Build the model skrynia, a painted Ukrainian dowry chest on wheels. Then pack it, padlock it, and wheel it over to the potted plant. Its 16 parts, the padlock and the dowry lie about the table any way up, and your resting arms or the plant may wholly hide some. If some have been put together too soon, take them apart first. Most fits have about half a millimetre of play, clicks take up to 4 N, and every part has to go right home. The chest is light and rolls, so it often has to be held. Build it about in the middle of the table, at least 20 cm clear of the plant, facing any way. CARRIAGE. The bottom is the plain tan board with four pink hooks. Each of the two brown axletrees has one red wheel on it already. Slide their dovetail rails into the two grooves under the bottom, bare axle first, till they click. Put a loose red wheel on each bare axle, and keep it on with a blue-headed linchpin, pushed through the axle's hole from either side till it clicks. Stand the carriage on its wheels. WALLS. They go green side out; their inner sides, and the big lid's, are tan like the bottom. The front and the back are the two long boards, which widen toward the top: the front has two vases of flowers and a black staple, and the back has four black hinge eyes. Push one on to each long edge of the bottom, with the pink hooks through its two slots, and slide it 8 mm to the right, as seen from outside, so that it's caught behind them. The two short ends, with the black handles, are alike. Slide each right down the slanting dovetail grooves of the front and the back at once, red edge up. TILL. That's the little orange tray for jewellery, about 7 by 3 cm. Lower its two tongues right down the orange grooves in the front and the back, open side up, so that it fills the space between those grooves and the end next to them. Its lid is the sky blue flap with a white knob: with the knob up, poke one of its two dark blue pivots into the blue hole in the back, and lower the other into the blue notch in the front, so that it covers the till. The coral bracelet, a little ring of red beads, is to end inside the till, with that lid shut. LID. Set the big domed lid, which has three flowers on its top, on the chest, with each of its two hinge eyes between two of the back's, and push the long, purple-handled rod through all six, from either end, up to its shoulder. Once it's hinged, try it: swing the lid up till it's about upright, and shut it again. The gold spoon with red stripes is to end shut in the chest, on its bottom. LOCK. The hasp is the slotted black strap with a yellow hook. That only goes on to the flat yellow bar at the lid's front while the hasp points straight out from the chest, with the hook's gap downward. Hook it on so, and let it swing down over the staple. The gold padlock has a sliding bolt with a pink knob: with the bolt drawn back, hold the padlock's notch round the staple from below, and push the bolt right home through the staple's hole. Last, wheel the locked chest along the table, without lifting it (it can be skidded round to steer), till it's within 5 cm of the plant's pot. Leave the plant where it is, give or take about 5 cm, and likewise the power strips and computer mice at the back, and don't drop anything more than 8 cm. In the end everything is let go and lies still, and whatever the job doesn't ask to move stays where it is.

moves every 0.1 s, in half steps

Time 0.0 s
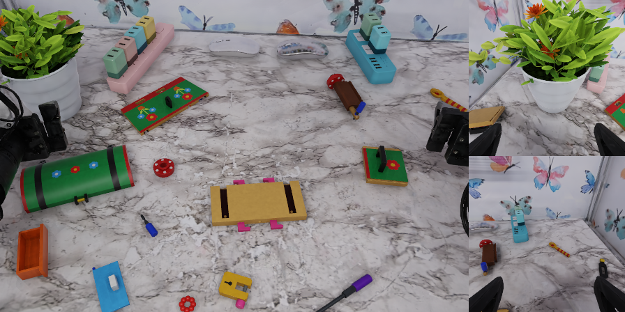C549 R586597355519519596598497481094 L418600359481526595598500520095

R498492480486498501500 L503490482486506501500
R495482460470498504500 L505478463472510500500
R492470444460496505500 L510464451462516501500
R489476441450494508500 L512472447450520502500
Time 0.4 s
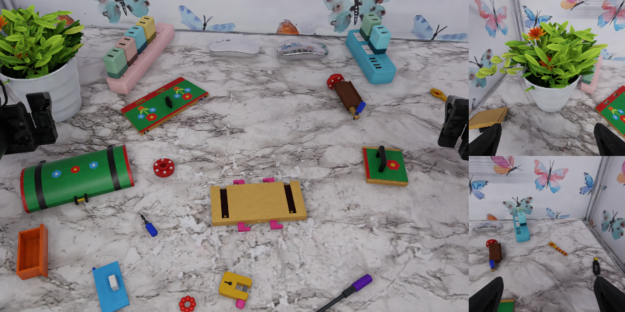C549 R585588350518524595598497482094 L419591355485529595599500516095

R489510437435494509500 L513506441434522503500
R488536427425494512500 L514532429424522504500
R486538419423494512466 L516530423424524504466
R485524413427494512466 L516516419430524503466
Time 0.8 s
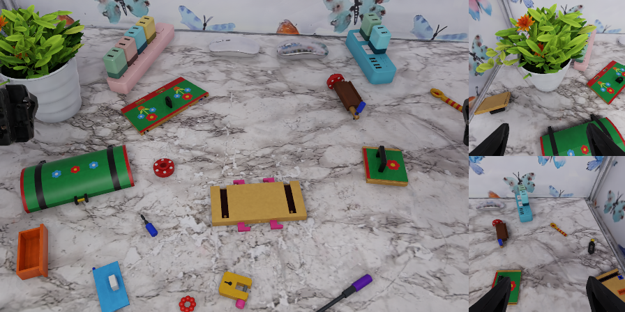C549 R584585342514550586599496486069 L420588348493554584600504506070

R485510411433494511482 L516500419436524503482
R487502411437494509500 L518492416440524501500
R487498409437494509500 L516486417440524501500
R485494409438494509500 L516486417440522501500
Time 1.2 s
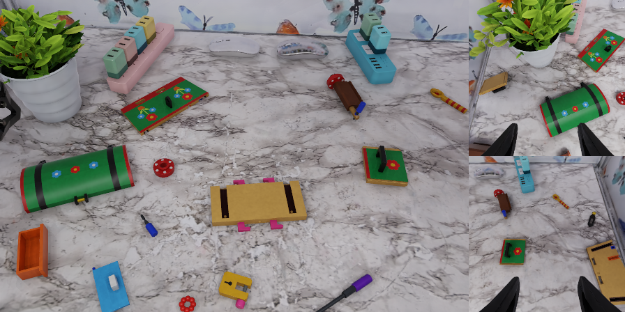C549 R582582332510572569599497489061 L422583340500574567600505494061

R485494413440494509500 L516488421444522500500
R485496417446494508500 L514490425450520500500
R488498425452494508500 L511490433456516499500
R492500442466494505500 L508494449470512500500
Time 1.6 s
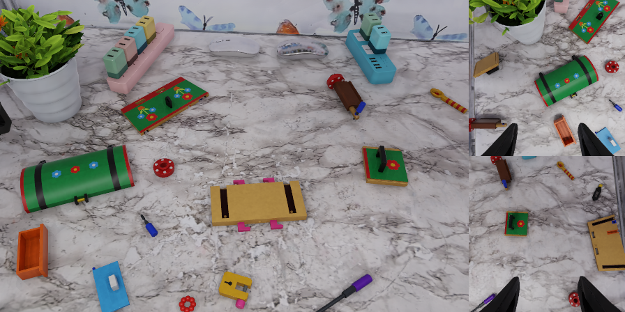C549 R581580324507586551600498491061 L424581332504587549599504485061

R492498452472496504500 L507492457476510500500
R493494458478496504500 L507490461480510500500
R493486466480496504500 L508484469482510499500
R494484468482496503500 L506482473484510499500
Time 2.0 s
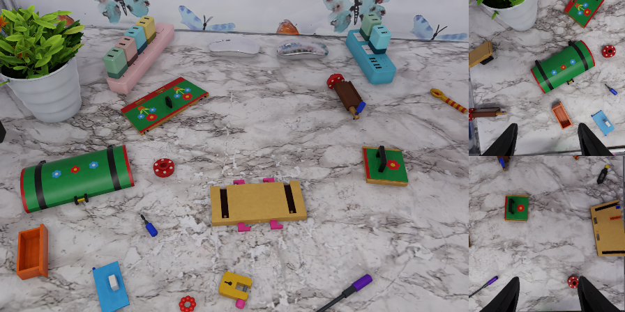C549 R580580319505591542600498492061 L424580328506591540598502481061

R494486470482496503500 L508484473484508497500
R494488470482496503500 L508484473484508497500
R494488472484496503500 L506484473486508497500
R494490478488496503500 L504488480490506499500
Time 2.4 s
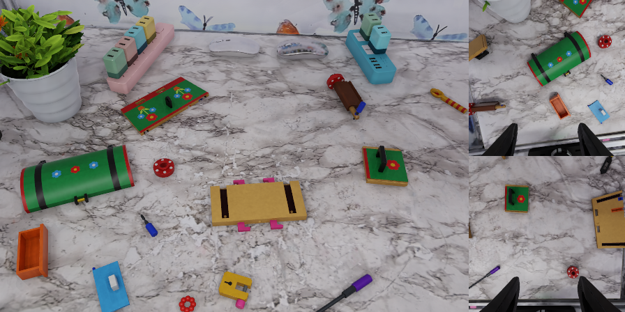C549 R580579316504594535600498493061 L425578325507594534597501478061

R497490482492498503500 L505490484494504498500
R497492486 L503492488
R497490490 L503490492
R497490492 L504490494
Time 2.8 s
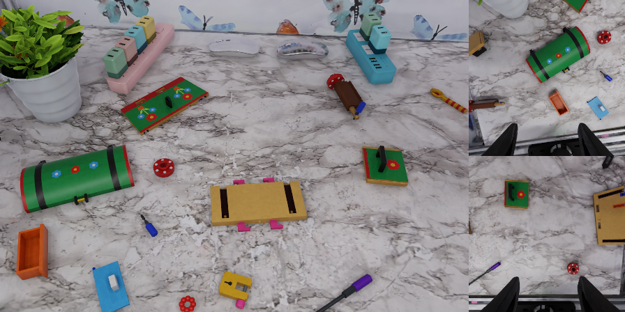C549 R580579315504594533600498493061 L425578324507594532597500477061

R498490494 L504490494
R498492494 L502490496
R498496496 L502494498
hold
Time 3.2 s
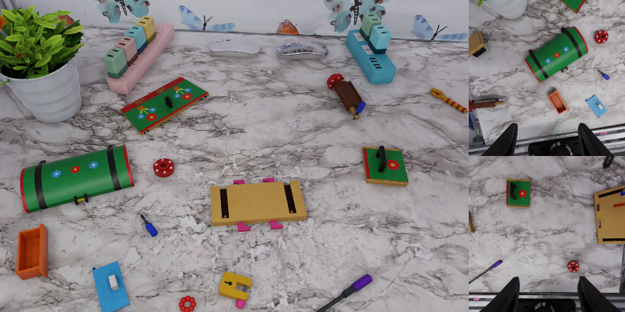C549 R579578314503594533600499494061 L426577324508594532597500476061

hold
hold
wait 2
R492504529504496502500
R482508558506492504500
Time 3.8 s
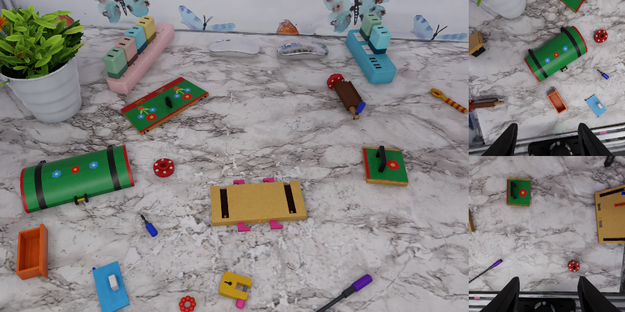C549 R579578314503595532600499494061 L426577323508595532597500476061

R472512582508488505500
R468512599512488505500
R466510603516490505500
R468508603519492507500
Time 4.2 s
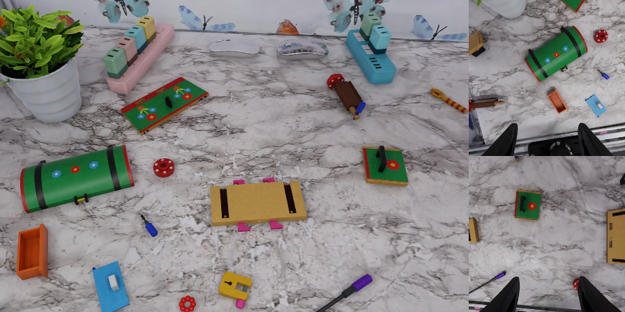C549 R575582327498595532600502502061 L426577323508595532597500476061

R470512601519492507500
R470518601519494507500
R468520599519492507500
R466522599519492507500
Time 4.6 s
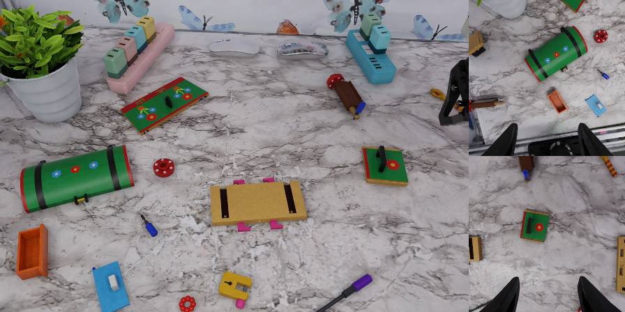C549 R571587340494594535600504506061 L426577323508595532597500476061

R466522601519492509500
R466522601519492507500
R466524601519492507500
R464524601519490507500
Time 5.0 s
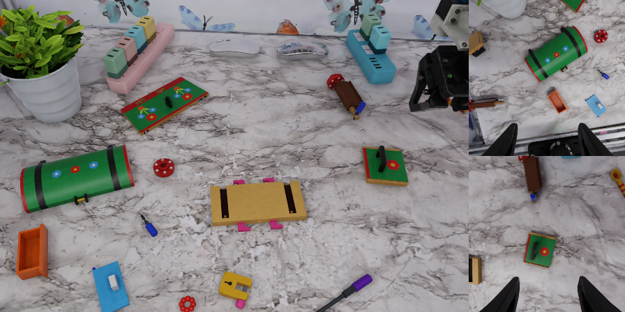C549 R568593351491592537599506510061 L426577323508595532597500476061

R464524599519490509500
R463528597519490507500
R463530595519488507500
R461532593519488507500
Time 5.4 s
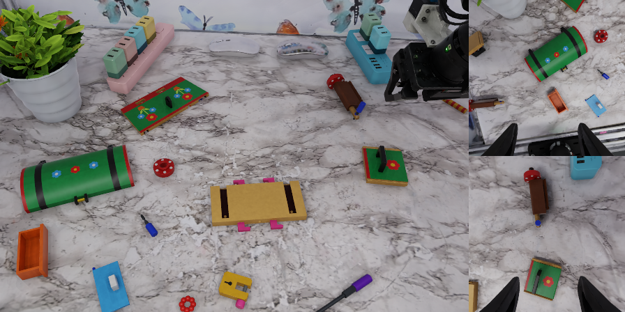C549 R564600366486590541599509514061 L426577323508595532597500476061

R463536593517488507500
R463538591517488507500
R465536585516488505500
R469524563514490505500
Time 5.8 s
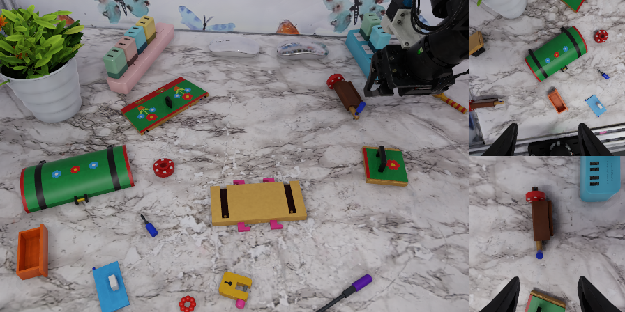C549 R561608377482588543598511518061 L426577323508595532597500476061

R470518554514490505500
R472514550512492503500
R474516550512492503500
R475520542510492503500
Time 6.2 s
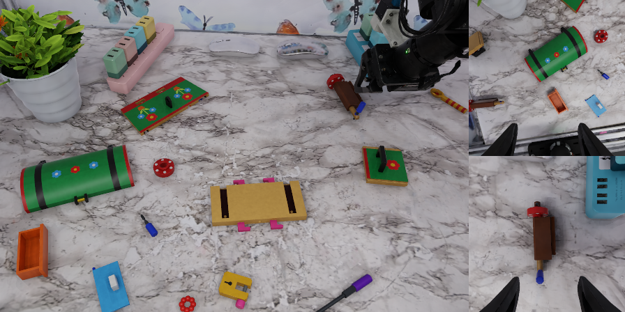C549 R559611383480587546597511521061 L426577323508595532597500476061

R476520532508494503500
R478514530508494503500
R478510530508494503500
R478510530508494501500
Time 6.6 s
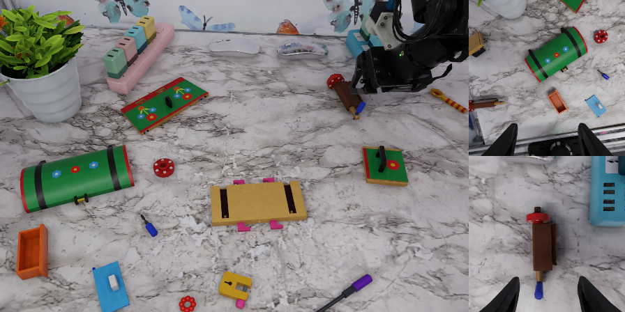C549 R558613386479586547597512522061 L426577324508594532597500476061

R478512528506494502500
R478512524506494502500
R481510518506496502500
R483506513506496502500
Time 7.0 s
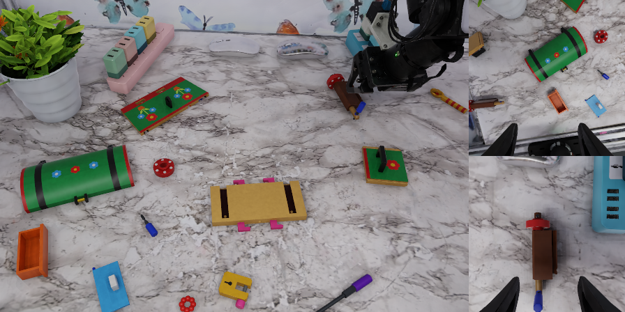C549 R557614388478585547597512523061 L426577324508594532597500476061

R483504511504496502500
R483506509
R483506509
R483506507
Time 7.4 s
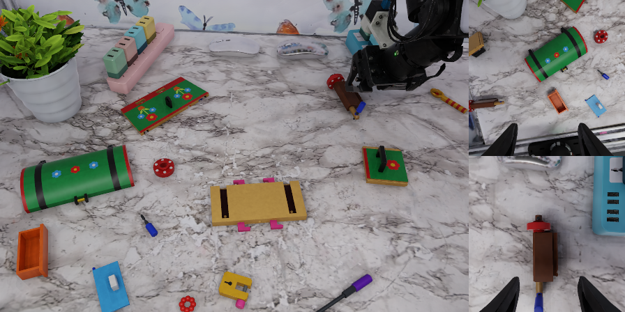C549 R557614389478585547596512524061 L426577324508594532597500476061

R487506507
R492502507
R498498506
R500496504
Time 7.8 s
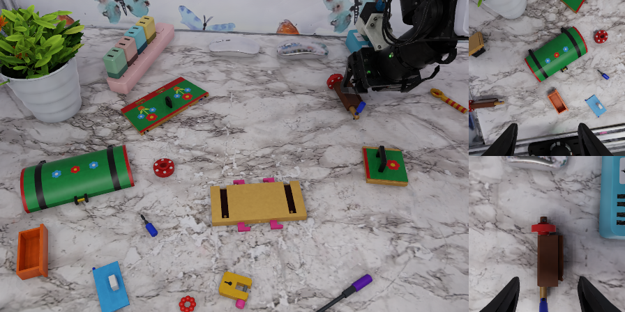C549 R555615389477585548596512525061 L426577324508594532597500476061

hold
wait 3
R497512512502500500500
R494522523504500502500
R492524525
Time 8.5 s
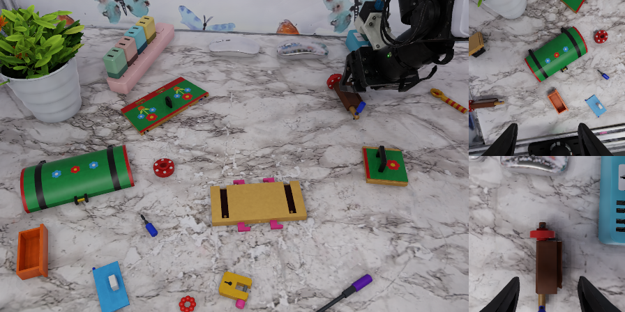C549 R555616392476584549596512526061 L426577324508594532597500476061

R490528521
R489522517
R489516519
R493512513
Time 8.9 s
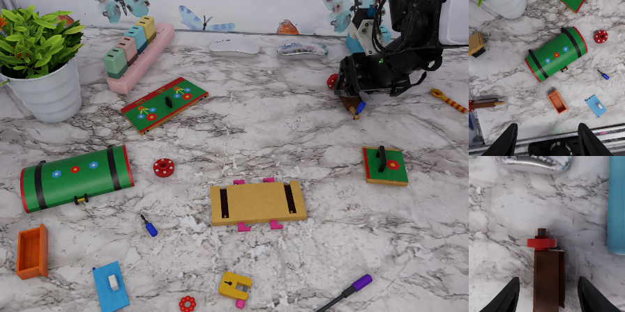C549 R554620394476584549596512526061 L426577324508594532597500476061

R495512510
R495514508
R495516508
R493520509
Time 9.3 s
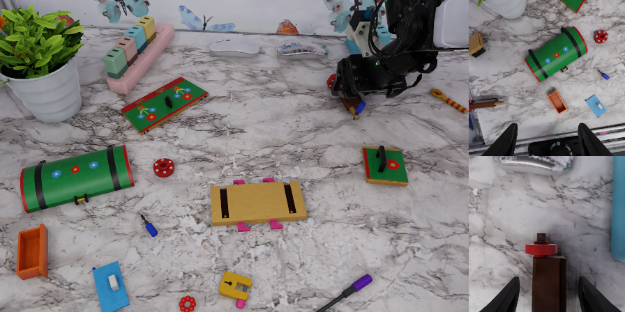C549 R553622396476583550596512527061 L426577324508594532597500476061

R494518506
R496512504
R498506502
hold
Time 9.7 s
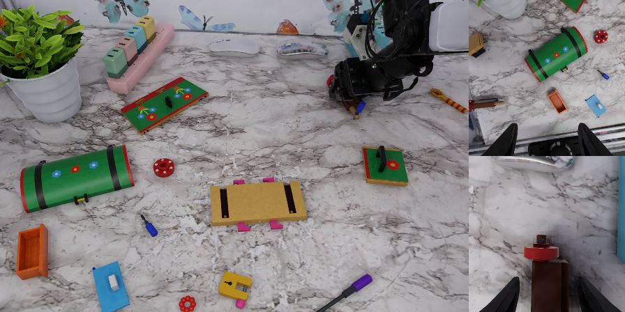C549 R553624396476583550596512527061 L426577324508594532597500476061

hold
hold
hold
R500502500498502500460
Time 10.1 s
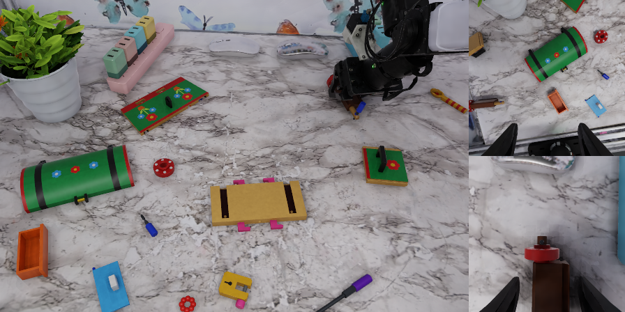C549 R552624396476583550596512527051 L426577324508594532597500476061

R500502500498502500460
R502502500498502498479
R502504498498502498489
R502502496498502498489
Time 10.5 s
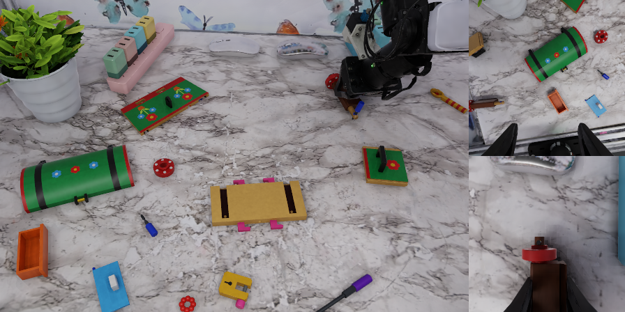C549 R552624397476583550596512526033 L426577324508594532597500476061

R502504496498500498489
R502504496
R502502496
R501486492496500498490
R503468488494500498490
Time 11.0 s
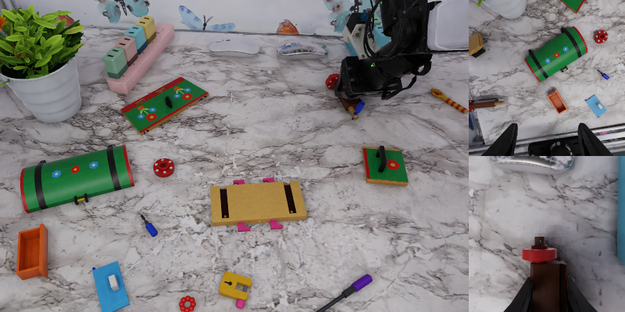C549 R552624396476584549596512525033 L426577324508594532597500476061

R501446492
R500426502502500500490
R500430504506500502490
R500444502508500501490
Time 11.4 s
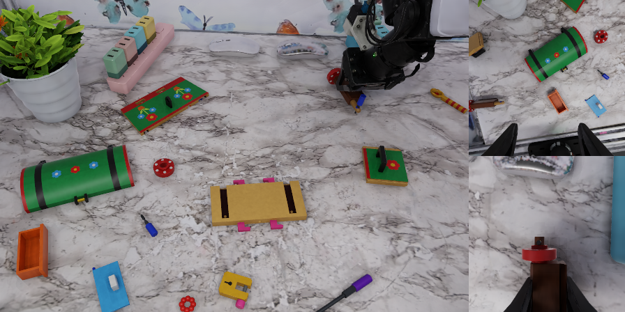C549 R552620396477585547596512525033 L426577324508594532597500476061

R500454498506500502490
R500452500508500501490
R500452502510500501490
R500450504510500501490
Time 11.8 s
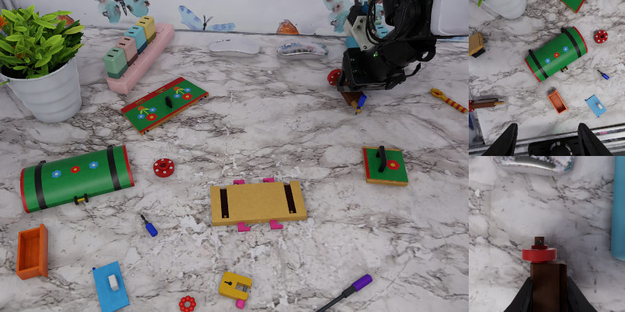C549 R553619396477586546596512525033 L426577324508594532597500476061

R500456504510500501490
R500472502506500502490
R500494500
R500510498
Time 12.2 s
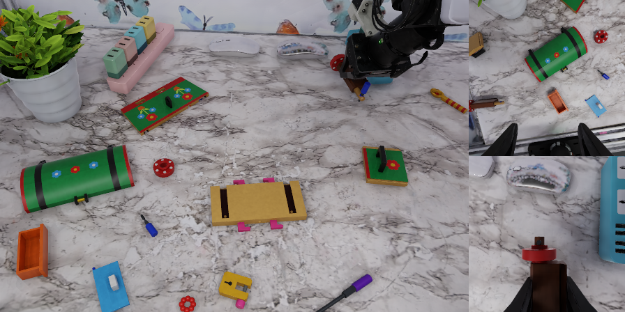C549 R552613397477583550596512526033 L426577324508594532597500476061

R500514498
R500514498
R500514498
R500512498
R500512498
R500512498
R500512498
R500510498
R500508500
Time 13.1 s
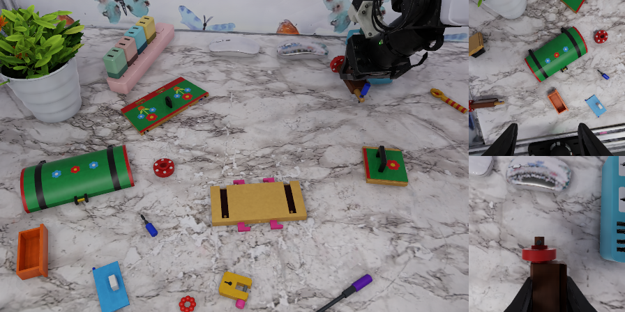C549 R553613396477583550596512525033 L426577324508594532597500476061

R500508500
R500508500
R500506500
R500506500
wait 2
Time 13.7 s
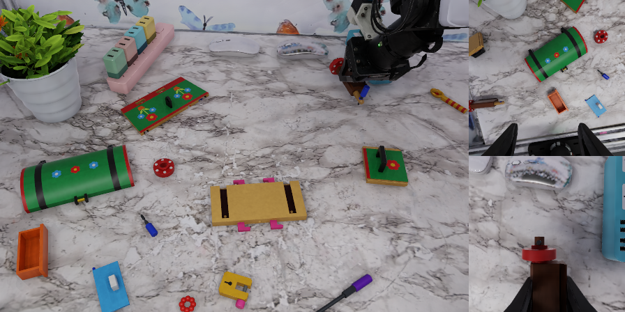C549 R552614396476584549596512526033 L426577324508594532597500476061

hold
hold
R485494487499498510490 L529502508498494498500
R470490472496496520490 L558502518496490496500
R459484459494496527490 L576502526496484496500
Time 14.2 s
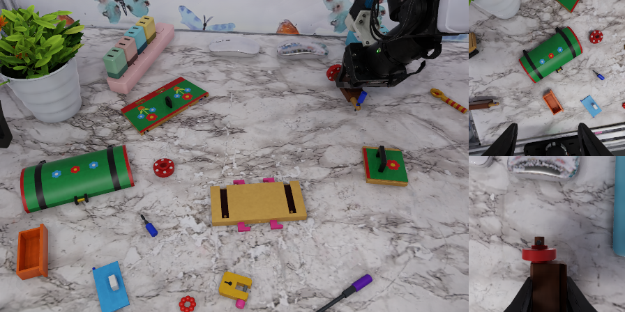C549 R550618393472585546595518526033 L431578324509595529597498475061

R453464458498496532490 L581500532496476494500
R447440462503496536490 L575500532498470494500
R443420468509494537490 L573500532498468494500
R440416473511494537490 L575500532498468496500
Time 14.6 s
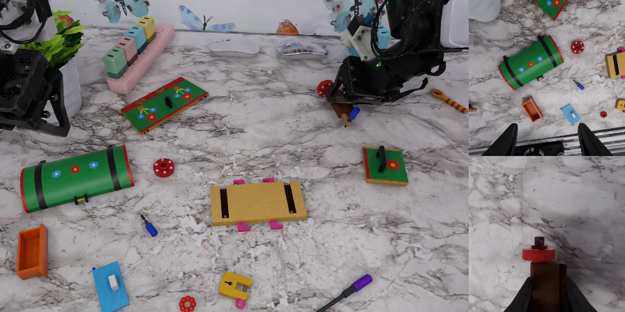C549 R545618385459582540591534524033 L445579329509596526598495483061

R439422469509494537490 L577500532498468496500
R441432464505494538490 L577500532498468496500
R441434462505494538490 L577500530498468496500
R441432462505494538490 L577500530498470496500
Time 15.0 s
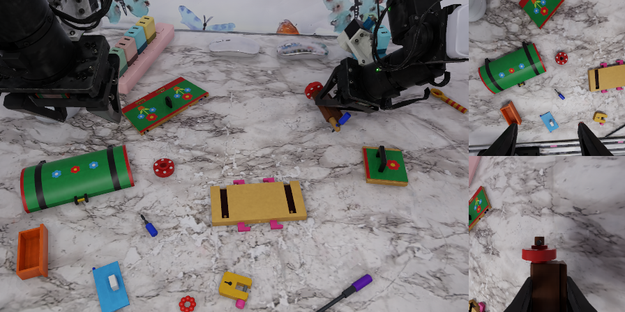C549 R537615378445575538584549524033 L458579334508597524600493494061

R441430464505494538490 L576502528498472496500
R439428465507492540490 L576504528496472496500
R441428464507492540490 L578504528496472496500
R443430464507494540490 L576504524496474498500
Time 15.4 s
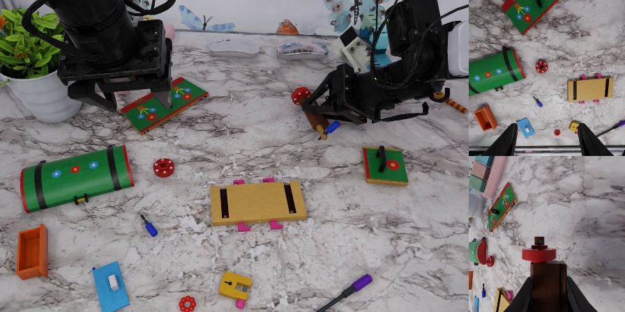C549 R530613371433566534574563523033 L472579339509597524599489505061

R441430464507494540490 L576506520494474498500
R441428464507494540490 L574508518492474501500
R443428466507492540490 L570510517492476501500
R437424461507492544490 L561514511490476503500
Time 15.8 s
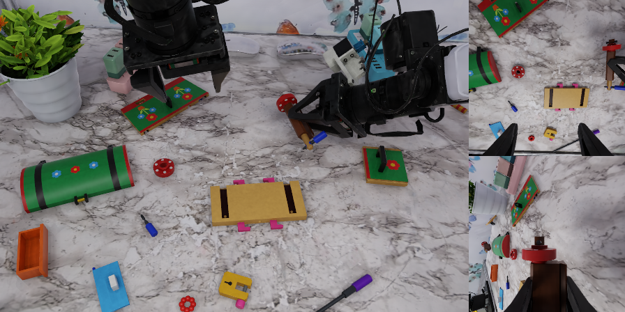C549 R522610364422555531562576521033 L486579345511597523598485515061

R432422453506492550490 L552514504488476505500
R445428466507494540490 L530512496490480507500
R443422466509494541490 L521512492490486507500
R441416466512494545490 L519512492492488507500
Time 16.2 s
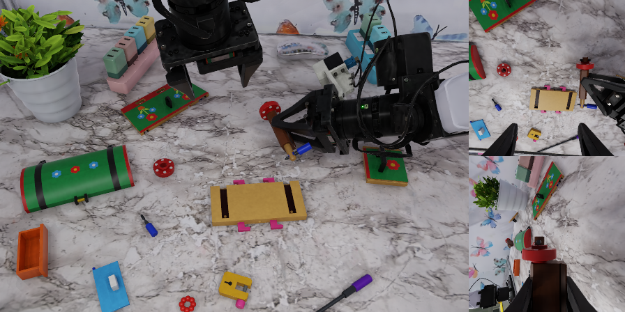C549 R514608356413541528546587518033 L494579347510597522596484523061

R454424472511494537490 L516510495492492507500
R452424472511494537490 L513514493494496506500
R456420477513496537490 L505516488493496509500
R456430471511496537490 L503514488495498508500
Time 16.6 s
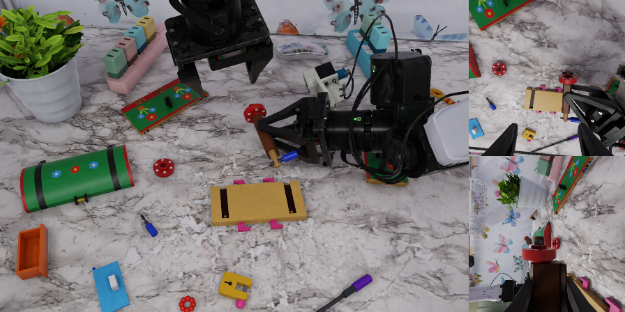C549 R508604350407527526531594517033 L496579348510597521595484526061

R464440479510496529490 L505512490494498506500
R471446488512498525490 L501514488495500508500
R477456492510500521490 L499514488495500508500
R477466486508498519490 L497514486495500508500
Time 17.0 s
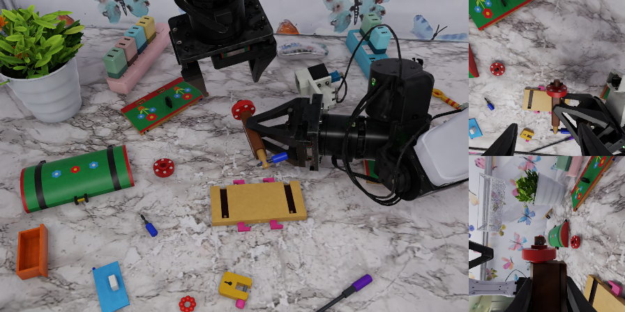C549 R503599346404515525520596518032 L497579349510597521595484526061

R479470488505498518490 L497514486495500508500
R483470489507500515490 L497514486495500508500
R483470491507500515490 L497512488496500506500
R483470491507500515490 L498508494
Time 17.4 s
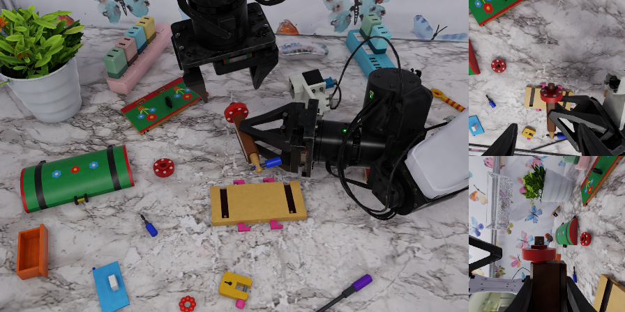C549 R501598344403509523513598517032 L497581347509598519596487526061

R483474493507502513490 L496502498
R490476497507502511490 L494502500
R494476500509504507490 L496502500
R496478506508504505490
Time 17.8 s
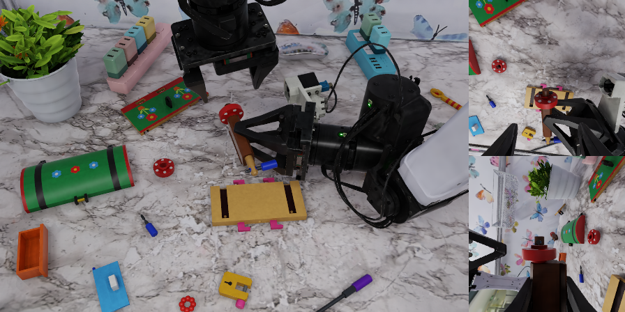C549 R499597342402505521509598516033 L497581347508598520596487526061

R498482506508504503490
R498484504508504503490
R498486506508504501490
R498488504506504502490
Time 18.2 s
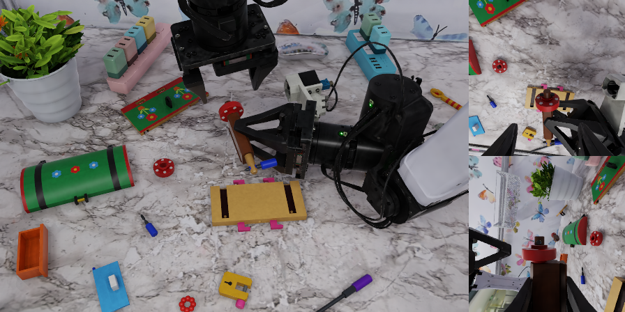C549 R499596342403504522508598518033 L497581347507598520596487526061

R498490504
R498490504
R500492502
R500494502
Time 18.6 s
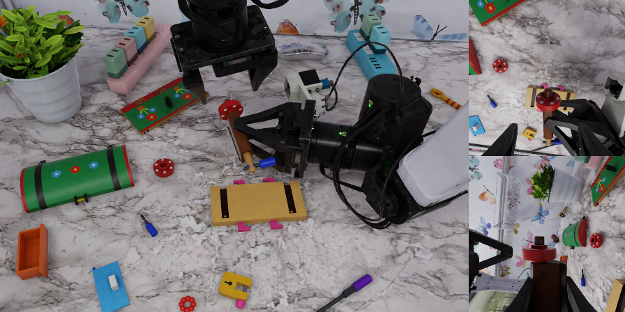C549 R499596343403504523508598518033 L497581347507598519596488526061

R500494500
R500494500
R500494500
R500494500
R500494500
R500494500
R500494500
hold
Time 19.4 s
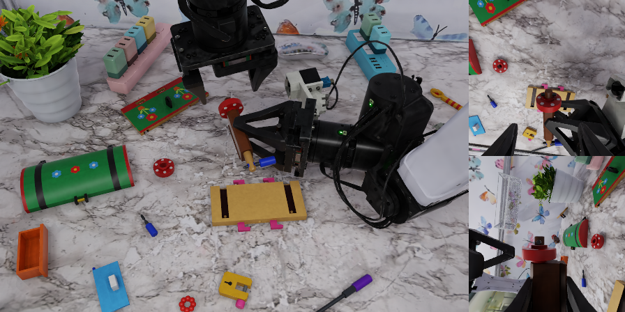C549 R499595343403504524508598519033 L497581347507598519596488526061

hold
hold
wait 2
L505514510
L507526517504500498500
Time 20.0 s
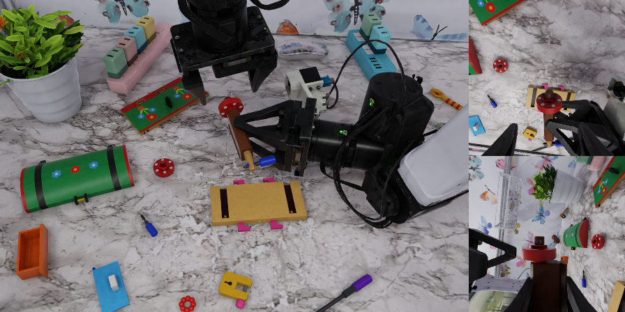C549 R499595343403503524508598520033 L497582347507598519596488526061

L509528517
L512528519504500496500
L514518521506500496500
L512520521506500496500
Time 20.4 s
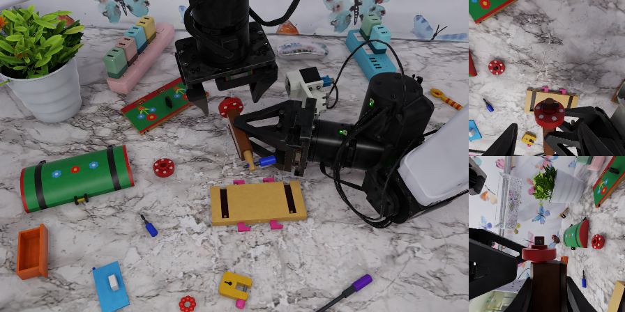C549 R499595343403503524508598520033 L497587348507598519596489526061

L509516517506500496500
L505516516
L505512514504500498500
L503510514
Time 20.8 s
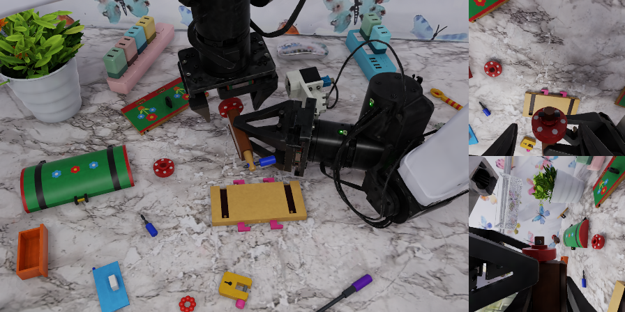C549 R499595343403503524508598520033 L498590348506598519596489526061

L503510512502500500500
L501514510
L501508512
L501508512
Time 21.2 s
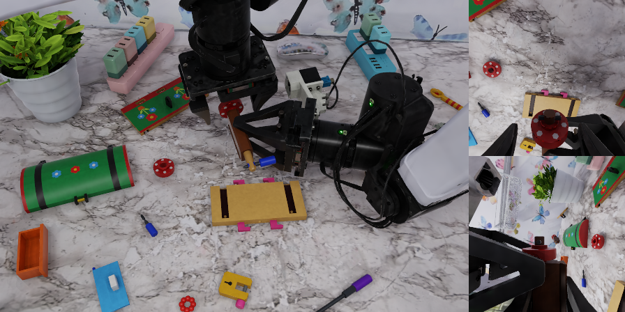C549 R499595343403504524508598519033 L498591348506598518596489526061

L501506512
L501506512
L501506512
L501504510
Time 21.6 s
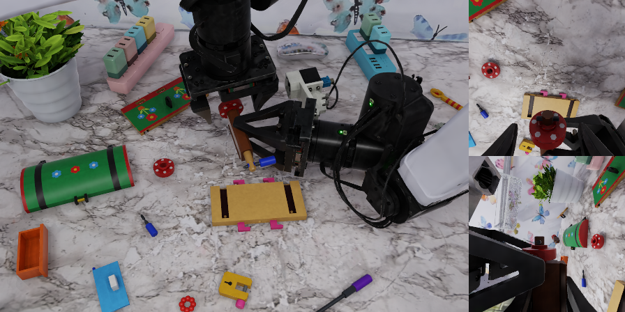C549 R499595343403504524508598519033 L498591348507598519596488526061

L499504508
L498504506
L500506504
L500506502
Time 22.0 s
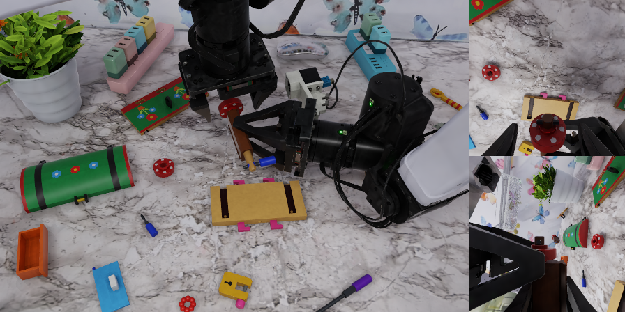C549 R499595343403504524508598519033 L498591349507598520596488527061

L502506500
L502506500
L500504500
hold
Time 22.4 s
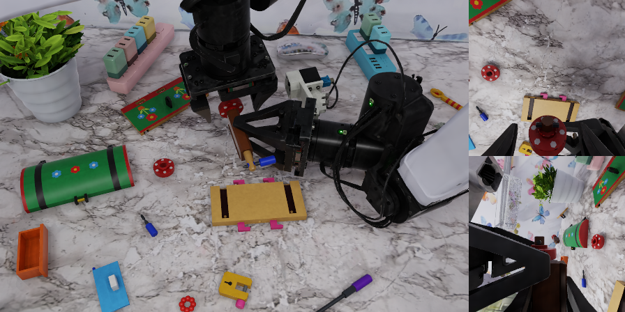C549 R499595343403504524508598519033 L498592349507598519596488526061

hold
hold
hold
L500498500500500500460
L500498500500500500460
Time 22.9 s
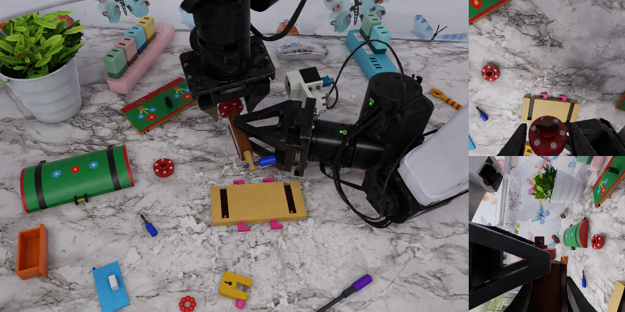C549 R499595343403504523508598519033 L498592349506598519596488526038

L500498500500500500479
L500498500500500500490
L500498500500500500490
L500498500500500500490
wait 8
R500500498500500500516
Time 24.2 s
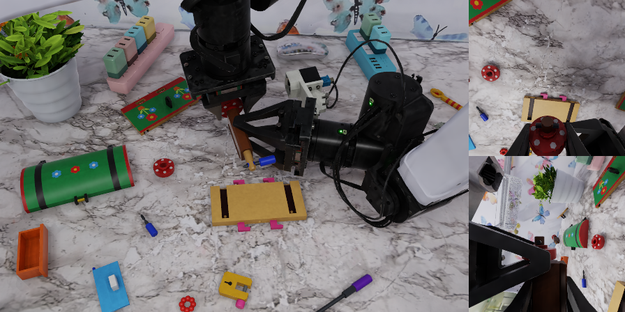C549 R499595343403504523508598519034 L498592349506598519596489526033

R500500500500500500516
R500500498500500500511
hold
hold
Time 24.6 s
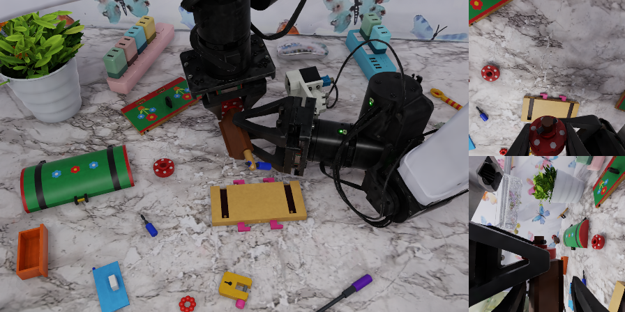C549 R499594343403503524508598520047 L498592349507598520596488526033

hold
R512500495
R523500492
R535500487
R543504485500498500500
R553506484
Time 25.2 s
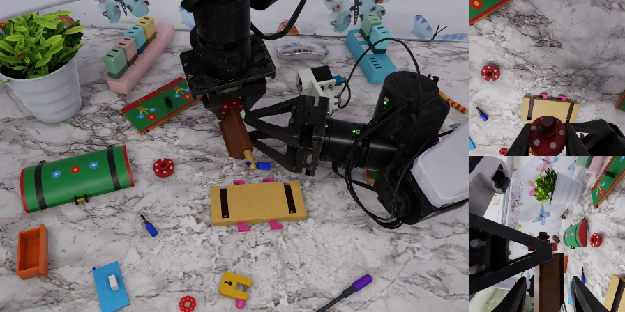C549 R504594342403503525508598519047 L498592349507598520596488526033

R557506484500498500500
R545496480513492493500
R524484478527484488500
R510478475537478481500
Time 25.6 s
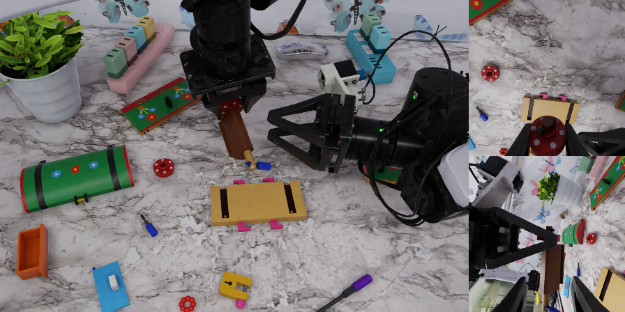C549 R510591341403504523510595528047 L498592349507598520596488526033

R506486477538476479500
R507492481538478477500
R509502483538478475500
R509508481536476475487
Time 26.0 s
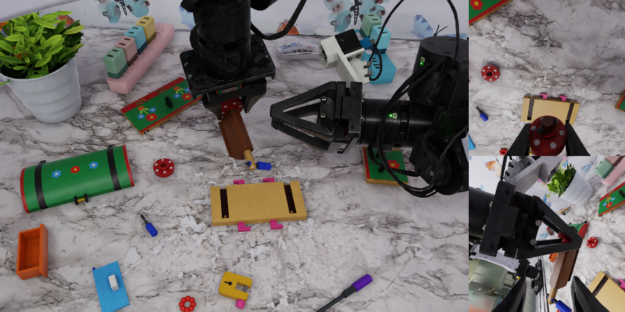C549 R510585339402509515515584552044 L498592349507598520596488526033

R509510481536476475487
R510516477534476475493
R510520475534476475500
R512522473534476475500
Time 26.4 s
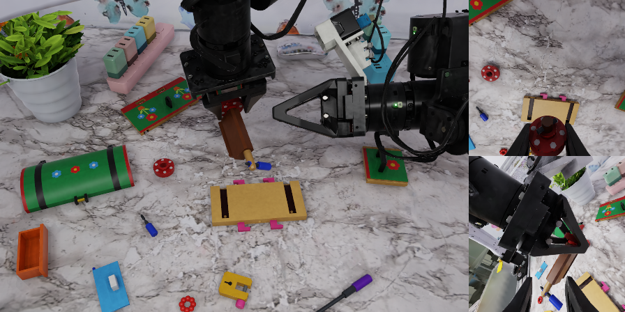C549 R511584338402518509519568571035 L498592349507598520596488526033

R512520473534476477500
R512518469536476477500
R512516469536476477500
R512514471536476477500
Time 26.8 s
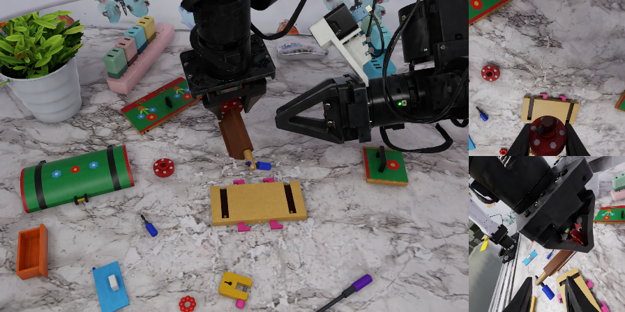C549 R512584336404527503516548586035 L498592349507598520596488526033

R512514473536476475500
R512514473536478475500
R512516473536478475500
R512514473536478475500
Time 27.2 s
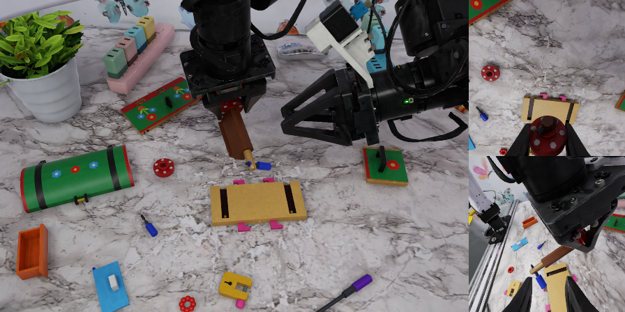C549 R514584335407537502512525596035 L498592349507598520596488526033

R510510473536478475500
R510508473536476477500
R510508473536476477500
R510512475536476477500
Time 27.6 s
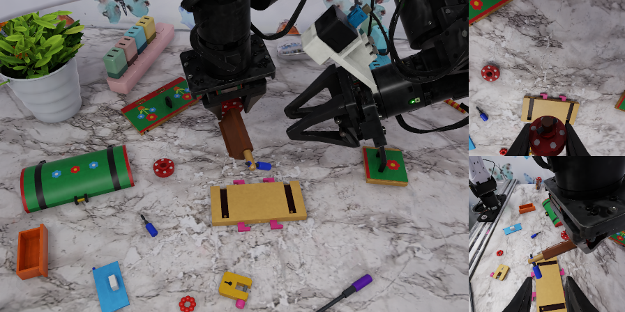C549 R515583334411546502504504600035 L498592349507598520596488526033

R508514475536478475500
R508518475536478475500
R510520477536478477500
R510524479536478477500
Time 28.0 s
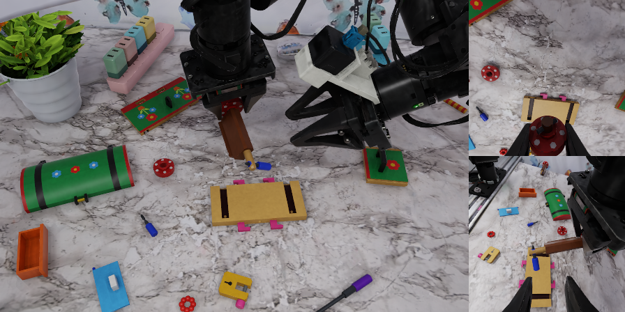C549 R515584332417555506492477597035 L498592349507598520596488526033

R510530479532480477500
R510532477521484480500
R510538477519486480500
R510540477521484480500
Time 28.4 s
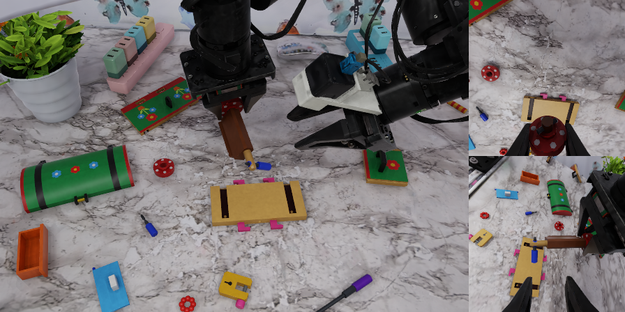C549 R517585331421561510482461590035 L498592349507598520596488526033

R508536477517486483500
R505528484509490489500
R505522488502496494500
R503520488496498496500
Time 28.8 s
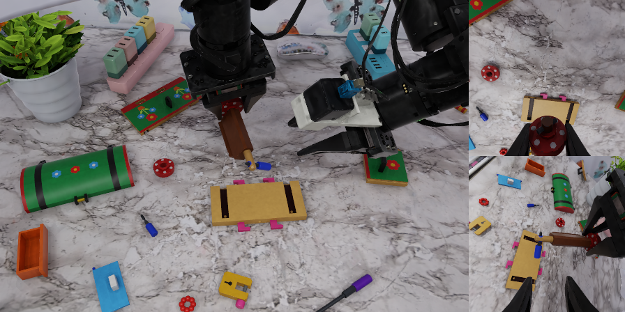C549 R517587330424564513476454585035 L498592349507598520596488526033

R503520486492498497500
R501518486490498497500
R501518486490498497500
R501516486490500497500
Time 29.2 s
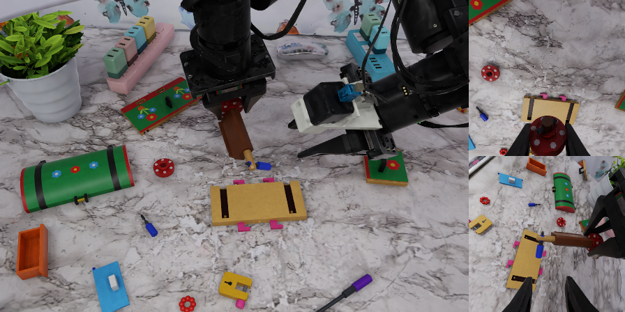C549 R517588330424564512475454585035 L498592349507598520596488526033

R501516488490500499500
R501512492492500499500
R500506498
hold
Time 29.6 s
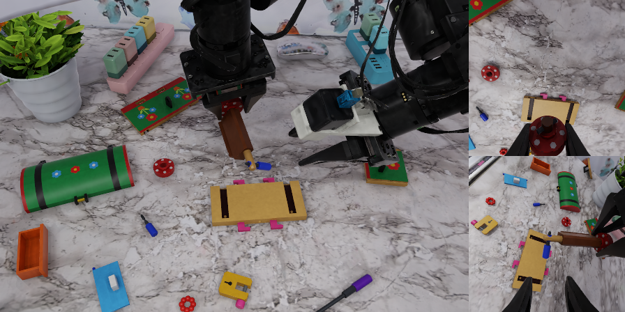C549 R518589328425565510474457587035 L498592349507598520596488526033

hold
R498496502
R498494504
R498494502
R498494504
R498494504
R498494504
R498494502
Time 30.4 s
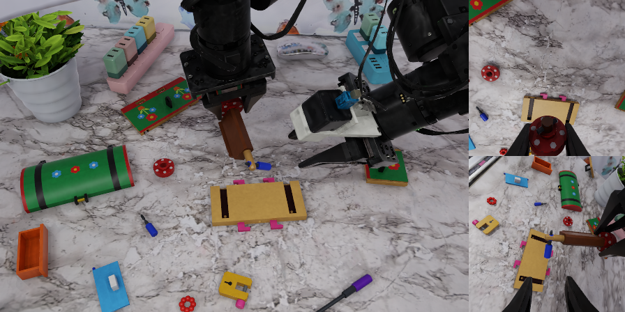C549 R517590328425566509474458587035 L498592349507598520596488526033

R487506507498510504500
R473518512492518507500
R465528511490522507500
R467536509490522505500
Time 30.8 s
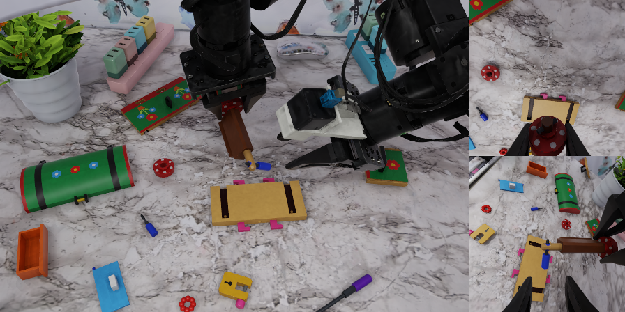C549 R513591328424564510479461590035 L498592349507598520596488526033

R479530512494518502500
R483526515498516502500
R487524515500512500500
R487526511500508500500
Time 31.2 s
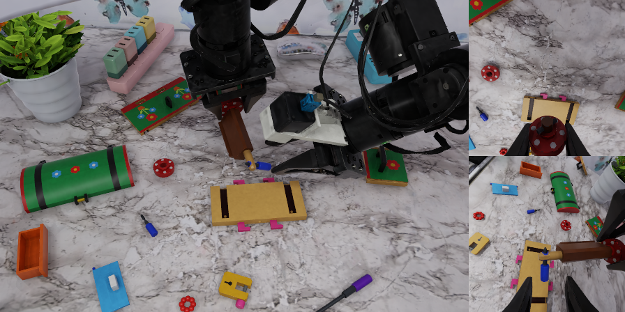C549 R510594329423563512485463592035 L498592349507598520596488526033

R493522509502506498500
R494522506
R494522502502504498500
R492526501
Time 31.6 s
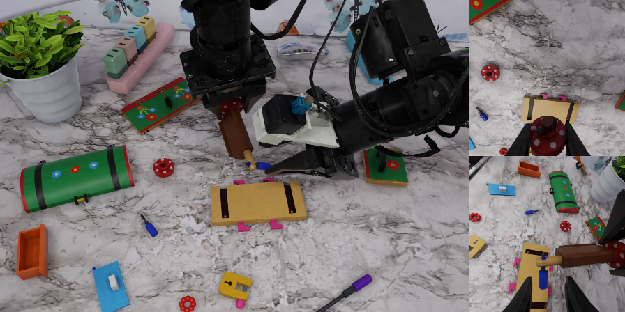C549 R508595329423562513486464592035 L498592349507598520596488526033

R490530501500502496500
R494526500
R498520502
R502514504
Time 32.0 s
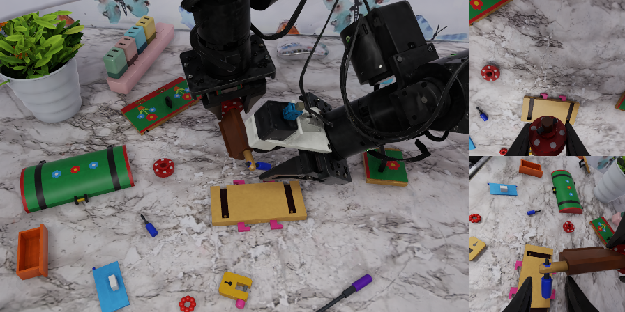C549 R507597329423563512485465592035 L498592349506598519596488526033

R504512504
R504514502
R504512502
R502508500
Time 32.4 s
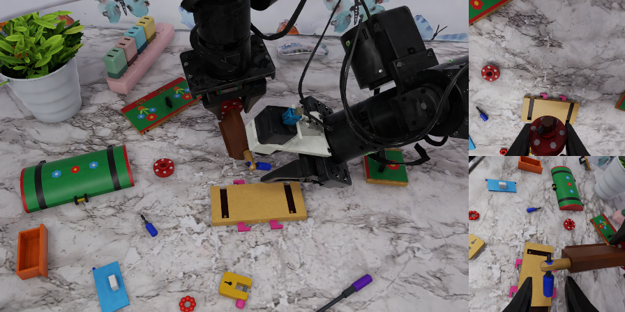C549 R507599329424564513486464592035 L498592349506598519596488526033

hold
hold
hold
hold
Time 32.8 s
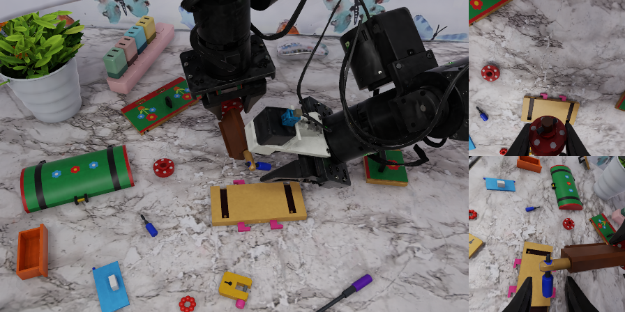C549 R507599329424564514486464592035 L498592349506598519596488526033

R500498500500500500465
R500498500498500500465
R500498498498500500487
R500498500500500500492
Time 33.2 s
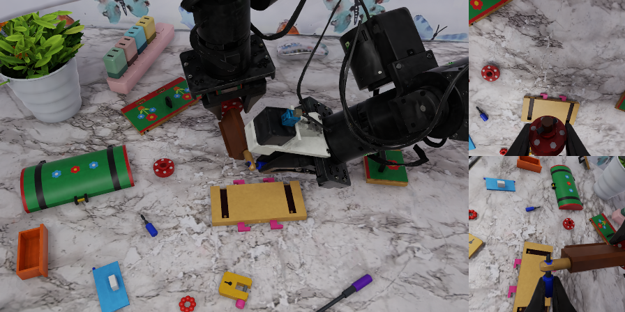C549 R507599329424564514486464592009 L498592349506598519596488526033

R500498500500500500492
R500498500500500500492
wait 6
R516512505498504494492 L487500489496502504490
R529524510497508490492 L477502482493504509490
R535530513497510488492 L472500480493504511490
R535530513499508488492 L473496484495504512490
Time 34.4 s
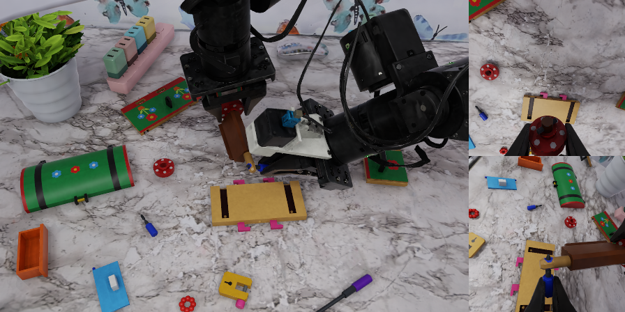C549 R508600329426566513486466593009 L498593349507598518596489526033

R537530515499508490492 L473496484495504512490
R525516514502502498492 L485494491498502506490
R512510505502496502492 L500492502504500500490
R502506498502492504492 L511492509508500495490
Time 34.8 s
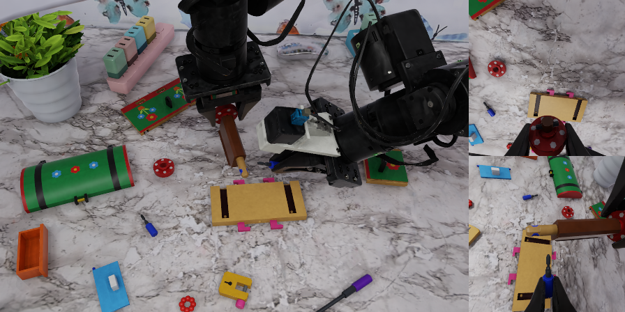C549 R512601331427567516489465593009 L496593347504599515596493525033

R498502496503490508492 L515492513510498493490
R496500494503490508492 L517492513510498493490
R502504498501492508492 L515490511508498493490
R508510501500494506492 L511490509508498495490
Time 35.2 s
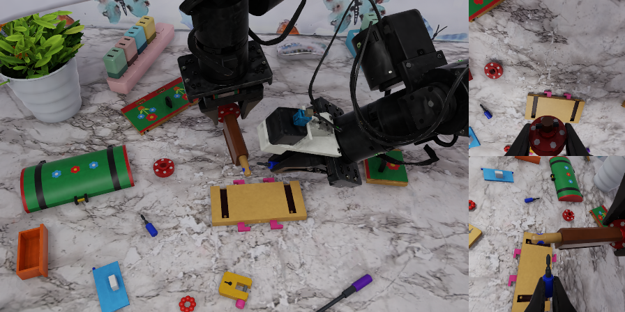C549 R511601331426565515487464593009 L497593348505598517596491525033

R512512505 L509490507506498496490
R508512501 L508490505506498496490
R504510498 L506492506506498498490
R502508496 L508492505506498498490
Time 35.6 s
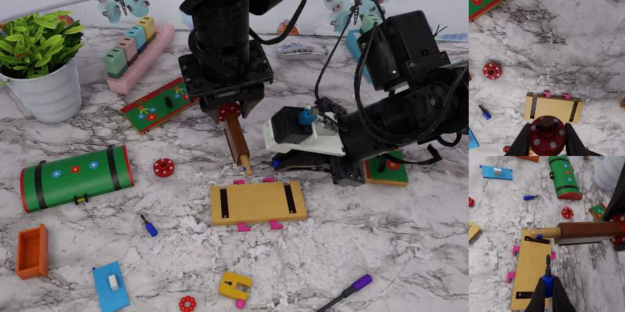C549 R513601332426565515487464593009 L497593348506598517596490525033

R502508496 L504492504
R502508498 L502492506
R502506498 L500492504
R500506498 L500492502
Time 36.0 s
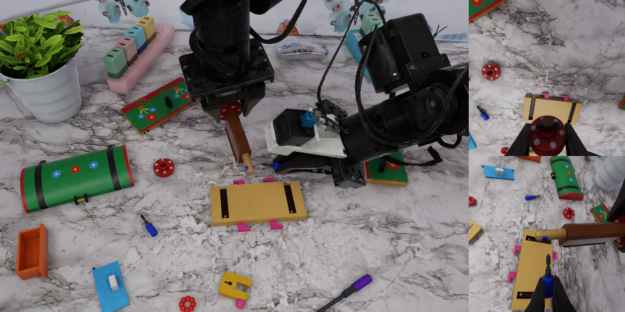C549 R513602331425565514486465593009 L497593349506598518596489526033

L500494502
L500494500
L502494500
L502494500
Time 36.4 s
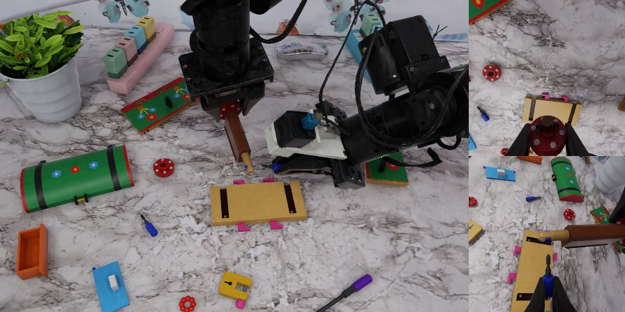C549 R513602331424564513486464592009 L497593349505598519596490527033

L502494498
L502494498
L502494500
L502494500
L500496500
L500496500
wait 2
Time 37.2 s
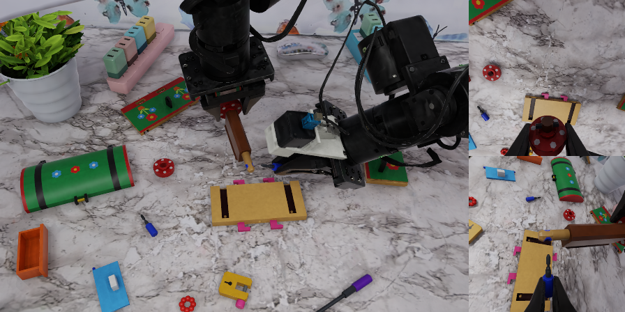C549 R513602331424564513486464592009 L497592349506598519596489526033

hold
hold
R530512502497508490492
R558522501497514482492
R584534499494518472492
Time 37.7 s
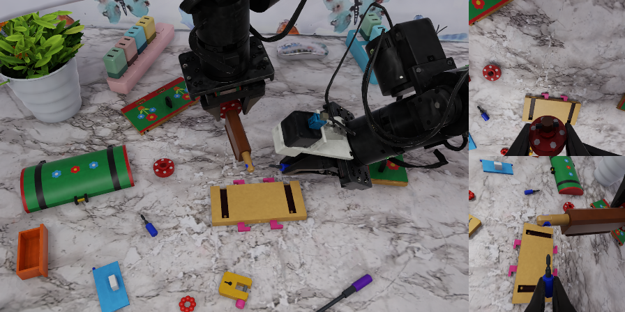C549 R517604332427566515489466593009 L497592349506598520596489526033

R566524495496514476492
R566518493498512476492
R574520492500512474492
R590526493498516468492
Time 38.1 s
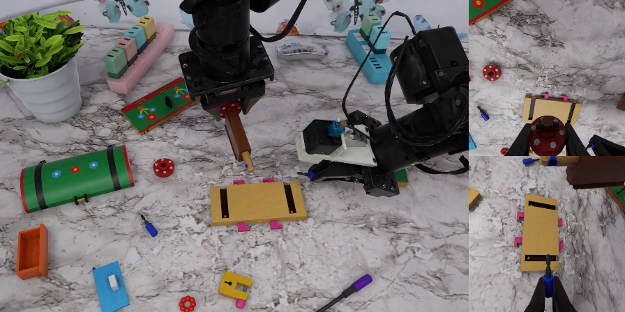C549 R528609333436574519493470595009 L497592349506598520596489526033

R596530493497518466492
R596530491495518464492
R587526489498514468492
R587526489497514466492
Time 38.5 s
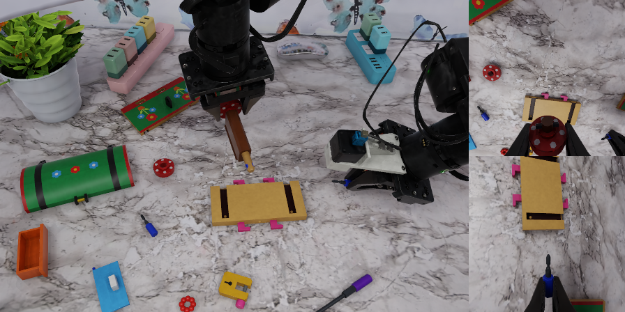C549 R541614333449583523499473596009 L497592349506598520596489526033

R589526489497512464492
R575520490498510468492
R570518493498510470492
R563518491496510474492
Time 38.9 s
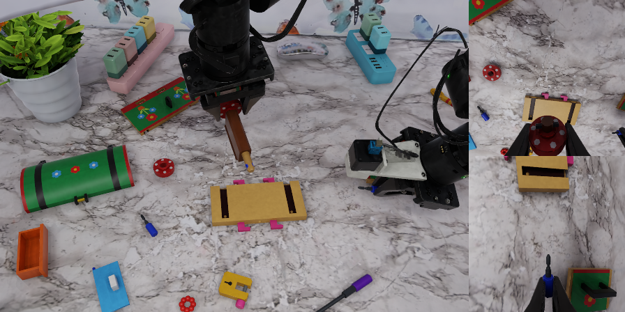C549 R552617333461589525502474596009 L497592349506598520596489526033

R555514490496508478492
R549514490496508480492
R539516489497506484492
R535516489495504486492
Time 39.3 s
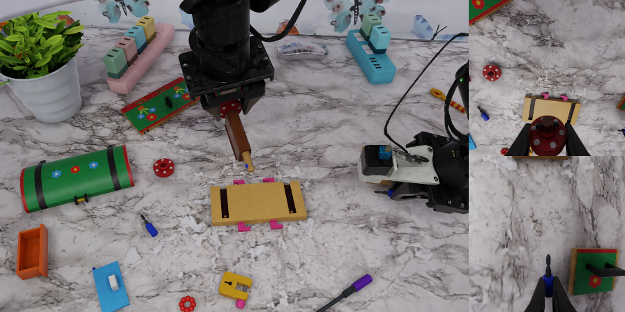C549 R558620333468591526505475597009 L497592349506598520596489526033

R527512492497504488492
R520512496497502490492
R514516495497500492492
R514520495497500492492
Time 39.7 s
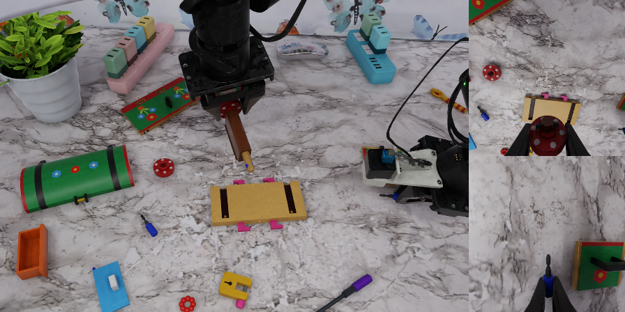C549 R560621332470592525506476597009 L497592349506598520596489526033

R514522495497500492492
R512518495499500492492
R510512497500500494492
R510506499
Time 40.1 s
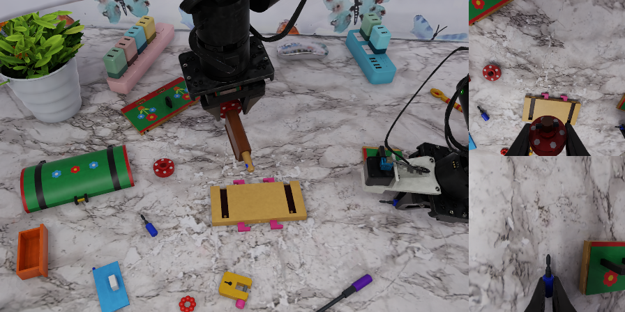C549 R561624332471593524506476597009 L497592349506598520596489526033

R508502501
R508502499
R506502498
R506502498
R506502498
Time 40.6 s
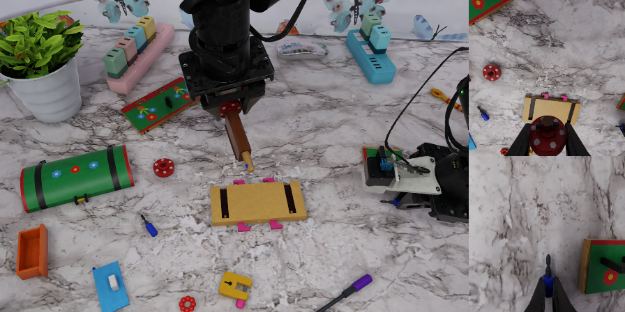C549 R561624332472593525506476597009 L497592349506598520596489526033

R504500498
hold
hold
hold
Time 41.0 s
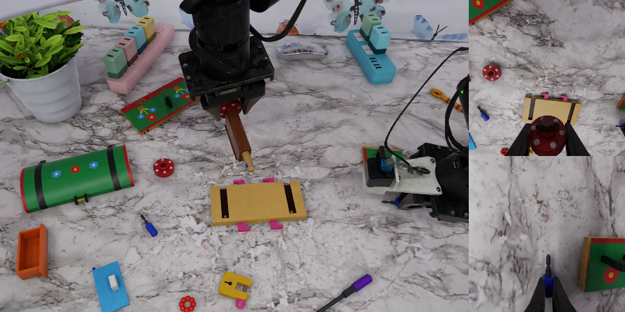C549 R562624332473593525505476597009 L497592349506598520596489526033

hold
hold
R500498500 L497526514494508498490
L492552529490516499490
L494560531488520499490
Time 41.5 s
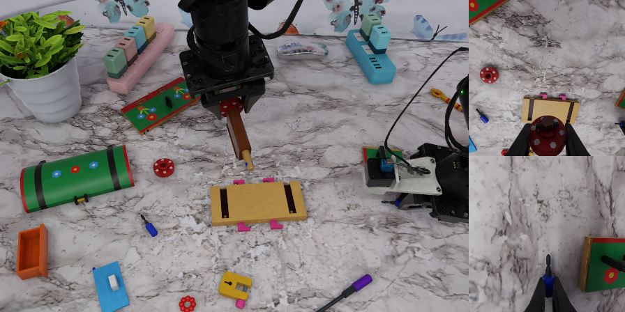C549 R562624332474593525505476597009 L498592351509598519597487523033

R498498504502500500516 L487584537484520503490
R500498504502500500516 L485602533479522508490
R502490496500500500513 L484606529479522508490
R505480490496500500500 L484600529480522506490
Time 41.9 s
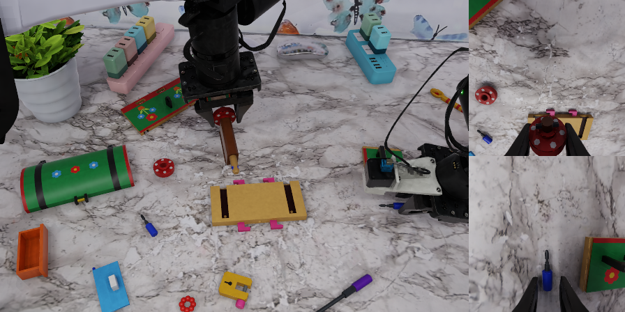C549 R562624332474593524505476597023 L495602356507599512598491517033

R507468485 L490584527484518503490
R511454489 L494576523488514501490
R516440495504500500500 L500572506490510501490
R518434497506500502500 L503570490492508501490
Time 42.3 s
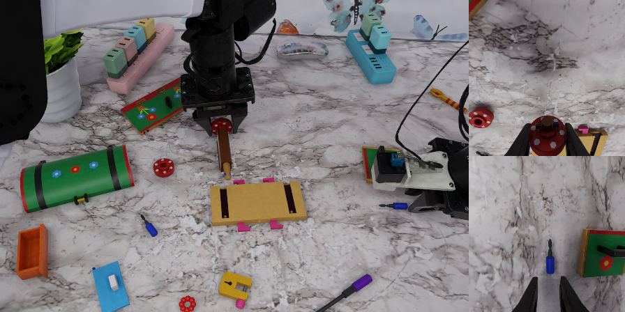C549 R564619330474594523505477597023 L494612360507600507599492511033

R482440501501496508540 L499558484492506501490
R446450504491490517540 L497548484492504503490
R426462506486488523540 L497532492494502500490
R410476505480488530527 L498528494494502500490
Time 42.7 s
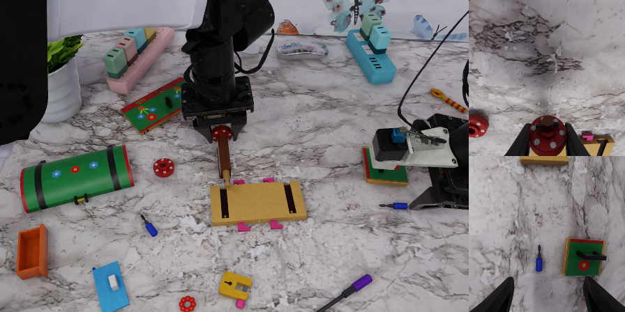C549 R559611332469593521501478597078 L494616359507600506599492510033

R406488501476492532517 L495528490492502503490
R412492501478494530500 L493528489492502503490
R410500505478494532500 L493528489492502503490
R414508507480494532500 L493524490492502503490
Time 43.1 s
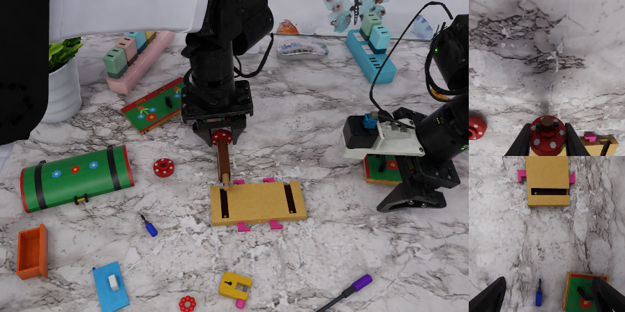C549 R548611333459590511497486599088 L494617358507600505599492509033

R416514509480494530500 L498516494
R436506507488498523500 L500508498
R445504512492500521500
R451502516496500520500
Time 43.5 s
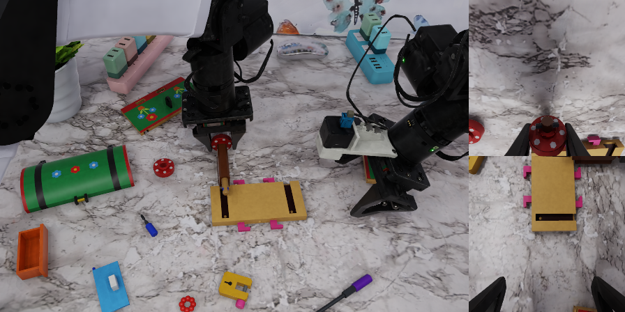C549 R538614333450586501494495600088 L494619358507600503599493508033

R453508516493498519500
R457508513493498517500
R461504513495500516500
R463500513497500514500
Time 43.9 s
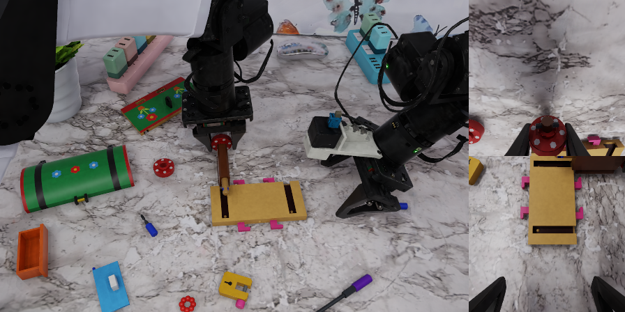C549 R534617333446584498493498600088 L494619358507600503599493508033

R467500511497500514500
R467502511497500512500
R467502511497500512500
R471502510497500512500
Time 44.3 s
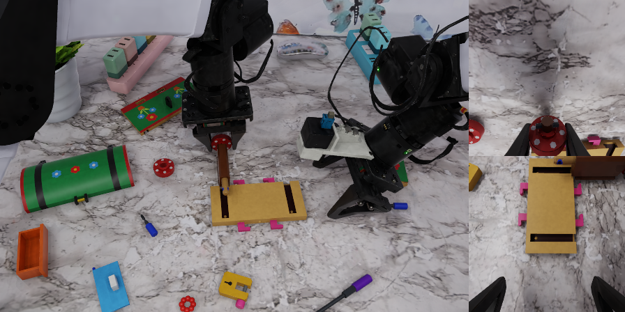C549 R531618334444583496492499600088 L494619358507600503599493508033

R477498510499500510500
R481494508499502510500
R483492507499502508500
R484494505499502508500
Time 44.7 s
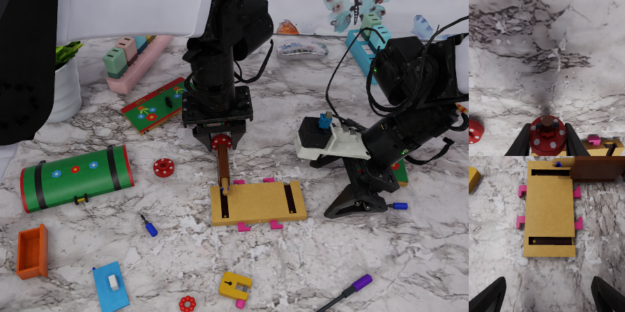C549 R531619334443582496492499600088 L494619358507600503599493508033

R484494505499502508500
R486496505498500506500
R490498503
R494498502
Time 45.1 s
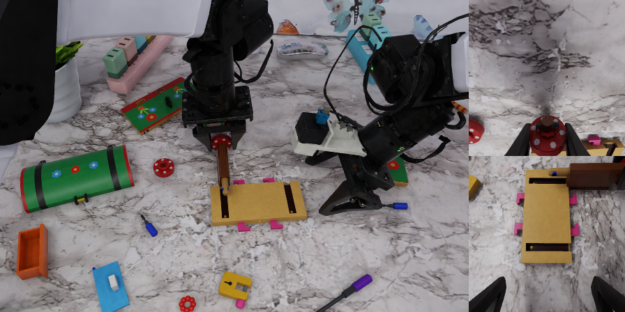C549 R529618335440580496492499600088 L494619358507600502599493508033

hold
hold
hold
R492512501500502500500 L496500502
R484520503502502500500 L490500507496500498490
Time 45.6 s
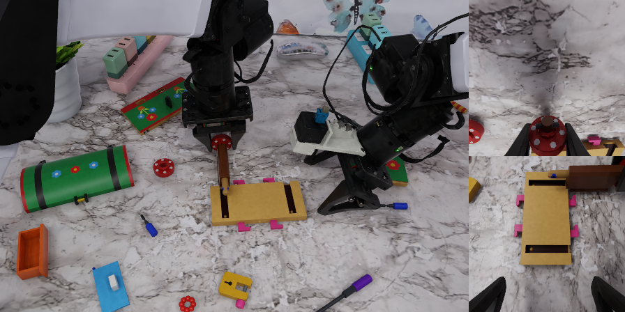C549 R528618335440580496492499600088 L494619358507600502599493508033

R486520501 L490500507
R488526497 L492500505
R493528492 L492498503
R493530489 L494496502
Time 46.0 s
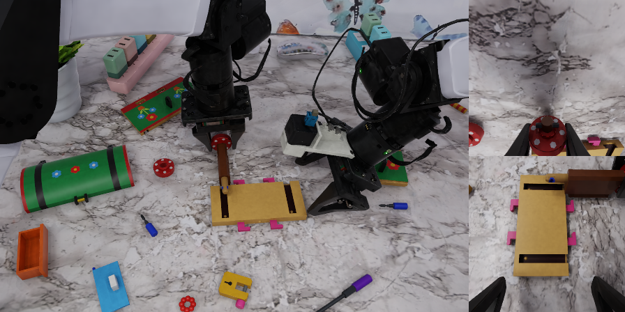C549 R525620336439579497492498600088 L494620358508600501599492508033

R497526490 L494496502
R497524490 L494496502
R499524488 L494496502
R497526484496500498500 L494496502
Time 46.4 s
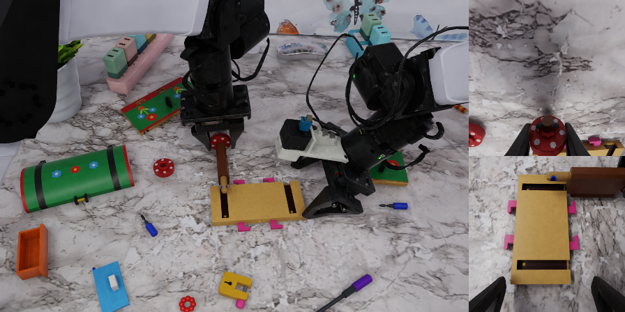C549 R523622336439579497493498600088 L493620359508600501599492508033

R499528482494498496500 L496496500
R501524486 L500498498
R503518488 L500498498
R505512490
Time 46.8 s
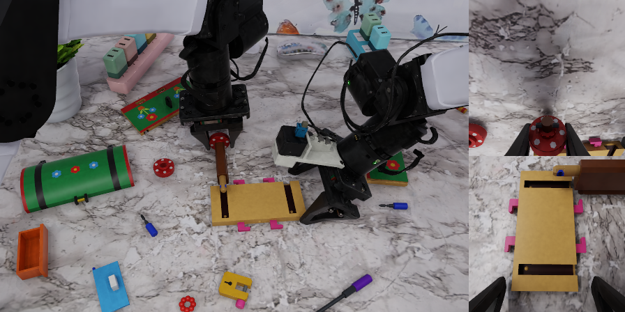C549 R523624335439579495492500600088 L493620359508600501599492509033

R505510492
R505510492
R505510492
R505510492
R503508492
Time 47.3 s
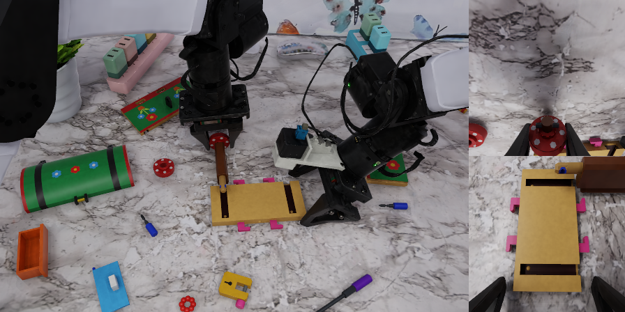C549 R523625334440579495492500600088 L493620359507600501599492509033

R504504496
R502504498
hold
hold
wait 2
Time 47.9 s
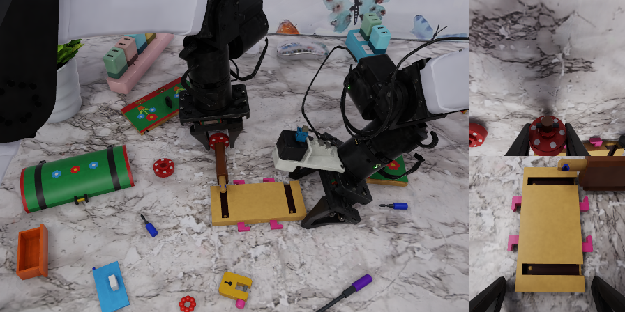C549 R523625334440580494492501600089 L493620359507600501599493509033

R502500500502500500467
R502500500502502500467
R502500500502502500483
R502498502500500500492
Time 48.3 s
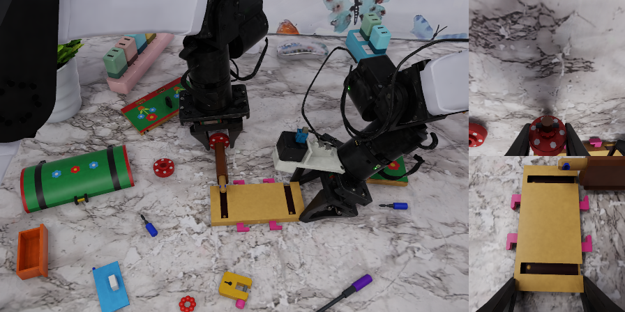C549 R523625334440580495492500600065 L493620359507600501599493509033

R502498502500500500492
R502498502500500500492
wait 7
L504500496500502506490
L507500489501506514490
L506502494501504514490
L504508496501504512490
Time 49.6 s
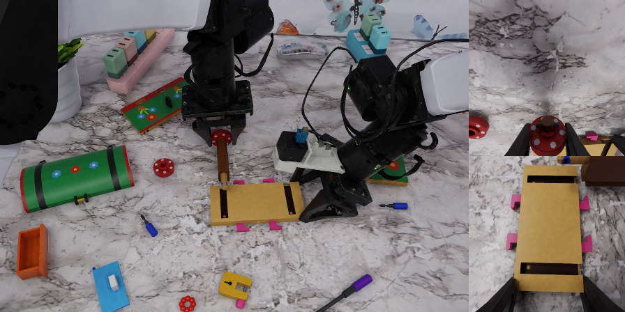C549 R523625334440580495492500600065 L494617358506600502600494507033

L496520496499502510490
L490524499497500510490
L492524501499498508490
L492522501499498508490
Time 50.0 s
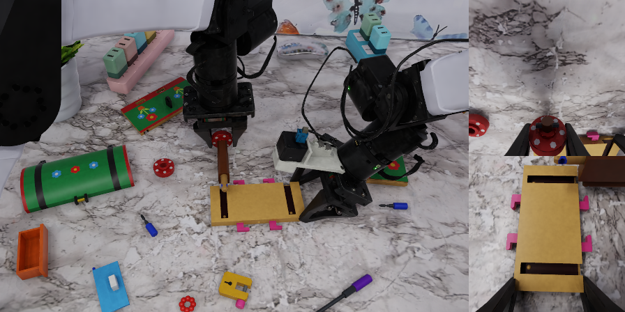C549 R523625334440580495492500600065 L494618358504600501600496506033

L494518502498500506490
L496510502
hold
hold
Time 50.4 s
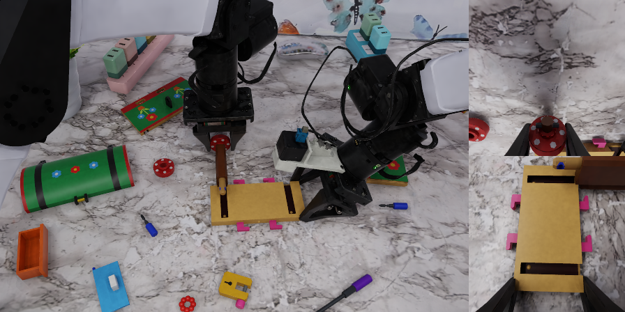C549 R523625334440580495492500600065 L493619358502600501600498506033

hold
L502500500
L502500498
L502500494
L503500490
L503502486
L502502480
L502502476
L500502472
L500502472
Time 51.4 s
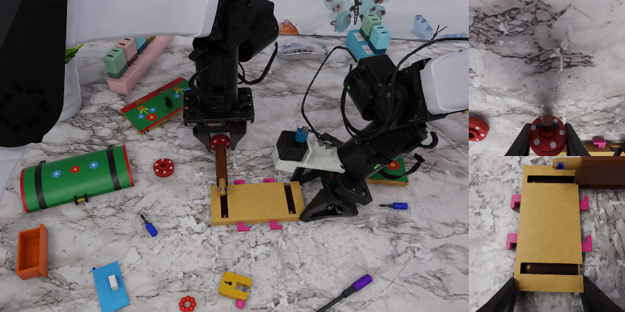C549 R523625334440580495492500600065 L493619357502600503600498506033

L502504474
L500504474494500500490
L500504474494500500490
L500504474494500500490
L500504474494500500490
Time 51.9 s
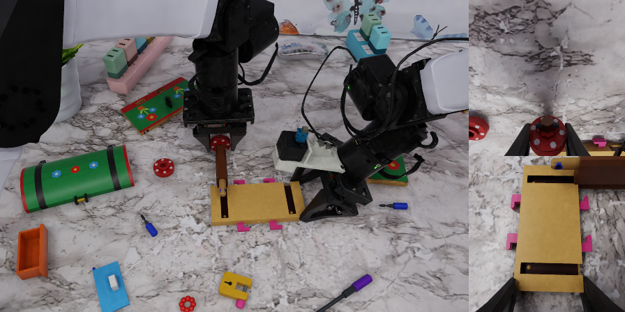C549 R523625334440580495492501600065 L493619357502600503600498506033

L500504476494500500490
L501504482
L499504486
L499504486
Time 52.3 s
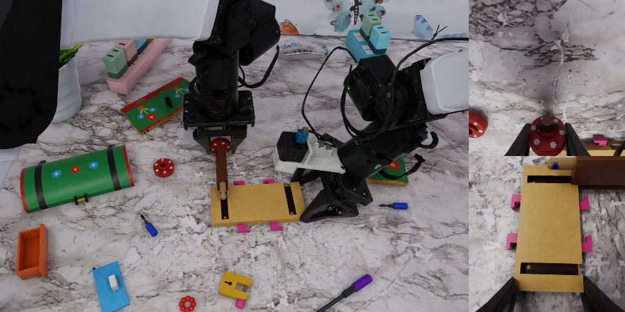C549 R523625333440580494491501600065 L493619356502600503600498506033

L499504488
L499504488
L499504490
L499504490
L499502490
L497502492
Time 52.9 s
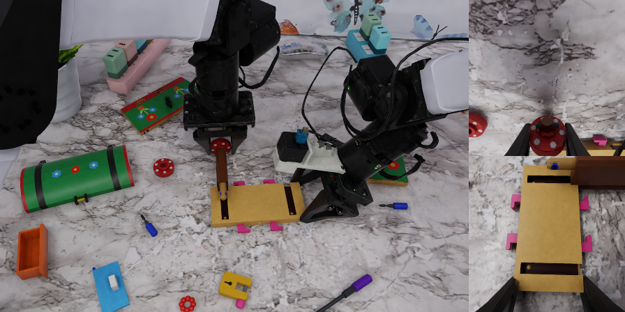C549 R523625333440580494491501600065 L494619355502600502600498506033

L497502492
hold
L497498512
L497498514
L497498514
R498498504502502500490 L499498492504496500490
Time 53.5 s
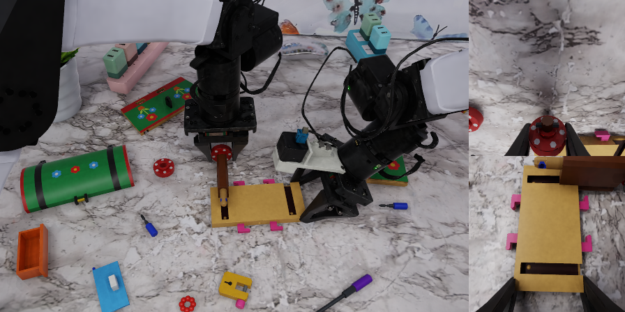C549 R523625333440580494491501600065 L494620352501600499600499506033

R498498506 L502498470506494500490
R499496508 L503500456504498500490
R499496512504504502490 L506502445500502502490
R499496514506504502490 L506502443
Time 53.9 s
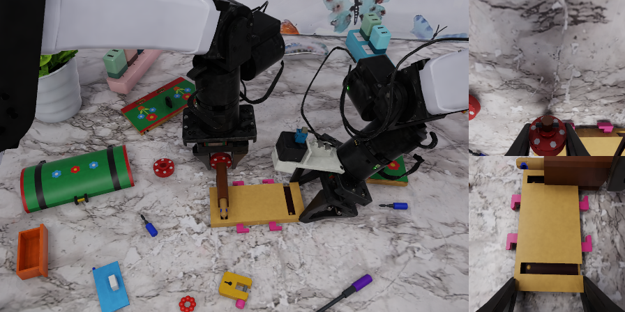C549 R523625333440580494491501600065 L494620347501600502600499506033

R499494516506504502490 L502504446496500502490
R500494520508504501490 L500504450494498502490
R502492526510506501490 L498504452490498503490
R502492530512506501490 L499504458488500503490
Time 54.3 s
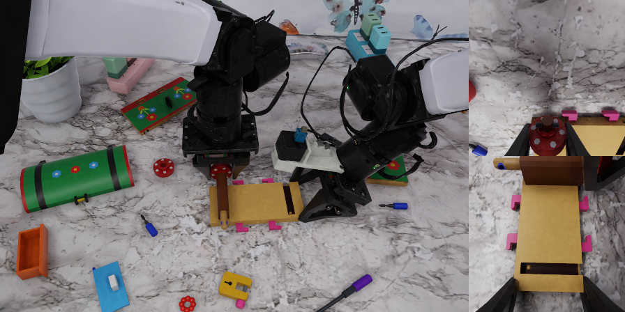C549 R523625334440580494492501600065 L494619343500600502600499507033

R503490534514506501490 L499506456488502503490
R502490532514506501490 L497506460488502501490
R502492532514506501490 L497506462488502501490
R502490532514506501490 L497506464488502501490
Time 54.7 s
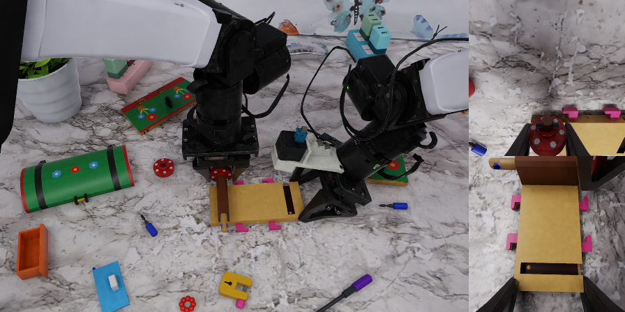C549 R523625334440580494492501600065 L494619342501600502600499507033

R502490532514506501490 L497506466488502503490
R502492526510504499490 L498504474492500501490
R502494520508504499490 L498502480494500500490
R501496514506502500490 L499502488496500500490
R501498508 L500502494498500500490
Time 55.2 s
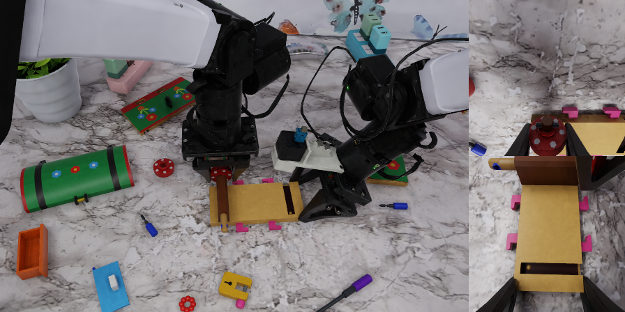C549 R523625334440580494492501600065 L494619342501600502600499507033

R502500504502500500490 L500500498500498500490
R502500498 L498500504502498500490
L498500504
L500500504
L500500504
L500500504
L500498504
L500498504
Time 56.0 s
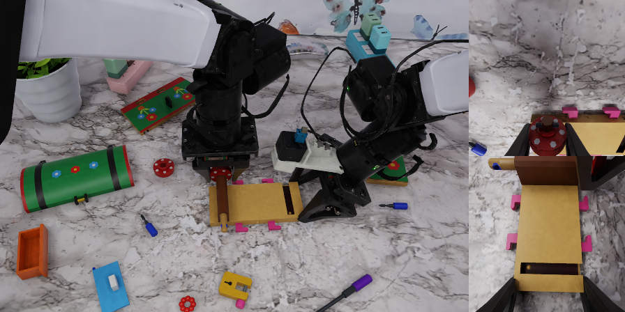C549 R523625334439579495492500600065 L494619342501600502600499507033

hold
hold
hold
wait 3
L500500502502498500526
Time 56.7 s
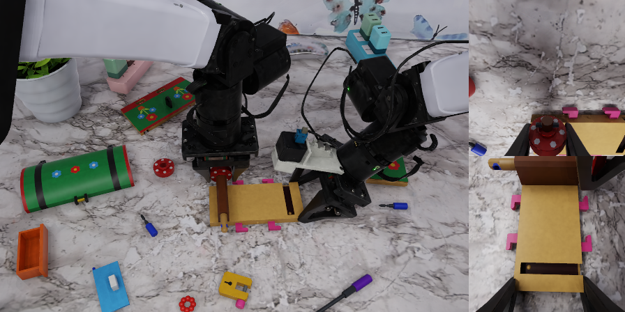C549 R523625334439579495492500600065 L494620342501600502600499507036

L500500502502500500526
L502498504502500498518
R499506486492498499490 L507494508
R499508482490496499490 L509494509504502496500
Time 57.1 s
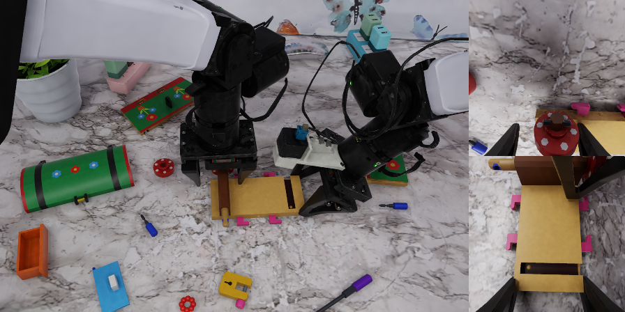C549 R523624336440580499493496600065 L493620341500600500600500509057

R499508482490496499490 L509494509506502496500
R497506484490496501490 L509494509506502496500
R495506488492498501490 L507494510
R495506492494498500490 L502484504502502500500
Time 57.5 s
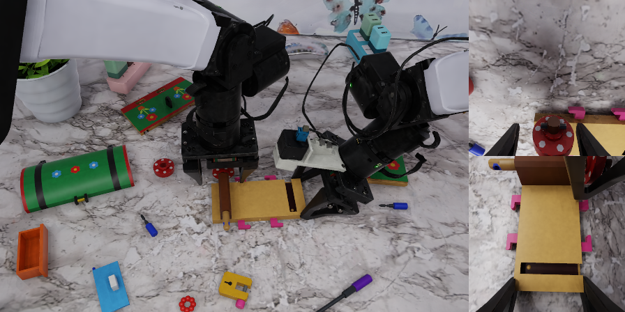C549 R524624334441580497493498600065 L494620341501600502600499509057

R496504496 L498474500
R498504498496498502526 L496460496
R498504498498500502526 L496448496
R500504498498500500517 L502432500
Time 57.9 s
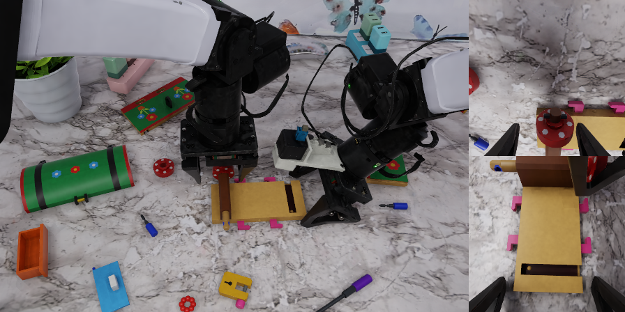C549 R523625334440580496492500600089 L493618341500600501600500509057

L506418502504502498500
R516486499 L476428498510492503500
R532470498 L439444489515482511500
R532466498 L431464485515480515500
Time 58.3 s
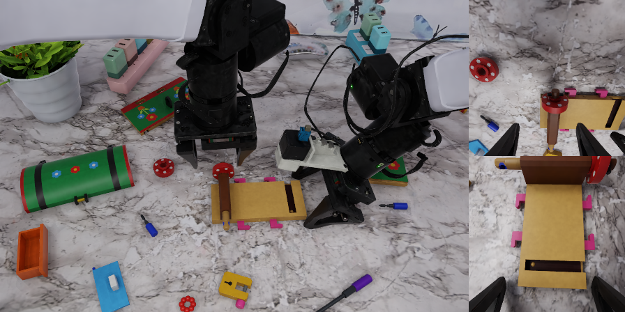C549 R525624334440580494492502600089 L491609341500600505599500511057

R530458504 L417474486518474521500
R523454506 L411482493522470524500
R517458507506500502500 L423486496520474521500
R516462505506500502500 L422482498524472520500
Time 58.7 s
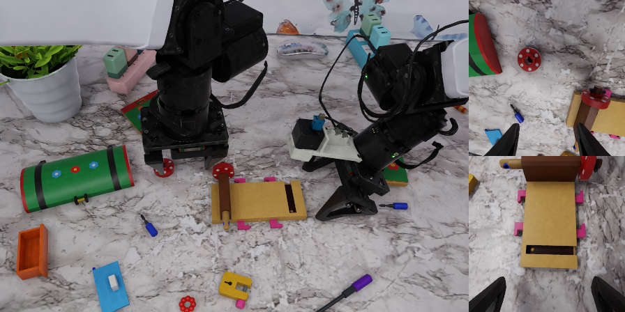C549 R528621335440580494492502600089 L480607337490599511597508522057

R516464503506500502500 L416480501528468522500
R512468505506500502500 L426484500523472518500
R509470507508502501500 L422486502526470520483
R507472508508502501500 L416488503528468522483
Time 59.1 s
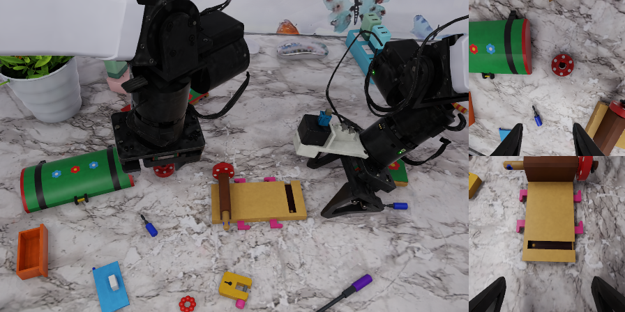C549 R530619335440580494492502600089 L470606335480596518593513535046

R506474506506502502500 L424492502524472520490
R506476506506502502500 L418490502526470520500
R506478506506502500500 L410490505530468522500
R504478506506500500500 L422492502525472518500
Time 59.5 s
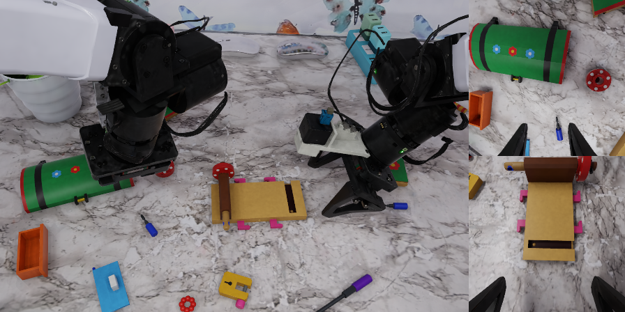C549 R530619335440580494492502600089 L459607333468592523586518547041

R504478506506500500500 L418490502528470520500
R504478506506500500500 L414490503530468522500
R504482504506502500500 L422492502524474520500
R504490502 L416492503526472522500
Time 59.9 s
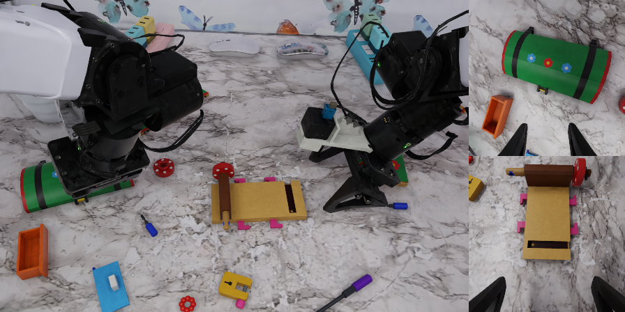C549 R530616335439579496492499600089 L448608332458587526578520560041

L412492501528470524500
R502504500 L422492500526474522500
R502506498 L416490499526472522500
R502506498 L412490499530470524500
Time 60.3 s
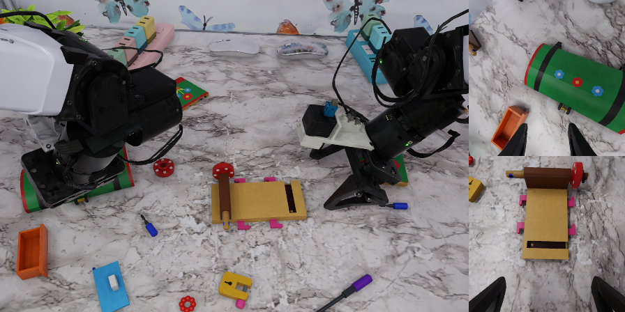C549 R530615336439579497492498600089 L438609330448581527568520571041

R502506498 L422490498526474522500
R502506498 L417490496526474524500
R502506498 L413490497528472526500
R502506498 L423490496524476522500
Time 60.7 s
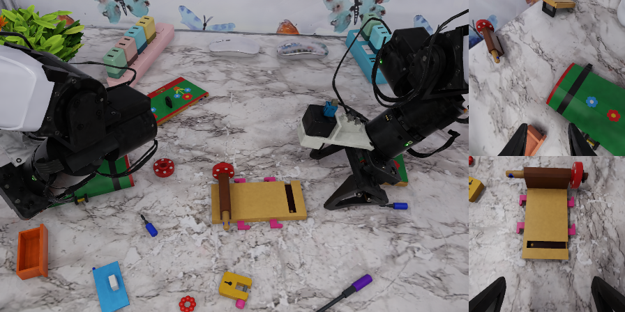C549 R530615336439579497492498600089 L426610328437573526555519581041

R502506498 L419492496526476524500
R502506498 L417492496530474526500
R502506498 L425492496526478524500
L421494496526476524500
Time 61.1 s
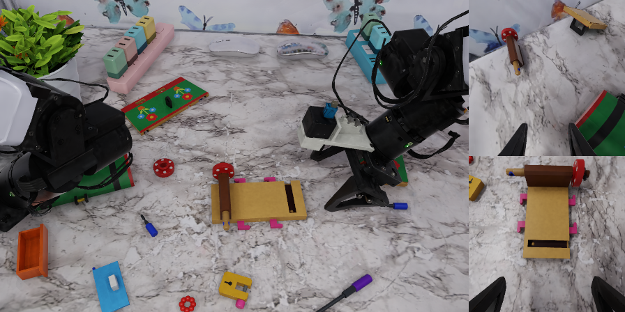C549 R530616335440580497493499600089 L415612326428565524543516589041

L418496498528476526500
L427496496524478524500
L427500496524480524500
L432502499522482524500
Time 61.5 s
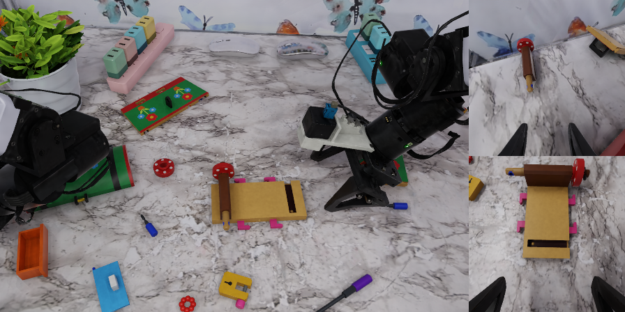C549 R530616335440580497493498600089 L405613324421557520530509595041

L427506496520480527500
L450500500514486523500
L460498503512490521500
L462496501512492519500
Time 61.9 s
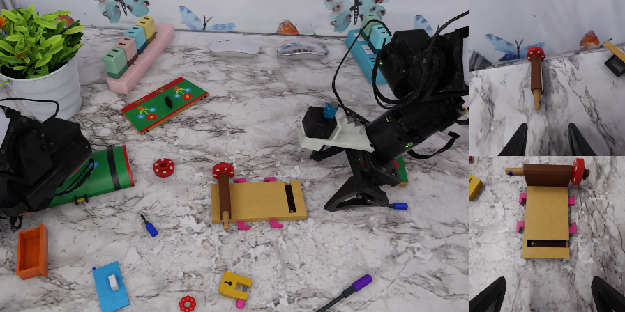C549 R530616335440580497493498600089 L399615324416551517523504597041

L457498493510490519500
L461498493507492517500
L468496497503494518500
L470496496501496518500
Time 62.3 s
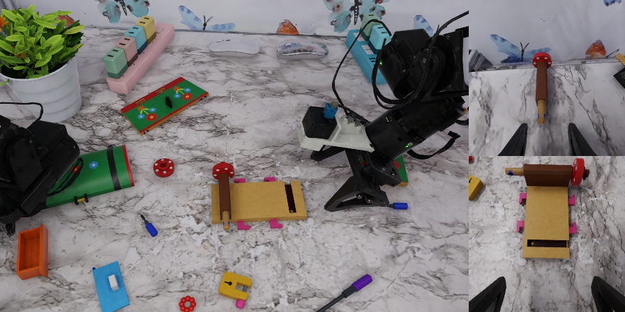C549 R530616335440580497493498600089 L394617323413547515516498599041

L471496494501496516500
L471496492499494516500
L473496494499496516500
L478494496497498514500
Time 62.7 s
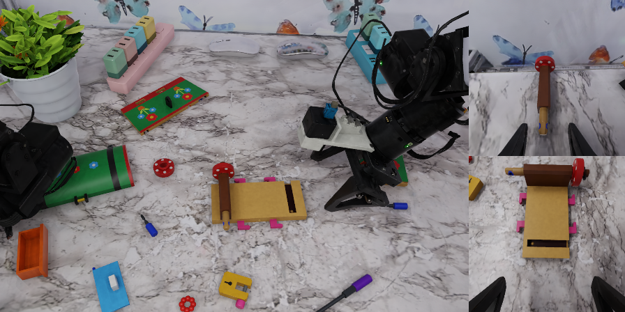C549 R530616335440580497493498600089 L391618323412545514513496599041

L484492495495500514500
L488490495495500512500
L487490493495500512500
L489490493493500513500
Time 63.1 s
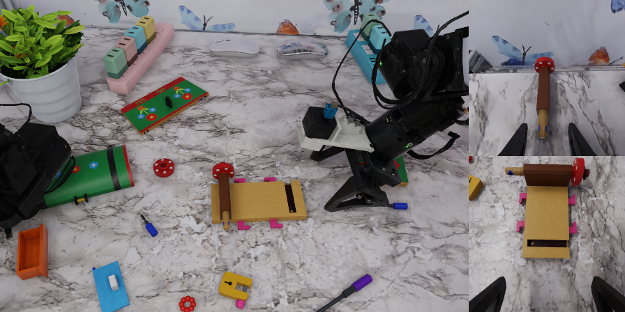C549 R530616335440580497493499600089 L391618323411544514513495599041

L489490493493500513500
L489492493493500511500
L491494493494500506500
L496496494
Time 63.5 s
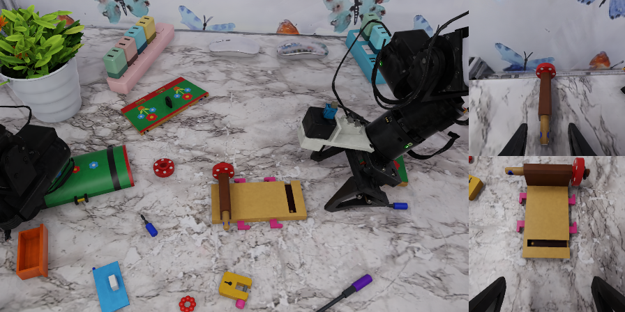C549 R530616335440580497493499600089 L390617323410541513513497599041

L498498496
hold
hold
hold
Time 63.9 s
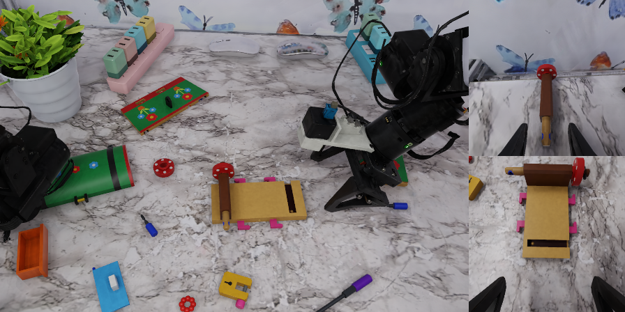C549 R530616335440580497493499600089 L389616323409540513514499599041

L484506503
L471512508500502498500
L473512512
L478506526506506498500
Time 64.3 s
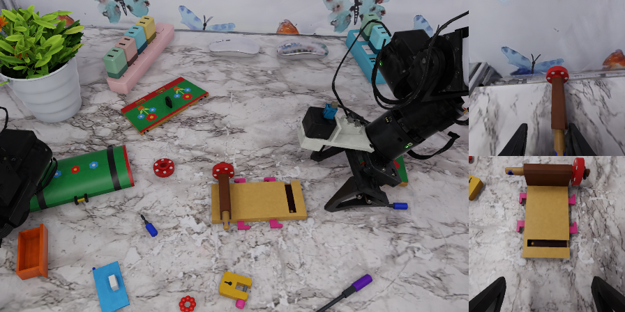C549 R530616335440580497493499600089 L385619320409540509512504599041

L483504535510506497500
L480504532510504497500
L488504527510504495500
L492504525510504495500
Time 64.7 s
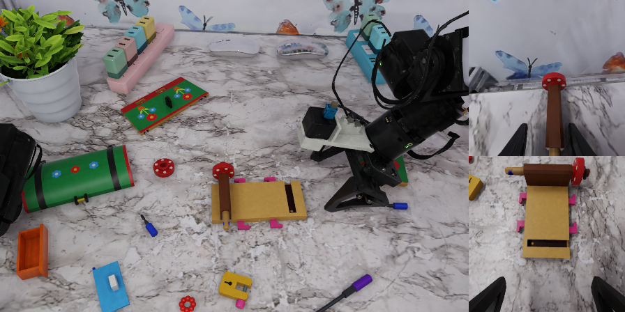C549 R530616335440580497493499600089 L381619321409539510513505599041

L492508521510504495500
L489510517510502495500
L487512517510502495500
L490512521510504493500
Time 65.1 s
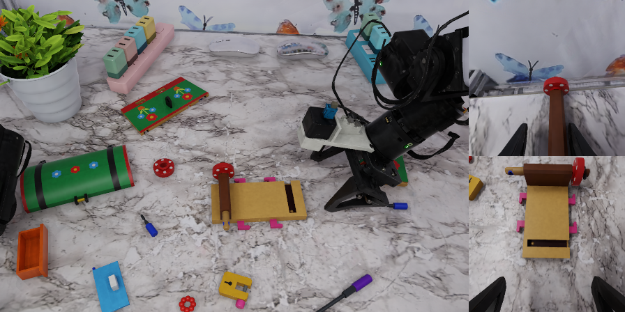C549 R530616335440580497493499600089 L379620321408539509512505599041

L496510520510504493500
L502508522510506493500
L506508522510506493500
L506510520510504493500
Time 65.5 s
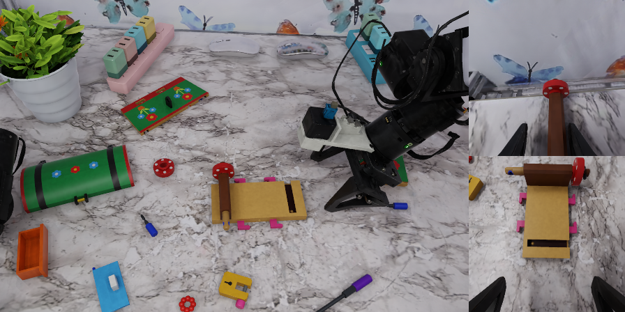C549 R530616335440580497493499600089 L378620322408538509512505599041

L505510518510504493500
L505508516508502493500
L503504512508502495500
L503502508
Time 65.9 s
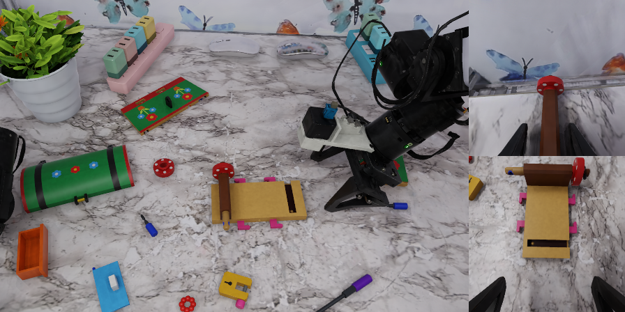C549 R530616335440580497493499600089 L379621323409541512514502599041

L502500506
hold
hold
hold
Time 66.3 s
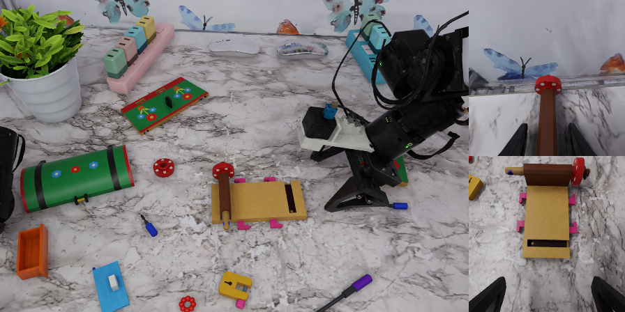C549 R530616335440580497493499600089 L379621324410541512514501599041

L500498498500500500466
L500498498500500500466
L500498498500500500484
L500500498498500500492
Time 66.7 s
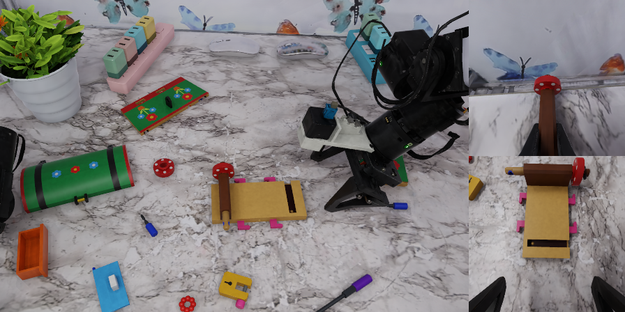C549 R530616335440580497493499600089 L379621324410541512514500599016

L500498498498500500492
L500498498498500500492
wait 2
L500480496
L500460494496500500490
L500442498500500500490
L498434506
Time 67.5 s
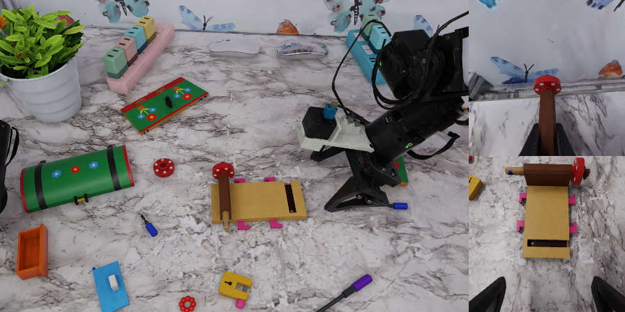C549 R530616335440580497493499600089 L379615323410541513514500599016

L498456506
L500478502
L500496498
hold
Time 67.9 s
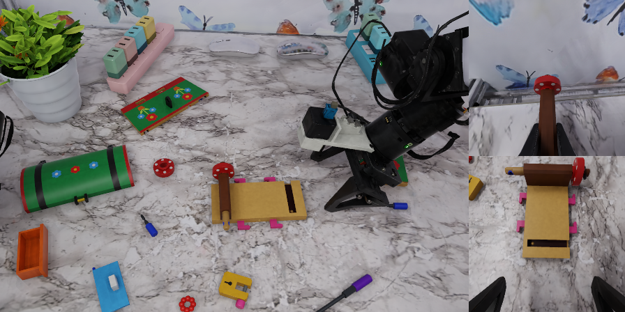C549 R530616335440580497493499600089 L379612323410542512514502599016

L498496506
L499494508
L499494508
L499496508
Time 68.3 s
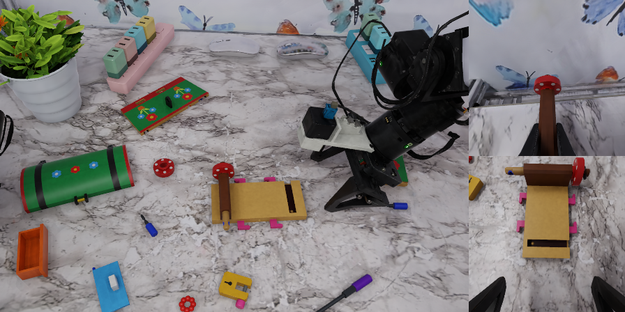C549 R530616335440580497493499600089 L379611323410541512514502599016

L498498504
hold
hold
R501480514496508500500 L529494506502510502490
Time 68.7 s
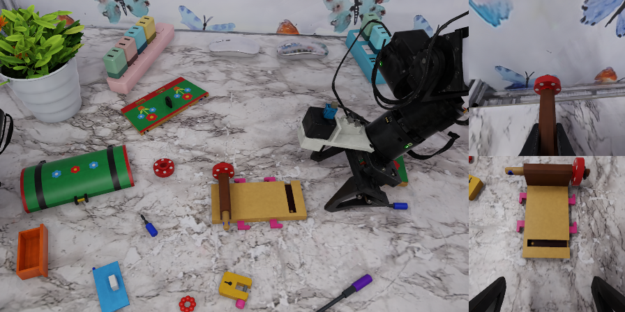C549 R531616335440580497493499600089 L379611323410541512514502599016

R502462526490518499500 L559490511502522502490
R501448538488526499500 L577486512500530502490
R501438544486532499500 L583482504500530504490
R503440538482534497500 L578480496498528506490
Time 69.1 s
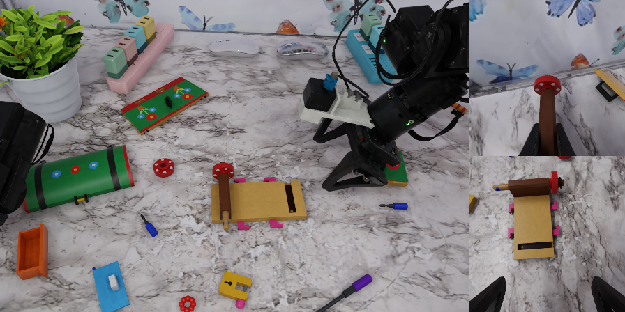C549 R530609341439580500504503600089 L392610328415543529532500595016

R504446532480534496500 L572478492499526508490
R502450530480534496500 L569476491499524510490
R500454526479534494500 L569472491501524512490
R498456524479532494500 L566474493499524512490
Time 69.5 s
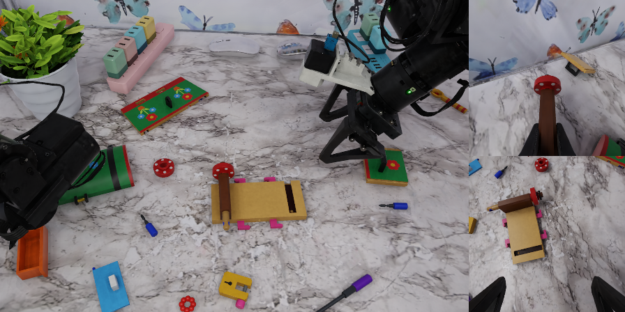C549 R530601346440580503519511597089 L407608330422543545549499587016

R496458524479534494469 L563476491499526514490
R496460522480534496469 L563476491497526514490
R493464519482532495483 L562476493499526514490
R489466517482532495500 L564474497499528514490
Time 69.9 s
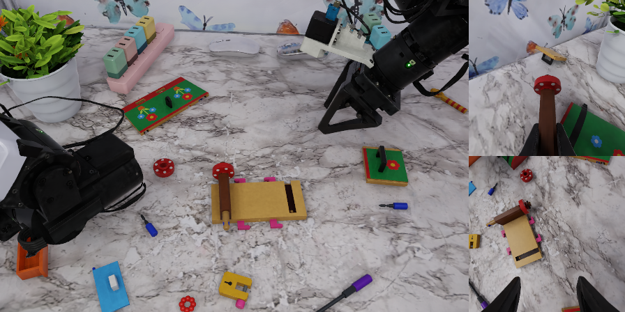C549 R530596349442581505535519592058 L420606330430542557563499578016

R485466515482534495500 L566474497499530514490
R485468515484532495500 L562474499499528516490
R485470513484534495500 L566474501499530516490
R483472513483534493500 L566474503499532516490
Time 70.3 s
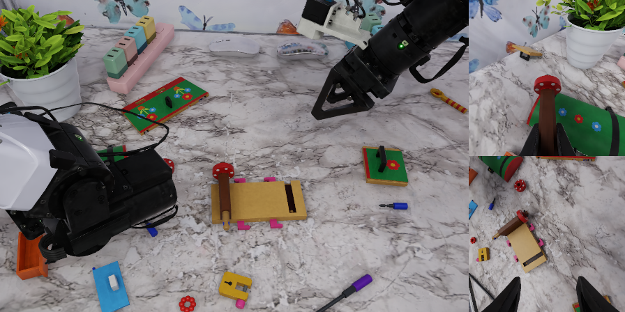C549 R529592351444583506549527583058 L434603331440542568575500566016

R483474513485534493500 L564474503499532516490
R483472515486534495500 L569474505499534518490
R483472515486534495500 L575476508499536518490
R485472517488534495500 L573478510501534518490
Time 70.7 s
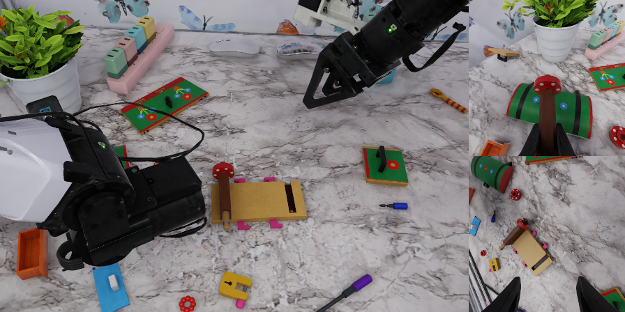C549 R526589352447584507562533571058 L446601332452542577585501552016

R483472517488534495500 L577476512501536518490
R483472515488534495500 L581476512503536516490
R483472515488534495500 L581476512503536516490
R483470515488534495500 L585476513505536514490
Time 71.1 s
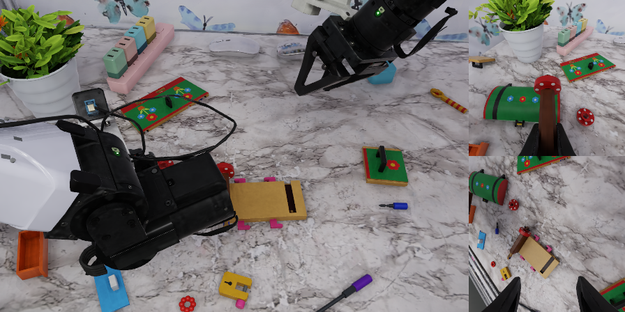C549 R524586353450586508572537558058 L459598334466542584593503536016

R483470515488534495500 L587476513505538514490
R485472515488534495500 L585478513505536514490
R485474513488534495500 L591478513505538512490
R483474511486534495500 L597478512503538510490
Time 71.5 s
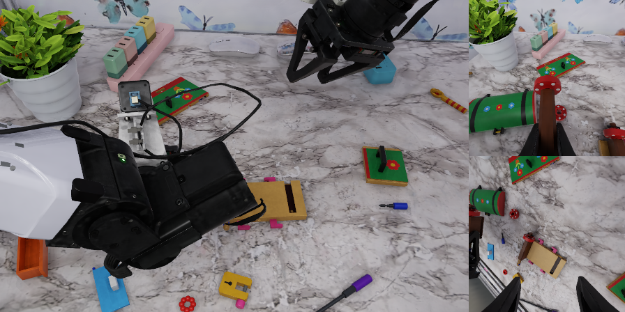C549 R522583354452587509580540545058 L469596335478540589597507521016

R483476509488534495500 L597480510503538508490
R481478508488534495500 L601482510501540508490
R478482502487534493500 L603484508500540506490
R478484504490534495500 L601484508498540504490
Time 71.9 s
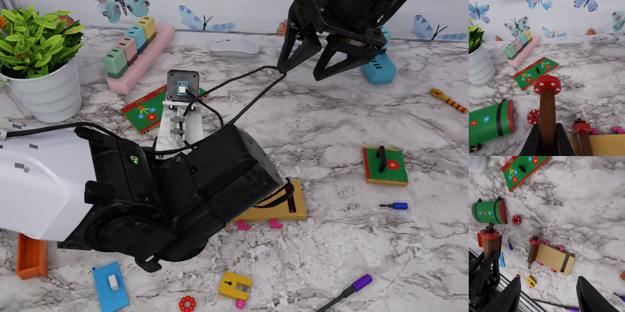C549 R519581355455589508587541526058 L484593337494539592599511502016

R474488500487538493500 L601484506500540502490
R474492498485540493500 L592486503500538502490
R476492500490534495500 L576490500500530502490
R474496496490534495500 L564490499500524500490
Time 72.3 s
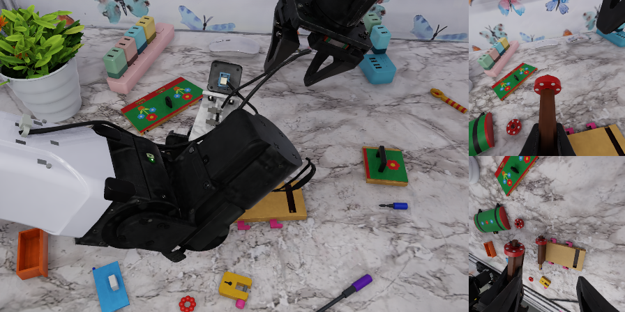C549 R515581353459591506591541508058 L494592339507540591598513487016

R473498494492536495500 L554490498500520498490
R472498496492534495500 L546492498500516498490
R474500498494530496500 L536496497500512498490
R480500502496526496500 L528498498502510498490
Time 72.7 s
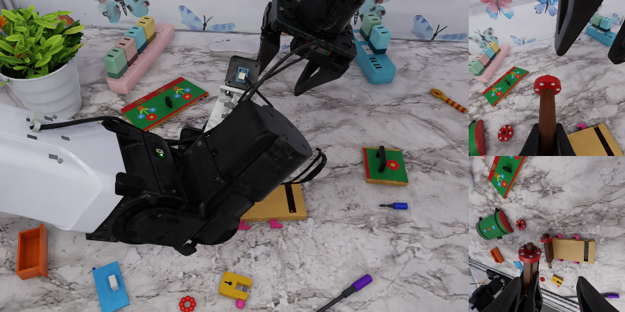C549 R511582350462592505592539492058 L498591339512541591597514481016

R484500503498522496500 L522498498502508496490
R482500501500520496500 L520498498502506496490
R480502502500518496500 L518500499500506496490
R480502500500518496500 L516500499
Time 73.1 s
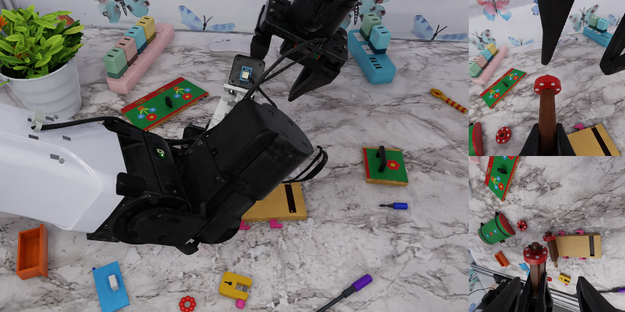C549 R509582348463593505591537482058 L500591339514540590597514479016

R486502505502512498500 L516500499
R491500509504508498500 L516500499
R495500510506506498500 L516498499
R495500510506504498500 L512498499
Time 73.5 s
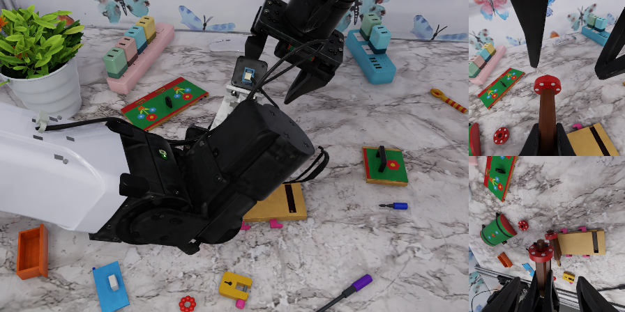C549 R508582348463593504590537478058 L500591339515541590597513478016

R495500510508502497500 L510496499
R495500510508500497500 L506496498
R495500510506500498500 L504498498
R495500508
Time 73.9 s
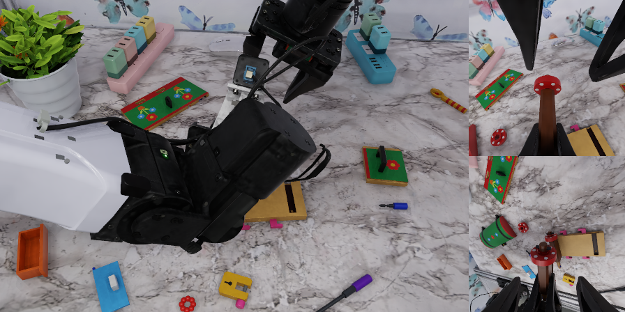C549 R508582348464593506591536478058 L501591339516540590597512478016

R496498506
R496496506
R498492504
R498492502
R498492502
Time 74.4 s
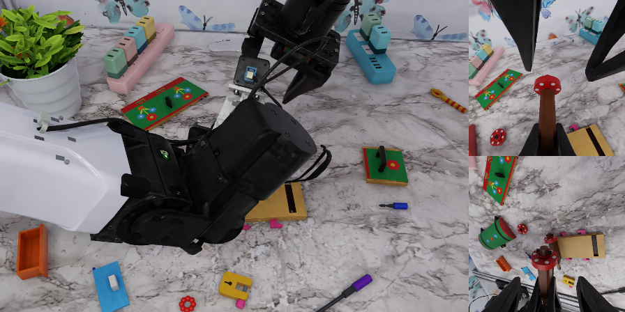C549 R508583349465593506591536478058 L501591339516540590597512478016

R498494502
R498496500
hold
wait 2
R490514505504502504500
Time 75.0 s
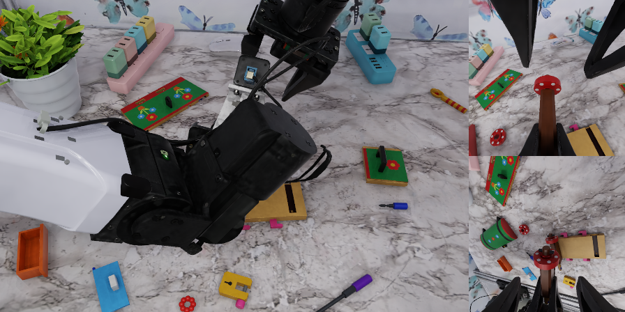C549 R507582349464593508591537479058 L501591339516540590597512478016

R481526510506502506500
R483528507504502506500
R484522505504502504500
R487516507506502504500
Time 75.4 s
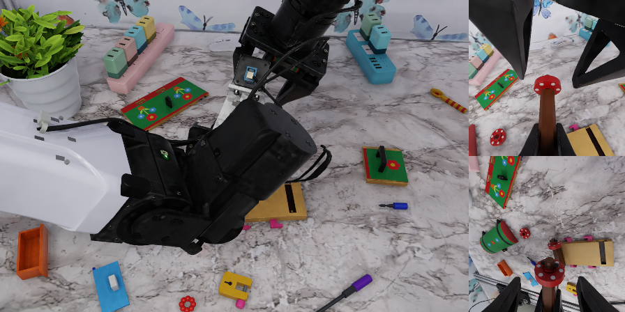C549 R505587350463592509590538479058 L501591339516540590597512478016

R490520503
R494516500
R498512500
R500512500500500500500
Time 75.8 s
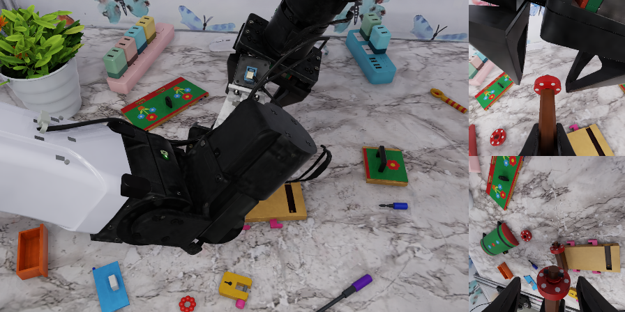C549 R503589351462592510590539479058 L501591339516540590597512478016

R500518496
R500522494
R499524492
R501520492
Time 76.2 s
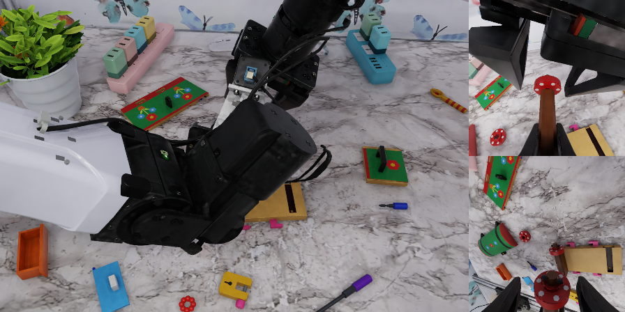C549 R503591351462592510590539479058 L501591339516540590597512478016

R502512496
R502508496
R504508496
R504508494
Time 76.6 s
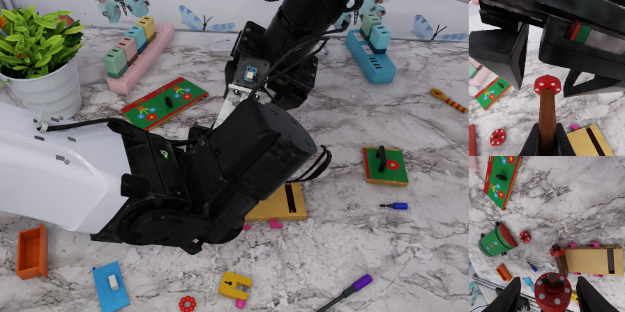C549 R503592351462592510590539479058 L501591339516540590597512478016

R506508494
R504506494
hold
hold
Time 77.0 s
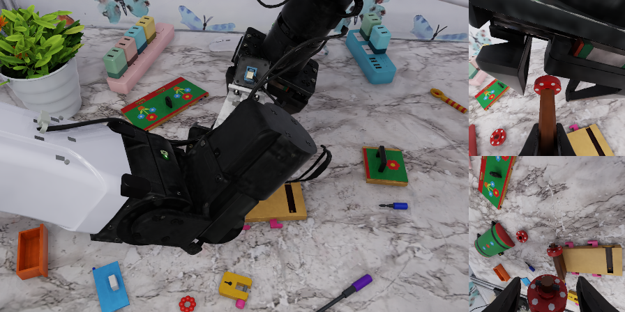C549 R503593350463592509590538478058 L501591339516540590597512478016

R500494500
R502494500
R502494500
R502496500
R502494500
R500494500
R500494500
R500494500
R500494500500500500463
R500494500500500500463
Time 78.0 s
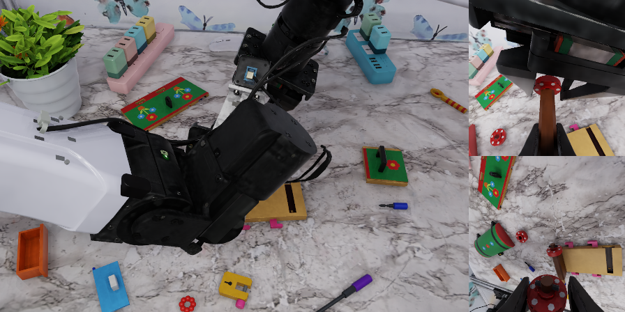C549 R503593350463592509590538478037 L502591339516540590597512477016

R500494500500500500481
R502496500500500500489
R500496500500500500489
R500496500500500500489
R500496500
R500496500
R500496500
R500496500
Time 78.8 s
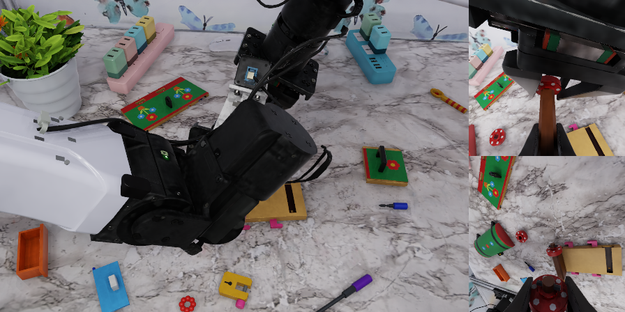C549 R503593350463593509590538478033 L502591339516540590597512477016

R500496500
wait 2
L500502500
L502502498
L502502498500500502516
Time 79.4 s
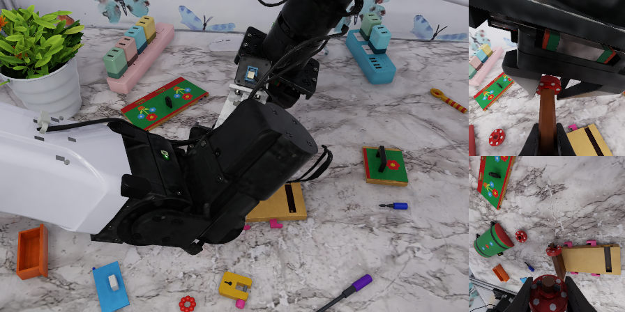C549 R503593350464593509590537478033 L502591339517540590597511477017

L502502498500500502516
L502502498500500502512
hold
hold
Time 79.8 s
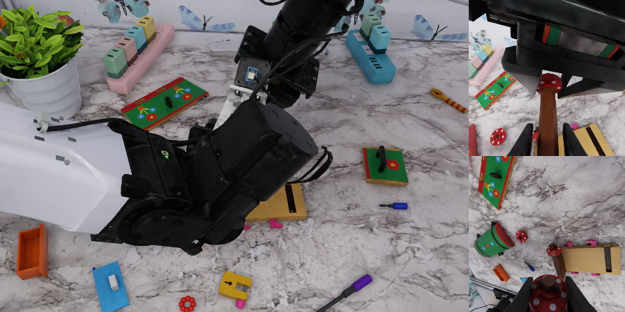C549 R503593350464593509590538478033 L502591339516540590597512477030

L504500498
L499498490
L494494480500498500500
L490488471
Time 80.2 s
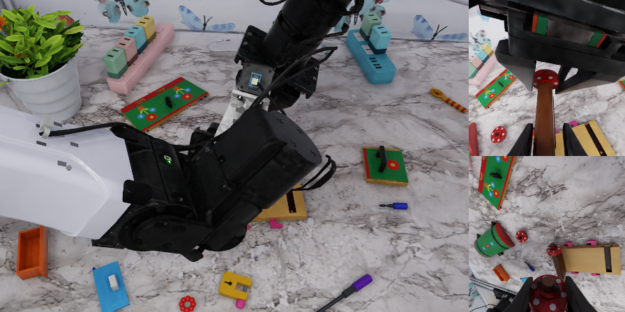C549 R503593350464593509590538478033 L502592337516541590596514477030

L485482465
L485468457
L486456451501498492500
L482474469499512492540
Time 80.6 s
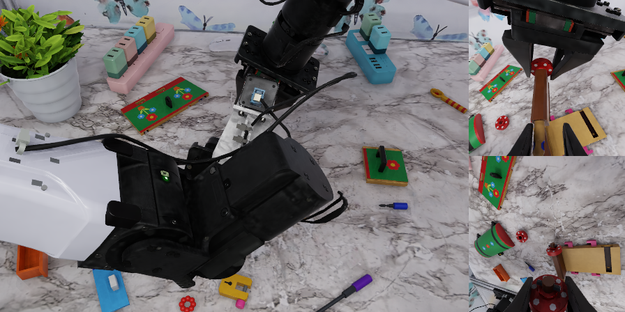C549 R503593350464593509590538478033 L502589329517541590596515475039

L473498492497524492540
R515524513500492496490 L470520504496532496526
R530546528499484492490 L481528510494536496506
R541562535497478488490 L502518506496540494500
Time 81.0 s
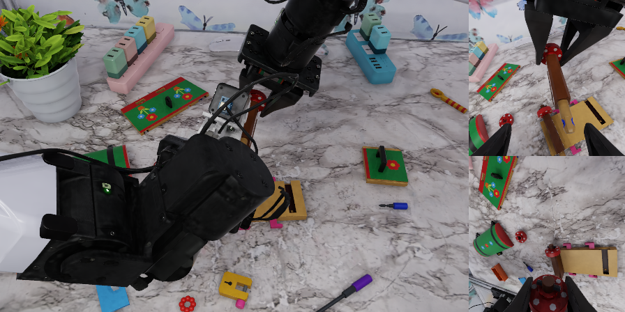C549 R505593352464593510591538482033 L496593329526544586592515464074

R549584540495472484490 L508516501495546490500
R549600540495466482490 L506516500495550490500
R536588525493468485490 L508508497497542490500
R536580523495468484490 L510508497499546490500
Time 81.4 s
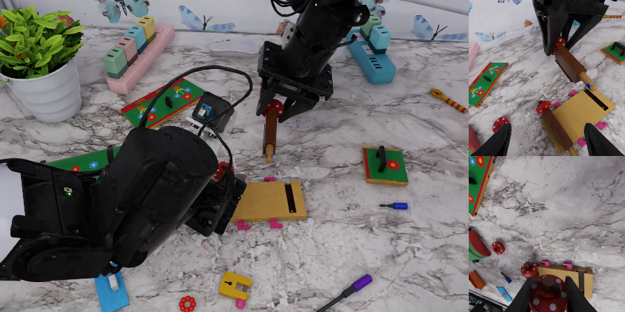C549 R512603358468595505594532492033 L493599330540547579585514449074

R534574527495468484490 L510512495497552488500
R536580527495474486490 L500520496497558490500
R540588521493480485490 L502520494497562490500
R532590500491484487490 L509514487499566488500
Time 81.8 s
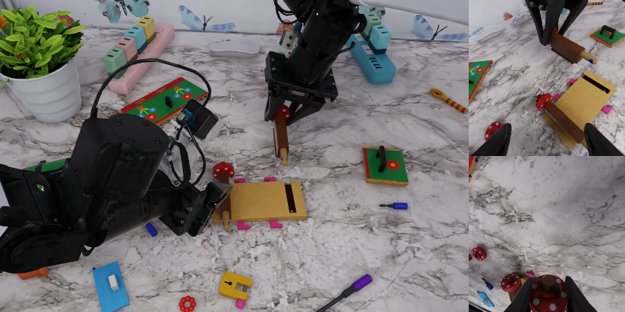C549 R516610362471596502596529502033 L489605333553552567574511433074

R519588486491488489490 L513514485499568486500
R511576483491490491490 L511518481499570488500
R509560487491494491490 L510524477499570490500
R508546495493496492490 L508524473499572490500
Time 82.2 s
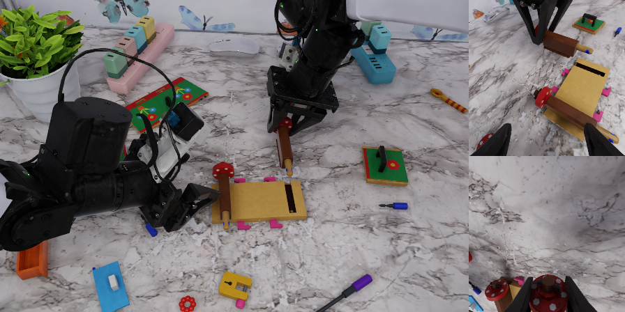C549 R517615361472596501596528505033 L487611335568554550556506417074

R510544493493496492490 L506522471501572488500
R509544491491496493490 L506518473501568486500
R509544489491496493490 L510504477505564484500
R509540489491496493490 L513492481507556483500
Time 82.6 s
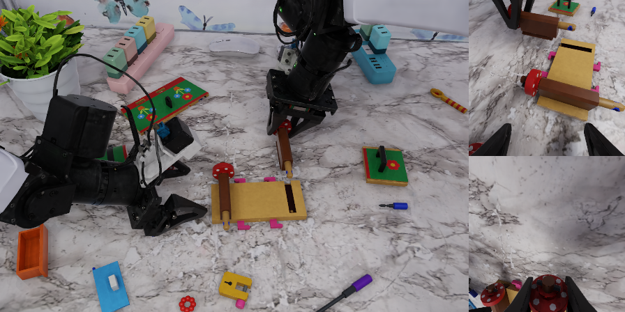C549 R517618361473596500596527506033 L484618334578555529534501406074

R507530489494498494490 L512484479507544485500
R504514494 L508490475503538488500
R502500498 L504496476499534490500
R500496502 L499504482497532490500
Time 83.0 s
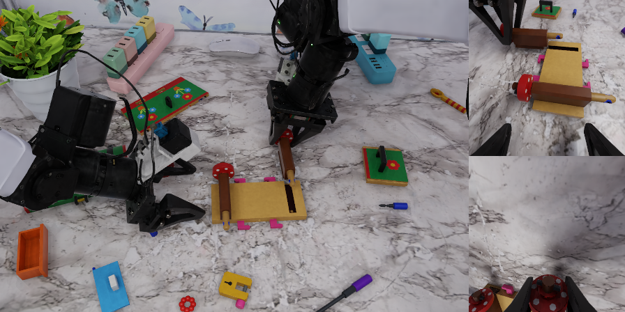C549 R518621360475597497597525506033 L485619334582553519521502402074

R500496502 L497506482497530492500
R498496502 L494504480497530490500
R498496502 L498498478497526490500
R498496502 L500492480497520490500
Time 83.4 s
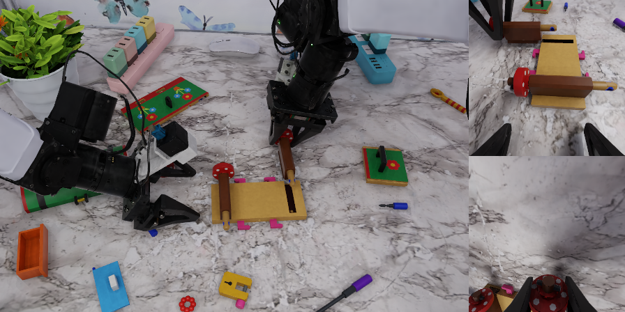C549 R518621360475597497597525506033 L484621334583554511512501401074

R500496502 L502490480497516490500
R500496502 L503488482497512490500
R498496502 L503488484497510488500
R498496500 L503488486497508488500
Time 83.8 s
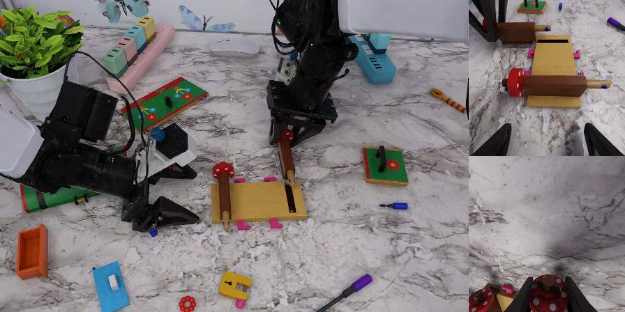C549 R518621360475597497597525506033 L484621333584553508509501400074

R498496500 L503488488497508490500
R500496502 L501492490497506492500
R500496502 L501496492498504496500
R500496502 L500498494
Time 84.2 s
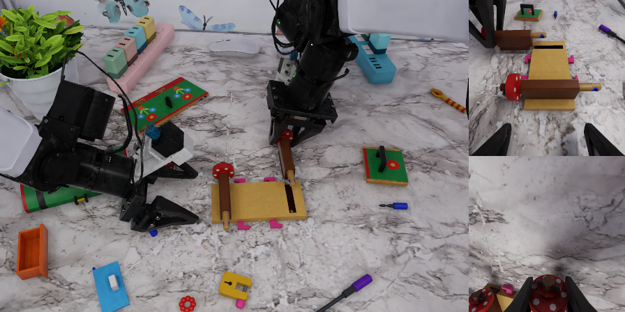C549 R518621360475597497597525506033 L484619332586550505506500400074

R498496500 L500502496
R498496500
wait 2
R498498504501500508490 L512506501502498500500
R496498504501500514490 L522510502
R494498504501500514490 L520510504
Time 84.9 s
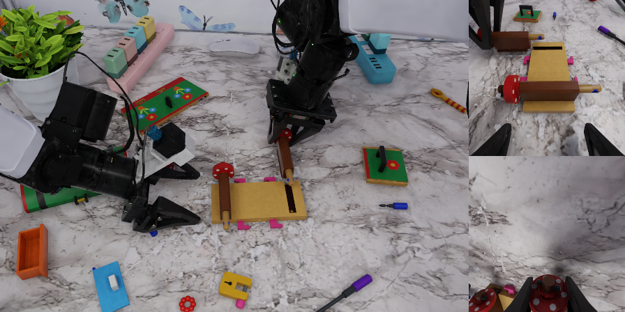C549 R518621361473596498596527506033 L485620332587549504505499400074

R498502500501500512490 L522512504
R500500496501500510490 L521510508504494502500
R500500494499498510490 L521512508504494502500
R500494496501498510490 L519512507502494502500
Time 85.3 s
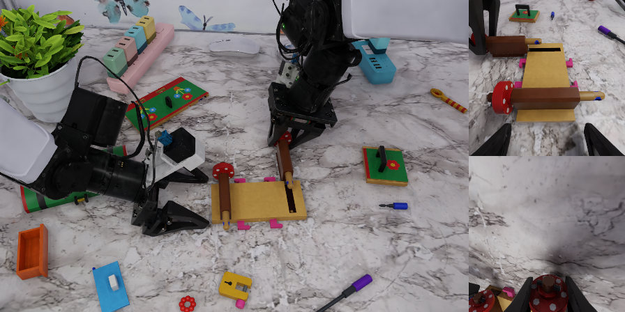C549 R518622361470595497595530505033 L488621332587549504505500400074

R500490498501498508490 L517514507
R500492496500500506490 L516514505502496502500
R500492496500500506490 L516512505
R502492496 L512508505
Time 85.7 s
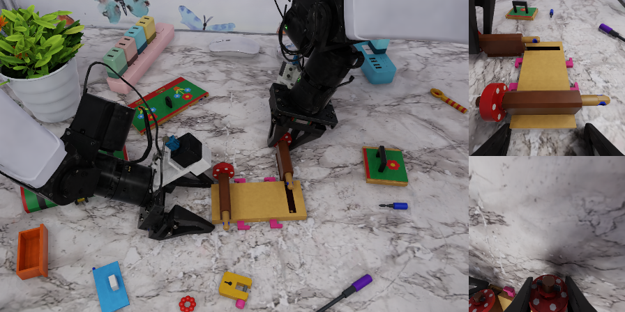C549 R518623360468595497595532505033 L490623331587549503504499400074

R502490500 L509502507
R500490500 L505502508502496502500
R498496500 L505502508
L505502508
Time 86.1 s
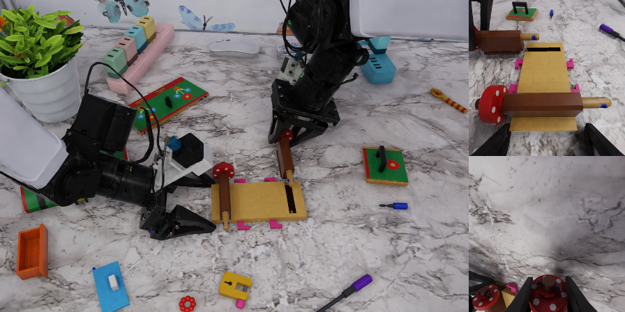C549 R518621360466594498594534505033 L491623331587549503504499400074

R500504498 L505502508
R500504498 L505502508
R500504498 L502502506
L502500506
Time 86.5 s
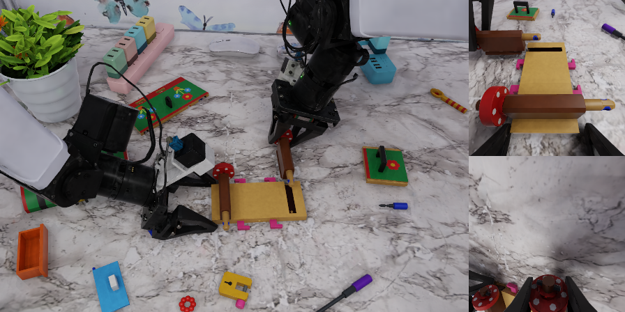C549 R518621360466594498594534505033 L491624332587549504505500400074

L500502504
hold
hold
hold
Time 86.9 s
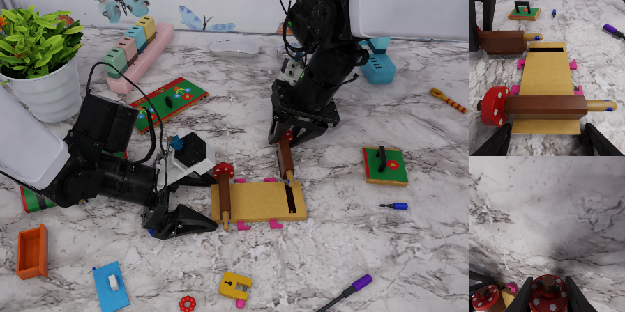C549 R518621360466594498594534505033 L491624332587549505506500400074

hold
hold
L500502500500500502482
L500502500500500502482
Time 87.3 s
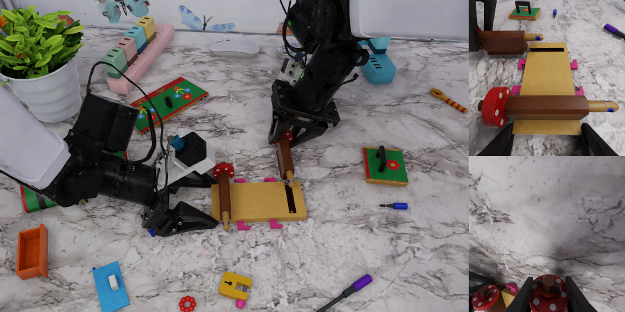C549 R518621360466594498594534505033 L491623332587550505506500400066

L498502500500500502490
L498502500500500502492
L498502500500500502492
L498500500500500500493
L498502498
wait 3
R498502498
R496504496500498498490
R496506494
R498506494
R498506494
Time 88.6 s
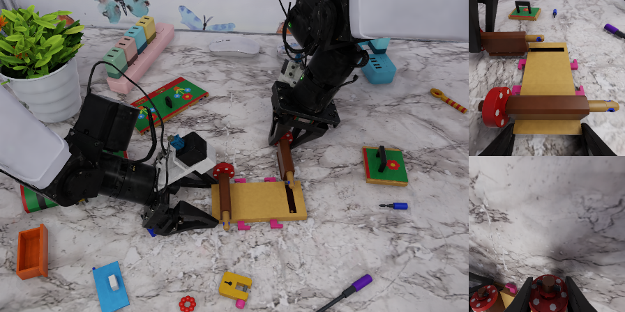C549 R518622360467594497594533505033 L491623332587550505506500400065

R498504496
hold
hold
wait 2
R500500500502500502490
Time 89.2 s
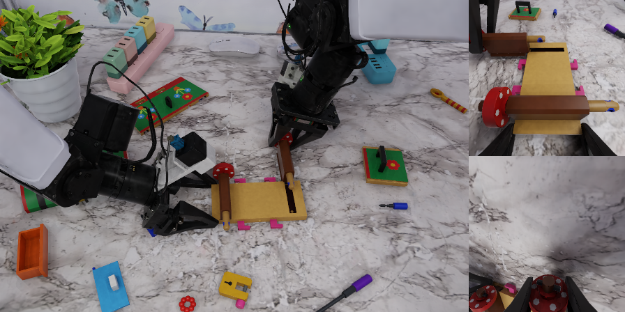C549 R518622360467594497594533505033 L491623332587550505506500400065

R502500502500502504490
hold
hold
hold
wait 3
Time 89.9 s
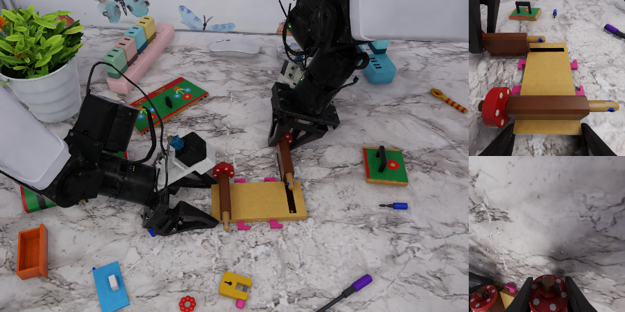C549 R518622360466594498594534506033 L491623332587549505506500400065

hold
hold
hold
hold
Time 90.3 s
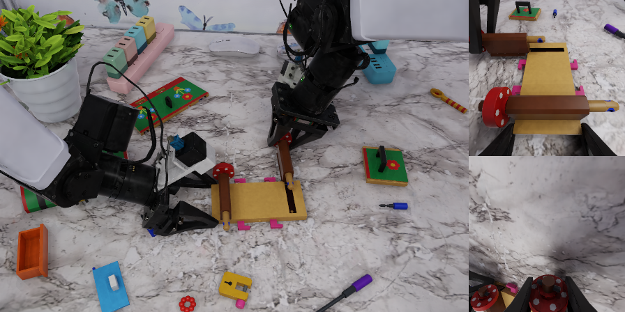C549 R517622360465594498593535505033 L491623332587549505506500400065

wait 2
R500502498
R498502496500498500490
R497502492
R499502488
R501502484
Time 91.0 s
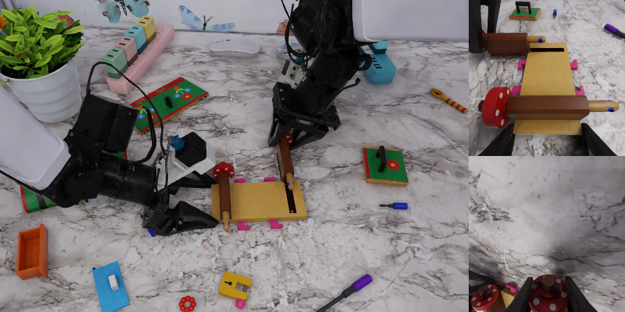C549 R518622359464593498593536505033 L491623332587549505506500400065

R500502480
R500502476
R502504472496498496490
R502504476496498494490
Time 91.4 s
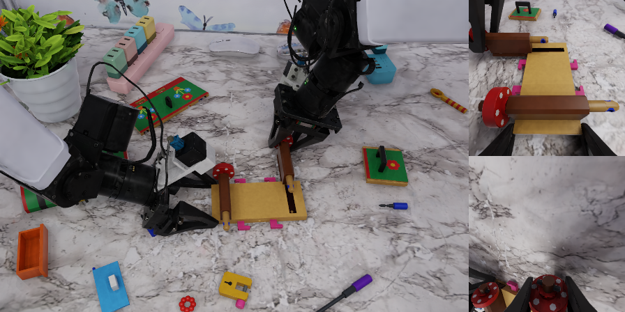C549 R518622358463593499593537505033 L491623332587549505506500400065

R500504480496496494490
R501504484496496494490
R501502484496496494490
R501502484496496494490
R501502486498496494490
R499502488498496494490
R499502488498496496490
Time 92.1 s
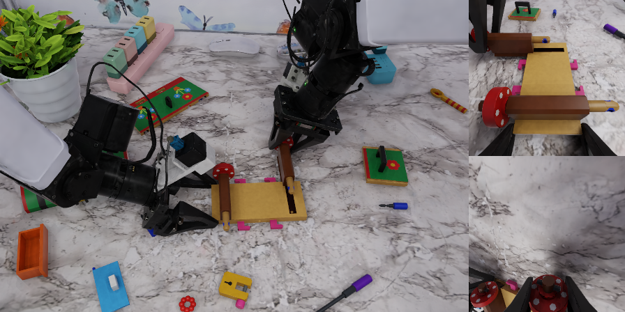C549 R518622357464593499593536505033 L491623332587549505506500400065

R501502488
R501502490
R499502492
R500502494
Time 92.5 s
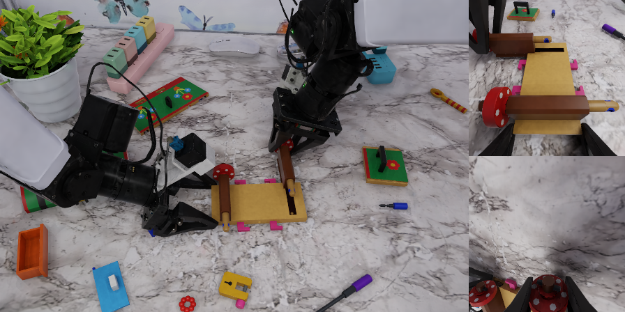C549 R518622356465594498593535506033 L491623332587549505505500400065

hold
hold
hold
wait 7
R501500490 L500498504
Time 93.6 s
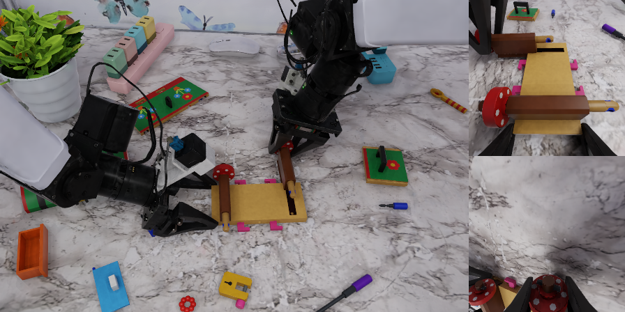C549 R518622356465594497593535506033 L491623332587549504505500400065

R502500478500502504490 L500498506502498500490
R503502464500504502490 L501496508
R505502459498506500490 L501496508502496500490
R505502458 L501496510
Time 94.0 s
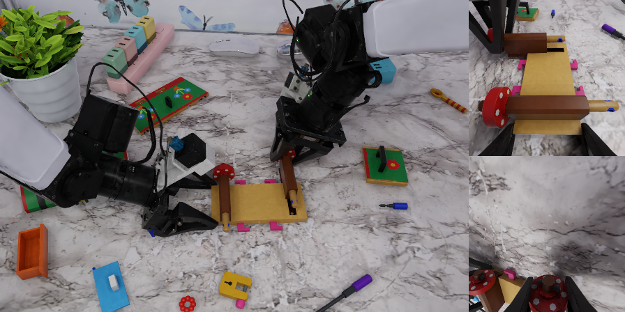C549 R518622351462592498592538505033 L491623332587549504505500400065

R504504454498500494490 L501494512504496500490
R506504451496500494490 L501494514504494500490
R506506449491500493490 L501494516504494502490
R507508441485500493490 L500492526506490502490
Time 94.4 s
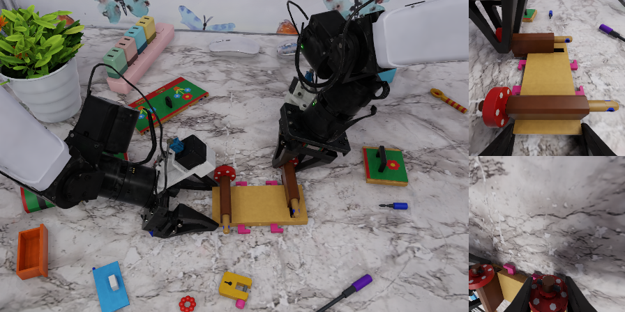C549 R518622348461592501592539505033 L492623331587549503504500400065

R507510435481498491490 L497490538510486503490
R505510439481496491490 L495490541508484503490
R503510440479494492490 L495492541508484503490
R503512438479494492490 L493492541508482503490
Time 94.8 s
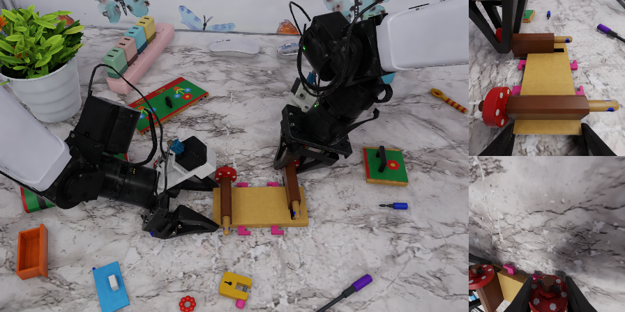C549 R519621347461592502592538504033 L492623330587549503503501400065

R503512438479494492490 L493492543508482503490
R503512438479494492490 L493492541508482503490
R503512438479494492490 L493492541506482504490
R503512438477494492490 L493492543506482504490
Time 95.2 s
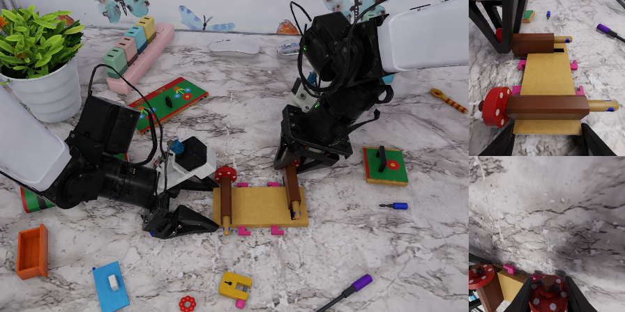C549 R519621347461592502592539504033 L492623330587549503502501400065

R502510446481494491490 L495494535504484504490
R502508452483494491490 L496496528502486504490
R503508458485494493490 L496496524502488502490
R501506464487494493490 L497498518500490502490
R500504470491496493490 L497498514498492502490
R500502476494496494490 L499500508496494502490
R500502474494496494490 L499500508496494502490
R500504474494496494490 L499500508496494502490
R500504474494496494490 L499500508496494502490
R500504474494496494490 L499500508496494502490
R500504474494496494490 L499500508496494502490
R500504474494496494490 L499500508498494502490
R500504476492496495490 L499500508498494502490
R500502476492496497490 L499500510498494502490
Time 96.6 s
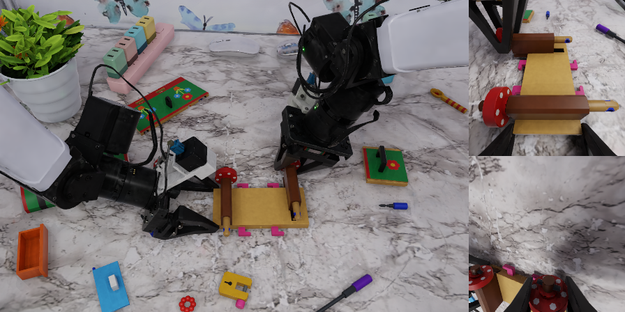C549 R519621346463593503593537503033 L492623330587549502502501400065

R500502478492496497490 L499500510498494502490
R500502478492494497490 L499500510498494502490
R500502478492494497490 L499500510498494502490
R500502478492494499490 L499500510500494502490
R500502478492496499490 L499498510500494502490
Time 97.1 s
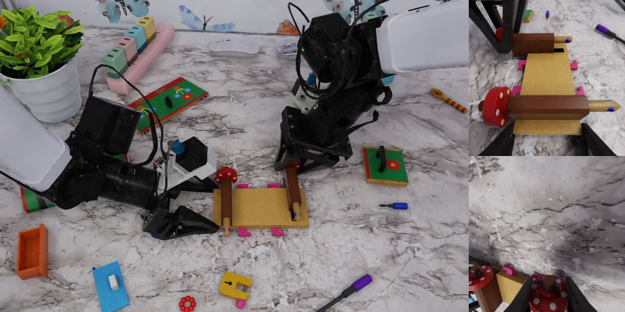C549 R519622346463593503593537503033 L492623330587549502502500400065

R498500478492494499490 L497498512500494502490
R498500480492494499490 L497500512500494502490
R498500480494496498490 L497498512500494502490
R498500480494496498490 L497498512500494502490
R498500480492496499490 L497498512500494502490
R498500480492496501490 L497498512500494502490
R498500480492496501490 L497498512500494502490
R498500480492496501490 L497498512500494502490
R498500480492496501490 L497498512500494502490
R498500480492494501490 L497498512500494502490
R498500480492494501490 L497498512500494502490
R502500494496500500490 L498500506500498500490
R506500506500506502490 L500500500
R505504492494504500490 L499498510504498500490
R506506479490504501490 L499494518506496500490
R506508473488502499490 L500492522508494499490
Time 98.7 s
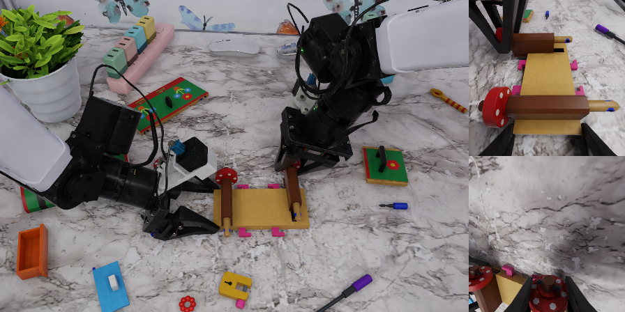C549 R519622346464593503593536503033 L492623330587549502502500400065

R506508469490502499490 L500492520508494499490
R505508467490502499490 L500492520506494500490
R505508465490502499490 L500492522506494500490
R503508464488502499490 L498492524506494500490
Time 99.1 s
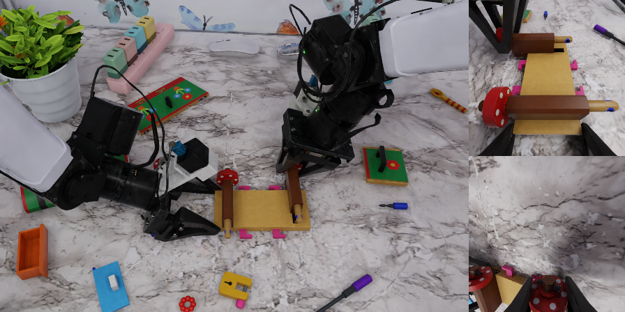C549 R520622345464593504593536502033 L492623329587549501501500400065

R504506472490502501490 L497494518506494500490
R502504478494502500490 L497498514504496500490
R501502486496502502490 L497500510502496500490
R501500492 L496500506500496500490
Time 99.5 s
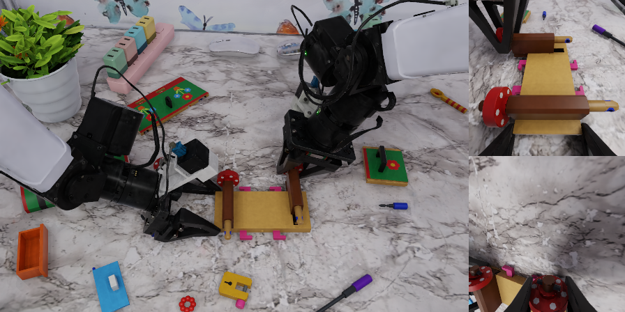C549 R520622345464593505593536502033 L493623329587549500500500400065

R501500492 L497500508
R499500492 L497500508
R499500492 L497500508
R501500492 L497500508
R501500492 L497500508
R499500492 L497500508
R499500492 L497500508
R499500492 L497500508
R499500492 L497500508
R499500492 L497500508
R501500492 L496500506
R501500492 L496500506
R499500492 L496500506
R499500492496500502526 L496500506
R499500492496500502526 L497500508
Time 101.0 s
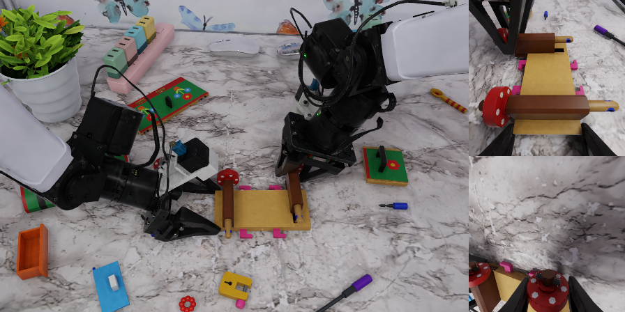C549 R520623341465594499594535502048 L492623330587549502503499400065

R500498500500502502518 L496502504
R499486540514506505500 L498502494
R498488548518508505500 L501502490502508500490
R496488546518506505500 L501502488500508498490
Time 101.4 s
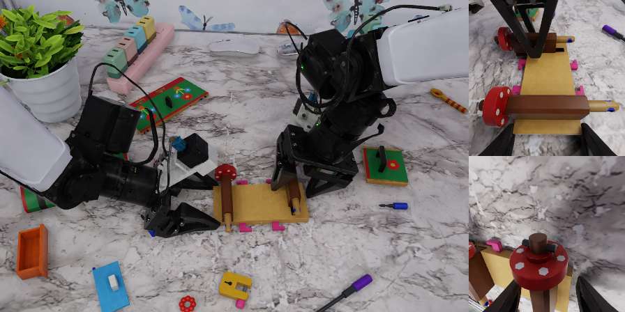C549 R520623337465594495594535502057 L492623331587549505506499400065

R498488546518506505500 L501502488500508498490
R497488540514506503500 L501502488500508498490
R504478526510504501500 L501500488500508498490
R511466511 L501500488500506498490
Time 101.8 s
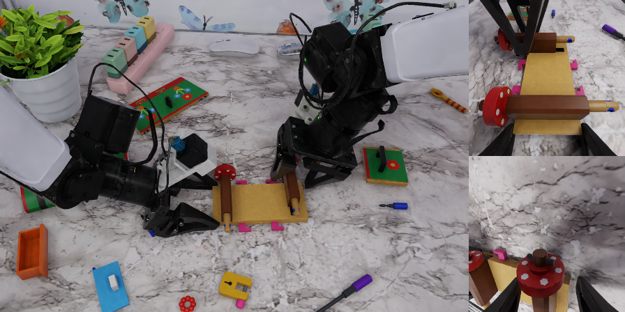C549 R520622341463593500593537502057 L492624331587549505506500400065

R518450505 L503500490500506498490
R522436500502498500500 L503500490
R520440502504492500500 L501502492
R516452499506486502500 L501502492
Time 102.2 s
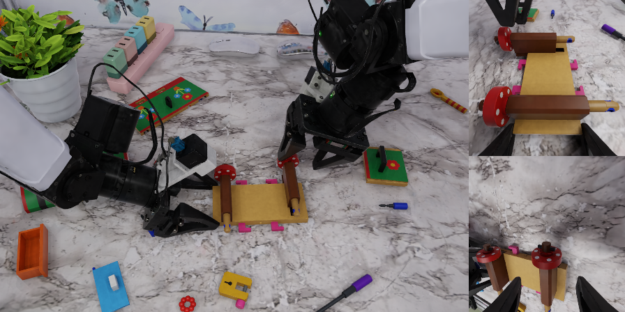C549 R523613344462592505593538503057 L492623331587549504505500400065

R510470493506476504500 L501502492
R505480492508470505500 L501502492
R498480498515460509500 L502502494
R494478500519454511500 L502502494
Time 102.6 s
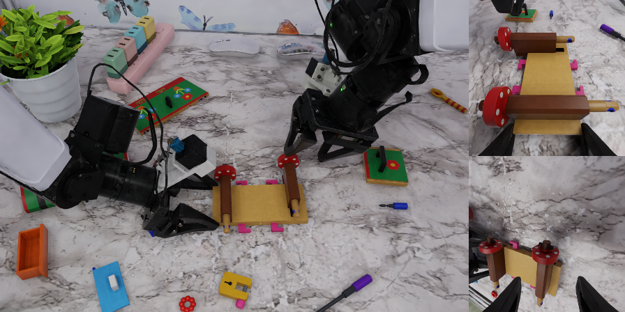C549 R524611345460592505591539516057 L492623331587549504504501400065

R490476505521448512500 L502502494
R489476507523446514500 L502502494
R489482507525444516460 L500502496
R488492503523444516460
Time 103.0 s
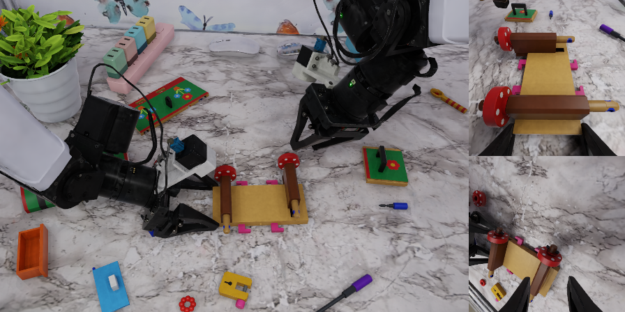C549 R524608347454589506583540540028 L492623331587549504504500400065

R486498505523444516461
R485502507523444516482
R485508511523444516495
R485516511523442516500
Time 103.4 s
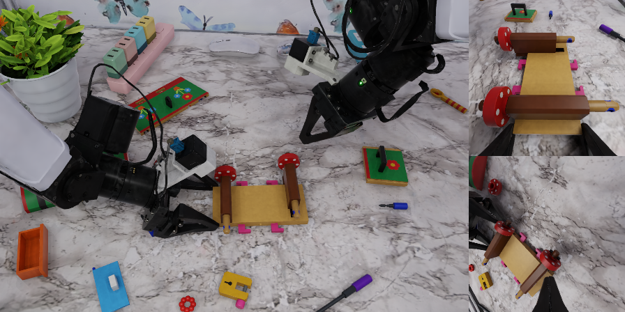C549 R524607349448585505568537563000 L492623331587549503504500400065

R485520509521442516500
R485520507521442516500
R482518505521444518500
R484518501520444519500
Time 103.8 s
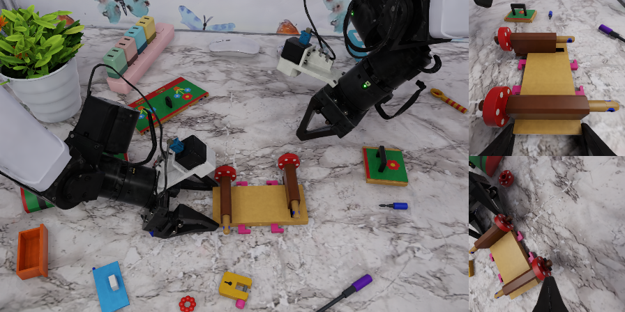C549 R524608352443582503550532580000 L492623331587549503504500400065

R486520499519444517500
R486520499517444517500
R488524495517444517500
R487526493515444517500
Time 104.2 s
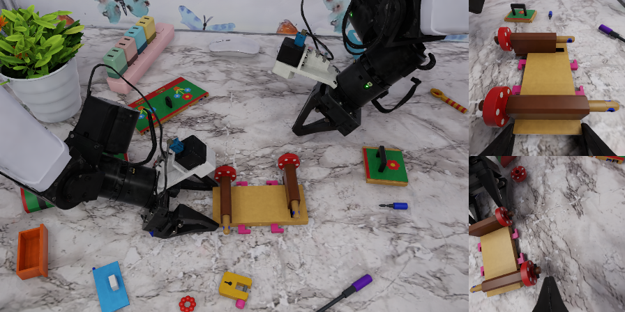C549 R523610356438579500527521594000 L492623331587548503504501400065

R489532489513444517500
R489534489513444517500
R489536487511446517500
R491534485509450515500
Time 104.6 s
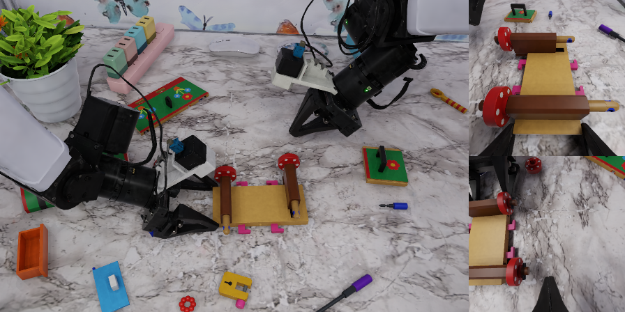C549 R522614358436576493499508600000 L492623331587548503504501400065

R491532483505458516500
R492530479503464514500
R492528477499468512500
R492528479499470512500
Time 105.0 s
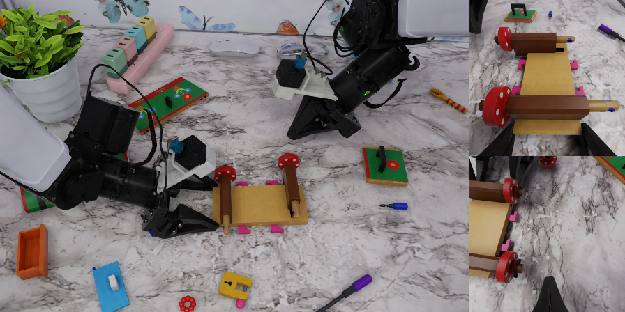C549 R522616359435575489482499598000 L492623331587548503504500400065

R492530481497472512500
R494526478493478511500
R494522474489486509500
R494516472487492507500
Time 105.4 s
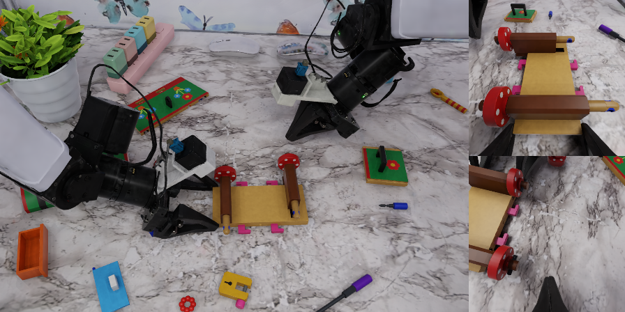C549 R521618360435574486473494596000 L492623331587548503504500400065

R494514472485496507500
R494514472483496507500
R494514472482496505500
R496514476484498505500
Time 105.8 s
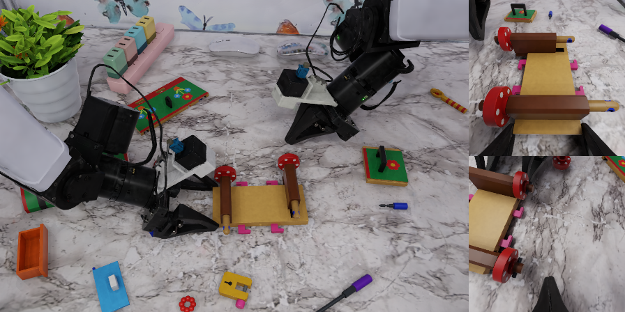C549 R521619358434573482472497596000 L492623331587548503504500400065

R497510484488500503500
R497502492
hold
hold
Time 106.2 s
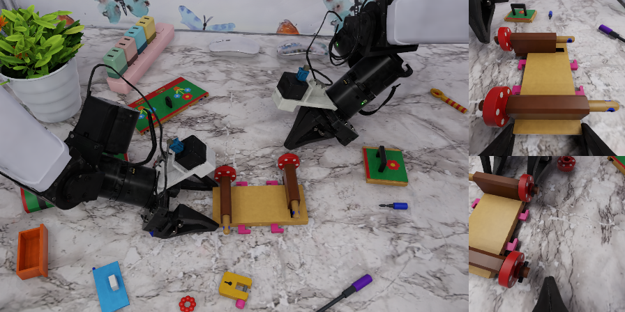C549 R521620357432571480472500596000 L492623331587548503504500400065

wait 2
R500500494504500498500
R497498488
R498498480
R499488482506500498500
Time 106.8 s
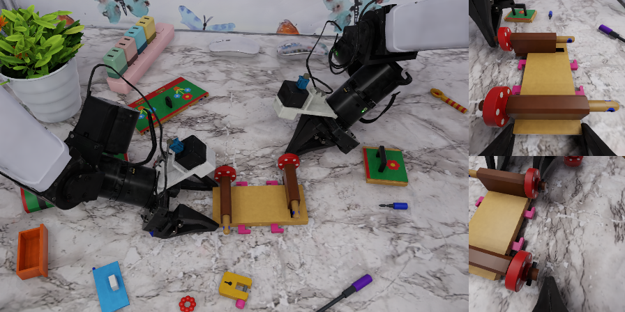C549 R521622354433571477472503596000 L492623331587548503504500400065

R497478488510500499500
R497470492512500499500
R495470490510500499500 L498500506500498502490
R495474488508500499500 L497500512502496502490
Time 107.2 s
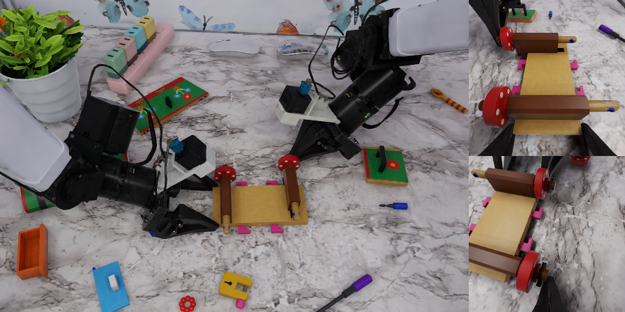C549 R522622351433571477471504596000 L492623331587548503504500400065

R495478484506500498500 L495500516502494502490
R495478484506500498500 L497498516504494502490
R493476483506500498500 L498498520504492502490
R493476485506500500500 L496498524504490504490
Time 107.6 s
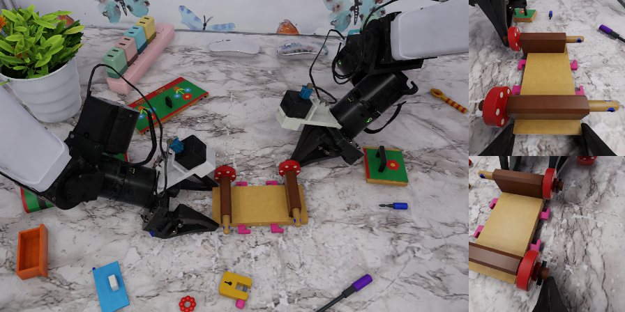C549 R522623349433570476472506596000 L492623331587549503504500400065

R493476483 L494498527504490504490
R492478477502500498500 L494498529506488504490
R494478470 L494498531506488504490
R494478468500498498500 L493498533506488504490
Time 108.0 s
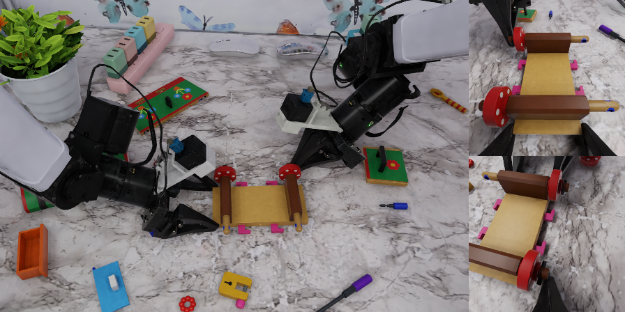C549 R522622347433571477472505596000 L492623331587549503504500400065

R494478476 L493498533506488504490
R494480476 L493498533506488504490
R494480478 L493498533506488504490
R494480476 L493498533506488504490
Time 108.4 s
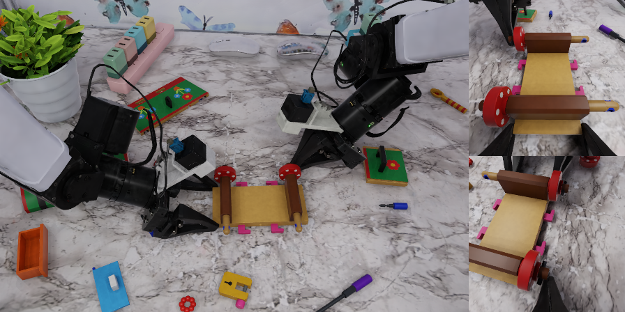C549 R522622347433571478472503596000 L492623331587549503504500400065

R495480486 L496498524506492504490
R496482494500498498500 L497498518504494504490
R496486500 L499498512502496502490
R496486506 L501500508
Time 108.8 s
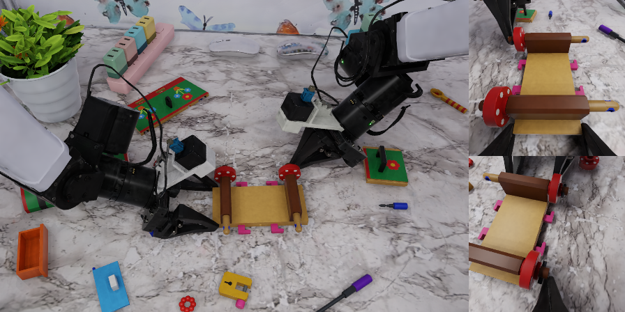C549 R522621347433571479472503596000 L492623331587549503504500400065

R497488512500500498500 L500500504502500502490
R497490518 L502500498500502500490
R496494522 L504500494
R496498522 L504500496
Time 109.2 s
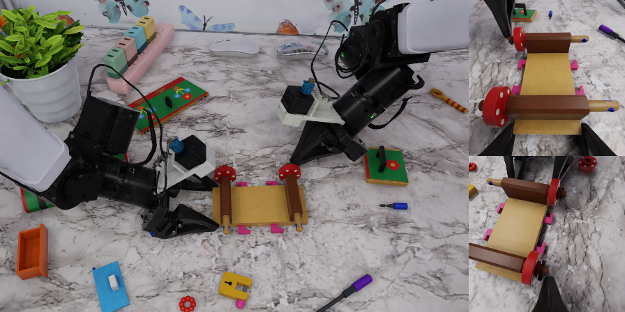C549 R522618347434572478472504596000 L492623331587549503504500400065

R495504518 L504500496
R497510514 L504500496
R497512514 L504500496
R497512516 L504500496
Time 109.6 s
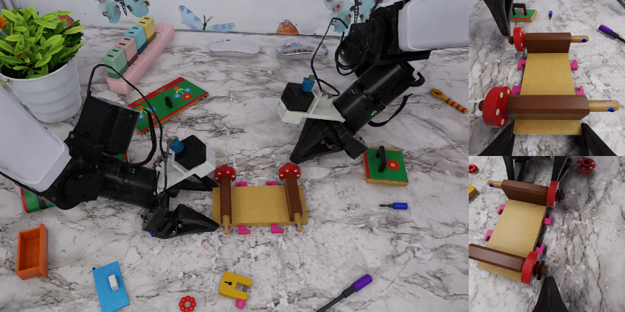C549 R522618348434572478472504596000 L492623331587549503504500400065

R497512516 L504500496
R497510514 L504500496
R497506510 L504500496
R497502510 L504500496
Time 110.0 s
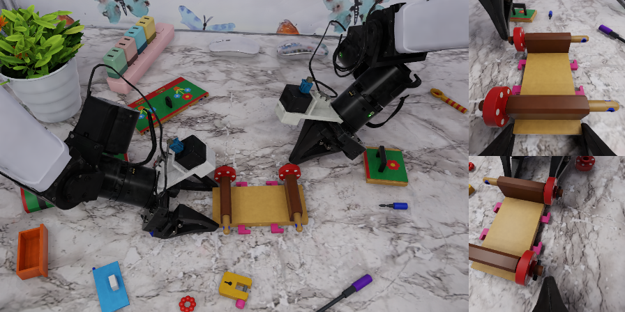C549 R522619348434572477472505596000 L492623331587549503504500400065

R499500510506500502500 L504500496
R499500508 L504500496
L504500496
L504500496
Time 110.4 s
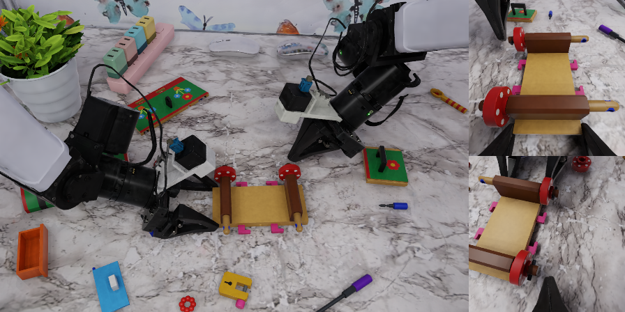C549 R521619350434572479472502596000 L492623331587549503504500400065

L504500496
L504500496
L504500496
R525500480497508490540 L504500496
R549498462496516480540 L504500496
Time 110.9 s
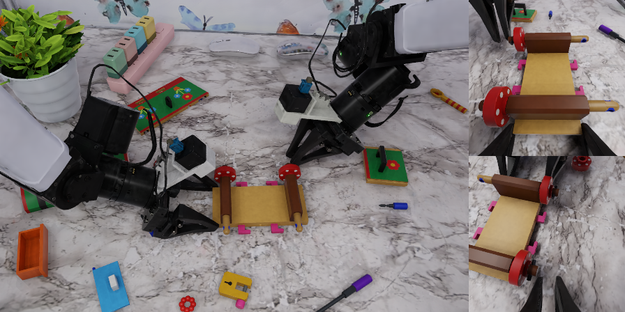C549 R522620350434572480473501596026 L492623330588548502503500400065

R557494457496516476540 L504500496
R574488440491520467520
R582488439491522463512 L501500508
R578494440489522465500 L499500510
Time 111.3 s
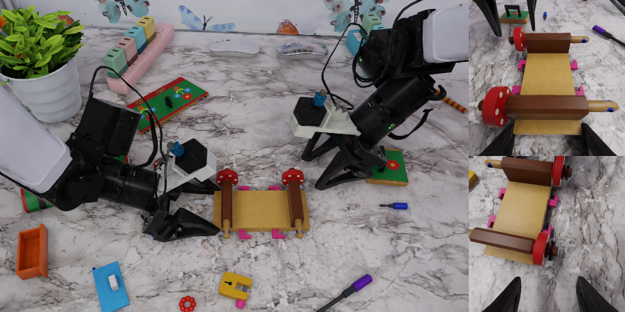C549 R530620342440579484482506598057 L492623329588548501501500400065

R582490451495524464500 L499500508
R585490453497524462500 L498500506
R577492456497522464500 L498500504
R581492456497522462500 L498500504
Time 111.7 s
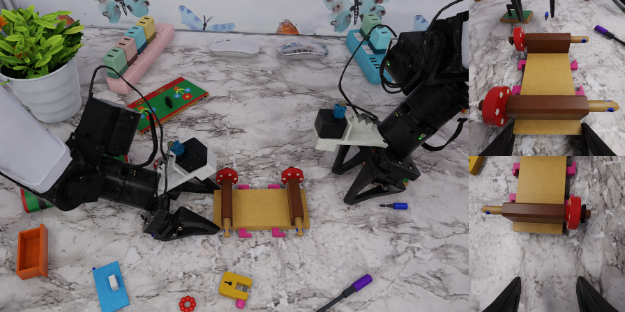C549 R540618335450586488493510599057 L492623329588548502502500400065

R586492451497524460500
R580496452495522464500
R584494447495524462500
R586494445495524462500
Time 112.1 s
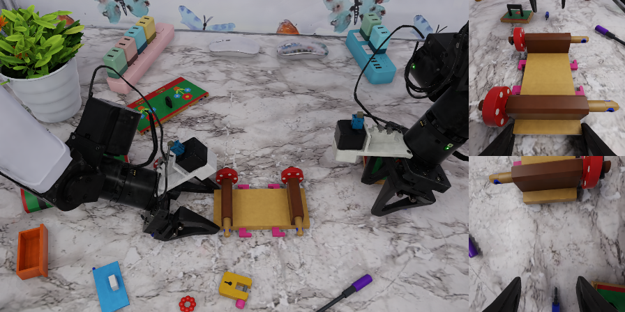C549 R549618329462592491505511599057 L492623330588548502502500400065

R580494448493522464500
R584492445495522462500
R586494443495524460500
R580496442493522464500
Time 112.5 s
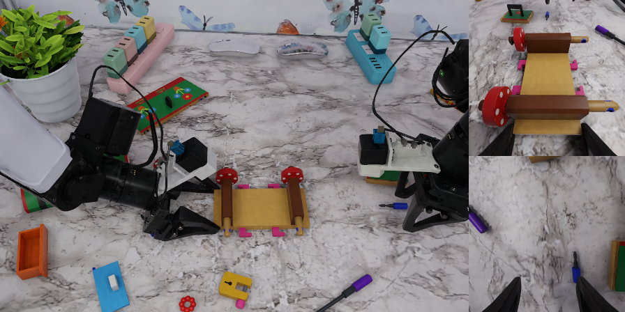C549 R559617322474596493517511598057 L492623330588548502502500400065

R584494441493522462500 L502490500500494502490
R588494439493524460500 L502480498498488502490
R580494442493522464500 L504476496498486502490
R583492437493522462500 L511466481500484500490
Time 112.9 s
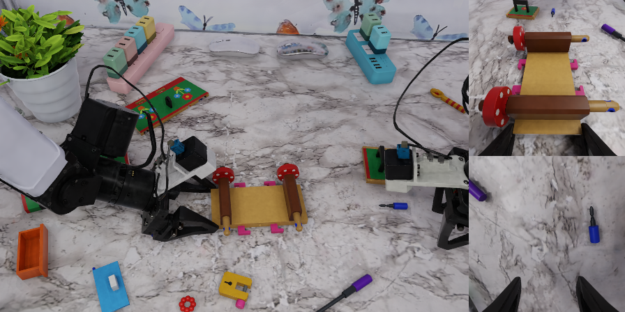C549 R569616316487599494528510595057 L491623330586551507509499400065

R587492437493524460500 L518456471502484496490
R580494440491520463500 L518456471502486494490
R581492435491522463500 L523446466501482490490
R585492433491522461500 L531438463503476488490
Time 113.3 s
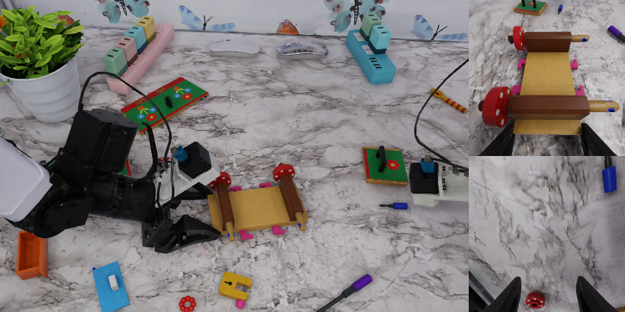C549 R579615310500600493540506592057 L491622325582555518521499402065

R577494438491520465500 L533436465503480486490
R574492440491518465500 L538430467505474484490
R570492444491516465500 L542422471507468481490
R564492447492516469500 L546418470508460479490
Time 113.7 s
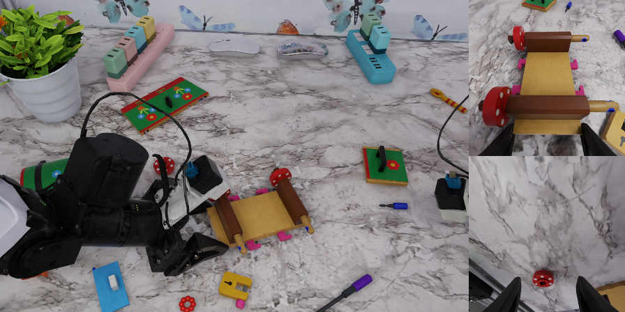C549 R587615304510599491548503588057 L493620320576559529536500407065

R554492452492512473500 L547416480508456477490
R541492461492510477500 L548420496510452473490
R533494465492508481500 L548424504510450471490
R524494472495506484500 L551424510512448469490
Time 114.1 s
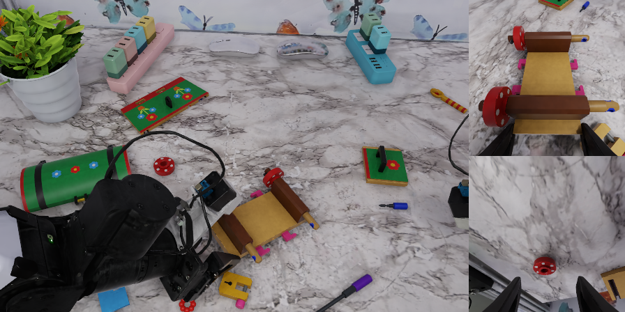C549 R593615300517598489552500585057 L495619314563561549558505419065

R520494474495504488500 L555424514510448469490
R516494477495504490500 L559424513510448469490
R516496477495502490500 L561426509507450467490
R514496479495502490500 L559432505507450467490
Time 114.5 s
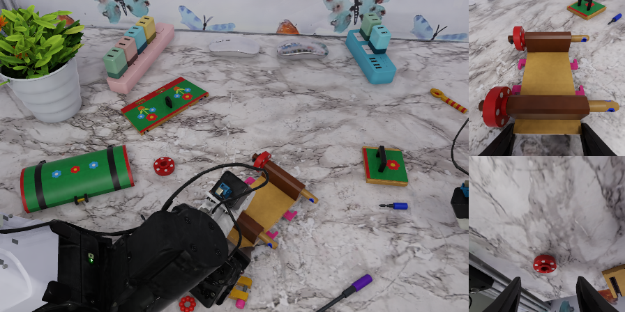C549 R593615300518598489553500585057 L498617315547557567577510438065

R514496479495502490500 L554438500505450467490
R511496481495502492500 L550448500504450470490
R509496487498502494500 L548452500504450472490
R505498492 L544466505504450474490
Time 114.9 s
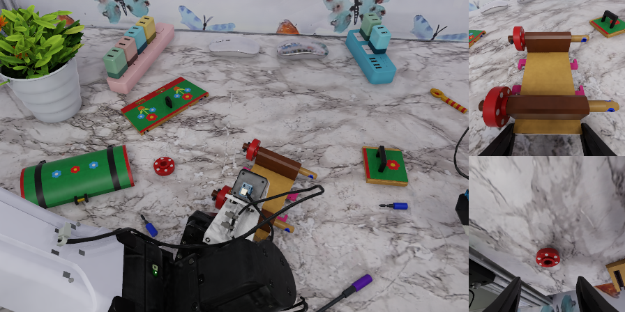C549 R595614298522597487554499584057 L503614316529553580591509460065

L541476507502450476490
L533490513502452478490
L529496518500454480490
L522500520500456480490
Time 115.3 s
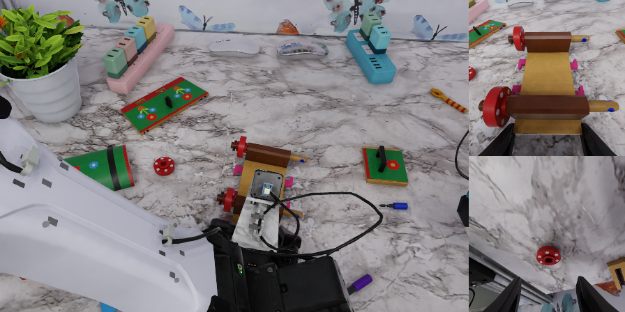C549 R595614297522597487554499584057 L506617319510551586598508484065

L518502523501460482490
L514502523501464484490
L514502525501468484490
L515494515503478486490
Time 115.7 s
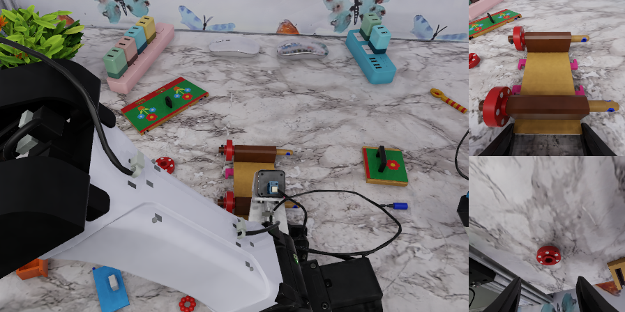C549 R595614297522597487554499584057 L507622323495550586600505503065

L521490510503484486490
L525486508503488486490
L531486510501490484490
L527490510501492486490
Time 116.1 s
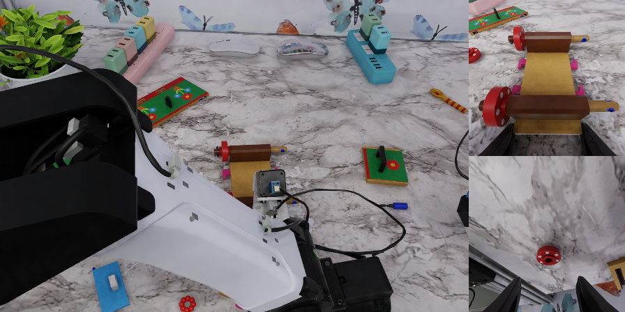C549 R595614297522597487554499584057 L508623325490549586599503509065

L523494506499496490490
L520500502499498492490
L520504500497500492490
L520504498495500492490
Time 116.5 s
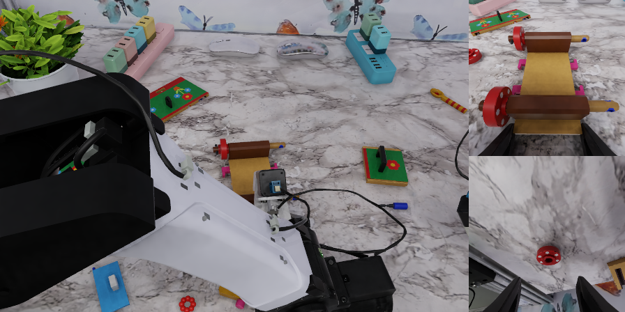C549 R595614297522597487554499584057 L508623326488547588599502512065

L520504496493500492490
L520504496491502493490
L520504496491502493490
L520504494492502495490
L520504494491502493490
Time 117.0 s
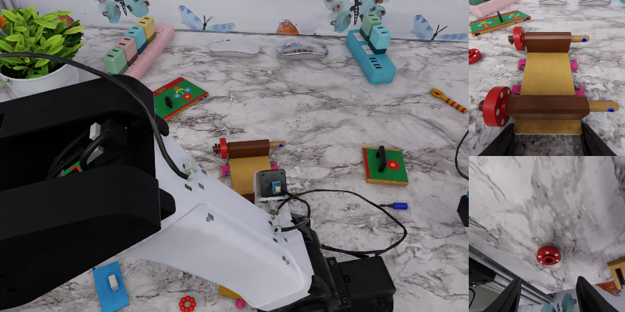C549 R595614297522597487554499584057 L508623326488546588599501513065

L520504494492502495490
L515504493492502495490
L513504493494502496490
L508502495
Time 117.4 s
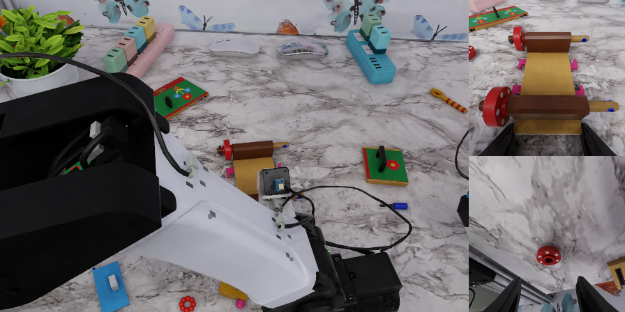C549 R595614297522597487554499584057 L510623326489548587599499513065

L504502496
L504502496
L504502496
L502502496
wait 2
L500502500498500498514
L500502500498500498511
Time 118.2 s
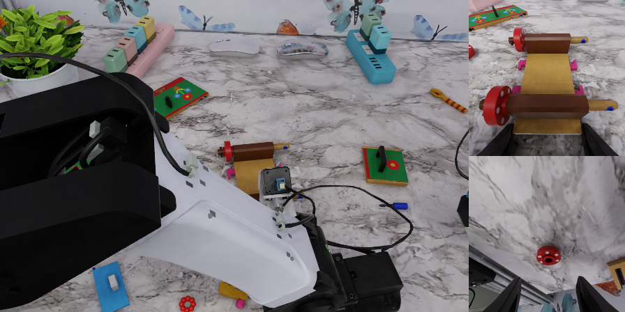C549 R595614297522597487554499584057 L510623326489549587599499513071

L500502500498500498507
hold
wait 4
L498492480
L499486466
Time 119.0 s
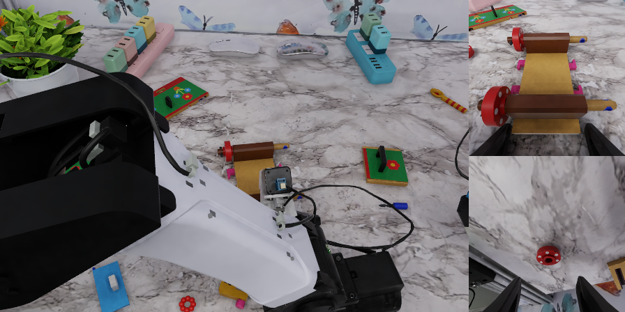C549 R595614297522597487554499584057 L510623326489549586599499513075

L497480460
L497480464
L500476470
L502472478
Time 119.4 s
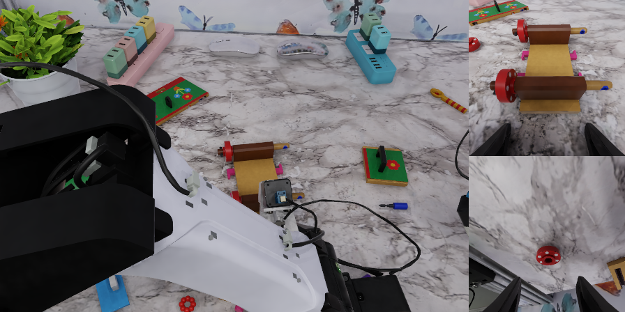C549 R595614297522597487554499584057 L510623321490551586599499512075

L504470480
L507466481
L505464486508500501500
L505462488510500501500
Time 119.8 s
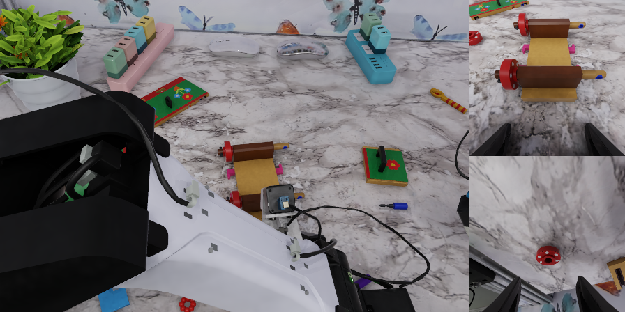C549 R595614297522597487554499584057 L511623317489553584599499513075

L505462490510502501500
L504466494510502501500
L504468500510502501500
L502468504510500501500
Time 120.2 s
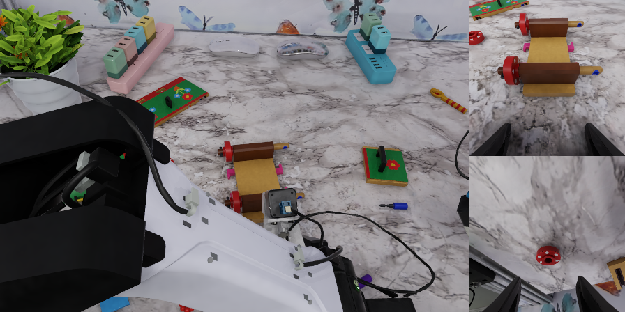C549 R595614297522597487554499584057 L511622316490553584599500513075

L504468504510500501500
L504468504510500499500
L504470504510500499500
L502472504510502501500
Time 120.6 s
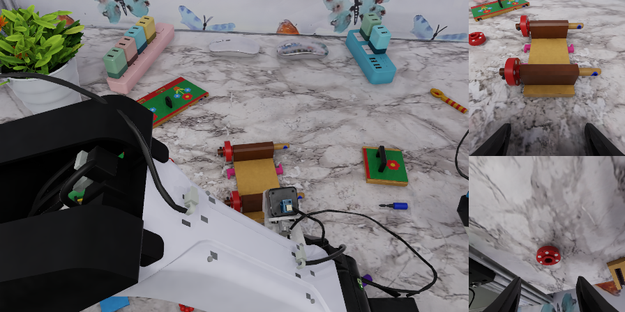C549 R595614297522597487554499584057 L511621315489553584599500513075

L502476504510502501500
L502478506508502499500
L502482506506500498500
L502488504
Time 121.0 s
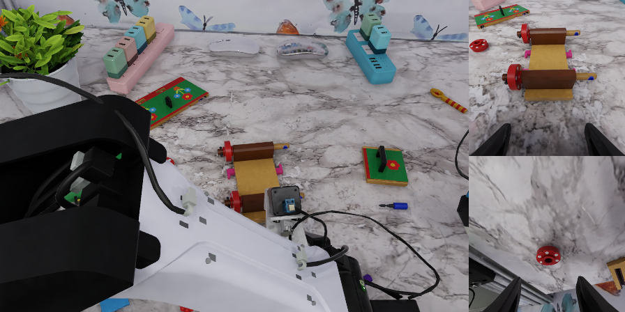C549 R595614297522597487554499584057 L511619316489550586599500512075

L502492502
hold
hold
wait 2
R508518501500498498500
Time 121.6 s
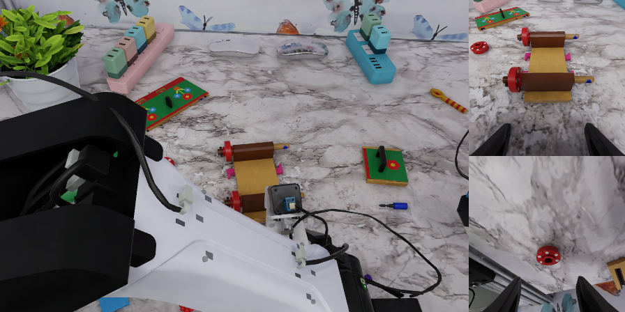C549 R595614297522597487554499584057 L511618316490549586599499512075

R514532503502498496500
R514532503
R516530505500496496500
R517528507500494496500
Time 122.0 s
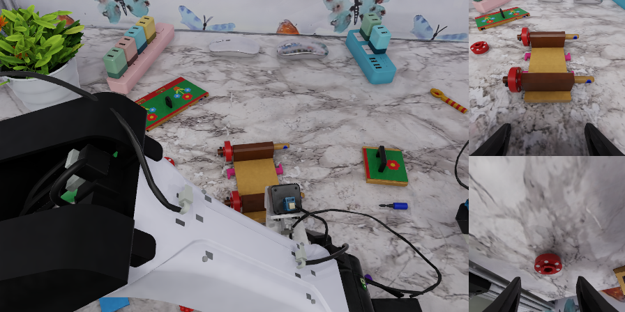C549 R597619297523597488556498583057 L512618316490549586599499512075

R514528503498494496500
R510520503498494496500
R510516501498494498500
R508516499
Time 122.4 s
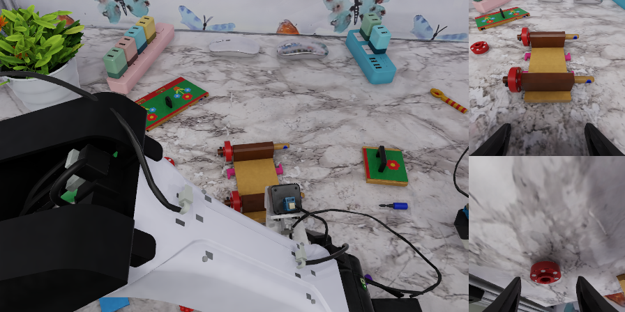C549 R598621297524596488555497583057 L512618316490549586599499512075

R508520493494496498500
R505520492494496500500
R505520492494496500500
R506514496496496498500
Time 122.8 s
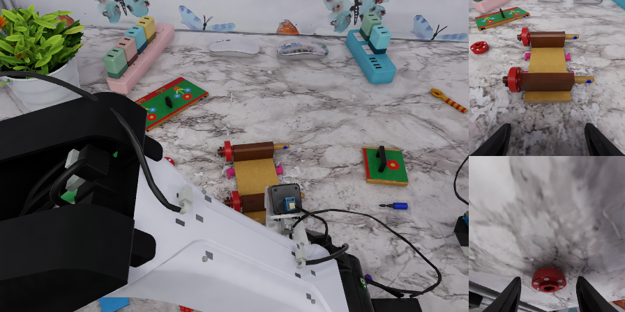C549 R598624295523596487556498583057 L512618316490549586599499512075

R504508498496494498500
R504504500496494498500
R504504500496494498500
R504504498496494500500
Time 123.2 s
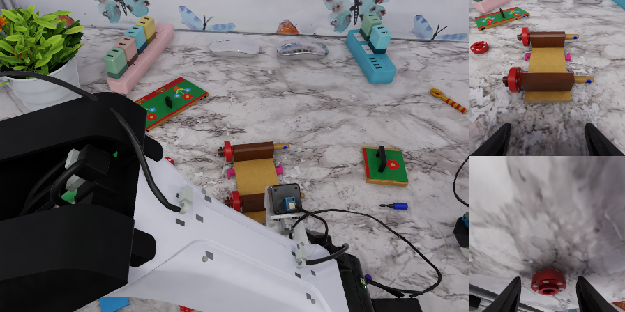C549 R598624296523596487556498583057 L512618316490549586599499512075

R502504498494496500500
R502504498496496500500
hold
hold
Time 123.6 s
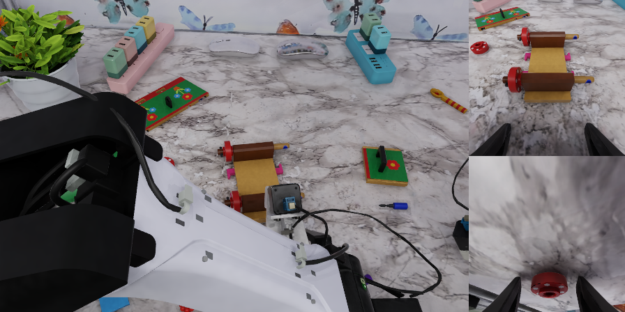C549 R598625295523596486554499584057 L512618316490549586599499512075

hold
hold
R500498500500500500463
R500498500500500500463
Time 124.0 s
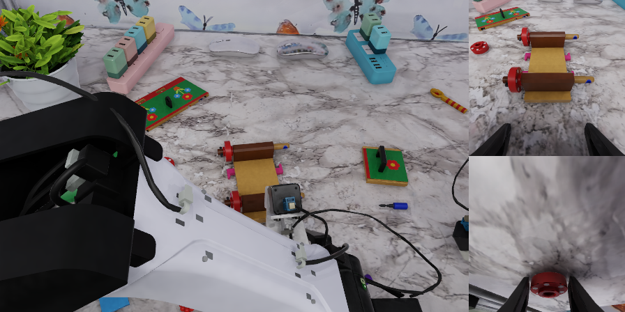C549 R599625295524596486554499584037 L512618316490549586599499512075

R500498500500500500480
R500498500500500500490
R500498500500500500490
R500498500500500500490
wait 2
R498478494498500500490
R495458490494500500490
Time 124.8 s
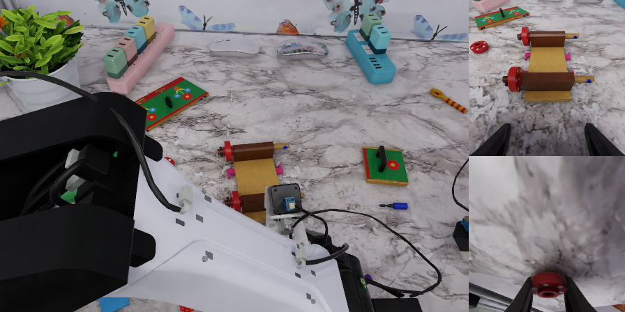C549 R598624295523596485554500584032 L512618316490550586599499512075

R498440498498500500490
R500432506502502498490
R500452500
R496474494
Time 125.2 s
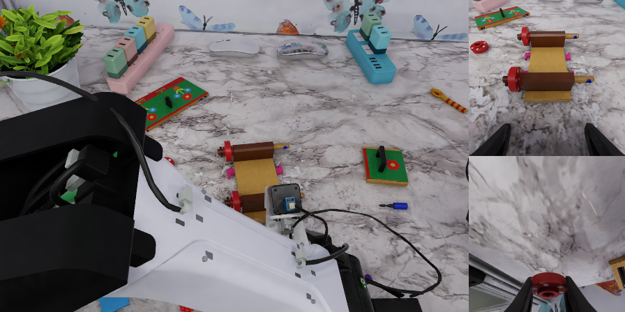C549 R599616296525596487554498584032 L512618316490550586599499512075

R495490490
R496494494
R498494500
R498494502
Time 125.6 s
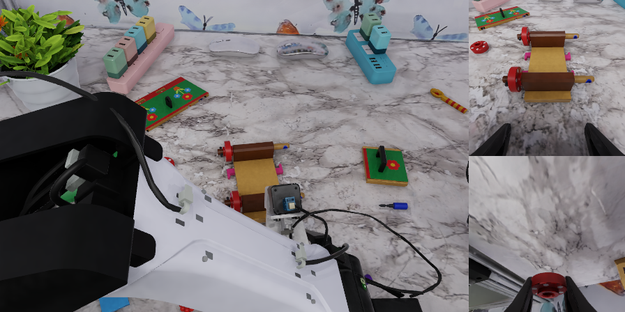C549 R599615295524596485554500584032 L512618316490550586599499512075

R498496502
R500496504
hold
hold
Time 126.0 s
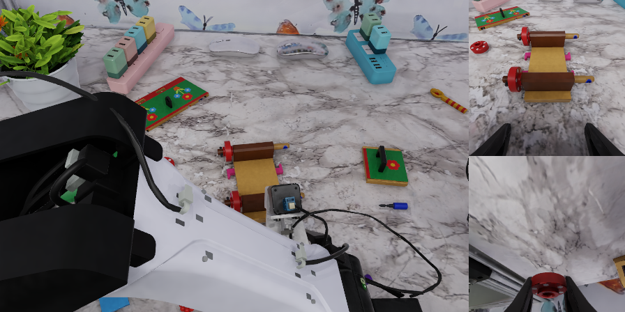C549 R599615295524596485554499584032 L512618316490550586599499512075

hold
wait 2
R475494520503494514490 L493480515498514502500
R453486538506488528490 L486458529496528504500
R455486538506490528490 L486460525496528504500
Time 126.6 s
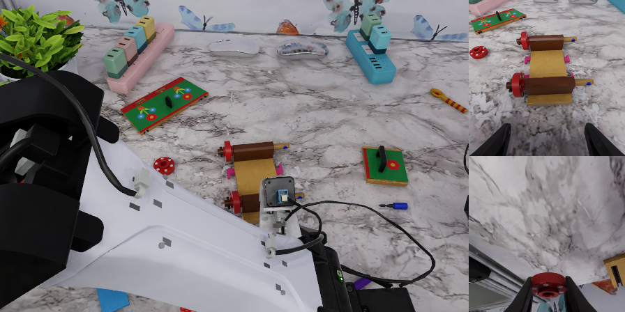C549 R596613299521597488552499585032 L509614317495551586600499506075

R443490539507490538490 L493456535498534506500
R433492539503488544490 L497466536497542510500
R420490550506482552490 L485476537495550516500
R412490557508480556490 L491468541495554514500
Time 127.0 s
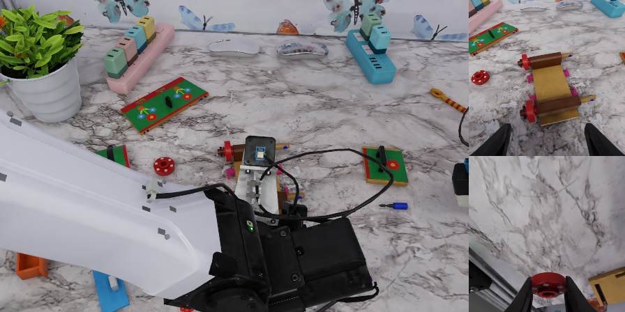C549 R589610307504600493547504588032 L504607323508554584599501489075

R408494555508480558490 L503472540497558510483
R406496555508480558490 L507484538497562510483
R406498557511480559490 L507498536497562510491
R406498559511480559490 L507502536497564510500
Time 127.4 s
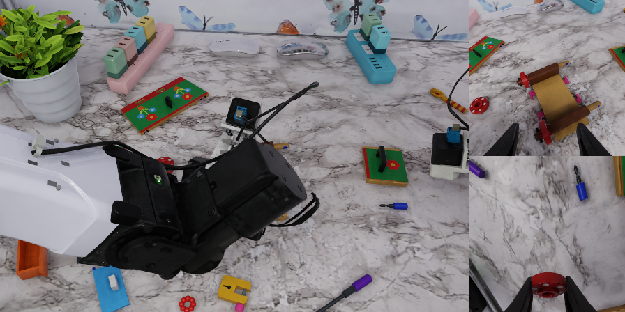C549 R577610315481598495538512592032 L501603330525558578594504466059

R406498561513480559490 L510498531497566508500
R407496567517480559490 L510496529496566506500
R407496569519482559490 L510496527496568504500
R409494573519482561490 L508498525498568504500
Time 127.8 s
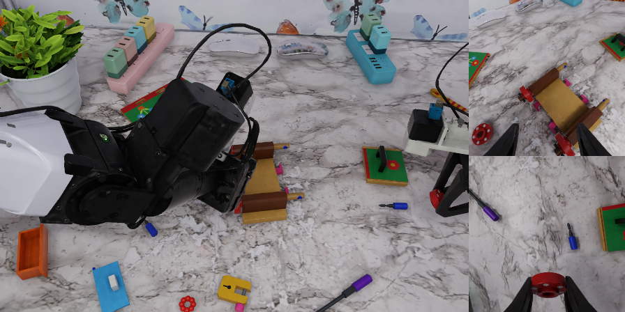C549 R566610323458591496527516595032 L498602337541563566583505444059

R409494573519482561490 L506500522498568504500
R410494575519482561490 L505500518498570504500
R409492571521482561490 L507500517498570502500
R409490571521482563490 L508496519498570502500
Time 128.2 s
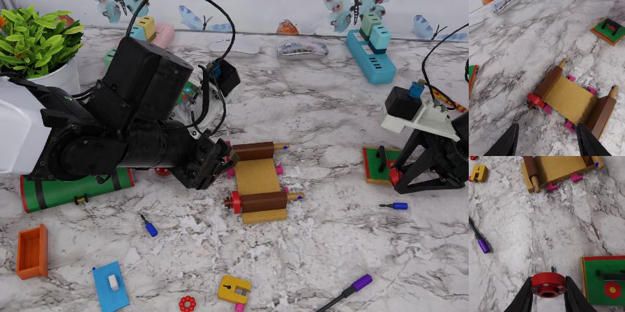C549 R554611333438578496514517598032 L493603343554567552566505425059

R411490571521484563490 L512504521498570502500
R411492571519484563490 L510524519496570504500
R413494569519484563490 L503548516492570505500
R417496565519484561490 L499558514492570505500
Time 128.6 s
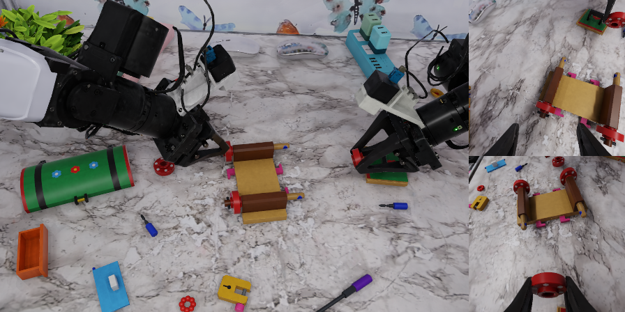C549 R542612344421561494502513599032 L491605350563570534544503410059

R422498558519486559490 L500552506494564502500
R428500554516488557490 L504544498496560500500
R434496549516490555490 L507534491496550498500
R439492545516492555490 L506528496498538496500
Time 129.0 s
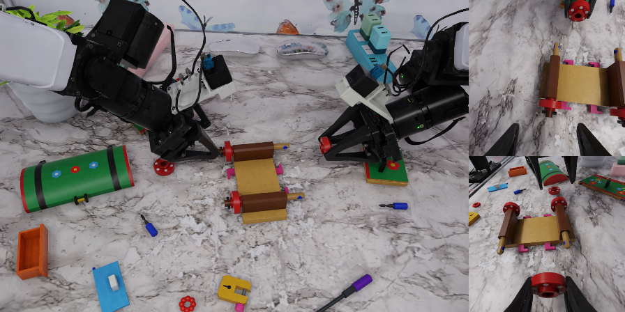C549 R532614352411544490493507599032 L490610353567572517523502403059

R458488529513496543490 L506524496498526494500
R466492523509496537490 L506520496498520494500
R471498520506498530490 L508518499498516494500
R471506520502498528490 L508516503498512494500
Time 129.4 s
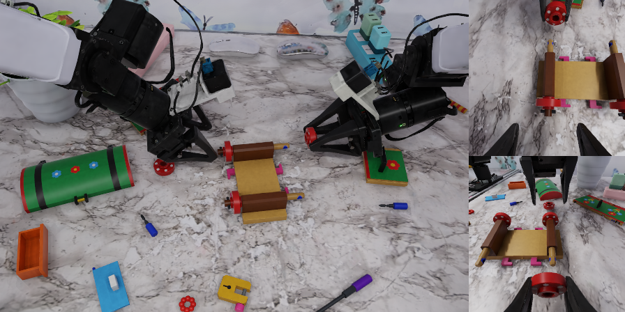C549 R528614356406533490489500599032 L490611353568573512516502401059

R479506508498498522490 L506514502498510494500
R482508503497500518490 L506514500496508494500
R486508501497502516490 L506514500496508494500
R486512499497502514490 L508514499496506494500
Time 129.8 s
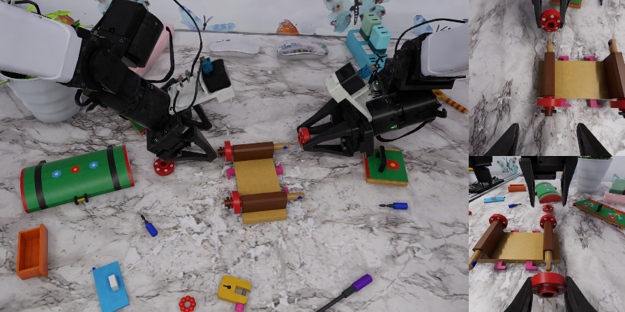C549 R526615357405530489487498599032 L490611353568573511515501401059

R484518499497502514490 L508514499498506494500
R486524497495502514490 L506512500498506494500
R486526497493502513490 L504504502500504496500
R490520495493502513490 L504500504
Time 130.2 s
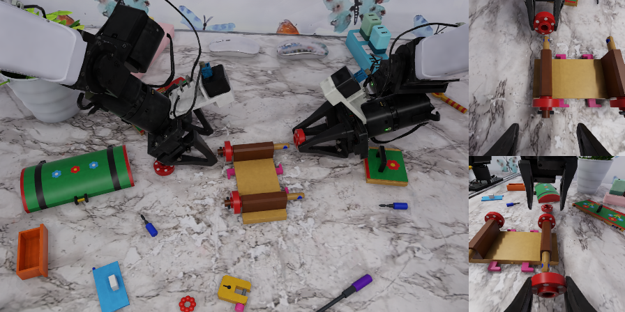C549 R524617358405529488487497599032 L490613352569572508513498401059

R492514495493502513490 L504496506
R494510494493502513490 L504496504
R496510494493502513490 L502498504
R496510494493502511490
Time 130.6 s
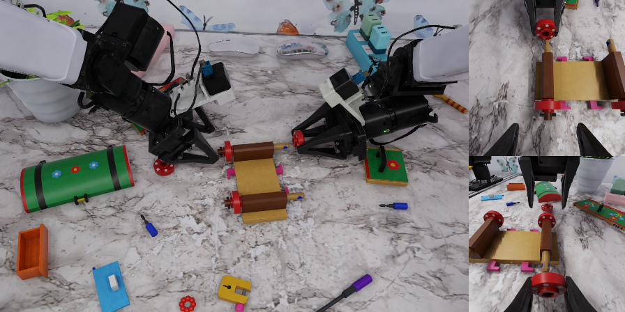C549 R524618358405528488487497599032 L491613353570571508512500401059

R496508494493502511490
R496506494495502510490
R498502496497502508490
R498502496
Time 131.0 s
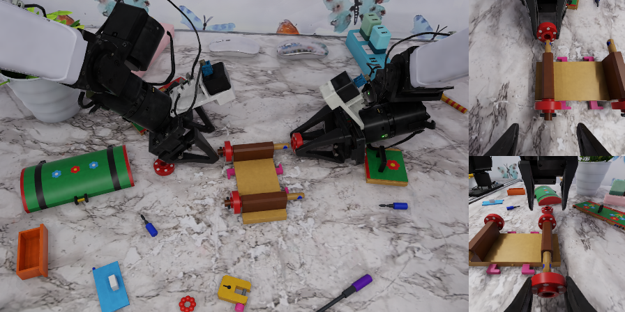C549 R523619357404524488488500599032 L491613353570571508512500401059

hold
hold
hold
hold
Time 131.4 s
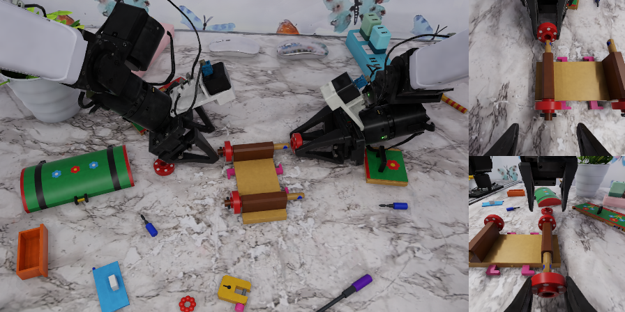C549 R523619357403523489488499599032 L491613353570571508512500401059

hold
R500504498500500496490 L512508501502500498500
R500504500499500492490 L520516502
R500504500499500492490 L520516502
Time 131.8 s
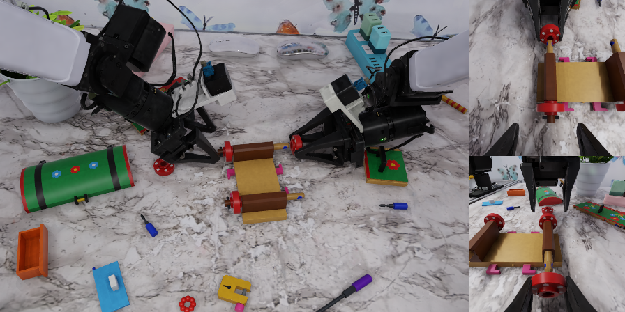C549 R523620357403523489488500599033 L491614354570570509512500401059

R500500502501500492490 L520516500
R502498502502500494490 L520514500
R502498502502498494490 L518516501
R502496504504498494490 L512512501
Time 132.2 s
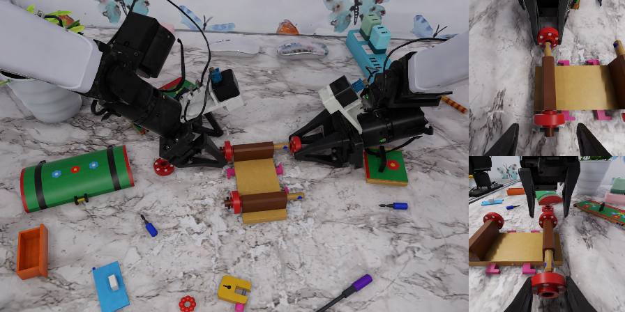C549 R523620357404524489488501599033 L494616353571570508511500401059

R502494504504498494490 L510512501
R502492504 L510512501
R502490504 L512516499
R500490502 L512518497
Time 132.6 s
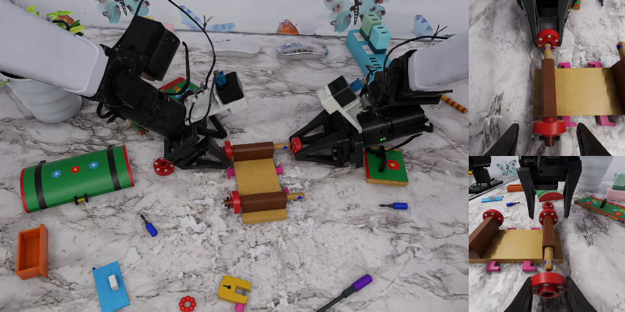C549 R523621357404526488488501599033 L496618354571569508511500401059

R500490502 L508514497
R500492502 L504512500
R500490502 L500510498
R500492502 L500510498
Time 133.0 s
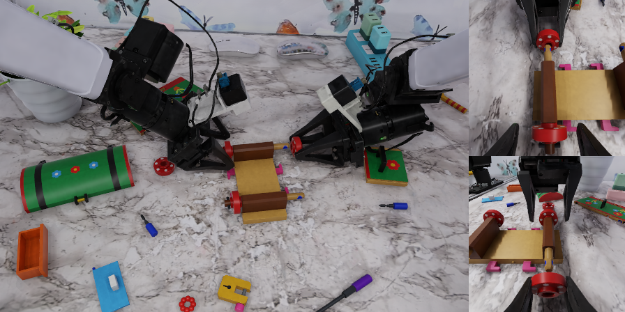C549 R523620357404526488488501599033 L497618354572569509511501401059

R500494502 L500508496
R500496502 L500510496
L498510496
L498508494
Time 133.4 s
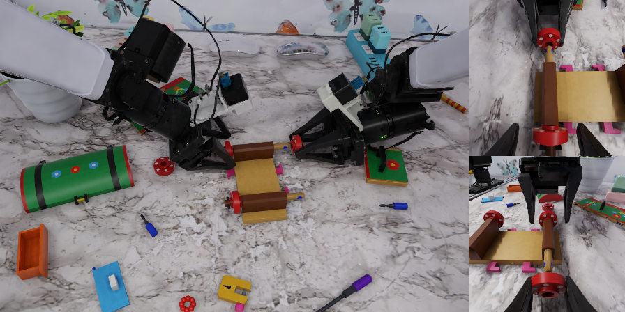C549 R523620357404526488488500599033 L497618354571570510512501401059

L496508494
L498506494
L498502498
L500500498
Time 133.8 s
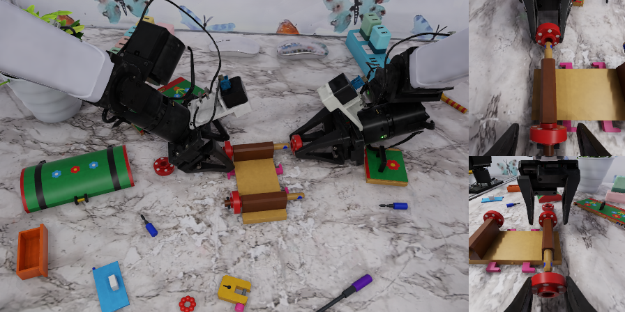C549 R523620357404526488488500599033 L497619354571570510513501401059

hold
L500500498498502500467
L500500500498502500467
L500500500498502500482
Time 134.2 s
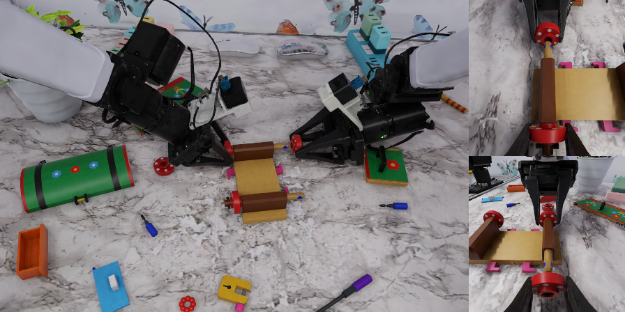C549 R523620357404526488488500599033 L497619354570570510513500401033

L500500500498502500493
L500500500498502500493
L500500500498500500493
hold
hold
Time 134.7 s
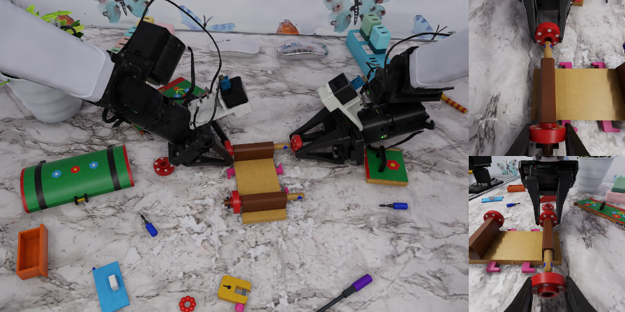C549 R523620357404526488488500599033 L497619354570570509513500401033

hold
hold
R494498498
R490498499500502500490
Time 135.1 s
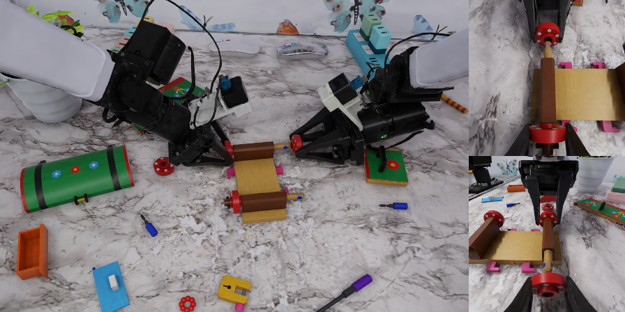C549 R523620357404526488488499599033 L497619354570570509513500401033

R490498499
R492500497
R496502496
R498504496
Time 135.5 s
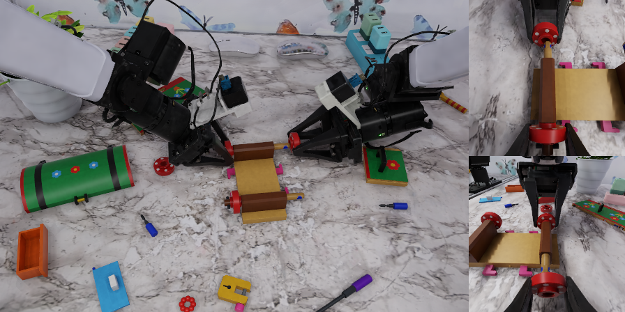C549 R522619358404527489488498599033 L497619354570570509513500401033

R498504494
R498504494
R498502494
hold
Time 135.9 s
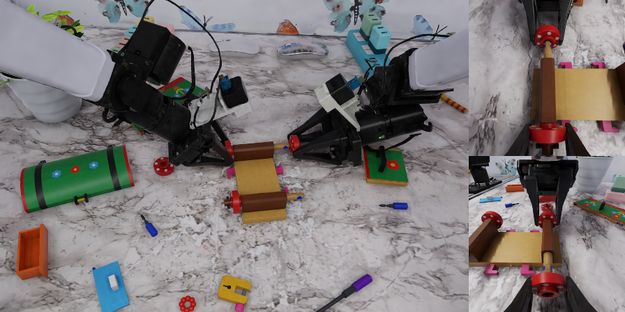C549 R522620357404527489488500599033 L497619354570570509513500401033

hold
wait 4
R498500500
hold
R492500501
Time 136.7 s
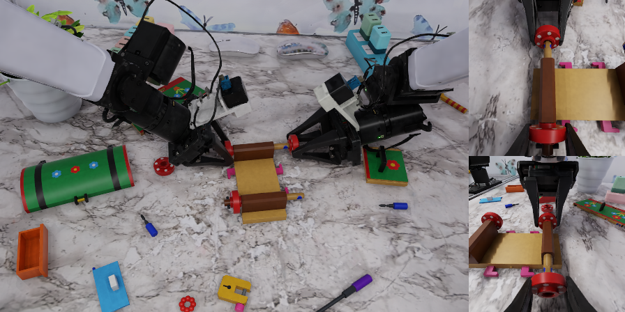C549 R522619357404527489488499599033 L497619354570570509513500401033

R490500501
R488500499
R486500499
R490500499
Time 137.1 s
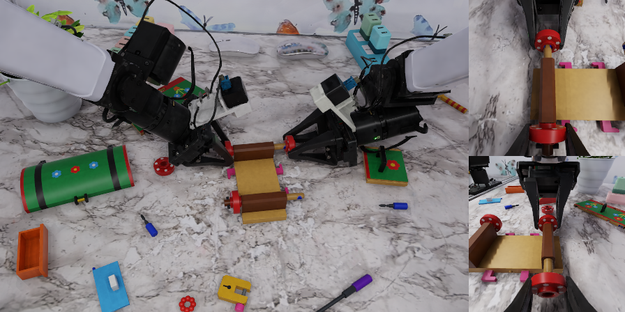C549 R520619357404526489488499599033 L497619353570570509513499401033

R494500500
hold
hold
hold
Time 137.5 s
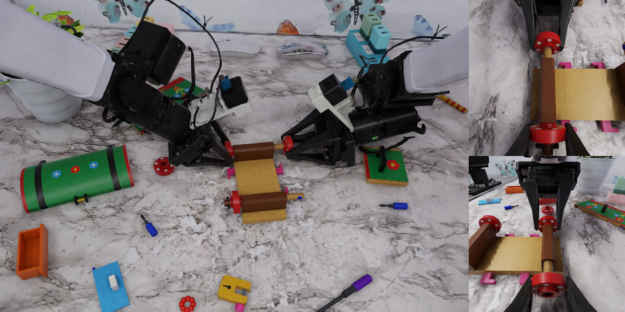C549 R519619356404526489488500599033 L497619353570570509513499401033

R490500501
R482498499
R478498500
R482498499
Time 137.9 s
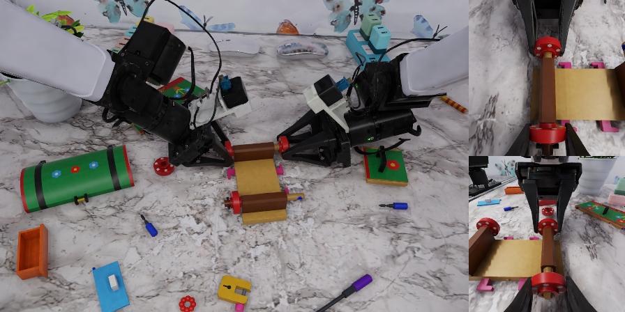C549 R517619356404526489488499599033 L497619353571570508513499401033

R486498501
R488498501
R488498499
R492498499
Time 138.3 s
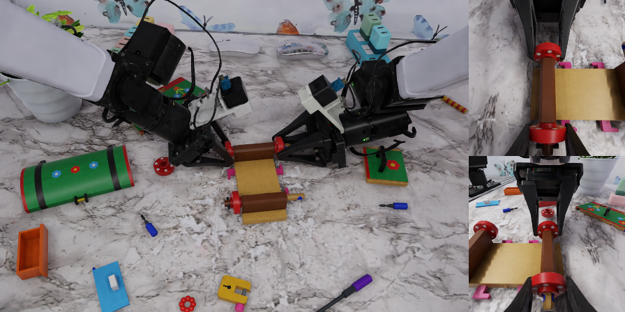C549 R516619356404526489489500599033 L497619353571570508513499401033

R494498500
R500498502
R504500506502502500490
R504500506
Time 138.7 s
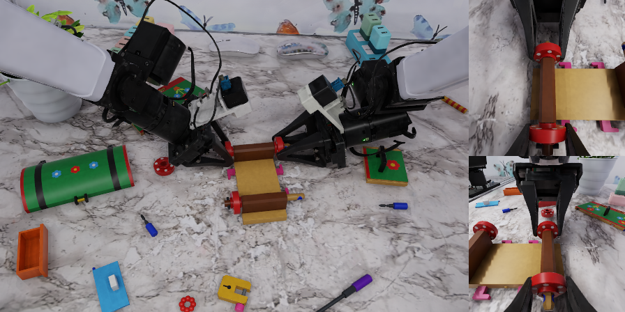C549 R516619356404526489489500599033 L497619353571570508513499401033

R502500504
R502500504
R504500504
R504500504
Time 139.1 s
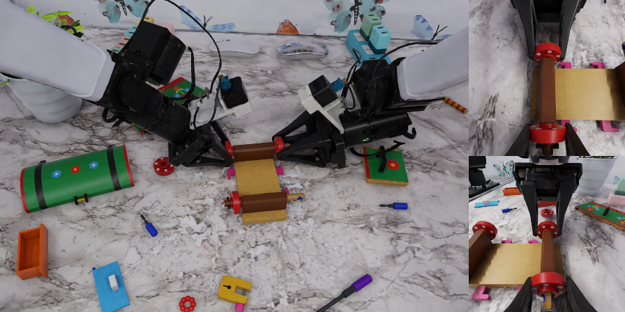C549 R516619356404526490489500599033 L497619353571570508513499401033

R504500504
R502500504
R502500504
hold
R502500502 L500500500502500500526
R500500500 L500500500502500500526
R500500500500500498526 L500498500500500500517
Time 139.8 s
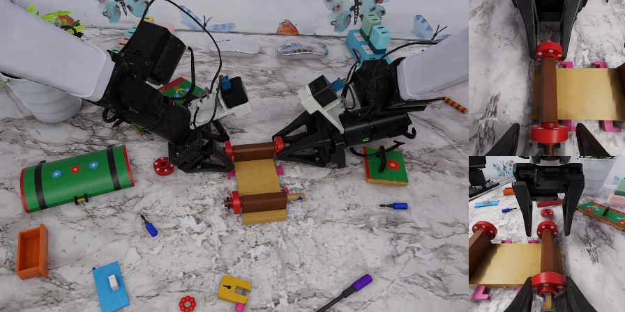C549 R516619356404526490489499599036 L497619354570571509513500401057

R500500500500500498526
R500500500500500498518
hold
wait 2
L477480494
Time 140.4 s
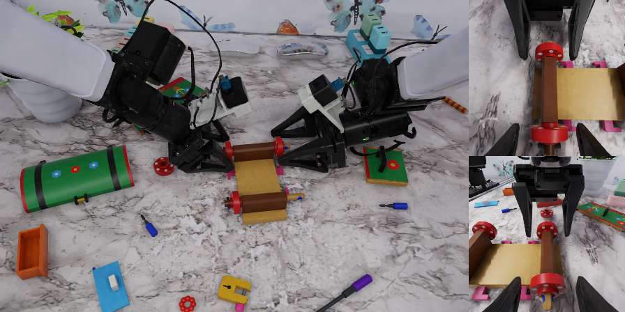C549 R516619356404526490489499599057 L497619354570571509513500401058

L453462490496500500500
L457462487
R512500499 L457446491500500498500
R522496496500498498500 L467444487504500496500
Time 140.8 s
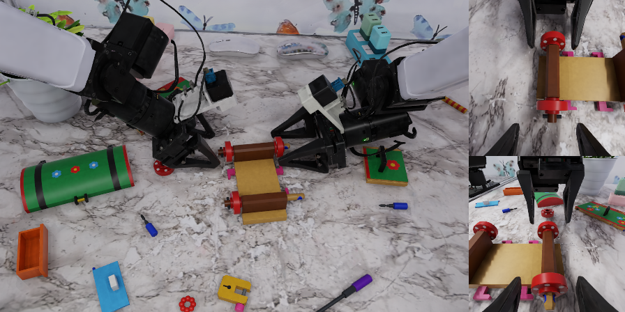C549 R516619355404527489489500599057 L490616353568572510515499401058

R532492500 L460444477502492498500
R542488505 L452444474500482500500
R553492506 L441442468498470502500
R558500503 L434444471496460504500
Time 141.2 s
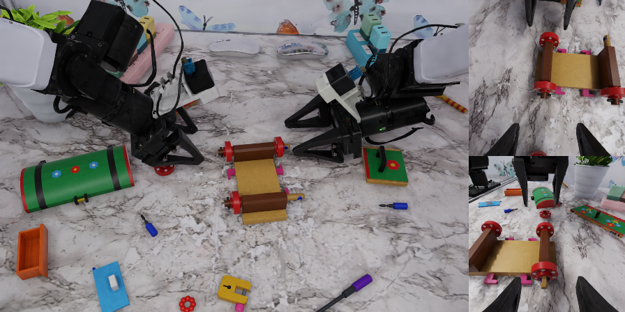C549 R522614358404527491490495599057 L483609349567572515523499403058

R525494480494502498500 L432452473494456506500
R488494451488504499500 L434458477492456507500
R459482431488504497500 L436466479493458509500
R459470463 L453478486492468507500
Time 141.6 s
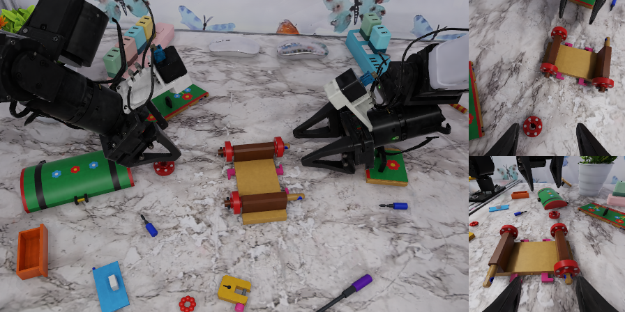C549 R522611349404528491491502600057 L475602345562574526540499408058

R457458483506506498500 L451478484492468507500
R458466481502512498500 L446476482492466507500
R455470463496514496500 L438472475492462507500
R443460466500514496500 L436466475495460508500
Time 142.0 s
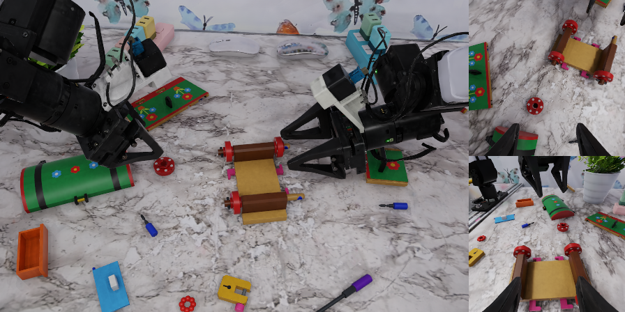C549 R516605342405529494494502600057 L468598342555577533553498415058

R440452477504516496500 L434466473495458508500
R442454480502518496500 L434472473493458509500
R438460483500522496500 L438482473491462509500
R434464483500526494500 L442488474489464509500
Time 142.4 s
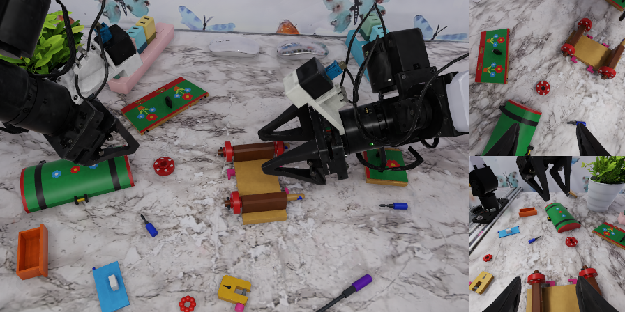C549 R506597333405532498499502600057 L461593339547579540567499425058

R432468483500528494500 L448492476489468509500
R427474492500536494500 L456490481492474507500
R422482502501542492500 L463484487496478504500
R426490508501542492500 L471480492500482502500
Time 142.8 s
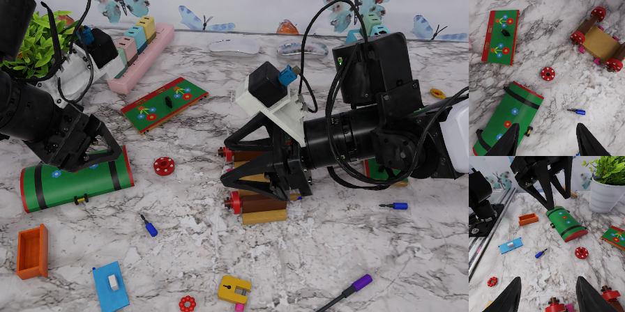C549 R496594327407537506507503600057 L456593336540582541574498432058

R425496518501548492500 L478478496502484502500
R426502524501552490500 L482478499504488502500
R438502527504548494500 L484478503506490502500
R448518548504548494500 L488478505506492500500
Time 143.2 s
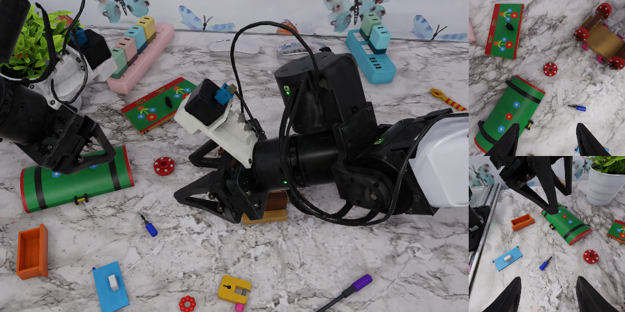C549 R483596322414546520525504597057 L454593335537583541576498435058

R452534574506548496500 L490478505506492500500
R456542580506544496500 L490478507506492500500
R468548579508538499500 L490478507508494499500
R478544580510532501500 L492476507508494499500
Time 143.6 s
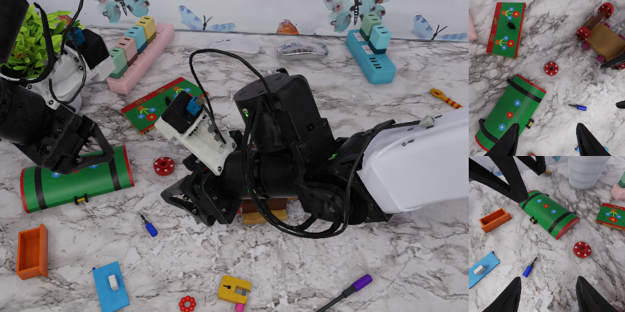C549 R479606329423554534542503591057 L453592335537583542577498437058

R483538586512528505500 L494478506508496499500
R482524572513520507500 L496484506
R485516565513516509500 L498492504
R489510563513514509500
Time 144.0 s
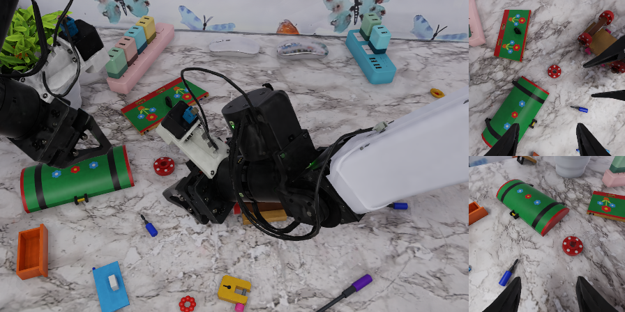C549 R478613335427556539548502588057 L453590336536582545578499438058

R487510561513514509500
R488512553511512509500
R490510547511510509500
R489506543509510509500
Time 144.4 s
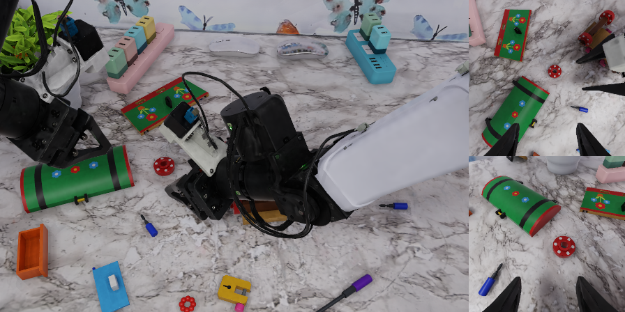C549 R478617339428556542551501586057 L453590336536582545578500438058

R489502543511510509500
R487502541511510507500
R489504541511508507500
R491506541509508507500
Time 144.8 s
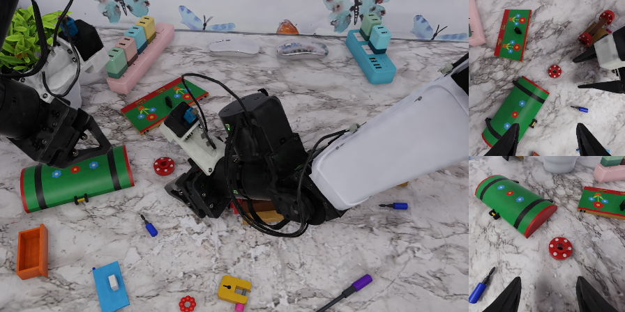C549 R478619341429555543552501585057 L453590336536582545578500438058

R493504535509508507500
R490500531509506507500
R490496529509506507500
R488494527509506507500
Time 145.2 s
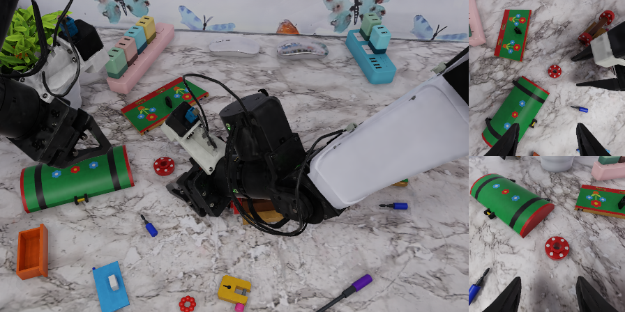C549 R478620342429555544553501585057 L453590336536582545578500438058

R490496527509506507500
R490496527509506507500
R492496523509504507500
R495492516506504506500
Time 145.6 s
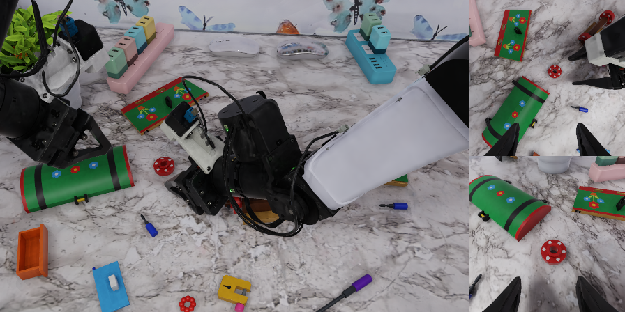C549 R477621344429554546554500584057 L453590336536582545578500438058

R495488512506502506500
R496490506
R498496502
hold
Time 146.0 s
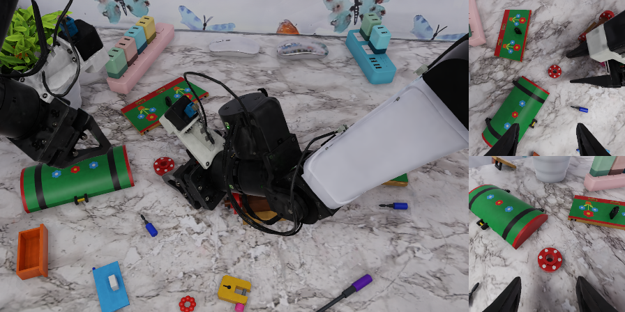C549 R476618346428550548555499584057 L453590336536582545578500438058

R502506498
R502506498
R502506498
R502506498
R502504496
R502504496
R502504498
R502504498
R489512507
R477518514
R475518516
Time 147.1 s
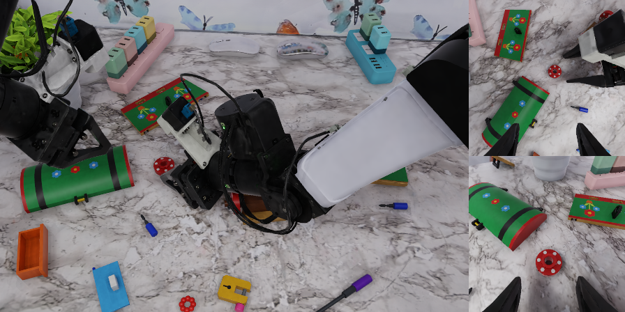C549 R475621347428551548555499584057 L453590336536582545578500438058

R475514514
R477510512
R477508512
R483508507
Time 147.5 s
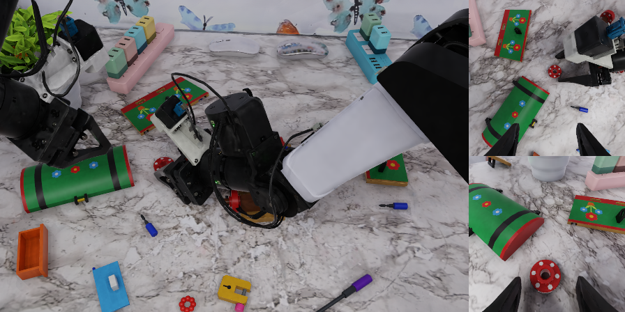C549 R472622350428550548555499583057 L453590336536582545578500438058

R486508503
R484508503
R482510503
R480510504
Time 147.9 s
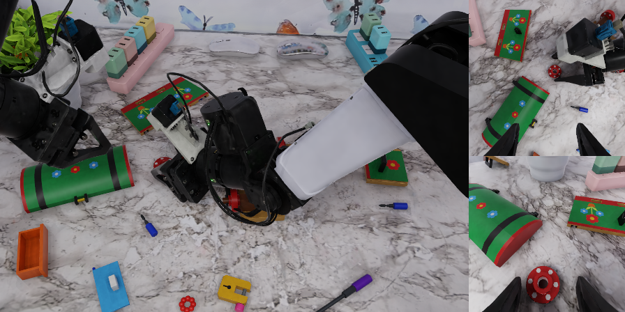C549 R470623352428550548555499583057 L453590336536582545578500438058

R482510499
R486508497
R489504493
R491504491
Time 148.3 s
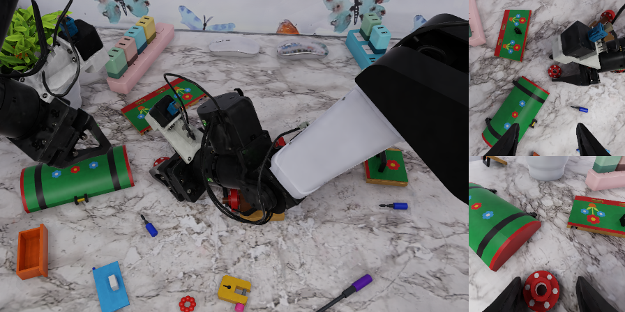C549 R470624353429550549556499583057 L453590336536582545578500438058

R491502491
R489502491
R491502493
R496502496
hold
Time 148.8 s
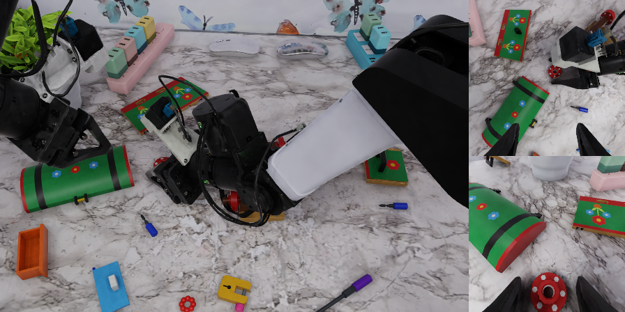C549 R468624352428551548555499583057 L453590336536582545578500438058

hold
hold
hold
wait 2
R500500502500500502463
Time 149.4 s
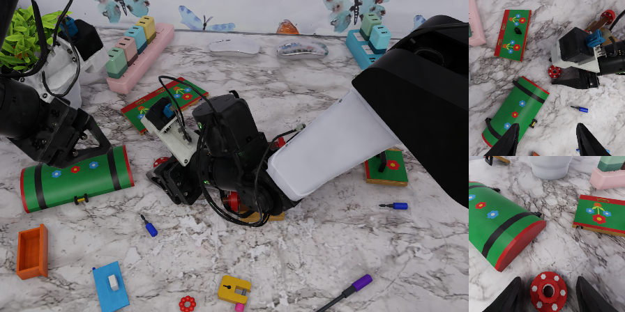C549 R468625352428551548555499583049 L453590336536582545578500438058

R500500502500500500463
R500500502500500500481
R500498502500500502490
R500498500500500502490
R500498500500500500490
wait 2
R502484498
R504468496498500496490
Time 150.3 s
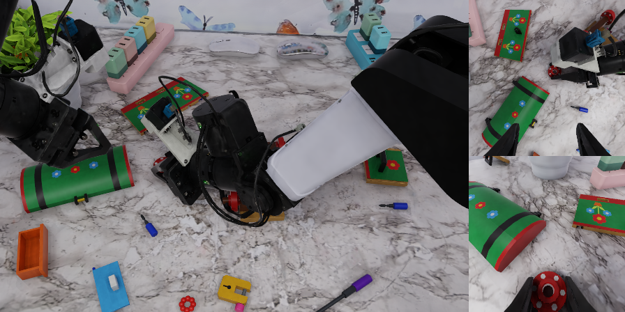C549 R468625352429551548555499583032 L453590336536582545578500438058

R502444498500500498490
R500420500502500502490
R498422502
R496432504506500506490
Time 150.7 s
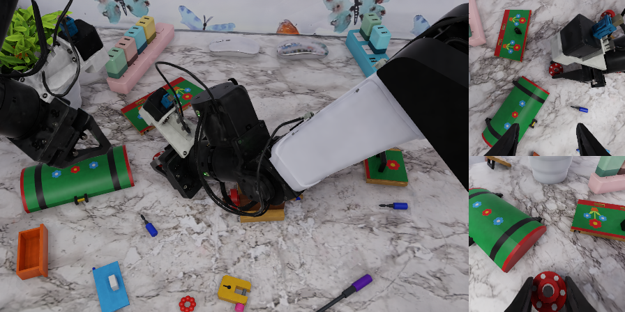C549 R469620351429552547555500583032 L453590336536582545578500438058

R496452504
R500466500
R498466502
R498462502
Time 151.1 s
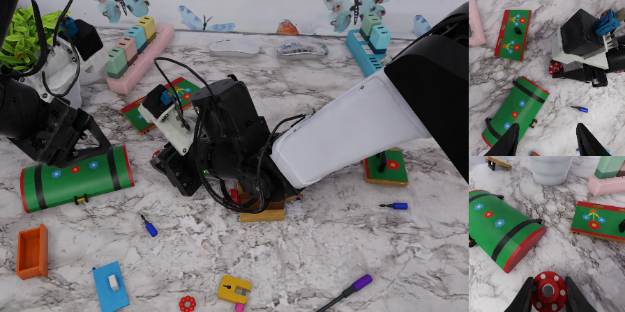C549 R469619351429553547555500583032 L453590336536582545578500438058

R496464504504500504490
R496470504
R498484502
hold
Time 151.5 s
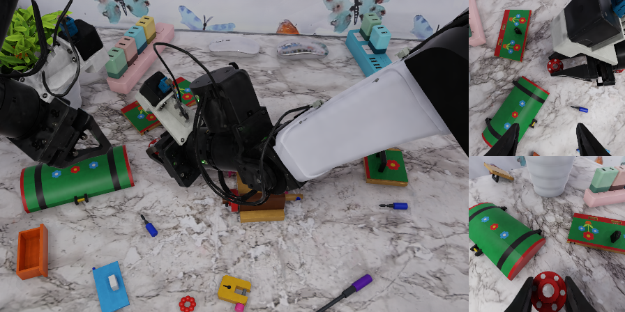C549 R468614352428550548555499583032 L453590336536582545578500438058

R502508498
R502508498
R502506498
R502506498
R502504498
R502506498
R502506498
R502506498
R502504498
R526496494488512501490
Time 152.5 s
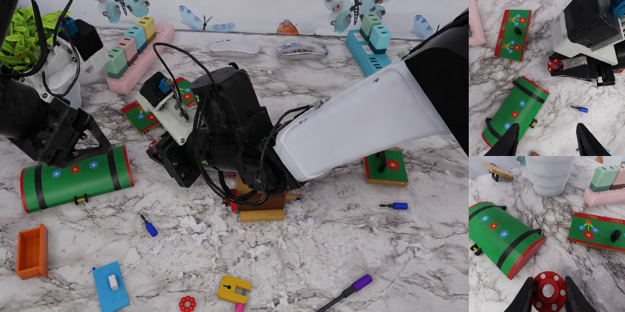C549 R468614352429551548556499583032 L453590336536582545578500438058

R549486488476522504490
R567476481468532504490
R571462480464536507490
R573466484462540507490
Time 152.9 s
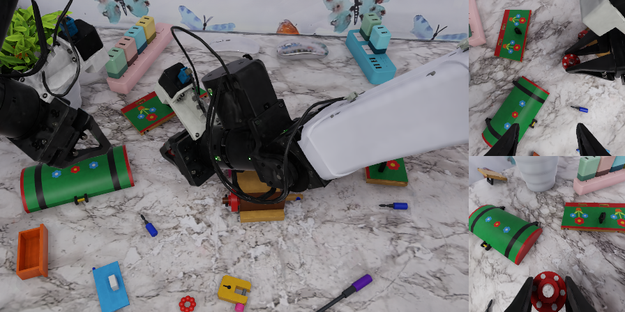C549 R476609348433555550565511575032 L453590336536582545578500438058

R577480482458542505490
R577498478454542504490
R574506476452542502490
R573508478452542502490
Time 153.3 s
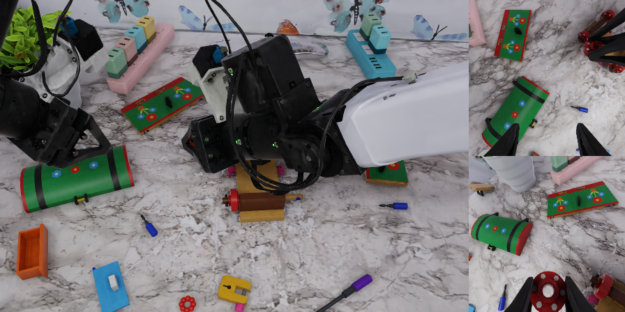C549 R484604346439561551575524561032 L453590336536582545578500438058

R571508478454542502490
R569510479454542502490 L524514496500514496500
R565510479454542502490 L550526492502528494500
R563508479454542502490 L567540491504540494500
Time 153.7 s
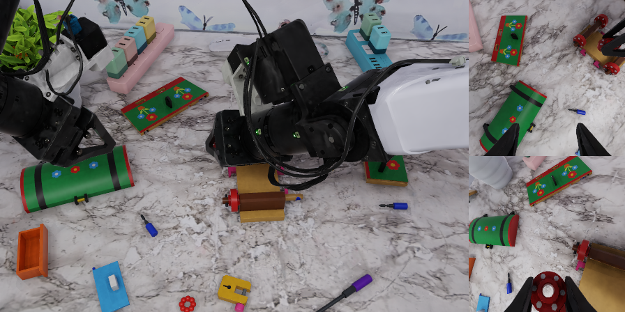C549 R494604342449572547585537536032 L456590336540580544575499433058

R559504481456542503490 L577556486504546494500
R553496486458542505490 L577560484504548494500
R547490488460542505490 L577554486506548494500
R545492488460542505490 L579548488507550491500
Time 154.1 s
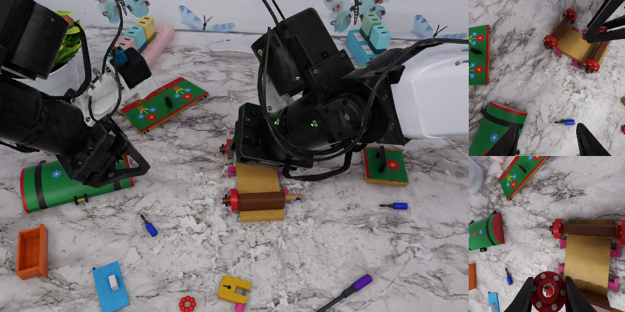C549 R502604340457580542590543511032 L467598334552579534558497418058

R543494487458540507490 L579548486507550491500
R543498485458540507490 L579550484507550491500
R543498483456540507490 L579552482507550491500
R539496481458540507490 L579552480507550489500
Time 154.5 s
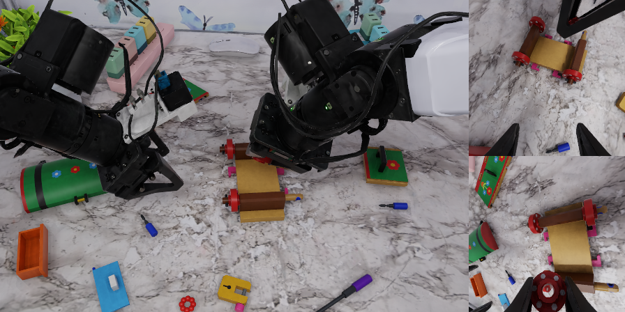C549 R508604339463586534588544485032 L479604333561576523537498407058

R538496479458538507490 L577552480507550489500
R538498477456538507490 L567544479507546489500
R540498477456538507490 L559534481507542489500
R538498477456540507490 L547522484507532491500
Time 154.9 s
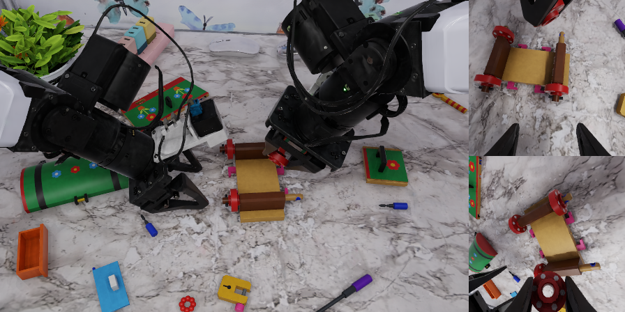C549 R514604337465590525582542461032 L488611330567573511518498402058

R538502477454538506490 L539516489506526494500
R536506475454538506490 L529510492504520494500
R534508475452538506490 L523510492502514496500
R532518473450538506490 L515510491500510498500
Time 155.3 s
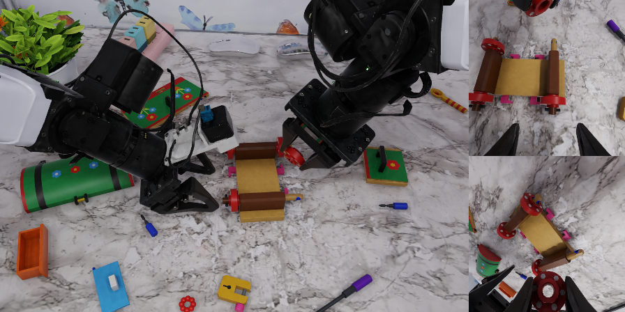C549 R519602336465592516570537439032 L491612330570571507510500401058

R532522473450538504490 L511510489500508498500
R530524474450538504490 L507510491498508498500
R528522474450538504490 L507510491498506500500
R524522476450538506490 L505512490498506500500
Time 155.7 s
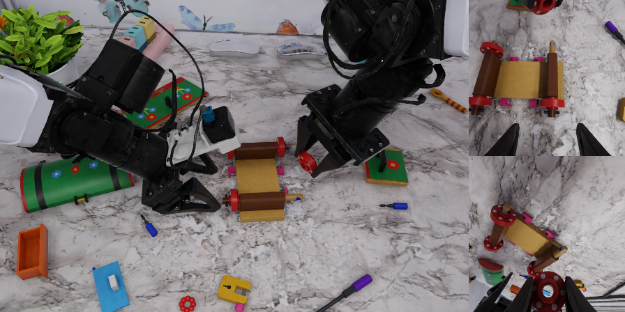C549 R523604335465594507558527423032 L492612330570571507509501400058

R522524476448538506490 L505510492
R520528476448538506490 L503510492
R516528477448538506490 L503506492
R512530477450538506490 L502504496
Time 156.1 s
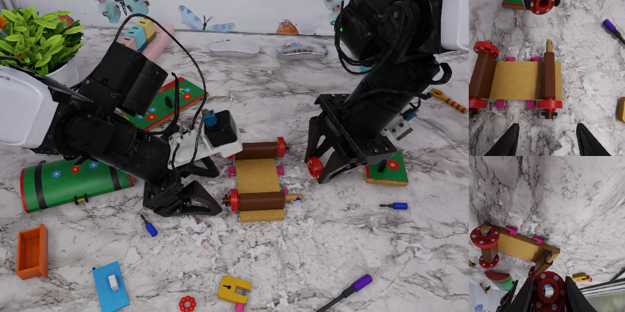C549 R527608334462592495540511409032 L493613329570571505507500400058

R510530479450538506490 L500502496
R507530481452536506490
R505530482452534506490
R503528482454532508490
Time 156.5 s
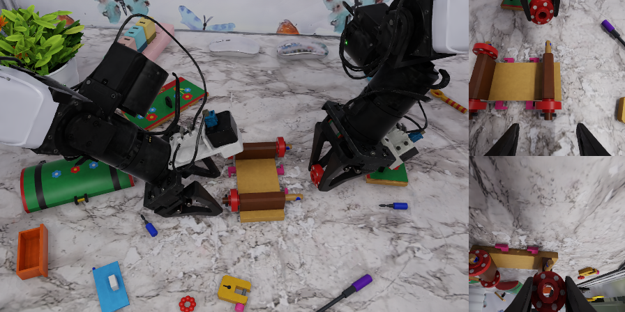C549 R528612334457589486524496403032 L493613329571571505507500400058

R499524482456532507490
R501524482460530505490
R499524482462526505490
R497526482468520504490
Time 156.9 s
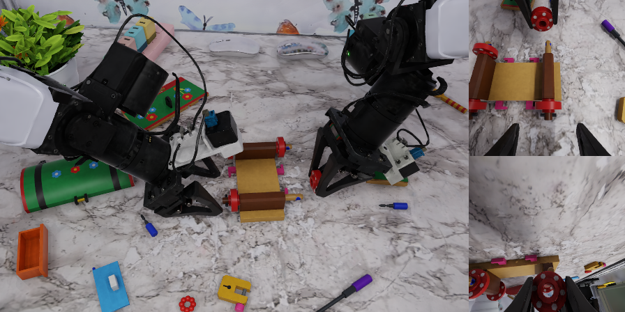C549 R528615333453586481512485402032 L493613329571571505507500400058

R495526482474514502490
R493526483478508502490
R493526483480506502490
R492530481482504501490
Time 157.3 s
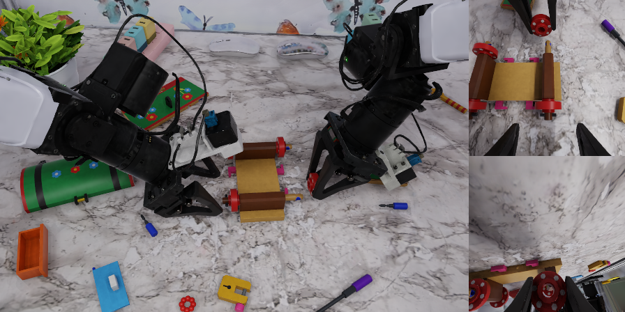C549 R528617334452585480508482402032 L493613329571571505507500400058

R494530480482504501490
R496524478482502501490
R498522474482502501490
R498520472482502499490
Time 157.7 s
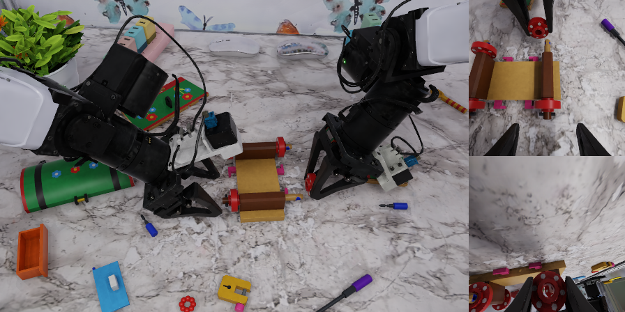C549 R527618335451585481508482402032 L493613329571571505507500400058

R500518474482502499490
R500518474482502499490
R500518472482502499490
R500514474482500499490
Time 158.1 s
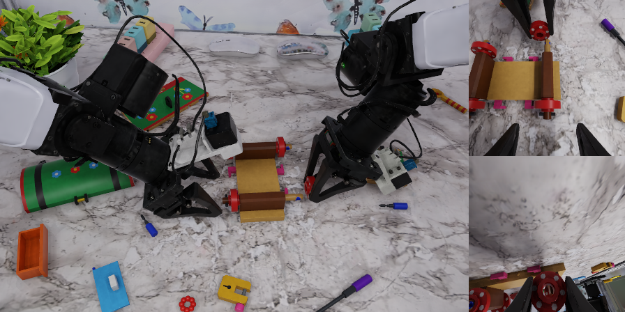C549 R527620334451584478507479402032 L493613329570571505507500400058

R500508478486500499490
R501502486492500501490
R499498492
R500498496
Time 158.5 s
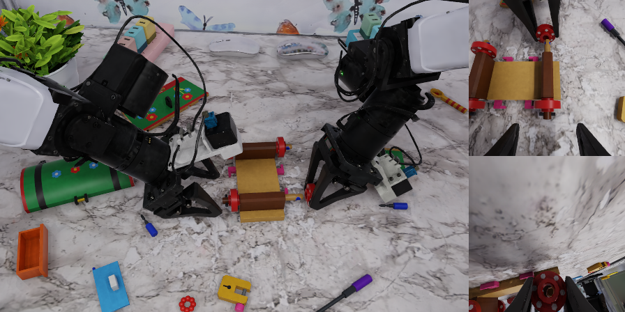C549 R527621332451583475507475404032 L493613329571571505507500400058

hold
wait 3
R500498500500502502490 L512506503
R500496498 L521512506502500498500
R500496500 L523512506
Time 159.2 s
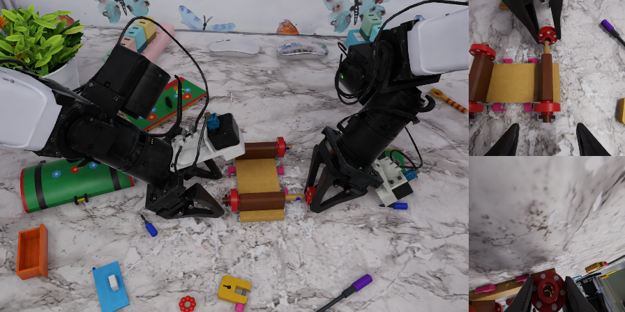C549 R527621331451583473507473404032 L493613329571570505506501400058

R500494504 L523518508
R498494506 L521516508
R500494506 L521516508
R500494506 L519516509
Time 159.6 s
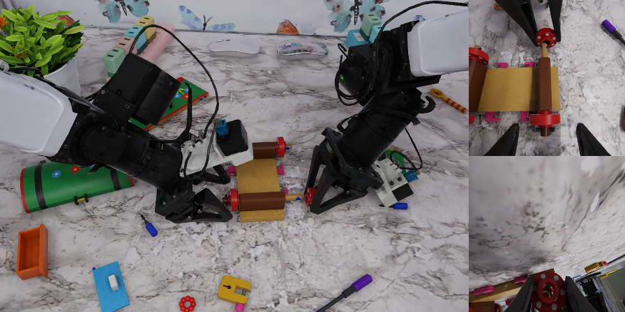C549 R527621330450582473507472404032 L497616329572570503505500400058

R500494506 L515518509500496502500
R500494506 L515518507
R500494506 L513518507498496504500
R498496504 L511512507
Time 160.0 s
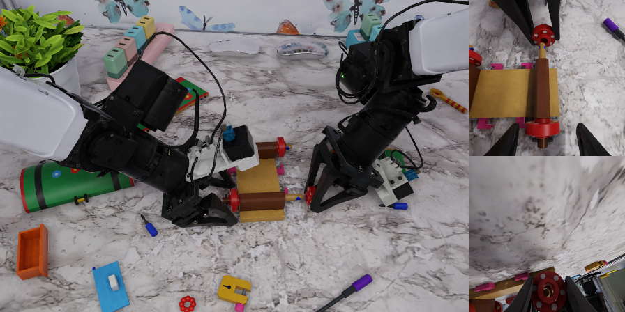C549 R527621330450583474507473404032 L498618328571570503504499400058

R498498504 L507508510
L507502511
L507502511
L507502511
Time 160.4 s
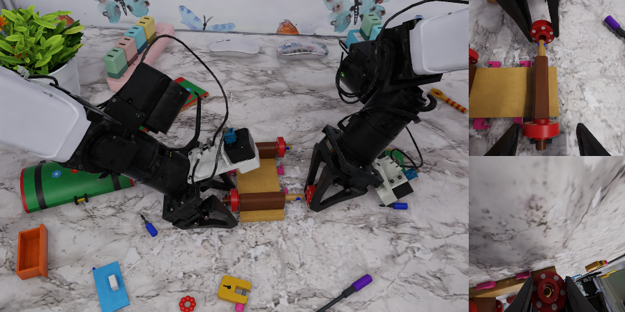C549 R527620331450583474507474404032 L498619328571571502505498400058

L507500511
L505496512
L505494508
L502496504
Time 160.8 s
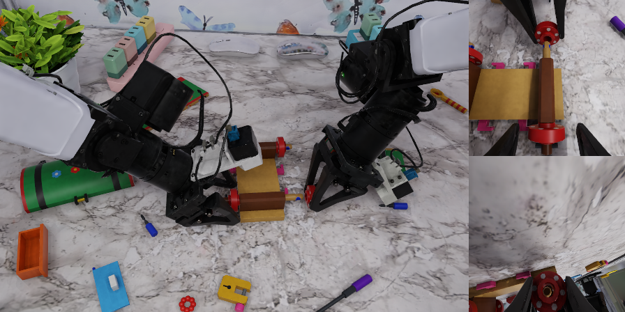C549 R527620331450583474506474404032 L499619329570571504506499400058

hold
hold
hold
L500500500500500500467
L500500500500500500467
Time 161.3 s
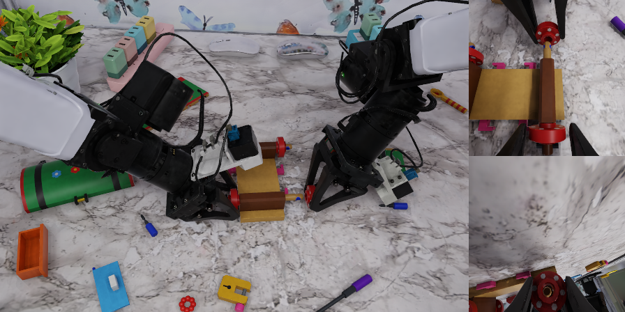C549 R527620331450583474506474404032 L499619329570571504507500400038

L500500500500500500483
L500500498500500500493
L500500498500502500493
L500500500500500500493
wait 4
R494500500
R488500499
R484500499
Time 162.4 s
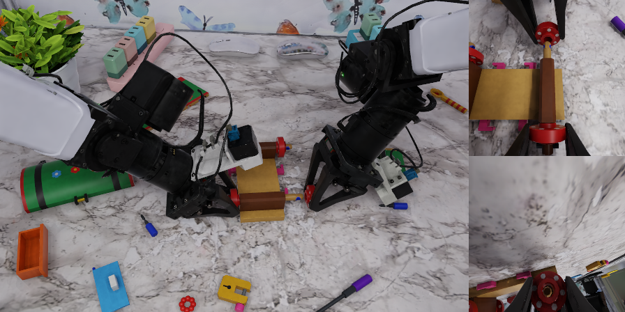C549 R526620331450583474506474404032 L499619329570571504507500400033

R480500500
R480500500
R482498501
R482500499
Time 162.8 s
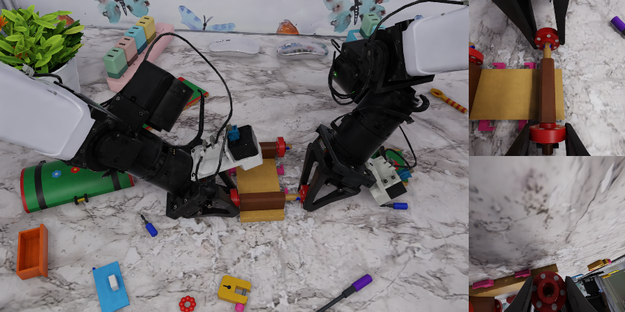C549 R524620331450583475506474404032 L499619329570571504507500400033

R486500497
R490500497
R492500499
R494500498
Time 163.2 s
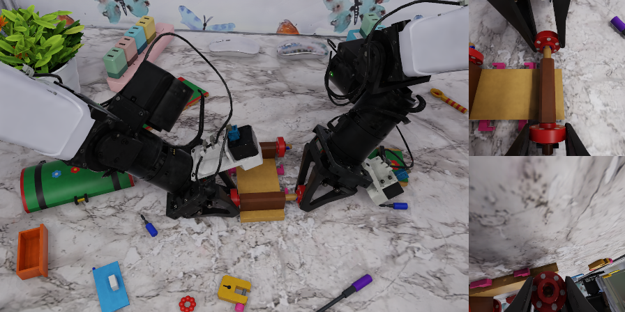C549 R523620331450583475506474404032 L499619329570571504506500400033

R494500498
R494500498
R496500498
R496500498
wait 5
R490500499
R482500499
R478500500498500502490
R480500500
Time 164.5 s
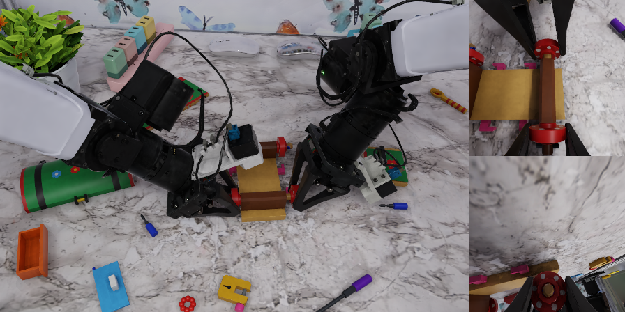C549 R520620331451583475507475403032 L499618330571571504506500400033

R484502499496502504490 L498502498
R486502499498502506490 L498504498
R484500499498500506490 L498504498
R486500499498500506490 L498502498
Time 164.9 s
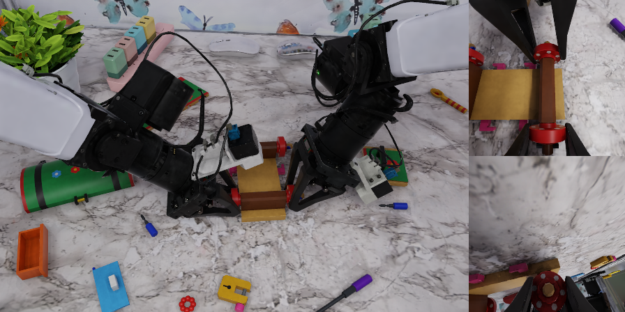C549 R519620330451583475507475403032 L499618330571571504506500400033

R490500499498500506490 L498502498
R496502500496500504490 L498502498
R500504502496502502490
R500504502
hold
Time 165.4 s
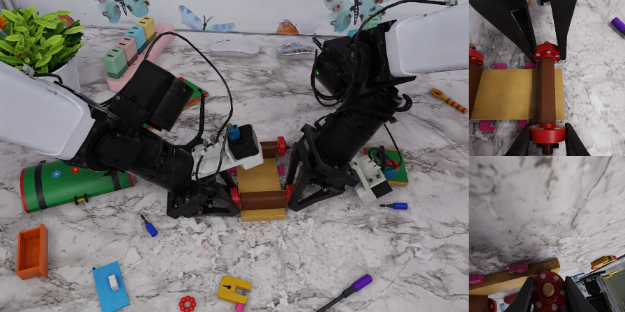C549 R519620331451583475506475403032 L499619330570571505507500400033

hold
hold
hold
hold
hold
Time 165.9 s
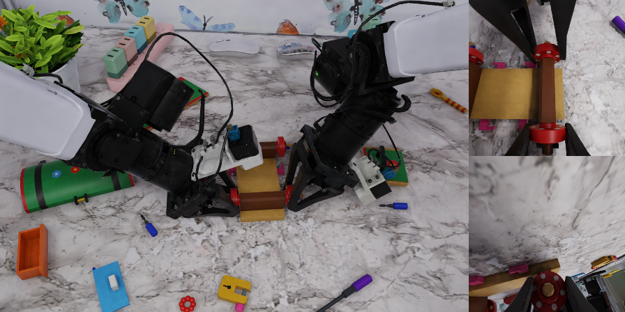C549 R519620331450583474506474404032 L499619330570571505507500400033

hold
hold
hold
hold
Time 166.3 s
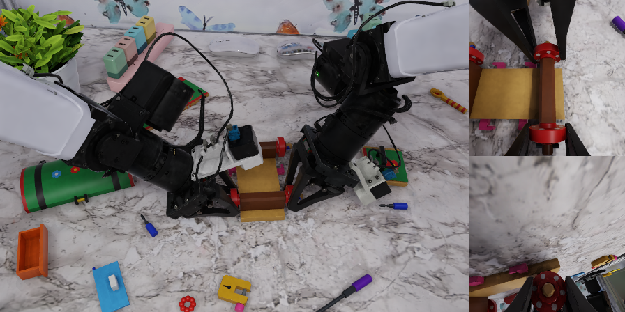C549 R519620331450582474506474404032 L499619330570571505507500400033

R500500498500500500526 L498500502
R500500498500500500526 L496500504
R502502498502500498518 L496500504500500498526
R508506501502500494500 L498500504500500498526
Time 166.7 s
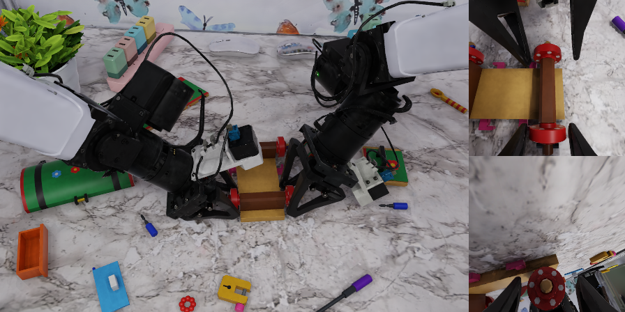C549 R518620330447581473507473404057 L499619330570571505507500400041

R510506501504500494500 L498500504500500498517
R510506501504500494500
R508506501504500494500 L498500504
R508506499502500494500
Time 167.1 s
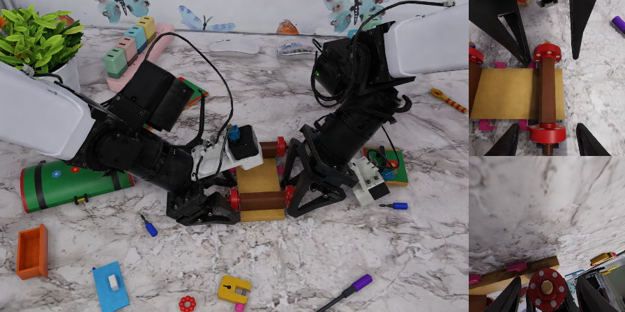C549 R518620331448582474507473404057 L499619330570571505507500400058

R512496499
R518486499498498496500
R520472498 L478484496498502500500
R526460504 L455468491496502502500
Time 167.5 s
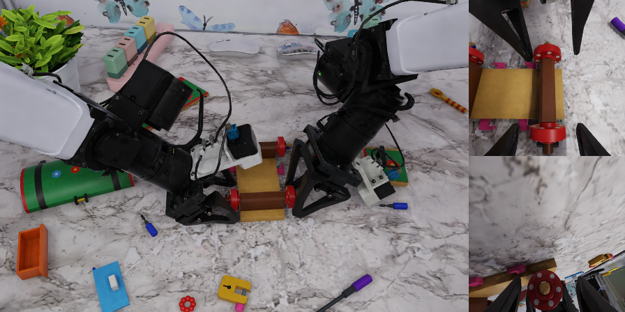C549 R520619330450582473505471404057 L498618330570571504507499400058

R527448516502498502500 L445456490496500502500
R530438520506498504500 L447448488500498502500
R511446509516486499500 L453454490500492502500
R489454493528474496500 L451466492498486504500
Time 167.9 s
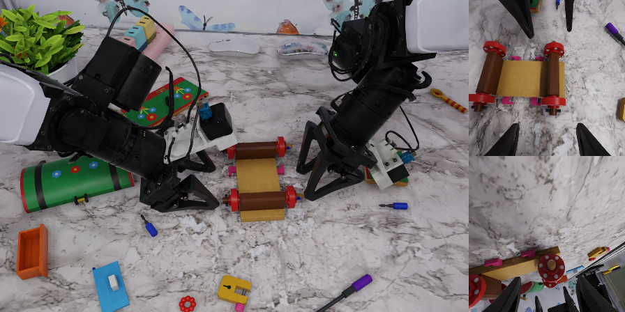C549 R524614334451583475506474403057 L491610331571570508511500401058

R475464484535464491500 L443470494495476508500
R467470483539460491500 L438470501493468511500
R469480486539460489500 L428468504491458513500
R475488492541460489500 L420468506491452513500
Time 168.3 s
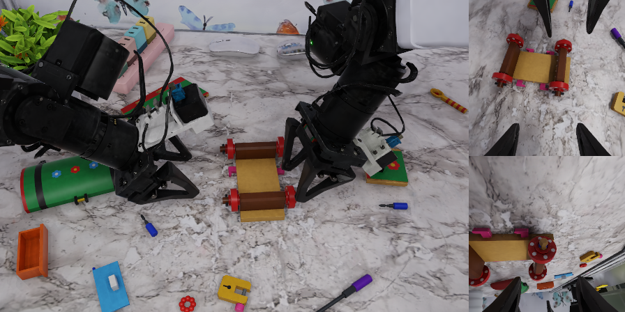C549 R518609330460589481523489403057 L483604331568571517525499403058

R475490494543460489476 L414470507489448515500
R474490496545460490476 L412472507487446517500
R472488500545460490487 L412474505487444517500
R470490502547460490500 L412472507487444517500
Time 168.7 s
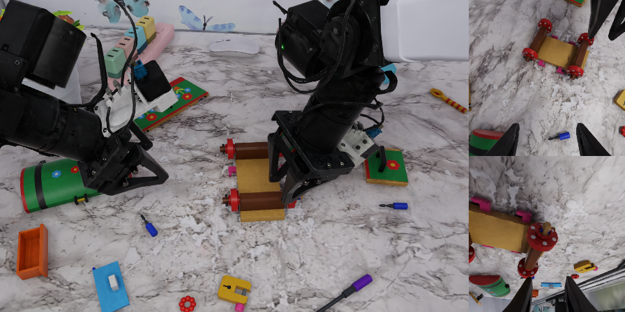C549 R514609327467594488539502408034 L473599333561574528545498410058

R468492504547460490500 L412464509489444515500
R468494504548460492500 L411458513491444515500
R468494506548460492500 L421460512493448515500
R469492508550462492500 L430466507493454515500
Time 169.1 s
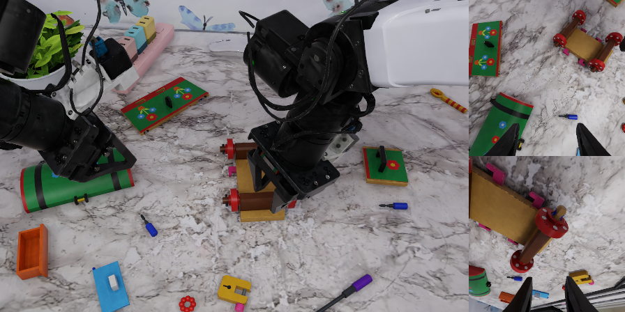C549 R509610324475597501559516420034 L460594334547579539567496426058

R465492511550460492500 L444472504495464512500
R465490511552460492500 L454474506497472510500
R463488515552460494500 L464474507501478508500
R463488513552460494500 L472474506502484506500
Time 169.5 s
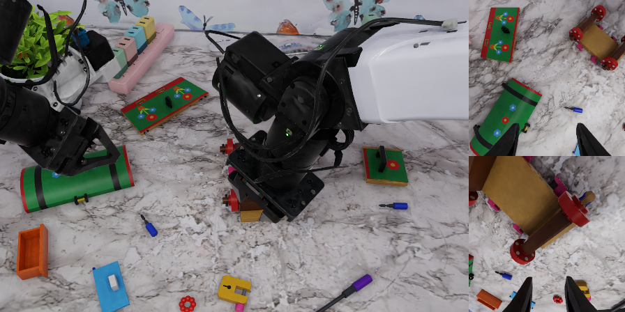C549 R504611321479597514574525438034 L456593334540582541575496434058

R461486515552462494500 L478476506504488504500
R459486515552462494500 L483476507506490504500
R459484515552462494500 L487476507506492504500
R457482515552460496500 L489476507506494504500
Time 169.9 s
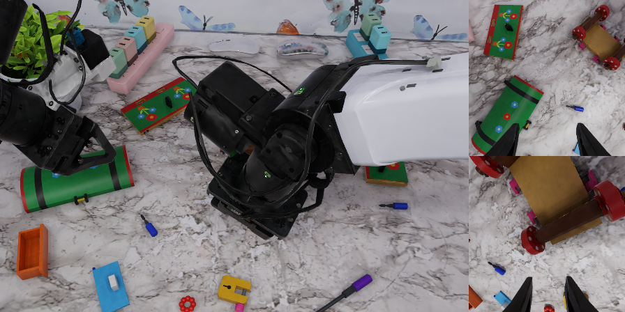C549 R500613319480594527586530459034 L454593334539582541577496436058

R457480515552460496500 L489478507506494504500
R455478516554460496500 L489478509506494504500
R451478514554460498500 L490480507506494504500
R451476514554460498500 L494488504504496504500
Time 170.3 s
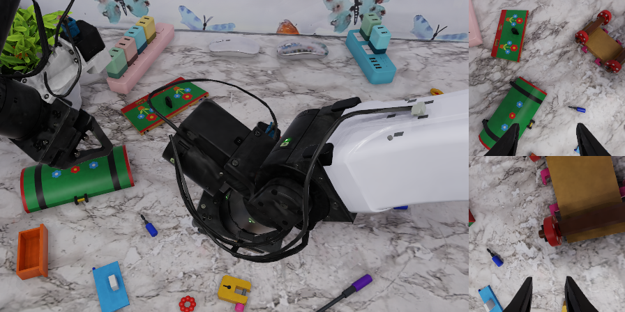C549 R495615317478589540594531483034 L453590335537582544578499437058

R451474514554462498500 L496496500
R449472516554462498500
R447474514552462498500
R447478512552462498500
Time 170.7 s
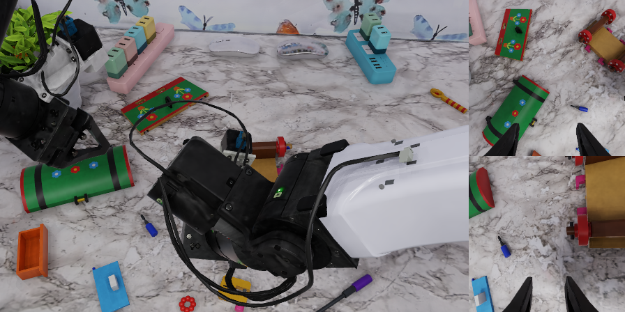C549 R490615316472581552596528508034 L453590335535582545579500438058

R447486510552462498500
R448492508552462496500
R448498508552462496500
R446498506550462496500
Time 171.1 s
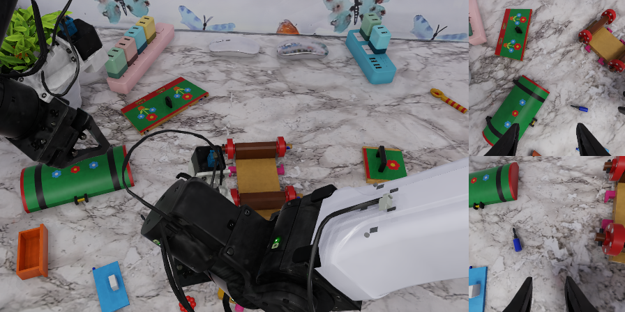C549 R485618315465572560593519532034 L453590335535582545579500438058

R446496506548464498500
R448490506544468501500
R452486506540472503500
R463480509533480505500
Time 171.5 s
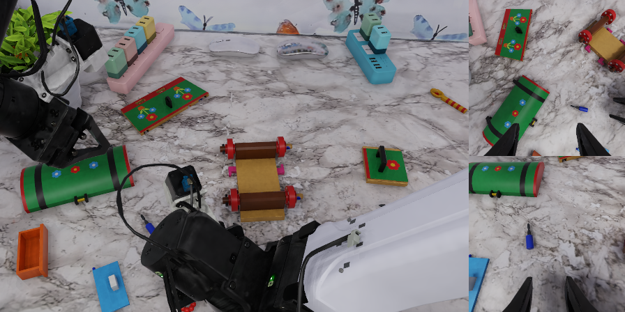C549 R481620314458564564587509549034 L453590335535582545579500438058

R467480509529484506500
R468482506526484504500
R468488502526484504500
R470492498526482502500
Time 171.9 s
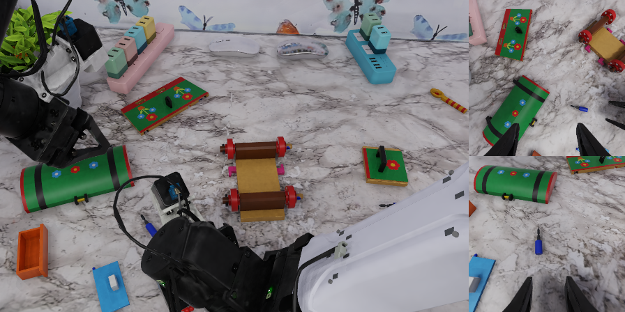C549 R478620314453558566583503556034 L453590335535582545579500438058

R474492498524484502500
R478486502518490505500
R480482504515494507500
R484482505511496509500
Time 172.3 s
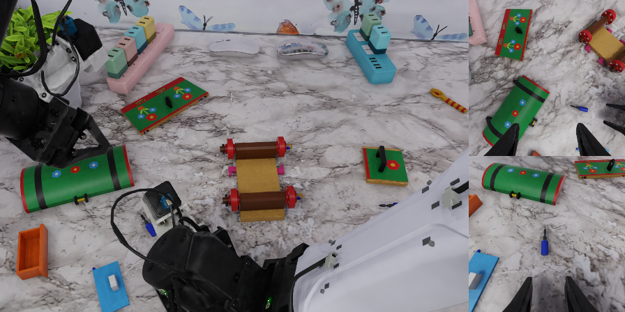C549 R476621313450556567580499560034 L453590335535582545579500438058

R486484505509498507500
R488488503509498507500
R490488503509498507500
R490490503506498506500
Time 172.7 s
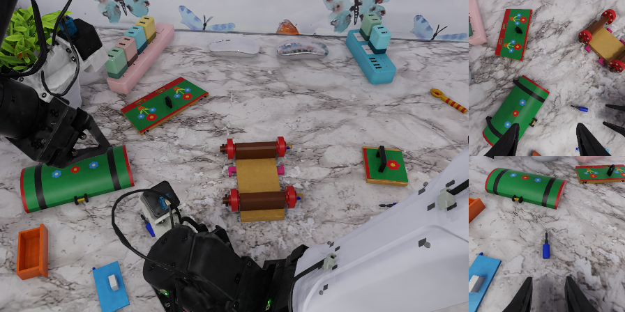C549 R475620314449554567579499561034 L453590335535582545579500438058

R492492501504500506500
R494492502
R496494500
hold
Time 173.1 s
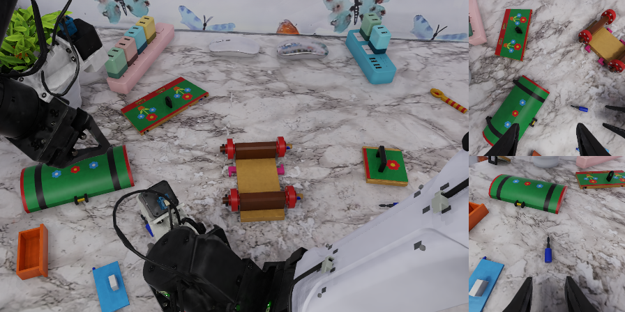C549 R474619314448551569579499561034 L453590335535582545579500438058

hold
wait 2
R491508513
R484514525500500500500
R480514526
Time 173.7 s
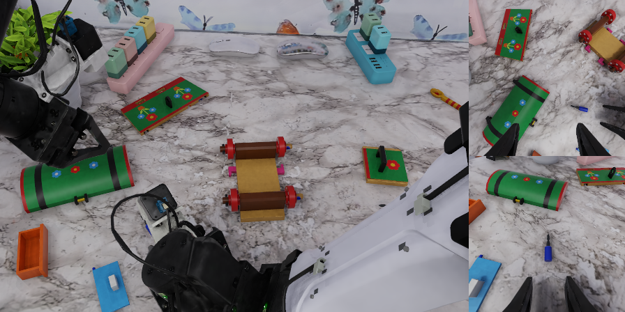C549 R474622315449552569579498561034 L453590335535582545579500438058

R474504528
R472496528501498508500
R470494528501498508500
R478496522500498506500
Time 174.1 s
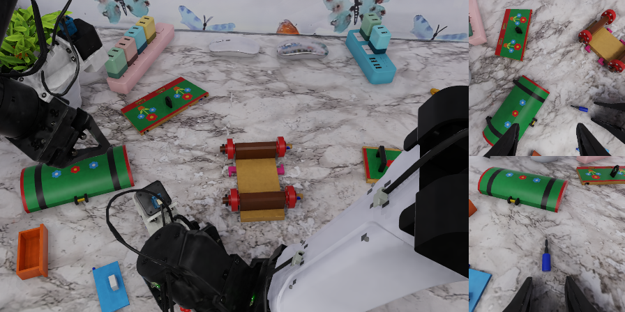C549 R472624318450552569580497560034 L453590335535582545579500438058

R479496518500498506500
R479494518500498506500
R478496522500498506500
R478498524
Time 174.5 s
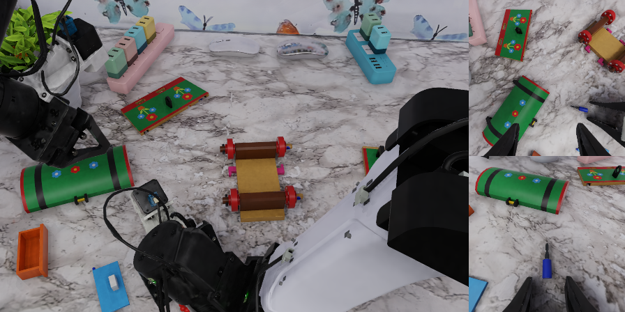C549 R471625319449551570580497560034 L453590335535582545579500438058

R482498521
R485498515
R489498511
R489498509
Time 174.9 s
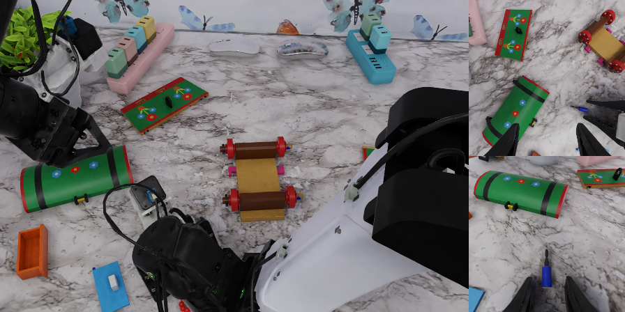C549 R470625321449550570580498560034 L453590335536582545579500438058

R491498509
R492498507
R496498502
hold
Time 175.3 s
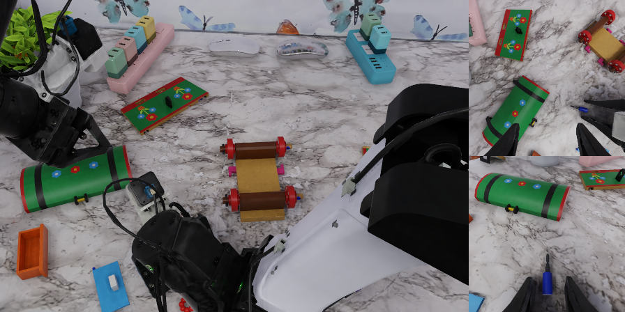C549 R469625322448550569579499561034 L453590335536582545579500438058

hold
hold
hold
hold
R500502500498500498466
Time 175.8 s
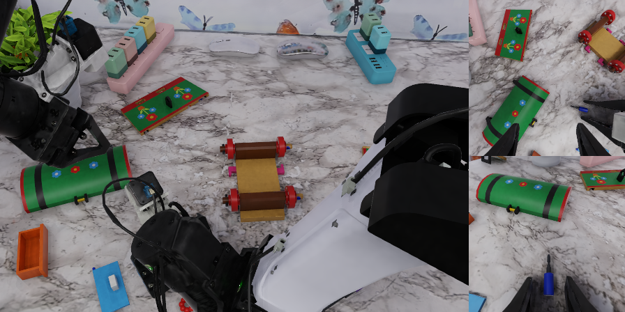C549 R468625322447550569579499561024 L453590335536582545579500438058

R500502500498500498466
R500500500500500500487
R502502500500502500492
R502500500500502500492
R504502500500502500492
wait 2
R506486500498502498492
R508470497498502494492
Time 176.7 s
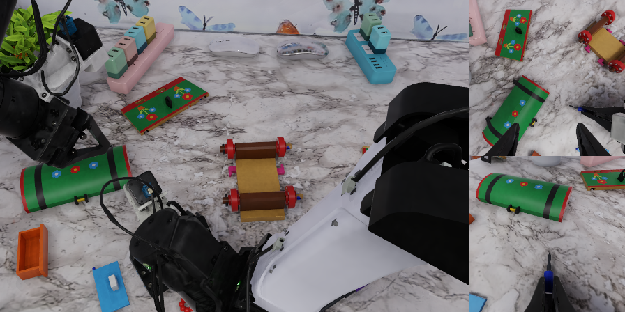C549 R468624322448551569579499561009 L453590335536582545579500438058

R506446500500500496492
R502422500500502502492
R494426502503502508492
R492444505503502508492
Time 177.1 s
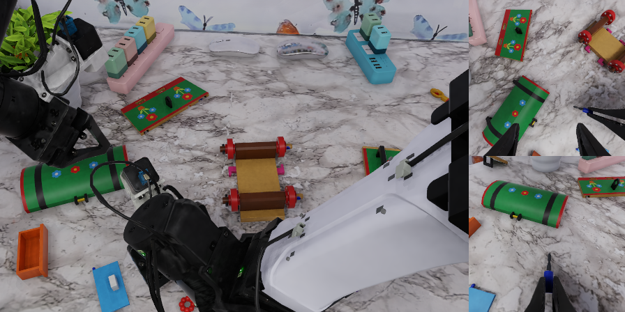C549 R469618321448552568579498561009 L453590335536582545579500438058

R496468502
R500480502
R496478502
R496474502502502506492
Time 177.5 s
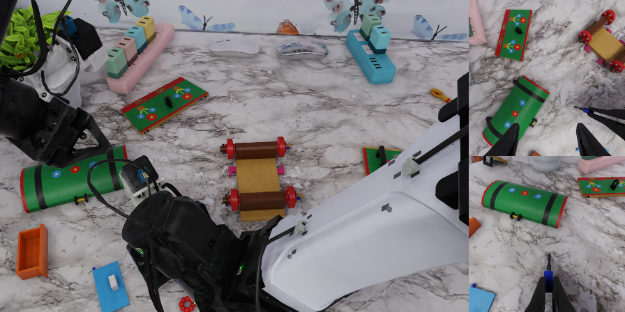C549 R469618321449553568579497561009 L453590335536582545579500438058

R494474502503502508492
R494474502503500508492
R494482502502500506492
R496490500
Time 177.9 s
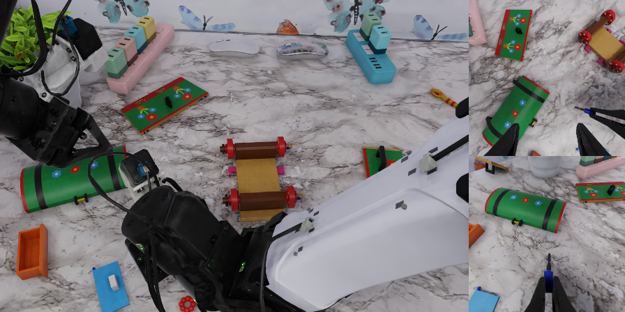C549 R469615322448551569579499561009 L453590335536582545579500438058

R496496500
R496498500
R498498502
hold
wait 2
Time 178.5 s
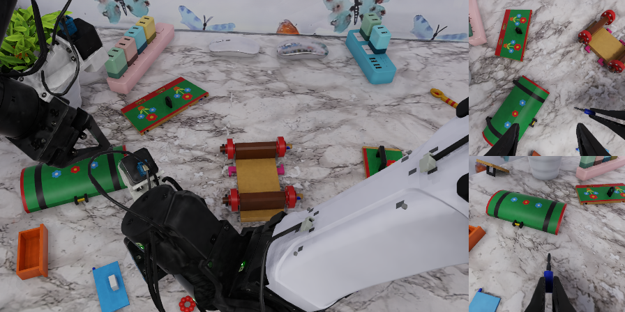C549 R469615322448550569579499561009 L453590335536582545579500438058

hold
hold
hold
hold
R525498482496508504492
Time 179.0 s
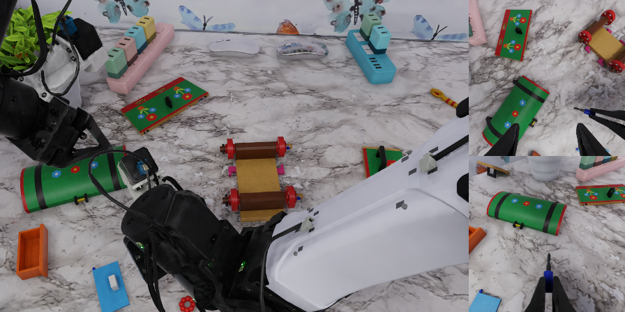C549 R469614322448550569580500560009 L453590335536582545579500438058

R550494466493516511492
R571490454489522515492
R580490452489526519492 L528512498498512500500
R585492457488528523492 L554522496498524502500
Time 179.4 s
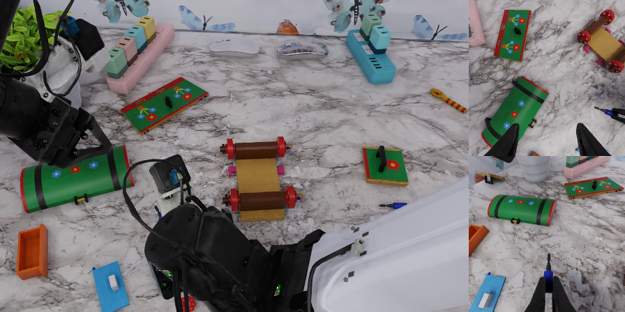C549 R477611316450548572584508553009 L455590335536582544577499436058

R588502465487528519492 L570528493498530502500
R592504475488530521492 L576532494500534502500
R595504483488532521492 L576530496502536502500
R589508487489530519492 L568530497502534502500
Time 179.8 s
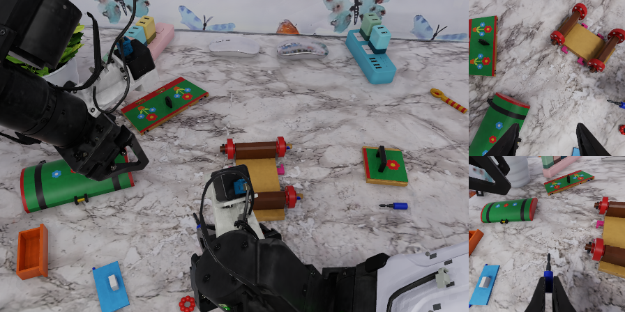C549 R490609312454546576589522541009 L467596334542584535565499424058

R592512497489530519492 L572532494502536504500
R596516503489530517492 L576528496502538504500
R591520507489528515492 L572524496502536502500
R588518517491528515492 L574524498504536502482
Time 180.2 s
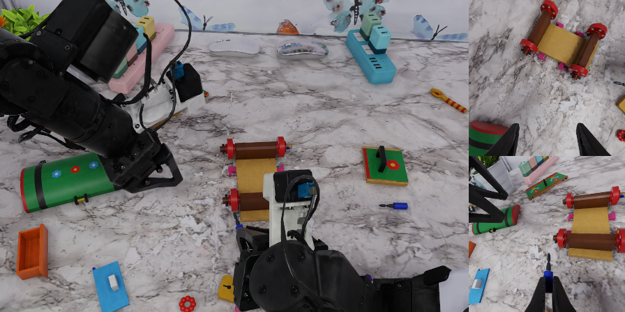C549 R502609312459545579590533528009 L478601332546585525550499413054

R586520523491526515492 L578526496504538502482
R580522520491522513492 L574524494502536502490
R568518519493518515492 L576528494502536502500
R553516516493512517492 L574528492502538502500
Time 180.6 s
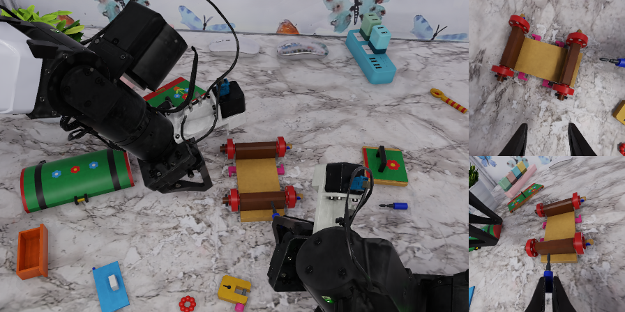C549 R514610316465543583590541516009 L490606332548586517533500406041

R545518515491508515492 L569528491500536502500
R541520513493508513492 L562526491500534502500
R535518511495506510492 L551522490500530500500
R533522507495506508492 L543520489500528500500
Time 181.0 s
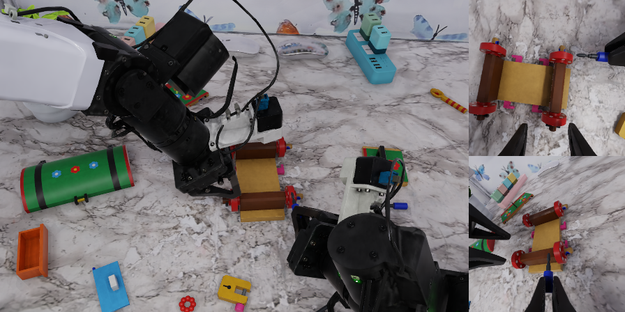C549 R520610320468542585587548509009 L499609332550586510518501402041

R528522504494504504492 L533518487500522502500
R516528499494502502492 L523516488498516502500
R510534495494498498492 L515512491498512502500
R507542491494498496492 L511512491498510502500
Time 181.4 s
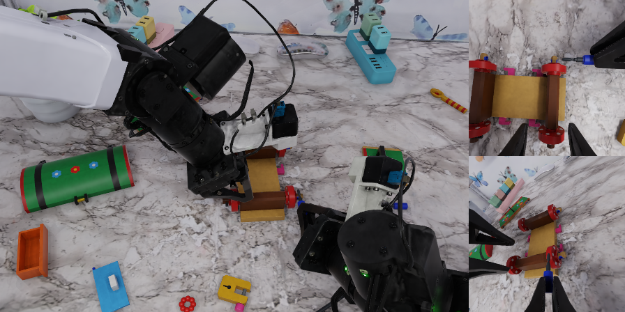C549 R522611322469541586586551507009 L503610331551586507511501401041

R509542491494498494492 L509514491496510502500
R509538491494498494492 L509514489496508502500
R508536493494498496492 L509516489496508502500
R509534491494498496492 L507514489496508504500
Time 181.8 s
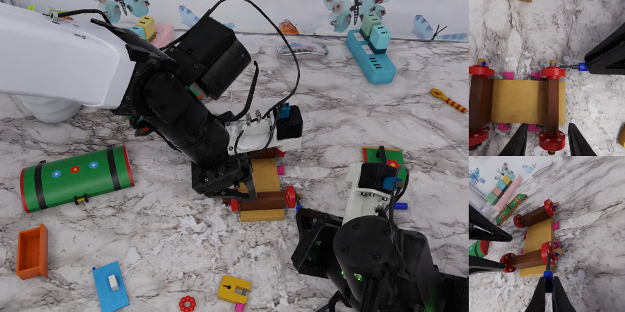C549 R522614322469542585586551507009 L505611331551586506509501400041

R509532491494498494492 L505512490496506502500
R509524491494498496492 L503510490496506502500
R509522491494498496492 L499512488496504502500
R511524491494498494492 L499512488496504504500
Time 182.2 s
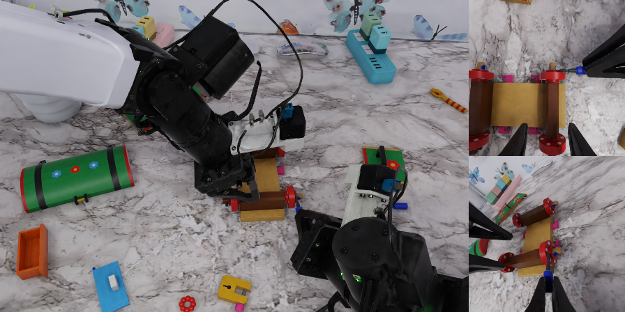C549 R522615322469542585586551507008 L506611331551586505508502400041

R511524491494498494492 L499512488496504504500
R509522491494500494492 L497512490496504504500
R508516493 L495510492
R504508496 L496506496
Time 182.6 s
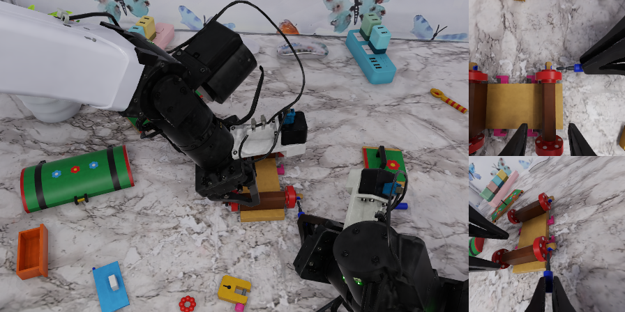C549 R523617321469544584586550506008 L506612330550586504506501400041

R504508496 L496502496
R502506498
R502506498
R502504498
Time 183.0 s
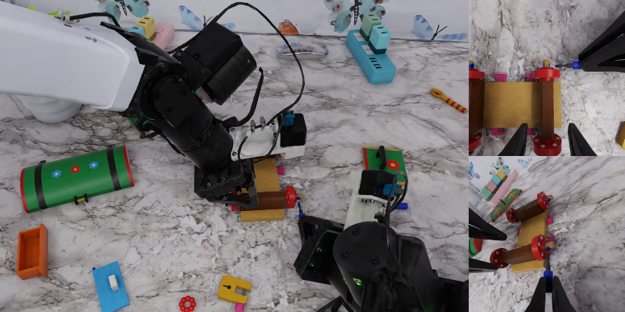C549 R523617321469544584586550505008 L505612330549587503506500400041

R502504498
hold
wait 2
R498500498502502500493 L510508503500500498500
R494500498504502500493 L518516505502500496500
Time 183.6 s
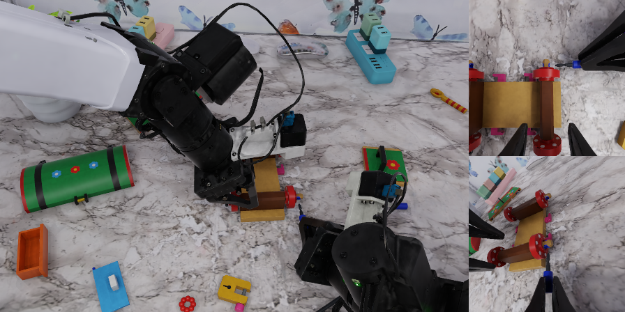C549 R523619320470546584587548505008 L505613330549587503506500400041

R496498498 L519518507
R496492502506504504493 L520518504
R496484506506504506493 L518516505
R496484506506504506493 L518518505
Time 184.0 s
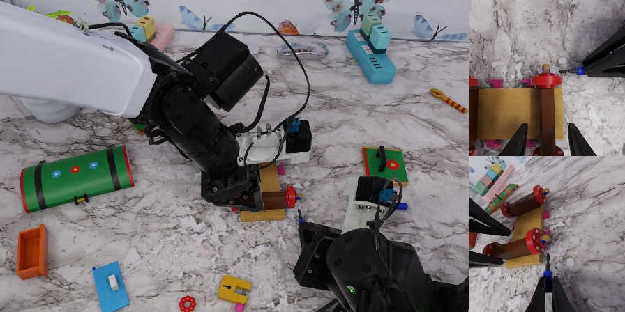C549 R523620320471546584588547505008 L508616330550587502505500400041

R496484506506504506493 L514516503
R494484504506502506493 L510516501
R494486504504502506493 L510516501
R496490504 L508520501500496500500
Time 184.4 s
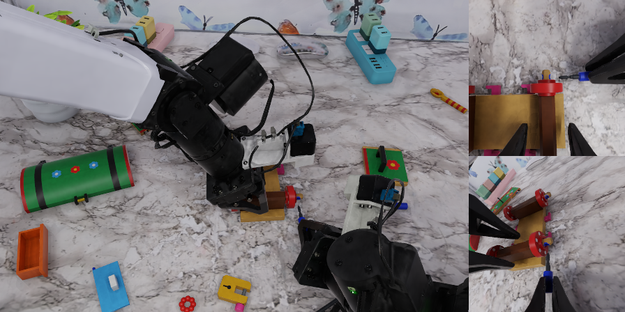C549 R523619320471544585587548505008 L509617330551586503504501400041

R498494502 L506524500
R496494502 L504520500
R498496502 L502512500
R498498502 L502508502
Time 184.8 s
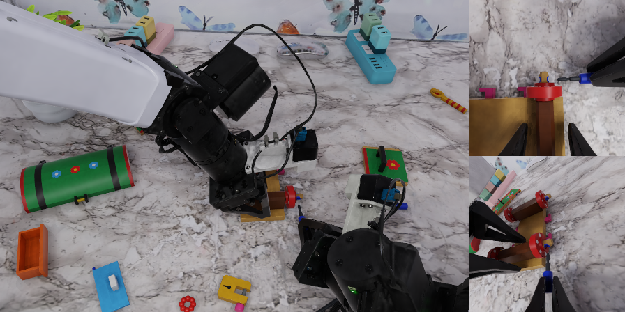C549 R523618320471544585587549505008 L510619330550586502504500400041

R498498500 L500508502
R498498500 L500508502
L498508502
L498508500
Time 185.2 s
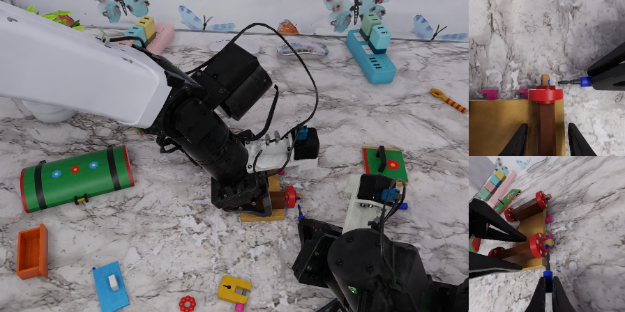C549 R523618320471544585587549505008 L511619330551586503505500400041

L496510500
L494510498
L494508498
L496504500
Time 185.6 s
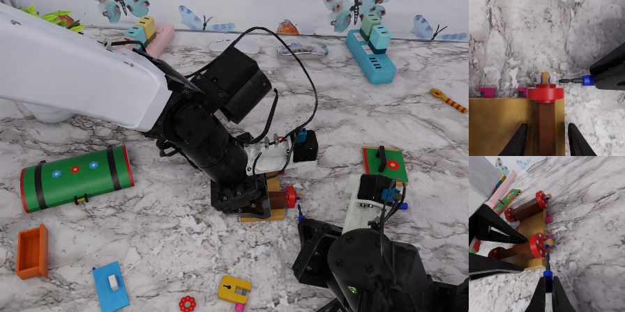C549 R523618320471544585587549505008 L510620330550586503506500400041

hold
hold
hold
L500500500498500500468
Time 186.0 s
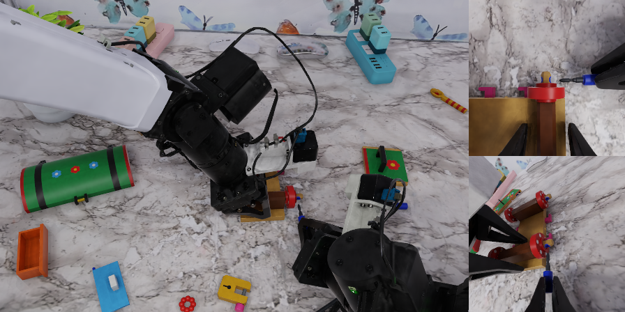C549 R523618320471544585587549505008 L510620330550586503506500400033

L500500500498500500468
L500500500498500500484
L500500500498500500494
L500500500498500500494
L500500500498500500494
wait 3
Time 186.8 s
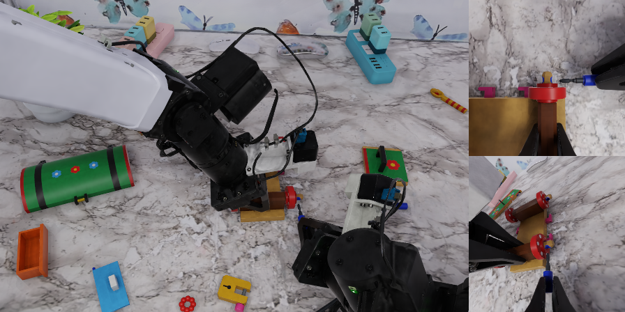C549 R523618320471544585587549505008 L510620330550587503506500400016

hold
R500498504
R502498506502502500493
R503498510
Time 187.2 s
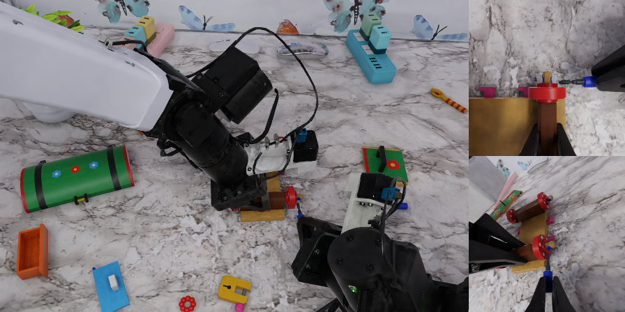C549 R523618321471543585587550505008 L510620330550587503506500400016

R503502512
R503504510
R505506508
R502506504
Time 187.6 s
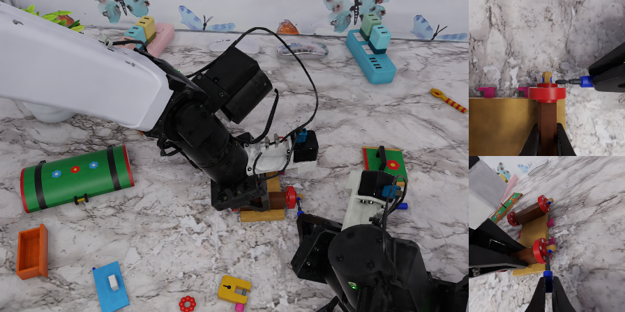C549 R523617321471542586586551504008 L510620330550587503506500400016

R502506504
R502508504
R502508504
R502506502
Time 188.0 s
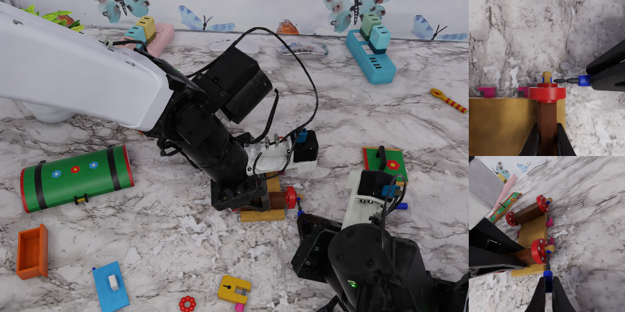C549 R523618322471543586586550504008 L510620330550587503506500400016

hold
hold
hold
hold
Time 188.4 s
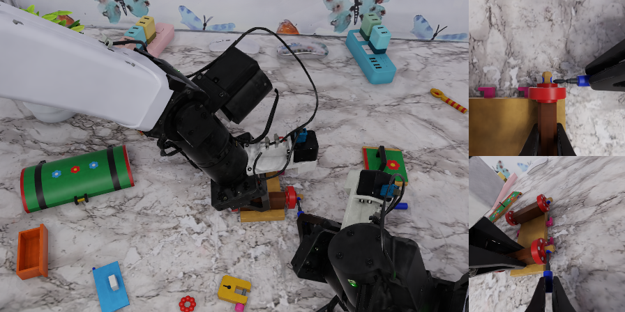C549 R523618322471543586587549505008 L510620330550587503506500400016

R500502500
R498504498500502498493
R500504498
R500500498
hold
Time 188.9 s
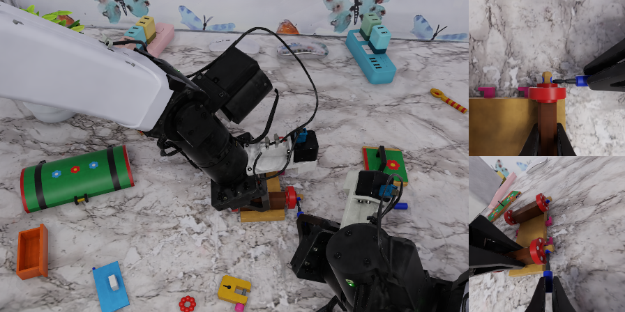C549 R523618322471543586587549505008 L510620330550587503506500400016

hold
R502498500
R502500504
R502500506
R501500508
R501500510
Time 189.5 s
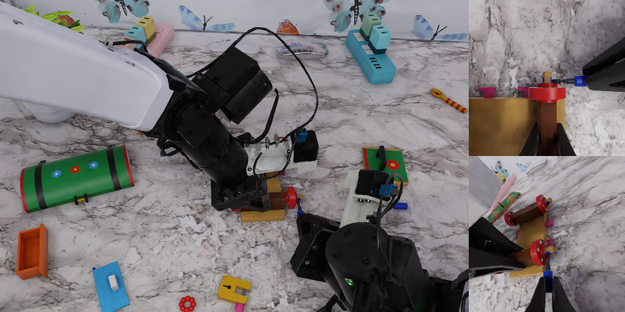C549 R523618322472543586587549504008 L510620330550587503506500400016

R501500514
R501502510
R498502506
hold
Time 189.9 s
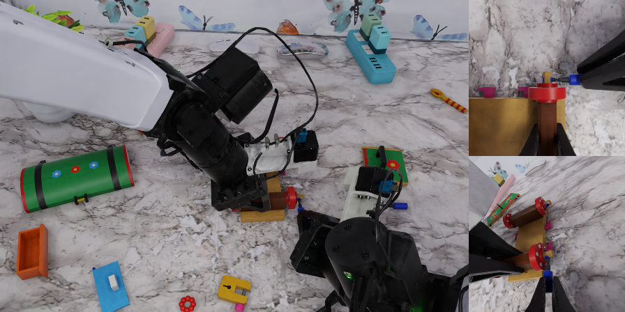C549 R523618323473543586587549503008 L510620330550586502506499400016

hold
hold
hold
hold
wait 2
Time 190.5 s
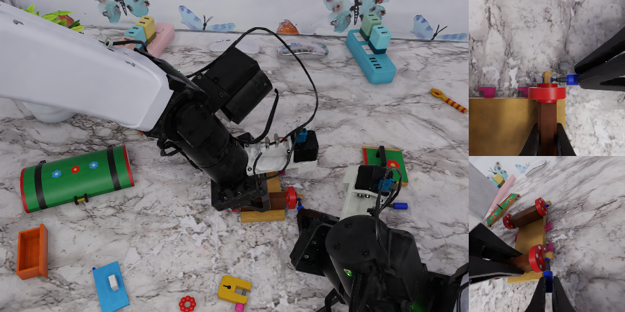C549 R523618324473543586587549504008 L510620330550586502506499400016

hold
hold
R498498504500500500493 L499500492500502500490
R499494508 L499502486496504500490
R497488514504504502493 L498506478494506500490
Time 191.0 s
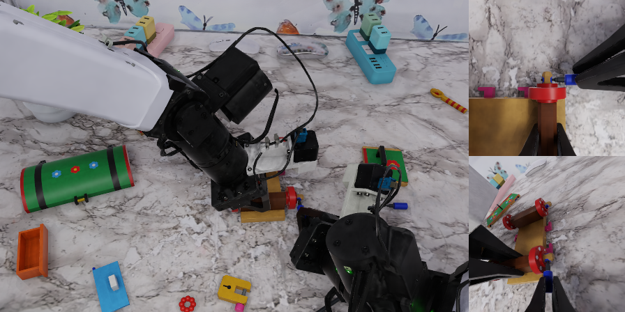C549 R523618325472543586587549504008 L510620330550586502506499400016

R497484518506506504493 L498508468490510501490
R500480520506506506493 L496508468490508501490
R502476522508508505493 L498508468490508501490
R501478518508506505493 L496508468490508503490
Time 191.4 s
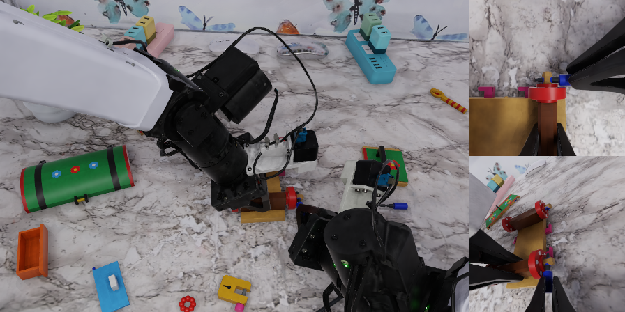C549 R523618326473543586588548503008 L510620330550586502506499400016

R501478518508506505493 L496508468490508503490
R501478516509508507493 L496508468490510503490
R501476516509508507493 L498508468492510503490
R501482512506506506493 L498504478494508500490
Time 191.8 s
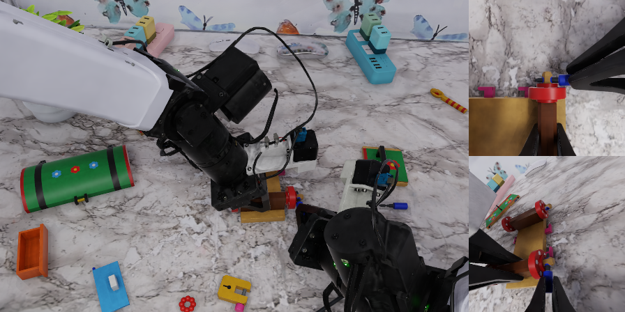C549 R523618326473543586588548504008 L510620330550586502506499400016

R499486508504504506493 L499502484496506500490
R498490504502502504493 L499502490498504500490
R496494502500500502493 L500500496500502500490
R496498498 L500498502502500500490
R496502496498498500493 L498498506504500500490
R496502496 L500498506
R496502496 L498498504
R496500496 L498500504
R496502496 L498500504
R496502496 L498500504
R496500496 L498500504
L498500504
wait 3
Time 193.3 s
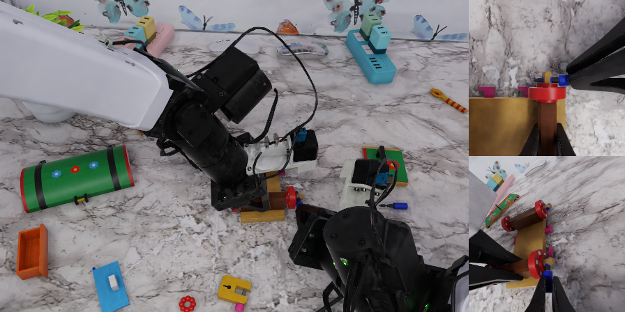C549 R523618326473543586588548504008 L510620330550586502506499400016

hold
hold
hold
R500502500500500500517
R500500500500500500517
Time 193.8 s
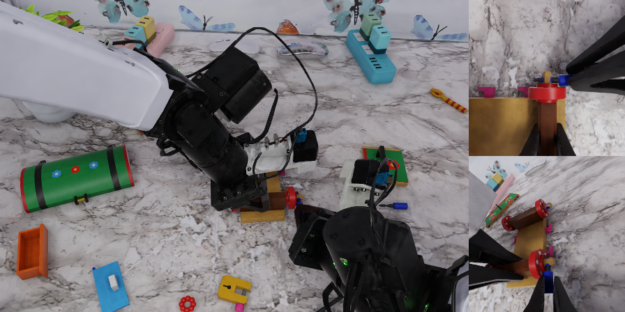C549 R522618326472543586588548504017 L510620330550586502505499400015

R500500500500500500513
R506504498
R508504497 L498500504
R508504497 L498500504
R515502485
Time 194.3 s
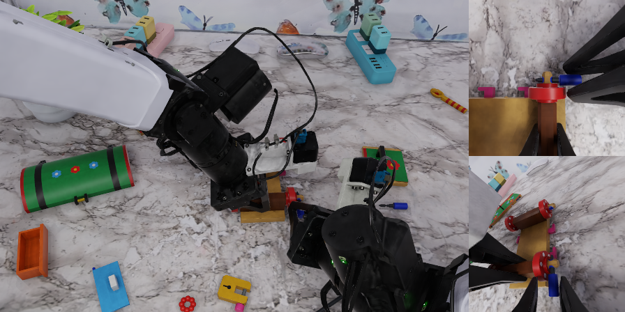C549 R522617326471543586587549504023 L510620330550586502504500400015

R522500474498504494500
R529492458498506496500
R534484451498508496500
R539492457494512496500
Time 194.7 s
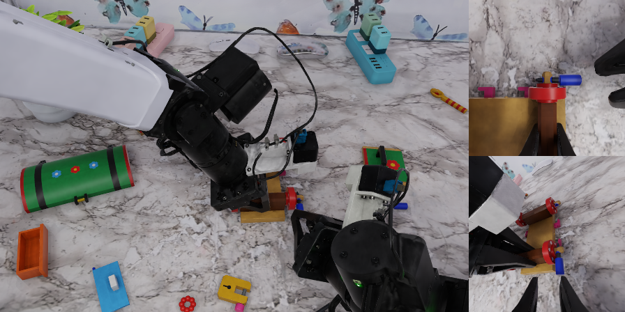C549 R522613319468542585585552506023 L510620330550586502504500400015

R546504468488516495500
R551516488481522493510
R550518500479526494510
R549514508476530498506
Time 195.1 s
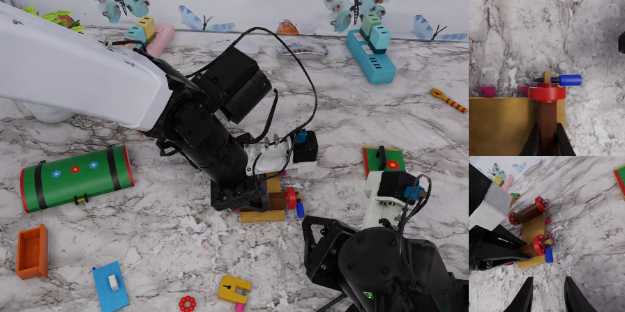C549 R526613317474548584585553496033 L510620330550586502505499400015

R547508514472534502500
R551508516468536504500
R551512512464536507500
R551518508462536507500
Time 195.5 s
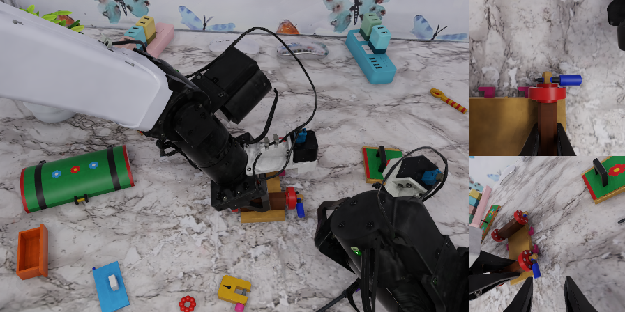C549 R532612320486558580579555474033 L510620330550586502505499400016

R548518504460536507500
R546518502461536509500
R546516502459534509500
R548520500459534509500
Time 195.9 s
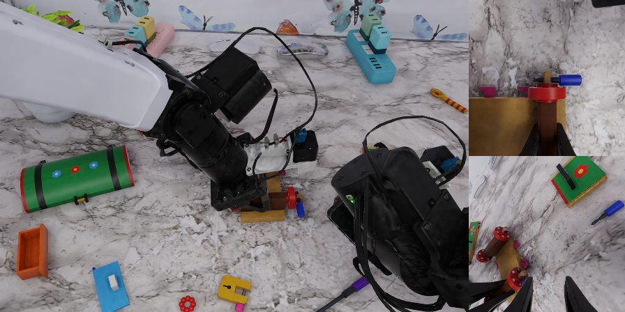C549 R538612323496570571568554451033 L510620330550586502505499400016

R548520498457534509500
R544518499457534509500
R542516499457534509500
R542516497459534511500
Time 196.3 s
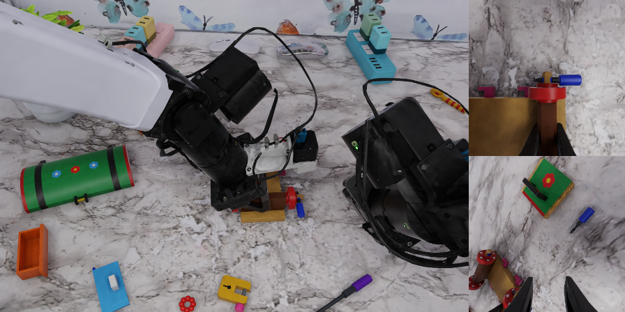C549 R544612326503582558554548430033 L510620330550586502505499400016

R542516495459532511500
R542514493457532511500
R540512495457532511500
R540510495457532511500
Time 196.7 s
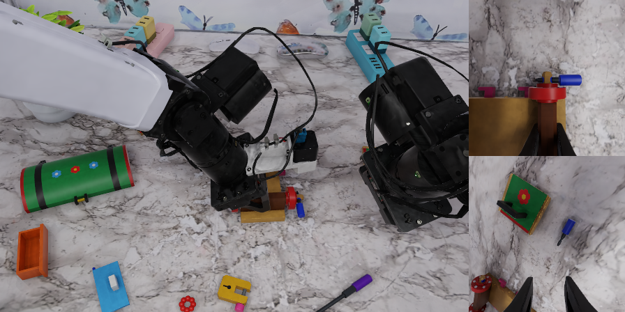C549 R550613329506591542536537415033 L510620330550586502505499400016

R539512491457534511500
R539512489457534513500
R539510487457534513500
R527510484467522509500
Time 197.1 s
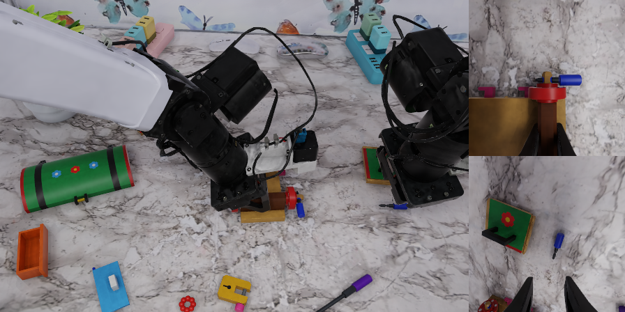C549 R555613331505596527520526405033 L510620330550586502505499400016

R523508482469520508500
R521508482469520508500
R527506486469522508500
R521506486474516504500
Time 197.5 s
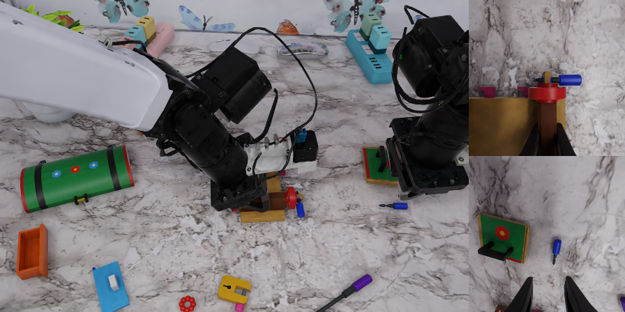C549 R559613332502599516507515401033 L510620330550586502505499400016

R517506481476514504500
R517506481476514504500
R523504486474516506500
R525504488472518506500
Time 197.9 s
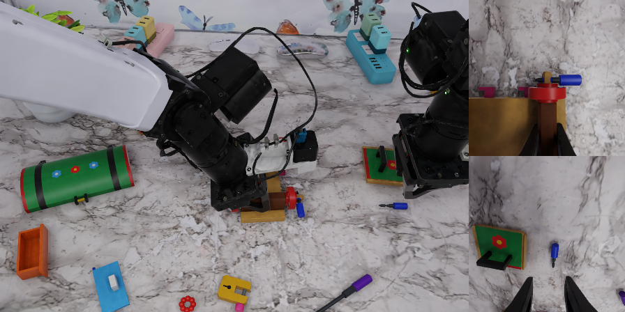C549 R561613333500600509500509400033 L510620330550586502505499400016

R519504484476514504500
R510506479480508502500
R506506473484504501500
R506504477486504501500
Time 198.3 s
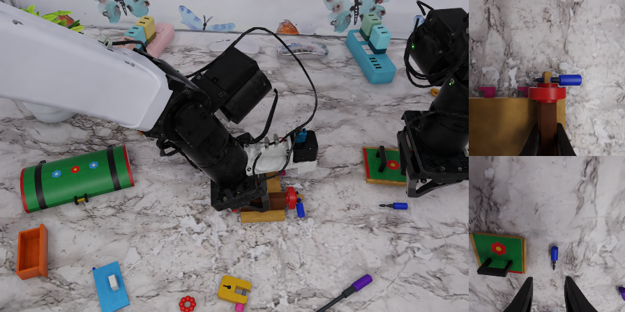C549 R562614333499600505497505400033 L510620330550586502505499400016

R506504479488504501500
R507504481488504499500
R507504485490502499500
R503502490494502498500
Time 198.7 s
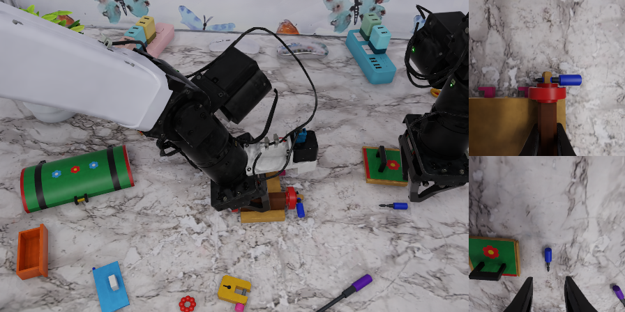C549 R562614331499600500496500400033 L510620330550586502505499400016

R504500496
hold
hold
hold
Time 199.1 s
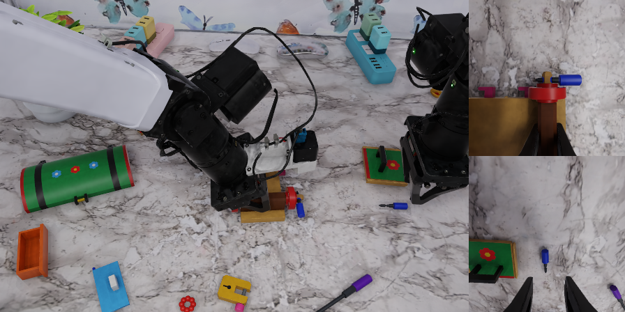C549 R563614330499600499495499400033 L510620330550586502505499400016

hold
R501518508502498502500
R501532514504496502500
R501534516504496502500
R501540508504494502500
R498540504502494502500
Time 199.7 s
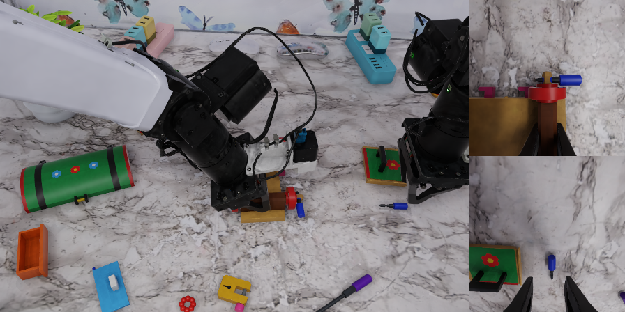C549 R563618332499600501494501400033 L510620330550586502505499400016

R500540500502494502500
R498532502502494500500
R498528498500494500500
R500526496
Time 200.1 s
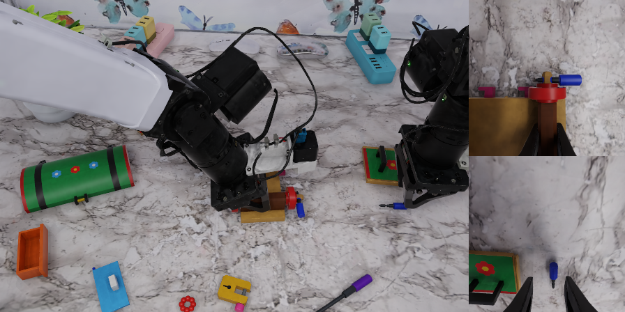C549 R563621333499600501494501400033 L510620330550586502505499400016

R499530492498494500500
R499532488496494500500
R499530488496494500500
R499524490
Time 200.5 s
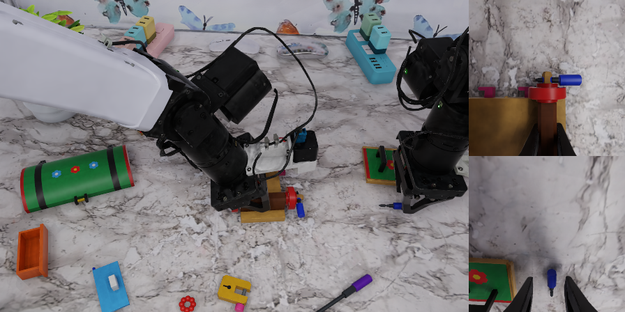C549 R563623332499600500495500400033 L510620330550586502505499400016

R499520492
R500516494
R499516492
R499514492
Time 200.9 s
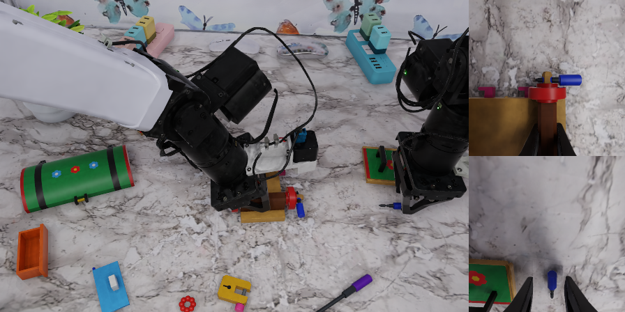C549 R563624332499600500495500400033 L510620330550586502505499400016

R499514492
R500512494
R500508498
hold
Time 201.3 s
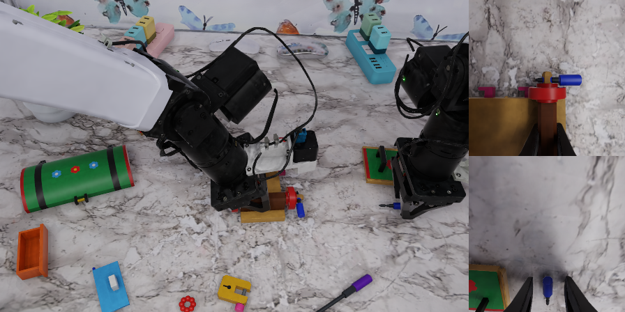C549 R563625331499600499497499400033 L510620330550586502505499400016

hold
hold
hold
hold
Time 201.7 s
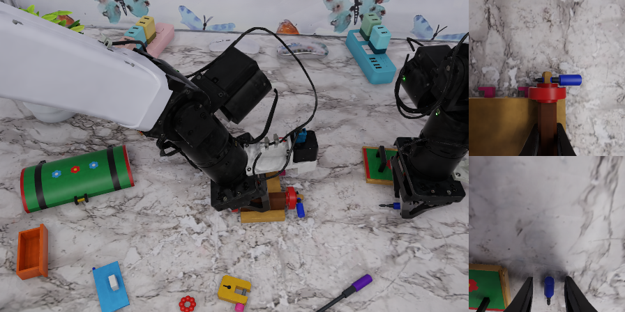C549 R563625332498600499497499400033 L510620330550586502505499400016

R500500498500500500466
R500500498500500500466
R500500498500500500487
R500498498500500500493
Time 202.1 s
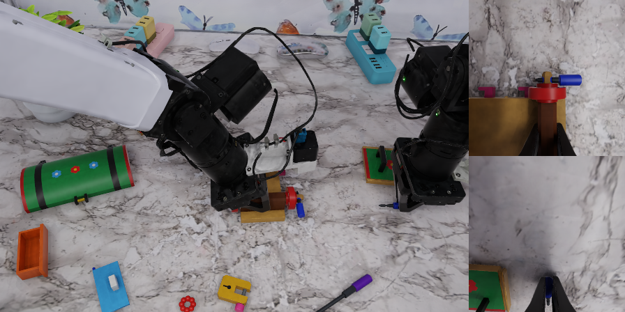C549 R563626331498600499497499400008 L510620330550586502505499400016

R500498498500500500493
R500500498500500500493
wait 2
R500478494498500498493
R501458488496500498493
R500440494498500500493
R499422508504500500493
R497432516508502501493
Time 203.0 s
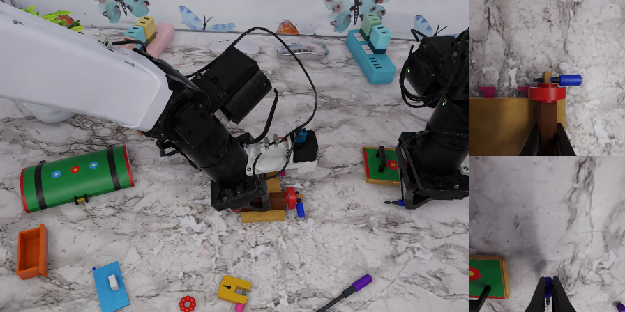C549 R563620331499600498498498400008 L510620330550586502505499400016

R497454510
R498474500
R498480502
R498480506
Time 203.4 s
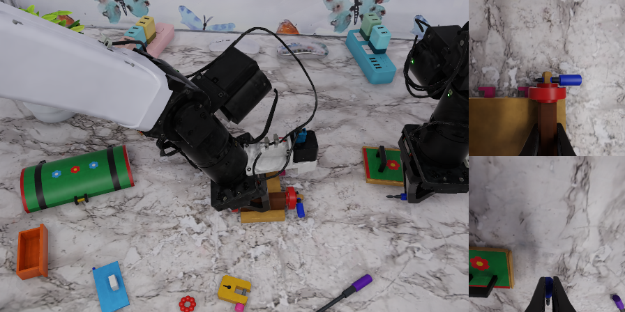C549 R563618330499600498498497400009 L510620330550586502505499400016

R499480508
R499480508
R499484508
R498490504
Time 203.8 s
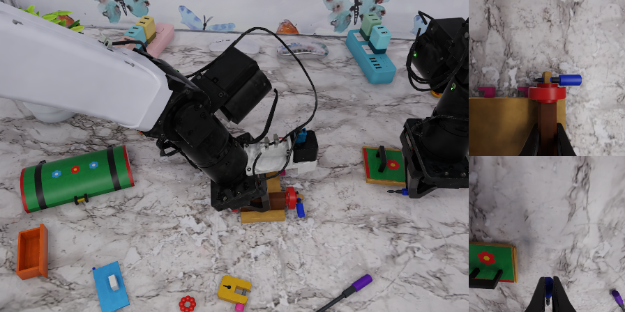C549 R563616331498600499497499400009 L510620330550586502505499400016

R498496502
hold
hold
hold
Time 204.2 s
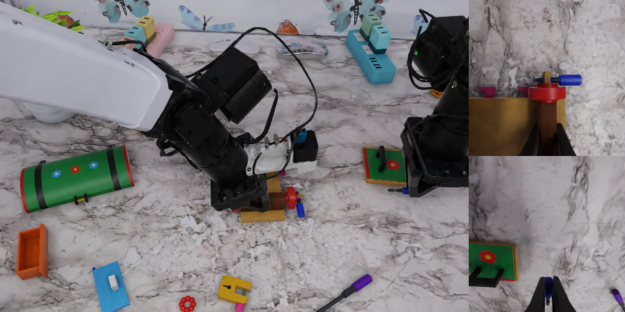C549 R563615331498600499497499400009 L510620330550586502505499400016

R485492513504484502492
R470484524506468506492
R461476535511456509493
R455478536511448511492
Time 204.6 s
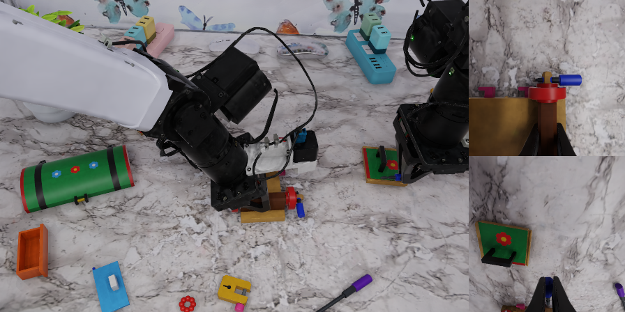C549 R560612335496600504505504400008 L510620330550586502505499400016

R456486531509446511492
R454494532507444510492
R454502532507444510492
R452508534507442510492
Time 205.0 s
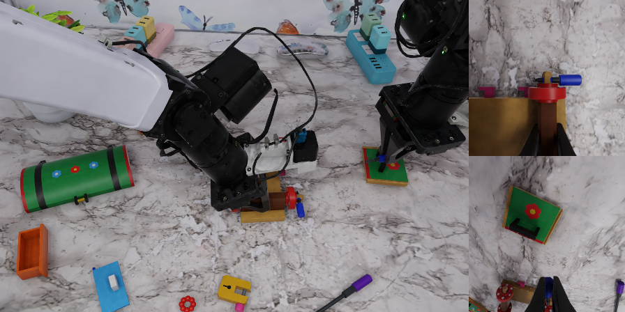C549 R553608341488599509530512406008 L510620330550586502505499400016

R452510534507442511492
R451508540511442511492
R449510542513442511492
R449510542513442513492
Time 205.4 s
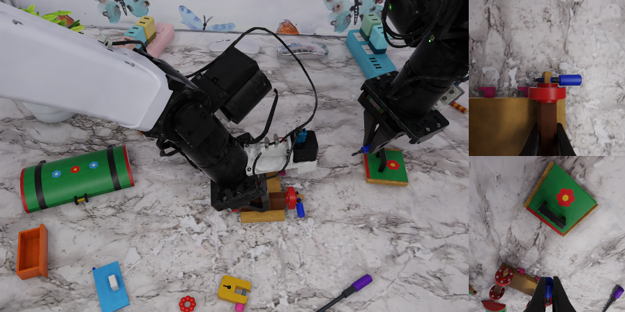C549 R548607345481598509552517416009 L510620330550586502505499400016

R447512544513442513492
R448512548515442513492
R446514548515440513492
R445514546517440515492
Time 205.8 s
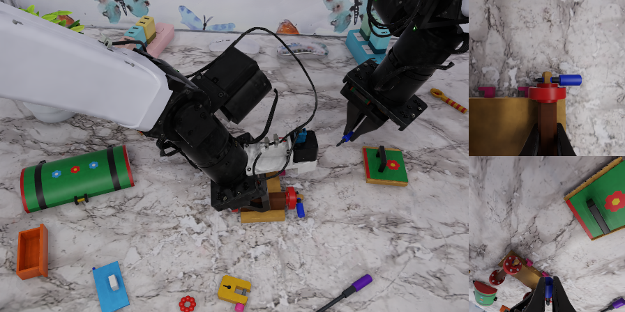C549 R541607351473596508570525433008 L510620330550586502505499400016

R445514546517440515492
R445516542515442515492
R443516545515442515492
R445520540515440515492
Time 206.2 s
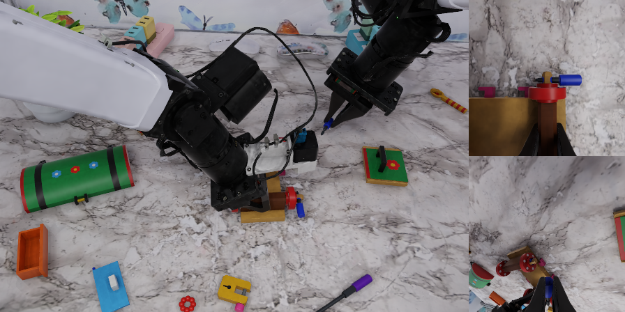C549 R535606359465593508582534454008 L510620330550586502505499400016

R448524534513442513492
R450528530513444513492
R450532526511446513492
R452534524509448513492
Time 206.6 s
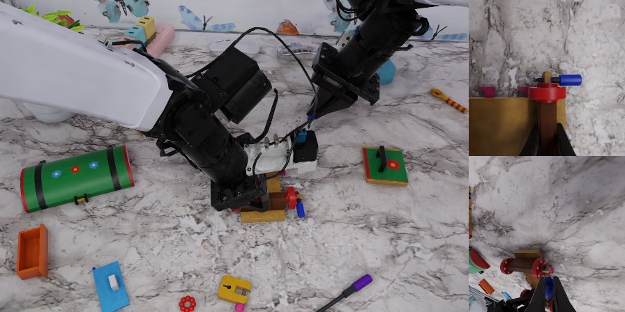C549 R529608364459591505588541476009 L510620330550586502505499400016

R456534522509450513492
R457534517509452513492
R461536513507460511492
R463538511507466510492
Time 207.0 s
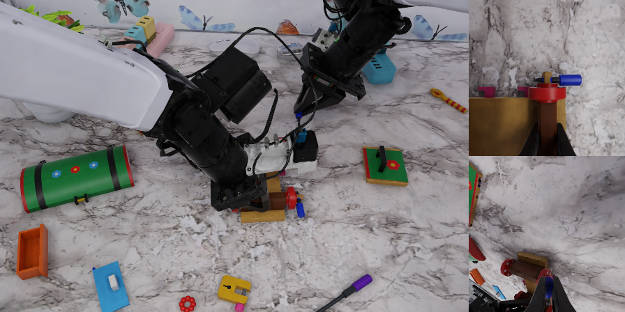C549 R525610368455589501589545493009 L510620330550586502505499400016

R469538508505474508492
R474538504502480506492
R478538502500486506492
R480538502500488506492
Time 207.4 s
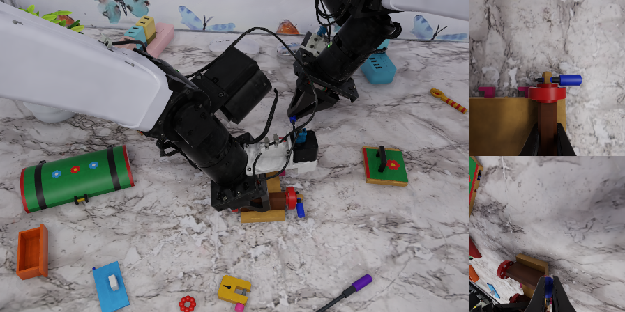C549 R523613368454589499589546500009 L510620330550586502505499400016

R480540502500490506492
R480544502500490506492
R480546502500490504492
R482544499500492504492
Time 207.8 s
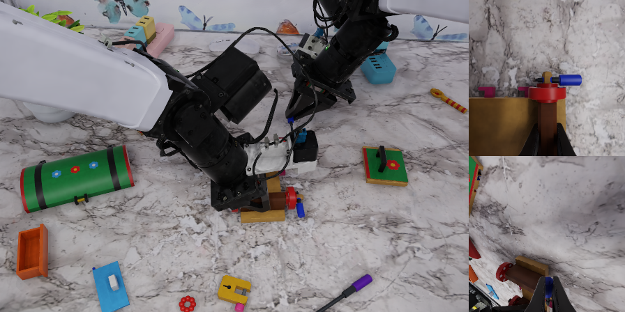C549 R522614369454589499589546502009 L510620330550586502505499400016

R484540497500492504492
R486538497500492504492
R488534499498492504492
R488532499498492504492
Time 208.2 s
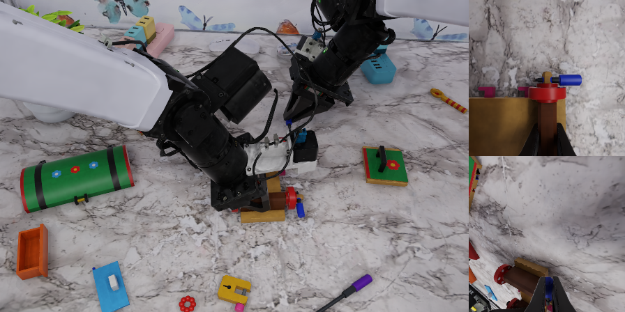C549 R521616369453588499588547503009 L510620330550586502505499400016

R490530497498494504492
R492520497
R494506498
R496498502
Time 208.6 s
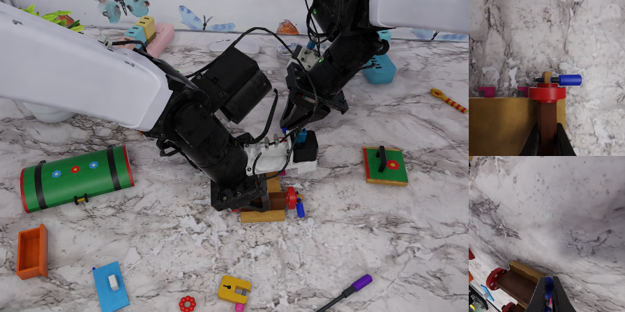C549 R520619368452588497587548505009 L510620330550586502505499400016

hold
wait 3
R506500500502502500492
R510500499502504502492
R508500493
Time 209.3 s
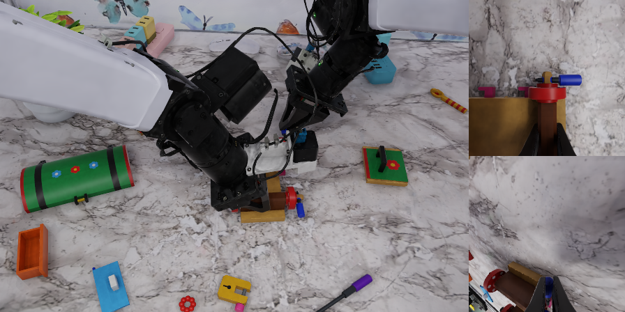C549 R520621367452587496587548505009 L510620330550586502505499400016

R505492492
R502482496
R502472502506502502492
R500466506508502503492
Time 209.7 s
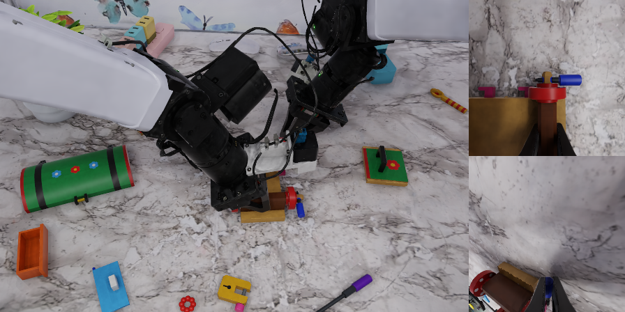C549 R520624365452588495588548504009 L510620330550586502505499400016

R501462508508502503492
R501462508508502503492
R503464508508502501492
R503464508508502501492
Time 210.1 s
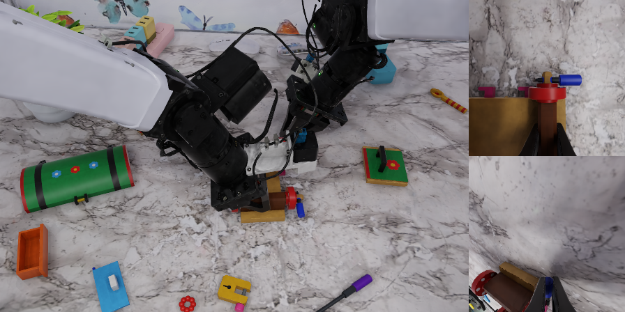C549 R520623366452587495587549504009 L510620330550586502505499400016

R502466506508502501492
R502474506
R502490502
R504506500
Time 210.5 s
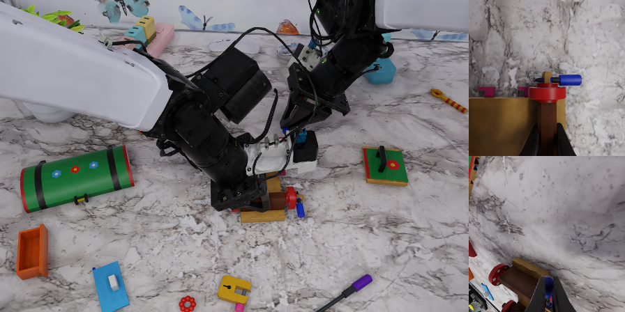C549 R520618367450587499587549506009 L510620330550586502505499400016

R504510498
R502510498
R502510498
R502508500
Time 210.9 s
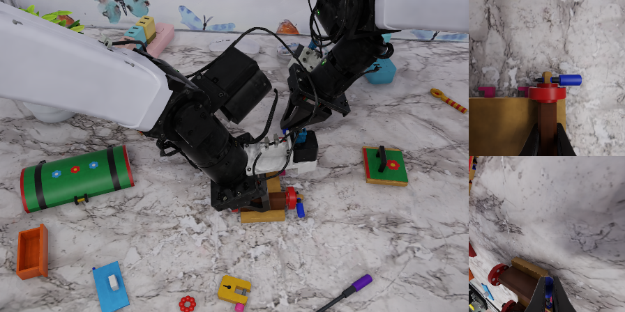C549 R520618367451587499587549506009 L510620330550586502505499400016

R502508500
R502508500
R502508500
R502508500
R500508500
R504506502
R506504504500502500492
R506506504
R506508502
R506508502
R506506504
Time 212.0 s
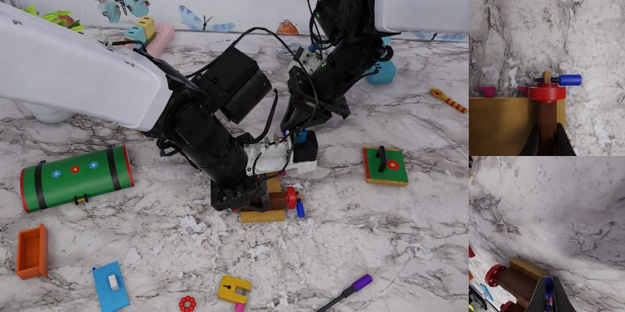C549 R520619366451587499587549505009 L510620330550586502505499400016

R506502506
R506500506
R504502504
R504502504
R504502504
hold
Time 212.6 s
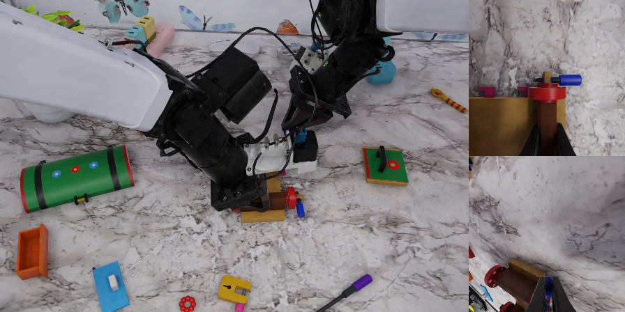C549 R521619367451587499587549505009 L510620330550586502505499400016

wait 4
R494500496498500498492
R490500495496498498492
R490500495
R494498498
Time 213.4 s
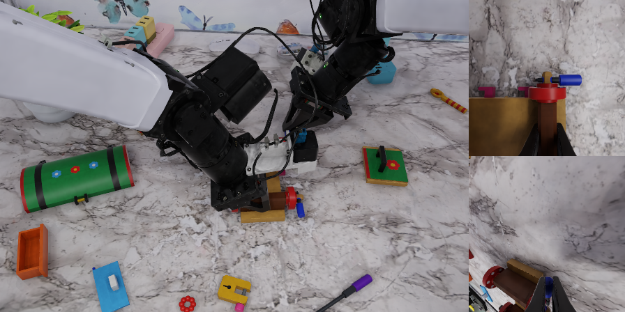C549 R521620367451587499587549504009 L510620330550586502505499400016

R494494498
R494492500
R494492498
R494492498
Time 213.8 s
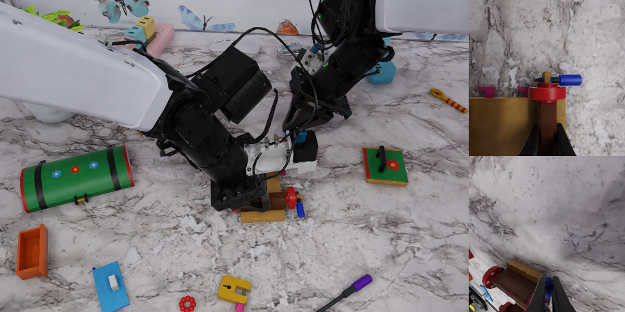C549 R521620367451587498587549504008 L510620330550586502505499400016

R494494498
R494496498
R496498498
hold
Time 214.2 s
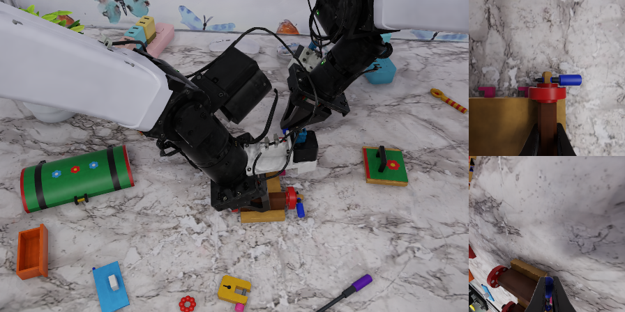C549 R520619367451587499587549505009 L510620330550586502505499400016

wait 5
R502502500
R502502498
R502502494
R501502490
R503502486
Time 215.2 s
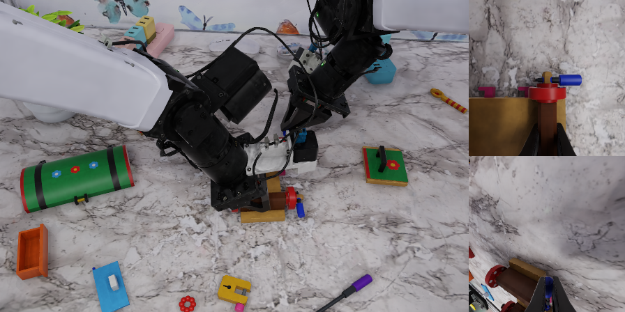C549 R520620366451587497587549504008 L510620330550586502505499400016

R503502482
R501496488
R498486494
R496478502506500504492
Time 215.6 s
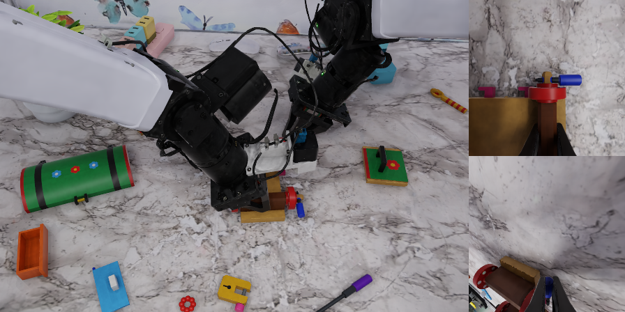C549 R521622364452588495588548502009 L510620330550586502505499400016

R496478502506498504492
R496478502506498504492
R496478502506498504492
R496478502506498504492
R498478502506498504492
R498482500506498504492
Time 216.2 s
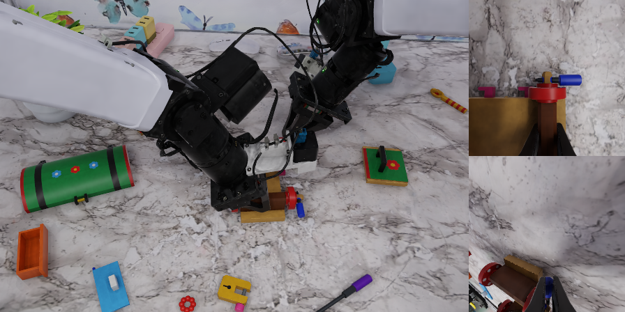C549 R521620364452588496587548503008 L510620330550586502505499400016

R498490500
R498494500
R498494500
R498494500
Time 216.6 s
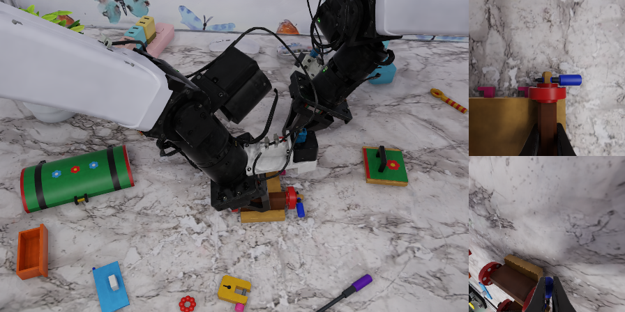C549 R521620364452587497587549504009 L510620330550586502505499400016

R498494500
R498496500
R498496500
R498496500
R498496500
R498496500
R498496500
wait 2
R502502502
R506508504
R507508508
R505508512498500500492
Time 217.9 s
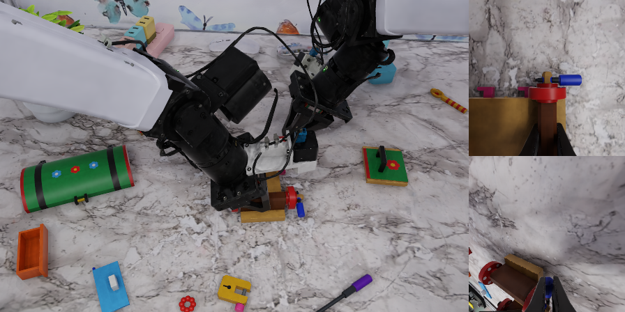C549 R521620364451587497587549505008 L510620330550586502505500400016

R503508518
R502506526
R502510524
R497512512498502498492 L497502490
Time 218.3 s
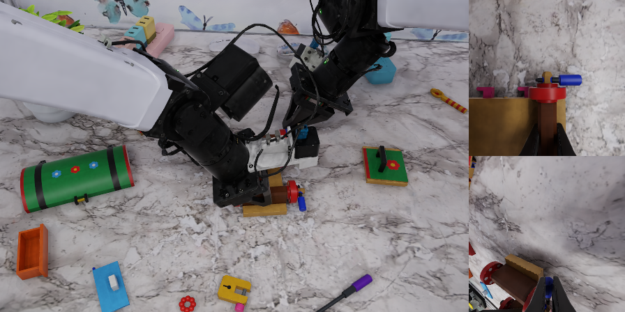C549 R521618366451587498587549507008 L511619332551586507507504400016

R494512504 L495504486492502501490
R492508505498502496492 L495504486492502501490
R494502504500502496492 L497504486492502501490
R494502506 L497504484492502501490
R494502506 L497504486494502500490
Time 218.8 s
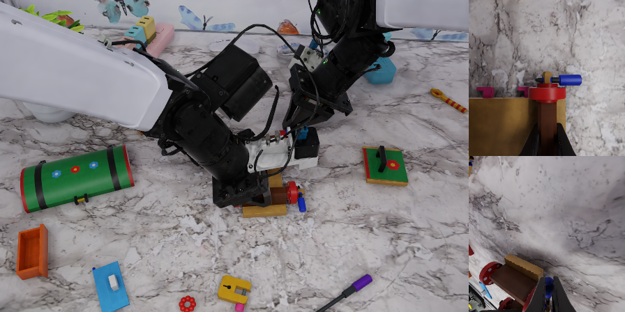C549 R521618366452588498587548507008 L511619332551586506506503400016

R495500508 L497504488494502500490
R493500509 L495504490
R493500511 L495504492
R493500513 L495504492
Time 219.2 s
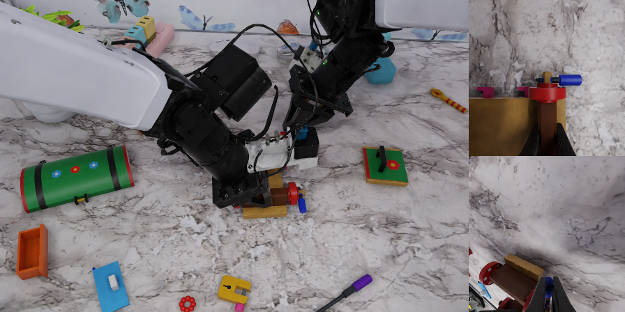C549 R521618366453588497588547507008 L511619331552585504506501400016

R493498513 L496504494
R493498513 L496504494
R493500511 L496504494
R495502508 L496506494
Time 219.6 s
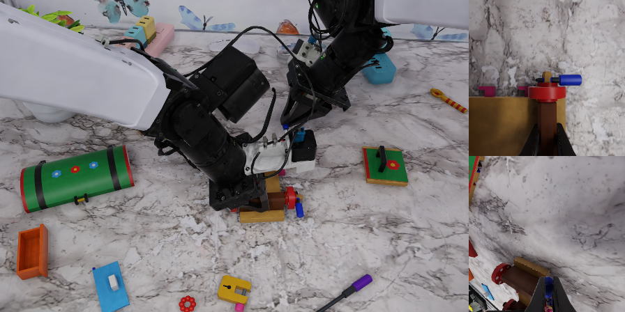C549 R519615368451587501587549507008 L510620329550586501505498400016

R502514498 L502502506
R511528487494500494492 L509498511506498498490
R515530485491500493492 L509496511506498498490
R515530485493500492492 L509496511506498498490
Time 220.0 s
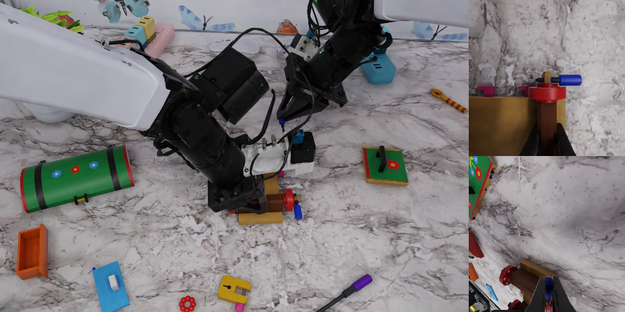C549 R518615368450586501586550507009 L509620329550587501505498400016

R513526487494500494492 L507498511506498498490
R511522491496500494492 L507498510
R508512499 L507498510
R506510502 L507498510
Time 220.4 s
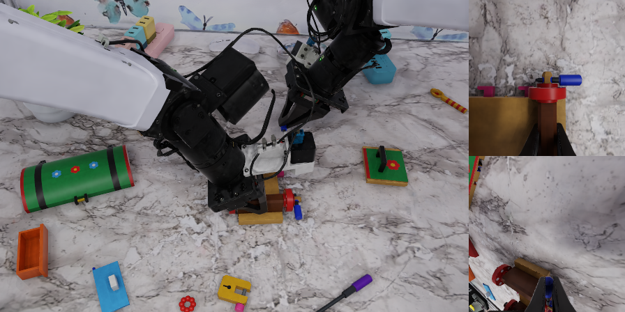C549 R519617367451587499587549506009 L509620329550587501505498400016

R504508500 L507498510
R502506500 L505498510
L507498510
L507498510
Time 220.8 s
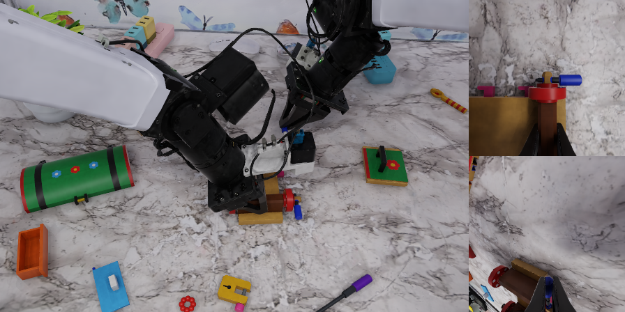C549 R520618367452588499588548506009 L509620329550587501505498400016

L507498510
R496484502502498502492 L507498510
R494466506506498504492 L507498510
R492462507506498504492 L507498510
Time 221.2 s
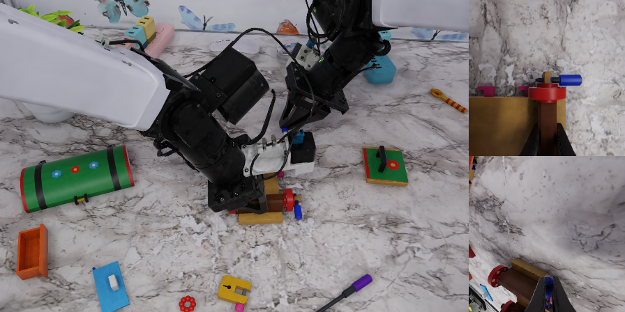C549 R520618367452588499588548507009 L509620329550587501505498400016

R491460509506500504492 L507498510
R493460509506500504492 L507498510
R493462509506500504492 L507498510
R494466504506500504492 L505498510
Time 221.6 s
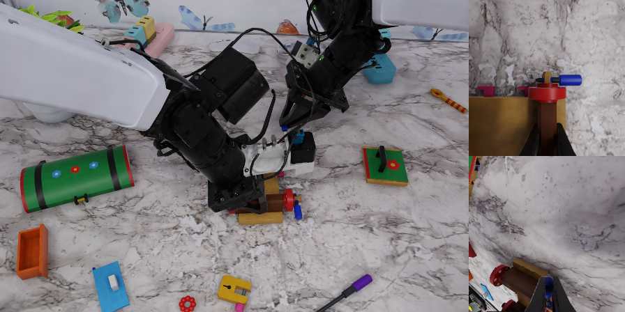C549 R520617367452588499588548507009 L509620329550587501505498400015

R494466504506500504492 L507498510
R494466504506500504492 L507498510
R494466504506500504492 L505498510
R494466504506500504492 L505498510
R494466504506500504492 L507498510
R498474506 L507498510
R503482508504502504492 L505498510
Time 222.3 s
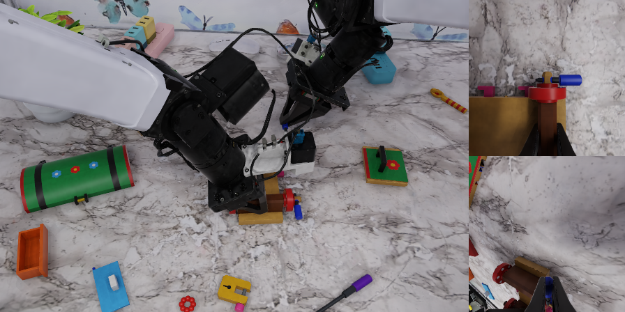C549 R520615367452588500587548507009 L509620329550587501505498400015

R505494508 L505498510
R504502506 L505498508
R504506506498502502492 L505498508
R506512504 L505498508
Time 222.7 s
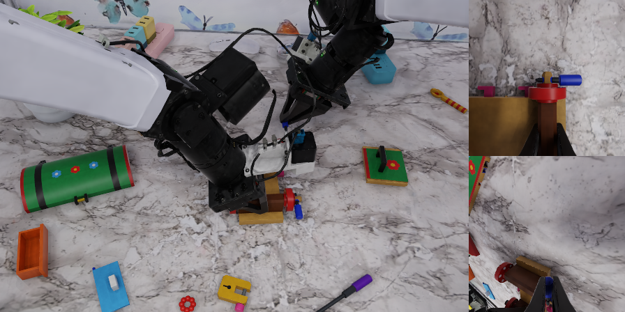C549 R520615367452588500587548507009 L510620329550587501506498400016

R508518503 L505498508
R510520503496502500492 L505498508
R508520503 L502498506
R508520501 L502498506
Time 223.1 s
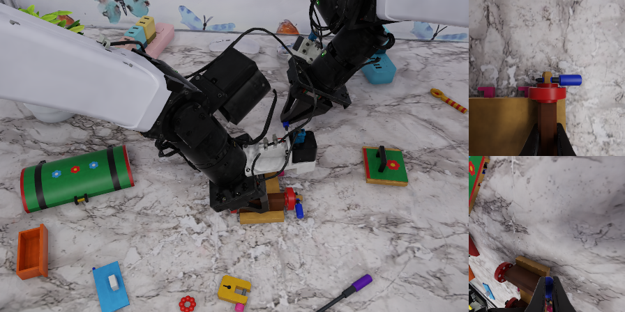C549 R520615367452588501587548507009 L510620330550586502506499400016

R506520502 L502498504
R506520502
R506520502
R506520502
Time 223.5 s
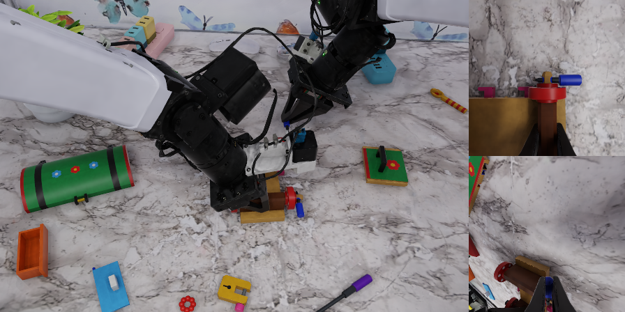C549 R520615368452588501587548507009 L510620330551586503506499400016

R504520500
R502518500
R498514498
R498508498
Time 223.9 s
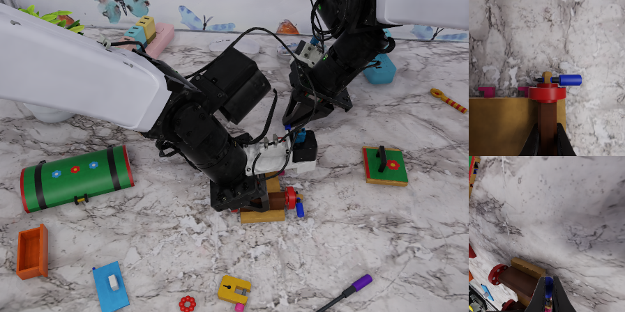C549 R521617368452588499588548506009 L510620330551586503506499400016

hold
hold
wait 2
R496504496
R490506495500498502492
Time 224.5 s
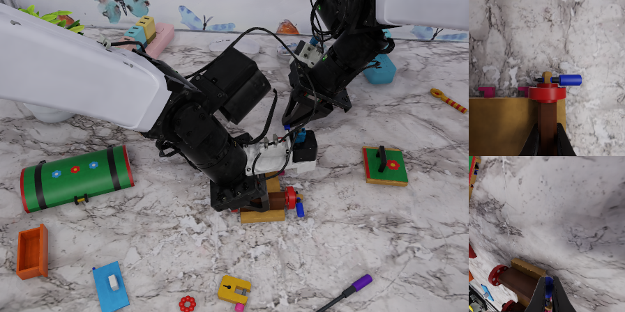C549 R521617368451587500587548506008 L510620330551586503506499400016

R490508495
R491510493
R491510493498498500492
R493510492
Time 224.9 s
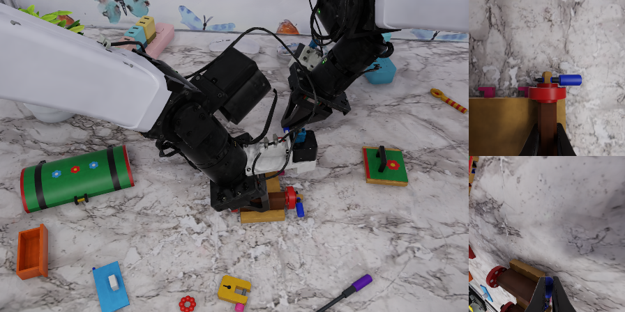C549 R520618368451587500587549506009 L510620330551586503506499400016

R494506494
R494506494
R494506494
R494504494
R494504494
R494502494
R496502496
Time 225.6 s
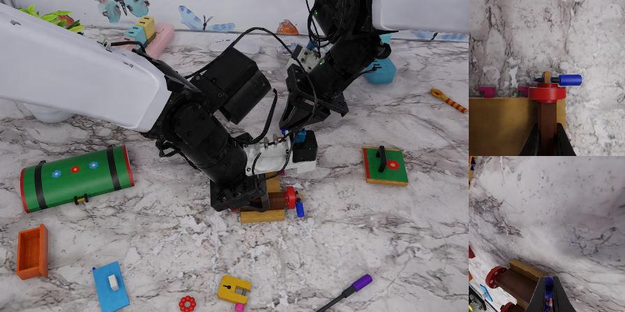C549 R520619367451587499587549507009 L510620330551586503506500400016

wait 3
R506502500
R508502501498502500492
R508500501
R506500502
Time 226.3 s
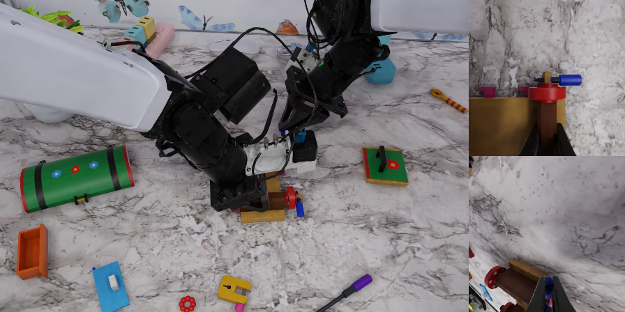C549 R519619367451587498587549506009 L510620330551586503506500400016

R504498502
R504498502
R504498502
R504498502
R504498502
R504498502
R504498502
R504498502
R502498502
hold
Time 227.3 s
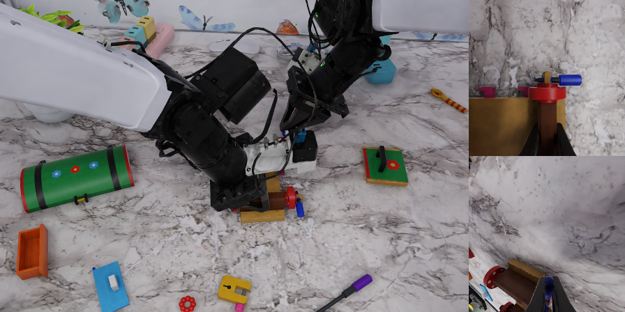C549 R520620367451587498587549506009 L510620330551586503506500400016

R498496502
R498496502
R498496502
R498496500
R496496496
R495496490
R495496484
R496498478
R497494484
R497484492
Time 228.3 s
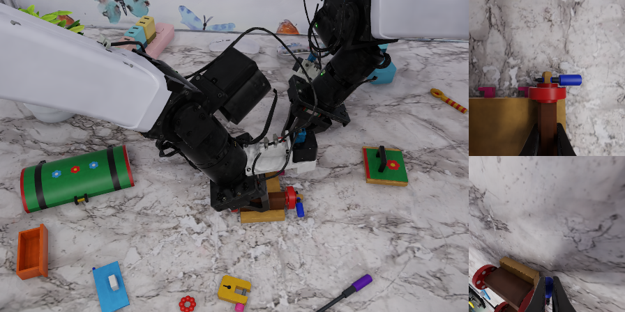C549 R521622364452587495587548504009 L510620330551586503506500400016

R494476500508500501492
R494476500506500502492
R494476500506500502492
R494476500506500502492
R494476500506500502492
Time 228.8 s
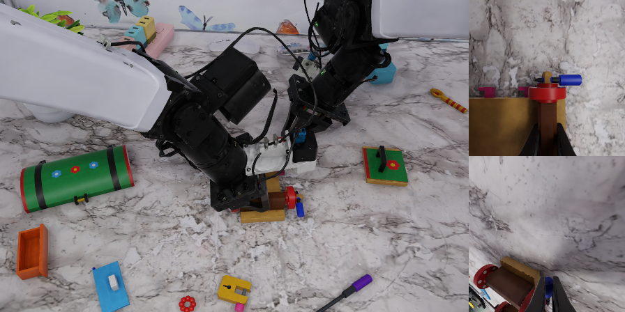C549 R521621364451587496587549505009 L510620330551586503506500400016

R496480500506500502492
R496488500
R496496498
R496496500
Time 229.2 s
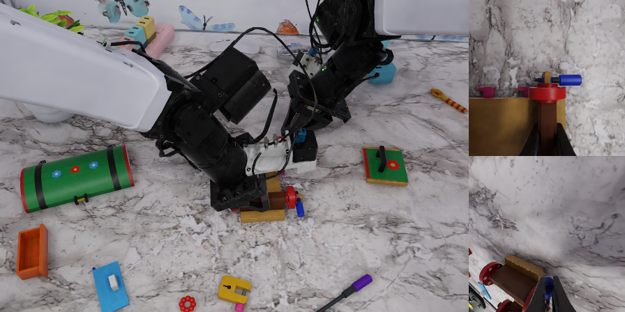C549 R520620364451587497587549506008 L510620330551586503506500400016

R498496500
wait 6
R500504500
R502510500
R502510506
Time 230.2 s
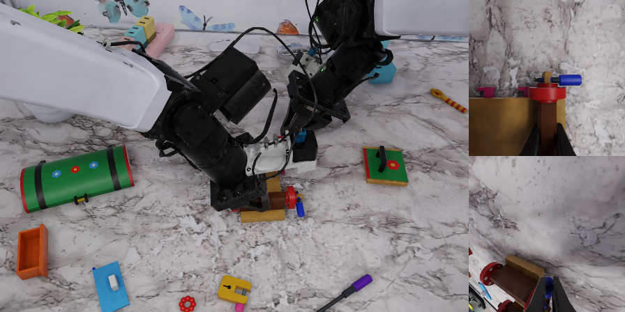C549 R520620364451587498587549506008 L510620330551586503506500400016

R505510512498500500492
R506508520
R504508526
R500512524
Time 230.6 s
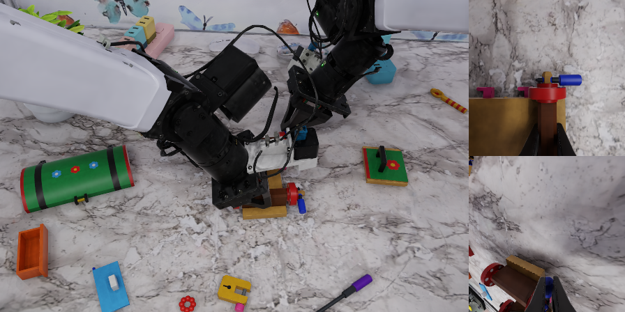C549 R520618366452588499587548506008 L511619331552585505506502400016

R497514512 L495504492494500502490
R494514506496498500492 L493506489492502505490
R494508506 L493506489492502505490
R494504506498500500492 L495504488494502502490
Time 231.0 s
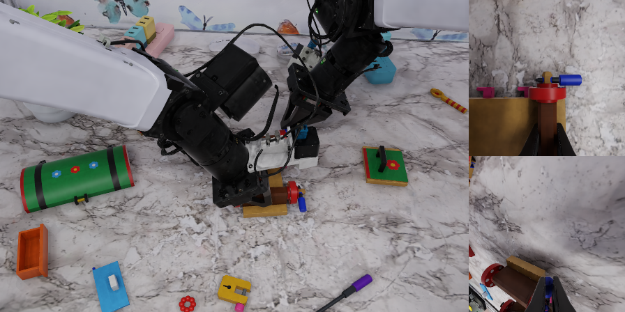C549 R520618366452588499588548506008 L511619332552586506506503400016

R495504508 L495506490494500502490
R495506508 L495506488494500502490
R495506508 L495506490494500502490
R495506508 L495506492
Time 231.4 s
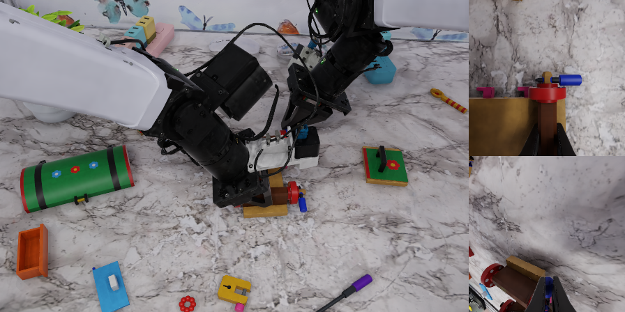C549 R520618366453588498588547506008 L511619331552585505506502400016

R495506510 L495506492
R493506511 L495506492
R493506511 L496506494
R494504506 L496506494
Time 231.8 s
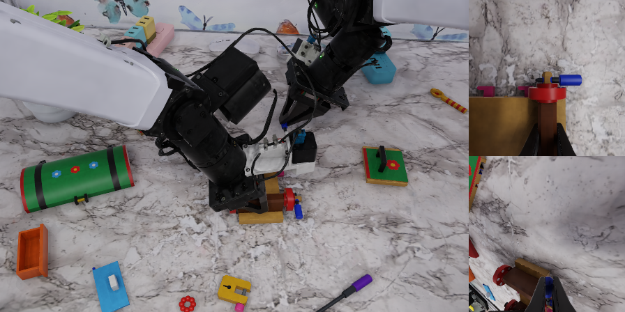C549 R519616368451587500587549506008 L510620329549587501505498400016

R502516496 L505498508
R507526487494498494492 L507498510506500496490
R507526489494498494492 L505498508
R507524489494498494492 L505498508
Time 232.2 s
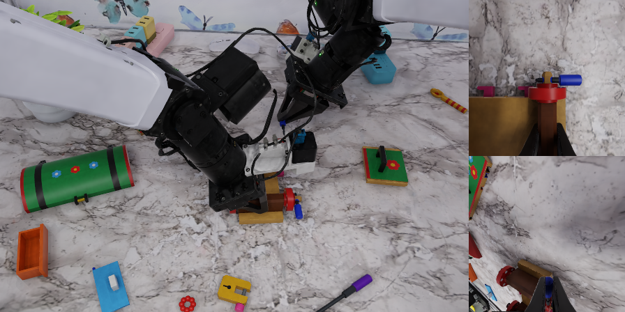C549 R519616369450587500587550506009 L510620329549587501506498400016

R507520489496498494492 L505498508
R507512491 L505498508
R505508492 L505498508
R506504496 L504498506
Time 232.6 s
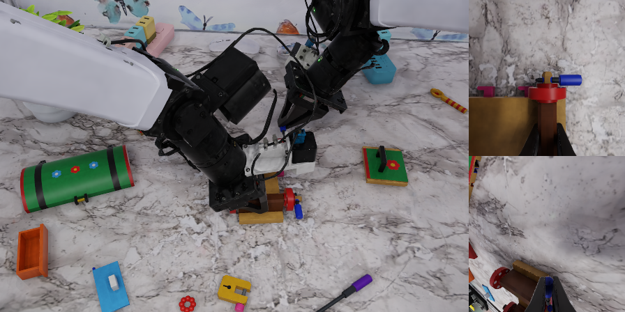C549 R519618368451587498587549506009 L510620329550587501506498400016

R504502496 L504498506
L504498506
L504498506
L504498506
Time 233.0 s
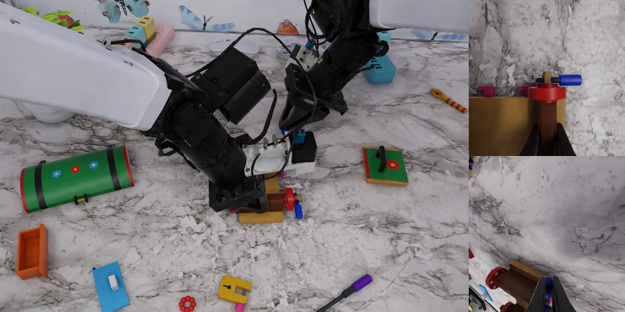C549 R520619367452588498588548506009 L510620329550587501506498400016

R500496500 L504498506
R500496500 L504498506
R500496498 L504498506
R500494496 L504498506
R500494494 L504498506
R500490494 L504498506
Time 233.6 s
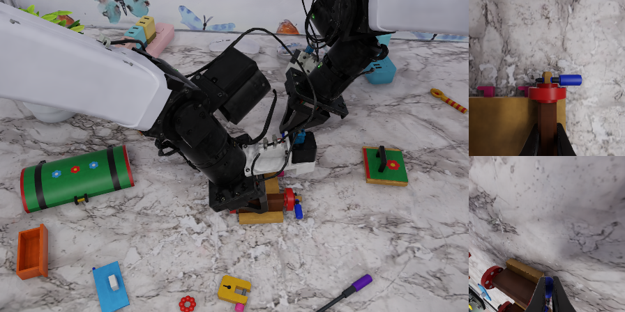C549 R520620365453588496588547505009 L510620329550587501506498400016

R498486500 L504498506
R496480506506502504492 L504498506
R497474512508502503492 L504498506
R497474512508502503492 L504498506
R497474512508502503492 L504498506
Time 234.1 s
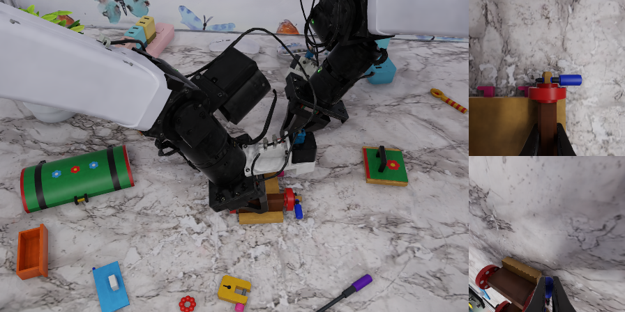C549 R520621364453588495588547505009 L510620329550587501506498400016

R497474512508502503492 L504498506
R497480510506502504492 L504498506
R498488506 L504498506
R498496502 L504498506
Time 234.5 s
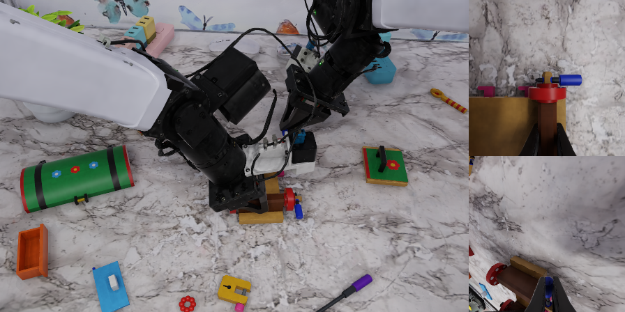C549 R520618366452588498588548507008 L510620329550587501506498400016

L504498506
L504498506
L504498506
L504498506
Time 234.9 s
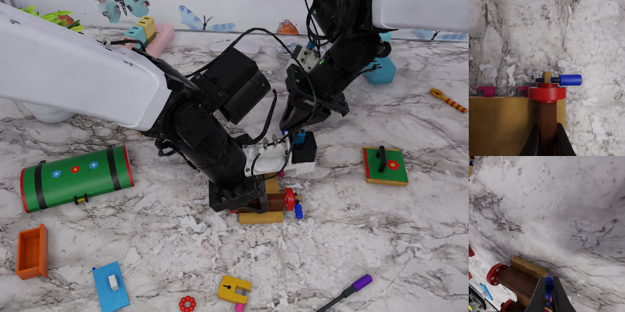C549 R520618366452588498588548506009 L510620329550587501506498400016

R500504500 L504498506
R500506500 L504498506
R500508500 L504498506
R500510500 L504498506
R500510498 L504498506
R502510496 L504498506
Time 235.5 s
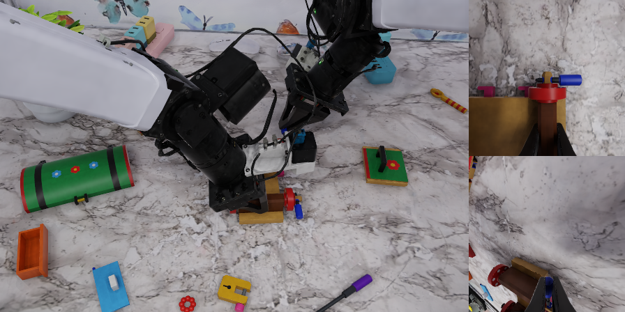C549 R519618366452588499587548506009 L510620329550587501506498400016

R502510496 L504498506
R502510496 L504498506
R502510496 L504498506
R502510496 L504498506
R502508496 L504498506
R502508498 L504498506
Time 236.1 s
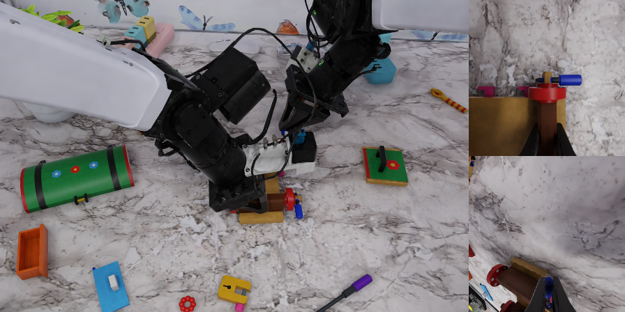C549 R519618366452588498587548506009 L510620329550587501506498400016

R500506498 L502498506
R500506498 L504498506
R500506498 L504498506
R500504500 L504498506
R500504500 L504498506
R500504500 L504498506
L502498506
R500504500 L504498506
R500504500 L504498506
L502498506
L502498506
L504498506
L504498506
L502498506
L504498506
L504498506
R500498498 L502498506
R502498496 L502498506
R502498494 L504498506
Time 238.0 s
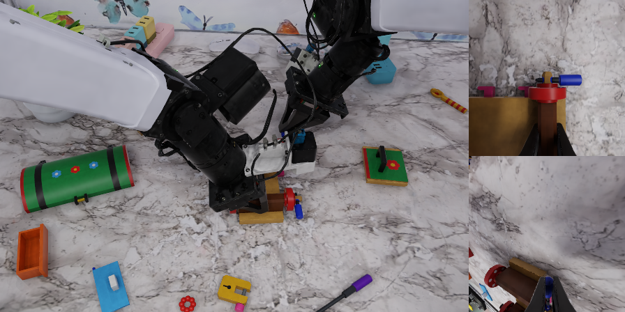C549 R519619366452588498588548506009 L510620329550587501506498400016

R501498492 L502498506
R501498492 L504498506
R502494496 L504498506
R500490498 L504498506
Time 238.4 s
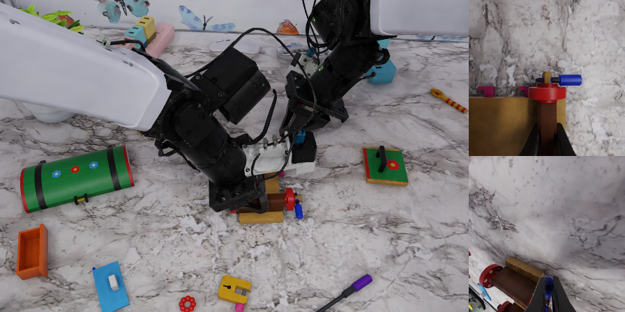C549 R520620365452588497588548505009 L510620329550587501506498400016

R500488500 L502498506
R500488500 L502498506
R500488500 L504498506
R500486500 L504498506
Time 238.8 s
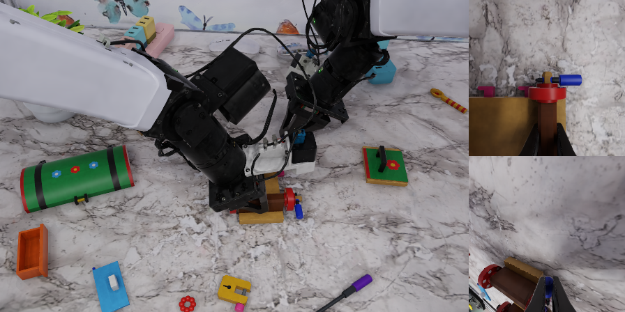C549 R520621364452588497588548505009 L510620329550587501506498400016

R500486502 L502498506
R500486502 L502498506
R500486502 L502498506
R500490502 L504498506
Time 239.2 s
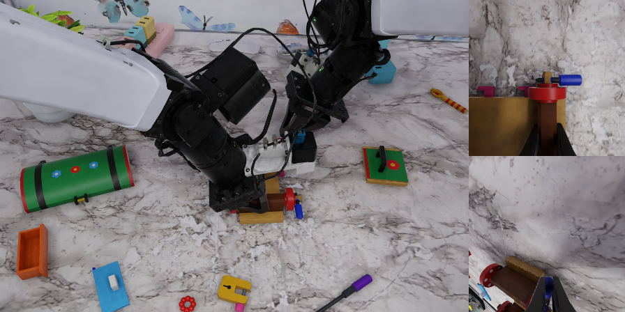C549 R520620364452588497588548506009 L510620329550587501506498400016

R500492502 L502498506
R500492500 L502498506
R500492500 L502498506
R500492500 L502498506
R498494500 L502500506
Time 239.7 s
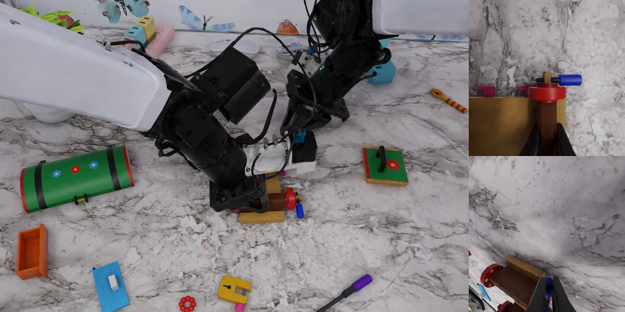C549 R520620365453588498588547506008 L510620329551586502505499400016

R498496500 L500500506
R498496500 L500500506
R498496500 L500500506
R498496500 L500500506
R498496500 L500500506
R498496500 L500500504
R498496500 L500500504
R498496500 L500500504
R498496502 L500500504
R498498502
hold
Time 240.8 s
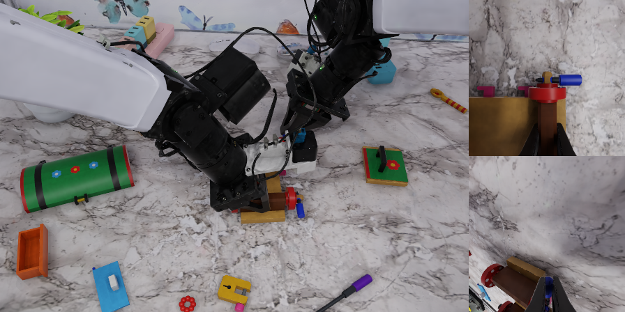C549 R520619365452588499588548506008 L510620330551586502505499400016

R496498500
R497498508
R497498514
R497498514
R497508512
R505524508496500494492
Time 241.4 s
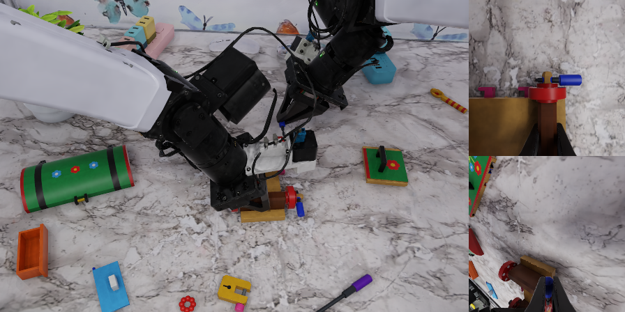C549 R518614367449586501586551508008 L510620330551586503506500400016

R508534505493500492492
R510542503493500490492
R510548501491500491492
R512552495491500489492
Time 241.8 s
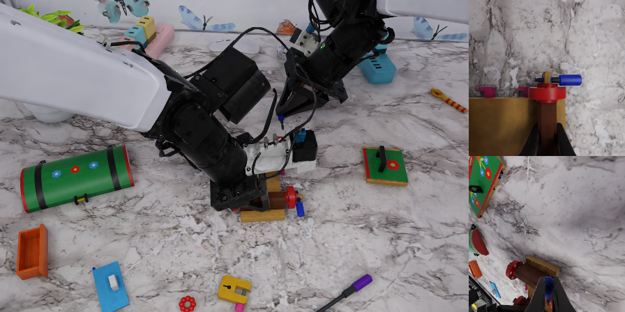C549 R518612369448586502585551508008 L510620330551586503506500400016

R511554493491500489492
R511556489491500489492
R513556487491500489492
R513556489491500489492
R515556489491500489492
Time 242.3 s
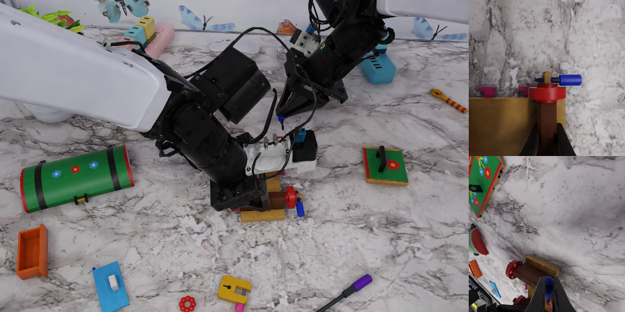C549 R518612368448586501585551508009 L510620330551586503506500400016

R513554491491500491492
R515554491491500491492
R513554491491500491492
R511550493493500490492
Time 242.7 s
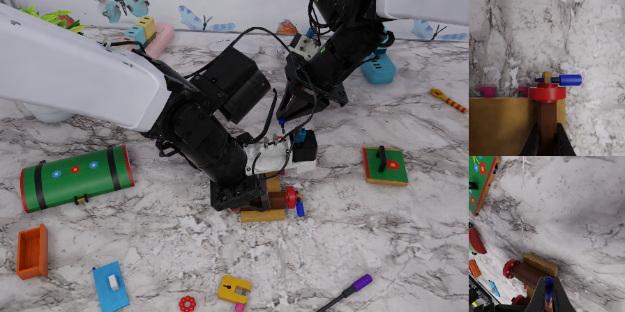C549 R518614367449586500586551507009 L510620330551586503506500400016

R510544497495500490492
R508534499497500492492
R506520502
R504508500
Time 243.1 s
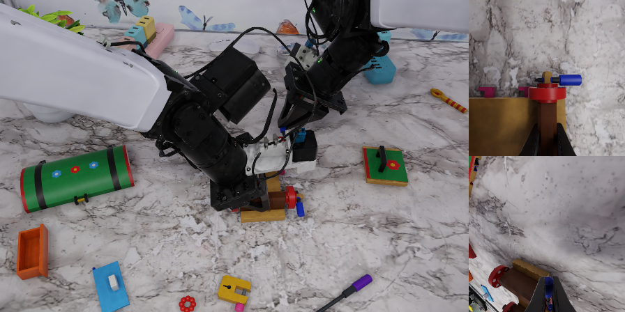C549 R519618367452588499587548507009 L510620330551586503506500400016

R504504498
hold
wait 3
R500498496
R500498496
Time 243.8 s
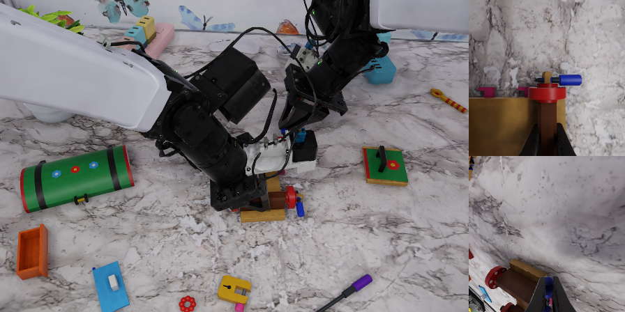C549 R519619367452588499588548507009 L510620330551586503506500400016

R500496494
R500494496
R500494496
R500492498
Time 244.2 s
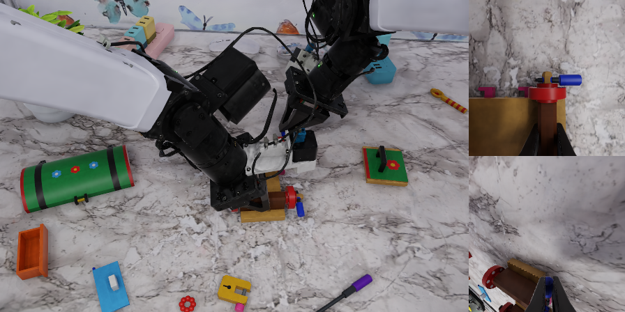C549 R520620366453588498588547506009 L510620330551586503506500400016

R500490500
R498488502
R498488502
R498488502
R498488502
R498488502
R498488502
R498488502
R498488502
R500490502
R500490502
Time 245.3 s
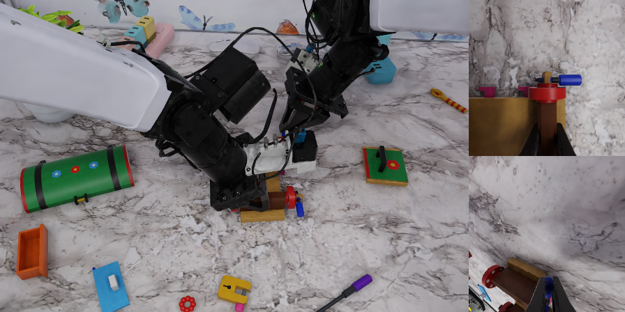C549 R520619366453588498588547506009 L510620330551586503505500400016

R498492502
R498496500
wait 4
R500500498
R500500496
R500498494
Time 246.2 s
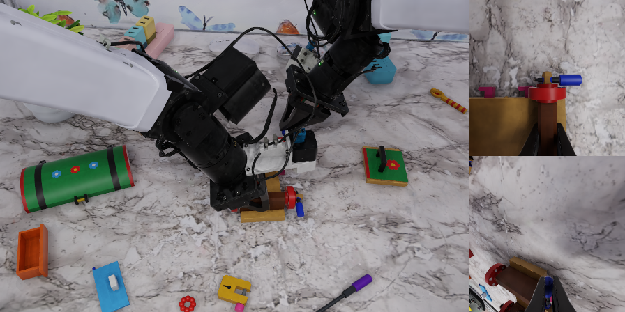C549 R520619366453588498588547506009 L510620330551586503505500400016

R500498494
R500498496
hold
hold
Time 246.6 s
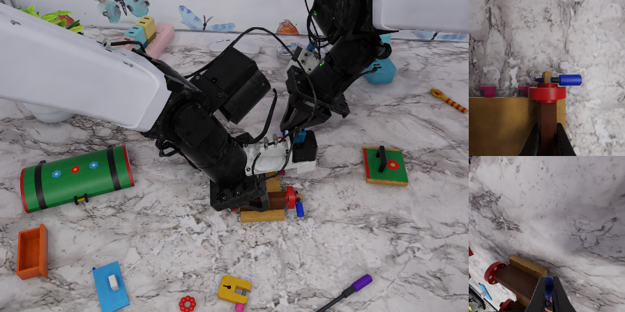C549 R520619365453588498588547506009 L510620330551586503505500400016

hold
hold
R503504484492500503492 L501498508502498500490
R506510469484500503492 L501496514504496500490
R503512458480500502492 L500492524508492499490
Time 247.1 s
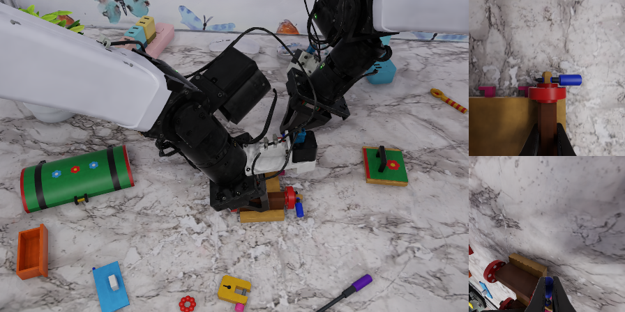C549 R520619364452587497587548506009 L510620330550586503506500400016

R499510456480498502492 L500490532510490497490
R499508462484498499492 L502490532510492497490
R500508470488500499492 L504490530510492497490
R504508470488500499492 L506490530510492497490
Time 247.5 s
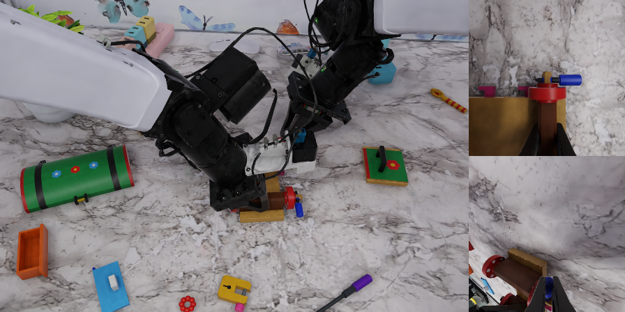C549 R520619362451587495587549505009 L510620330550587503506500400016

R504508470488500499492 L506490530510492497490
R502508472486500499492 L506490530510492497490
R502508472486500497492 L506488530512492495490
R502508472486500497492 L506488532512492495490
R502506480488500499492 L506490524508494495490
R503506488492500499492 L507492517506496498490
R504504494494500498492 L507494510504498498490
R504502498498502500492 L506496506504500498490
R504502504 L506496500502502498490
R505500510502502500492 L506498496500502498490
R505500510 L506498496
R503500508 L506498496
R503500508 L506498496
R503500508 L506498496
R503500508 L506498498
R503500508 L504498498
R503500508 L504498500
R503500508
R503500508
R501500508
R501500508
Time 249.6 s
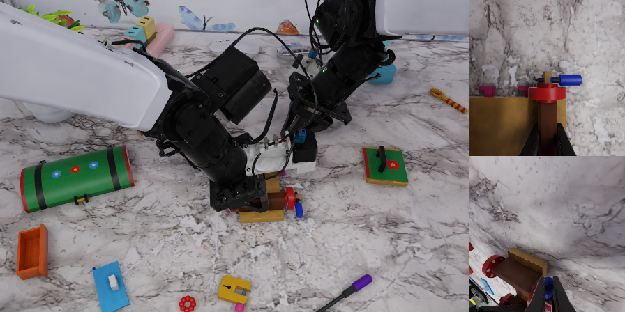C549 R520619362451587495587549505009 L510620330550587503506500400016

R500500506
R500500506
R500502504
hold
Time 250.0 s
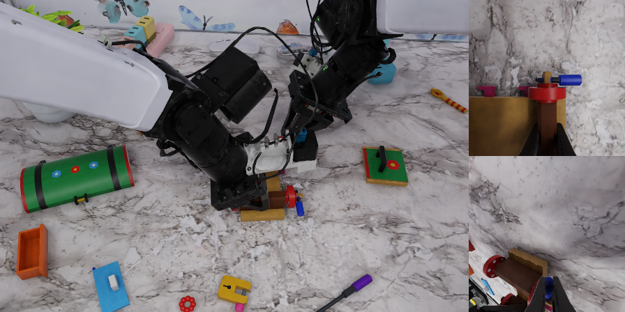C549 R520619363451587496587550505008 L510620330550587503506500400016

R500504502 L500500496
R500504502 L500500496
R500504502 L500500496
R500504500
R500504500
R500504500
R496504498
R494502498
R494502498500498500516
R494504496500498500516
R494502498500498500513
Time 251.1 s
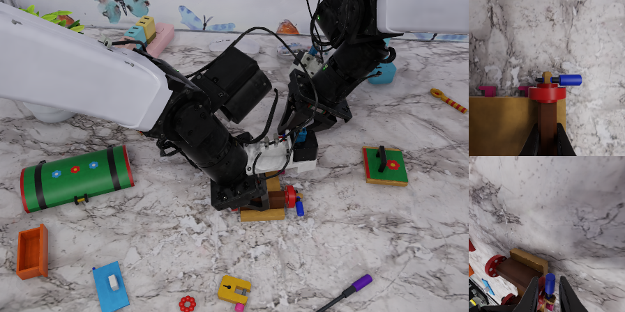C549 R520618363450587496587550505023 L510620330550587503506500400016

R494504496
R496504496
R496504498
R508492495498500498500
R517480493
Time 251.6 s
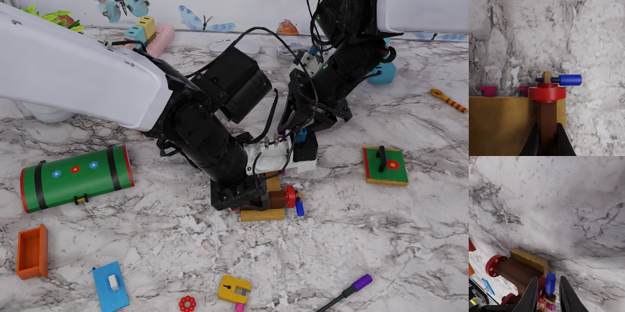C549 R520618363451587496587550505023 L510620330550587503506500400016

R528462498
R532446503504498500500
R538438501510496499500
R537440487514494497500
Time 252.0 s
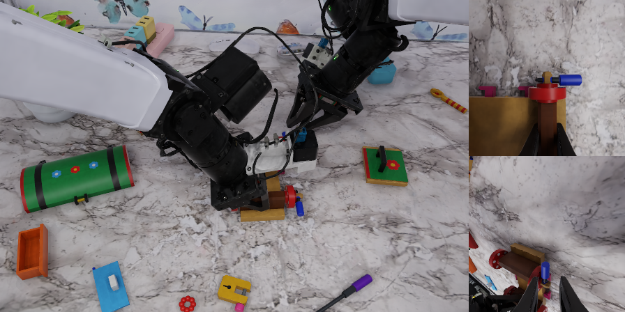C549 R524614363451587496587549504023 L510620330550587503506500400016

R535440465521490492500 L496470496498500500490
R534444451529484488500 L492440497496498500490
R527458462527486490500 L494440498
R531460465535484487500 L500428500495496490490
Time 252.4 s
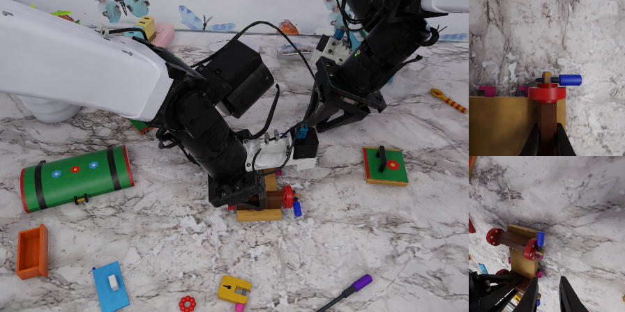C549 R528608356454589499588546510023 L509618329547588501507497400016

R539464463543482485500 L506422502492492481490
R550460444549480480500 L506416504490488475490
R552448448557478480500 L505412510488486471490
R553444456561476479500 L503410512483480465490
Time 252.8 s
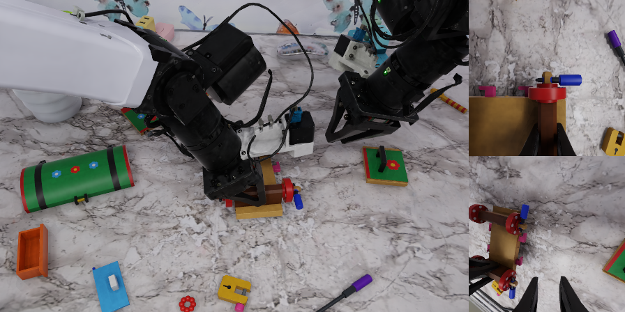C549 R536602345461591513590535526023 L508611328551586495511488401016

R553450460561478479500 L505412508479478462490
R538468479545482482500 L508428505485484467490
R538472475543482483500 L506432500481484465490
R542470471547482480500 L504436498477480464490
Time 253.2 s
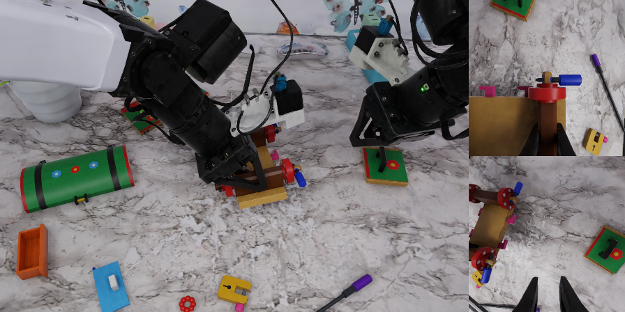C549 R541597338466590528589521541023 L508604328561579492519475405016

R550468450550480478500 L500432498473476460490
R554454448554480478500 L502422500472474456490
R524456472554476494540 L506414500472476452490
R493468489547474506540 L508412499472476452490
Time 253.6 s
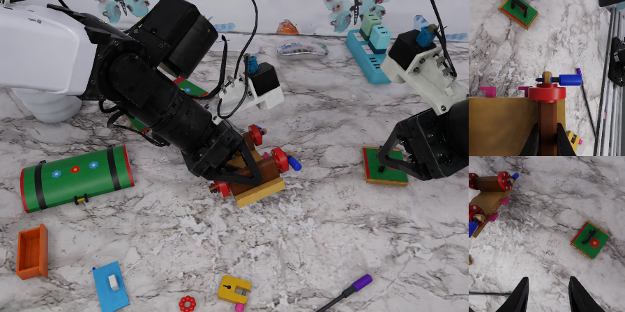C549 R547590328467583545585505552052 L506599327572568489528456415016

R466480499539470517540 L506412500472476452490
R450478502538468525527 L506412500472476452490
R442468501541466531517 L504410502472476452490
R436460501545464535500 L504408502474476450490
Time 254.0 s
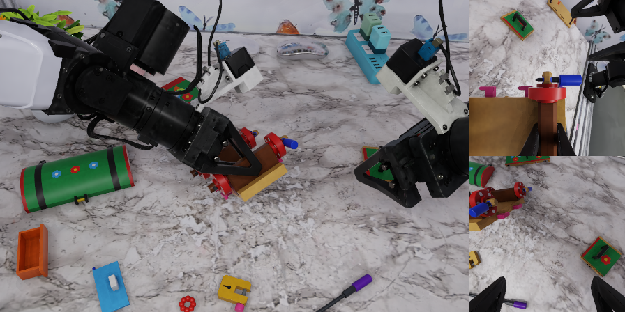C549 R542590326453573550577506564088 L505593325583554489532436430016

R436456499545464535500 L504406504474476450490
R436456499547464534500 L502404504476476450490
R436452497547464536500 L502400506476476450490
R435450495547464536500 L500398506478476450490
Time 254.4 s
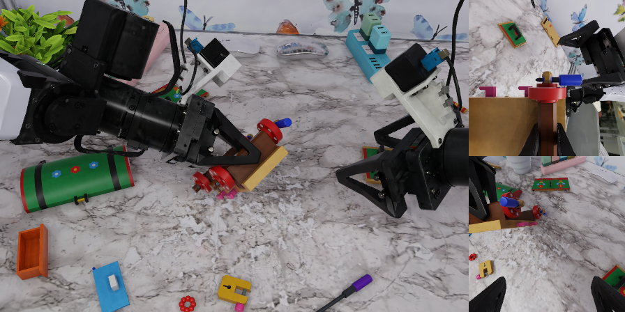C549 R534588325435556551566508575088 L504586324592538494530420449016

R435448493547464536500 L498398504478476450490
R435444491549464536500 L498396502480476449490
R437442489549464538500 L496394502480474451490
R437442489547464538500 L494392502482474451490
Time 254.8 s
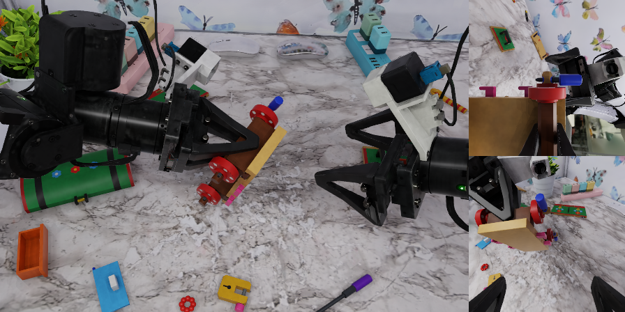C549 R526585323420537547552504585088 L503580324597523501522408469016

R443444488545468539500 L492396507484472453490
R449446488541472535500 L492402505489474457490
R459444485539476531500 L492412505491476461490
R471448488534482523500 L492422507500482468490
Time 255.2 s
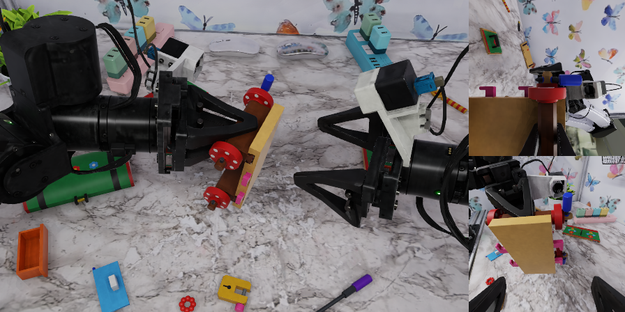C549 R519582323411520540541499591088 L503573324599512509513402484016

R479454488530486520500 L492428507504484470490
R481462487525486518500 L490432505504484472490
R481470485521486518500 L490434501504484472490
R481474483521486516500 L488432499504484472490
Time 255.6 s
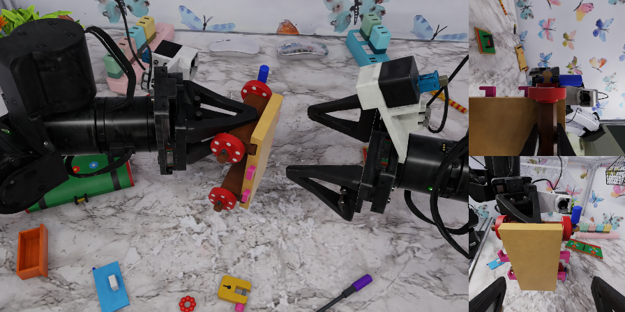C549 R516579323407511536536495593088 L503571324599507514508401492016

R480474481521488516500 L488430501506484471490
R484472481521490516500 L488434501506486473490
R491476485517492513500 L488440503510488477490
R497478486513496509500 L488446503513490481490
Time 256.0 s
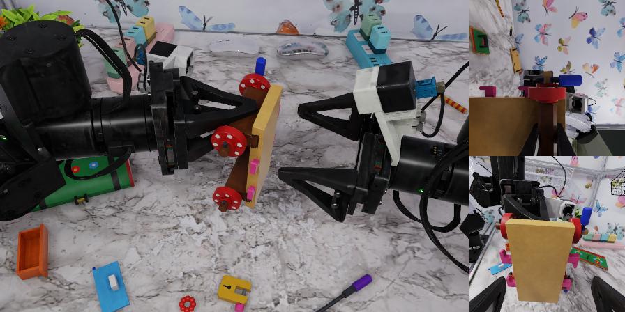C549 R513578322405505532532492594088 L503569324598503517504400497016

R499480488511498507500 L488448501515492483490
R499486488508498505500 L488450501517492483490
R499488488508498505500 L490452499517494485490
R501490490506498504500 L492456499517494485490
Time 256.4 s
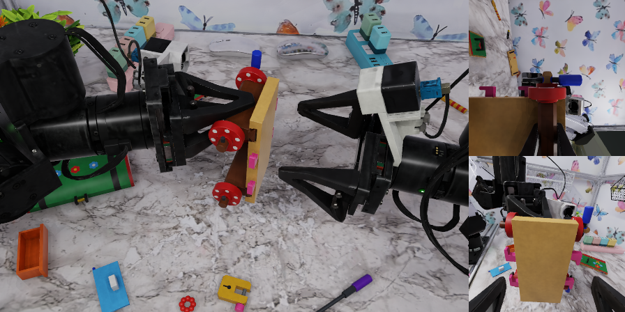C549 R513577321405503532531490594088 L502567324598501519502400496016

R501492492506500504500 L496464500513496489490
R500492496 L498476500509498491490
R500496498 L498486500506500496490
L500492500
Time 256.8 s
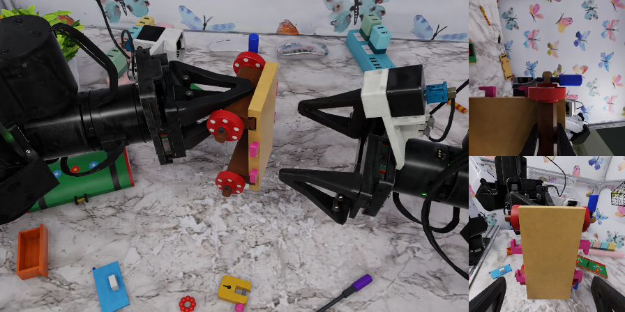C549 R513575320405500531531488594088 L501562324598495521497401490016

hold
hold
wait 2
R487502509498502498500
R475502518
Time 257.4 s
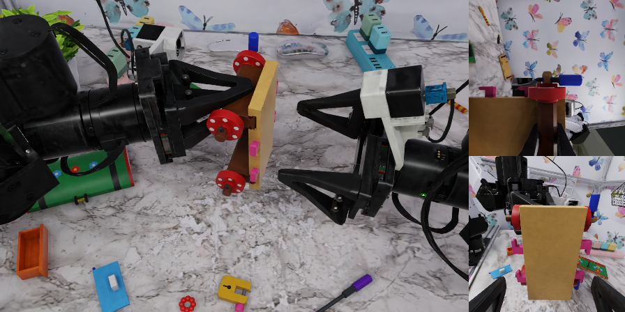C549 R512576320405500530530488595088 L501562324598495521497401490016

R475502520496502496500
R476498528
R478492528
R476496524
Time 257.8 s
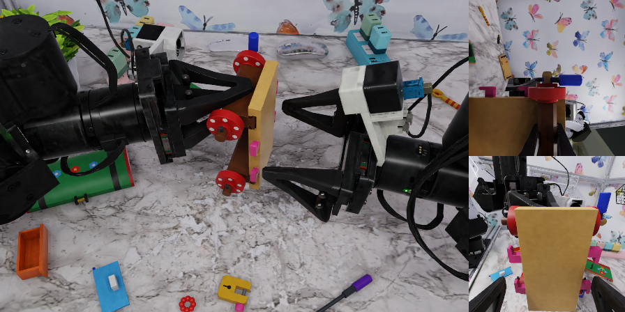C549 R508576321405501530529489595088 L501562324598495521497401490016

R484498521
R483496519
R483494519
R479496520
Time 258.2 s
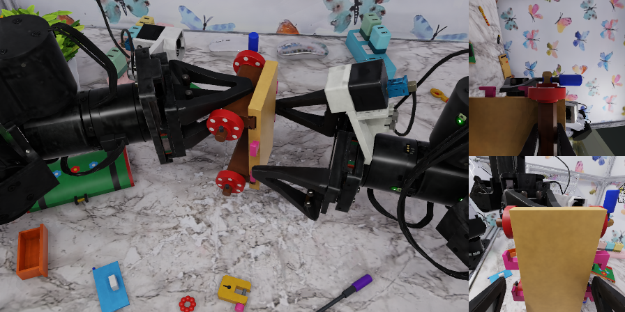C549 R506576321405502530530490595088 L501562324598495521497401490016

R479496520502500498500
R483496517
R489494517
R493494515
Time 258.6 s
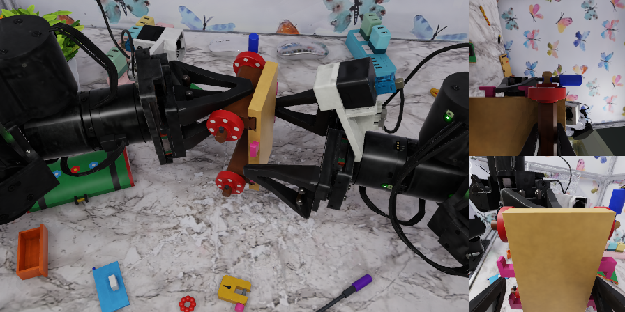C549 R504577322404503529529490595088 L501562324598495521497401490016

R495494514
R495494514
R495494512
R495494510
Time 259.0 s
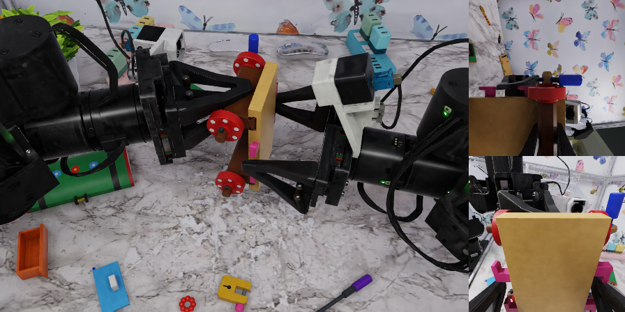C549 R504576323405502530529490595088 L501562324598495521497401490016

R496498506
R498502502
hold
hold
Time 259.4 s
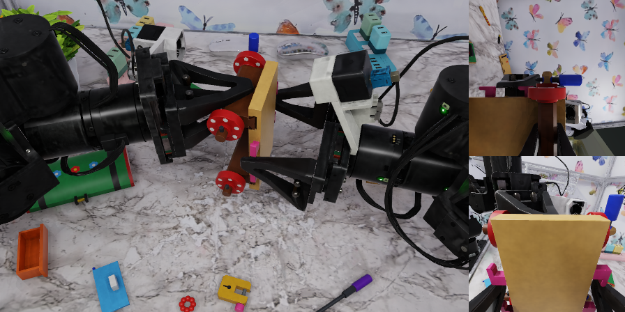C549 R504576324405502530530489595088 L501562324598495521497401490016

hold
hold
hold
hold
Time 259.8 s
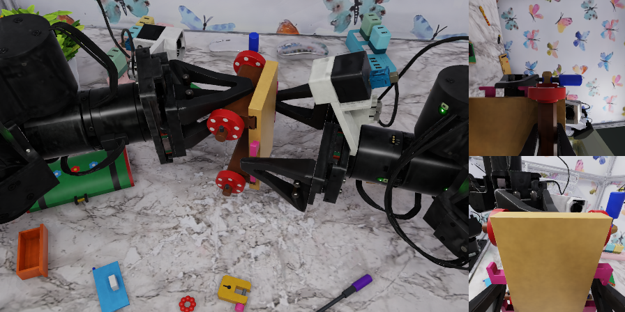C549 R503576324405503530530489595088 L501562324598495521497401490016

R500500500500500502464
R500498500500500502464
R500498500500500502481
R500498500500500502489
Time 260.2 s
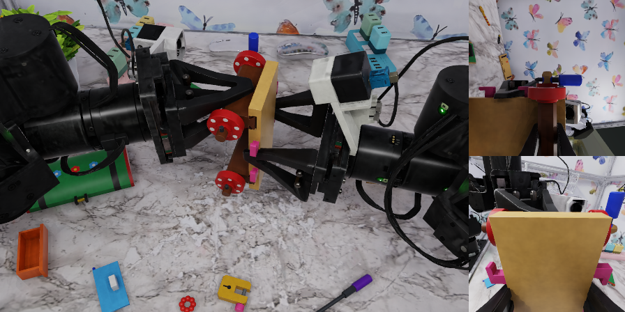C549 R503576324405503530530489595065 L501562324598495521497401490016

R500498500500500502489
R500498500500500500489
hold
hold
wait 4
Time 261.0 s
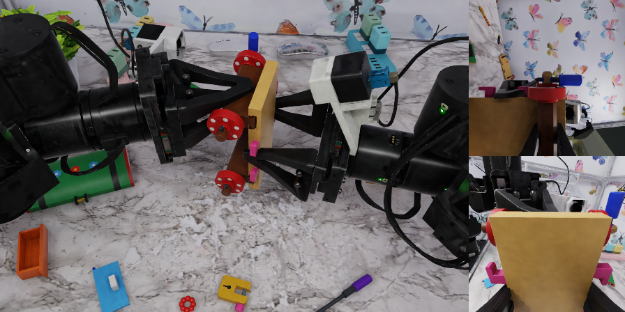C549 R503576324405502530530489595065 L501562324598495521497401490016

L500502500500500500516
L500502500500500500516
L500502500500500500513
R500492500 L498506500
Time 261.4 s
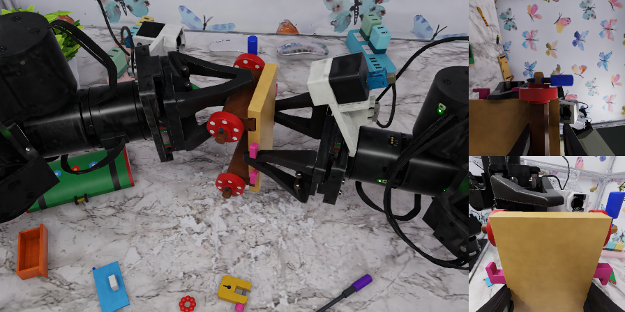C549 R503577324405504530530490595065 L502561324598494521497401489030

R500492500 L498506500
R500492500 L500506500
R500492500 L490508495
R500492500 L477510494
R500494500 L465512489
R500496500 L455514487
L455516485
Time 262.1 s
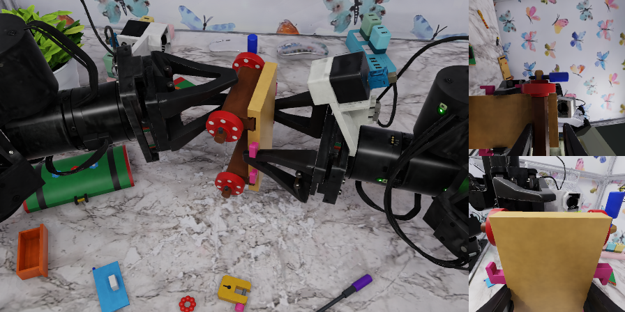C549 R503576324405503530529489595065 L497561324597493521496401487030

L459518485494502502500
L467518487494502502500
L473524488492502505500
R522512502499500486490 L481530491488502505500
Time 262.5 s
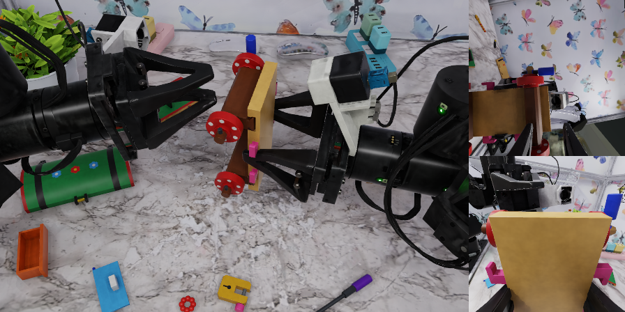C549 R503576324405504530530489595065 L492559323597490521494402484030

R542524505494500472490 L483532493487502507500
R552534504491498459490 L490534495487502507500
R552544500488494453490 L492534497487502507500
R541564491482488447490 L494536496485502507500
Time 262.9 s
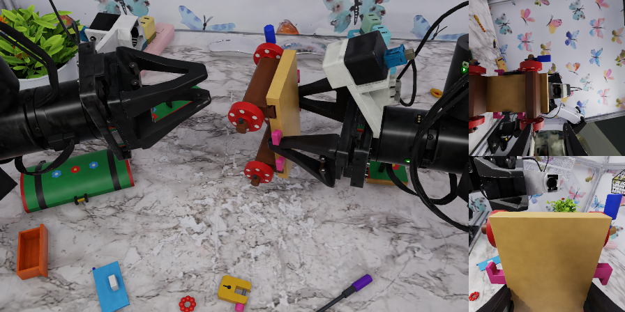C549 R511576328408518534532484593065 L491558322597490521494402483030

R539582485476488444490 L496536496485500507500
R529584480474486444490 L496536498485500507500
R523580482474486444490 L496536498486500505500
R519580490474490444490 L496530498488500505500
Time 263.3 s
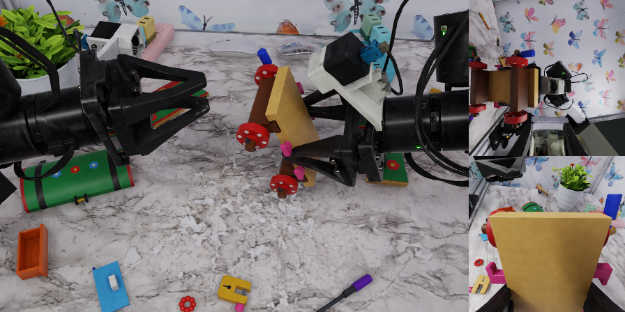C549 R515583329415543530525483595065 L491561322598493521495401486030

R517580493474492444490 L498518500492500503500
R515576491476492444490 L498506500
R511572491478490446490
R511568493478492446490
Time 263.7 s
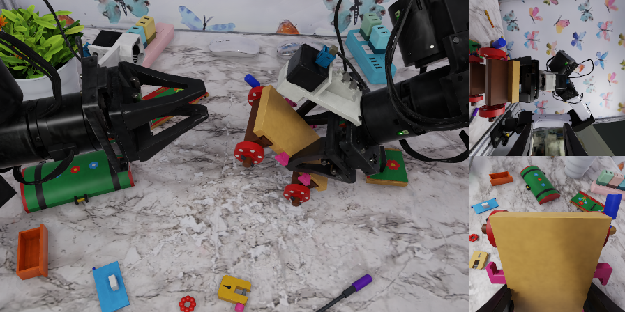C549 R516590332429566524519485597065 L490563322598494521496401489030

R516566495478492446490
R516564495476494446490
R518562495476494446490
R514562495476494446490
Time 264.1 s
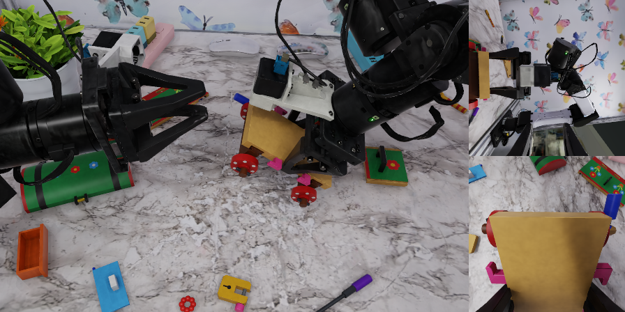C549 R516597335447583519514487598065 L490563322598494521496401490030

R511562493476494444490
R504560494476494446490
R502556494476494448490
R505554492476498448490
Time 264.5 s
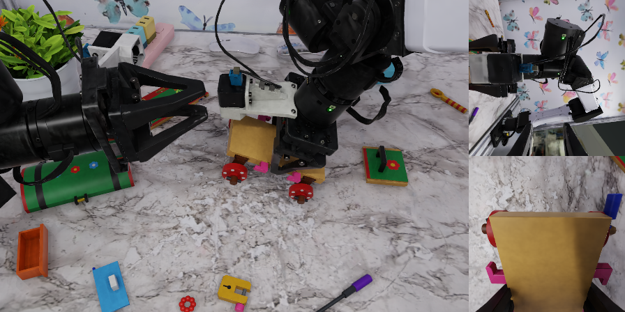C549 R512603339467594514509488599065 L490563322598494521496401489030

R511552487474500446490
R509548485474502450490
R507544483474502454490
R503542484477502462490
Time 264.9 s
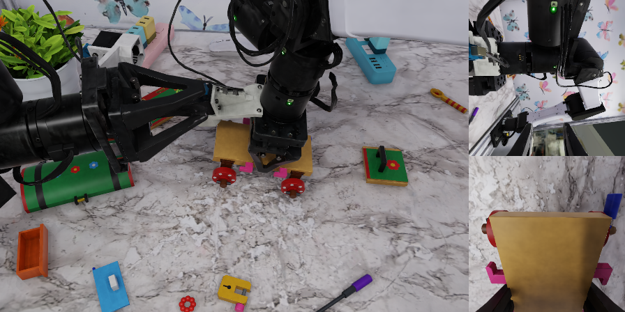C549 R508607343486598510506491599065 L490563322598494521496401489030

R501540484477500468490
R508534479480500473490
R512538475480500477490
R516540471480502479490
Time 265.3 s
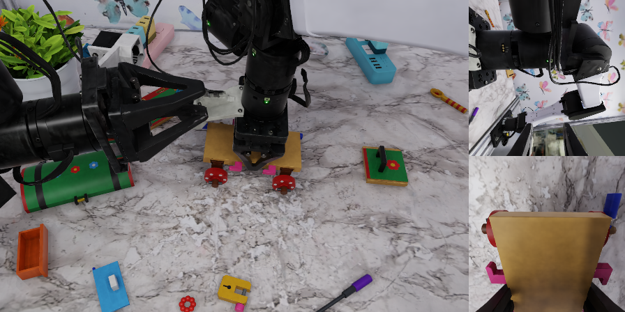C549 R506610346493599509506491599065 L490563322598494521496401489030

R516544471480500481490
R516540471481500483490
R518536469481500485490
R516534471483500487490
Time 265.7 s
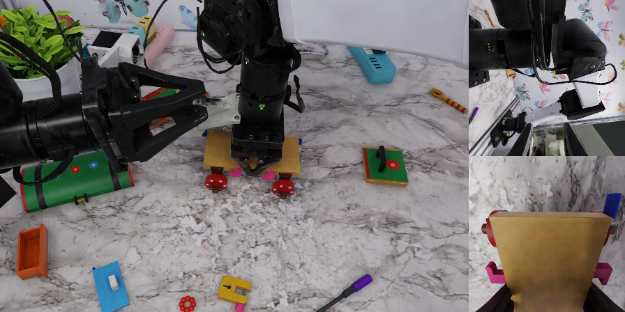C549 R506613346496600507505493600065 L490563322598494521496401489030

R516536471483500489490
R516540471483500489490
R518542469483500489490
R517540467483500489490
R519540464483500487490
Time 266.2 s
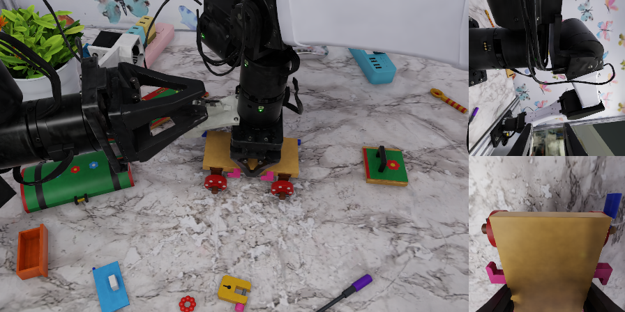C549 R505614346495600508506492600065 L490563322598494521496401489030

R519538464481500487490
R519536464481500487490
R519536464481500487490
R519534464481500487490
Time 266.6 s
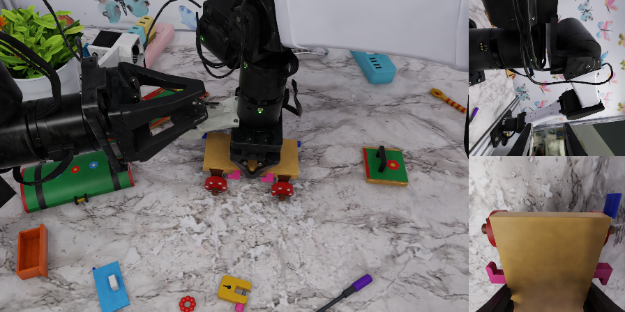C549 R505614346496600508506493600065 L490563322598494521496401489030

R517530467483500489490
R516520473487500491490
R511508481492500495490
R505504488494500498490
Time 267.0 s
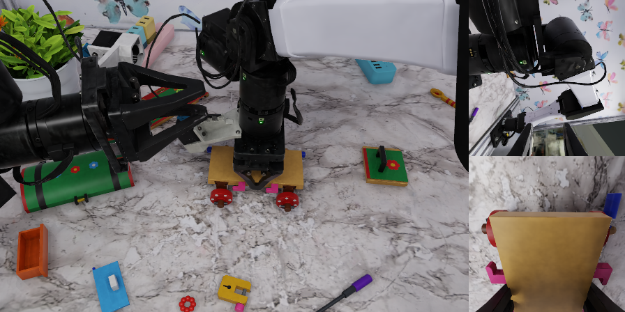C549 R507618343501600502506498600065 L490563322598494521496401489030

R501502492
R500502496
hold
hold
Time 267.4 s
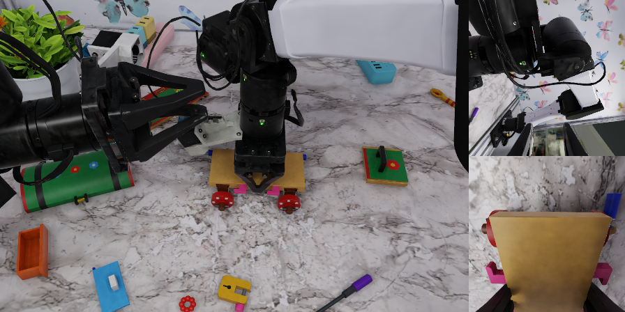C549 R508618342501600500506499600065 L490563322598494521496401489030

hold
R500500502500500500516
R500500502500500500516
R500500502500500500511
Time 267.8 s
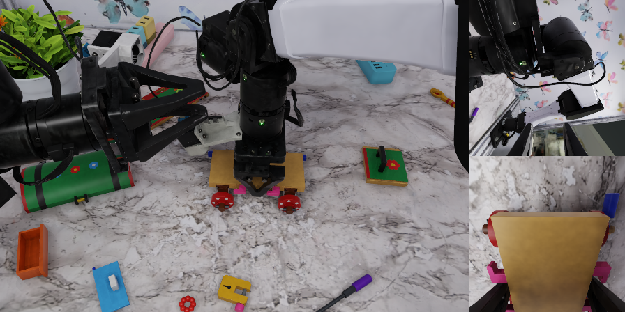C549 R508618342501600500506500600079 L490563322598494521496401489030

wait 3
R504486498
R506472496498500498500
R506452500
R503432508502502502500
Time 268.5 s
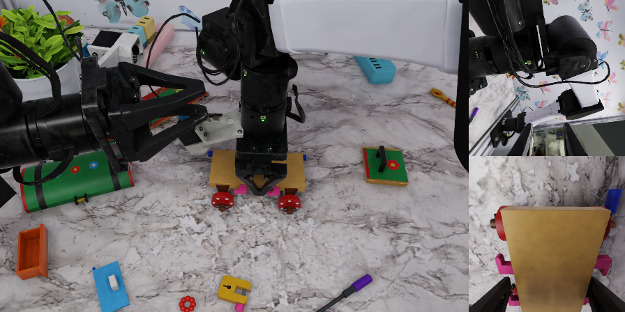C549 R508615341502600499505501600079 L490563322598494521496401489030

R511434507504506502500
R524446500504510500500
R552460492504518500515
R576464494508526501515
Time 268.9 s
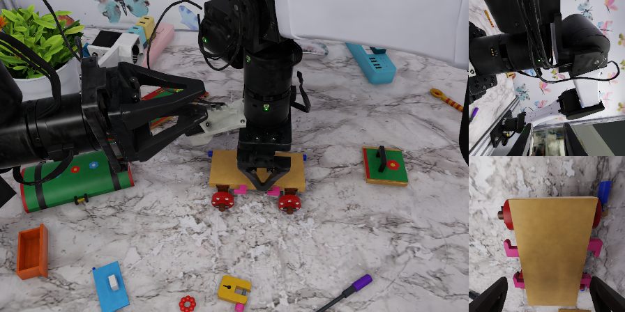C549 R511612340503600497510503599089 L490563322598494521496401489030

R594466493510532501508
R592468503514536503500
R579472508516532503500
R579480508518532501500
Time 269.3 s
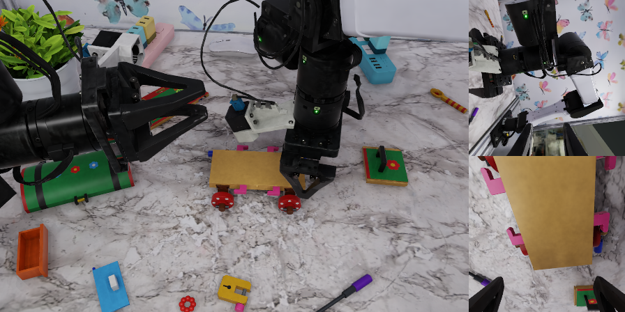C549 R526611337504600495526503596093 L490563322598494521496401489030

R581482508518534499500
R583482508518534499500
R587480509518534499500
R589482509518534499500
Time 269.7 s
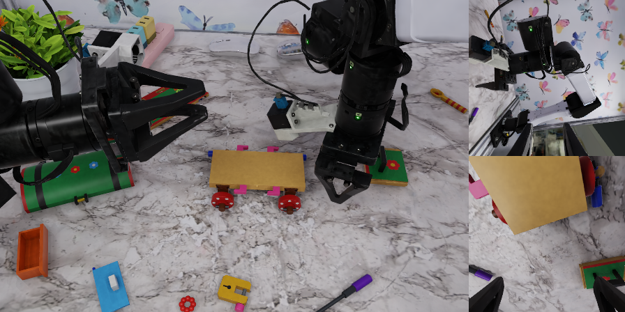C549 R538611335505600496540502591093 L490563322598494521496401489030

R587484505518532499500
R587484505518532497500
R589484505518532497500
R589484505518532497500
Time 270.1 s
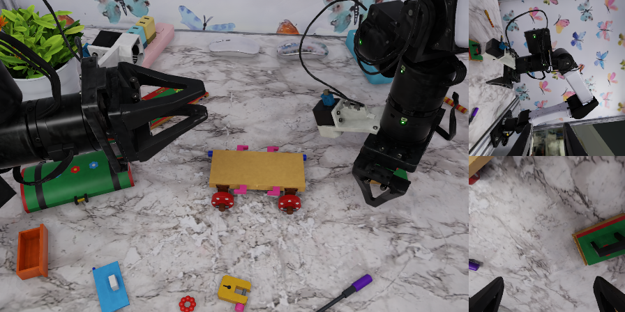C549 R554611333505600497558499582093 L490563322598494521496401489030

R591486503516534495500
R592488503516532495500
R589488503515532493500
R592488501515532493500
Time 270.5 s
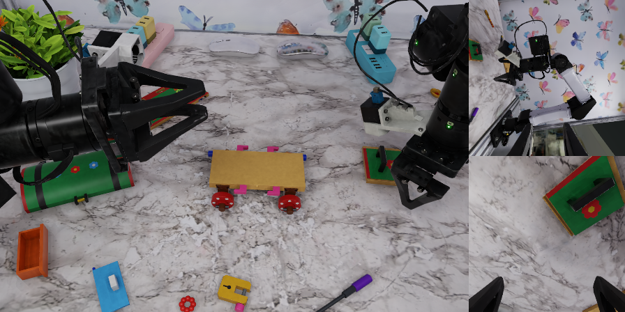C549 R568612331506600498571497570093 L490563322598494521496401489030

R592488499515532493500
R592488499515530493500
R594488499515530491500
R594488499513528491500
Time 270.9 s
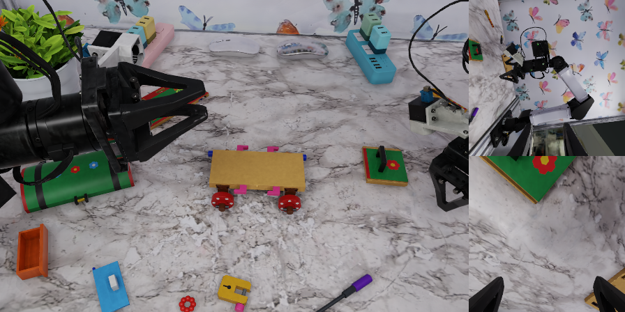C549 R582612329507600498583495555093 L490563322598494521496401489030

R592488499513528491500
R594490499513526489500
R596490497513526489500
R594490495511526489500
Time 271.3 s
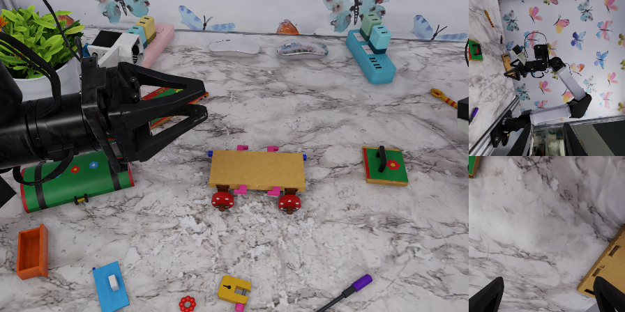C549 R595613328508600499592493539093 L490563322598494521496401489030

R596490495511526489500
R594492497509524487500
R592492499509522487500
R571492507507516489500
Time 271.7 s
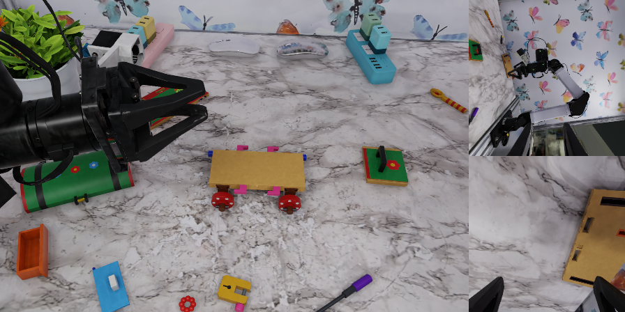C549 R608613324509600499597491524093 L490563322598494521496401489030

R565490511509512489500
R559488513509510489500
R559488509509510489500
R555488510507510489500
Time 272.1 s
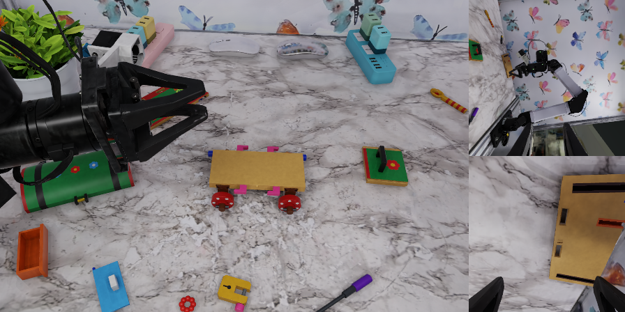C549 R614614324510599499598490516093 L490563322598494521496401489030

R547486510507508489500
R543486511507506489500
R541486511507506489500
R541488509505506490500
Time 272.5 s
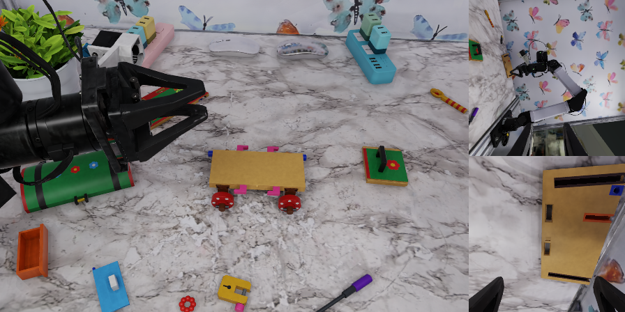C549 R618614324510599499599490513093 L490563322598494521496401489030

R541488511505506490500
R539488509505506490500
R533486509505504490500
R529486510505502490500
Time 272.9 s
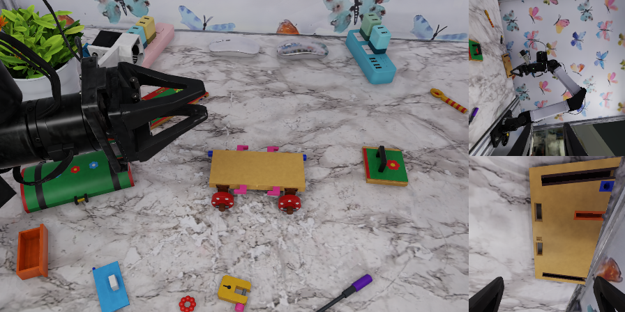C549 R620614323510599499599490510093 L490563322598494521496401489030

R525486512505500490500
R525486510505500490500
R523486510505500490500
R523486510505500490500
R521488508505500490500
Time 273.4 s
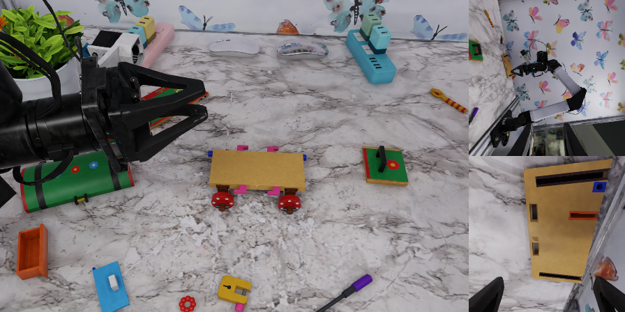C549 R622614324512599499599488509093 L490563322598494521496401489030

R515490507504500494500
R508492503
R504494502
hold
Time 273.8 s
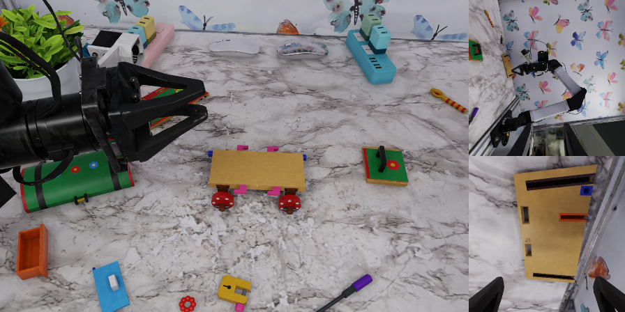C549 R623613325515599500599485509093 L490563322598494521496401489030

hold
hold
R506514504502500498500
R515528507504500496500
R515530507
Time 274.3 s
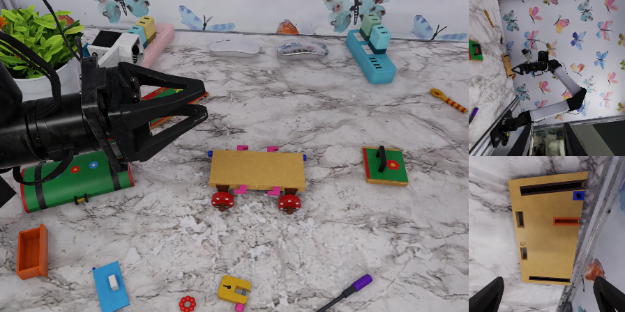C549 R625613326517599503598483509093 L490563322598494521496401489030

R508542499
R504548496
R499550492494500504500
R497542492494500504500
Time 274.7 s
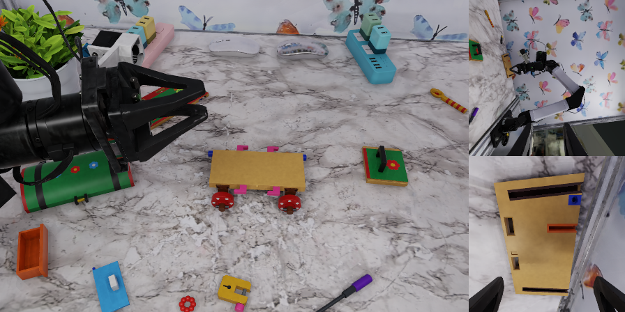C549 R627617327518598504598482509093 L490563322598494521496401489030

R495538490494500504500
R493536489494500504500
R491540485492500505500
R491542483492500507500
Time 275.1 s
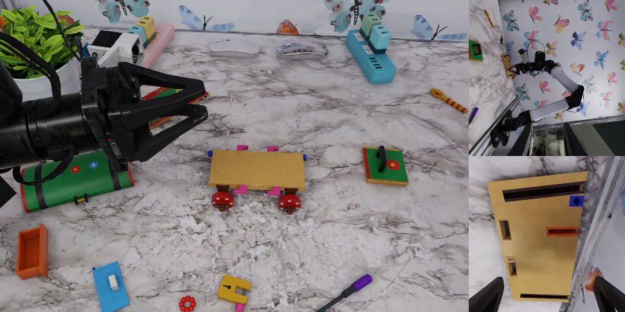C549 R627619327518598504598482509093 L490563322598494521496401489030

R491542485492500507500
R491536487492500507500
R489530489492500505500
R489524489494500504500
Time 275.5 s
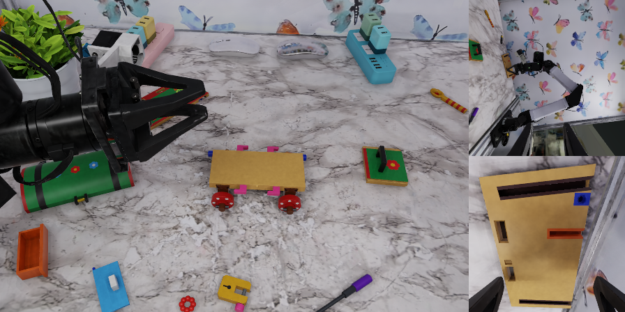C549 R627621326518598503598482509093 L490563322598494521496401489030

R489522489494500504500
R487524487494500504500
R487522487492500505500
R489520489494500504500
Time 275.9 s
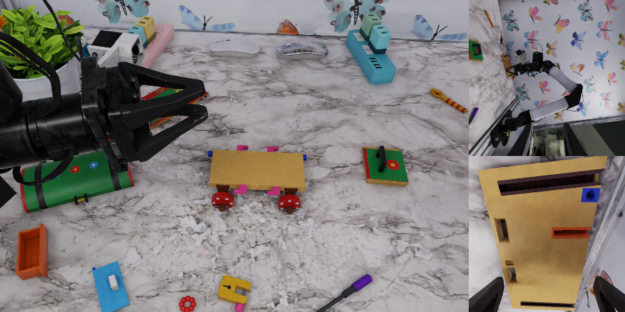C549 R627622325517599502598483509093 L490563322598494521496401489030

R494512494
R494506496
hold
hold
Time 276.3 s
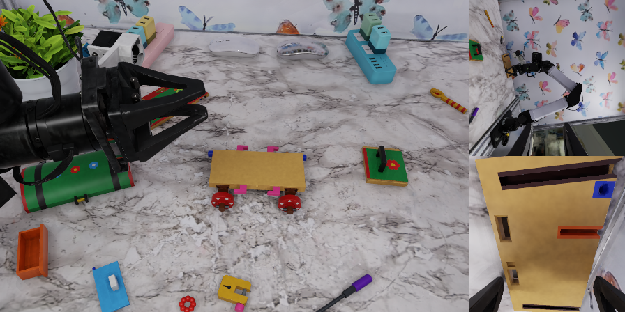C549 R626623325516599500598484509093 L490563322598494521496401489030

hold
R500500500500502500472
R500500500500500500472
R500500500500500500485
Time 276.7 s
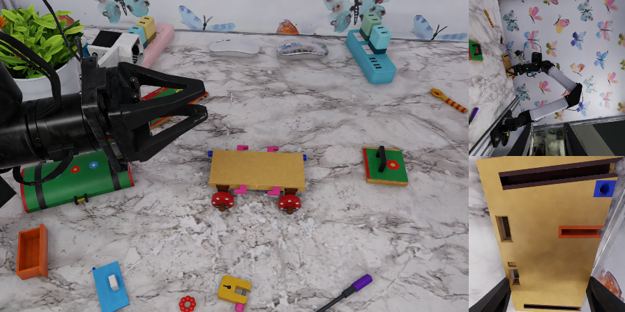C549 R626623325516599500598484509077 L490563322598494521496401489030

R500500500500500500489
R500500500500500500489
R500500500500500500489
R498480494498500502490
R493460490496500504490
R498440498498500502490
R500422506502500498490
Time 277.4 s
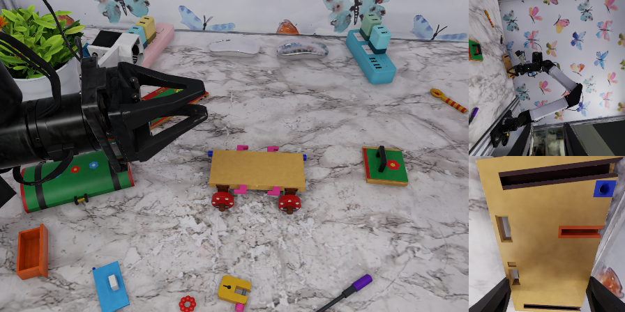C549 R626621324514599498599486509077 L490563322598494521496401489030

R505432510506500496490
R504446506506502496490
R500462504
R502468504
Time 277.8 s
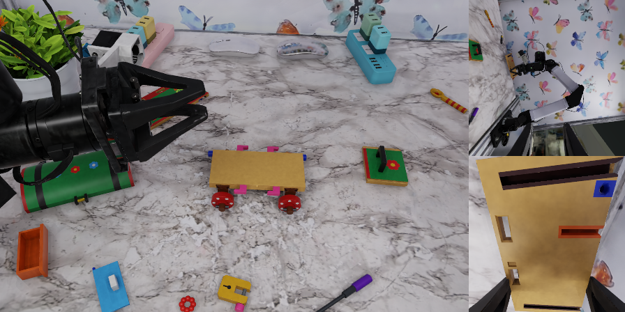C549 R626618324514599498599486509077 L490563322598494521496401489030

R505468508506500496490
R505468510508500495490
R505472510508500495490
R505478508506500496490
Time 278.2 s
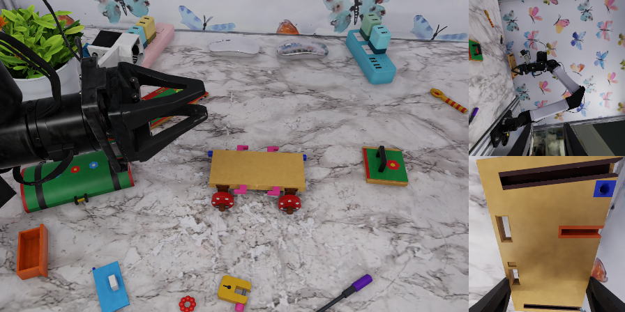C549 R626614324516599500598484508077 L490563322598494521496401489030

R502490504
hold
hold
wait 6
R471496508504488500490 L490508505505500512500
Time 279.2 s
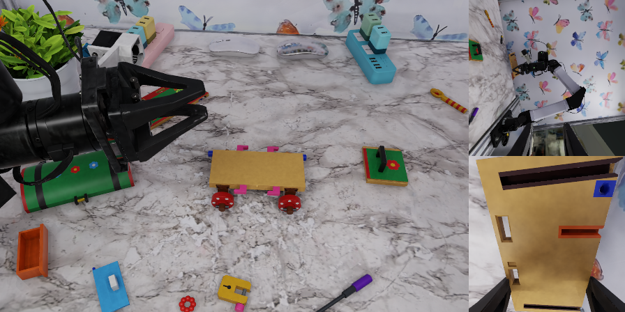C549 R626613325516599501598484509077 L490563322598494521497401489030

R443488516508476497490 L481516508510502521500
R433486515508472497490 L479518508512502525500
R429482518512468497490 L481516508514506531500
R431484521514466495490 L480522506515508535500
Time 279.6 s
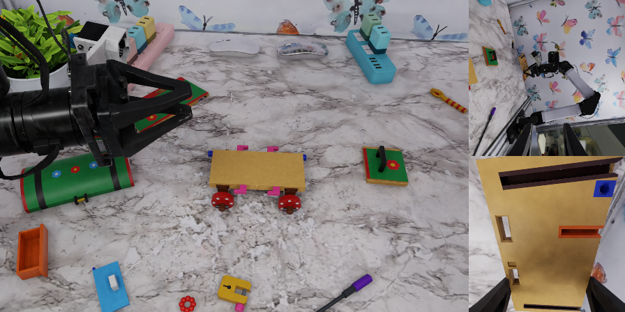C549 R616610327518598507596481521077 L486565324597504523508402482030

R439490517512470497490 L482524503510508531500
R433488521512466497490 L480530500511508533500
R432486523514464497490 L478534498511508537500
R437490521512468497490 L478524500511508533500
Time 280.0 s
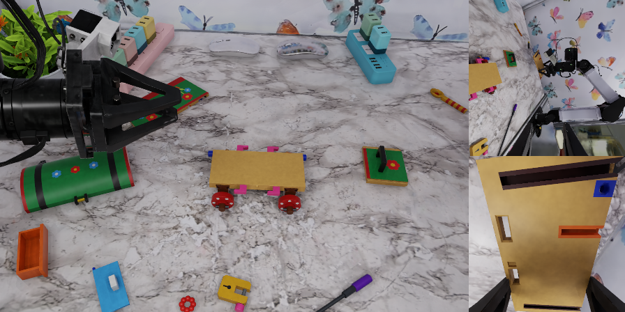C549 R605607330519597515590477536077 L482568326596518523523406475030

R433488521514466499490 L476524498513508533500
R432486525514466497490 L474528498515508535500
R438490523512470499490 L478528496510508531500
R432488525514466499490 L476528500511508533500
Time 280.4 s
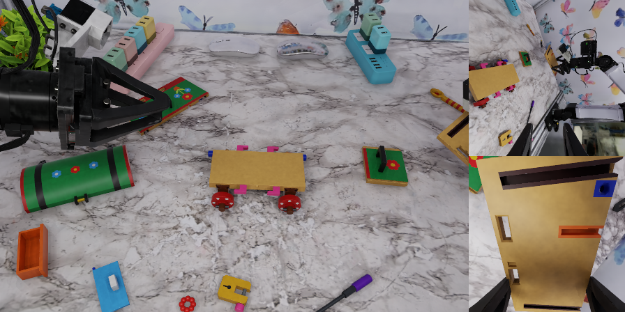C549 R594604333518596523583473549077 L479570327593530522536413466030

R430488524514466497490 L472532504511506537500
R437490521512470497490 L472530506511504533500
R434486523514468497490 L470530506511504535500
R434484527516466497490 L468534504513504537500
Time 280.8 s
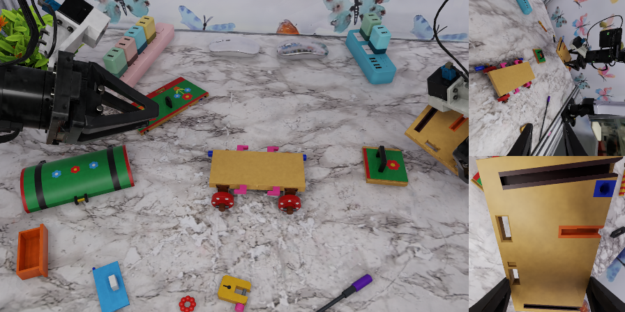C549 R582602335514594531573469561077 L475573328588542523548422459030

R444488524514470497490 L472528506511502533500
R436486525514468495490 L468528506511502535500
R432484527516466495490 L467528509511502537500
R438484527514470495490 L469524510511502533500
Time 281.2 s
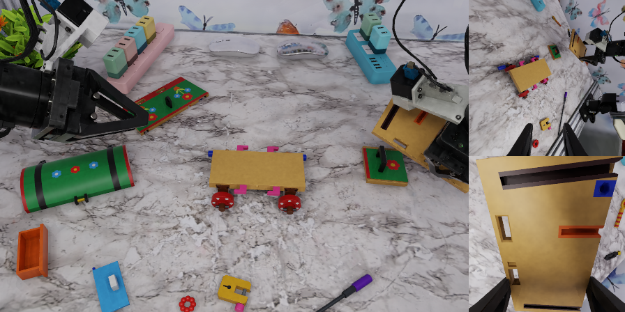C549 R571600338509592538561465571077 L471577329581553526559434453030

R436480529518468495490 L467526511511502535500
R434474533520468494490 L465528509513502537500
R441474535520470496490 L469522508511502533500
R435470539520468496490 L469522508513502535500
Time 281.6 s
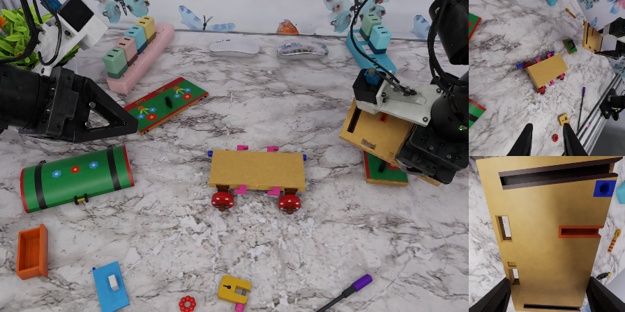C549 R560599339505590542548461578077 L467580330572563529567448447030

R431464543522468496490 L467524511513502537500
R435464543522470496490 L471520508511502533500
R427466546522468496490 L469522510511502533500
R425472546520466494490 L467522511513502537500
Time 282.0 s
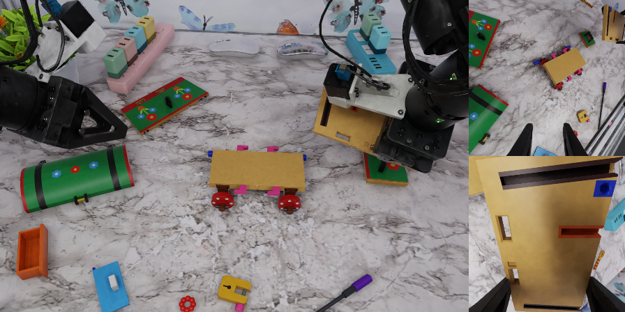C549 R550594342499587549534454582077 L462583332562571534574463443030

R433476543518470495490 L471518510511502533500
R427474544520468496490 L469520510513502535500
R425470546520466496490 L469520510513504537500
R429472544520470496490 L473518508511504533500
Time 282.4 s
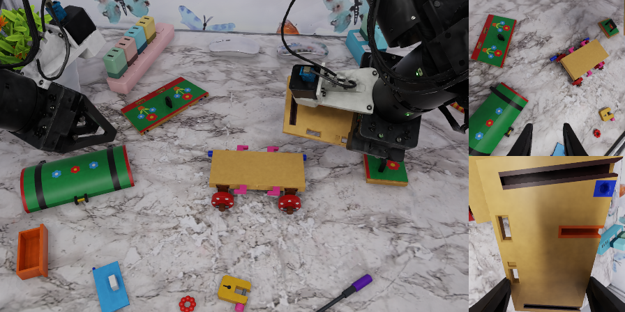C549 R539592345493585553519449584077 L458586334551576540578480441030

R423470546520468498490 L470520506511504535500
R419470544522466496490 L468524506513502537500
R427472542520468498490 L472524504511502533500
R419470544520466498490 L492514507501504510500
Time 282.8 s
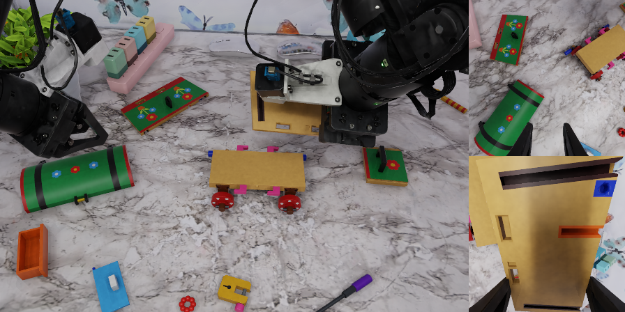C549 R529589347486582556506445583077 L455588336541580544579494438030

R417468545520464498490 L515500511493506489500
R421470542520468498490 L525494512490506481500
R425474538518468499490 L541486515488508469500
R430476534518468499490 L556470520487510457500
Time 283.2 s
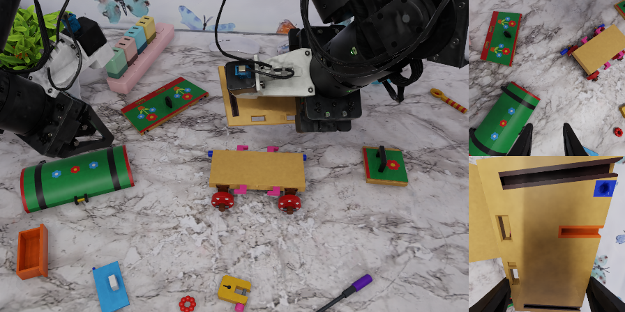C549 R519586351480579558491439579077 L457590337547579539576487436030

R436478533516472501490 L566460525486512449500
R440480531514474503490 L570458525484512443500
R452482528512480505490 L574458522483512441500
R458484525510486505490 L574456520481512439500
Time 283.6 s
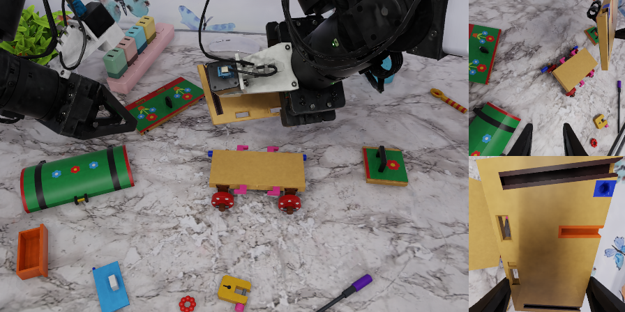C549 R514584353476577559483437576077 L464588340563570532569468435030

R468486523508490505490 L574452522481512439500
R471488520508492505490 L572450522481512439500
R477492520506494506490 L568450521484512443500
R477494520506494506490 L562452517486512449500
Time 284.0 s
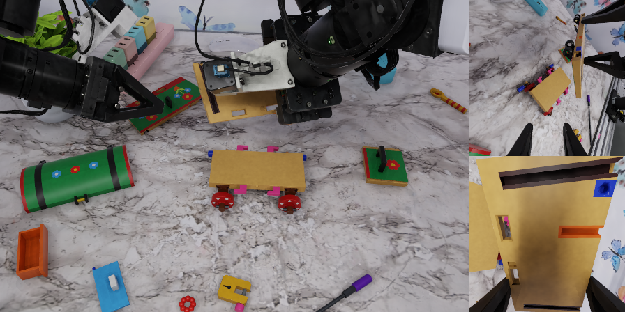C549 R512584353475577559482436575077 L474584344582552524554444436030

R477492520506494506490 L553458512486512455500
R479492520506494506490 L541470505487510467500
R481492516506494506490 L534480501486510473500
R489492511504496504490 L530488498486510477500
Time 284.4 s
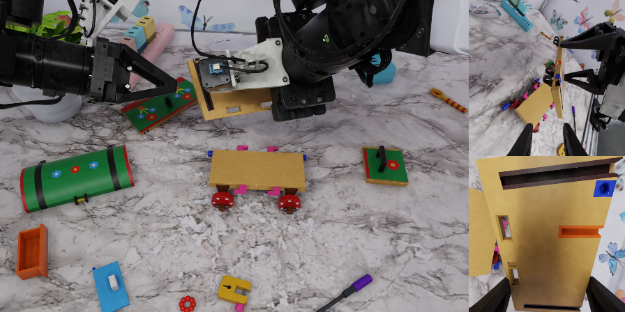C549 R510583355472575560481434573077 L478579347590539521543436437030

R492494507 L530494496484510477500
R498498504 L530496494484510479500
L532496494486510479500
R502504500 L532494496486510479500
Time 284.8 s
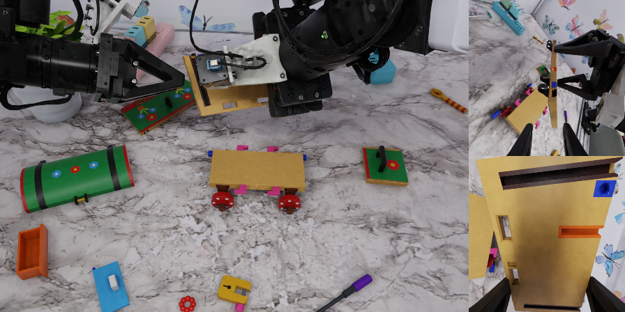C549 R509582356471574561481433572077 L481578348593531519536430438030

R504504500 L526496494489508483500
R504504500 L519498492489508489500
R504502498 L513500491491506493500
R502502498 L513502491492506495500
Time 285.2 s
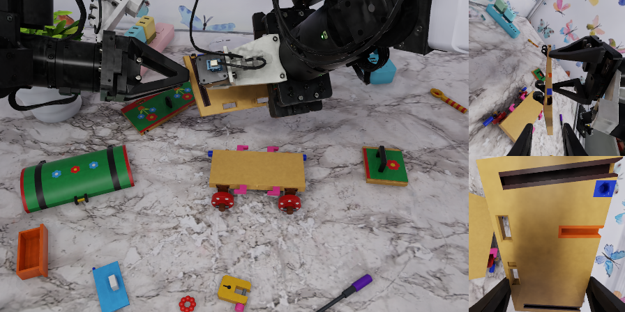C549 R509582356471574561481433572077 L482577349595527518532428438030

L511506491492506497500
L511508489490506499500
L509510489492506499500
L506506494494504498500
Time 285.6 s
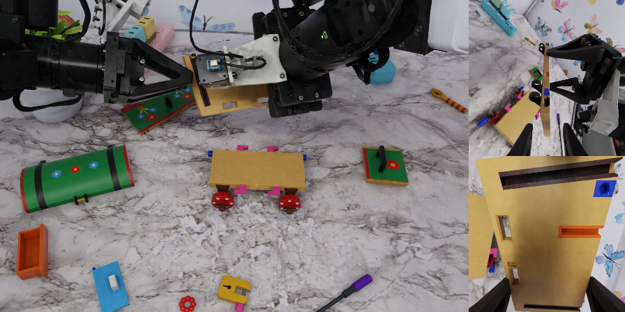C549 R509582356471574561481433572077 L484577348595526515530426440030

L502504496
hold
hold
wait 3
L517504507
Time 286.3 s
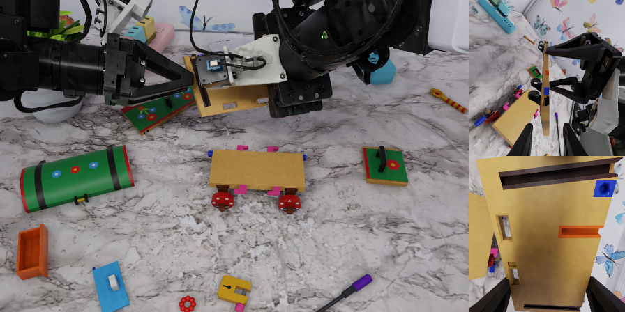C549 R509583355471574560481434572077 L484578348596526514529425440030

L531506512502496500500
L531506514
L527502518504494502500
L522500520506492502500
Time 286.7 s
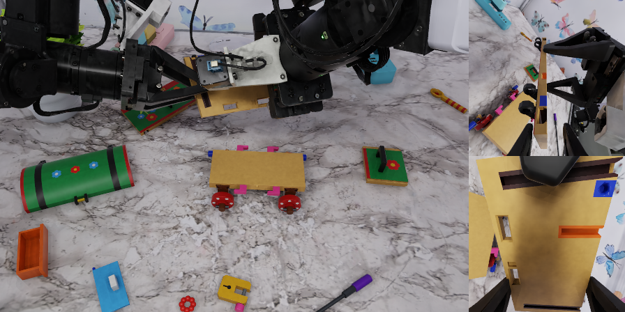C549 R509583355471574560481434572077 L489579347596526511528424441030

L522500520506492502500
L516496521506492500500
L512494521506492500500
L512496519506494500500
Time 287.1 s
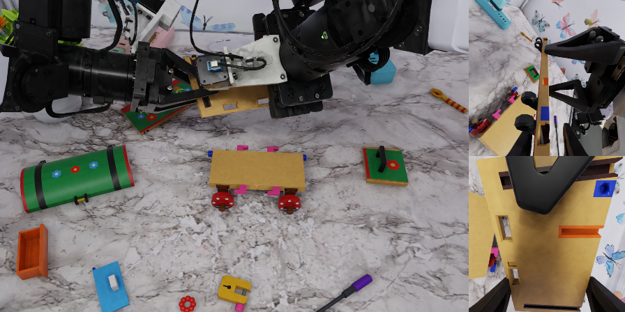C549 R509583355471574560481434572077 L492580347596526512528424441030

L515498517506494502500
L517498515504496502500
L515496515504494502500
L509492517506494500500
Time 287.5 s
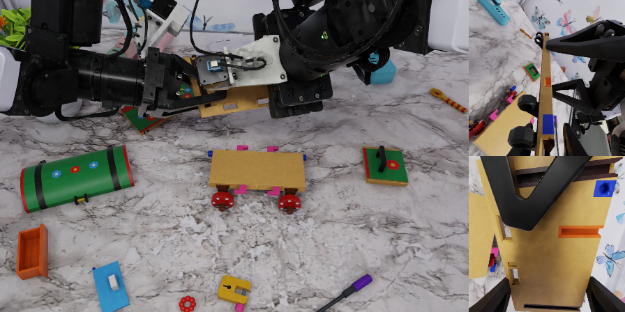C549 R509583355471574560481434572077 L494582347596527510528423442030

L506488520508494499500
L502486520508494499500
L501488518508494499500
L502488520508494499500
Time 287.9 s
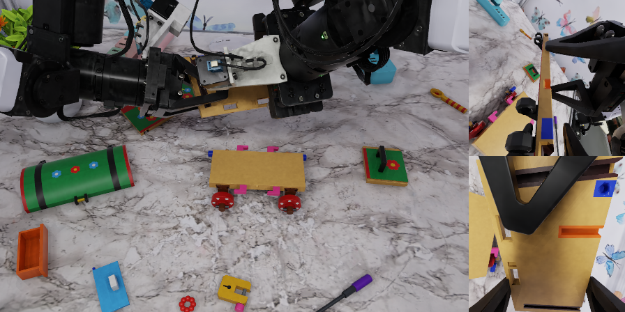C549 R509583355471574560481434572077 L494582347596527511528423442030

L501488518508494501500
L501490516506494502500
L501488512506496500500
L501492508
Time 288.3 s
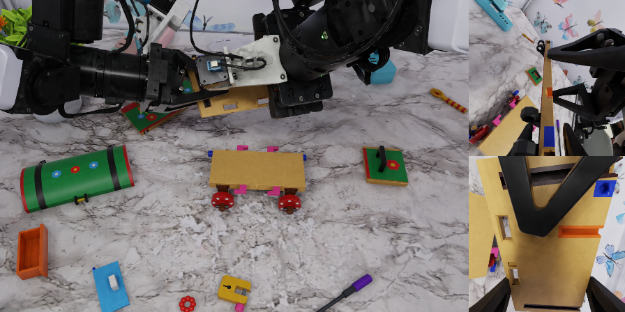C549 R509583355471574560481434572077 L494581349595527514530425441030

L500494504
L500496502
hold
hold
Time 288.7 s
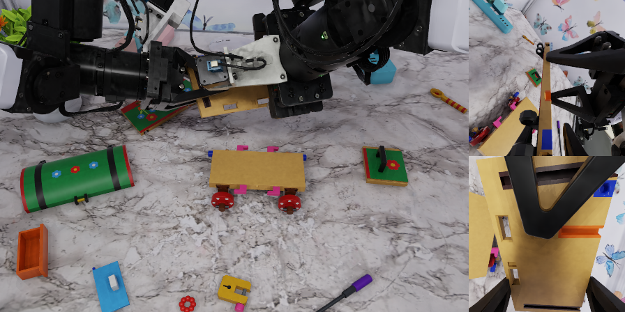C549 R509583355471574560481434572077 L494581349595526514530425440030

hold
L500500500500500500470
L500500500498500500470
L500500500498500500488
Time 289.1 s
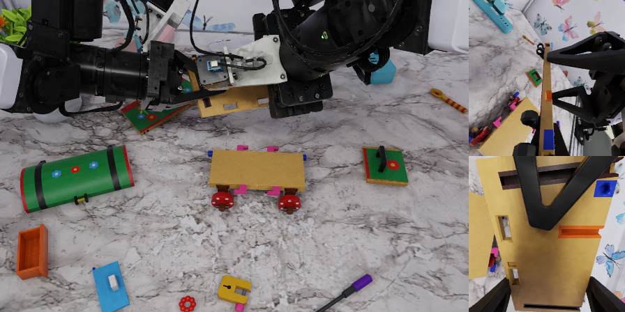C549 R509583355471574560481434572077 L494581349595527514530425441008

L500500498500502500493
L500500498500502500494
L500500498500502500493
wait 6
R500500500500500500516
R500500500500500500516
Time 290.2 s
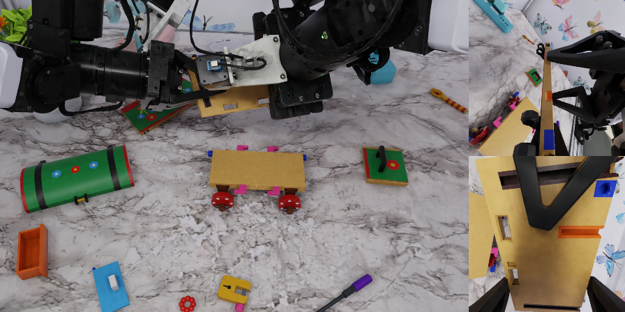C549 R509583355471574560481434572085 L494581349595527514530425441008

R500500500500500500512
hold
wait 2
R503494492
R509488485498500498500
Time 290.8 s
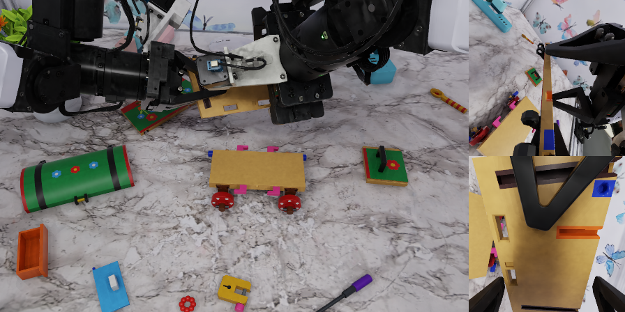C549 R509583355471574560481434572091 L495581349595527513529425440008

R514480477
R518470469
R519450462
R519440458502500504500
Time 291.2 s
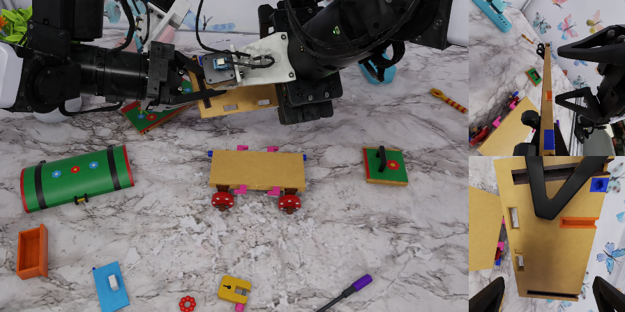C549 R512580352471575559480435573091 L495581349595527513529425440008

R511462461499514510500 L503510510514506503494
R507486465495528516500 L506520520528512504494
R504512470492538521500 L512530525541518505493
R508532471488546521500 L514534523549522506493
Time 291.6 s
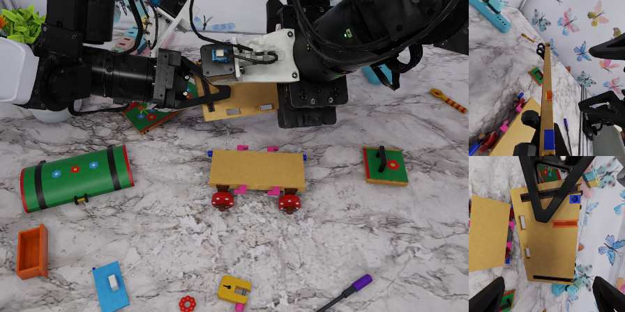C549 R512578347473575561492435576091 L496585351595528510527431432008

R508532477488550525500 L514530521554524504493
R505520482492552529500 L512524521558526501493
R505516484494552531460 L512524521560528499493
R503514484496552530460 L512528521560528499493
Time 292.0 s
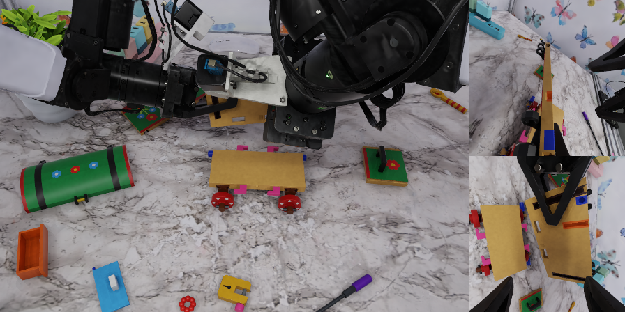C549 R512585343480577560515441580063 L499591354596528505519449416008

R503514484496554530469 L510530519560526499493
R503514486496554530489 L507530517558526497493
R505516486496554530494 L505528516554524496494
R507520485494554529500 L503528516552522496493
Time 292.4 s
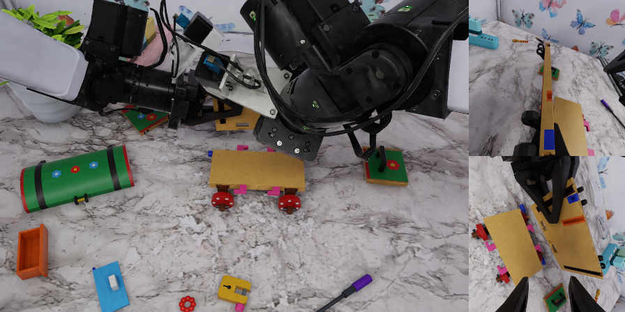C549 R512588340485577562540448575042 L501597357596528500508471405008

R505522484494554529500 L503526512548522496493
R505526484492554529500 L503522510548522494493
R507534481492554525500 L501524508542518495494
R508540479490554523500 L500530504534516495494
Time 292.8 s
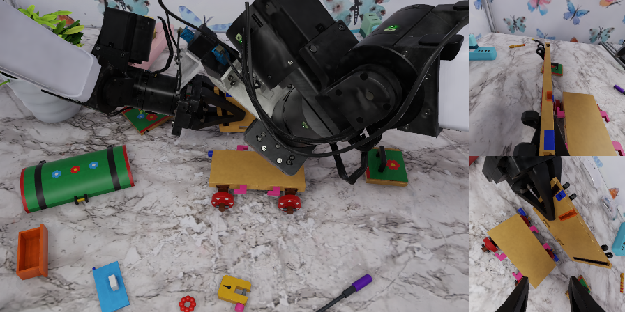C549 R511590337488577562563457565042 L502602358596527496499491400008

R510546477488554521500 L499540490524512496493
R512546477488554521500 L500544480516510497493
R514546477488554521500 L498532480510506497493
R516546475487554519500 L498524478504506498494
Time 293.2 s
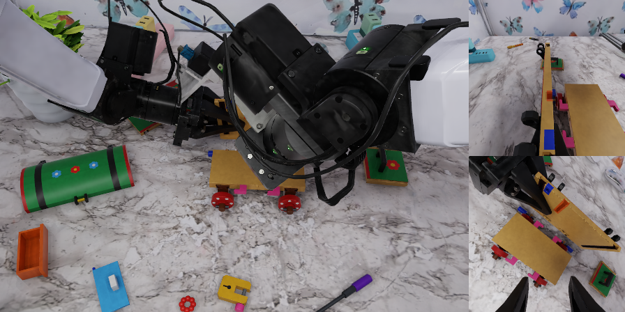C549 R511595334493580560582470550042 L502606358596526496496499400008

R516546473487552519500 L497516484
R516546473487552519500 L497512486
R516546473487552519500 L495514486
R516546475487554519500 L497516484
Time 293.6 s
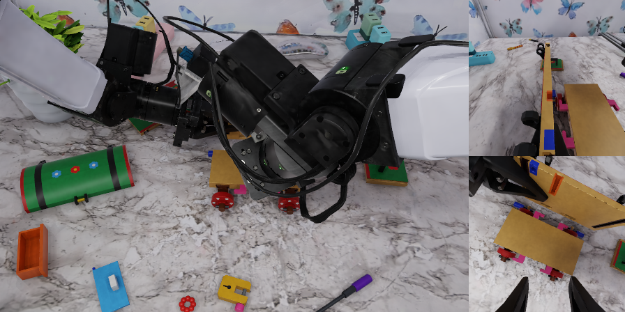C549 R511600331496582557594484531042 L502606357597525495495501400008

R516544475487550517500 L497516486
R516542477489546513500 L497512490
R514536477491538509500 L498506496
R515530481492528505500
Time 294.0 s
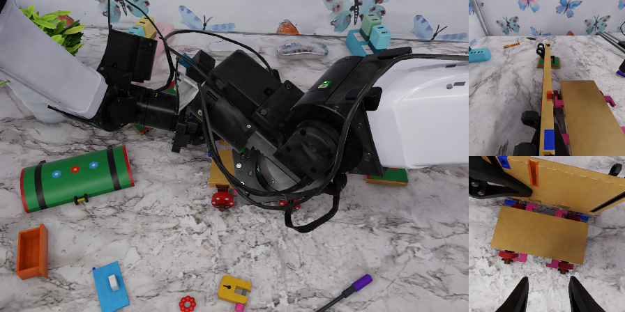C549 R511604329499585553599494512042 L501608356596526494494499400008

R515528483492524503500
R517528483492524503500
R515532481490524503500
R514534479490524505500
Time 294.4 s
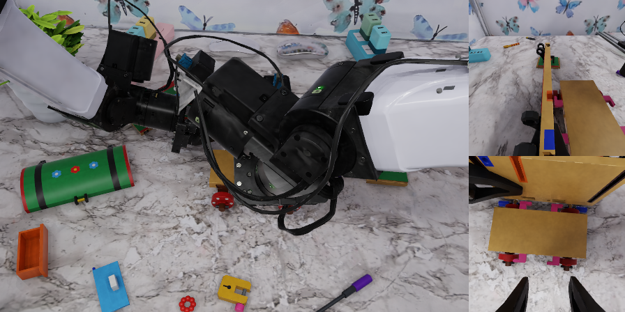C549 R511605328500585552600499502042 L501608356596526494494499400008

R514530479492518501500
R513524483492512499500
R509518487494506496500
R511516487494504494500
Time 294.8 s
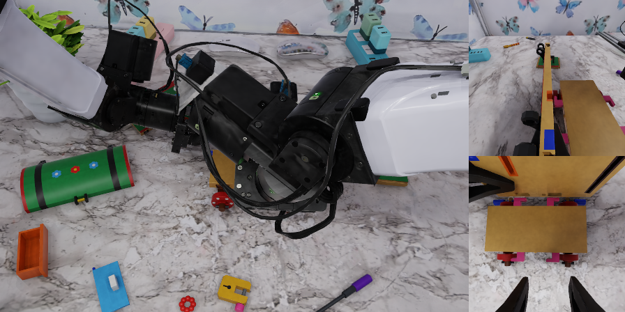C549 R511607327501586551600502495042 L501608356596526494494499400008

R511516489495502492500
R511516489495502492500
R509514491495500492500
R510508493498500494500
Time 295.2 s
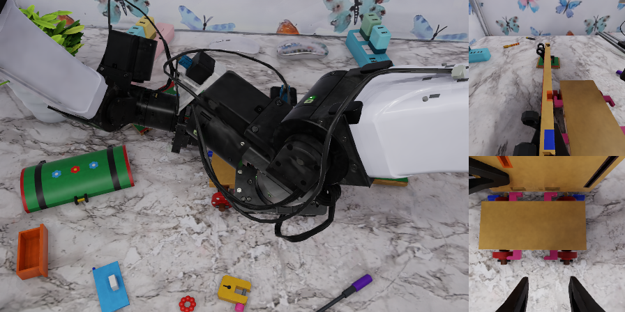C549 R512608326502587549600500494042 L501608356596526494494499400008

R508504495
R504502498
hold
hold
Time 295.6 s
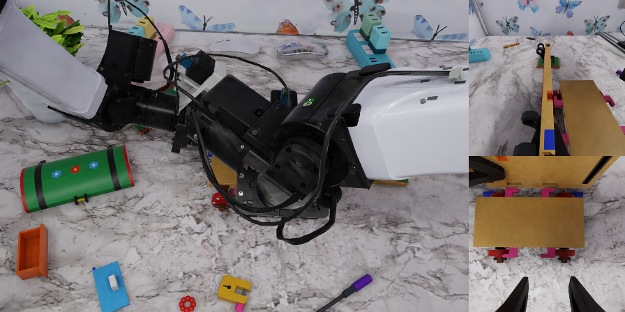C549 R513609325504587548600499494042 L501608356596526494494499400008

hold
R499508512 L496500502500498500493
R498516520504500502500 L492500505
R496516522 L492498505
R496518524 L496496504
R494514529504500504500 L496498504
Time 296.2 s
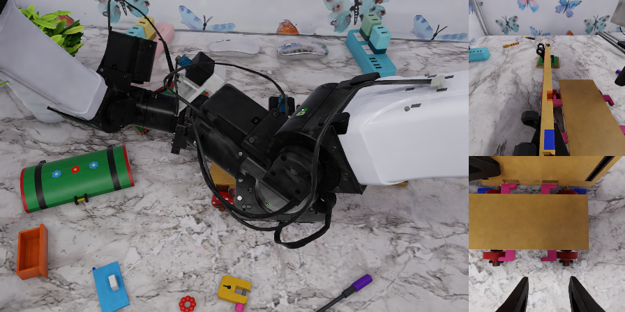C549 R512612326504588548600498494042 L501608356596526494494499400008

R496514528 L496498504
R498514524 L496496504
R498514520 L496496504
R499514518502498502500 L496498504
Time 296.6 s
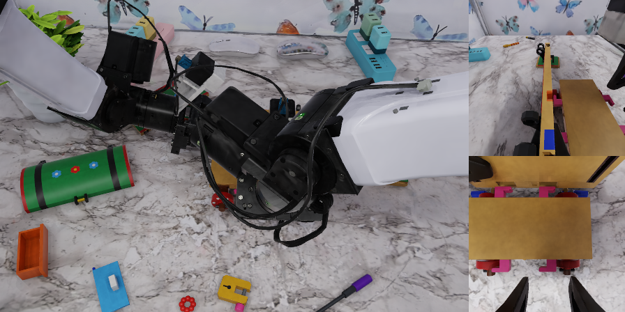C549 R513615328504587549600499493042 L501608356596526494494499400008

R499514518 L496498504
R497510516 L498496502
R497504514
R495500512
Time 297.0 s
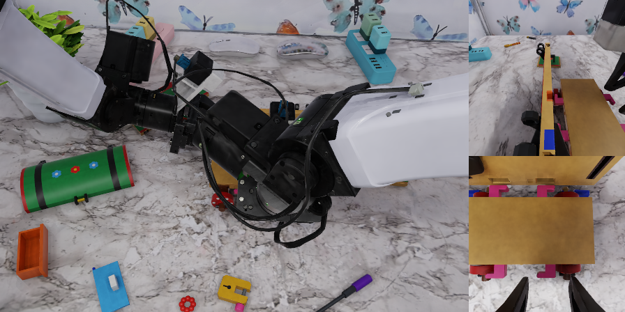C549 R513616328505587549600498494042 L501608356596526494494499400008

R495498512
R497500512
R497500510
R497500508
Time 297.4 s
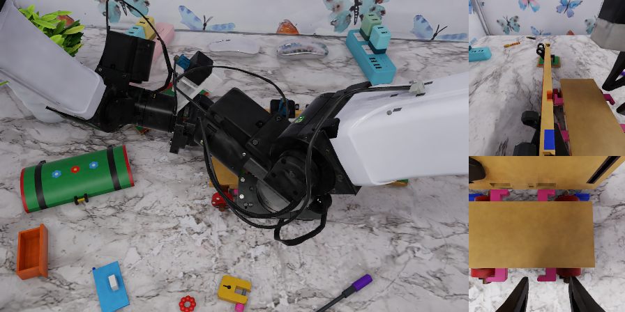C549 R513616330504587549600499494042 L501608356596526494494499400008

R496500504
hold
hold
hold
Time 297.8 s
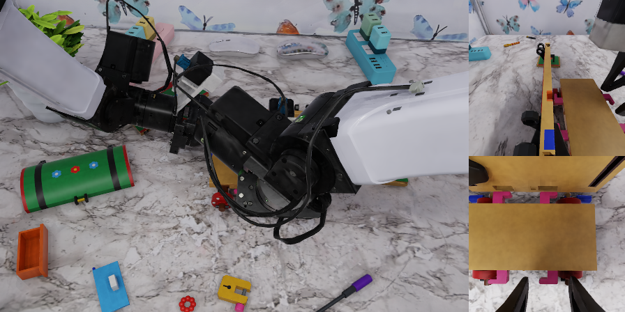C549 R513616330503587550600499494042 L501608356596526494494499400008

hold
hold
R500500500500502500467
R500500500500502500467
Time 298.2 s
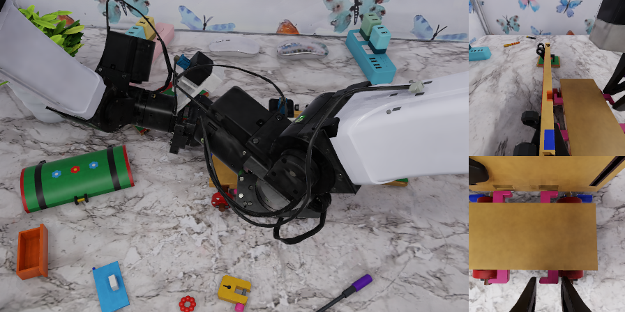C549 R513616330503587549600499495022 L501608356596526494494499400008

R500500500500502500483
R500500500500502500493
R500500500500502500493
R500500500500500500493
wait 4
L502498498
L505496492
L505496490
L505494490
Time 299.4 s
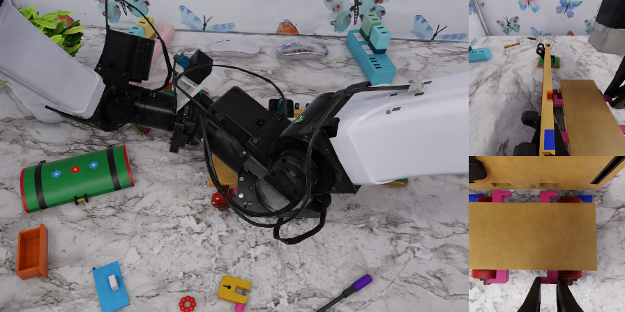C549 R513616330503587549600499495017 L501607356597525494494500400008

L501498492
L501504490
L501506490
L501508490
L501508492
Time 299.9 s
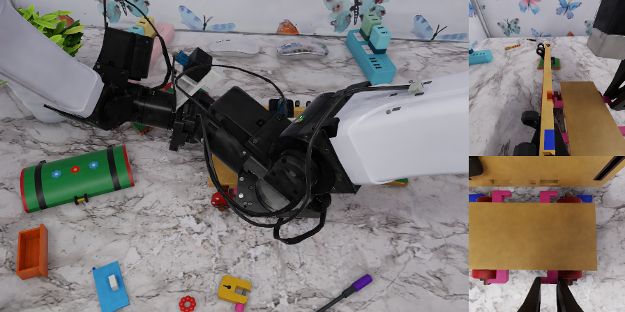C549 R513616330503587549600499495017 L501607356597525494494500400008

L501508492
L502506494
L502504496
hold
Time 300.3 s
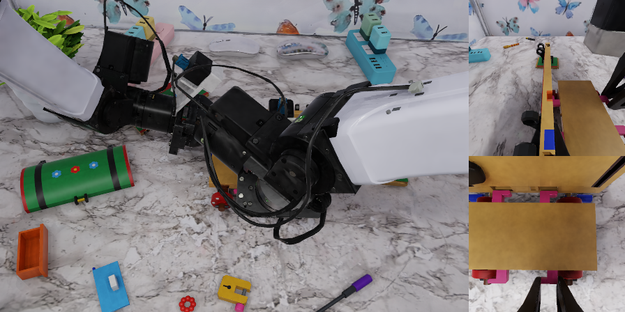C549 R513616330503587549600499495017 L500607355597525494494499400008

hold
hold
hold
hold
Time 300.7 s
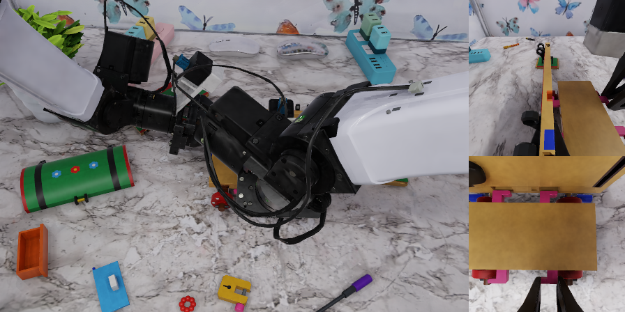C549 R513616330503587549600499495017 L501607355597525494494499400008

hold
L500502500
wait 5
L500500498
L501500492
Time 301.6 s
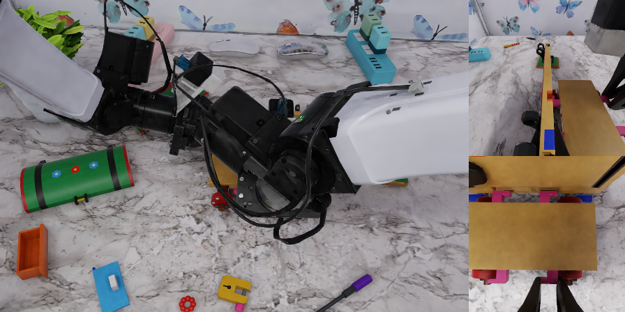C549 R513616330503587549600499495017 L501608355597526495495499400008

L501500488
L501500486
L499500486
L501502488
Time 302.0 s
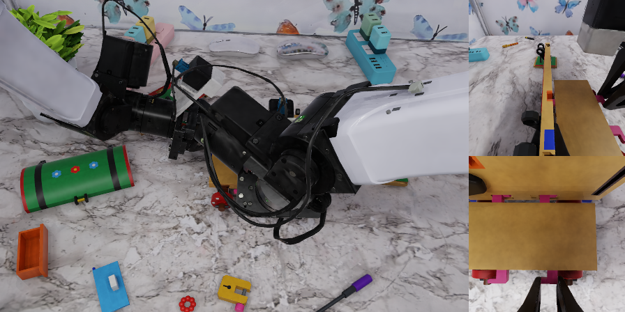C549 R513616330503587549600499495017 L500608353596526495495500400008

L502500494
hold
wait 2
R500498502 L502500494498502500493
R500496506502502500490 L501502488
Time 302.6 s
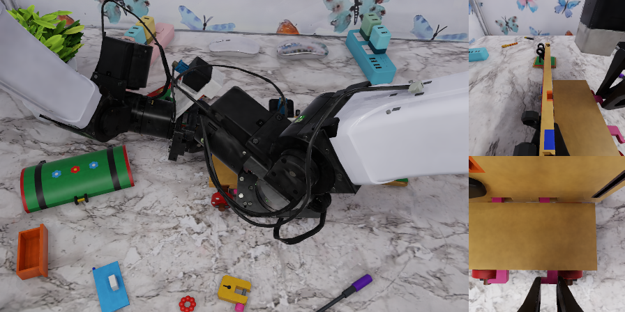C549 R513616330503587549600499495017 L500608352596526495495499400008

R499496508 L501502482496504500493
R499494510504502500490 L502504478494506500493
R505496508504504498490 L495504486494504500493
R513496507504506496490 L489506491494502500493
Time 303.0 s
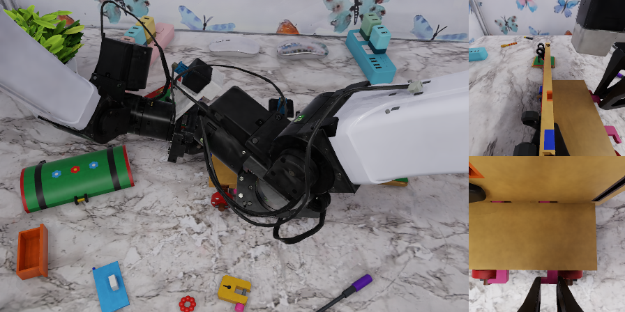C549 R513616330503587549600499494017 L500608351596526495495499400008

R519498507504506494490 L485508493494502500493
R525500506501508492490 L482508495492502501493
R530502502501508490490 L478510500492498503493
R536504499499510488490 L476514504494496504493
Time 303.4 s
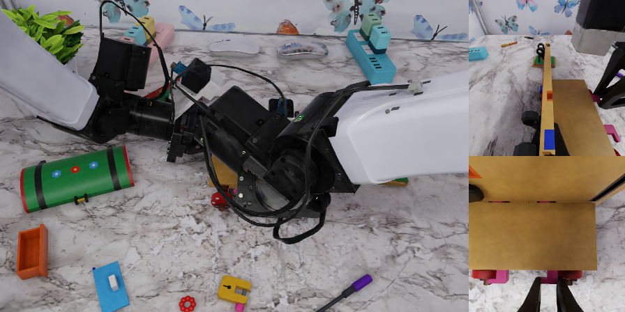C549 R513616330503587549600499494017 L500608351596526495495499400008

R534506497499508486490 L473514508494494504493
R532506498499508488490 L471516512494492504493
R532506498499508488490 L471516512494494504493
R534506497499508488490 L473516510494494504493
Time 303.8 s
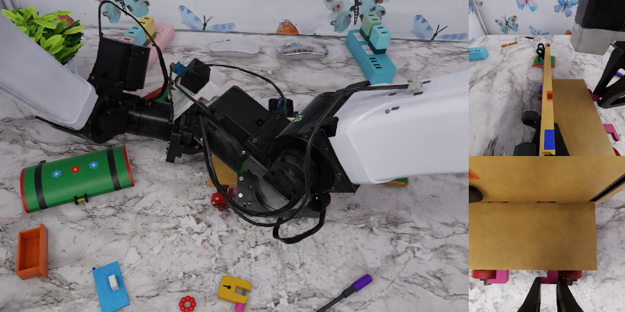C549 R513616330503587549600499494017 L500608351596526495495500400008

R534506497499508488490 L473516510494494504493
R534506497499508488490 L473516512492492505493
R526504498499506490490 L479512508494494504493
R520504498499506492490 L482510505494496502493
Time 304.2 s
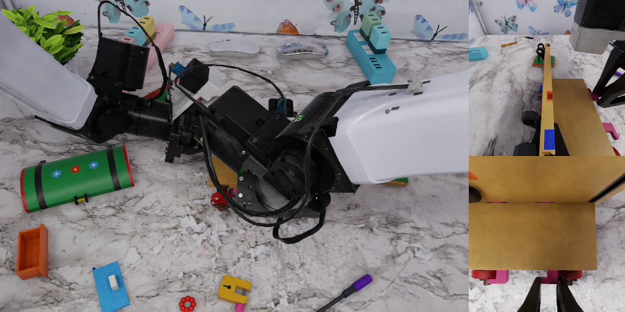C549 R513616330503587549600499494017 L499608351596526495495500400008

R514502499500504494490 L488508503496498502493
R508500499500502498490 L492504499496500500493
R502500500 L496502496498502500493
R496498500500500500490 L498500494
L498500496
L498500496
L498502496
L498500496
L498500496
L498500496
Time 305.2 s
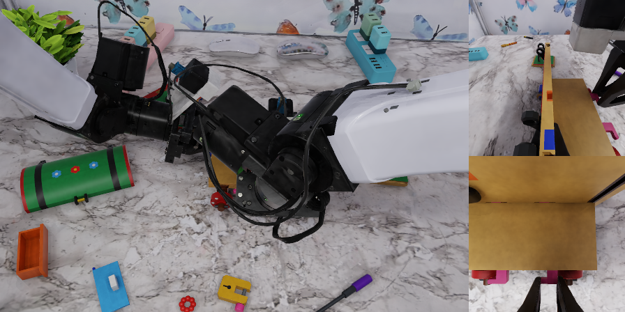C549 R513616330504587549600499494017 L499608351596526495495500400008

L498500496
L498502496
L498502496
L498502496
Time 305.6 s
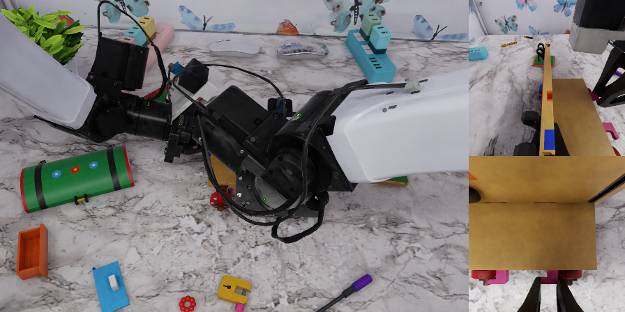C549 R512616330504587549600499494017 L499608351596527495495500400008

L500500496
L500502496
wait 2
L500502498
L500502500
R518502499500504494490 L489506507496496502493
R532506498499508490490 L481512510494494504493
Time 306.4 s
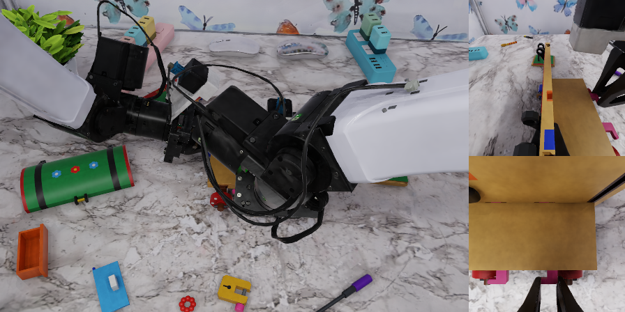C549 R512616330504587549600499494017 L499608351596527495495499400008

R536506497499508488490 L481512512494494504493
R536506497499508488490 L475514514494490504493
R534506497499508488490 L471518518494488506493
R536506497499508488490 L475518518496488506493
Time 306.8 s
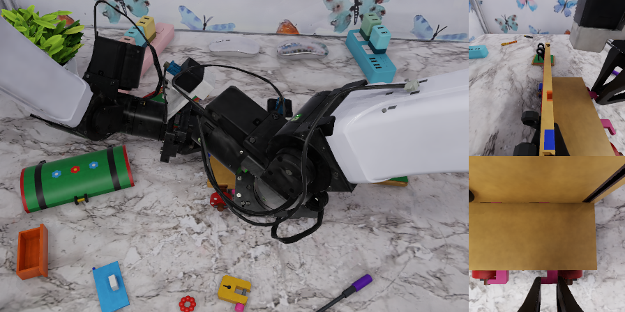C549 R512616330504587549600499494017 L498608351596526495495498400008

R536506497499508488490 L477518518496488506493
R536506497499508488490 L477518518496490506493
R536506497499508488490 L477518518496488506493
R534506497499508488490 L477518518496488506493
R528504498499506492490 L483514513498492504493
R522504498500504494490 L487512511498494504493
R516502499 L490508507500496502493
R510502499500502498490 L494506504
R504500502500500500490 L500502502500498500493
R500498502 L502500500502500500493
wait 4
L502500500502500500515
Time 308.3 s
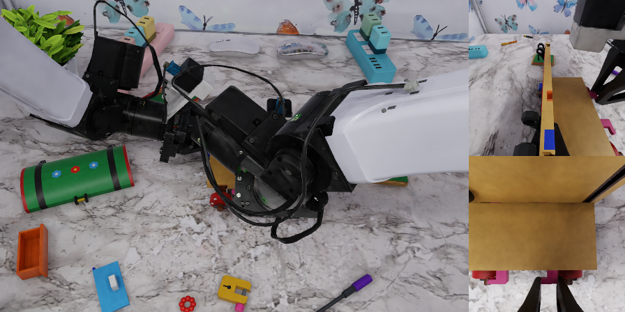C549 R512616330504587549600499494017 L498608351596526495495498400008

L502502500502500500515
L502500500502500500512
R490500499500496504490 L502498504
R488500499500494506490 L502498504
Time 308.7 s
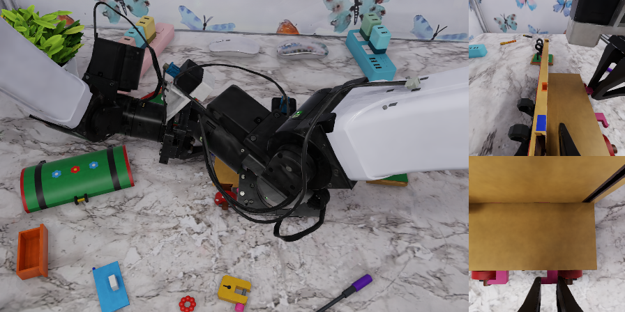C549 R514616330506587549600497492017 L497608351596527494495498400021

R488500499500494506490 L502498504
R488500499500494506490 L490496503
R490502499500494504490 L478496504
R490502497500494504490 L466492503
R492502497 L456490499
R492500497498496502526 L448488500
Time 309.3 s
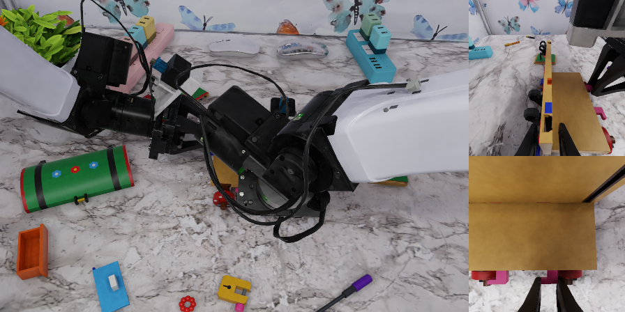C549 R513616330505587550600498493020 L493606352596526496496500400021

R494500496498498502526 L444488500
R494498496498498502518 L447490516491490511540
R494498496 L454486534488480521540
R495478482498500502500 L461482545488472529540
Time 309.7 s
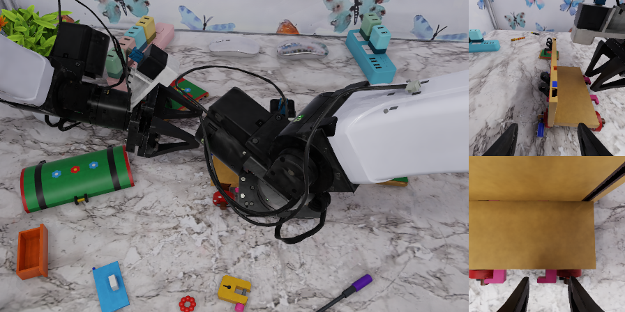C549 R514617330505587549600497494041 L485603355595530500501497400065

R498460468496500500500 L460488555487466537534
R495448466 L455500560483462539524
R488440473502502506500 L451512562479458542508
R483444485505504508500 L449522560477456544500
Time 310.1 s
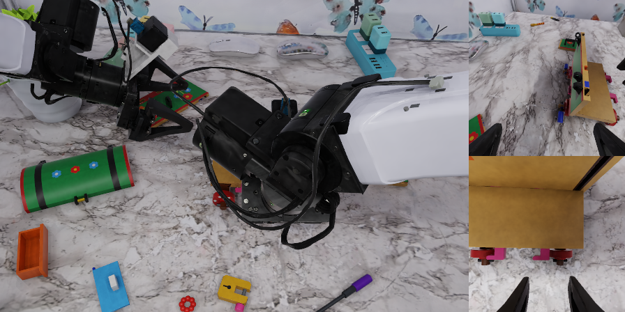C549 R515613325507588547600494496041 L480601363588545513517495402093

R485452491505504508500 L449524560477456544500
R486460495505504508500 L449524560477456544500
R486464499507504508500 L449526562479454542500
R484466501507504510500 L447538560477454542500
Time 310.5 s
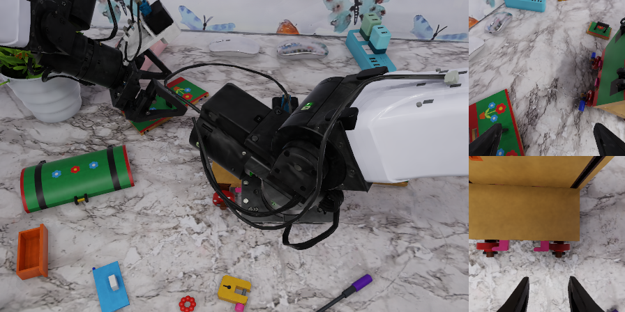C549 R515611323507588546600494496041 L475601371575561525536494407093

R484468503507504510500 L445552560475454542500
R485470507507504510500 L446562556475456542500
R485470507507504510500 L450568548477458538500
R483470507507504510500 L455564538479464534500
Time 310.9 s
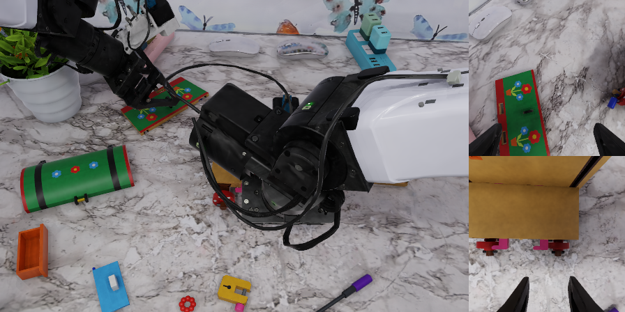C549 R515610323507589546600494495041 L469605379559574532553495415094

R483470507507504510500 L464550527484472525500
R485474507507502508500 L472542526486478521500
R492484503504502504500 L476538524487480519500
R500496502 L480538524489482519500
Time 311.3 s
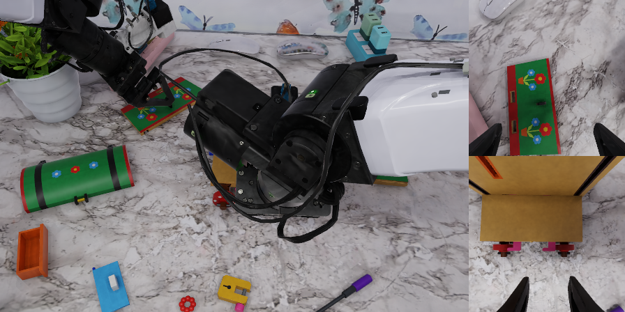C549 R513607324504588548600498494041 L465608383549580534561496421094

L482538521489482517500
L483538517489484517500
L485536519489484515500
L485536519489486515500
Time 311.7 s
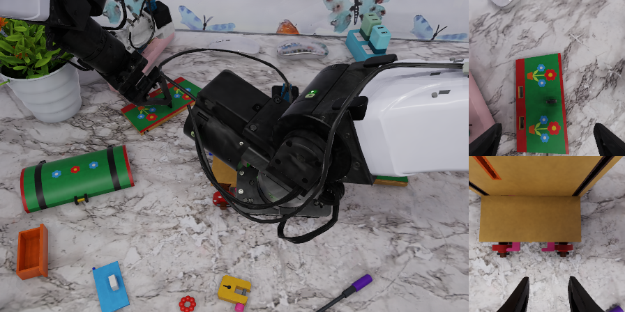C549 R513606324505587548600498494041 L463610385543583535565498424094

L489534515491488513500
L493530509493490511500
L494528504493492509500
L496526504493494509500
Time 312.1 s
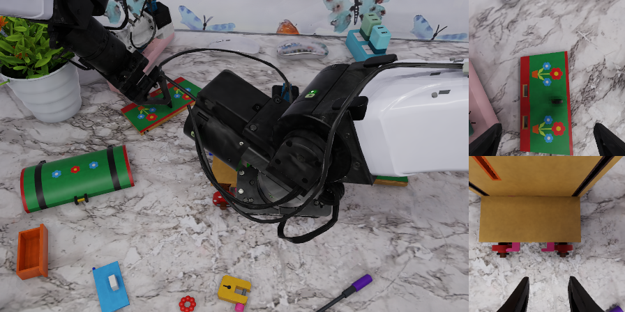C549 R513606324505587549600498494041 L462611386540585535567499426094

L496524504492494507500
L498524504494496506500
L498520504496496504500
L498514502
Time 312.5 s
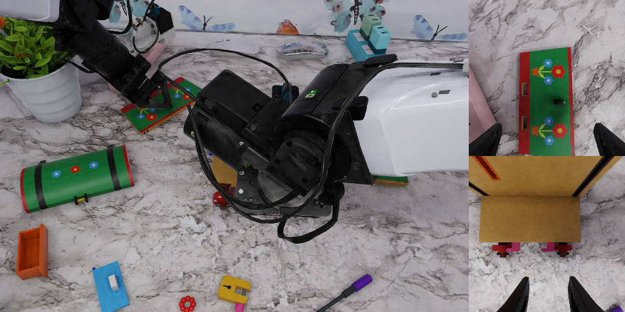C549 R513606324505587549600498494041 L462614386538586534568499427094

L498504502
hold
hold
hold
L509512511
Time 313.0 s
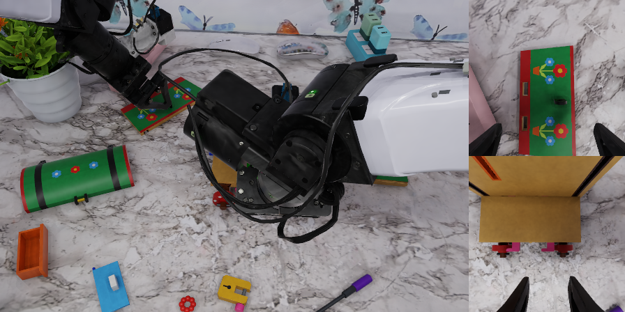C549 R513606324505587549600498494041 L462614386537587534569499428094

L516524519
L516526519
L515528517
L511520517
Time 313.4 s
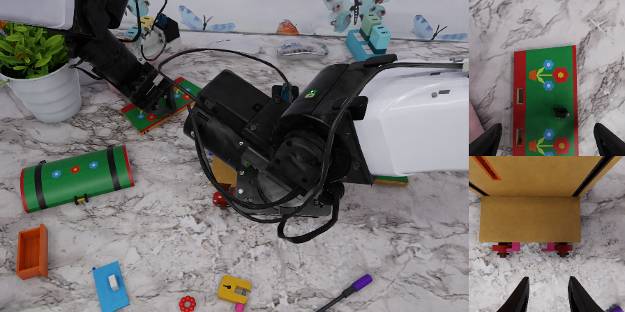C549 R513606324505587549600498494041 L464619388537588531569497427094

L512514521506498498500
L509508517508498497500
L509508513506500500500
L509510511
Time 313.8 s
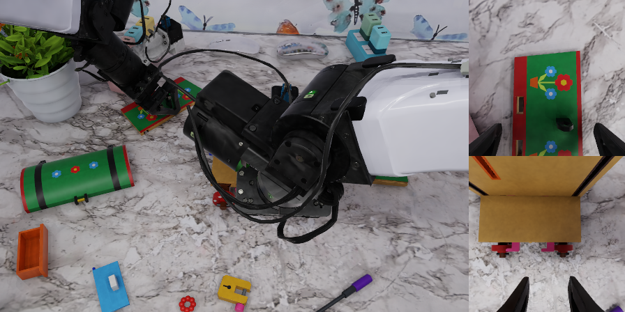C549 R513607324505587548600498494041 L465621390537587533569498428094

L509516509
L509520509
L507514510
L505506510
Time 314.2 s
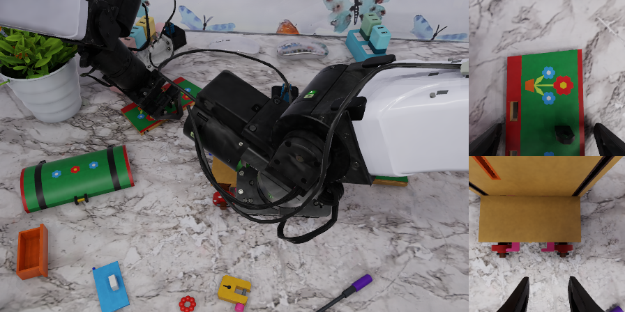C549 R513607324505587548600498494041 L466624390536587532569498428094

L503502510
L503500508
L503502508
L502502506
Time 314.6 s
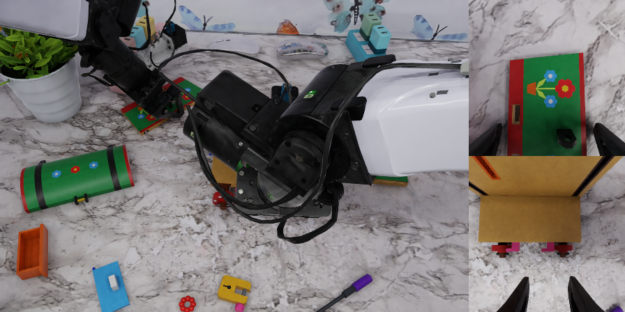C549 R513607324505587548600498494041 L466624391537587534569499428094

hold
hold
hold
hold
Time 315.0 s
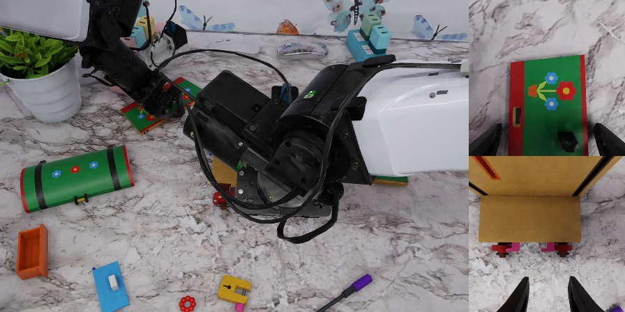C549 R513607324505587548600498494041 L466624391537586534569499428094

hold
L498502498498500500472
L498500498498500500472
L498500498498500500484
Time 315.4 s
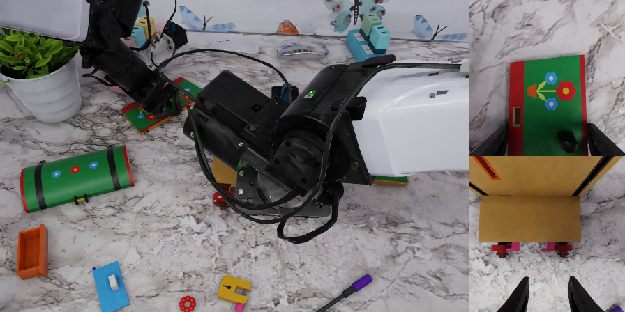C549 R513607324505587548600498494041 L466624391537586534569499428078

L498500498498500500489
L498500498498500500489
L498500498498500500489
L497482492496500500490
L497466488494500500490
L497444492
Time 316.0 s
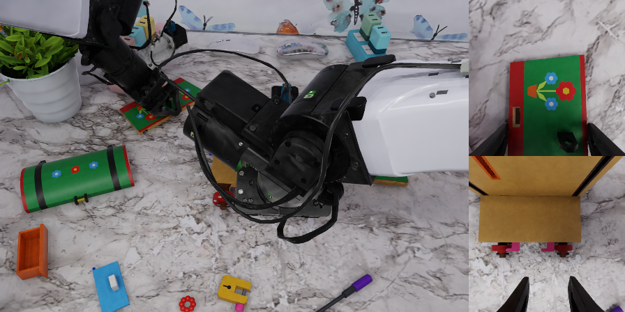C549 R513607324505587548600498494041 L466623390536588532569498428078

L500426500502500498490
L500432504506500498490
L500444502508500497490
L500452500508500497490
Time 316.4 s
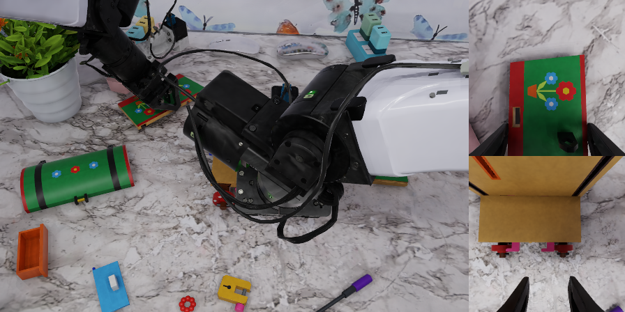C549 R513607324505587548600498494041 L466620390536589530569497428078

L500452502508500497490
L500450504510500497490
L500450506510500497490
L501454508510500497490
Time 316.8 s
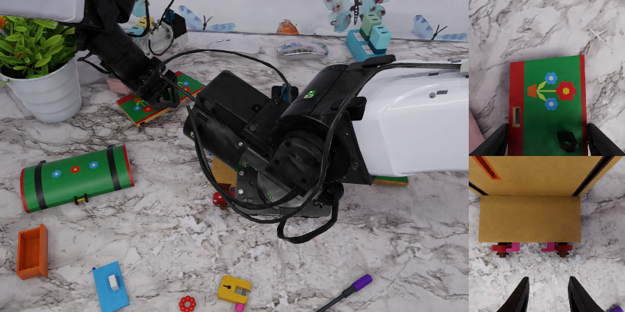C549 R513607324505587548600498494041 L466617390536588531569497428078

L500468506508500497490
L500488504
hold
L500508500
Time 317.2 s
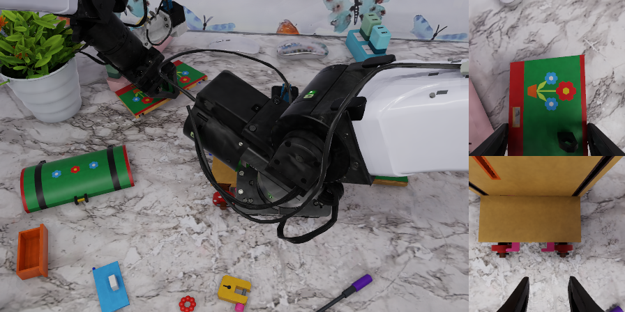C549 R513607324505587548600498494041 L466613391537587534569499428078

L500508500
L500508500
L500508500
L502508500
L502508500
L502506500
L500506500
L500506500
R515490507504486502500 L515488487493490489490
R531478514506470504500 L530470474488480479490
R543470517510458505500 L541454461484470469490
R547460516511450507500 L550438450483466465490
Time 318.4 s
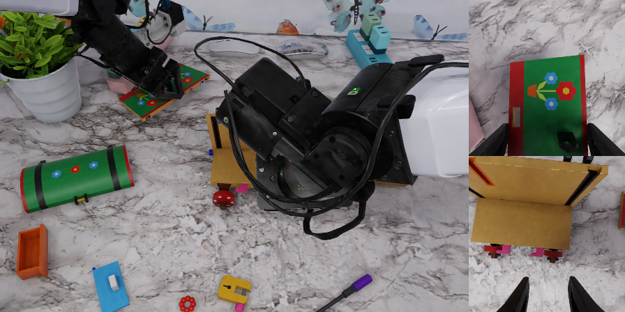C549 R519604326499586551600498505041 L469612388539586532575489435078

R535458517513444507500 L554420452485464461490
R529464516510440505500 L555416456485464459490
R527470512510438503500 L551422456483462459490
R525470510510436505500 L549430454481462459490
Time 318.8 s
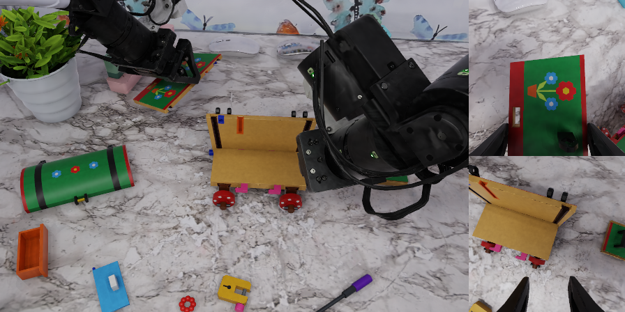C549 R527598331485583554596500527041 L476601382548581534582472451078

R523470506512434505500 L550434452479462460490
R523468506513434507500 L551432454481462459490
R520468504513432507500 L551428456481462459490
R518468503513432507500 L549426456481460459490
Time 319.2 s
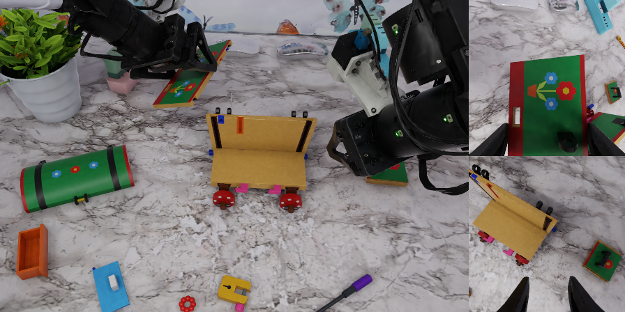C549 R535593335472580552587498549041 L483593375555575536583453470078

R487452485507450511500 L543432461483464463490
R457434469501470516500 L537438465485466465490
R439418463499486518500 L530448472488470471490
R441410462496500520500 L528450474488470471490
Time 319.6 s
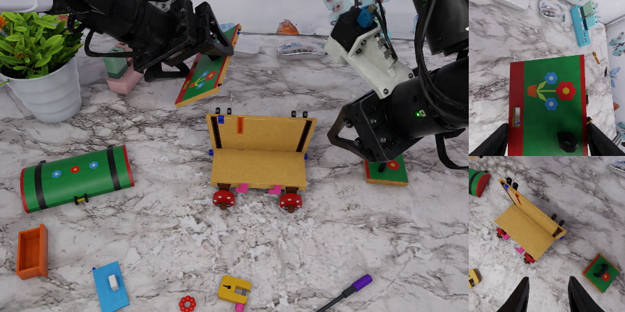C549 R531585333461578549579500561041 L490585369561569539578439487078

R453416462488512521500 L528448474488470473490
R465428465485518519500 L526450476490470475490
R467430468483524519500 L526448476492470475490
R468434470479528520500 L524448476492468475490
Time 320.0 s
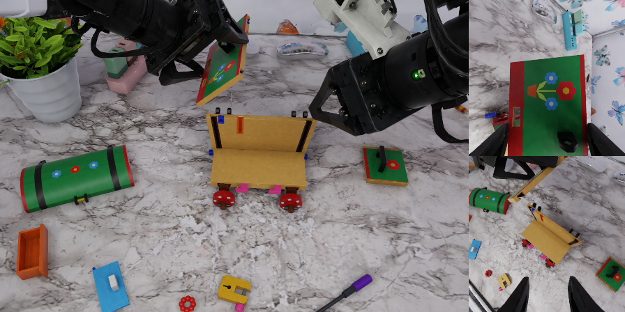C549 R523571329457576549582510557041 L495579364564565541571429500078

R470442474479528518500 L521452480492470477490
R467444485477532520490 L524444478490466473490
R467448489474536522490 L528438474488462469490
R466454503472538524495 L524442476488460469490
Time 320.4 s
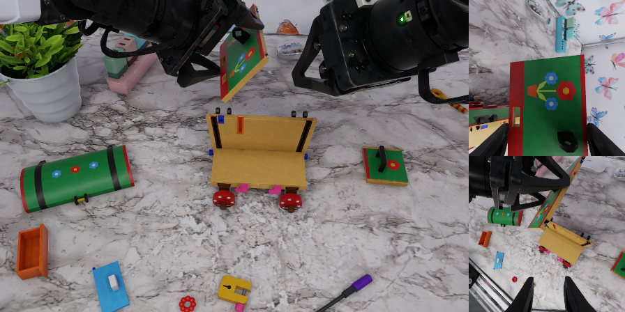C549 R517562328456576549586520546032 L500573360566561545562423513078

R471460512472540526500 L519446480490462471490
R482480523474540526500 L507458491492468479490
R488492527476536524500 L502470498495474484490
R492500525480530522500 L500476500499480488490
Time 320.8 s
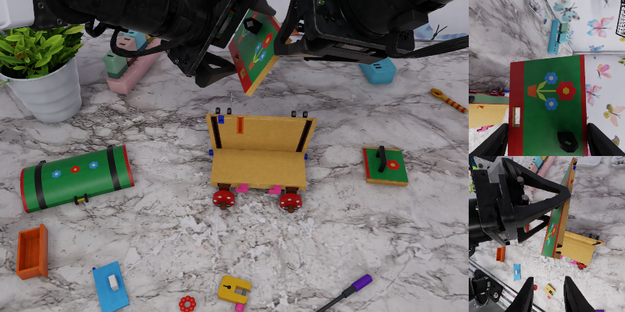C549 R512557333457576548590535526032 L504568356566557550551418527078

R494498525483524519500 L498478500503486492490
R496496522487520519500 L498476500506490494490
R493494519489516517500 L496478500506492496490
R491494517491512517500 L496478500506494496490
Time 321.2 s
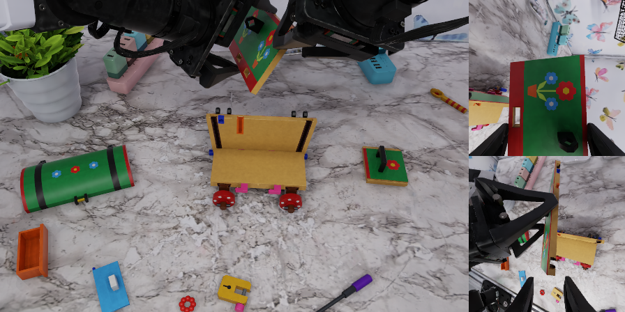C549 R512558336458577548590540514032 L504568356565556551548418530078

R489492517493510517500 L496478498508494495490
R489492519495510516500 L496478498508494495490
R487490519495510516500 L498478498508494497490
R487486515499506514500 L496480500508496497490
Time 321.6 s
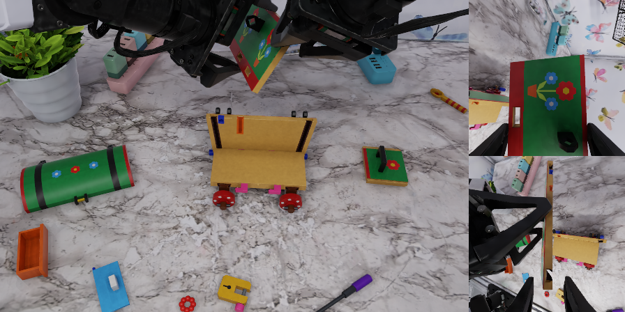C549 R512559338459578547590543508032 L504567356565556551547417530078

R489484511501504514500 L496482500508496497490
R490484507501502512500 L494482502508496497490
R492484505501500512500 L494482502508496497490
R492486505503500510500 L496484500506496498490
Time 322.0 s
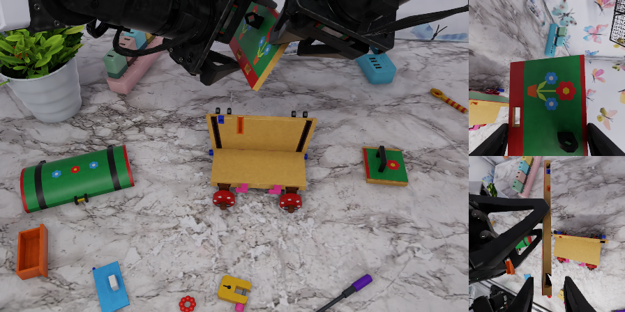C549 R512559339458577547589545507032 L504566356565554553547416529078

R492486505503500510500 L498490500
R492486505503500508500
R496490502502500506500
R498492500 L500504500
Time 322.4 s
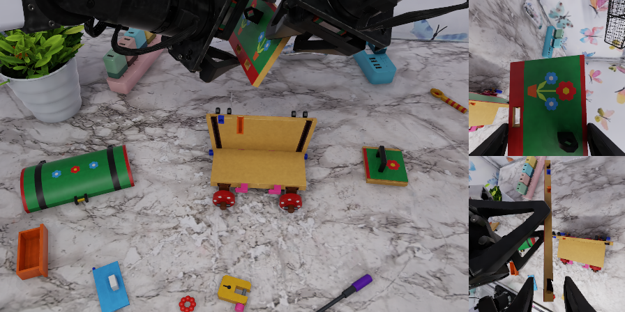C549 R511558340455576548588547507032 L504565356565553554546416528078

R500494500
R502496498
R502498498
R502498498
R502498498
R502498498
R502498498
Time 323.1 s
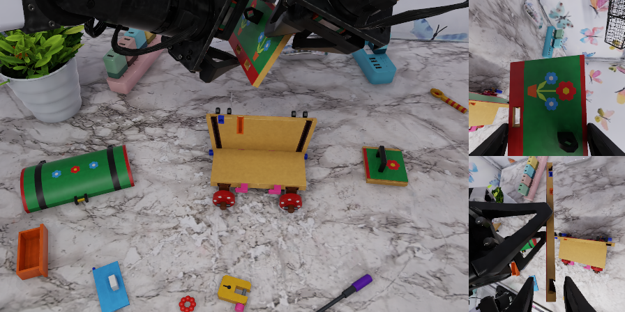C549 R510558340455575548587548507032 L504565356565553554546416528078

hold
hold
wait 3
R491514509
R481522516502498502500
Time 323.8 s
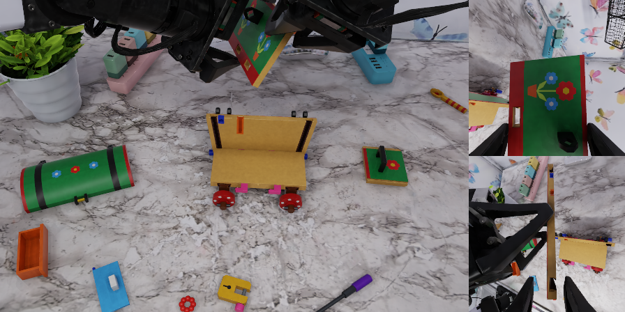C549 R510557340454574549587549508032 L504565356565553554546416528078

R479524518
R477536518
R479538520
R479542520
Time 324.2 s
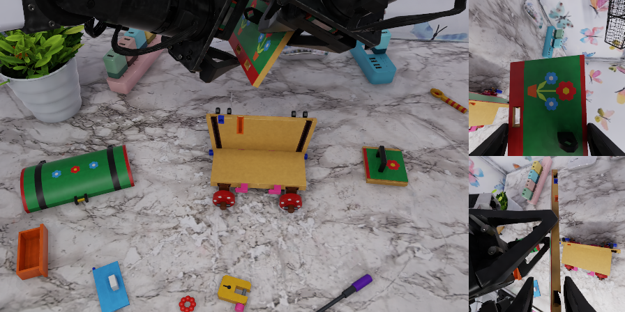C549 R509558342453572550586550509032 L504565356565553554546416528078

R483540515496498496500
R485540513494498496500
R485538511494498494500
R485542511494498494500
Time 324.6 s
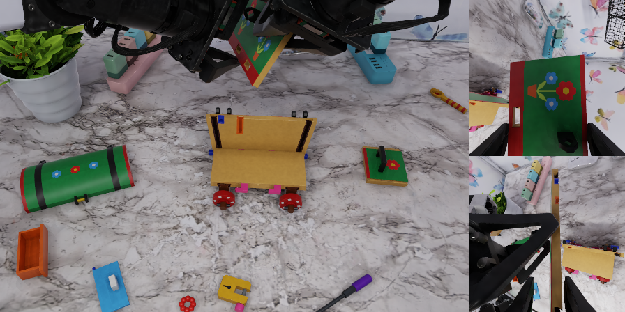C549 R508560344453573550586550508032 L504565356565553554546416528078

R485546509494498494500
R487542509494500494500
R489538507494500494500
R488534505494498494500
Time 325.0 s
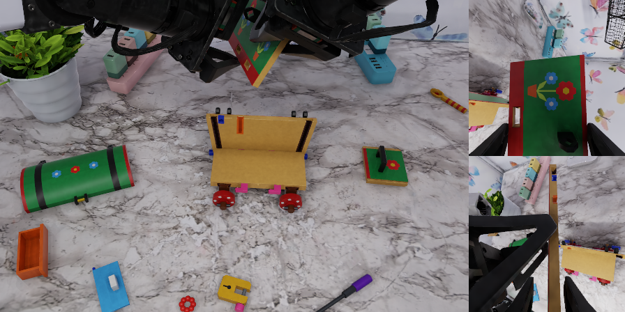C549 R507562345453573550586550508032 L504565356565553554546416528078

R490530503496498496500
R490528503496498496500
R490528501496498496500
R492528501496498496500
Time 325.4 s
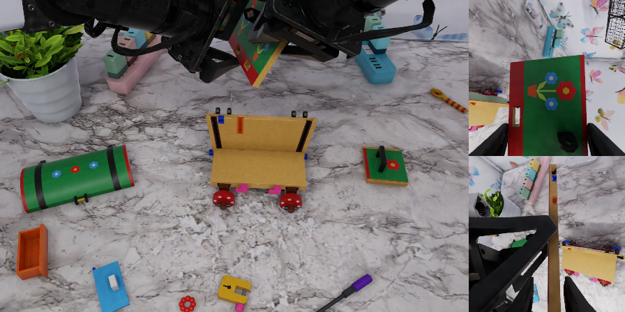C549 R507563345453573550586550508032 L504565356565553554546416528078

R492526501496498496500
R494520500
R496508500
hold
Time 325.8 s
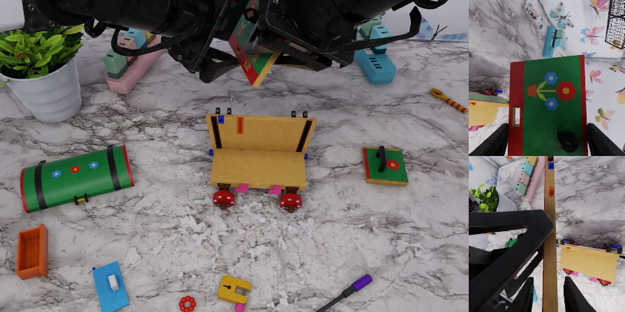C549 R506566345454575548587548507032 L504565356565553554546416528078

hold
hold
R500498498500500500468
R500498498500500500468
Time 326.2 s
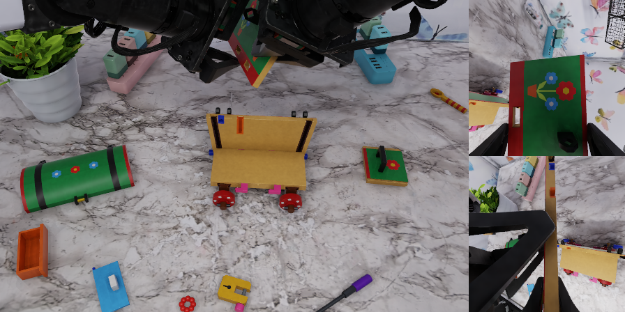C549 R506566345454575548587549507010 L504565356565553554546416528078

R500498498500500500488
R500498498500498500494
R500498498500498498494
R500498500500498498494
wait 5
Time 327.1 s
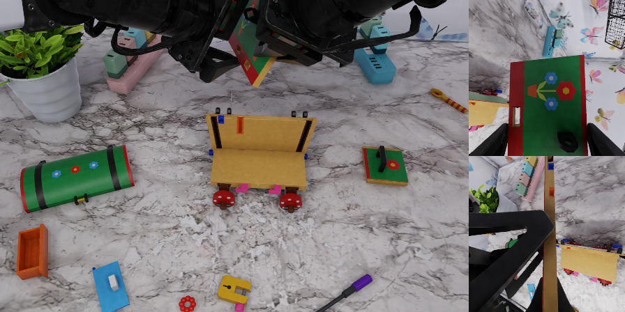C549 R506566345454575548587549507007 L504564356565553554546416528078

hold
hold
hold
hold
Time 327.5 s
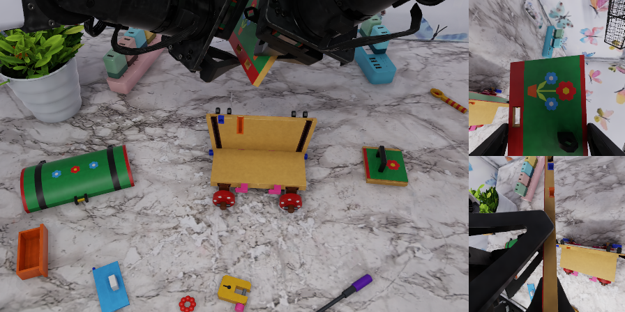C549 R506566345455575548587548507007 L504564356565553554545416528078

L498504500500500502516
L498502500500500502516
L500502500500500502512
R500494500
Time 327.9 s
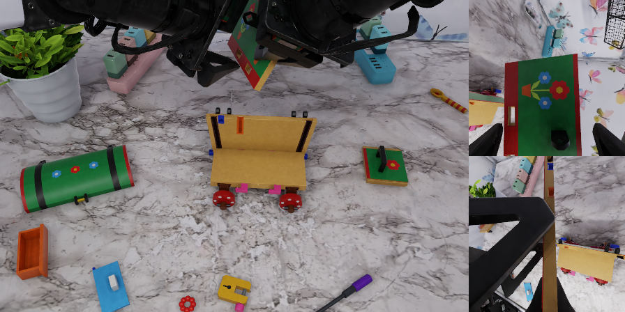C549 R506567345455577547588546509007 L504564356565553554545415528092

R500490500500504506494 L498504500
R500492500500504506494 L498504500
R500492500500504506494 L488500495
R500492502500504506494 L479496490
R500492502502504504493 L471490482
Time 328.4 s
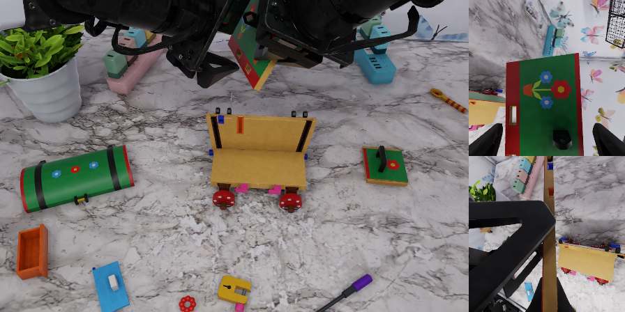C549 R506567345455576547588547508007 L504565356565554554546416528092

R500492502 L462482475
R500492500 L459472469
R500494500 L457472467
R502496498 L462484473
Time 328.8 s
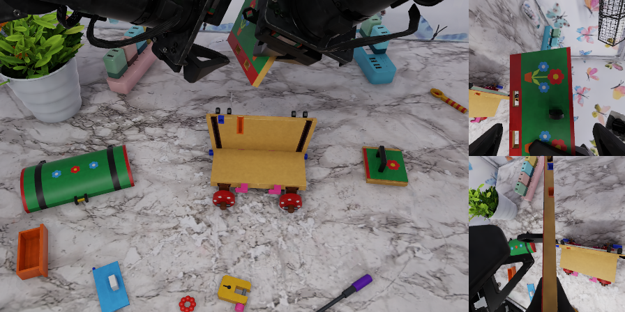C549 R506566345454575548587548507008 L500559352565552555546415526092

L466494479
R525490488502490496493 L475504486502506506500
R550478478503482492493 L481508491507514510500
R570466468505474488493 L485508493511522511500
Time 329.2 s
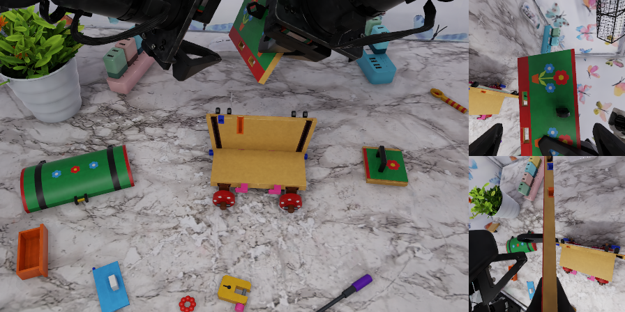C549 R509563344453574548587548512008 L498558351566553554549416523092

R585464461505468484493 L487510493513526513500
R583470455503462482493 L494510494515530513500
R571476454501460482493 L496510494513530513500
R565482453503454482493 L500512494515534515500
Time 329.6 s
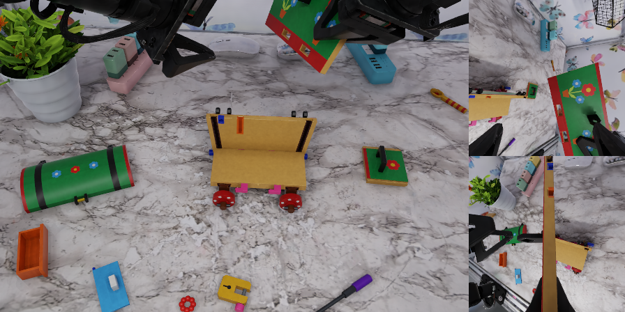C549 R522557340452575545588542524008 L498559350569553549556418510092

R560486449507448481493 L502516496517538517500
R550504448509444481493 L504514498521542518460
R536514451509440483493 L504510498523544518460
R523530454509438485493 L504512498523546518460
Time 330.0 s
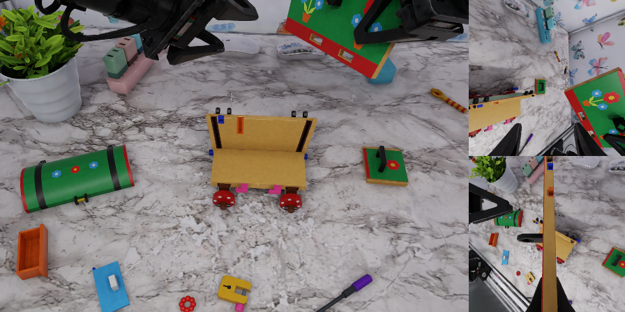C549 R530556335449576539583532546008 L499561351572556540564424491049

R517546457507438485493 L504514496523546518479
R513558457507438487493 L504520496523546518488
R511554457509438489493 L504522494523546518500
R507552459513438493493 L502524496523548518500
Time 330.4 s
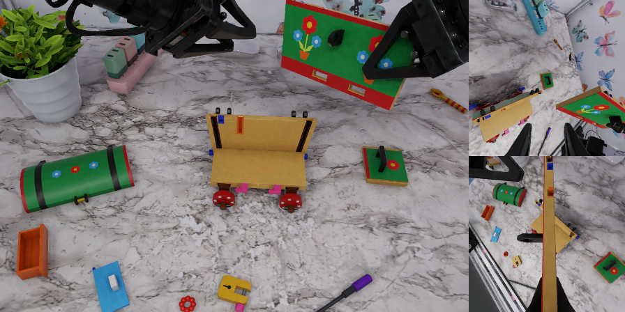C549 R533564331445578529570524567008 L501565351574559531567433468032

R503550460514438497493 L502524496523548518500
R497554460516440499493 L500524496523546518500
R493554464516440503493 L500526494523546518500
R480562471518442505493 L499526492521546516500
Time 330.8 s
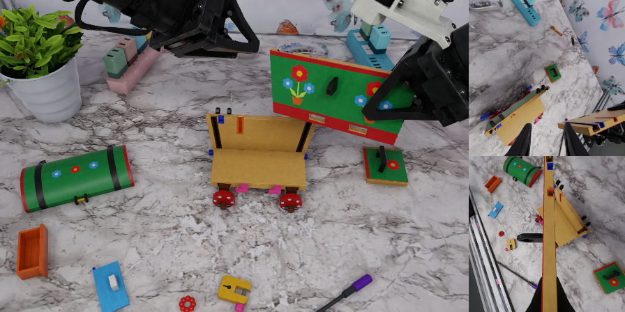C549 R534573326441579520550516585008 L502568351574564522563444446032

R468566478521444508493 L500526494521544516500
R469552484517456509493 L496520494515534511500
R461550491515462509493 L495518492513532511500
R452552496515464511493 L497516492513532511500
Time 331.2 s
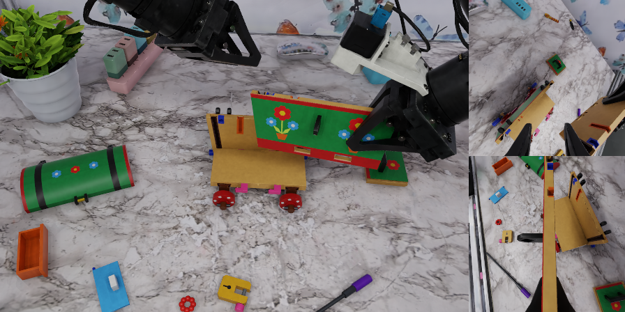C549 R531583324438577515533508594008 L503572351572568515556455431032

R450560496511468509493 L499516492513530509500
R446568502509470509493 L499522492513532511500
R441570513511472511493 L499526490513536513500
R451554512509476511493 L499520492511530511500
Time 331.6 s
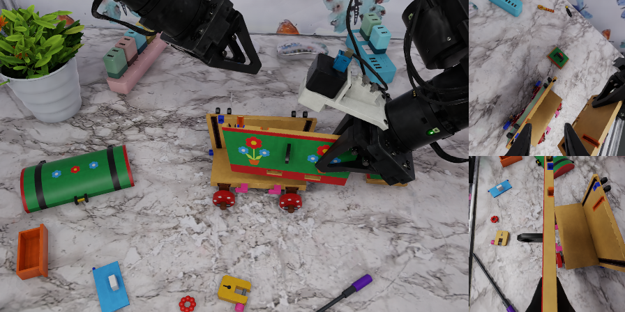C549 R524592325435575512521502598008 L503574352570571511549464421032

R452554508507478510493 L499524492511534511500
R452552506507478510493 L499528490513536515500
R454562502503478510493 L501534492515540517500
R460568501501480508493 L499542492518542519500
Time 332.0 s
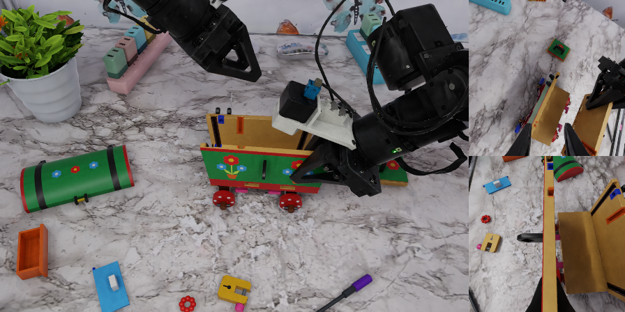C549 R517602327432573510512497599008 L504578353566575505535476410032

R477564508496486506493 L497548488518544521500
R489554511494490504493 L497548488520544521500
R494540506492494505493 L497536490513532515500
R498526496490494503493 L495534490513530515500
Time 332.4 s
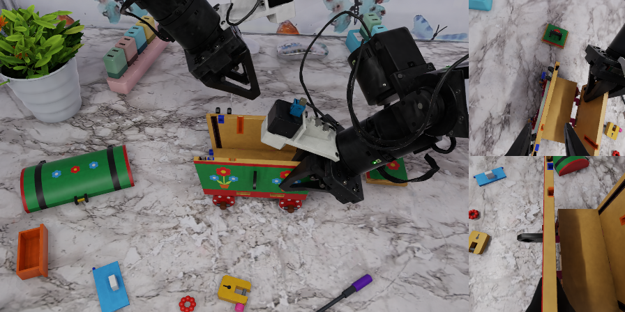C549 R515608329432572509509496600008 L505584352560580501520486403032

R499516492490496503493 L497532492511528515500
R499514490490496503493 L498534494511528515500
R499514490490496503493 L497528492505520512500
R499514490490496503493 L493526490503516510500
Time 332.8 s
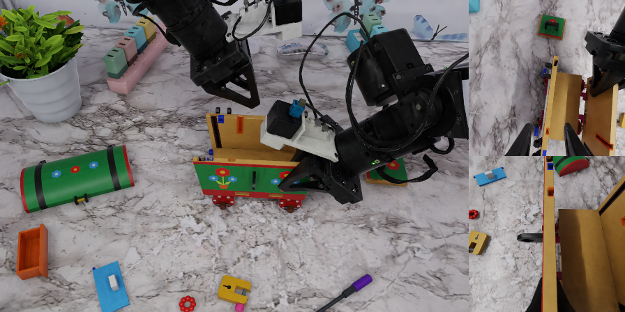C549 R515609329431572509508496600008 L505587352556583500507495400032

R501514490490496503493 L493522490503514508500
R501508492492498503493 L495522492505516508500
R501502492 L497526492505516510500
R501500492 L497530492503516510500
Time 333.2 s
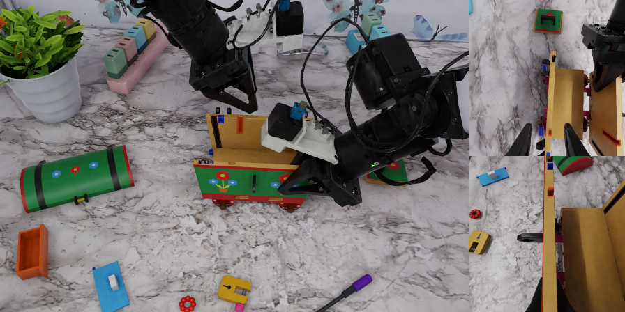C549 R515610329430571506507499600008 L505590352553585499499500400032

R502502494 L497524492501512508500
R502502496 L495518492498508506500
R502502498 L495510492496504504500
L495508490
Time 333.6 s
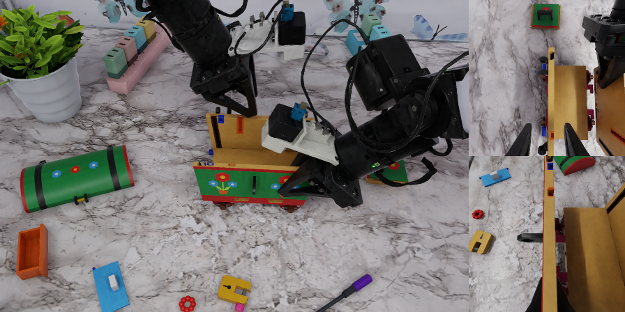C549 R515610328430571505507500600008 L505592353551586499495502400032

L497508490494500502500
L495510488494500502500
L495510490494500502500
L495508492494500502500
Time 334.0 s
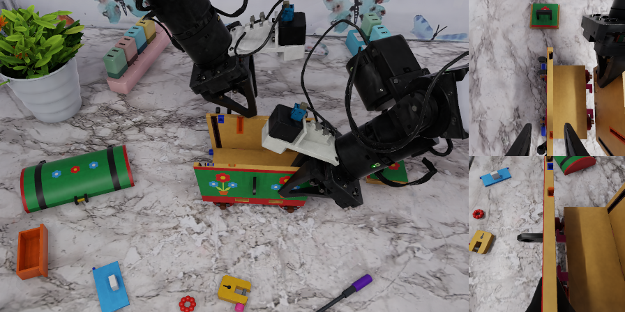C549 R515610328430571505507500600008 L505592352550586499494502400032

L497508492
L498506494
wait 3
R496500500 L508510499
R494500498504500500493 L516520503500500498500
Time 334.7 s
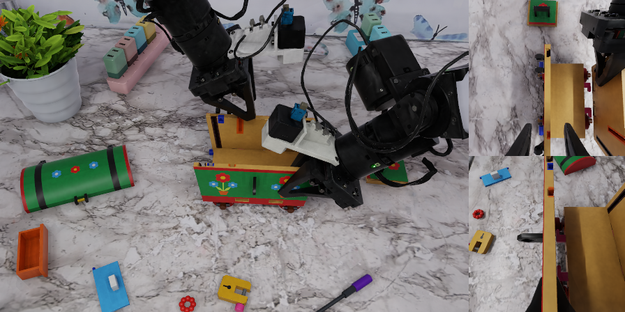C549 R515610328430571505507500600008 L505593351549587497494500400032

R494500498 L516522503
R494500498 L518524505
R496500498 L517522507
R496500498 L517518507
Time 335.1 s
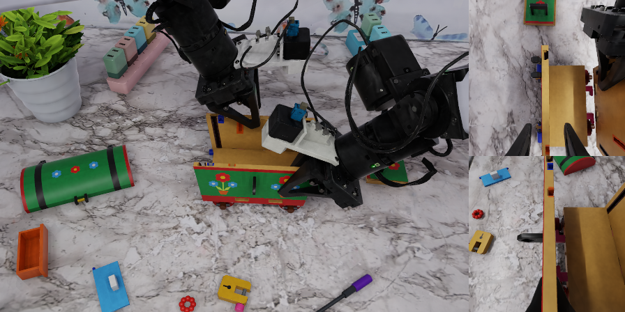C549 R515610328430571505507500600008 L507596351549587496493500400032

L513514507
L510514505
L510514505
R498496502 L510518503
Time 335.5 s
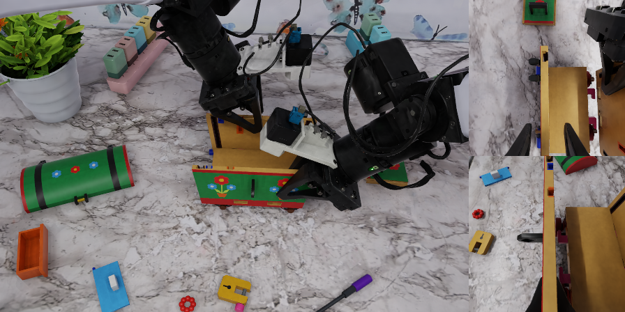C549 R514611327430571505507500600008 L508598351549587496493500400032

R500494504 L512518503500498498500
R500494504 L510514505
R500494502 L509508507
R500494500 L506504506
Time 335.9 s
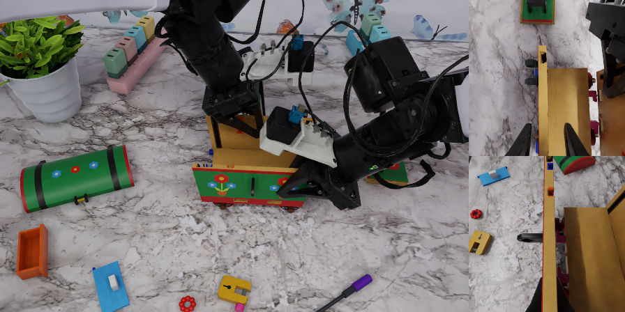C549 R514610328430571506507499600008 L509600350549587495492499400032

L504500506
L504500506
L504500506
L504500504
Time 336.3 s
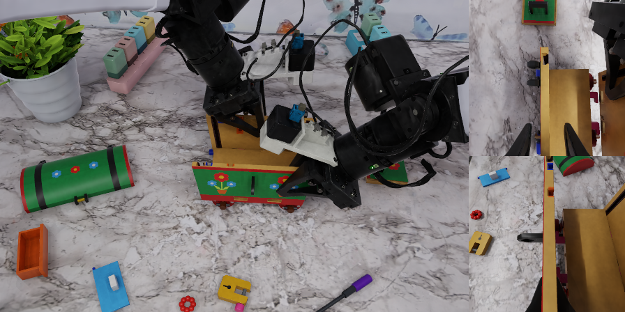C549 R514610328430571506507498600008 L509600351550587496493500400032

L502502502
hold
hold
hold
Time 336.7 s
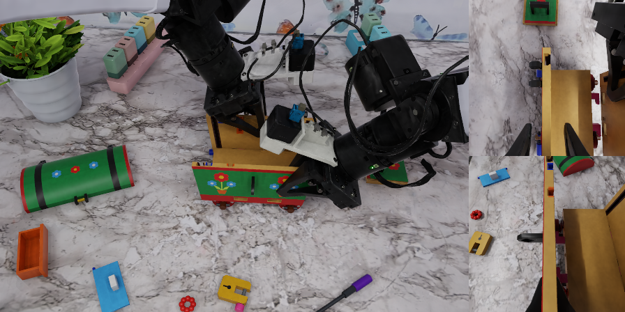C549 R514610328430571506507498600008 L509600351550586497494500400032

hold
L500500500500500500468
L500500500500500500468
L500500500500500500488
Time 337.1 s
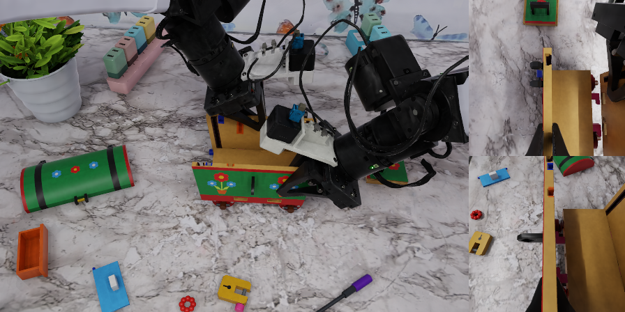C549 R514610328430571506507498600008 L509600351550586497494500400008

L500500500500500500494
L500500500500500500494
L500500500500500500494
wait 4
R500502506
R503504512
R503504510
R501502510
R499502510
R499502510
R499502510
R499502510
R499500510
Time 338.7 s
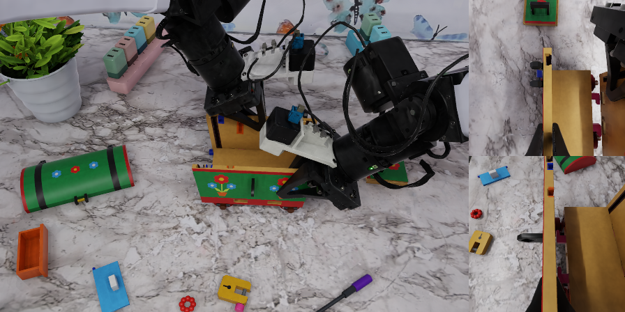C549 R514611328430572505507499600008 L509600351550586497494500400008

R499496510
R501496508
R500498504
hold
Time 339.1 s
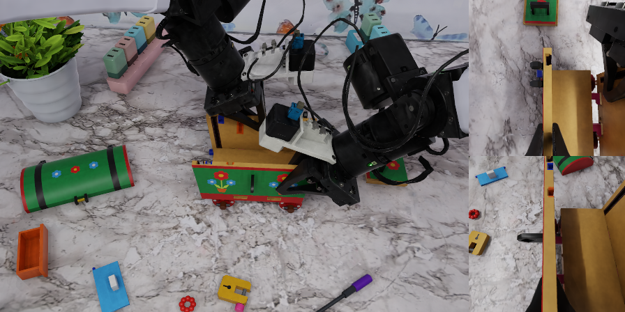C549 R514610329430571506507498600008 L509600351550586497494500400008

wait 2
R500500500
R500498502
R500498506
R501498510
R499498514
R499496516502502502493
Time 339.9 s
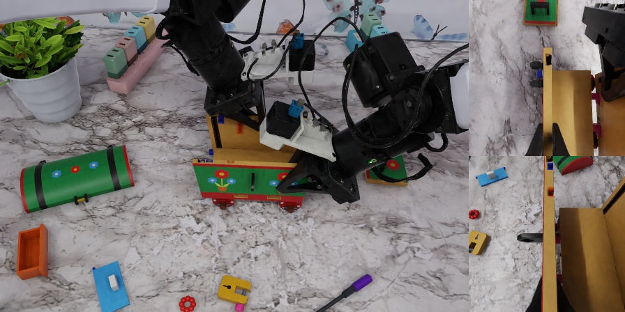C549 R514610330430571505506500600008 L509600351550586497494500400008

R501498516
R501498514
R501498514
R501498514506502500493
R501498514506502500493
R501498514506502500493
R501498514506502500493
R501498514506502500493
R501498512
R501498512
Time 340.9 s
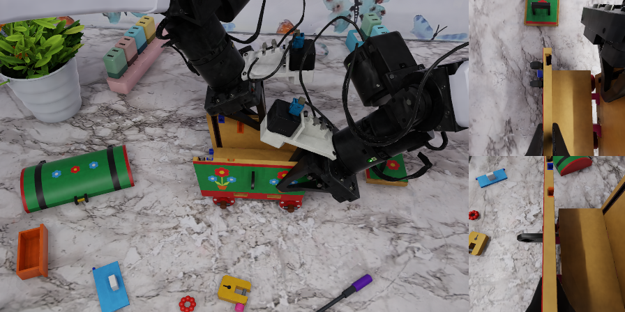C549 R514610330429571505507500600008 L509600352550586497494500400008

R501498510
R501498510
R501498508
R501498508
R501500508
R501500508
R500500506
R500498506
R500498506 L500500496
R500498506 L500500496
R498498506
R498498504
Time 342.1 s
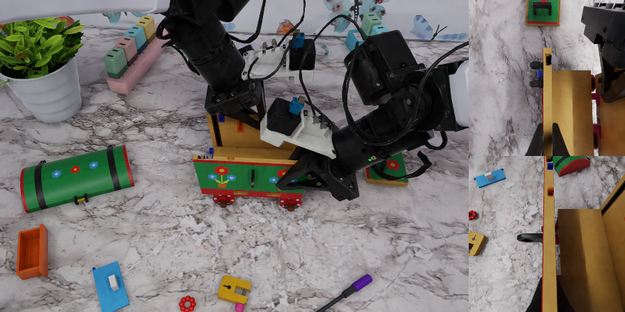C549 R514610331429571505507499600008 L509600352550586498494501400008

R498498504
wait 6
R502498506504502500493
R505500512508502499493
R503502508506502500493
R498502504 L502500496
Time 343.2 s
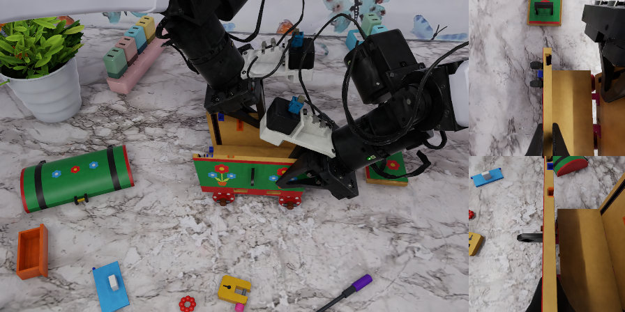C549 R514610333430571508507496600008 L509600352550586498494502400008

R498502502500502500493 L502500494
R497506488492500499493 L502500496
R497502488492498499493 L502500494
R499500492492498499493 L502500496
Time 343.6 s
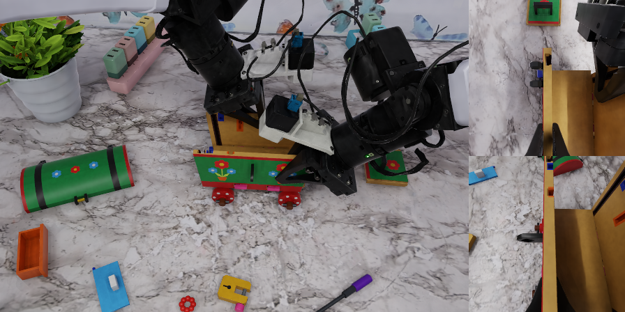C549 R514610334430571509508495600007 L509600352550586498494502400008

R501498492494498500493 L502500496
R501498492 L502500496
R503498492498498500493 L502500496
R505498492500498500493 L502500496
R506500498 L502500496
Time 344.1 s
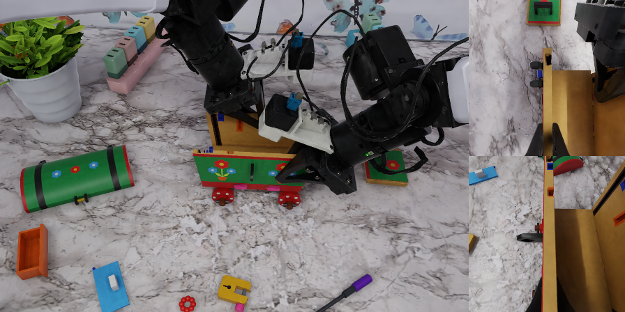C549 R514610334430571509507495600007 L509600352550586498494502400008

R504500502500502500493 L502500496
L502500496
L502500496
L502500496
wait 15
R500498504 L498502496494500500494
R501498510502500502493 L498504496492500501494
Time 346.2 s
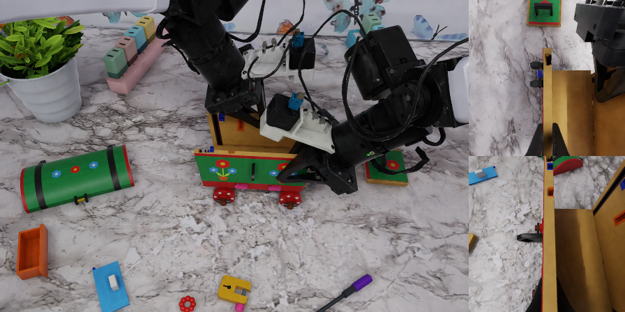C549 R515610334430571509508495600007 L509600352551586498494502400008

R501496514 L497504490490500503494
R501496518504500502493 L497506486488502503494
R507500517504500500493 L491508487488500505494
R513504515504502496493 L485512485490500507494
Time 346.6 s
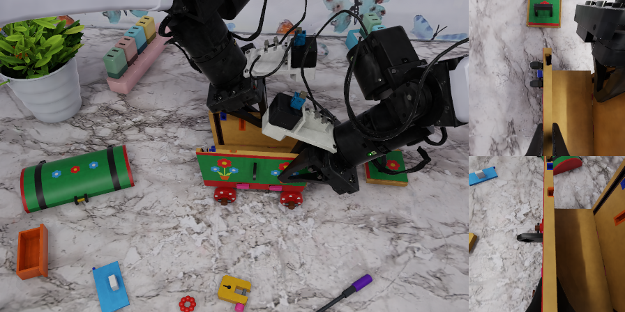C549 R515610334430571509508496600007 L510600353551586497494501400008

R517504513504502494493 L479514486491500509494
R521508512502504494493 L475516486491500511494
R527512508499504490493 L469518490493500513494
R532518503497504488493 L465520495493498515494
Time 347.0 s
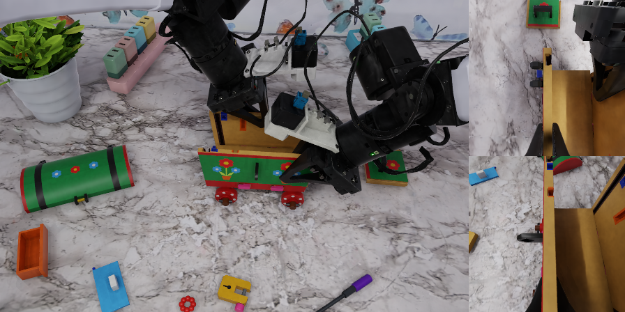C549 R516610334429570508508497600007 L510600353551586497494500400008

R532520502495506486493 L464520497495498516494
R532522500495506486493 L462520501497498516494
R532522500495506486494 L462520501497498516494
R530522500495506486493 L462520499497498516494
R530522500495506486493 L462520499497498516494
R530522500495506486494 L460520499497498516494
R524518498497504488493 L466516501497498514494
R518514499497502490493 L472514500497498510494
R514510499498500494493 L476512502499498508494
R508506499500498496493 L480508502498498506494
R504504500 L486506501498498504494
R498500498502496500493 L490504503498498502494
L490502503
L490504503
L490504503
L490504503
L490504503
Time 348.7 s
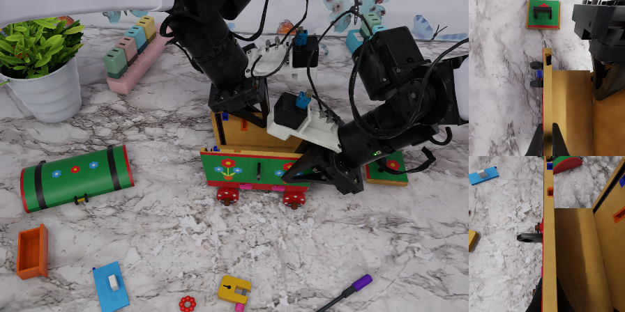C549 R516610334429570508508497600007 L511600352551586497494500400008

L490504503
L490502503
L490502503
L492502503
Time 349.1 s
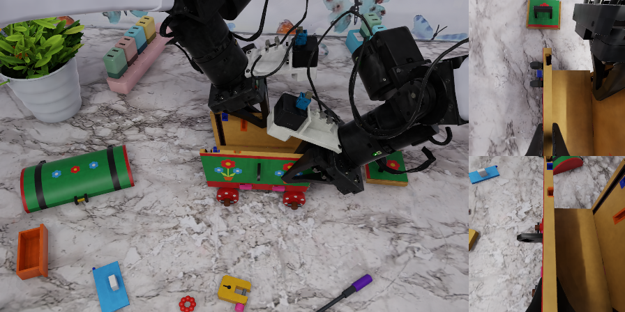C549 R516610334429570508507496600007 L511600352551586497494500400008

L492502503
L492502503
L492502501
L492502501
L492502501
L494502500
L494502500
L496502500
L496502500
hold
R500498506 L497502492498502502494
R501496512502502498493 L497504486496504502494
R504494520 L497506482494504502494
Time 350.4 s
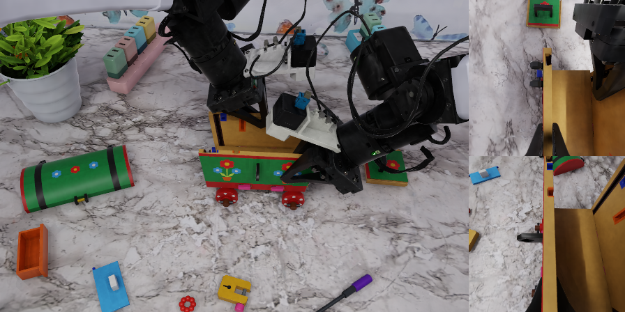C549 R516610334429570507506497600007 L510600353551586496495499400008

R506492526506504498493 L496506478490504503494
R506492522508506497493 L496506478492504503494
R503492516510506497493 L496506480492504503494
R505492516508508497493 L498506480492504503494
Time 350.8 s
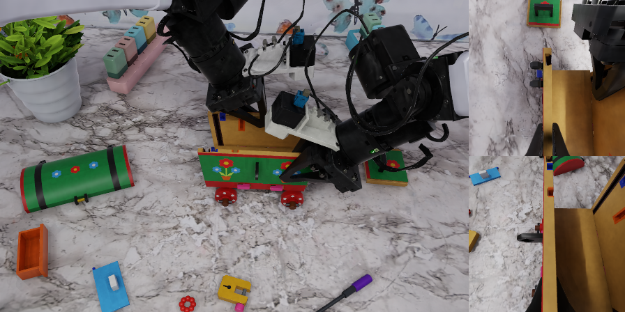C549 R516610334429570506506498600007 L510600353551586496495499400008

R505492516506510498493 L498506480492504503494
R507494515504508498493 L498506480494504502494
R509494515500506498493 L499506482494502502494
R510494519502502498494 L499506482492502503494
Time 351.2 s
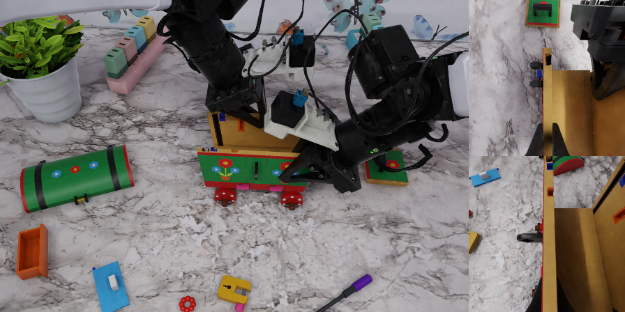C549 R515610334429570505507499600007 L510600352551586496494498400008

R510494523504498498493 L499506482494502502494
R510494525508498497493 L499506484494502502494
R510494523514498497493 L499506484494502502494
R510494521518500497493 L499506484494502502494
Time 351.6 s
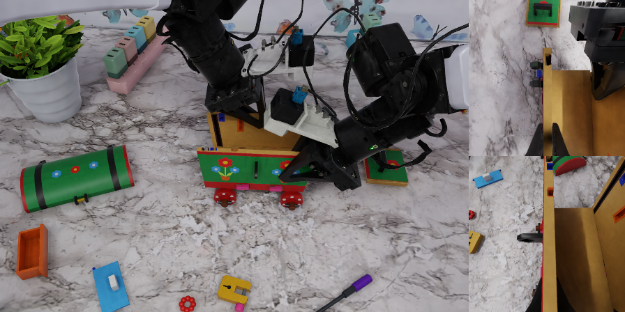C549 R515610334429570503506502600007 L509600352551586495495498400008

R508494519520500496493 L501506484494502502494
R515498517516502495493 L495508484496502504494
R521502516513506493493 L491510485496502506494
R527504514511506491493 L487512487497502508494
R533508511509508489493 L483514487497502510494
R539514507507510487493 L477516492499502512494
R546518504503510484494 L474518496499500514494
R546518500503510484494 L474518498501500514494
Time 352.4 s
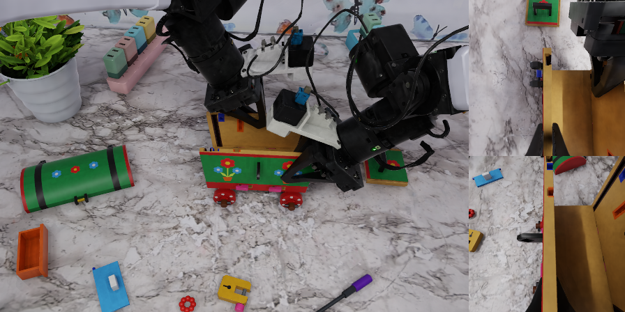C549 R516610334429570503506502600007 L509600352551586495494498400008

R544520499501510484493 L472518500501500514494
R540520499501508484493 L474518500501500514494
R538520499501508484493 L474518500501500514494
R538520499501508484493 L474518500501500514494
R538520499501508484493 L474518500501500514494
R532514500503508488493 L480514500503500512494
R526512500503506490494 L486510501503500510494
R522508498503504492493 L490508501503500508494
R518504499506502494493 L494506502502500504494
R512500499506502496493 L500502502504500502494
R508498499506500498493 L504500502
R508498499506500498493 L504500504
R508498499506500498493 L504500504
R508498499506500498493 L504500504
R508498499506500498493 L504500504
R508498499506500498493 L504500504
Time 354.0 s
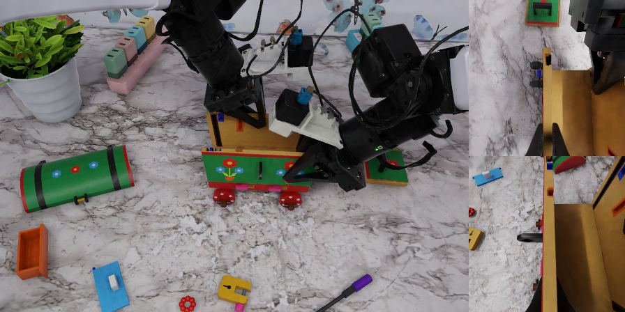C549 R517610334429570503506501600007 L509600352551586495494498400008

R508498499506500498493 L504500504
R508500499 L504500504
R506500502 L502500504
R504500502 L498502506
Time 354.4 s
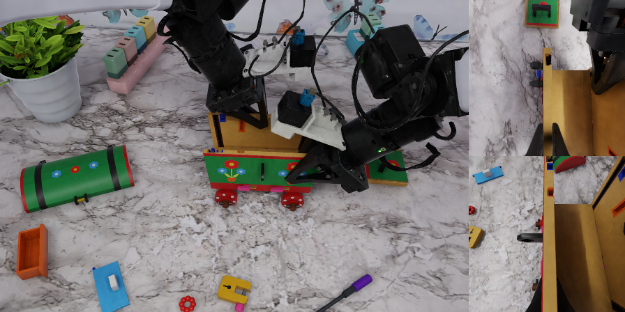C549 R518610333429571504506500600007 L510600352551586495494498400008

L498502506
L498502506
L498502506
L498502506
L498502504
L496502504
L496502504
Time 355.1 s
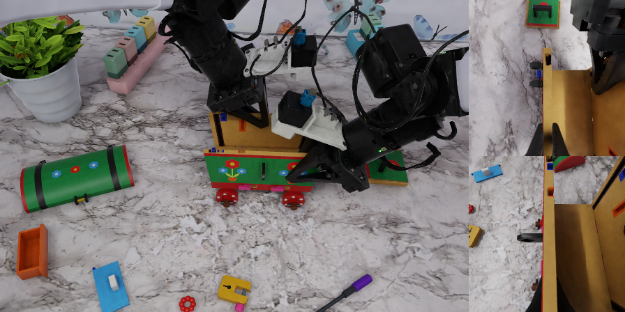C549 R518610334430571505506499600007 L510600352551586496494499400008

L496502504
L496502502
L496502502
L496502502
L496502502
L496502502
L496502500500500500525
L496502500500500500525
R498500494 L500500506502498498518
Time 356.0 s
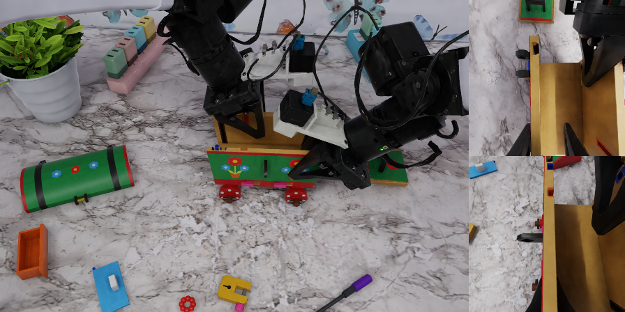C549 R519610335431572508507496600007 L509601351548587493492497400031

R491500489494498504493 L507496515506496494500
R491500491494500504493 L507496515506496494500
R493500490494500502493 L507496515506496494500
R493500490494500502493 L507494515506496496500
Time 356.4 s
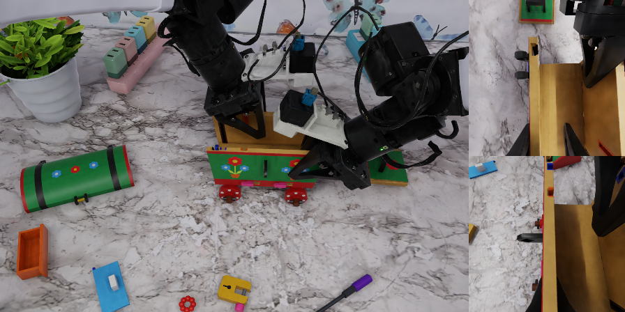C549 R519610335431572508507496600007 L509601351549587494492497400031

R493502490494500502493 L505494514504496496500
R495502490494500502493 L487476507502496498500
R495502490 L470458502500498500500
R495502490 L464438501502498500500
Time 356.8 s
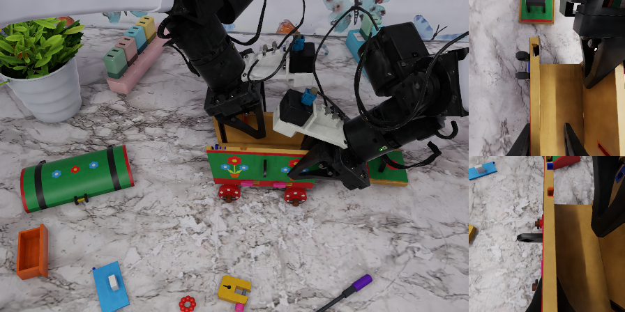C549 R518610335430571508507496600007 L509601351549587493492497400031

R495502492 L456418503504498500500
R486502495 L448422504504482502500
R474500498496500500493 L444434506506470502500
R462500499 L442448507506458504500
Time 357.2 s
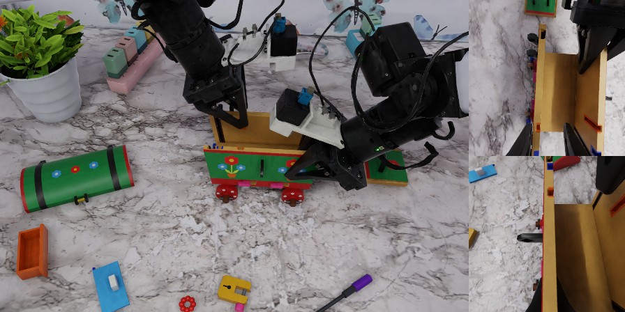C549 R517610335431571508508497600007 L501595349547588496501494400031

R456502503 L443460512506450504500
R454502504 L446466522506444504500
R450502500498494502493 L451464536512442501500
R460504497496492502493 L455460544516442499490
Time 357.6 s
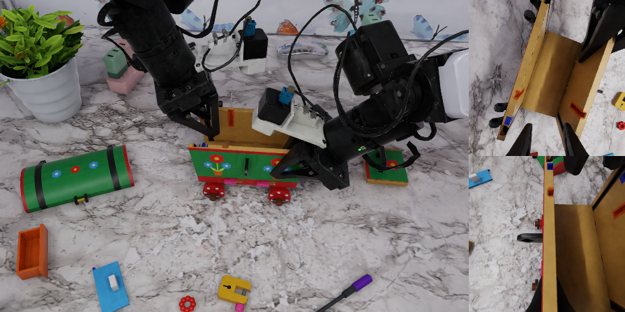C549 R512610336431572510510496599007 L490596346539592500526489404029

R472504496496492502493 L458456547520442496490
R482504495496494502493 L458456547522442494494
R486504495496494502493 L458456547522442494500
R486504495496492502493 L458458549523442492500
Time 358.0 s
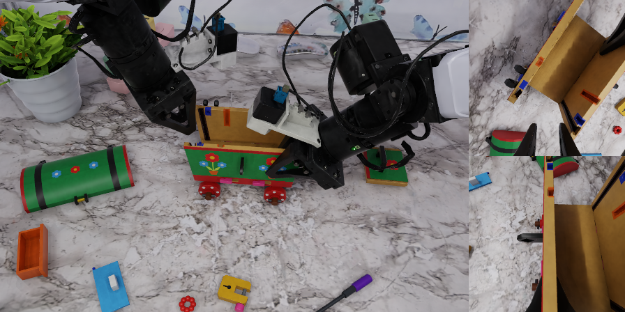C549 R511610336431572510511497599007 L482595346533594510551491415022

R486504495496492502493 L460458551523440492500
R486502495498492502493 L458462549525440492500
R491502491498494502493 L458462551525440492500
R495502490498494500493 L458462551527440490500
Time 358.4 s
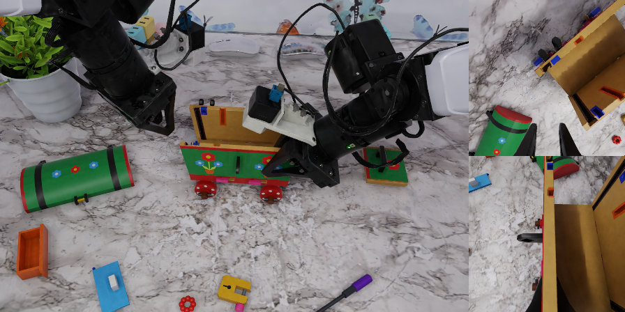C549 R510610337431572509510497599007 L473597347526595519573494431022

R497502490 L456462554527440490500
R497502490 L456464552529440490500
R499502490 L456464552529440490500
R499502490 L456464552531440490500
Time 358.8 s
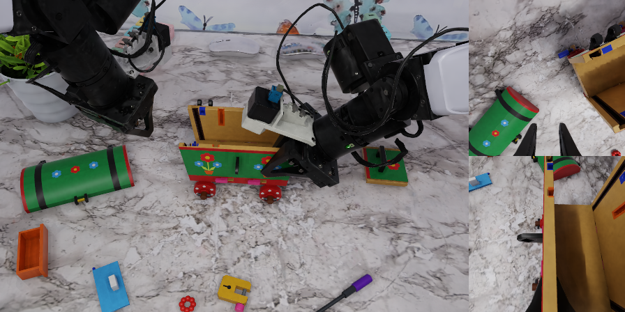C549 R509610336431571508508496600007 L465598347519594527588496453022

R499502490 L454462554531440488500
R499502492 L470458554531456490500
R500500494 L472458554531458490500
R500500496 L476458552531462490500
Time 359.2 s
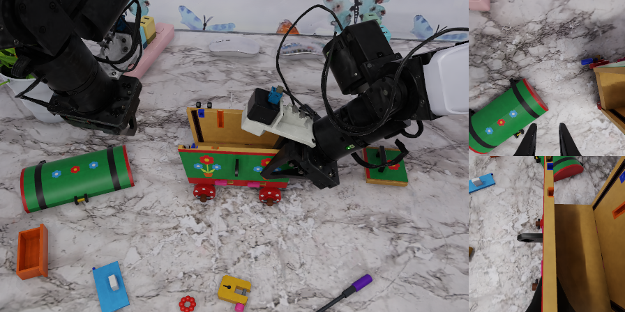C549 R509610336430571507507497600007 L459599348513593534596496473022

L474460548531462490500
L482456548529470492500
L486454549529474492500
L486456549529476492500
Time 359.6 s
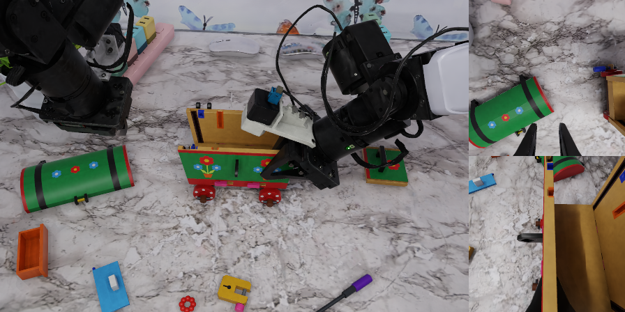C549 R509610335430572507507498600008 L456600348509592537599496486022

L483458545529476492500
L481458544529476492500
L483456545529476492500
L486454547529478492500
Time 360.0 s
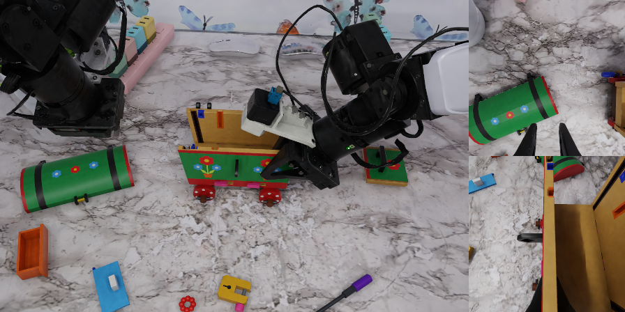C549 R509610335430572507507498600008 L453601348506592540600495495022

L492454547528484494500
L495454544528488494500
L499454544526492496500
L499454542526492496500
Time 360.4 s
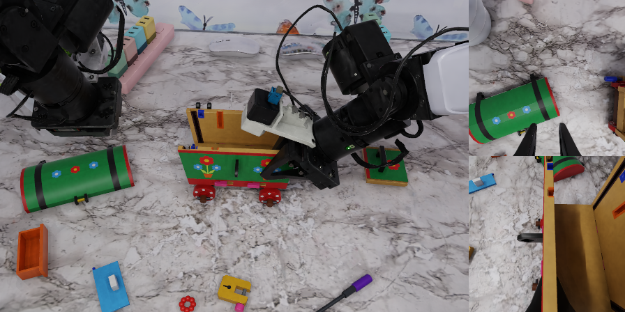C549 R509610335430572507507498600008 L452600349505591541600495499022

L499454542526494496500
L501454542526494496500
L503458538524496496500
L502466532518498497500
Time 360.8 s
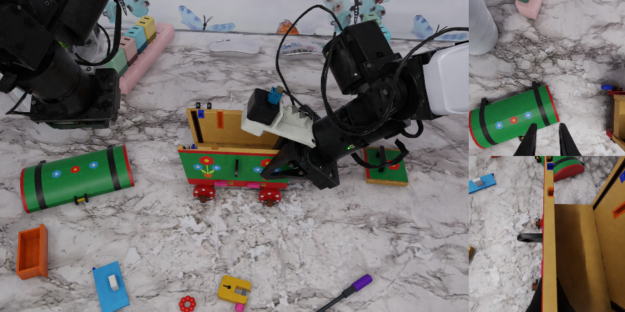C549 R509610335430572507507498600008 L452597352505588547600494500022

L504476524512498497500
L503484516506500498500
L505490508
hold
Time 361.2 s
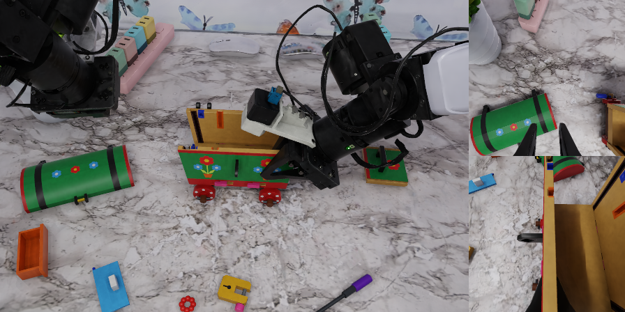C549 R509610335430572507507498600008 L452595354505586551600493501022

L502504498
L502504498
L502504498
L502504498
L502504498
L502504498
L502504498
L502504498
L500504496
L500506496
L500506496
L484508497502486498500
L466512499506470496500
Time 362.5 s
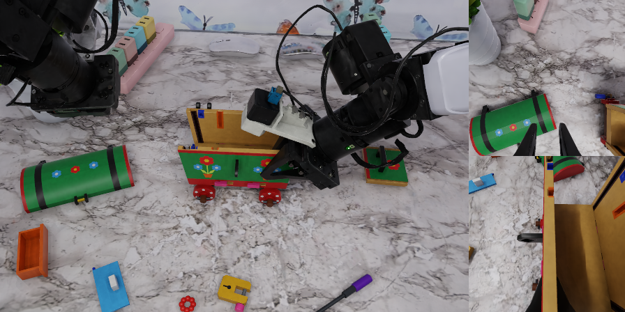C549 R509610335430572507507498600008 L452594355506586551600493501022

L450516500507456491500
L440514499511446491500
L438506503517444491500
L438500505521442490500
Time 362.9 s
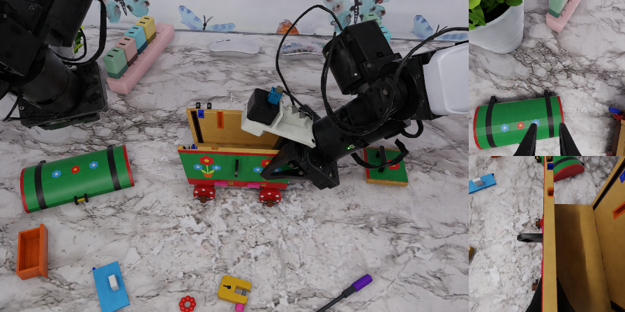C549 R509610335430572507507498600008 L444598354497585553596488524022

L436502507523442488500
L436502507523440488500
L436504505525442488500
L438502505525442488500
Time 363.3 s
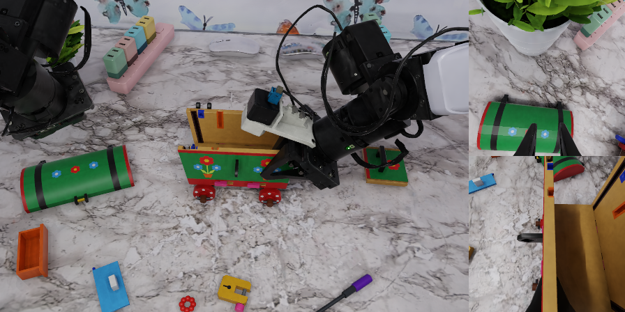C549 R509610335430572507507498600008 L436599355487581557586481547022

L436502505527442488500
L436500507527442490500
L436502505529442490500
L436502503529442490500
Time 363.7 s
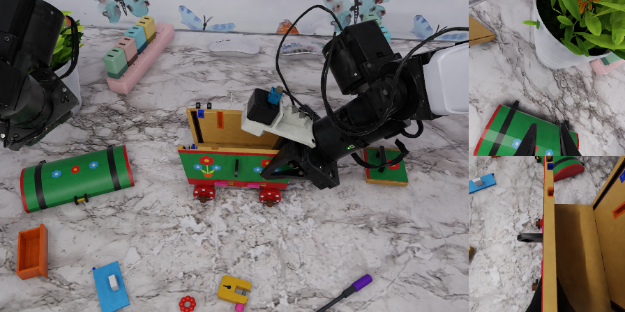C549 R509610335430572507507498600008 L428601355476577560571471565022

L434502501529444490500
L434500501531444490500
L436502501533444489500
L436506501533444489500
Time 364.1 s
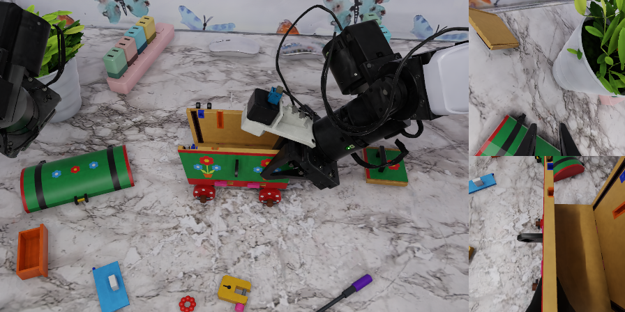C549 R509610335430572507507498600008 L420603356466572561551460576022

L436508499533446489500
L436512499533446489500
L436518497533446491500
L438522497533448491500
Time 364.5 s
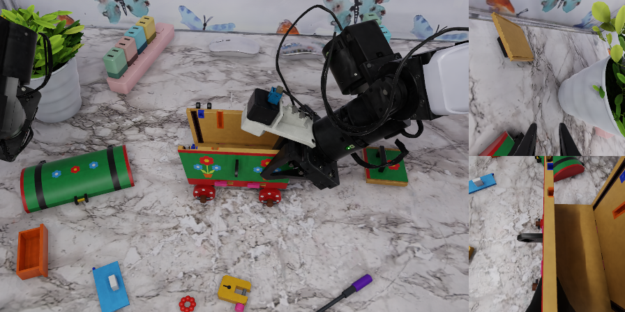C549 R509610335430572507507498600008 L411605356455566561529446579022

L438522497533448491500
L436518497535448491500
L438518499537448491500
L437518495538448493500
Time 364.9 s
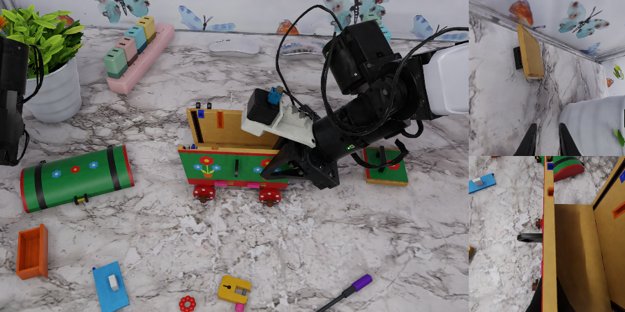C549 R509610335430572507507498600008 L404608357446561558510436576022

L441518495536452493500
L447514492534458495500
L455510491530462496500
L467506489522472498500
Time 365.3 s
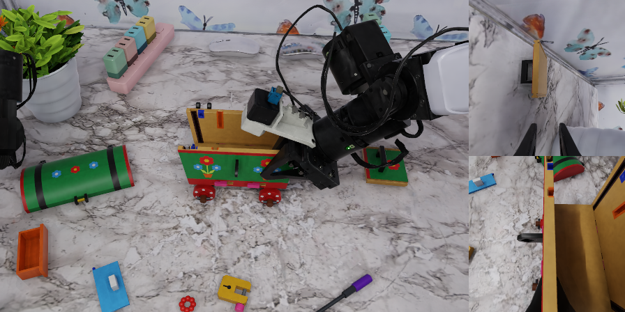C549 R509610335430572507507498600008 L396611357437555555491425565022

L473506488518476501500
L473506486516478501500
L473512484514478501500
L471514482512478501500
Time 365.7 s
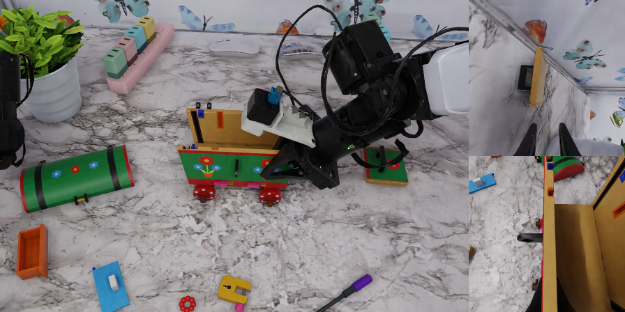C549 R509610335430572507507498600008 L394611358434552554485420558022

L473514482512478501500
L475512482512480501500
L480510481508484501500
L484508481504488502500
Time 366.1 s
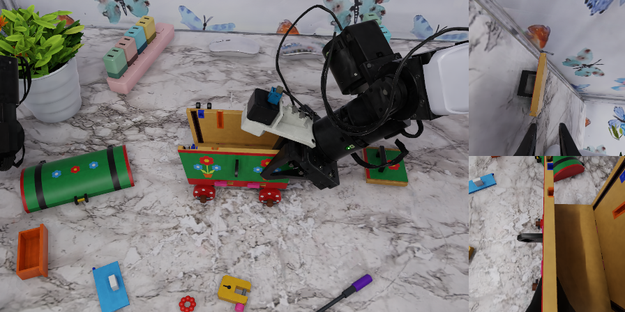C549 R509610335430572507507498600008 L392612358432550553481418553022

L488508481502490504500
L490508479500492504500
L490508479498492504500
L490510479498492504500
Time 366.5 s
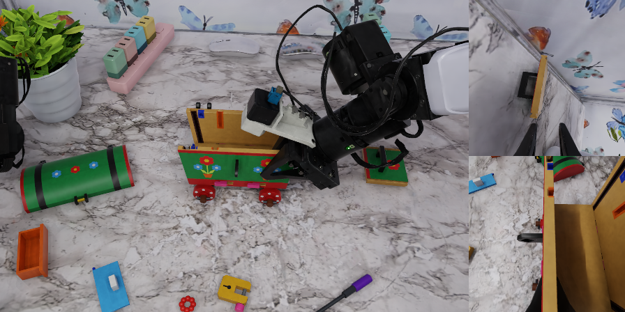C549 R509610335430572507507498600008 L391612358431550552480417552022

L493508483498494504500
L495504488
L498502494
hold
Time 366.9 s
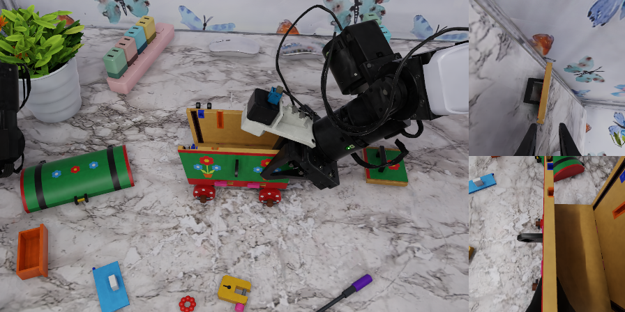C549 R509610335430572507507498600008 L390613356429549550480417552022

hold
hold
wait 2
L492502505502514500500
L483504509504530500500
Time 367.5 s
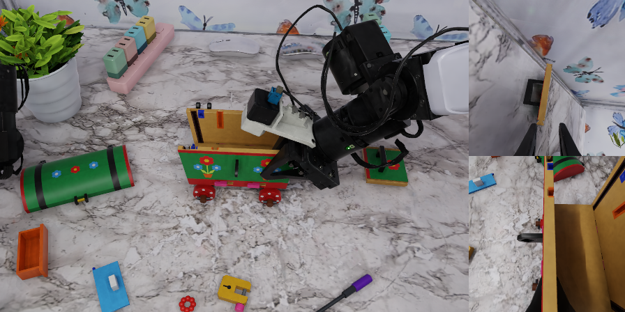C549 R509610335430572507507498600008 L389614355429548551481417552022

L477504510504538502500
L482494521506544502500
L491482533510546503500
L491480535512546503500
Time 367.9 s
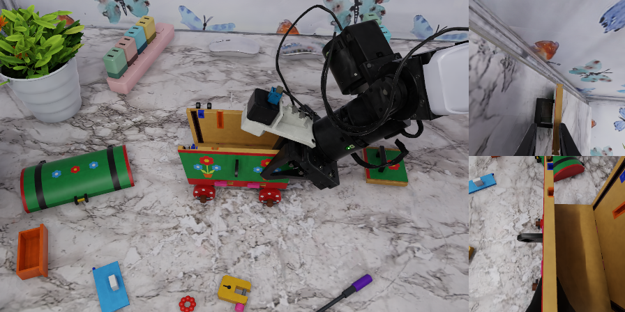C549 R509610335430572507507498600008 L382617352436550559486417555022

L493486535510536503500
L497490536508530503500
L501494536506524502500
L502492532506518502500
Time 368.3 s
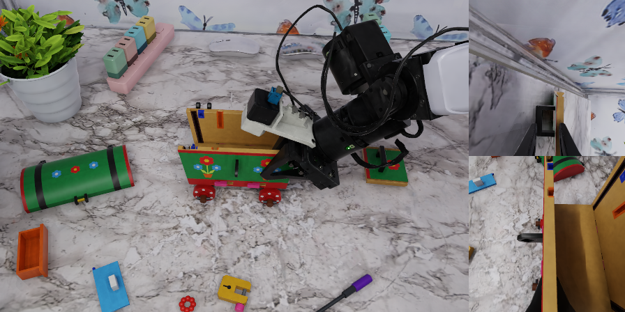C549 R509610335430572507507498600008 L380618354442549565491417555022

L500490530506514502500
L500490532506512502500
L497490534506510502500
L493488537508508501500
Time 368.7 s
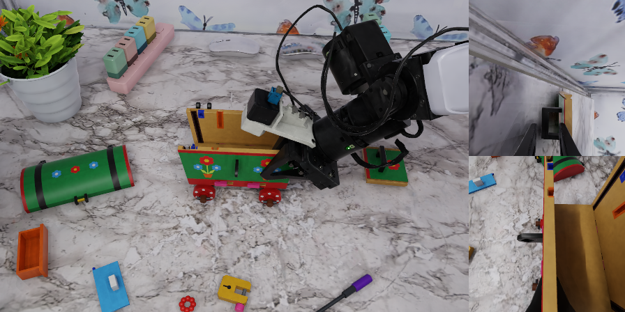C549 R509610335430572507507498600008 L379621355443550565491418556022

L495484535508508503500
L498480530508508503500
L502478526508510503500
L502476526508508503500
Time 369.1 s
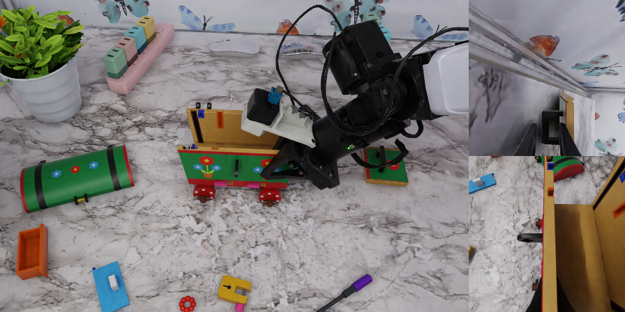C549 R509610335430572507507498600008 L379621356443550565492418556022

L502478526508508501500
L502478524508508501500
L502480522508508501500
L501486514506506502500
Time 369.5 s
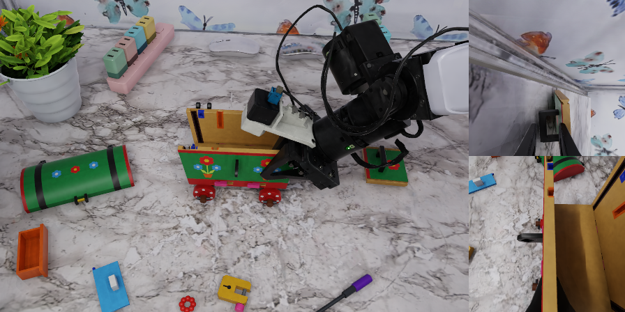C549 R509610335430572507507498600008 L379619358445548568494416554022

L501490508
L500494504
L500496502
hold
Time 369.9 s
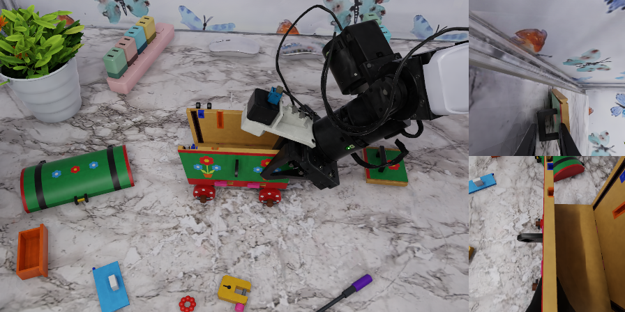C549 R509610335430572507507498600008 L379619359445547569495416553022

hold
hold
L498498498500498500479
L498498500500498500479
L498498498500498500493
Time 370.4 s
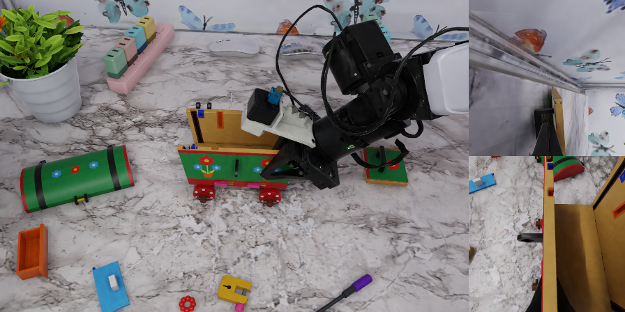C549 R509610335430572507507498600008 L379619359445547569495416553000

hold
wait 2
L500484494496498500500
L501470492494498498500
L500448494498498500500
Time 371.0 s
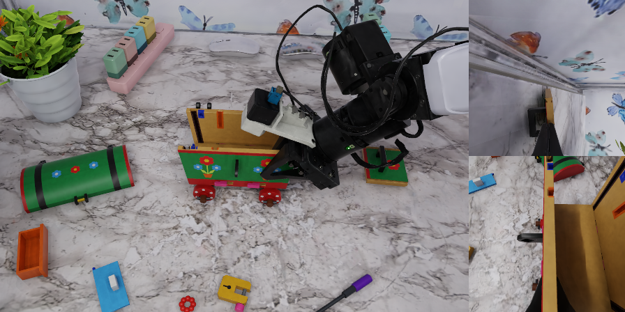C549 R509610335430572507507498600008 L379614359445546570495415552000

L498442498
L500472494494498498500
L501502492490500497500
L503524488488500497500
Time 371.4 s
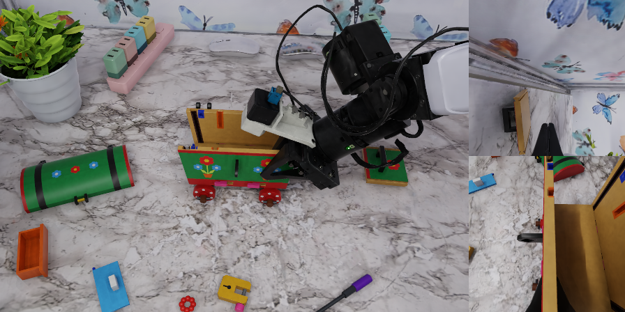C549 R509610335430572507507498600008 L379606360445544571496413550000

L503526488488500497500
L501520492492500497500
L501518492494500498500
L500514494
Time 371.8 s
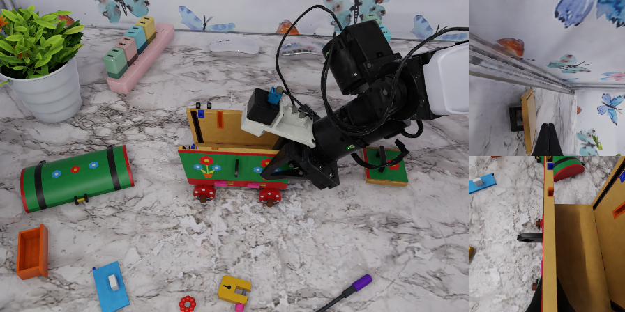C549 R509610335430572507507498600008 L379607359445546570495415552000

L502510496
L502510496
L502510496
L502510496
L502510496
L502506498
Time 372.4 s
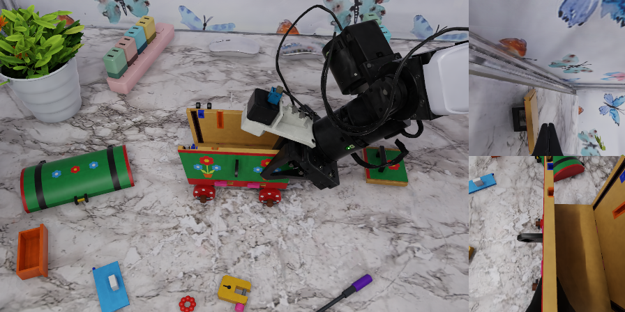C549 R509610335430572507507498600008 L379608359445547569495415553000

hold
hold
hold
L500500500500500500521
L500500500500500500521
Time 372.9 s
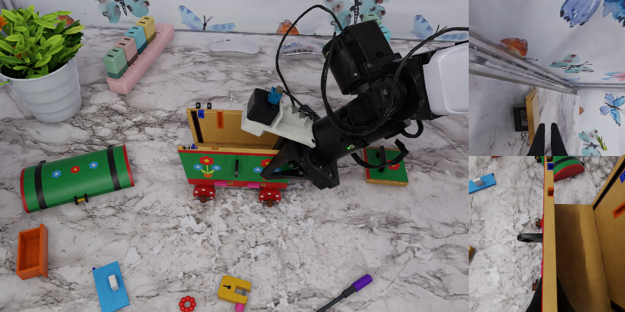C549 R509610335430572507507498600008 L379608359445547569495415553013

L500500500500500500516
hold
hold
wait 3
L515502481
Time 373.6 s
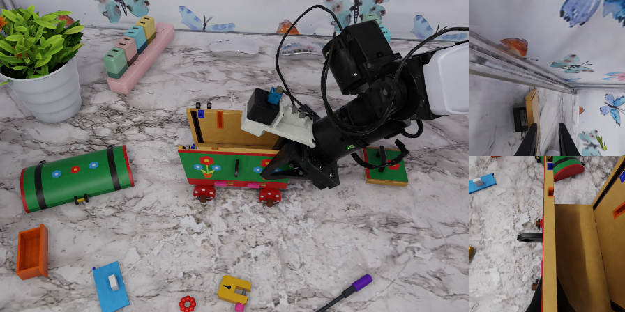C549 R509610335430572507507498600008 L379609358445547569494416553021

L527506464500498500500
L535502457
L524484476506496502500
L519480484508496501500
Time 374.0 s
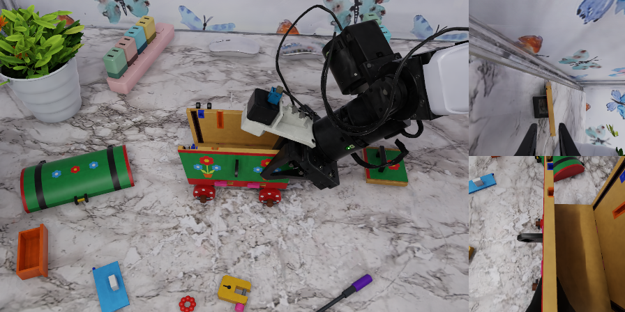C549 R509610335430572507507498600008 L383611352445549568495417556021

L517486483506496500500
L520494478506498498500
L519492482506498498500
L517490487506498498500
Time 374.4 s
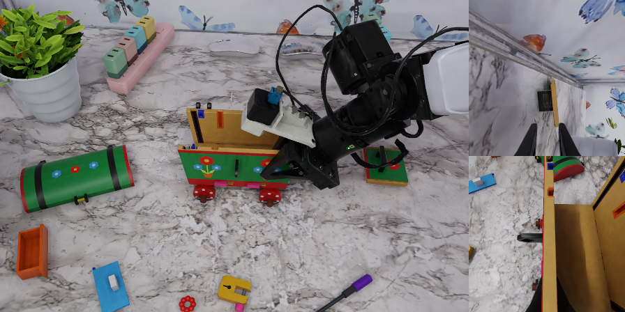C549 R509610335430572507507498600008 L385611349445548568495417555021

L517490489
L515490489
L515494487
L511494489
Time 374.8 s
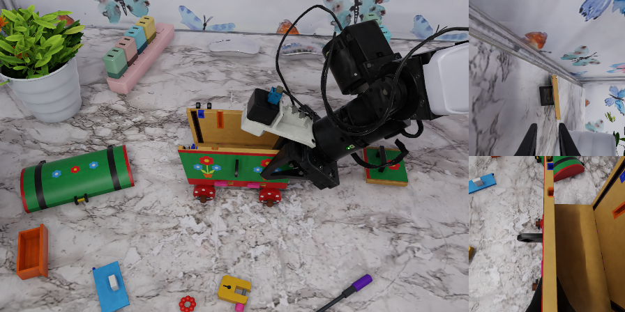C549 R509610335430572507507498600008 L388611347445548569495417555021

L508494493
L504490498
L504490500
L504490500
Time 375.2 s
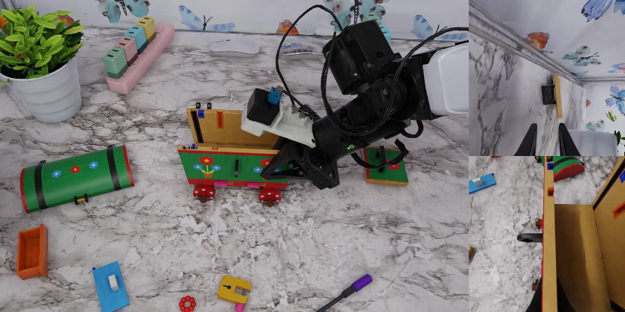C549 R509610335430572507507498600008 L388611347445548568495417555021

L504490502
L502492500
L502496500
hold
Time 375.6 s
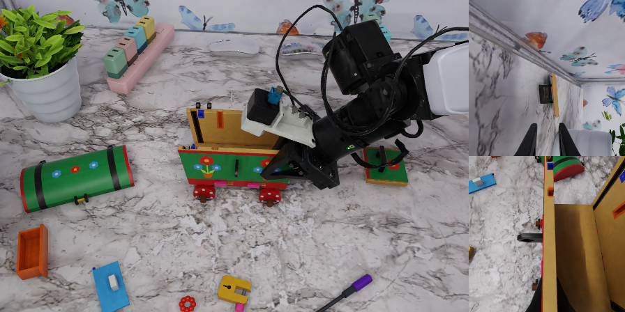C549 R509610335430572507507498600008 L388610347445547569494416553021

hold
hold
hold
L493504519500490500500
L488506531502480500500
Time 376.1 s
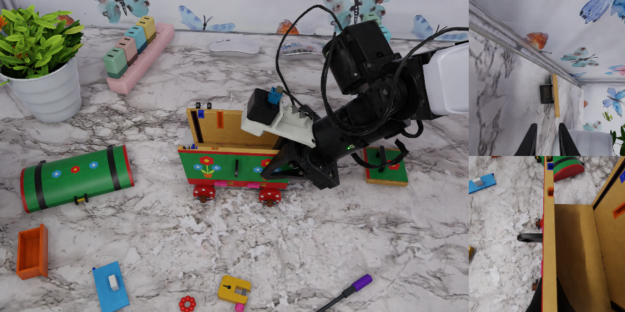C549 R509610335430572507507498600008 L388611347443548567493416554021

L487506541502476500500
L485498541506480502500
L487494535506482502500
L488496529504486502500
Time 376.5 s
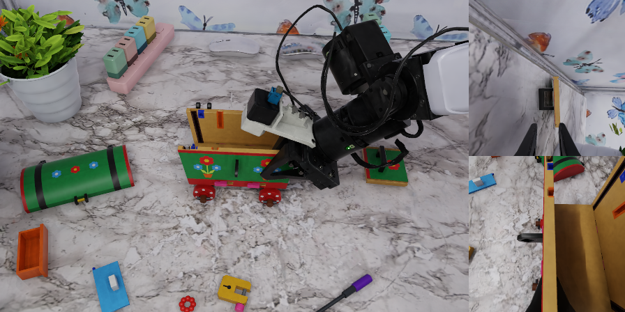C549 R509610335430572507507498600008 L388613352438548562488417554021

L492496529504490502500
L494500525502492502500
L496504522500492502500
L496504524500492500500
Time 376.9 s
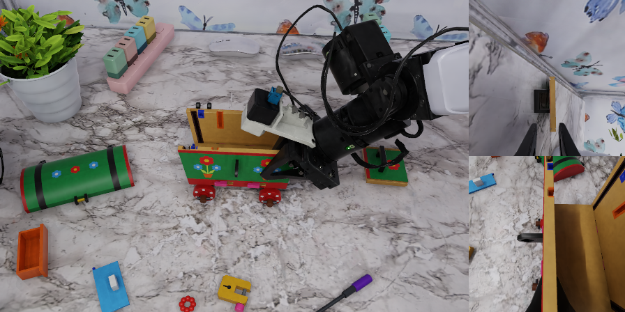C549 R509610335430572507507498600008 L387613355435548560487416553021

L496502522500494500500
L495502514
L497504508
L498506506
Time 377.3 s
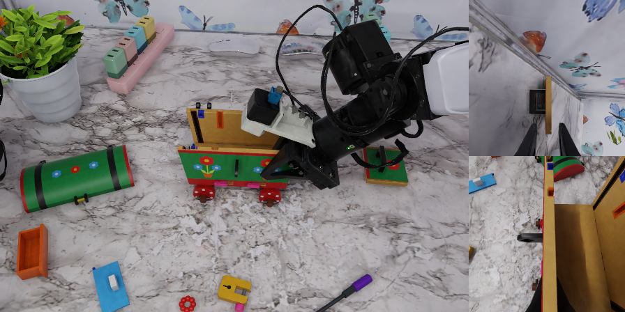C549 R509610335430572507507498600008 L387613357434547559486416552021

L498506506
L499504508
L498504506
L498500504
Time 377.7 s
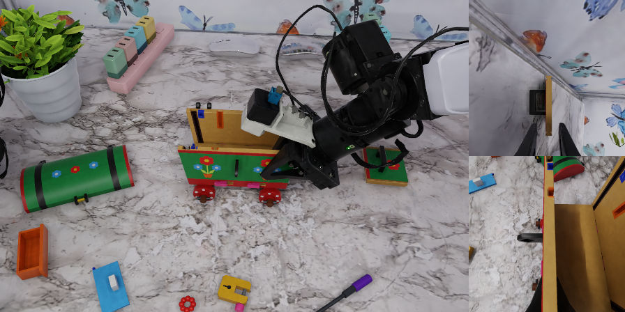C549 R509610335430572507507498600008 L387613358434548558486416552021

hold
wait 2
L487504513502500502500
L478508524
L478506526504500502500
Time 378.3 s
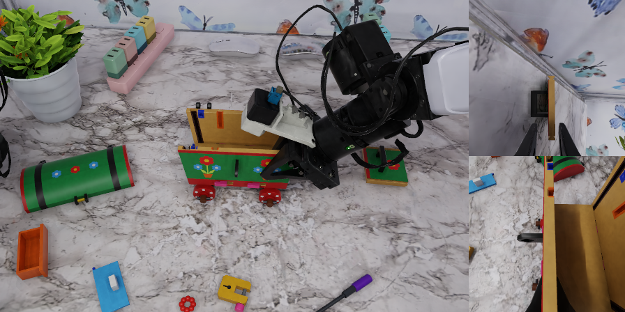C549 R509610335430572507507498600008 L386615359434548557486417554021

L476500526506502502500
L478498526508504501500
L480500526506504502500
L485500519506506500500
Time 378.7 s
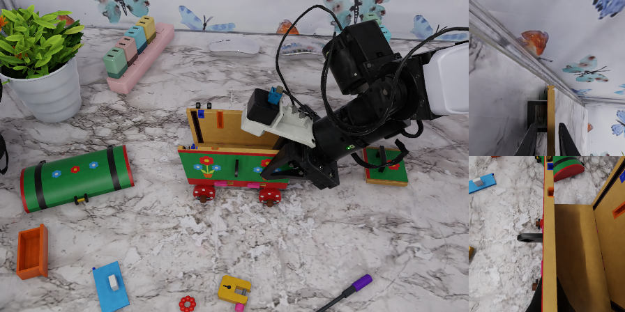C549 R509610335430572507507498600008 L383617361432548556485416553021

L489498517504506500500
L487498517504504500500
L487502517
L485506515
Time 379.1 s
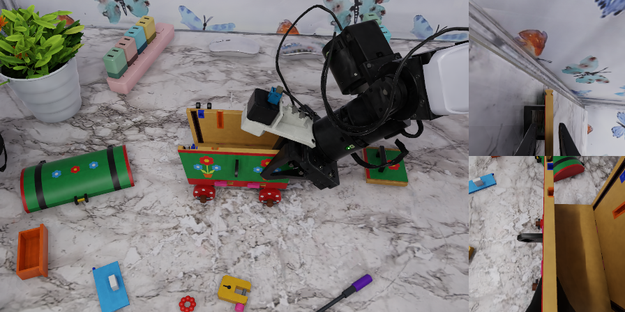C549 R509610335430572507507498600008 L381618363432547556485416552021

L487504511
L491500511
L495494510
L497492510504504500500
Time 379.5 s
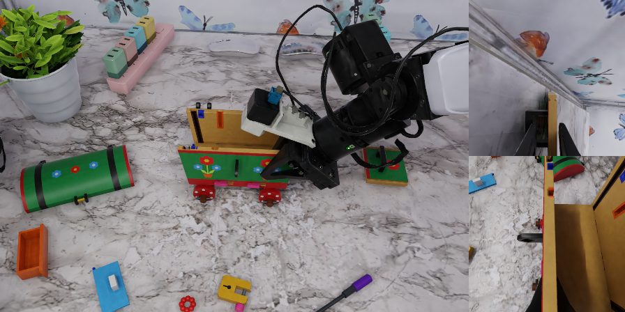C549 R509610335430572507507498600008 L380619363432548556485416553021

L497494508
L497494508
L496496506
L498498504
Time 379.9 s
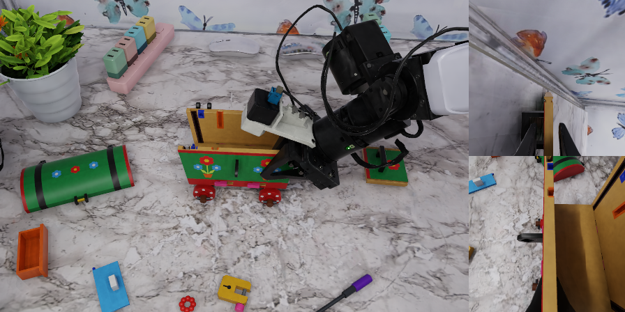C549 R509610335430572507507498600008 L379618364433547557485416552021

hold
hold
hold
hold
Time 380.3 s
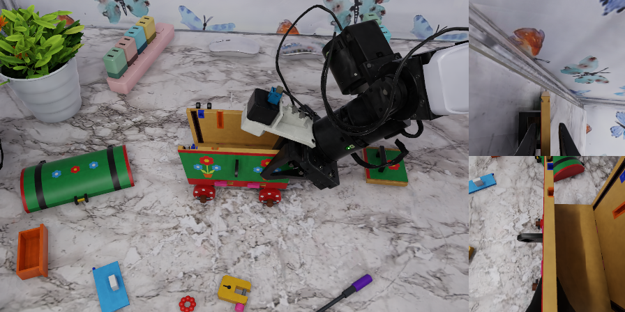C549 R509610335430572507507498600008 L380618365434547558486415551021

hold
L500500498500500500479
L500500498500500500479
L500500498500500500493
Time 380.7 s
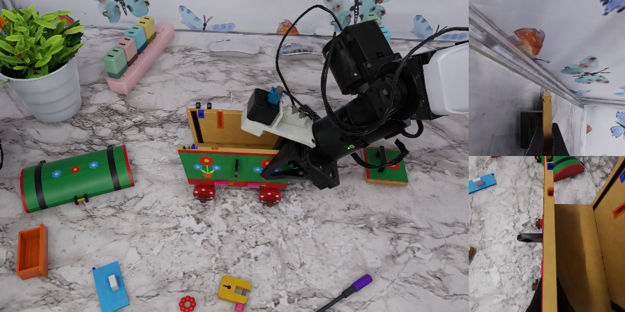C549 R509610335430572507507498600008 L379618365434547558486416552007

L500500498500500500494
L500500498500500500494
hold
L502484496496500500494
L501468492
L502444496
L500422502502500502494
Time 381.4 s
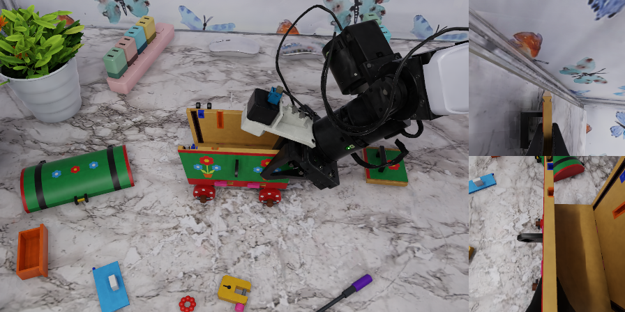C549 R509610335430572507507498600008 L380614364434547558486416552008

L498438504
L500468500
L500494494
L500498494
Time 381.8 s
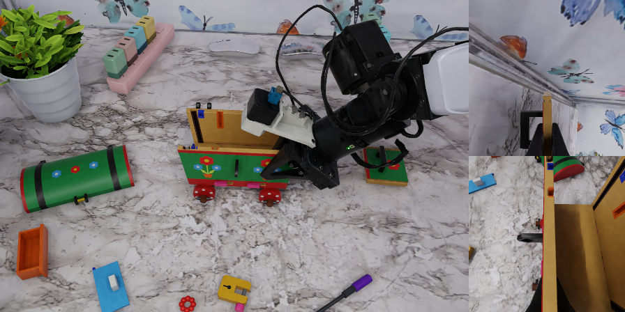C549 R509610335430572507507498600008 L379609365434546559486415551008

L500494498
L500492498
L500490500
L500488502
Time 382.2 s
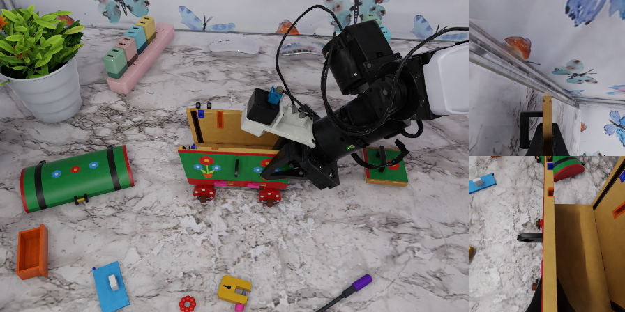C549 R509610335430572507507498600008 L380610364434548557486417553008

L500486504
L498490504
L500494502
hold
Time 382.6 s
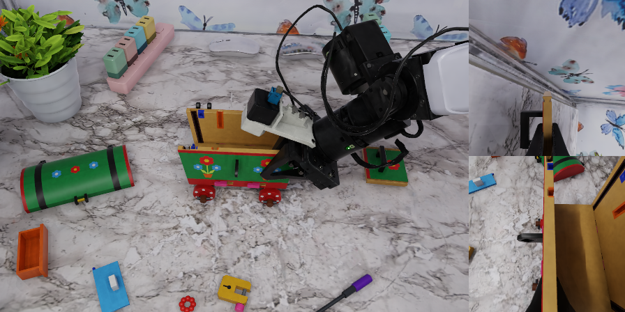C549 R509610335430572507507498600008 L379608364434547558486416552008

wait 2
L525494482494512504494
L548486466489524509494
L547490462489524509494
L561498457483532509494
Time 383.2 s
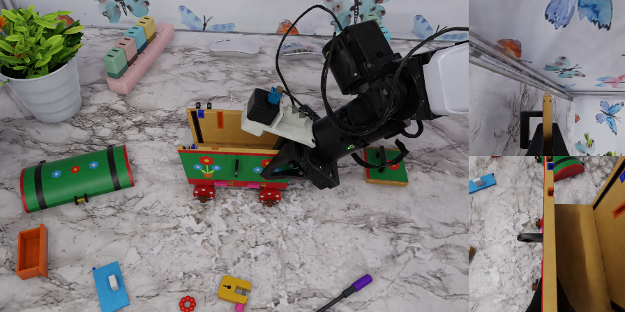C549 R509610335430572507507498600008 L383603361436544563494415553008

L567508455477538512494
L557518459477532510494
L563512461477534510494
L569512459473538512494
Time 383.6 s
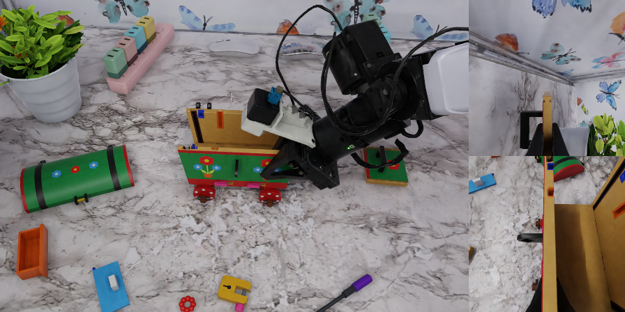C549 R509610335430572507507498600008 L392599355443544569507419558008

L584514451469544514494
L588510451467548517494
L587516459465548517494
L587526459461546519494
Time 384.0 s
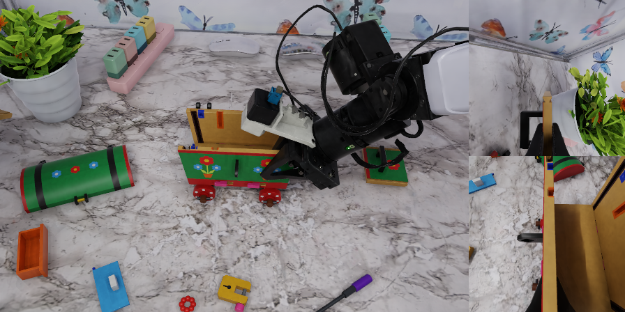C549 R509610335430572507507498600008 L405594350456545578527424559008

L585528461459546519494
L586520465462546521494
L582506472466544521494
L584496475469544520494
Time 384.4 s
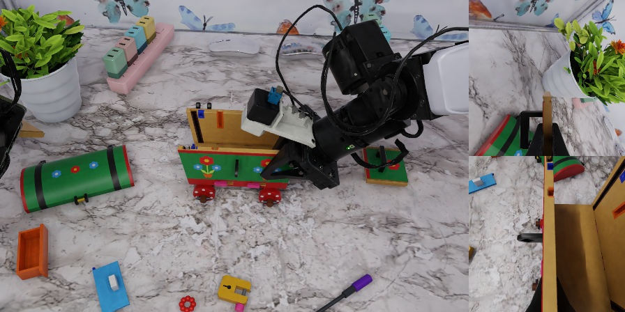C549 R509610335430572507507498600008 L419593346470553580549437560008

L582496476471542520494
L578498474471542520494
L576496474472540522494
L576494476472540522494
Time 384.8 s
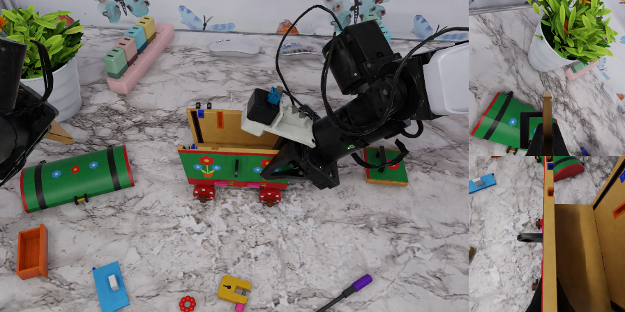C549 R509610335430572507507498600008 L433589344484559579567447552008

L579496478472542524494
L577500478472542524494
L579502480472542524494
L581500482472542522494
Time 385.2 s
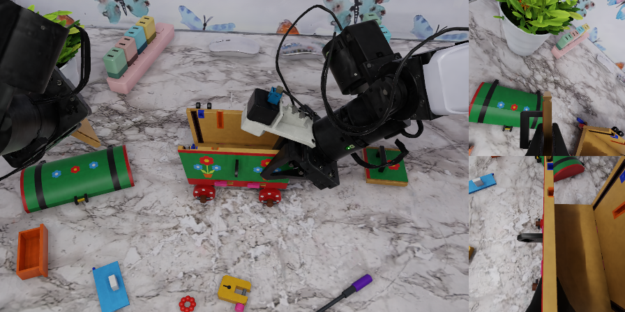C549 R509610335430572507507498600008 L444586342493564576580458542008

L583500485472544522494
L583500487472544522494
L584500491472544522494
L586500495472544522494
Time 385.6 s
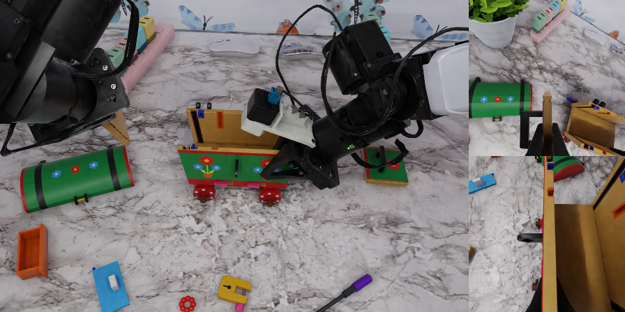C549 R509610335430572507507498600008 L459581342503572569592471526008

L582502502474544522494
L578506502473542520494
L570510499473540520494
L564514495473540520494
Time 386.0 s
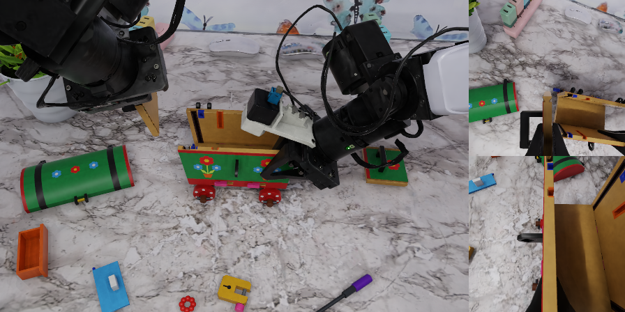C549 R509610335430572507507498600008 L470578345509578562597479512008

L543518489477530516494
L535520491481524514494
L532518494485518509494
L534514499487516507494
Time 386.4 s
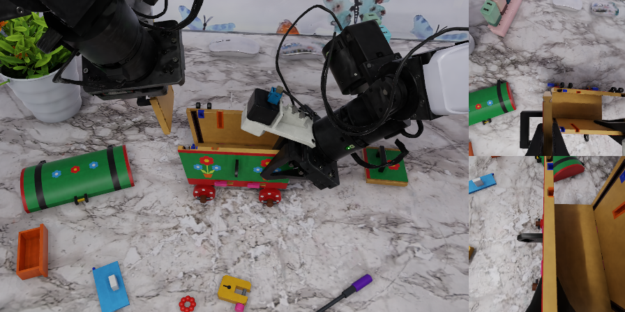C549 R509610335430572507507498600008 L476577346512582555599486501008

L532516500489514507494
L526524496490512505494
L522532494490508505494
L520536494490508505494
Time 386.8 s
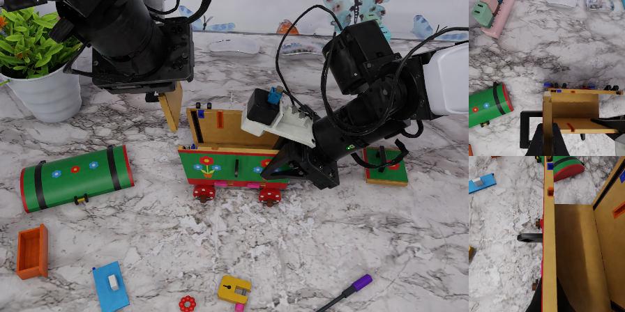C549 R509610335430572507507498600008 L478577346513583554599487497008

L522540496490506505494
L522542496492506503494
L520536496492506503494
L518532497494504500494
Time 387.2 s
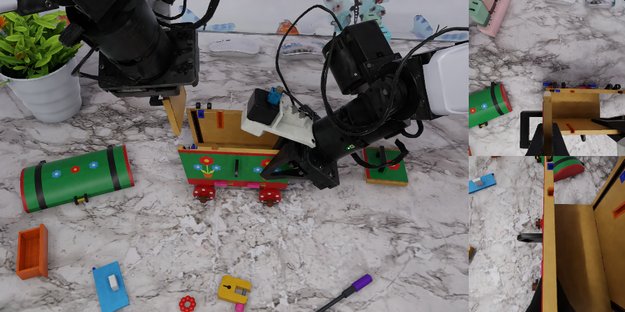C549 R509610335430572507507498600008 L479579347513584553599488496008

L514532495492504503494
L514532495492504503494
L514532495492504503494
L514532495492504503494
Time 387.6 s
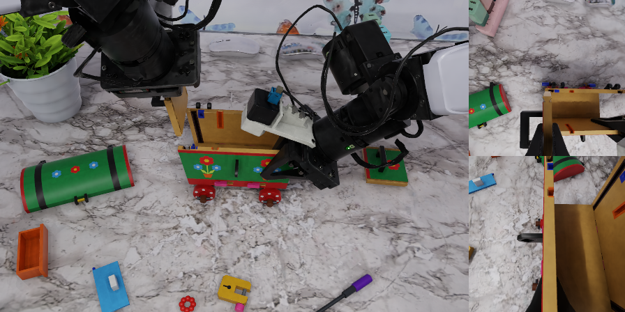C549 R509610335430572507507498600008 L480579347513584553599488496008

L510528495494502502494
L506520496
L502508498
hold
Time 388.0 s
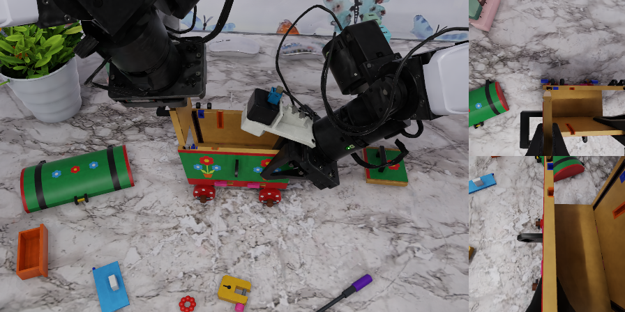C549 R509610335430572507507498600008 L481583346512586550599489494008

hold
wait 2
L500504504
L501508508500500500494
L501508510
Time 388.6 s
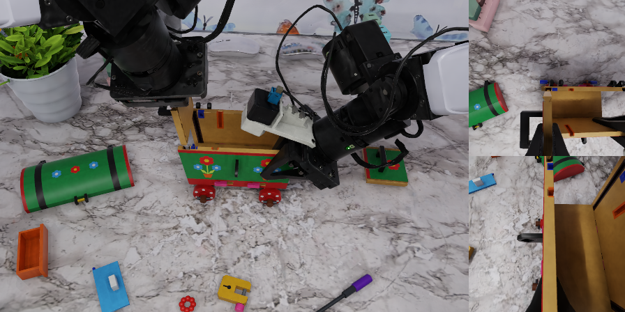C549 R509610335430572507507498600008 L482583346513585550599489494008

L499510510498502500494
L499508510
L499506508
L497504508
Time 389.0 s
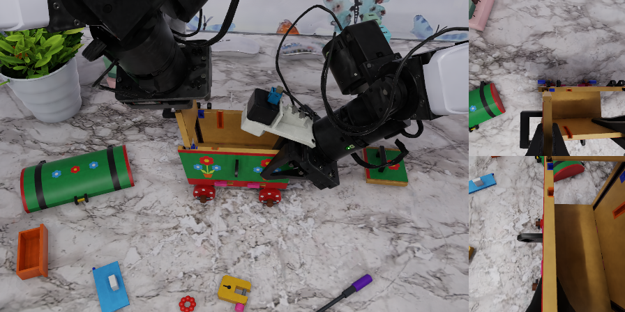C549 R509610335430572507507498600008 L483584347514586549599488493008

L495502508
L492502507
L492502507
L490502507
L492500505
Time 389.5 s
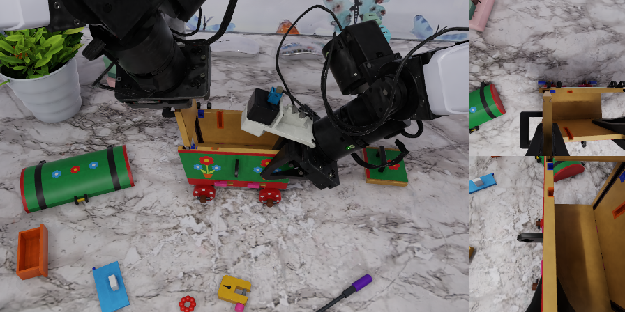C549 R509610335430572507507498600008 L482584347514586550599488493008

L496500502
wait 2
L500502500
L500502502
L502506500
L504510500500502498494
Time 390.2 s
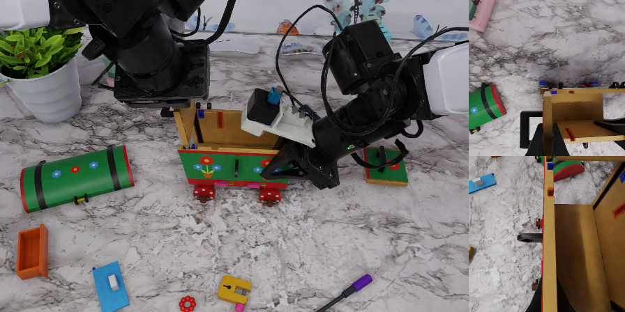C549 R509610335430572507507498600008 L482585348514586549599489493008

L504512500
L504514500
L504510500500500498494
L502510500
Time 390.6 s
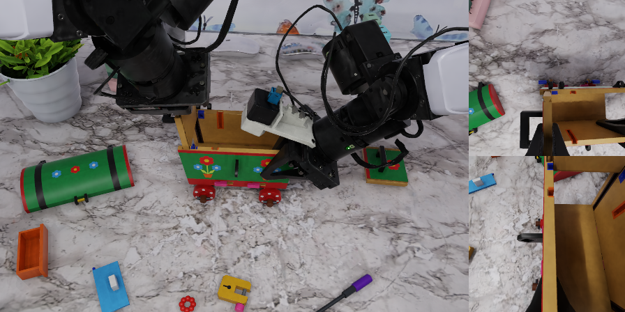C549 R509610335430572507507498600008 L482587347514586549599488492008

L502508500
L502506500
hold
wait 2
R500500500500500500515 L500510504500498500494
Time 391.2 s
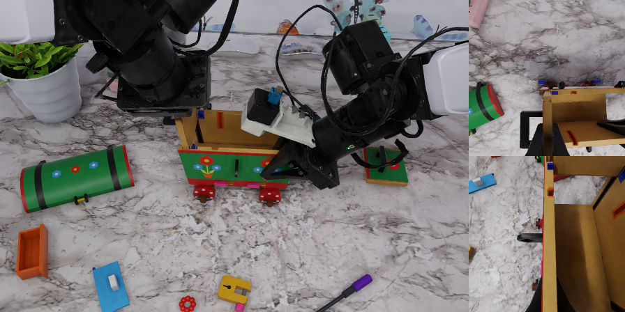C549 R509610335430572507507498600008 L482588347514586549599488492008

R500500500500500500515 L500518506500496498494
R500500500500500500512 L504526506502496500494
L508528503506496500494
L504528502504496500494
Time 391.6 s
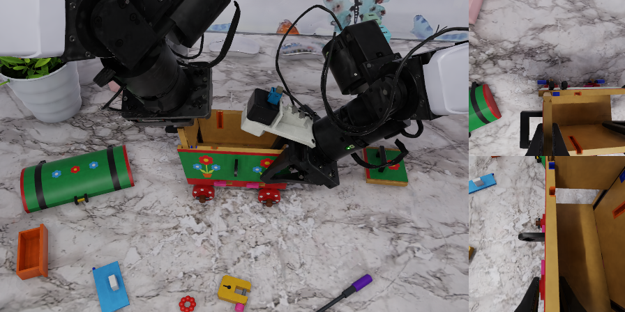C549 R509610335430572506507498600021 L483593347514586548599488492008

L496528500502496498494
L500526502500496500494
L504526502498498504494
L508526499500498502494
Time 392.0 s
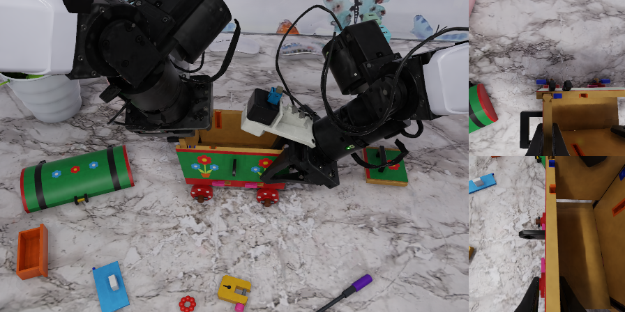C549 R509610335430572506507498600021 L483598348513587548599489493008

L506528498
L502516498
L504510498
L504510496
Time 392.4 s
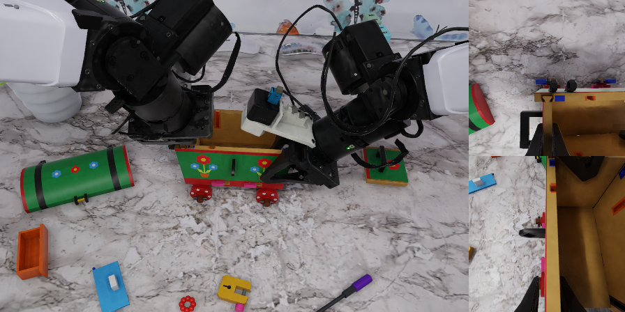C549 R509610335430572506507498600021 L483601348513587548599488493008

L502512494500498502494
L502514494
L500514494
L499514492
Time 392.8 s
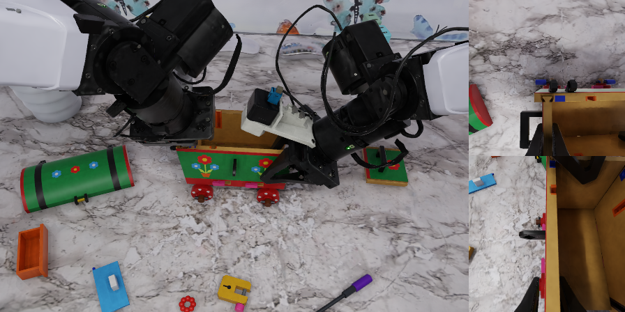C549 R509610335430572506507498600021 L483601348514586549599488493008

L500508496
L500502500502498502494
hold
hold
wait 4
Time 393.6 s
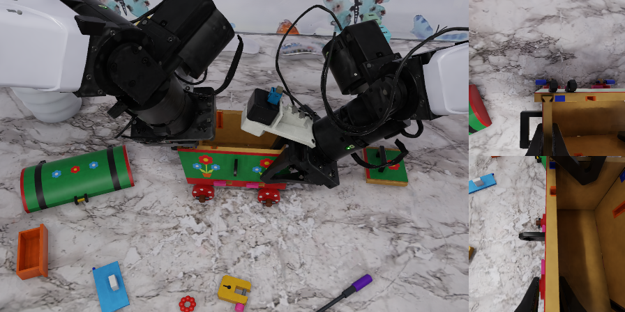C549 R509610335430572506507498600021 L483601348514586549599488493008

L498504500
L498504500
L498504500
L496504500
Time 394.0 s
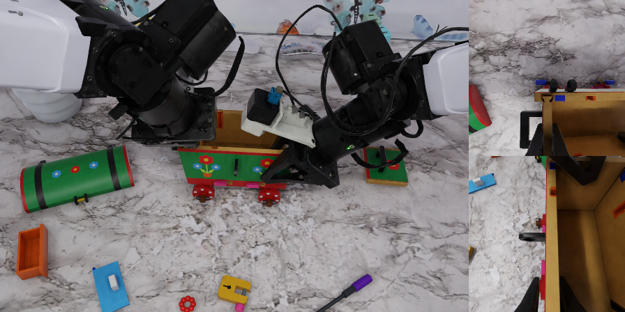C549 R509610335430572506507498600021 L484601348514586550599488493008

L496504500
L498502500
hold
L498504500
hold
L500502500
L500502500498498500515
L500502500498498500515
L500502500498500500512
L502490498
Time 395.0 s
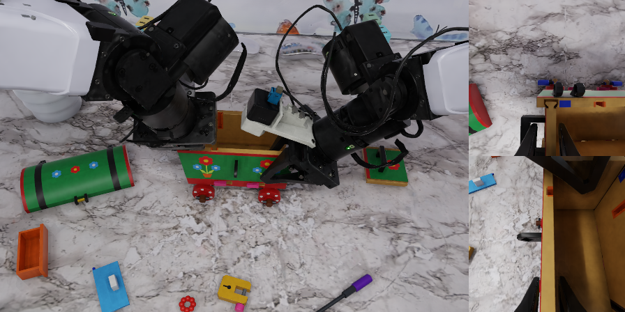C549 R509610335430572506507498600021 L483603348511586549599490495021

L504486498
L504488496
L501480490
L497472482498502498500
L494462476
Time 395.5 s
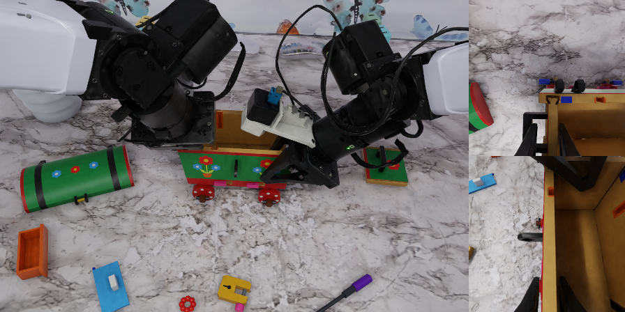C549 R509610335430572506507498600021 L482602347511587549599490495021

L494454472
L500450474
L502446478
R521482492498498500500 L505450484504500496500
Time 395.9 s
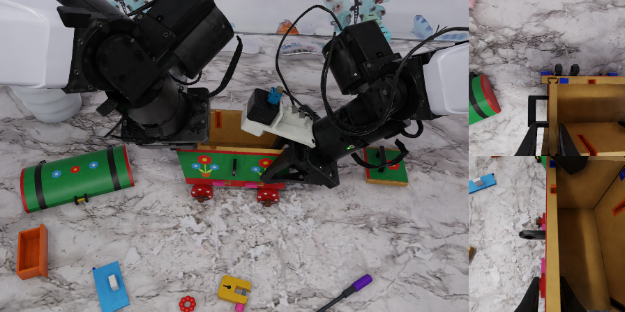C549 R509610335431572506507498600021 L481598343511587548599491494021

R545462486 L505454488504500496500
R541460487498496500500 L505464492504500496500
R541454489 L506466498504500496500
R535458487500496500500 L506466500506500496500
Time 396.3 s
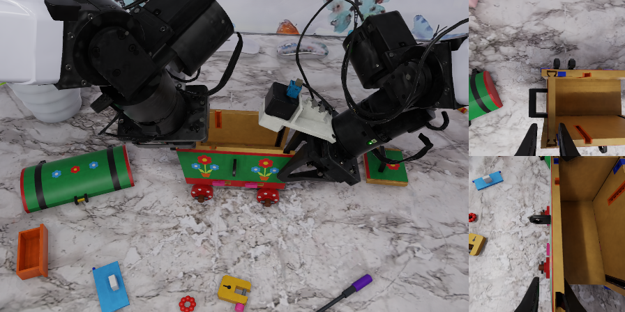C549 R514607333431573505507500600021 L481596342511588547599491494021

R551464482500498494540 L506466502506500496500
R565464481499500490540 L508466501506500494500
R578470474501500484521 L508468503506500494500
R586478469500500478500 L508470503506500494500
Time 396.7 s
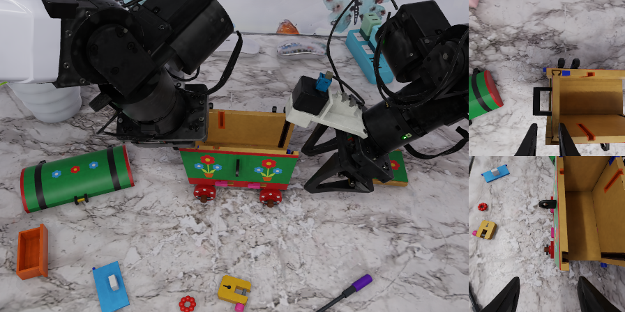C549 R524602330435576505508500600060 L481596342511588547599491494021

R588486465500498474500 L508470503506500494500
R591490463498498470500 L508470503506500494500
R595494462497498466500 L508474503506500496500
R597494462495498464500 L504484502
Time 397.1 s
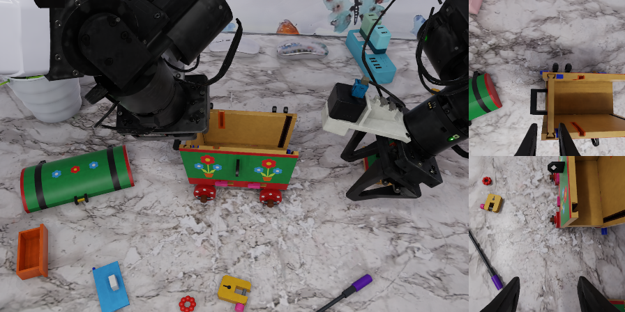C549 R537601326445583505509500600060 L482592342513586549599488494021

R602494470495498456500
R606496476494498450500
R579498484495496460500
R572502492495496458500
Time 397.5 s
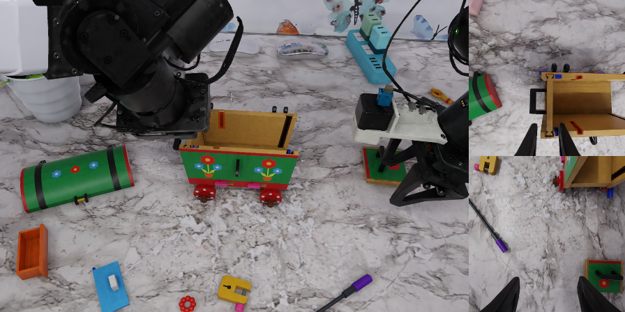C549 R549600324461592504509500600060 L482592342513586549599488494021

R568504501494496452500
R573508512494500446500
R577514516492502442500
R577518516487502439500
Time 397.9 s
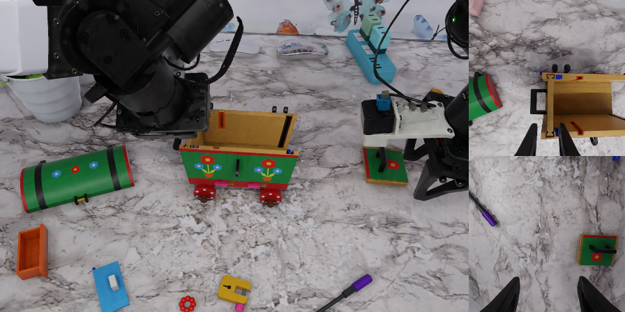C549 R558601327483598503509498600060 L482592342513586549599489494021

R578516518487502439500
R565516533489504439500
R552516544491506438500
R527520560491506440500
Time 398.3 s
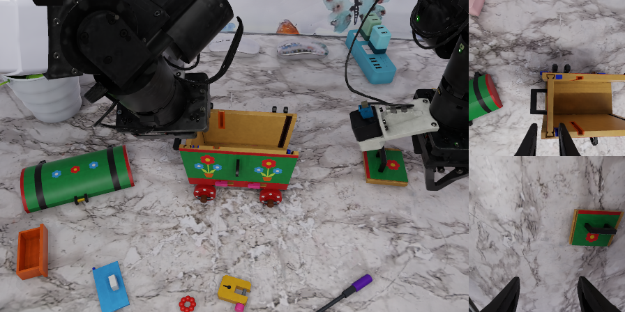C549 R564604333509600499508500600060 L482592342513586549599489494021

R513520565492508444500
R507516560494508452500
R508512548495508458500
R511506535495508464500
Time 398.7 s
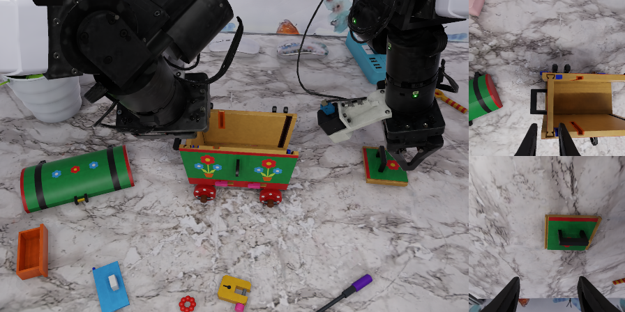C549 R561608343526597498509500600060 L482592342513586549599489494021

R510504527494506468500
R512506519494506472500
R513506511492504477500
R513504507492504479500
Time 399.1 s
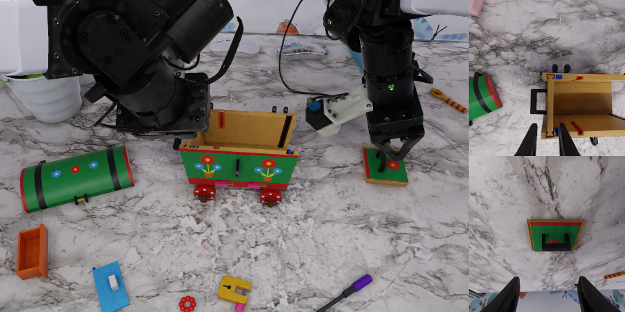C549 R559609349535593498511498599060 L482592342513586549599489494021

R513502507492502481500
R511502507492502481500
R510504505493502483500
R510506505493502483500
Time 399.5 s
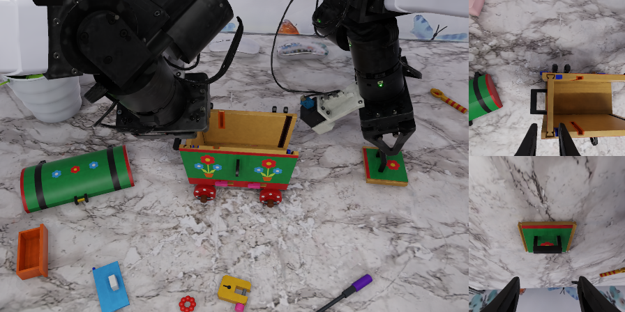C549 R558610352539592497512498599060 L482592342513586549599489494021

R512504499491500485500
R514502495493500487500
R515500491493500487500
R517500491493500489500
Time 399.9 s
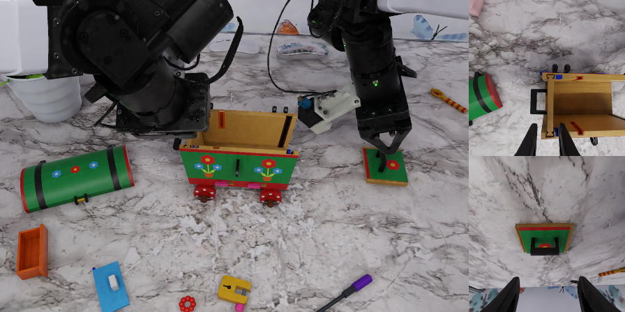C549 R558610353541591497512498599060 L482592342513586549599489494021

R515500491493500489500
R515502493493500489500
R513502493493500490500
R510502495495500492500
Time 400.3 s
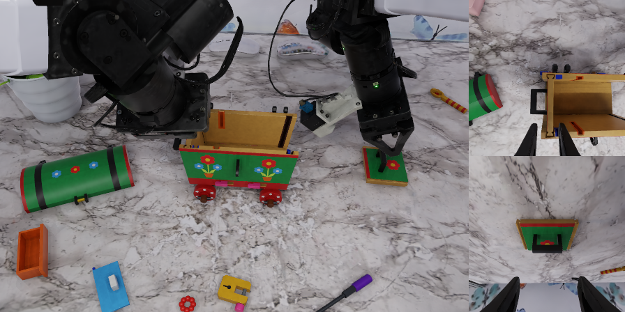C549 R560610352544590494512500599060 L482592342513586549599489494021

R506500498
hold
hold
hold
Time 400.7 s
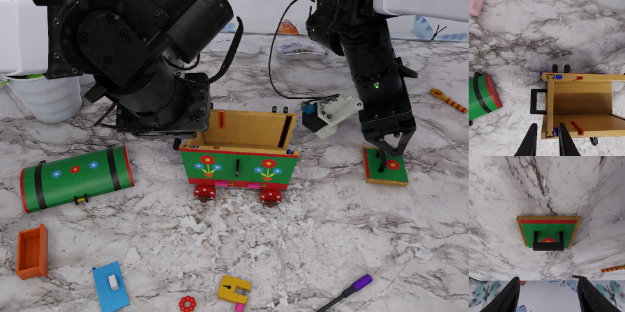C549 R560610352546589494512501599060 L482592342513586549599489494021

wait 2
R500518504
R503532508504500500500
R505536510
R504540506
R504538506
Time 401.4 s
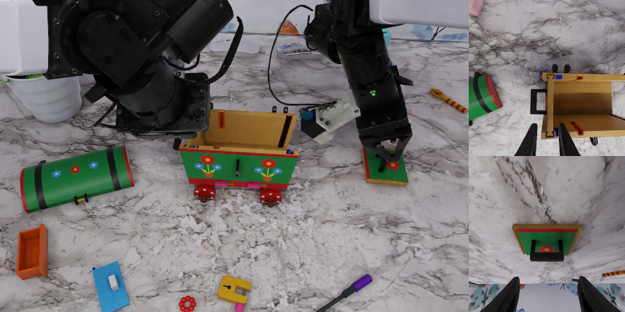C549 R560614352546589494512500599060 L482592342513586549599489494021

R504536504
R504530504
R504528502
R506526500
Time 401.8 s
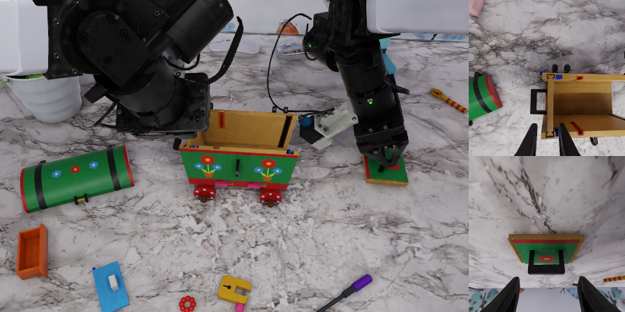C549 R560617352546589495512500599060 L482592342513586549599489494021

R506528498500500500500
R506528498
R506524500
R506520500
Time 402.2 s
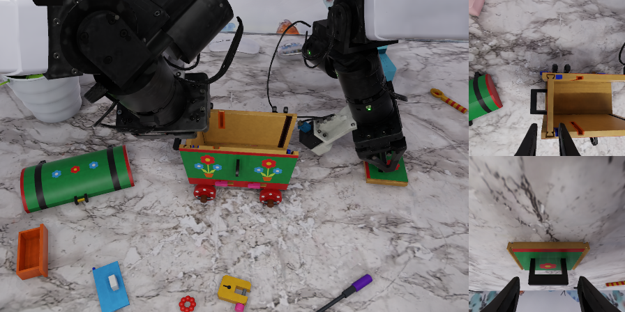C549 R560619352546589495512500599060 L482592342513586549599489494021

R506516500
R504512500
R506512498
R506512498
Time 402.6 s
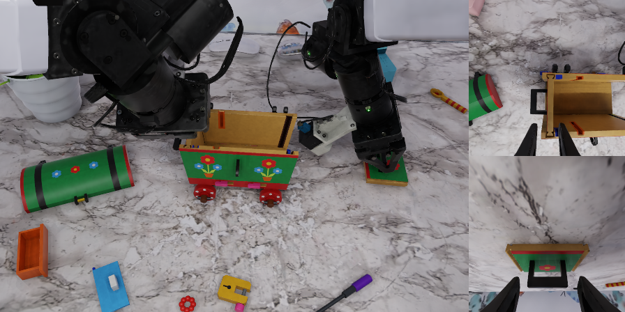C549 R560620352546589495512500599060 L482592342513586549599489494021

R506512498
R504508500
R502504502
hold
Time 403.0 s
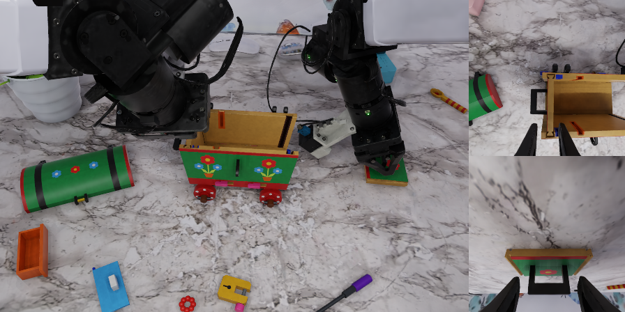C549 R560621352546589495512499599060 L482592342513586549599489494021

hold
hold
hold
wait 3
R500498500498500500464
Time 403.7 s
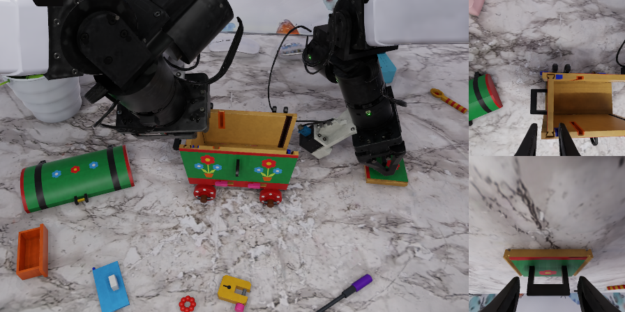C549 R561621352546589495512499599052 L482592342513586549599489494021

R500498500498500500463
R500498500498500500480
R500498500498500500489
R500498500498500500489
R500498500498500500489
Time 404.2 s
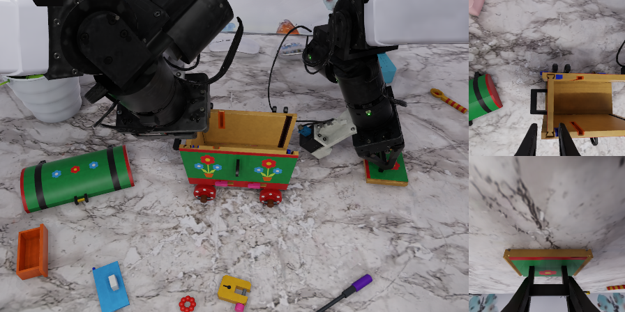C549 R561621352546589495511500599036 L482592342513586549599489494021

hold
hold
R502470494498500498490
R503442490496500498490
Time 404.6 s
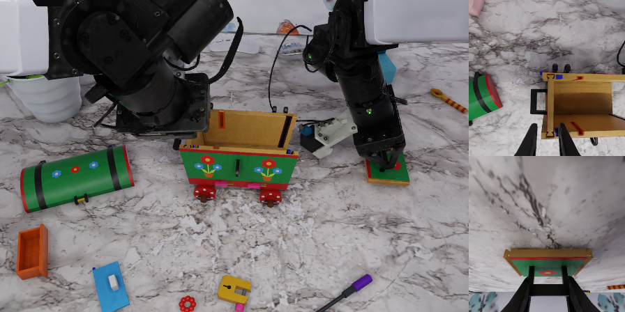C549 R561620351547588494511501599036 L482592342513586549599489494021

R500420496498500500490
R496406502504500502490
R498426498
R499448492
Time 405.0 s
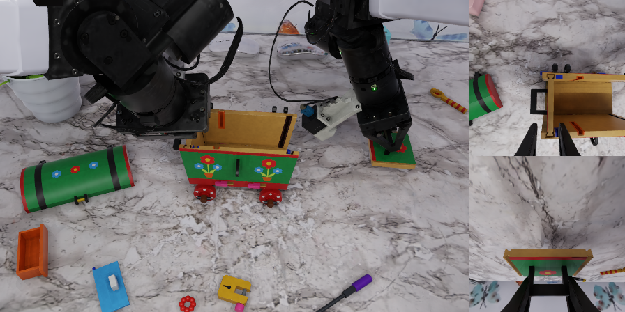C549 R561612353547588493511502599036 L482592342513586549599489494021

R499466490
R498470494
R498472498506500502490
R496472500508500503490
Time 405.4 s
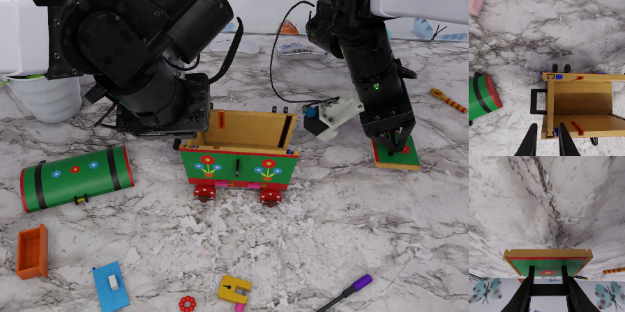C549 R561610351547588492511503599036 L482592342513586549599489494021

R496474502508500503490
R496480502506500502490
R496492500
hold
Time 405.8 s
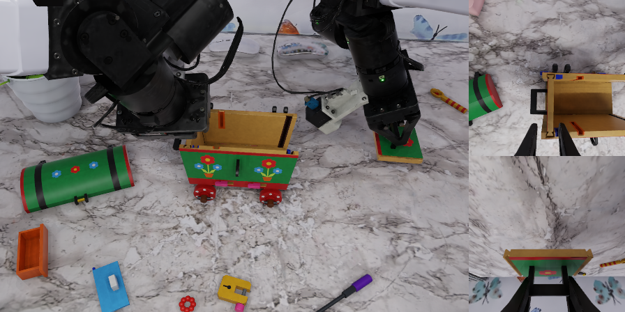C549 R561607352546589494511500599036 L482592342513586549599489494021

R500504502
R500504502
R500504502
R500506500
R500506500
R500506500
R500506500
R500506500
R500506500
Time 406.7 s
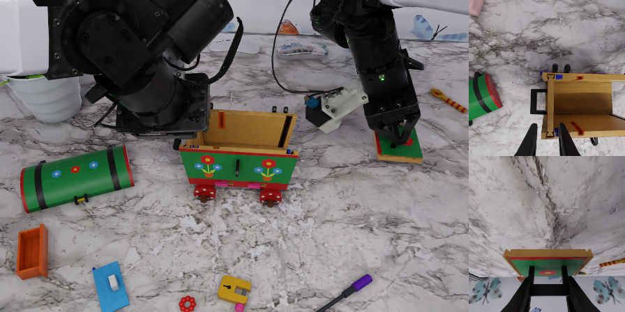C549 R561607352546589495512500599036 L482592342513586549599489494021

R497496484501506516490 L502496498496514504511
R494484468502508530490 L504490498495528508511
R486474455503512544490 L508486495493542511506
R485458457508514554490 L511480493491550511500
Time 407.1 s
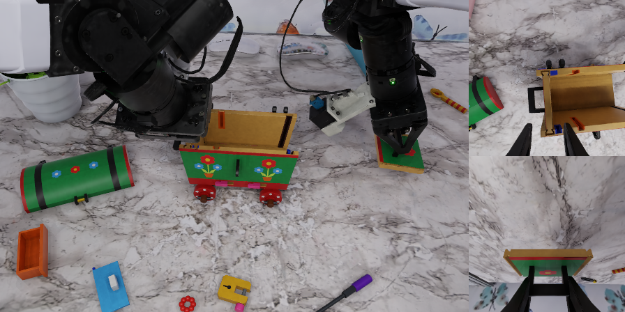C549 R561606347536593491517503599036 L483592341515588546598492482031

R473458466513512559490 L512476495491552511500
R464468471511508561490 L513480493491556511500
R450482480511504561490 L513486489491558511500
R443486488511502561490 L511492487491558509500
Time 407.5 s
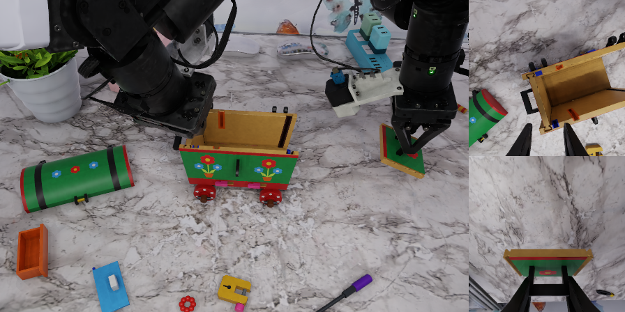C549 R559601341511599493523504597036 L484590341520590538591497459031

R438486497513502563490 L511492487490558507500
R434480501515502563490 L513492489492558505500
R432474505517500565490 L515490491494560502500
R430468507519500565490 L517490489496560500500
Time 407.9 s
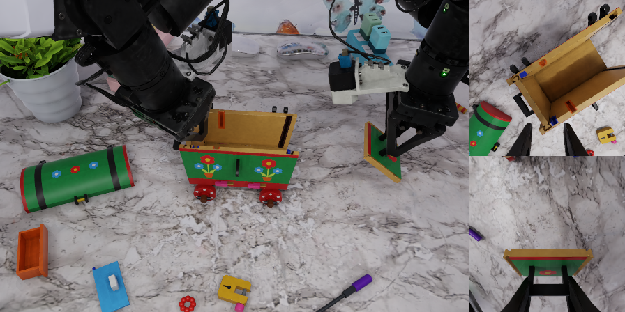C549 R552599340485599496526508596036 L485592340525592529578499437031

R431462509519498567490 L517488489496560498500
R431458509521496567490 L517488489498560498500
R433454511521494567490 L517486491498560494500
R433448509523494566490 L517486489500560494500
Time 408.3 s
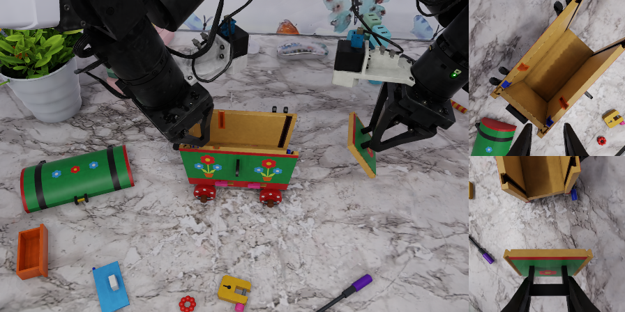C549 R545596340460592500525511596036 L487592339531593520559498419031

R435442511525492566490 L517486489499560490500
R437438509527490568490 L519486488501562490500
R437438511527490568490 L519488488501560486500
R437442513527488566490 L519490488503560486500
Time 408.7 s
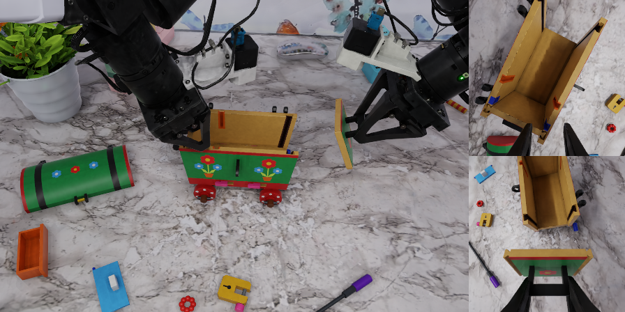C549 R539592339440580504522512597036 L488593338536593512538498408031

R435448515529486564490 L519494488505560482500
R435450517529486560490 L519498488505560482500
R439450521531486560490 L519500490504554480500
R442448525533486558490 L521502490505548482500
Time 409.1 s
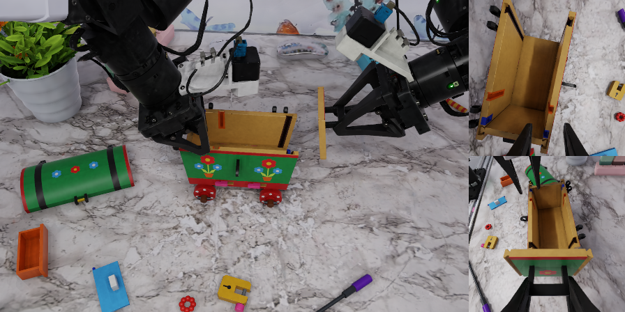C549 R530589341421561507515509598036 L489595337543590504511499401031

R455454520528490546490 L517498491503536484500
R459464517523490540490 L515498489501528486500
R461472515519492537490 L509498491499522488500
R467476511516492531490 L507498491497516488500
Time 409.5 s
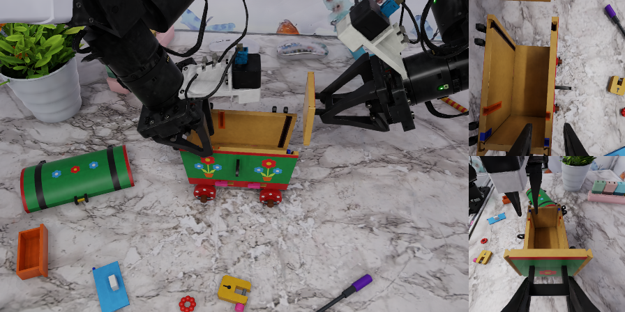C549 R526586344413548510513503599036 L490595337546589500498502400031

R472488506512492525490 L506498494495510490500
R480494504510492519490 L506496494495508490500
R482502499507492517490 L506496494495506490500
R482508497505492516490 L506496494495506492500
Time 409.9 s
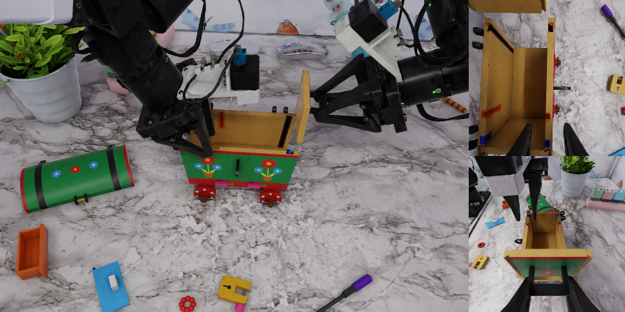C549 R525587345411544510512502599036 L490595337548588499495502400031

R482508495507492515490 L506498494496504494500
R482506497507494515490 L504498494496504496500
R484500497507494513490 L502498496
R486494499507494513490
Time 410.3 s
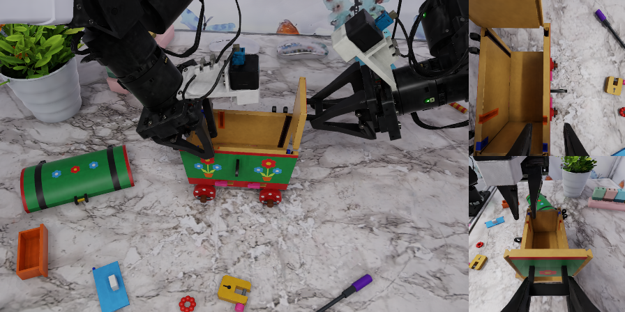C549 R524589344410543510511502599036 L491595336550587497493500400031

R486490497507494511490
R488490497505494512490
R488490495505494512490
R488490495505494512490
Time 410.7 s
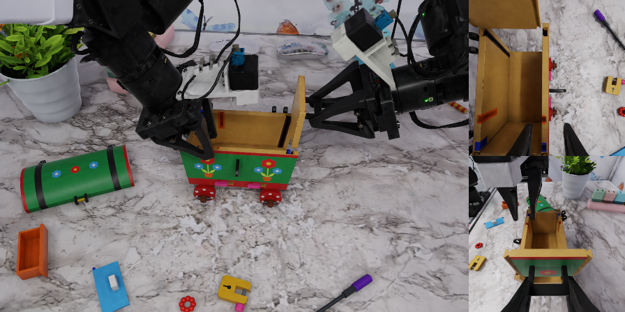C549 R524589345410542509511501599036 L491595336550587496493499400031

R490494495505494510490
R494494496503496508490
R498496500 L500498504
L502498504
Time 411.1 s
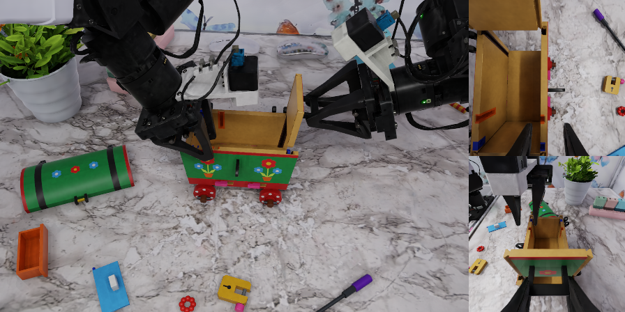C549 R522588344408538508509500600036 L491595335549587495493499400031

L502498504
L502496504
L500498502
L500498502
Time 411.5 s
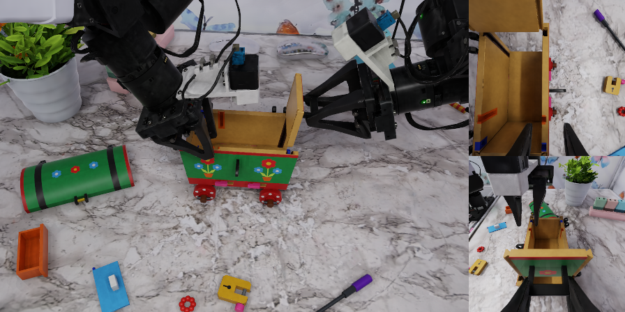C549 R522588344408537508508500600036 L491595336550587496493499400031

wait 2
R504504498 L510510503502500498500
R506506498498502502490 L520518504
R506506498 L522520504504502498500
R504500500 L520526502
R504494504 L520526496
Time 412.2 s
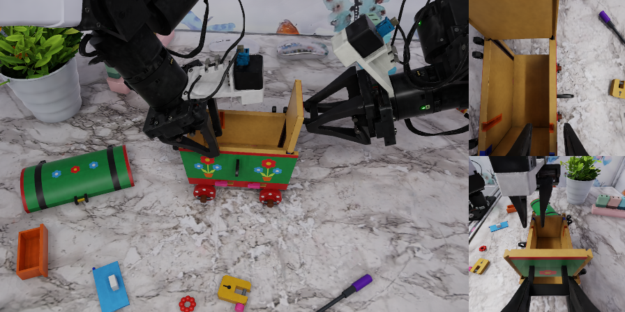C549 R522590343408537507508501600036 L493596338551586497492501400031

R504494504 L518530495
R504494504 L511528491
R504494504 L507530491
R502494504 L507528489
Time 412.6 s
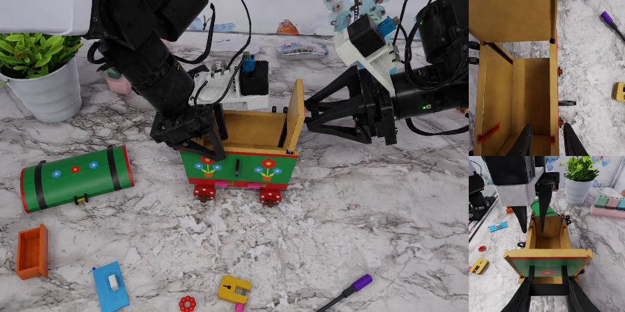C549 R523589343407537508509501600036 L495598338552586497492502400031

R502496502 L509532487496498504500
R500496502 L509534487496498504500
L505530490496498504500
L501524490496498504500
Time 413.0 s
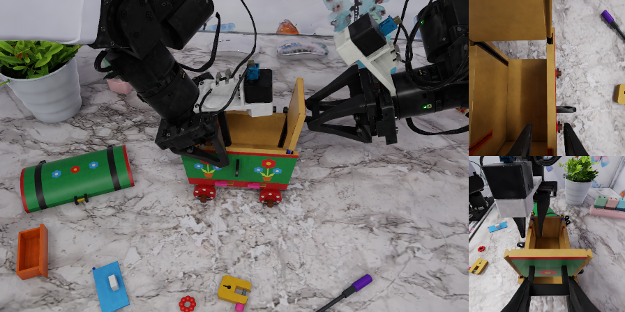C549 R523589344407537508509501600036 L496601337551586497492501400031

L499518492
L501516492
L501516492
L501516492
L499514492
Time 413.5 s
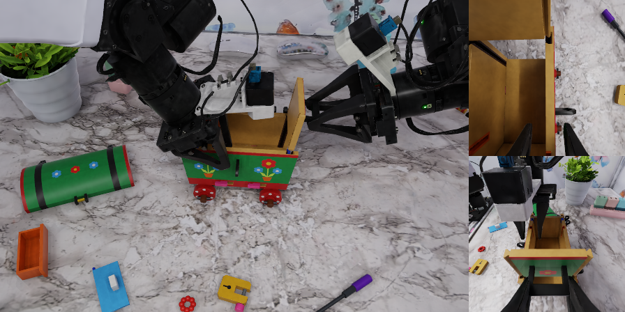C549 R523589344407537508509501600036 L496601337551586496492501400031

L498510496
L498506498
L500502500
hold
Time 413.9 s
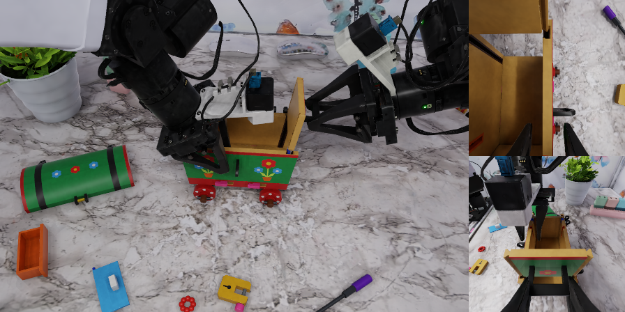C549 R523589344407537508509501600036 L496603336550587496493500400031

hold
hold
L500498500500500500469
L500498500500500500469
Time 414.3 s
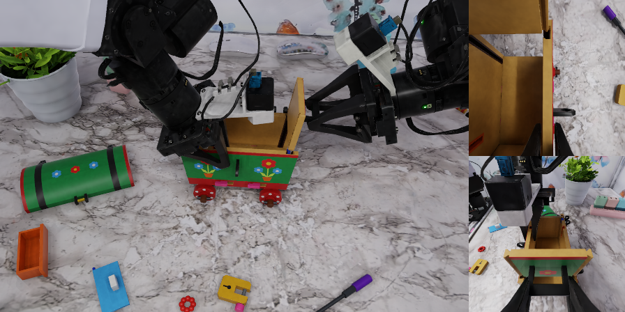C549 R523589344407537508509501600036 L496603336550587496493500400010

L500498500500500500488
L500498500500500500494
L500498500500500500494
L500498500500500500494
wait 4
R498500498
R494504496504500498490
R494504496
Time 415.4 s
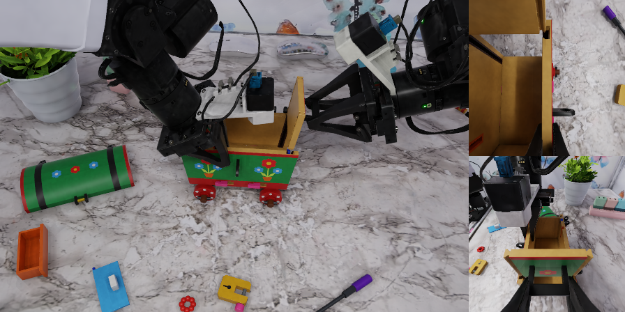C549 R523589344407536509509500600036 L496603336550587496493500400008

R496506494
R498508494
R497512492
R497512490
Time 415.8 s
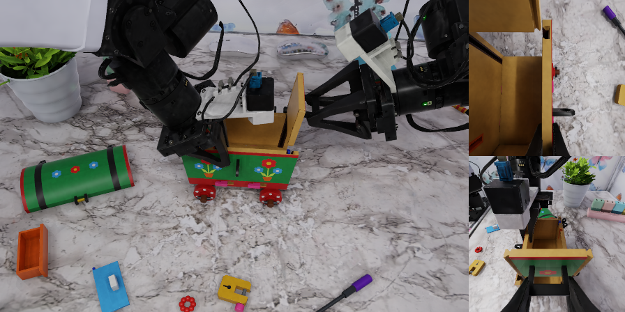C549 R523588344407536509509498600036 L496603336550587496493500400008

R499514490
R497512492
R498510496
R500506498
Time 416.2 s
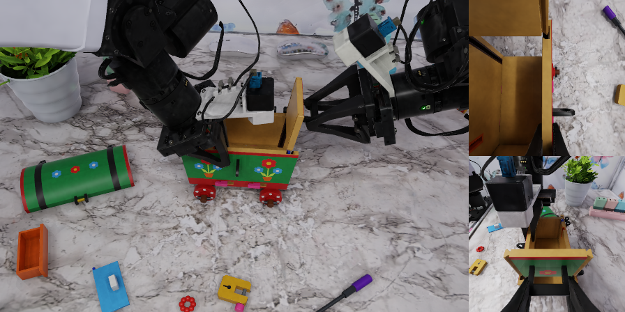C549 R522589343407537509509499600036 L496603336550587496493500400008

R502504500
hold
hold
hold
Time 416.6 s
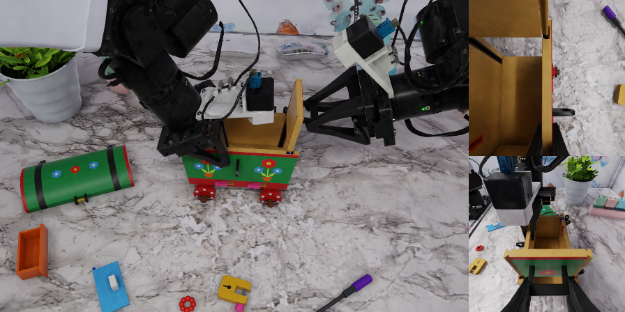C549 R522590343408537509509499600036 L496603336550587496493500400008

hold
R500502500
hold
R500506500
R500510502
R500514502
R498516502
R498520502
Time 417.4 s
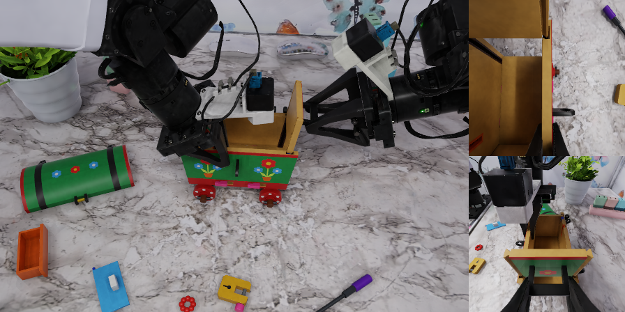C549 R522590343408537509509498600036 L496603336550587496493500400008

R498522500
R498518500
R498516500
R498514502
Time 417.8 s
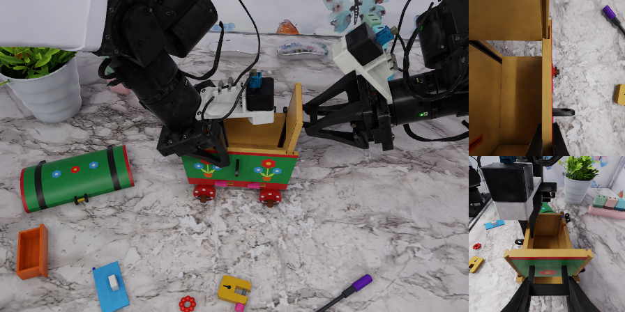C549 R522591343408537510509497600036 L496603336550587496493500400008

R498514500
R498514500
R498514502
R498512502
R498510500
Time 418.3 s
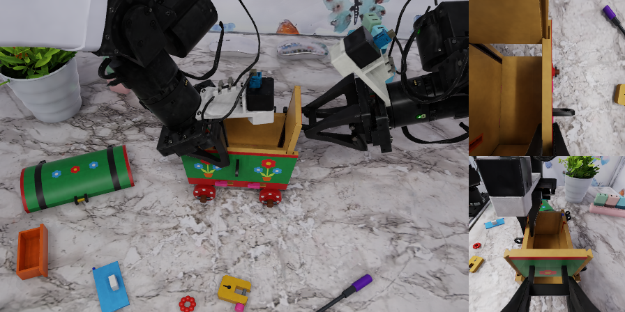C549 R522593343408537509509499600036 L496603336550587496493500400008

hold
hold
hold
R498508502 L500500500500500500525
R496518504 L500500500500500500525
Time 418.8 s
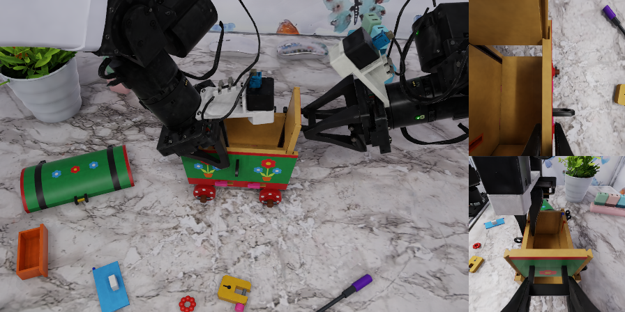C549 R522593343408537509509499600036 L496603336550587496493500400022

R498528502 L500500500500500500519
R500534502502500504490
R498530500502500500490
R496526502502500498490
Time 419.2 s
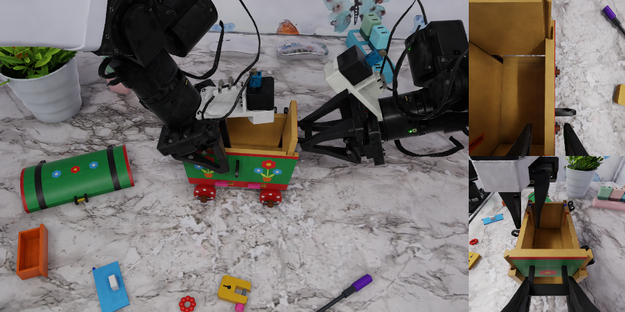C549 R522599343408538509509500600036 L496603336550587496493500400031

R496522506502500500490
R499526510502502502490
R498532506
R498530502
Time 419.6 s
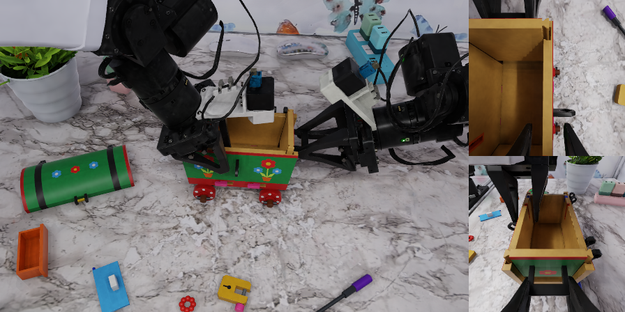C549 R521604343408537509510500600036 L496603336550587496493500400031

R498518502502500500490
R498512502
R500512502
R500514502500500498490
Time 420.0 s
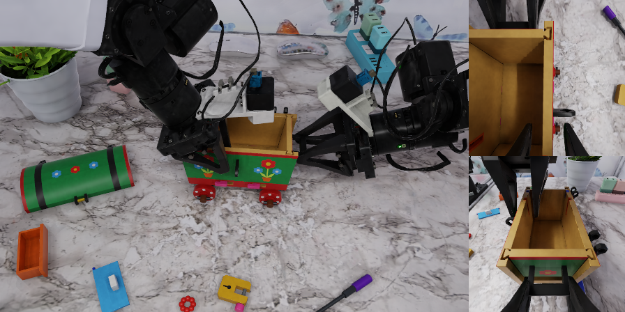C549 R521606343408537509510500600036 L496603336550587496493500400031

R500516500
R502512500
R502512500
R502506500
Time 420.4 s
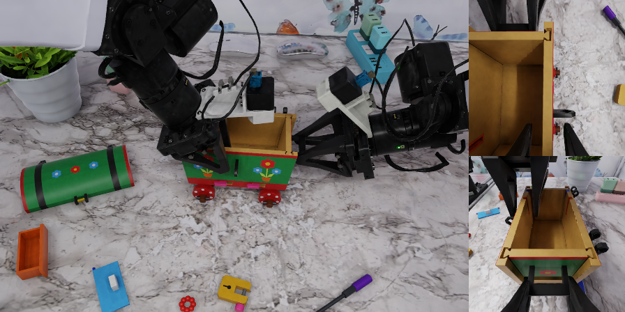C549 R521606343408537509509500600036 L496603336550587496493500400031

R500500502502500500490
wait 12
L486482499
L470464498498500502500
L466454501
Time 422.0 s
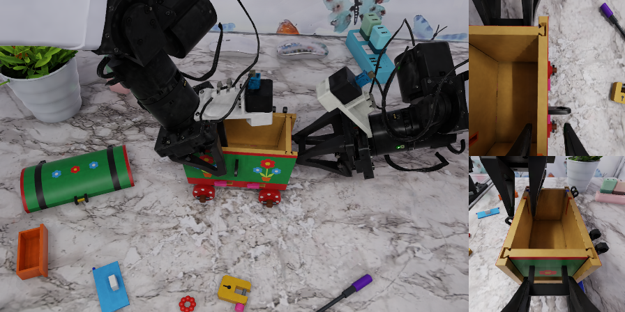C549 R521606343408537509509500600036 L494602335548588494493497400031

L470442504
R516502497 L476442506506502496500
R530502494500498500490 L480448504506504494500
R540502493 L486460501506504494500
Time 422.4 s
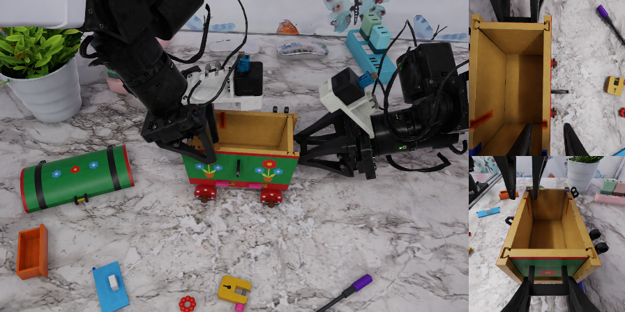C549 R522606343407536509509499600036 L491597336548588495494498400032

R548504496498500500490 L490464503504502494500
R534504497498500498516 L494468502504502494500
R520502496500500498516 L496470504506502494500
R510500497500500498512 L494474502506502496500
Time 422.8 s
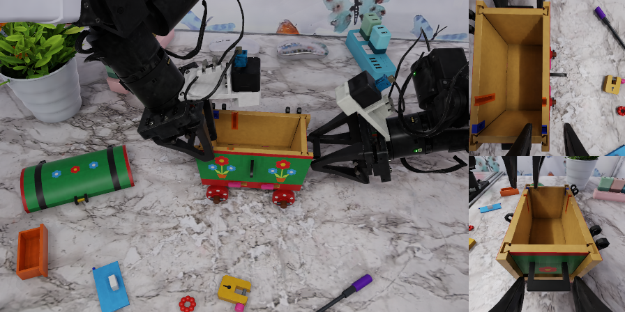C549 R527607343407537509509498600050 L491596336548588494493497400032

R506496500 L494476504506502496500
R506496500 L494476504506502496500
R506496500 L494476504506502496500
R520490496 L496478504506502496500
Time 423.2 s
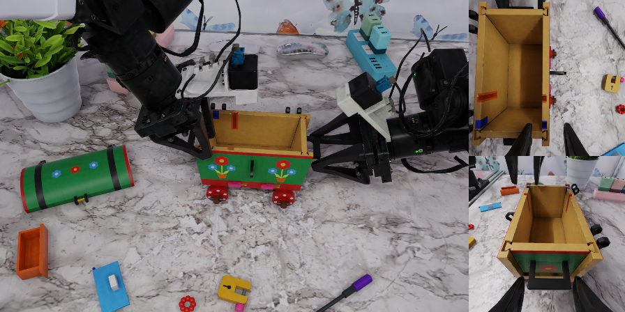C549 R527607343407537509509498600050 L490595336548588495493498400032

R532484494498498500500 L500484504
R546476492 L502492500
R553472490
R552478492494500498500
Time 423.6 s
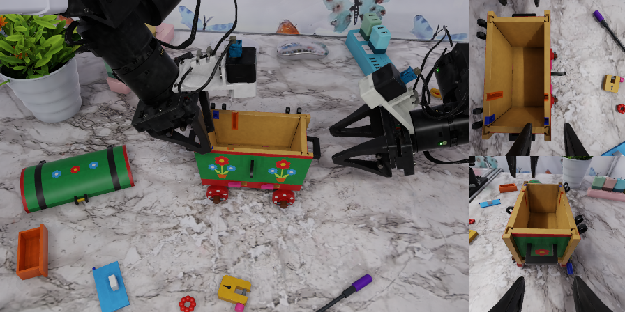C549 R535604344408539511511496599050 L490593336550587496492500400032

R548486494492504499500
R551496506485510491500
R558506520483516483500
R567512533480522477500
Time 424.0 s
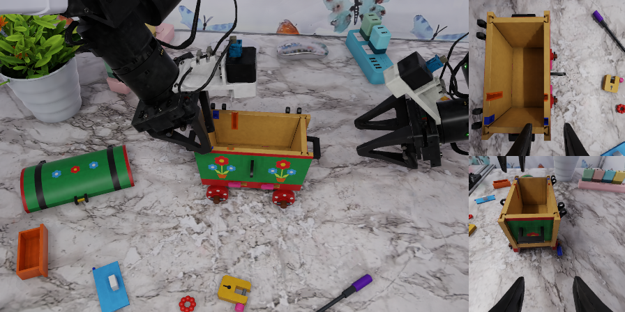C549 R544603347411543516517498599050 L490593336550587496492500400032

R573516536478524474500
R558516528478522478500
R560518529476524478500
R565518531474526476500
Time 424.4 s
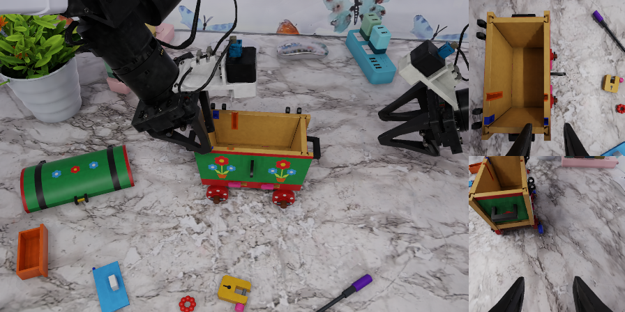C549 R555605354420555522528501596050 L490593336550587496492500400032

R559516532476524480500
R565516535476526478481
R567518533474528476481
R560516529476526480490
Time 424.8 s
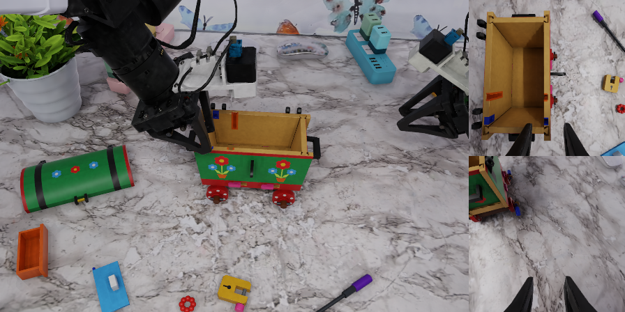C549 R565607360430566527539504592032 L490593336550587496492500400032

R567516531476528478500
R571518533474530478500
R562516529476526480500
R567518531478528478500
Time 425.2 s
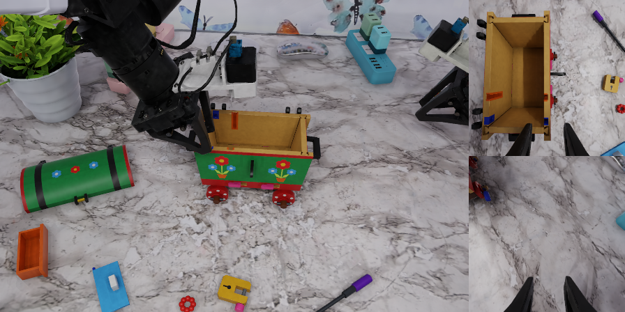C549 R575608367442576529551506586032 L490593336550587496492500400032

R571518531476530476500
R562516529478528480500
R569516533478530478500
R573518530476532476500
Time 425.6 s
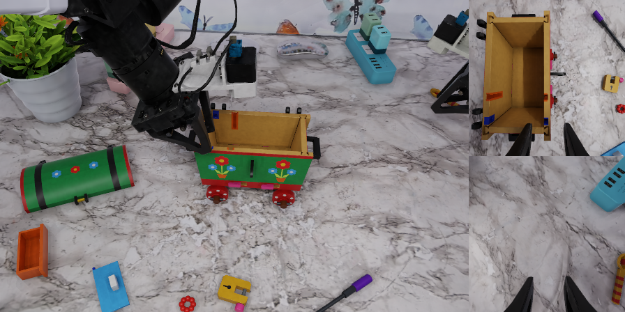C549 R585610373455584530561505579032 L490593336550587496492500400032

R564516527480528479500
R568516527480530477500
R566516523478530478500
R564514527480528479500
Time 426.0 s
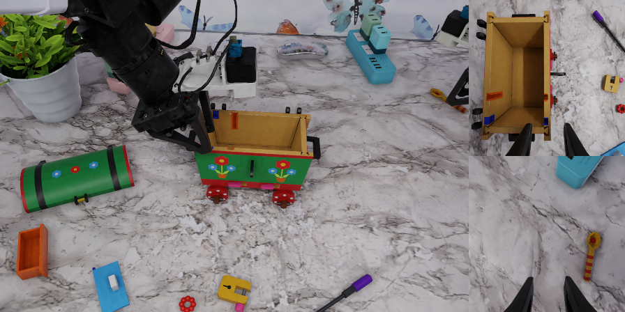C549 R595612379469591528571502571032 L490593336550587496492500400032

R545512515485522485500
R539512505485520487500
R532510503485518489500
R533508511489518489500
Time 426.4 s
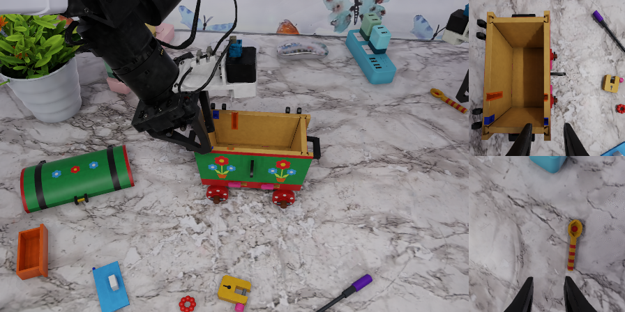C549 R601613382477594526576501565032 L490593336550587496492500400032

R531510510489516491500
R526510504489514493500
R524508504492512495500
R522508504492512495500
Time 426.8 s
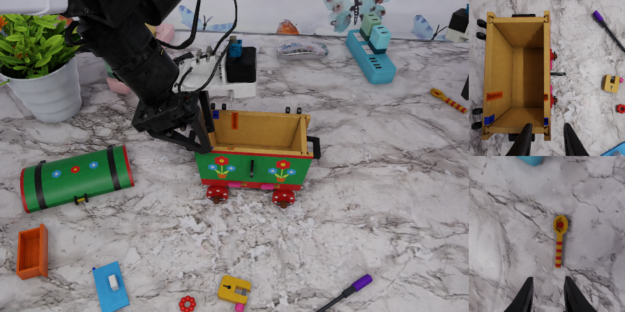C549 R604613384482595524578499562032 L490593336550587496492500400032

R520506504494512494500
R521506506494512494500
R514506501494510496500
R510506499496508498500
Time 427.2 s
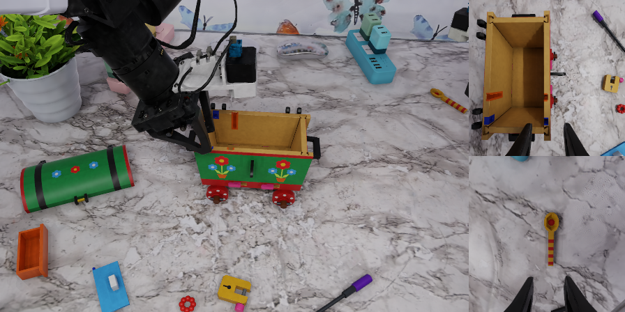C549 R606614385485596523580498560032 L490593336550587496492500400032

R506506498496508498500
R506506498496506498500
R504506498496506500500
R504504500498506500500
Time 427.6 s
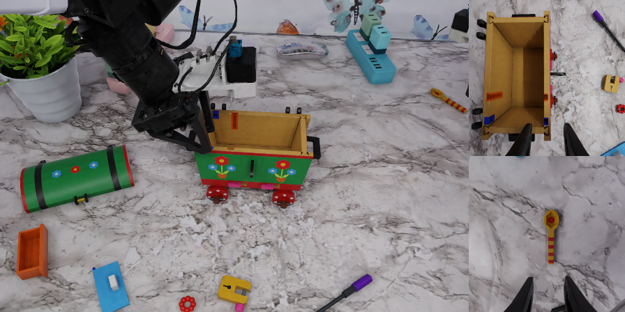C549 R607614385486597522581499559032 L490593336550587496492500400032

R504504502
hold
hold
hold
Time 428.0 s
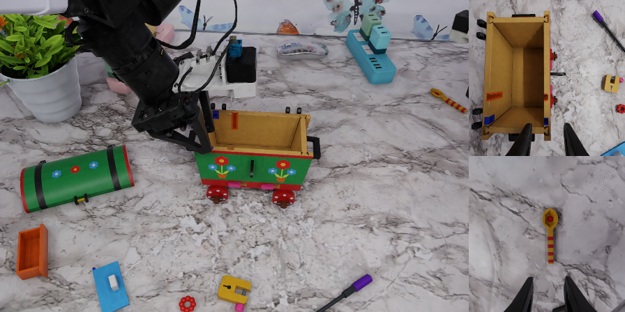C549 R607614384486597521582499557032 L490593336550587496492500400032

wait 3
R499514508
R497528514502496500500
R497530516
R497532516
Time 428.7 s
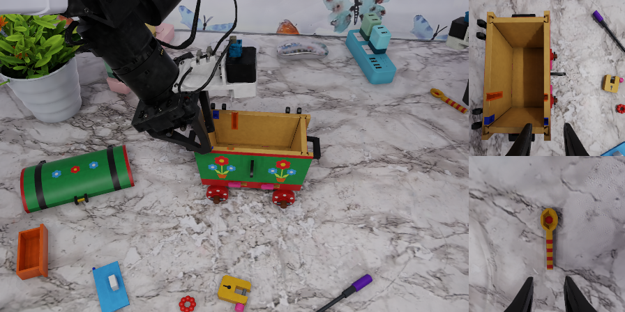C549 R607619385486597520582500557032 L490593336550587496492500400032

R495526514504496498500
R493520515506496498500
R493518511
R492522505
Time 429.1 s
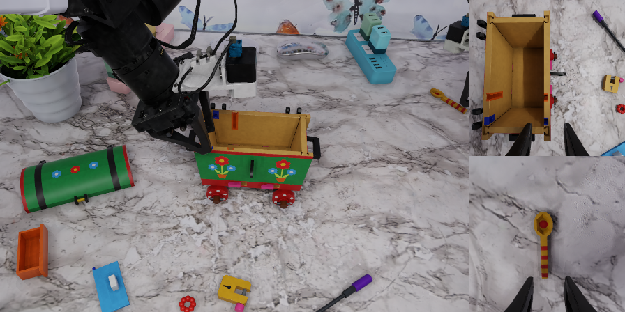C549 R608621387486597522582499557032 L490593336550587496492500400032

R490522503
R488528499498498500500
R488530497
R488528499
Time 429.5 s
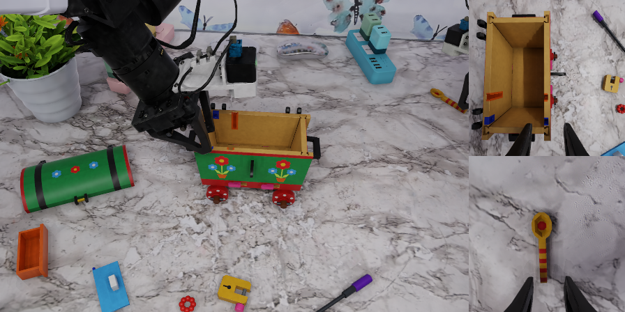C549 R608623387487597522582498557032 L490593336550587496492500400032

R488524499
R486520499
R486516499
R486514497
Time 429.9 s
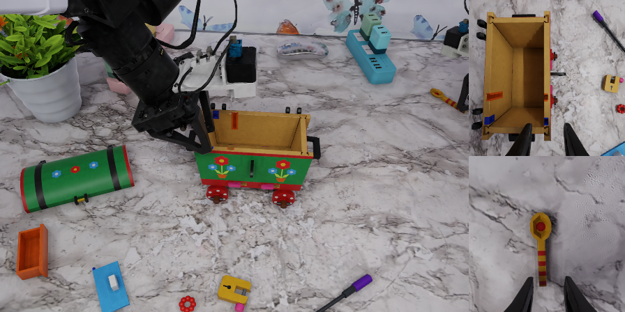C549 R608624387487597523582498557032 L490593336550587496492500400032

R486514497
R486514497
R488510499
R492504501
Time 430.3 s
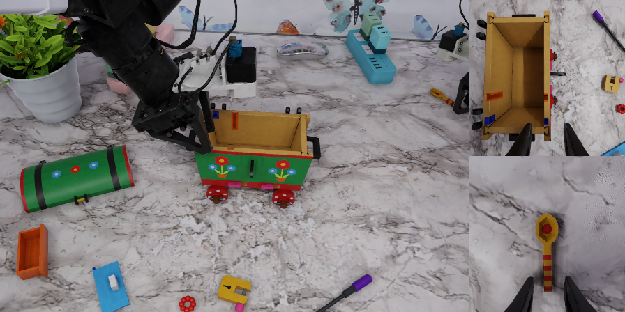C549 R607625387486597521582499558032 L490593336550587496492500400032

hold
hold
hold
hold
hold
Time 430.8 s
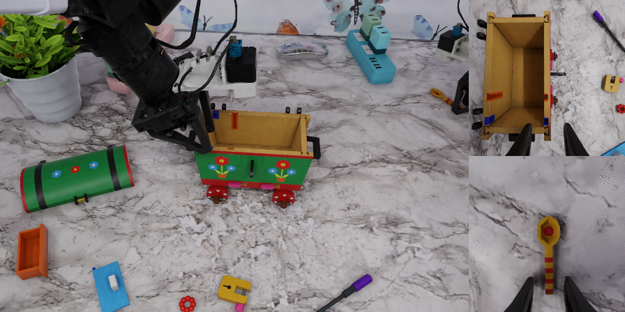C549 R606625387486597521581499558032 L490593336550587496492500400032

R502500498498500500468
R502500498498500500468
R500500500498500500487
R502500500498500500495
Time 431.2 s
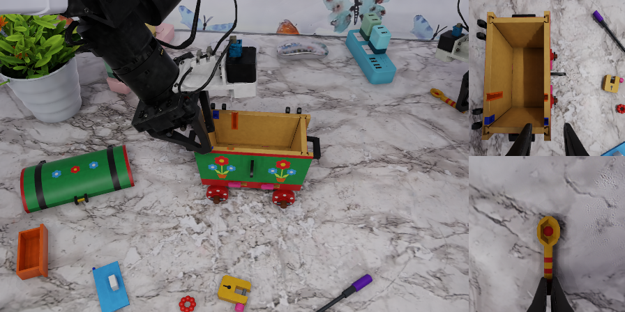C549 R606625387486597521581499558006 L490593336550587496492500400032

R502498502500500500495
R502498500500500500495
hold
hold
R500480494498500502495
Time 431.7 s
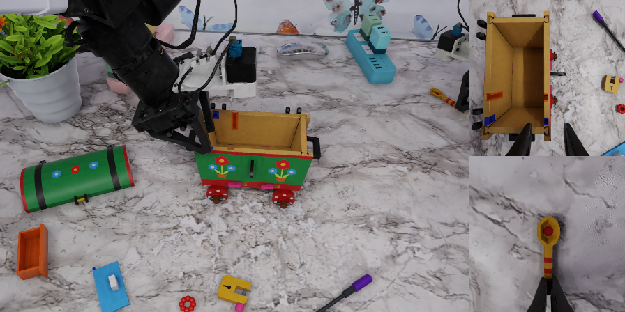C549 R606625387486597521581499558006 L490593336550587496492500400032

R497460490494500502495
R498442496498498502495
R498430502502498500495
R498452496
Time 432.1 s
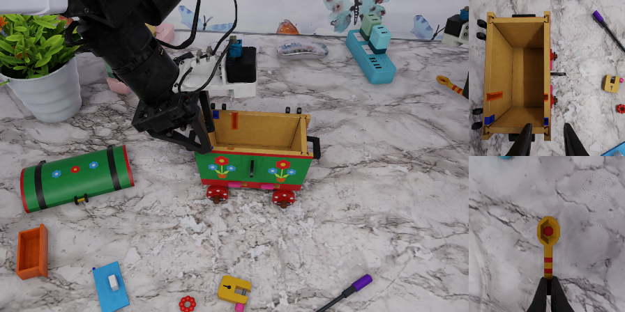C549 R607617388487597522581498558006 L490593336550587496492500400032

R495476492
R495494488
R497496492
R498496496
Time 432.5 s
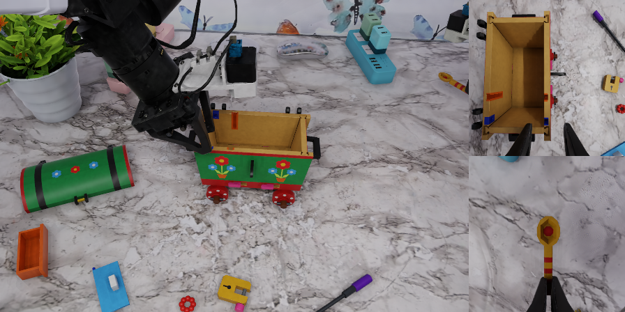C549 R607616387486597521581499558006 L490593336550587496492500400032

R498494498
R498494500
R500494500
R500494500
R500494502
R500494502
R500494502
R500496502
R500496502
R477478492502494500495 L486500501500488498500
R454460481502488500495 L470498500500478498500
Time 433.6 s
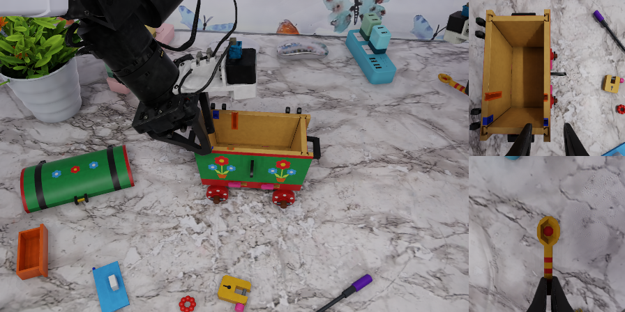C549 R606616386486597519581500559006 L490594336549587496494499400032

R436444473502484500495 L458494499500470496500
R424422474506480500495 L454478508506464494500
R422414474508480499495 L455472512510462493500
R425420468506482500495 L457476511510460495500
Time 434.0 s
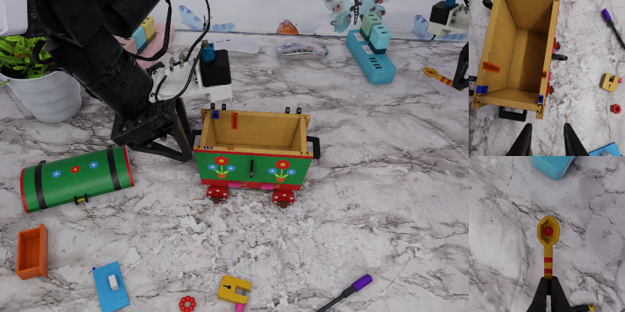C549 R595608383484597519575499566006 L483594334551586503509497400032

R425434462502482500495 L455482514508460497500
R422446458500480500495 L453484514508458497500
R420452458500480502495 L453484516508458497500
R418456456500478502495 L451484514508458497500
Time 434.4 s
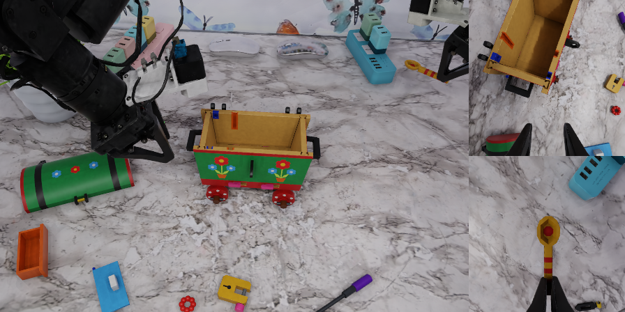C549 R583600378483597517567499574006 L476594334550585512528498404032

R418456456500478502495 L451482516508458495500
R416458454500478502495 L451482516508458495500
R414462455500478502495 L451484516508458497500
R414464453500478502495 L451484514508460497500
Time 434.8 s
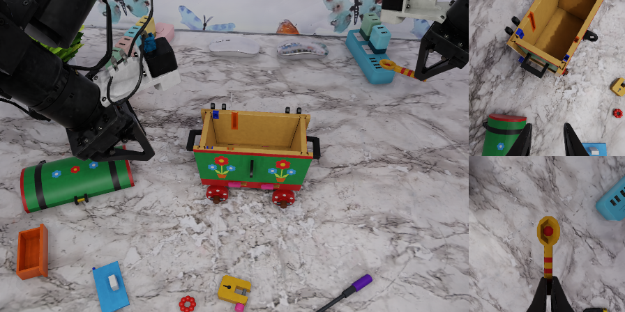C549 R570596372481597515558499582006 L469593334549584522545498411032

R416466452500478502495 L451484514508460497500
R416468452500480502495 L449484514508458497500
R418468450500480502495 L449484514508458497500
R418470450500480502495 L449486514508458497500
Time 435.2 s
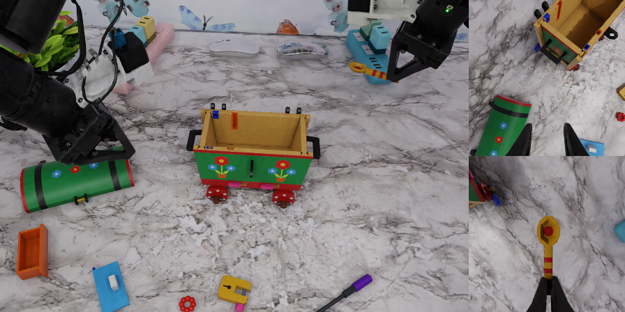C549 R556592367479597512547499588006 L463592334545584531560497420032

R418470450500480502495 L453486514508462499500
R420472450500480502495 L459488513508466499500
R420474450500482502495 L463486515508468499500
R422478450498482502495 L467488515508474499500
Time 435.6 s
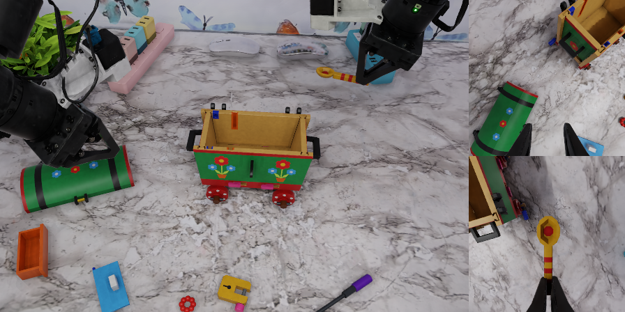C549 R542589361478597510535498594006 L458592334541583537571497430032

R420482450498482500495 L471488512508478499500
R424484452498484500495 L475488512508482501500
R424490452498486502495 L479488512508484501500
R426492454500486502495 L481486512508486501500
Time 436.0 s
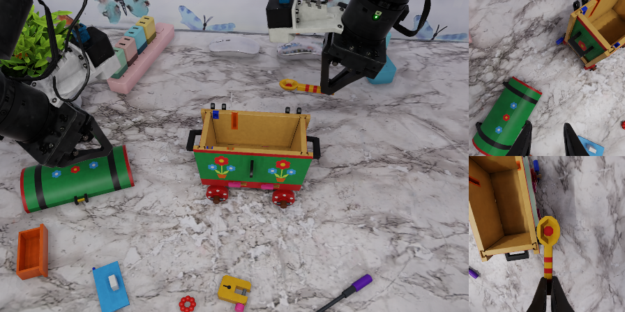C549 R529589354477597506522500597006 L455592334539583540576496435032

R441494460500490502495 L483488511508488501500
R439500465502490502495 L485488509508490501500
R442504470504490502495 L487490509508492501500
R452504478504494502495 L487490509508494501500
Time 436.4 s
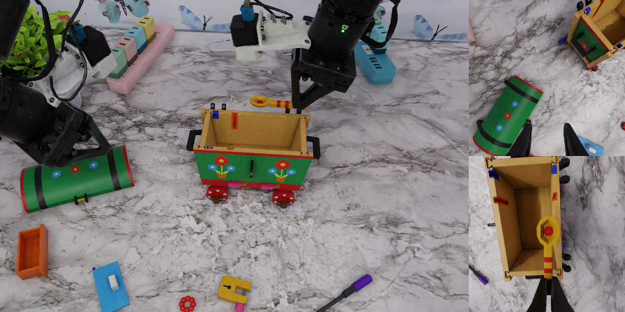C549 R519590348477597502513501599006 L455592334538583541577496436032

R457504483504494504495 L489490511508494501500
R465504489504496502495 L489490511508494501500
R469508488 L493490509506496502500
R471510486502498502495 L495492508504496502500
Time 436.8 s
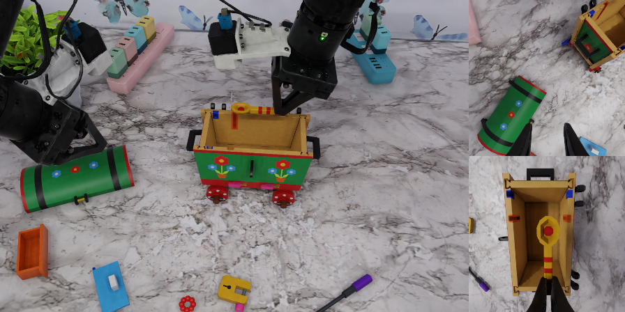C549 R513590346476597502508500600006 L454591335537582543578498437032

R481516489 L496496506
R490518495500502500495 L498496504
R492518497 L500496502
R490518497
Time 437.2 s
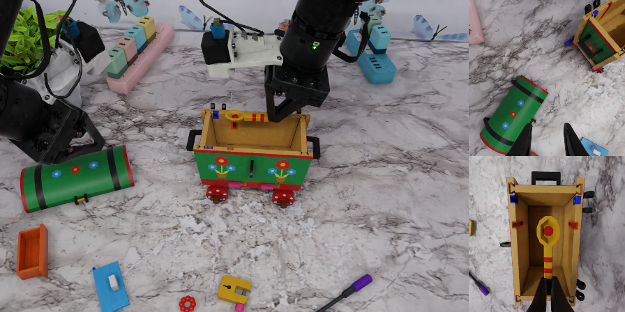C549 R512593345476597502507500600006 L453591335536582544579499438032

R490522495500502500495
R492518495
R492510499 L502496502
R496508498 L502496502
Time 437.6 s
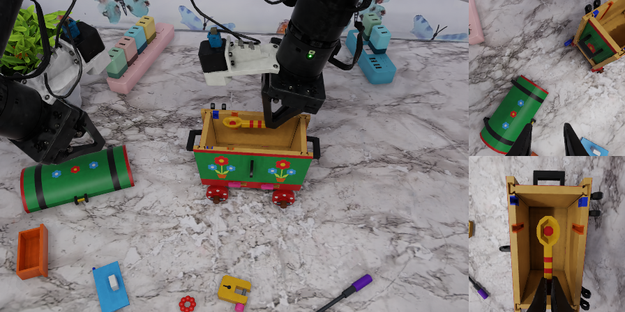C549 R511595345476597501507500600006 L453591335536582544579499438032

R496506498
R496506496
R496506496
R498502496
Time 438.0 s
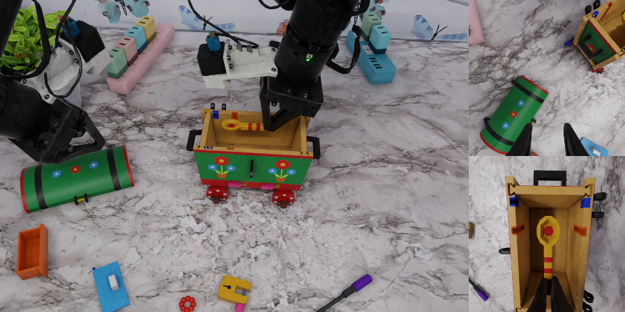C549 R510596344476597501507501600006 L453590335536582544579499438032

hold
R500496502
R502494502
R502494502
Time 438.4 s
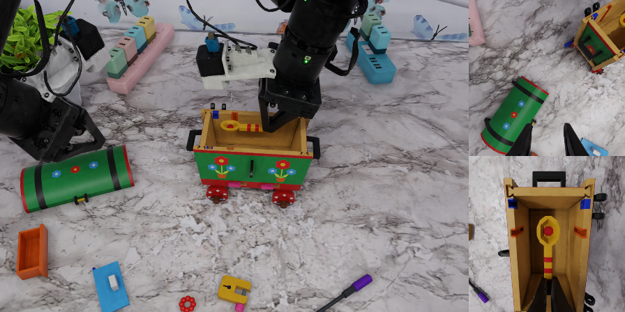C549 R510596344476597501508501600006 L453590336536582545579499438032

R502494500
R502494500
R502494500
hold
hold
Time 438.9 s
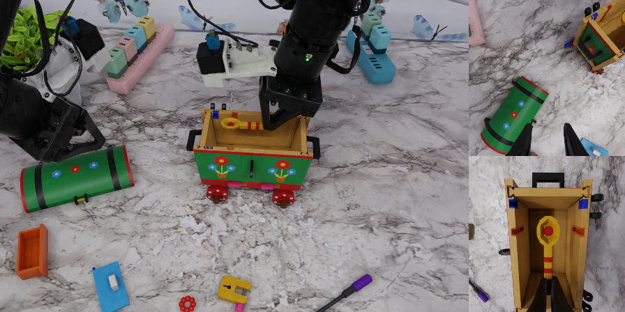C549 R510595344476597502508500600006 L453590336536582545579499438032

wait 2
R498510504502498502495
R495520508504498504495
R495530508
R495532508
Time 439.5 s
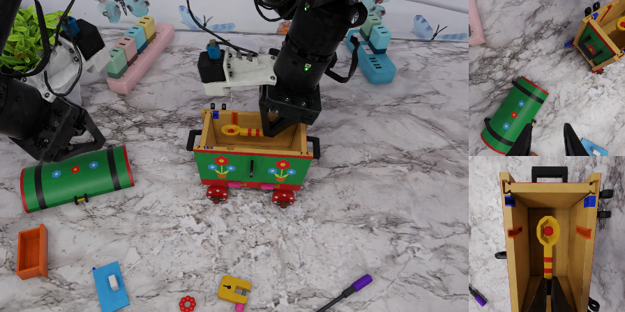C549 R510599344476597502508500600006 L453590336536582545579499438032

R495532510
R495532510
R493530513504500504495
R493526511
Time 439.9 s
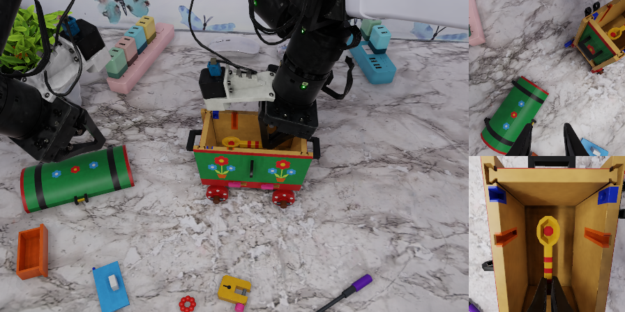C549 R510604344476597502508500600006 L453590336536582545579499438032

R493522511
R497522508
R498522506
R498522504500498500495
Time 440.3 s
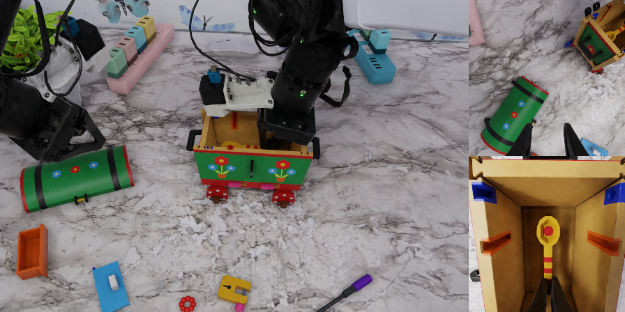C549 R510607344475597503508499600006 L453590336536582545579499438032

R498522502
R500520502
R500520502
R500514504
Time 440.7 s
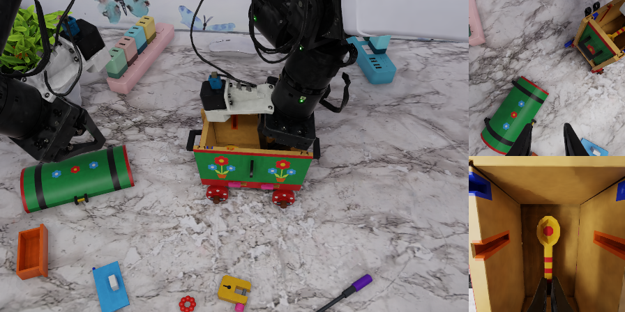C549 R510609344475597503508499600006 L453590336536582545579499438032

R498510506
R498510504
R500510504
R500510502
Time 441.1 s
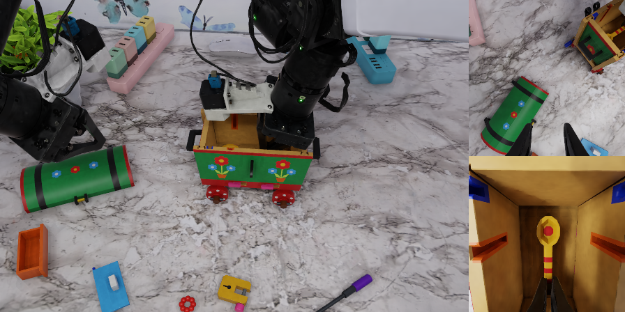C549 R510609344475597504508498600006 L453590336536582545579499438032

R500510500
R500510498
R500510498
R502510498
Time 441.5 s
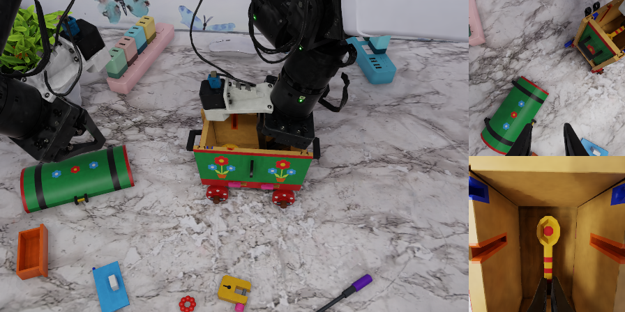C549 R510609344475597504508498600006 L453590336536582545579499438032

R500508498
R500508498
R500504498
hold
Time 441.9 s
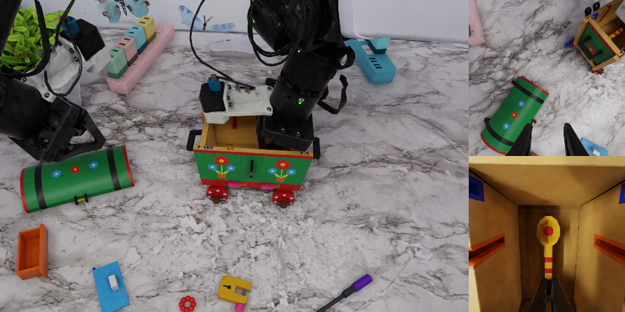C549 R510610344475597503507499600006 L453590336536582545579499438032

hold
hold
R500500500498500500517 L491512487496488500500
R500500500498500500517 L482524473490474501500
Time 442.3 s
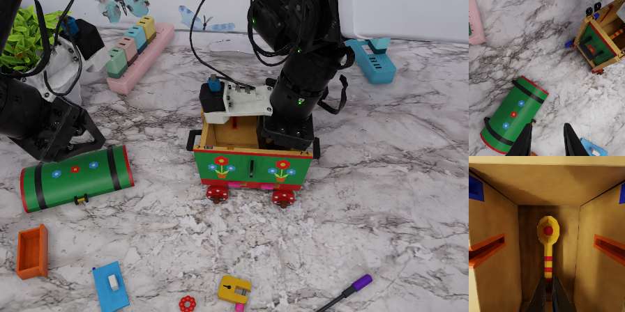C549 R510610344475597503507499600015 L453590335535582545580498441032

R502478494496500498513 L473536462486462503500
R505456490496500498500 L466546452482456503500
R504434494 L460550451478452506500
R502424496 L456550453478448506500
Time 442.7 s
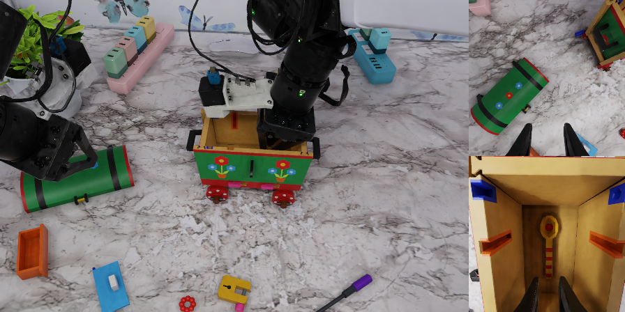C549 R510606344476597502507500600021 L450594330527585545590494457032

R502418496 L456552453478448506500
R502418494 L454552451479448508500
R503426492 L454552451479448508500
R505438492 L454552449479448508500
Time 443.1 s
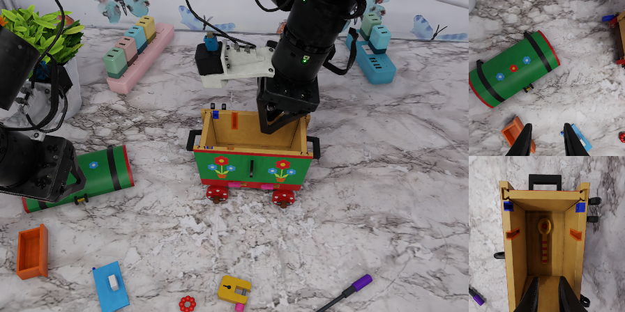C549 R510595345475597503507499600021 L446600324516590541597492479032

R505456492498502500500 L452552450481446508500
R503466492 L452550448481446508500
R504478494 L461538461485460509500
R502478498 L463536463487464509500
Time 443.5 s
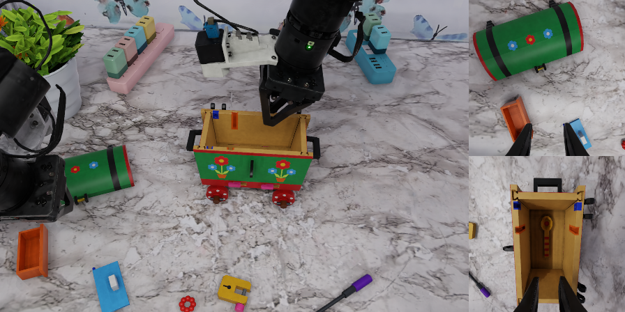C549 R510591345476597502507499600021 L442605319507593535600492501032

R500480500 L463534465487466509500
R498482500 L463538463487468509500
R498486500 L467530468489476509500
R498488500 L470528472491480509500
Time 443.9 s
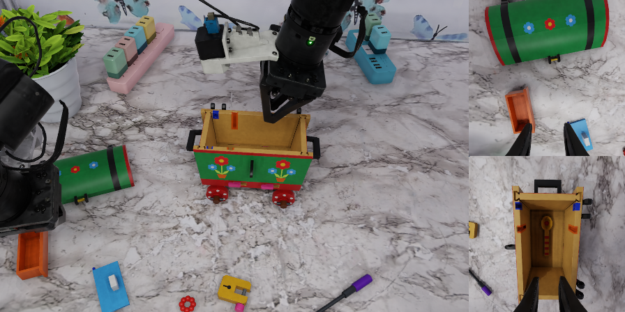C549 R510590345476597502507499600021 L439608316502595531599493515032

R498490500 L472526474491482509500
R498490502 L472528472491482511500
R498492500 L472528470491482511500
R498494500 L472528470489484511500
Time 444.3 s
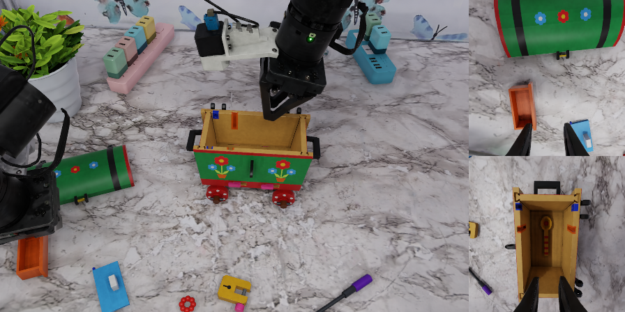C549 R510589345476597503507499600021 L438609314500596529597493523032

L472528470489484511500
L472524474491488511500
L474522478493492511500
L476520480493496511500
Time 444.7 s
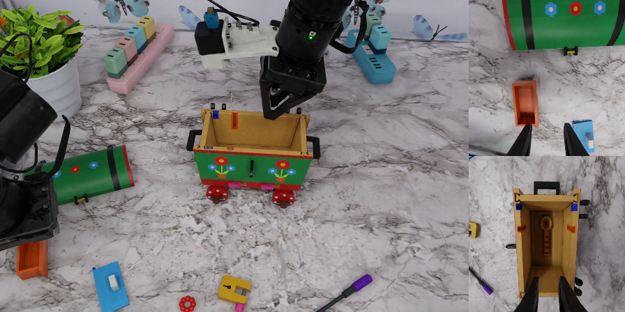C549 R510589345475597503508499600021 L437610313498596527596494528032

L479518484495496510500
L479516484495498510500
L479516484495498510500
L481512485495498508500
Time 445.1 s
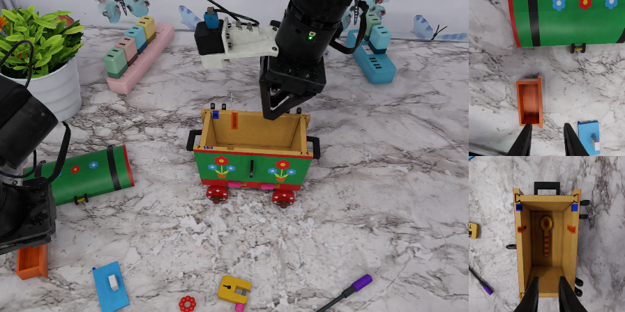C549 R510589345475597502508500600021 L435612311496597525596497529032

L487506491498498506500
L494502496
hold
hold
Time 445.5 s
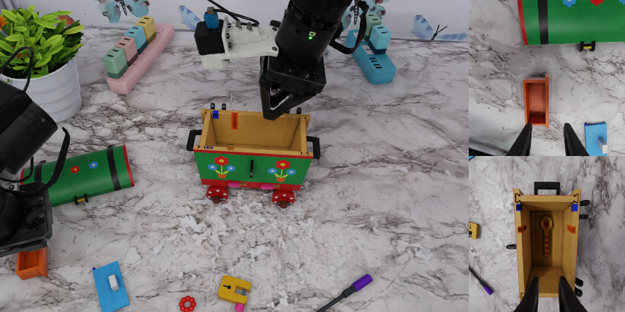C549 R510589345475597502508500600021 L434612311493597525595499530032

hold
hold
L503516510502500500500
L501528518504500498500
L502528522
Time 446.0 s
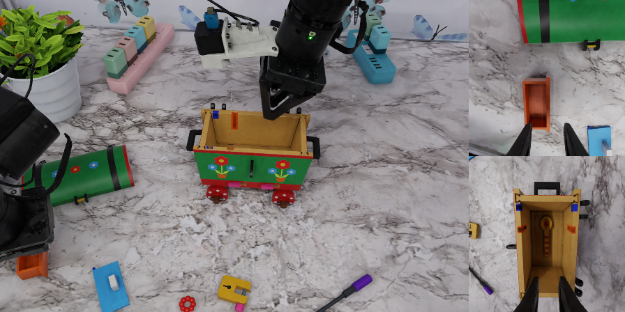C549 R510589345475597502508500600021 L434614310493597525595500530032

L504526526508502497500
L506522528508502497500
L506522524508502497500
L504514522
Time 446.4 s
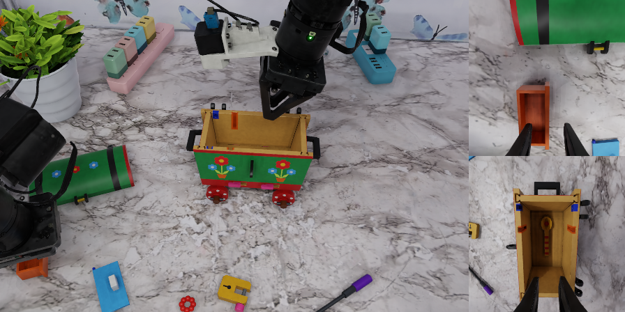C549 R510589345475597502508500600021 L434619312493596525595499530032

L501510518
L499510516502502500500
L499516512
L497518510
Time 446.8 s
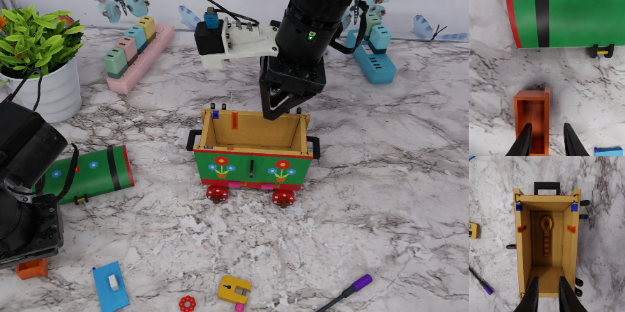C549 R510589345475597502508500600021 L434621313492596525595499531032

L499518508500502500500
L499510510
L503504512
L503500512
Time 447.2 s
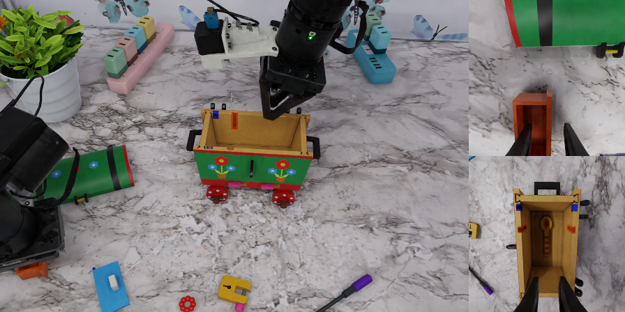C549 R510589345475597502508500600021 L433623313492597525595500531032

L503500510
L501500508
L501500508
L502500506
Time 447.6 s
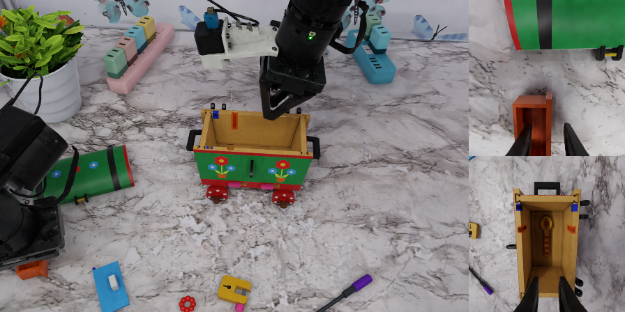C549 R510589345475597502508500600021 L433623313492596525595500530032

L502500504
L502500504
hold
hold
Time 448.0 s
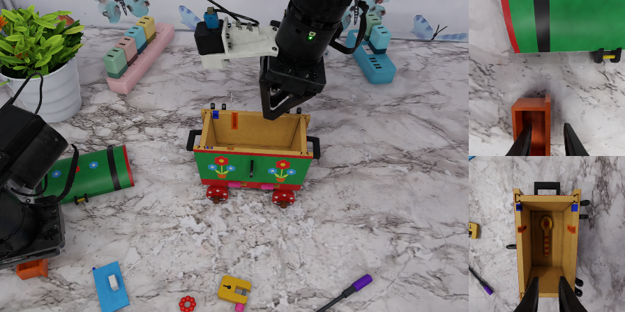C549 R510589345475597502508500600021 L433623314492596526595500530032

hold
hold
L502500498500500498468
L502500500500500498468
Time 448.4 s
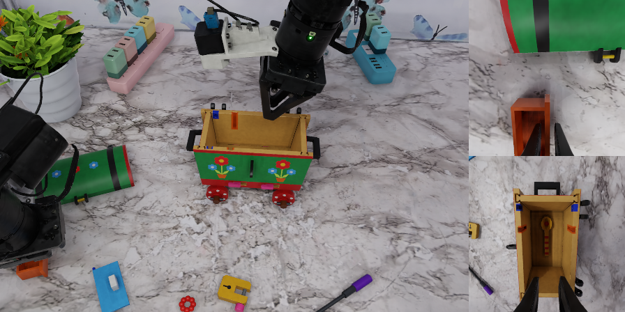C549 R510589345475597502508500600021 L433623314492596526595500530008

L502500500500500498488
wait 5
L500480494498500502498
L497462488496500502498
L500442494
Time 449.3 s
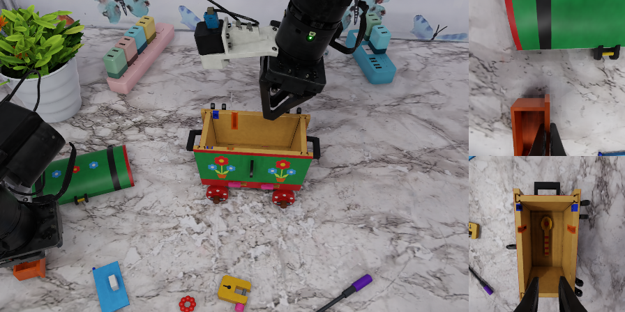C549 R510589345475597502508500600021 L433622313492597524595500530004

L500428504502500500498
L500450500
L495474492
L493492489496500504498
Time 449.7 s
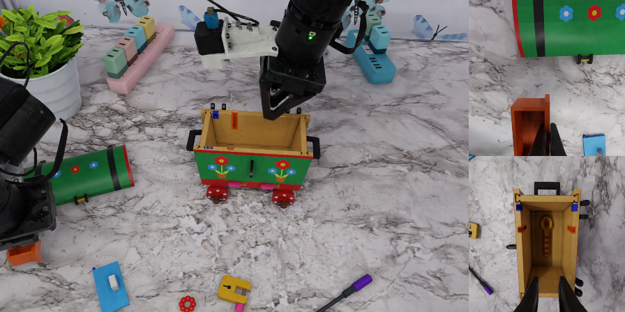C549 R510589345475597502508500600021 L434614314494596526595498530004

L495494492
L498492496
L498492498
L498492500
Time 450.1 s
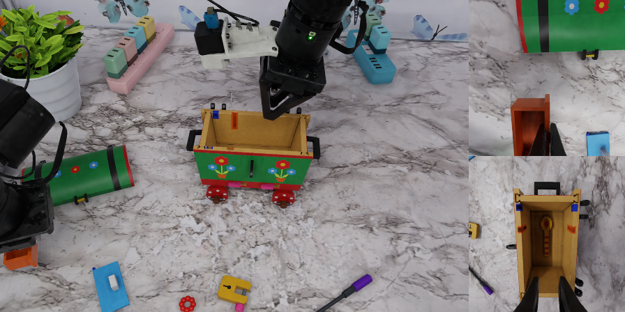C549 R510589345475597502508500600021 L433614313493597525595499530004

L498492504
L498494504
L498496504
hold
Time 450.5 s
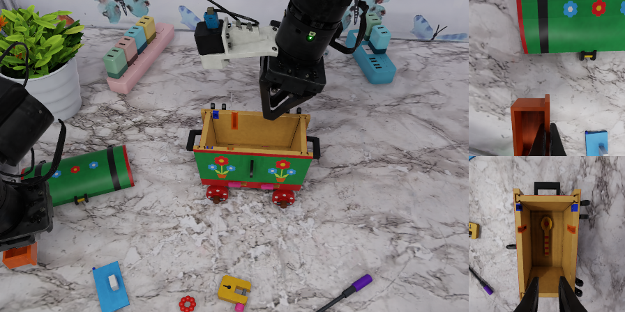C549 R510589345475597502508500600021 L433613313493597525595499530004

hold
hold
hold
hold
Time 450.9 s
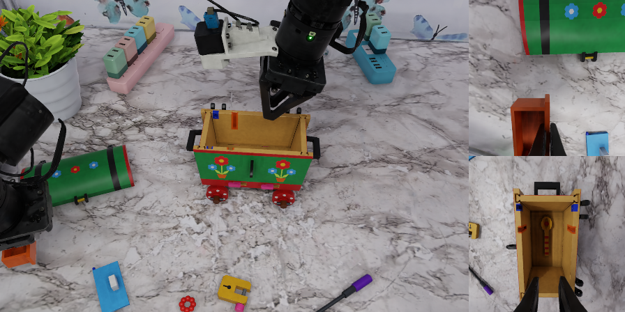C549 R510589345475597502508500600021 L433613313492596525595500530004

hold
hold
R516502495502510504500 L521478510500504500497
R529502492505520508500 L540458519500506500497
R541500487507526510500 L550444524500508500497
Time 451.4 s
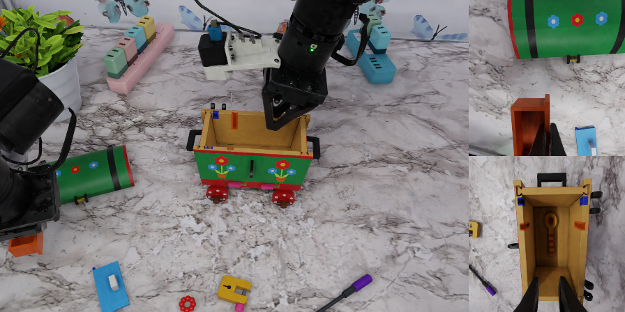C549 R512593342477597500511502599021 L437608316494596528596498526004

R544480493513532513500 L550446522498506500497
R542470501519534517500 L545450517496506502497
R538474501517534517500 L541456515494506504497
R538482499515534517500 L545458517494506504497
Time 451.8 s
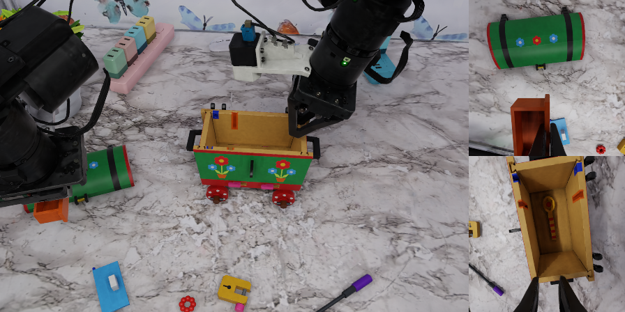C549 R519591339473596508526499597021 L447598321497596529598497521004

R538486499515534517500 L550462518494506504497
R538486499513534515500 L550466520494508504497
R538482499515534517500 L554472524494508504497
R538482501515536517500 L558478526496510506497
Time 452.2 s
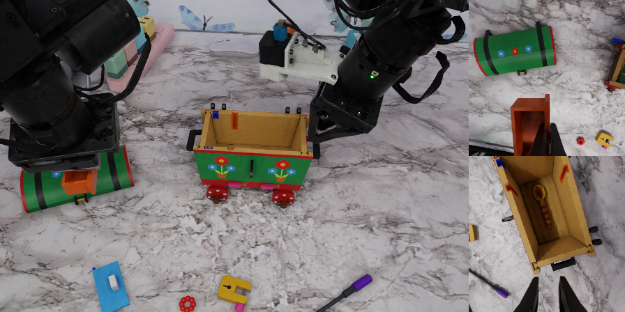C549 R526592337470594516541498591021 L457591326498596530599497516004

R538486497515534515500 L558482526496510506497
R538486499515534515500 L560484527496510506497
R538486499515534515500 L560484529496510504497
R540488501515534515500 L560484529496510504497
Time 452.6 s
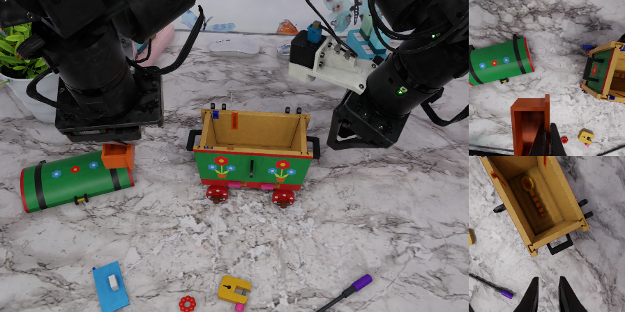C549 R532592335468592523554497584021 L469586332500595530599497510004

R544488499515536515500 L562488529496512504497
R546488498517538515500 L565492531496514506497
R542488499515534513500 L556498526496514506497
R544488499517536515500 L560508527497516508497
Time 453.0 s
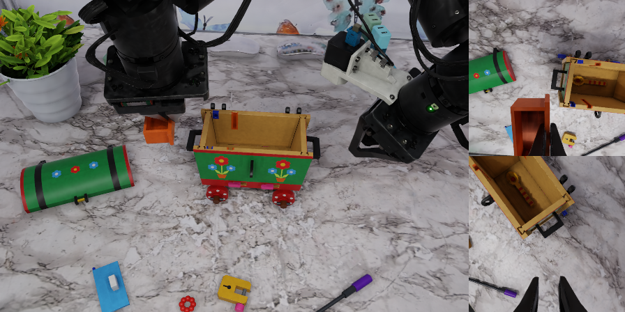C549 R538592332468589531567498574021 L481582338502595531600496504004

R550490500517540515500 L562516529495518508497
R542492499515534511500 L548518524497514508497
R536488503515530511500 L546528523496514506497
R531488510515528509500 L542530519496514506497
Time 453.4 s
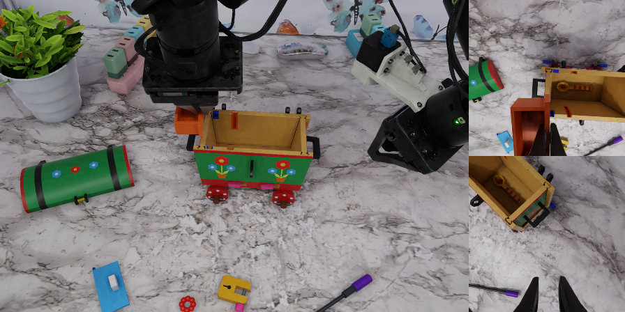C549 R544591330468586539577500564021 L489584342503595531600498499004

R529494508513524507500 L542526521498512504497
R525494506512520505500 L540530519498512504497
R523492508512518503500 L533530517498510504497
R523492508512516503500 L531528518498510502498
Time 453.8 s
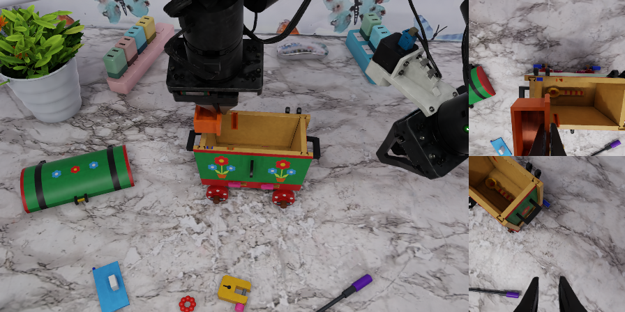C549 R546592329469585542582501558021 L495586345503595531600499495004

R521492508512514501500 L527524516498508502497
R519494509512512501500 L521528510498508502497
R517494509510510501500 L515530507498506502497
R517494509510510501500 L512534505498506502497
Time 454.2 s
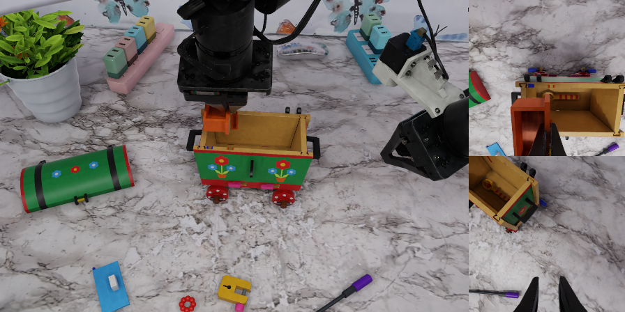C549 R547592329469585543583501556021 L497587346503595531600498494004

R515494509510508499500 L510538503498506504497
R513494507510508499500 L506546504496506504497
R513494507510508499500 L504546500494506506497
R513494509510508499500 L502542500494504506497
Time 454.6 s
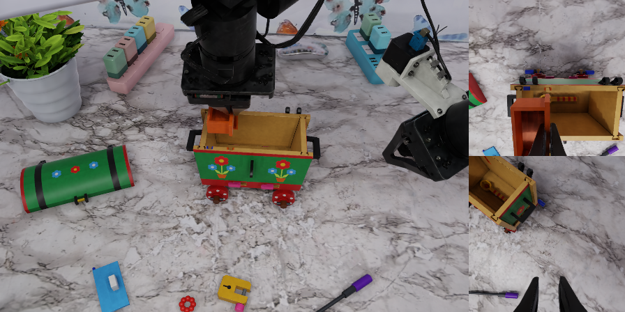C549 R548592329470584545584501554022 L498588346505595532600497494004

R511494509510506499500 L502536500494504506497
R507494510508504499500 L500534500494504506497
R504498506 L500532500494504506498
L500532500494504506498
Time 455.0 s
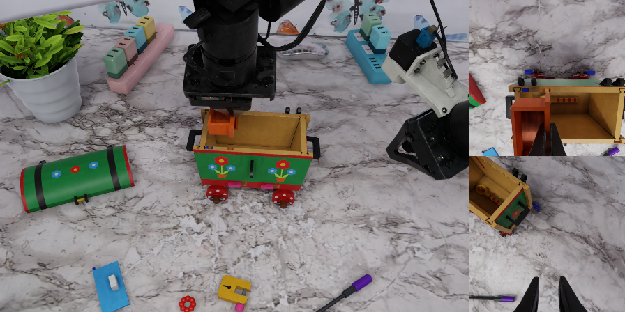C549 R549591330471583548585499553022 L498589347504595531600498494004

L500528498496504504498
L498518498
L500506500
hold
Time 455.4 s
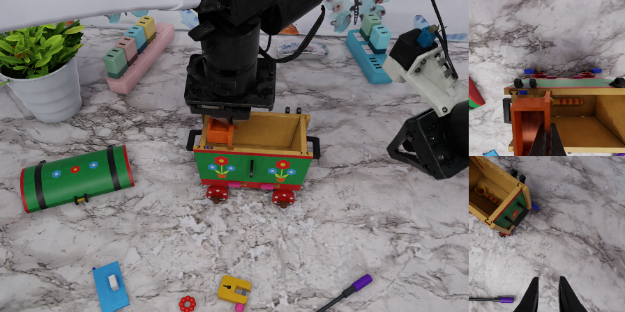C549 R549591330471582549585499552022 L498593346502595530600500492004

hold
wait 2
L498504500498498498498
L496508502494498498498
L494510502494498498498
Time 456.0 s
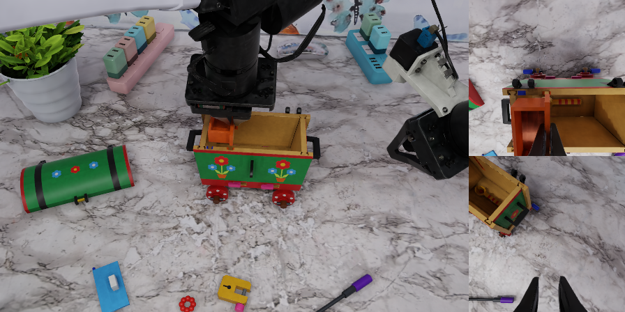C549 R549591330471582549585499552022 L499593346503596529600500491004

L496510498
L496508500
L494506500
L494506502
L494506502
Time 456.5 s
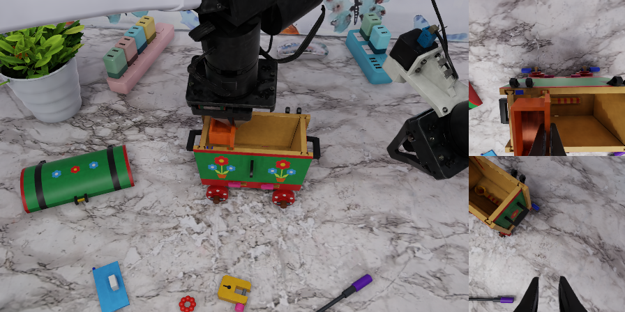C549 R549591330471582549585499552022 L499594346503596528600499491004

L494506502
L496504500
L498502498
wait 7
L498502498
L498504500
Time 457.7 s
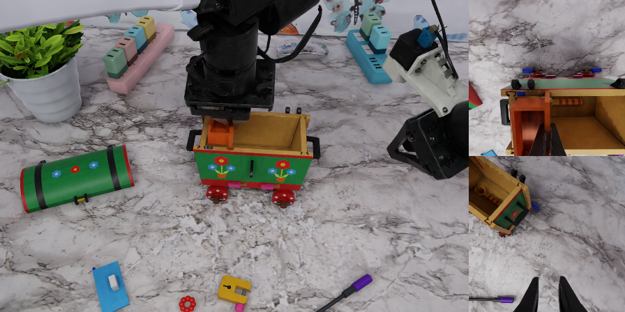C549 R549591330471582549585499552022 L498594346503596527600499492004

L500508500
L502508502
L502510502
L504510504
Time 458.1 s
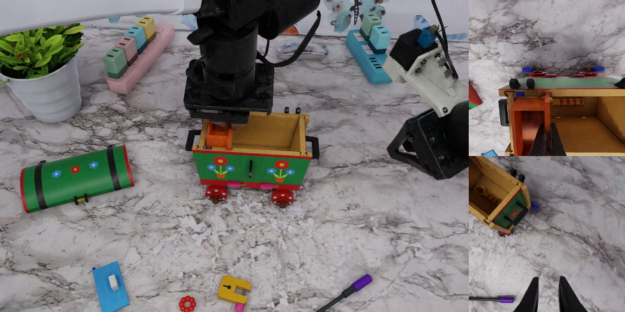C549 R549591330471582549585499552022 L498596346502596527600500492004

L502512502
L502512502
L502508502
L504500504
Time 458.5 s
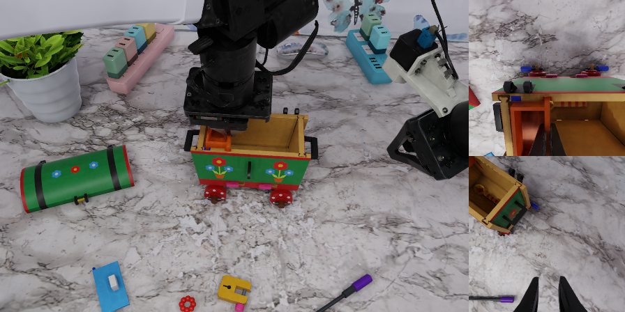C549 R549591330471582549585499552022 L498598346502596526600500492004

L504494504
L504494504
L504494504
L504494504
L504494504
L504494504
L502494502
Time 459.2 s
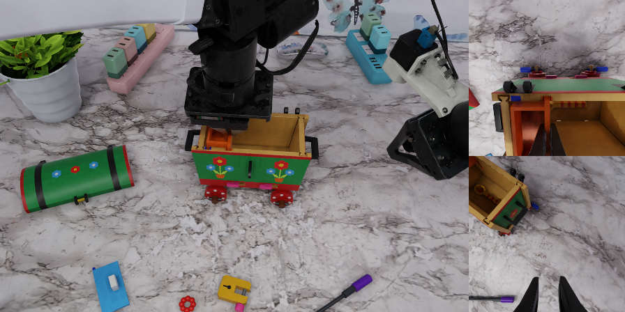C549 R549591330471582549585499552022 L498598346502596527600500492004

L502494502
L502496502
L500496502
L500496502
L500496500
L500496500
L500496500
L500496500
L500496500
L500496500
hold
L500506502
L500514504498500498498
L500520500
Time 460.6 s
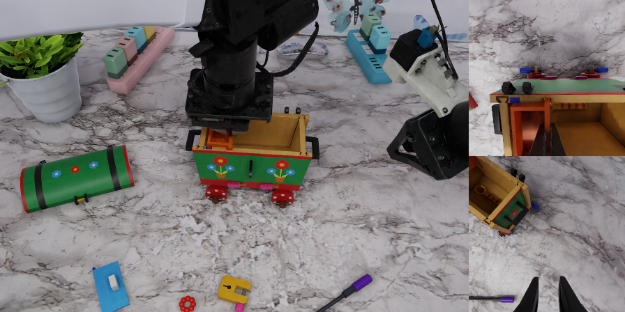C549 R549591330471582549585499552022 L498599346503596527600499492004

L500522498500502500498
L500522494
L500518494498502502498
L500514494
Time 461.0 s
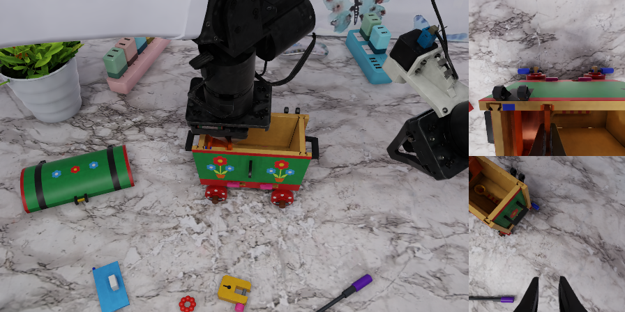C549 R549591330471582549585499552022 L498602346503596527600499492004

L498514494496500502498
L496514494
L498514494
L500508496498502502498
L502502498500502500498
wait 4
L500502498500500500515
L500502498500500500515
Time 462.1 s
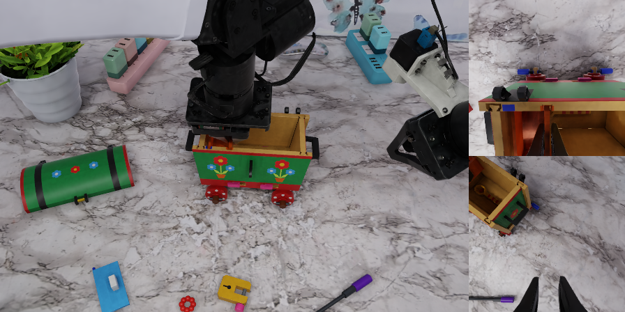C549 R549591330471582549585499552022 L498602346503596527600499492011

L500502498500500500512
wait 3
L496486494498500502500
L491472487
L491452483
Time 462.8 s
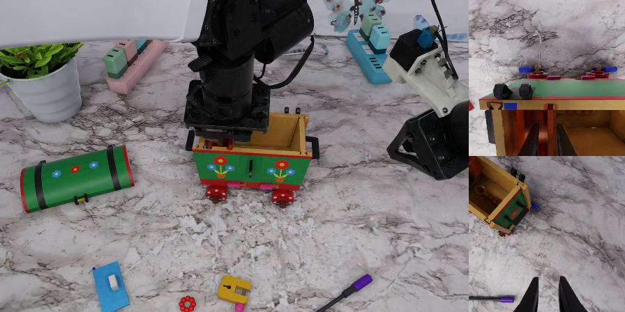C549 R549591330471582549585499552022 L497602345502597526600500492017

L494432480
L500428478500506500500
L500436472500512500500
L493456462496520504527
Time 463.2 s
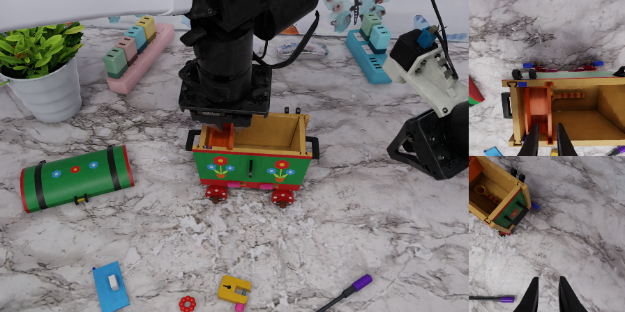C549 R549591330471582549585499552022 L497593343503596527599500489024

L490468455494526504527
L490472447492536507514
L487478437492544507500
L482486429489550511500
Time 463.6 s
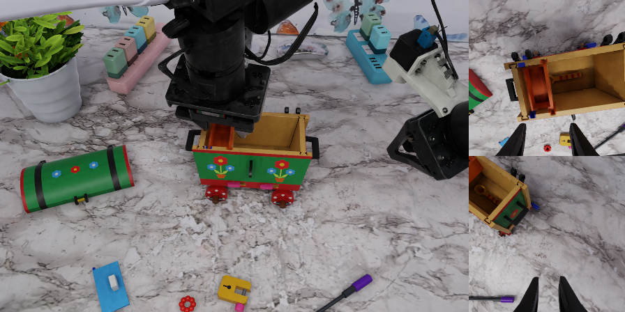C549 R549591330471582549585499552022 L495589337506597525596501473044

L480492425489554511500
L482500427487554511500
L480506425487554513500
L482512427487556511500
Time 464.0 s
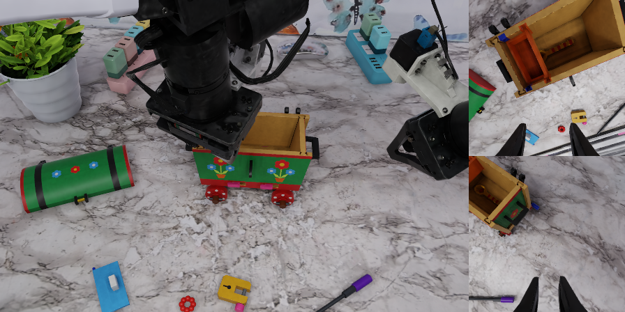C549 R549591330471582549585499552022 L493588327507598520586504450044

L482518427489556511500
L482526429489556511500
L487528431489554509500
L491536433489554507500
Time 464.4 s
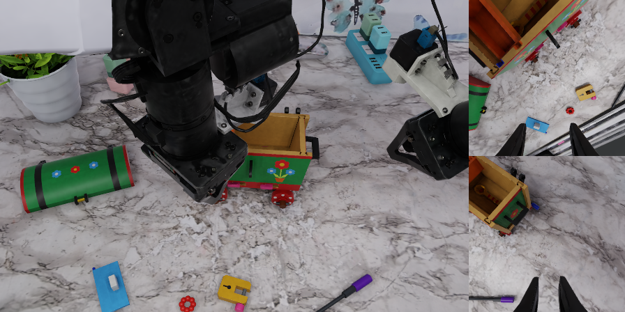C549 R549591330471582549585499552022 L489592316504599513570506428044

L493542434489554507500
L493550434490554505500
L495554436490554505500
L497556442490552503500
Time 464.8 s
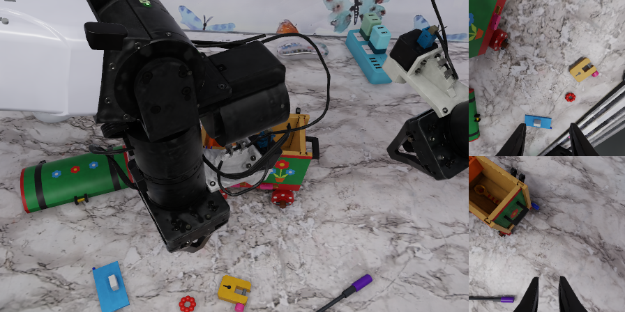C549 R549591330471582549585499552022 L485601306501600507548506413044

L502550450492546501500
L505542458492538499500
L508524471494526496500
L508518475496522496500
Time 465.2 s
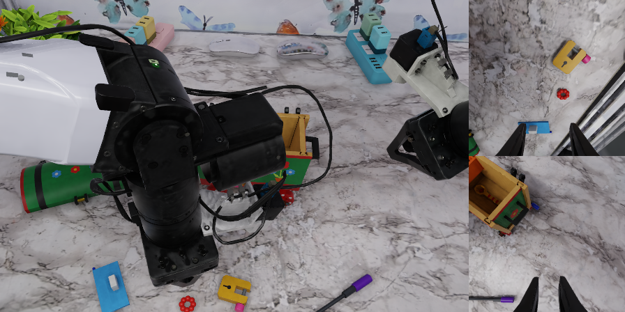C549 R549591330471582549585499552022 L484607300500600504533504406044

L506518477496520496500
L502520474494518498500
L502520476494516500500
L502516478494514500500
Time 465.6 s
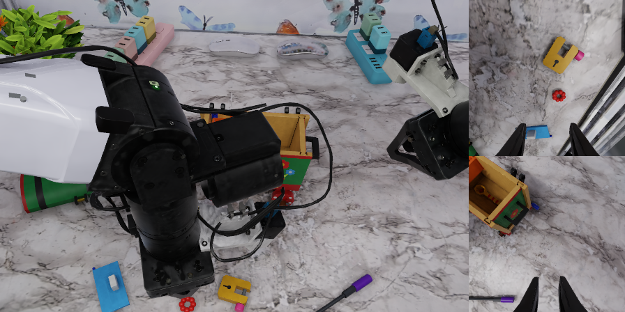C549 R549591330471582549585499552022 L484610298500600504524503403044

L504516478494514500500
L502516478494512500500
L500518478494512500500
L501514482494510500500
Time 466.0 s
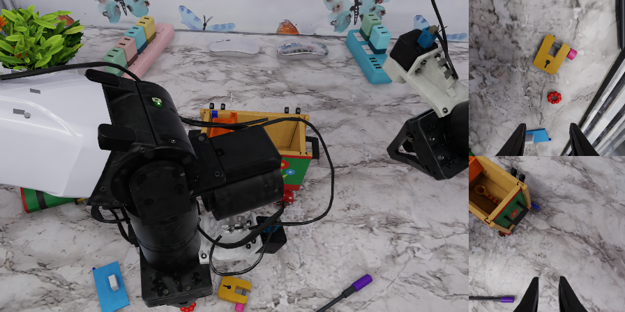C549 R549591330471582549585499552022 L484613296500600503519503402044

L501510486494506500500
L503504488494504500500
L503504488494504500500
L501504488494502500500
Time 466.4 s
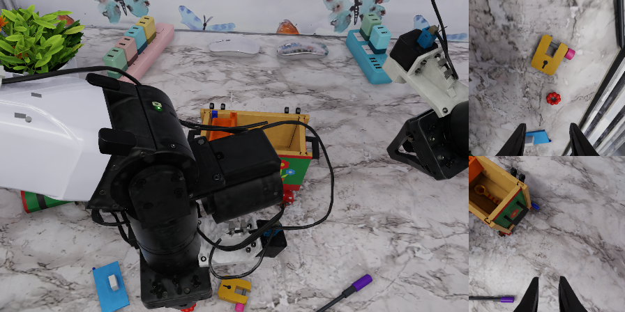C549 R549591330471582549585499552022 L484613296500600503518503402044

L501504488494502500500
L501504490
L499504492
L500504496
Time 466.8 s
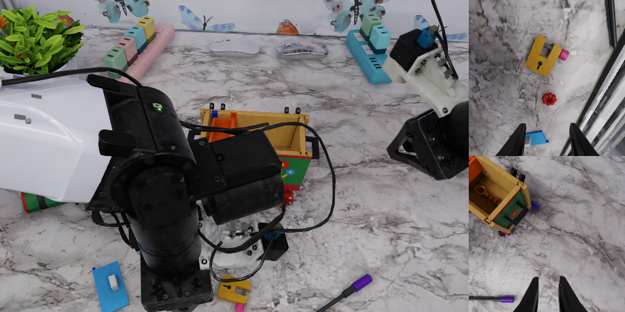C549 R549591330471582549585499552022 L484613295501600501517501401044

L498504498
hold
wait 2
L504520502504500496500
L508534501505502490500
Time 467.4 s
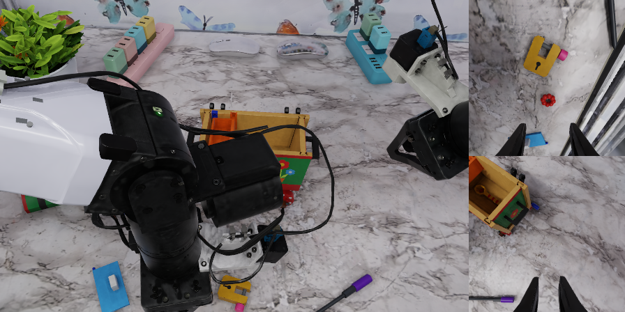C549 R549591330471582549585499552022 L484615294502600501517500401044

L508532501505500488500
L514524505507500487500
L519516509507500487500
L519516509507500487500
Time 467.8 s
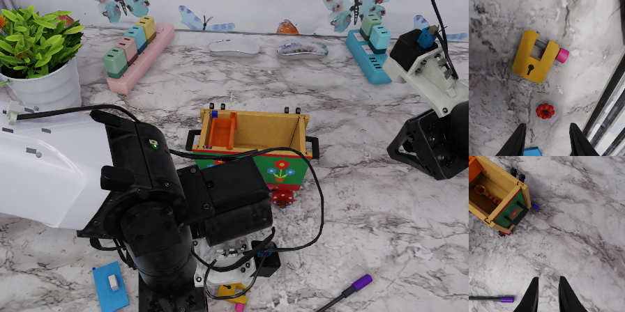C549 R549591330471582549585499552022 L483620293504600501516501401044

L513510507505500492500
L511508507504500494500
L508508505
L502514504502498500500
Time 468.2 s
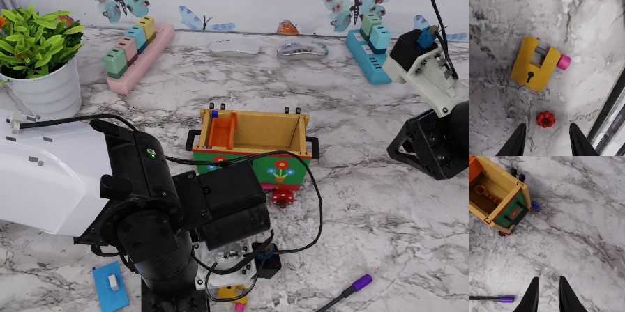C549 R549591330471582549585499552022 L484622294506600502516501401044

L498518502
L500516504
L500510504
L502504504
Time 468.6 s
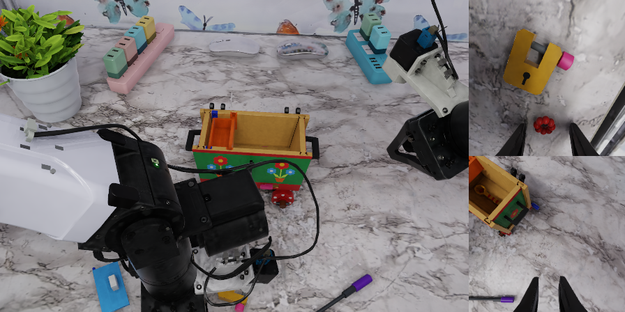C549 R549591330471582549585499552022 L483625293505600502516501401044

L504500506
L502500504
L502500504
L502500504
L502500504
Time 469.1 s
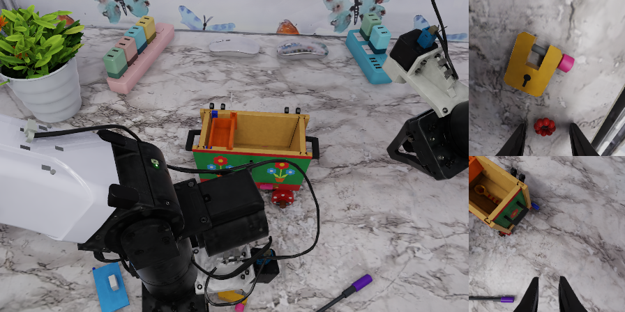C549 R549591330471582549585499552022 L484625294506600502516501401044

hold
hold
L500500502500500500465
L500500502500500500465
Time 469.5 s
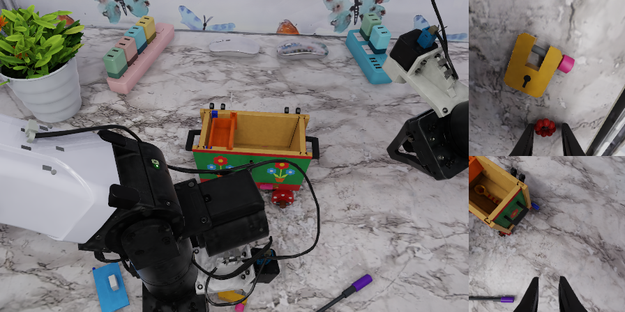C549 R549591330471582549585499552022 L484625294506600502516501401024

L500498502500500500482
L500498502500500500490
L500498502500500500490
L500498502500500500490
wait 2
L496478498500500502490
L490460497498500506490
L498440500500500502490
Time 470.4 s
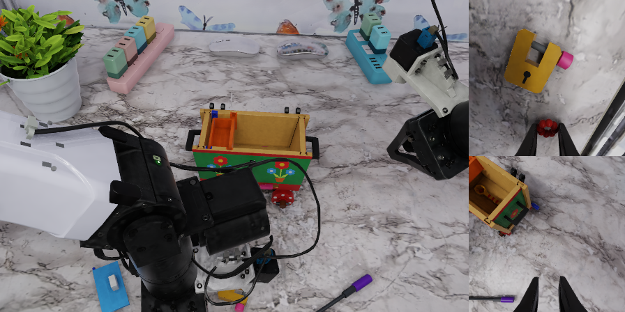C549 R549591330471582549585499552022 L483623293504600501516501401020

L506426504502500496490
L504440502502500494490
L498462500
L494480496
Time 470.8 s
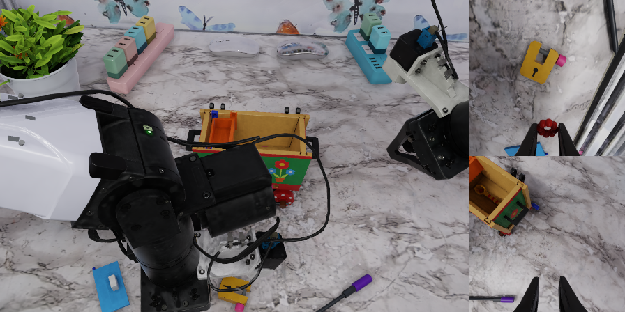C549 R549591330471582549585499552022 L485616294506600502516501401020

L494486498
L498486500
L502486500
L504486500
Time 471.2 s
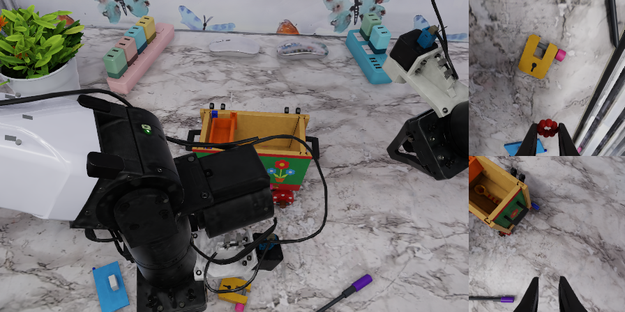C549 R549591330471582549585499552022 L484616294505600502516501401020

L504488502
L504492502
hold
hold
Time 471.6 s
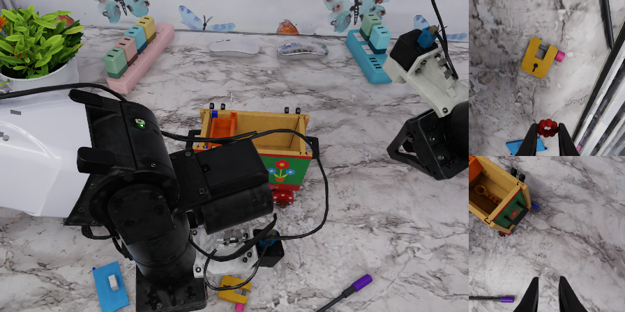C549 R549591330471582549585499552022 L484615294506600502516501401020

hold
L504468530502502498490
L508436558502506494490
L512412581501510492490
L509408584499514492490
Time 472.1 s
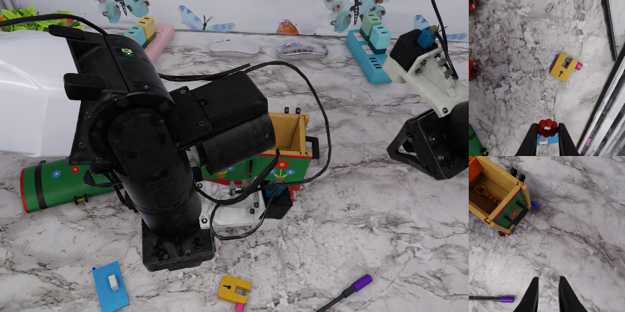C549 R549591330471582549585499552022 L487603305513599506517504401020

L502420576496520496490
L502436574492524499490
L501462570490524501490
L503478566488524501490
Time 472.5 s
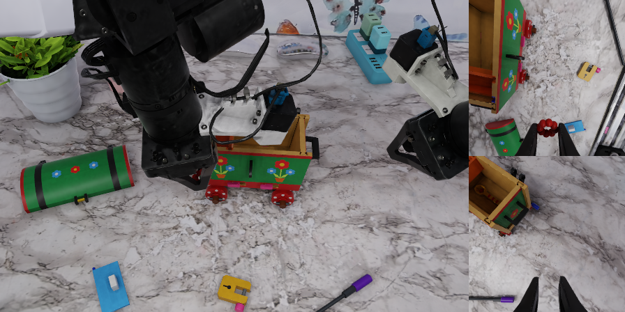C549 R549591330471582549585499552022 L489589320518598507511505401020

L504492552488522501490
L512500555490524497490
L517506561489526493490
L516512547491522493490
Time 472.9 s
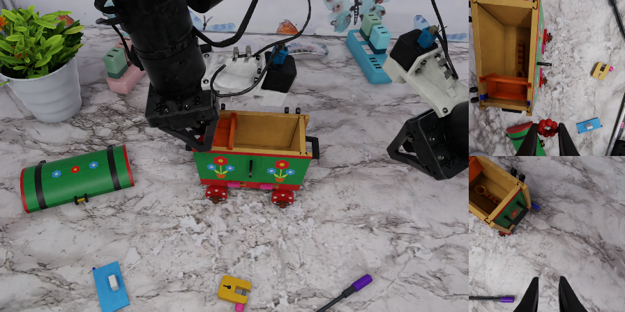C549 R549591330471582549585499552022 L490586329520598504503503400020

L516522549491520493490
L518526545492518495490
L519524543493514492490
L515528541494512494490
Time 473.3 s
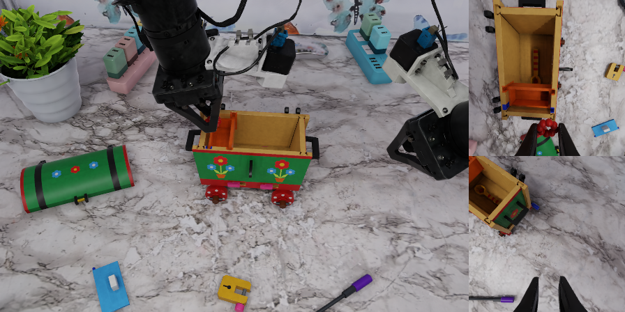C549 R549591330471582549585499552022 L492587339523597502496502400020

L512528531494510494490
L517526533494508494490
L514528527494506494490
L512530519494504496490
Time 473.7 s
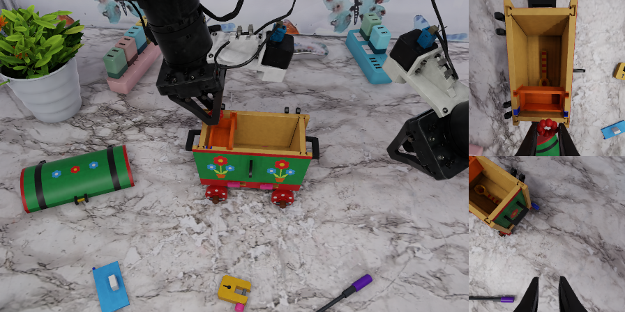C549 R549591330471582549585499552022 L492588343524597501494502400020

L511532513494504496490
L513534513494502496490
L513538513494502494490
L511540513494502496490
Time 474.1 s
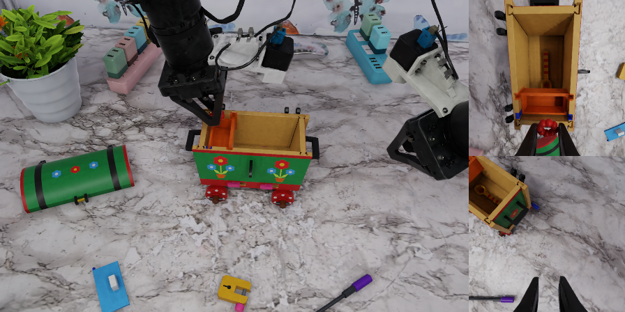C549 R549591330471582549585499552022 L493590344525597501493502400020

L509538511494502496490
L508538505492502499490
L506536502492502499490
L506536500492500499490
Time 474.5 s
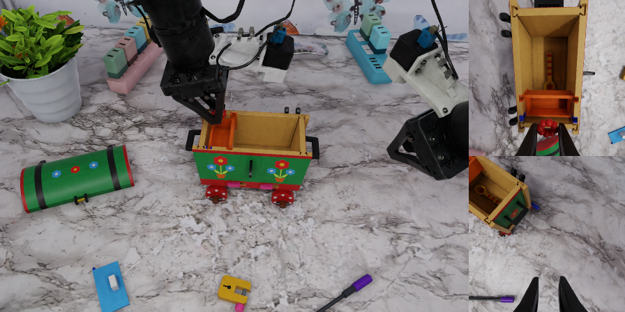C549 R549591330471582549585499552022 L493590345526597501493503400020

L504534500492500499490
L504534500492500499490
L504528500492500499490
L504518500
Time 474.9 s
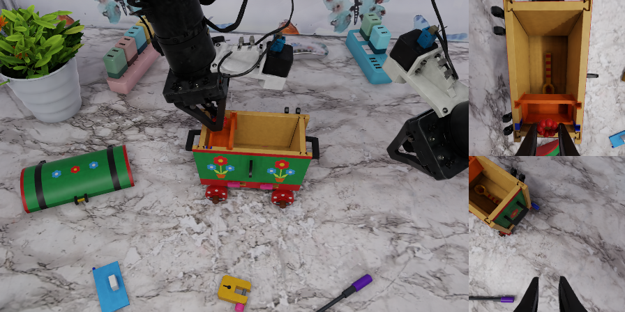C549 R549591330471582549585499552022 L494594345526597498493500400020

L502508500
hold
hold
hold
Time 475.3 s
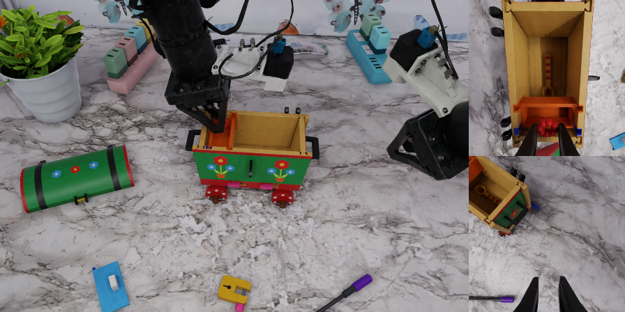C549 R549591330471582549585499552022 L494594345527596497493499400020

hold
L500508500500500504490
L502516502
L504520502502500506490
L504524502502500506490
L502522500502500506490
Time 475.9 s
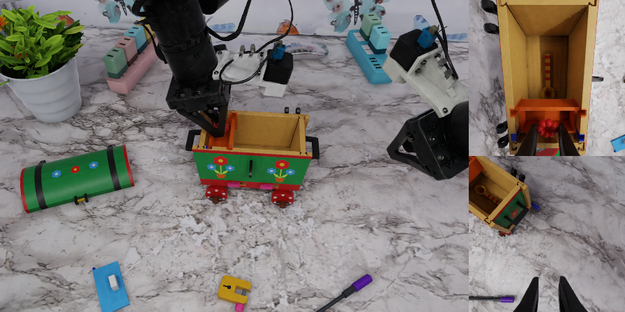C549 R549591330471582549585499552022 L494597345526596497493499400020

L500522502
L498522502
L500516504
L500510504
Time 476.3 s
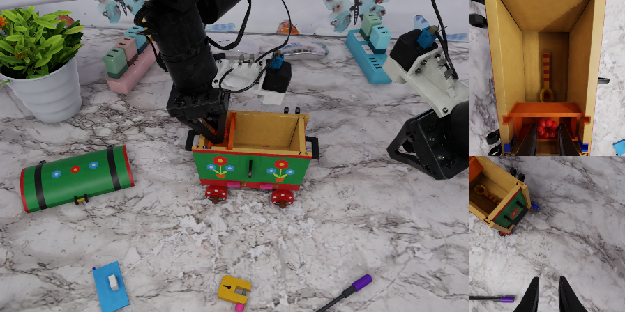C549 R549591330471582549585499552022 L494600345526597496493498400020

L500504504
L500504504
L498504502
L498502502
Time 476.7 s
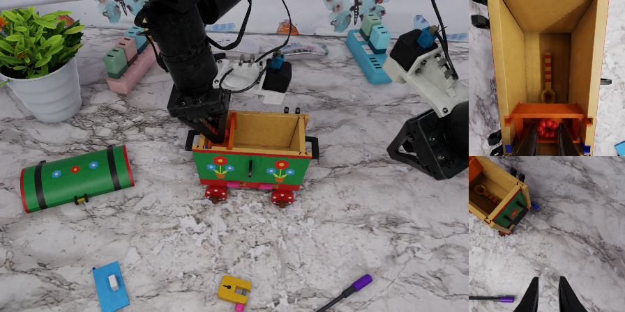C549 R549591330471582549585499552022 L494600346526597497493499400020

hold
hold
hold
hold
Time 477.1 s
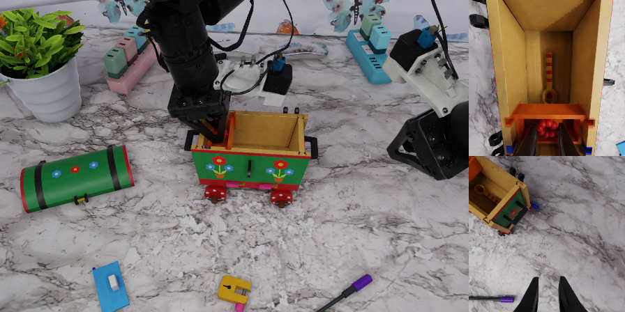C549 R549591330471582549585499552022 L494600346524597498492500400020

hold
hold
hold
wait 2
L502500498498500500515
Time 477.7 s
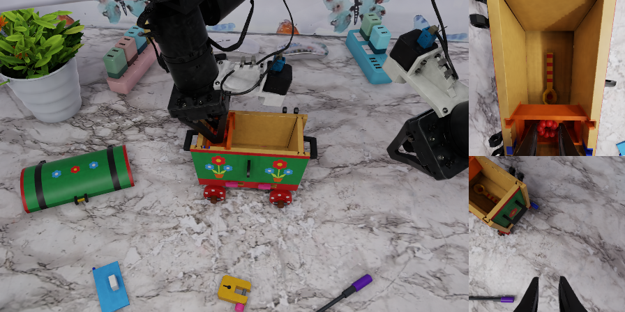C549 R549591330471582549585499552022 L494600346524597499493500400021

L502500498498500500515
L502500500498500500512
L502496502
L502494502
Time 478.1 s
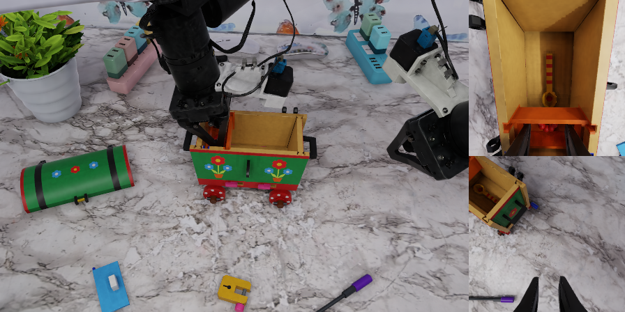C549 R549591330471582549585499552022 L494601346523597498493500400034

L502494502
R469500490500486502518 L498476496
R440500483500472504518 L495458492498500500500
R440500483500470504510 L495458492
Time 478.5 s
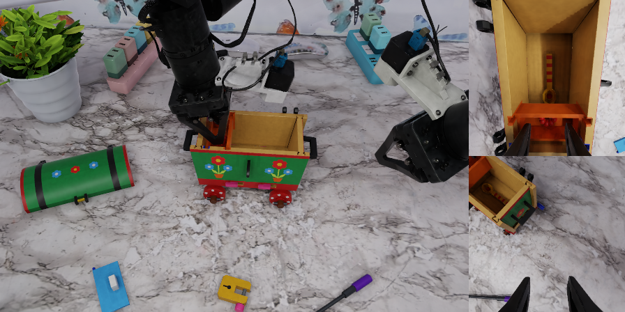C549 R545591329468582547582499557039 L494598346523597498493500400034

R428500480500464506500 L498452496
R422502480502460506500 L498450496500500498500
R431502485502466504500 L500460498
R427502486502464506500 L488474495500494498500
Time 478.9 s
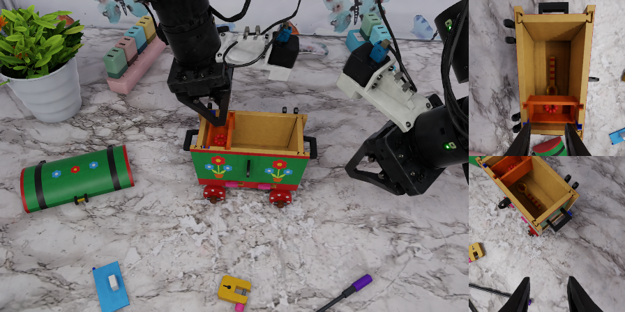C549 R535591325459582540571501570039 L495591347525597500493502400034

R423504484504460506500 L475484492498488498500
R433502487504466506500 L477486492498488498500
R427504486505462508500 L465484487502480496500
R421506486505460508500 L453478488505472492500
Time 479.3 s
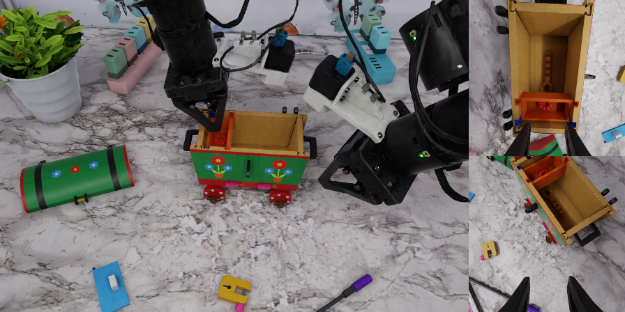C549 R526593322451581533559503581039 L492592344523597498499498400034

R429506487505464508500 L455474491507476491500
R425508486505462508500 L454470500511470487500
R419506486507460510500 L452476502513466487500
R427506488507464508500 L458484499509470489500
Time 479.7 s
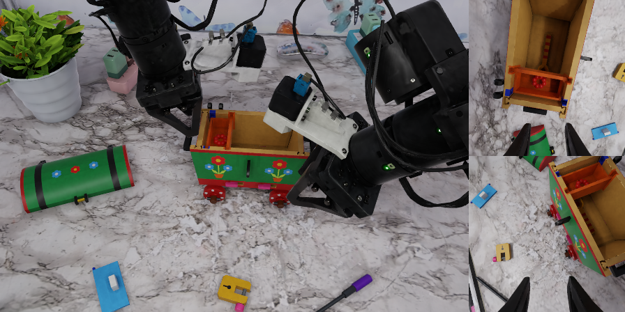C549 R516597318445580523543504590039 L484591341525597502513498401034

R421506486507462510500 L454480500513466489500
R415502487509460511500 L450480502515460487500
R423498490509464511500 L452484500513466491500
R419502486507462511500 L448480504513462489500
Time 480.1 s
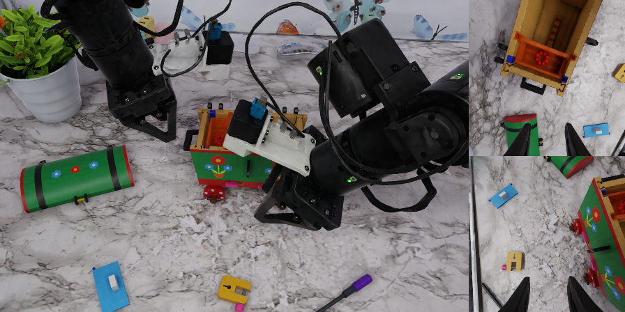C549 R507600316441579514529504596039 L477590339527596507527499404034

R415502485507458511500 L448480506515460489500
R423500486507462511500 L452488504511466491500
R421504484507460511500 L448486502513462491500
R418510480507458511500 L446484504515460491500
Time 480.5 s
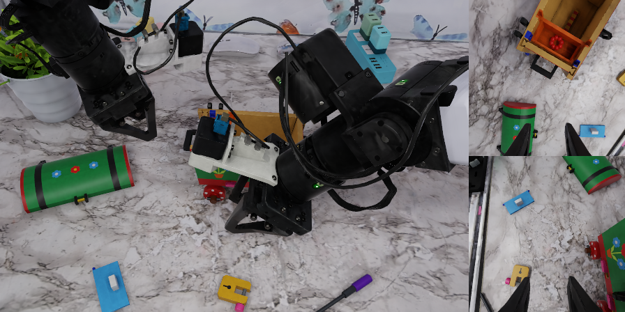C549 R496603313437578504511504599039 L470589338529595515545501411034

R425506484505464512500 L450490502513466493500
R422514478505460512500 L448486502513464491500
R420518476505458512500 L446486502515460491500
R426514480505462512500 L450490502513464493500
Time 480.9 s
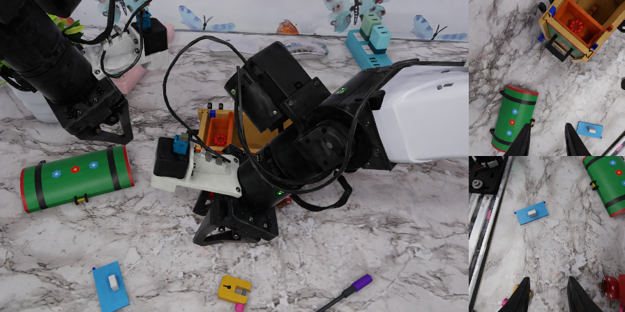C549 R486606311435576493493503600039 L462588336528593522560501420034

R422522476503460510500 L446488500513464493500
R422528474503458510500 L444488502513462491500
R426524476503462510500 L448492502511464493500
R436528473501464510500 L442490499513460493500
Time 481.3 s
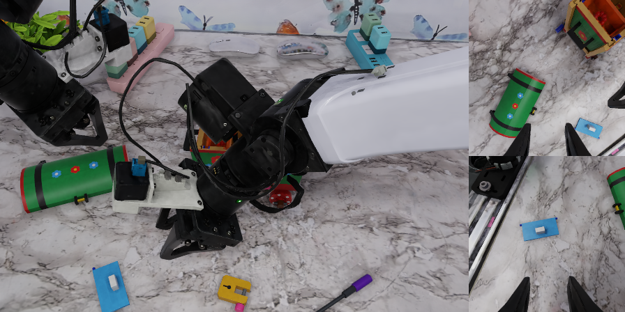C549 R476611308435574483476501597039 L454587335527592529573501432034

R444524472501464510500 L438490497515458493500
R456514479501472510500 L448494498514466495500
R462512481501476508500 L448492500514466495500
R472510480498482504500 L454492502511468493500
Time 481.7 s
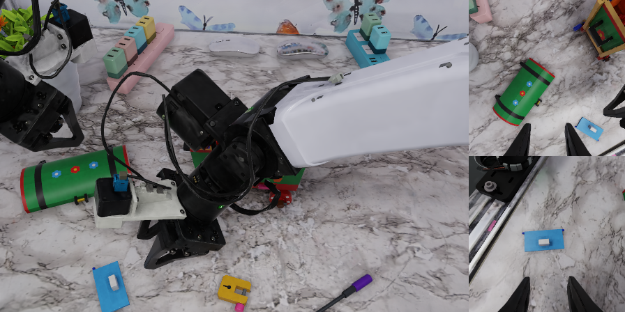C549 R470614307435573477466499594039 L447586333524590536584500445034

R471512482498484504500 L448496500510466495500
R479512482496486502500 L462494501510476497500
R484514481496488500500 L468496500510480497500
R487510485496490500500 L470500498508482497500
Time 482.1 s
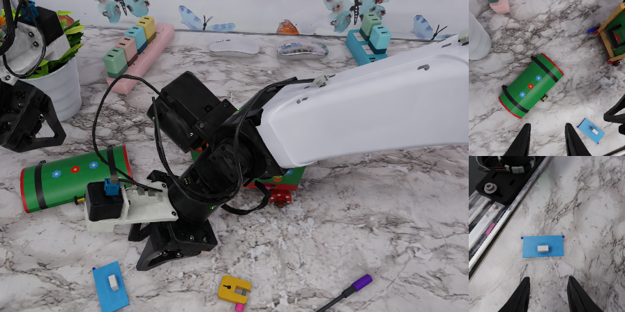C549 R468614306435572476463498593039 L442586333521589540589499455034

R487508485496490500500 L468500498508480497500
R489510483496490500500 L472496500510482499500
R491512483494492500500 L474498500510484499500
R490514481494492498500 L472498498508484499500
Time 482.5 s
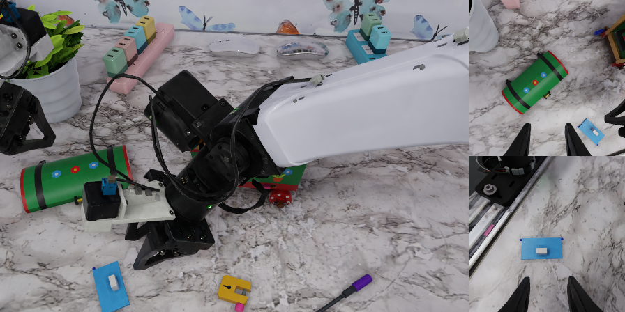C549 R467614306435572476462497592039 L439586332520588543593497463034

R491514483494492498500 L472498500508484499500
R491512483494492498500 L478498502508488499500
R493510483494492498500 L484500499508492501500
R493510483494492498500 L486502501506494502500
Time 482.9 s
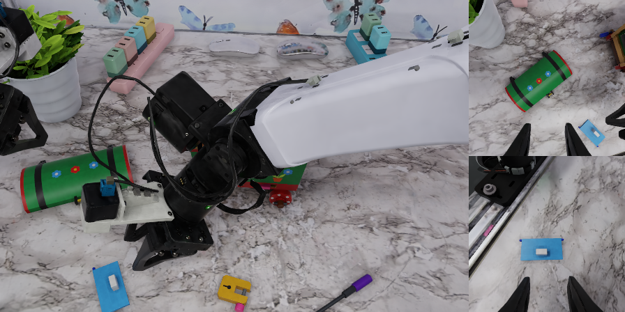C549 R466615306435572475461497592039 L437586331519588544594497467034

R493510483494492498500 L488500501506494502500
R497510484496494498500 L488500503506496502500
R501508490 L490500503506496502500
R502502496 L492498505506496502500
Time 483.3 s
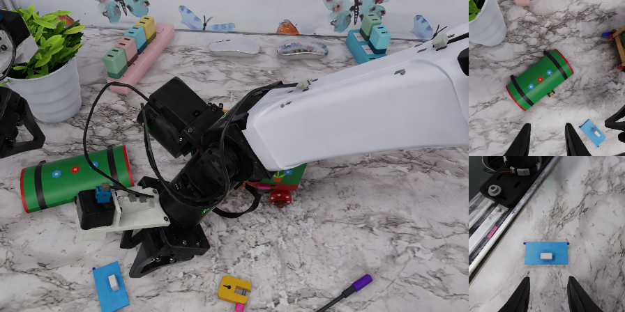C549 R466616304436572472459499591039 L436586331518588544595497468034

L494496506506498502500
L496496506
L498498504
hold
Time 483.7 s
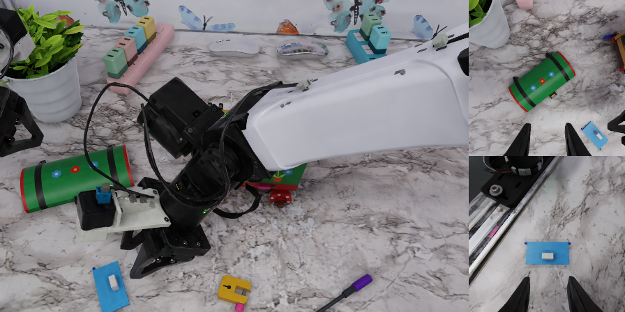C549 R466616304436572471458499591039 L435586331517587546595498469034

hold
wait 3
R486512497500502502500
R473520494
R471520494500502504500
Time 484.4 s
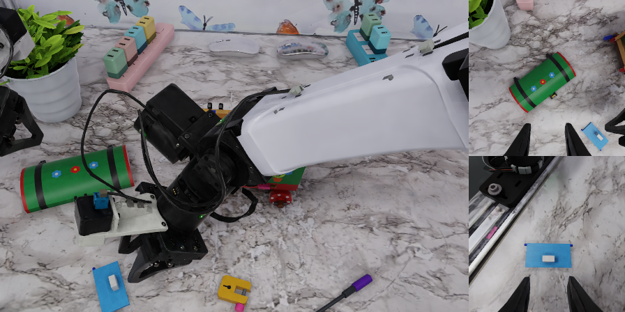C549 R465618303437572470457500591039 L435585332517587547595498469034

R472518496
R474510502502506506500
R474508504502506506500
R480506504502506504500
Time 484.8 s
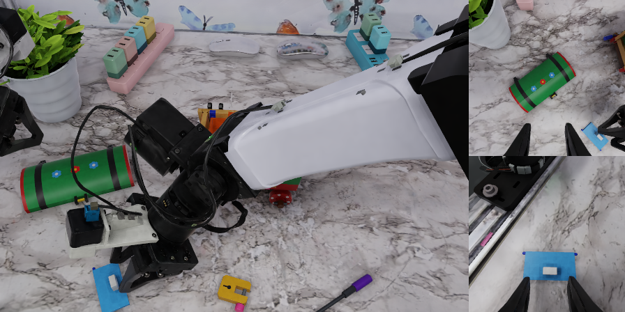C549 R462621302436571470457500590039 L435585332517587547595498469034

R484508503
R484510503
R484512501
R484514499502504500500
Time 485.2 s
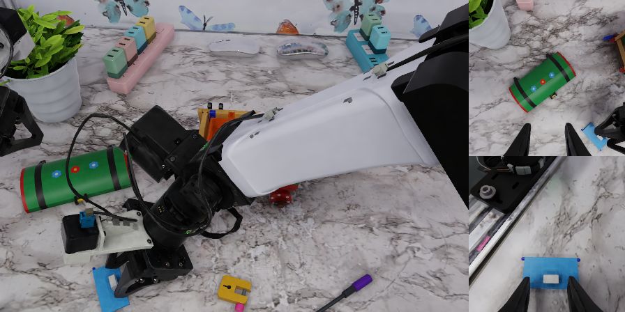C549 R460622301436570470457500590039 L435585332517587547595498469034

R486512501
R490508507
R491502511504504500500
R491498513504506502500
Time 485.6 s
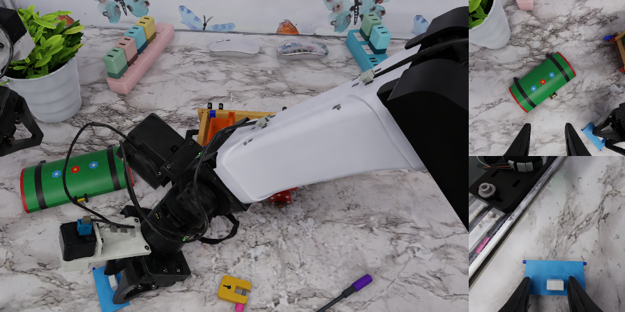C549 R459624300436571469457501590039 L435585332517587547595498469034

R491496511504506502500
R495498510504506500500
R495498510504504500500
R495498508
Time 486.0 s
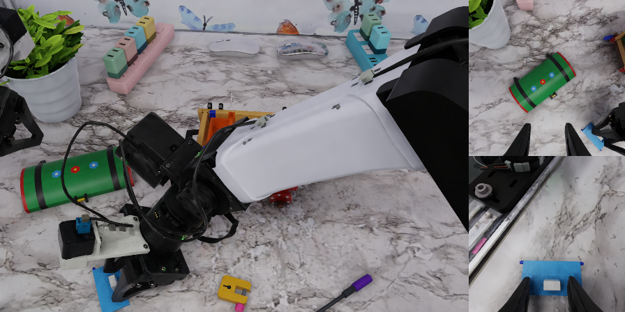C549 R459624300436571470458500591039 L435585332517587547595498469034

R494498506
R496498504
hold
hold
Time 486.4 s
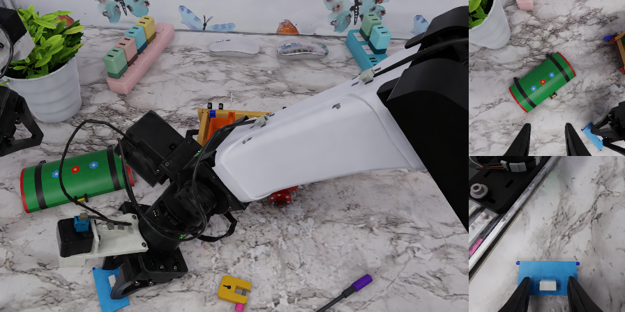C549 R459624301436571471459499591039 L435585332517587547595498469034

hold
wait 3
R500500498500500500467
R500500500500500500467
R500500500500500500484
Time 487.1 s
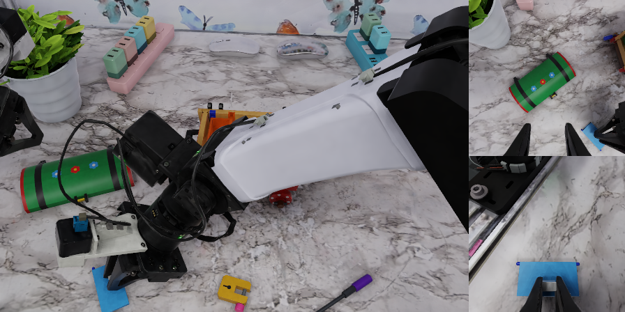C549 R458624301436571471458499591014 L435585332517587547595498469034

R500500500500500500493
R500500500500500500493
R500500500500500500493
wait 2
R504482498498500498490
R508466495498500496490
R506444498498500498490
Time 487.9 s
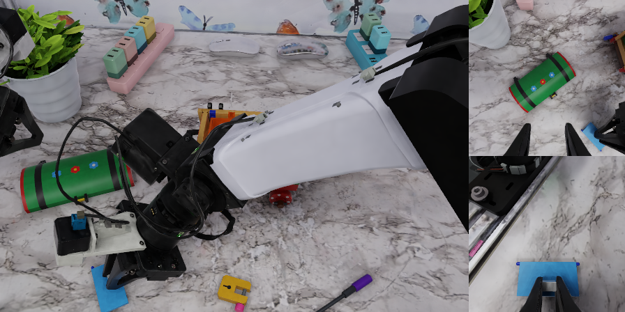C549 R458623301436571471458500591014 L435585332517587547595498469034

R502426498500500502490
R502432498
R502442498
R506460498
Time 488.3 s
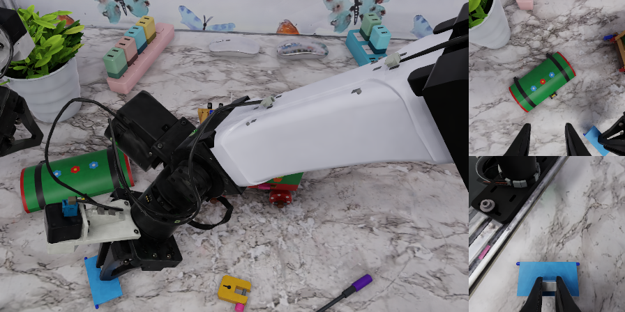C549 R458617301436571471458499591014 L435585332517587547595498469034

R508472495
R508474495
R504474498
R502480500
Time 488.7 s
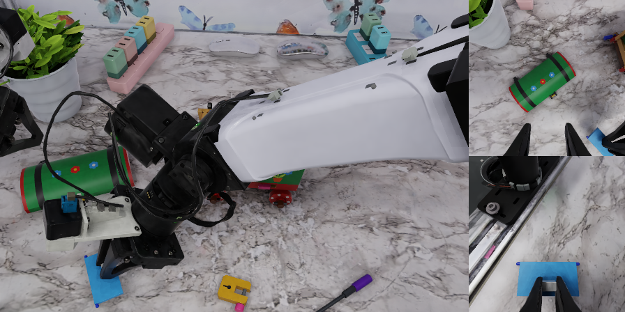C549 R458614301436571471458499591015 L435585332517587547595498469034

R502492498
hold
R502504500
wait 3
R513482515498506498490
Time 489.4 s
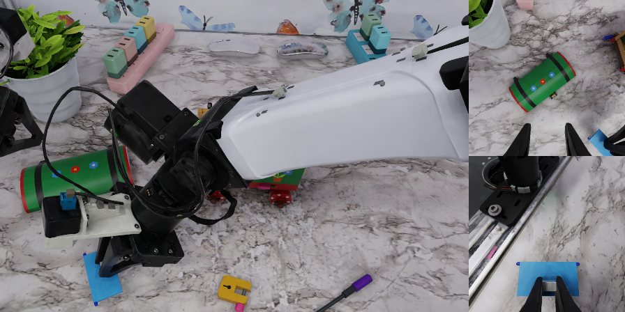C549 R459614301436571471459499591015 L435585332517587547595498469034

R527460532496512498490
R533442542494514498490
R538426553496518500490 L512506503508496499524
R538420553494516500490 L527512506516492497524
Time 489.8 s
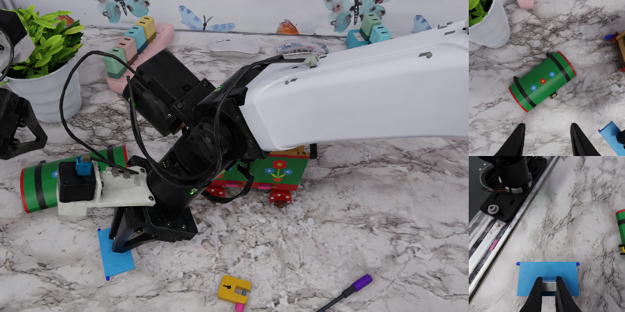C549 R463606307434571475466501594015 L436587331517587547595499469051

R535430543492514501490 L533512511520490496513
R539436543490514499490 L536506519524488494500
R545442543490516497490 L536504525528484494500
R545446541490516497490 L534504521525484492500
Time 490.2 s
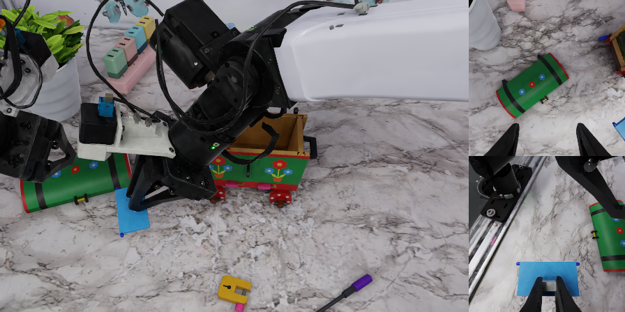C549 R469597316433571479474504597015 L442591329517583553595500469058

R548446546490518499490 L536504521527484492500
R550448550488518499490 L536500523527482490500
R548454548488518499490 L536500523527484490500
R552462550488518499490 L538500521527484490500
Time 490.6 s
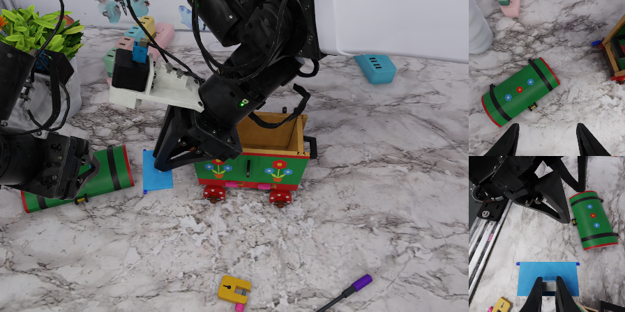C549 R477590325431571484485508599015 L449595329517578560596501472058

R556470550486520499490 L542502523529482490500
R545478541486516499490 L536496521527484490500
R546484547488516499490 L538500521529482488500
R544492551490518501490 L542504523531480488500
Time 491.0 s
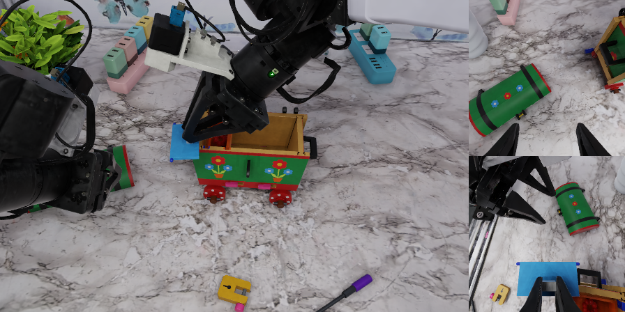C549 R485586333431571488495512599015 L455599329517572568597502474058

R547506557490518501490 L554512518533482487500
R547518559488520499490 L556510518533480485500
R538526551490516499490 L556504522537478483500
R528536544490512499490 L558498522539478481500
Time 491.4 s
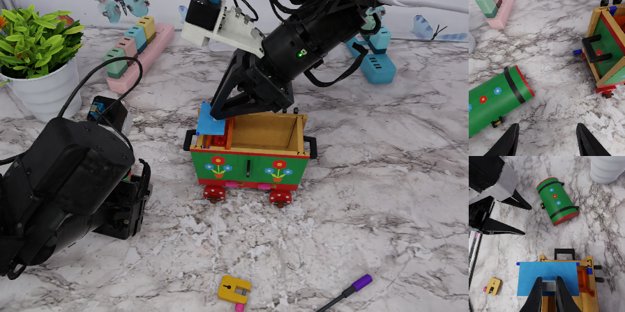C549 R493586342430571494506514599015 L464605328516564575597504476058

R514552527490506499490 L558500520539478481500
R505564516490504499490 L558500518538478479500
R499554508492500501490 L558500518538478479500
R498546504492500501490 L557500516538480479500
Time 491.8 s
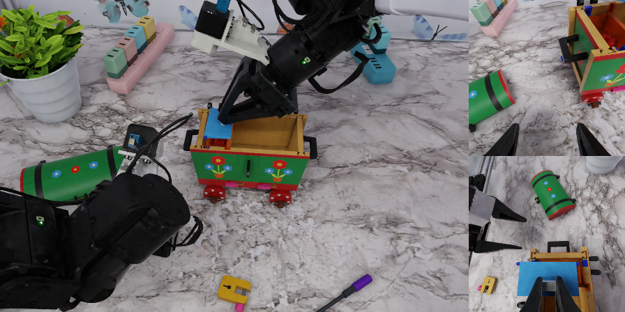C549 R494590343430571494509516598015 L473611328514553584598506480058

R497534508 L557500514536480479500
R498530506 L557498512536482479500
R500530504 L559494511536482477500
R500532504494500500490 L559486511534484477500
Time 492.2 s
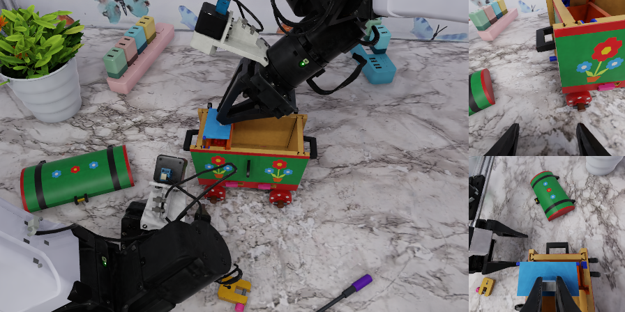C549 R494591344430571494508516598015 L481617327511542590599507485058

R500528504 L553482510530484478500
R500518502 L541484509525488480500
R500504502 L531488508519490484500
L524494504515492489500
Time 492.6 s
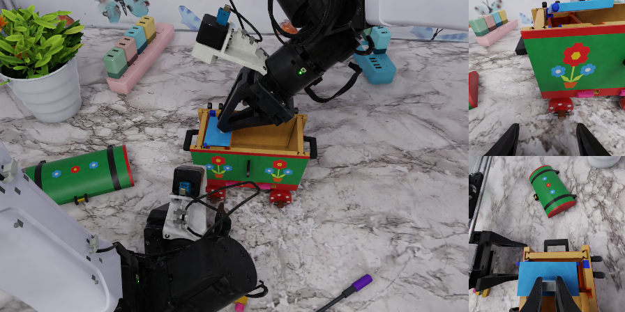C549 R494595344430571493509519598015 L487617328510533594599503488058

L524494502513492491500
L524496500511494493500
L520500500512494495500
L518502501512494495500
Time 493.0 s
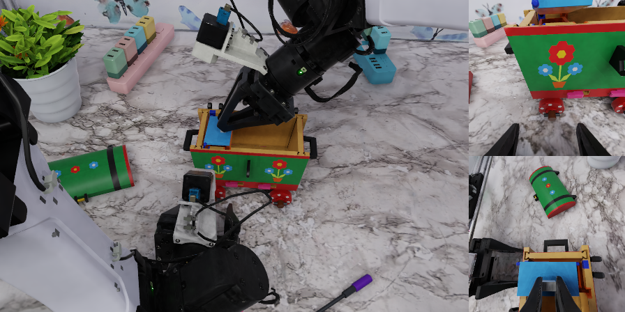C549 R494595344430571493509519598015 L490618328510530595599501489058

L514502501510494495500
L510496501508494495500
L508492501508496495500
L506494502506496498500
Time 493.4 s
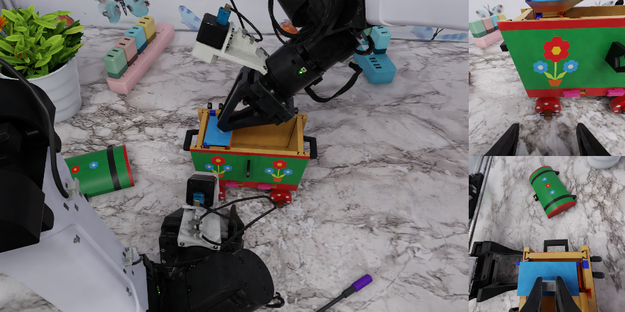C549 R494595344430571493509519598015 L491619328510528595599501490058

L504496502506496498500
L504498500506496500500
L504498500
hold
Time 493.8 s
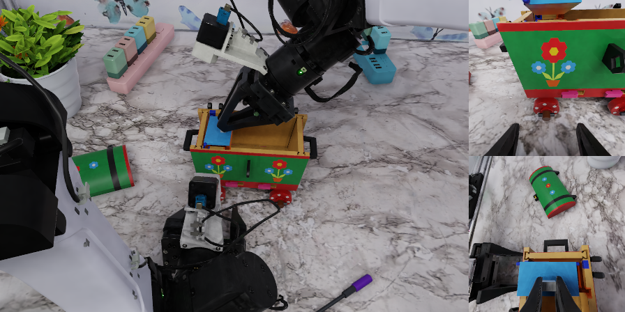C549 R494595344430571493509519598015 L491618328509526596600500491058

hold
hold
hold
hold
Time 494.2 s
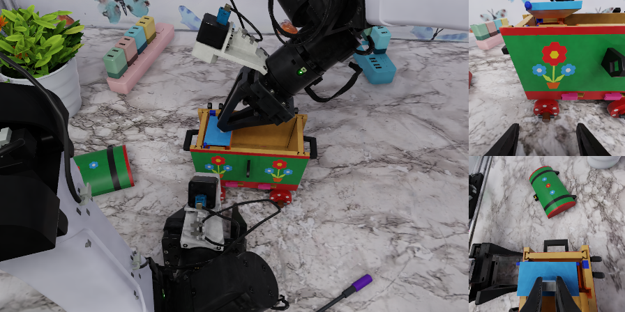C549 R494595344430571493509519598015 L491618328508525596600500492058

hold
R500500496500500498490 L501504514
R500500494502498496490 L504508524498502500500
R498500494 L504508524
R498500494 L504508528
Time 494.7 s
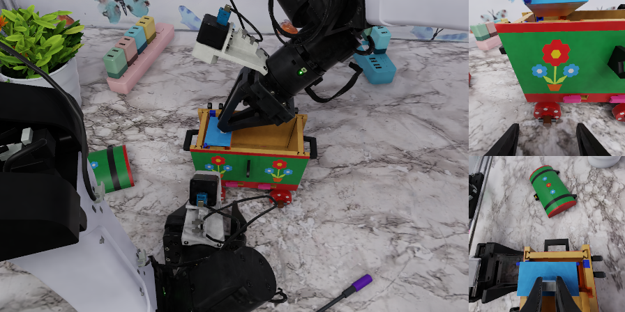C549 R494595344430571492509519598015 L491619329507525597600500492058

L508506525
L508508525496506498500
L508508523
L508508521496504498500
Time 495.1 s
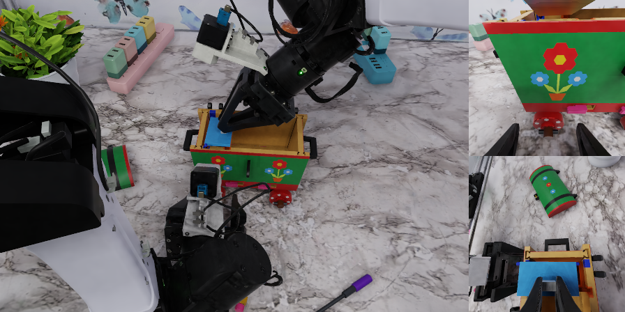C549 R494595344430571492509519598015 L491620333507525597600500493058

L506510520
L504510520
L503508514
R498496500 L503506510
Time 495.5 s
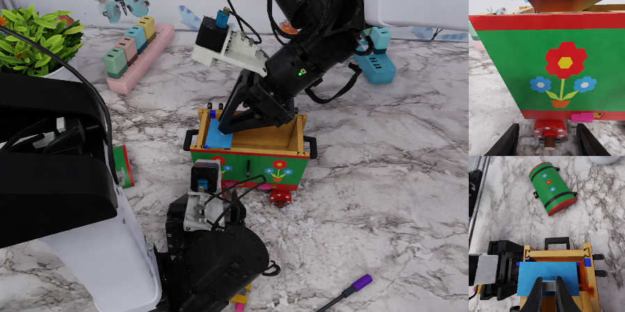C549 R494595344431572492509519598015 L491620335507525597600500493058

R498494502 L504504506
R500494502 L504504504
R500494502 L502506504
R500494502 L502506504
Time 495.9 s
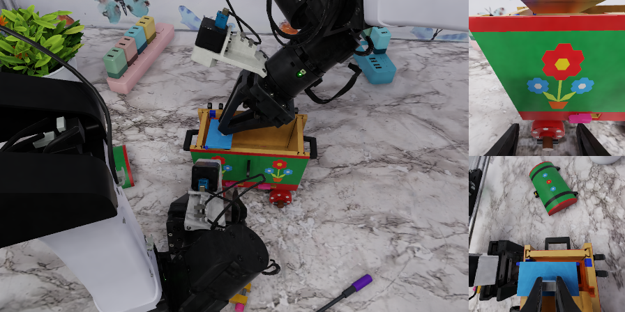C549 R494595344431572492509519598015 L491620335508525596600499492058

R498494502 L502504504
R500494502 L500504502
R500496502
R500496502
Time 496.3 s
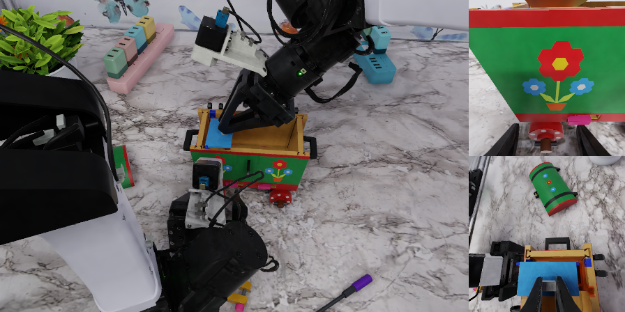C549 R494595344431572492509518598015 L492621336509526596600499491058

hold
hold
hold
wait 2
L498500500500498502467
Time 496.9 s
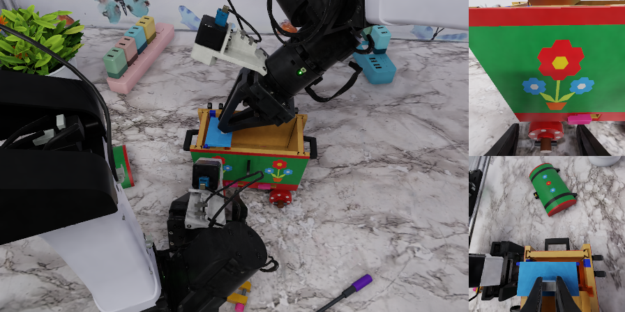C549 R494595344431572493508518598015 L492621336509527596600499491058

L498500500500498502467
L498500500500498502482
L500500500500498502493
L500500500500498502493
L500500500500498502493
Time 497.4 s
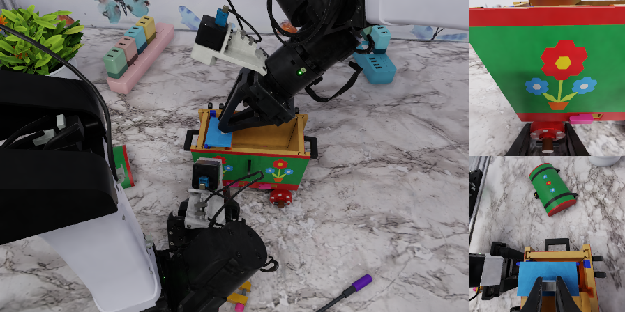C549 R494595344431572493508518598015 L492621336509526596600500491033

hold
hold
hold
hold
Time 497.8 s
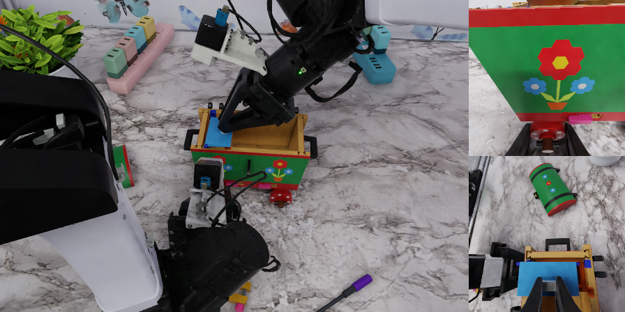C549 R494595344431572493508518598015 L492621336508526596600501491033

hold
hold
R500502504
R503504508500502502490
R503506510
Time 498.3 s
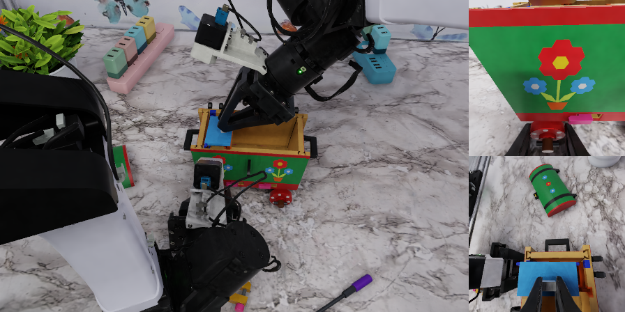C549 R494594344431572493508518598015 L492621336508526596600500492033

R501510508
R501510508
R501508508
R501508508
R501508508
R501508508
R498510504
R498510502
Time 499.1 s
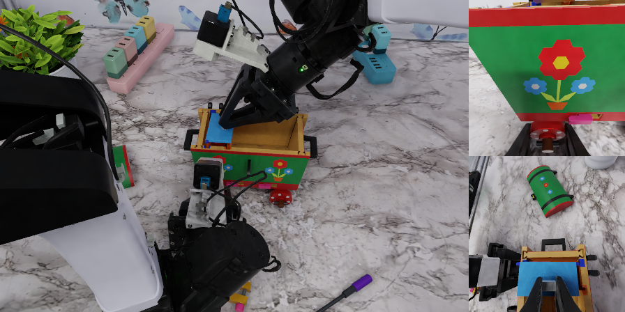C549 R495594345430571494509517598015 L492621336508526596600500492033

R498510498
R500512498
R500512498
R500512498
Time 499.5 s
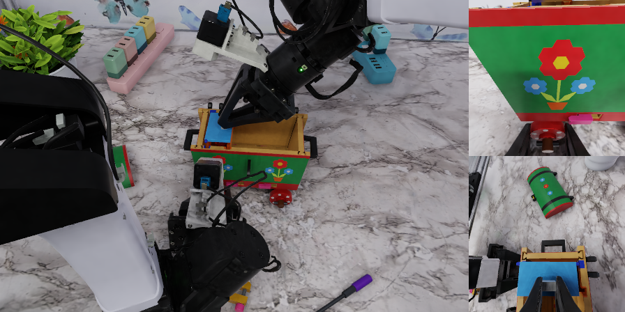C549 R494594345430571494509517598015 L492621336508526596600500492033

R502510498
R502506498
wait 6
R500504498498500500490
R502506498
R502506498
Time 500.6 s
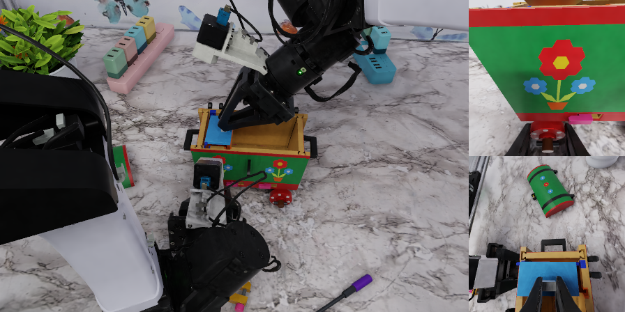C549 R494595345430571493509518598015 L492621336508526596600500492033

R500504498
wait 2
R500502502
hold
R500502506
R501500510
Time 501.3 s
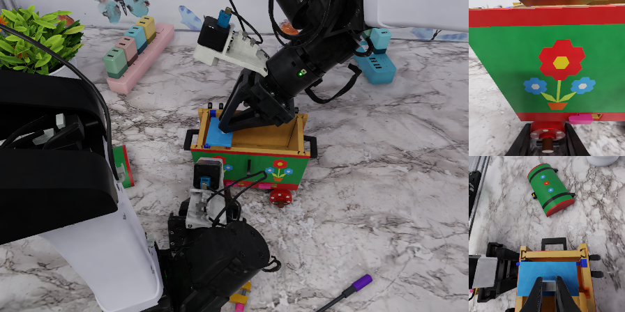C549 R495596345430571493509519598015 L492621336508526596600500492033

R499498516
R500498520
R501498518
R503498512
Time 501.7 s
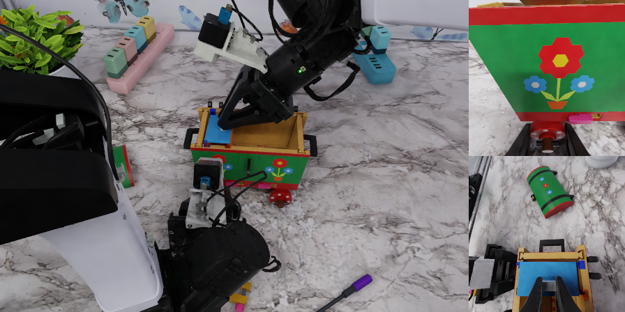C549 R494596346429570492508520598015 L492621336508526596600500492033

R503498510
R503498510
R503498510
R503498510
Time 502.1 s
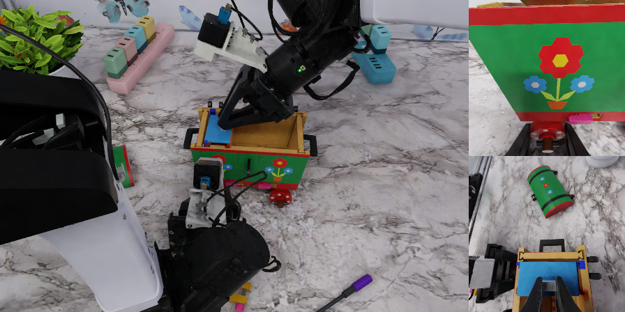C549 R494596347429570491508520598015 L492621336508526596600500492033

R503500508
R503500508
R503500508
R503500508
R503500508
R503500508
R503498508
R500498506
R500498506
R500498506
R500498504
R500498504
R500498504
R500498504
R500498504
R500498504
R500498504
R500498504
R498500506506500500490
R496502506510500499490
R496502506514502499490
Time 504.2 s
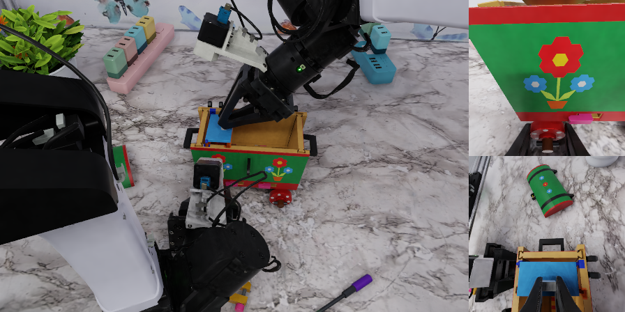C549 R494596347430571492508520598015 L492621336508526596600500492033

R498502506516502499490
R498502506514502499490
R498502506512502497490
R498502500508500497490
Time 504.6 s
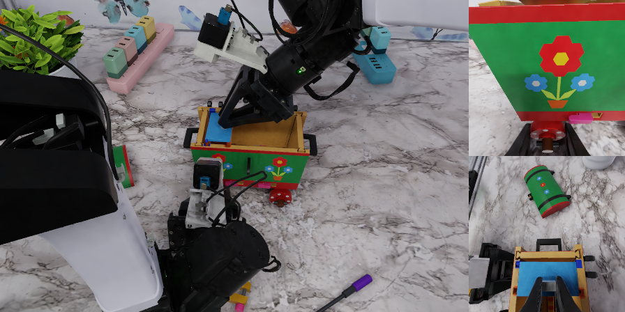C549 R494596347430571494508516598015 L492621336508526596600500492033

R498502500508500497490
R498502500508500497490
hold
hold
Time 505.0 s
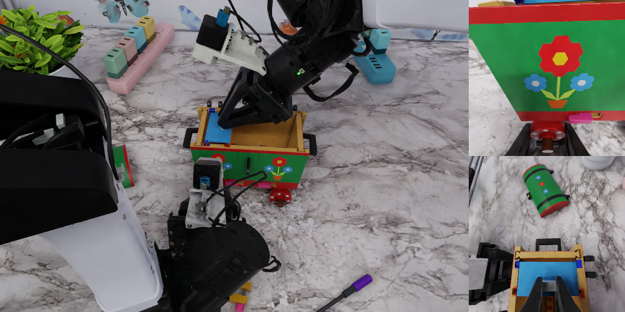C549 R494596347430572496508513599015 L492621336508526596600500492033

hold
R500502502510500499490
R498502504518500499490
R500504502522500498490
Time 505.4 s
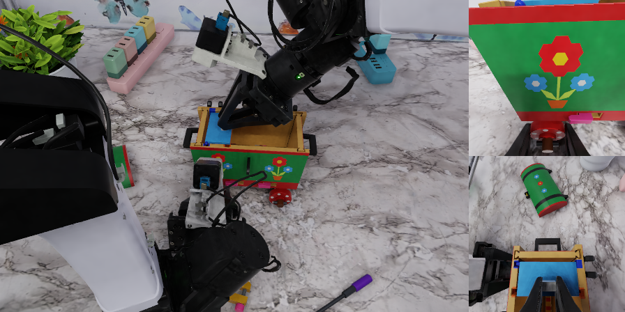C549 R494597347431572500509508599015 L492621336507526596600500492033

R500506498520500498490
R502508496512500497490
R504510496504500496490
R504512494
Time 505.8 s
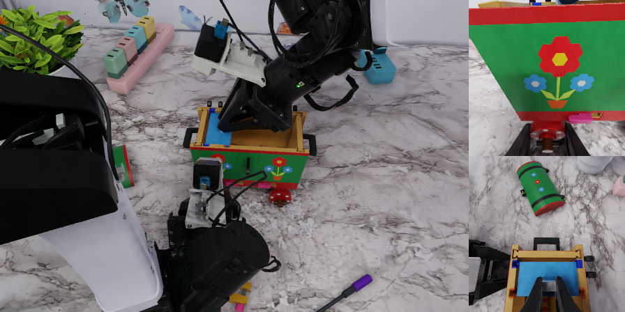C549 R494597347431572506509501600015 L491621336507526596600500492033

R505516492496500494490
R501508492496500498490
R499502492496498500490
R499502492
R499502492
R499502492
R499502492
R499502492
R499502492
R499502492
R500502494
R500502494
R500502494
R500502494
R500502494
R500500494
R502502500
R504502504
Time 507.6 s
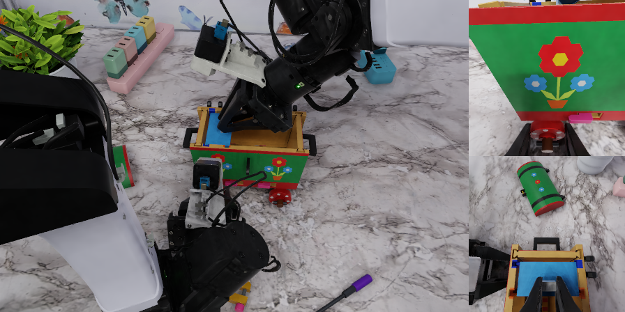C549 R494597347431572506508500600015 L491621336507526596600500492033

R504502504498502498516
R502502504498502500516
R502502504496502500513
hold
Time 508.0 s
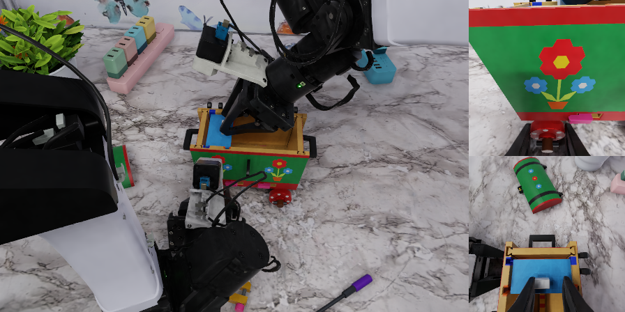C549 R495598348432573507510499600029 L491621336507526596600500492033

R496498498
R496498496
R505492492494498502500
R513486489494498502500
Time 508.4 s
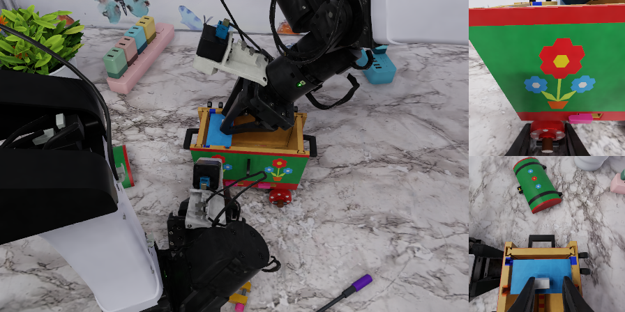C549 R495598348432573506510500600029 L491621336508526596600500492033

R521476488494498502500 L500500500500500498526
R527466488 L500500500500500498526
R527458488 L500498502502500498517
R525450488 L500496502
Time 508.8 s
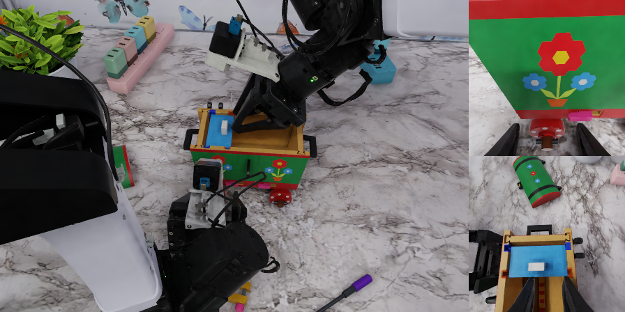C549 R500597349433574505511504599029 L492622336508527596600500491057

R519448484504494504500 L497492482
R511448485506494506500 L492488469504496500500
R507454483506494506500 L487486461504494500500
R505460484504496506500 L488484469504494500500
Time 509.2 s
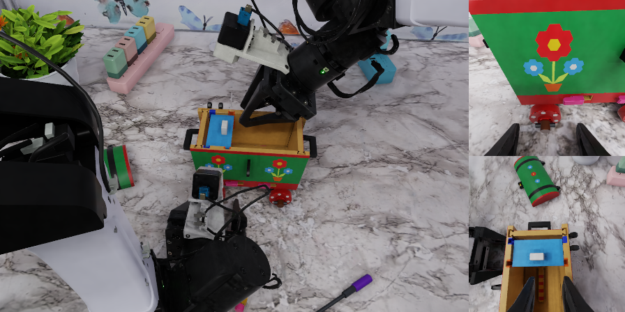C549 R502594349434575505511503599029 L492621331510528596599501489058

R503464486504496506500 L486482477504492498500
R501464486504496506500 L487482483504492498500
R501466488504496506500 L490480481506492498500
R501464488504496506500 L493480483506494496500
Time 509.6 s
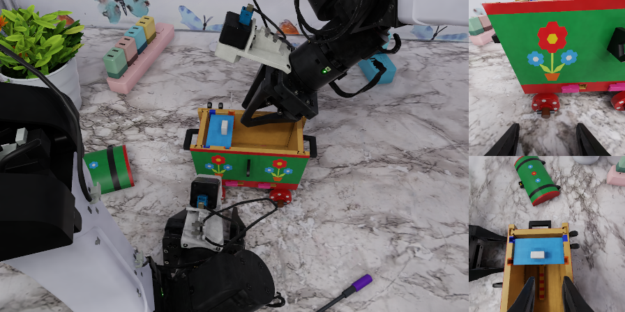C549 R502594348434575505511503599029 L491621328510529595599502489058

R501464488504496506500 L493480485506494496500
R499464488504496506500 L495478484506494496500
R499464488504496506500 L495478482506494496500
R499464488504496506500 L493478489506494496500
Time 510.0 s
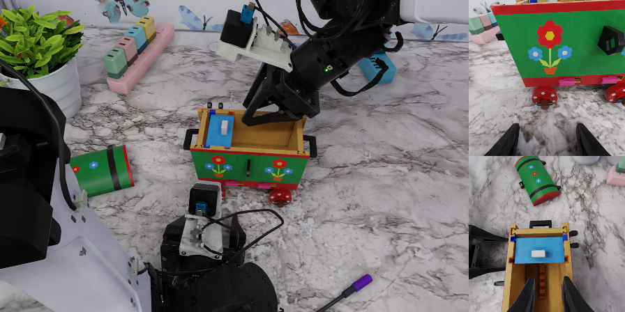C549 R503593348433574505510503599029 L491621325511529595599501488058

R499468490504496506500 L494480496508494495500
R497478492 L494480500508492495500
R500494496 L494482502508492495500
R500506498 L496482502508494495500
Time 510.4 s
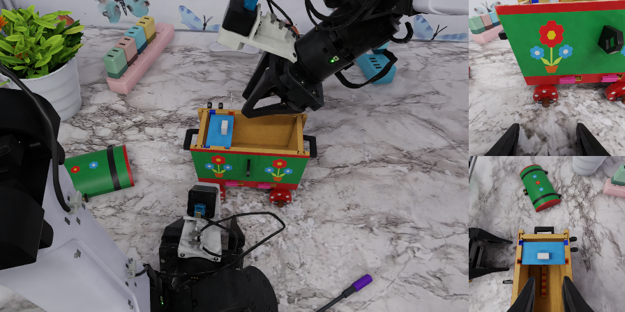C549 R502589347431572506509501600029 L491620325510529595599502489058

R500508500 L498480502508494495500
R500506500 L500482502506494496500
R500506500 L500484500506496496500
R500506500 L504490500
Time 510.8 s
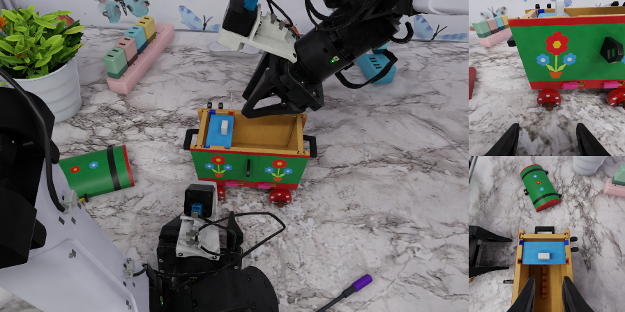C549 R502589347431572505509501600029 L490618325508527596600501491058

R500506500 L504496500
R500506500 L504498502
R500506500 L504500502
R500506500
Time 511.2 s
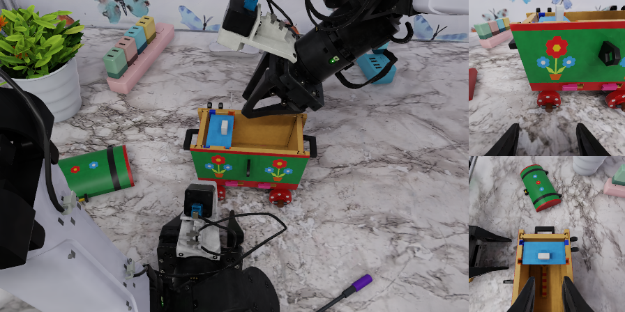C549 R502589347431572505509501600029 L490618325508526596600500492058

R500506500
R500506500
R500506500
R500506500
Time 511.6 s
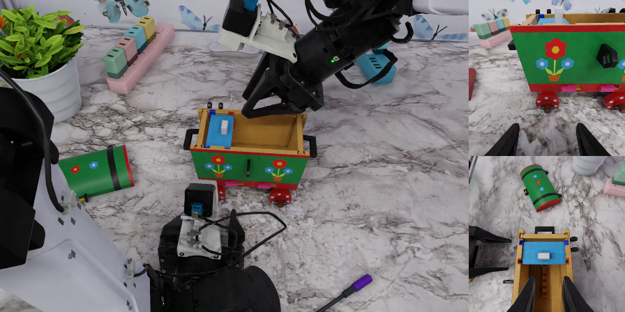C549 R502589347431572505509501600029 L491618325508525596600499492058

R500506500
R500506500 L479490510493512509536
R500506500 L457478519485524515536
R500506500 L440470525479536520519
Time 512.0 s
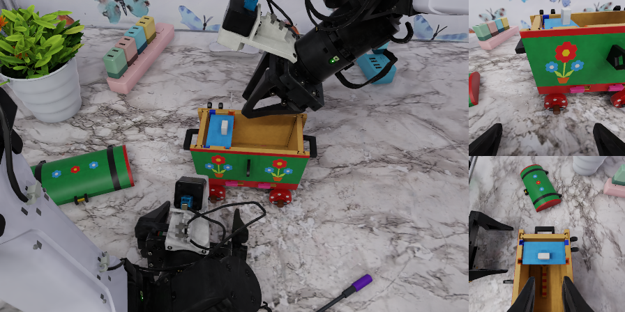C549 R502589347431572505509501600029 L485615326511529595599503487093

R500506500 L446466528477544520500
R500506500 L458478521476552524500
R500506500 L463492515474558528500
R500504500 L463506509470560532500
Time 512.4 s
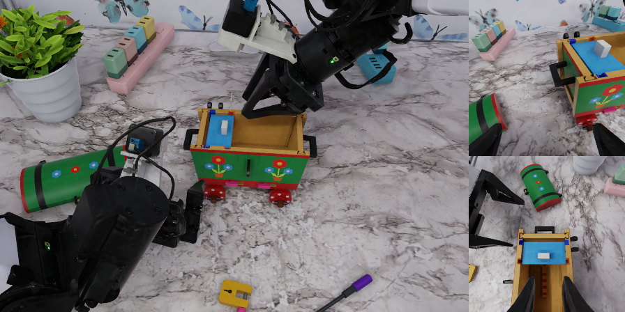C549 R502589347431573505509501600029 L476607333522537590597504475093

L460520503469562537500
L459534495467566539500
L459544489465568539500
L463544485463570537500
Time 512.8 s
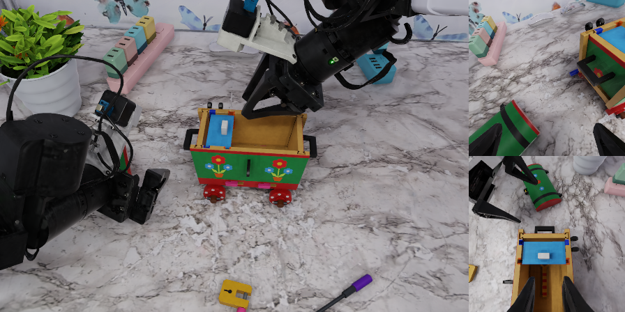C549 R502589347431573505509501600029 L462607339532553579588514455093

L471530484464570531500
L477514488466572525500
L477510488468572521500
L475516486467570519500
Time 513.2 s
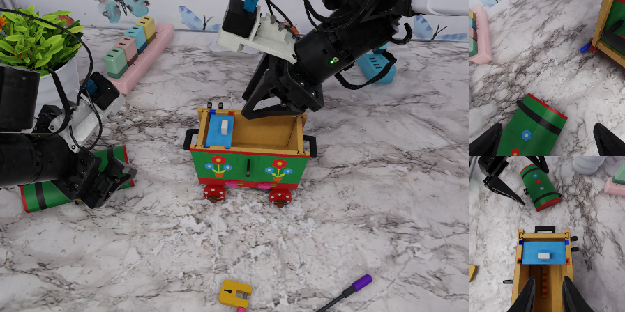C549 R502589347431573505509501600029 L453607344538569562574518435093

L471522482467570517500
L474524480469566512500
L478520480473560510500
L488518477476552506500
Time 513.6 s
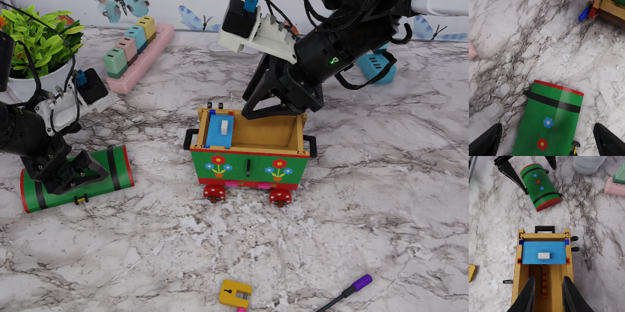C549 R502589347431573505509501600029 L444610346542581542555514417093

L500512474484538499500
L502510476486532497500
L500508480488526495500
L499504488488524495500
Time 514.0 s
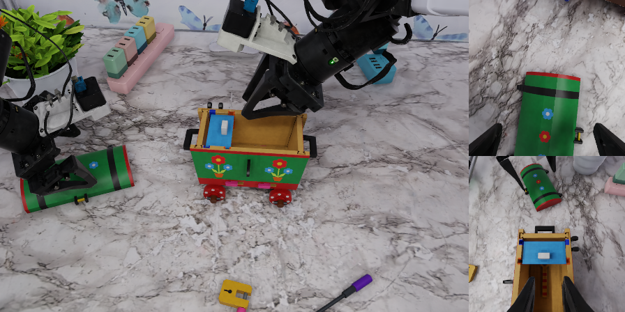C549 R502589347431573505509501600029 L442612345543585531543511410093

L497504490488520495500
L499502490487518493500
L499504490487518493500
L499504490489516493500
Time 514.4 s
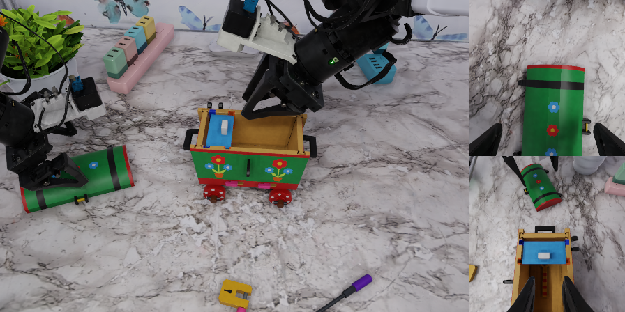C549 R502589347432573505509501600029 L439613347542587525537510407093

L505502488489514491500
L509500485491510491500
L513498485493508489500
L513496487493506489500
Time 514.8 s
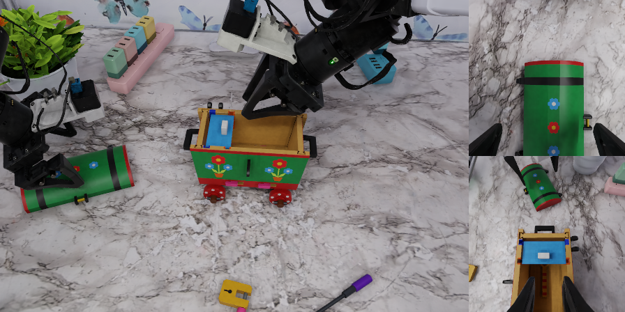C549 R502589347432573505509501600029 L438614346541588523533509406093

L513496487493504489500
L513496489493502487500
L513498491495502488500
L510498493497502490500
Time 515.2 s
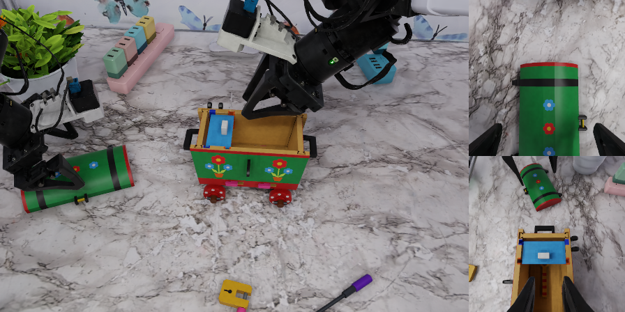C549 R502589347432573505509501600029 L439614345545587520532505405093

L508498495
L504498498
hold
hold
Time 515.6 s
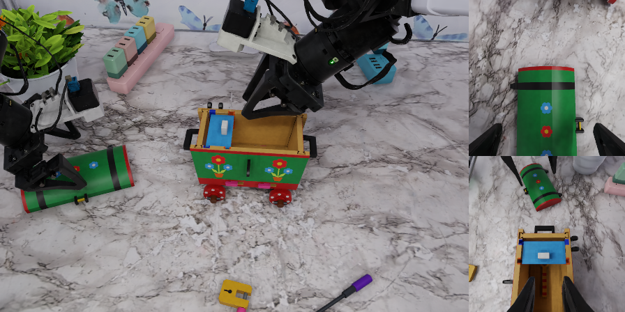C549 R502589347432573505509501600029 L440613345547586520532504405093

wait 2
L505510508
L513520513504498502500
L517528515
L517532513
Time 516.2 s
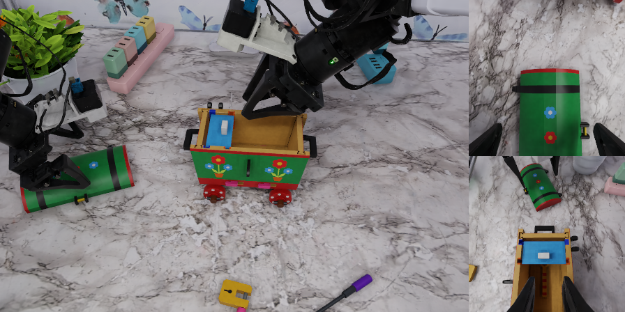C549 R502589347432573505509501600029 L441615346547585521532506405093

L517534509
L515532507
L510524505
L508522503
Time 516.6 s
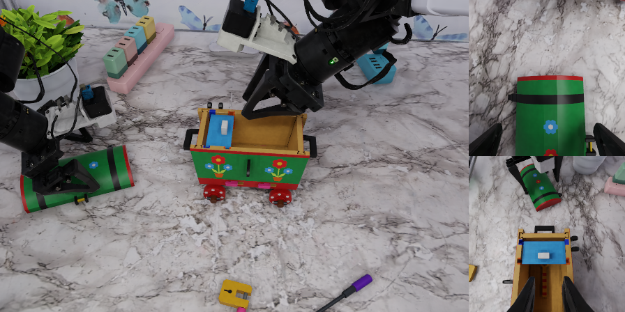C549 R502589347432573505509501600029 L443618348548585522532506405093

L508524503
L508524501
L508528497496498504500
L508526495496498504500
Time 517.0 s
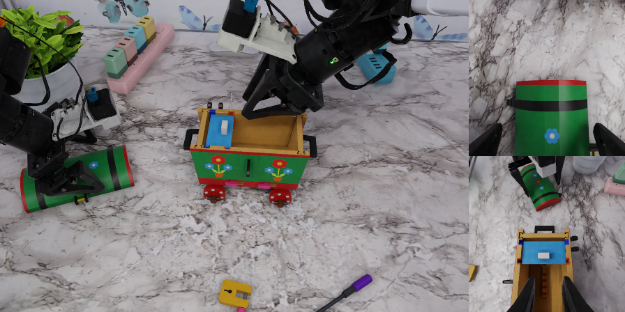C549 R502589347432573505509501600029 L444620348548585521532506405093

L508528495496498504500
L506524494496498506500
L502518496496498506500
L500514496498498506500
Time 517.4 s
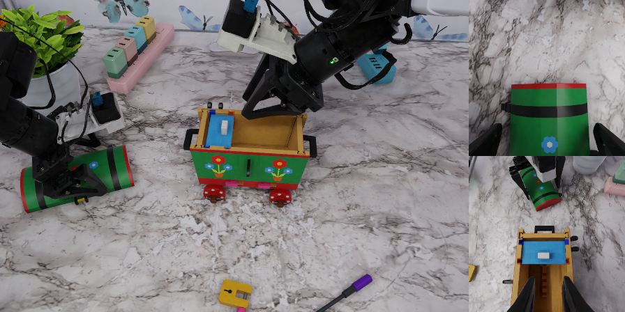C549 R502589347432573505509501600029 L445621348549585520531505405093

L498514496498496506500
L498512496498496506500
L498514496498496506500
L500512496
L500508498
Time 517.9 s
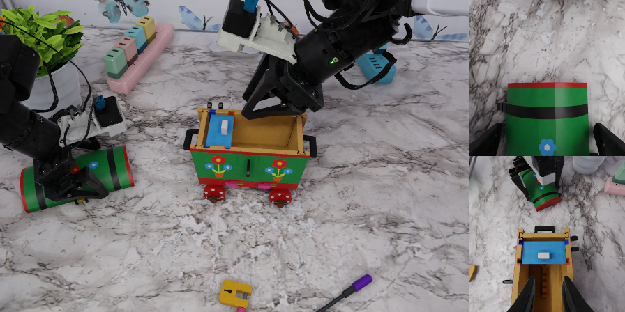C549 R502589347432573505509501600029 L445623347547586520532505405093

hold
hold
hold
hold
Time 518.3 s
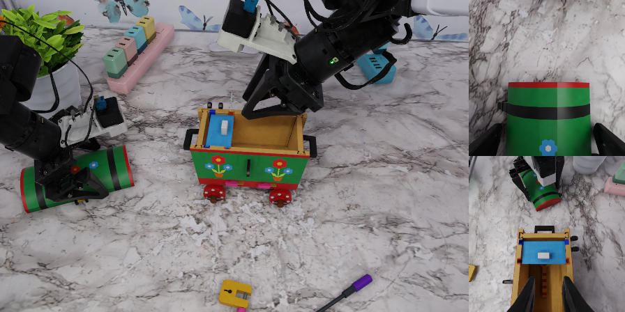C549 R502589347432573505509501600029 L445623348546586521533506406093

hold
L500500498500502498476
L500500500500502498476
L500500500500502498487
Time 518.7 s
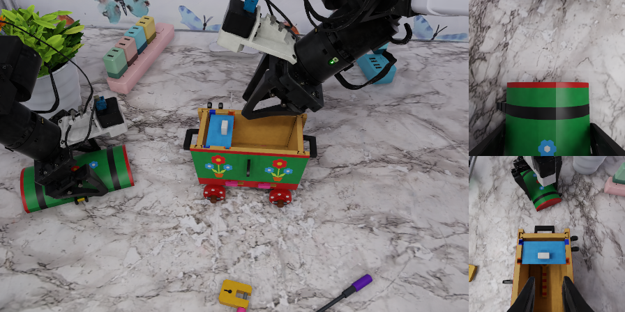C549 R502589347432573505509501600029 L445623348546586521533506406081

L500498500500502498489
L500500500500502498489
L502500500500502498489
L502480494498502498490
L503462488494502498490
L502440494498502498490
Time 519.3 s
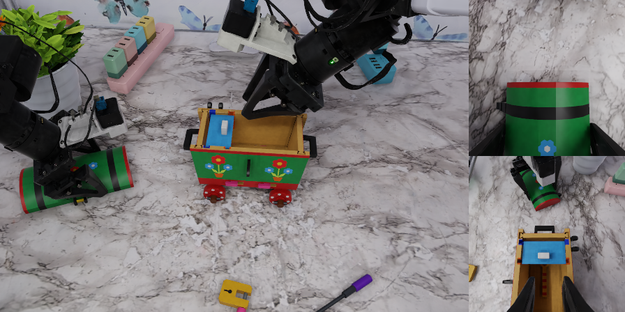C549 R502589347432573505509501600029 L445623347546587520532504405081

L502422504504500498490
L503428510508500499490
L503444512510500497490
L502464506506500498490
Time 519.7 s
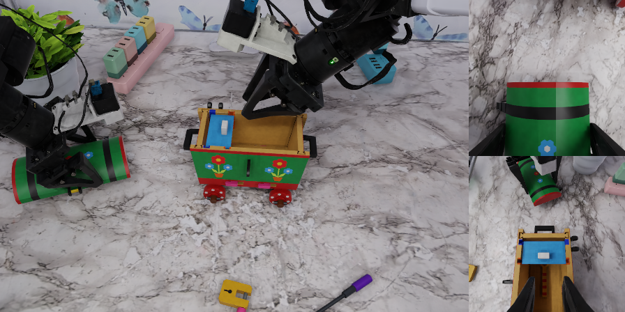C549 R502589347432573505509501600029 L445617347546587518532503405081

L502472504
L503472508506500498490
L503472510508500497490
L503472512508500497490
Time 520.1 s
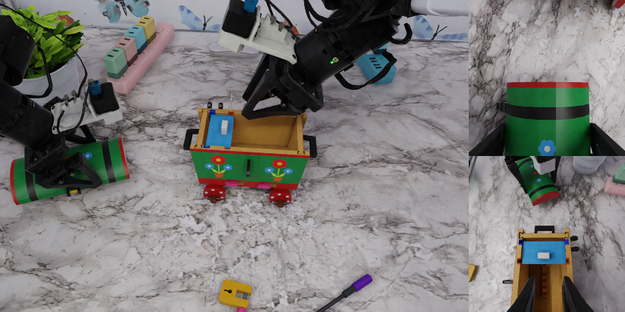C549 R502589347432573505509501600029 L445615346546587518532503405081

L503476510508500499490
L502488506
hold
hold
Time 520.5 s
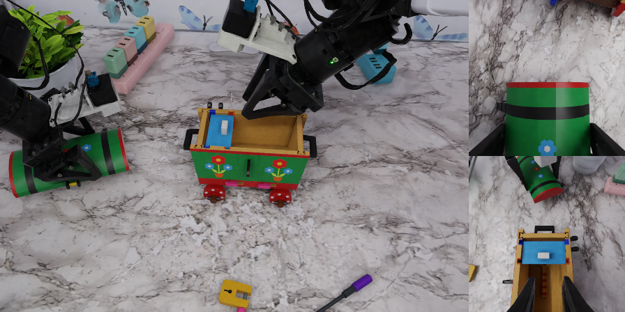C549 R502589347432573505509501600029 L445613347546586521532505405081

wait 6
R520502494500512498500 L517480507498504500490
R537502487498522498500 L533456513498506500490
R551498482498530496500 L548436518498510500490
R558474492504536498500 L554432518496510500490
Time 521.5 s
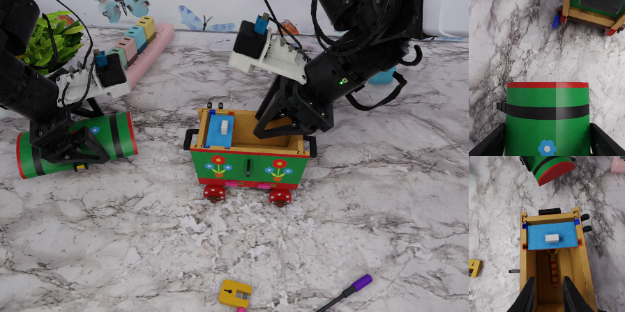C549 R508594343435576507517506598029 L451605351548585521528508404081

R556462498510538499500 L553440508492508501490
R556470498508538499500 L548452502488508501490
R558478495506538498500 L554460500486508503490
R560482495504538496500 L560462499486510503490
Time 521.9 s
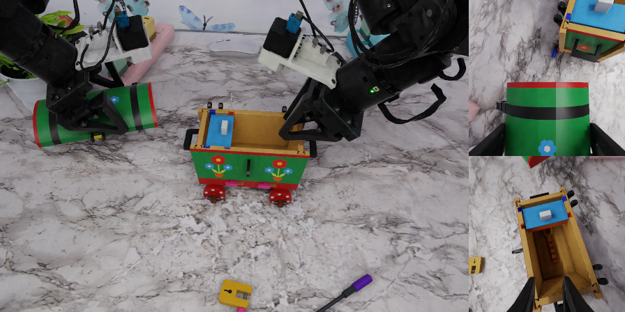C549 R516592340439577518534505594029 L460594354550585518522508403081

R558482495504538496500 L562464499486510503490
R558482493506538496500 L568470497486510505490
R560482493506540496500 L570476497488510505490
R560484493504538496500 L572482494488510505490
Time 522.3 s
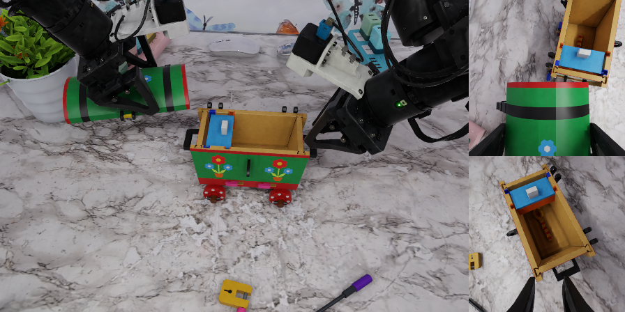C549 R525592337445579528550504587029 L473586355552585512514506401081

R562484495504540496500 L571484490489508507490
R562486493504540496500 L571484490490508507490
R561488489504538496500 L569484489492508507490
R565488489504540496500 L571490484492508507490
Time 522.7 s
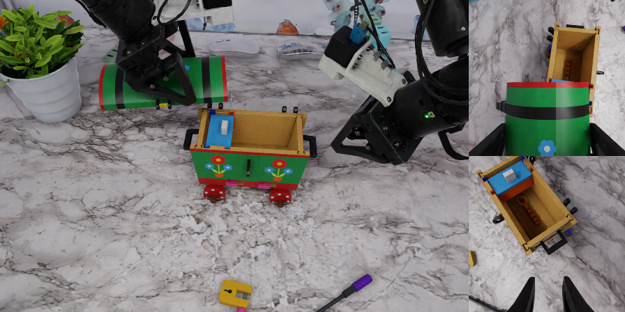C549 R534592335453580537565503576029 L486581353553585507506504400081

R569488487504542494500 L573498480493508509490
R563490487502538494500 L567504481493508509490
R569492481500542494500 L567514479493506509490
R577496478498544494500 L569522479494506506490
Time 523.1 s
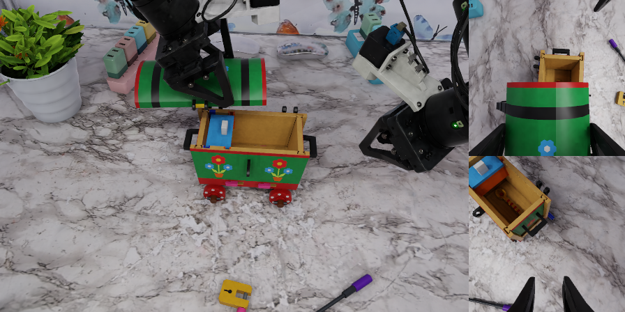C549 R543591332463581545578500563029 L498579349553585501499502400081

R565498479498538494500 L551524486496502506490
R523472488508520501500 L551528486498504506490
R482448497519504509500 L552526492500504504490
R474448500519498511500 L544522499
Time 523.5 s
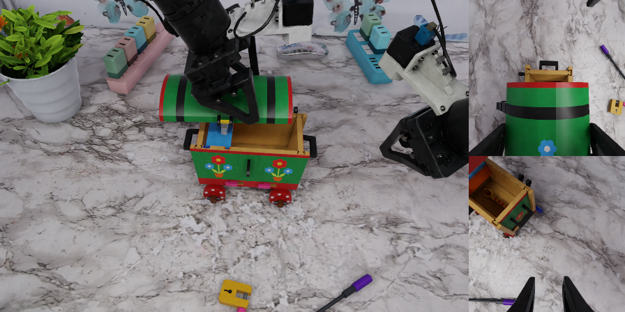C549 R546589330467580550583500555029 L506582344551586496495498400081

R460440503527494516500 L548526500504504502490
R457438509532492520500 L544528501504504502490
R461444509529492518500 L537526505506502502490
R458454507530492520500 L523536512
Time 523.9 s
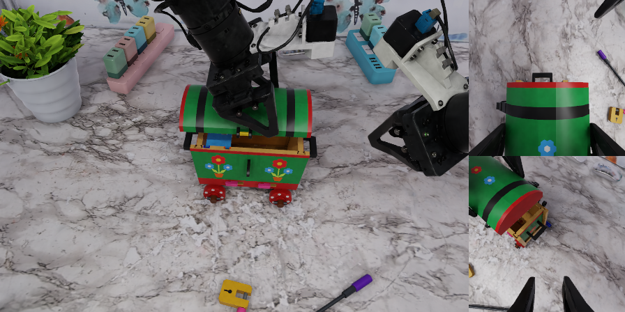C549 R541584330461572557581499558029 L512585342551586494492498400081

R458462505528492522500 L512540519504498504490
R456468503528490522500 L504548520
R468464506523492518500 L499546516500498506490
R473464510523494516500 L499540512500498506490
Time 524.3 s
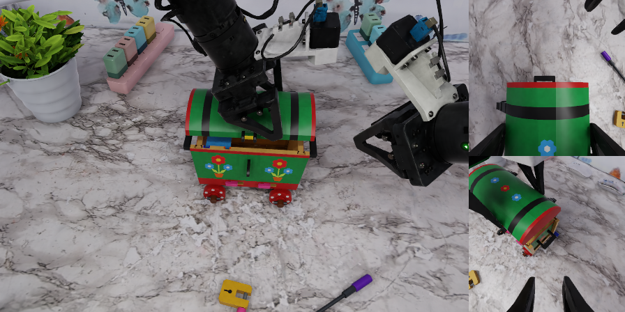C549 R537583329454565560579500561029 L513587343552585495492499400081

R475468508523494516500 L499530512
R472474502521492516500 L499526510
R472474502521492516500 L499526510
R472470504523494516500 L499526508
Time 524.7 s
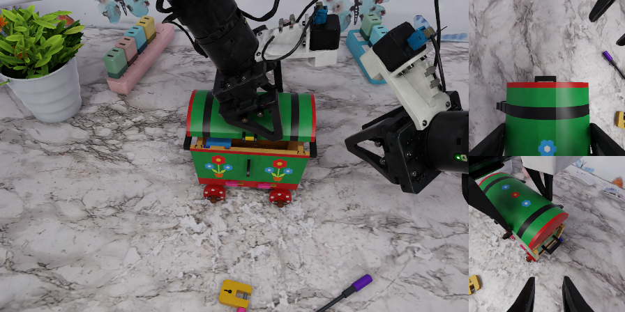C549 R534584329449560561577500564029 L513588343552585495492499400081

R472470504523494516500 L499524508
R478468504519494515500 L498518506
R485464507517496511500 L498508504
R489464509515498509500
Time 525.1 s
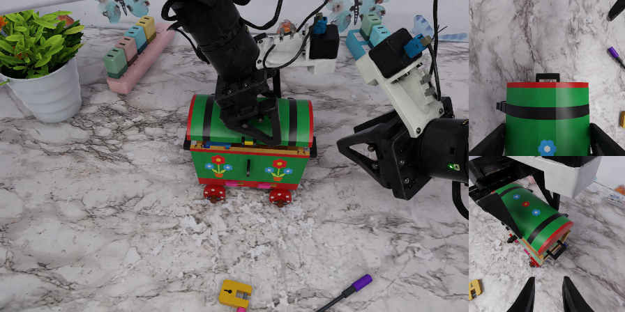C549 R532585328446556563576500565029 L513591344550587496493499400081

R490468507513498507500
R492470505513498507500
R492472505511498507500
R494476502508500505500
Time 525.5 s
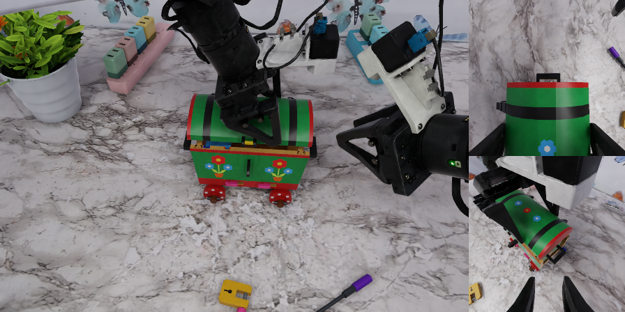C549 R531582329445553564575499566029 L513591344550587496493499400081

R496484502506500504500
R498492500
R500496502
hold
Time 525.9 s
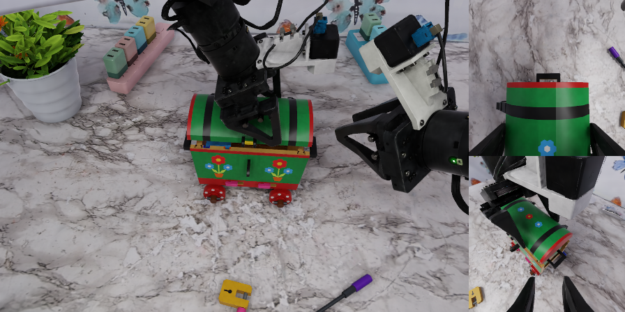C549 R531580329444551565575499566029 L513591344550587496493499400081

hold
hold
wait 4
L502502496
L506506494
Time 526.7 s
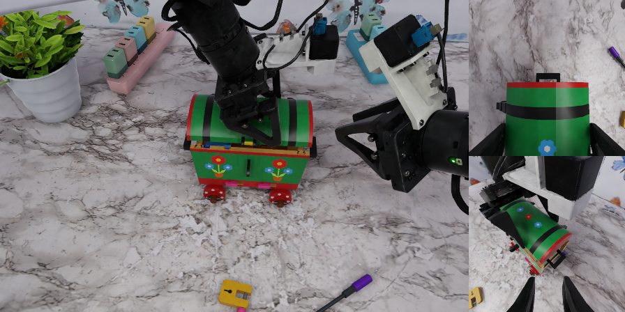C549 R531580329444551566575498566029 L513592344549587495493499400081

L506504496
L506498500
L506496500
L504496500
L504496500
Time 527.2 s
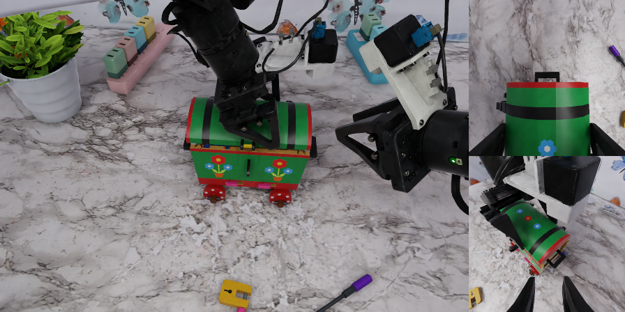C549 R531580329444551566576498565029 L513592344549587495493499400081

L504496500
L504496500
L504496500
L502496500
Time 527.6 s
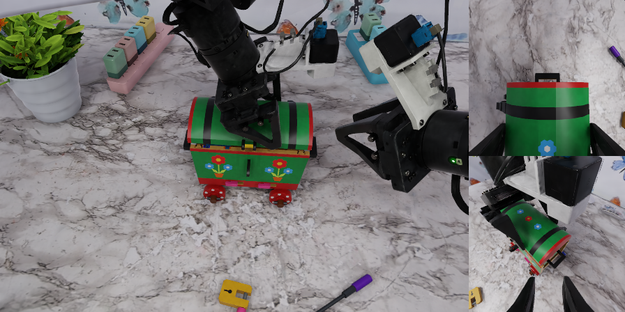C549 R531580329444551566576498565029 L513592344550587496492499400081

L502496500
L500496500
L500496500
hold
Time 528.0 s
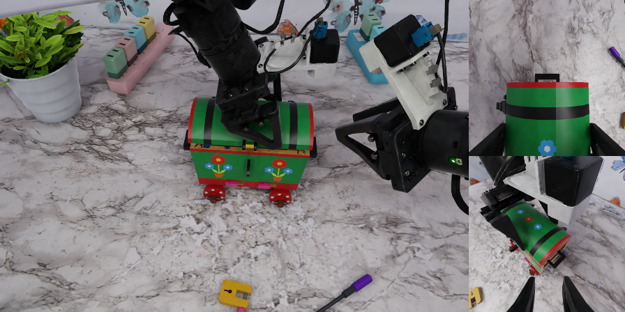C549 R531580329444551566576498565029 L513592344550587496493499400081

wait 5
L500498500
L500500502502500500490
L502504502
L502508502
L500512500
L500512500
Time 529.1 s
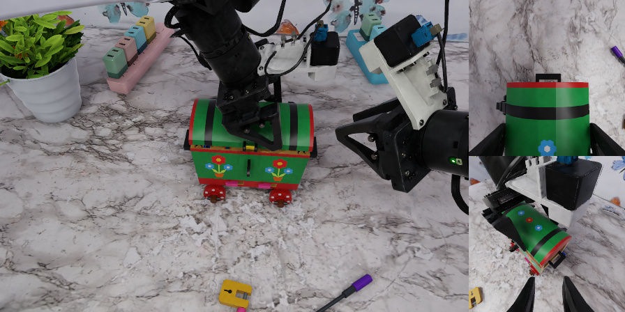C549 R531580329444551566576498565029 L513594344549587496493500400081

L500514500
L500512500
L500510500
L500504500
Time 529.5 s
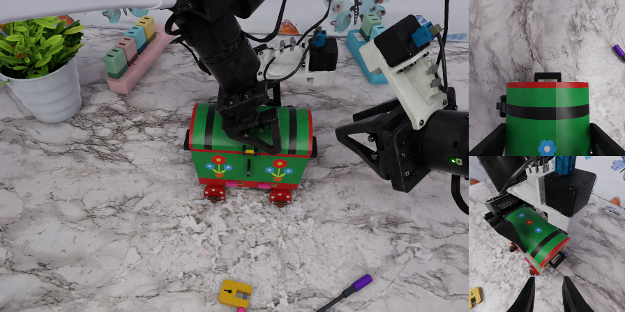C549 R531580329444551566576498565029 L513595344550587496493500400081

L500504500
L500504500
L498504500
L498504500
L500504500
L500504500
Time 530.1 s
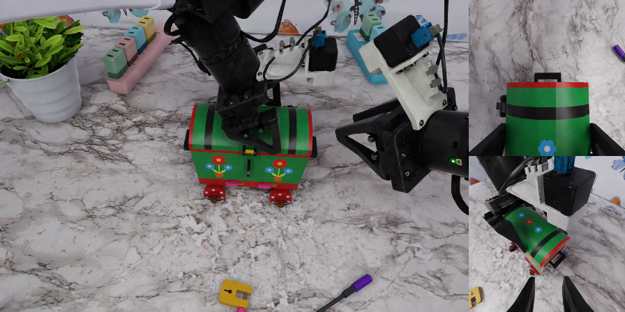C549 R531581329444551566576498565029 L513595344550587497493500400081

L500504500
L500504500
L500504500
L500504500
L500504500
R505512492497488492506 L500504500498500502514
R509522483497476484506 L500504500498500502514
R510532475496464476500 L500504500500500502511
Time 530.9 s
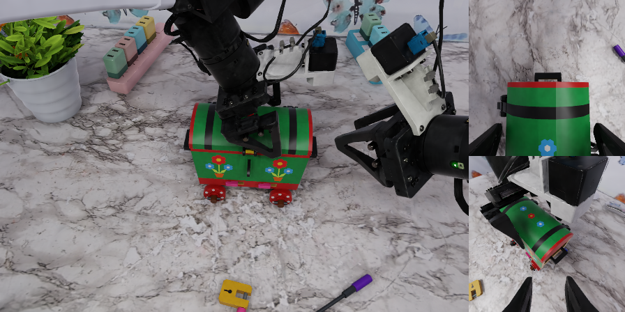C549 R531583328444554563573498568035 L513595344550587497493500400093

R510530471498456474500 L498504500
R506524469500452474500 L484486499498500502500
R503518468502450474500 L468466498496500502500
R503516468502448474500 L464456499
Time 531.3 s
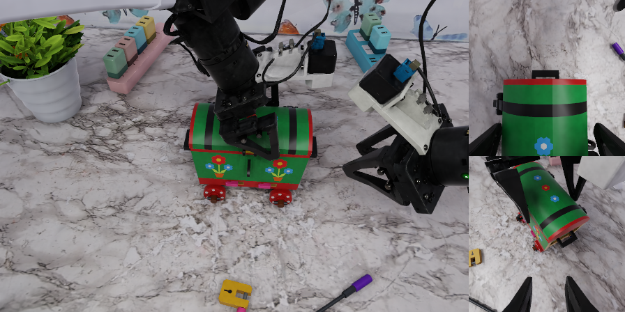C549 R534590324441565548557491582035 L512595343548588495493499400094

R503520466502448474500 L466444503
R505522465500448476500 L472440506
R507522463500448476500 L478442504504502496500
R509522465500448476500 L482450499504502494500
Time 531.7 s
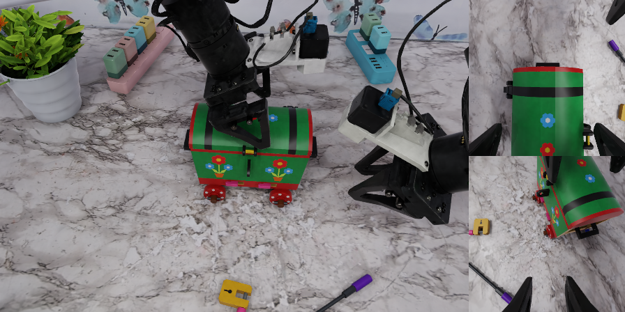C549 R535596320442574533535487593035 L509591344547588496493499400094

R509522465500448476500 L486458499502502494500
R509522463498448476500 L488464501
R509524461496450476500 L490470501
R511524463498450474500 L492470501
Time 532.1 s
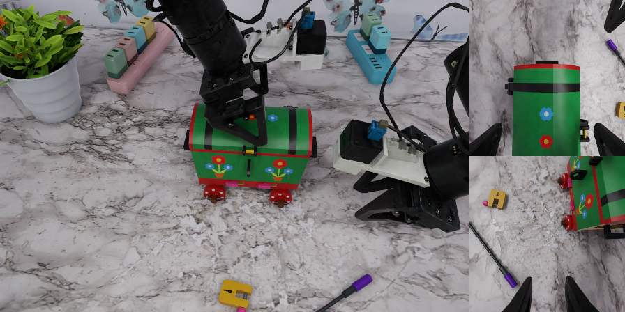C549 R537601316446582518511486598035 L508589344547588496493499400094

R513526463498452472500 L494470500502502494500
R515528465498450472500 L496472500502502494500
R517528465496452472500 L498478500
R519528466496452470500 L500490498
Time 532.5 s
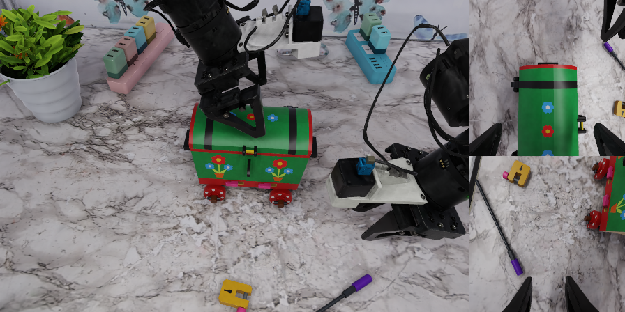C549 R538605312453588507490487599035 L508586345549587497493500400094

R519528464496452470500
R519526466496454472500 L500506500
R520522470496460474500 L500504500
R520516474496466478500 L500506500
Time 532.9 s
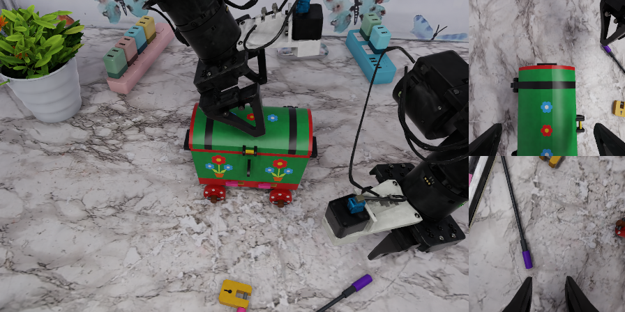C549 R540611308466594497466491594035 L508585344550587496492500400094

R517508481497476484500 L500506500
R515504483495480486500 L500504500
R513506481495480486500 L500504500
R512508479493480487500 L500504500
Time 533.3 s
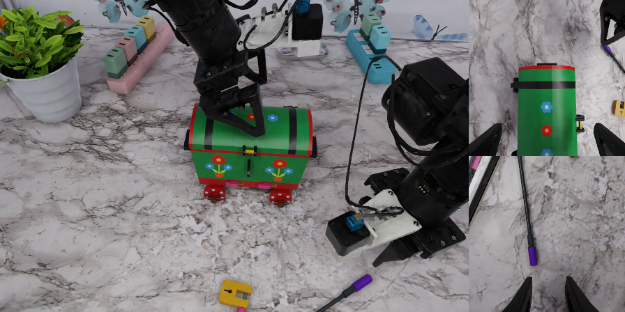C549 R541613306472596494457493590035 L508585344550587496492500400094

R512510479493478487500 L500504500
R514508479493480487500 L500504500
R513504481493486489500 L500504500
R511500483493490492500 L500504500
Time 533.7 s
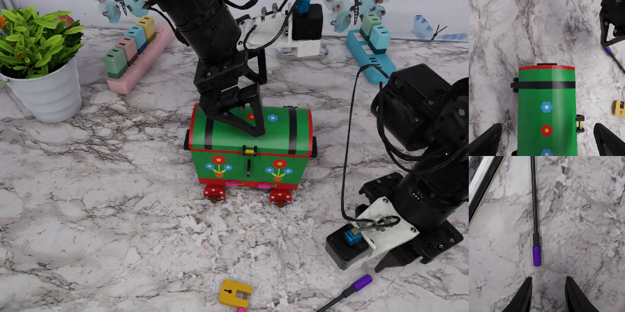C549 R541615305477597493450495587035 L508585344550587496492500400094

R509498483492494495500 L500504500
R509498483492494495500 L500504500
R509496483492496495500 L500504500
R509496485492496497500 L500504502
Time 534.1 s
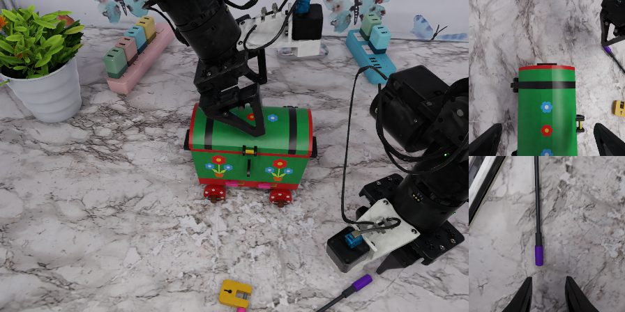C549 R542615305478597491449496586035 L508585344550587496492500400094

R507496487494496496500 L500504502
R504496494 L500504500
R502498496 L500504502
L500504500
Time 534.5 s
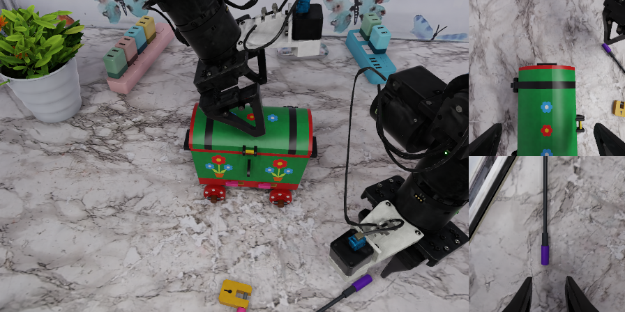C549 R542614303480597489448499585035 L508585344550587496492500400094

hold
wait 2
R494516502502502502500
R490532503
R490534503
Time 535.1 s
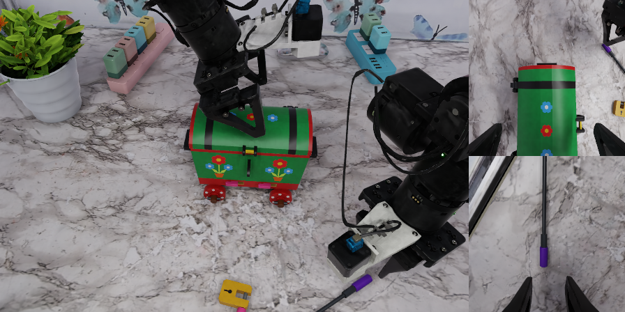C549 R542616304480597489447499585035 L508585344550587496492500400094

R492538499
R492534499
R494534498502504504500
R496528498502504504500
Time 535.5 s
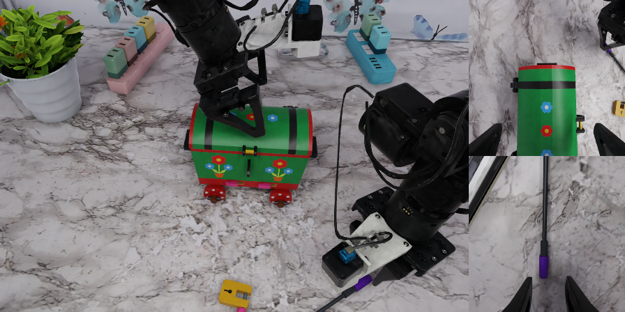C549 R541620303480597489446499584035 L508585344550587496492500400094

R496524496500504502500
R496522494
R495526490
R499528488496504500500
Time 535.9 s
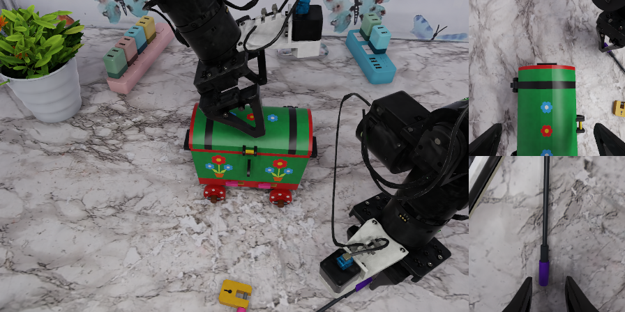C549 R541622303480597489446498584035 L508585344550587496492500400094

R499526488496506500500
R497518492498506500500
R498514494
R498510496
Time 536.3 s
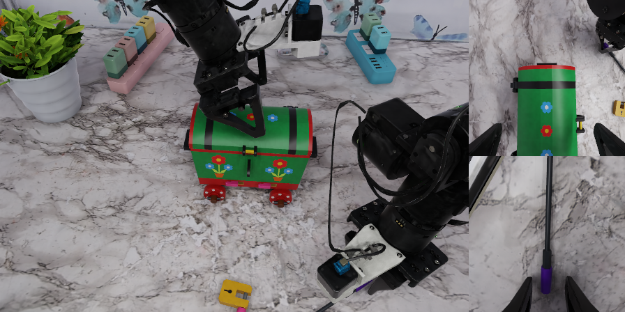C549 R540624302480597488446499584035 L508585344550587496492500400094

R500510496
R500510494
R502510494
R502508494
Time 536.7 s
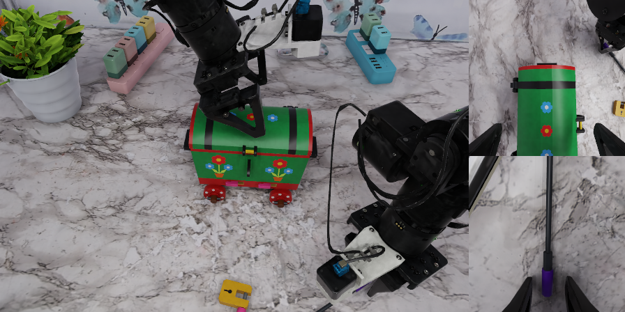C549 R541625302480597488447500585035 L508585344550587496492500400094

R500504498
hold
hold
hold
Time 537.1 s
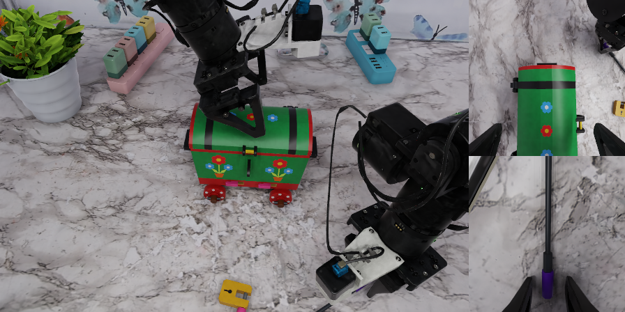C549 R541625302480597489448499585035 L508585344550587496492500400094

hold
hold
R498498498498500502465
R500500498498500502465
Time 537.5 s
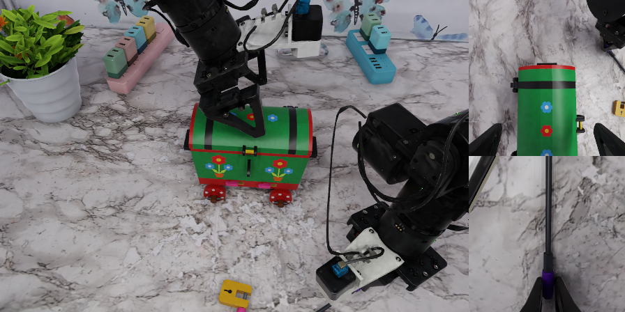C549 R541625301480597488448499585012 L508585344550587496492500400094

R500500498498500502486
R498500498500498500491
R498500500500498500491
R500500500500498500491
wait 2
R502478494498498498491
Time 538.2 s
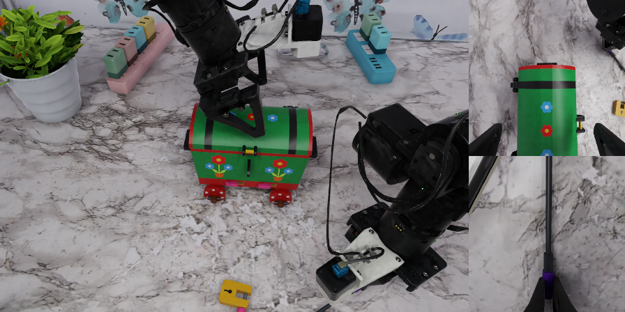C549 R541625301480597488448500585010 L507585344550587496492500400094

R505458490496500498491
R502440498
R497426508504500502491
R497444508
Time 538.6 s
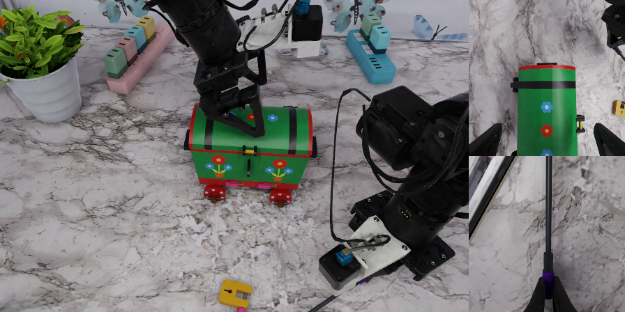C549 R540618302480597488448499585010 L507585344550587496492500400094

R500466498
R504484494
R502488496
R500488500
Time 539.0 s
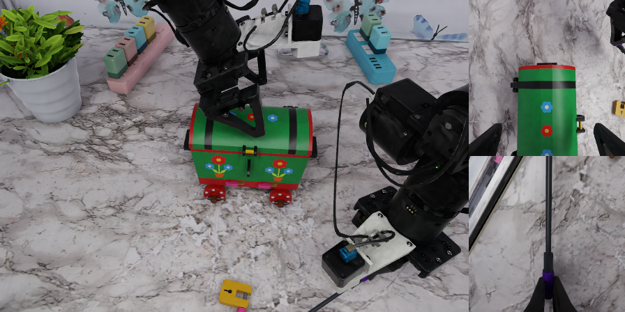C549 R541617301480597487448501585010 L507585344550587496492500400094

R498488502
R498488504
R496490506
R498494504
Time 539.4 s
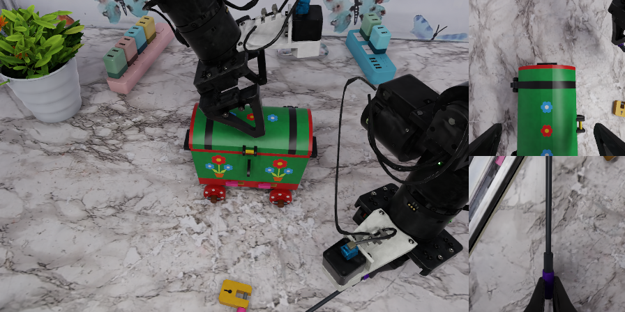C549 R541615301480597488448500585010 L507585344550587496492500400094

hold
hold
hold
R526488502502506502491 L480498500502488500500
R555474506506512502491 L462494499502478498500
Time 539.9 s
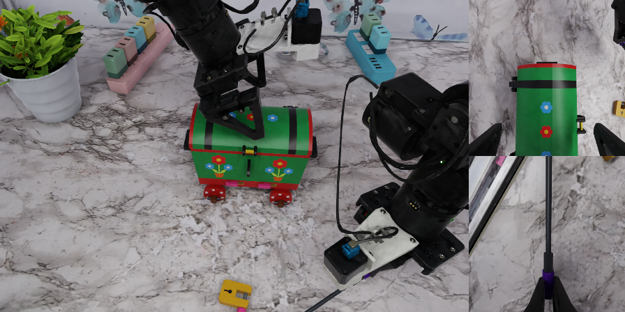C549 R542614302479597489450499586010 L506588344548587495494498400094

R571468505506516504491 L450486500504470496500
R580468500506516502491 L444458508511464489500
R582470496502512500491 L447444512515462485500
R576474494500510500491 L451450510515464487500
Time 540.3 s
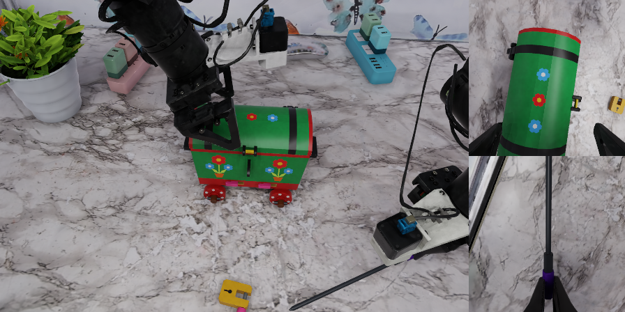C549 R555608304476597498462493592010 L497588342549587503511498401094

R573470504502510502491 L450462508513462487500
R569466515504510502491 L448474508511462487500
R564466521506510504491 L448476506511464487500
R555468536508512503491 L448474508513462487500
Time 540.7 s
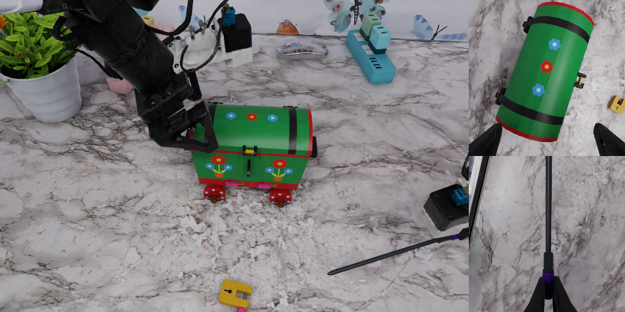C549 R566602308476597505472488595010 L488588341549586513528498404094

R548472546506514504491 L450474506515462485500
R542478551504516504491 L452478506513464485500
R531482566504518504491 L450482504513462485500
R520484575506518504491 L450484506513462483500
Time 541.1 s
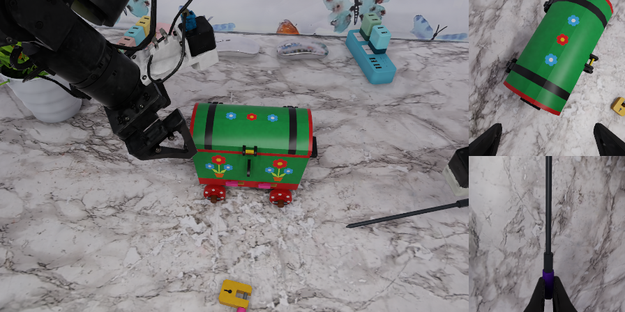C549 R573597317476596511481484597010 L480590338549584523544499410094

R512488577506518504491 L454486504513464485500
R507492586508522503491 L452488504515462483500
R499494592510524503491 L450490502515460483500
R497496585508522503491 L454490504515464483500
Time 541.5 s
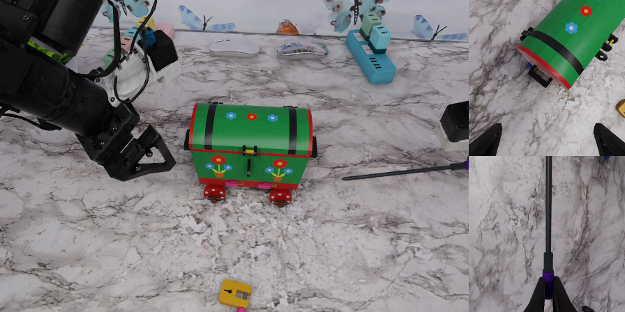C549 R574594327476596516488481598010 L472593336548581532558498418094

R493498591510524503491 L475472518515486481500
R491500595510526503491 L498458530516508479500
R492502581508524501491 L510458527515516483500
R494504579508522501491 L522460522517532481500
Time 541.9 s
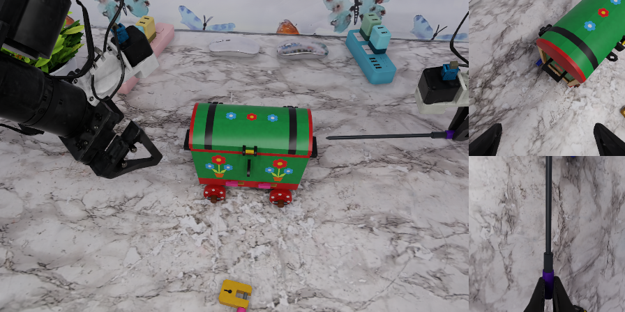C549 R571593339476595522498477597010 L468593337552578536562495422094

R496502579508520499491 L528456522518542479500
R494506581510518499491 L528458530520548474500
R492512581510516497491 L532464528522552472500
R488530557506512498491 L534470523524554472460
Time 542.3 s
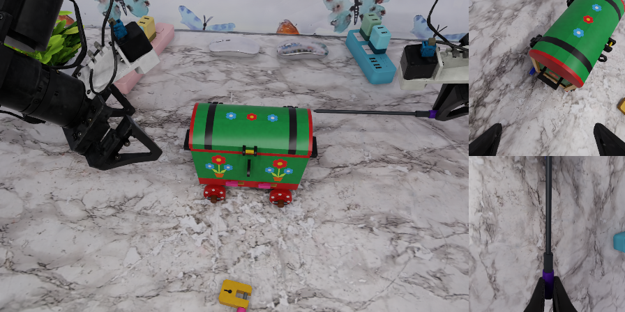C549 R568593348477594525504475597010 L469593340563573527547491412085

R487542539504508498491 L534474521524556472460
R494536527502506496491 L534474523526556470476
R501534516502506496491 L532474524528556470500
R507530513500506496491 L530484522526554470500
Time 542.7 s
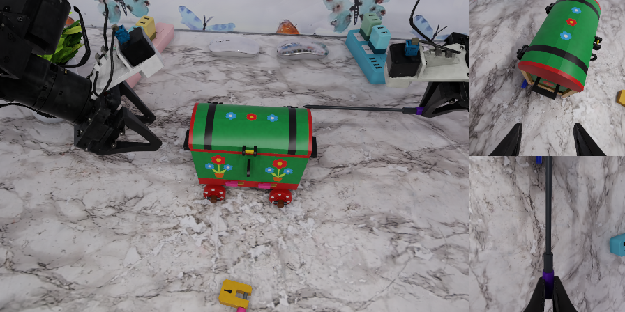C549 R566594351477593527506473596010 L472596344575565513525490404052

R509528511500506496491 L525490518524550472500
R509524509498504496491 L521488512522542474500
R509524509 L516488505518534477500
R507522508 L514484503517528481500
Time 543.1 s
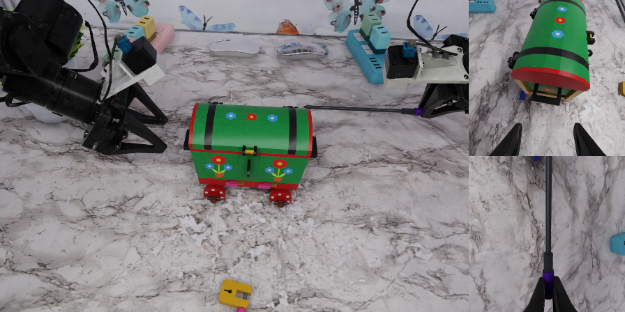C549 R566596352478594527507473596010 L474600346582558503507494400052

R506518504 L512484505513524483500
R504508502 L512486505511522483500
L510488505509520483500
L508490503507518483500
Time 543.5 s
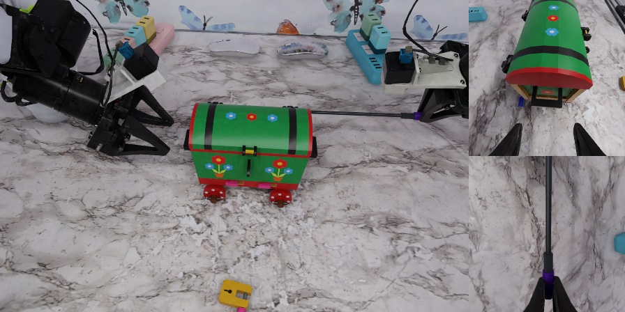C549 R567598352479594527507474596010 L475602347584555497498497400052

L506488504507516485500
L506482502507512487500
L504476502505508488500
L504474502503506490500
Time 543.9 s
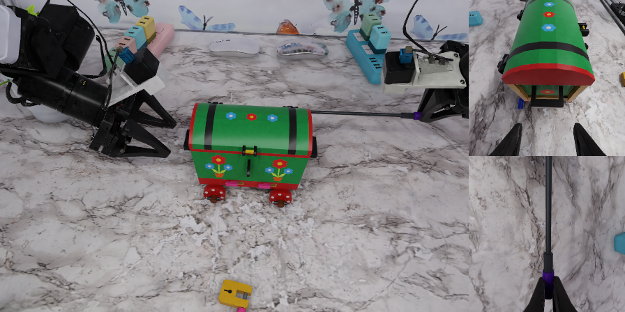C549 R567598352479594527507474596010 L475603347584553494494499400052

L504474502503504490500
L504476502503504490500
L504476502501504490500
L502480502501502492500
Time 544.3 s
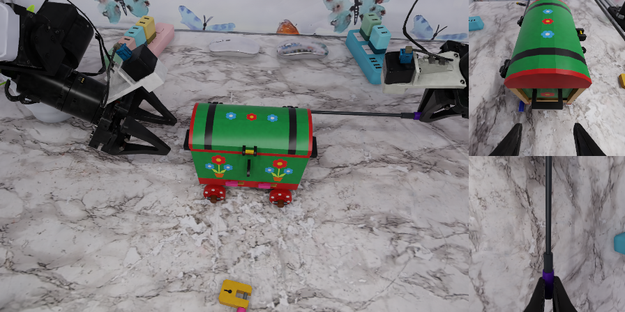C549 R567598352479594527507474596010 L476601347586551494493500400052

L502484502502502494500
L500494498
hold
hold
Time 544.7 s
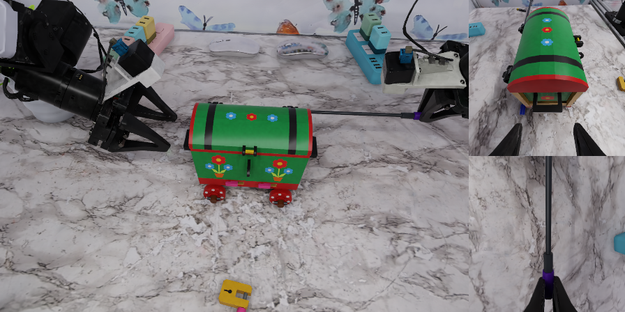C549 R567598352479594527507474596010 L476600347587549493492500400052

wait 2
R500500500500500502491 L514506501
R502502500500502504491 L524512502500498502500
R502502500 L526514500
L528518498
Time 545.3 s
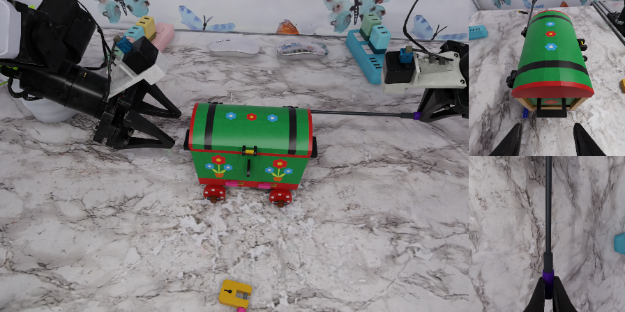C549 R567598352479594527507474596010 L478600348587548494492502400052

L526524494
L521528492496498504500
L519530490496498506500
L517530491494498506500
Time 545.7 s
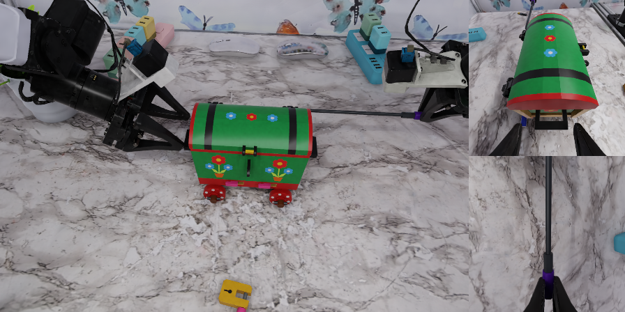C549 R567598352478594527508474596010 L481600348588547494492502400052

L517532489494498506500
L517534489495498508500
L511532491497498508500
L508528493497498508500
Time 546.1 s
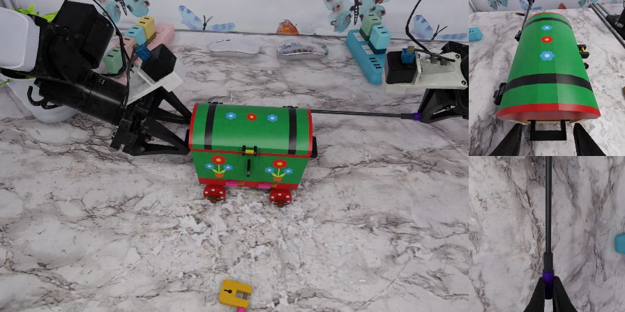C549 R567598352477594527508474596010 L483601347588547493491501400052

L502526496497498508500
L502526496497498508500
L502524494497498508500
L502522494499498508500
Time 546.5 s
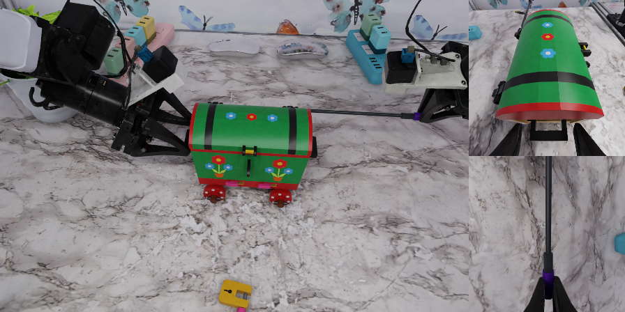C549 R567598352477594527508474596010 L483602347588548493491500400052

L502520494498498506500
L500514496
L500506500
hold
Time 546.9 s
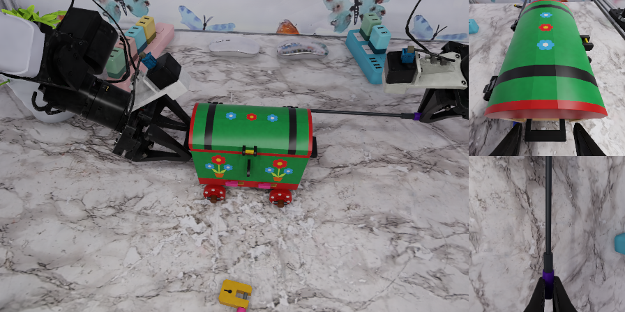C549 R567598352477594527508474596010 L483605346586550493492500400052

hold
hold
hold
hold
L500500500500500500477
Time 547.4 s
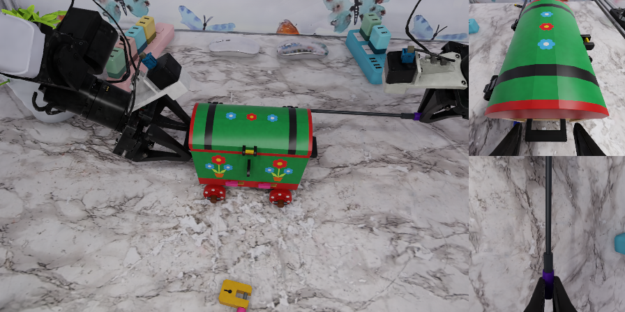C549 R567598352477594527508474596010 L483605346586550493493500400047

L500500500500500500477
L500500500500500500487
L500500498500500500492
L500500500500500500492
L500500500500500500493
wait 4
R494500500
R488500503500498500491
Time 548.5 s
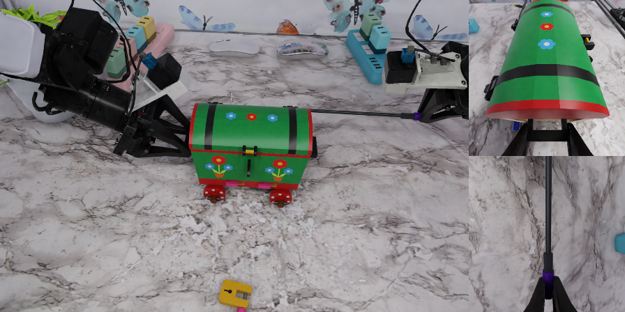C549 R567598352477594527508474596010 L483605346586550493493500400037

R482500503
R482500503
R484500503
R488500503
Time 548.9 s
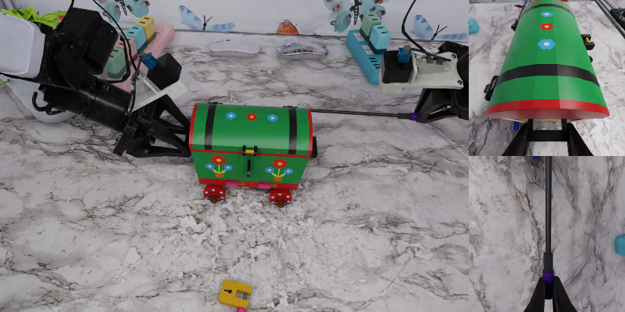C549 R566598352477594527508475596010 L483605346586550493493500400037

R492500505
R492500505
R494500504
hold
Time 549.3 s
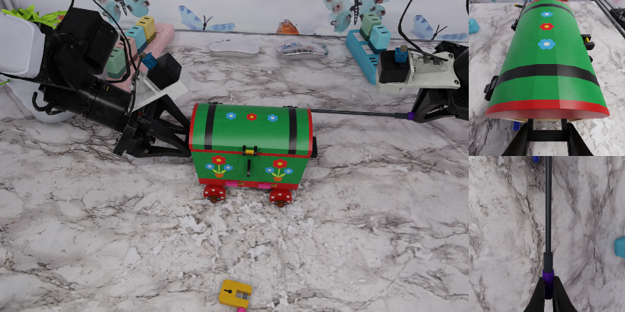C549 R565598352477594527508474596010 L483605346586550493493500400037

hold
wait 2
R500500502
R498498502
R492498503
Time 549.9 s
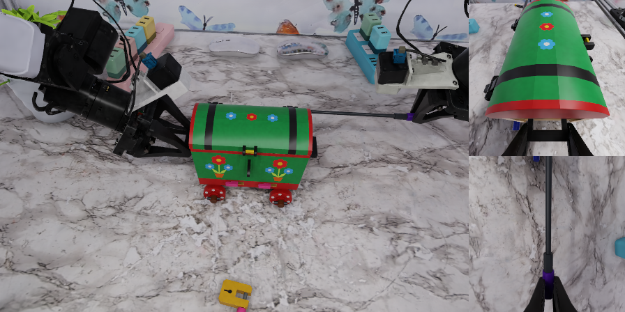C549 R564599352477594527507475596010 L483605346586550493493500400037

R488498503
R486498503
R486498503
R484498501
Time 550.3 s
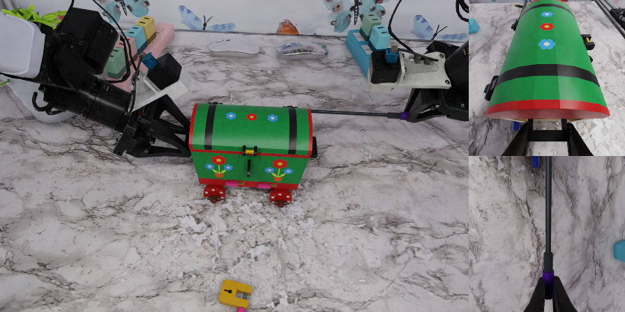C549 R562598353477594527507474596010 L483605346586550493493500400037

R484498501500500500491
R490498501
R496498500
hold
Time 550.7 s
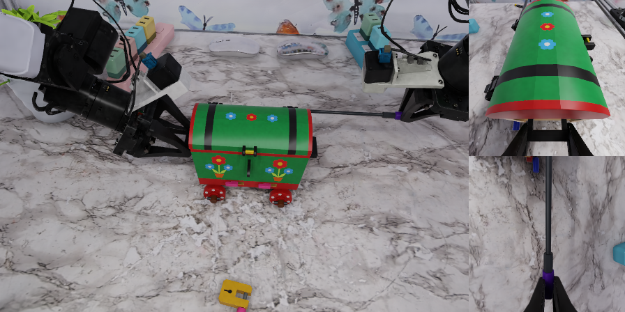C549 R560598353477594527507474596010 L483605346586550493493500400037

hold
R486498501
R474498502500504500491
R462498505 L500500498
R460498505
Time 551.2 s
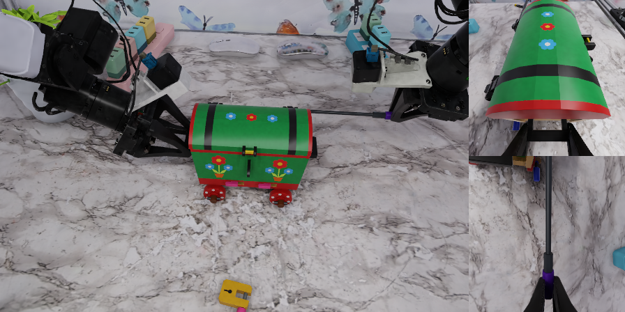C549 R556598353477594527508474596010 L483605346586550493493500400036

R462498505 L500500498
R462498507 L500500498
R462498507 L502500498
R462498507
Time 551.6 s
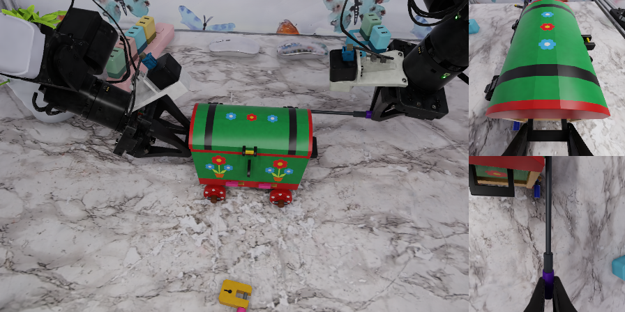C549 R549598353477594527508474596010 L483605346586550493493500400036

R462498507502502502491
R462498507
R462498507
R460498507
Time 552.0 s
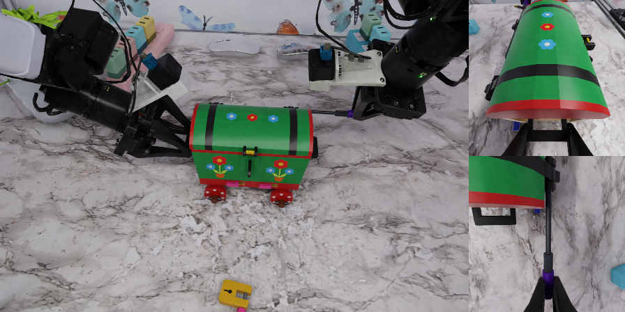C549 R543599354477593527508474596010 L483605346586550493492500400036

R460498507
R460498507
R462498507 L500498498
R462498507
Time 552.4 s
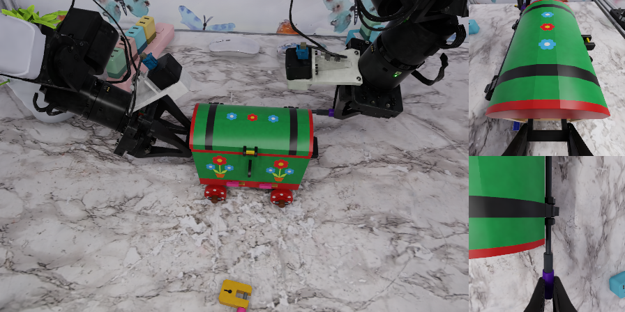C549 R536599354477593527508474596010 L484605346586550493493500400036

R460498505500500502491
R458496505 L500498498500500500490
R464494505502498504491 L502498498500502498490
R468494504502496506491 L504496498
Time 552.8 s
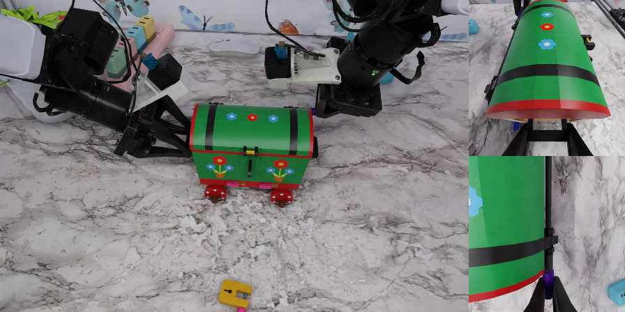C549 R530599355477593527507474596010 L484605346586550493492500400036

R474492504503496508491 L506494498
R470490504503494508491 L508494497502504496490
R470490504503494508491 L506494498
R472492502503494508491 L506494498
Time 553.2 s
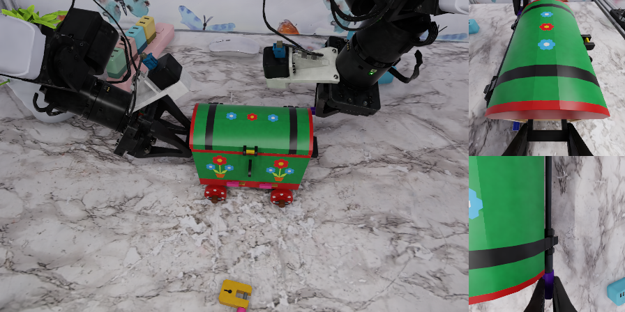C549 R530598355477593527507474596010 L484605346586550493493500400036

R472492502503494510491 L506494496
R472492502503494510491 L506494498
R478494502503496508491 L504494498
R484496501500498506491 L502496498500502498490
R490498503500500504491 L500498500
R496500502500500502491 L500498502500500500490
R500500502500502500491 L498500502
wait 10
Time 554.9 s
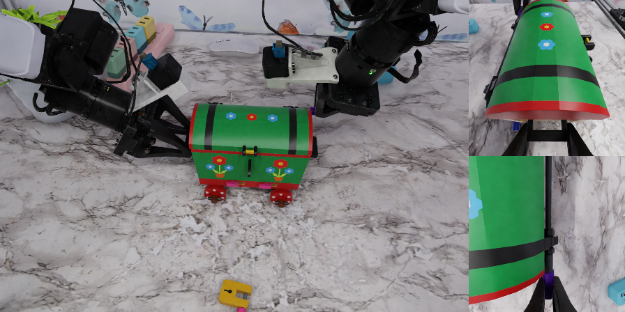C549 R530599355478594527508474596009 L483605346586550493493500400036

hold
hold
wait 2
R502500502500500500517
R502500502500500500517
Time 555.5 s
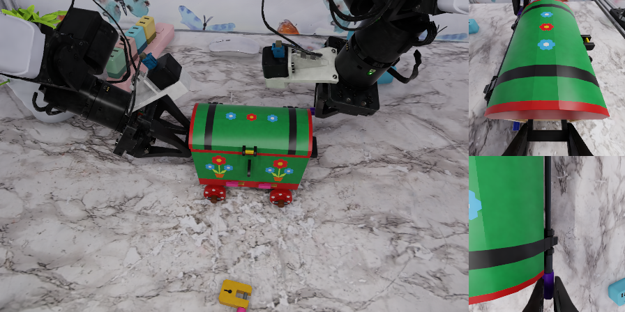C549 R530599355478594527508474596018 L483605346586550493492500400036

R502500502500500500513
R504498498
R504498496
R504498496
R507490489
R511480485498498498500
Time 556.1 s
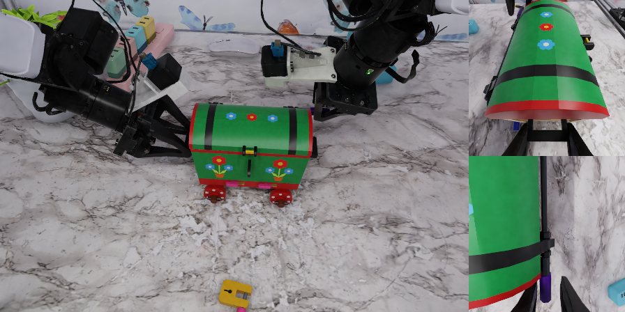C549 R530599356478594527509474596025 L483605346586550493492500400036

R514468479
R516456477
R516440477
R518426479504498500500
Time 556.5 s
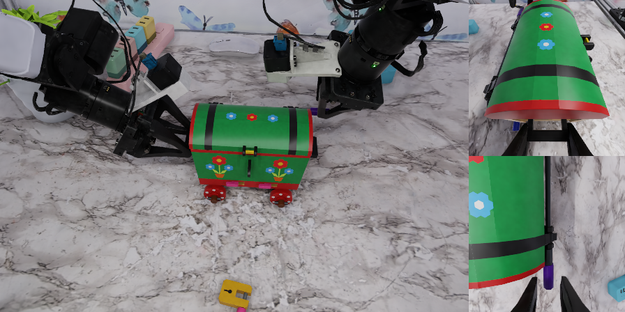C549 R530595354478594526508475596025 L483605346586550493492500400036

R515438483
R515460481
R515480483
R515490485
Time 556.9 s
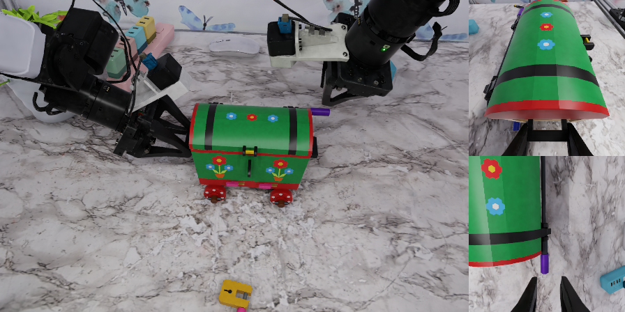C549 R531590353477593528508474596025 L483605346586550493492500400036

R513488487
R511488489
R509488491
R508490493
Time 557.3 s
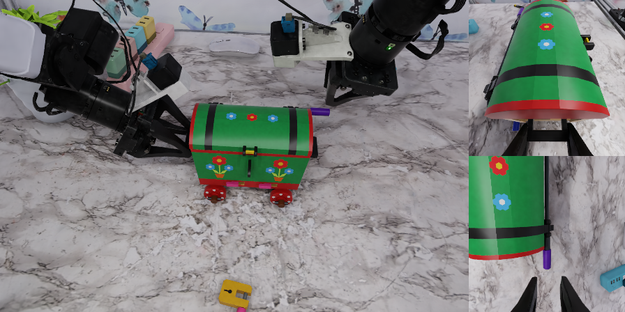C549 R532588352478593528508474596025 L483605346586550493492500400036

R506496496
R504504498
R502506500
R500506500
R500506500
R500506498
R500506500
R500506498
R500506498
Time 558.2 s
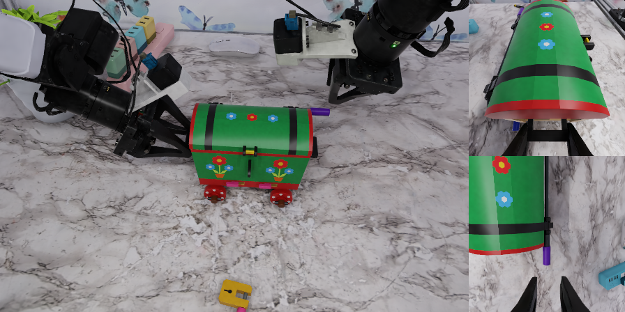C549 R532588352478593528507473596025 L483605346586550493492499400036

R500506500
hold
hold
hold
R487486491505510510508 L498500500500500500516
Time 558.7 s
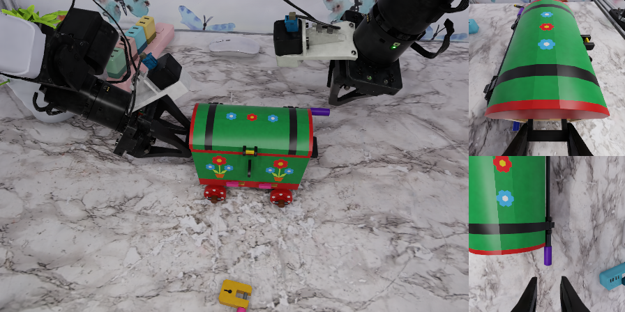C549 R532588352478594527508474596026 L483605346586550493492499400038

R477470482511522517508 L500500500500500500516
R468454474518532525505 L500500502500500500512
R460436479526536530500 L500498504
R459436485529540534500 L478486504
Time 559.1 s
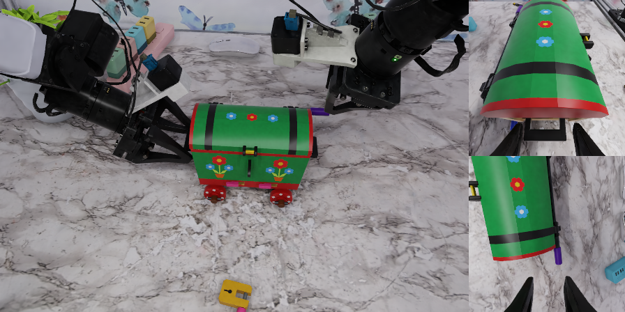C549 R529584346474590536521469593032 L483605345586550492492497400051

R461448491527542534500 L456474501
R461460493525544534500 L450468504
R461464495527546536500 L452462508506500498500
R461466495529546536500 L466462503508504497500
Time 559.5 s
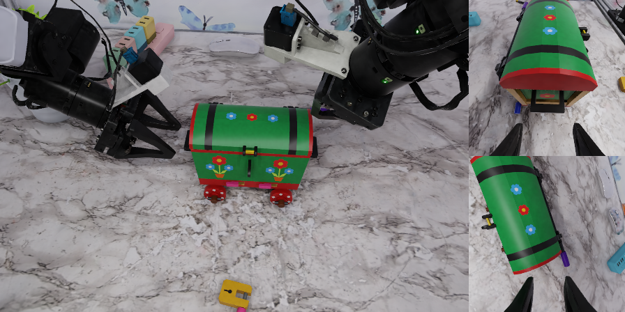C549 R525582341471583548541465584032 L477604347586551492494496400051

R464466497529548538500 L476466500508504497500
R462466501531548540500 L482468501508504497500
R464468503531548540500 L484472503508502497500
R466468503531550542500 L490474505510502497500
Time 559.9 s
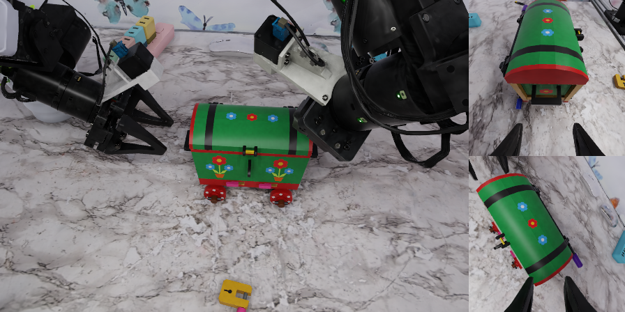C549 R519583336471574561560464572032 L474602347585551491493496400051

R466464503533550542500 L494478502510500497500
R468462500533550544500 L496478504510500497500
R470462500535552543500 L496478504510500497500
R474464500534552546500 L496478504510500497500
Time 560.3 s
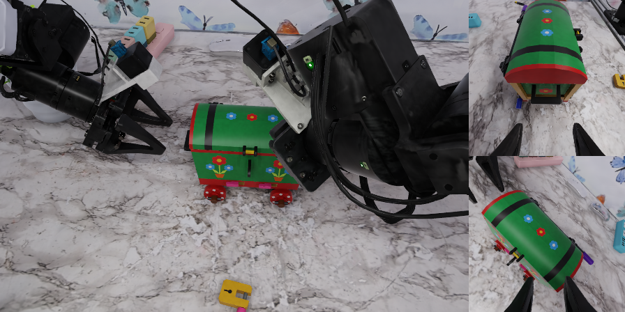C549 R514584332475563574576465555032 L474601347585551492493496400051

R474464500534554546500 L496480504508500497500
R476470498534554546500 L496484502506500498500
R476480496533554544500 L498492502
R477498494531552542500
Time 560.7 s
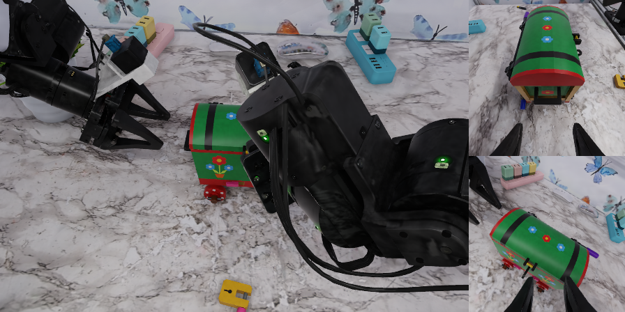C549 R509584328483550585589472535032 L473599347586550493493499400051

R479504492531552544500
R481508491531550544500
R485506493529548542500
R490504495527542538500
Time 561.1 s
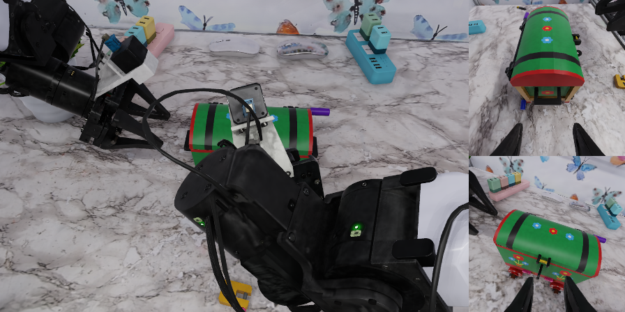C549 R505590325494540592597481515032 L473599347586550493492500400051

R494500496523536534500
R492492497520530531500
R490488497520524529500
R488486497518520525500
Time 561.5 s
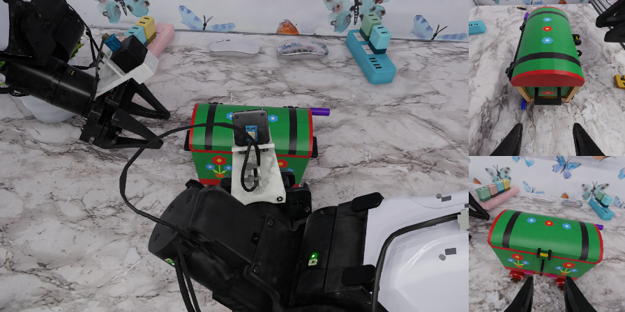C549 R505594324501534594599489503032 L473599347586550493492500400051

R488488497516518521500
R486488497516518519500
R486492497515518517500
R490490497513514513500
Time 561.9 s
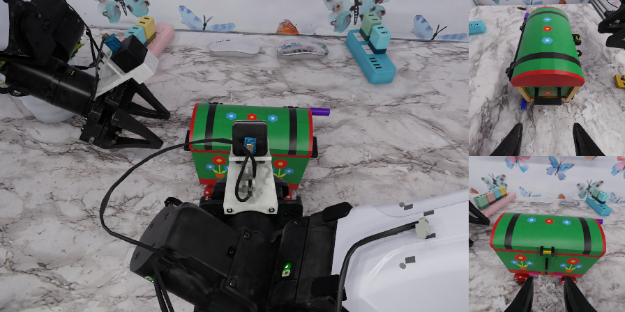C549 R503595323505531595600495496032 L473599347586550493492500400051

R496488498511510509500
R496482500511508507500
R496482500508506505500
R494482500508504503500
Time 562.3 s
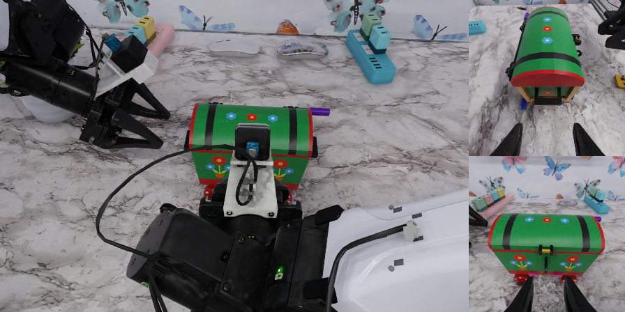C549 R504595323507530595600498494032 L473599347586550493492500400051

R494484500508504503500
R494486500506504504500
R496492500
R498496500
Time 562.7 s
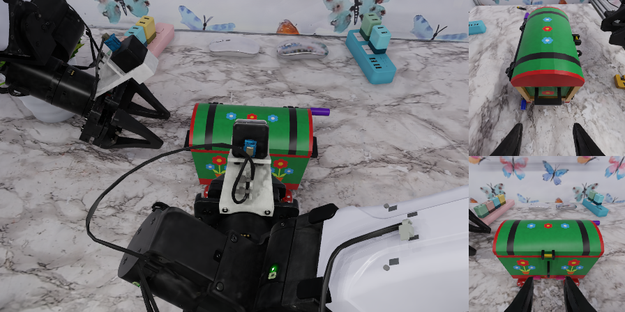C549 R503593323508527596600500492032 L473599347586550493492500400051

hold
hold
hold
hold
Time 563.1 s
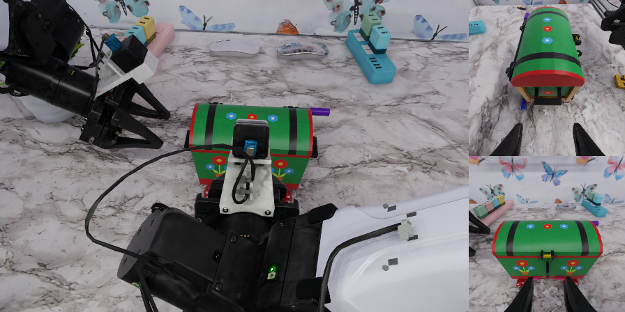C549 R503593323508527596600500492032 L473599347586550493492500400051

R497506518
R497508532500498500500
R495508535
R499512536
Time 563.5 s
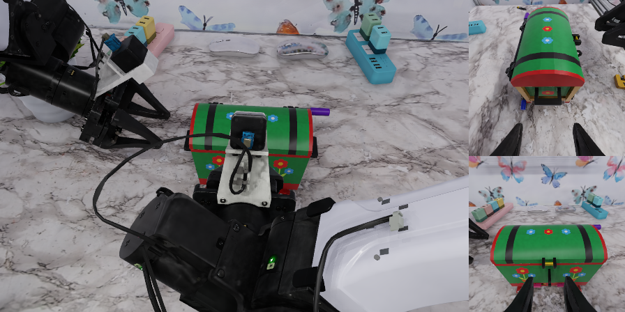C549 R503592327509525596600500491032 L473599347586550493492500400051

R498516530498494498500
R498518528496494498500
R500518520496494498500
R499516518496494500500
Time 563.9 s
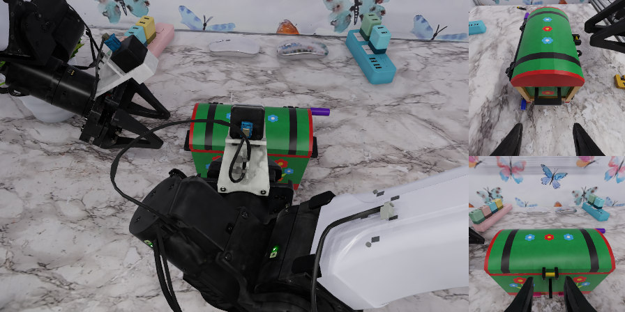C549 R503593330509525596600500491032 L473599347586550493492500400051

R501516518496494500500
R506520520
R506520522496496498500
R505518518
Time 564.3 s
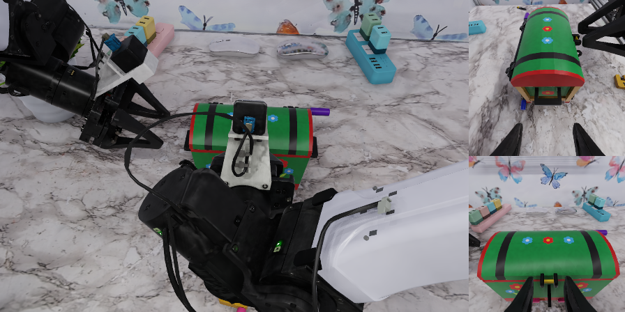C549 R503594333509525596600500490032 L473599347586550493492500400051

R501516512
R501514508
R500514504
R502514504
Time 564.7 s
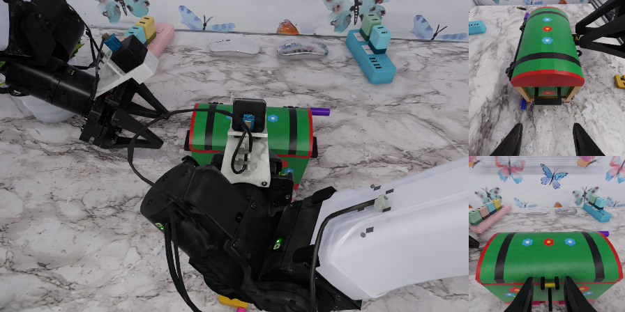C549 R503594333509525596600500490032 L473599347586550493492500400051

R502514504
R502514504
R502512504
R500506502
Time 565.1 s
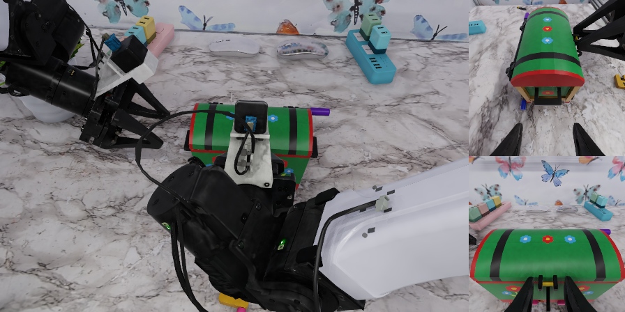C549 R504596334508526596600499492032 L473599347586550493492500400051

hold
hold
hold
hold
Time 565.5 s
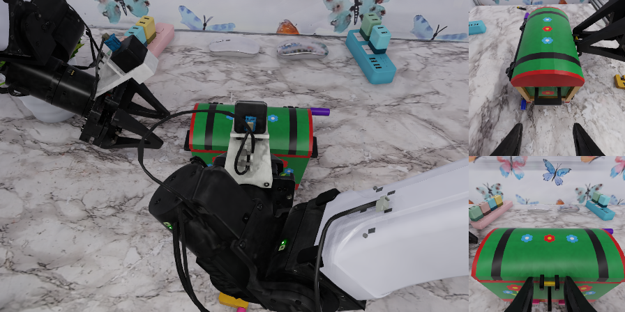C549 R503596334507527596600499493032 L473599347586550493492500400051

hold
R502500500500502500495
R500498500500502500495
R500500500500502500495
R500498500500502500495
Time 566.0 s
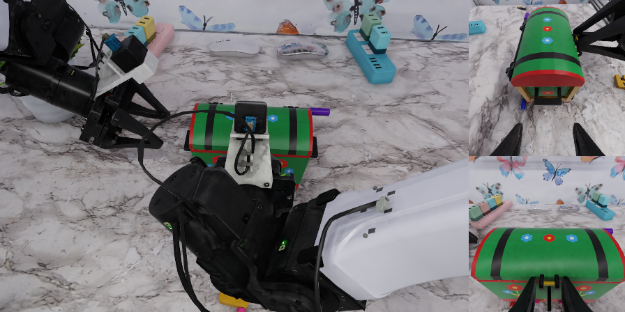C549 R504596334507527596600499493027 L473599347586550493492500400051

R500498500500502500495
R500498500500502500495
R500496502502502500495
R498494502502502502495
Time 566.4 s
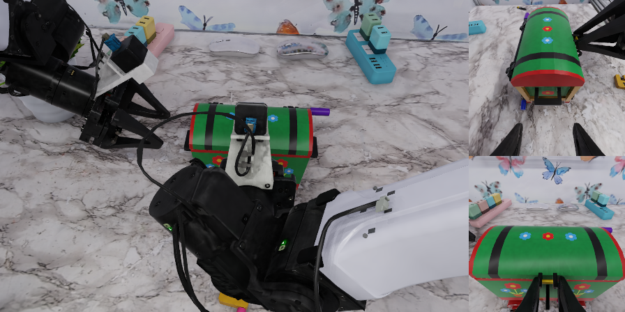C549 R504597334508527596600498493019 L473599347586550493492500400051

R498494502502502502495
R498494502502502502495
R498494502502500502495
R500494502502500502495
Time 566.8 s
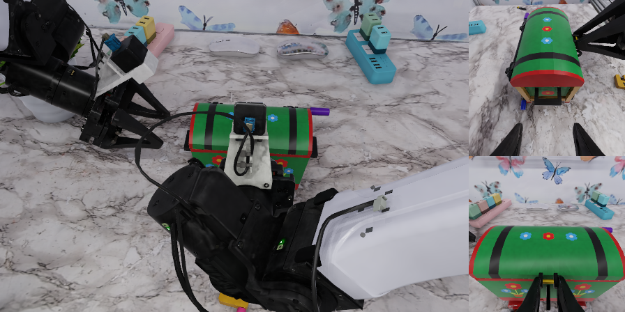C549 R504597334508527596600498492018 L473599347586550493492500400051

R500494500502500502509
R500494500
R500494500
R500494500
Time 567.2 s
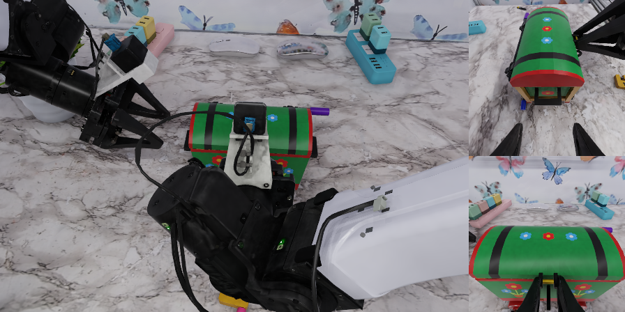C549 R504597334508527596600498492019 L473599347586550493492500400051

R500496500
hold
hold
hold
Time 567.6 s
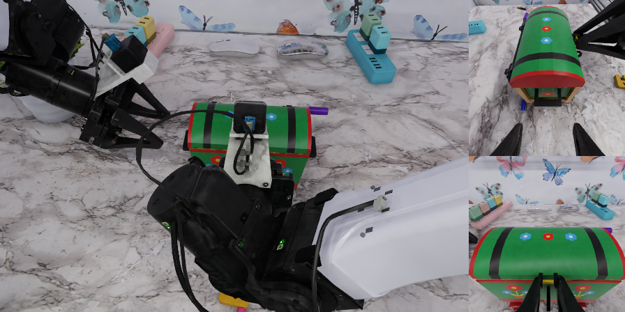C549 R503596334507527596600499493019 L473599347586550493492500400051

hold
hold
hold
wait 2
R502492500490500501500
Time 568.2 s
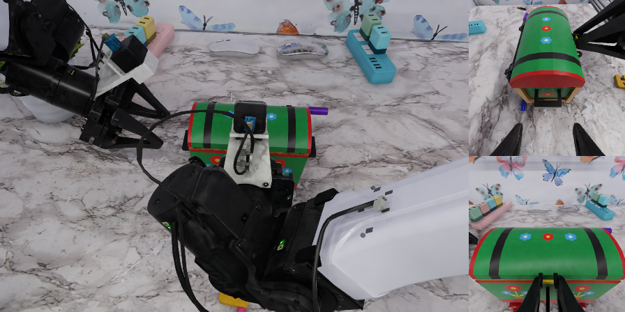C549 R503596334508526596600499492019 L473599347586550493492500400051

R502484500478498502500
R500470504470498500500
R500464506466496503500
R503464508464496503500
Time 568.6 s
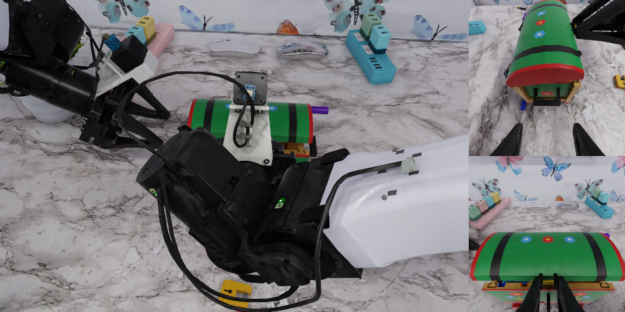C549 R503591336508536593600499492019 L473599347586550493492500400051

R504472506462496501500
R505472508462496501500
R505470510464496501500
R507470511464498503500
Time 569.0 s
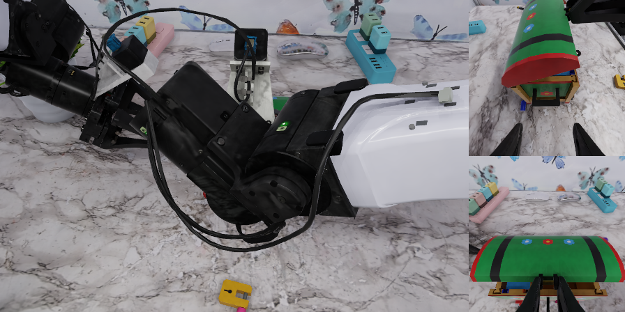C549 R504586338508549587600498493019 L473599347586550493492500400051

R507470513464498503500
R507472515464498503500
R505480516462496501500
R503492516460496499500
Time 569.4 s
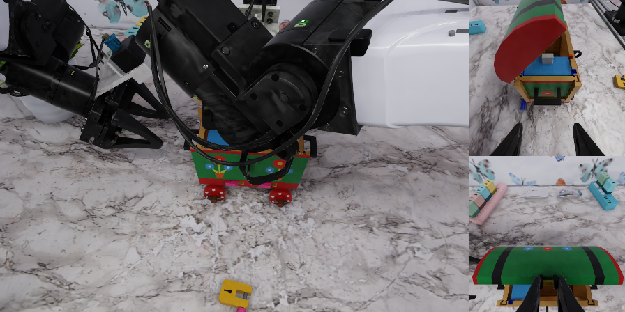C549 R505578343507560580600500492019 L473599347586550493492500400051

R499498516460496499500
R499498518460496499500
R502496520462496501500
R502498522462494501500
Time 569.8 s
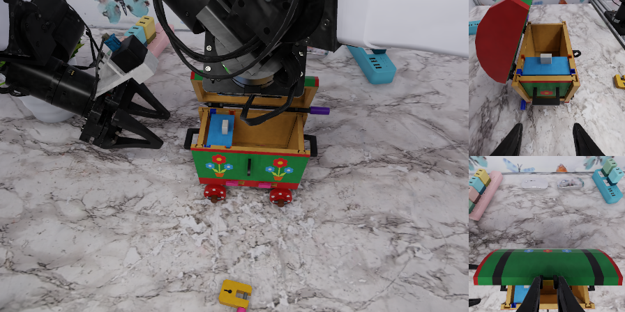C549 R505576349507571570600500491019 L473599347586550493492500400051

R502502520462494501500
R500504520462494501500
R501506518464494501500
R501510508470494500500
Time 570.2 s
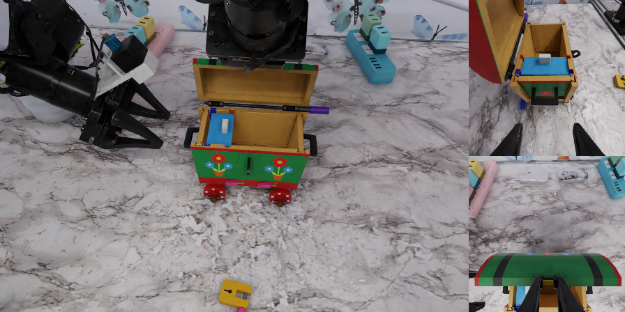C549 R505574354506579561600500491019 L473599347586550493492500400051

R500512504474494500500
R498512502478496500500
R498512504480496500500
R498510506484498501500
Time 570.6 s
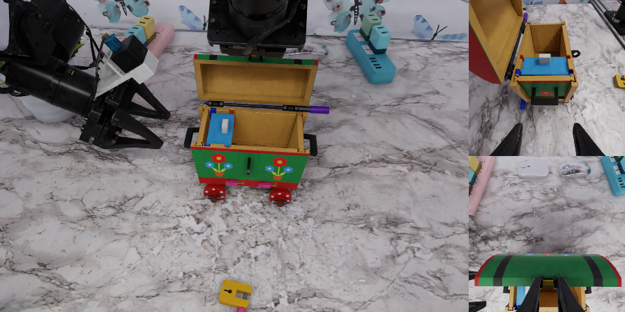C549 R506574357505583555600499492019 L473599347586550493492500400051

R498510506486498501500
R499508510486498501500
R499508508488498501500
R498510502488498501500
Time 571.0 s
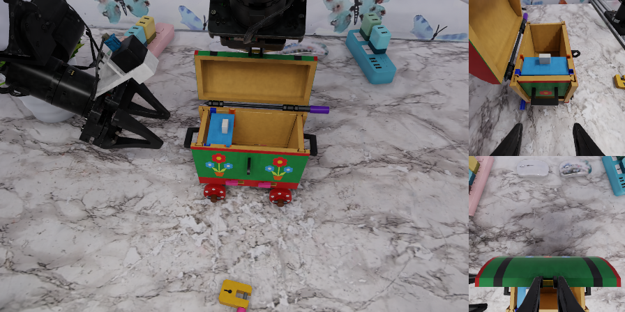C549 R506574359505585553600499492019 L473599347586550493492500400051

R498510496490498501500
R498510494490498501500
R498512494490498503500
R498510494490498503500
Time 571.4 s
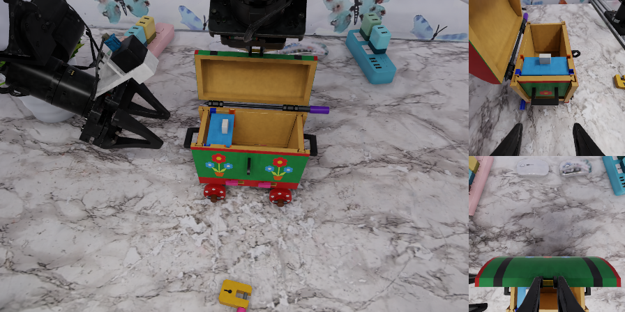C549 R506574359505585552600499492019 L473599347586550493492500400051

R498510494492498501500
R498510494494498500500
R497510492
R498508494
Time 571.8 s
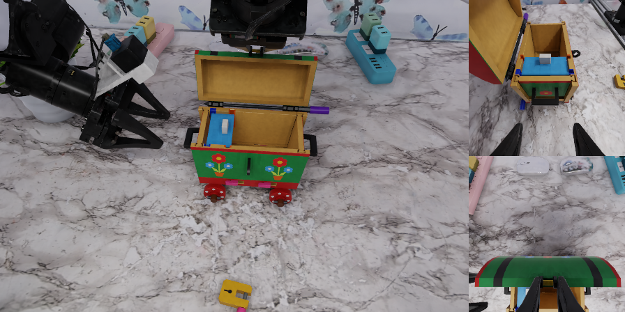C549 R506574359504586551600500492019 L473599347586550493492500400051

R498508494
R498508494
R498508494
R498508494
R500508494
R500508496
R500508496
R500508496
R500506496
R500506496
R502506496
R502506496
R502506496
R499502486508502499500
R496498476520504498500
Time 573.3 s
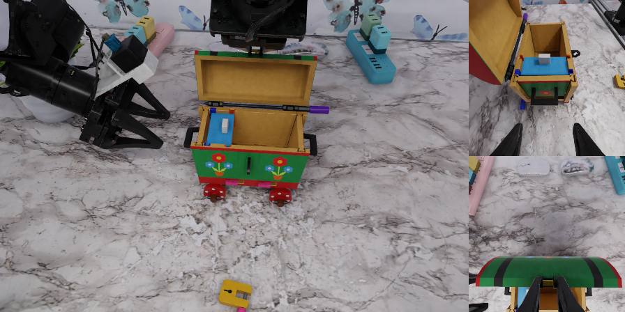C549 R506574360504585552600500492019 L473599347586550493492500400051

R496498468526504498500
R495500462528504496500
R495502466528504498500
R496498470532504500500
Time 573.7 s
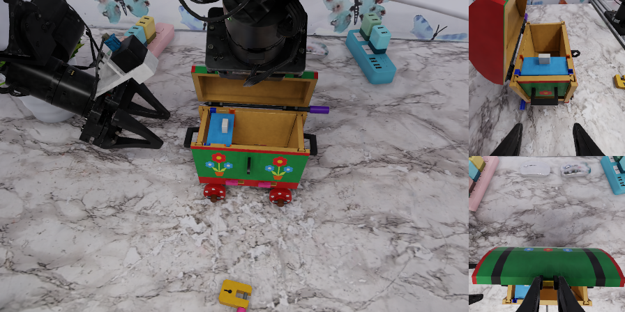C549 R505577350505579561600499493019 L473599347586550493492500400051

R496494478534506501500
R496492480536506501500
R497488486538508503500
R497482488542508505500
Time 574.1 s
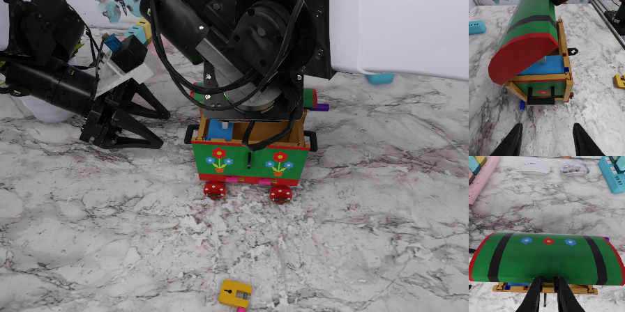C549 R505583343507573568600496495019 L473599347586550493492500400051

R497472492545508507500
R497468492547508508500
R498468494547508508500
R498470496549510508500
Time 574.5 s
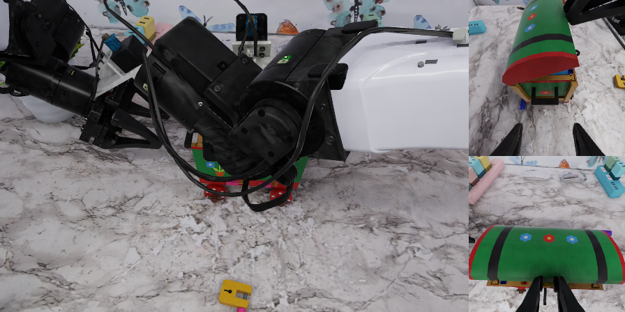C549 R504588338507563577600495495019 L473599347586550493492500400051

R496470500549510510500
R496470498547510510500
R496470498547508510500
R496470498547508508500
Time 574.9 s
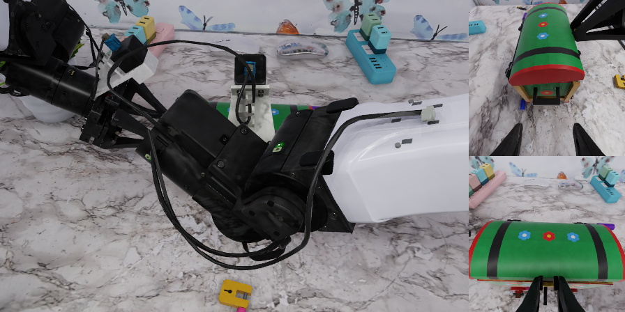C549 R504594335508551586600495494019 L473599347586550493493500400051

R496470502547508508500
R494468504543506507500
R490464507539506507500
R489468507533506507500
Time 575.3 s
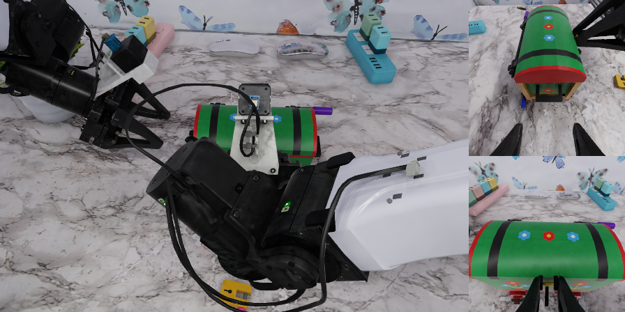C549 R505596334507539592600496494019 L473599347586550493493500400051

R489474507527506506500
R490478505522506504500
R492484505520504504500
R494490502518504503500
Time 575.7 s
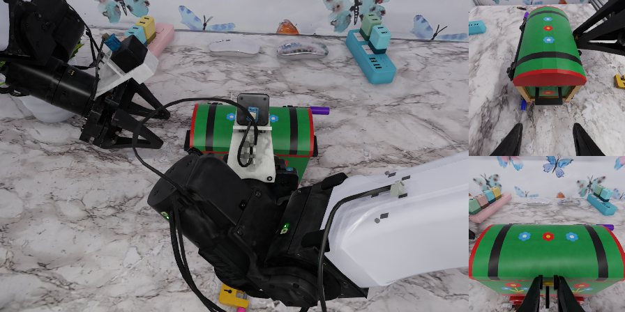C549 R504596334506532594600499494019 L473599347586550493492500400051

R496494502516504503500
R496494502512504499500
R496492502510504499500
R498494502506504500500
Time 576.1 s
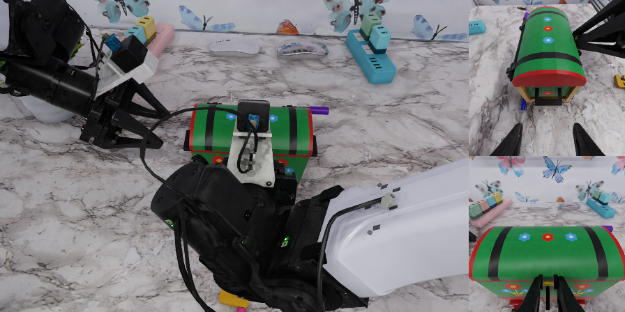C549 R504596334507528596600500493019 L473599347586550493493500400051

R498494500506502500500
R498494500
R498492500
R498492500
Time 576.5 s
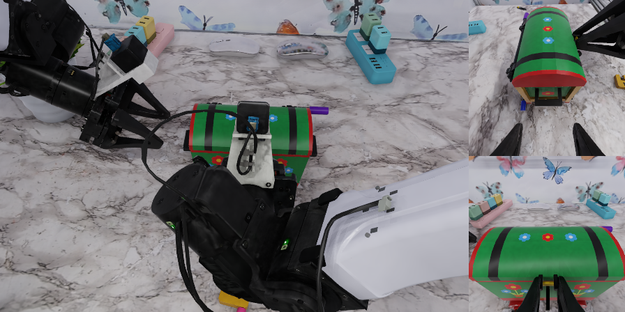C549 R504597334507527596600500493019 L473599347586550493493500400051

R498494500
R500494500
R500494502
R500494502
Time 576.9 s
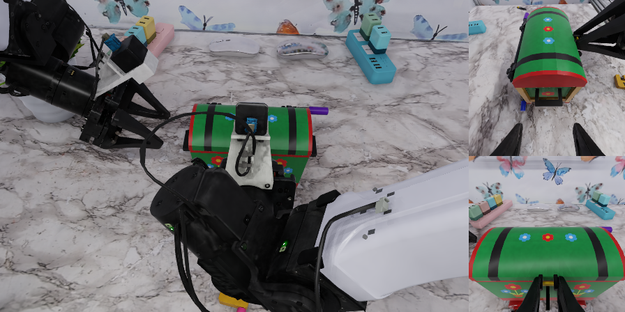C549 R504597334507527596600499493019 L473599347586550493493500400051

R500494502
R500494502
R500494502500502500514
R500494502500502500514
R498492502502502502509
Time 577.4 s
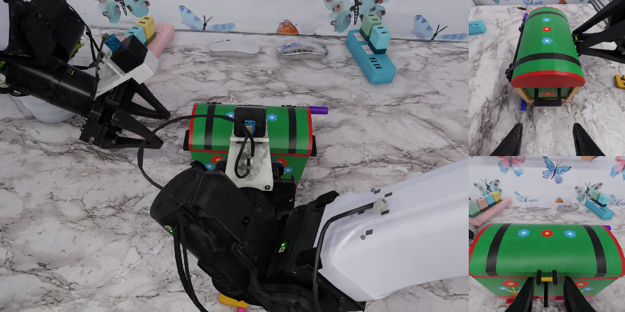C549 R504598334508528596600497493032 L473599347586550493493500400051

R496486502502502506500
R496486502502502506500
R496486502502502506500
R501484484502504506500
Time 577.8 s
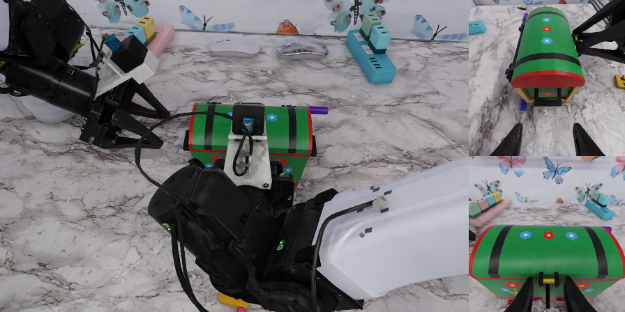C549 R504597334508527596600497493032 L473599347586550493493500400051

R505484463502506504500
R508482445
R511478439500504504500
R532478453500506506509
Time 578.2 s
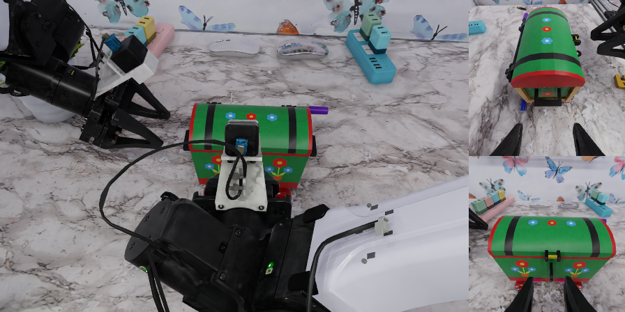C549 R502596325507528596600497494034 L473599347586550493493500400051

R552482470500508506509
R579494486500510504505
R600508490498512500500
R594514495498510498500
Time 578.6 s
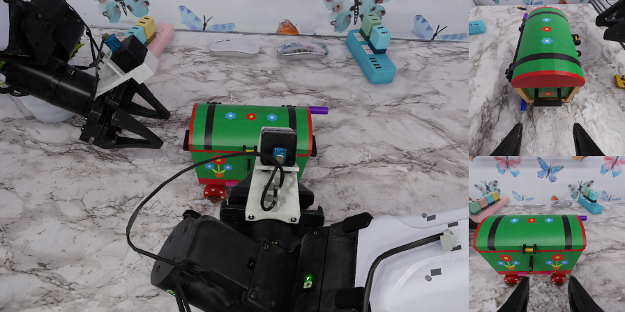C549 R511595322509529595600499491041 L473599347586550493493500400051

R592514501498512500500
R594516503498512502500
R594518503496510502500
R595518505496510504500
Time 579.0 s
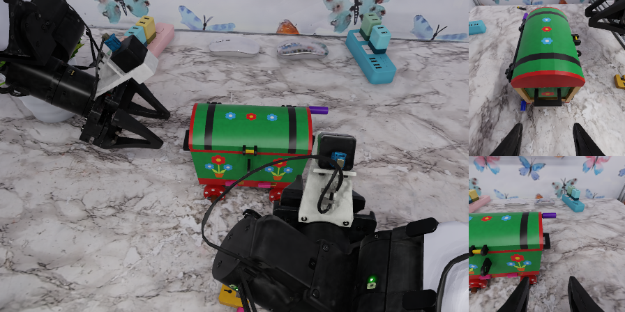C549 R526597322515529594599498485041 L473599347586550493493500400051

R589518509494508506500
R585522511494506504500
R581522514492504505500
R577524516492502503500
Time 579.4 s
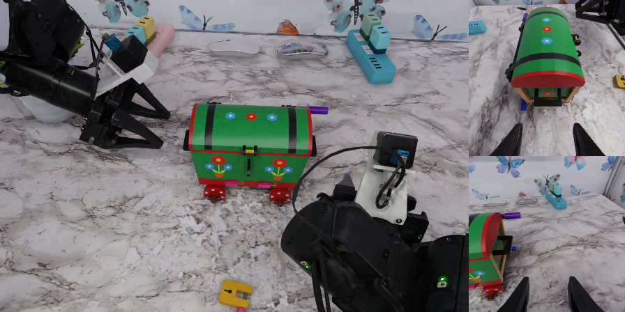C549 R539599324521530593598499478041 L473599347586550493493500400051

R572522518492502503500
R570524523494500502500
R568522525494498504500
R566522525494496504500
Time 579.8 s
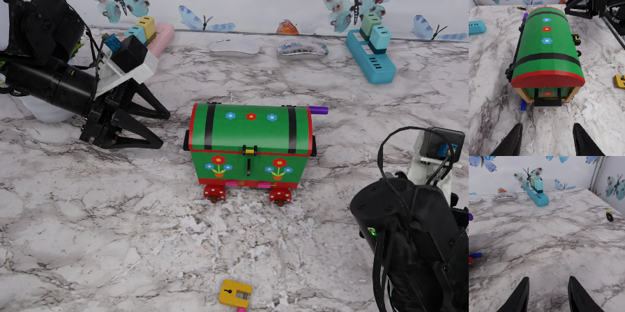C549 R556603328529534589595498470041 L473599347586550493493500400051

R560516527496496504500
R557516532496494504500
R555518532496492504500
R555516532498490506500
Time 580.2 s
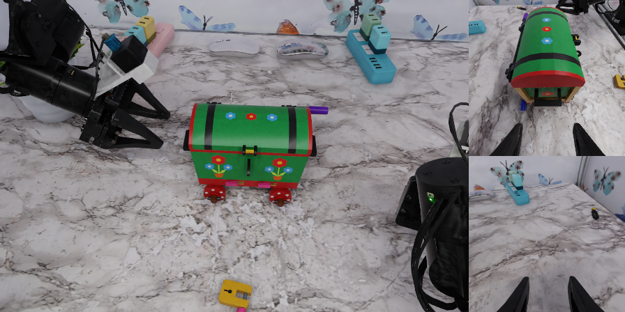C549 R570606332534538586593498464041 L473599347586550493493500400051

R553516532500490506500
R549514534500490504500
R549514536500488504500
R551508540504488506500
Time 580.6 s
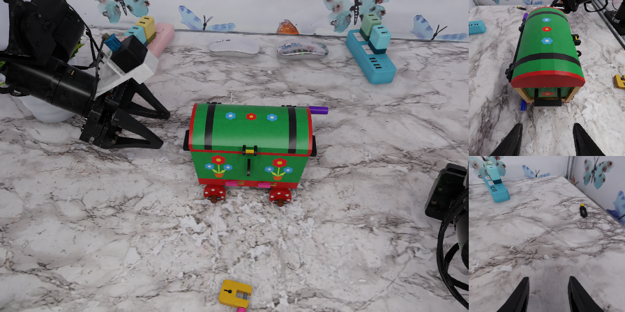C549 R583611336538543582591497459041 L473599347586550493493500400051

R549504540506488506500
R546498547508488503500
R547488557510488503500
R551480562514490503500
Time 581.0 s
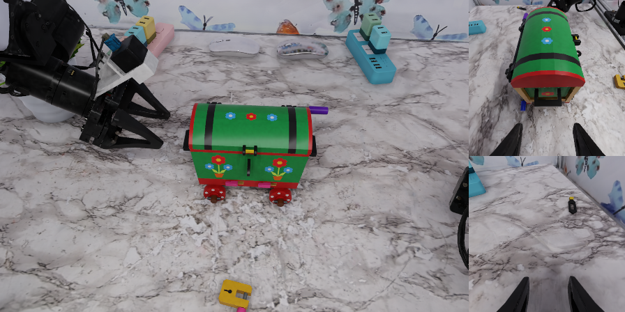C549 R593616339539548579590497457041 L473599347586550493493500400051

R553480566514492501500
R553486566512492501500
R551488564510494499500
R553488566510496499500
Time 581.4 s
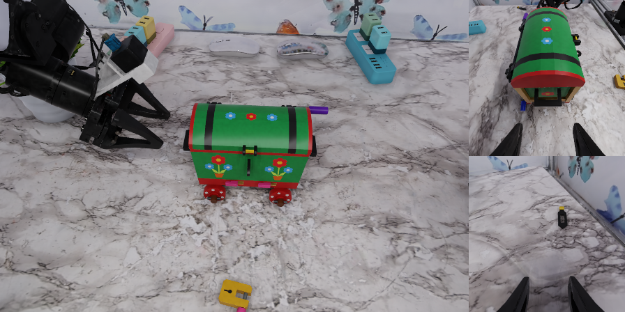C549 R606617348542548577588498453041 L473599347586550493493500400051

R551492566508496499500
R549494562506496500500
R533494544506494500500
R525498534504494500500
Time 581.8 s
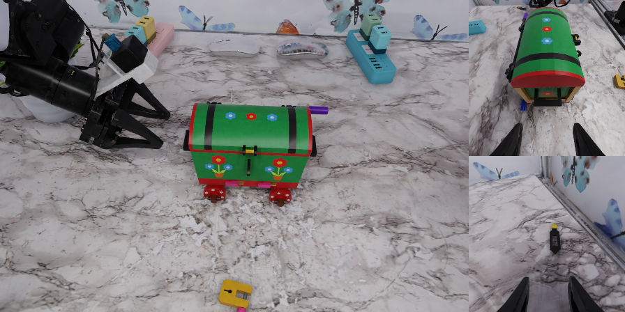C549 R614617357544547577587499451041 L473599347586550493493500400051

R520504529
R520506531502496502500
R520504527
R514504521500496502500
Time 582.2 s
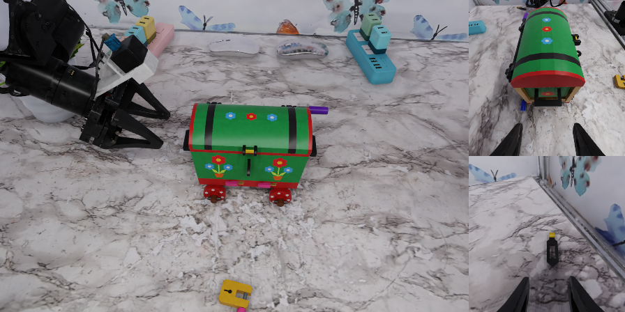C549 R618618361545547576587499450041 L473599347586550493493500400051

R511504517
R509504515
R511506513500496502500
R511508513
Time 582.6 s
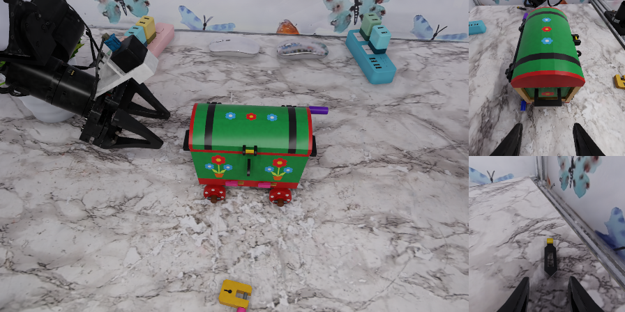C549 R620618364545547576586499450041 L473599347586550493493500400051

R509506513
R505504510
R500502504
hold
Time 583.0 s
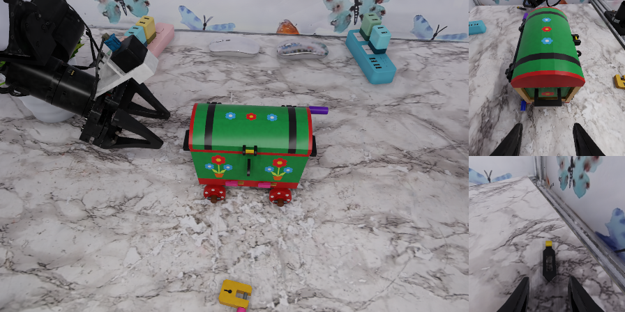C549 R621619365545547576586499449041 L473599347586550493493500400051

hold
R507508513500496500500
R514514525
R519516533
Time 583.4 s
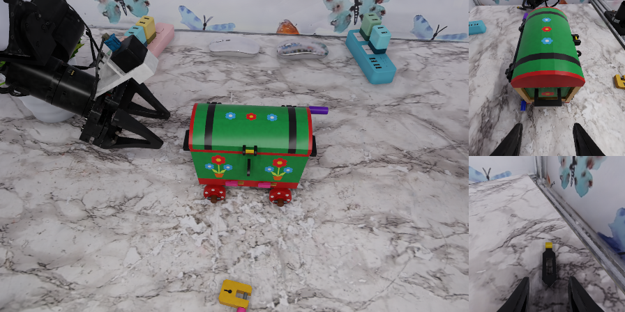C549 R623621367544548576587499450041 L473599347586550493493500400051

R520510531
R514504519
R511504517
R507506515
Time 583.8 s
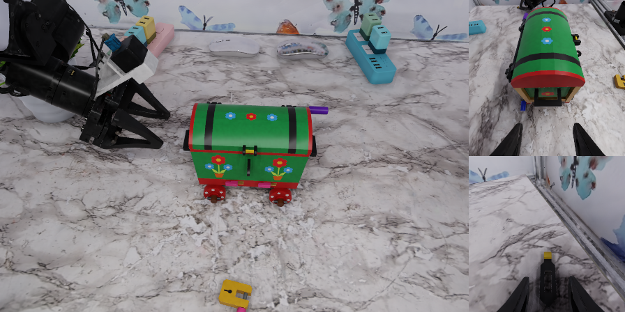C549 R625622370545548576587499450041 L473599347586550493493500400051

R509508517
R507506511
R507504511
R505504512
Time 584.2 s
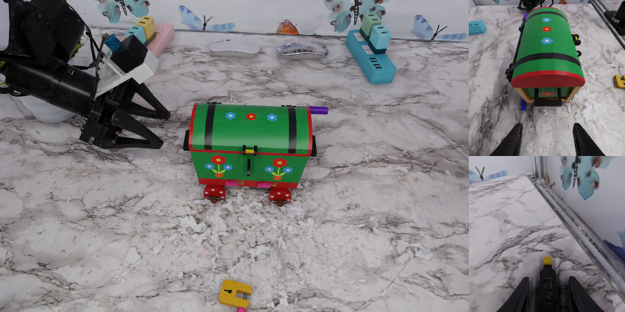C549 R626623372544548576587499450041 L473599347586550493493500400051

R507506515
R507506513
R505504510
R502502504
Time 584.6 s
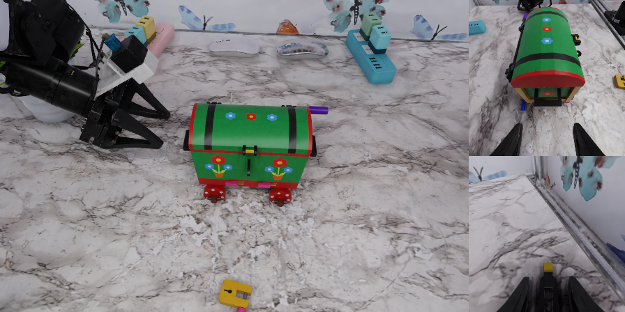C549 R627624374544548576587499450041 L473599347586550493493500400051

hold
hold
R500500502500498500466
R500500502500498500466
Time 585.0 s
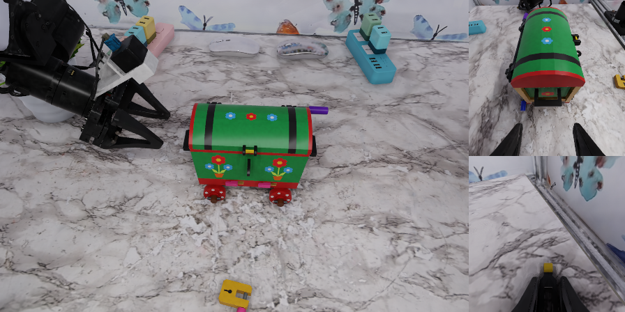C549 R627624374544548576587499450020 L473599347586550493493500400051

R500500500500500500484
R500500500500500500492
R500500500500500500492
R500500500500500500492
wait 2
R498486498498500502490
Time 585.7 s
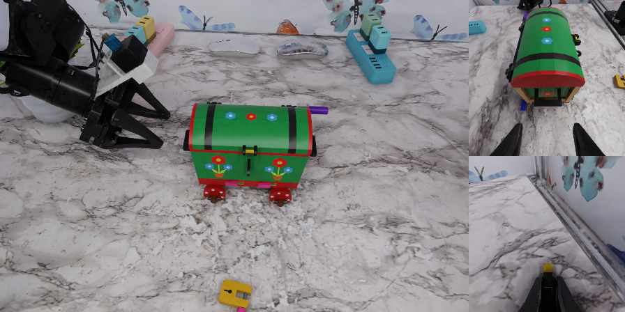C549 R627624374544548576587499451016 L473599347586550493493500400051

R498470494496500502490
R498446496
R498422498502500500490
R502426504506500498490
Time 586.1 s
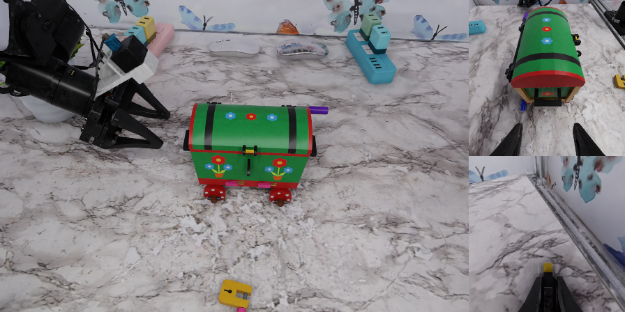C549 R627620374543550575587499451016 L473599347586550493493500400051

R502444506508500497490
R500470502
R498482498
R498478500
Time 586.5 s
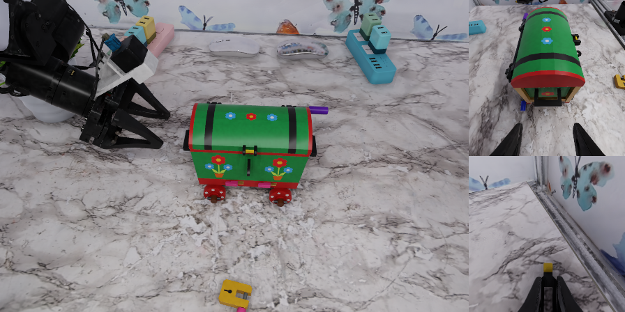C549 R627617374543549575587499451016 L473599347586550493493500400051

R500476500
R500476500
R500478502
R500488500
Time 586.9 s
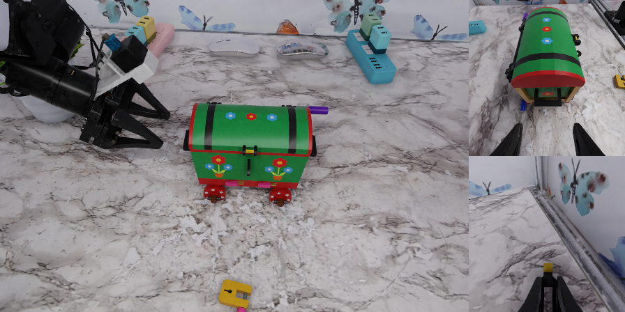C549 R627615374544548576587499451016 L473599347586550493493500400051

hold
hold
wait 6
R473490490498498500490
R446478482498496500490
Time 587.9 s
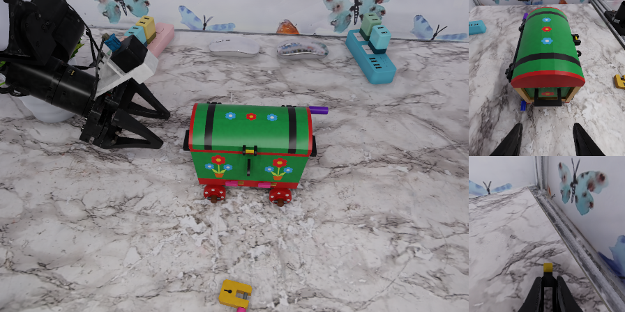C549 R626614373543548576587499451016 L473599347586550493493500400051

R426466478500494500490
R416458478
R420464474500498500490
R429476469496500502490
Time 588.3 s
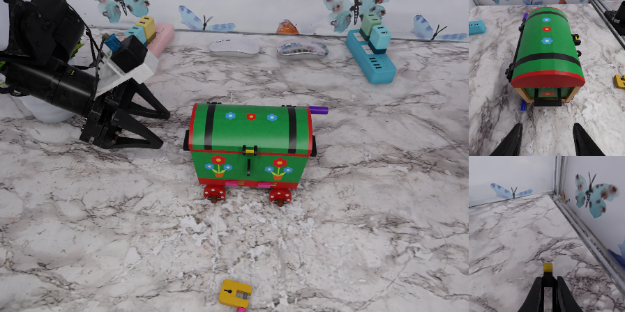C549 R612606370538545580590500457016 L473599347586550493493500400051

R431480467494502502490
R431482465492502503490
R431484465492502501490
R429486463492502501490
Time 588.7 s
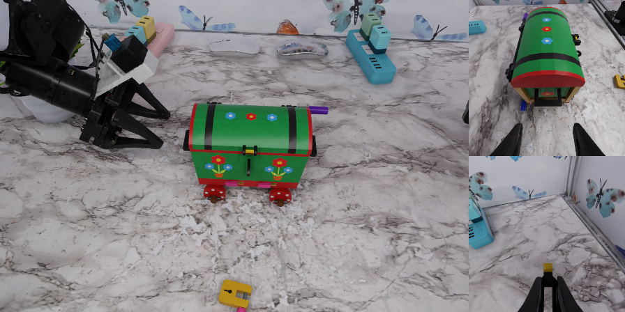C549 R599600366535545582592500460016 L473599347586550493493500400051

R431488461492502501490
R433492459490502501490
R435492459490502501490
R435494459490504501490
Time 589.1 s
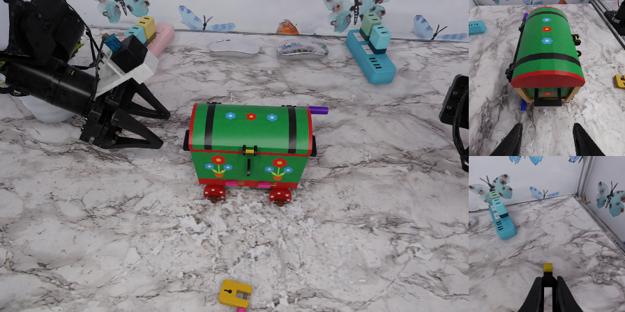C549 R586595362531545584593501464016 L473599347586550493493500400051

R435496459490504499490
R434498457490504499490
R436500455490504497490
R440498455490504497490
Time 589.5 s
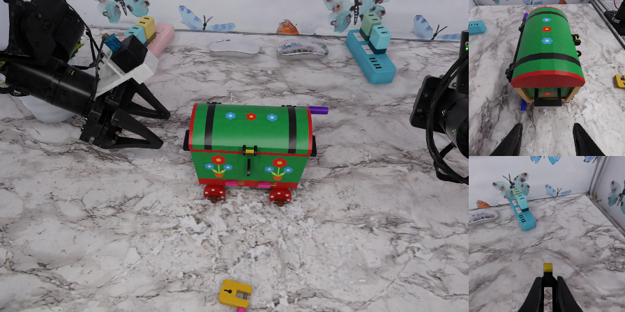C549 R572592357527546584595501469016 L473599347586550493493500400051

R440498456492504497490
R441494458494504496490
R441488462494504496490
R439482465496504496490
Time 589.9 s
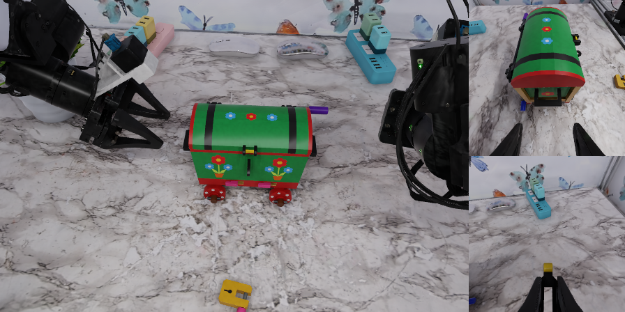C549 R559592350523549584596500474016 L473599347586550493493500400051

R439474469500506498490
R441472468500506498490
R441472468500506496490
R439472469500506496490
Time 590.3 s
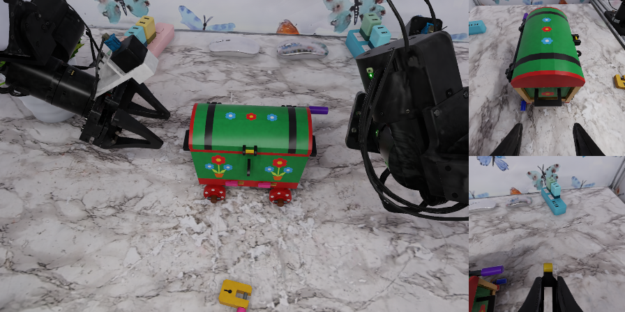C549 R546588345518549585598501478016 L473599347586550493493500400051

R441478468500504494490
R441486468497504492490
R441490468497504492490
R440488471497504492490
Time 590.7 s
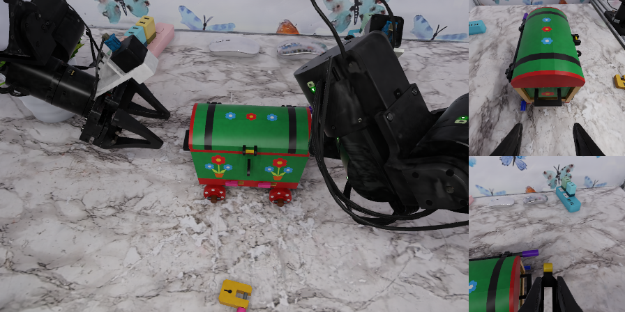C549 R533585340514550586598502483016 L473599347586550493493500400051

R439488469499504492490
R437490467499504490490
R446492470501504490490
R446496470501504490490
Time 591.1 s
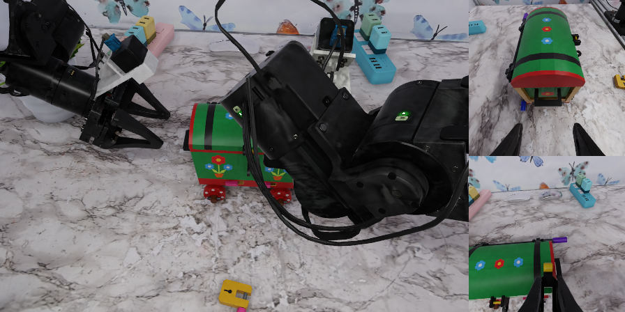C549 R520584335510551586599503487016 L473599347586550493493500400051

R446500470503504492490
R460500477503504492490
R460506477503502492490
R464508481503500490490
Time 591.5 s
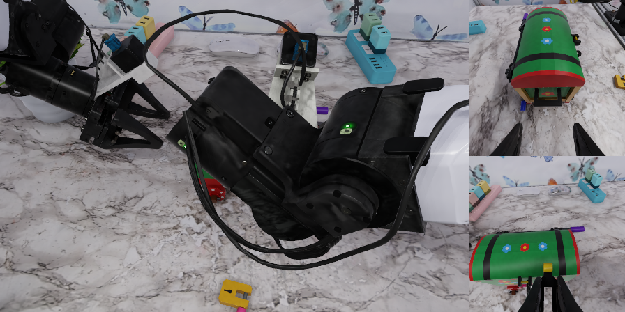C549 R511585331508552585599503489016 L473599347586550493493500400051

R467506485505500490490
R469510486505498490490
R475510490505500490490
R473508492505500492490
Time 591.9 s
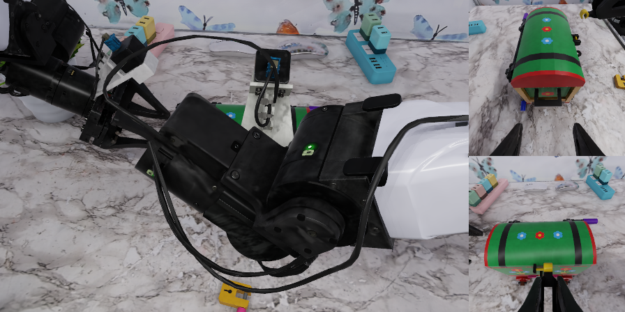C549 R506588328505552585600502492016 L473599347586550493493500400051

R478504496505500492490
R488504503507502491490
R495506508508504493490
R497508512508504493490
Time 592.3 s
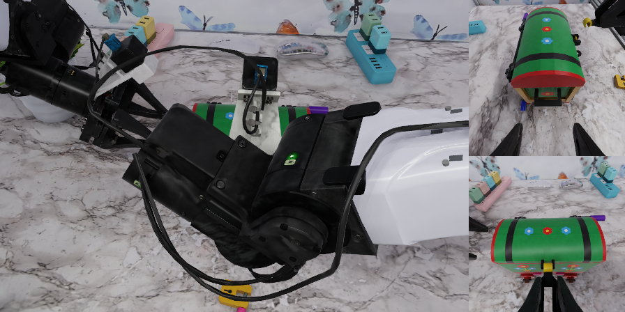C549 R504589328504552585600502493016 L473599347586550493493500400051

R501514514507504491490
R503518514505504490490
R507522511505504486490
R511520511503504486490
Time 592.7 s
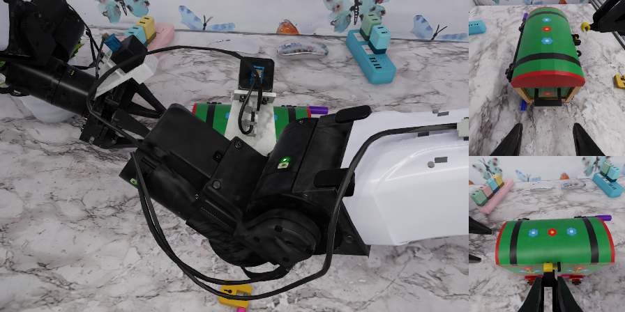C549 R502590329503551586600505493016 L473599347586550493493500400051

R513518507503502486490
R512514505503502486490
R510512503503502486490
R510510503503502486490
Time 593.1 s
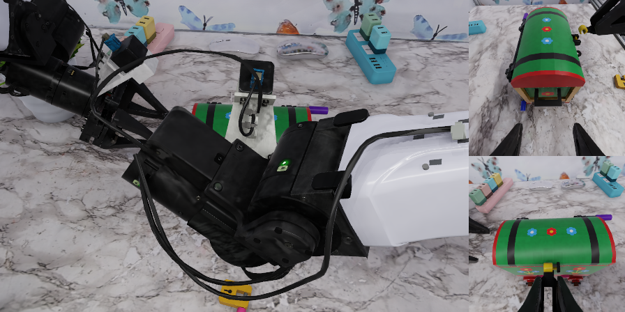C549 R502590329503551586600505493016 L473599347586550493493500400051

R510510505503502486490
R510508503503502486490
R508506503503504490490
R506502502502502494490
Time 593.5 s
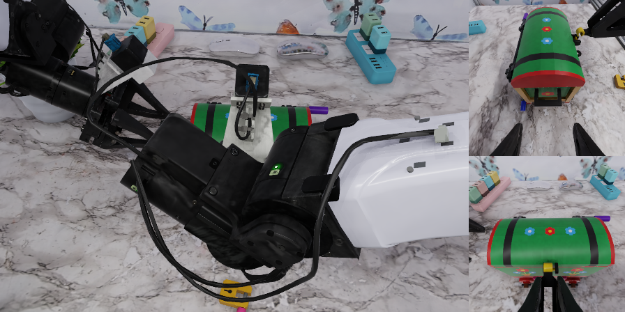C549 R503592330506550586600500493017 L473599347586550493493500400051

R506500502
R504498500
hold
hold
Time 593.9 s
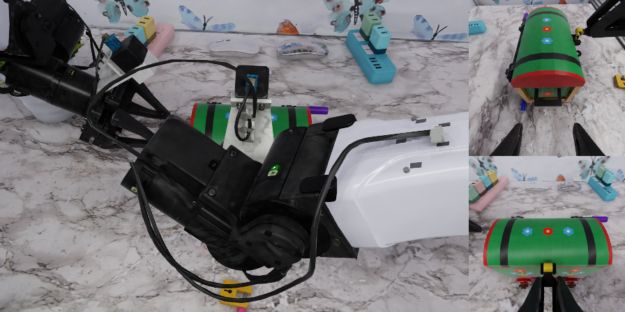C549 R503592330507550586600499492017 L473599347586550493493500400051

hold
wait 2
R500500502
R500504502496498502490
R498504502
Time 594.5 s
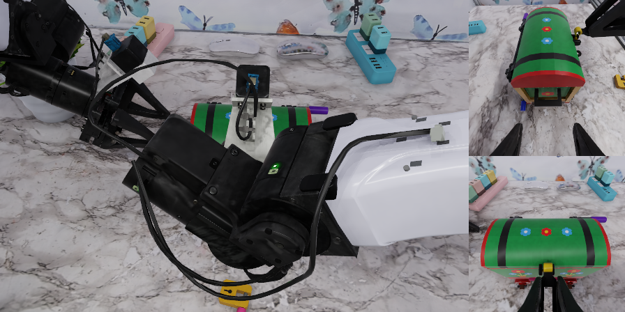C549 R504592330508550586600498492017 L473599347586550493493500400051

R498504500
R494504498
R494504496496496504490
R494504496496496504490
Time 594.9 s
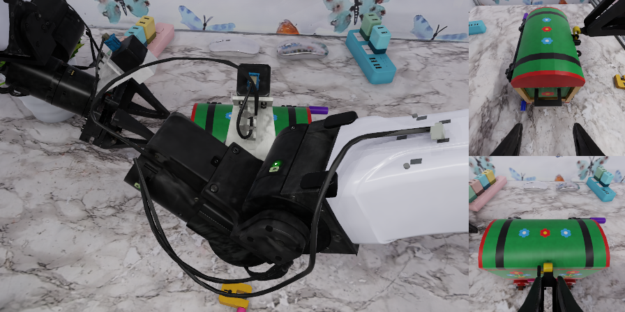C549 R504592330508550586600497492017 L473599347586550493493500400051

R494504496496496504490
R494502498
R494498498
R496496500
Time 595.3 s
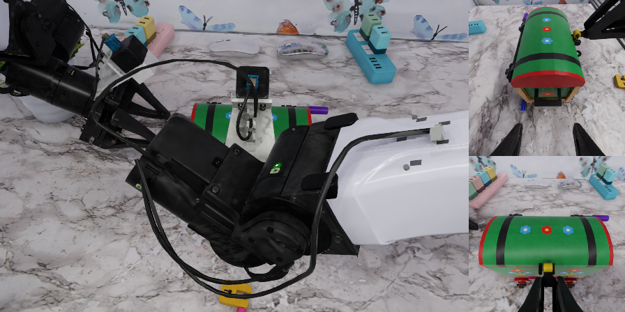C549 R504593330507551585600498493017 L473599347586550493493500400051

R498496500
R498494500
R500496500
hold
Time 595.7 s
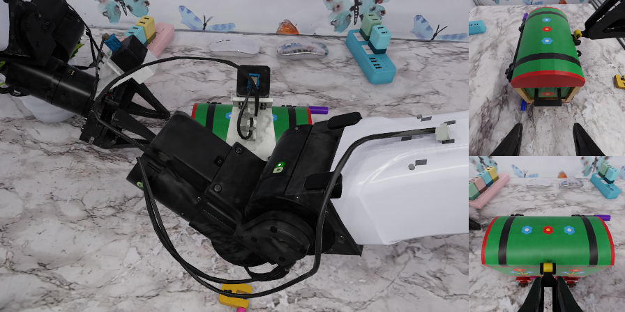C549 R503593330506552585600499494017 L473599347586550493493500400051

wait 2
R500500500
R498506500
R498512502
R500518500
R502522500
R500520500
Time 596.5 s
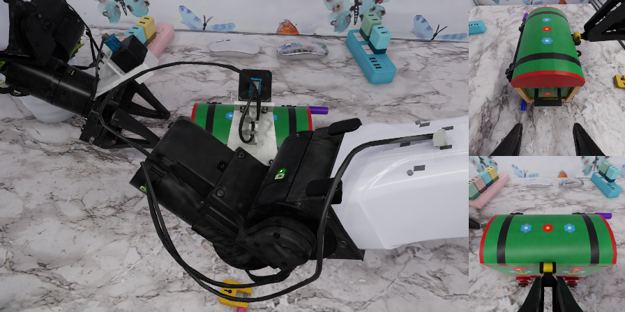C549 R504594330505551586600500494017 L473599347586550493493500400051

R498514500
R498512500
R500512500
R500512500
R500512500
R500512500
R500512500
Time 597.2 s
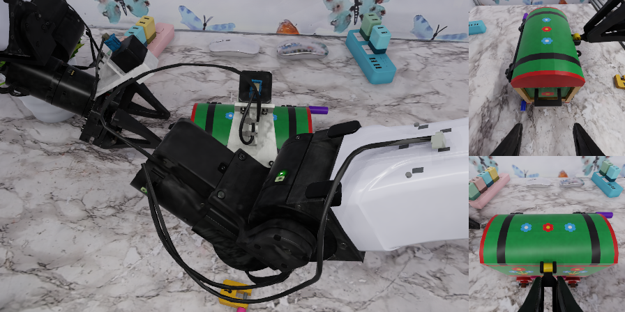C549 R503594330505551586600500494017 L473599347586550493493500400051

R500512500
R500508500
hold
hold
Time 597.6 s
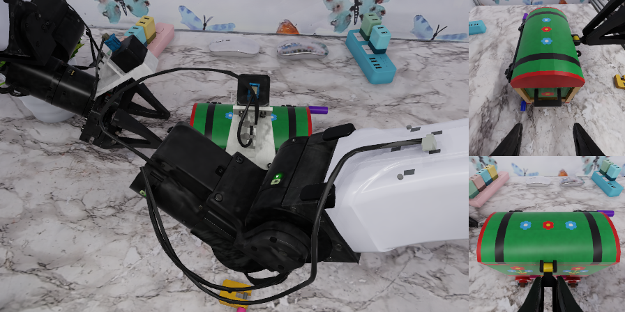C549 R503595330506551586600500494017 L473599347586550493493500400051

hold
R500502498516500497490
R498502496530498496490
R498502496540500495490
R496502496544498495490
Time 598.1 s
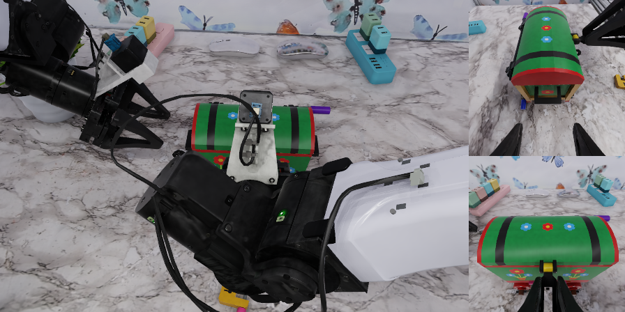C549 R504596330507538592600499493017 L473599347586550493493500400051

R492502501544498497490
R492502501544498497490
R488500501528496498490
R484496499514494497490
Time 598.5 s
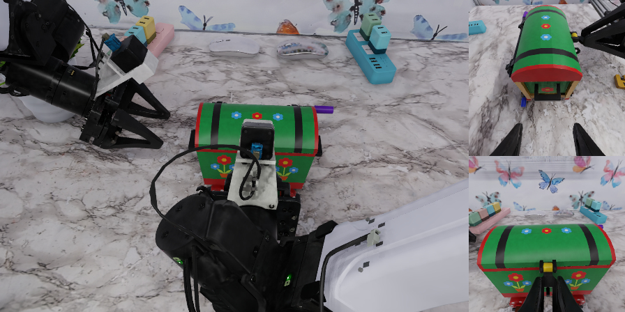C549 R505597330510518598600500490017 L473599347586550493493500400051

R484494499504492498490
R484496499500492498490
R486496499500494500490
R486498499500494502490
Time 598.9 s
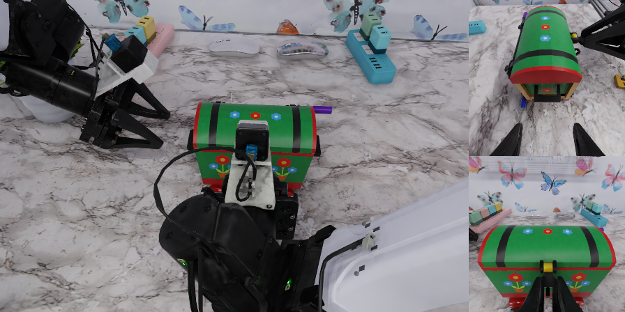C549 R505596330509517598600497492017 L473599347586550493493500400051

R488498499500494504490
R490498499
R494498498
hold
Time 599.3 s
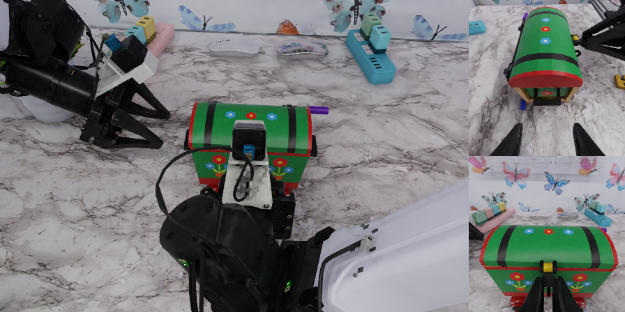C549 R503596330506517598600498494017 L473599347586550493493500400051

hold
hold
hold
hold
hold
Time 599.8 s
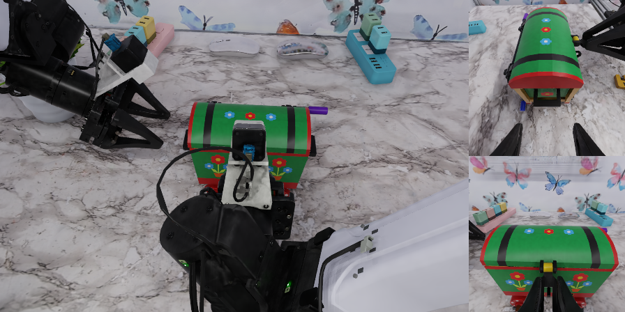C549 R503596330506517598600499494017 L473599347586550493493500400051

R502498500500502500516
R502498500500502500516
R502498500500502500513
hold
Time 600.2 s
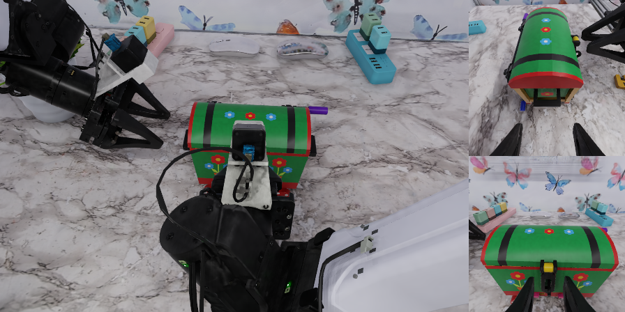C549 R503596330506517598600499495031 L473599347586550493493500400051

hold
hold
R505494484
R505492467502504500500
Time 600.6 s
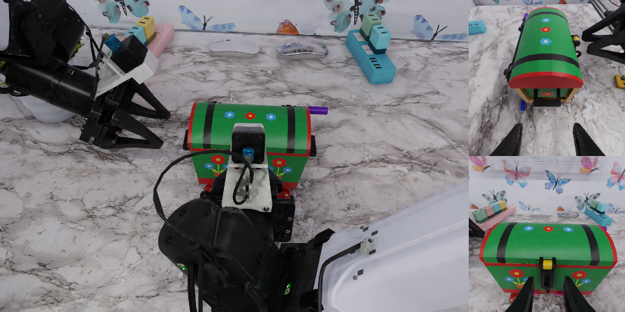C549 R503597329506518598600497495031 L473599347586550493493500400051

R506488469
R508484471502506502500
R508482477502506504500
R502480478502504504500
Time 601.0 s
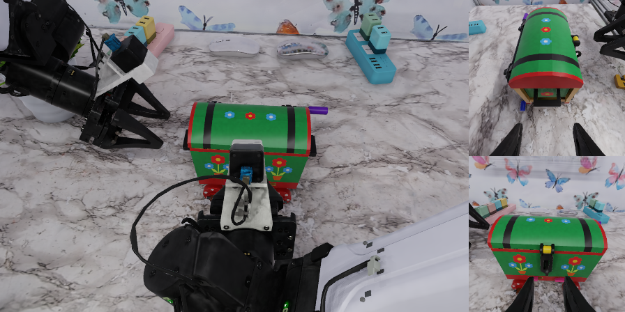C549 R503598324506518598600496495031 L473599347586550493493500400051

R500480480502504506500
R503480484502504504500
R503480486502504504500
R503480484
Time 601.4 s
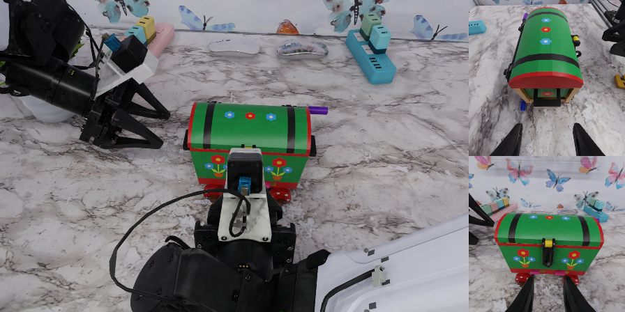C549 R502597320505518598600497495031 L473599347586550493493500400051

R501480486
R503480490
R506482498
R506482502
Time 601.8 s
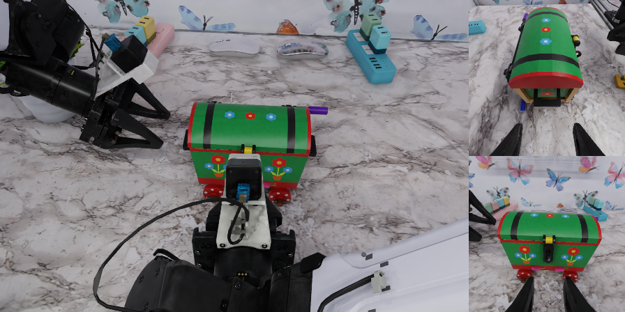C549 R502597319506519598600496495031 L473599347586550493493500400051

R504482502504502504500
R502480502504502504500
R502480502504502506500
R504484502
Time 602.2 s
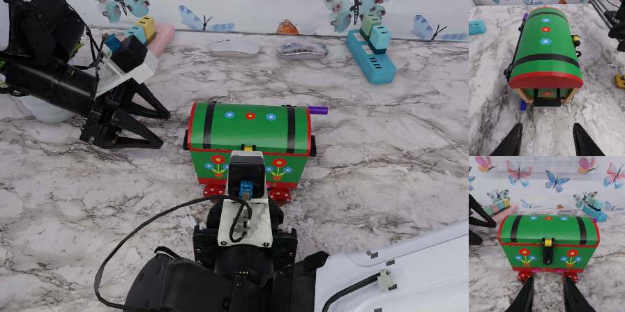C549 R502595319506518598600499494031 L473599347586550493493500400051

R502490502
hold
hold
hold
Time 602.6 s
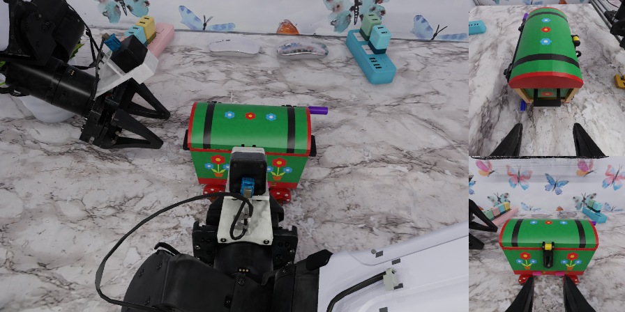C549 R502594319506517598600500494031 L473599347586550493493500400051

R502504500
R502504500
R502504500
R502504500
R502504500
R502504500
hold
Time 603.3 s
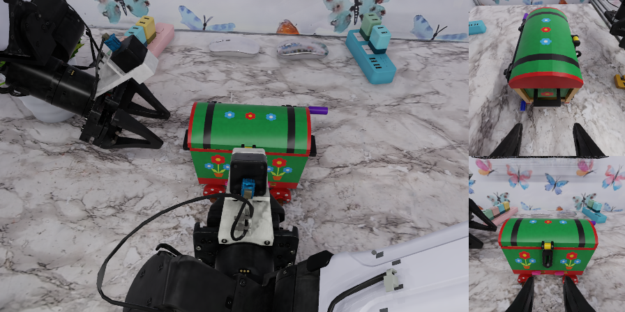C549 R502594319506517598600499494031 L473599347586550493493500400051

hold
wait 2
R514500503490490505500 L492506479503504514500
R531498506483478511500 L485514457506506530500
R541494507477466518500 L477518440507508544500
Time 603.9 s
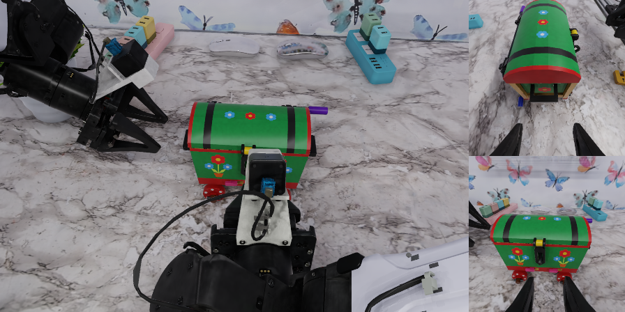C549 R508595319502521598600500498031 L472600345583556493492500400051

R531488510474460524500 L472518428510508549500
R517492507472454524500 L480520427512510553500
R508498503471450520500 L482528427510508555500
R508504499471446518493 L493530432508508558500
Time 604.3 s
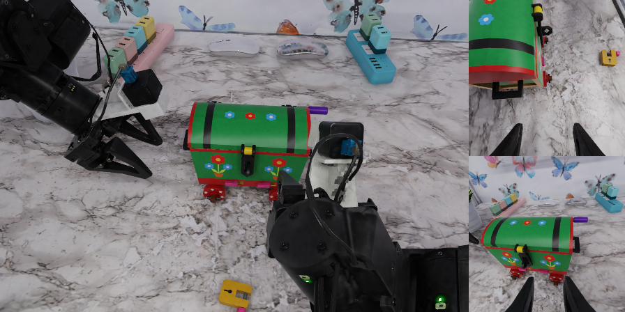C549 R517592321484531594598514512030 L471602334568573493485504401051

R508506495469444516493 L499530436508504558500
R509510491469442514500 L505528439508500558500
R509514485467440515500 L505528441508498558500
R508520479467436513500 L506526445511496559500
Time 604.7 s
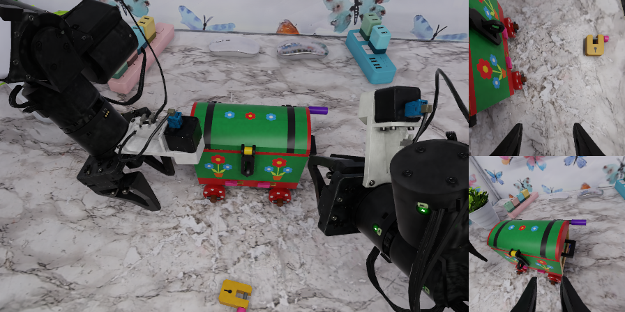C549 R524589324466536587593527525025 L475605325549587492477504403051

R504524474465434511500 L504526450513494559500
R502522468465432513500 L506522453514494557500
R497520464465430515500 L511516459516492555500
R497506464468428521500 L523512464518492555500
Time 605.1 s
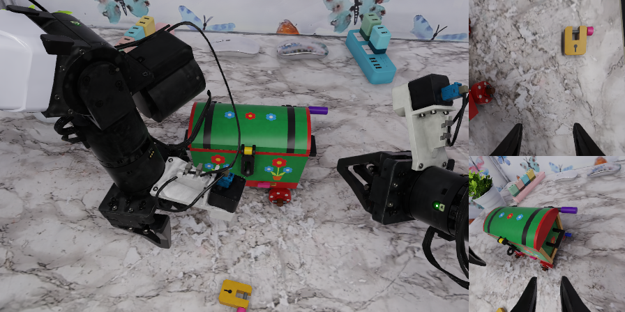C549 R533593326450546573586537535025 L480609313524597494471501404051

R493486464472426526500 L533514465518492557500
R489470467476428530500 L540514467518492553500
R485470465480432530500 L536512473518492549500
R485470463486440527500 L529508480517492541500
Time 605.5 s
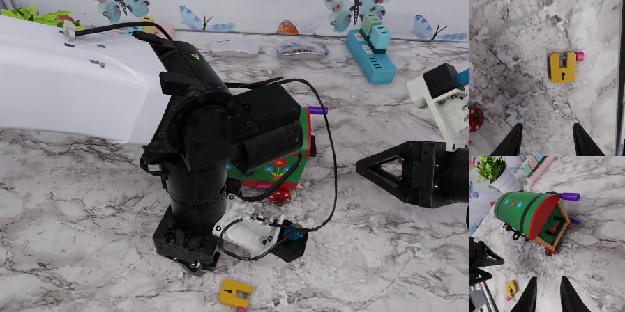C549 R539594325430552550572553546025 L491612305498600500468499405051

R487470465490450525500 L521502486515492535500
R488466471494458523500 L513500489512492529500
R490470477496466520500 L507498491512494525500
R490472481495472518500 L503498492512496523500
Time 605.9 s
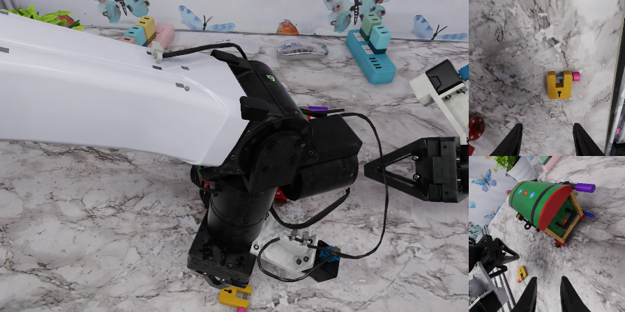C549 R540593323421550536561559553025 L496613302487599502470498405051

R493474483497476518500 L500498494510498519500
R493474487497480516500 L500498494509498517500
R493474489497482516500 L500498496509500517500
R493472490497484516500 L504498496509500517500
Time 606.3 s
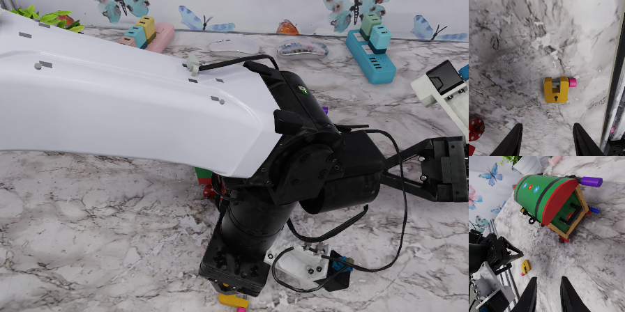C549 R540593322418549530557561555025 L498613300482598504470498405051

R495472492497484518500 L504498496509500515500
R494472494497488516500 L498498498507500513500
R492474495499490516500 L490496501507500511500
R490474495499492516500 L488496503507500510500
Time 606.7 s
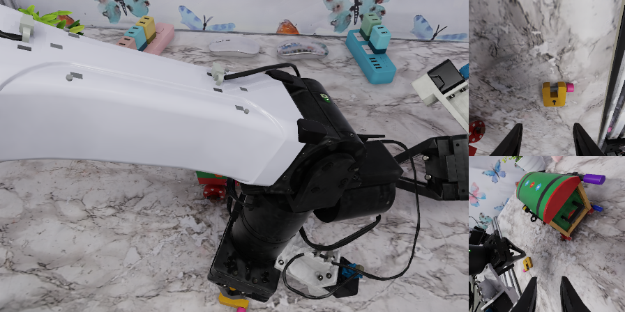C549 R541593322417549527555562556025 L500614300479598504470497405051

R490474497501492516500 L490496505507500510500
R490474497499494514500 L492496505509500507500
R492474499499494514500 L492498505509502507500
R492476499501496514500 L492498503507502508500
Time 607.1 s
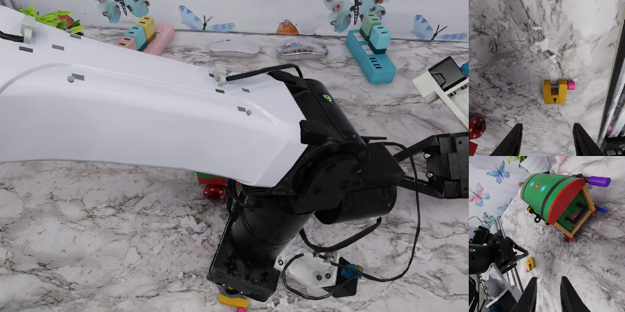C549 R540591322415546526552564557025 L499613300477597506470499405051

R494484498501496510500 L494500502504500506500
R496490496498498506500 L496500502
R498496498
hold
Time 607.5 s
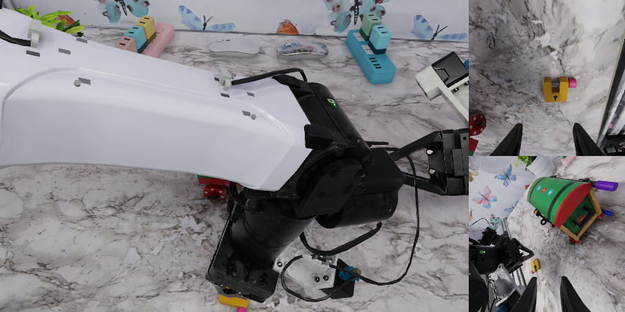C549 R540589321413543524549566557025 L498613300475597508470500405051

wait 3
L502518494498498498500
L499532490498494496500
L499534488498494496500
L495540488498494498500
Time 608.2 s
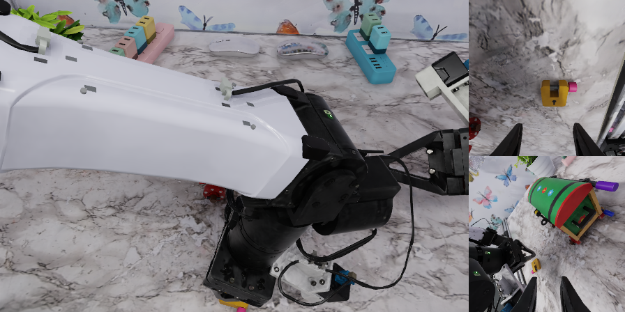C549 R540589321413543524549566557025 L498616300475596508472500404051

L499538492
L497538492
L498532494
L498528494
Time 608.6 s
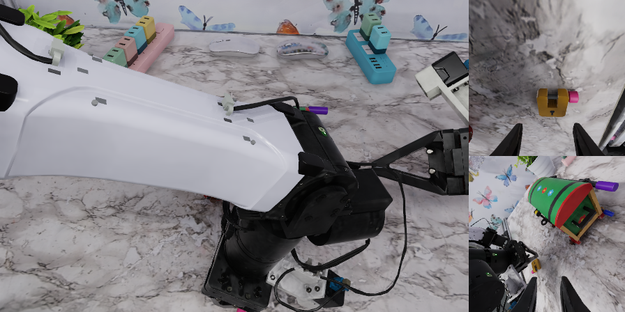C549 R540589321413543524549566557025 L497620299475596508473501404051

L496526496498498498500
L492526497496498500500
L490528497
L488528499496498502500
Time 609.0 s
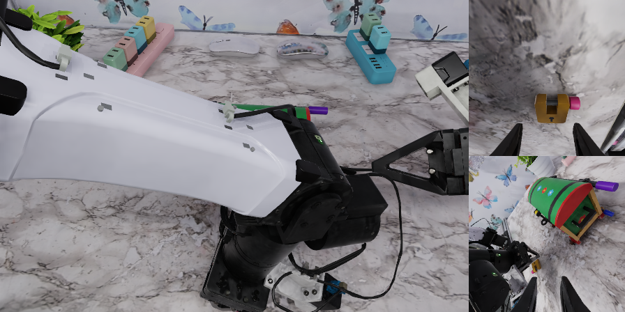C549 R540589321413543524549566557025 L496622299475596507473500404051

L490524499
L494518498
L496514498
L496512498
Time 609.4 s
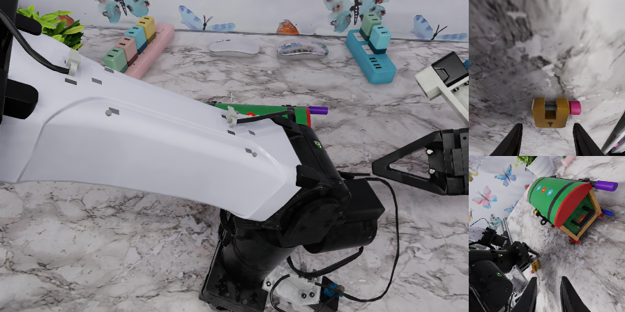C549 R540589321413543524549566557025 L496623299474596507473500404051

L496512498
L496510496
L498508496
L500504498
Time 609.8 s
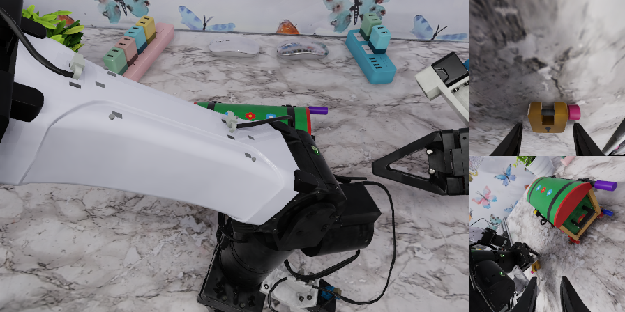C549 R540589321413543524549566557025 L495624298474596507473499404051

hold
hold
hold
hold
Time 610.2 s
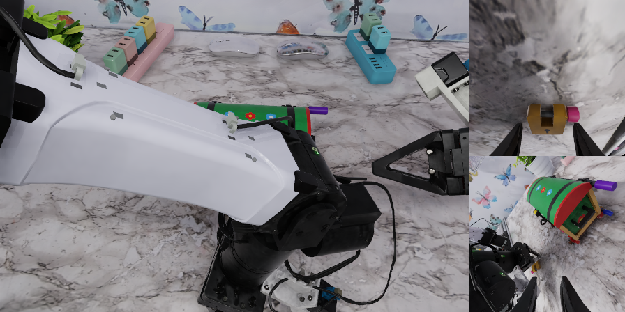C549 R540589321413543524549566557025 L495624298474596506474499404051

L498500502500500500466
L498500502500500500466
L498500502500500500482
L498500500500500500489
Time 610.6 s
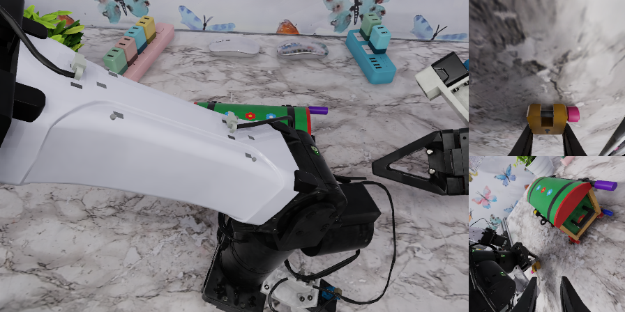C549 R540589321413543524549566557025 L495624298474596506474499404029

L498500500500500500489
L498500500500500500489
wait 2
L494478498500500502490
L488458497498500504490
L492440499500500502490
L502422500
L512428501504500494490
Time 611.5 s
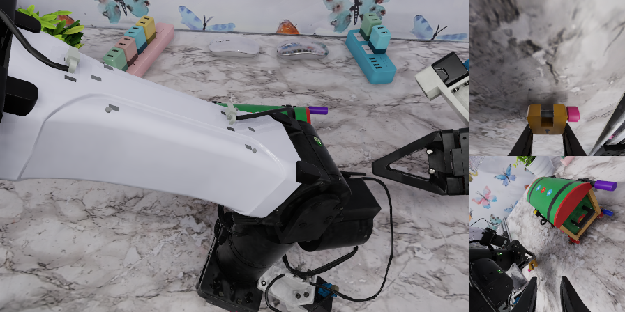C549 R540589321413543524549566557025 L494621298471596505474497403029

L512442501503500492490
L504458498502500494490
L504468498
L506470500
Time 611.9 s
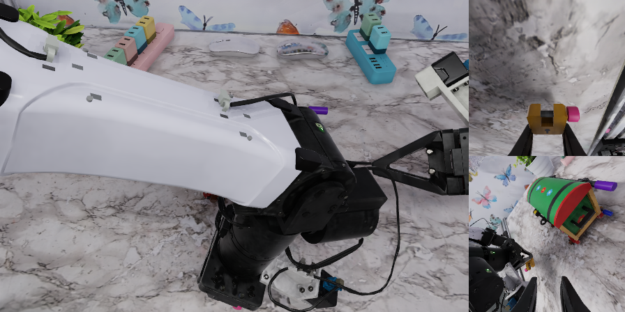C549 R540589321413543524549566557025 L494618298471596505474497403029

L508470499502500494490
L508472499502500494490
L508478499
L504490500
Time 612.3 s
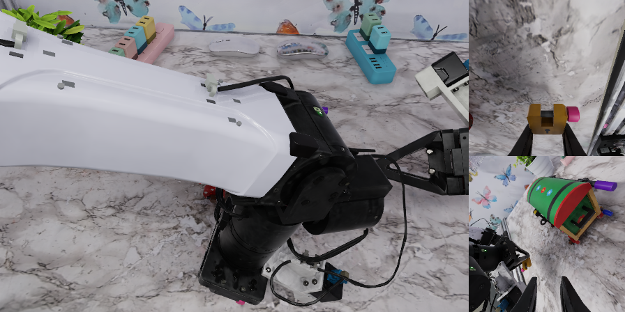C549 R540589321413543524549566557025 L495615299474596506474499403029

hold
hold
L502504498
L502504498
L502504500
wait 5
L504502504503490490490
L507498508506480479490
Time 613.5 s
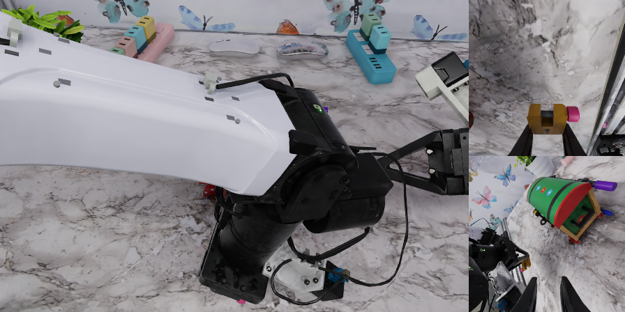C549 R540589321413543524549566557025 L495614298475597506476499403029

R469500492 L509498509508474473490
R440500483 L507492511508472471490
R418504474500498502500 L513488515510472469490
R442504482 L511494513506478477490
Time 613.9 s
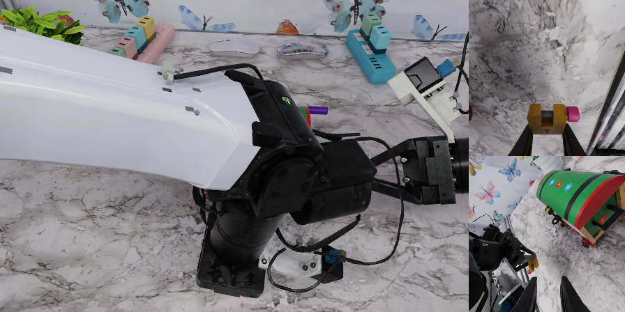C549 R530589317412543521546566560025 L496613299486599507487505401029

R454504502500512500500 L511494513508474473490
R453504510500516500500 L513496515508470469490
R446504498502510500500 L511492517511464463490
R452502496502508500500 L518486521513462459490
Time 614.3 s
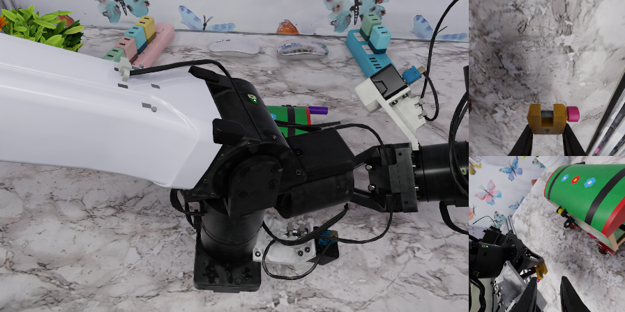C549 R522590316412543521547566559025 L496613301496600509501509400029

R476502504502510500500 L520488519509470467490
R490502505502510500500 L519494515506480477490
R500504506502508500500 L515500511505488486490
R502504502502506500500 L509502507503494490490
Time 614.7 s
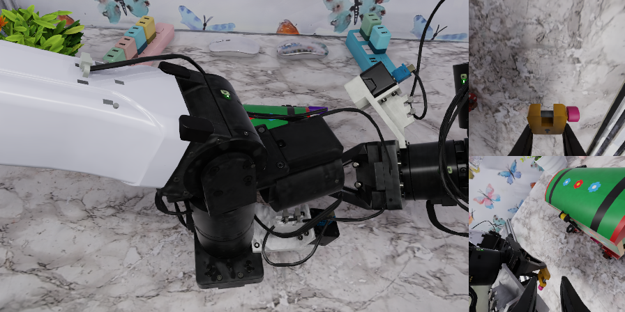C549 R520589317413543523548567557025 L498611302504599511510511401029

R502506498 L502502506502496494490
R502506498 L502500506502496494490
R500506498 L502498506502496494490
L500498504
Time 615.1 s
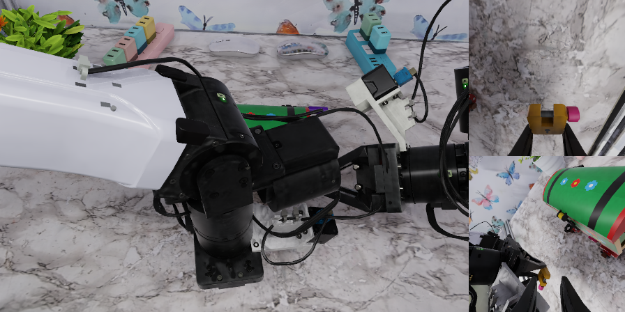C549 R520590317413543525549566556025 L498612302506599512512511401029

L500496502
L502498502
hold
hold
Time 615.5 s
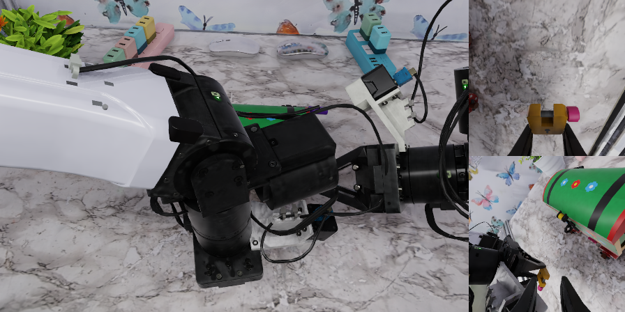C549 R520590317413543525549566557025 L498612302507599512513511402029

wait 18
R519492490
R541484481500496500500
R548480478498496500500
R543478481
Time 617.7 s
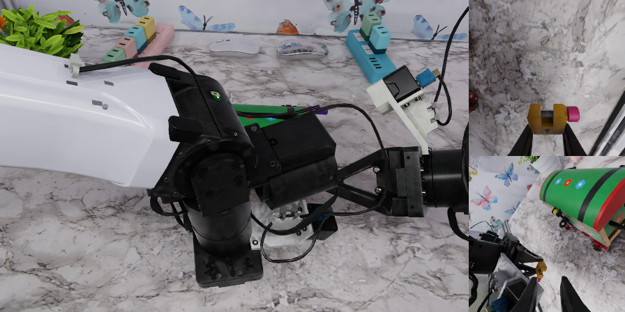C549 R525589315414544527551566556025 L498612303507599512513511402029

R527476484498494500500 L502498506503488490490
R521474488 L505494512506478479490
R515476493502496502500 L507492515508468469490
R512476497 L509486515511464463490
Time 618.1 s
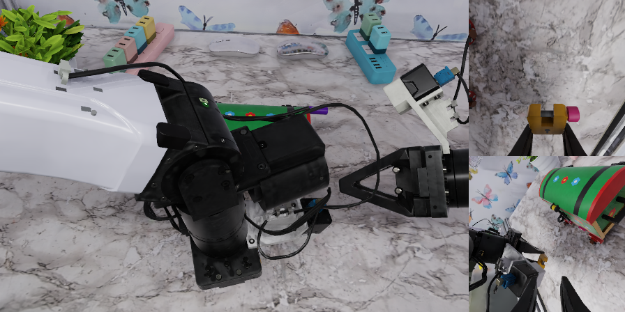C549 R529588314414545526551566555025 L498613303512598514522511403029

R506478498 L517478517513462457490
R502478500504498504500 L523476516515462455490
R500478502504498504500 L524478520515460455490
R500480504504498504500 L524478522517460455490
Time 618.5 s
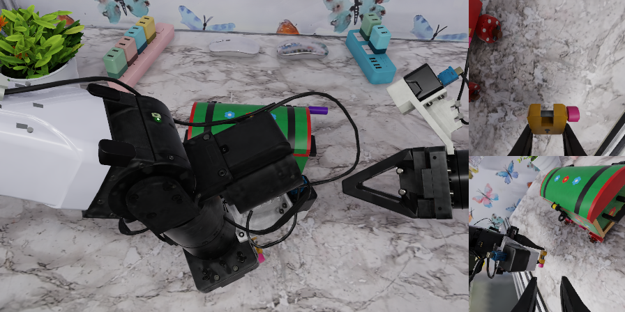C549 R529587313414545525551566556025 L499611305526594521541509409029

R500482504 L524476524517458455490
R500484504 L526474524519458454490
R500490502 L528472522518458452490
L526470522518460452490
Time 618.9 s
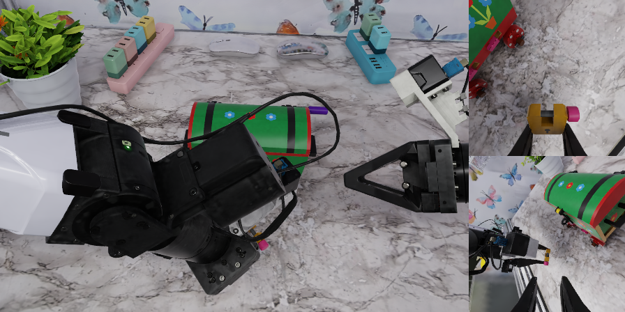C549 R529585314413543526549565557025 L500611307535589531556506418029

L524468524518458452490
L524466526518458450490
L526464524518458450490
L522464524518458450490
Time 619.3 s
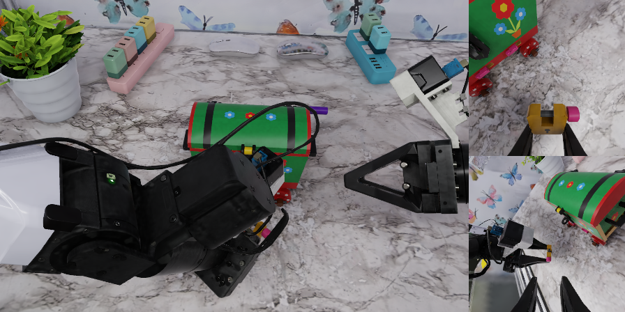C549 R529585314413543525549566557025 L502610309542580542571500429029

L522462524518456448490
L520460527518456448490
L518458527518456448490
L516460527518456448490
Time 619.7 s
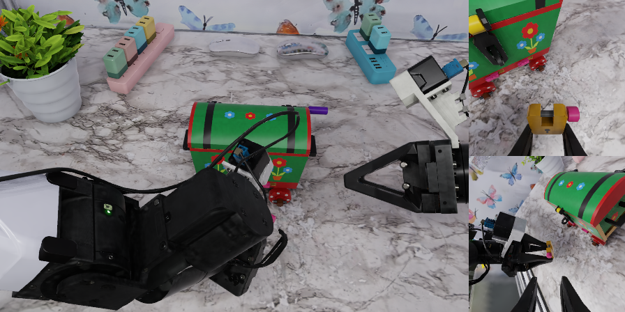C549 R529585314413543525549566557025 L505608312548567556582488444029

R487506507 L512466525518454450490
R471512514502504500500 L510472523518454452490
R475510514 L506476520515466463490
R473518514500506498500 L501476518513468463490
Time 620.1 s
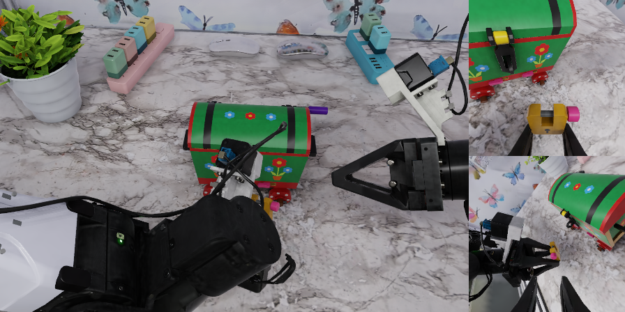C549 R526585314413542524548565559025 L507606314548556568588477458029

R475524514498508498500 L499474518513468465490
R473528512498506498500 L499478514513470467490
R477528508498506498500 L499482510512472471490
R483524509500506498500 L495482510510476475490
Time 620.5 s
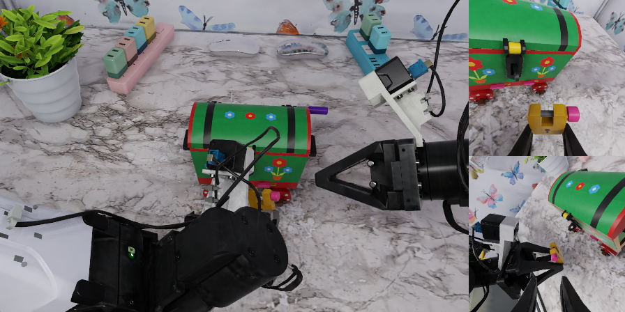C549 R522586315413542524548566558025 L508604316546548575589468467029

R484522505 L495484508510478477490
R484522503498504498500 L495484508510480477490
R484524501 L496484506510480479490
R486524501 L494484504508482479490
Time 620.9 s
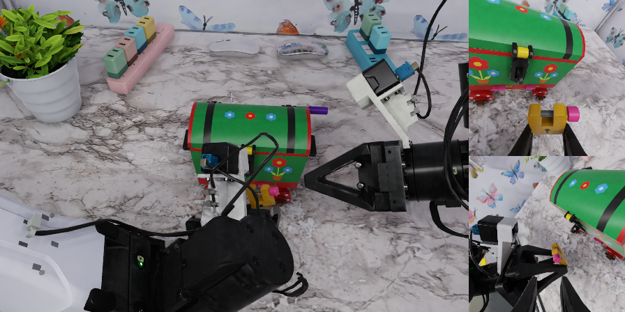C549 R519588315412542523547566559025 L508604317543543579589462473029

R492522501 L494484502507486483490
R498518502 L494484500507490487490
R500516502 L496486500507492489490
R500516502 L496488498505494492490
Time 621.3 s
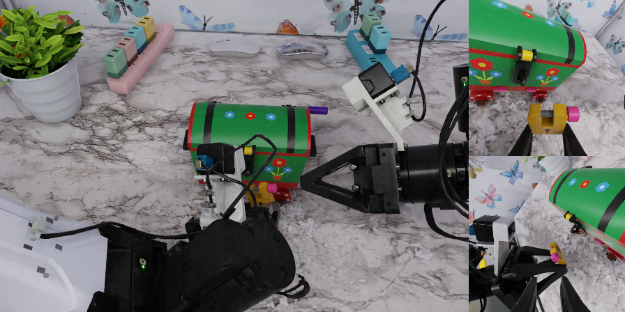C549 R518589315413543524548566558025 L508603317542541581588459475029

R500514500 L496490498505494492490
R500508500 L496494498504496496490
L494498500
L494502500
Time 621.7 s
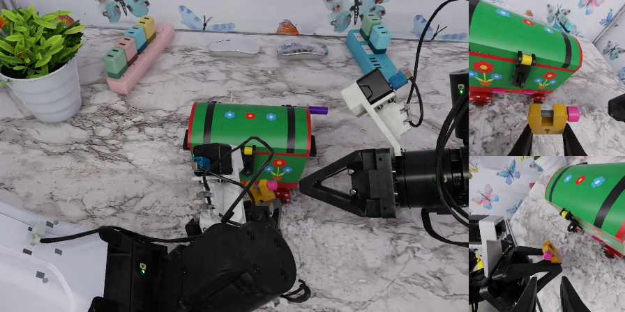C549 R518590316413543525549566557025 L508602317541538583587457476029

L494504498
L498502498
hold
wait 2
R483504507
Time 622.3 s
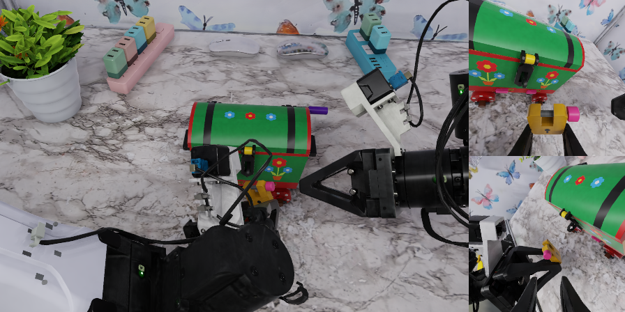C549 R518590316413543525549566557025 L507602317541538583587458476029

R471508514502500502500
R473508518
R476508522504504502500
R478502522506504504500
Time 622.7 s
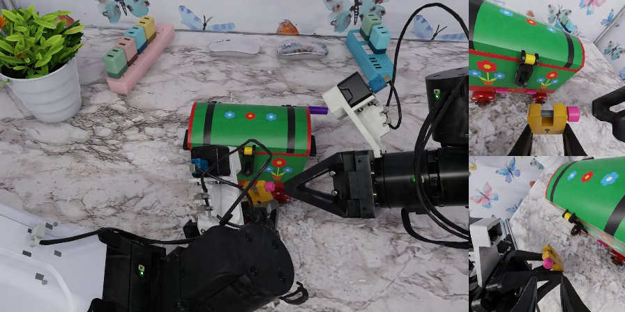C549 R514592317413543524548566557025 L507602317541538583587458476029

R477504518504502502500
R485502515
R489502511
R487500509
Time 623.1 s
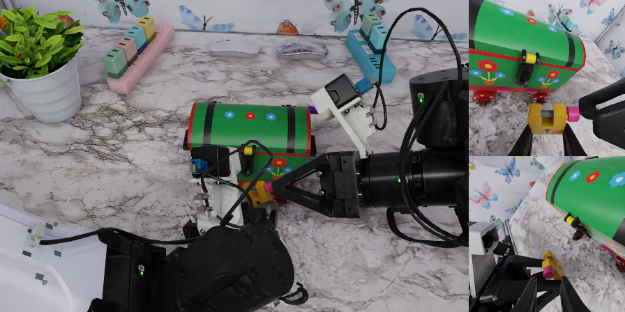C549 R511593317413543524548566558025 L507602317541538583588458476029

R485504507
R487510507500500500500
R489510507
R492506507
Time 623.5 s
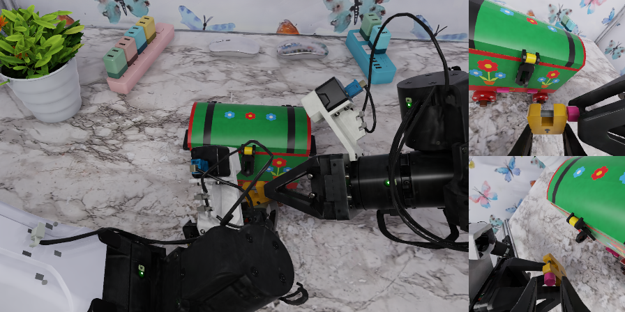C549 R509595318413543523548566558025 L507602317541538583588458476029

R494502506
R498500506
R500502506
R500502504
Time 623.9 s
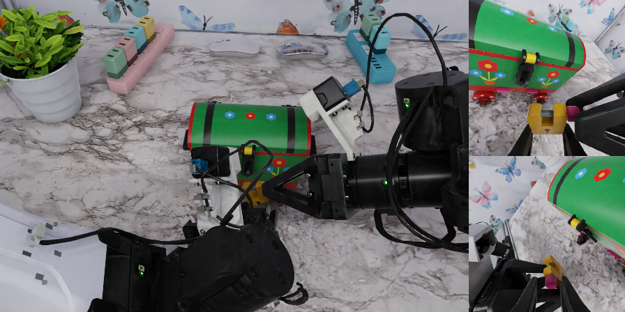C549 R508595318413543523548566559025 L507602317541538583588458476029

R500502504
R500502504
hold
hold
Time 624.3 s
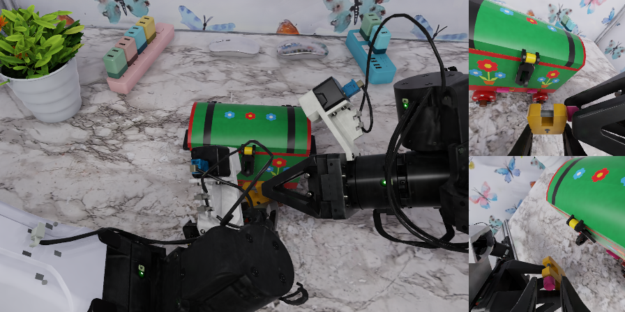C549 R508595318413543524548566558025 L507602317541538583588458476029

hold
hold
R500500500498500500475
R500498502498500500475
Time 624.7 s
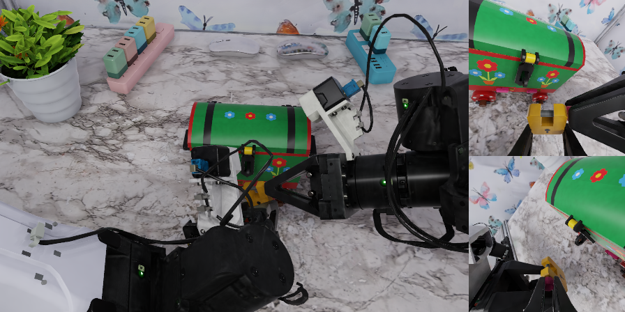C549 R508595318413543524548566558010 L507602317541538583588458476029

R500498500498500500491
R500498500500500500491
R500498500500500500491
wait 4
R502496500 L494504502502498502490
R504494500 L486508505502496504490
R506494500 L481512508503494508490
R510490497 L475518510503492510490
R512490497 L475518510503492510490
R514488497 L473518510503492510490
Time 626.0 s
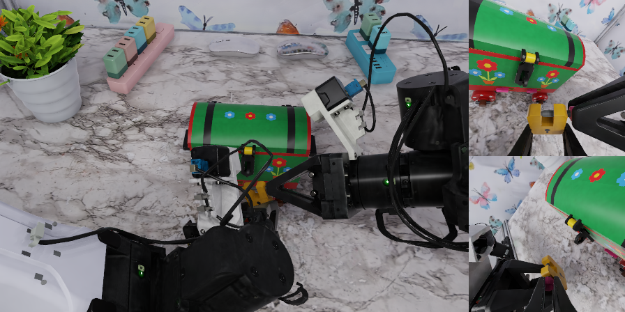C549 R509595318413543524548566558010 L507602317541538583588458476029

R512488497 L473518510503492510490
R512488497 L475518508503492510490
R512490497 L480514506503494508490
R510492497 L484512505502496506490
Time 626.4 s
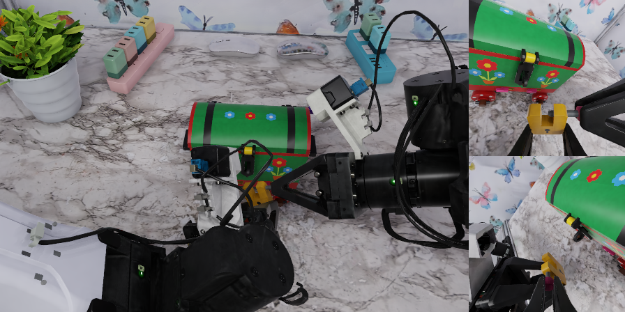C549 R510594318413543524548566558010 L507602317541538583588458476029

R508492497 L484512505502496506490
R506494498 L488508505502496504490
R504494498 L492504503502498502490
R504496498 L494502502
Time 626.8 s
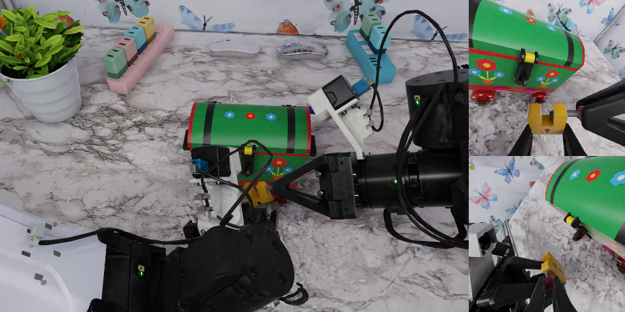C549 R511594318413543524548566557010 L507602317541538583587458476029

R504496498 L496500502502498500490
R504496498 L496502502
R502496498 L494502502
L494502504
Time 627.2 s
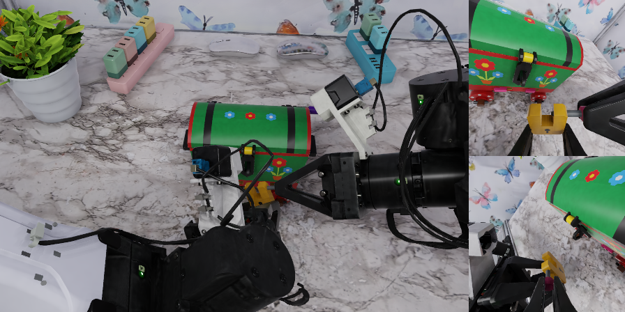C549 R511594317413543524549566557010 L508602317542538583587457476029

L494502504
L494502504
L494502504
L494504504
L494504504
L494504502
L494504502
L496504502
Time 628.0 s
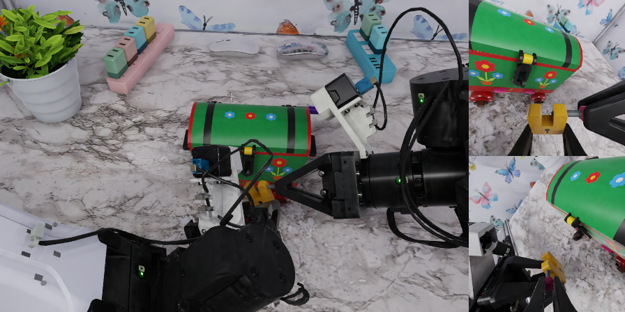C549 R511593317413543524548566558010 L508602317541538583587457476029

L496504502
L496506500
L490510503500498504490
R502500500 L486512503500496506490
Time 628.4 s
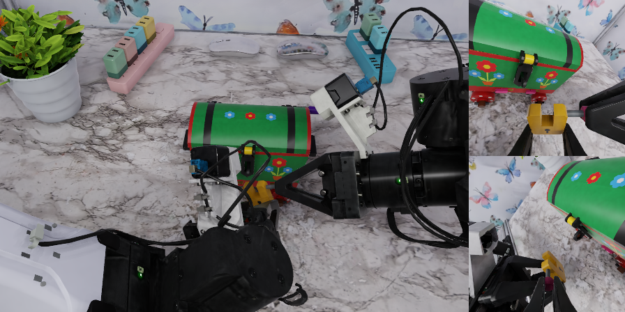C549 R511593317413543524548565558010 L507602317541537583587457476029

R502498500 L484514505499496508490
R504496500 L482516505499496510490
R504496500 L482516503499496510490
R504496500 L482516503499496510490
R502498500 L488512503499498508490
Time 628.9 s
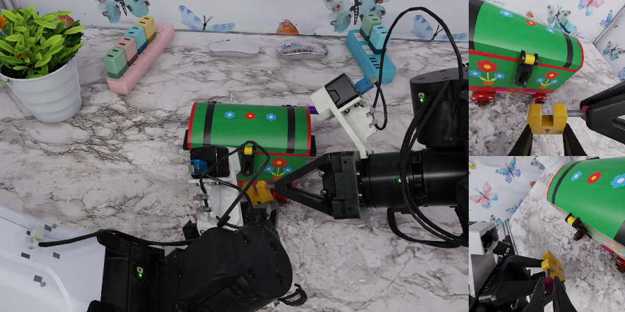C549 R511593317413543524548565558010 L507602317541537583587457476029

R502500500 L492510501498498506490
R500500500 L494508500498500504490
R500502500 L498506498
L502504498498502502490
L502504498
hold
hold
hold
L500504498
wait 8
R500502498498500500514
R500502500498500500514
R498500500500500500512
L502496500
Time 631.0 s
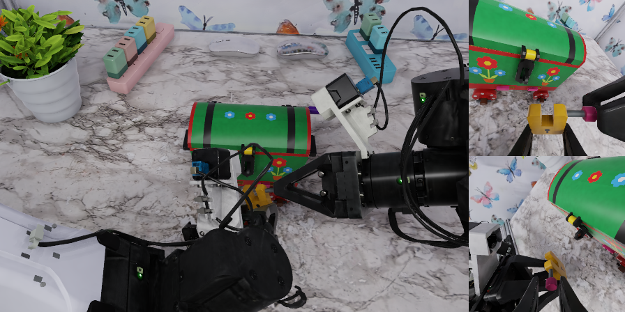C549 R511593317412543523547566558022 L507603317541539582588459475029

L504492502
L504492502
R514498495498500498500 L504492502
R527496490 L504492502
R541490489500500494500 L499502508509492507490
R547484486503498492500 L493510515514486519490
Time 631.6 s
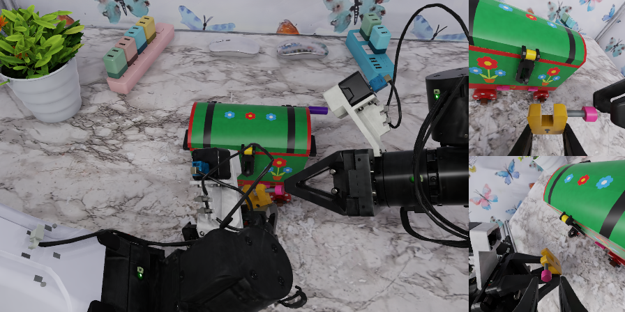C549 R516592317413543525549566557022 L507603317540539583588460476029

R540486493507498485500 L490518521518480527490
R530484504509498483500 L482528523521478536490
R525484516514496475500 L472528522523476540490
R530490526517500467500 L466524523526476544490
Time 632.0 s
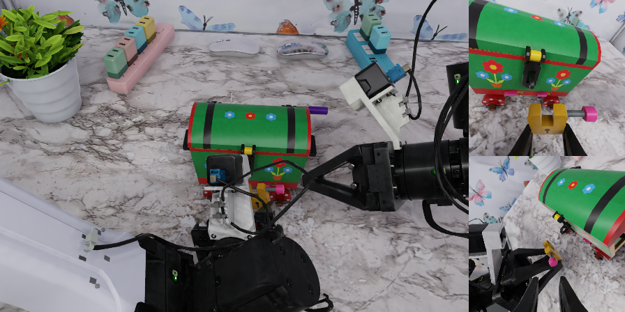C549 R520590319417548527554559560022 L506607320527536589594473482029

R533498532521500456500 L469520518523478540490
R539508533520502450500 L473516516521480538490
R543512535520504446500 L477516516519484535490
R545512537522504444500 L479518518517484533490
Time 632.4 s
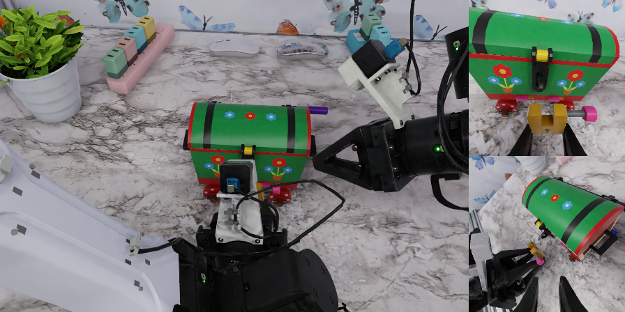C549 R524589325428560535565540565022 L505609322516532593598487488029

R547512538524504442500 L480512528514486529490
R547510538524504442500 L483502537512488525490
R547508538523504440500 L482496531510492519490
R549506538523504440500 L486496523509494515490
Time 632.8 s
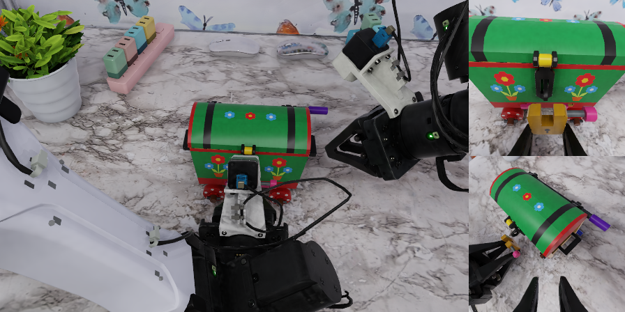C549 R530590331446572544573515566022 L504610326510530595599494491029

R528510528523494466500 L493498511507496511490
R511514515523486490500 L492502505507496510490
R492518505525476510500 L490502505505496510490
R478518500526470522500 L490502505505496510490
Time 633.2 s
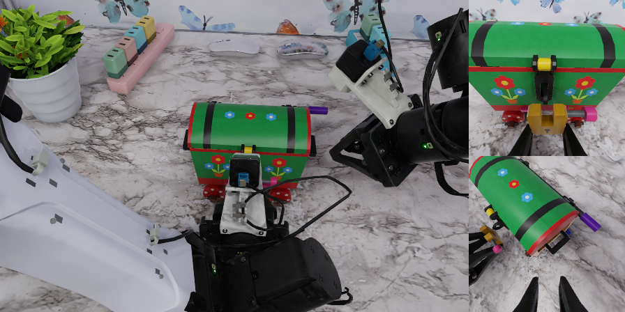C549 R532596332448572546570505571022 L504609326510529595600496491029

R466502501530466530500 L492504505505496508490
R456488503535464535500 L494504504502496506490
R454486506535462537477 L496502502
R454490504535462537477
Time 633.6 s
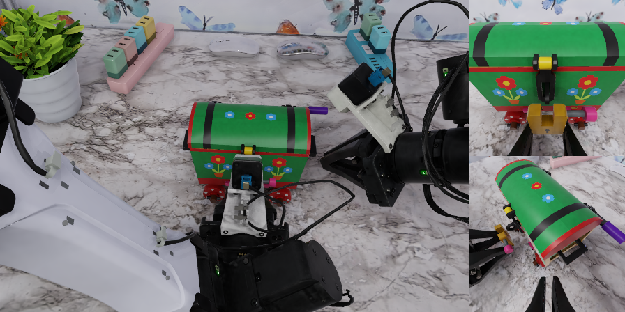C549 R527599332431557545558506581004 L503610327508528596600499492029

R458492503533464534492
R462488501531466532500
R466480503530470528500
R476476504524478520500
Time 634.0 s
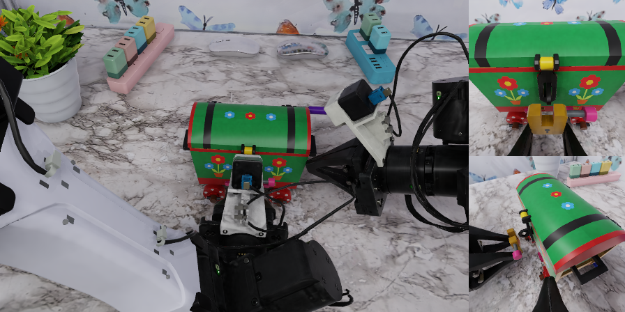C549 R523601332419543539546506589000 L503610327507528596600500493029

R480480500521482518500
R482486499520482519500
R482498495518482519500
R484500495515482517500
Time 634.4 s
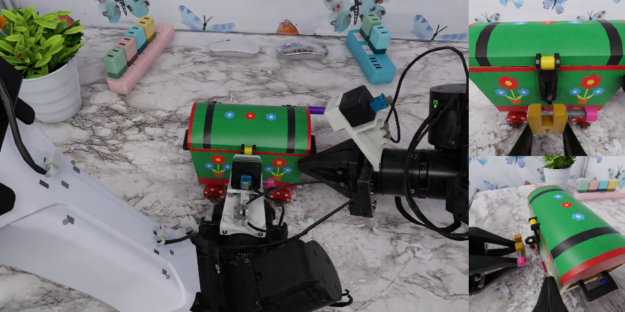C549 R520602332413533535538503592000 L503610327507528596600500493029

R488492497513486513500
R492484501511492509500
R496486500507496508500
R500494498
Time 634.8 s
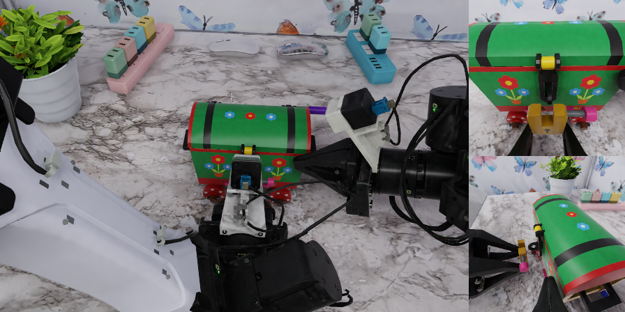C549 R519600332410528533534499594000 L503610327507528596600500493029

hold
R502504496
R502504498
hold
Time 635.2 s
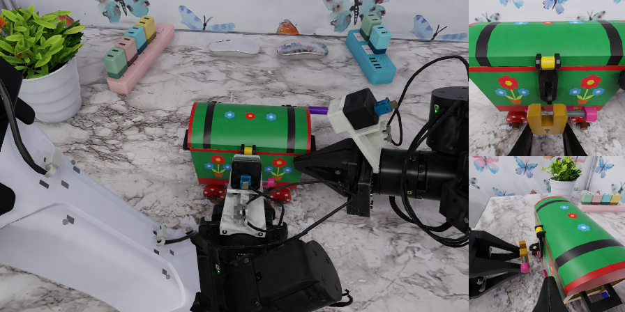C549 R519600332409526533534499594000 L503610327507528596600500493029

hold
hold
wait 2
R492504499 L504500498
R486506497502500498500 L504500498
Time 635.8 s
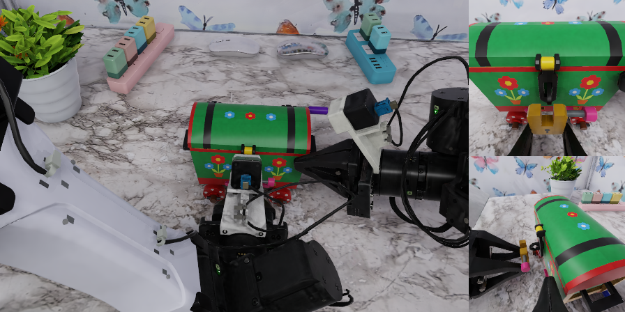C549 R519600332409526533534500594000 L503610327507528596600499493029

R486506497 L504500498502500498490
R484506499 L502502496
R482506503502500498500 L500502496
R480508506 L500502496
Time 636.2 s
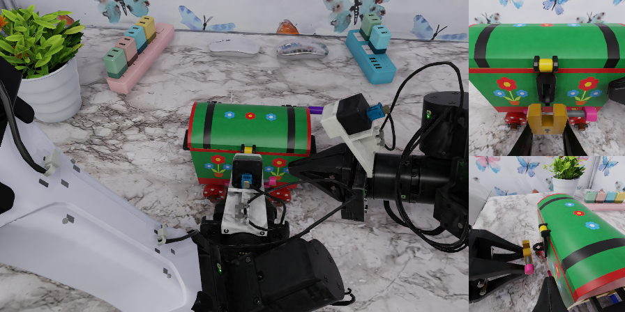C549 R517602331409527531532501595000 L503609327507528596600499493029

R481506508 L500502496
R483500511 L500504498
R487494513
R491492513 L498504498
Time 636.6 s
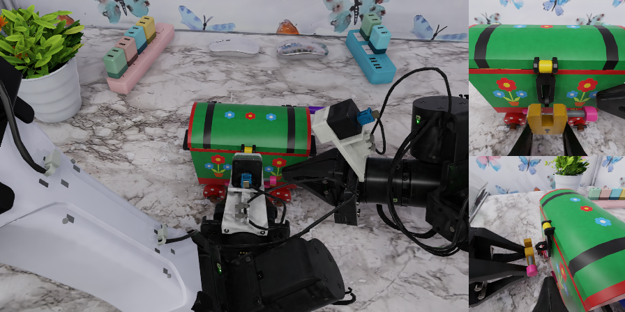C549 R515604330409528530532502595000 L503609327507528596600498493029

R493490513 L496504498
R495490510 L496506500
R493492511 L496506498
R493492511 L498506498
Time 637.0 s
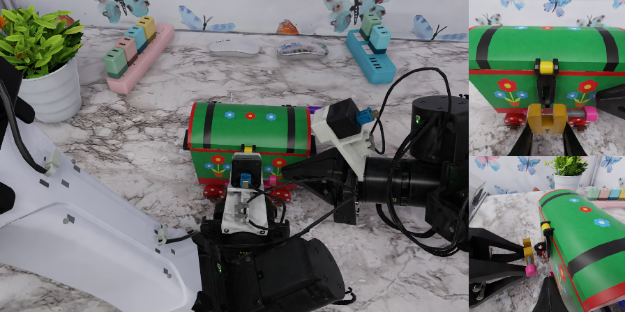C549 R515603331409528531532501595000 L503609327507527596600497494029

R495492510 L498506498
R497492510 L498506498
R499494508 L498504498
R498496504
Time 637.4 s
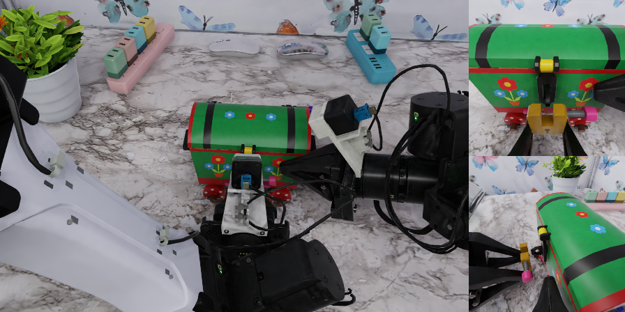C549 R514603332409527532533499594000 L503609327507527596600498494029

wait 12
R502500498 L500498504
L499496508
L499496508
L501496508
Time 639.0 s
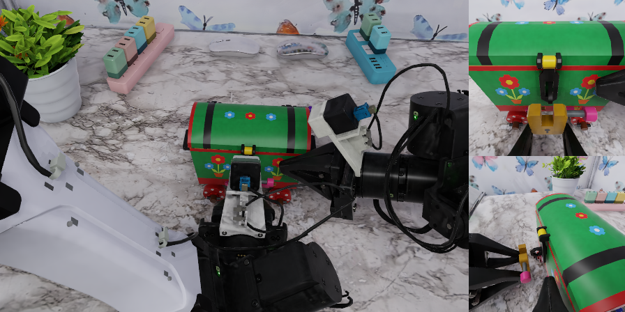C549 R514602332409527532533499594000 L503610327506527596600499494029

L504494506
L504494504
L504494504
L504494506
L504494504
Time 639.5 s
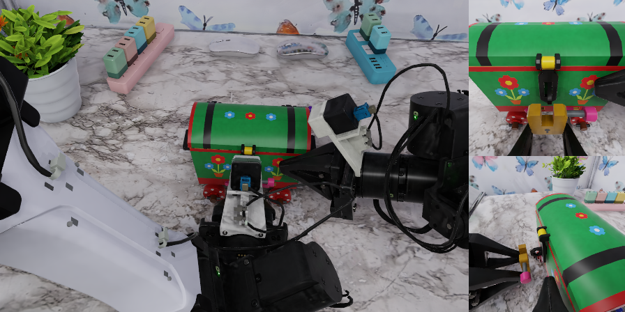C549 R514602332409527532533499594000 L503610327507527596600499493029

L502496504
L502496504
L502498504
hold
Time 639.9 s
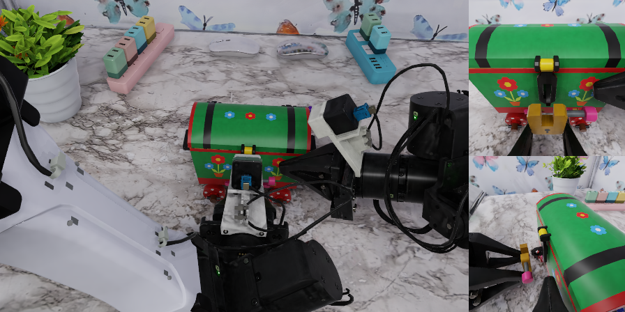C549 R514602332409527532533500594000 L503610327507527596600499493029

hold
hold
hold
hold
L502498502
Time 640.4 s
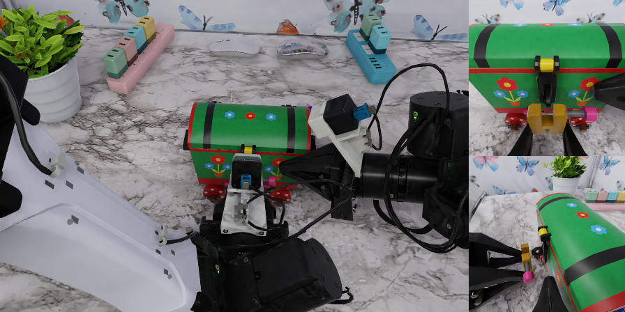C549 R514602332409527532533500594000 L503610327507527596600499493029

L502498502
L503496508
L505496510
L505496514
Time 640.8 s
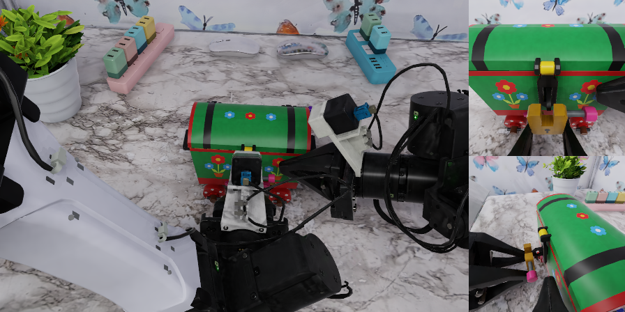C549 R514602332409527532533499594000 L503610329507528596600499493029

L505496514
L503498514
L503500514
L503502508
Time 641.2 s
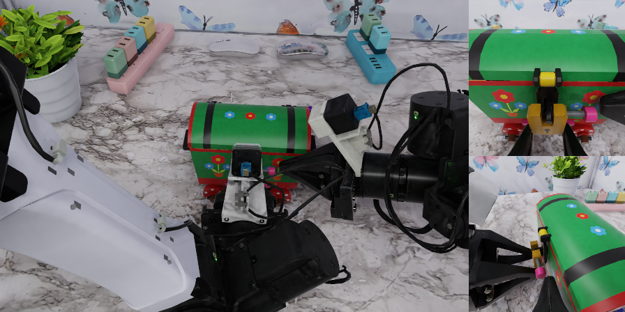C549 R514602332409527532533499594000 L503609331507527596600498494029

L502504504
L500506500
L500506498
L498506498
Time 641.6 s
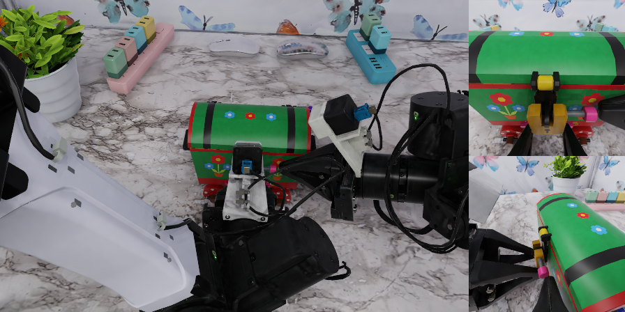C549 R514602332409527532533500594000 L504609331507527596600498493029

L498506500
L498506498
L498506498
L498506500
L498506500
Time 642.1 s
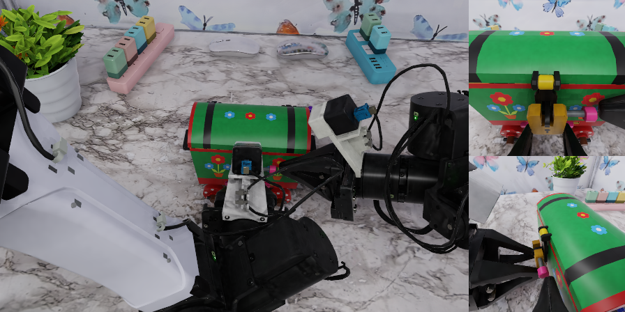C549 R514602332409527532533500594000 L504609331507527596600498493029

L498506500
L498506500
L498504500
hold
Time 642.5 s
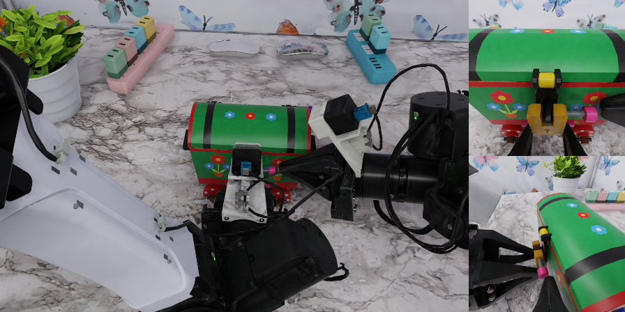C549 R514602332409527532533500594000 L503609331507527596600498493029

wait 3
R498500500498500498500
R494498500 L502502500
R488496501500500500500 L504500498498502500490
R482492501502498502500 L506500498
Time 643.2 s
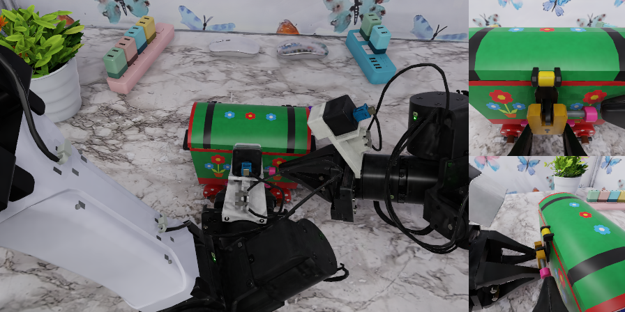C549 R514602331409528531532500595000 L503609331507528596600498493029

R476492502 L510498497
R476490506504498502500 L512498497498504498490
R477488510 L514496495
R477486510504498504500 L518496495498506496490
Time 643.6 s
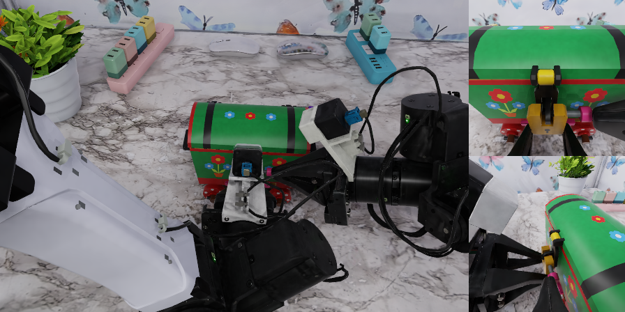C549 R511602329408528529530500595000 L503610331507528596600499493029

R475486510504498504500 L518494495498506494490
R479486514 L518494495498506494490
R485490517 L516492495498504494490
R491494519 L514492497
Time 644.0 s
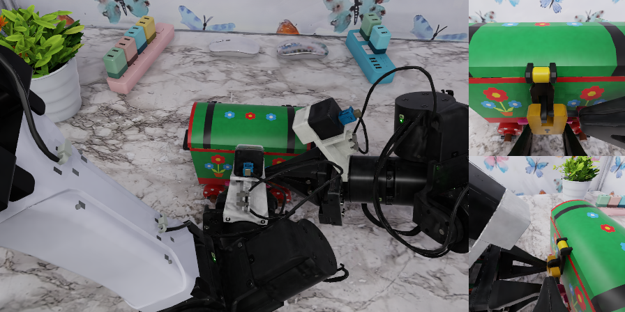C549 R509601328408527527528499596000 L504610331509529595600499491029

R493496519 L512492497
R504500522500508500500 L504490500502498498490
R512504525498510498500 L498492502
R518508525498512498500 L494492504504494500490
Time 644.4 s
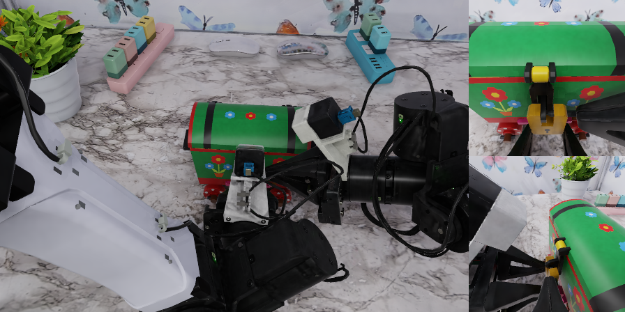C549 R509601329408527528529499596000 L504610331509530595600498491029

R520510523498510496500 L490492505504494502490
R518510521498510496500 L490492503504494502490
R521508518498510498500 L492492503504494500490
R523508516498508498500 L494490502504494500490
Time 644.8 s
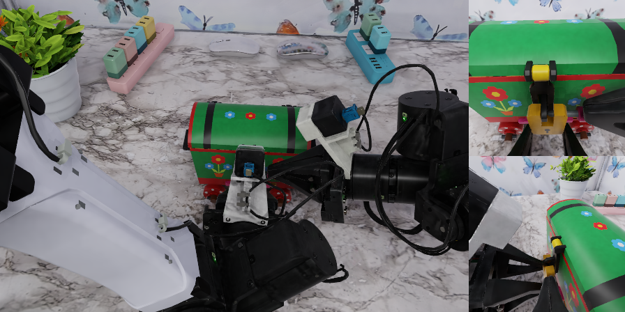C549 R511601330408527529530500595000 L504611331509530595600500491029

R527508516498508498500 L494490502504494500490
R527508510498506498500 L494488504504494498490
R516508501 L494490504504494498490
R510506495 L496490502504496498490
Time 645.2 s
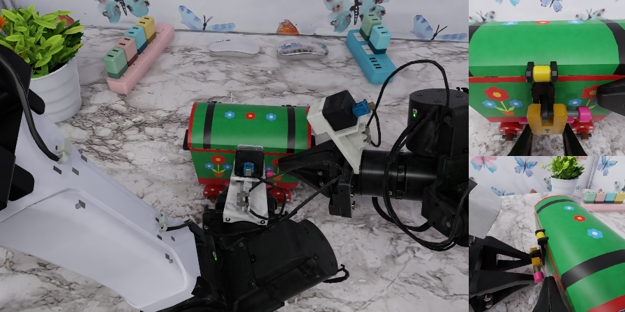C549 R514602333410527533534500594000 L504610331508529595600500492029

R506504494 L496492502
R506504494 L496494502
R506504494 L498496502
R506502494 L500496500
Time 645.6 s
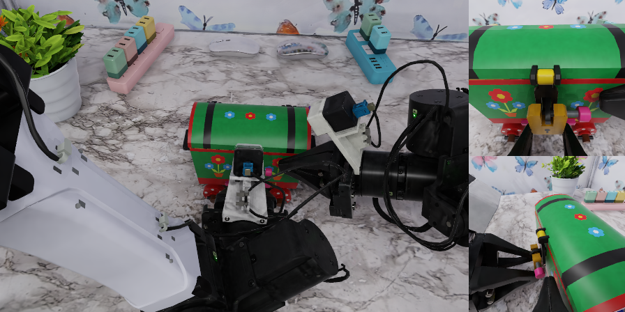C549 R514602332409527532534500594000 L503610331507528596600500493029

R504502496
R502502496
hold
hold
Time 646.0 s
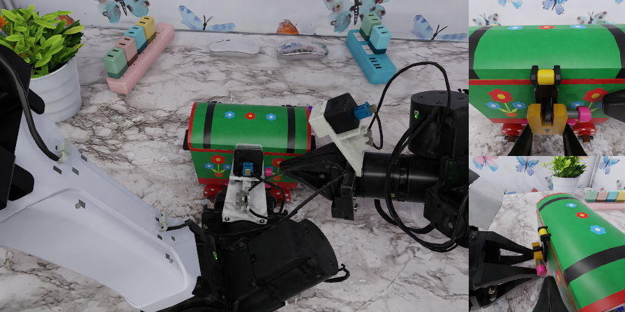C549 R514602332409528532533500594000 L503610331507528596600500493029

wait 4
R500498502
L502496502498500498490
L502496502
hold
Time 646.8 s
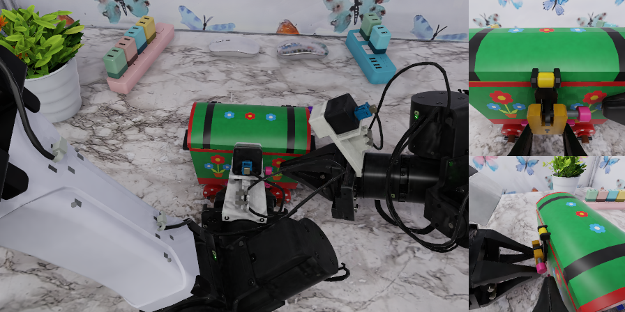C549 R514602332409528532533501594000 L503609331507528596600499493029

hold
hold
hold
hold
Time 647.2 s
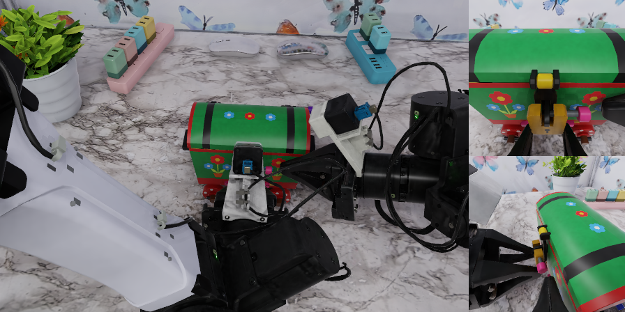C549 R514602331409528532533501594000 L503609331507528596600499493029

hold
hold
hold
hold
R492498503
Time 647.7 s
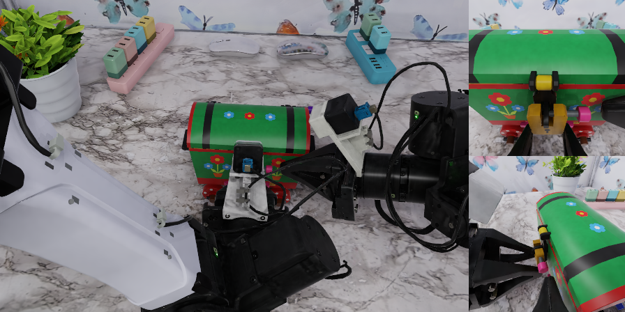C549 R514602331409528532533501594000 L503609331507529596600499493029

R484496503500498502500
R482496503
R481496508
R480498506 L502500498500500498490
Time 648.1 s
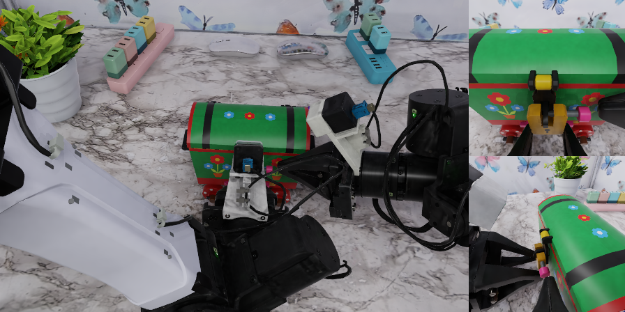C549 R513602331409527531532500595000 L504609331507529595600499493029

R480498506500498502500 L506500498
R478498504 L508500497500502496490
R476498504502498502500 L512500495498504496490
R476498502502496502500 L512502495498506496490
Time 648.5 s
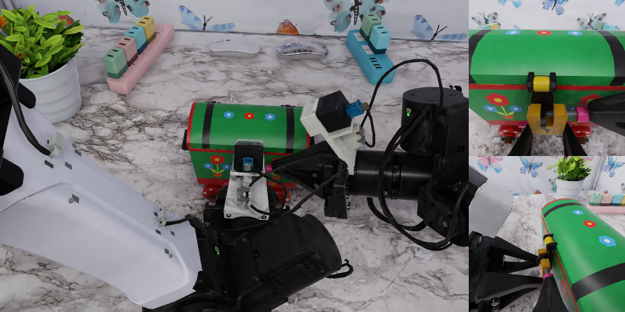C549 R511601331408527530531500595000 L504609331507529595600498493029

R476496502 L515502493498506496490
R474494500502494504500 L519500492498508496490
R474494498502494504500 L521500490498508494490
R476494496502494504500 L519500492498508494490
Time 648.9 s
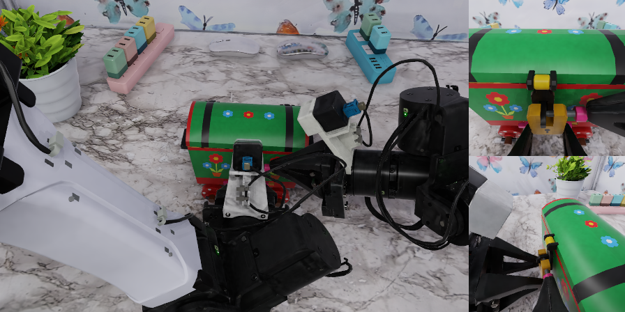C549 R511601331408527530531500595000 L504609332507529595600498494029

R476494496502494504500 L519500492498508494490
R478494496502494504500 L521500492498508494490
R478494496502494504500 L521500492498508494490
R486498499500496502500 L516500495498506496490
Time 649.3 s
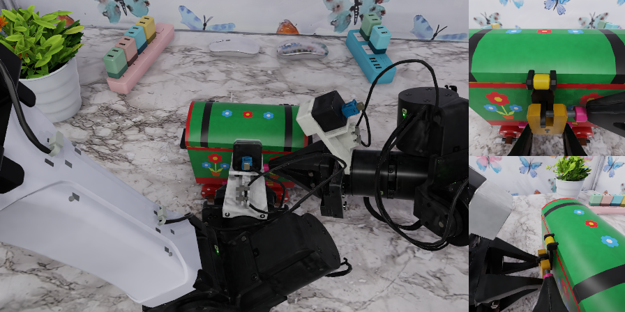C549 R510601331408527530531499595000 L503609332506529595600498494029

R494500502500498502500 L510500497
R502502504498500500500 L508498497500502496490
R508504505498502500500 L502498498
R515506507 L498498500502500500490
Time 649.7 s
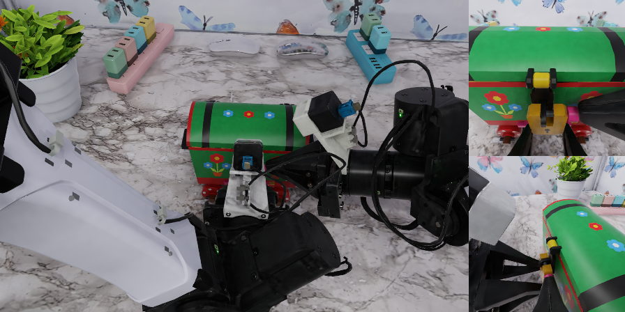C549 R510601331408527530530499595000 L504609332507530595600497493029

R521506508498504500500 L496498500502498502490
R525506508498506498500 L494498500
R523508506498506498500 L492498501
R521508506498506498500 L492498501
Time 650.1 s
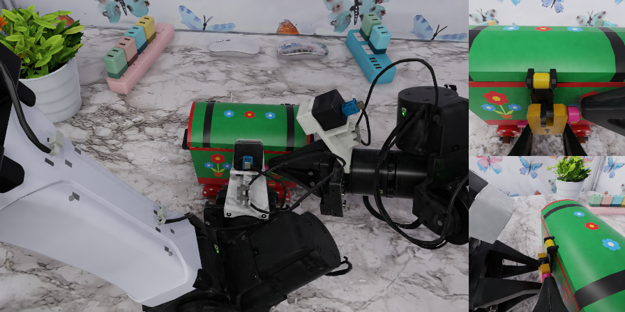C549 R510601332408526530531500595000 L504609332508530595600497493029

R518508503 L490498501
R516508503 L490498501
R516508503 L490498501
R516508503 L490498501
R514508501 L490498501
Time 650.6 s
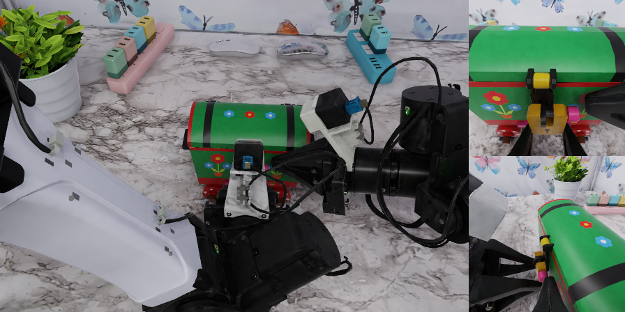C549 R512601333409526531532500595000 L504609332508530595600497493029

R510508497 L492498501
R506508494 L492498501
R502504496 L492498501
L492498501
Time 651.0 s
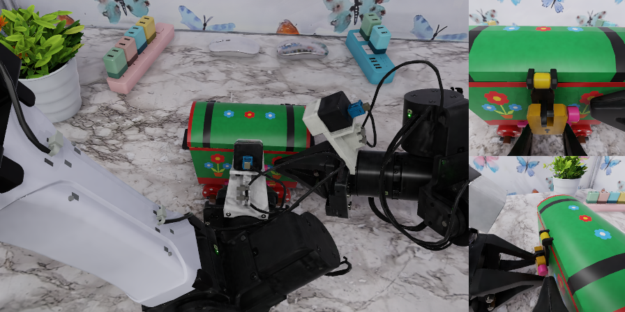C549 R513602332409527531533500595000 L504609332508530595600497493029

L492498501
L496498500
hold
hold
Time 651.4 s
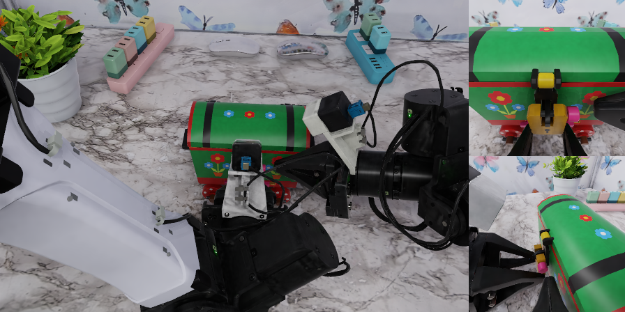C549 R513602332409527531533501595000 L503609332507530595600498493029

hold
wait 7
R512496497498498500500
R526492494
R532488494 L500500500500500500516
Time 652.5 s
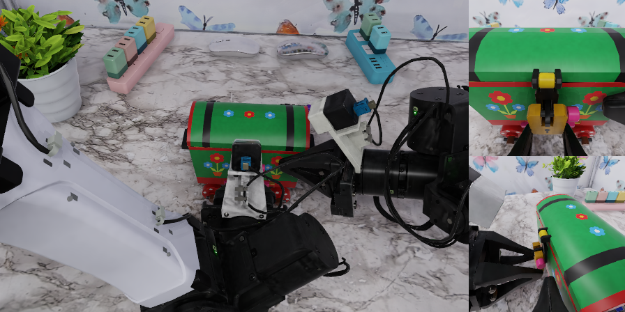C549 R515601332409527532533500594000 L503609332506529595600498494030

R528488494 L502500500500500500516
R517496491 L499500488500500500512
R513500493498496500500 L500500476
R508500495 L499496464
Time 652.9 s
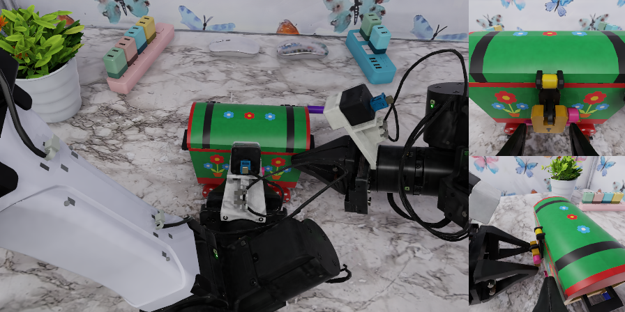C549 R518599332409527532533500594000 L503608330506528596600499494043

R504500496 L499494460
R502500496 L498496470
L496498476
L496502480
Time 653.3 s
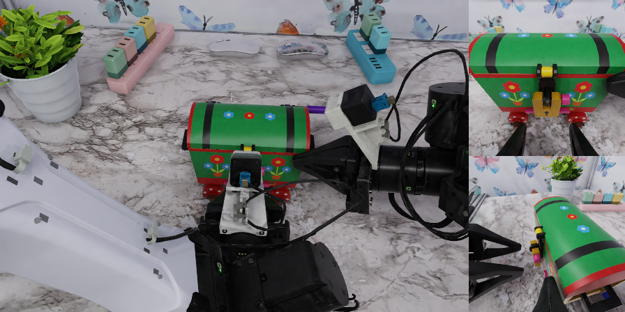C549 R518599332409527532533500594000 L503606325506528596600498494043

L498502480
L500500480
L500500480
L498500480
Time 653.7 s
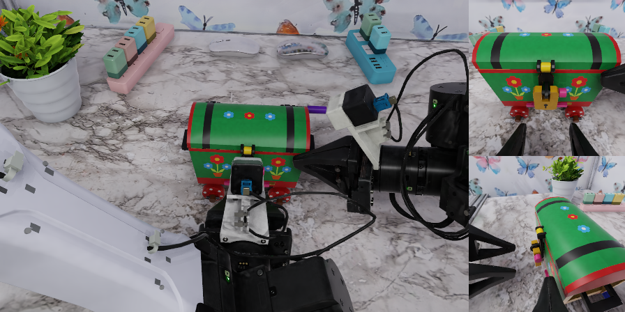C549 R518599332409527531532500595000 L503606323506528596600498494043

L499500484
L497502490
L496504496
L498504498
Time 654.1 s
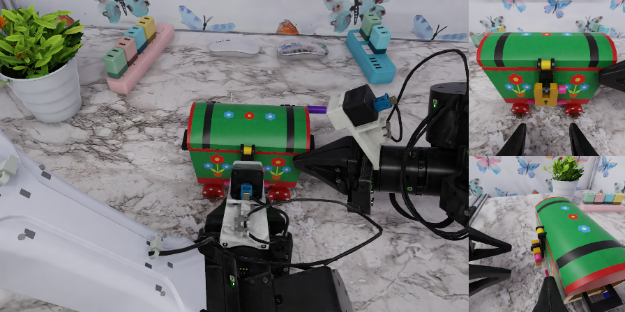C549 R518599332409527531532500595000 L503605321506528596600498494043

L500504498
L500504498
L502504498
L502502498
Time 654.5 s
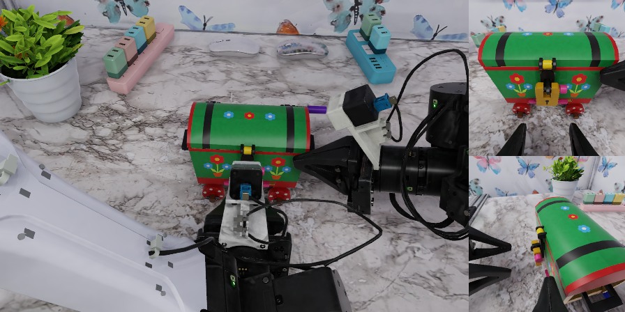C549 R518599332409527531532500595000 L502605321506528596600499495043

L502502498
L502504498
L502504498
L502504498
L502504498
L502504500
R530498502497496492540
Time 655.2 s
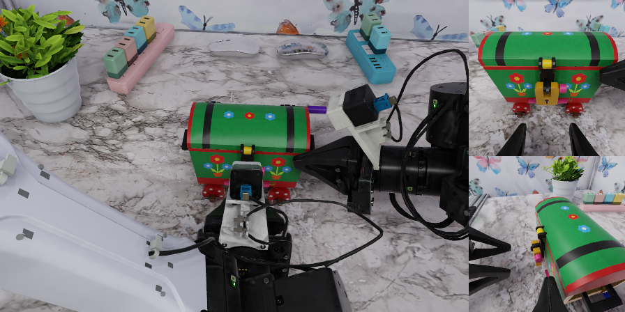C549 R519600332409527531532500595007 L503605321506528596600499494043

R559496505497492484540
R563490507499490482540
R540482519498480478540
R517486517494470472540
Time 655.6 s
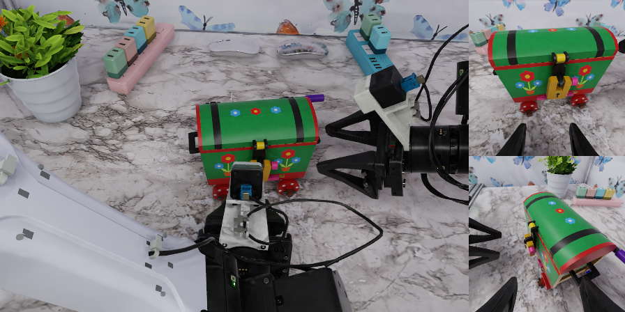C549 R528596337411535530530495595073 L503606321506529596600498494043

R488480521488464473528
R471480518484464473512
R462494503480470479505
R461506493481478483500
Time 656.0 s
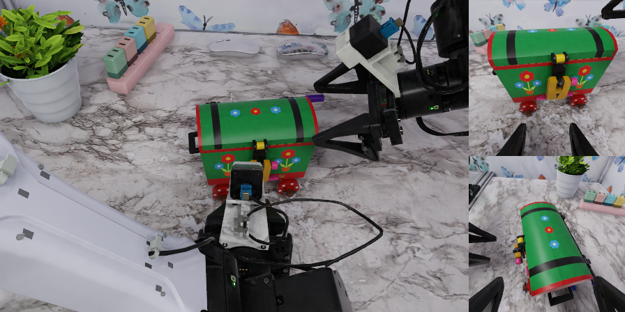C549 R524589344412544516514492599093 L503606321506529596600498494043

R469514488481486487500
R476514496485492489500
R478508504489494493500
R479504508491496493500
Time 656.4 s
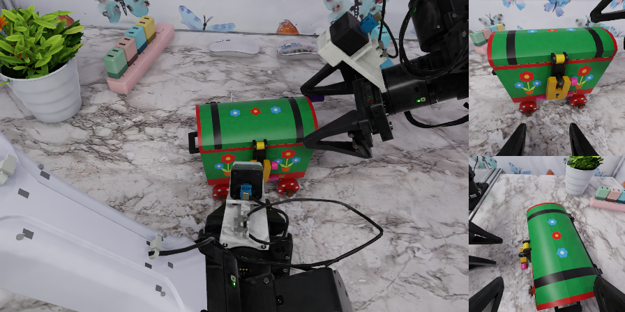C549 R521589343413548510510497599093 L503606321506529596600498494043

R479504510494496494500
R479504510494496494500
R479504510494496494500
R485506507494496494500
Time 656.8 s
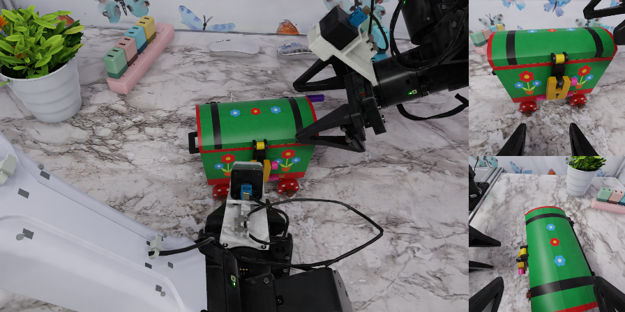C549 R519588344413549508508497600093 L503606321506529596600498494043

R488506505494498496500
R492508503494498496500
R492508503494500496500
R492508503494500496500
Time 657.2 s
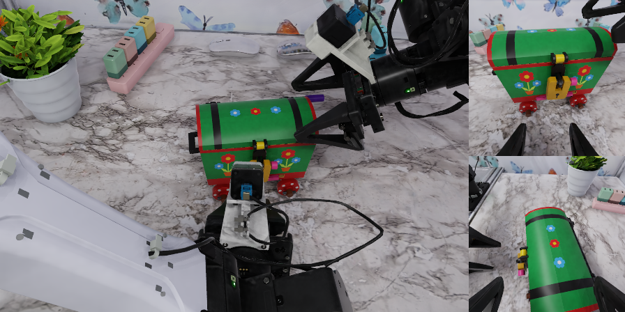C549 R518588345414550507507497600093 L503606321506529596600498494043

R492508503494498496500
R492508503
R496506500
hold
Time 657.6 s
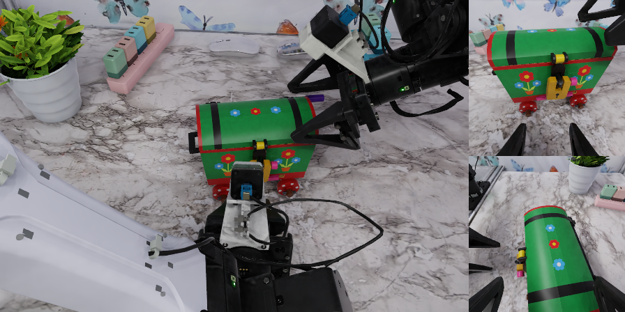C549 R518589345414551506506500600093 L503606321506529596600498494043

hold
hold
hold
hold
R499502514502488502500
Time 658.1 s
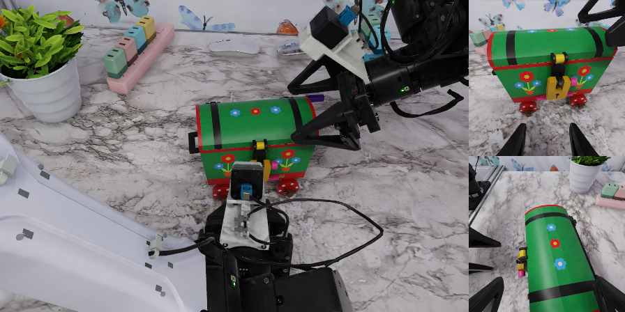C549 R518589345414551505506500600093 L503606321506529596600498494043

R498508526502476502500
R488514525500470502500
R483520507498468502500
R479516488496478504500
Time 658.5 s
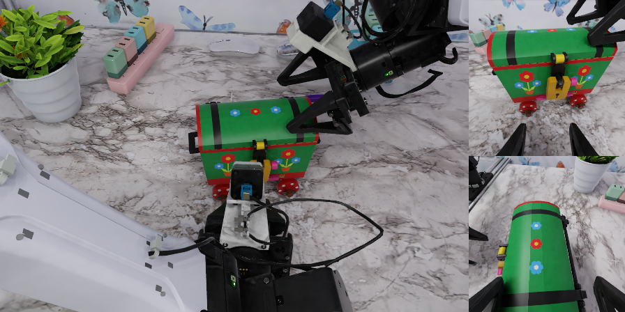C549 R516592352415553496494498600093 L503606321506529596600498494043

R477508482498486506500
R477508484498494506500
R483508489498496506500
R487510489496498506500
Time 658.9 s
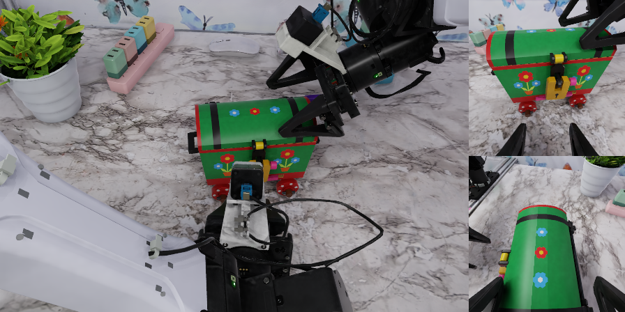C549 R513593351415553493490497599093 L503606321506529596600498494043

R487514489494498504500
R485516485492498505500
R483518483492498505500
R489518485492500505500
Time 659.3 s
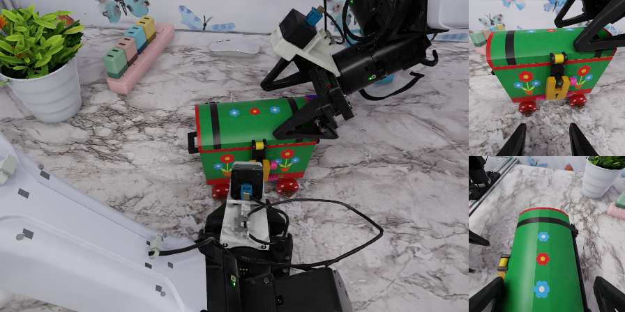C549 R510594350415552492489497599093 L503606321506529596600498494043

R493516489492500505500
R497510492494500504500
R497508492494500504500
R497508492494500504500
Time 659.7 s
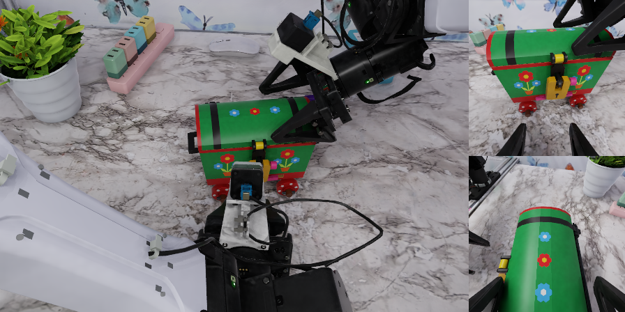C549 R510594349415552492489497599093 L503606321506529596600498494043

R497508492494500504500
R497506492494500504500
R498504494
hold
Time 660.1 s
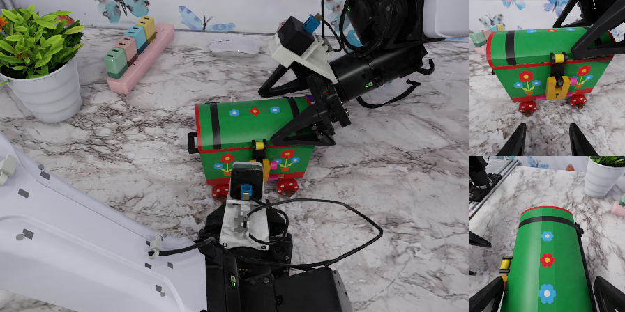C549 R510595349414551491489499599093 L503606321506529596600498494043

hold
hold
hold
hold
R502500500500500498495
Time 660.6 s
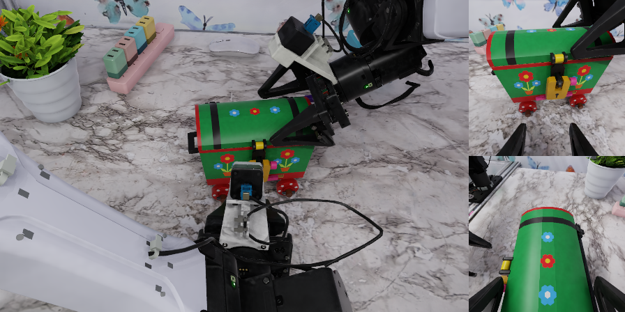C549 R510595349414550491489499599093 L503606321506529596600498494043

R502500500500500498495
R502500500500500498492
R502500500500500498492
R500500500500500498492
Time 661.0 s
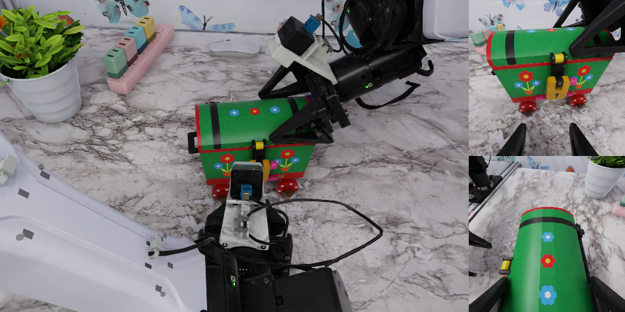C549 R510595349414550491489499599082 L503606321506529596600498494043

R500500502502500500492
R500500502502500500494
R500500502502500500495
R500500500500500500495
R500500500500500500506
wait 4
R476502502500508498500
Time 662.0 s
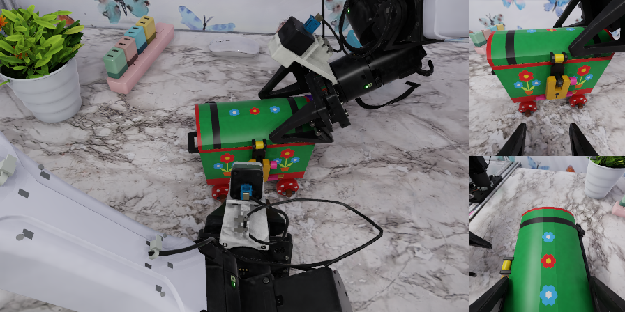C549 R509595349414550491489500599081 L503606321506529596600498494043

R452504504502514498500
R434504501502520498500
R430504503502524496500
R435502511502526496500
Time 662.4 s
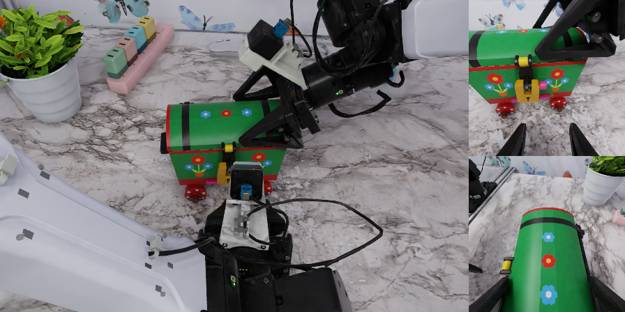C549 R499595347413549495493498600081 L503606321506529596600498494043

R439502515500528494500
R441502515500528494500
R439502515500528496500
R441502517500528496500
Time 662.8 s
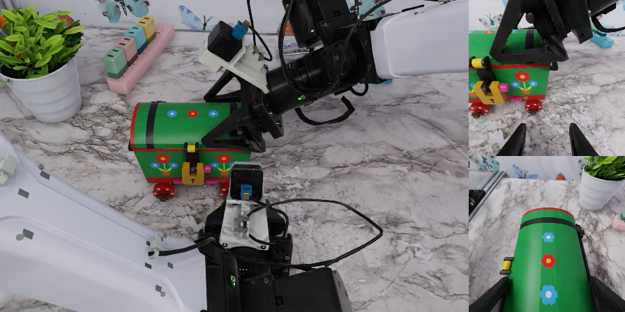C549 R489595347413549500500499600081 L503606321506529596600498494043

R441502517500528496500
R439502521500526496500
R438504523500524498500
R436504527498524498500
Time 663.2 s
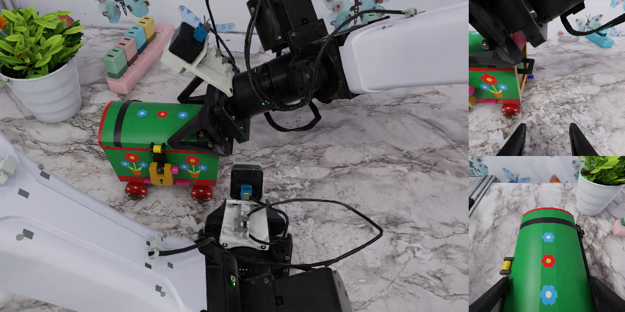C549 R477595346414550507508500600081 L503606321506529596600498494043

R434504527498522498500
R434504529498522496500
R436506531500522496500
R436506531500522496500
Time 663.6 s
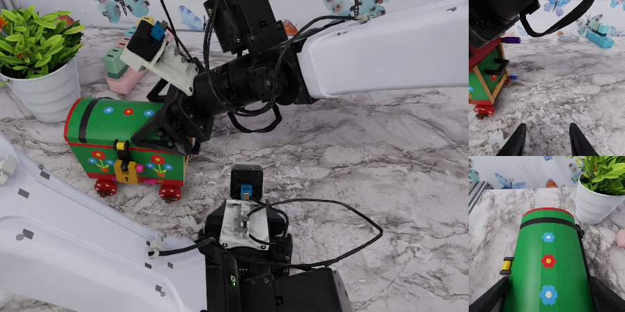C549 R465595347414550511512500599081 L503606321506529596600498494043

R438506533500522498500
R440506533500520498500
R442506533500520498500
R446506532500518496500
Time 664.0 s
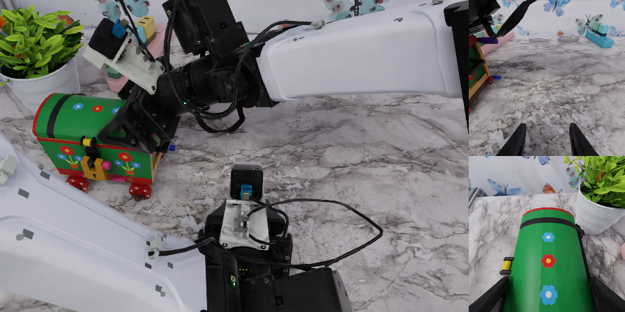C549 R456595349414550513515500599081 L503606321506529596600498494043

R452506530500518496500
R470506528500516496500
R478506526500516496500
R482506527498514496500
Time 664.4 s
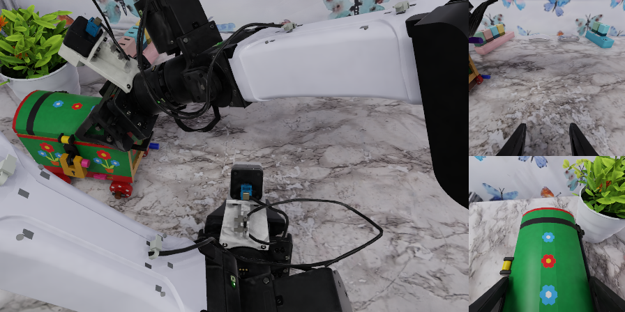C549 R448595350415550515518500598081 L503606321506529596600498494043

R480506528500514496500
R486508525500514496500
R492506525502514496500
R492506525502512498500
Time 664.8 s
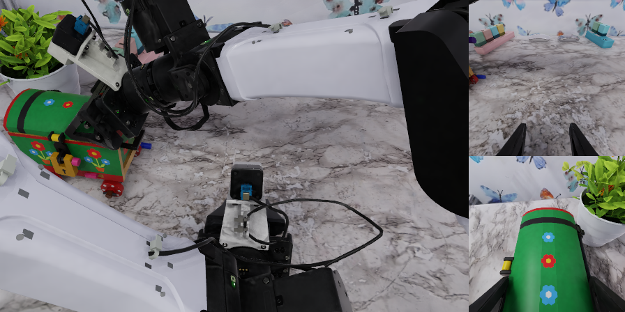C549 R445595350415550516518501598081 L503606321506529596600498494043

R488506525502512498500
R486504525502512498500
R486504525502512498500
R494504525502512498500
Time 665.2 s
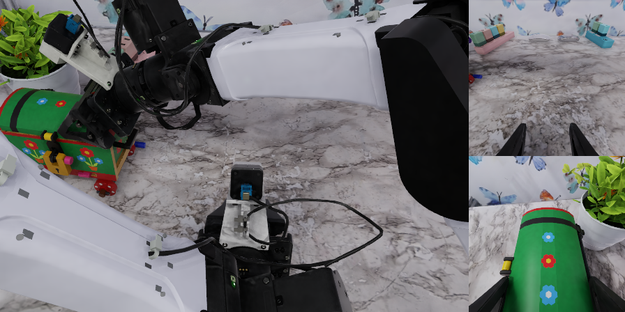C549 R442595351415550516519501598081 L503606321506529596600498494043

R498504522502512498500
R502504522502512498500
R502504522502512498500
R504504522502512498500
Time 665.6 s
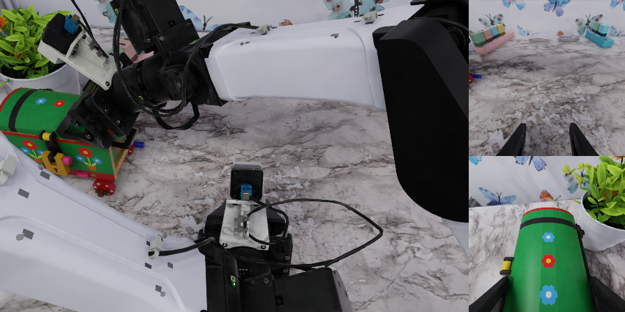C549 R442595351415550516519501598081 L503606321506529596600498494043

R504504522502512498500
R504504522502510498500
R504504520502508498500
R503504518502506498500
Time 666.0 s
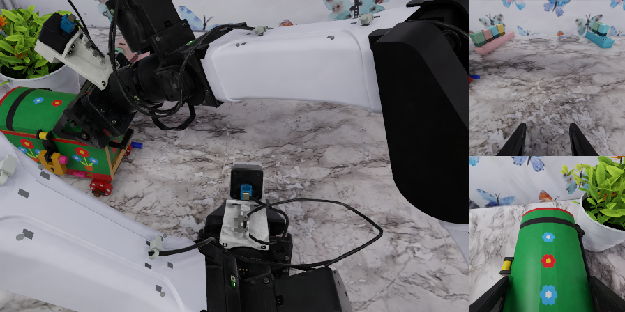C549 R441595351415550517520501598081 L503606321506529596600498494043

R507504515504506498500
R507504513504506498500
R507504511
R507504511
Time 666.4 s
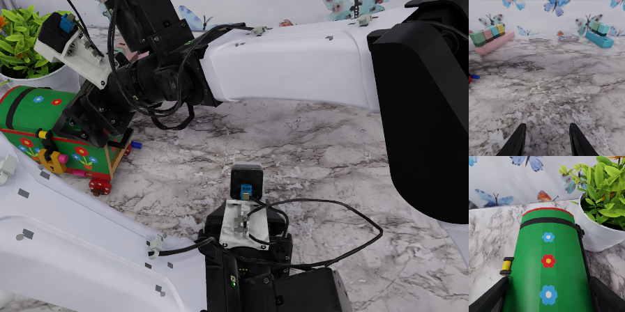C549 R441595352415550518521501598081 L503606321506529596600498494043

R507504510
R507504508
R506504506
R506504504
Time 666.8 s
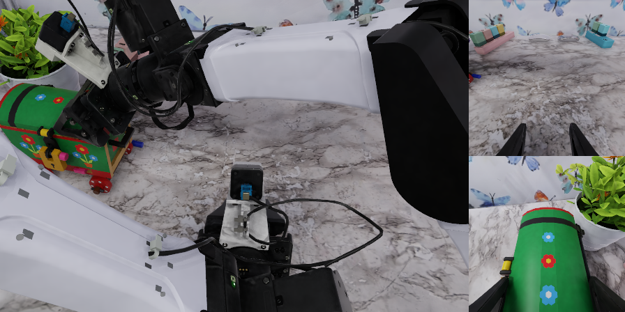C549 R441595353416550520523500597081 L503606321506529596600498494043

R504504502
R504504502
R504502502
R504502500
R504502500
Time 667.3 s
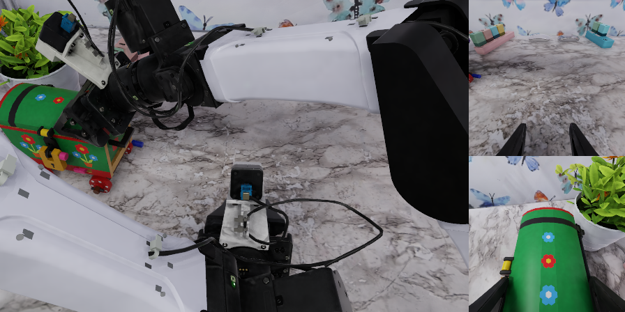C549 R441595353416550520523499597081 L503606321506529596600498494043

R504502500
R504502500
R504502500
R504502500
R504502500
R504502500498498498514
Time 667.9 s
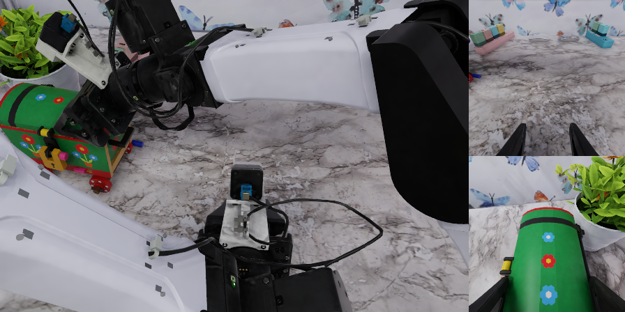C549 R441596353416550520523499597083 L503606321506529596600498494043

R504502500498500498513
R500498498498498500509
R491492489
R491492489
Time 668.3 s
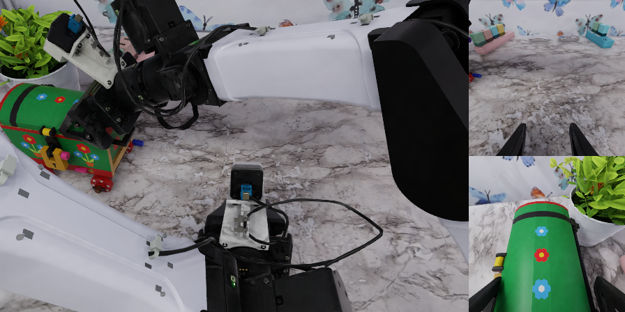C549 R443597354417552521525500597094 L503606321506529596600498494043

R491492489
R491492489
R491492491
R493482489
R495470488498496500500
R499456490
R504440494500496504500
R523424490505496508500
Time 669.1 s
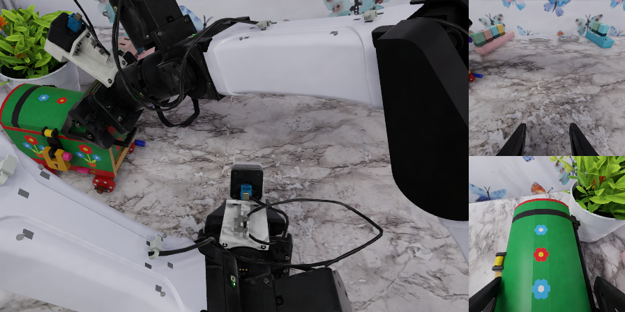C549 R444597354419555520525502597094 L503606321506529596600498494043

R543408485507496510500
R569388479507496511500
R578370476509496513500
R580362472511494515500
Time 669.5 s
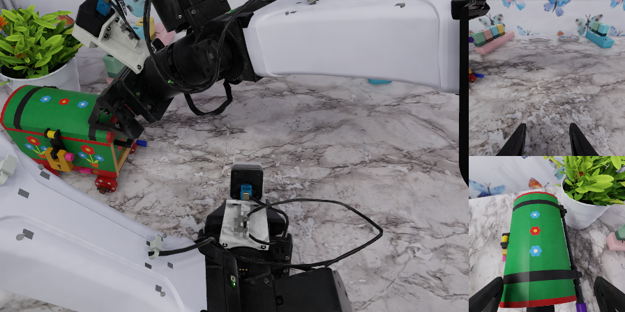C549 R457590353421557522528502596094 L503606321506529596600498494043

R577366464511492515500
R543400463507488515500
R513432467505486514500
R490458473503486512500
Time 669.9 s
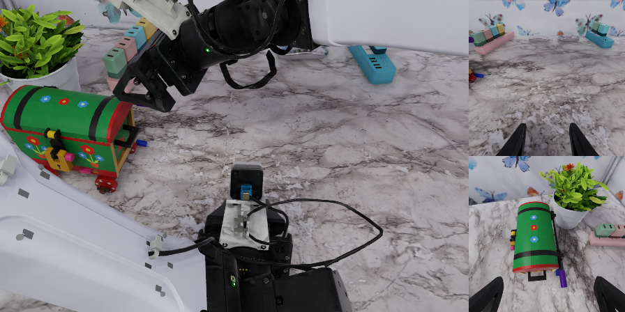C549 R467578352420555525529499596094 L503606321506529596600498494043

R486470473503486510500
R484468475503488512500
R484466477503488512500
R484464481505490512500
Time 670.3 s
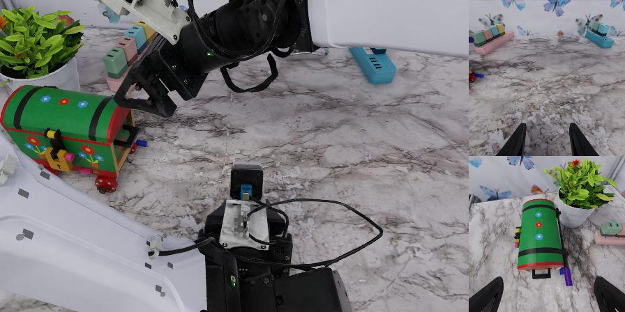C549 R466579350420556522527501596094 L503606321506529596600498494043

R487462489507494511500
R492466495507496510500
R494472496507498508500
R494486498
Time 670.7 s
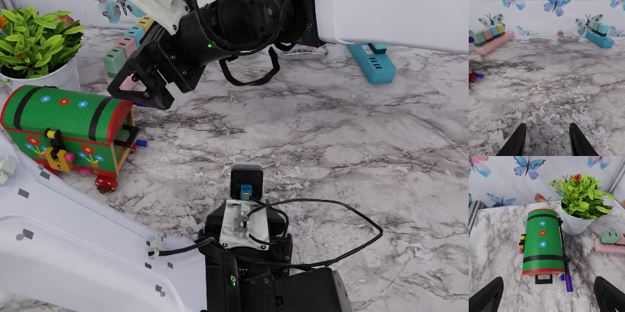C549 R465574349416551521524500597094 L503606321506529596600498494043

R496500498
R498506500
R500508502
R502508502
R502508502
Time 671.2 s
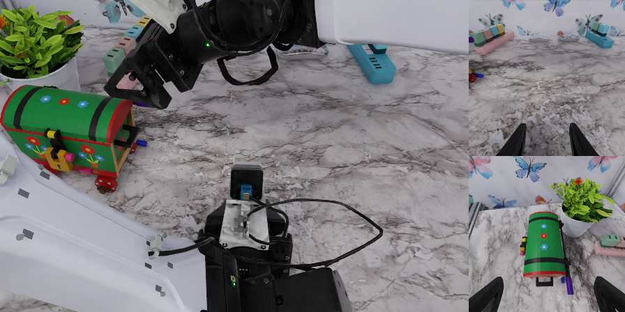C549 R465574349416550521524499597094 L503606321506529596600498494043

R502506502
R500504504
R500504504
R500504504
R500504502
R500504504
R500504504
R500504502
R500504502
hold
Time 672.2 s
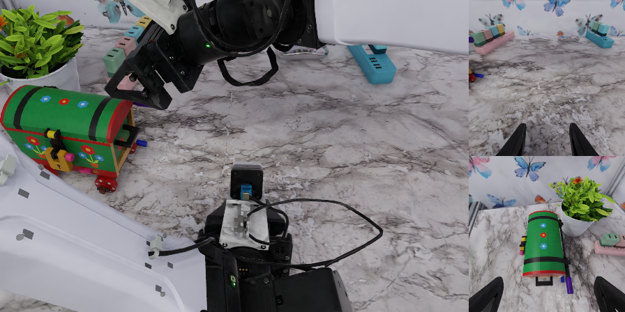C549 R465574349416550521524499597094 L503606321506529596600498494043

hold
hold
hold
hold
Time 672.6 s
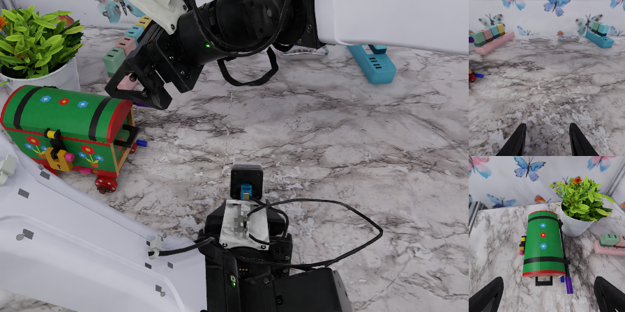C549 R465574349416550521524499597094 L503606321506529596600498494043

hold
hold
hold
hold
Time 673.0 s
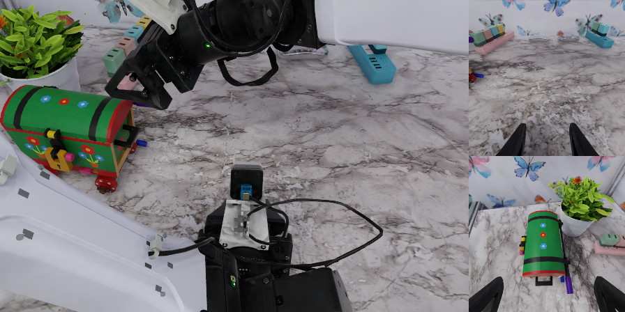C549 R465574349416550521524499597094 L503606321506529596600498494043

done
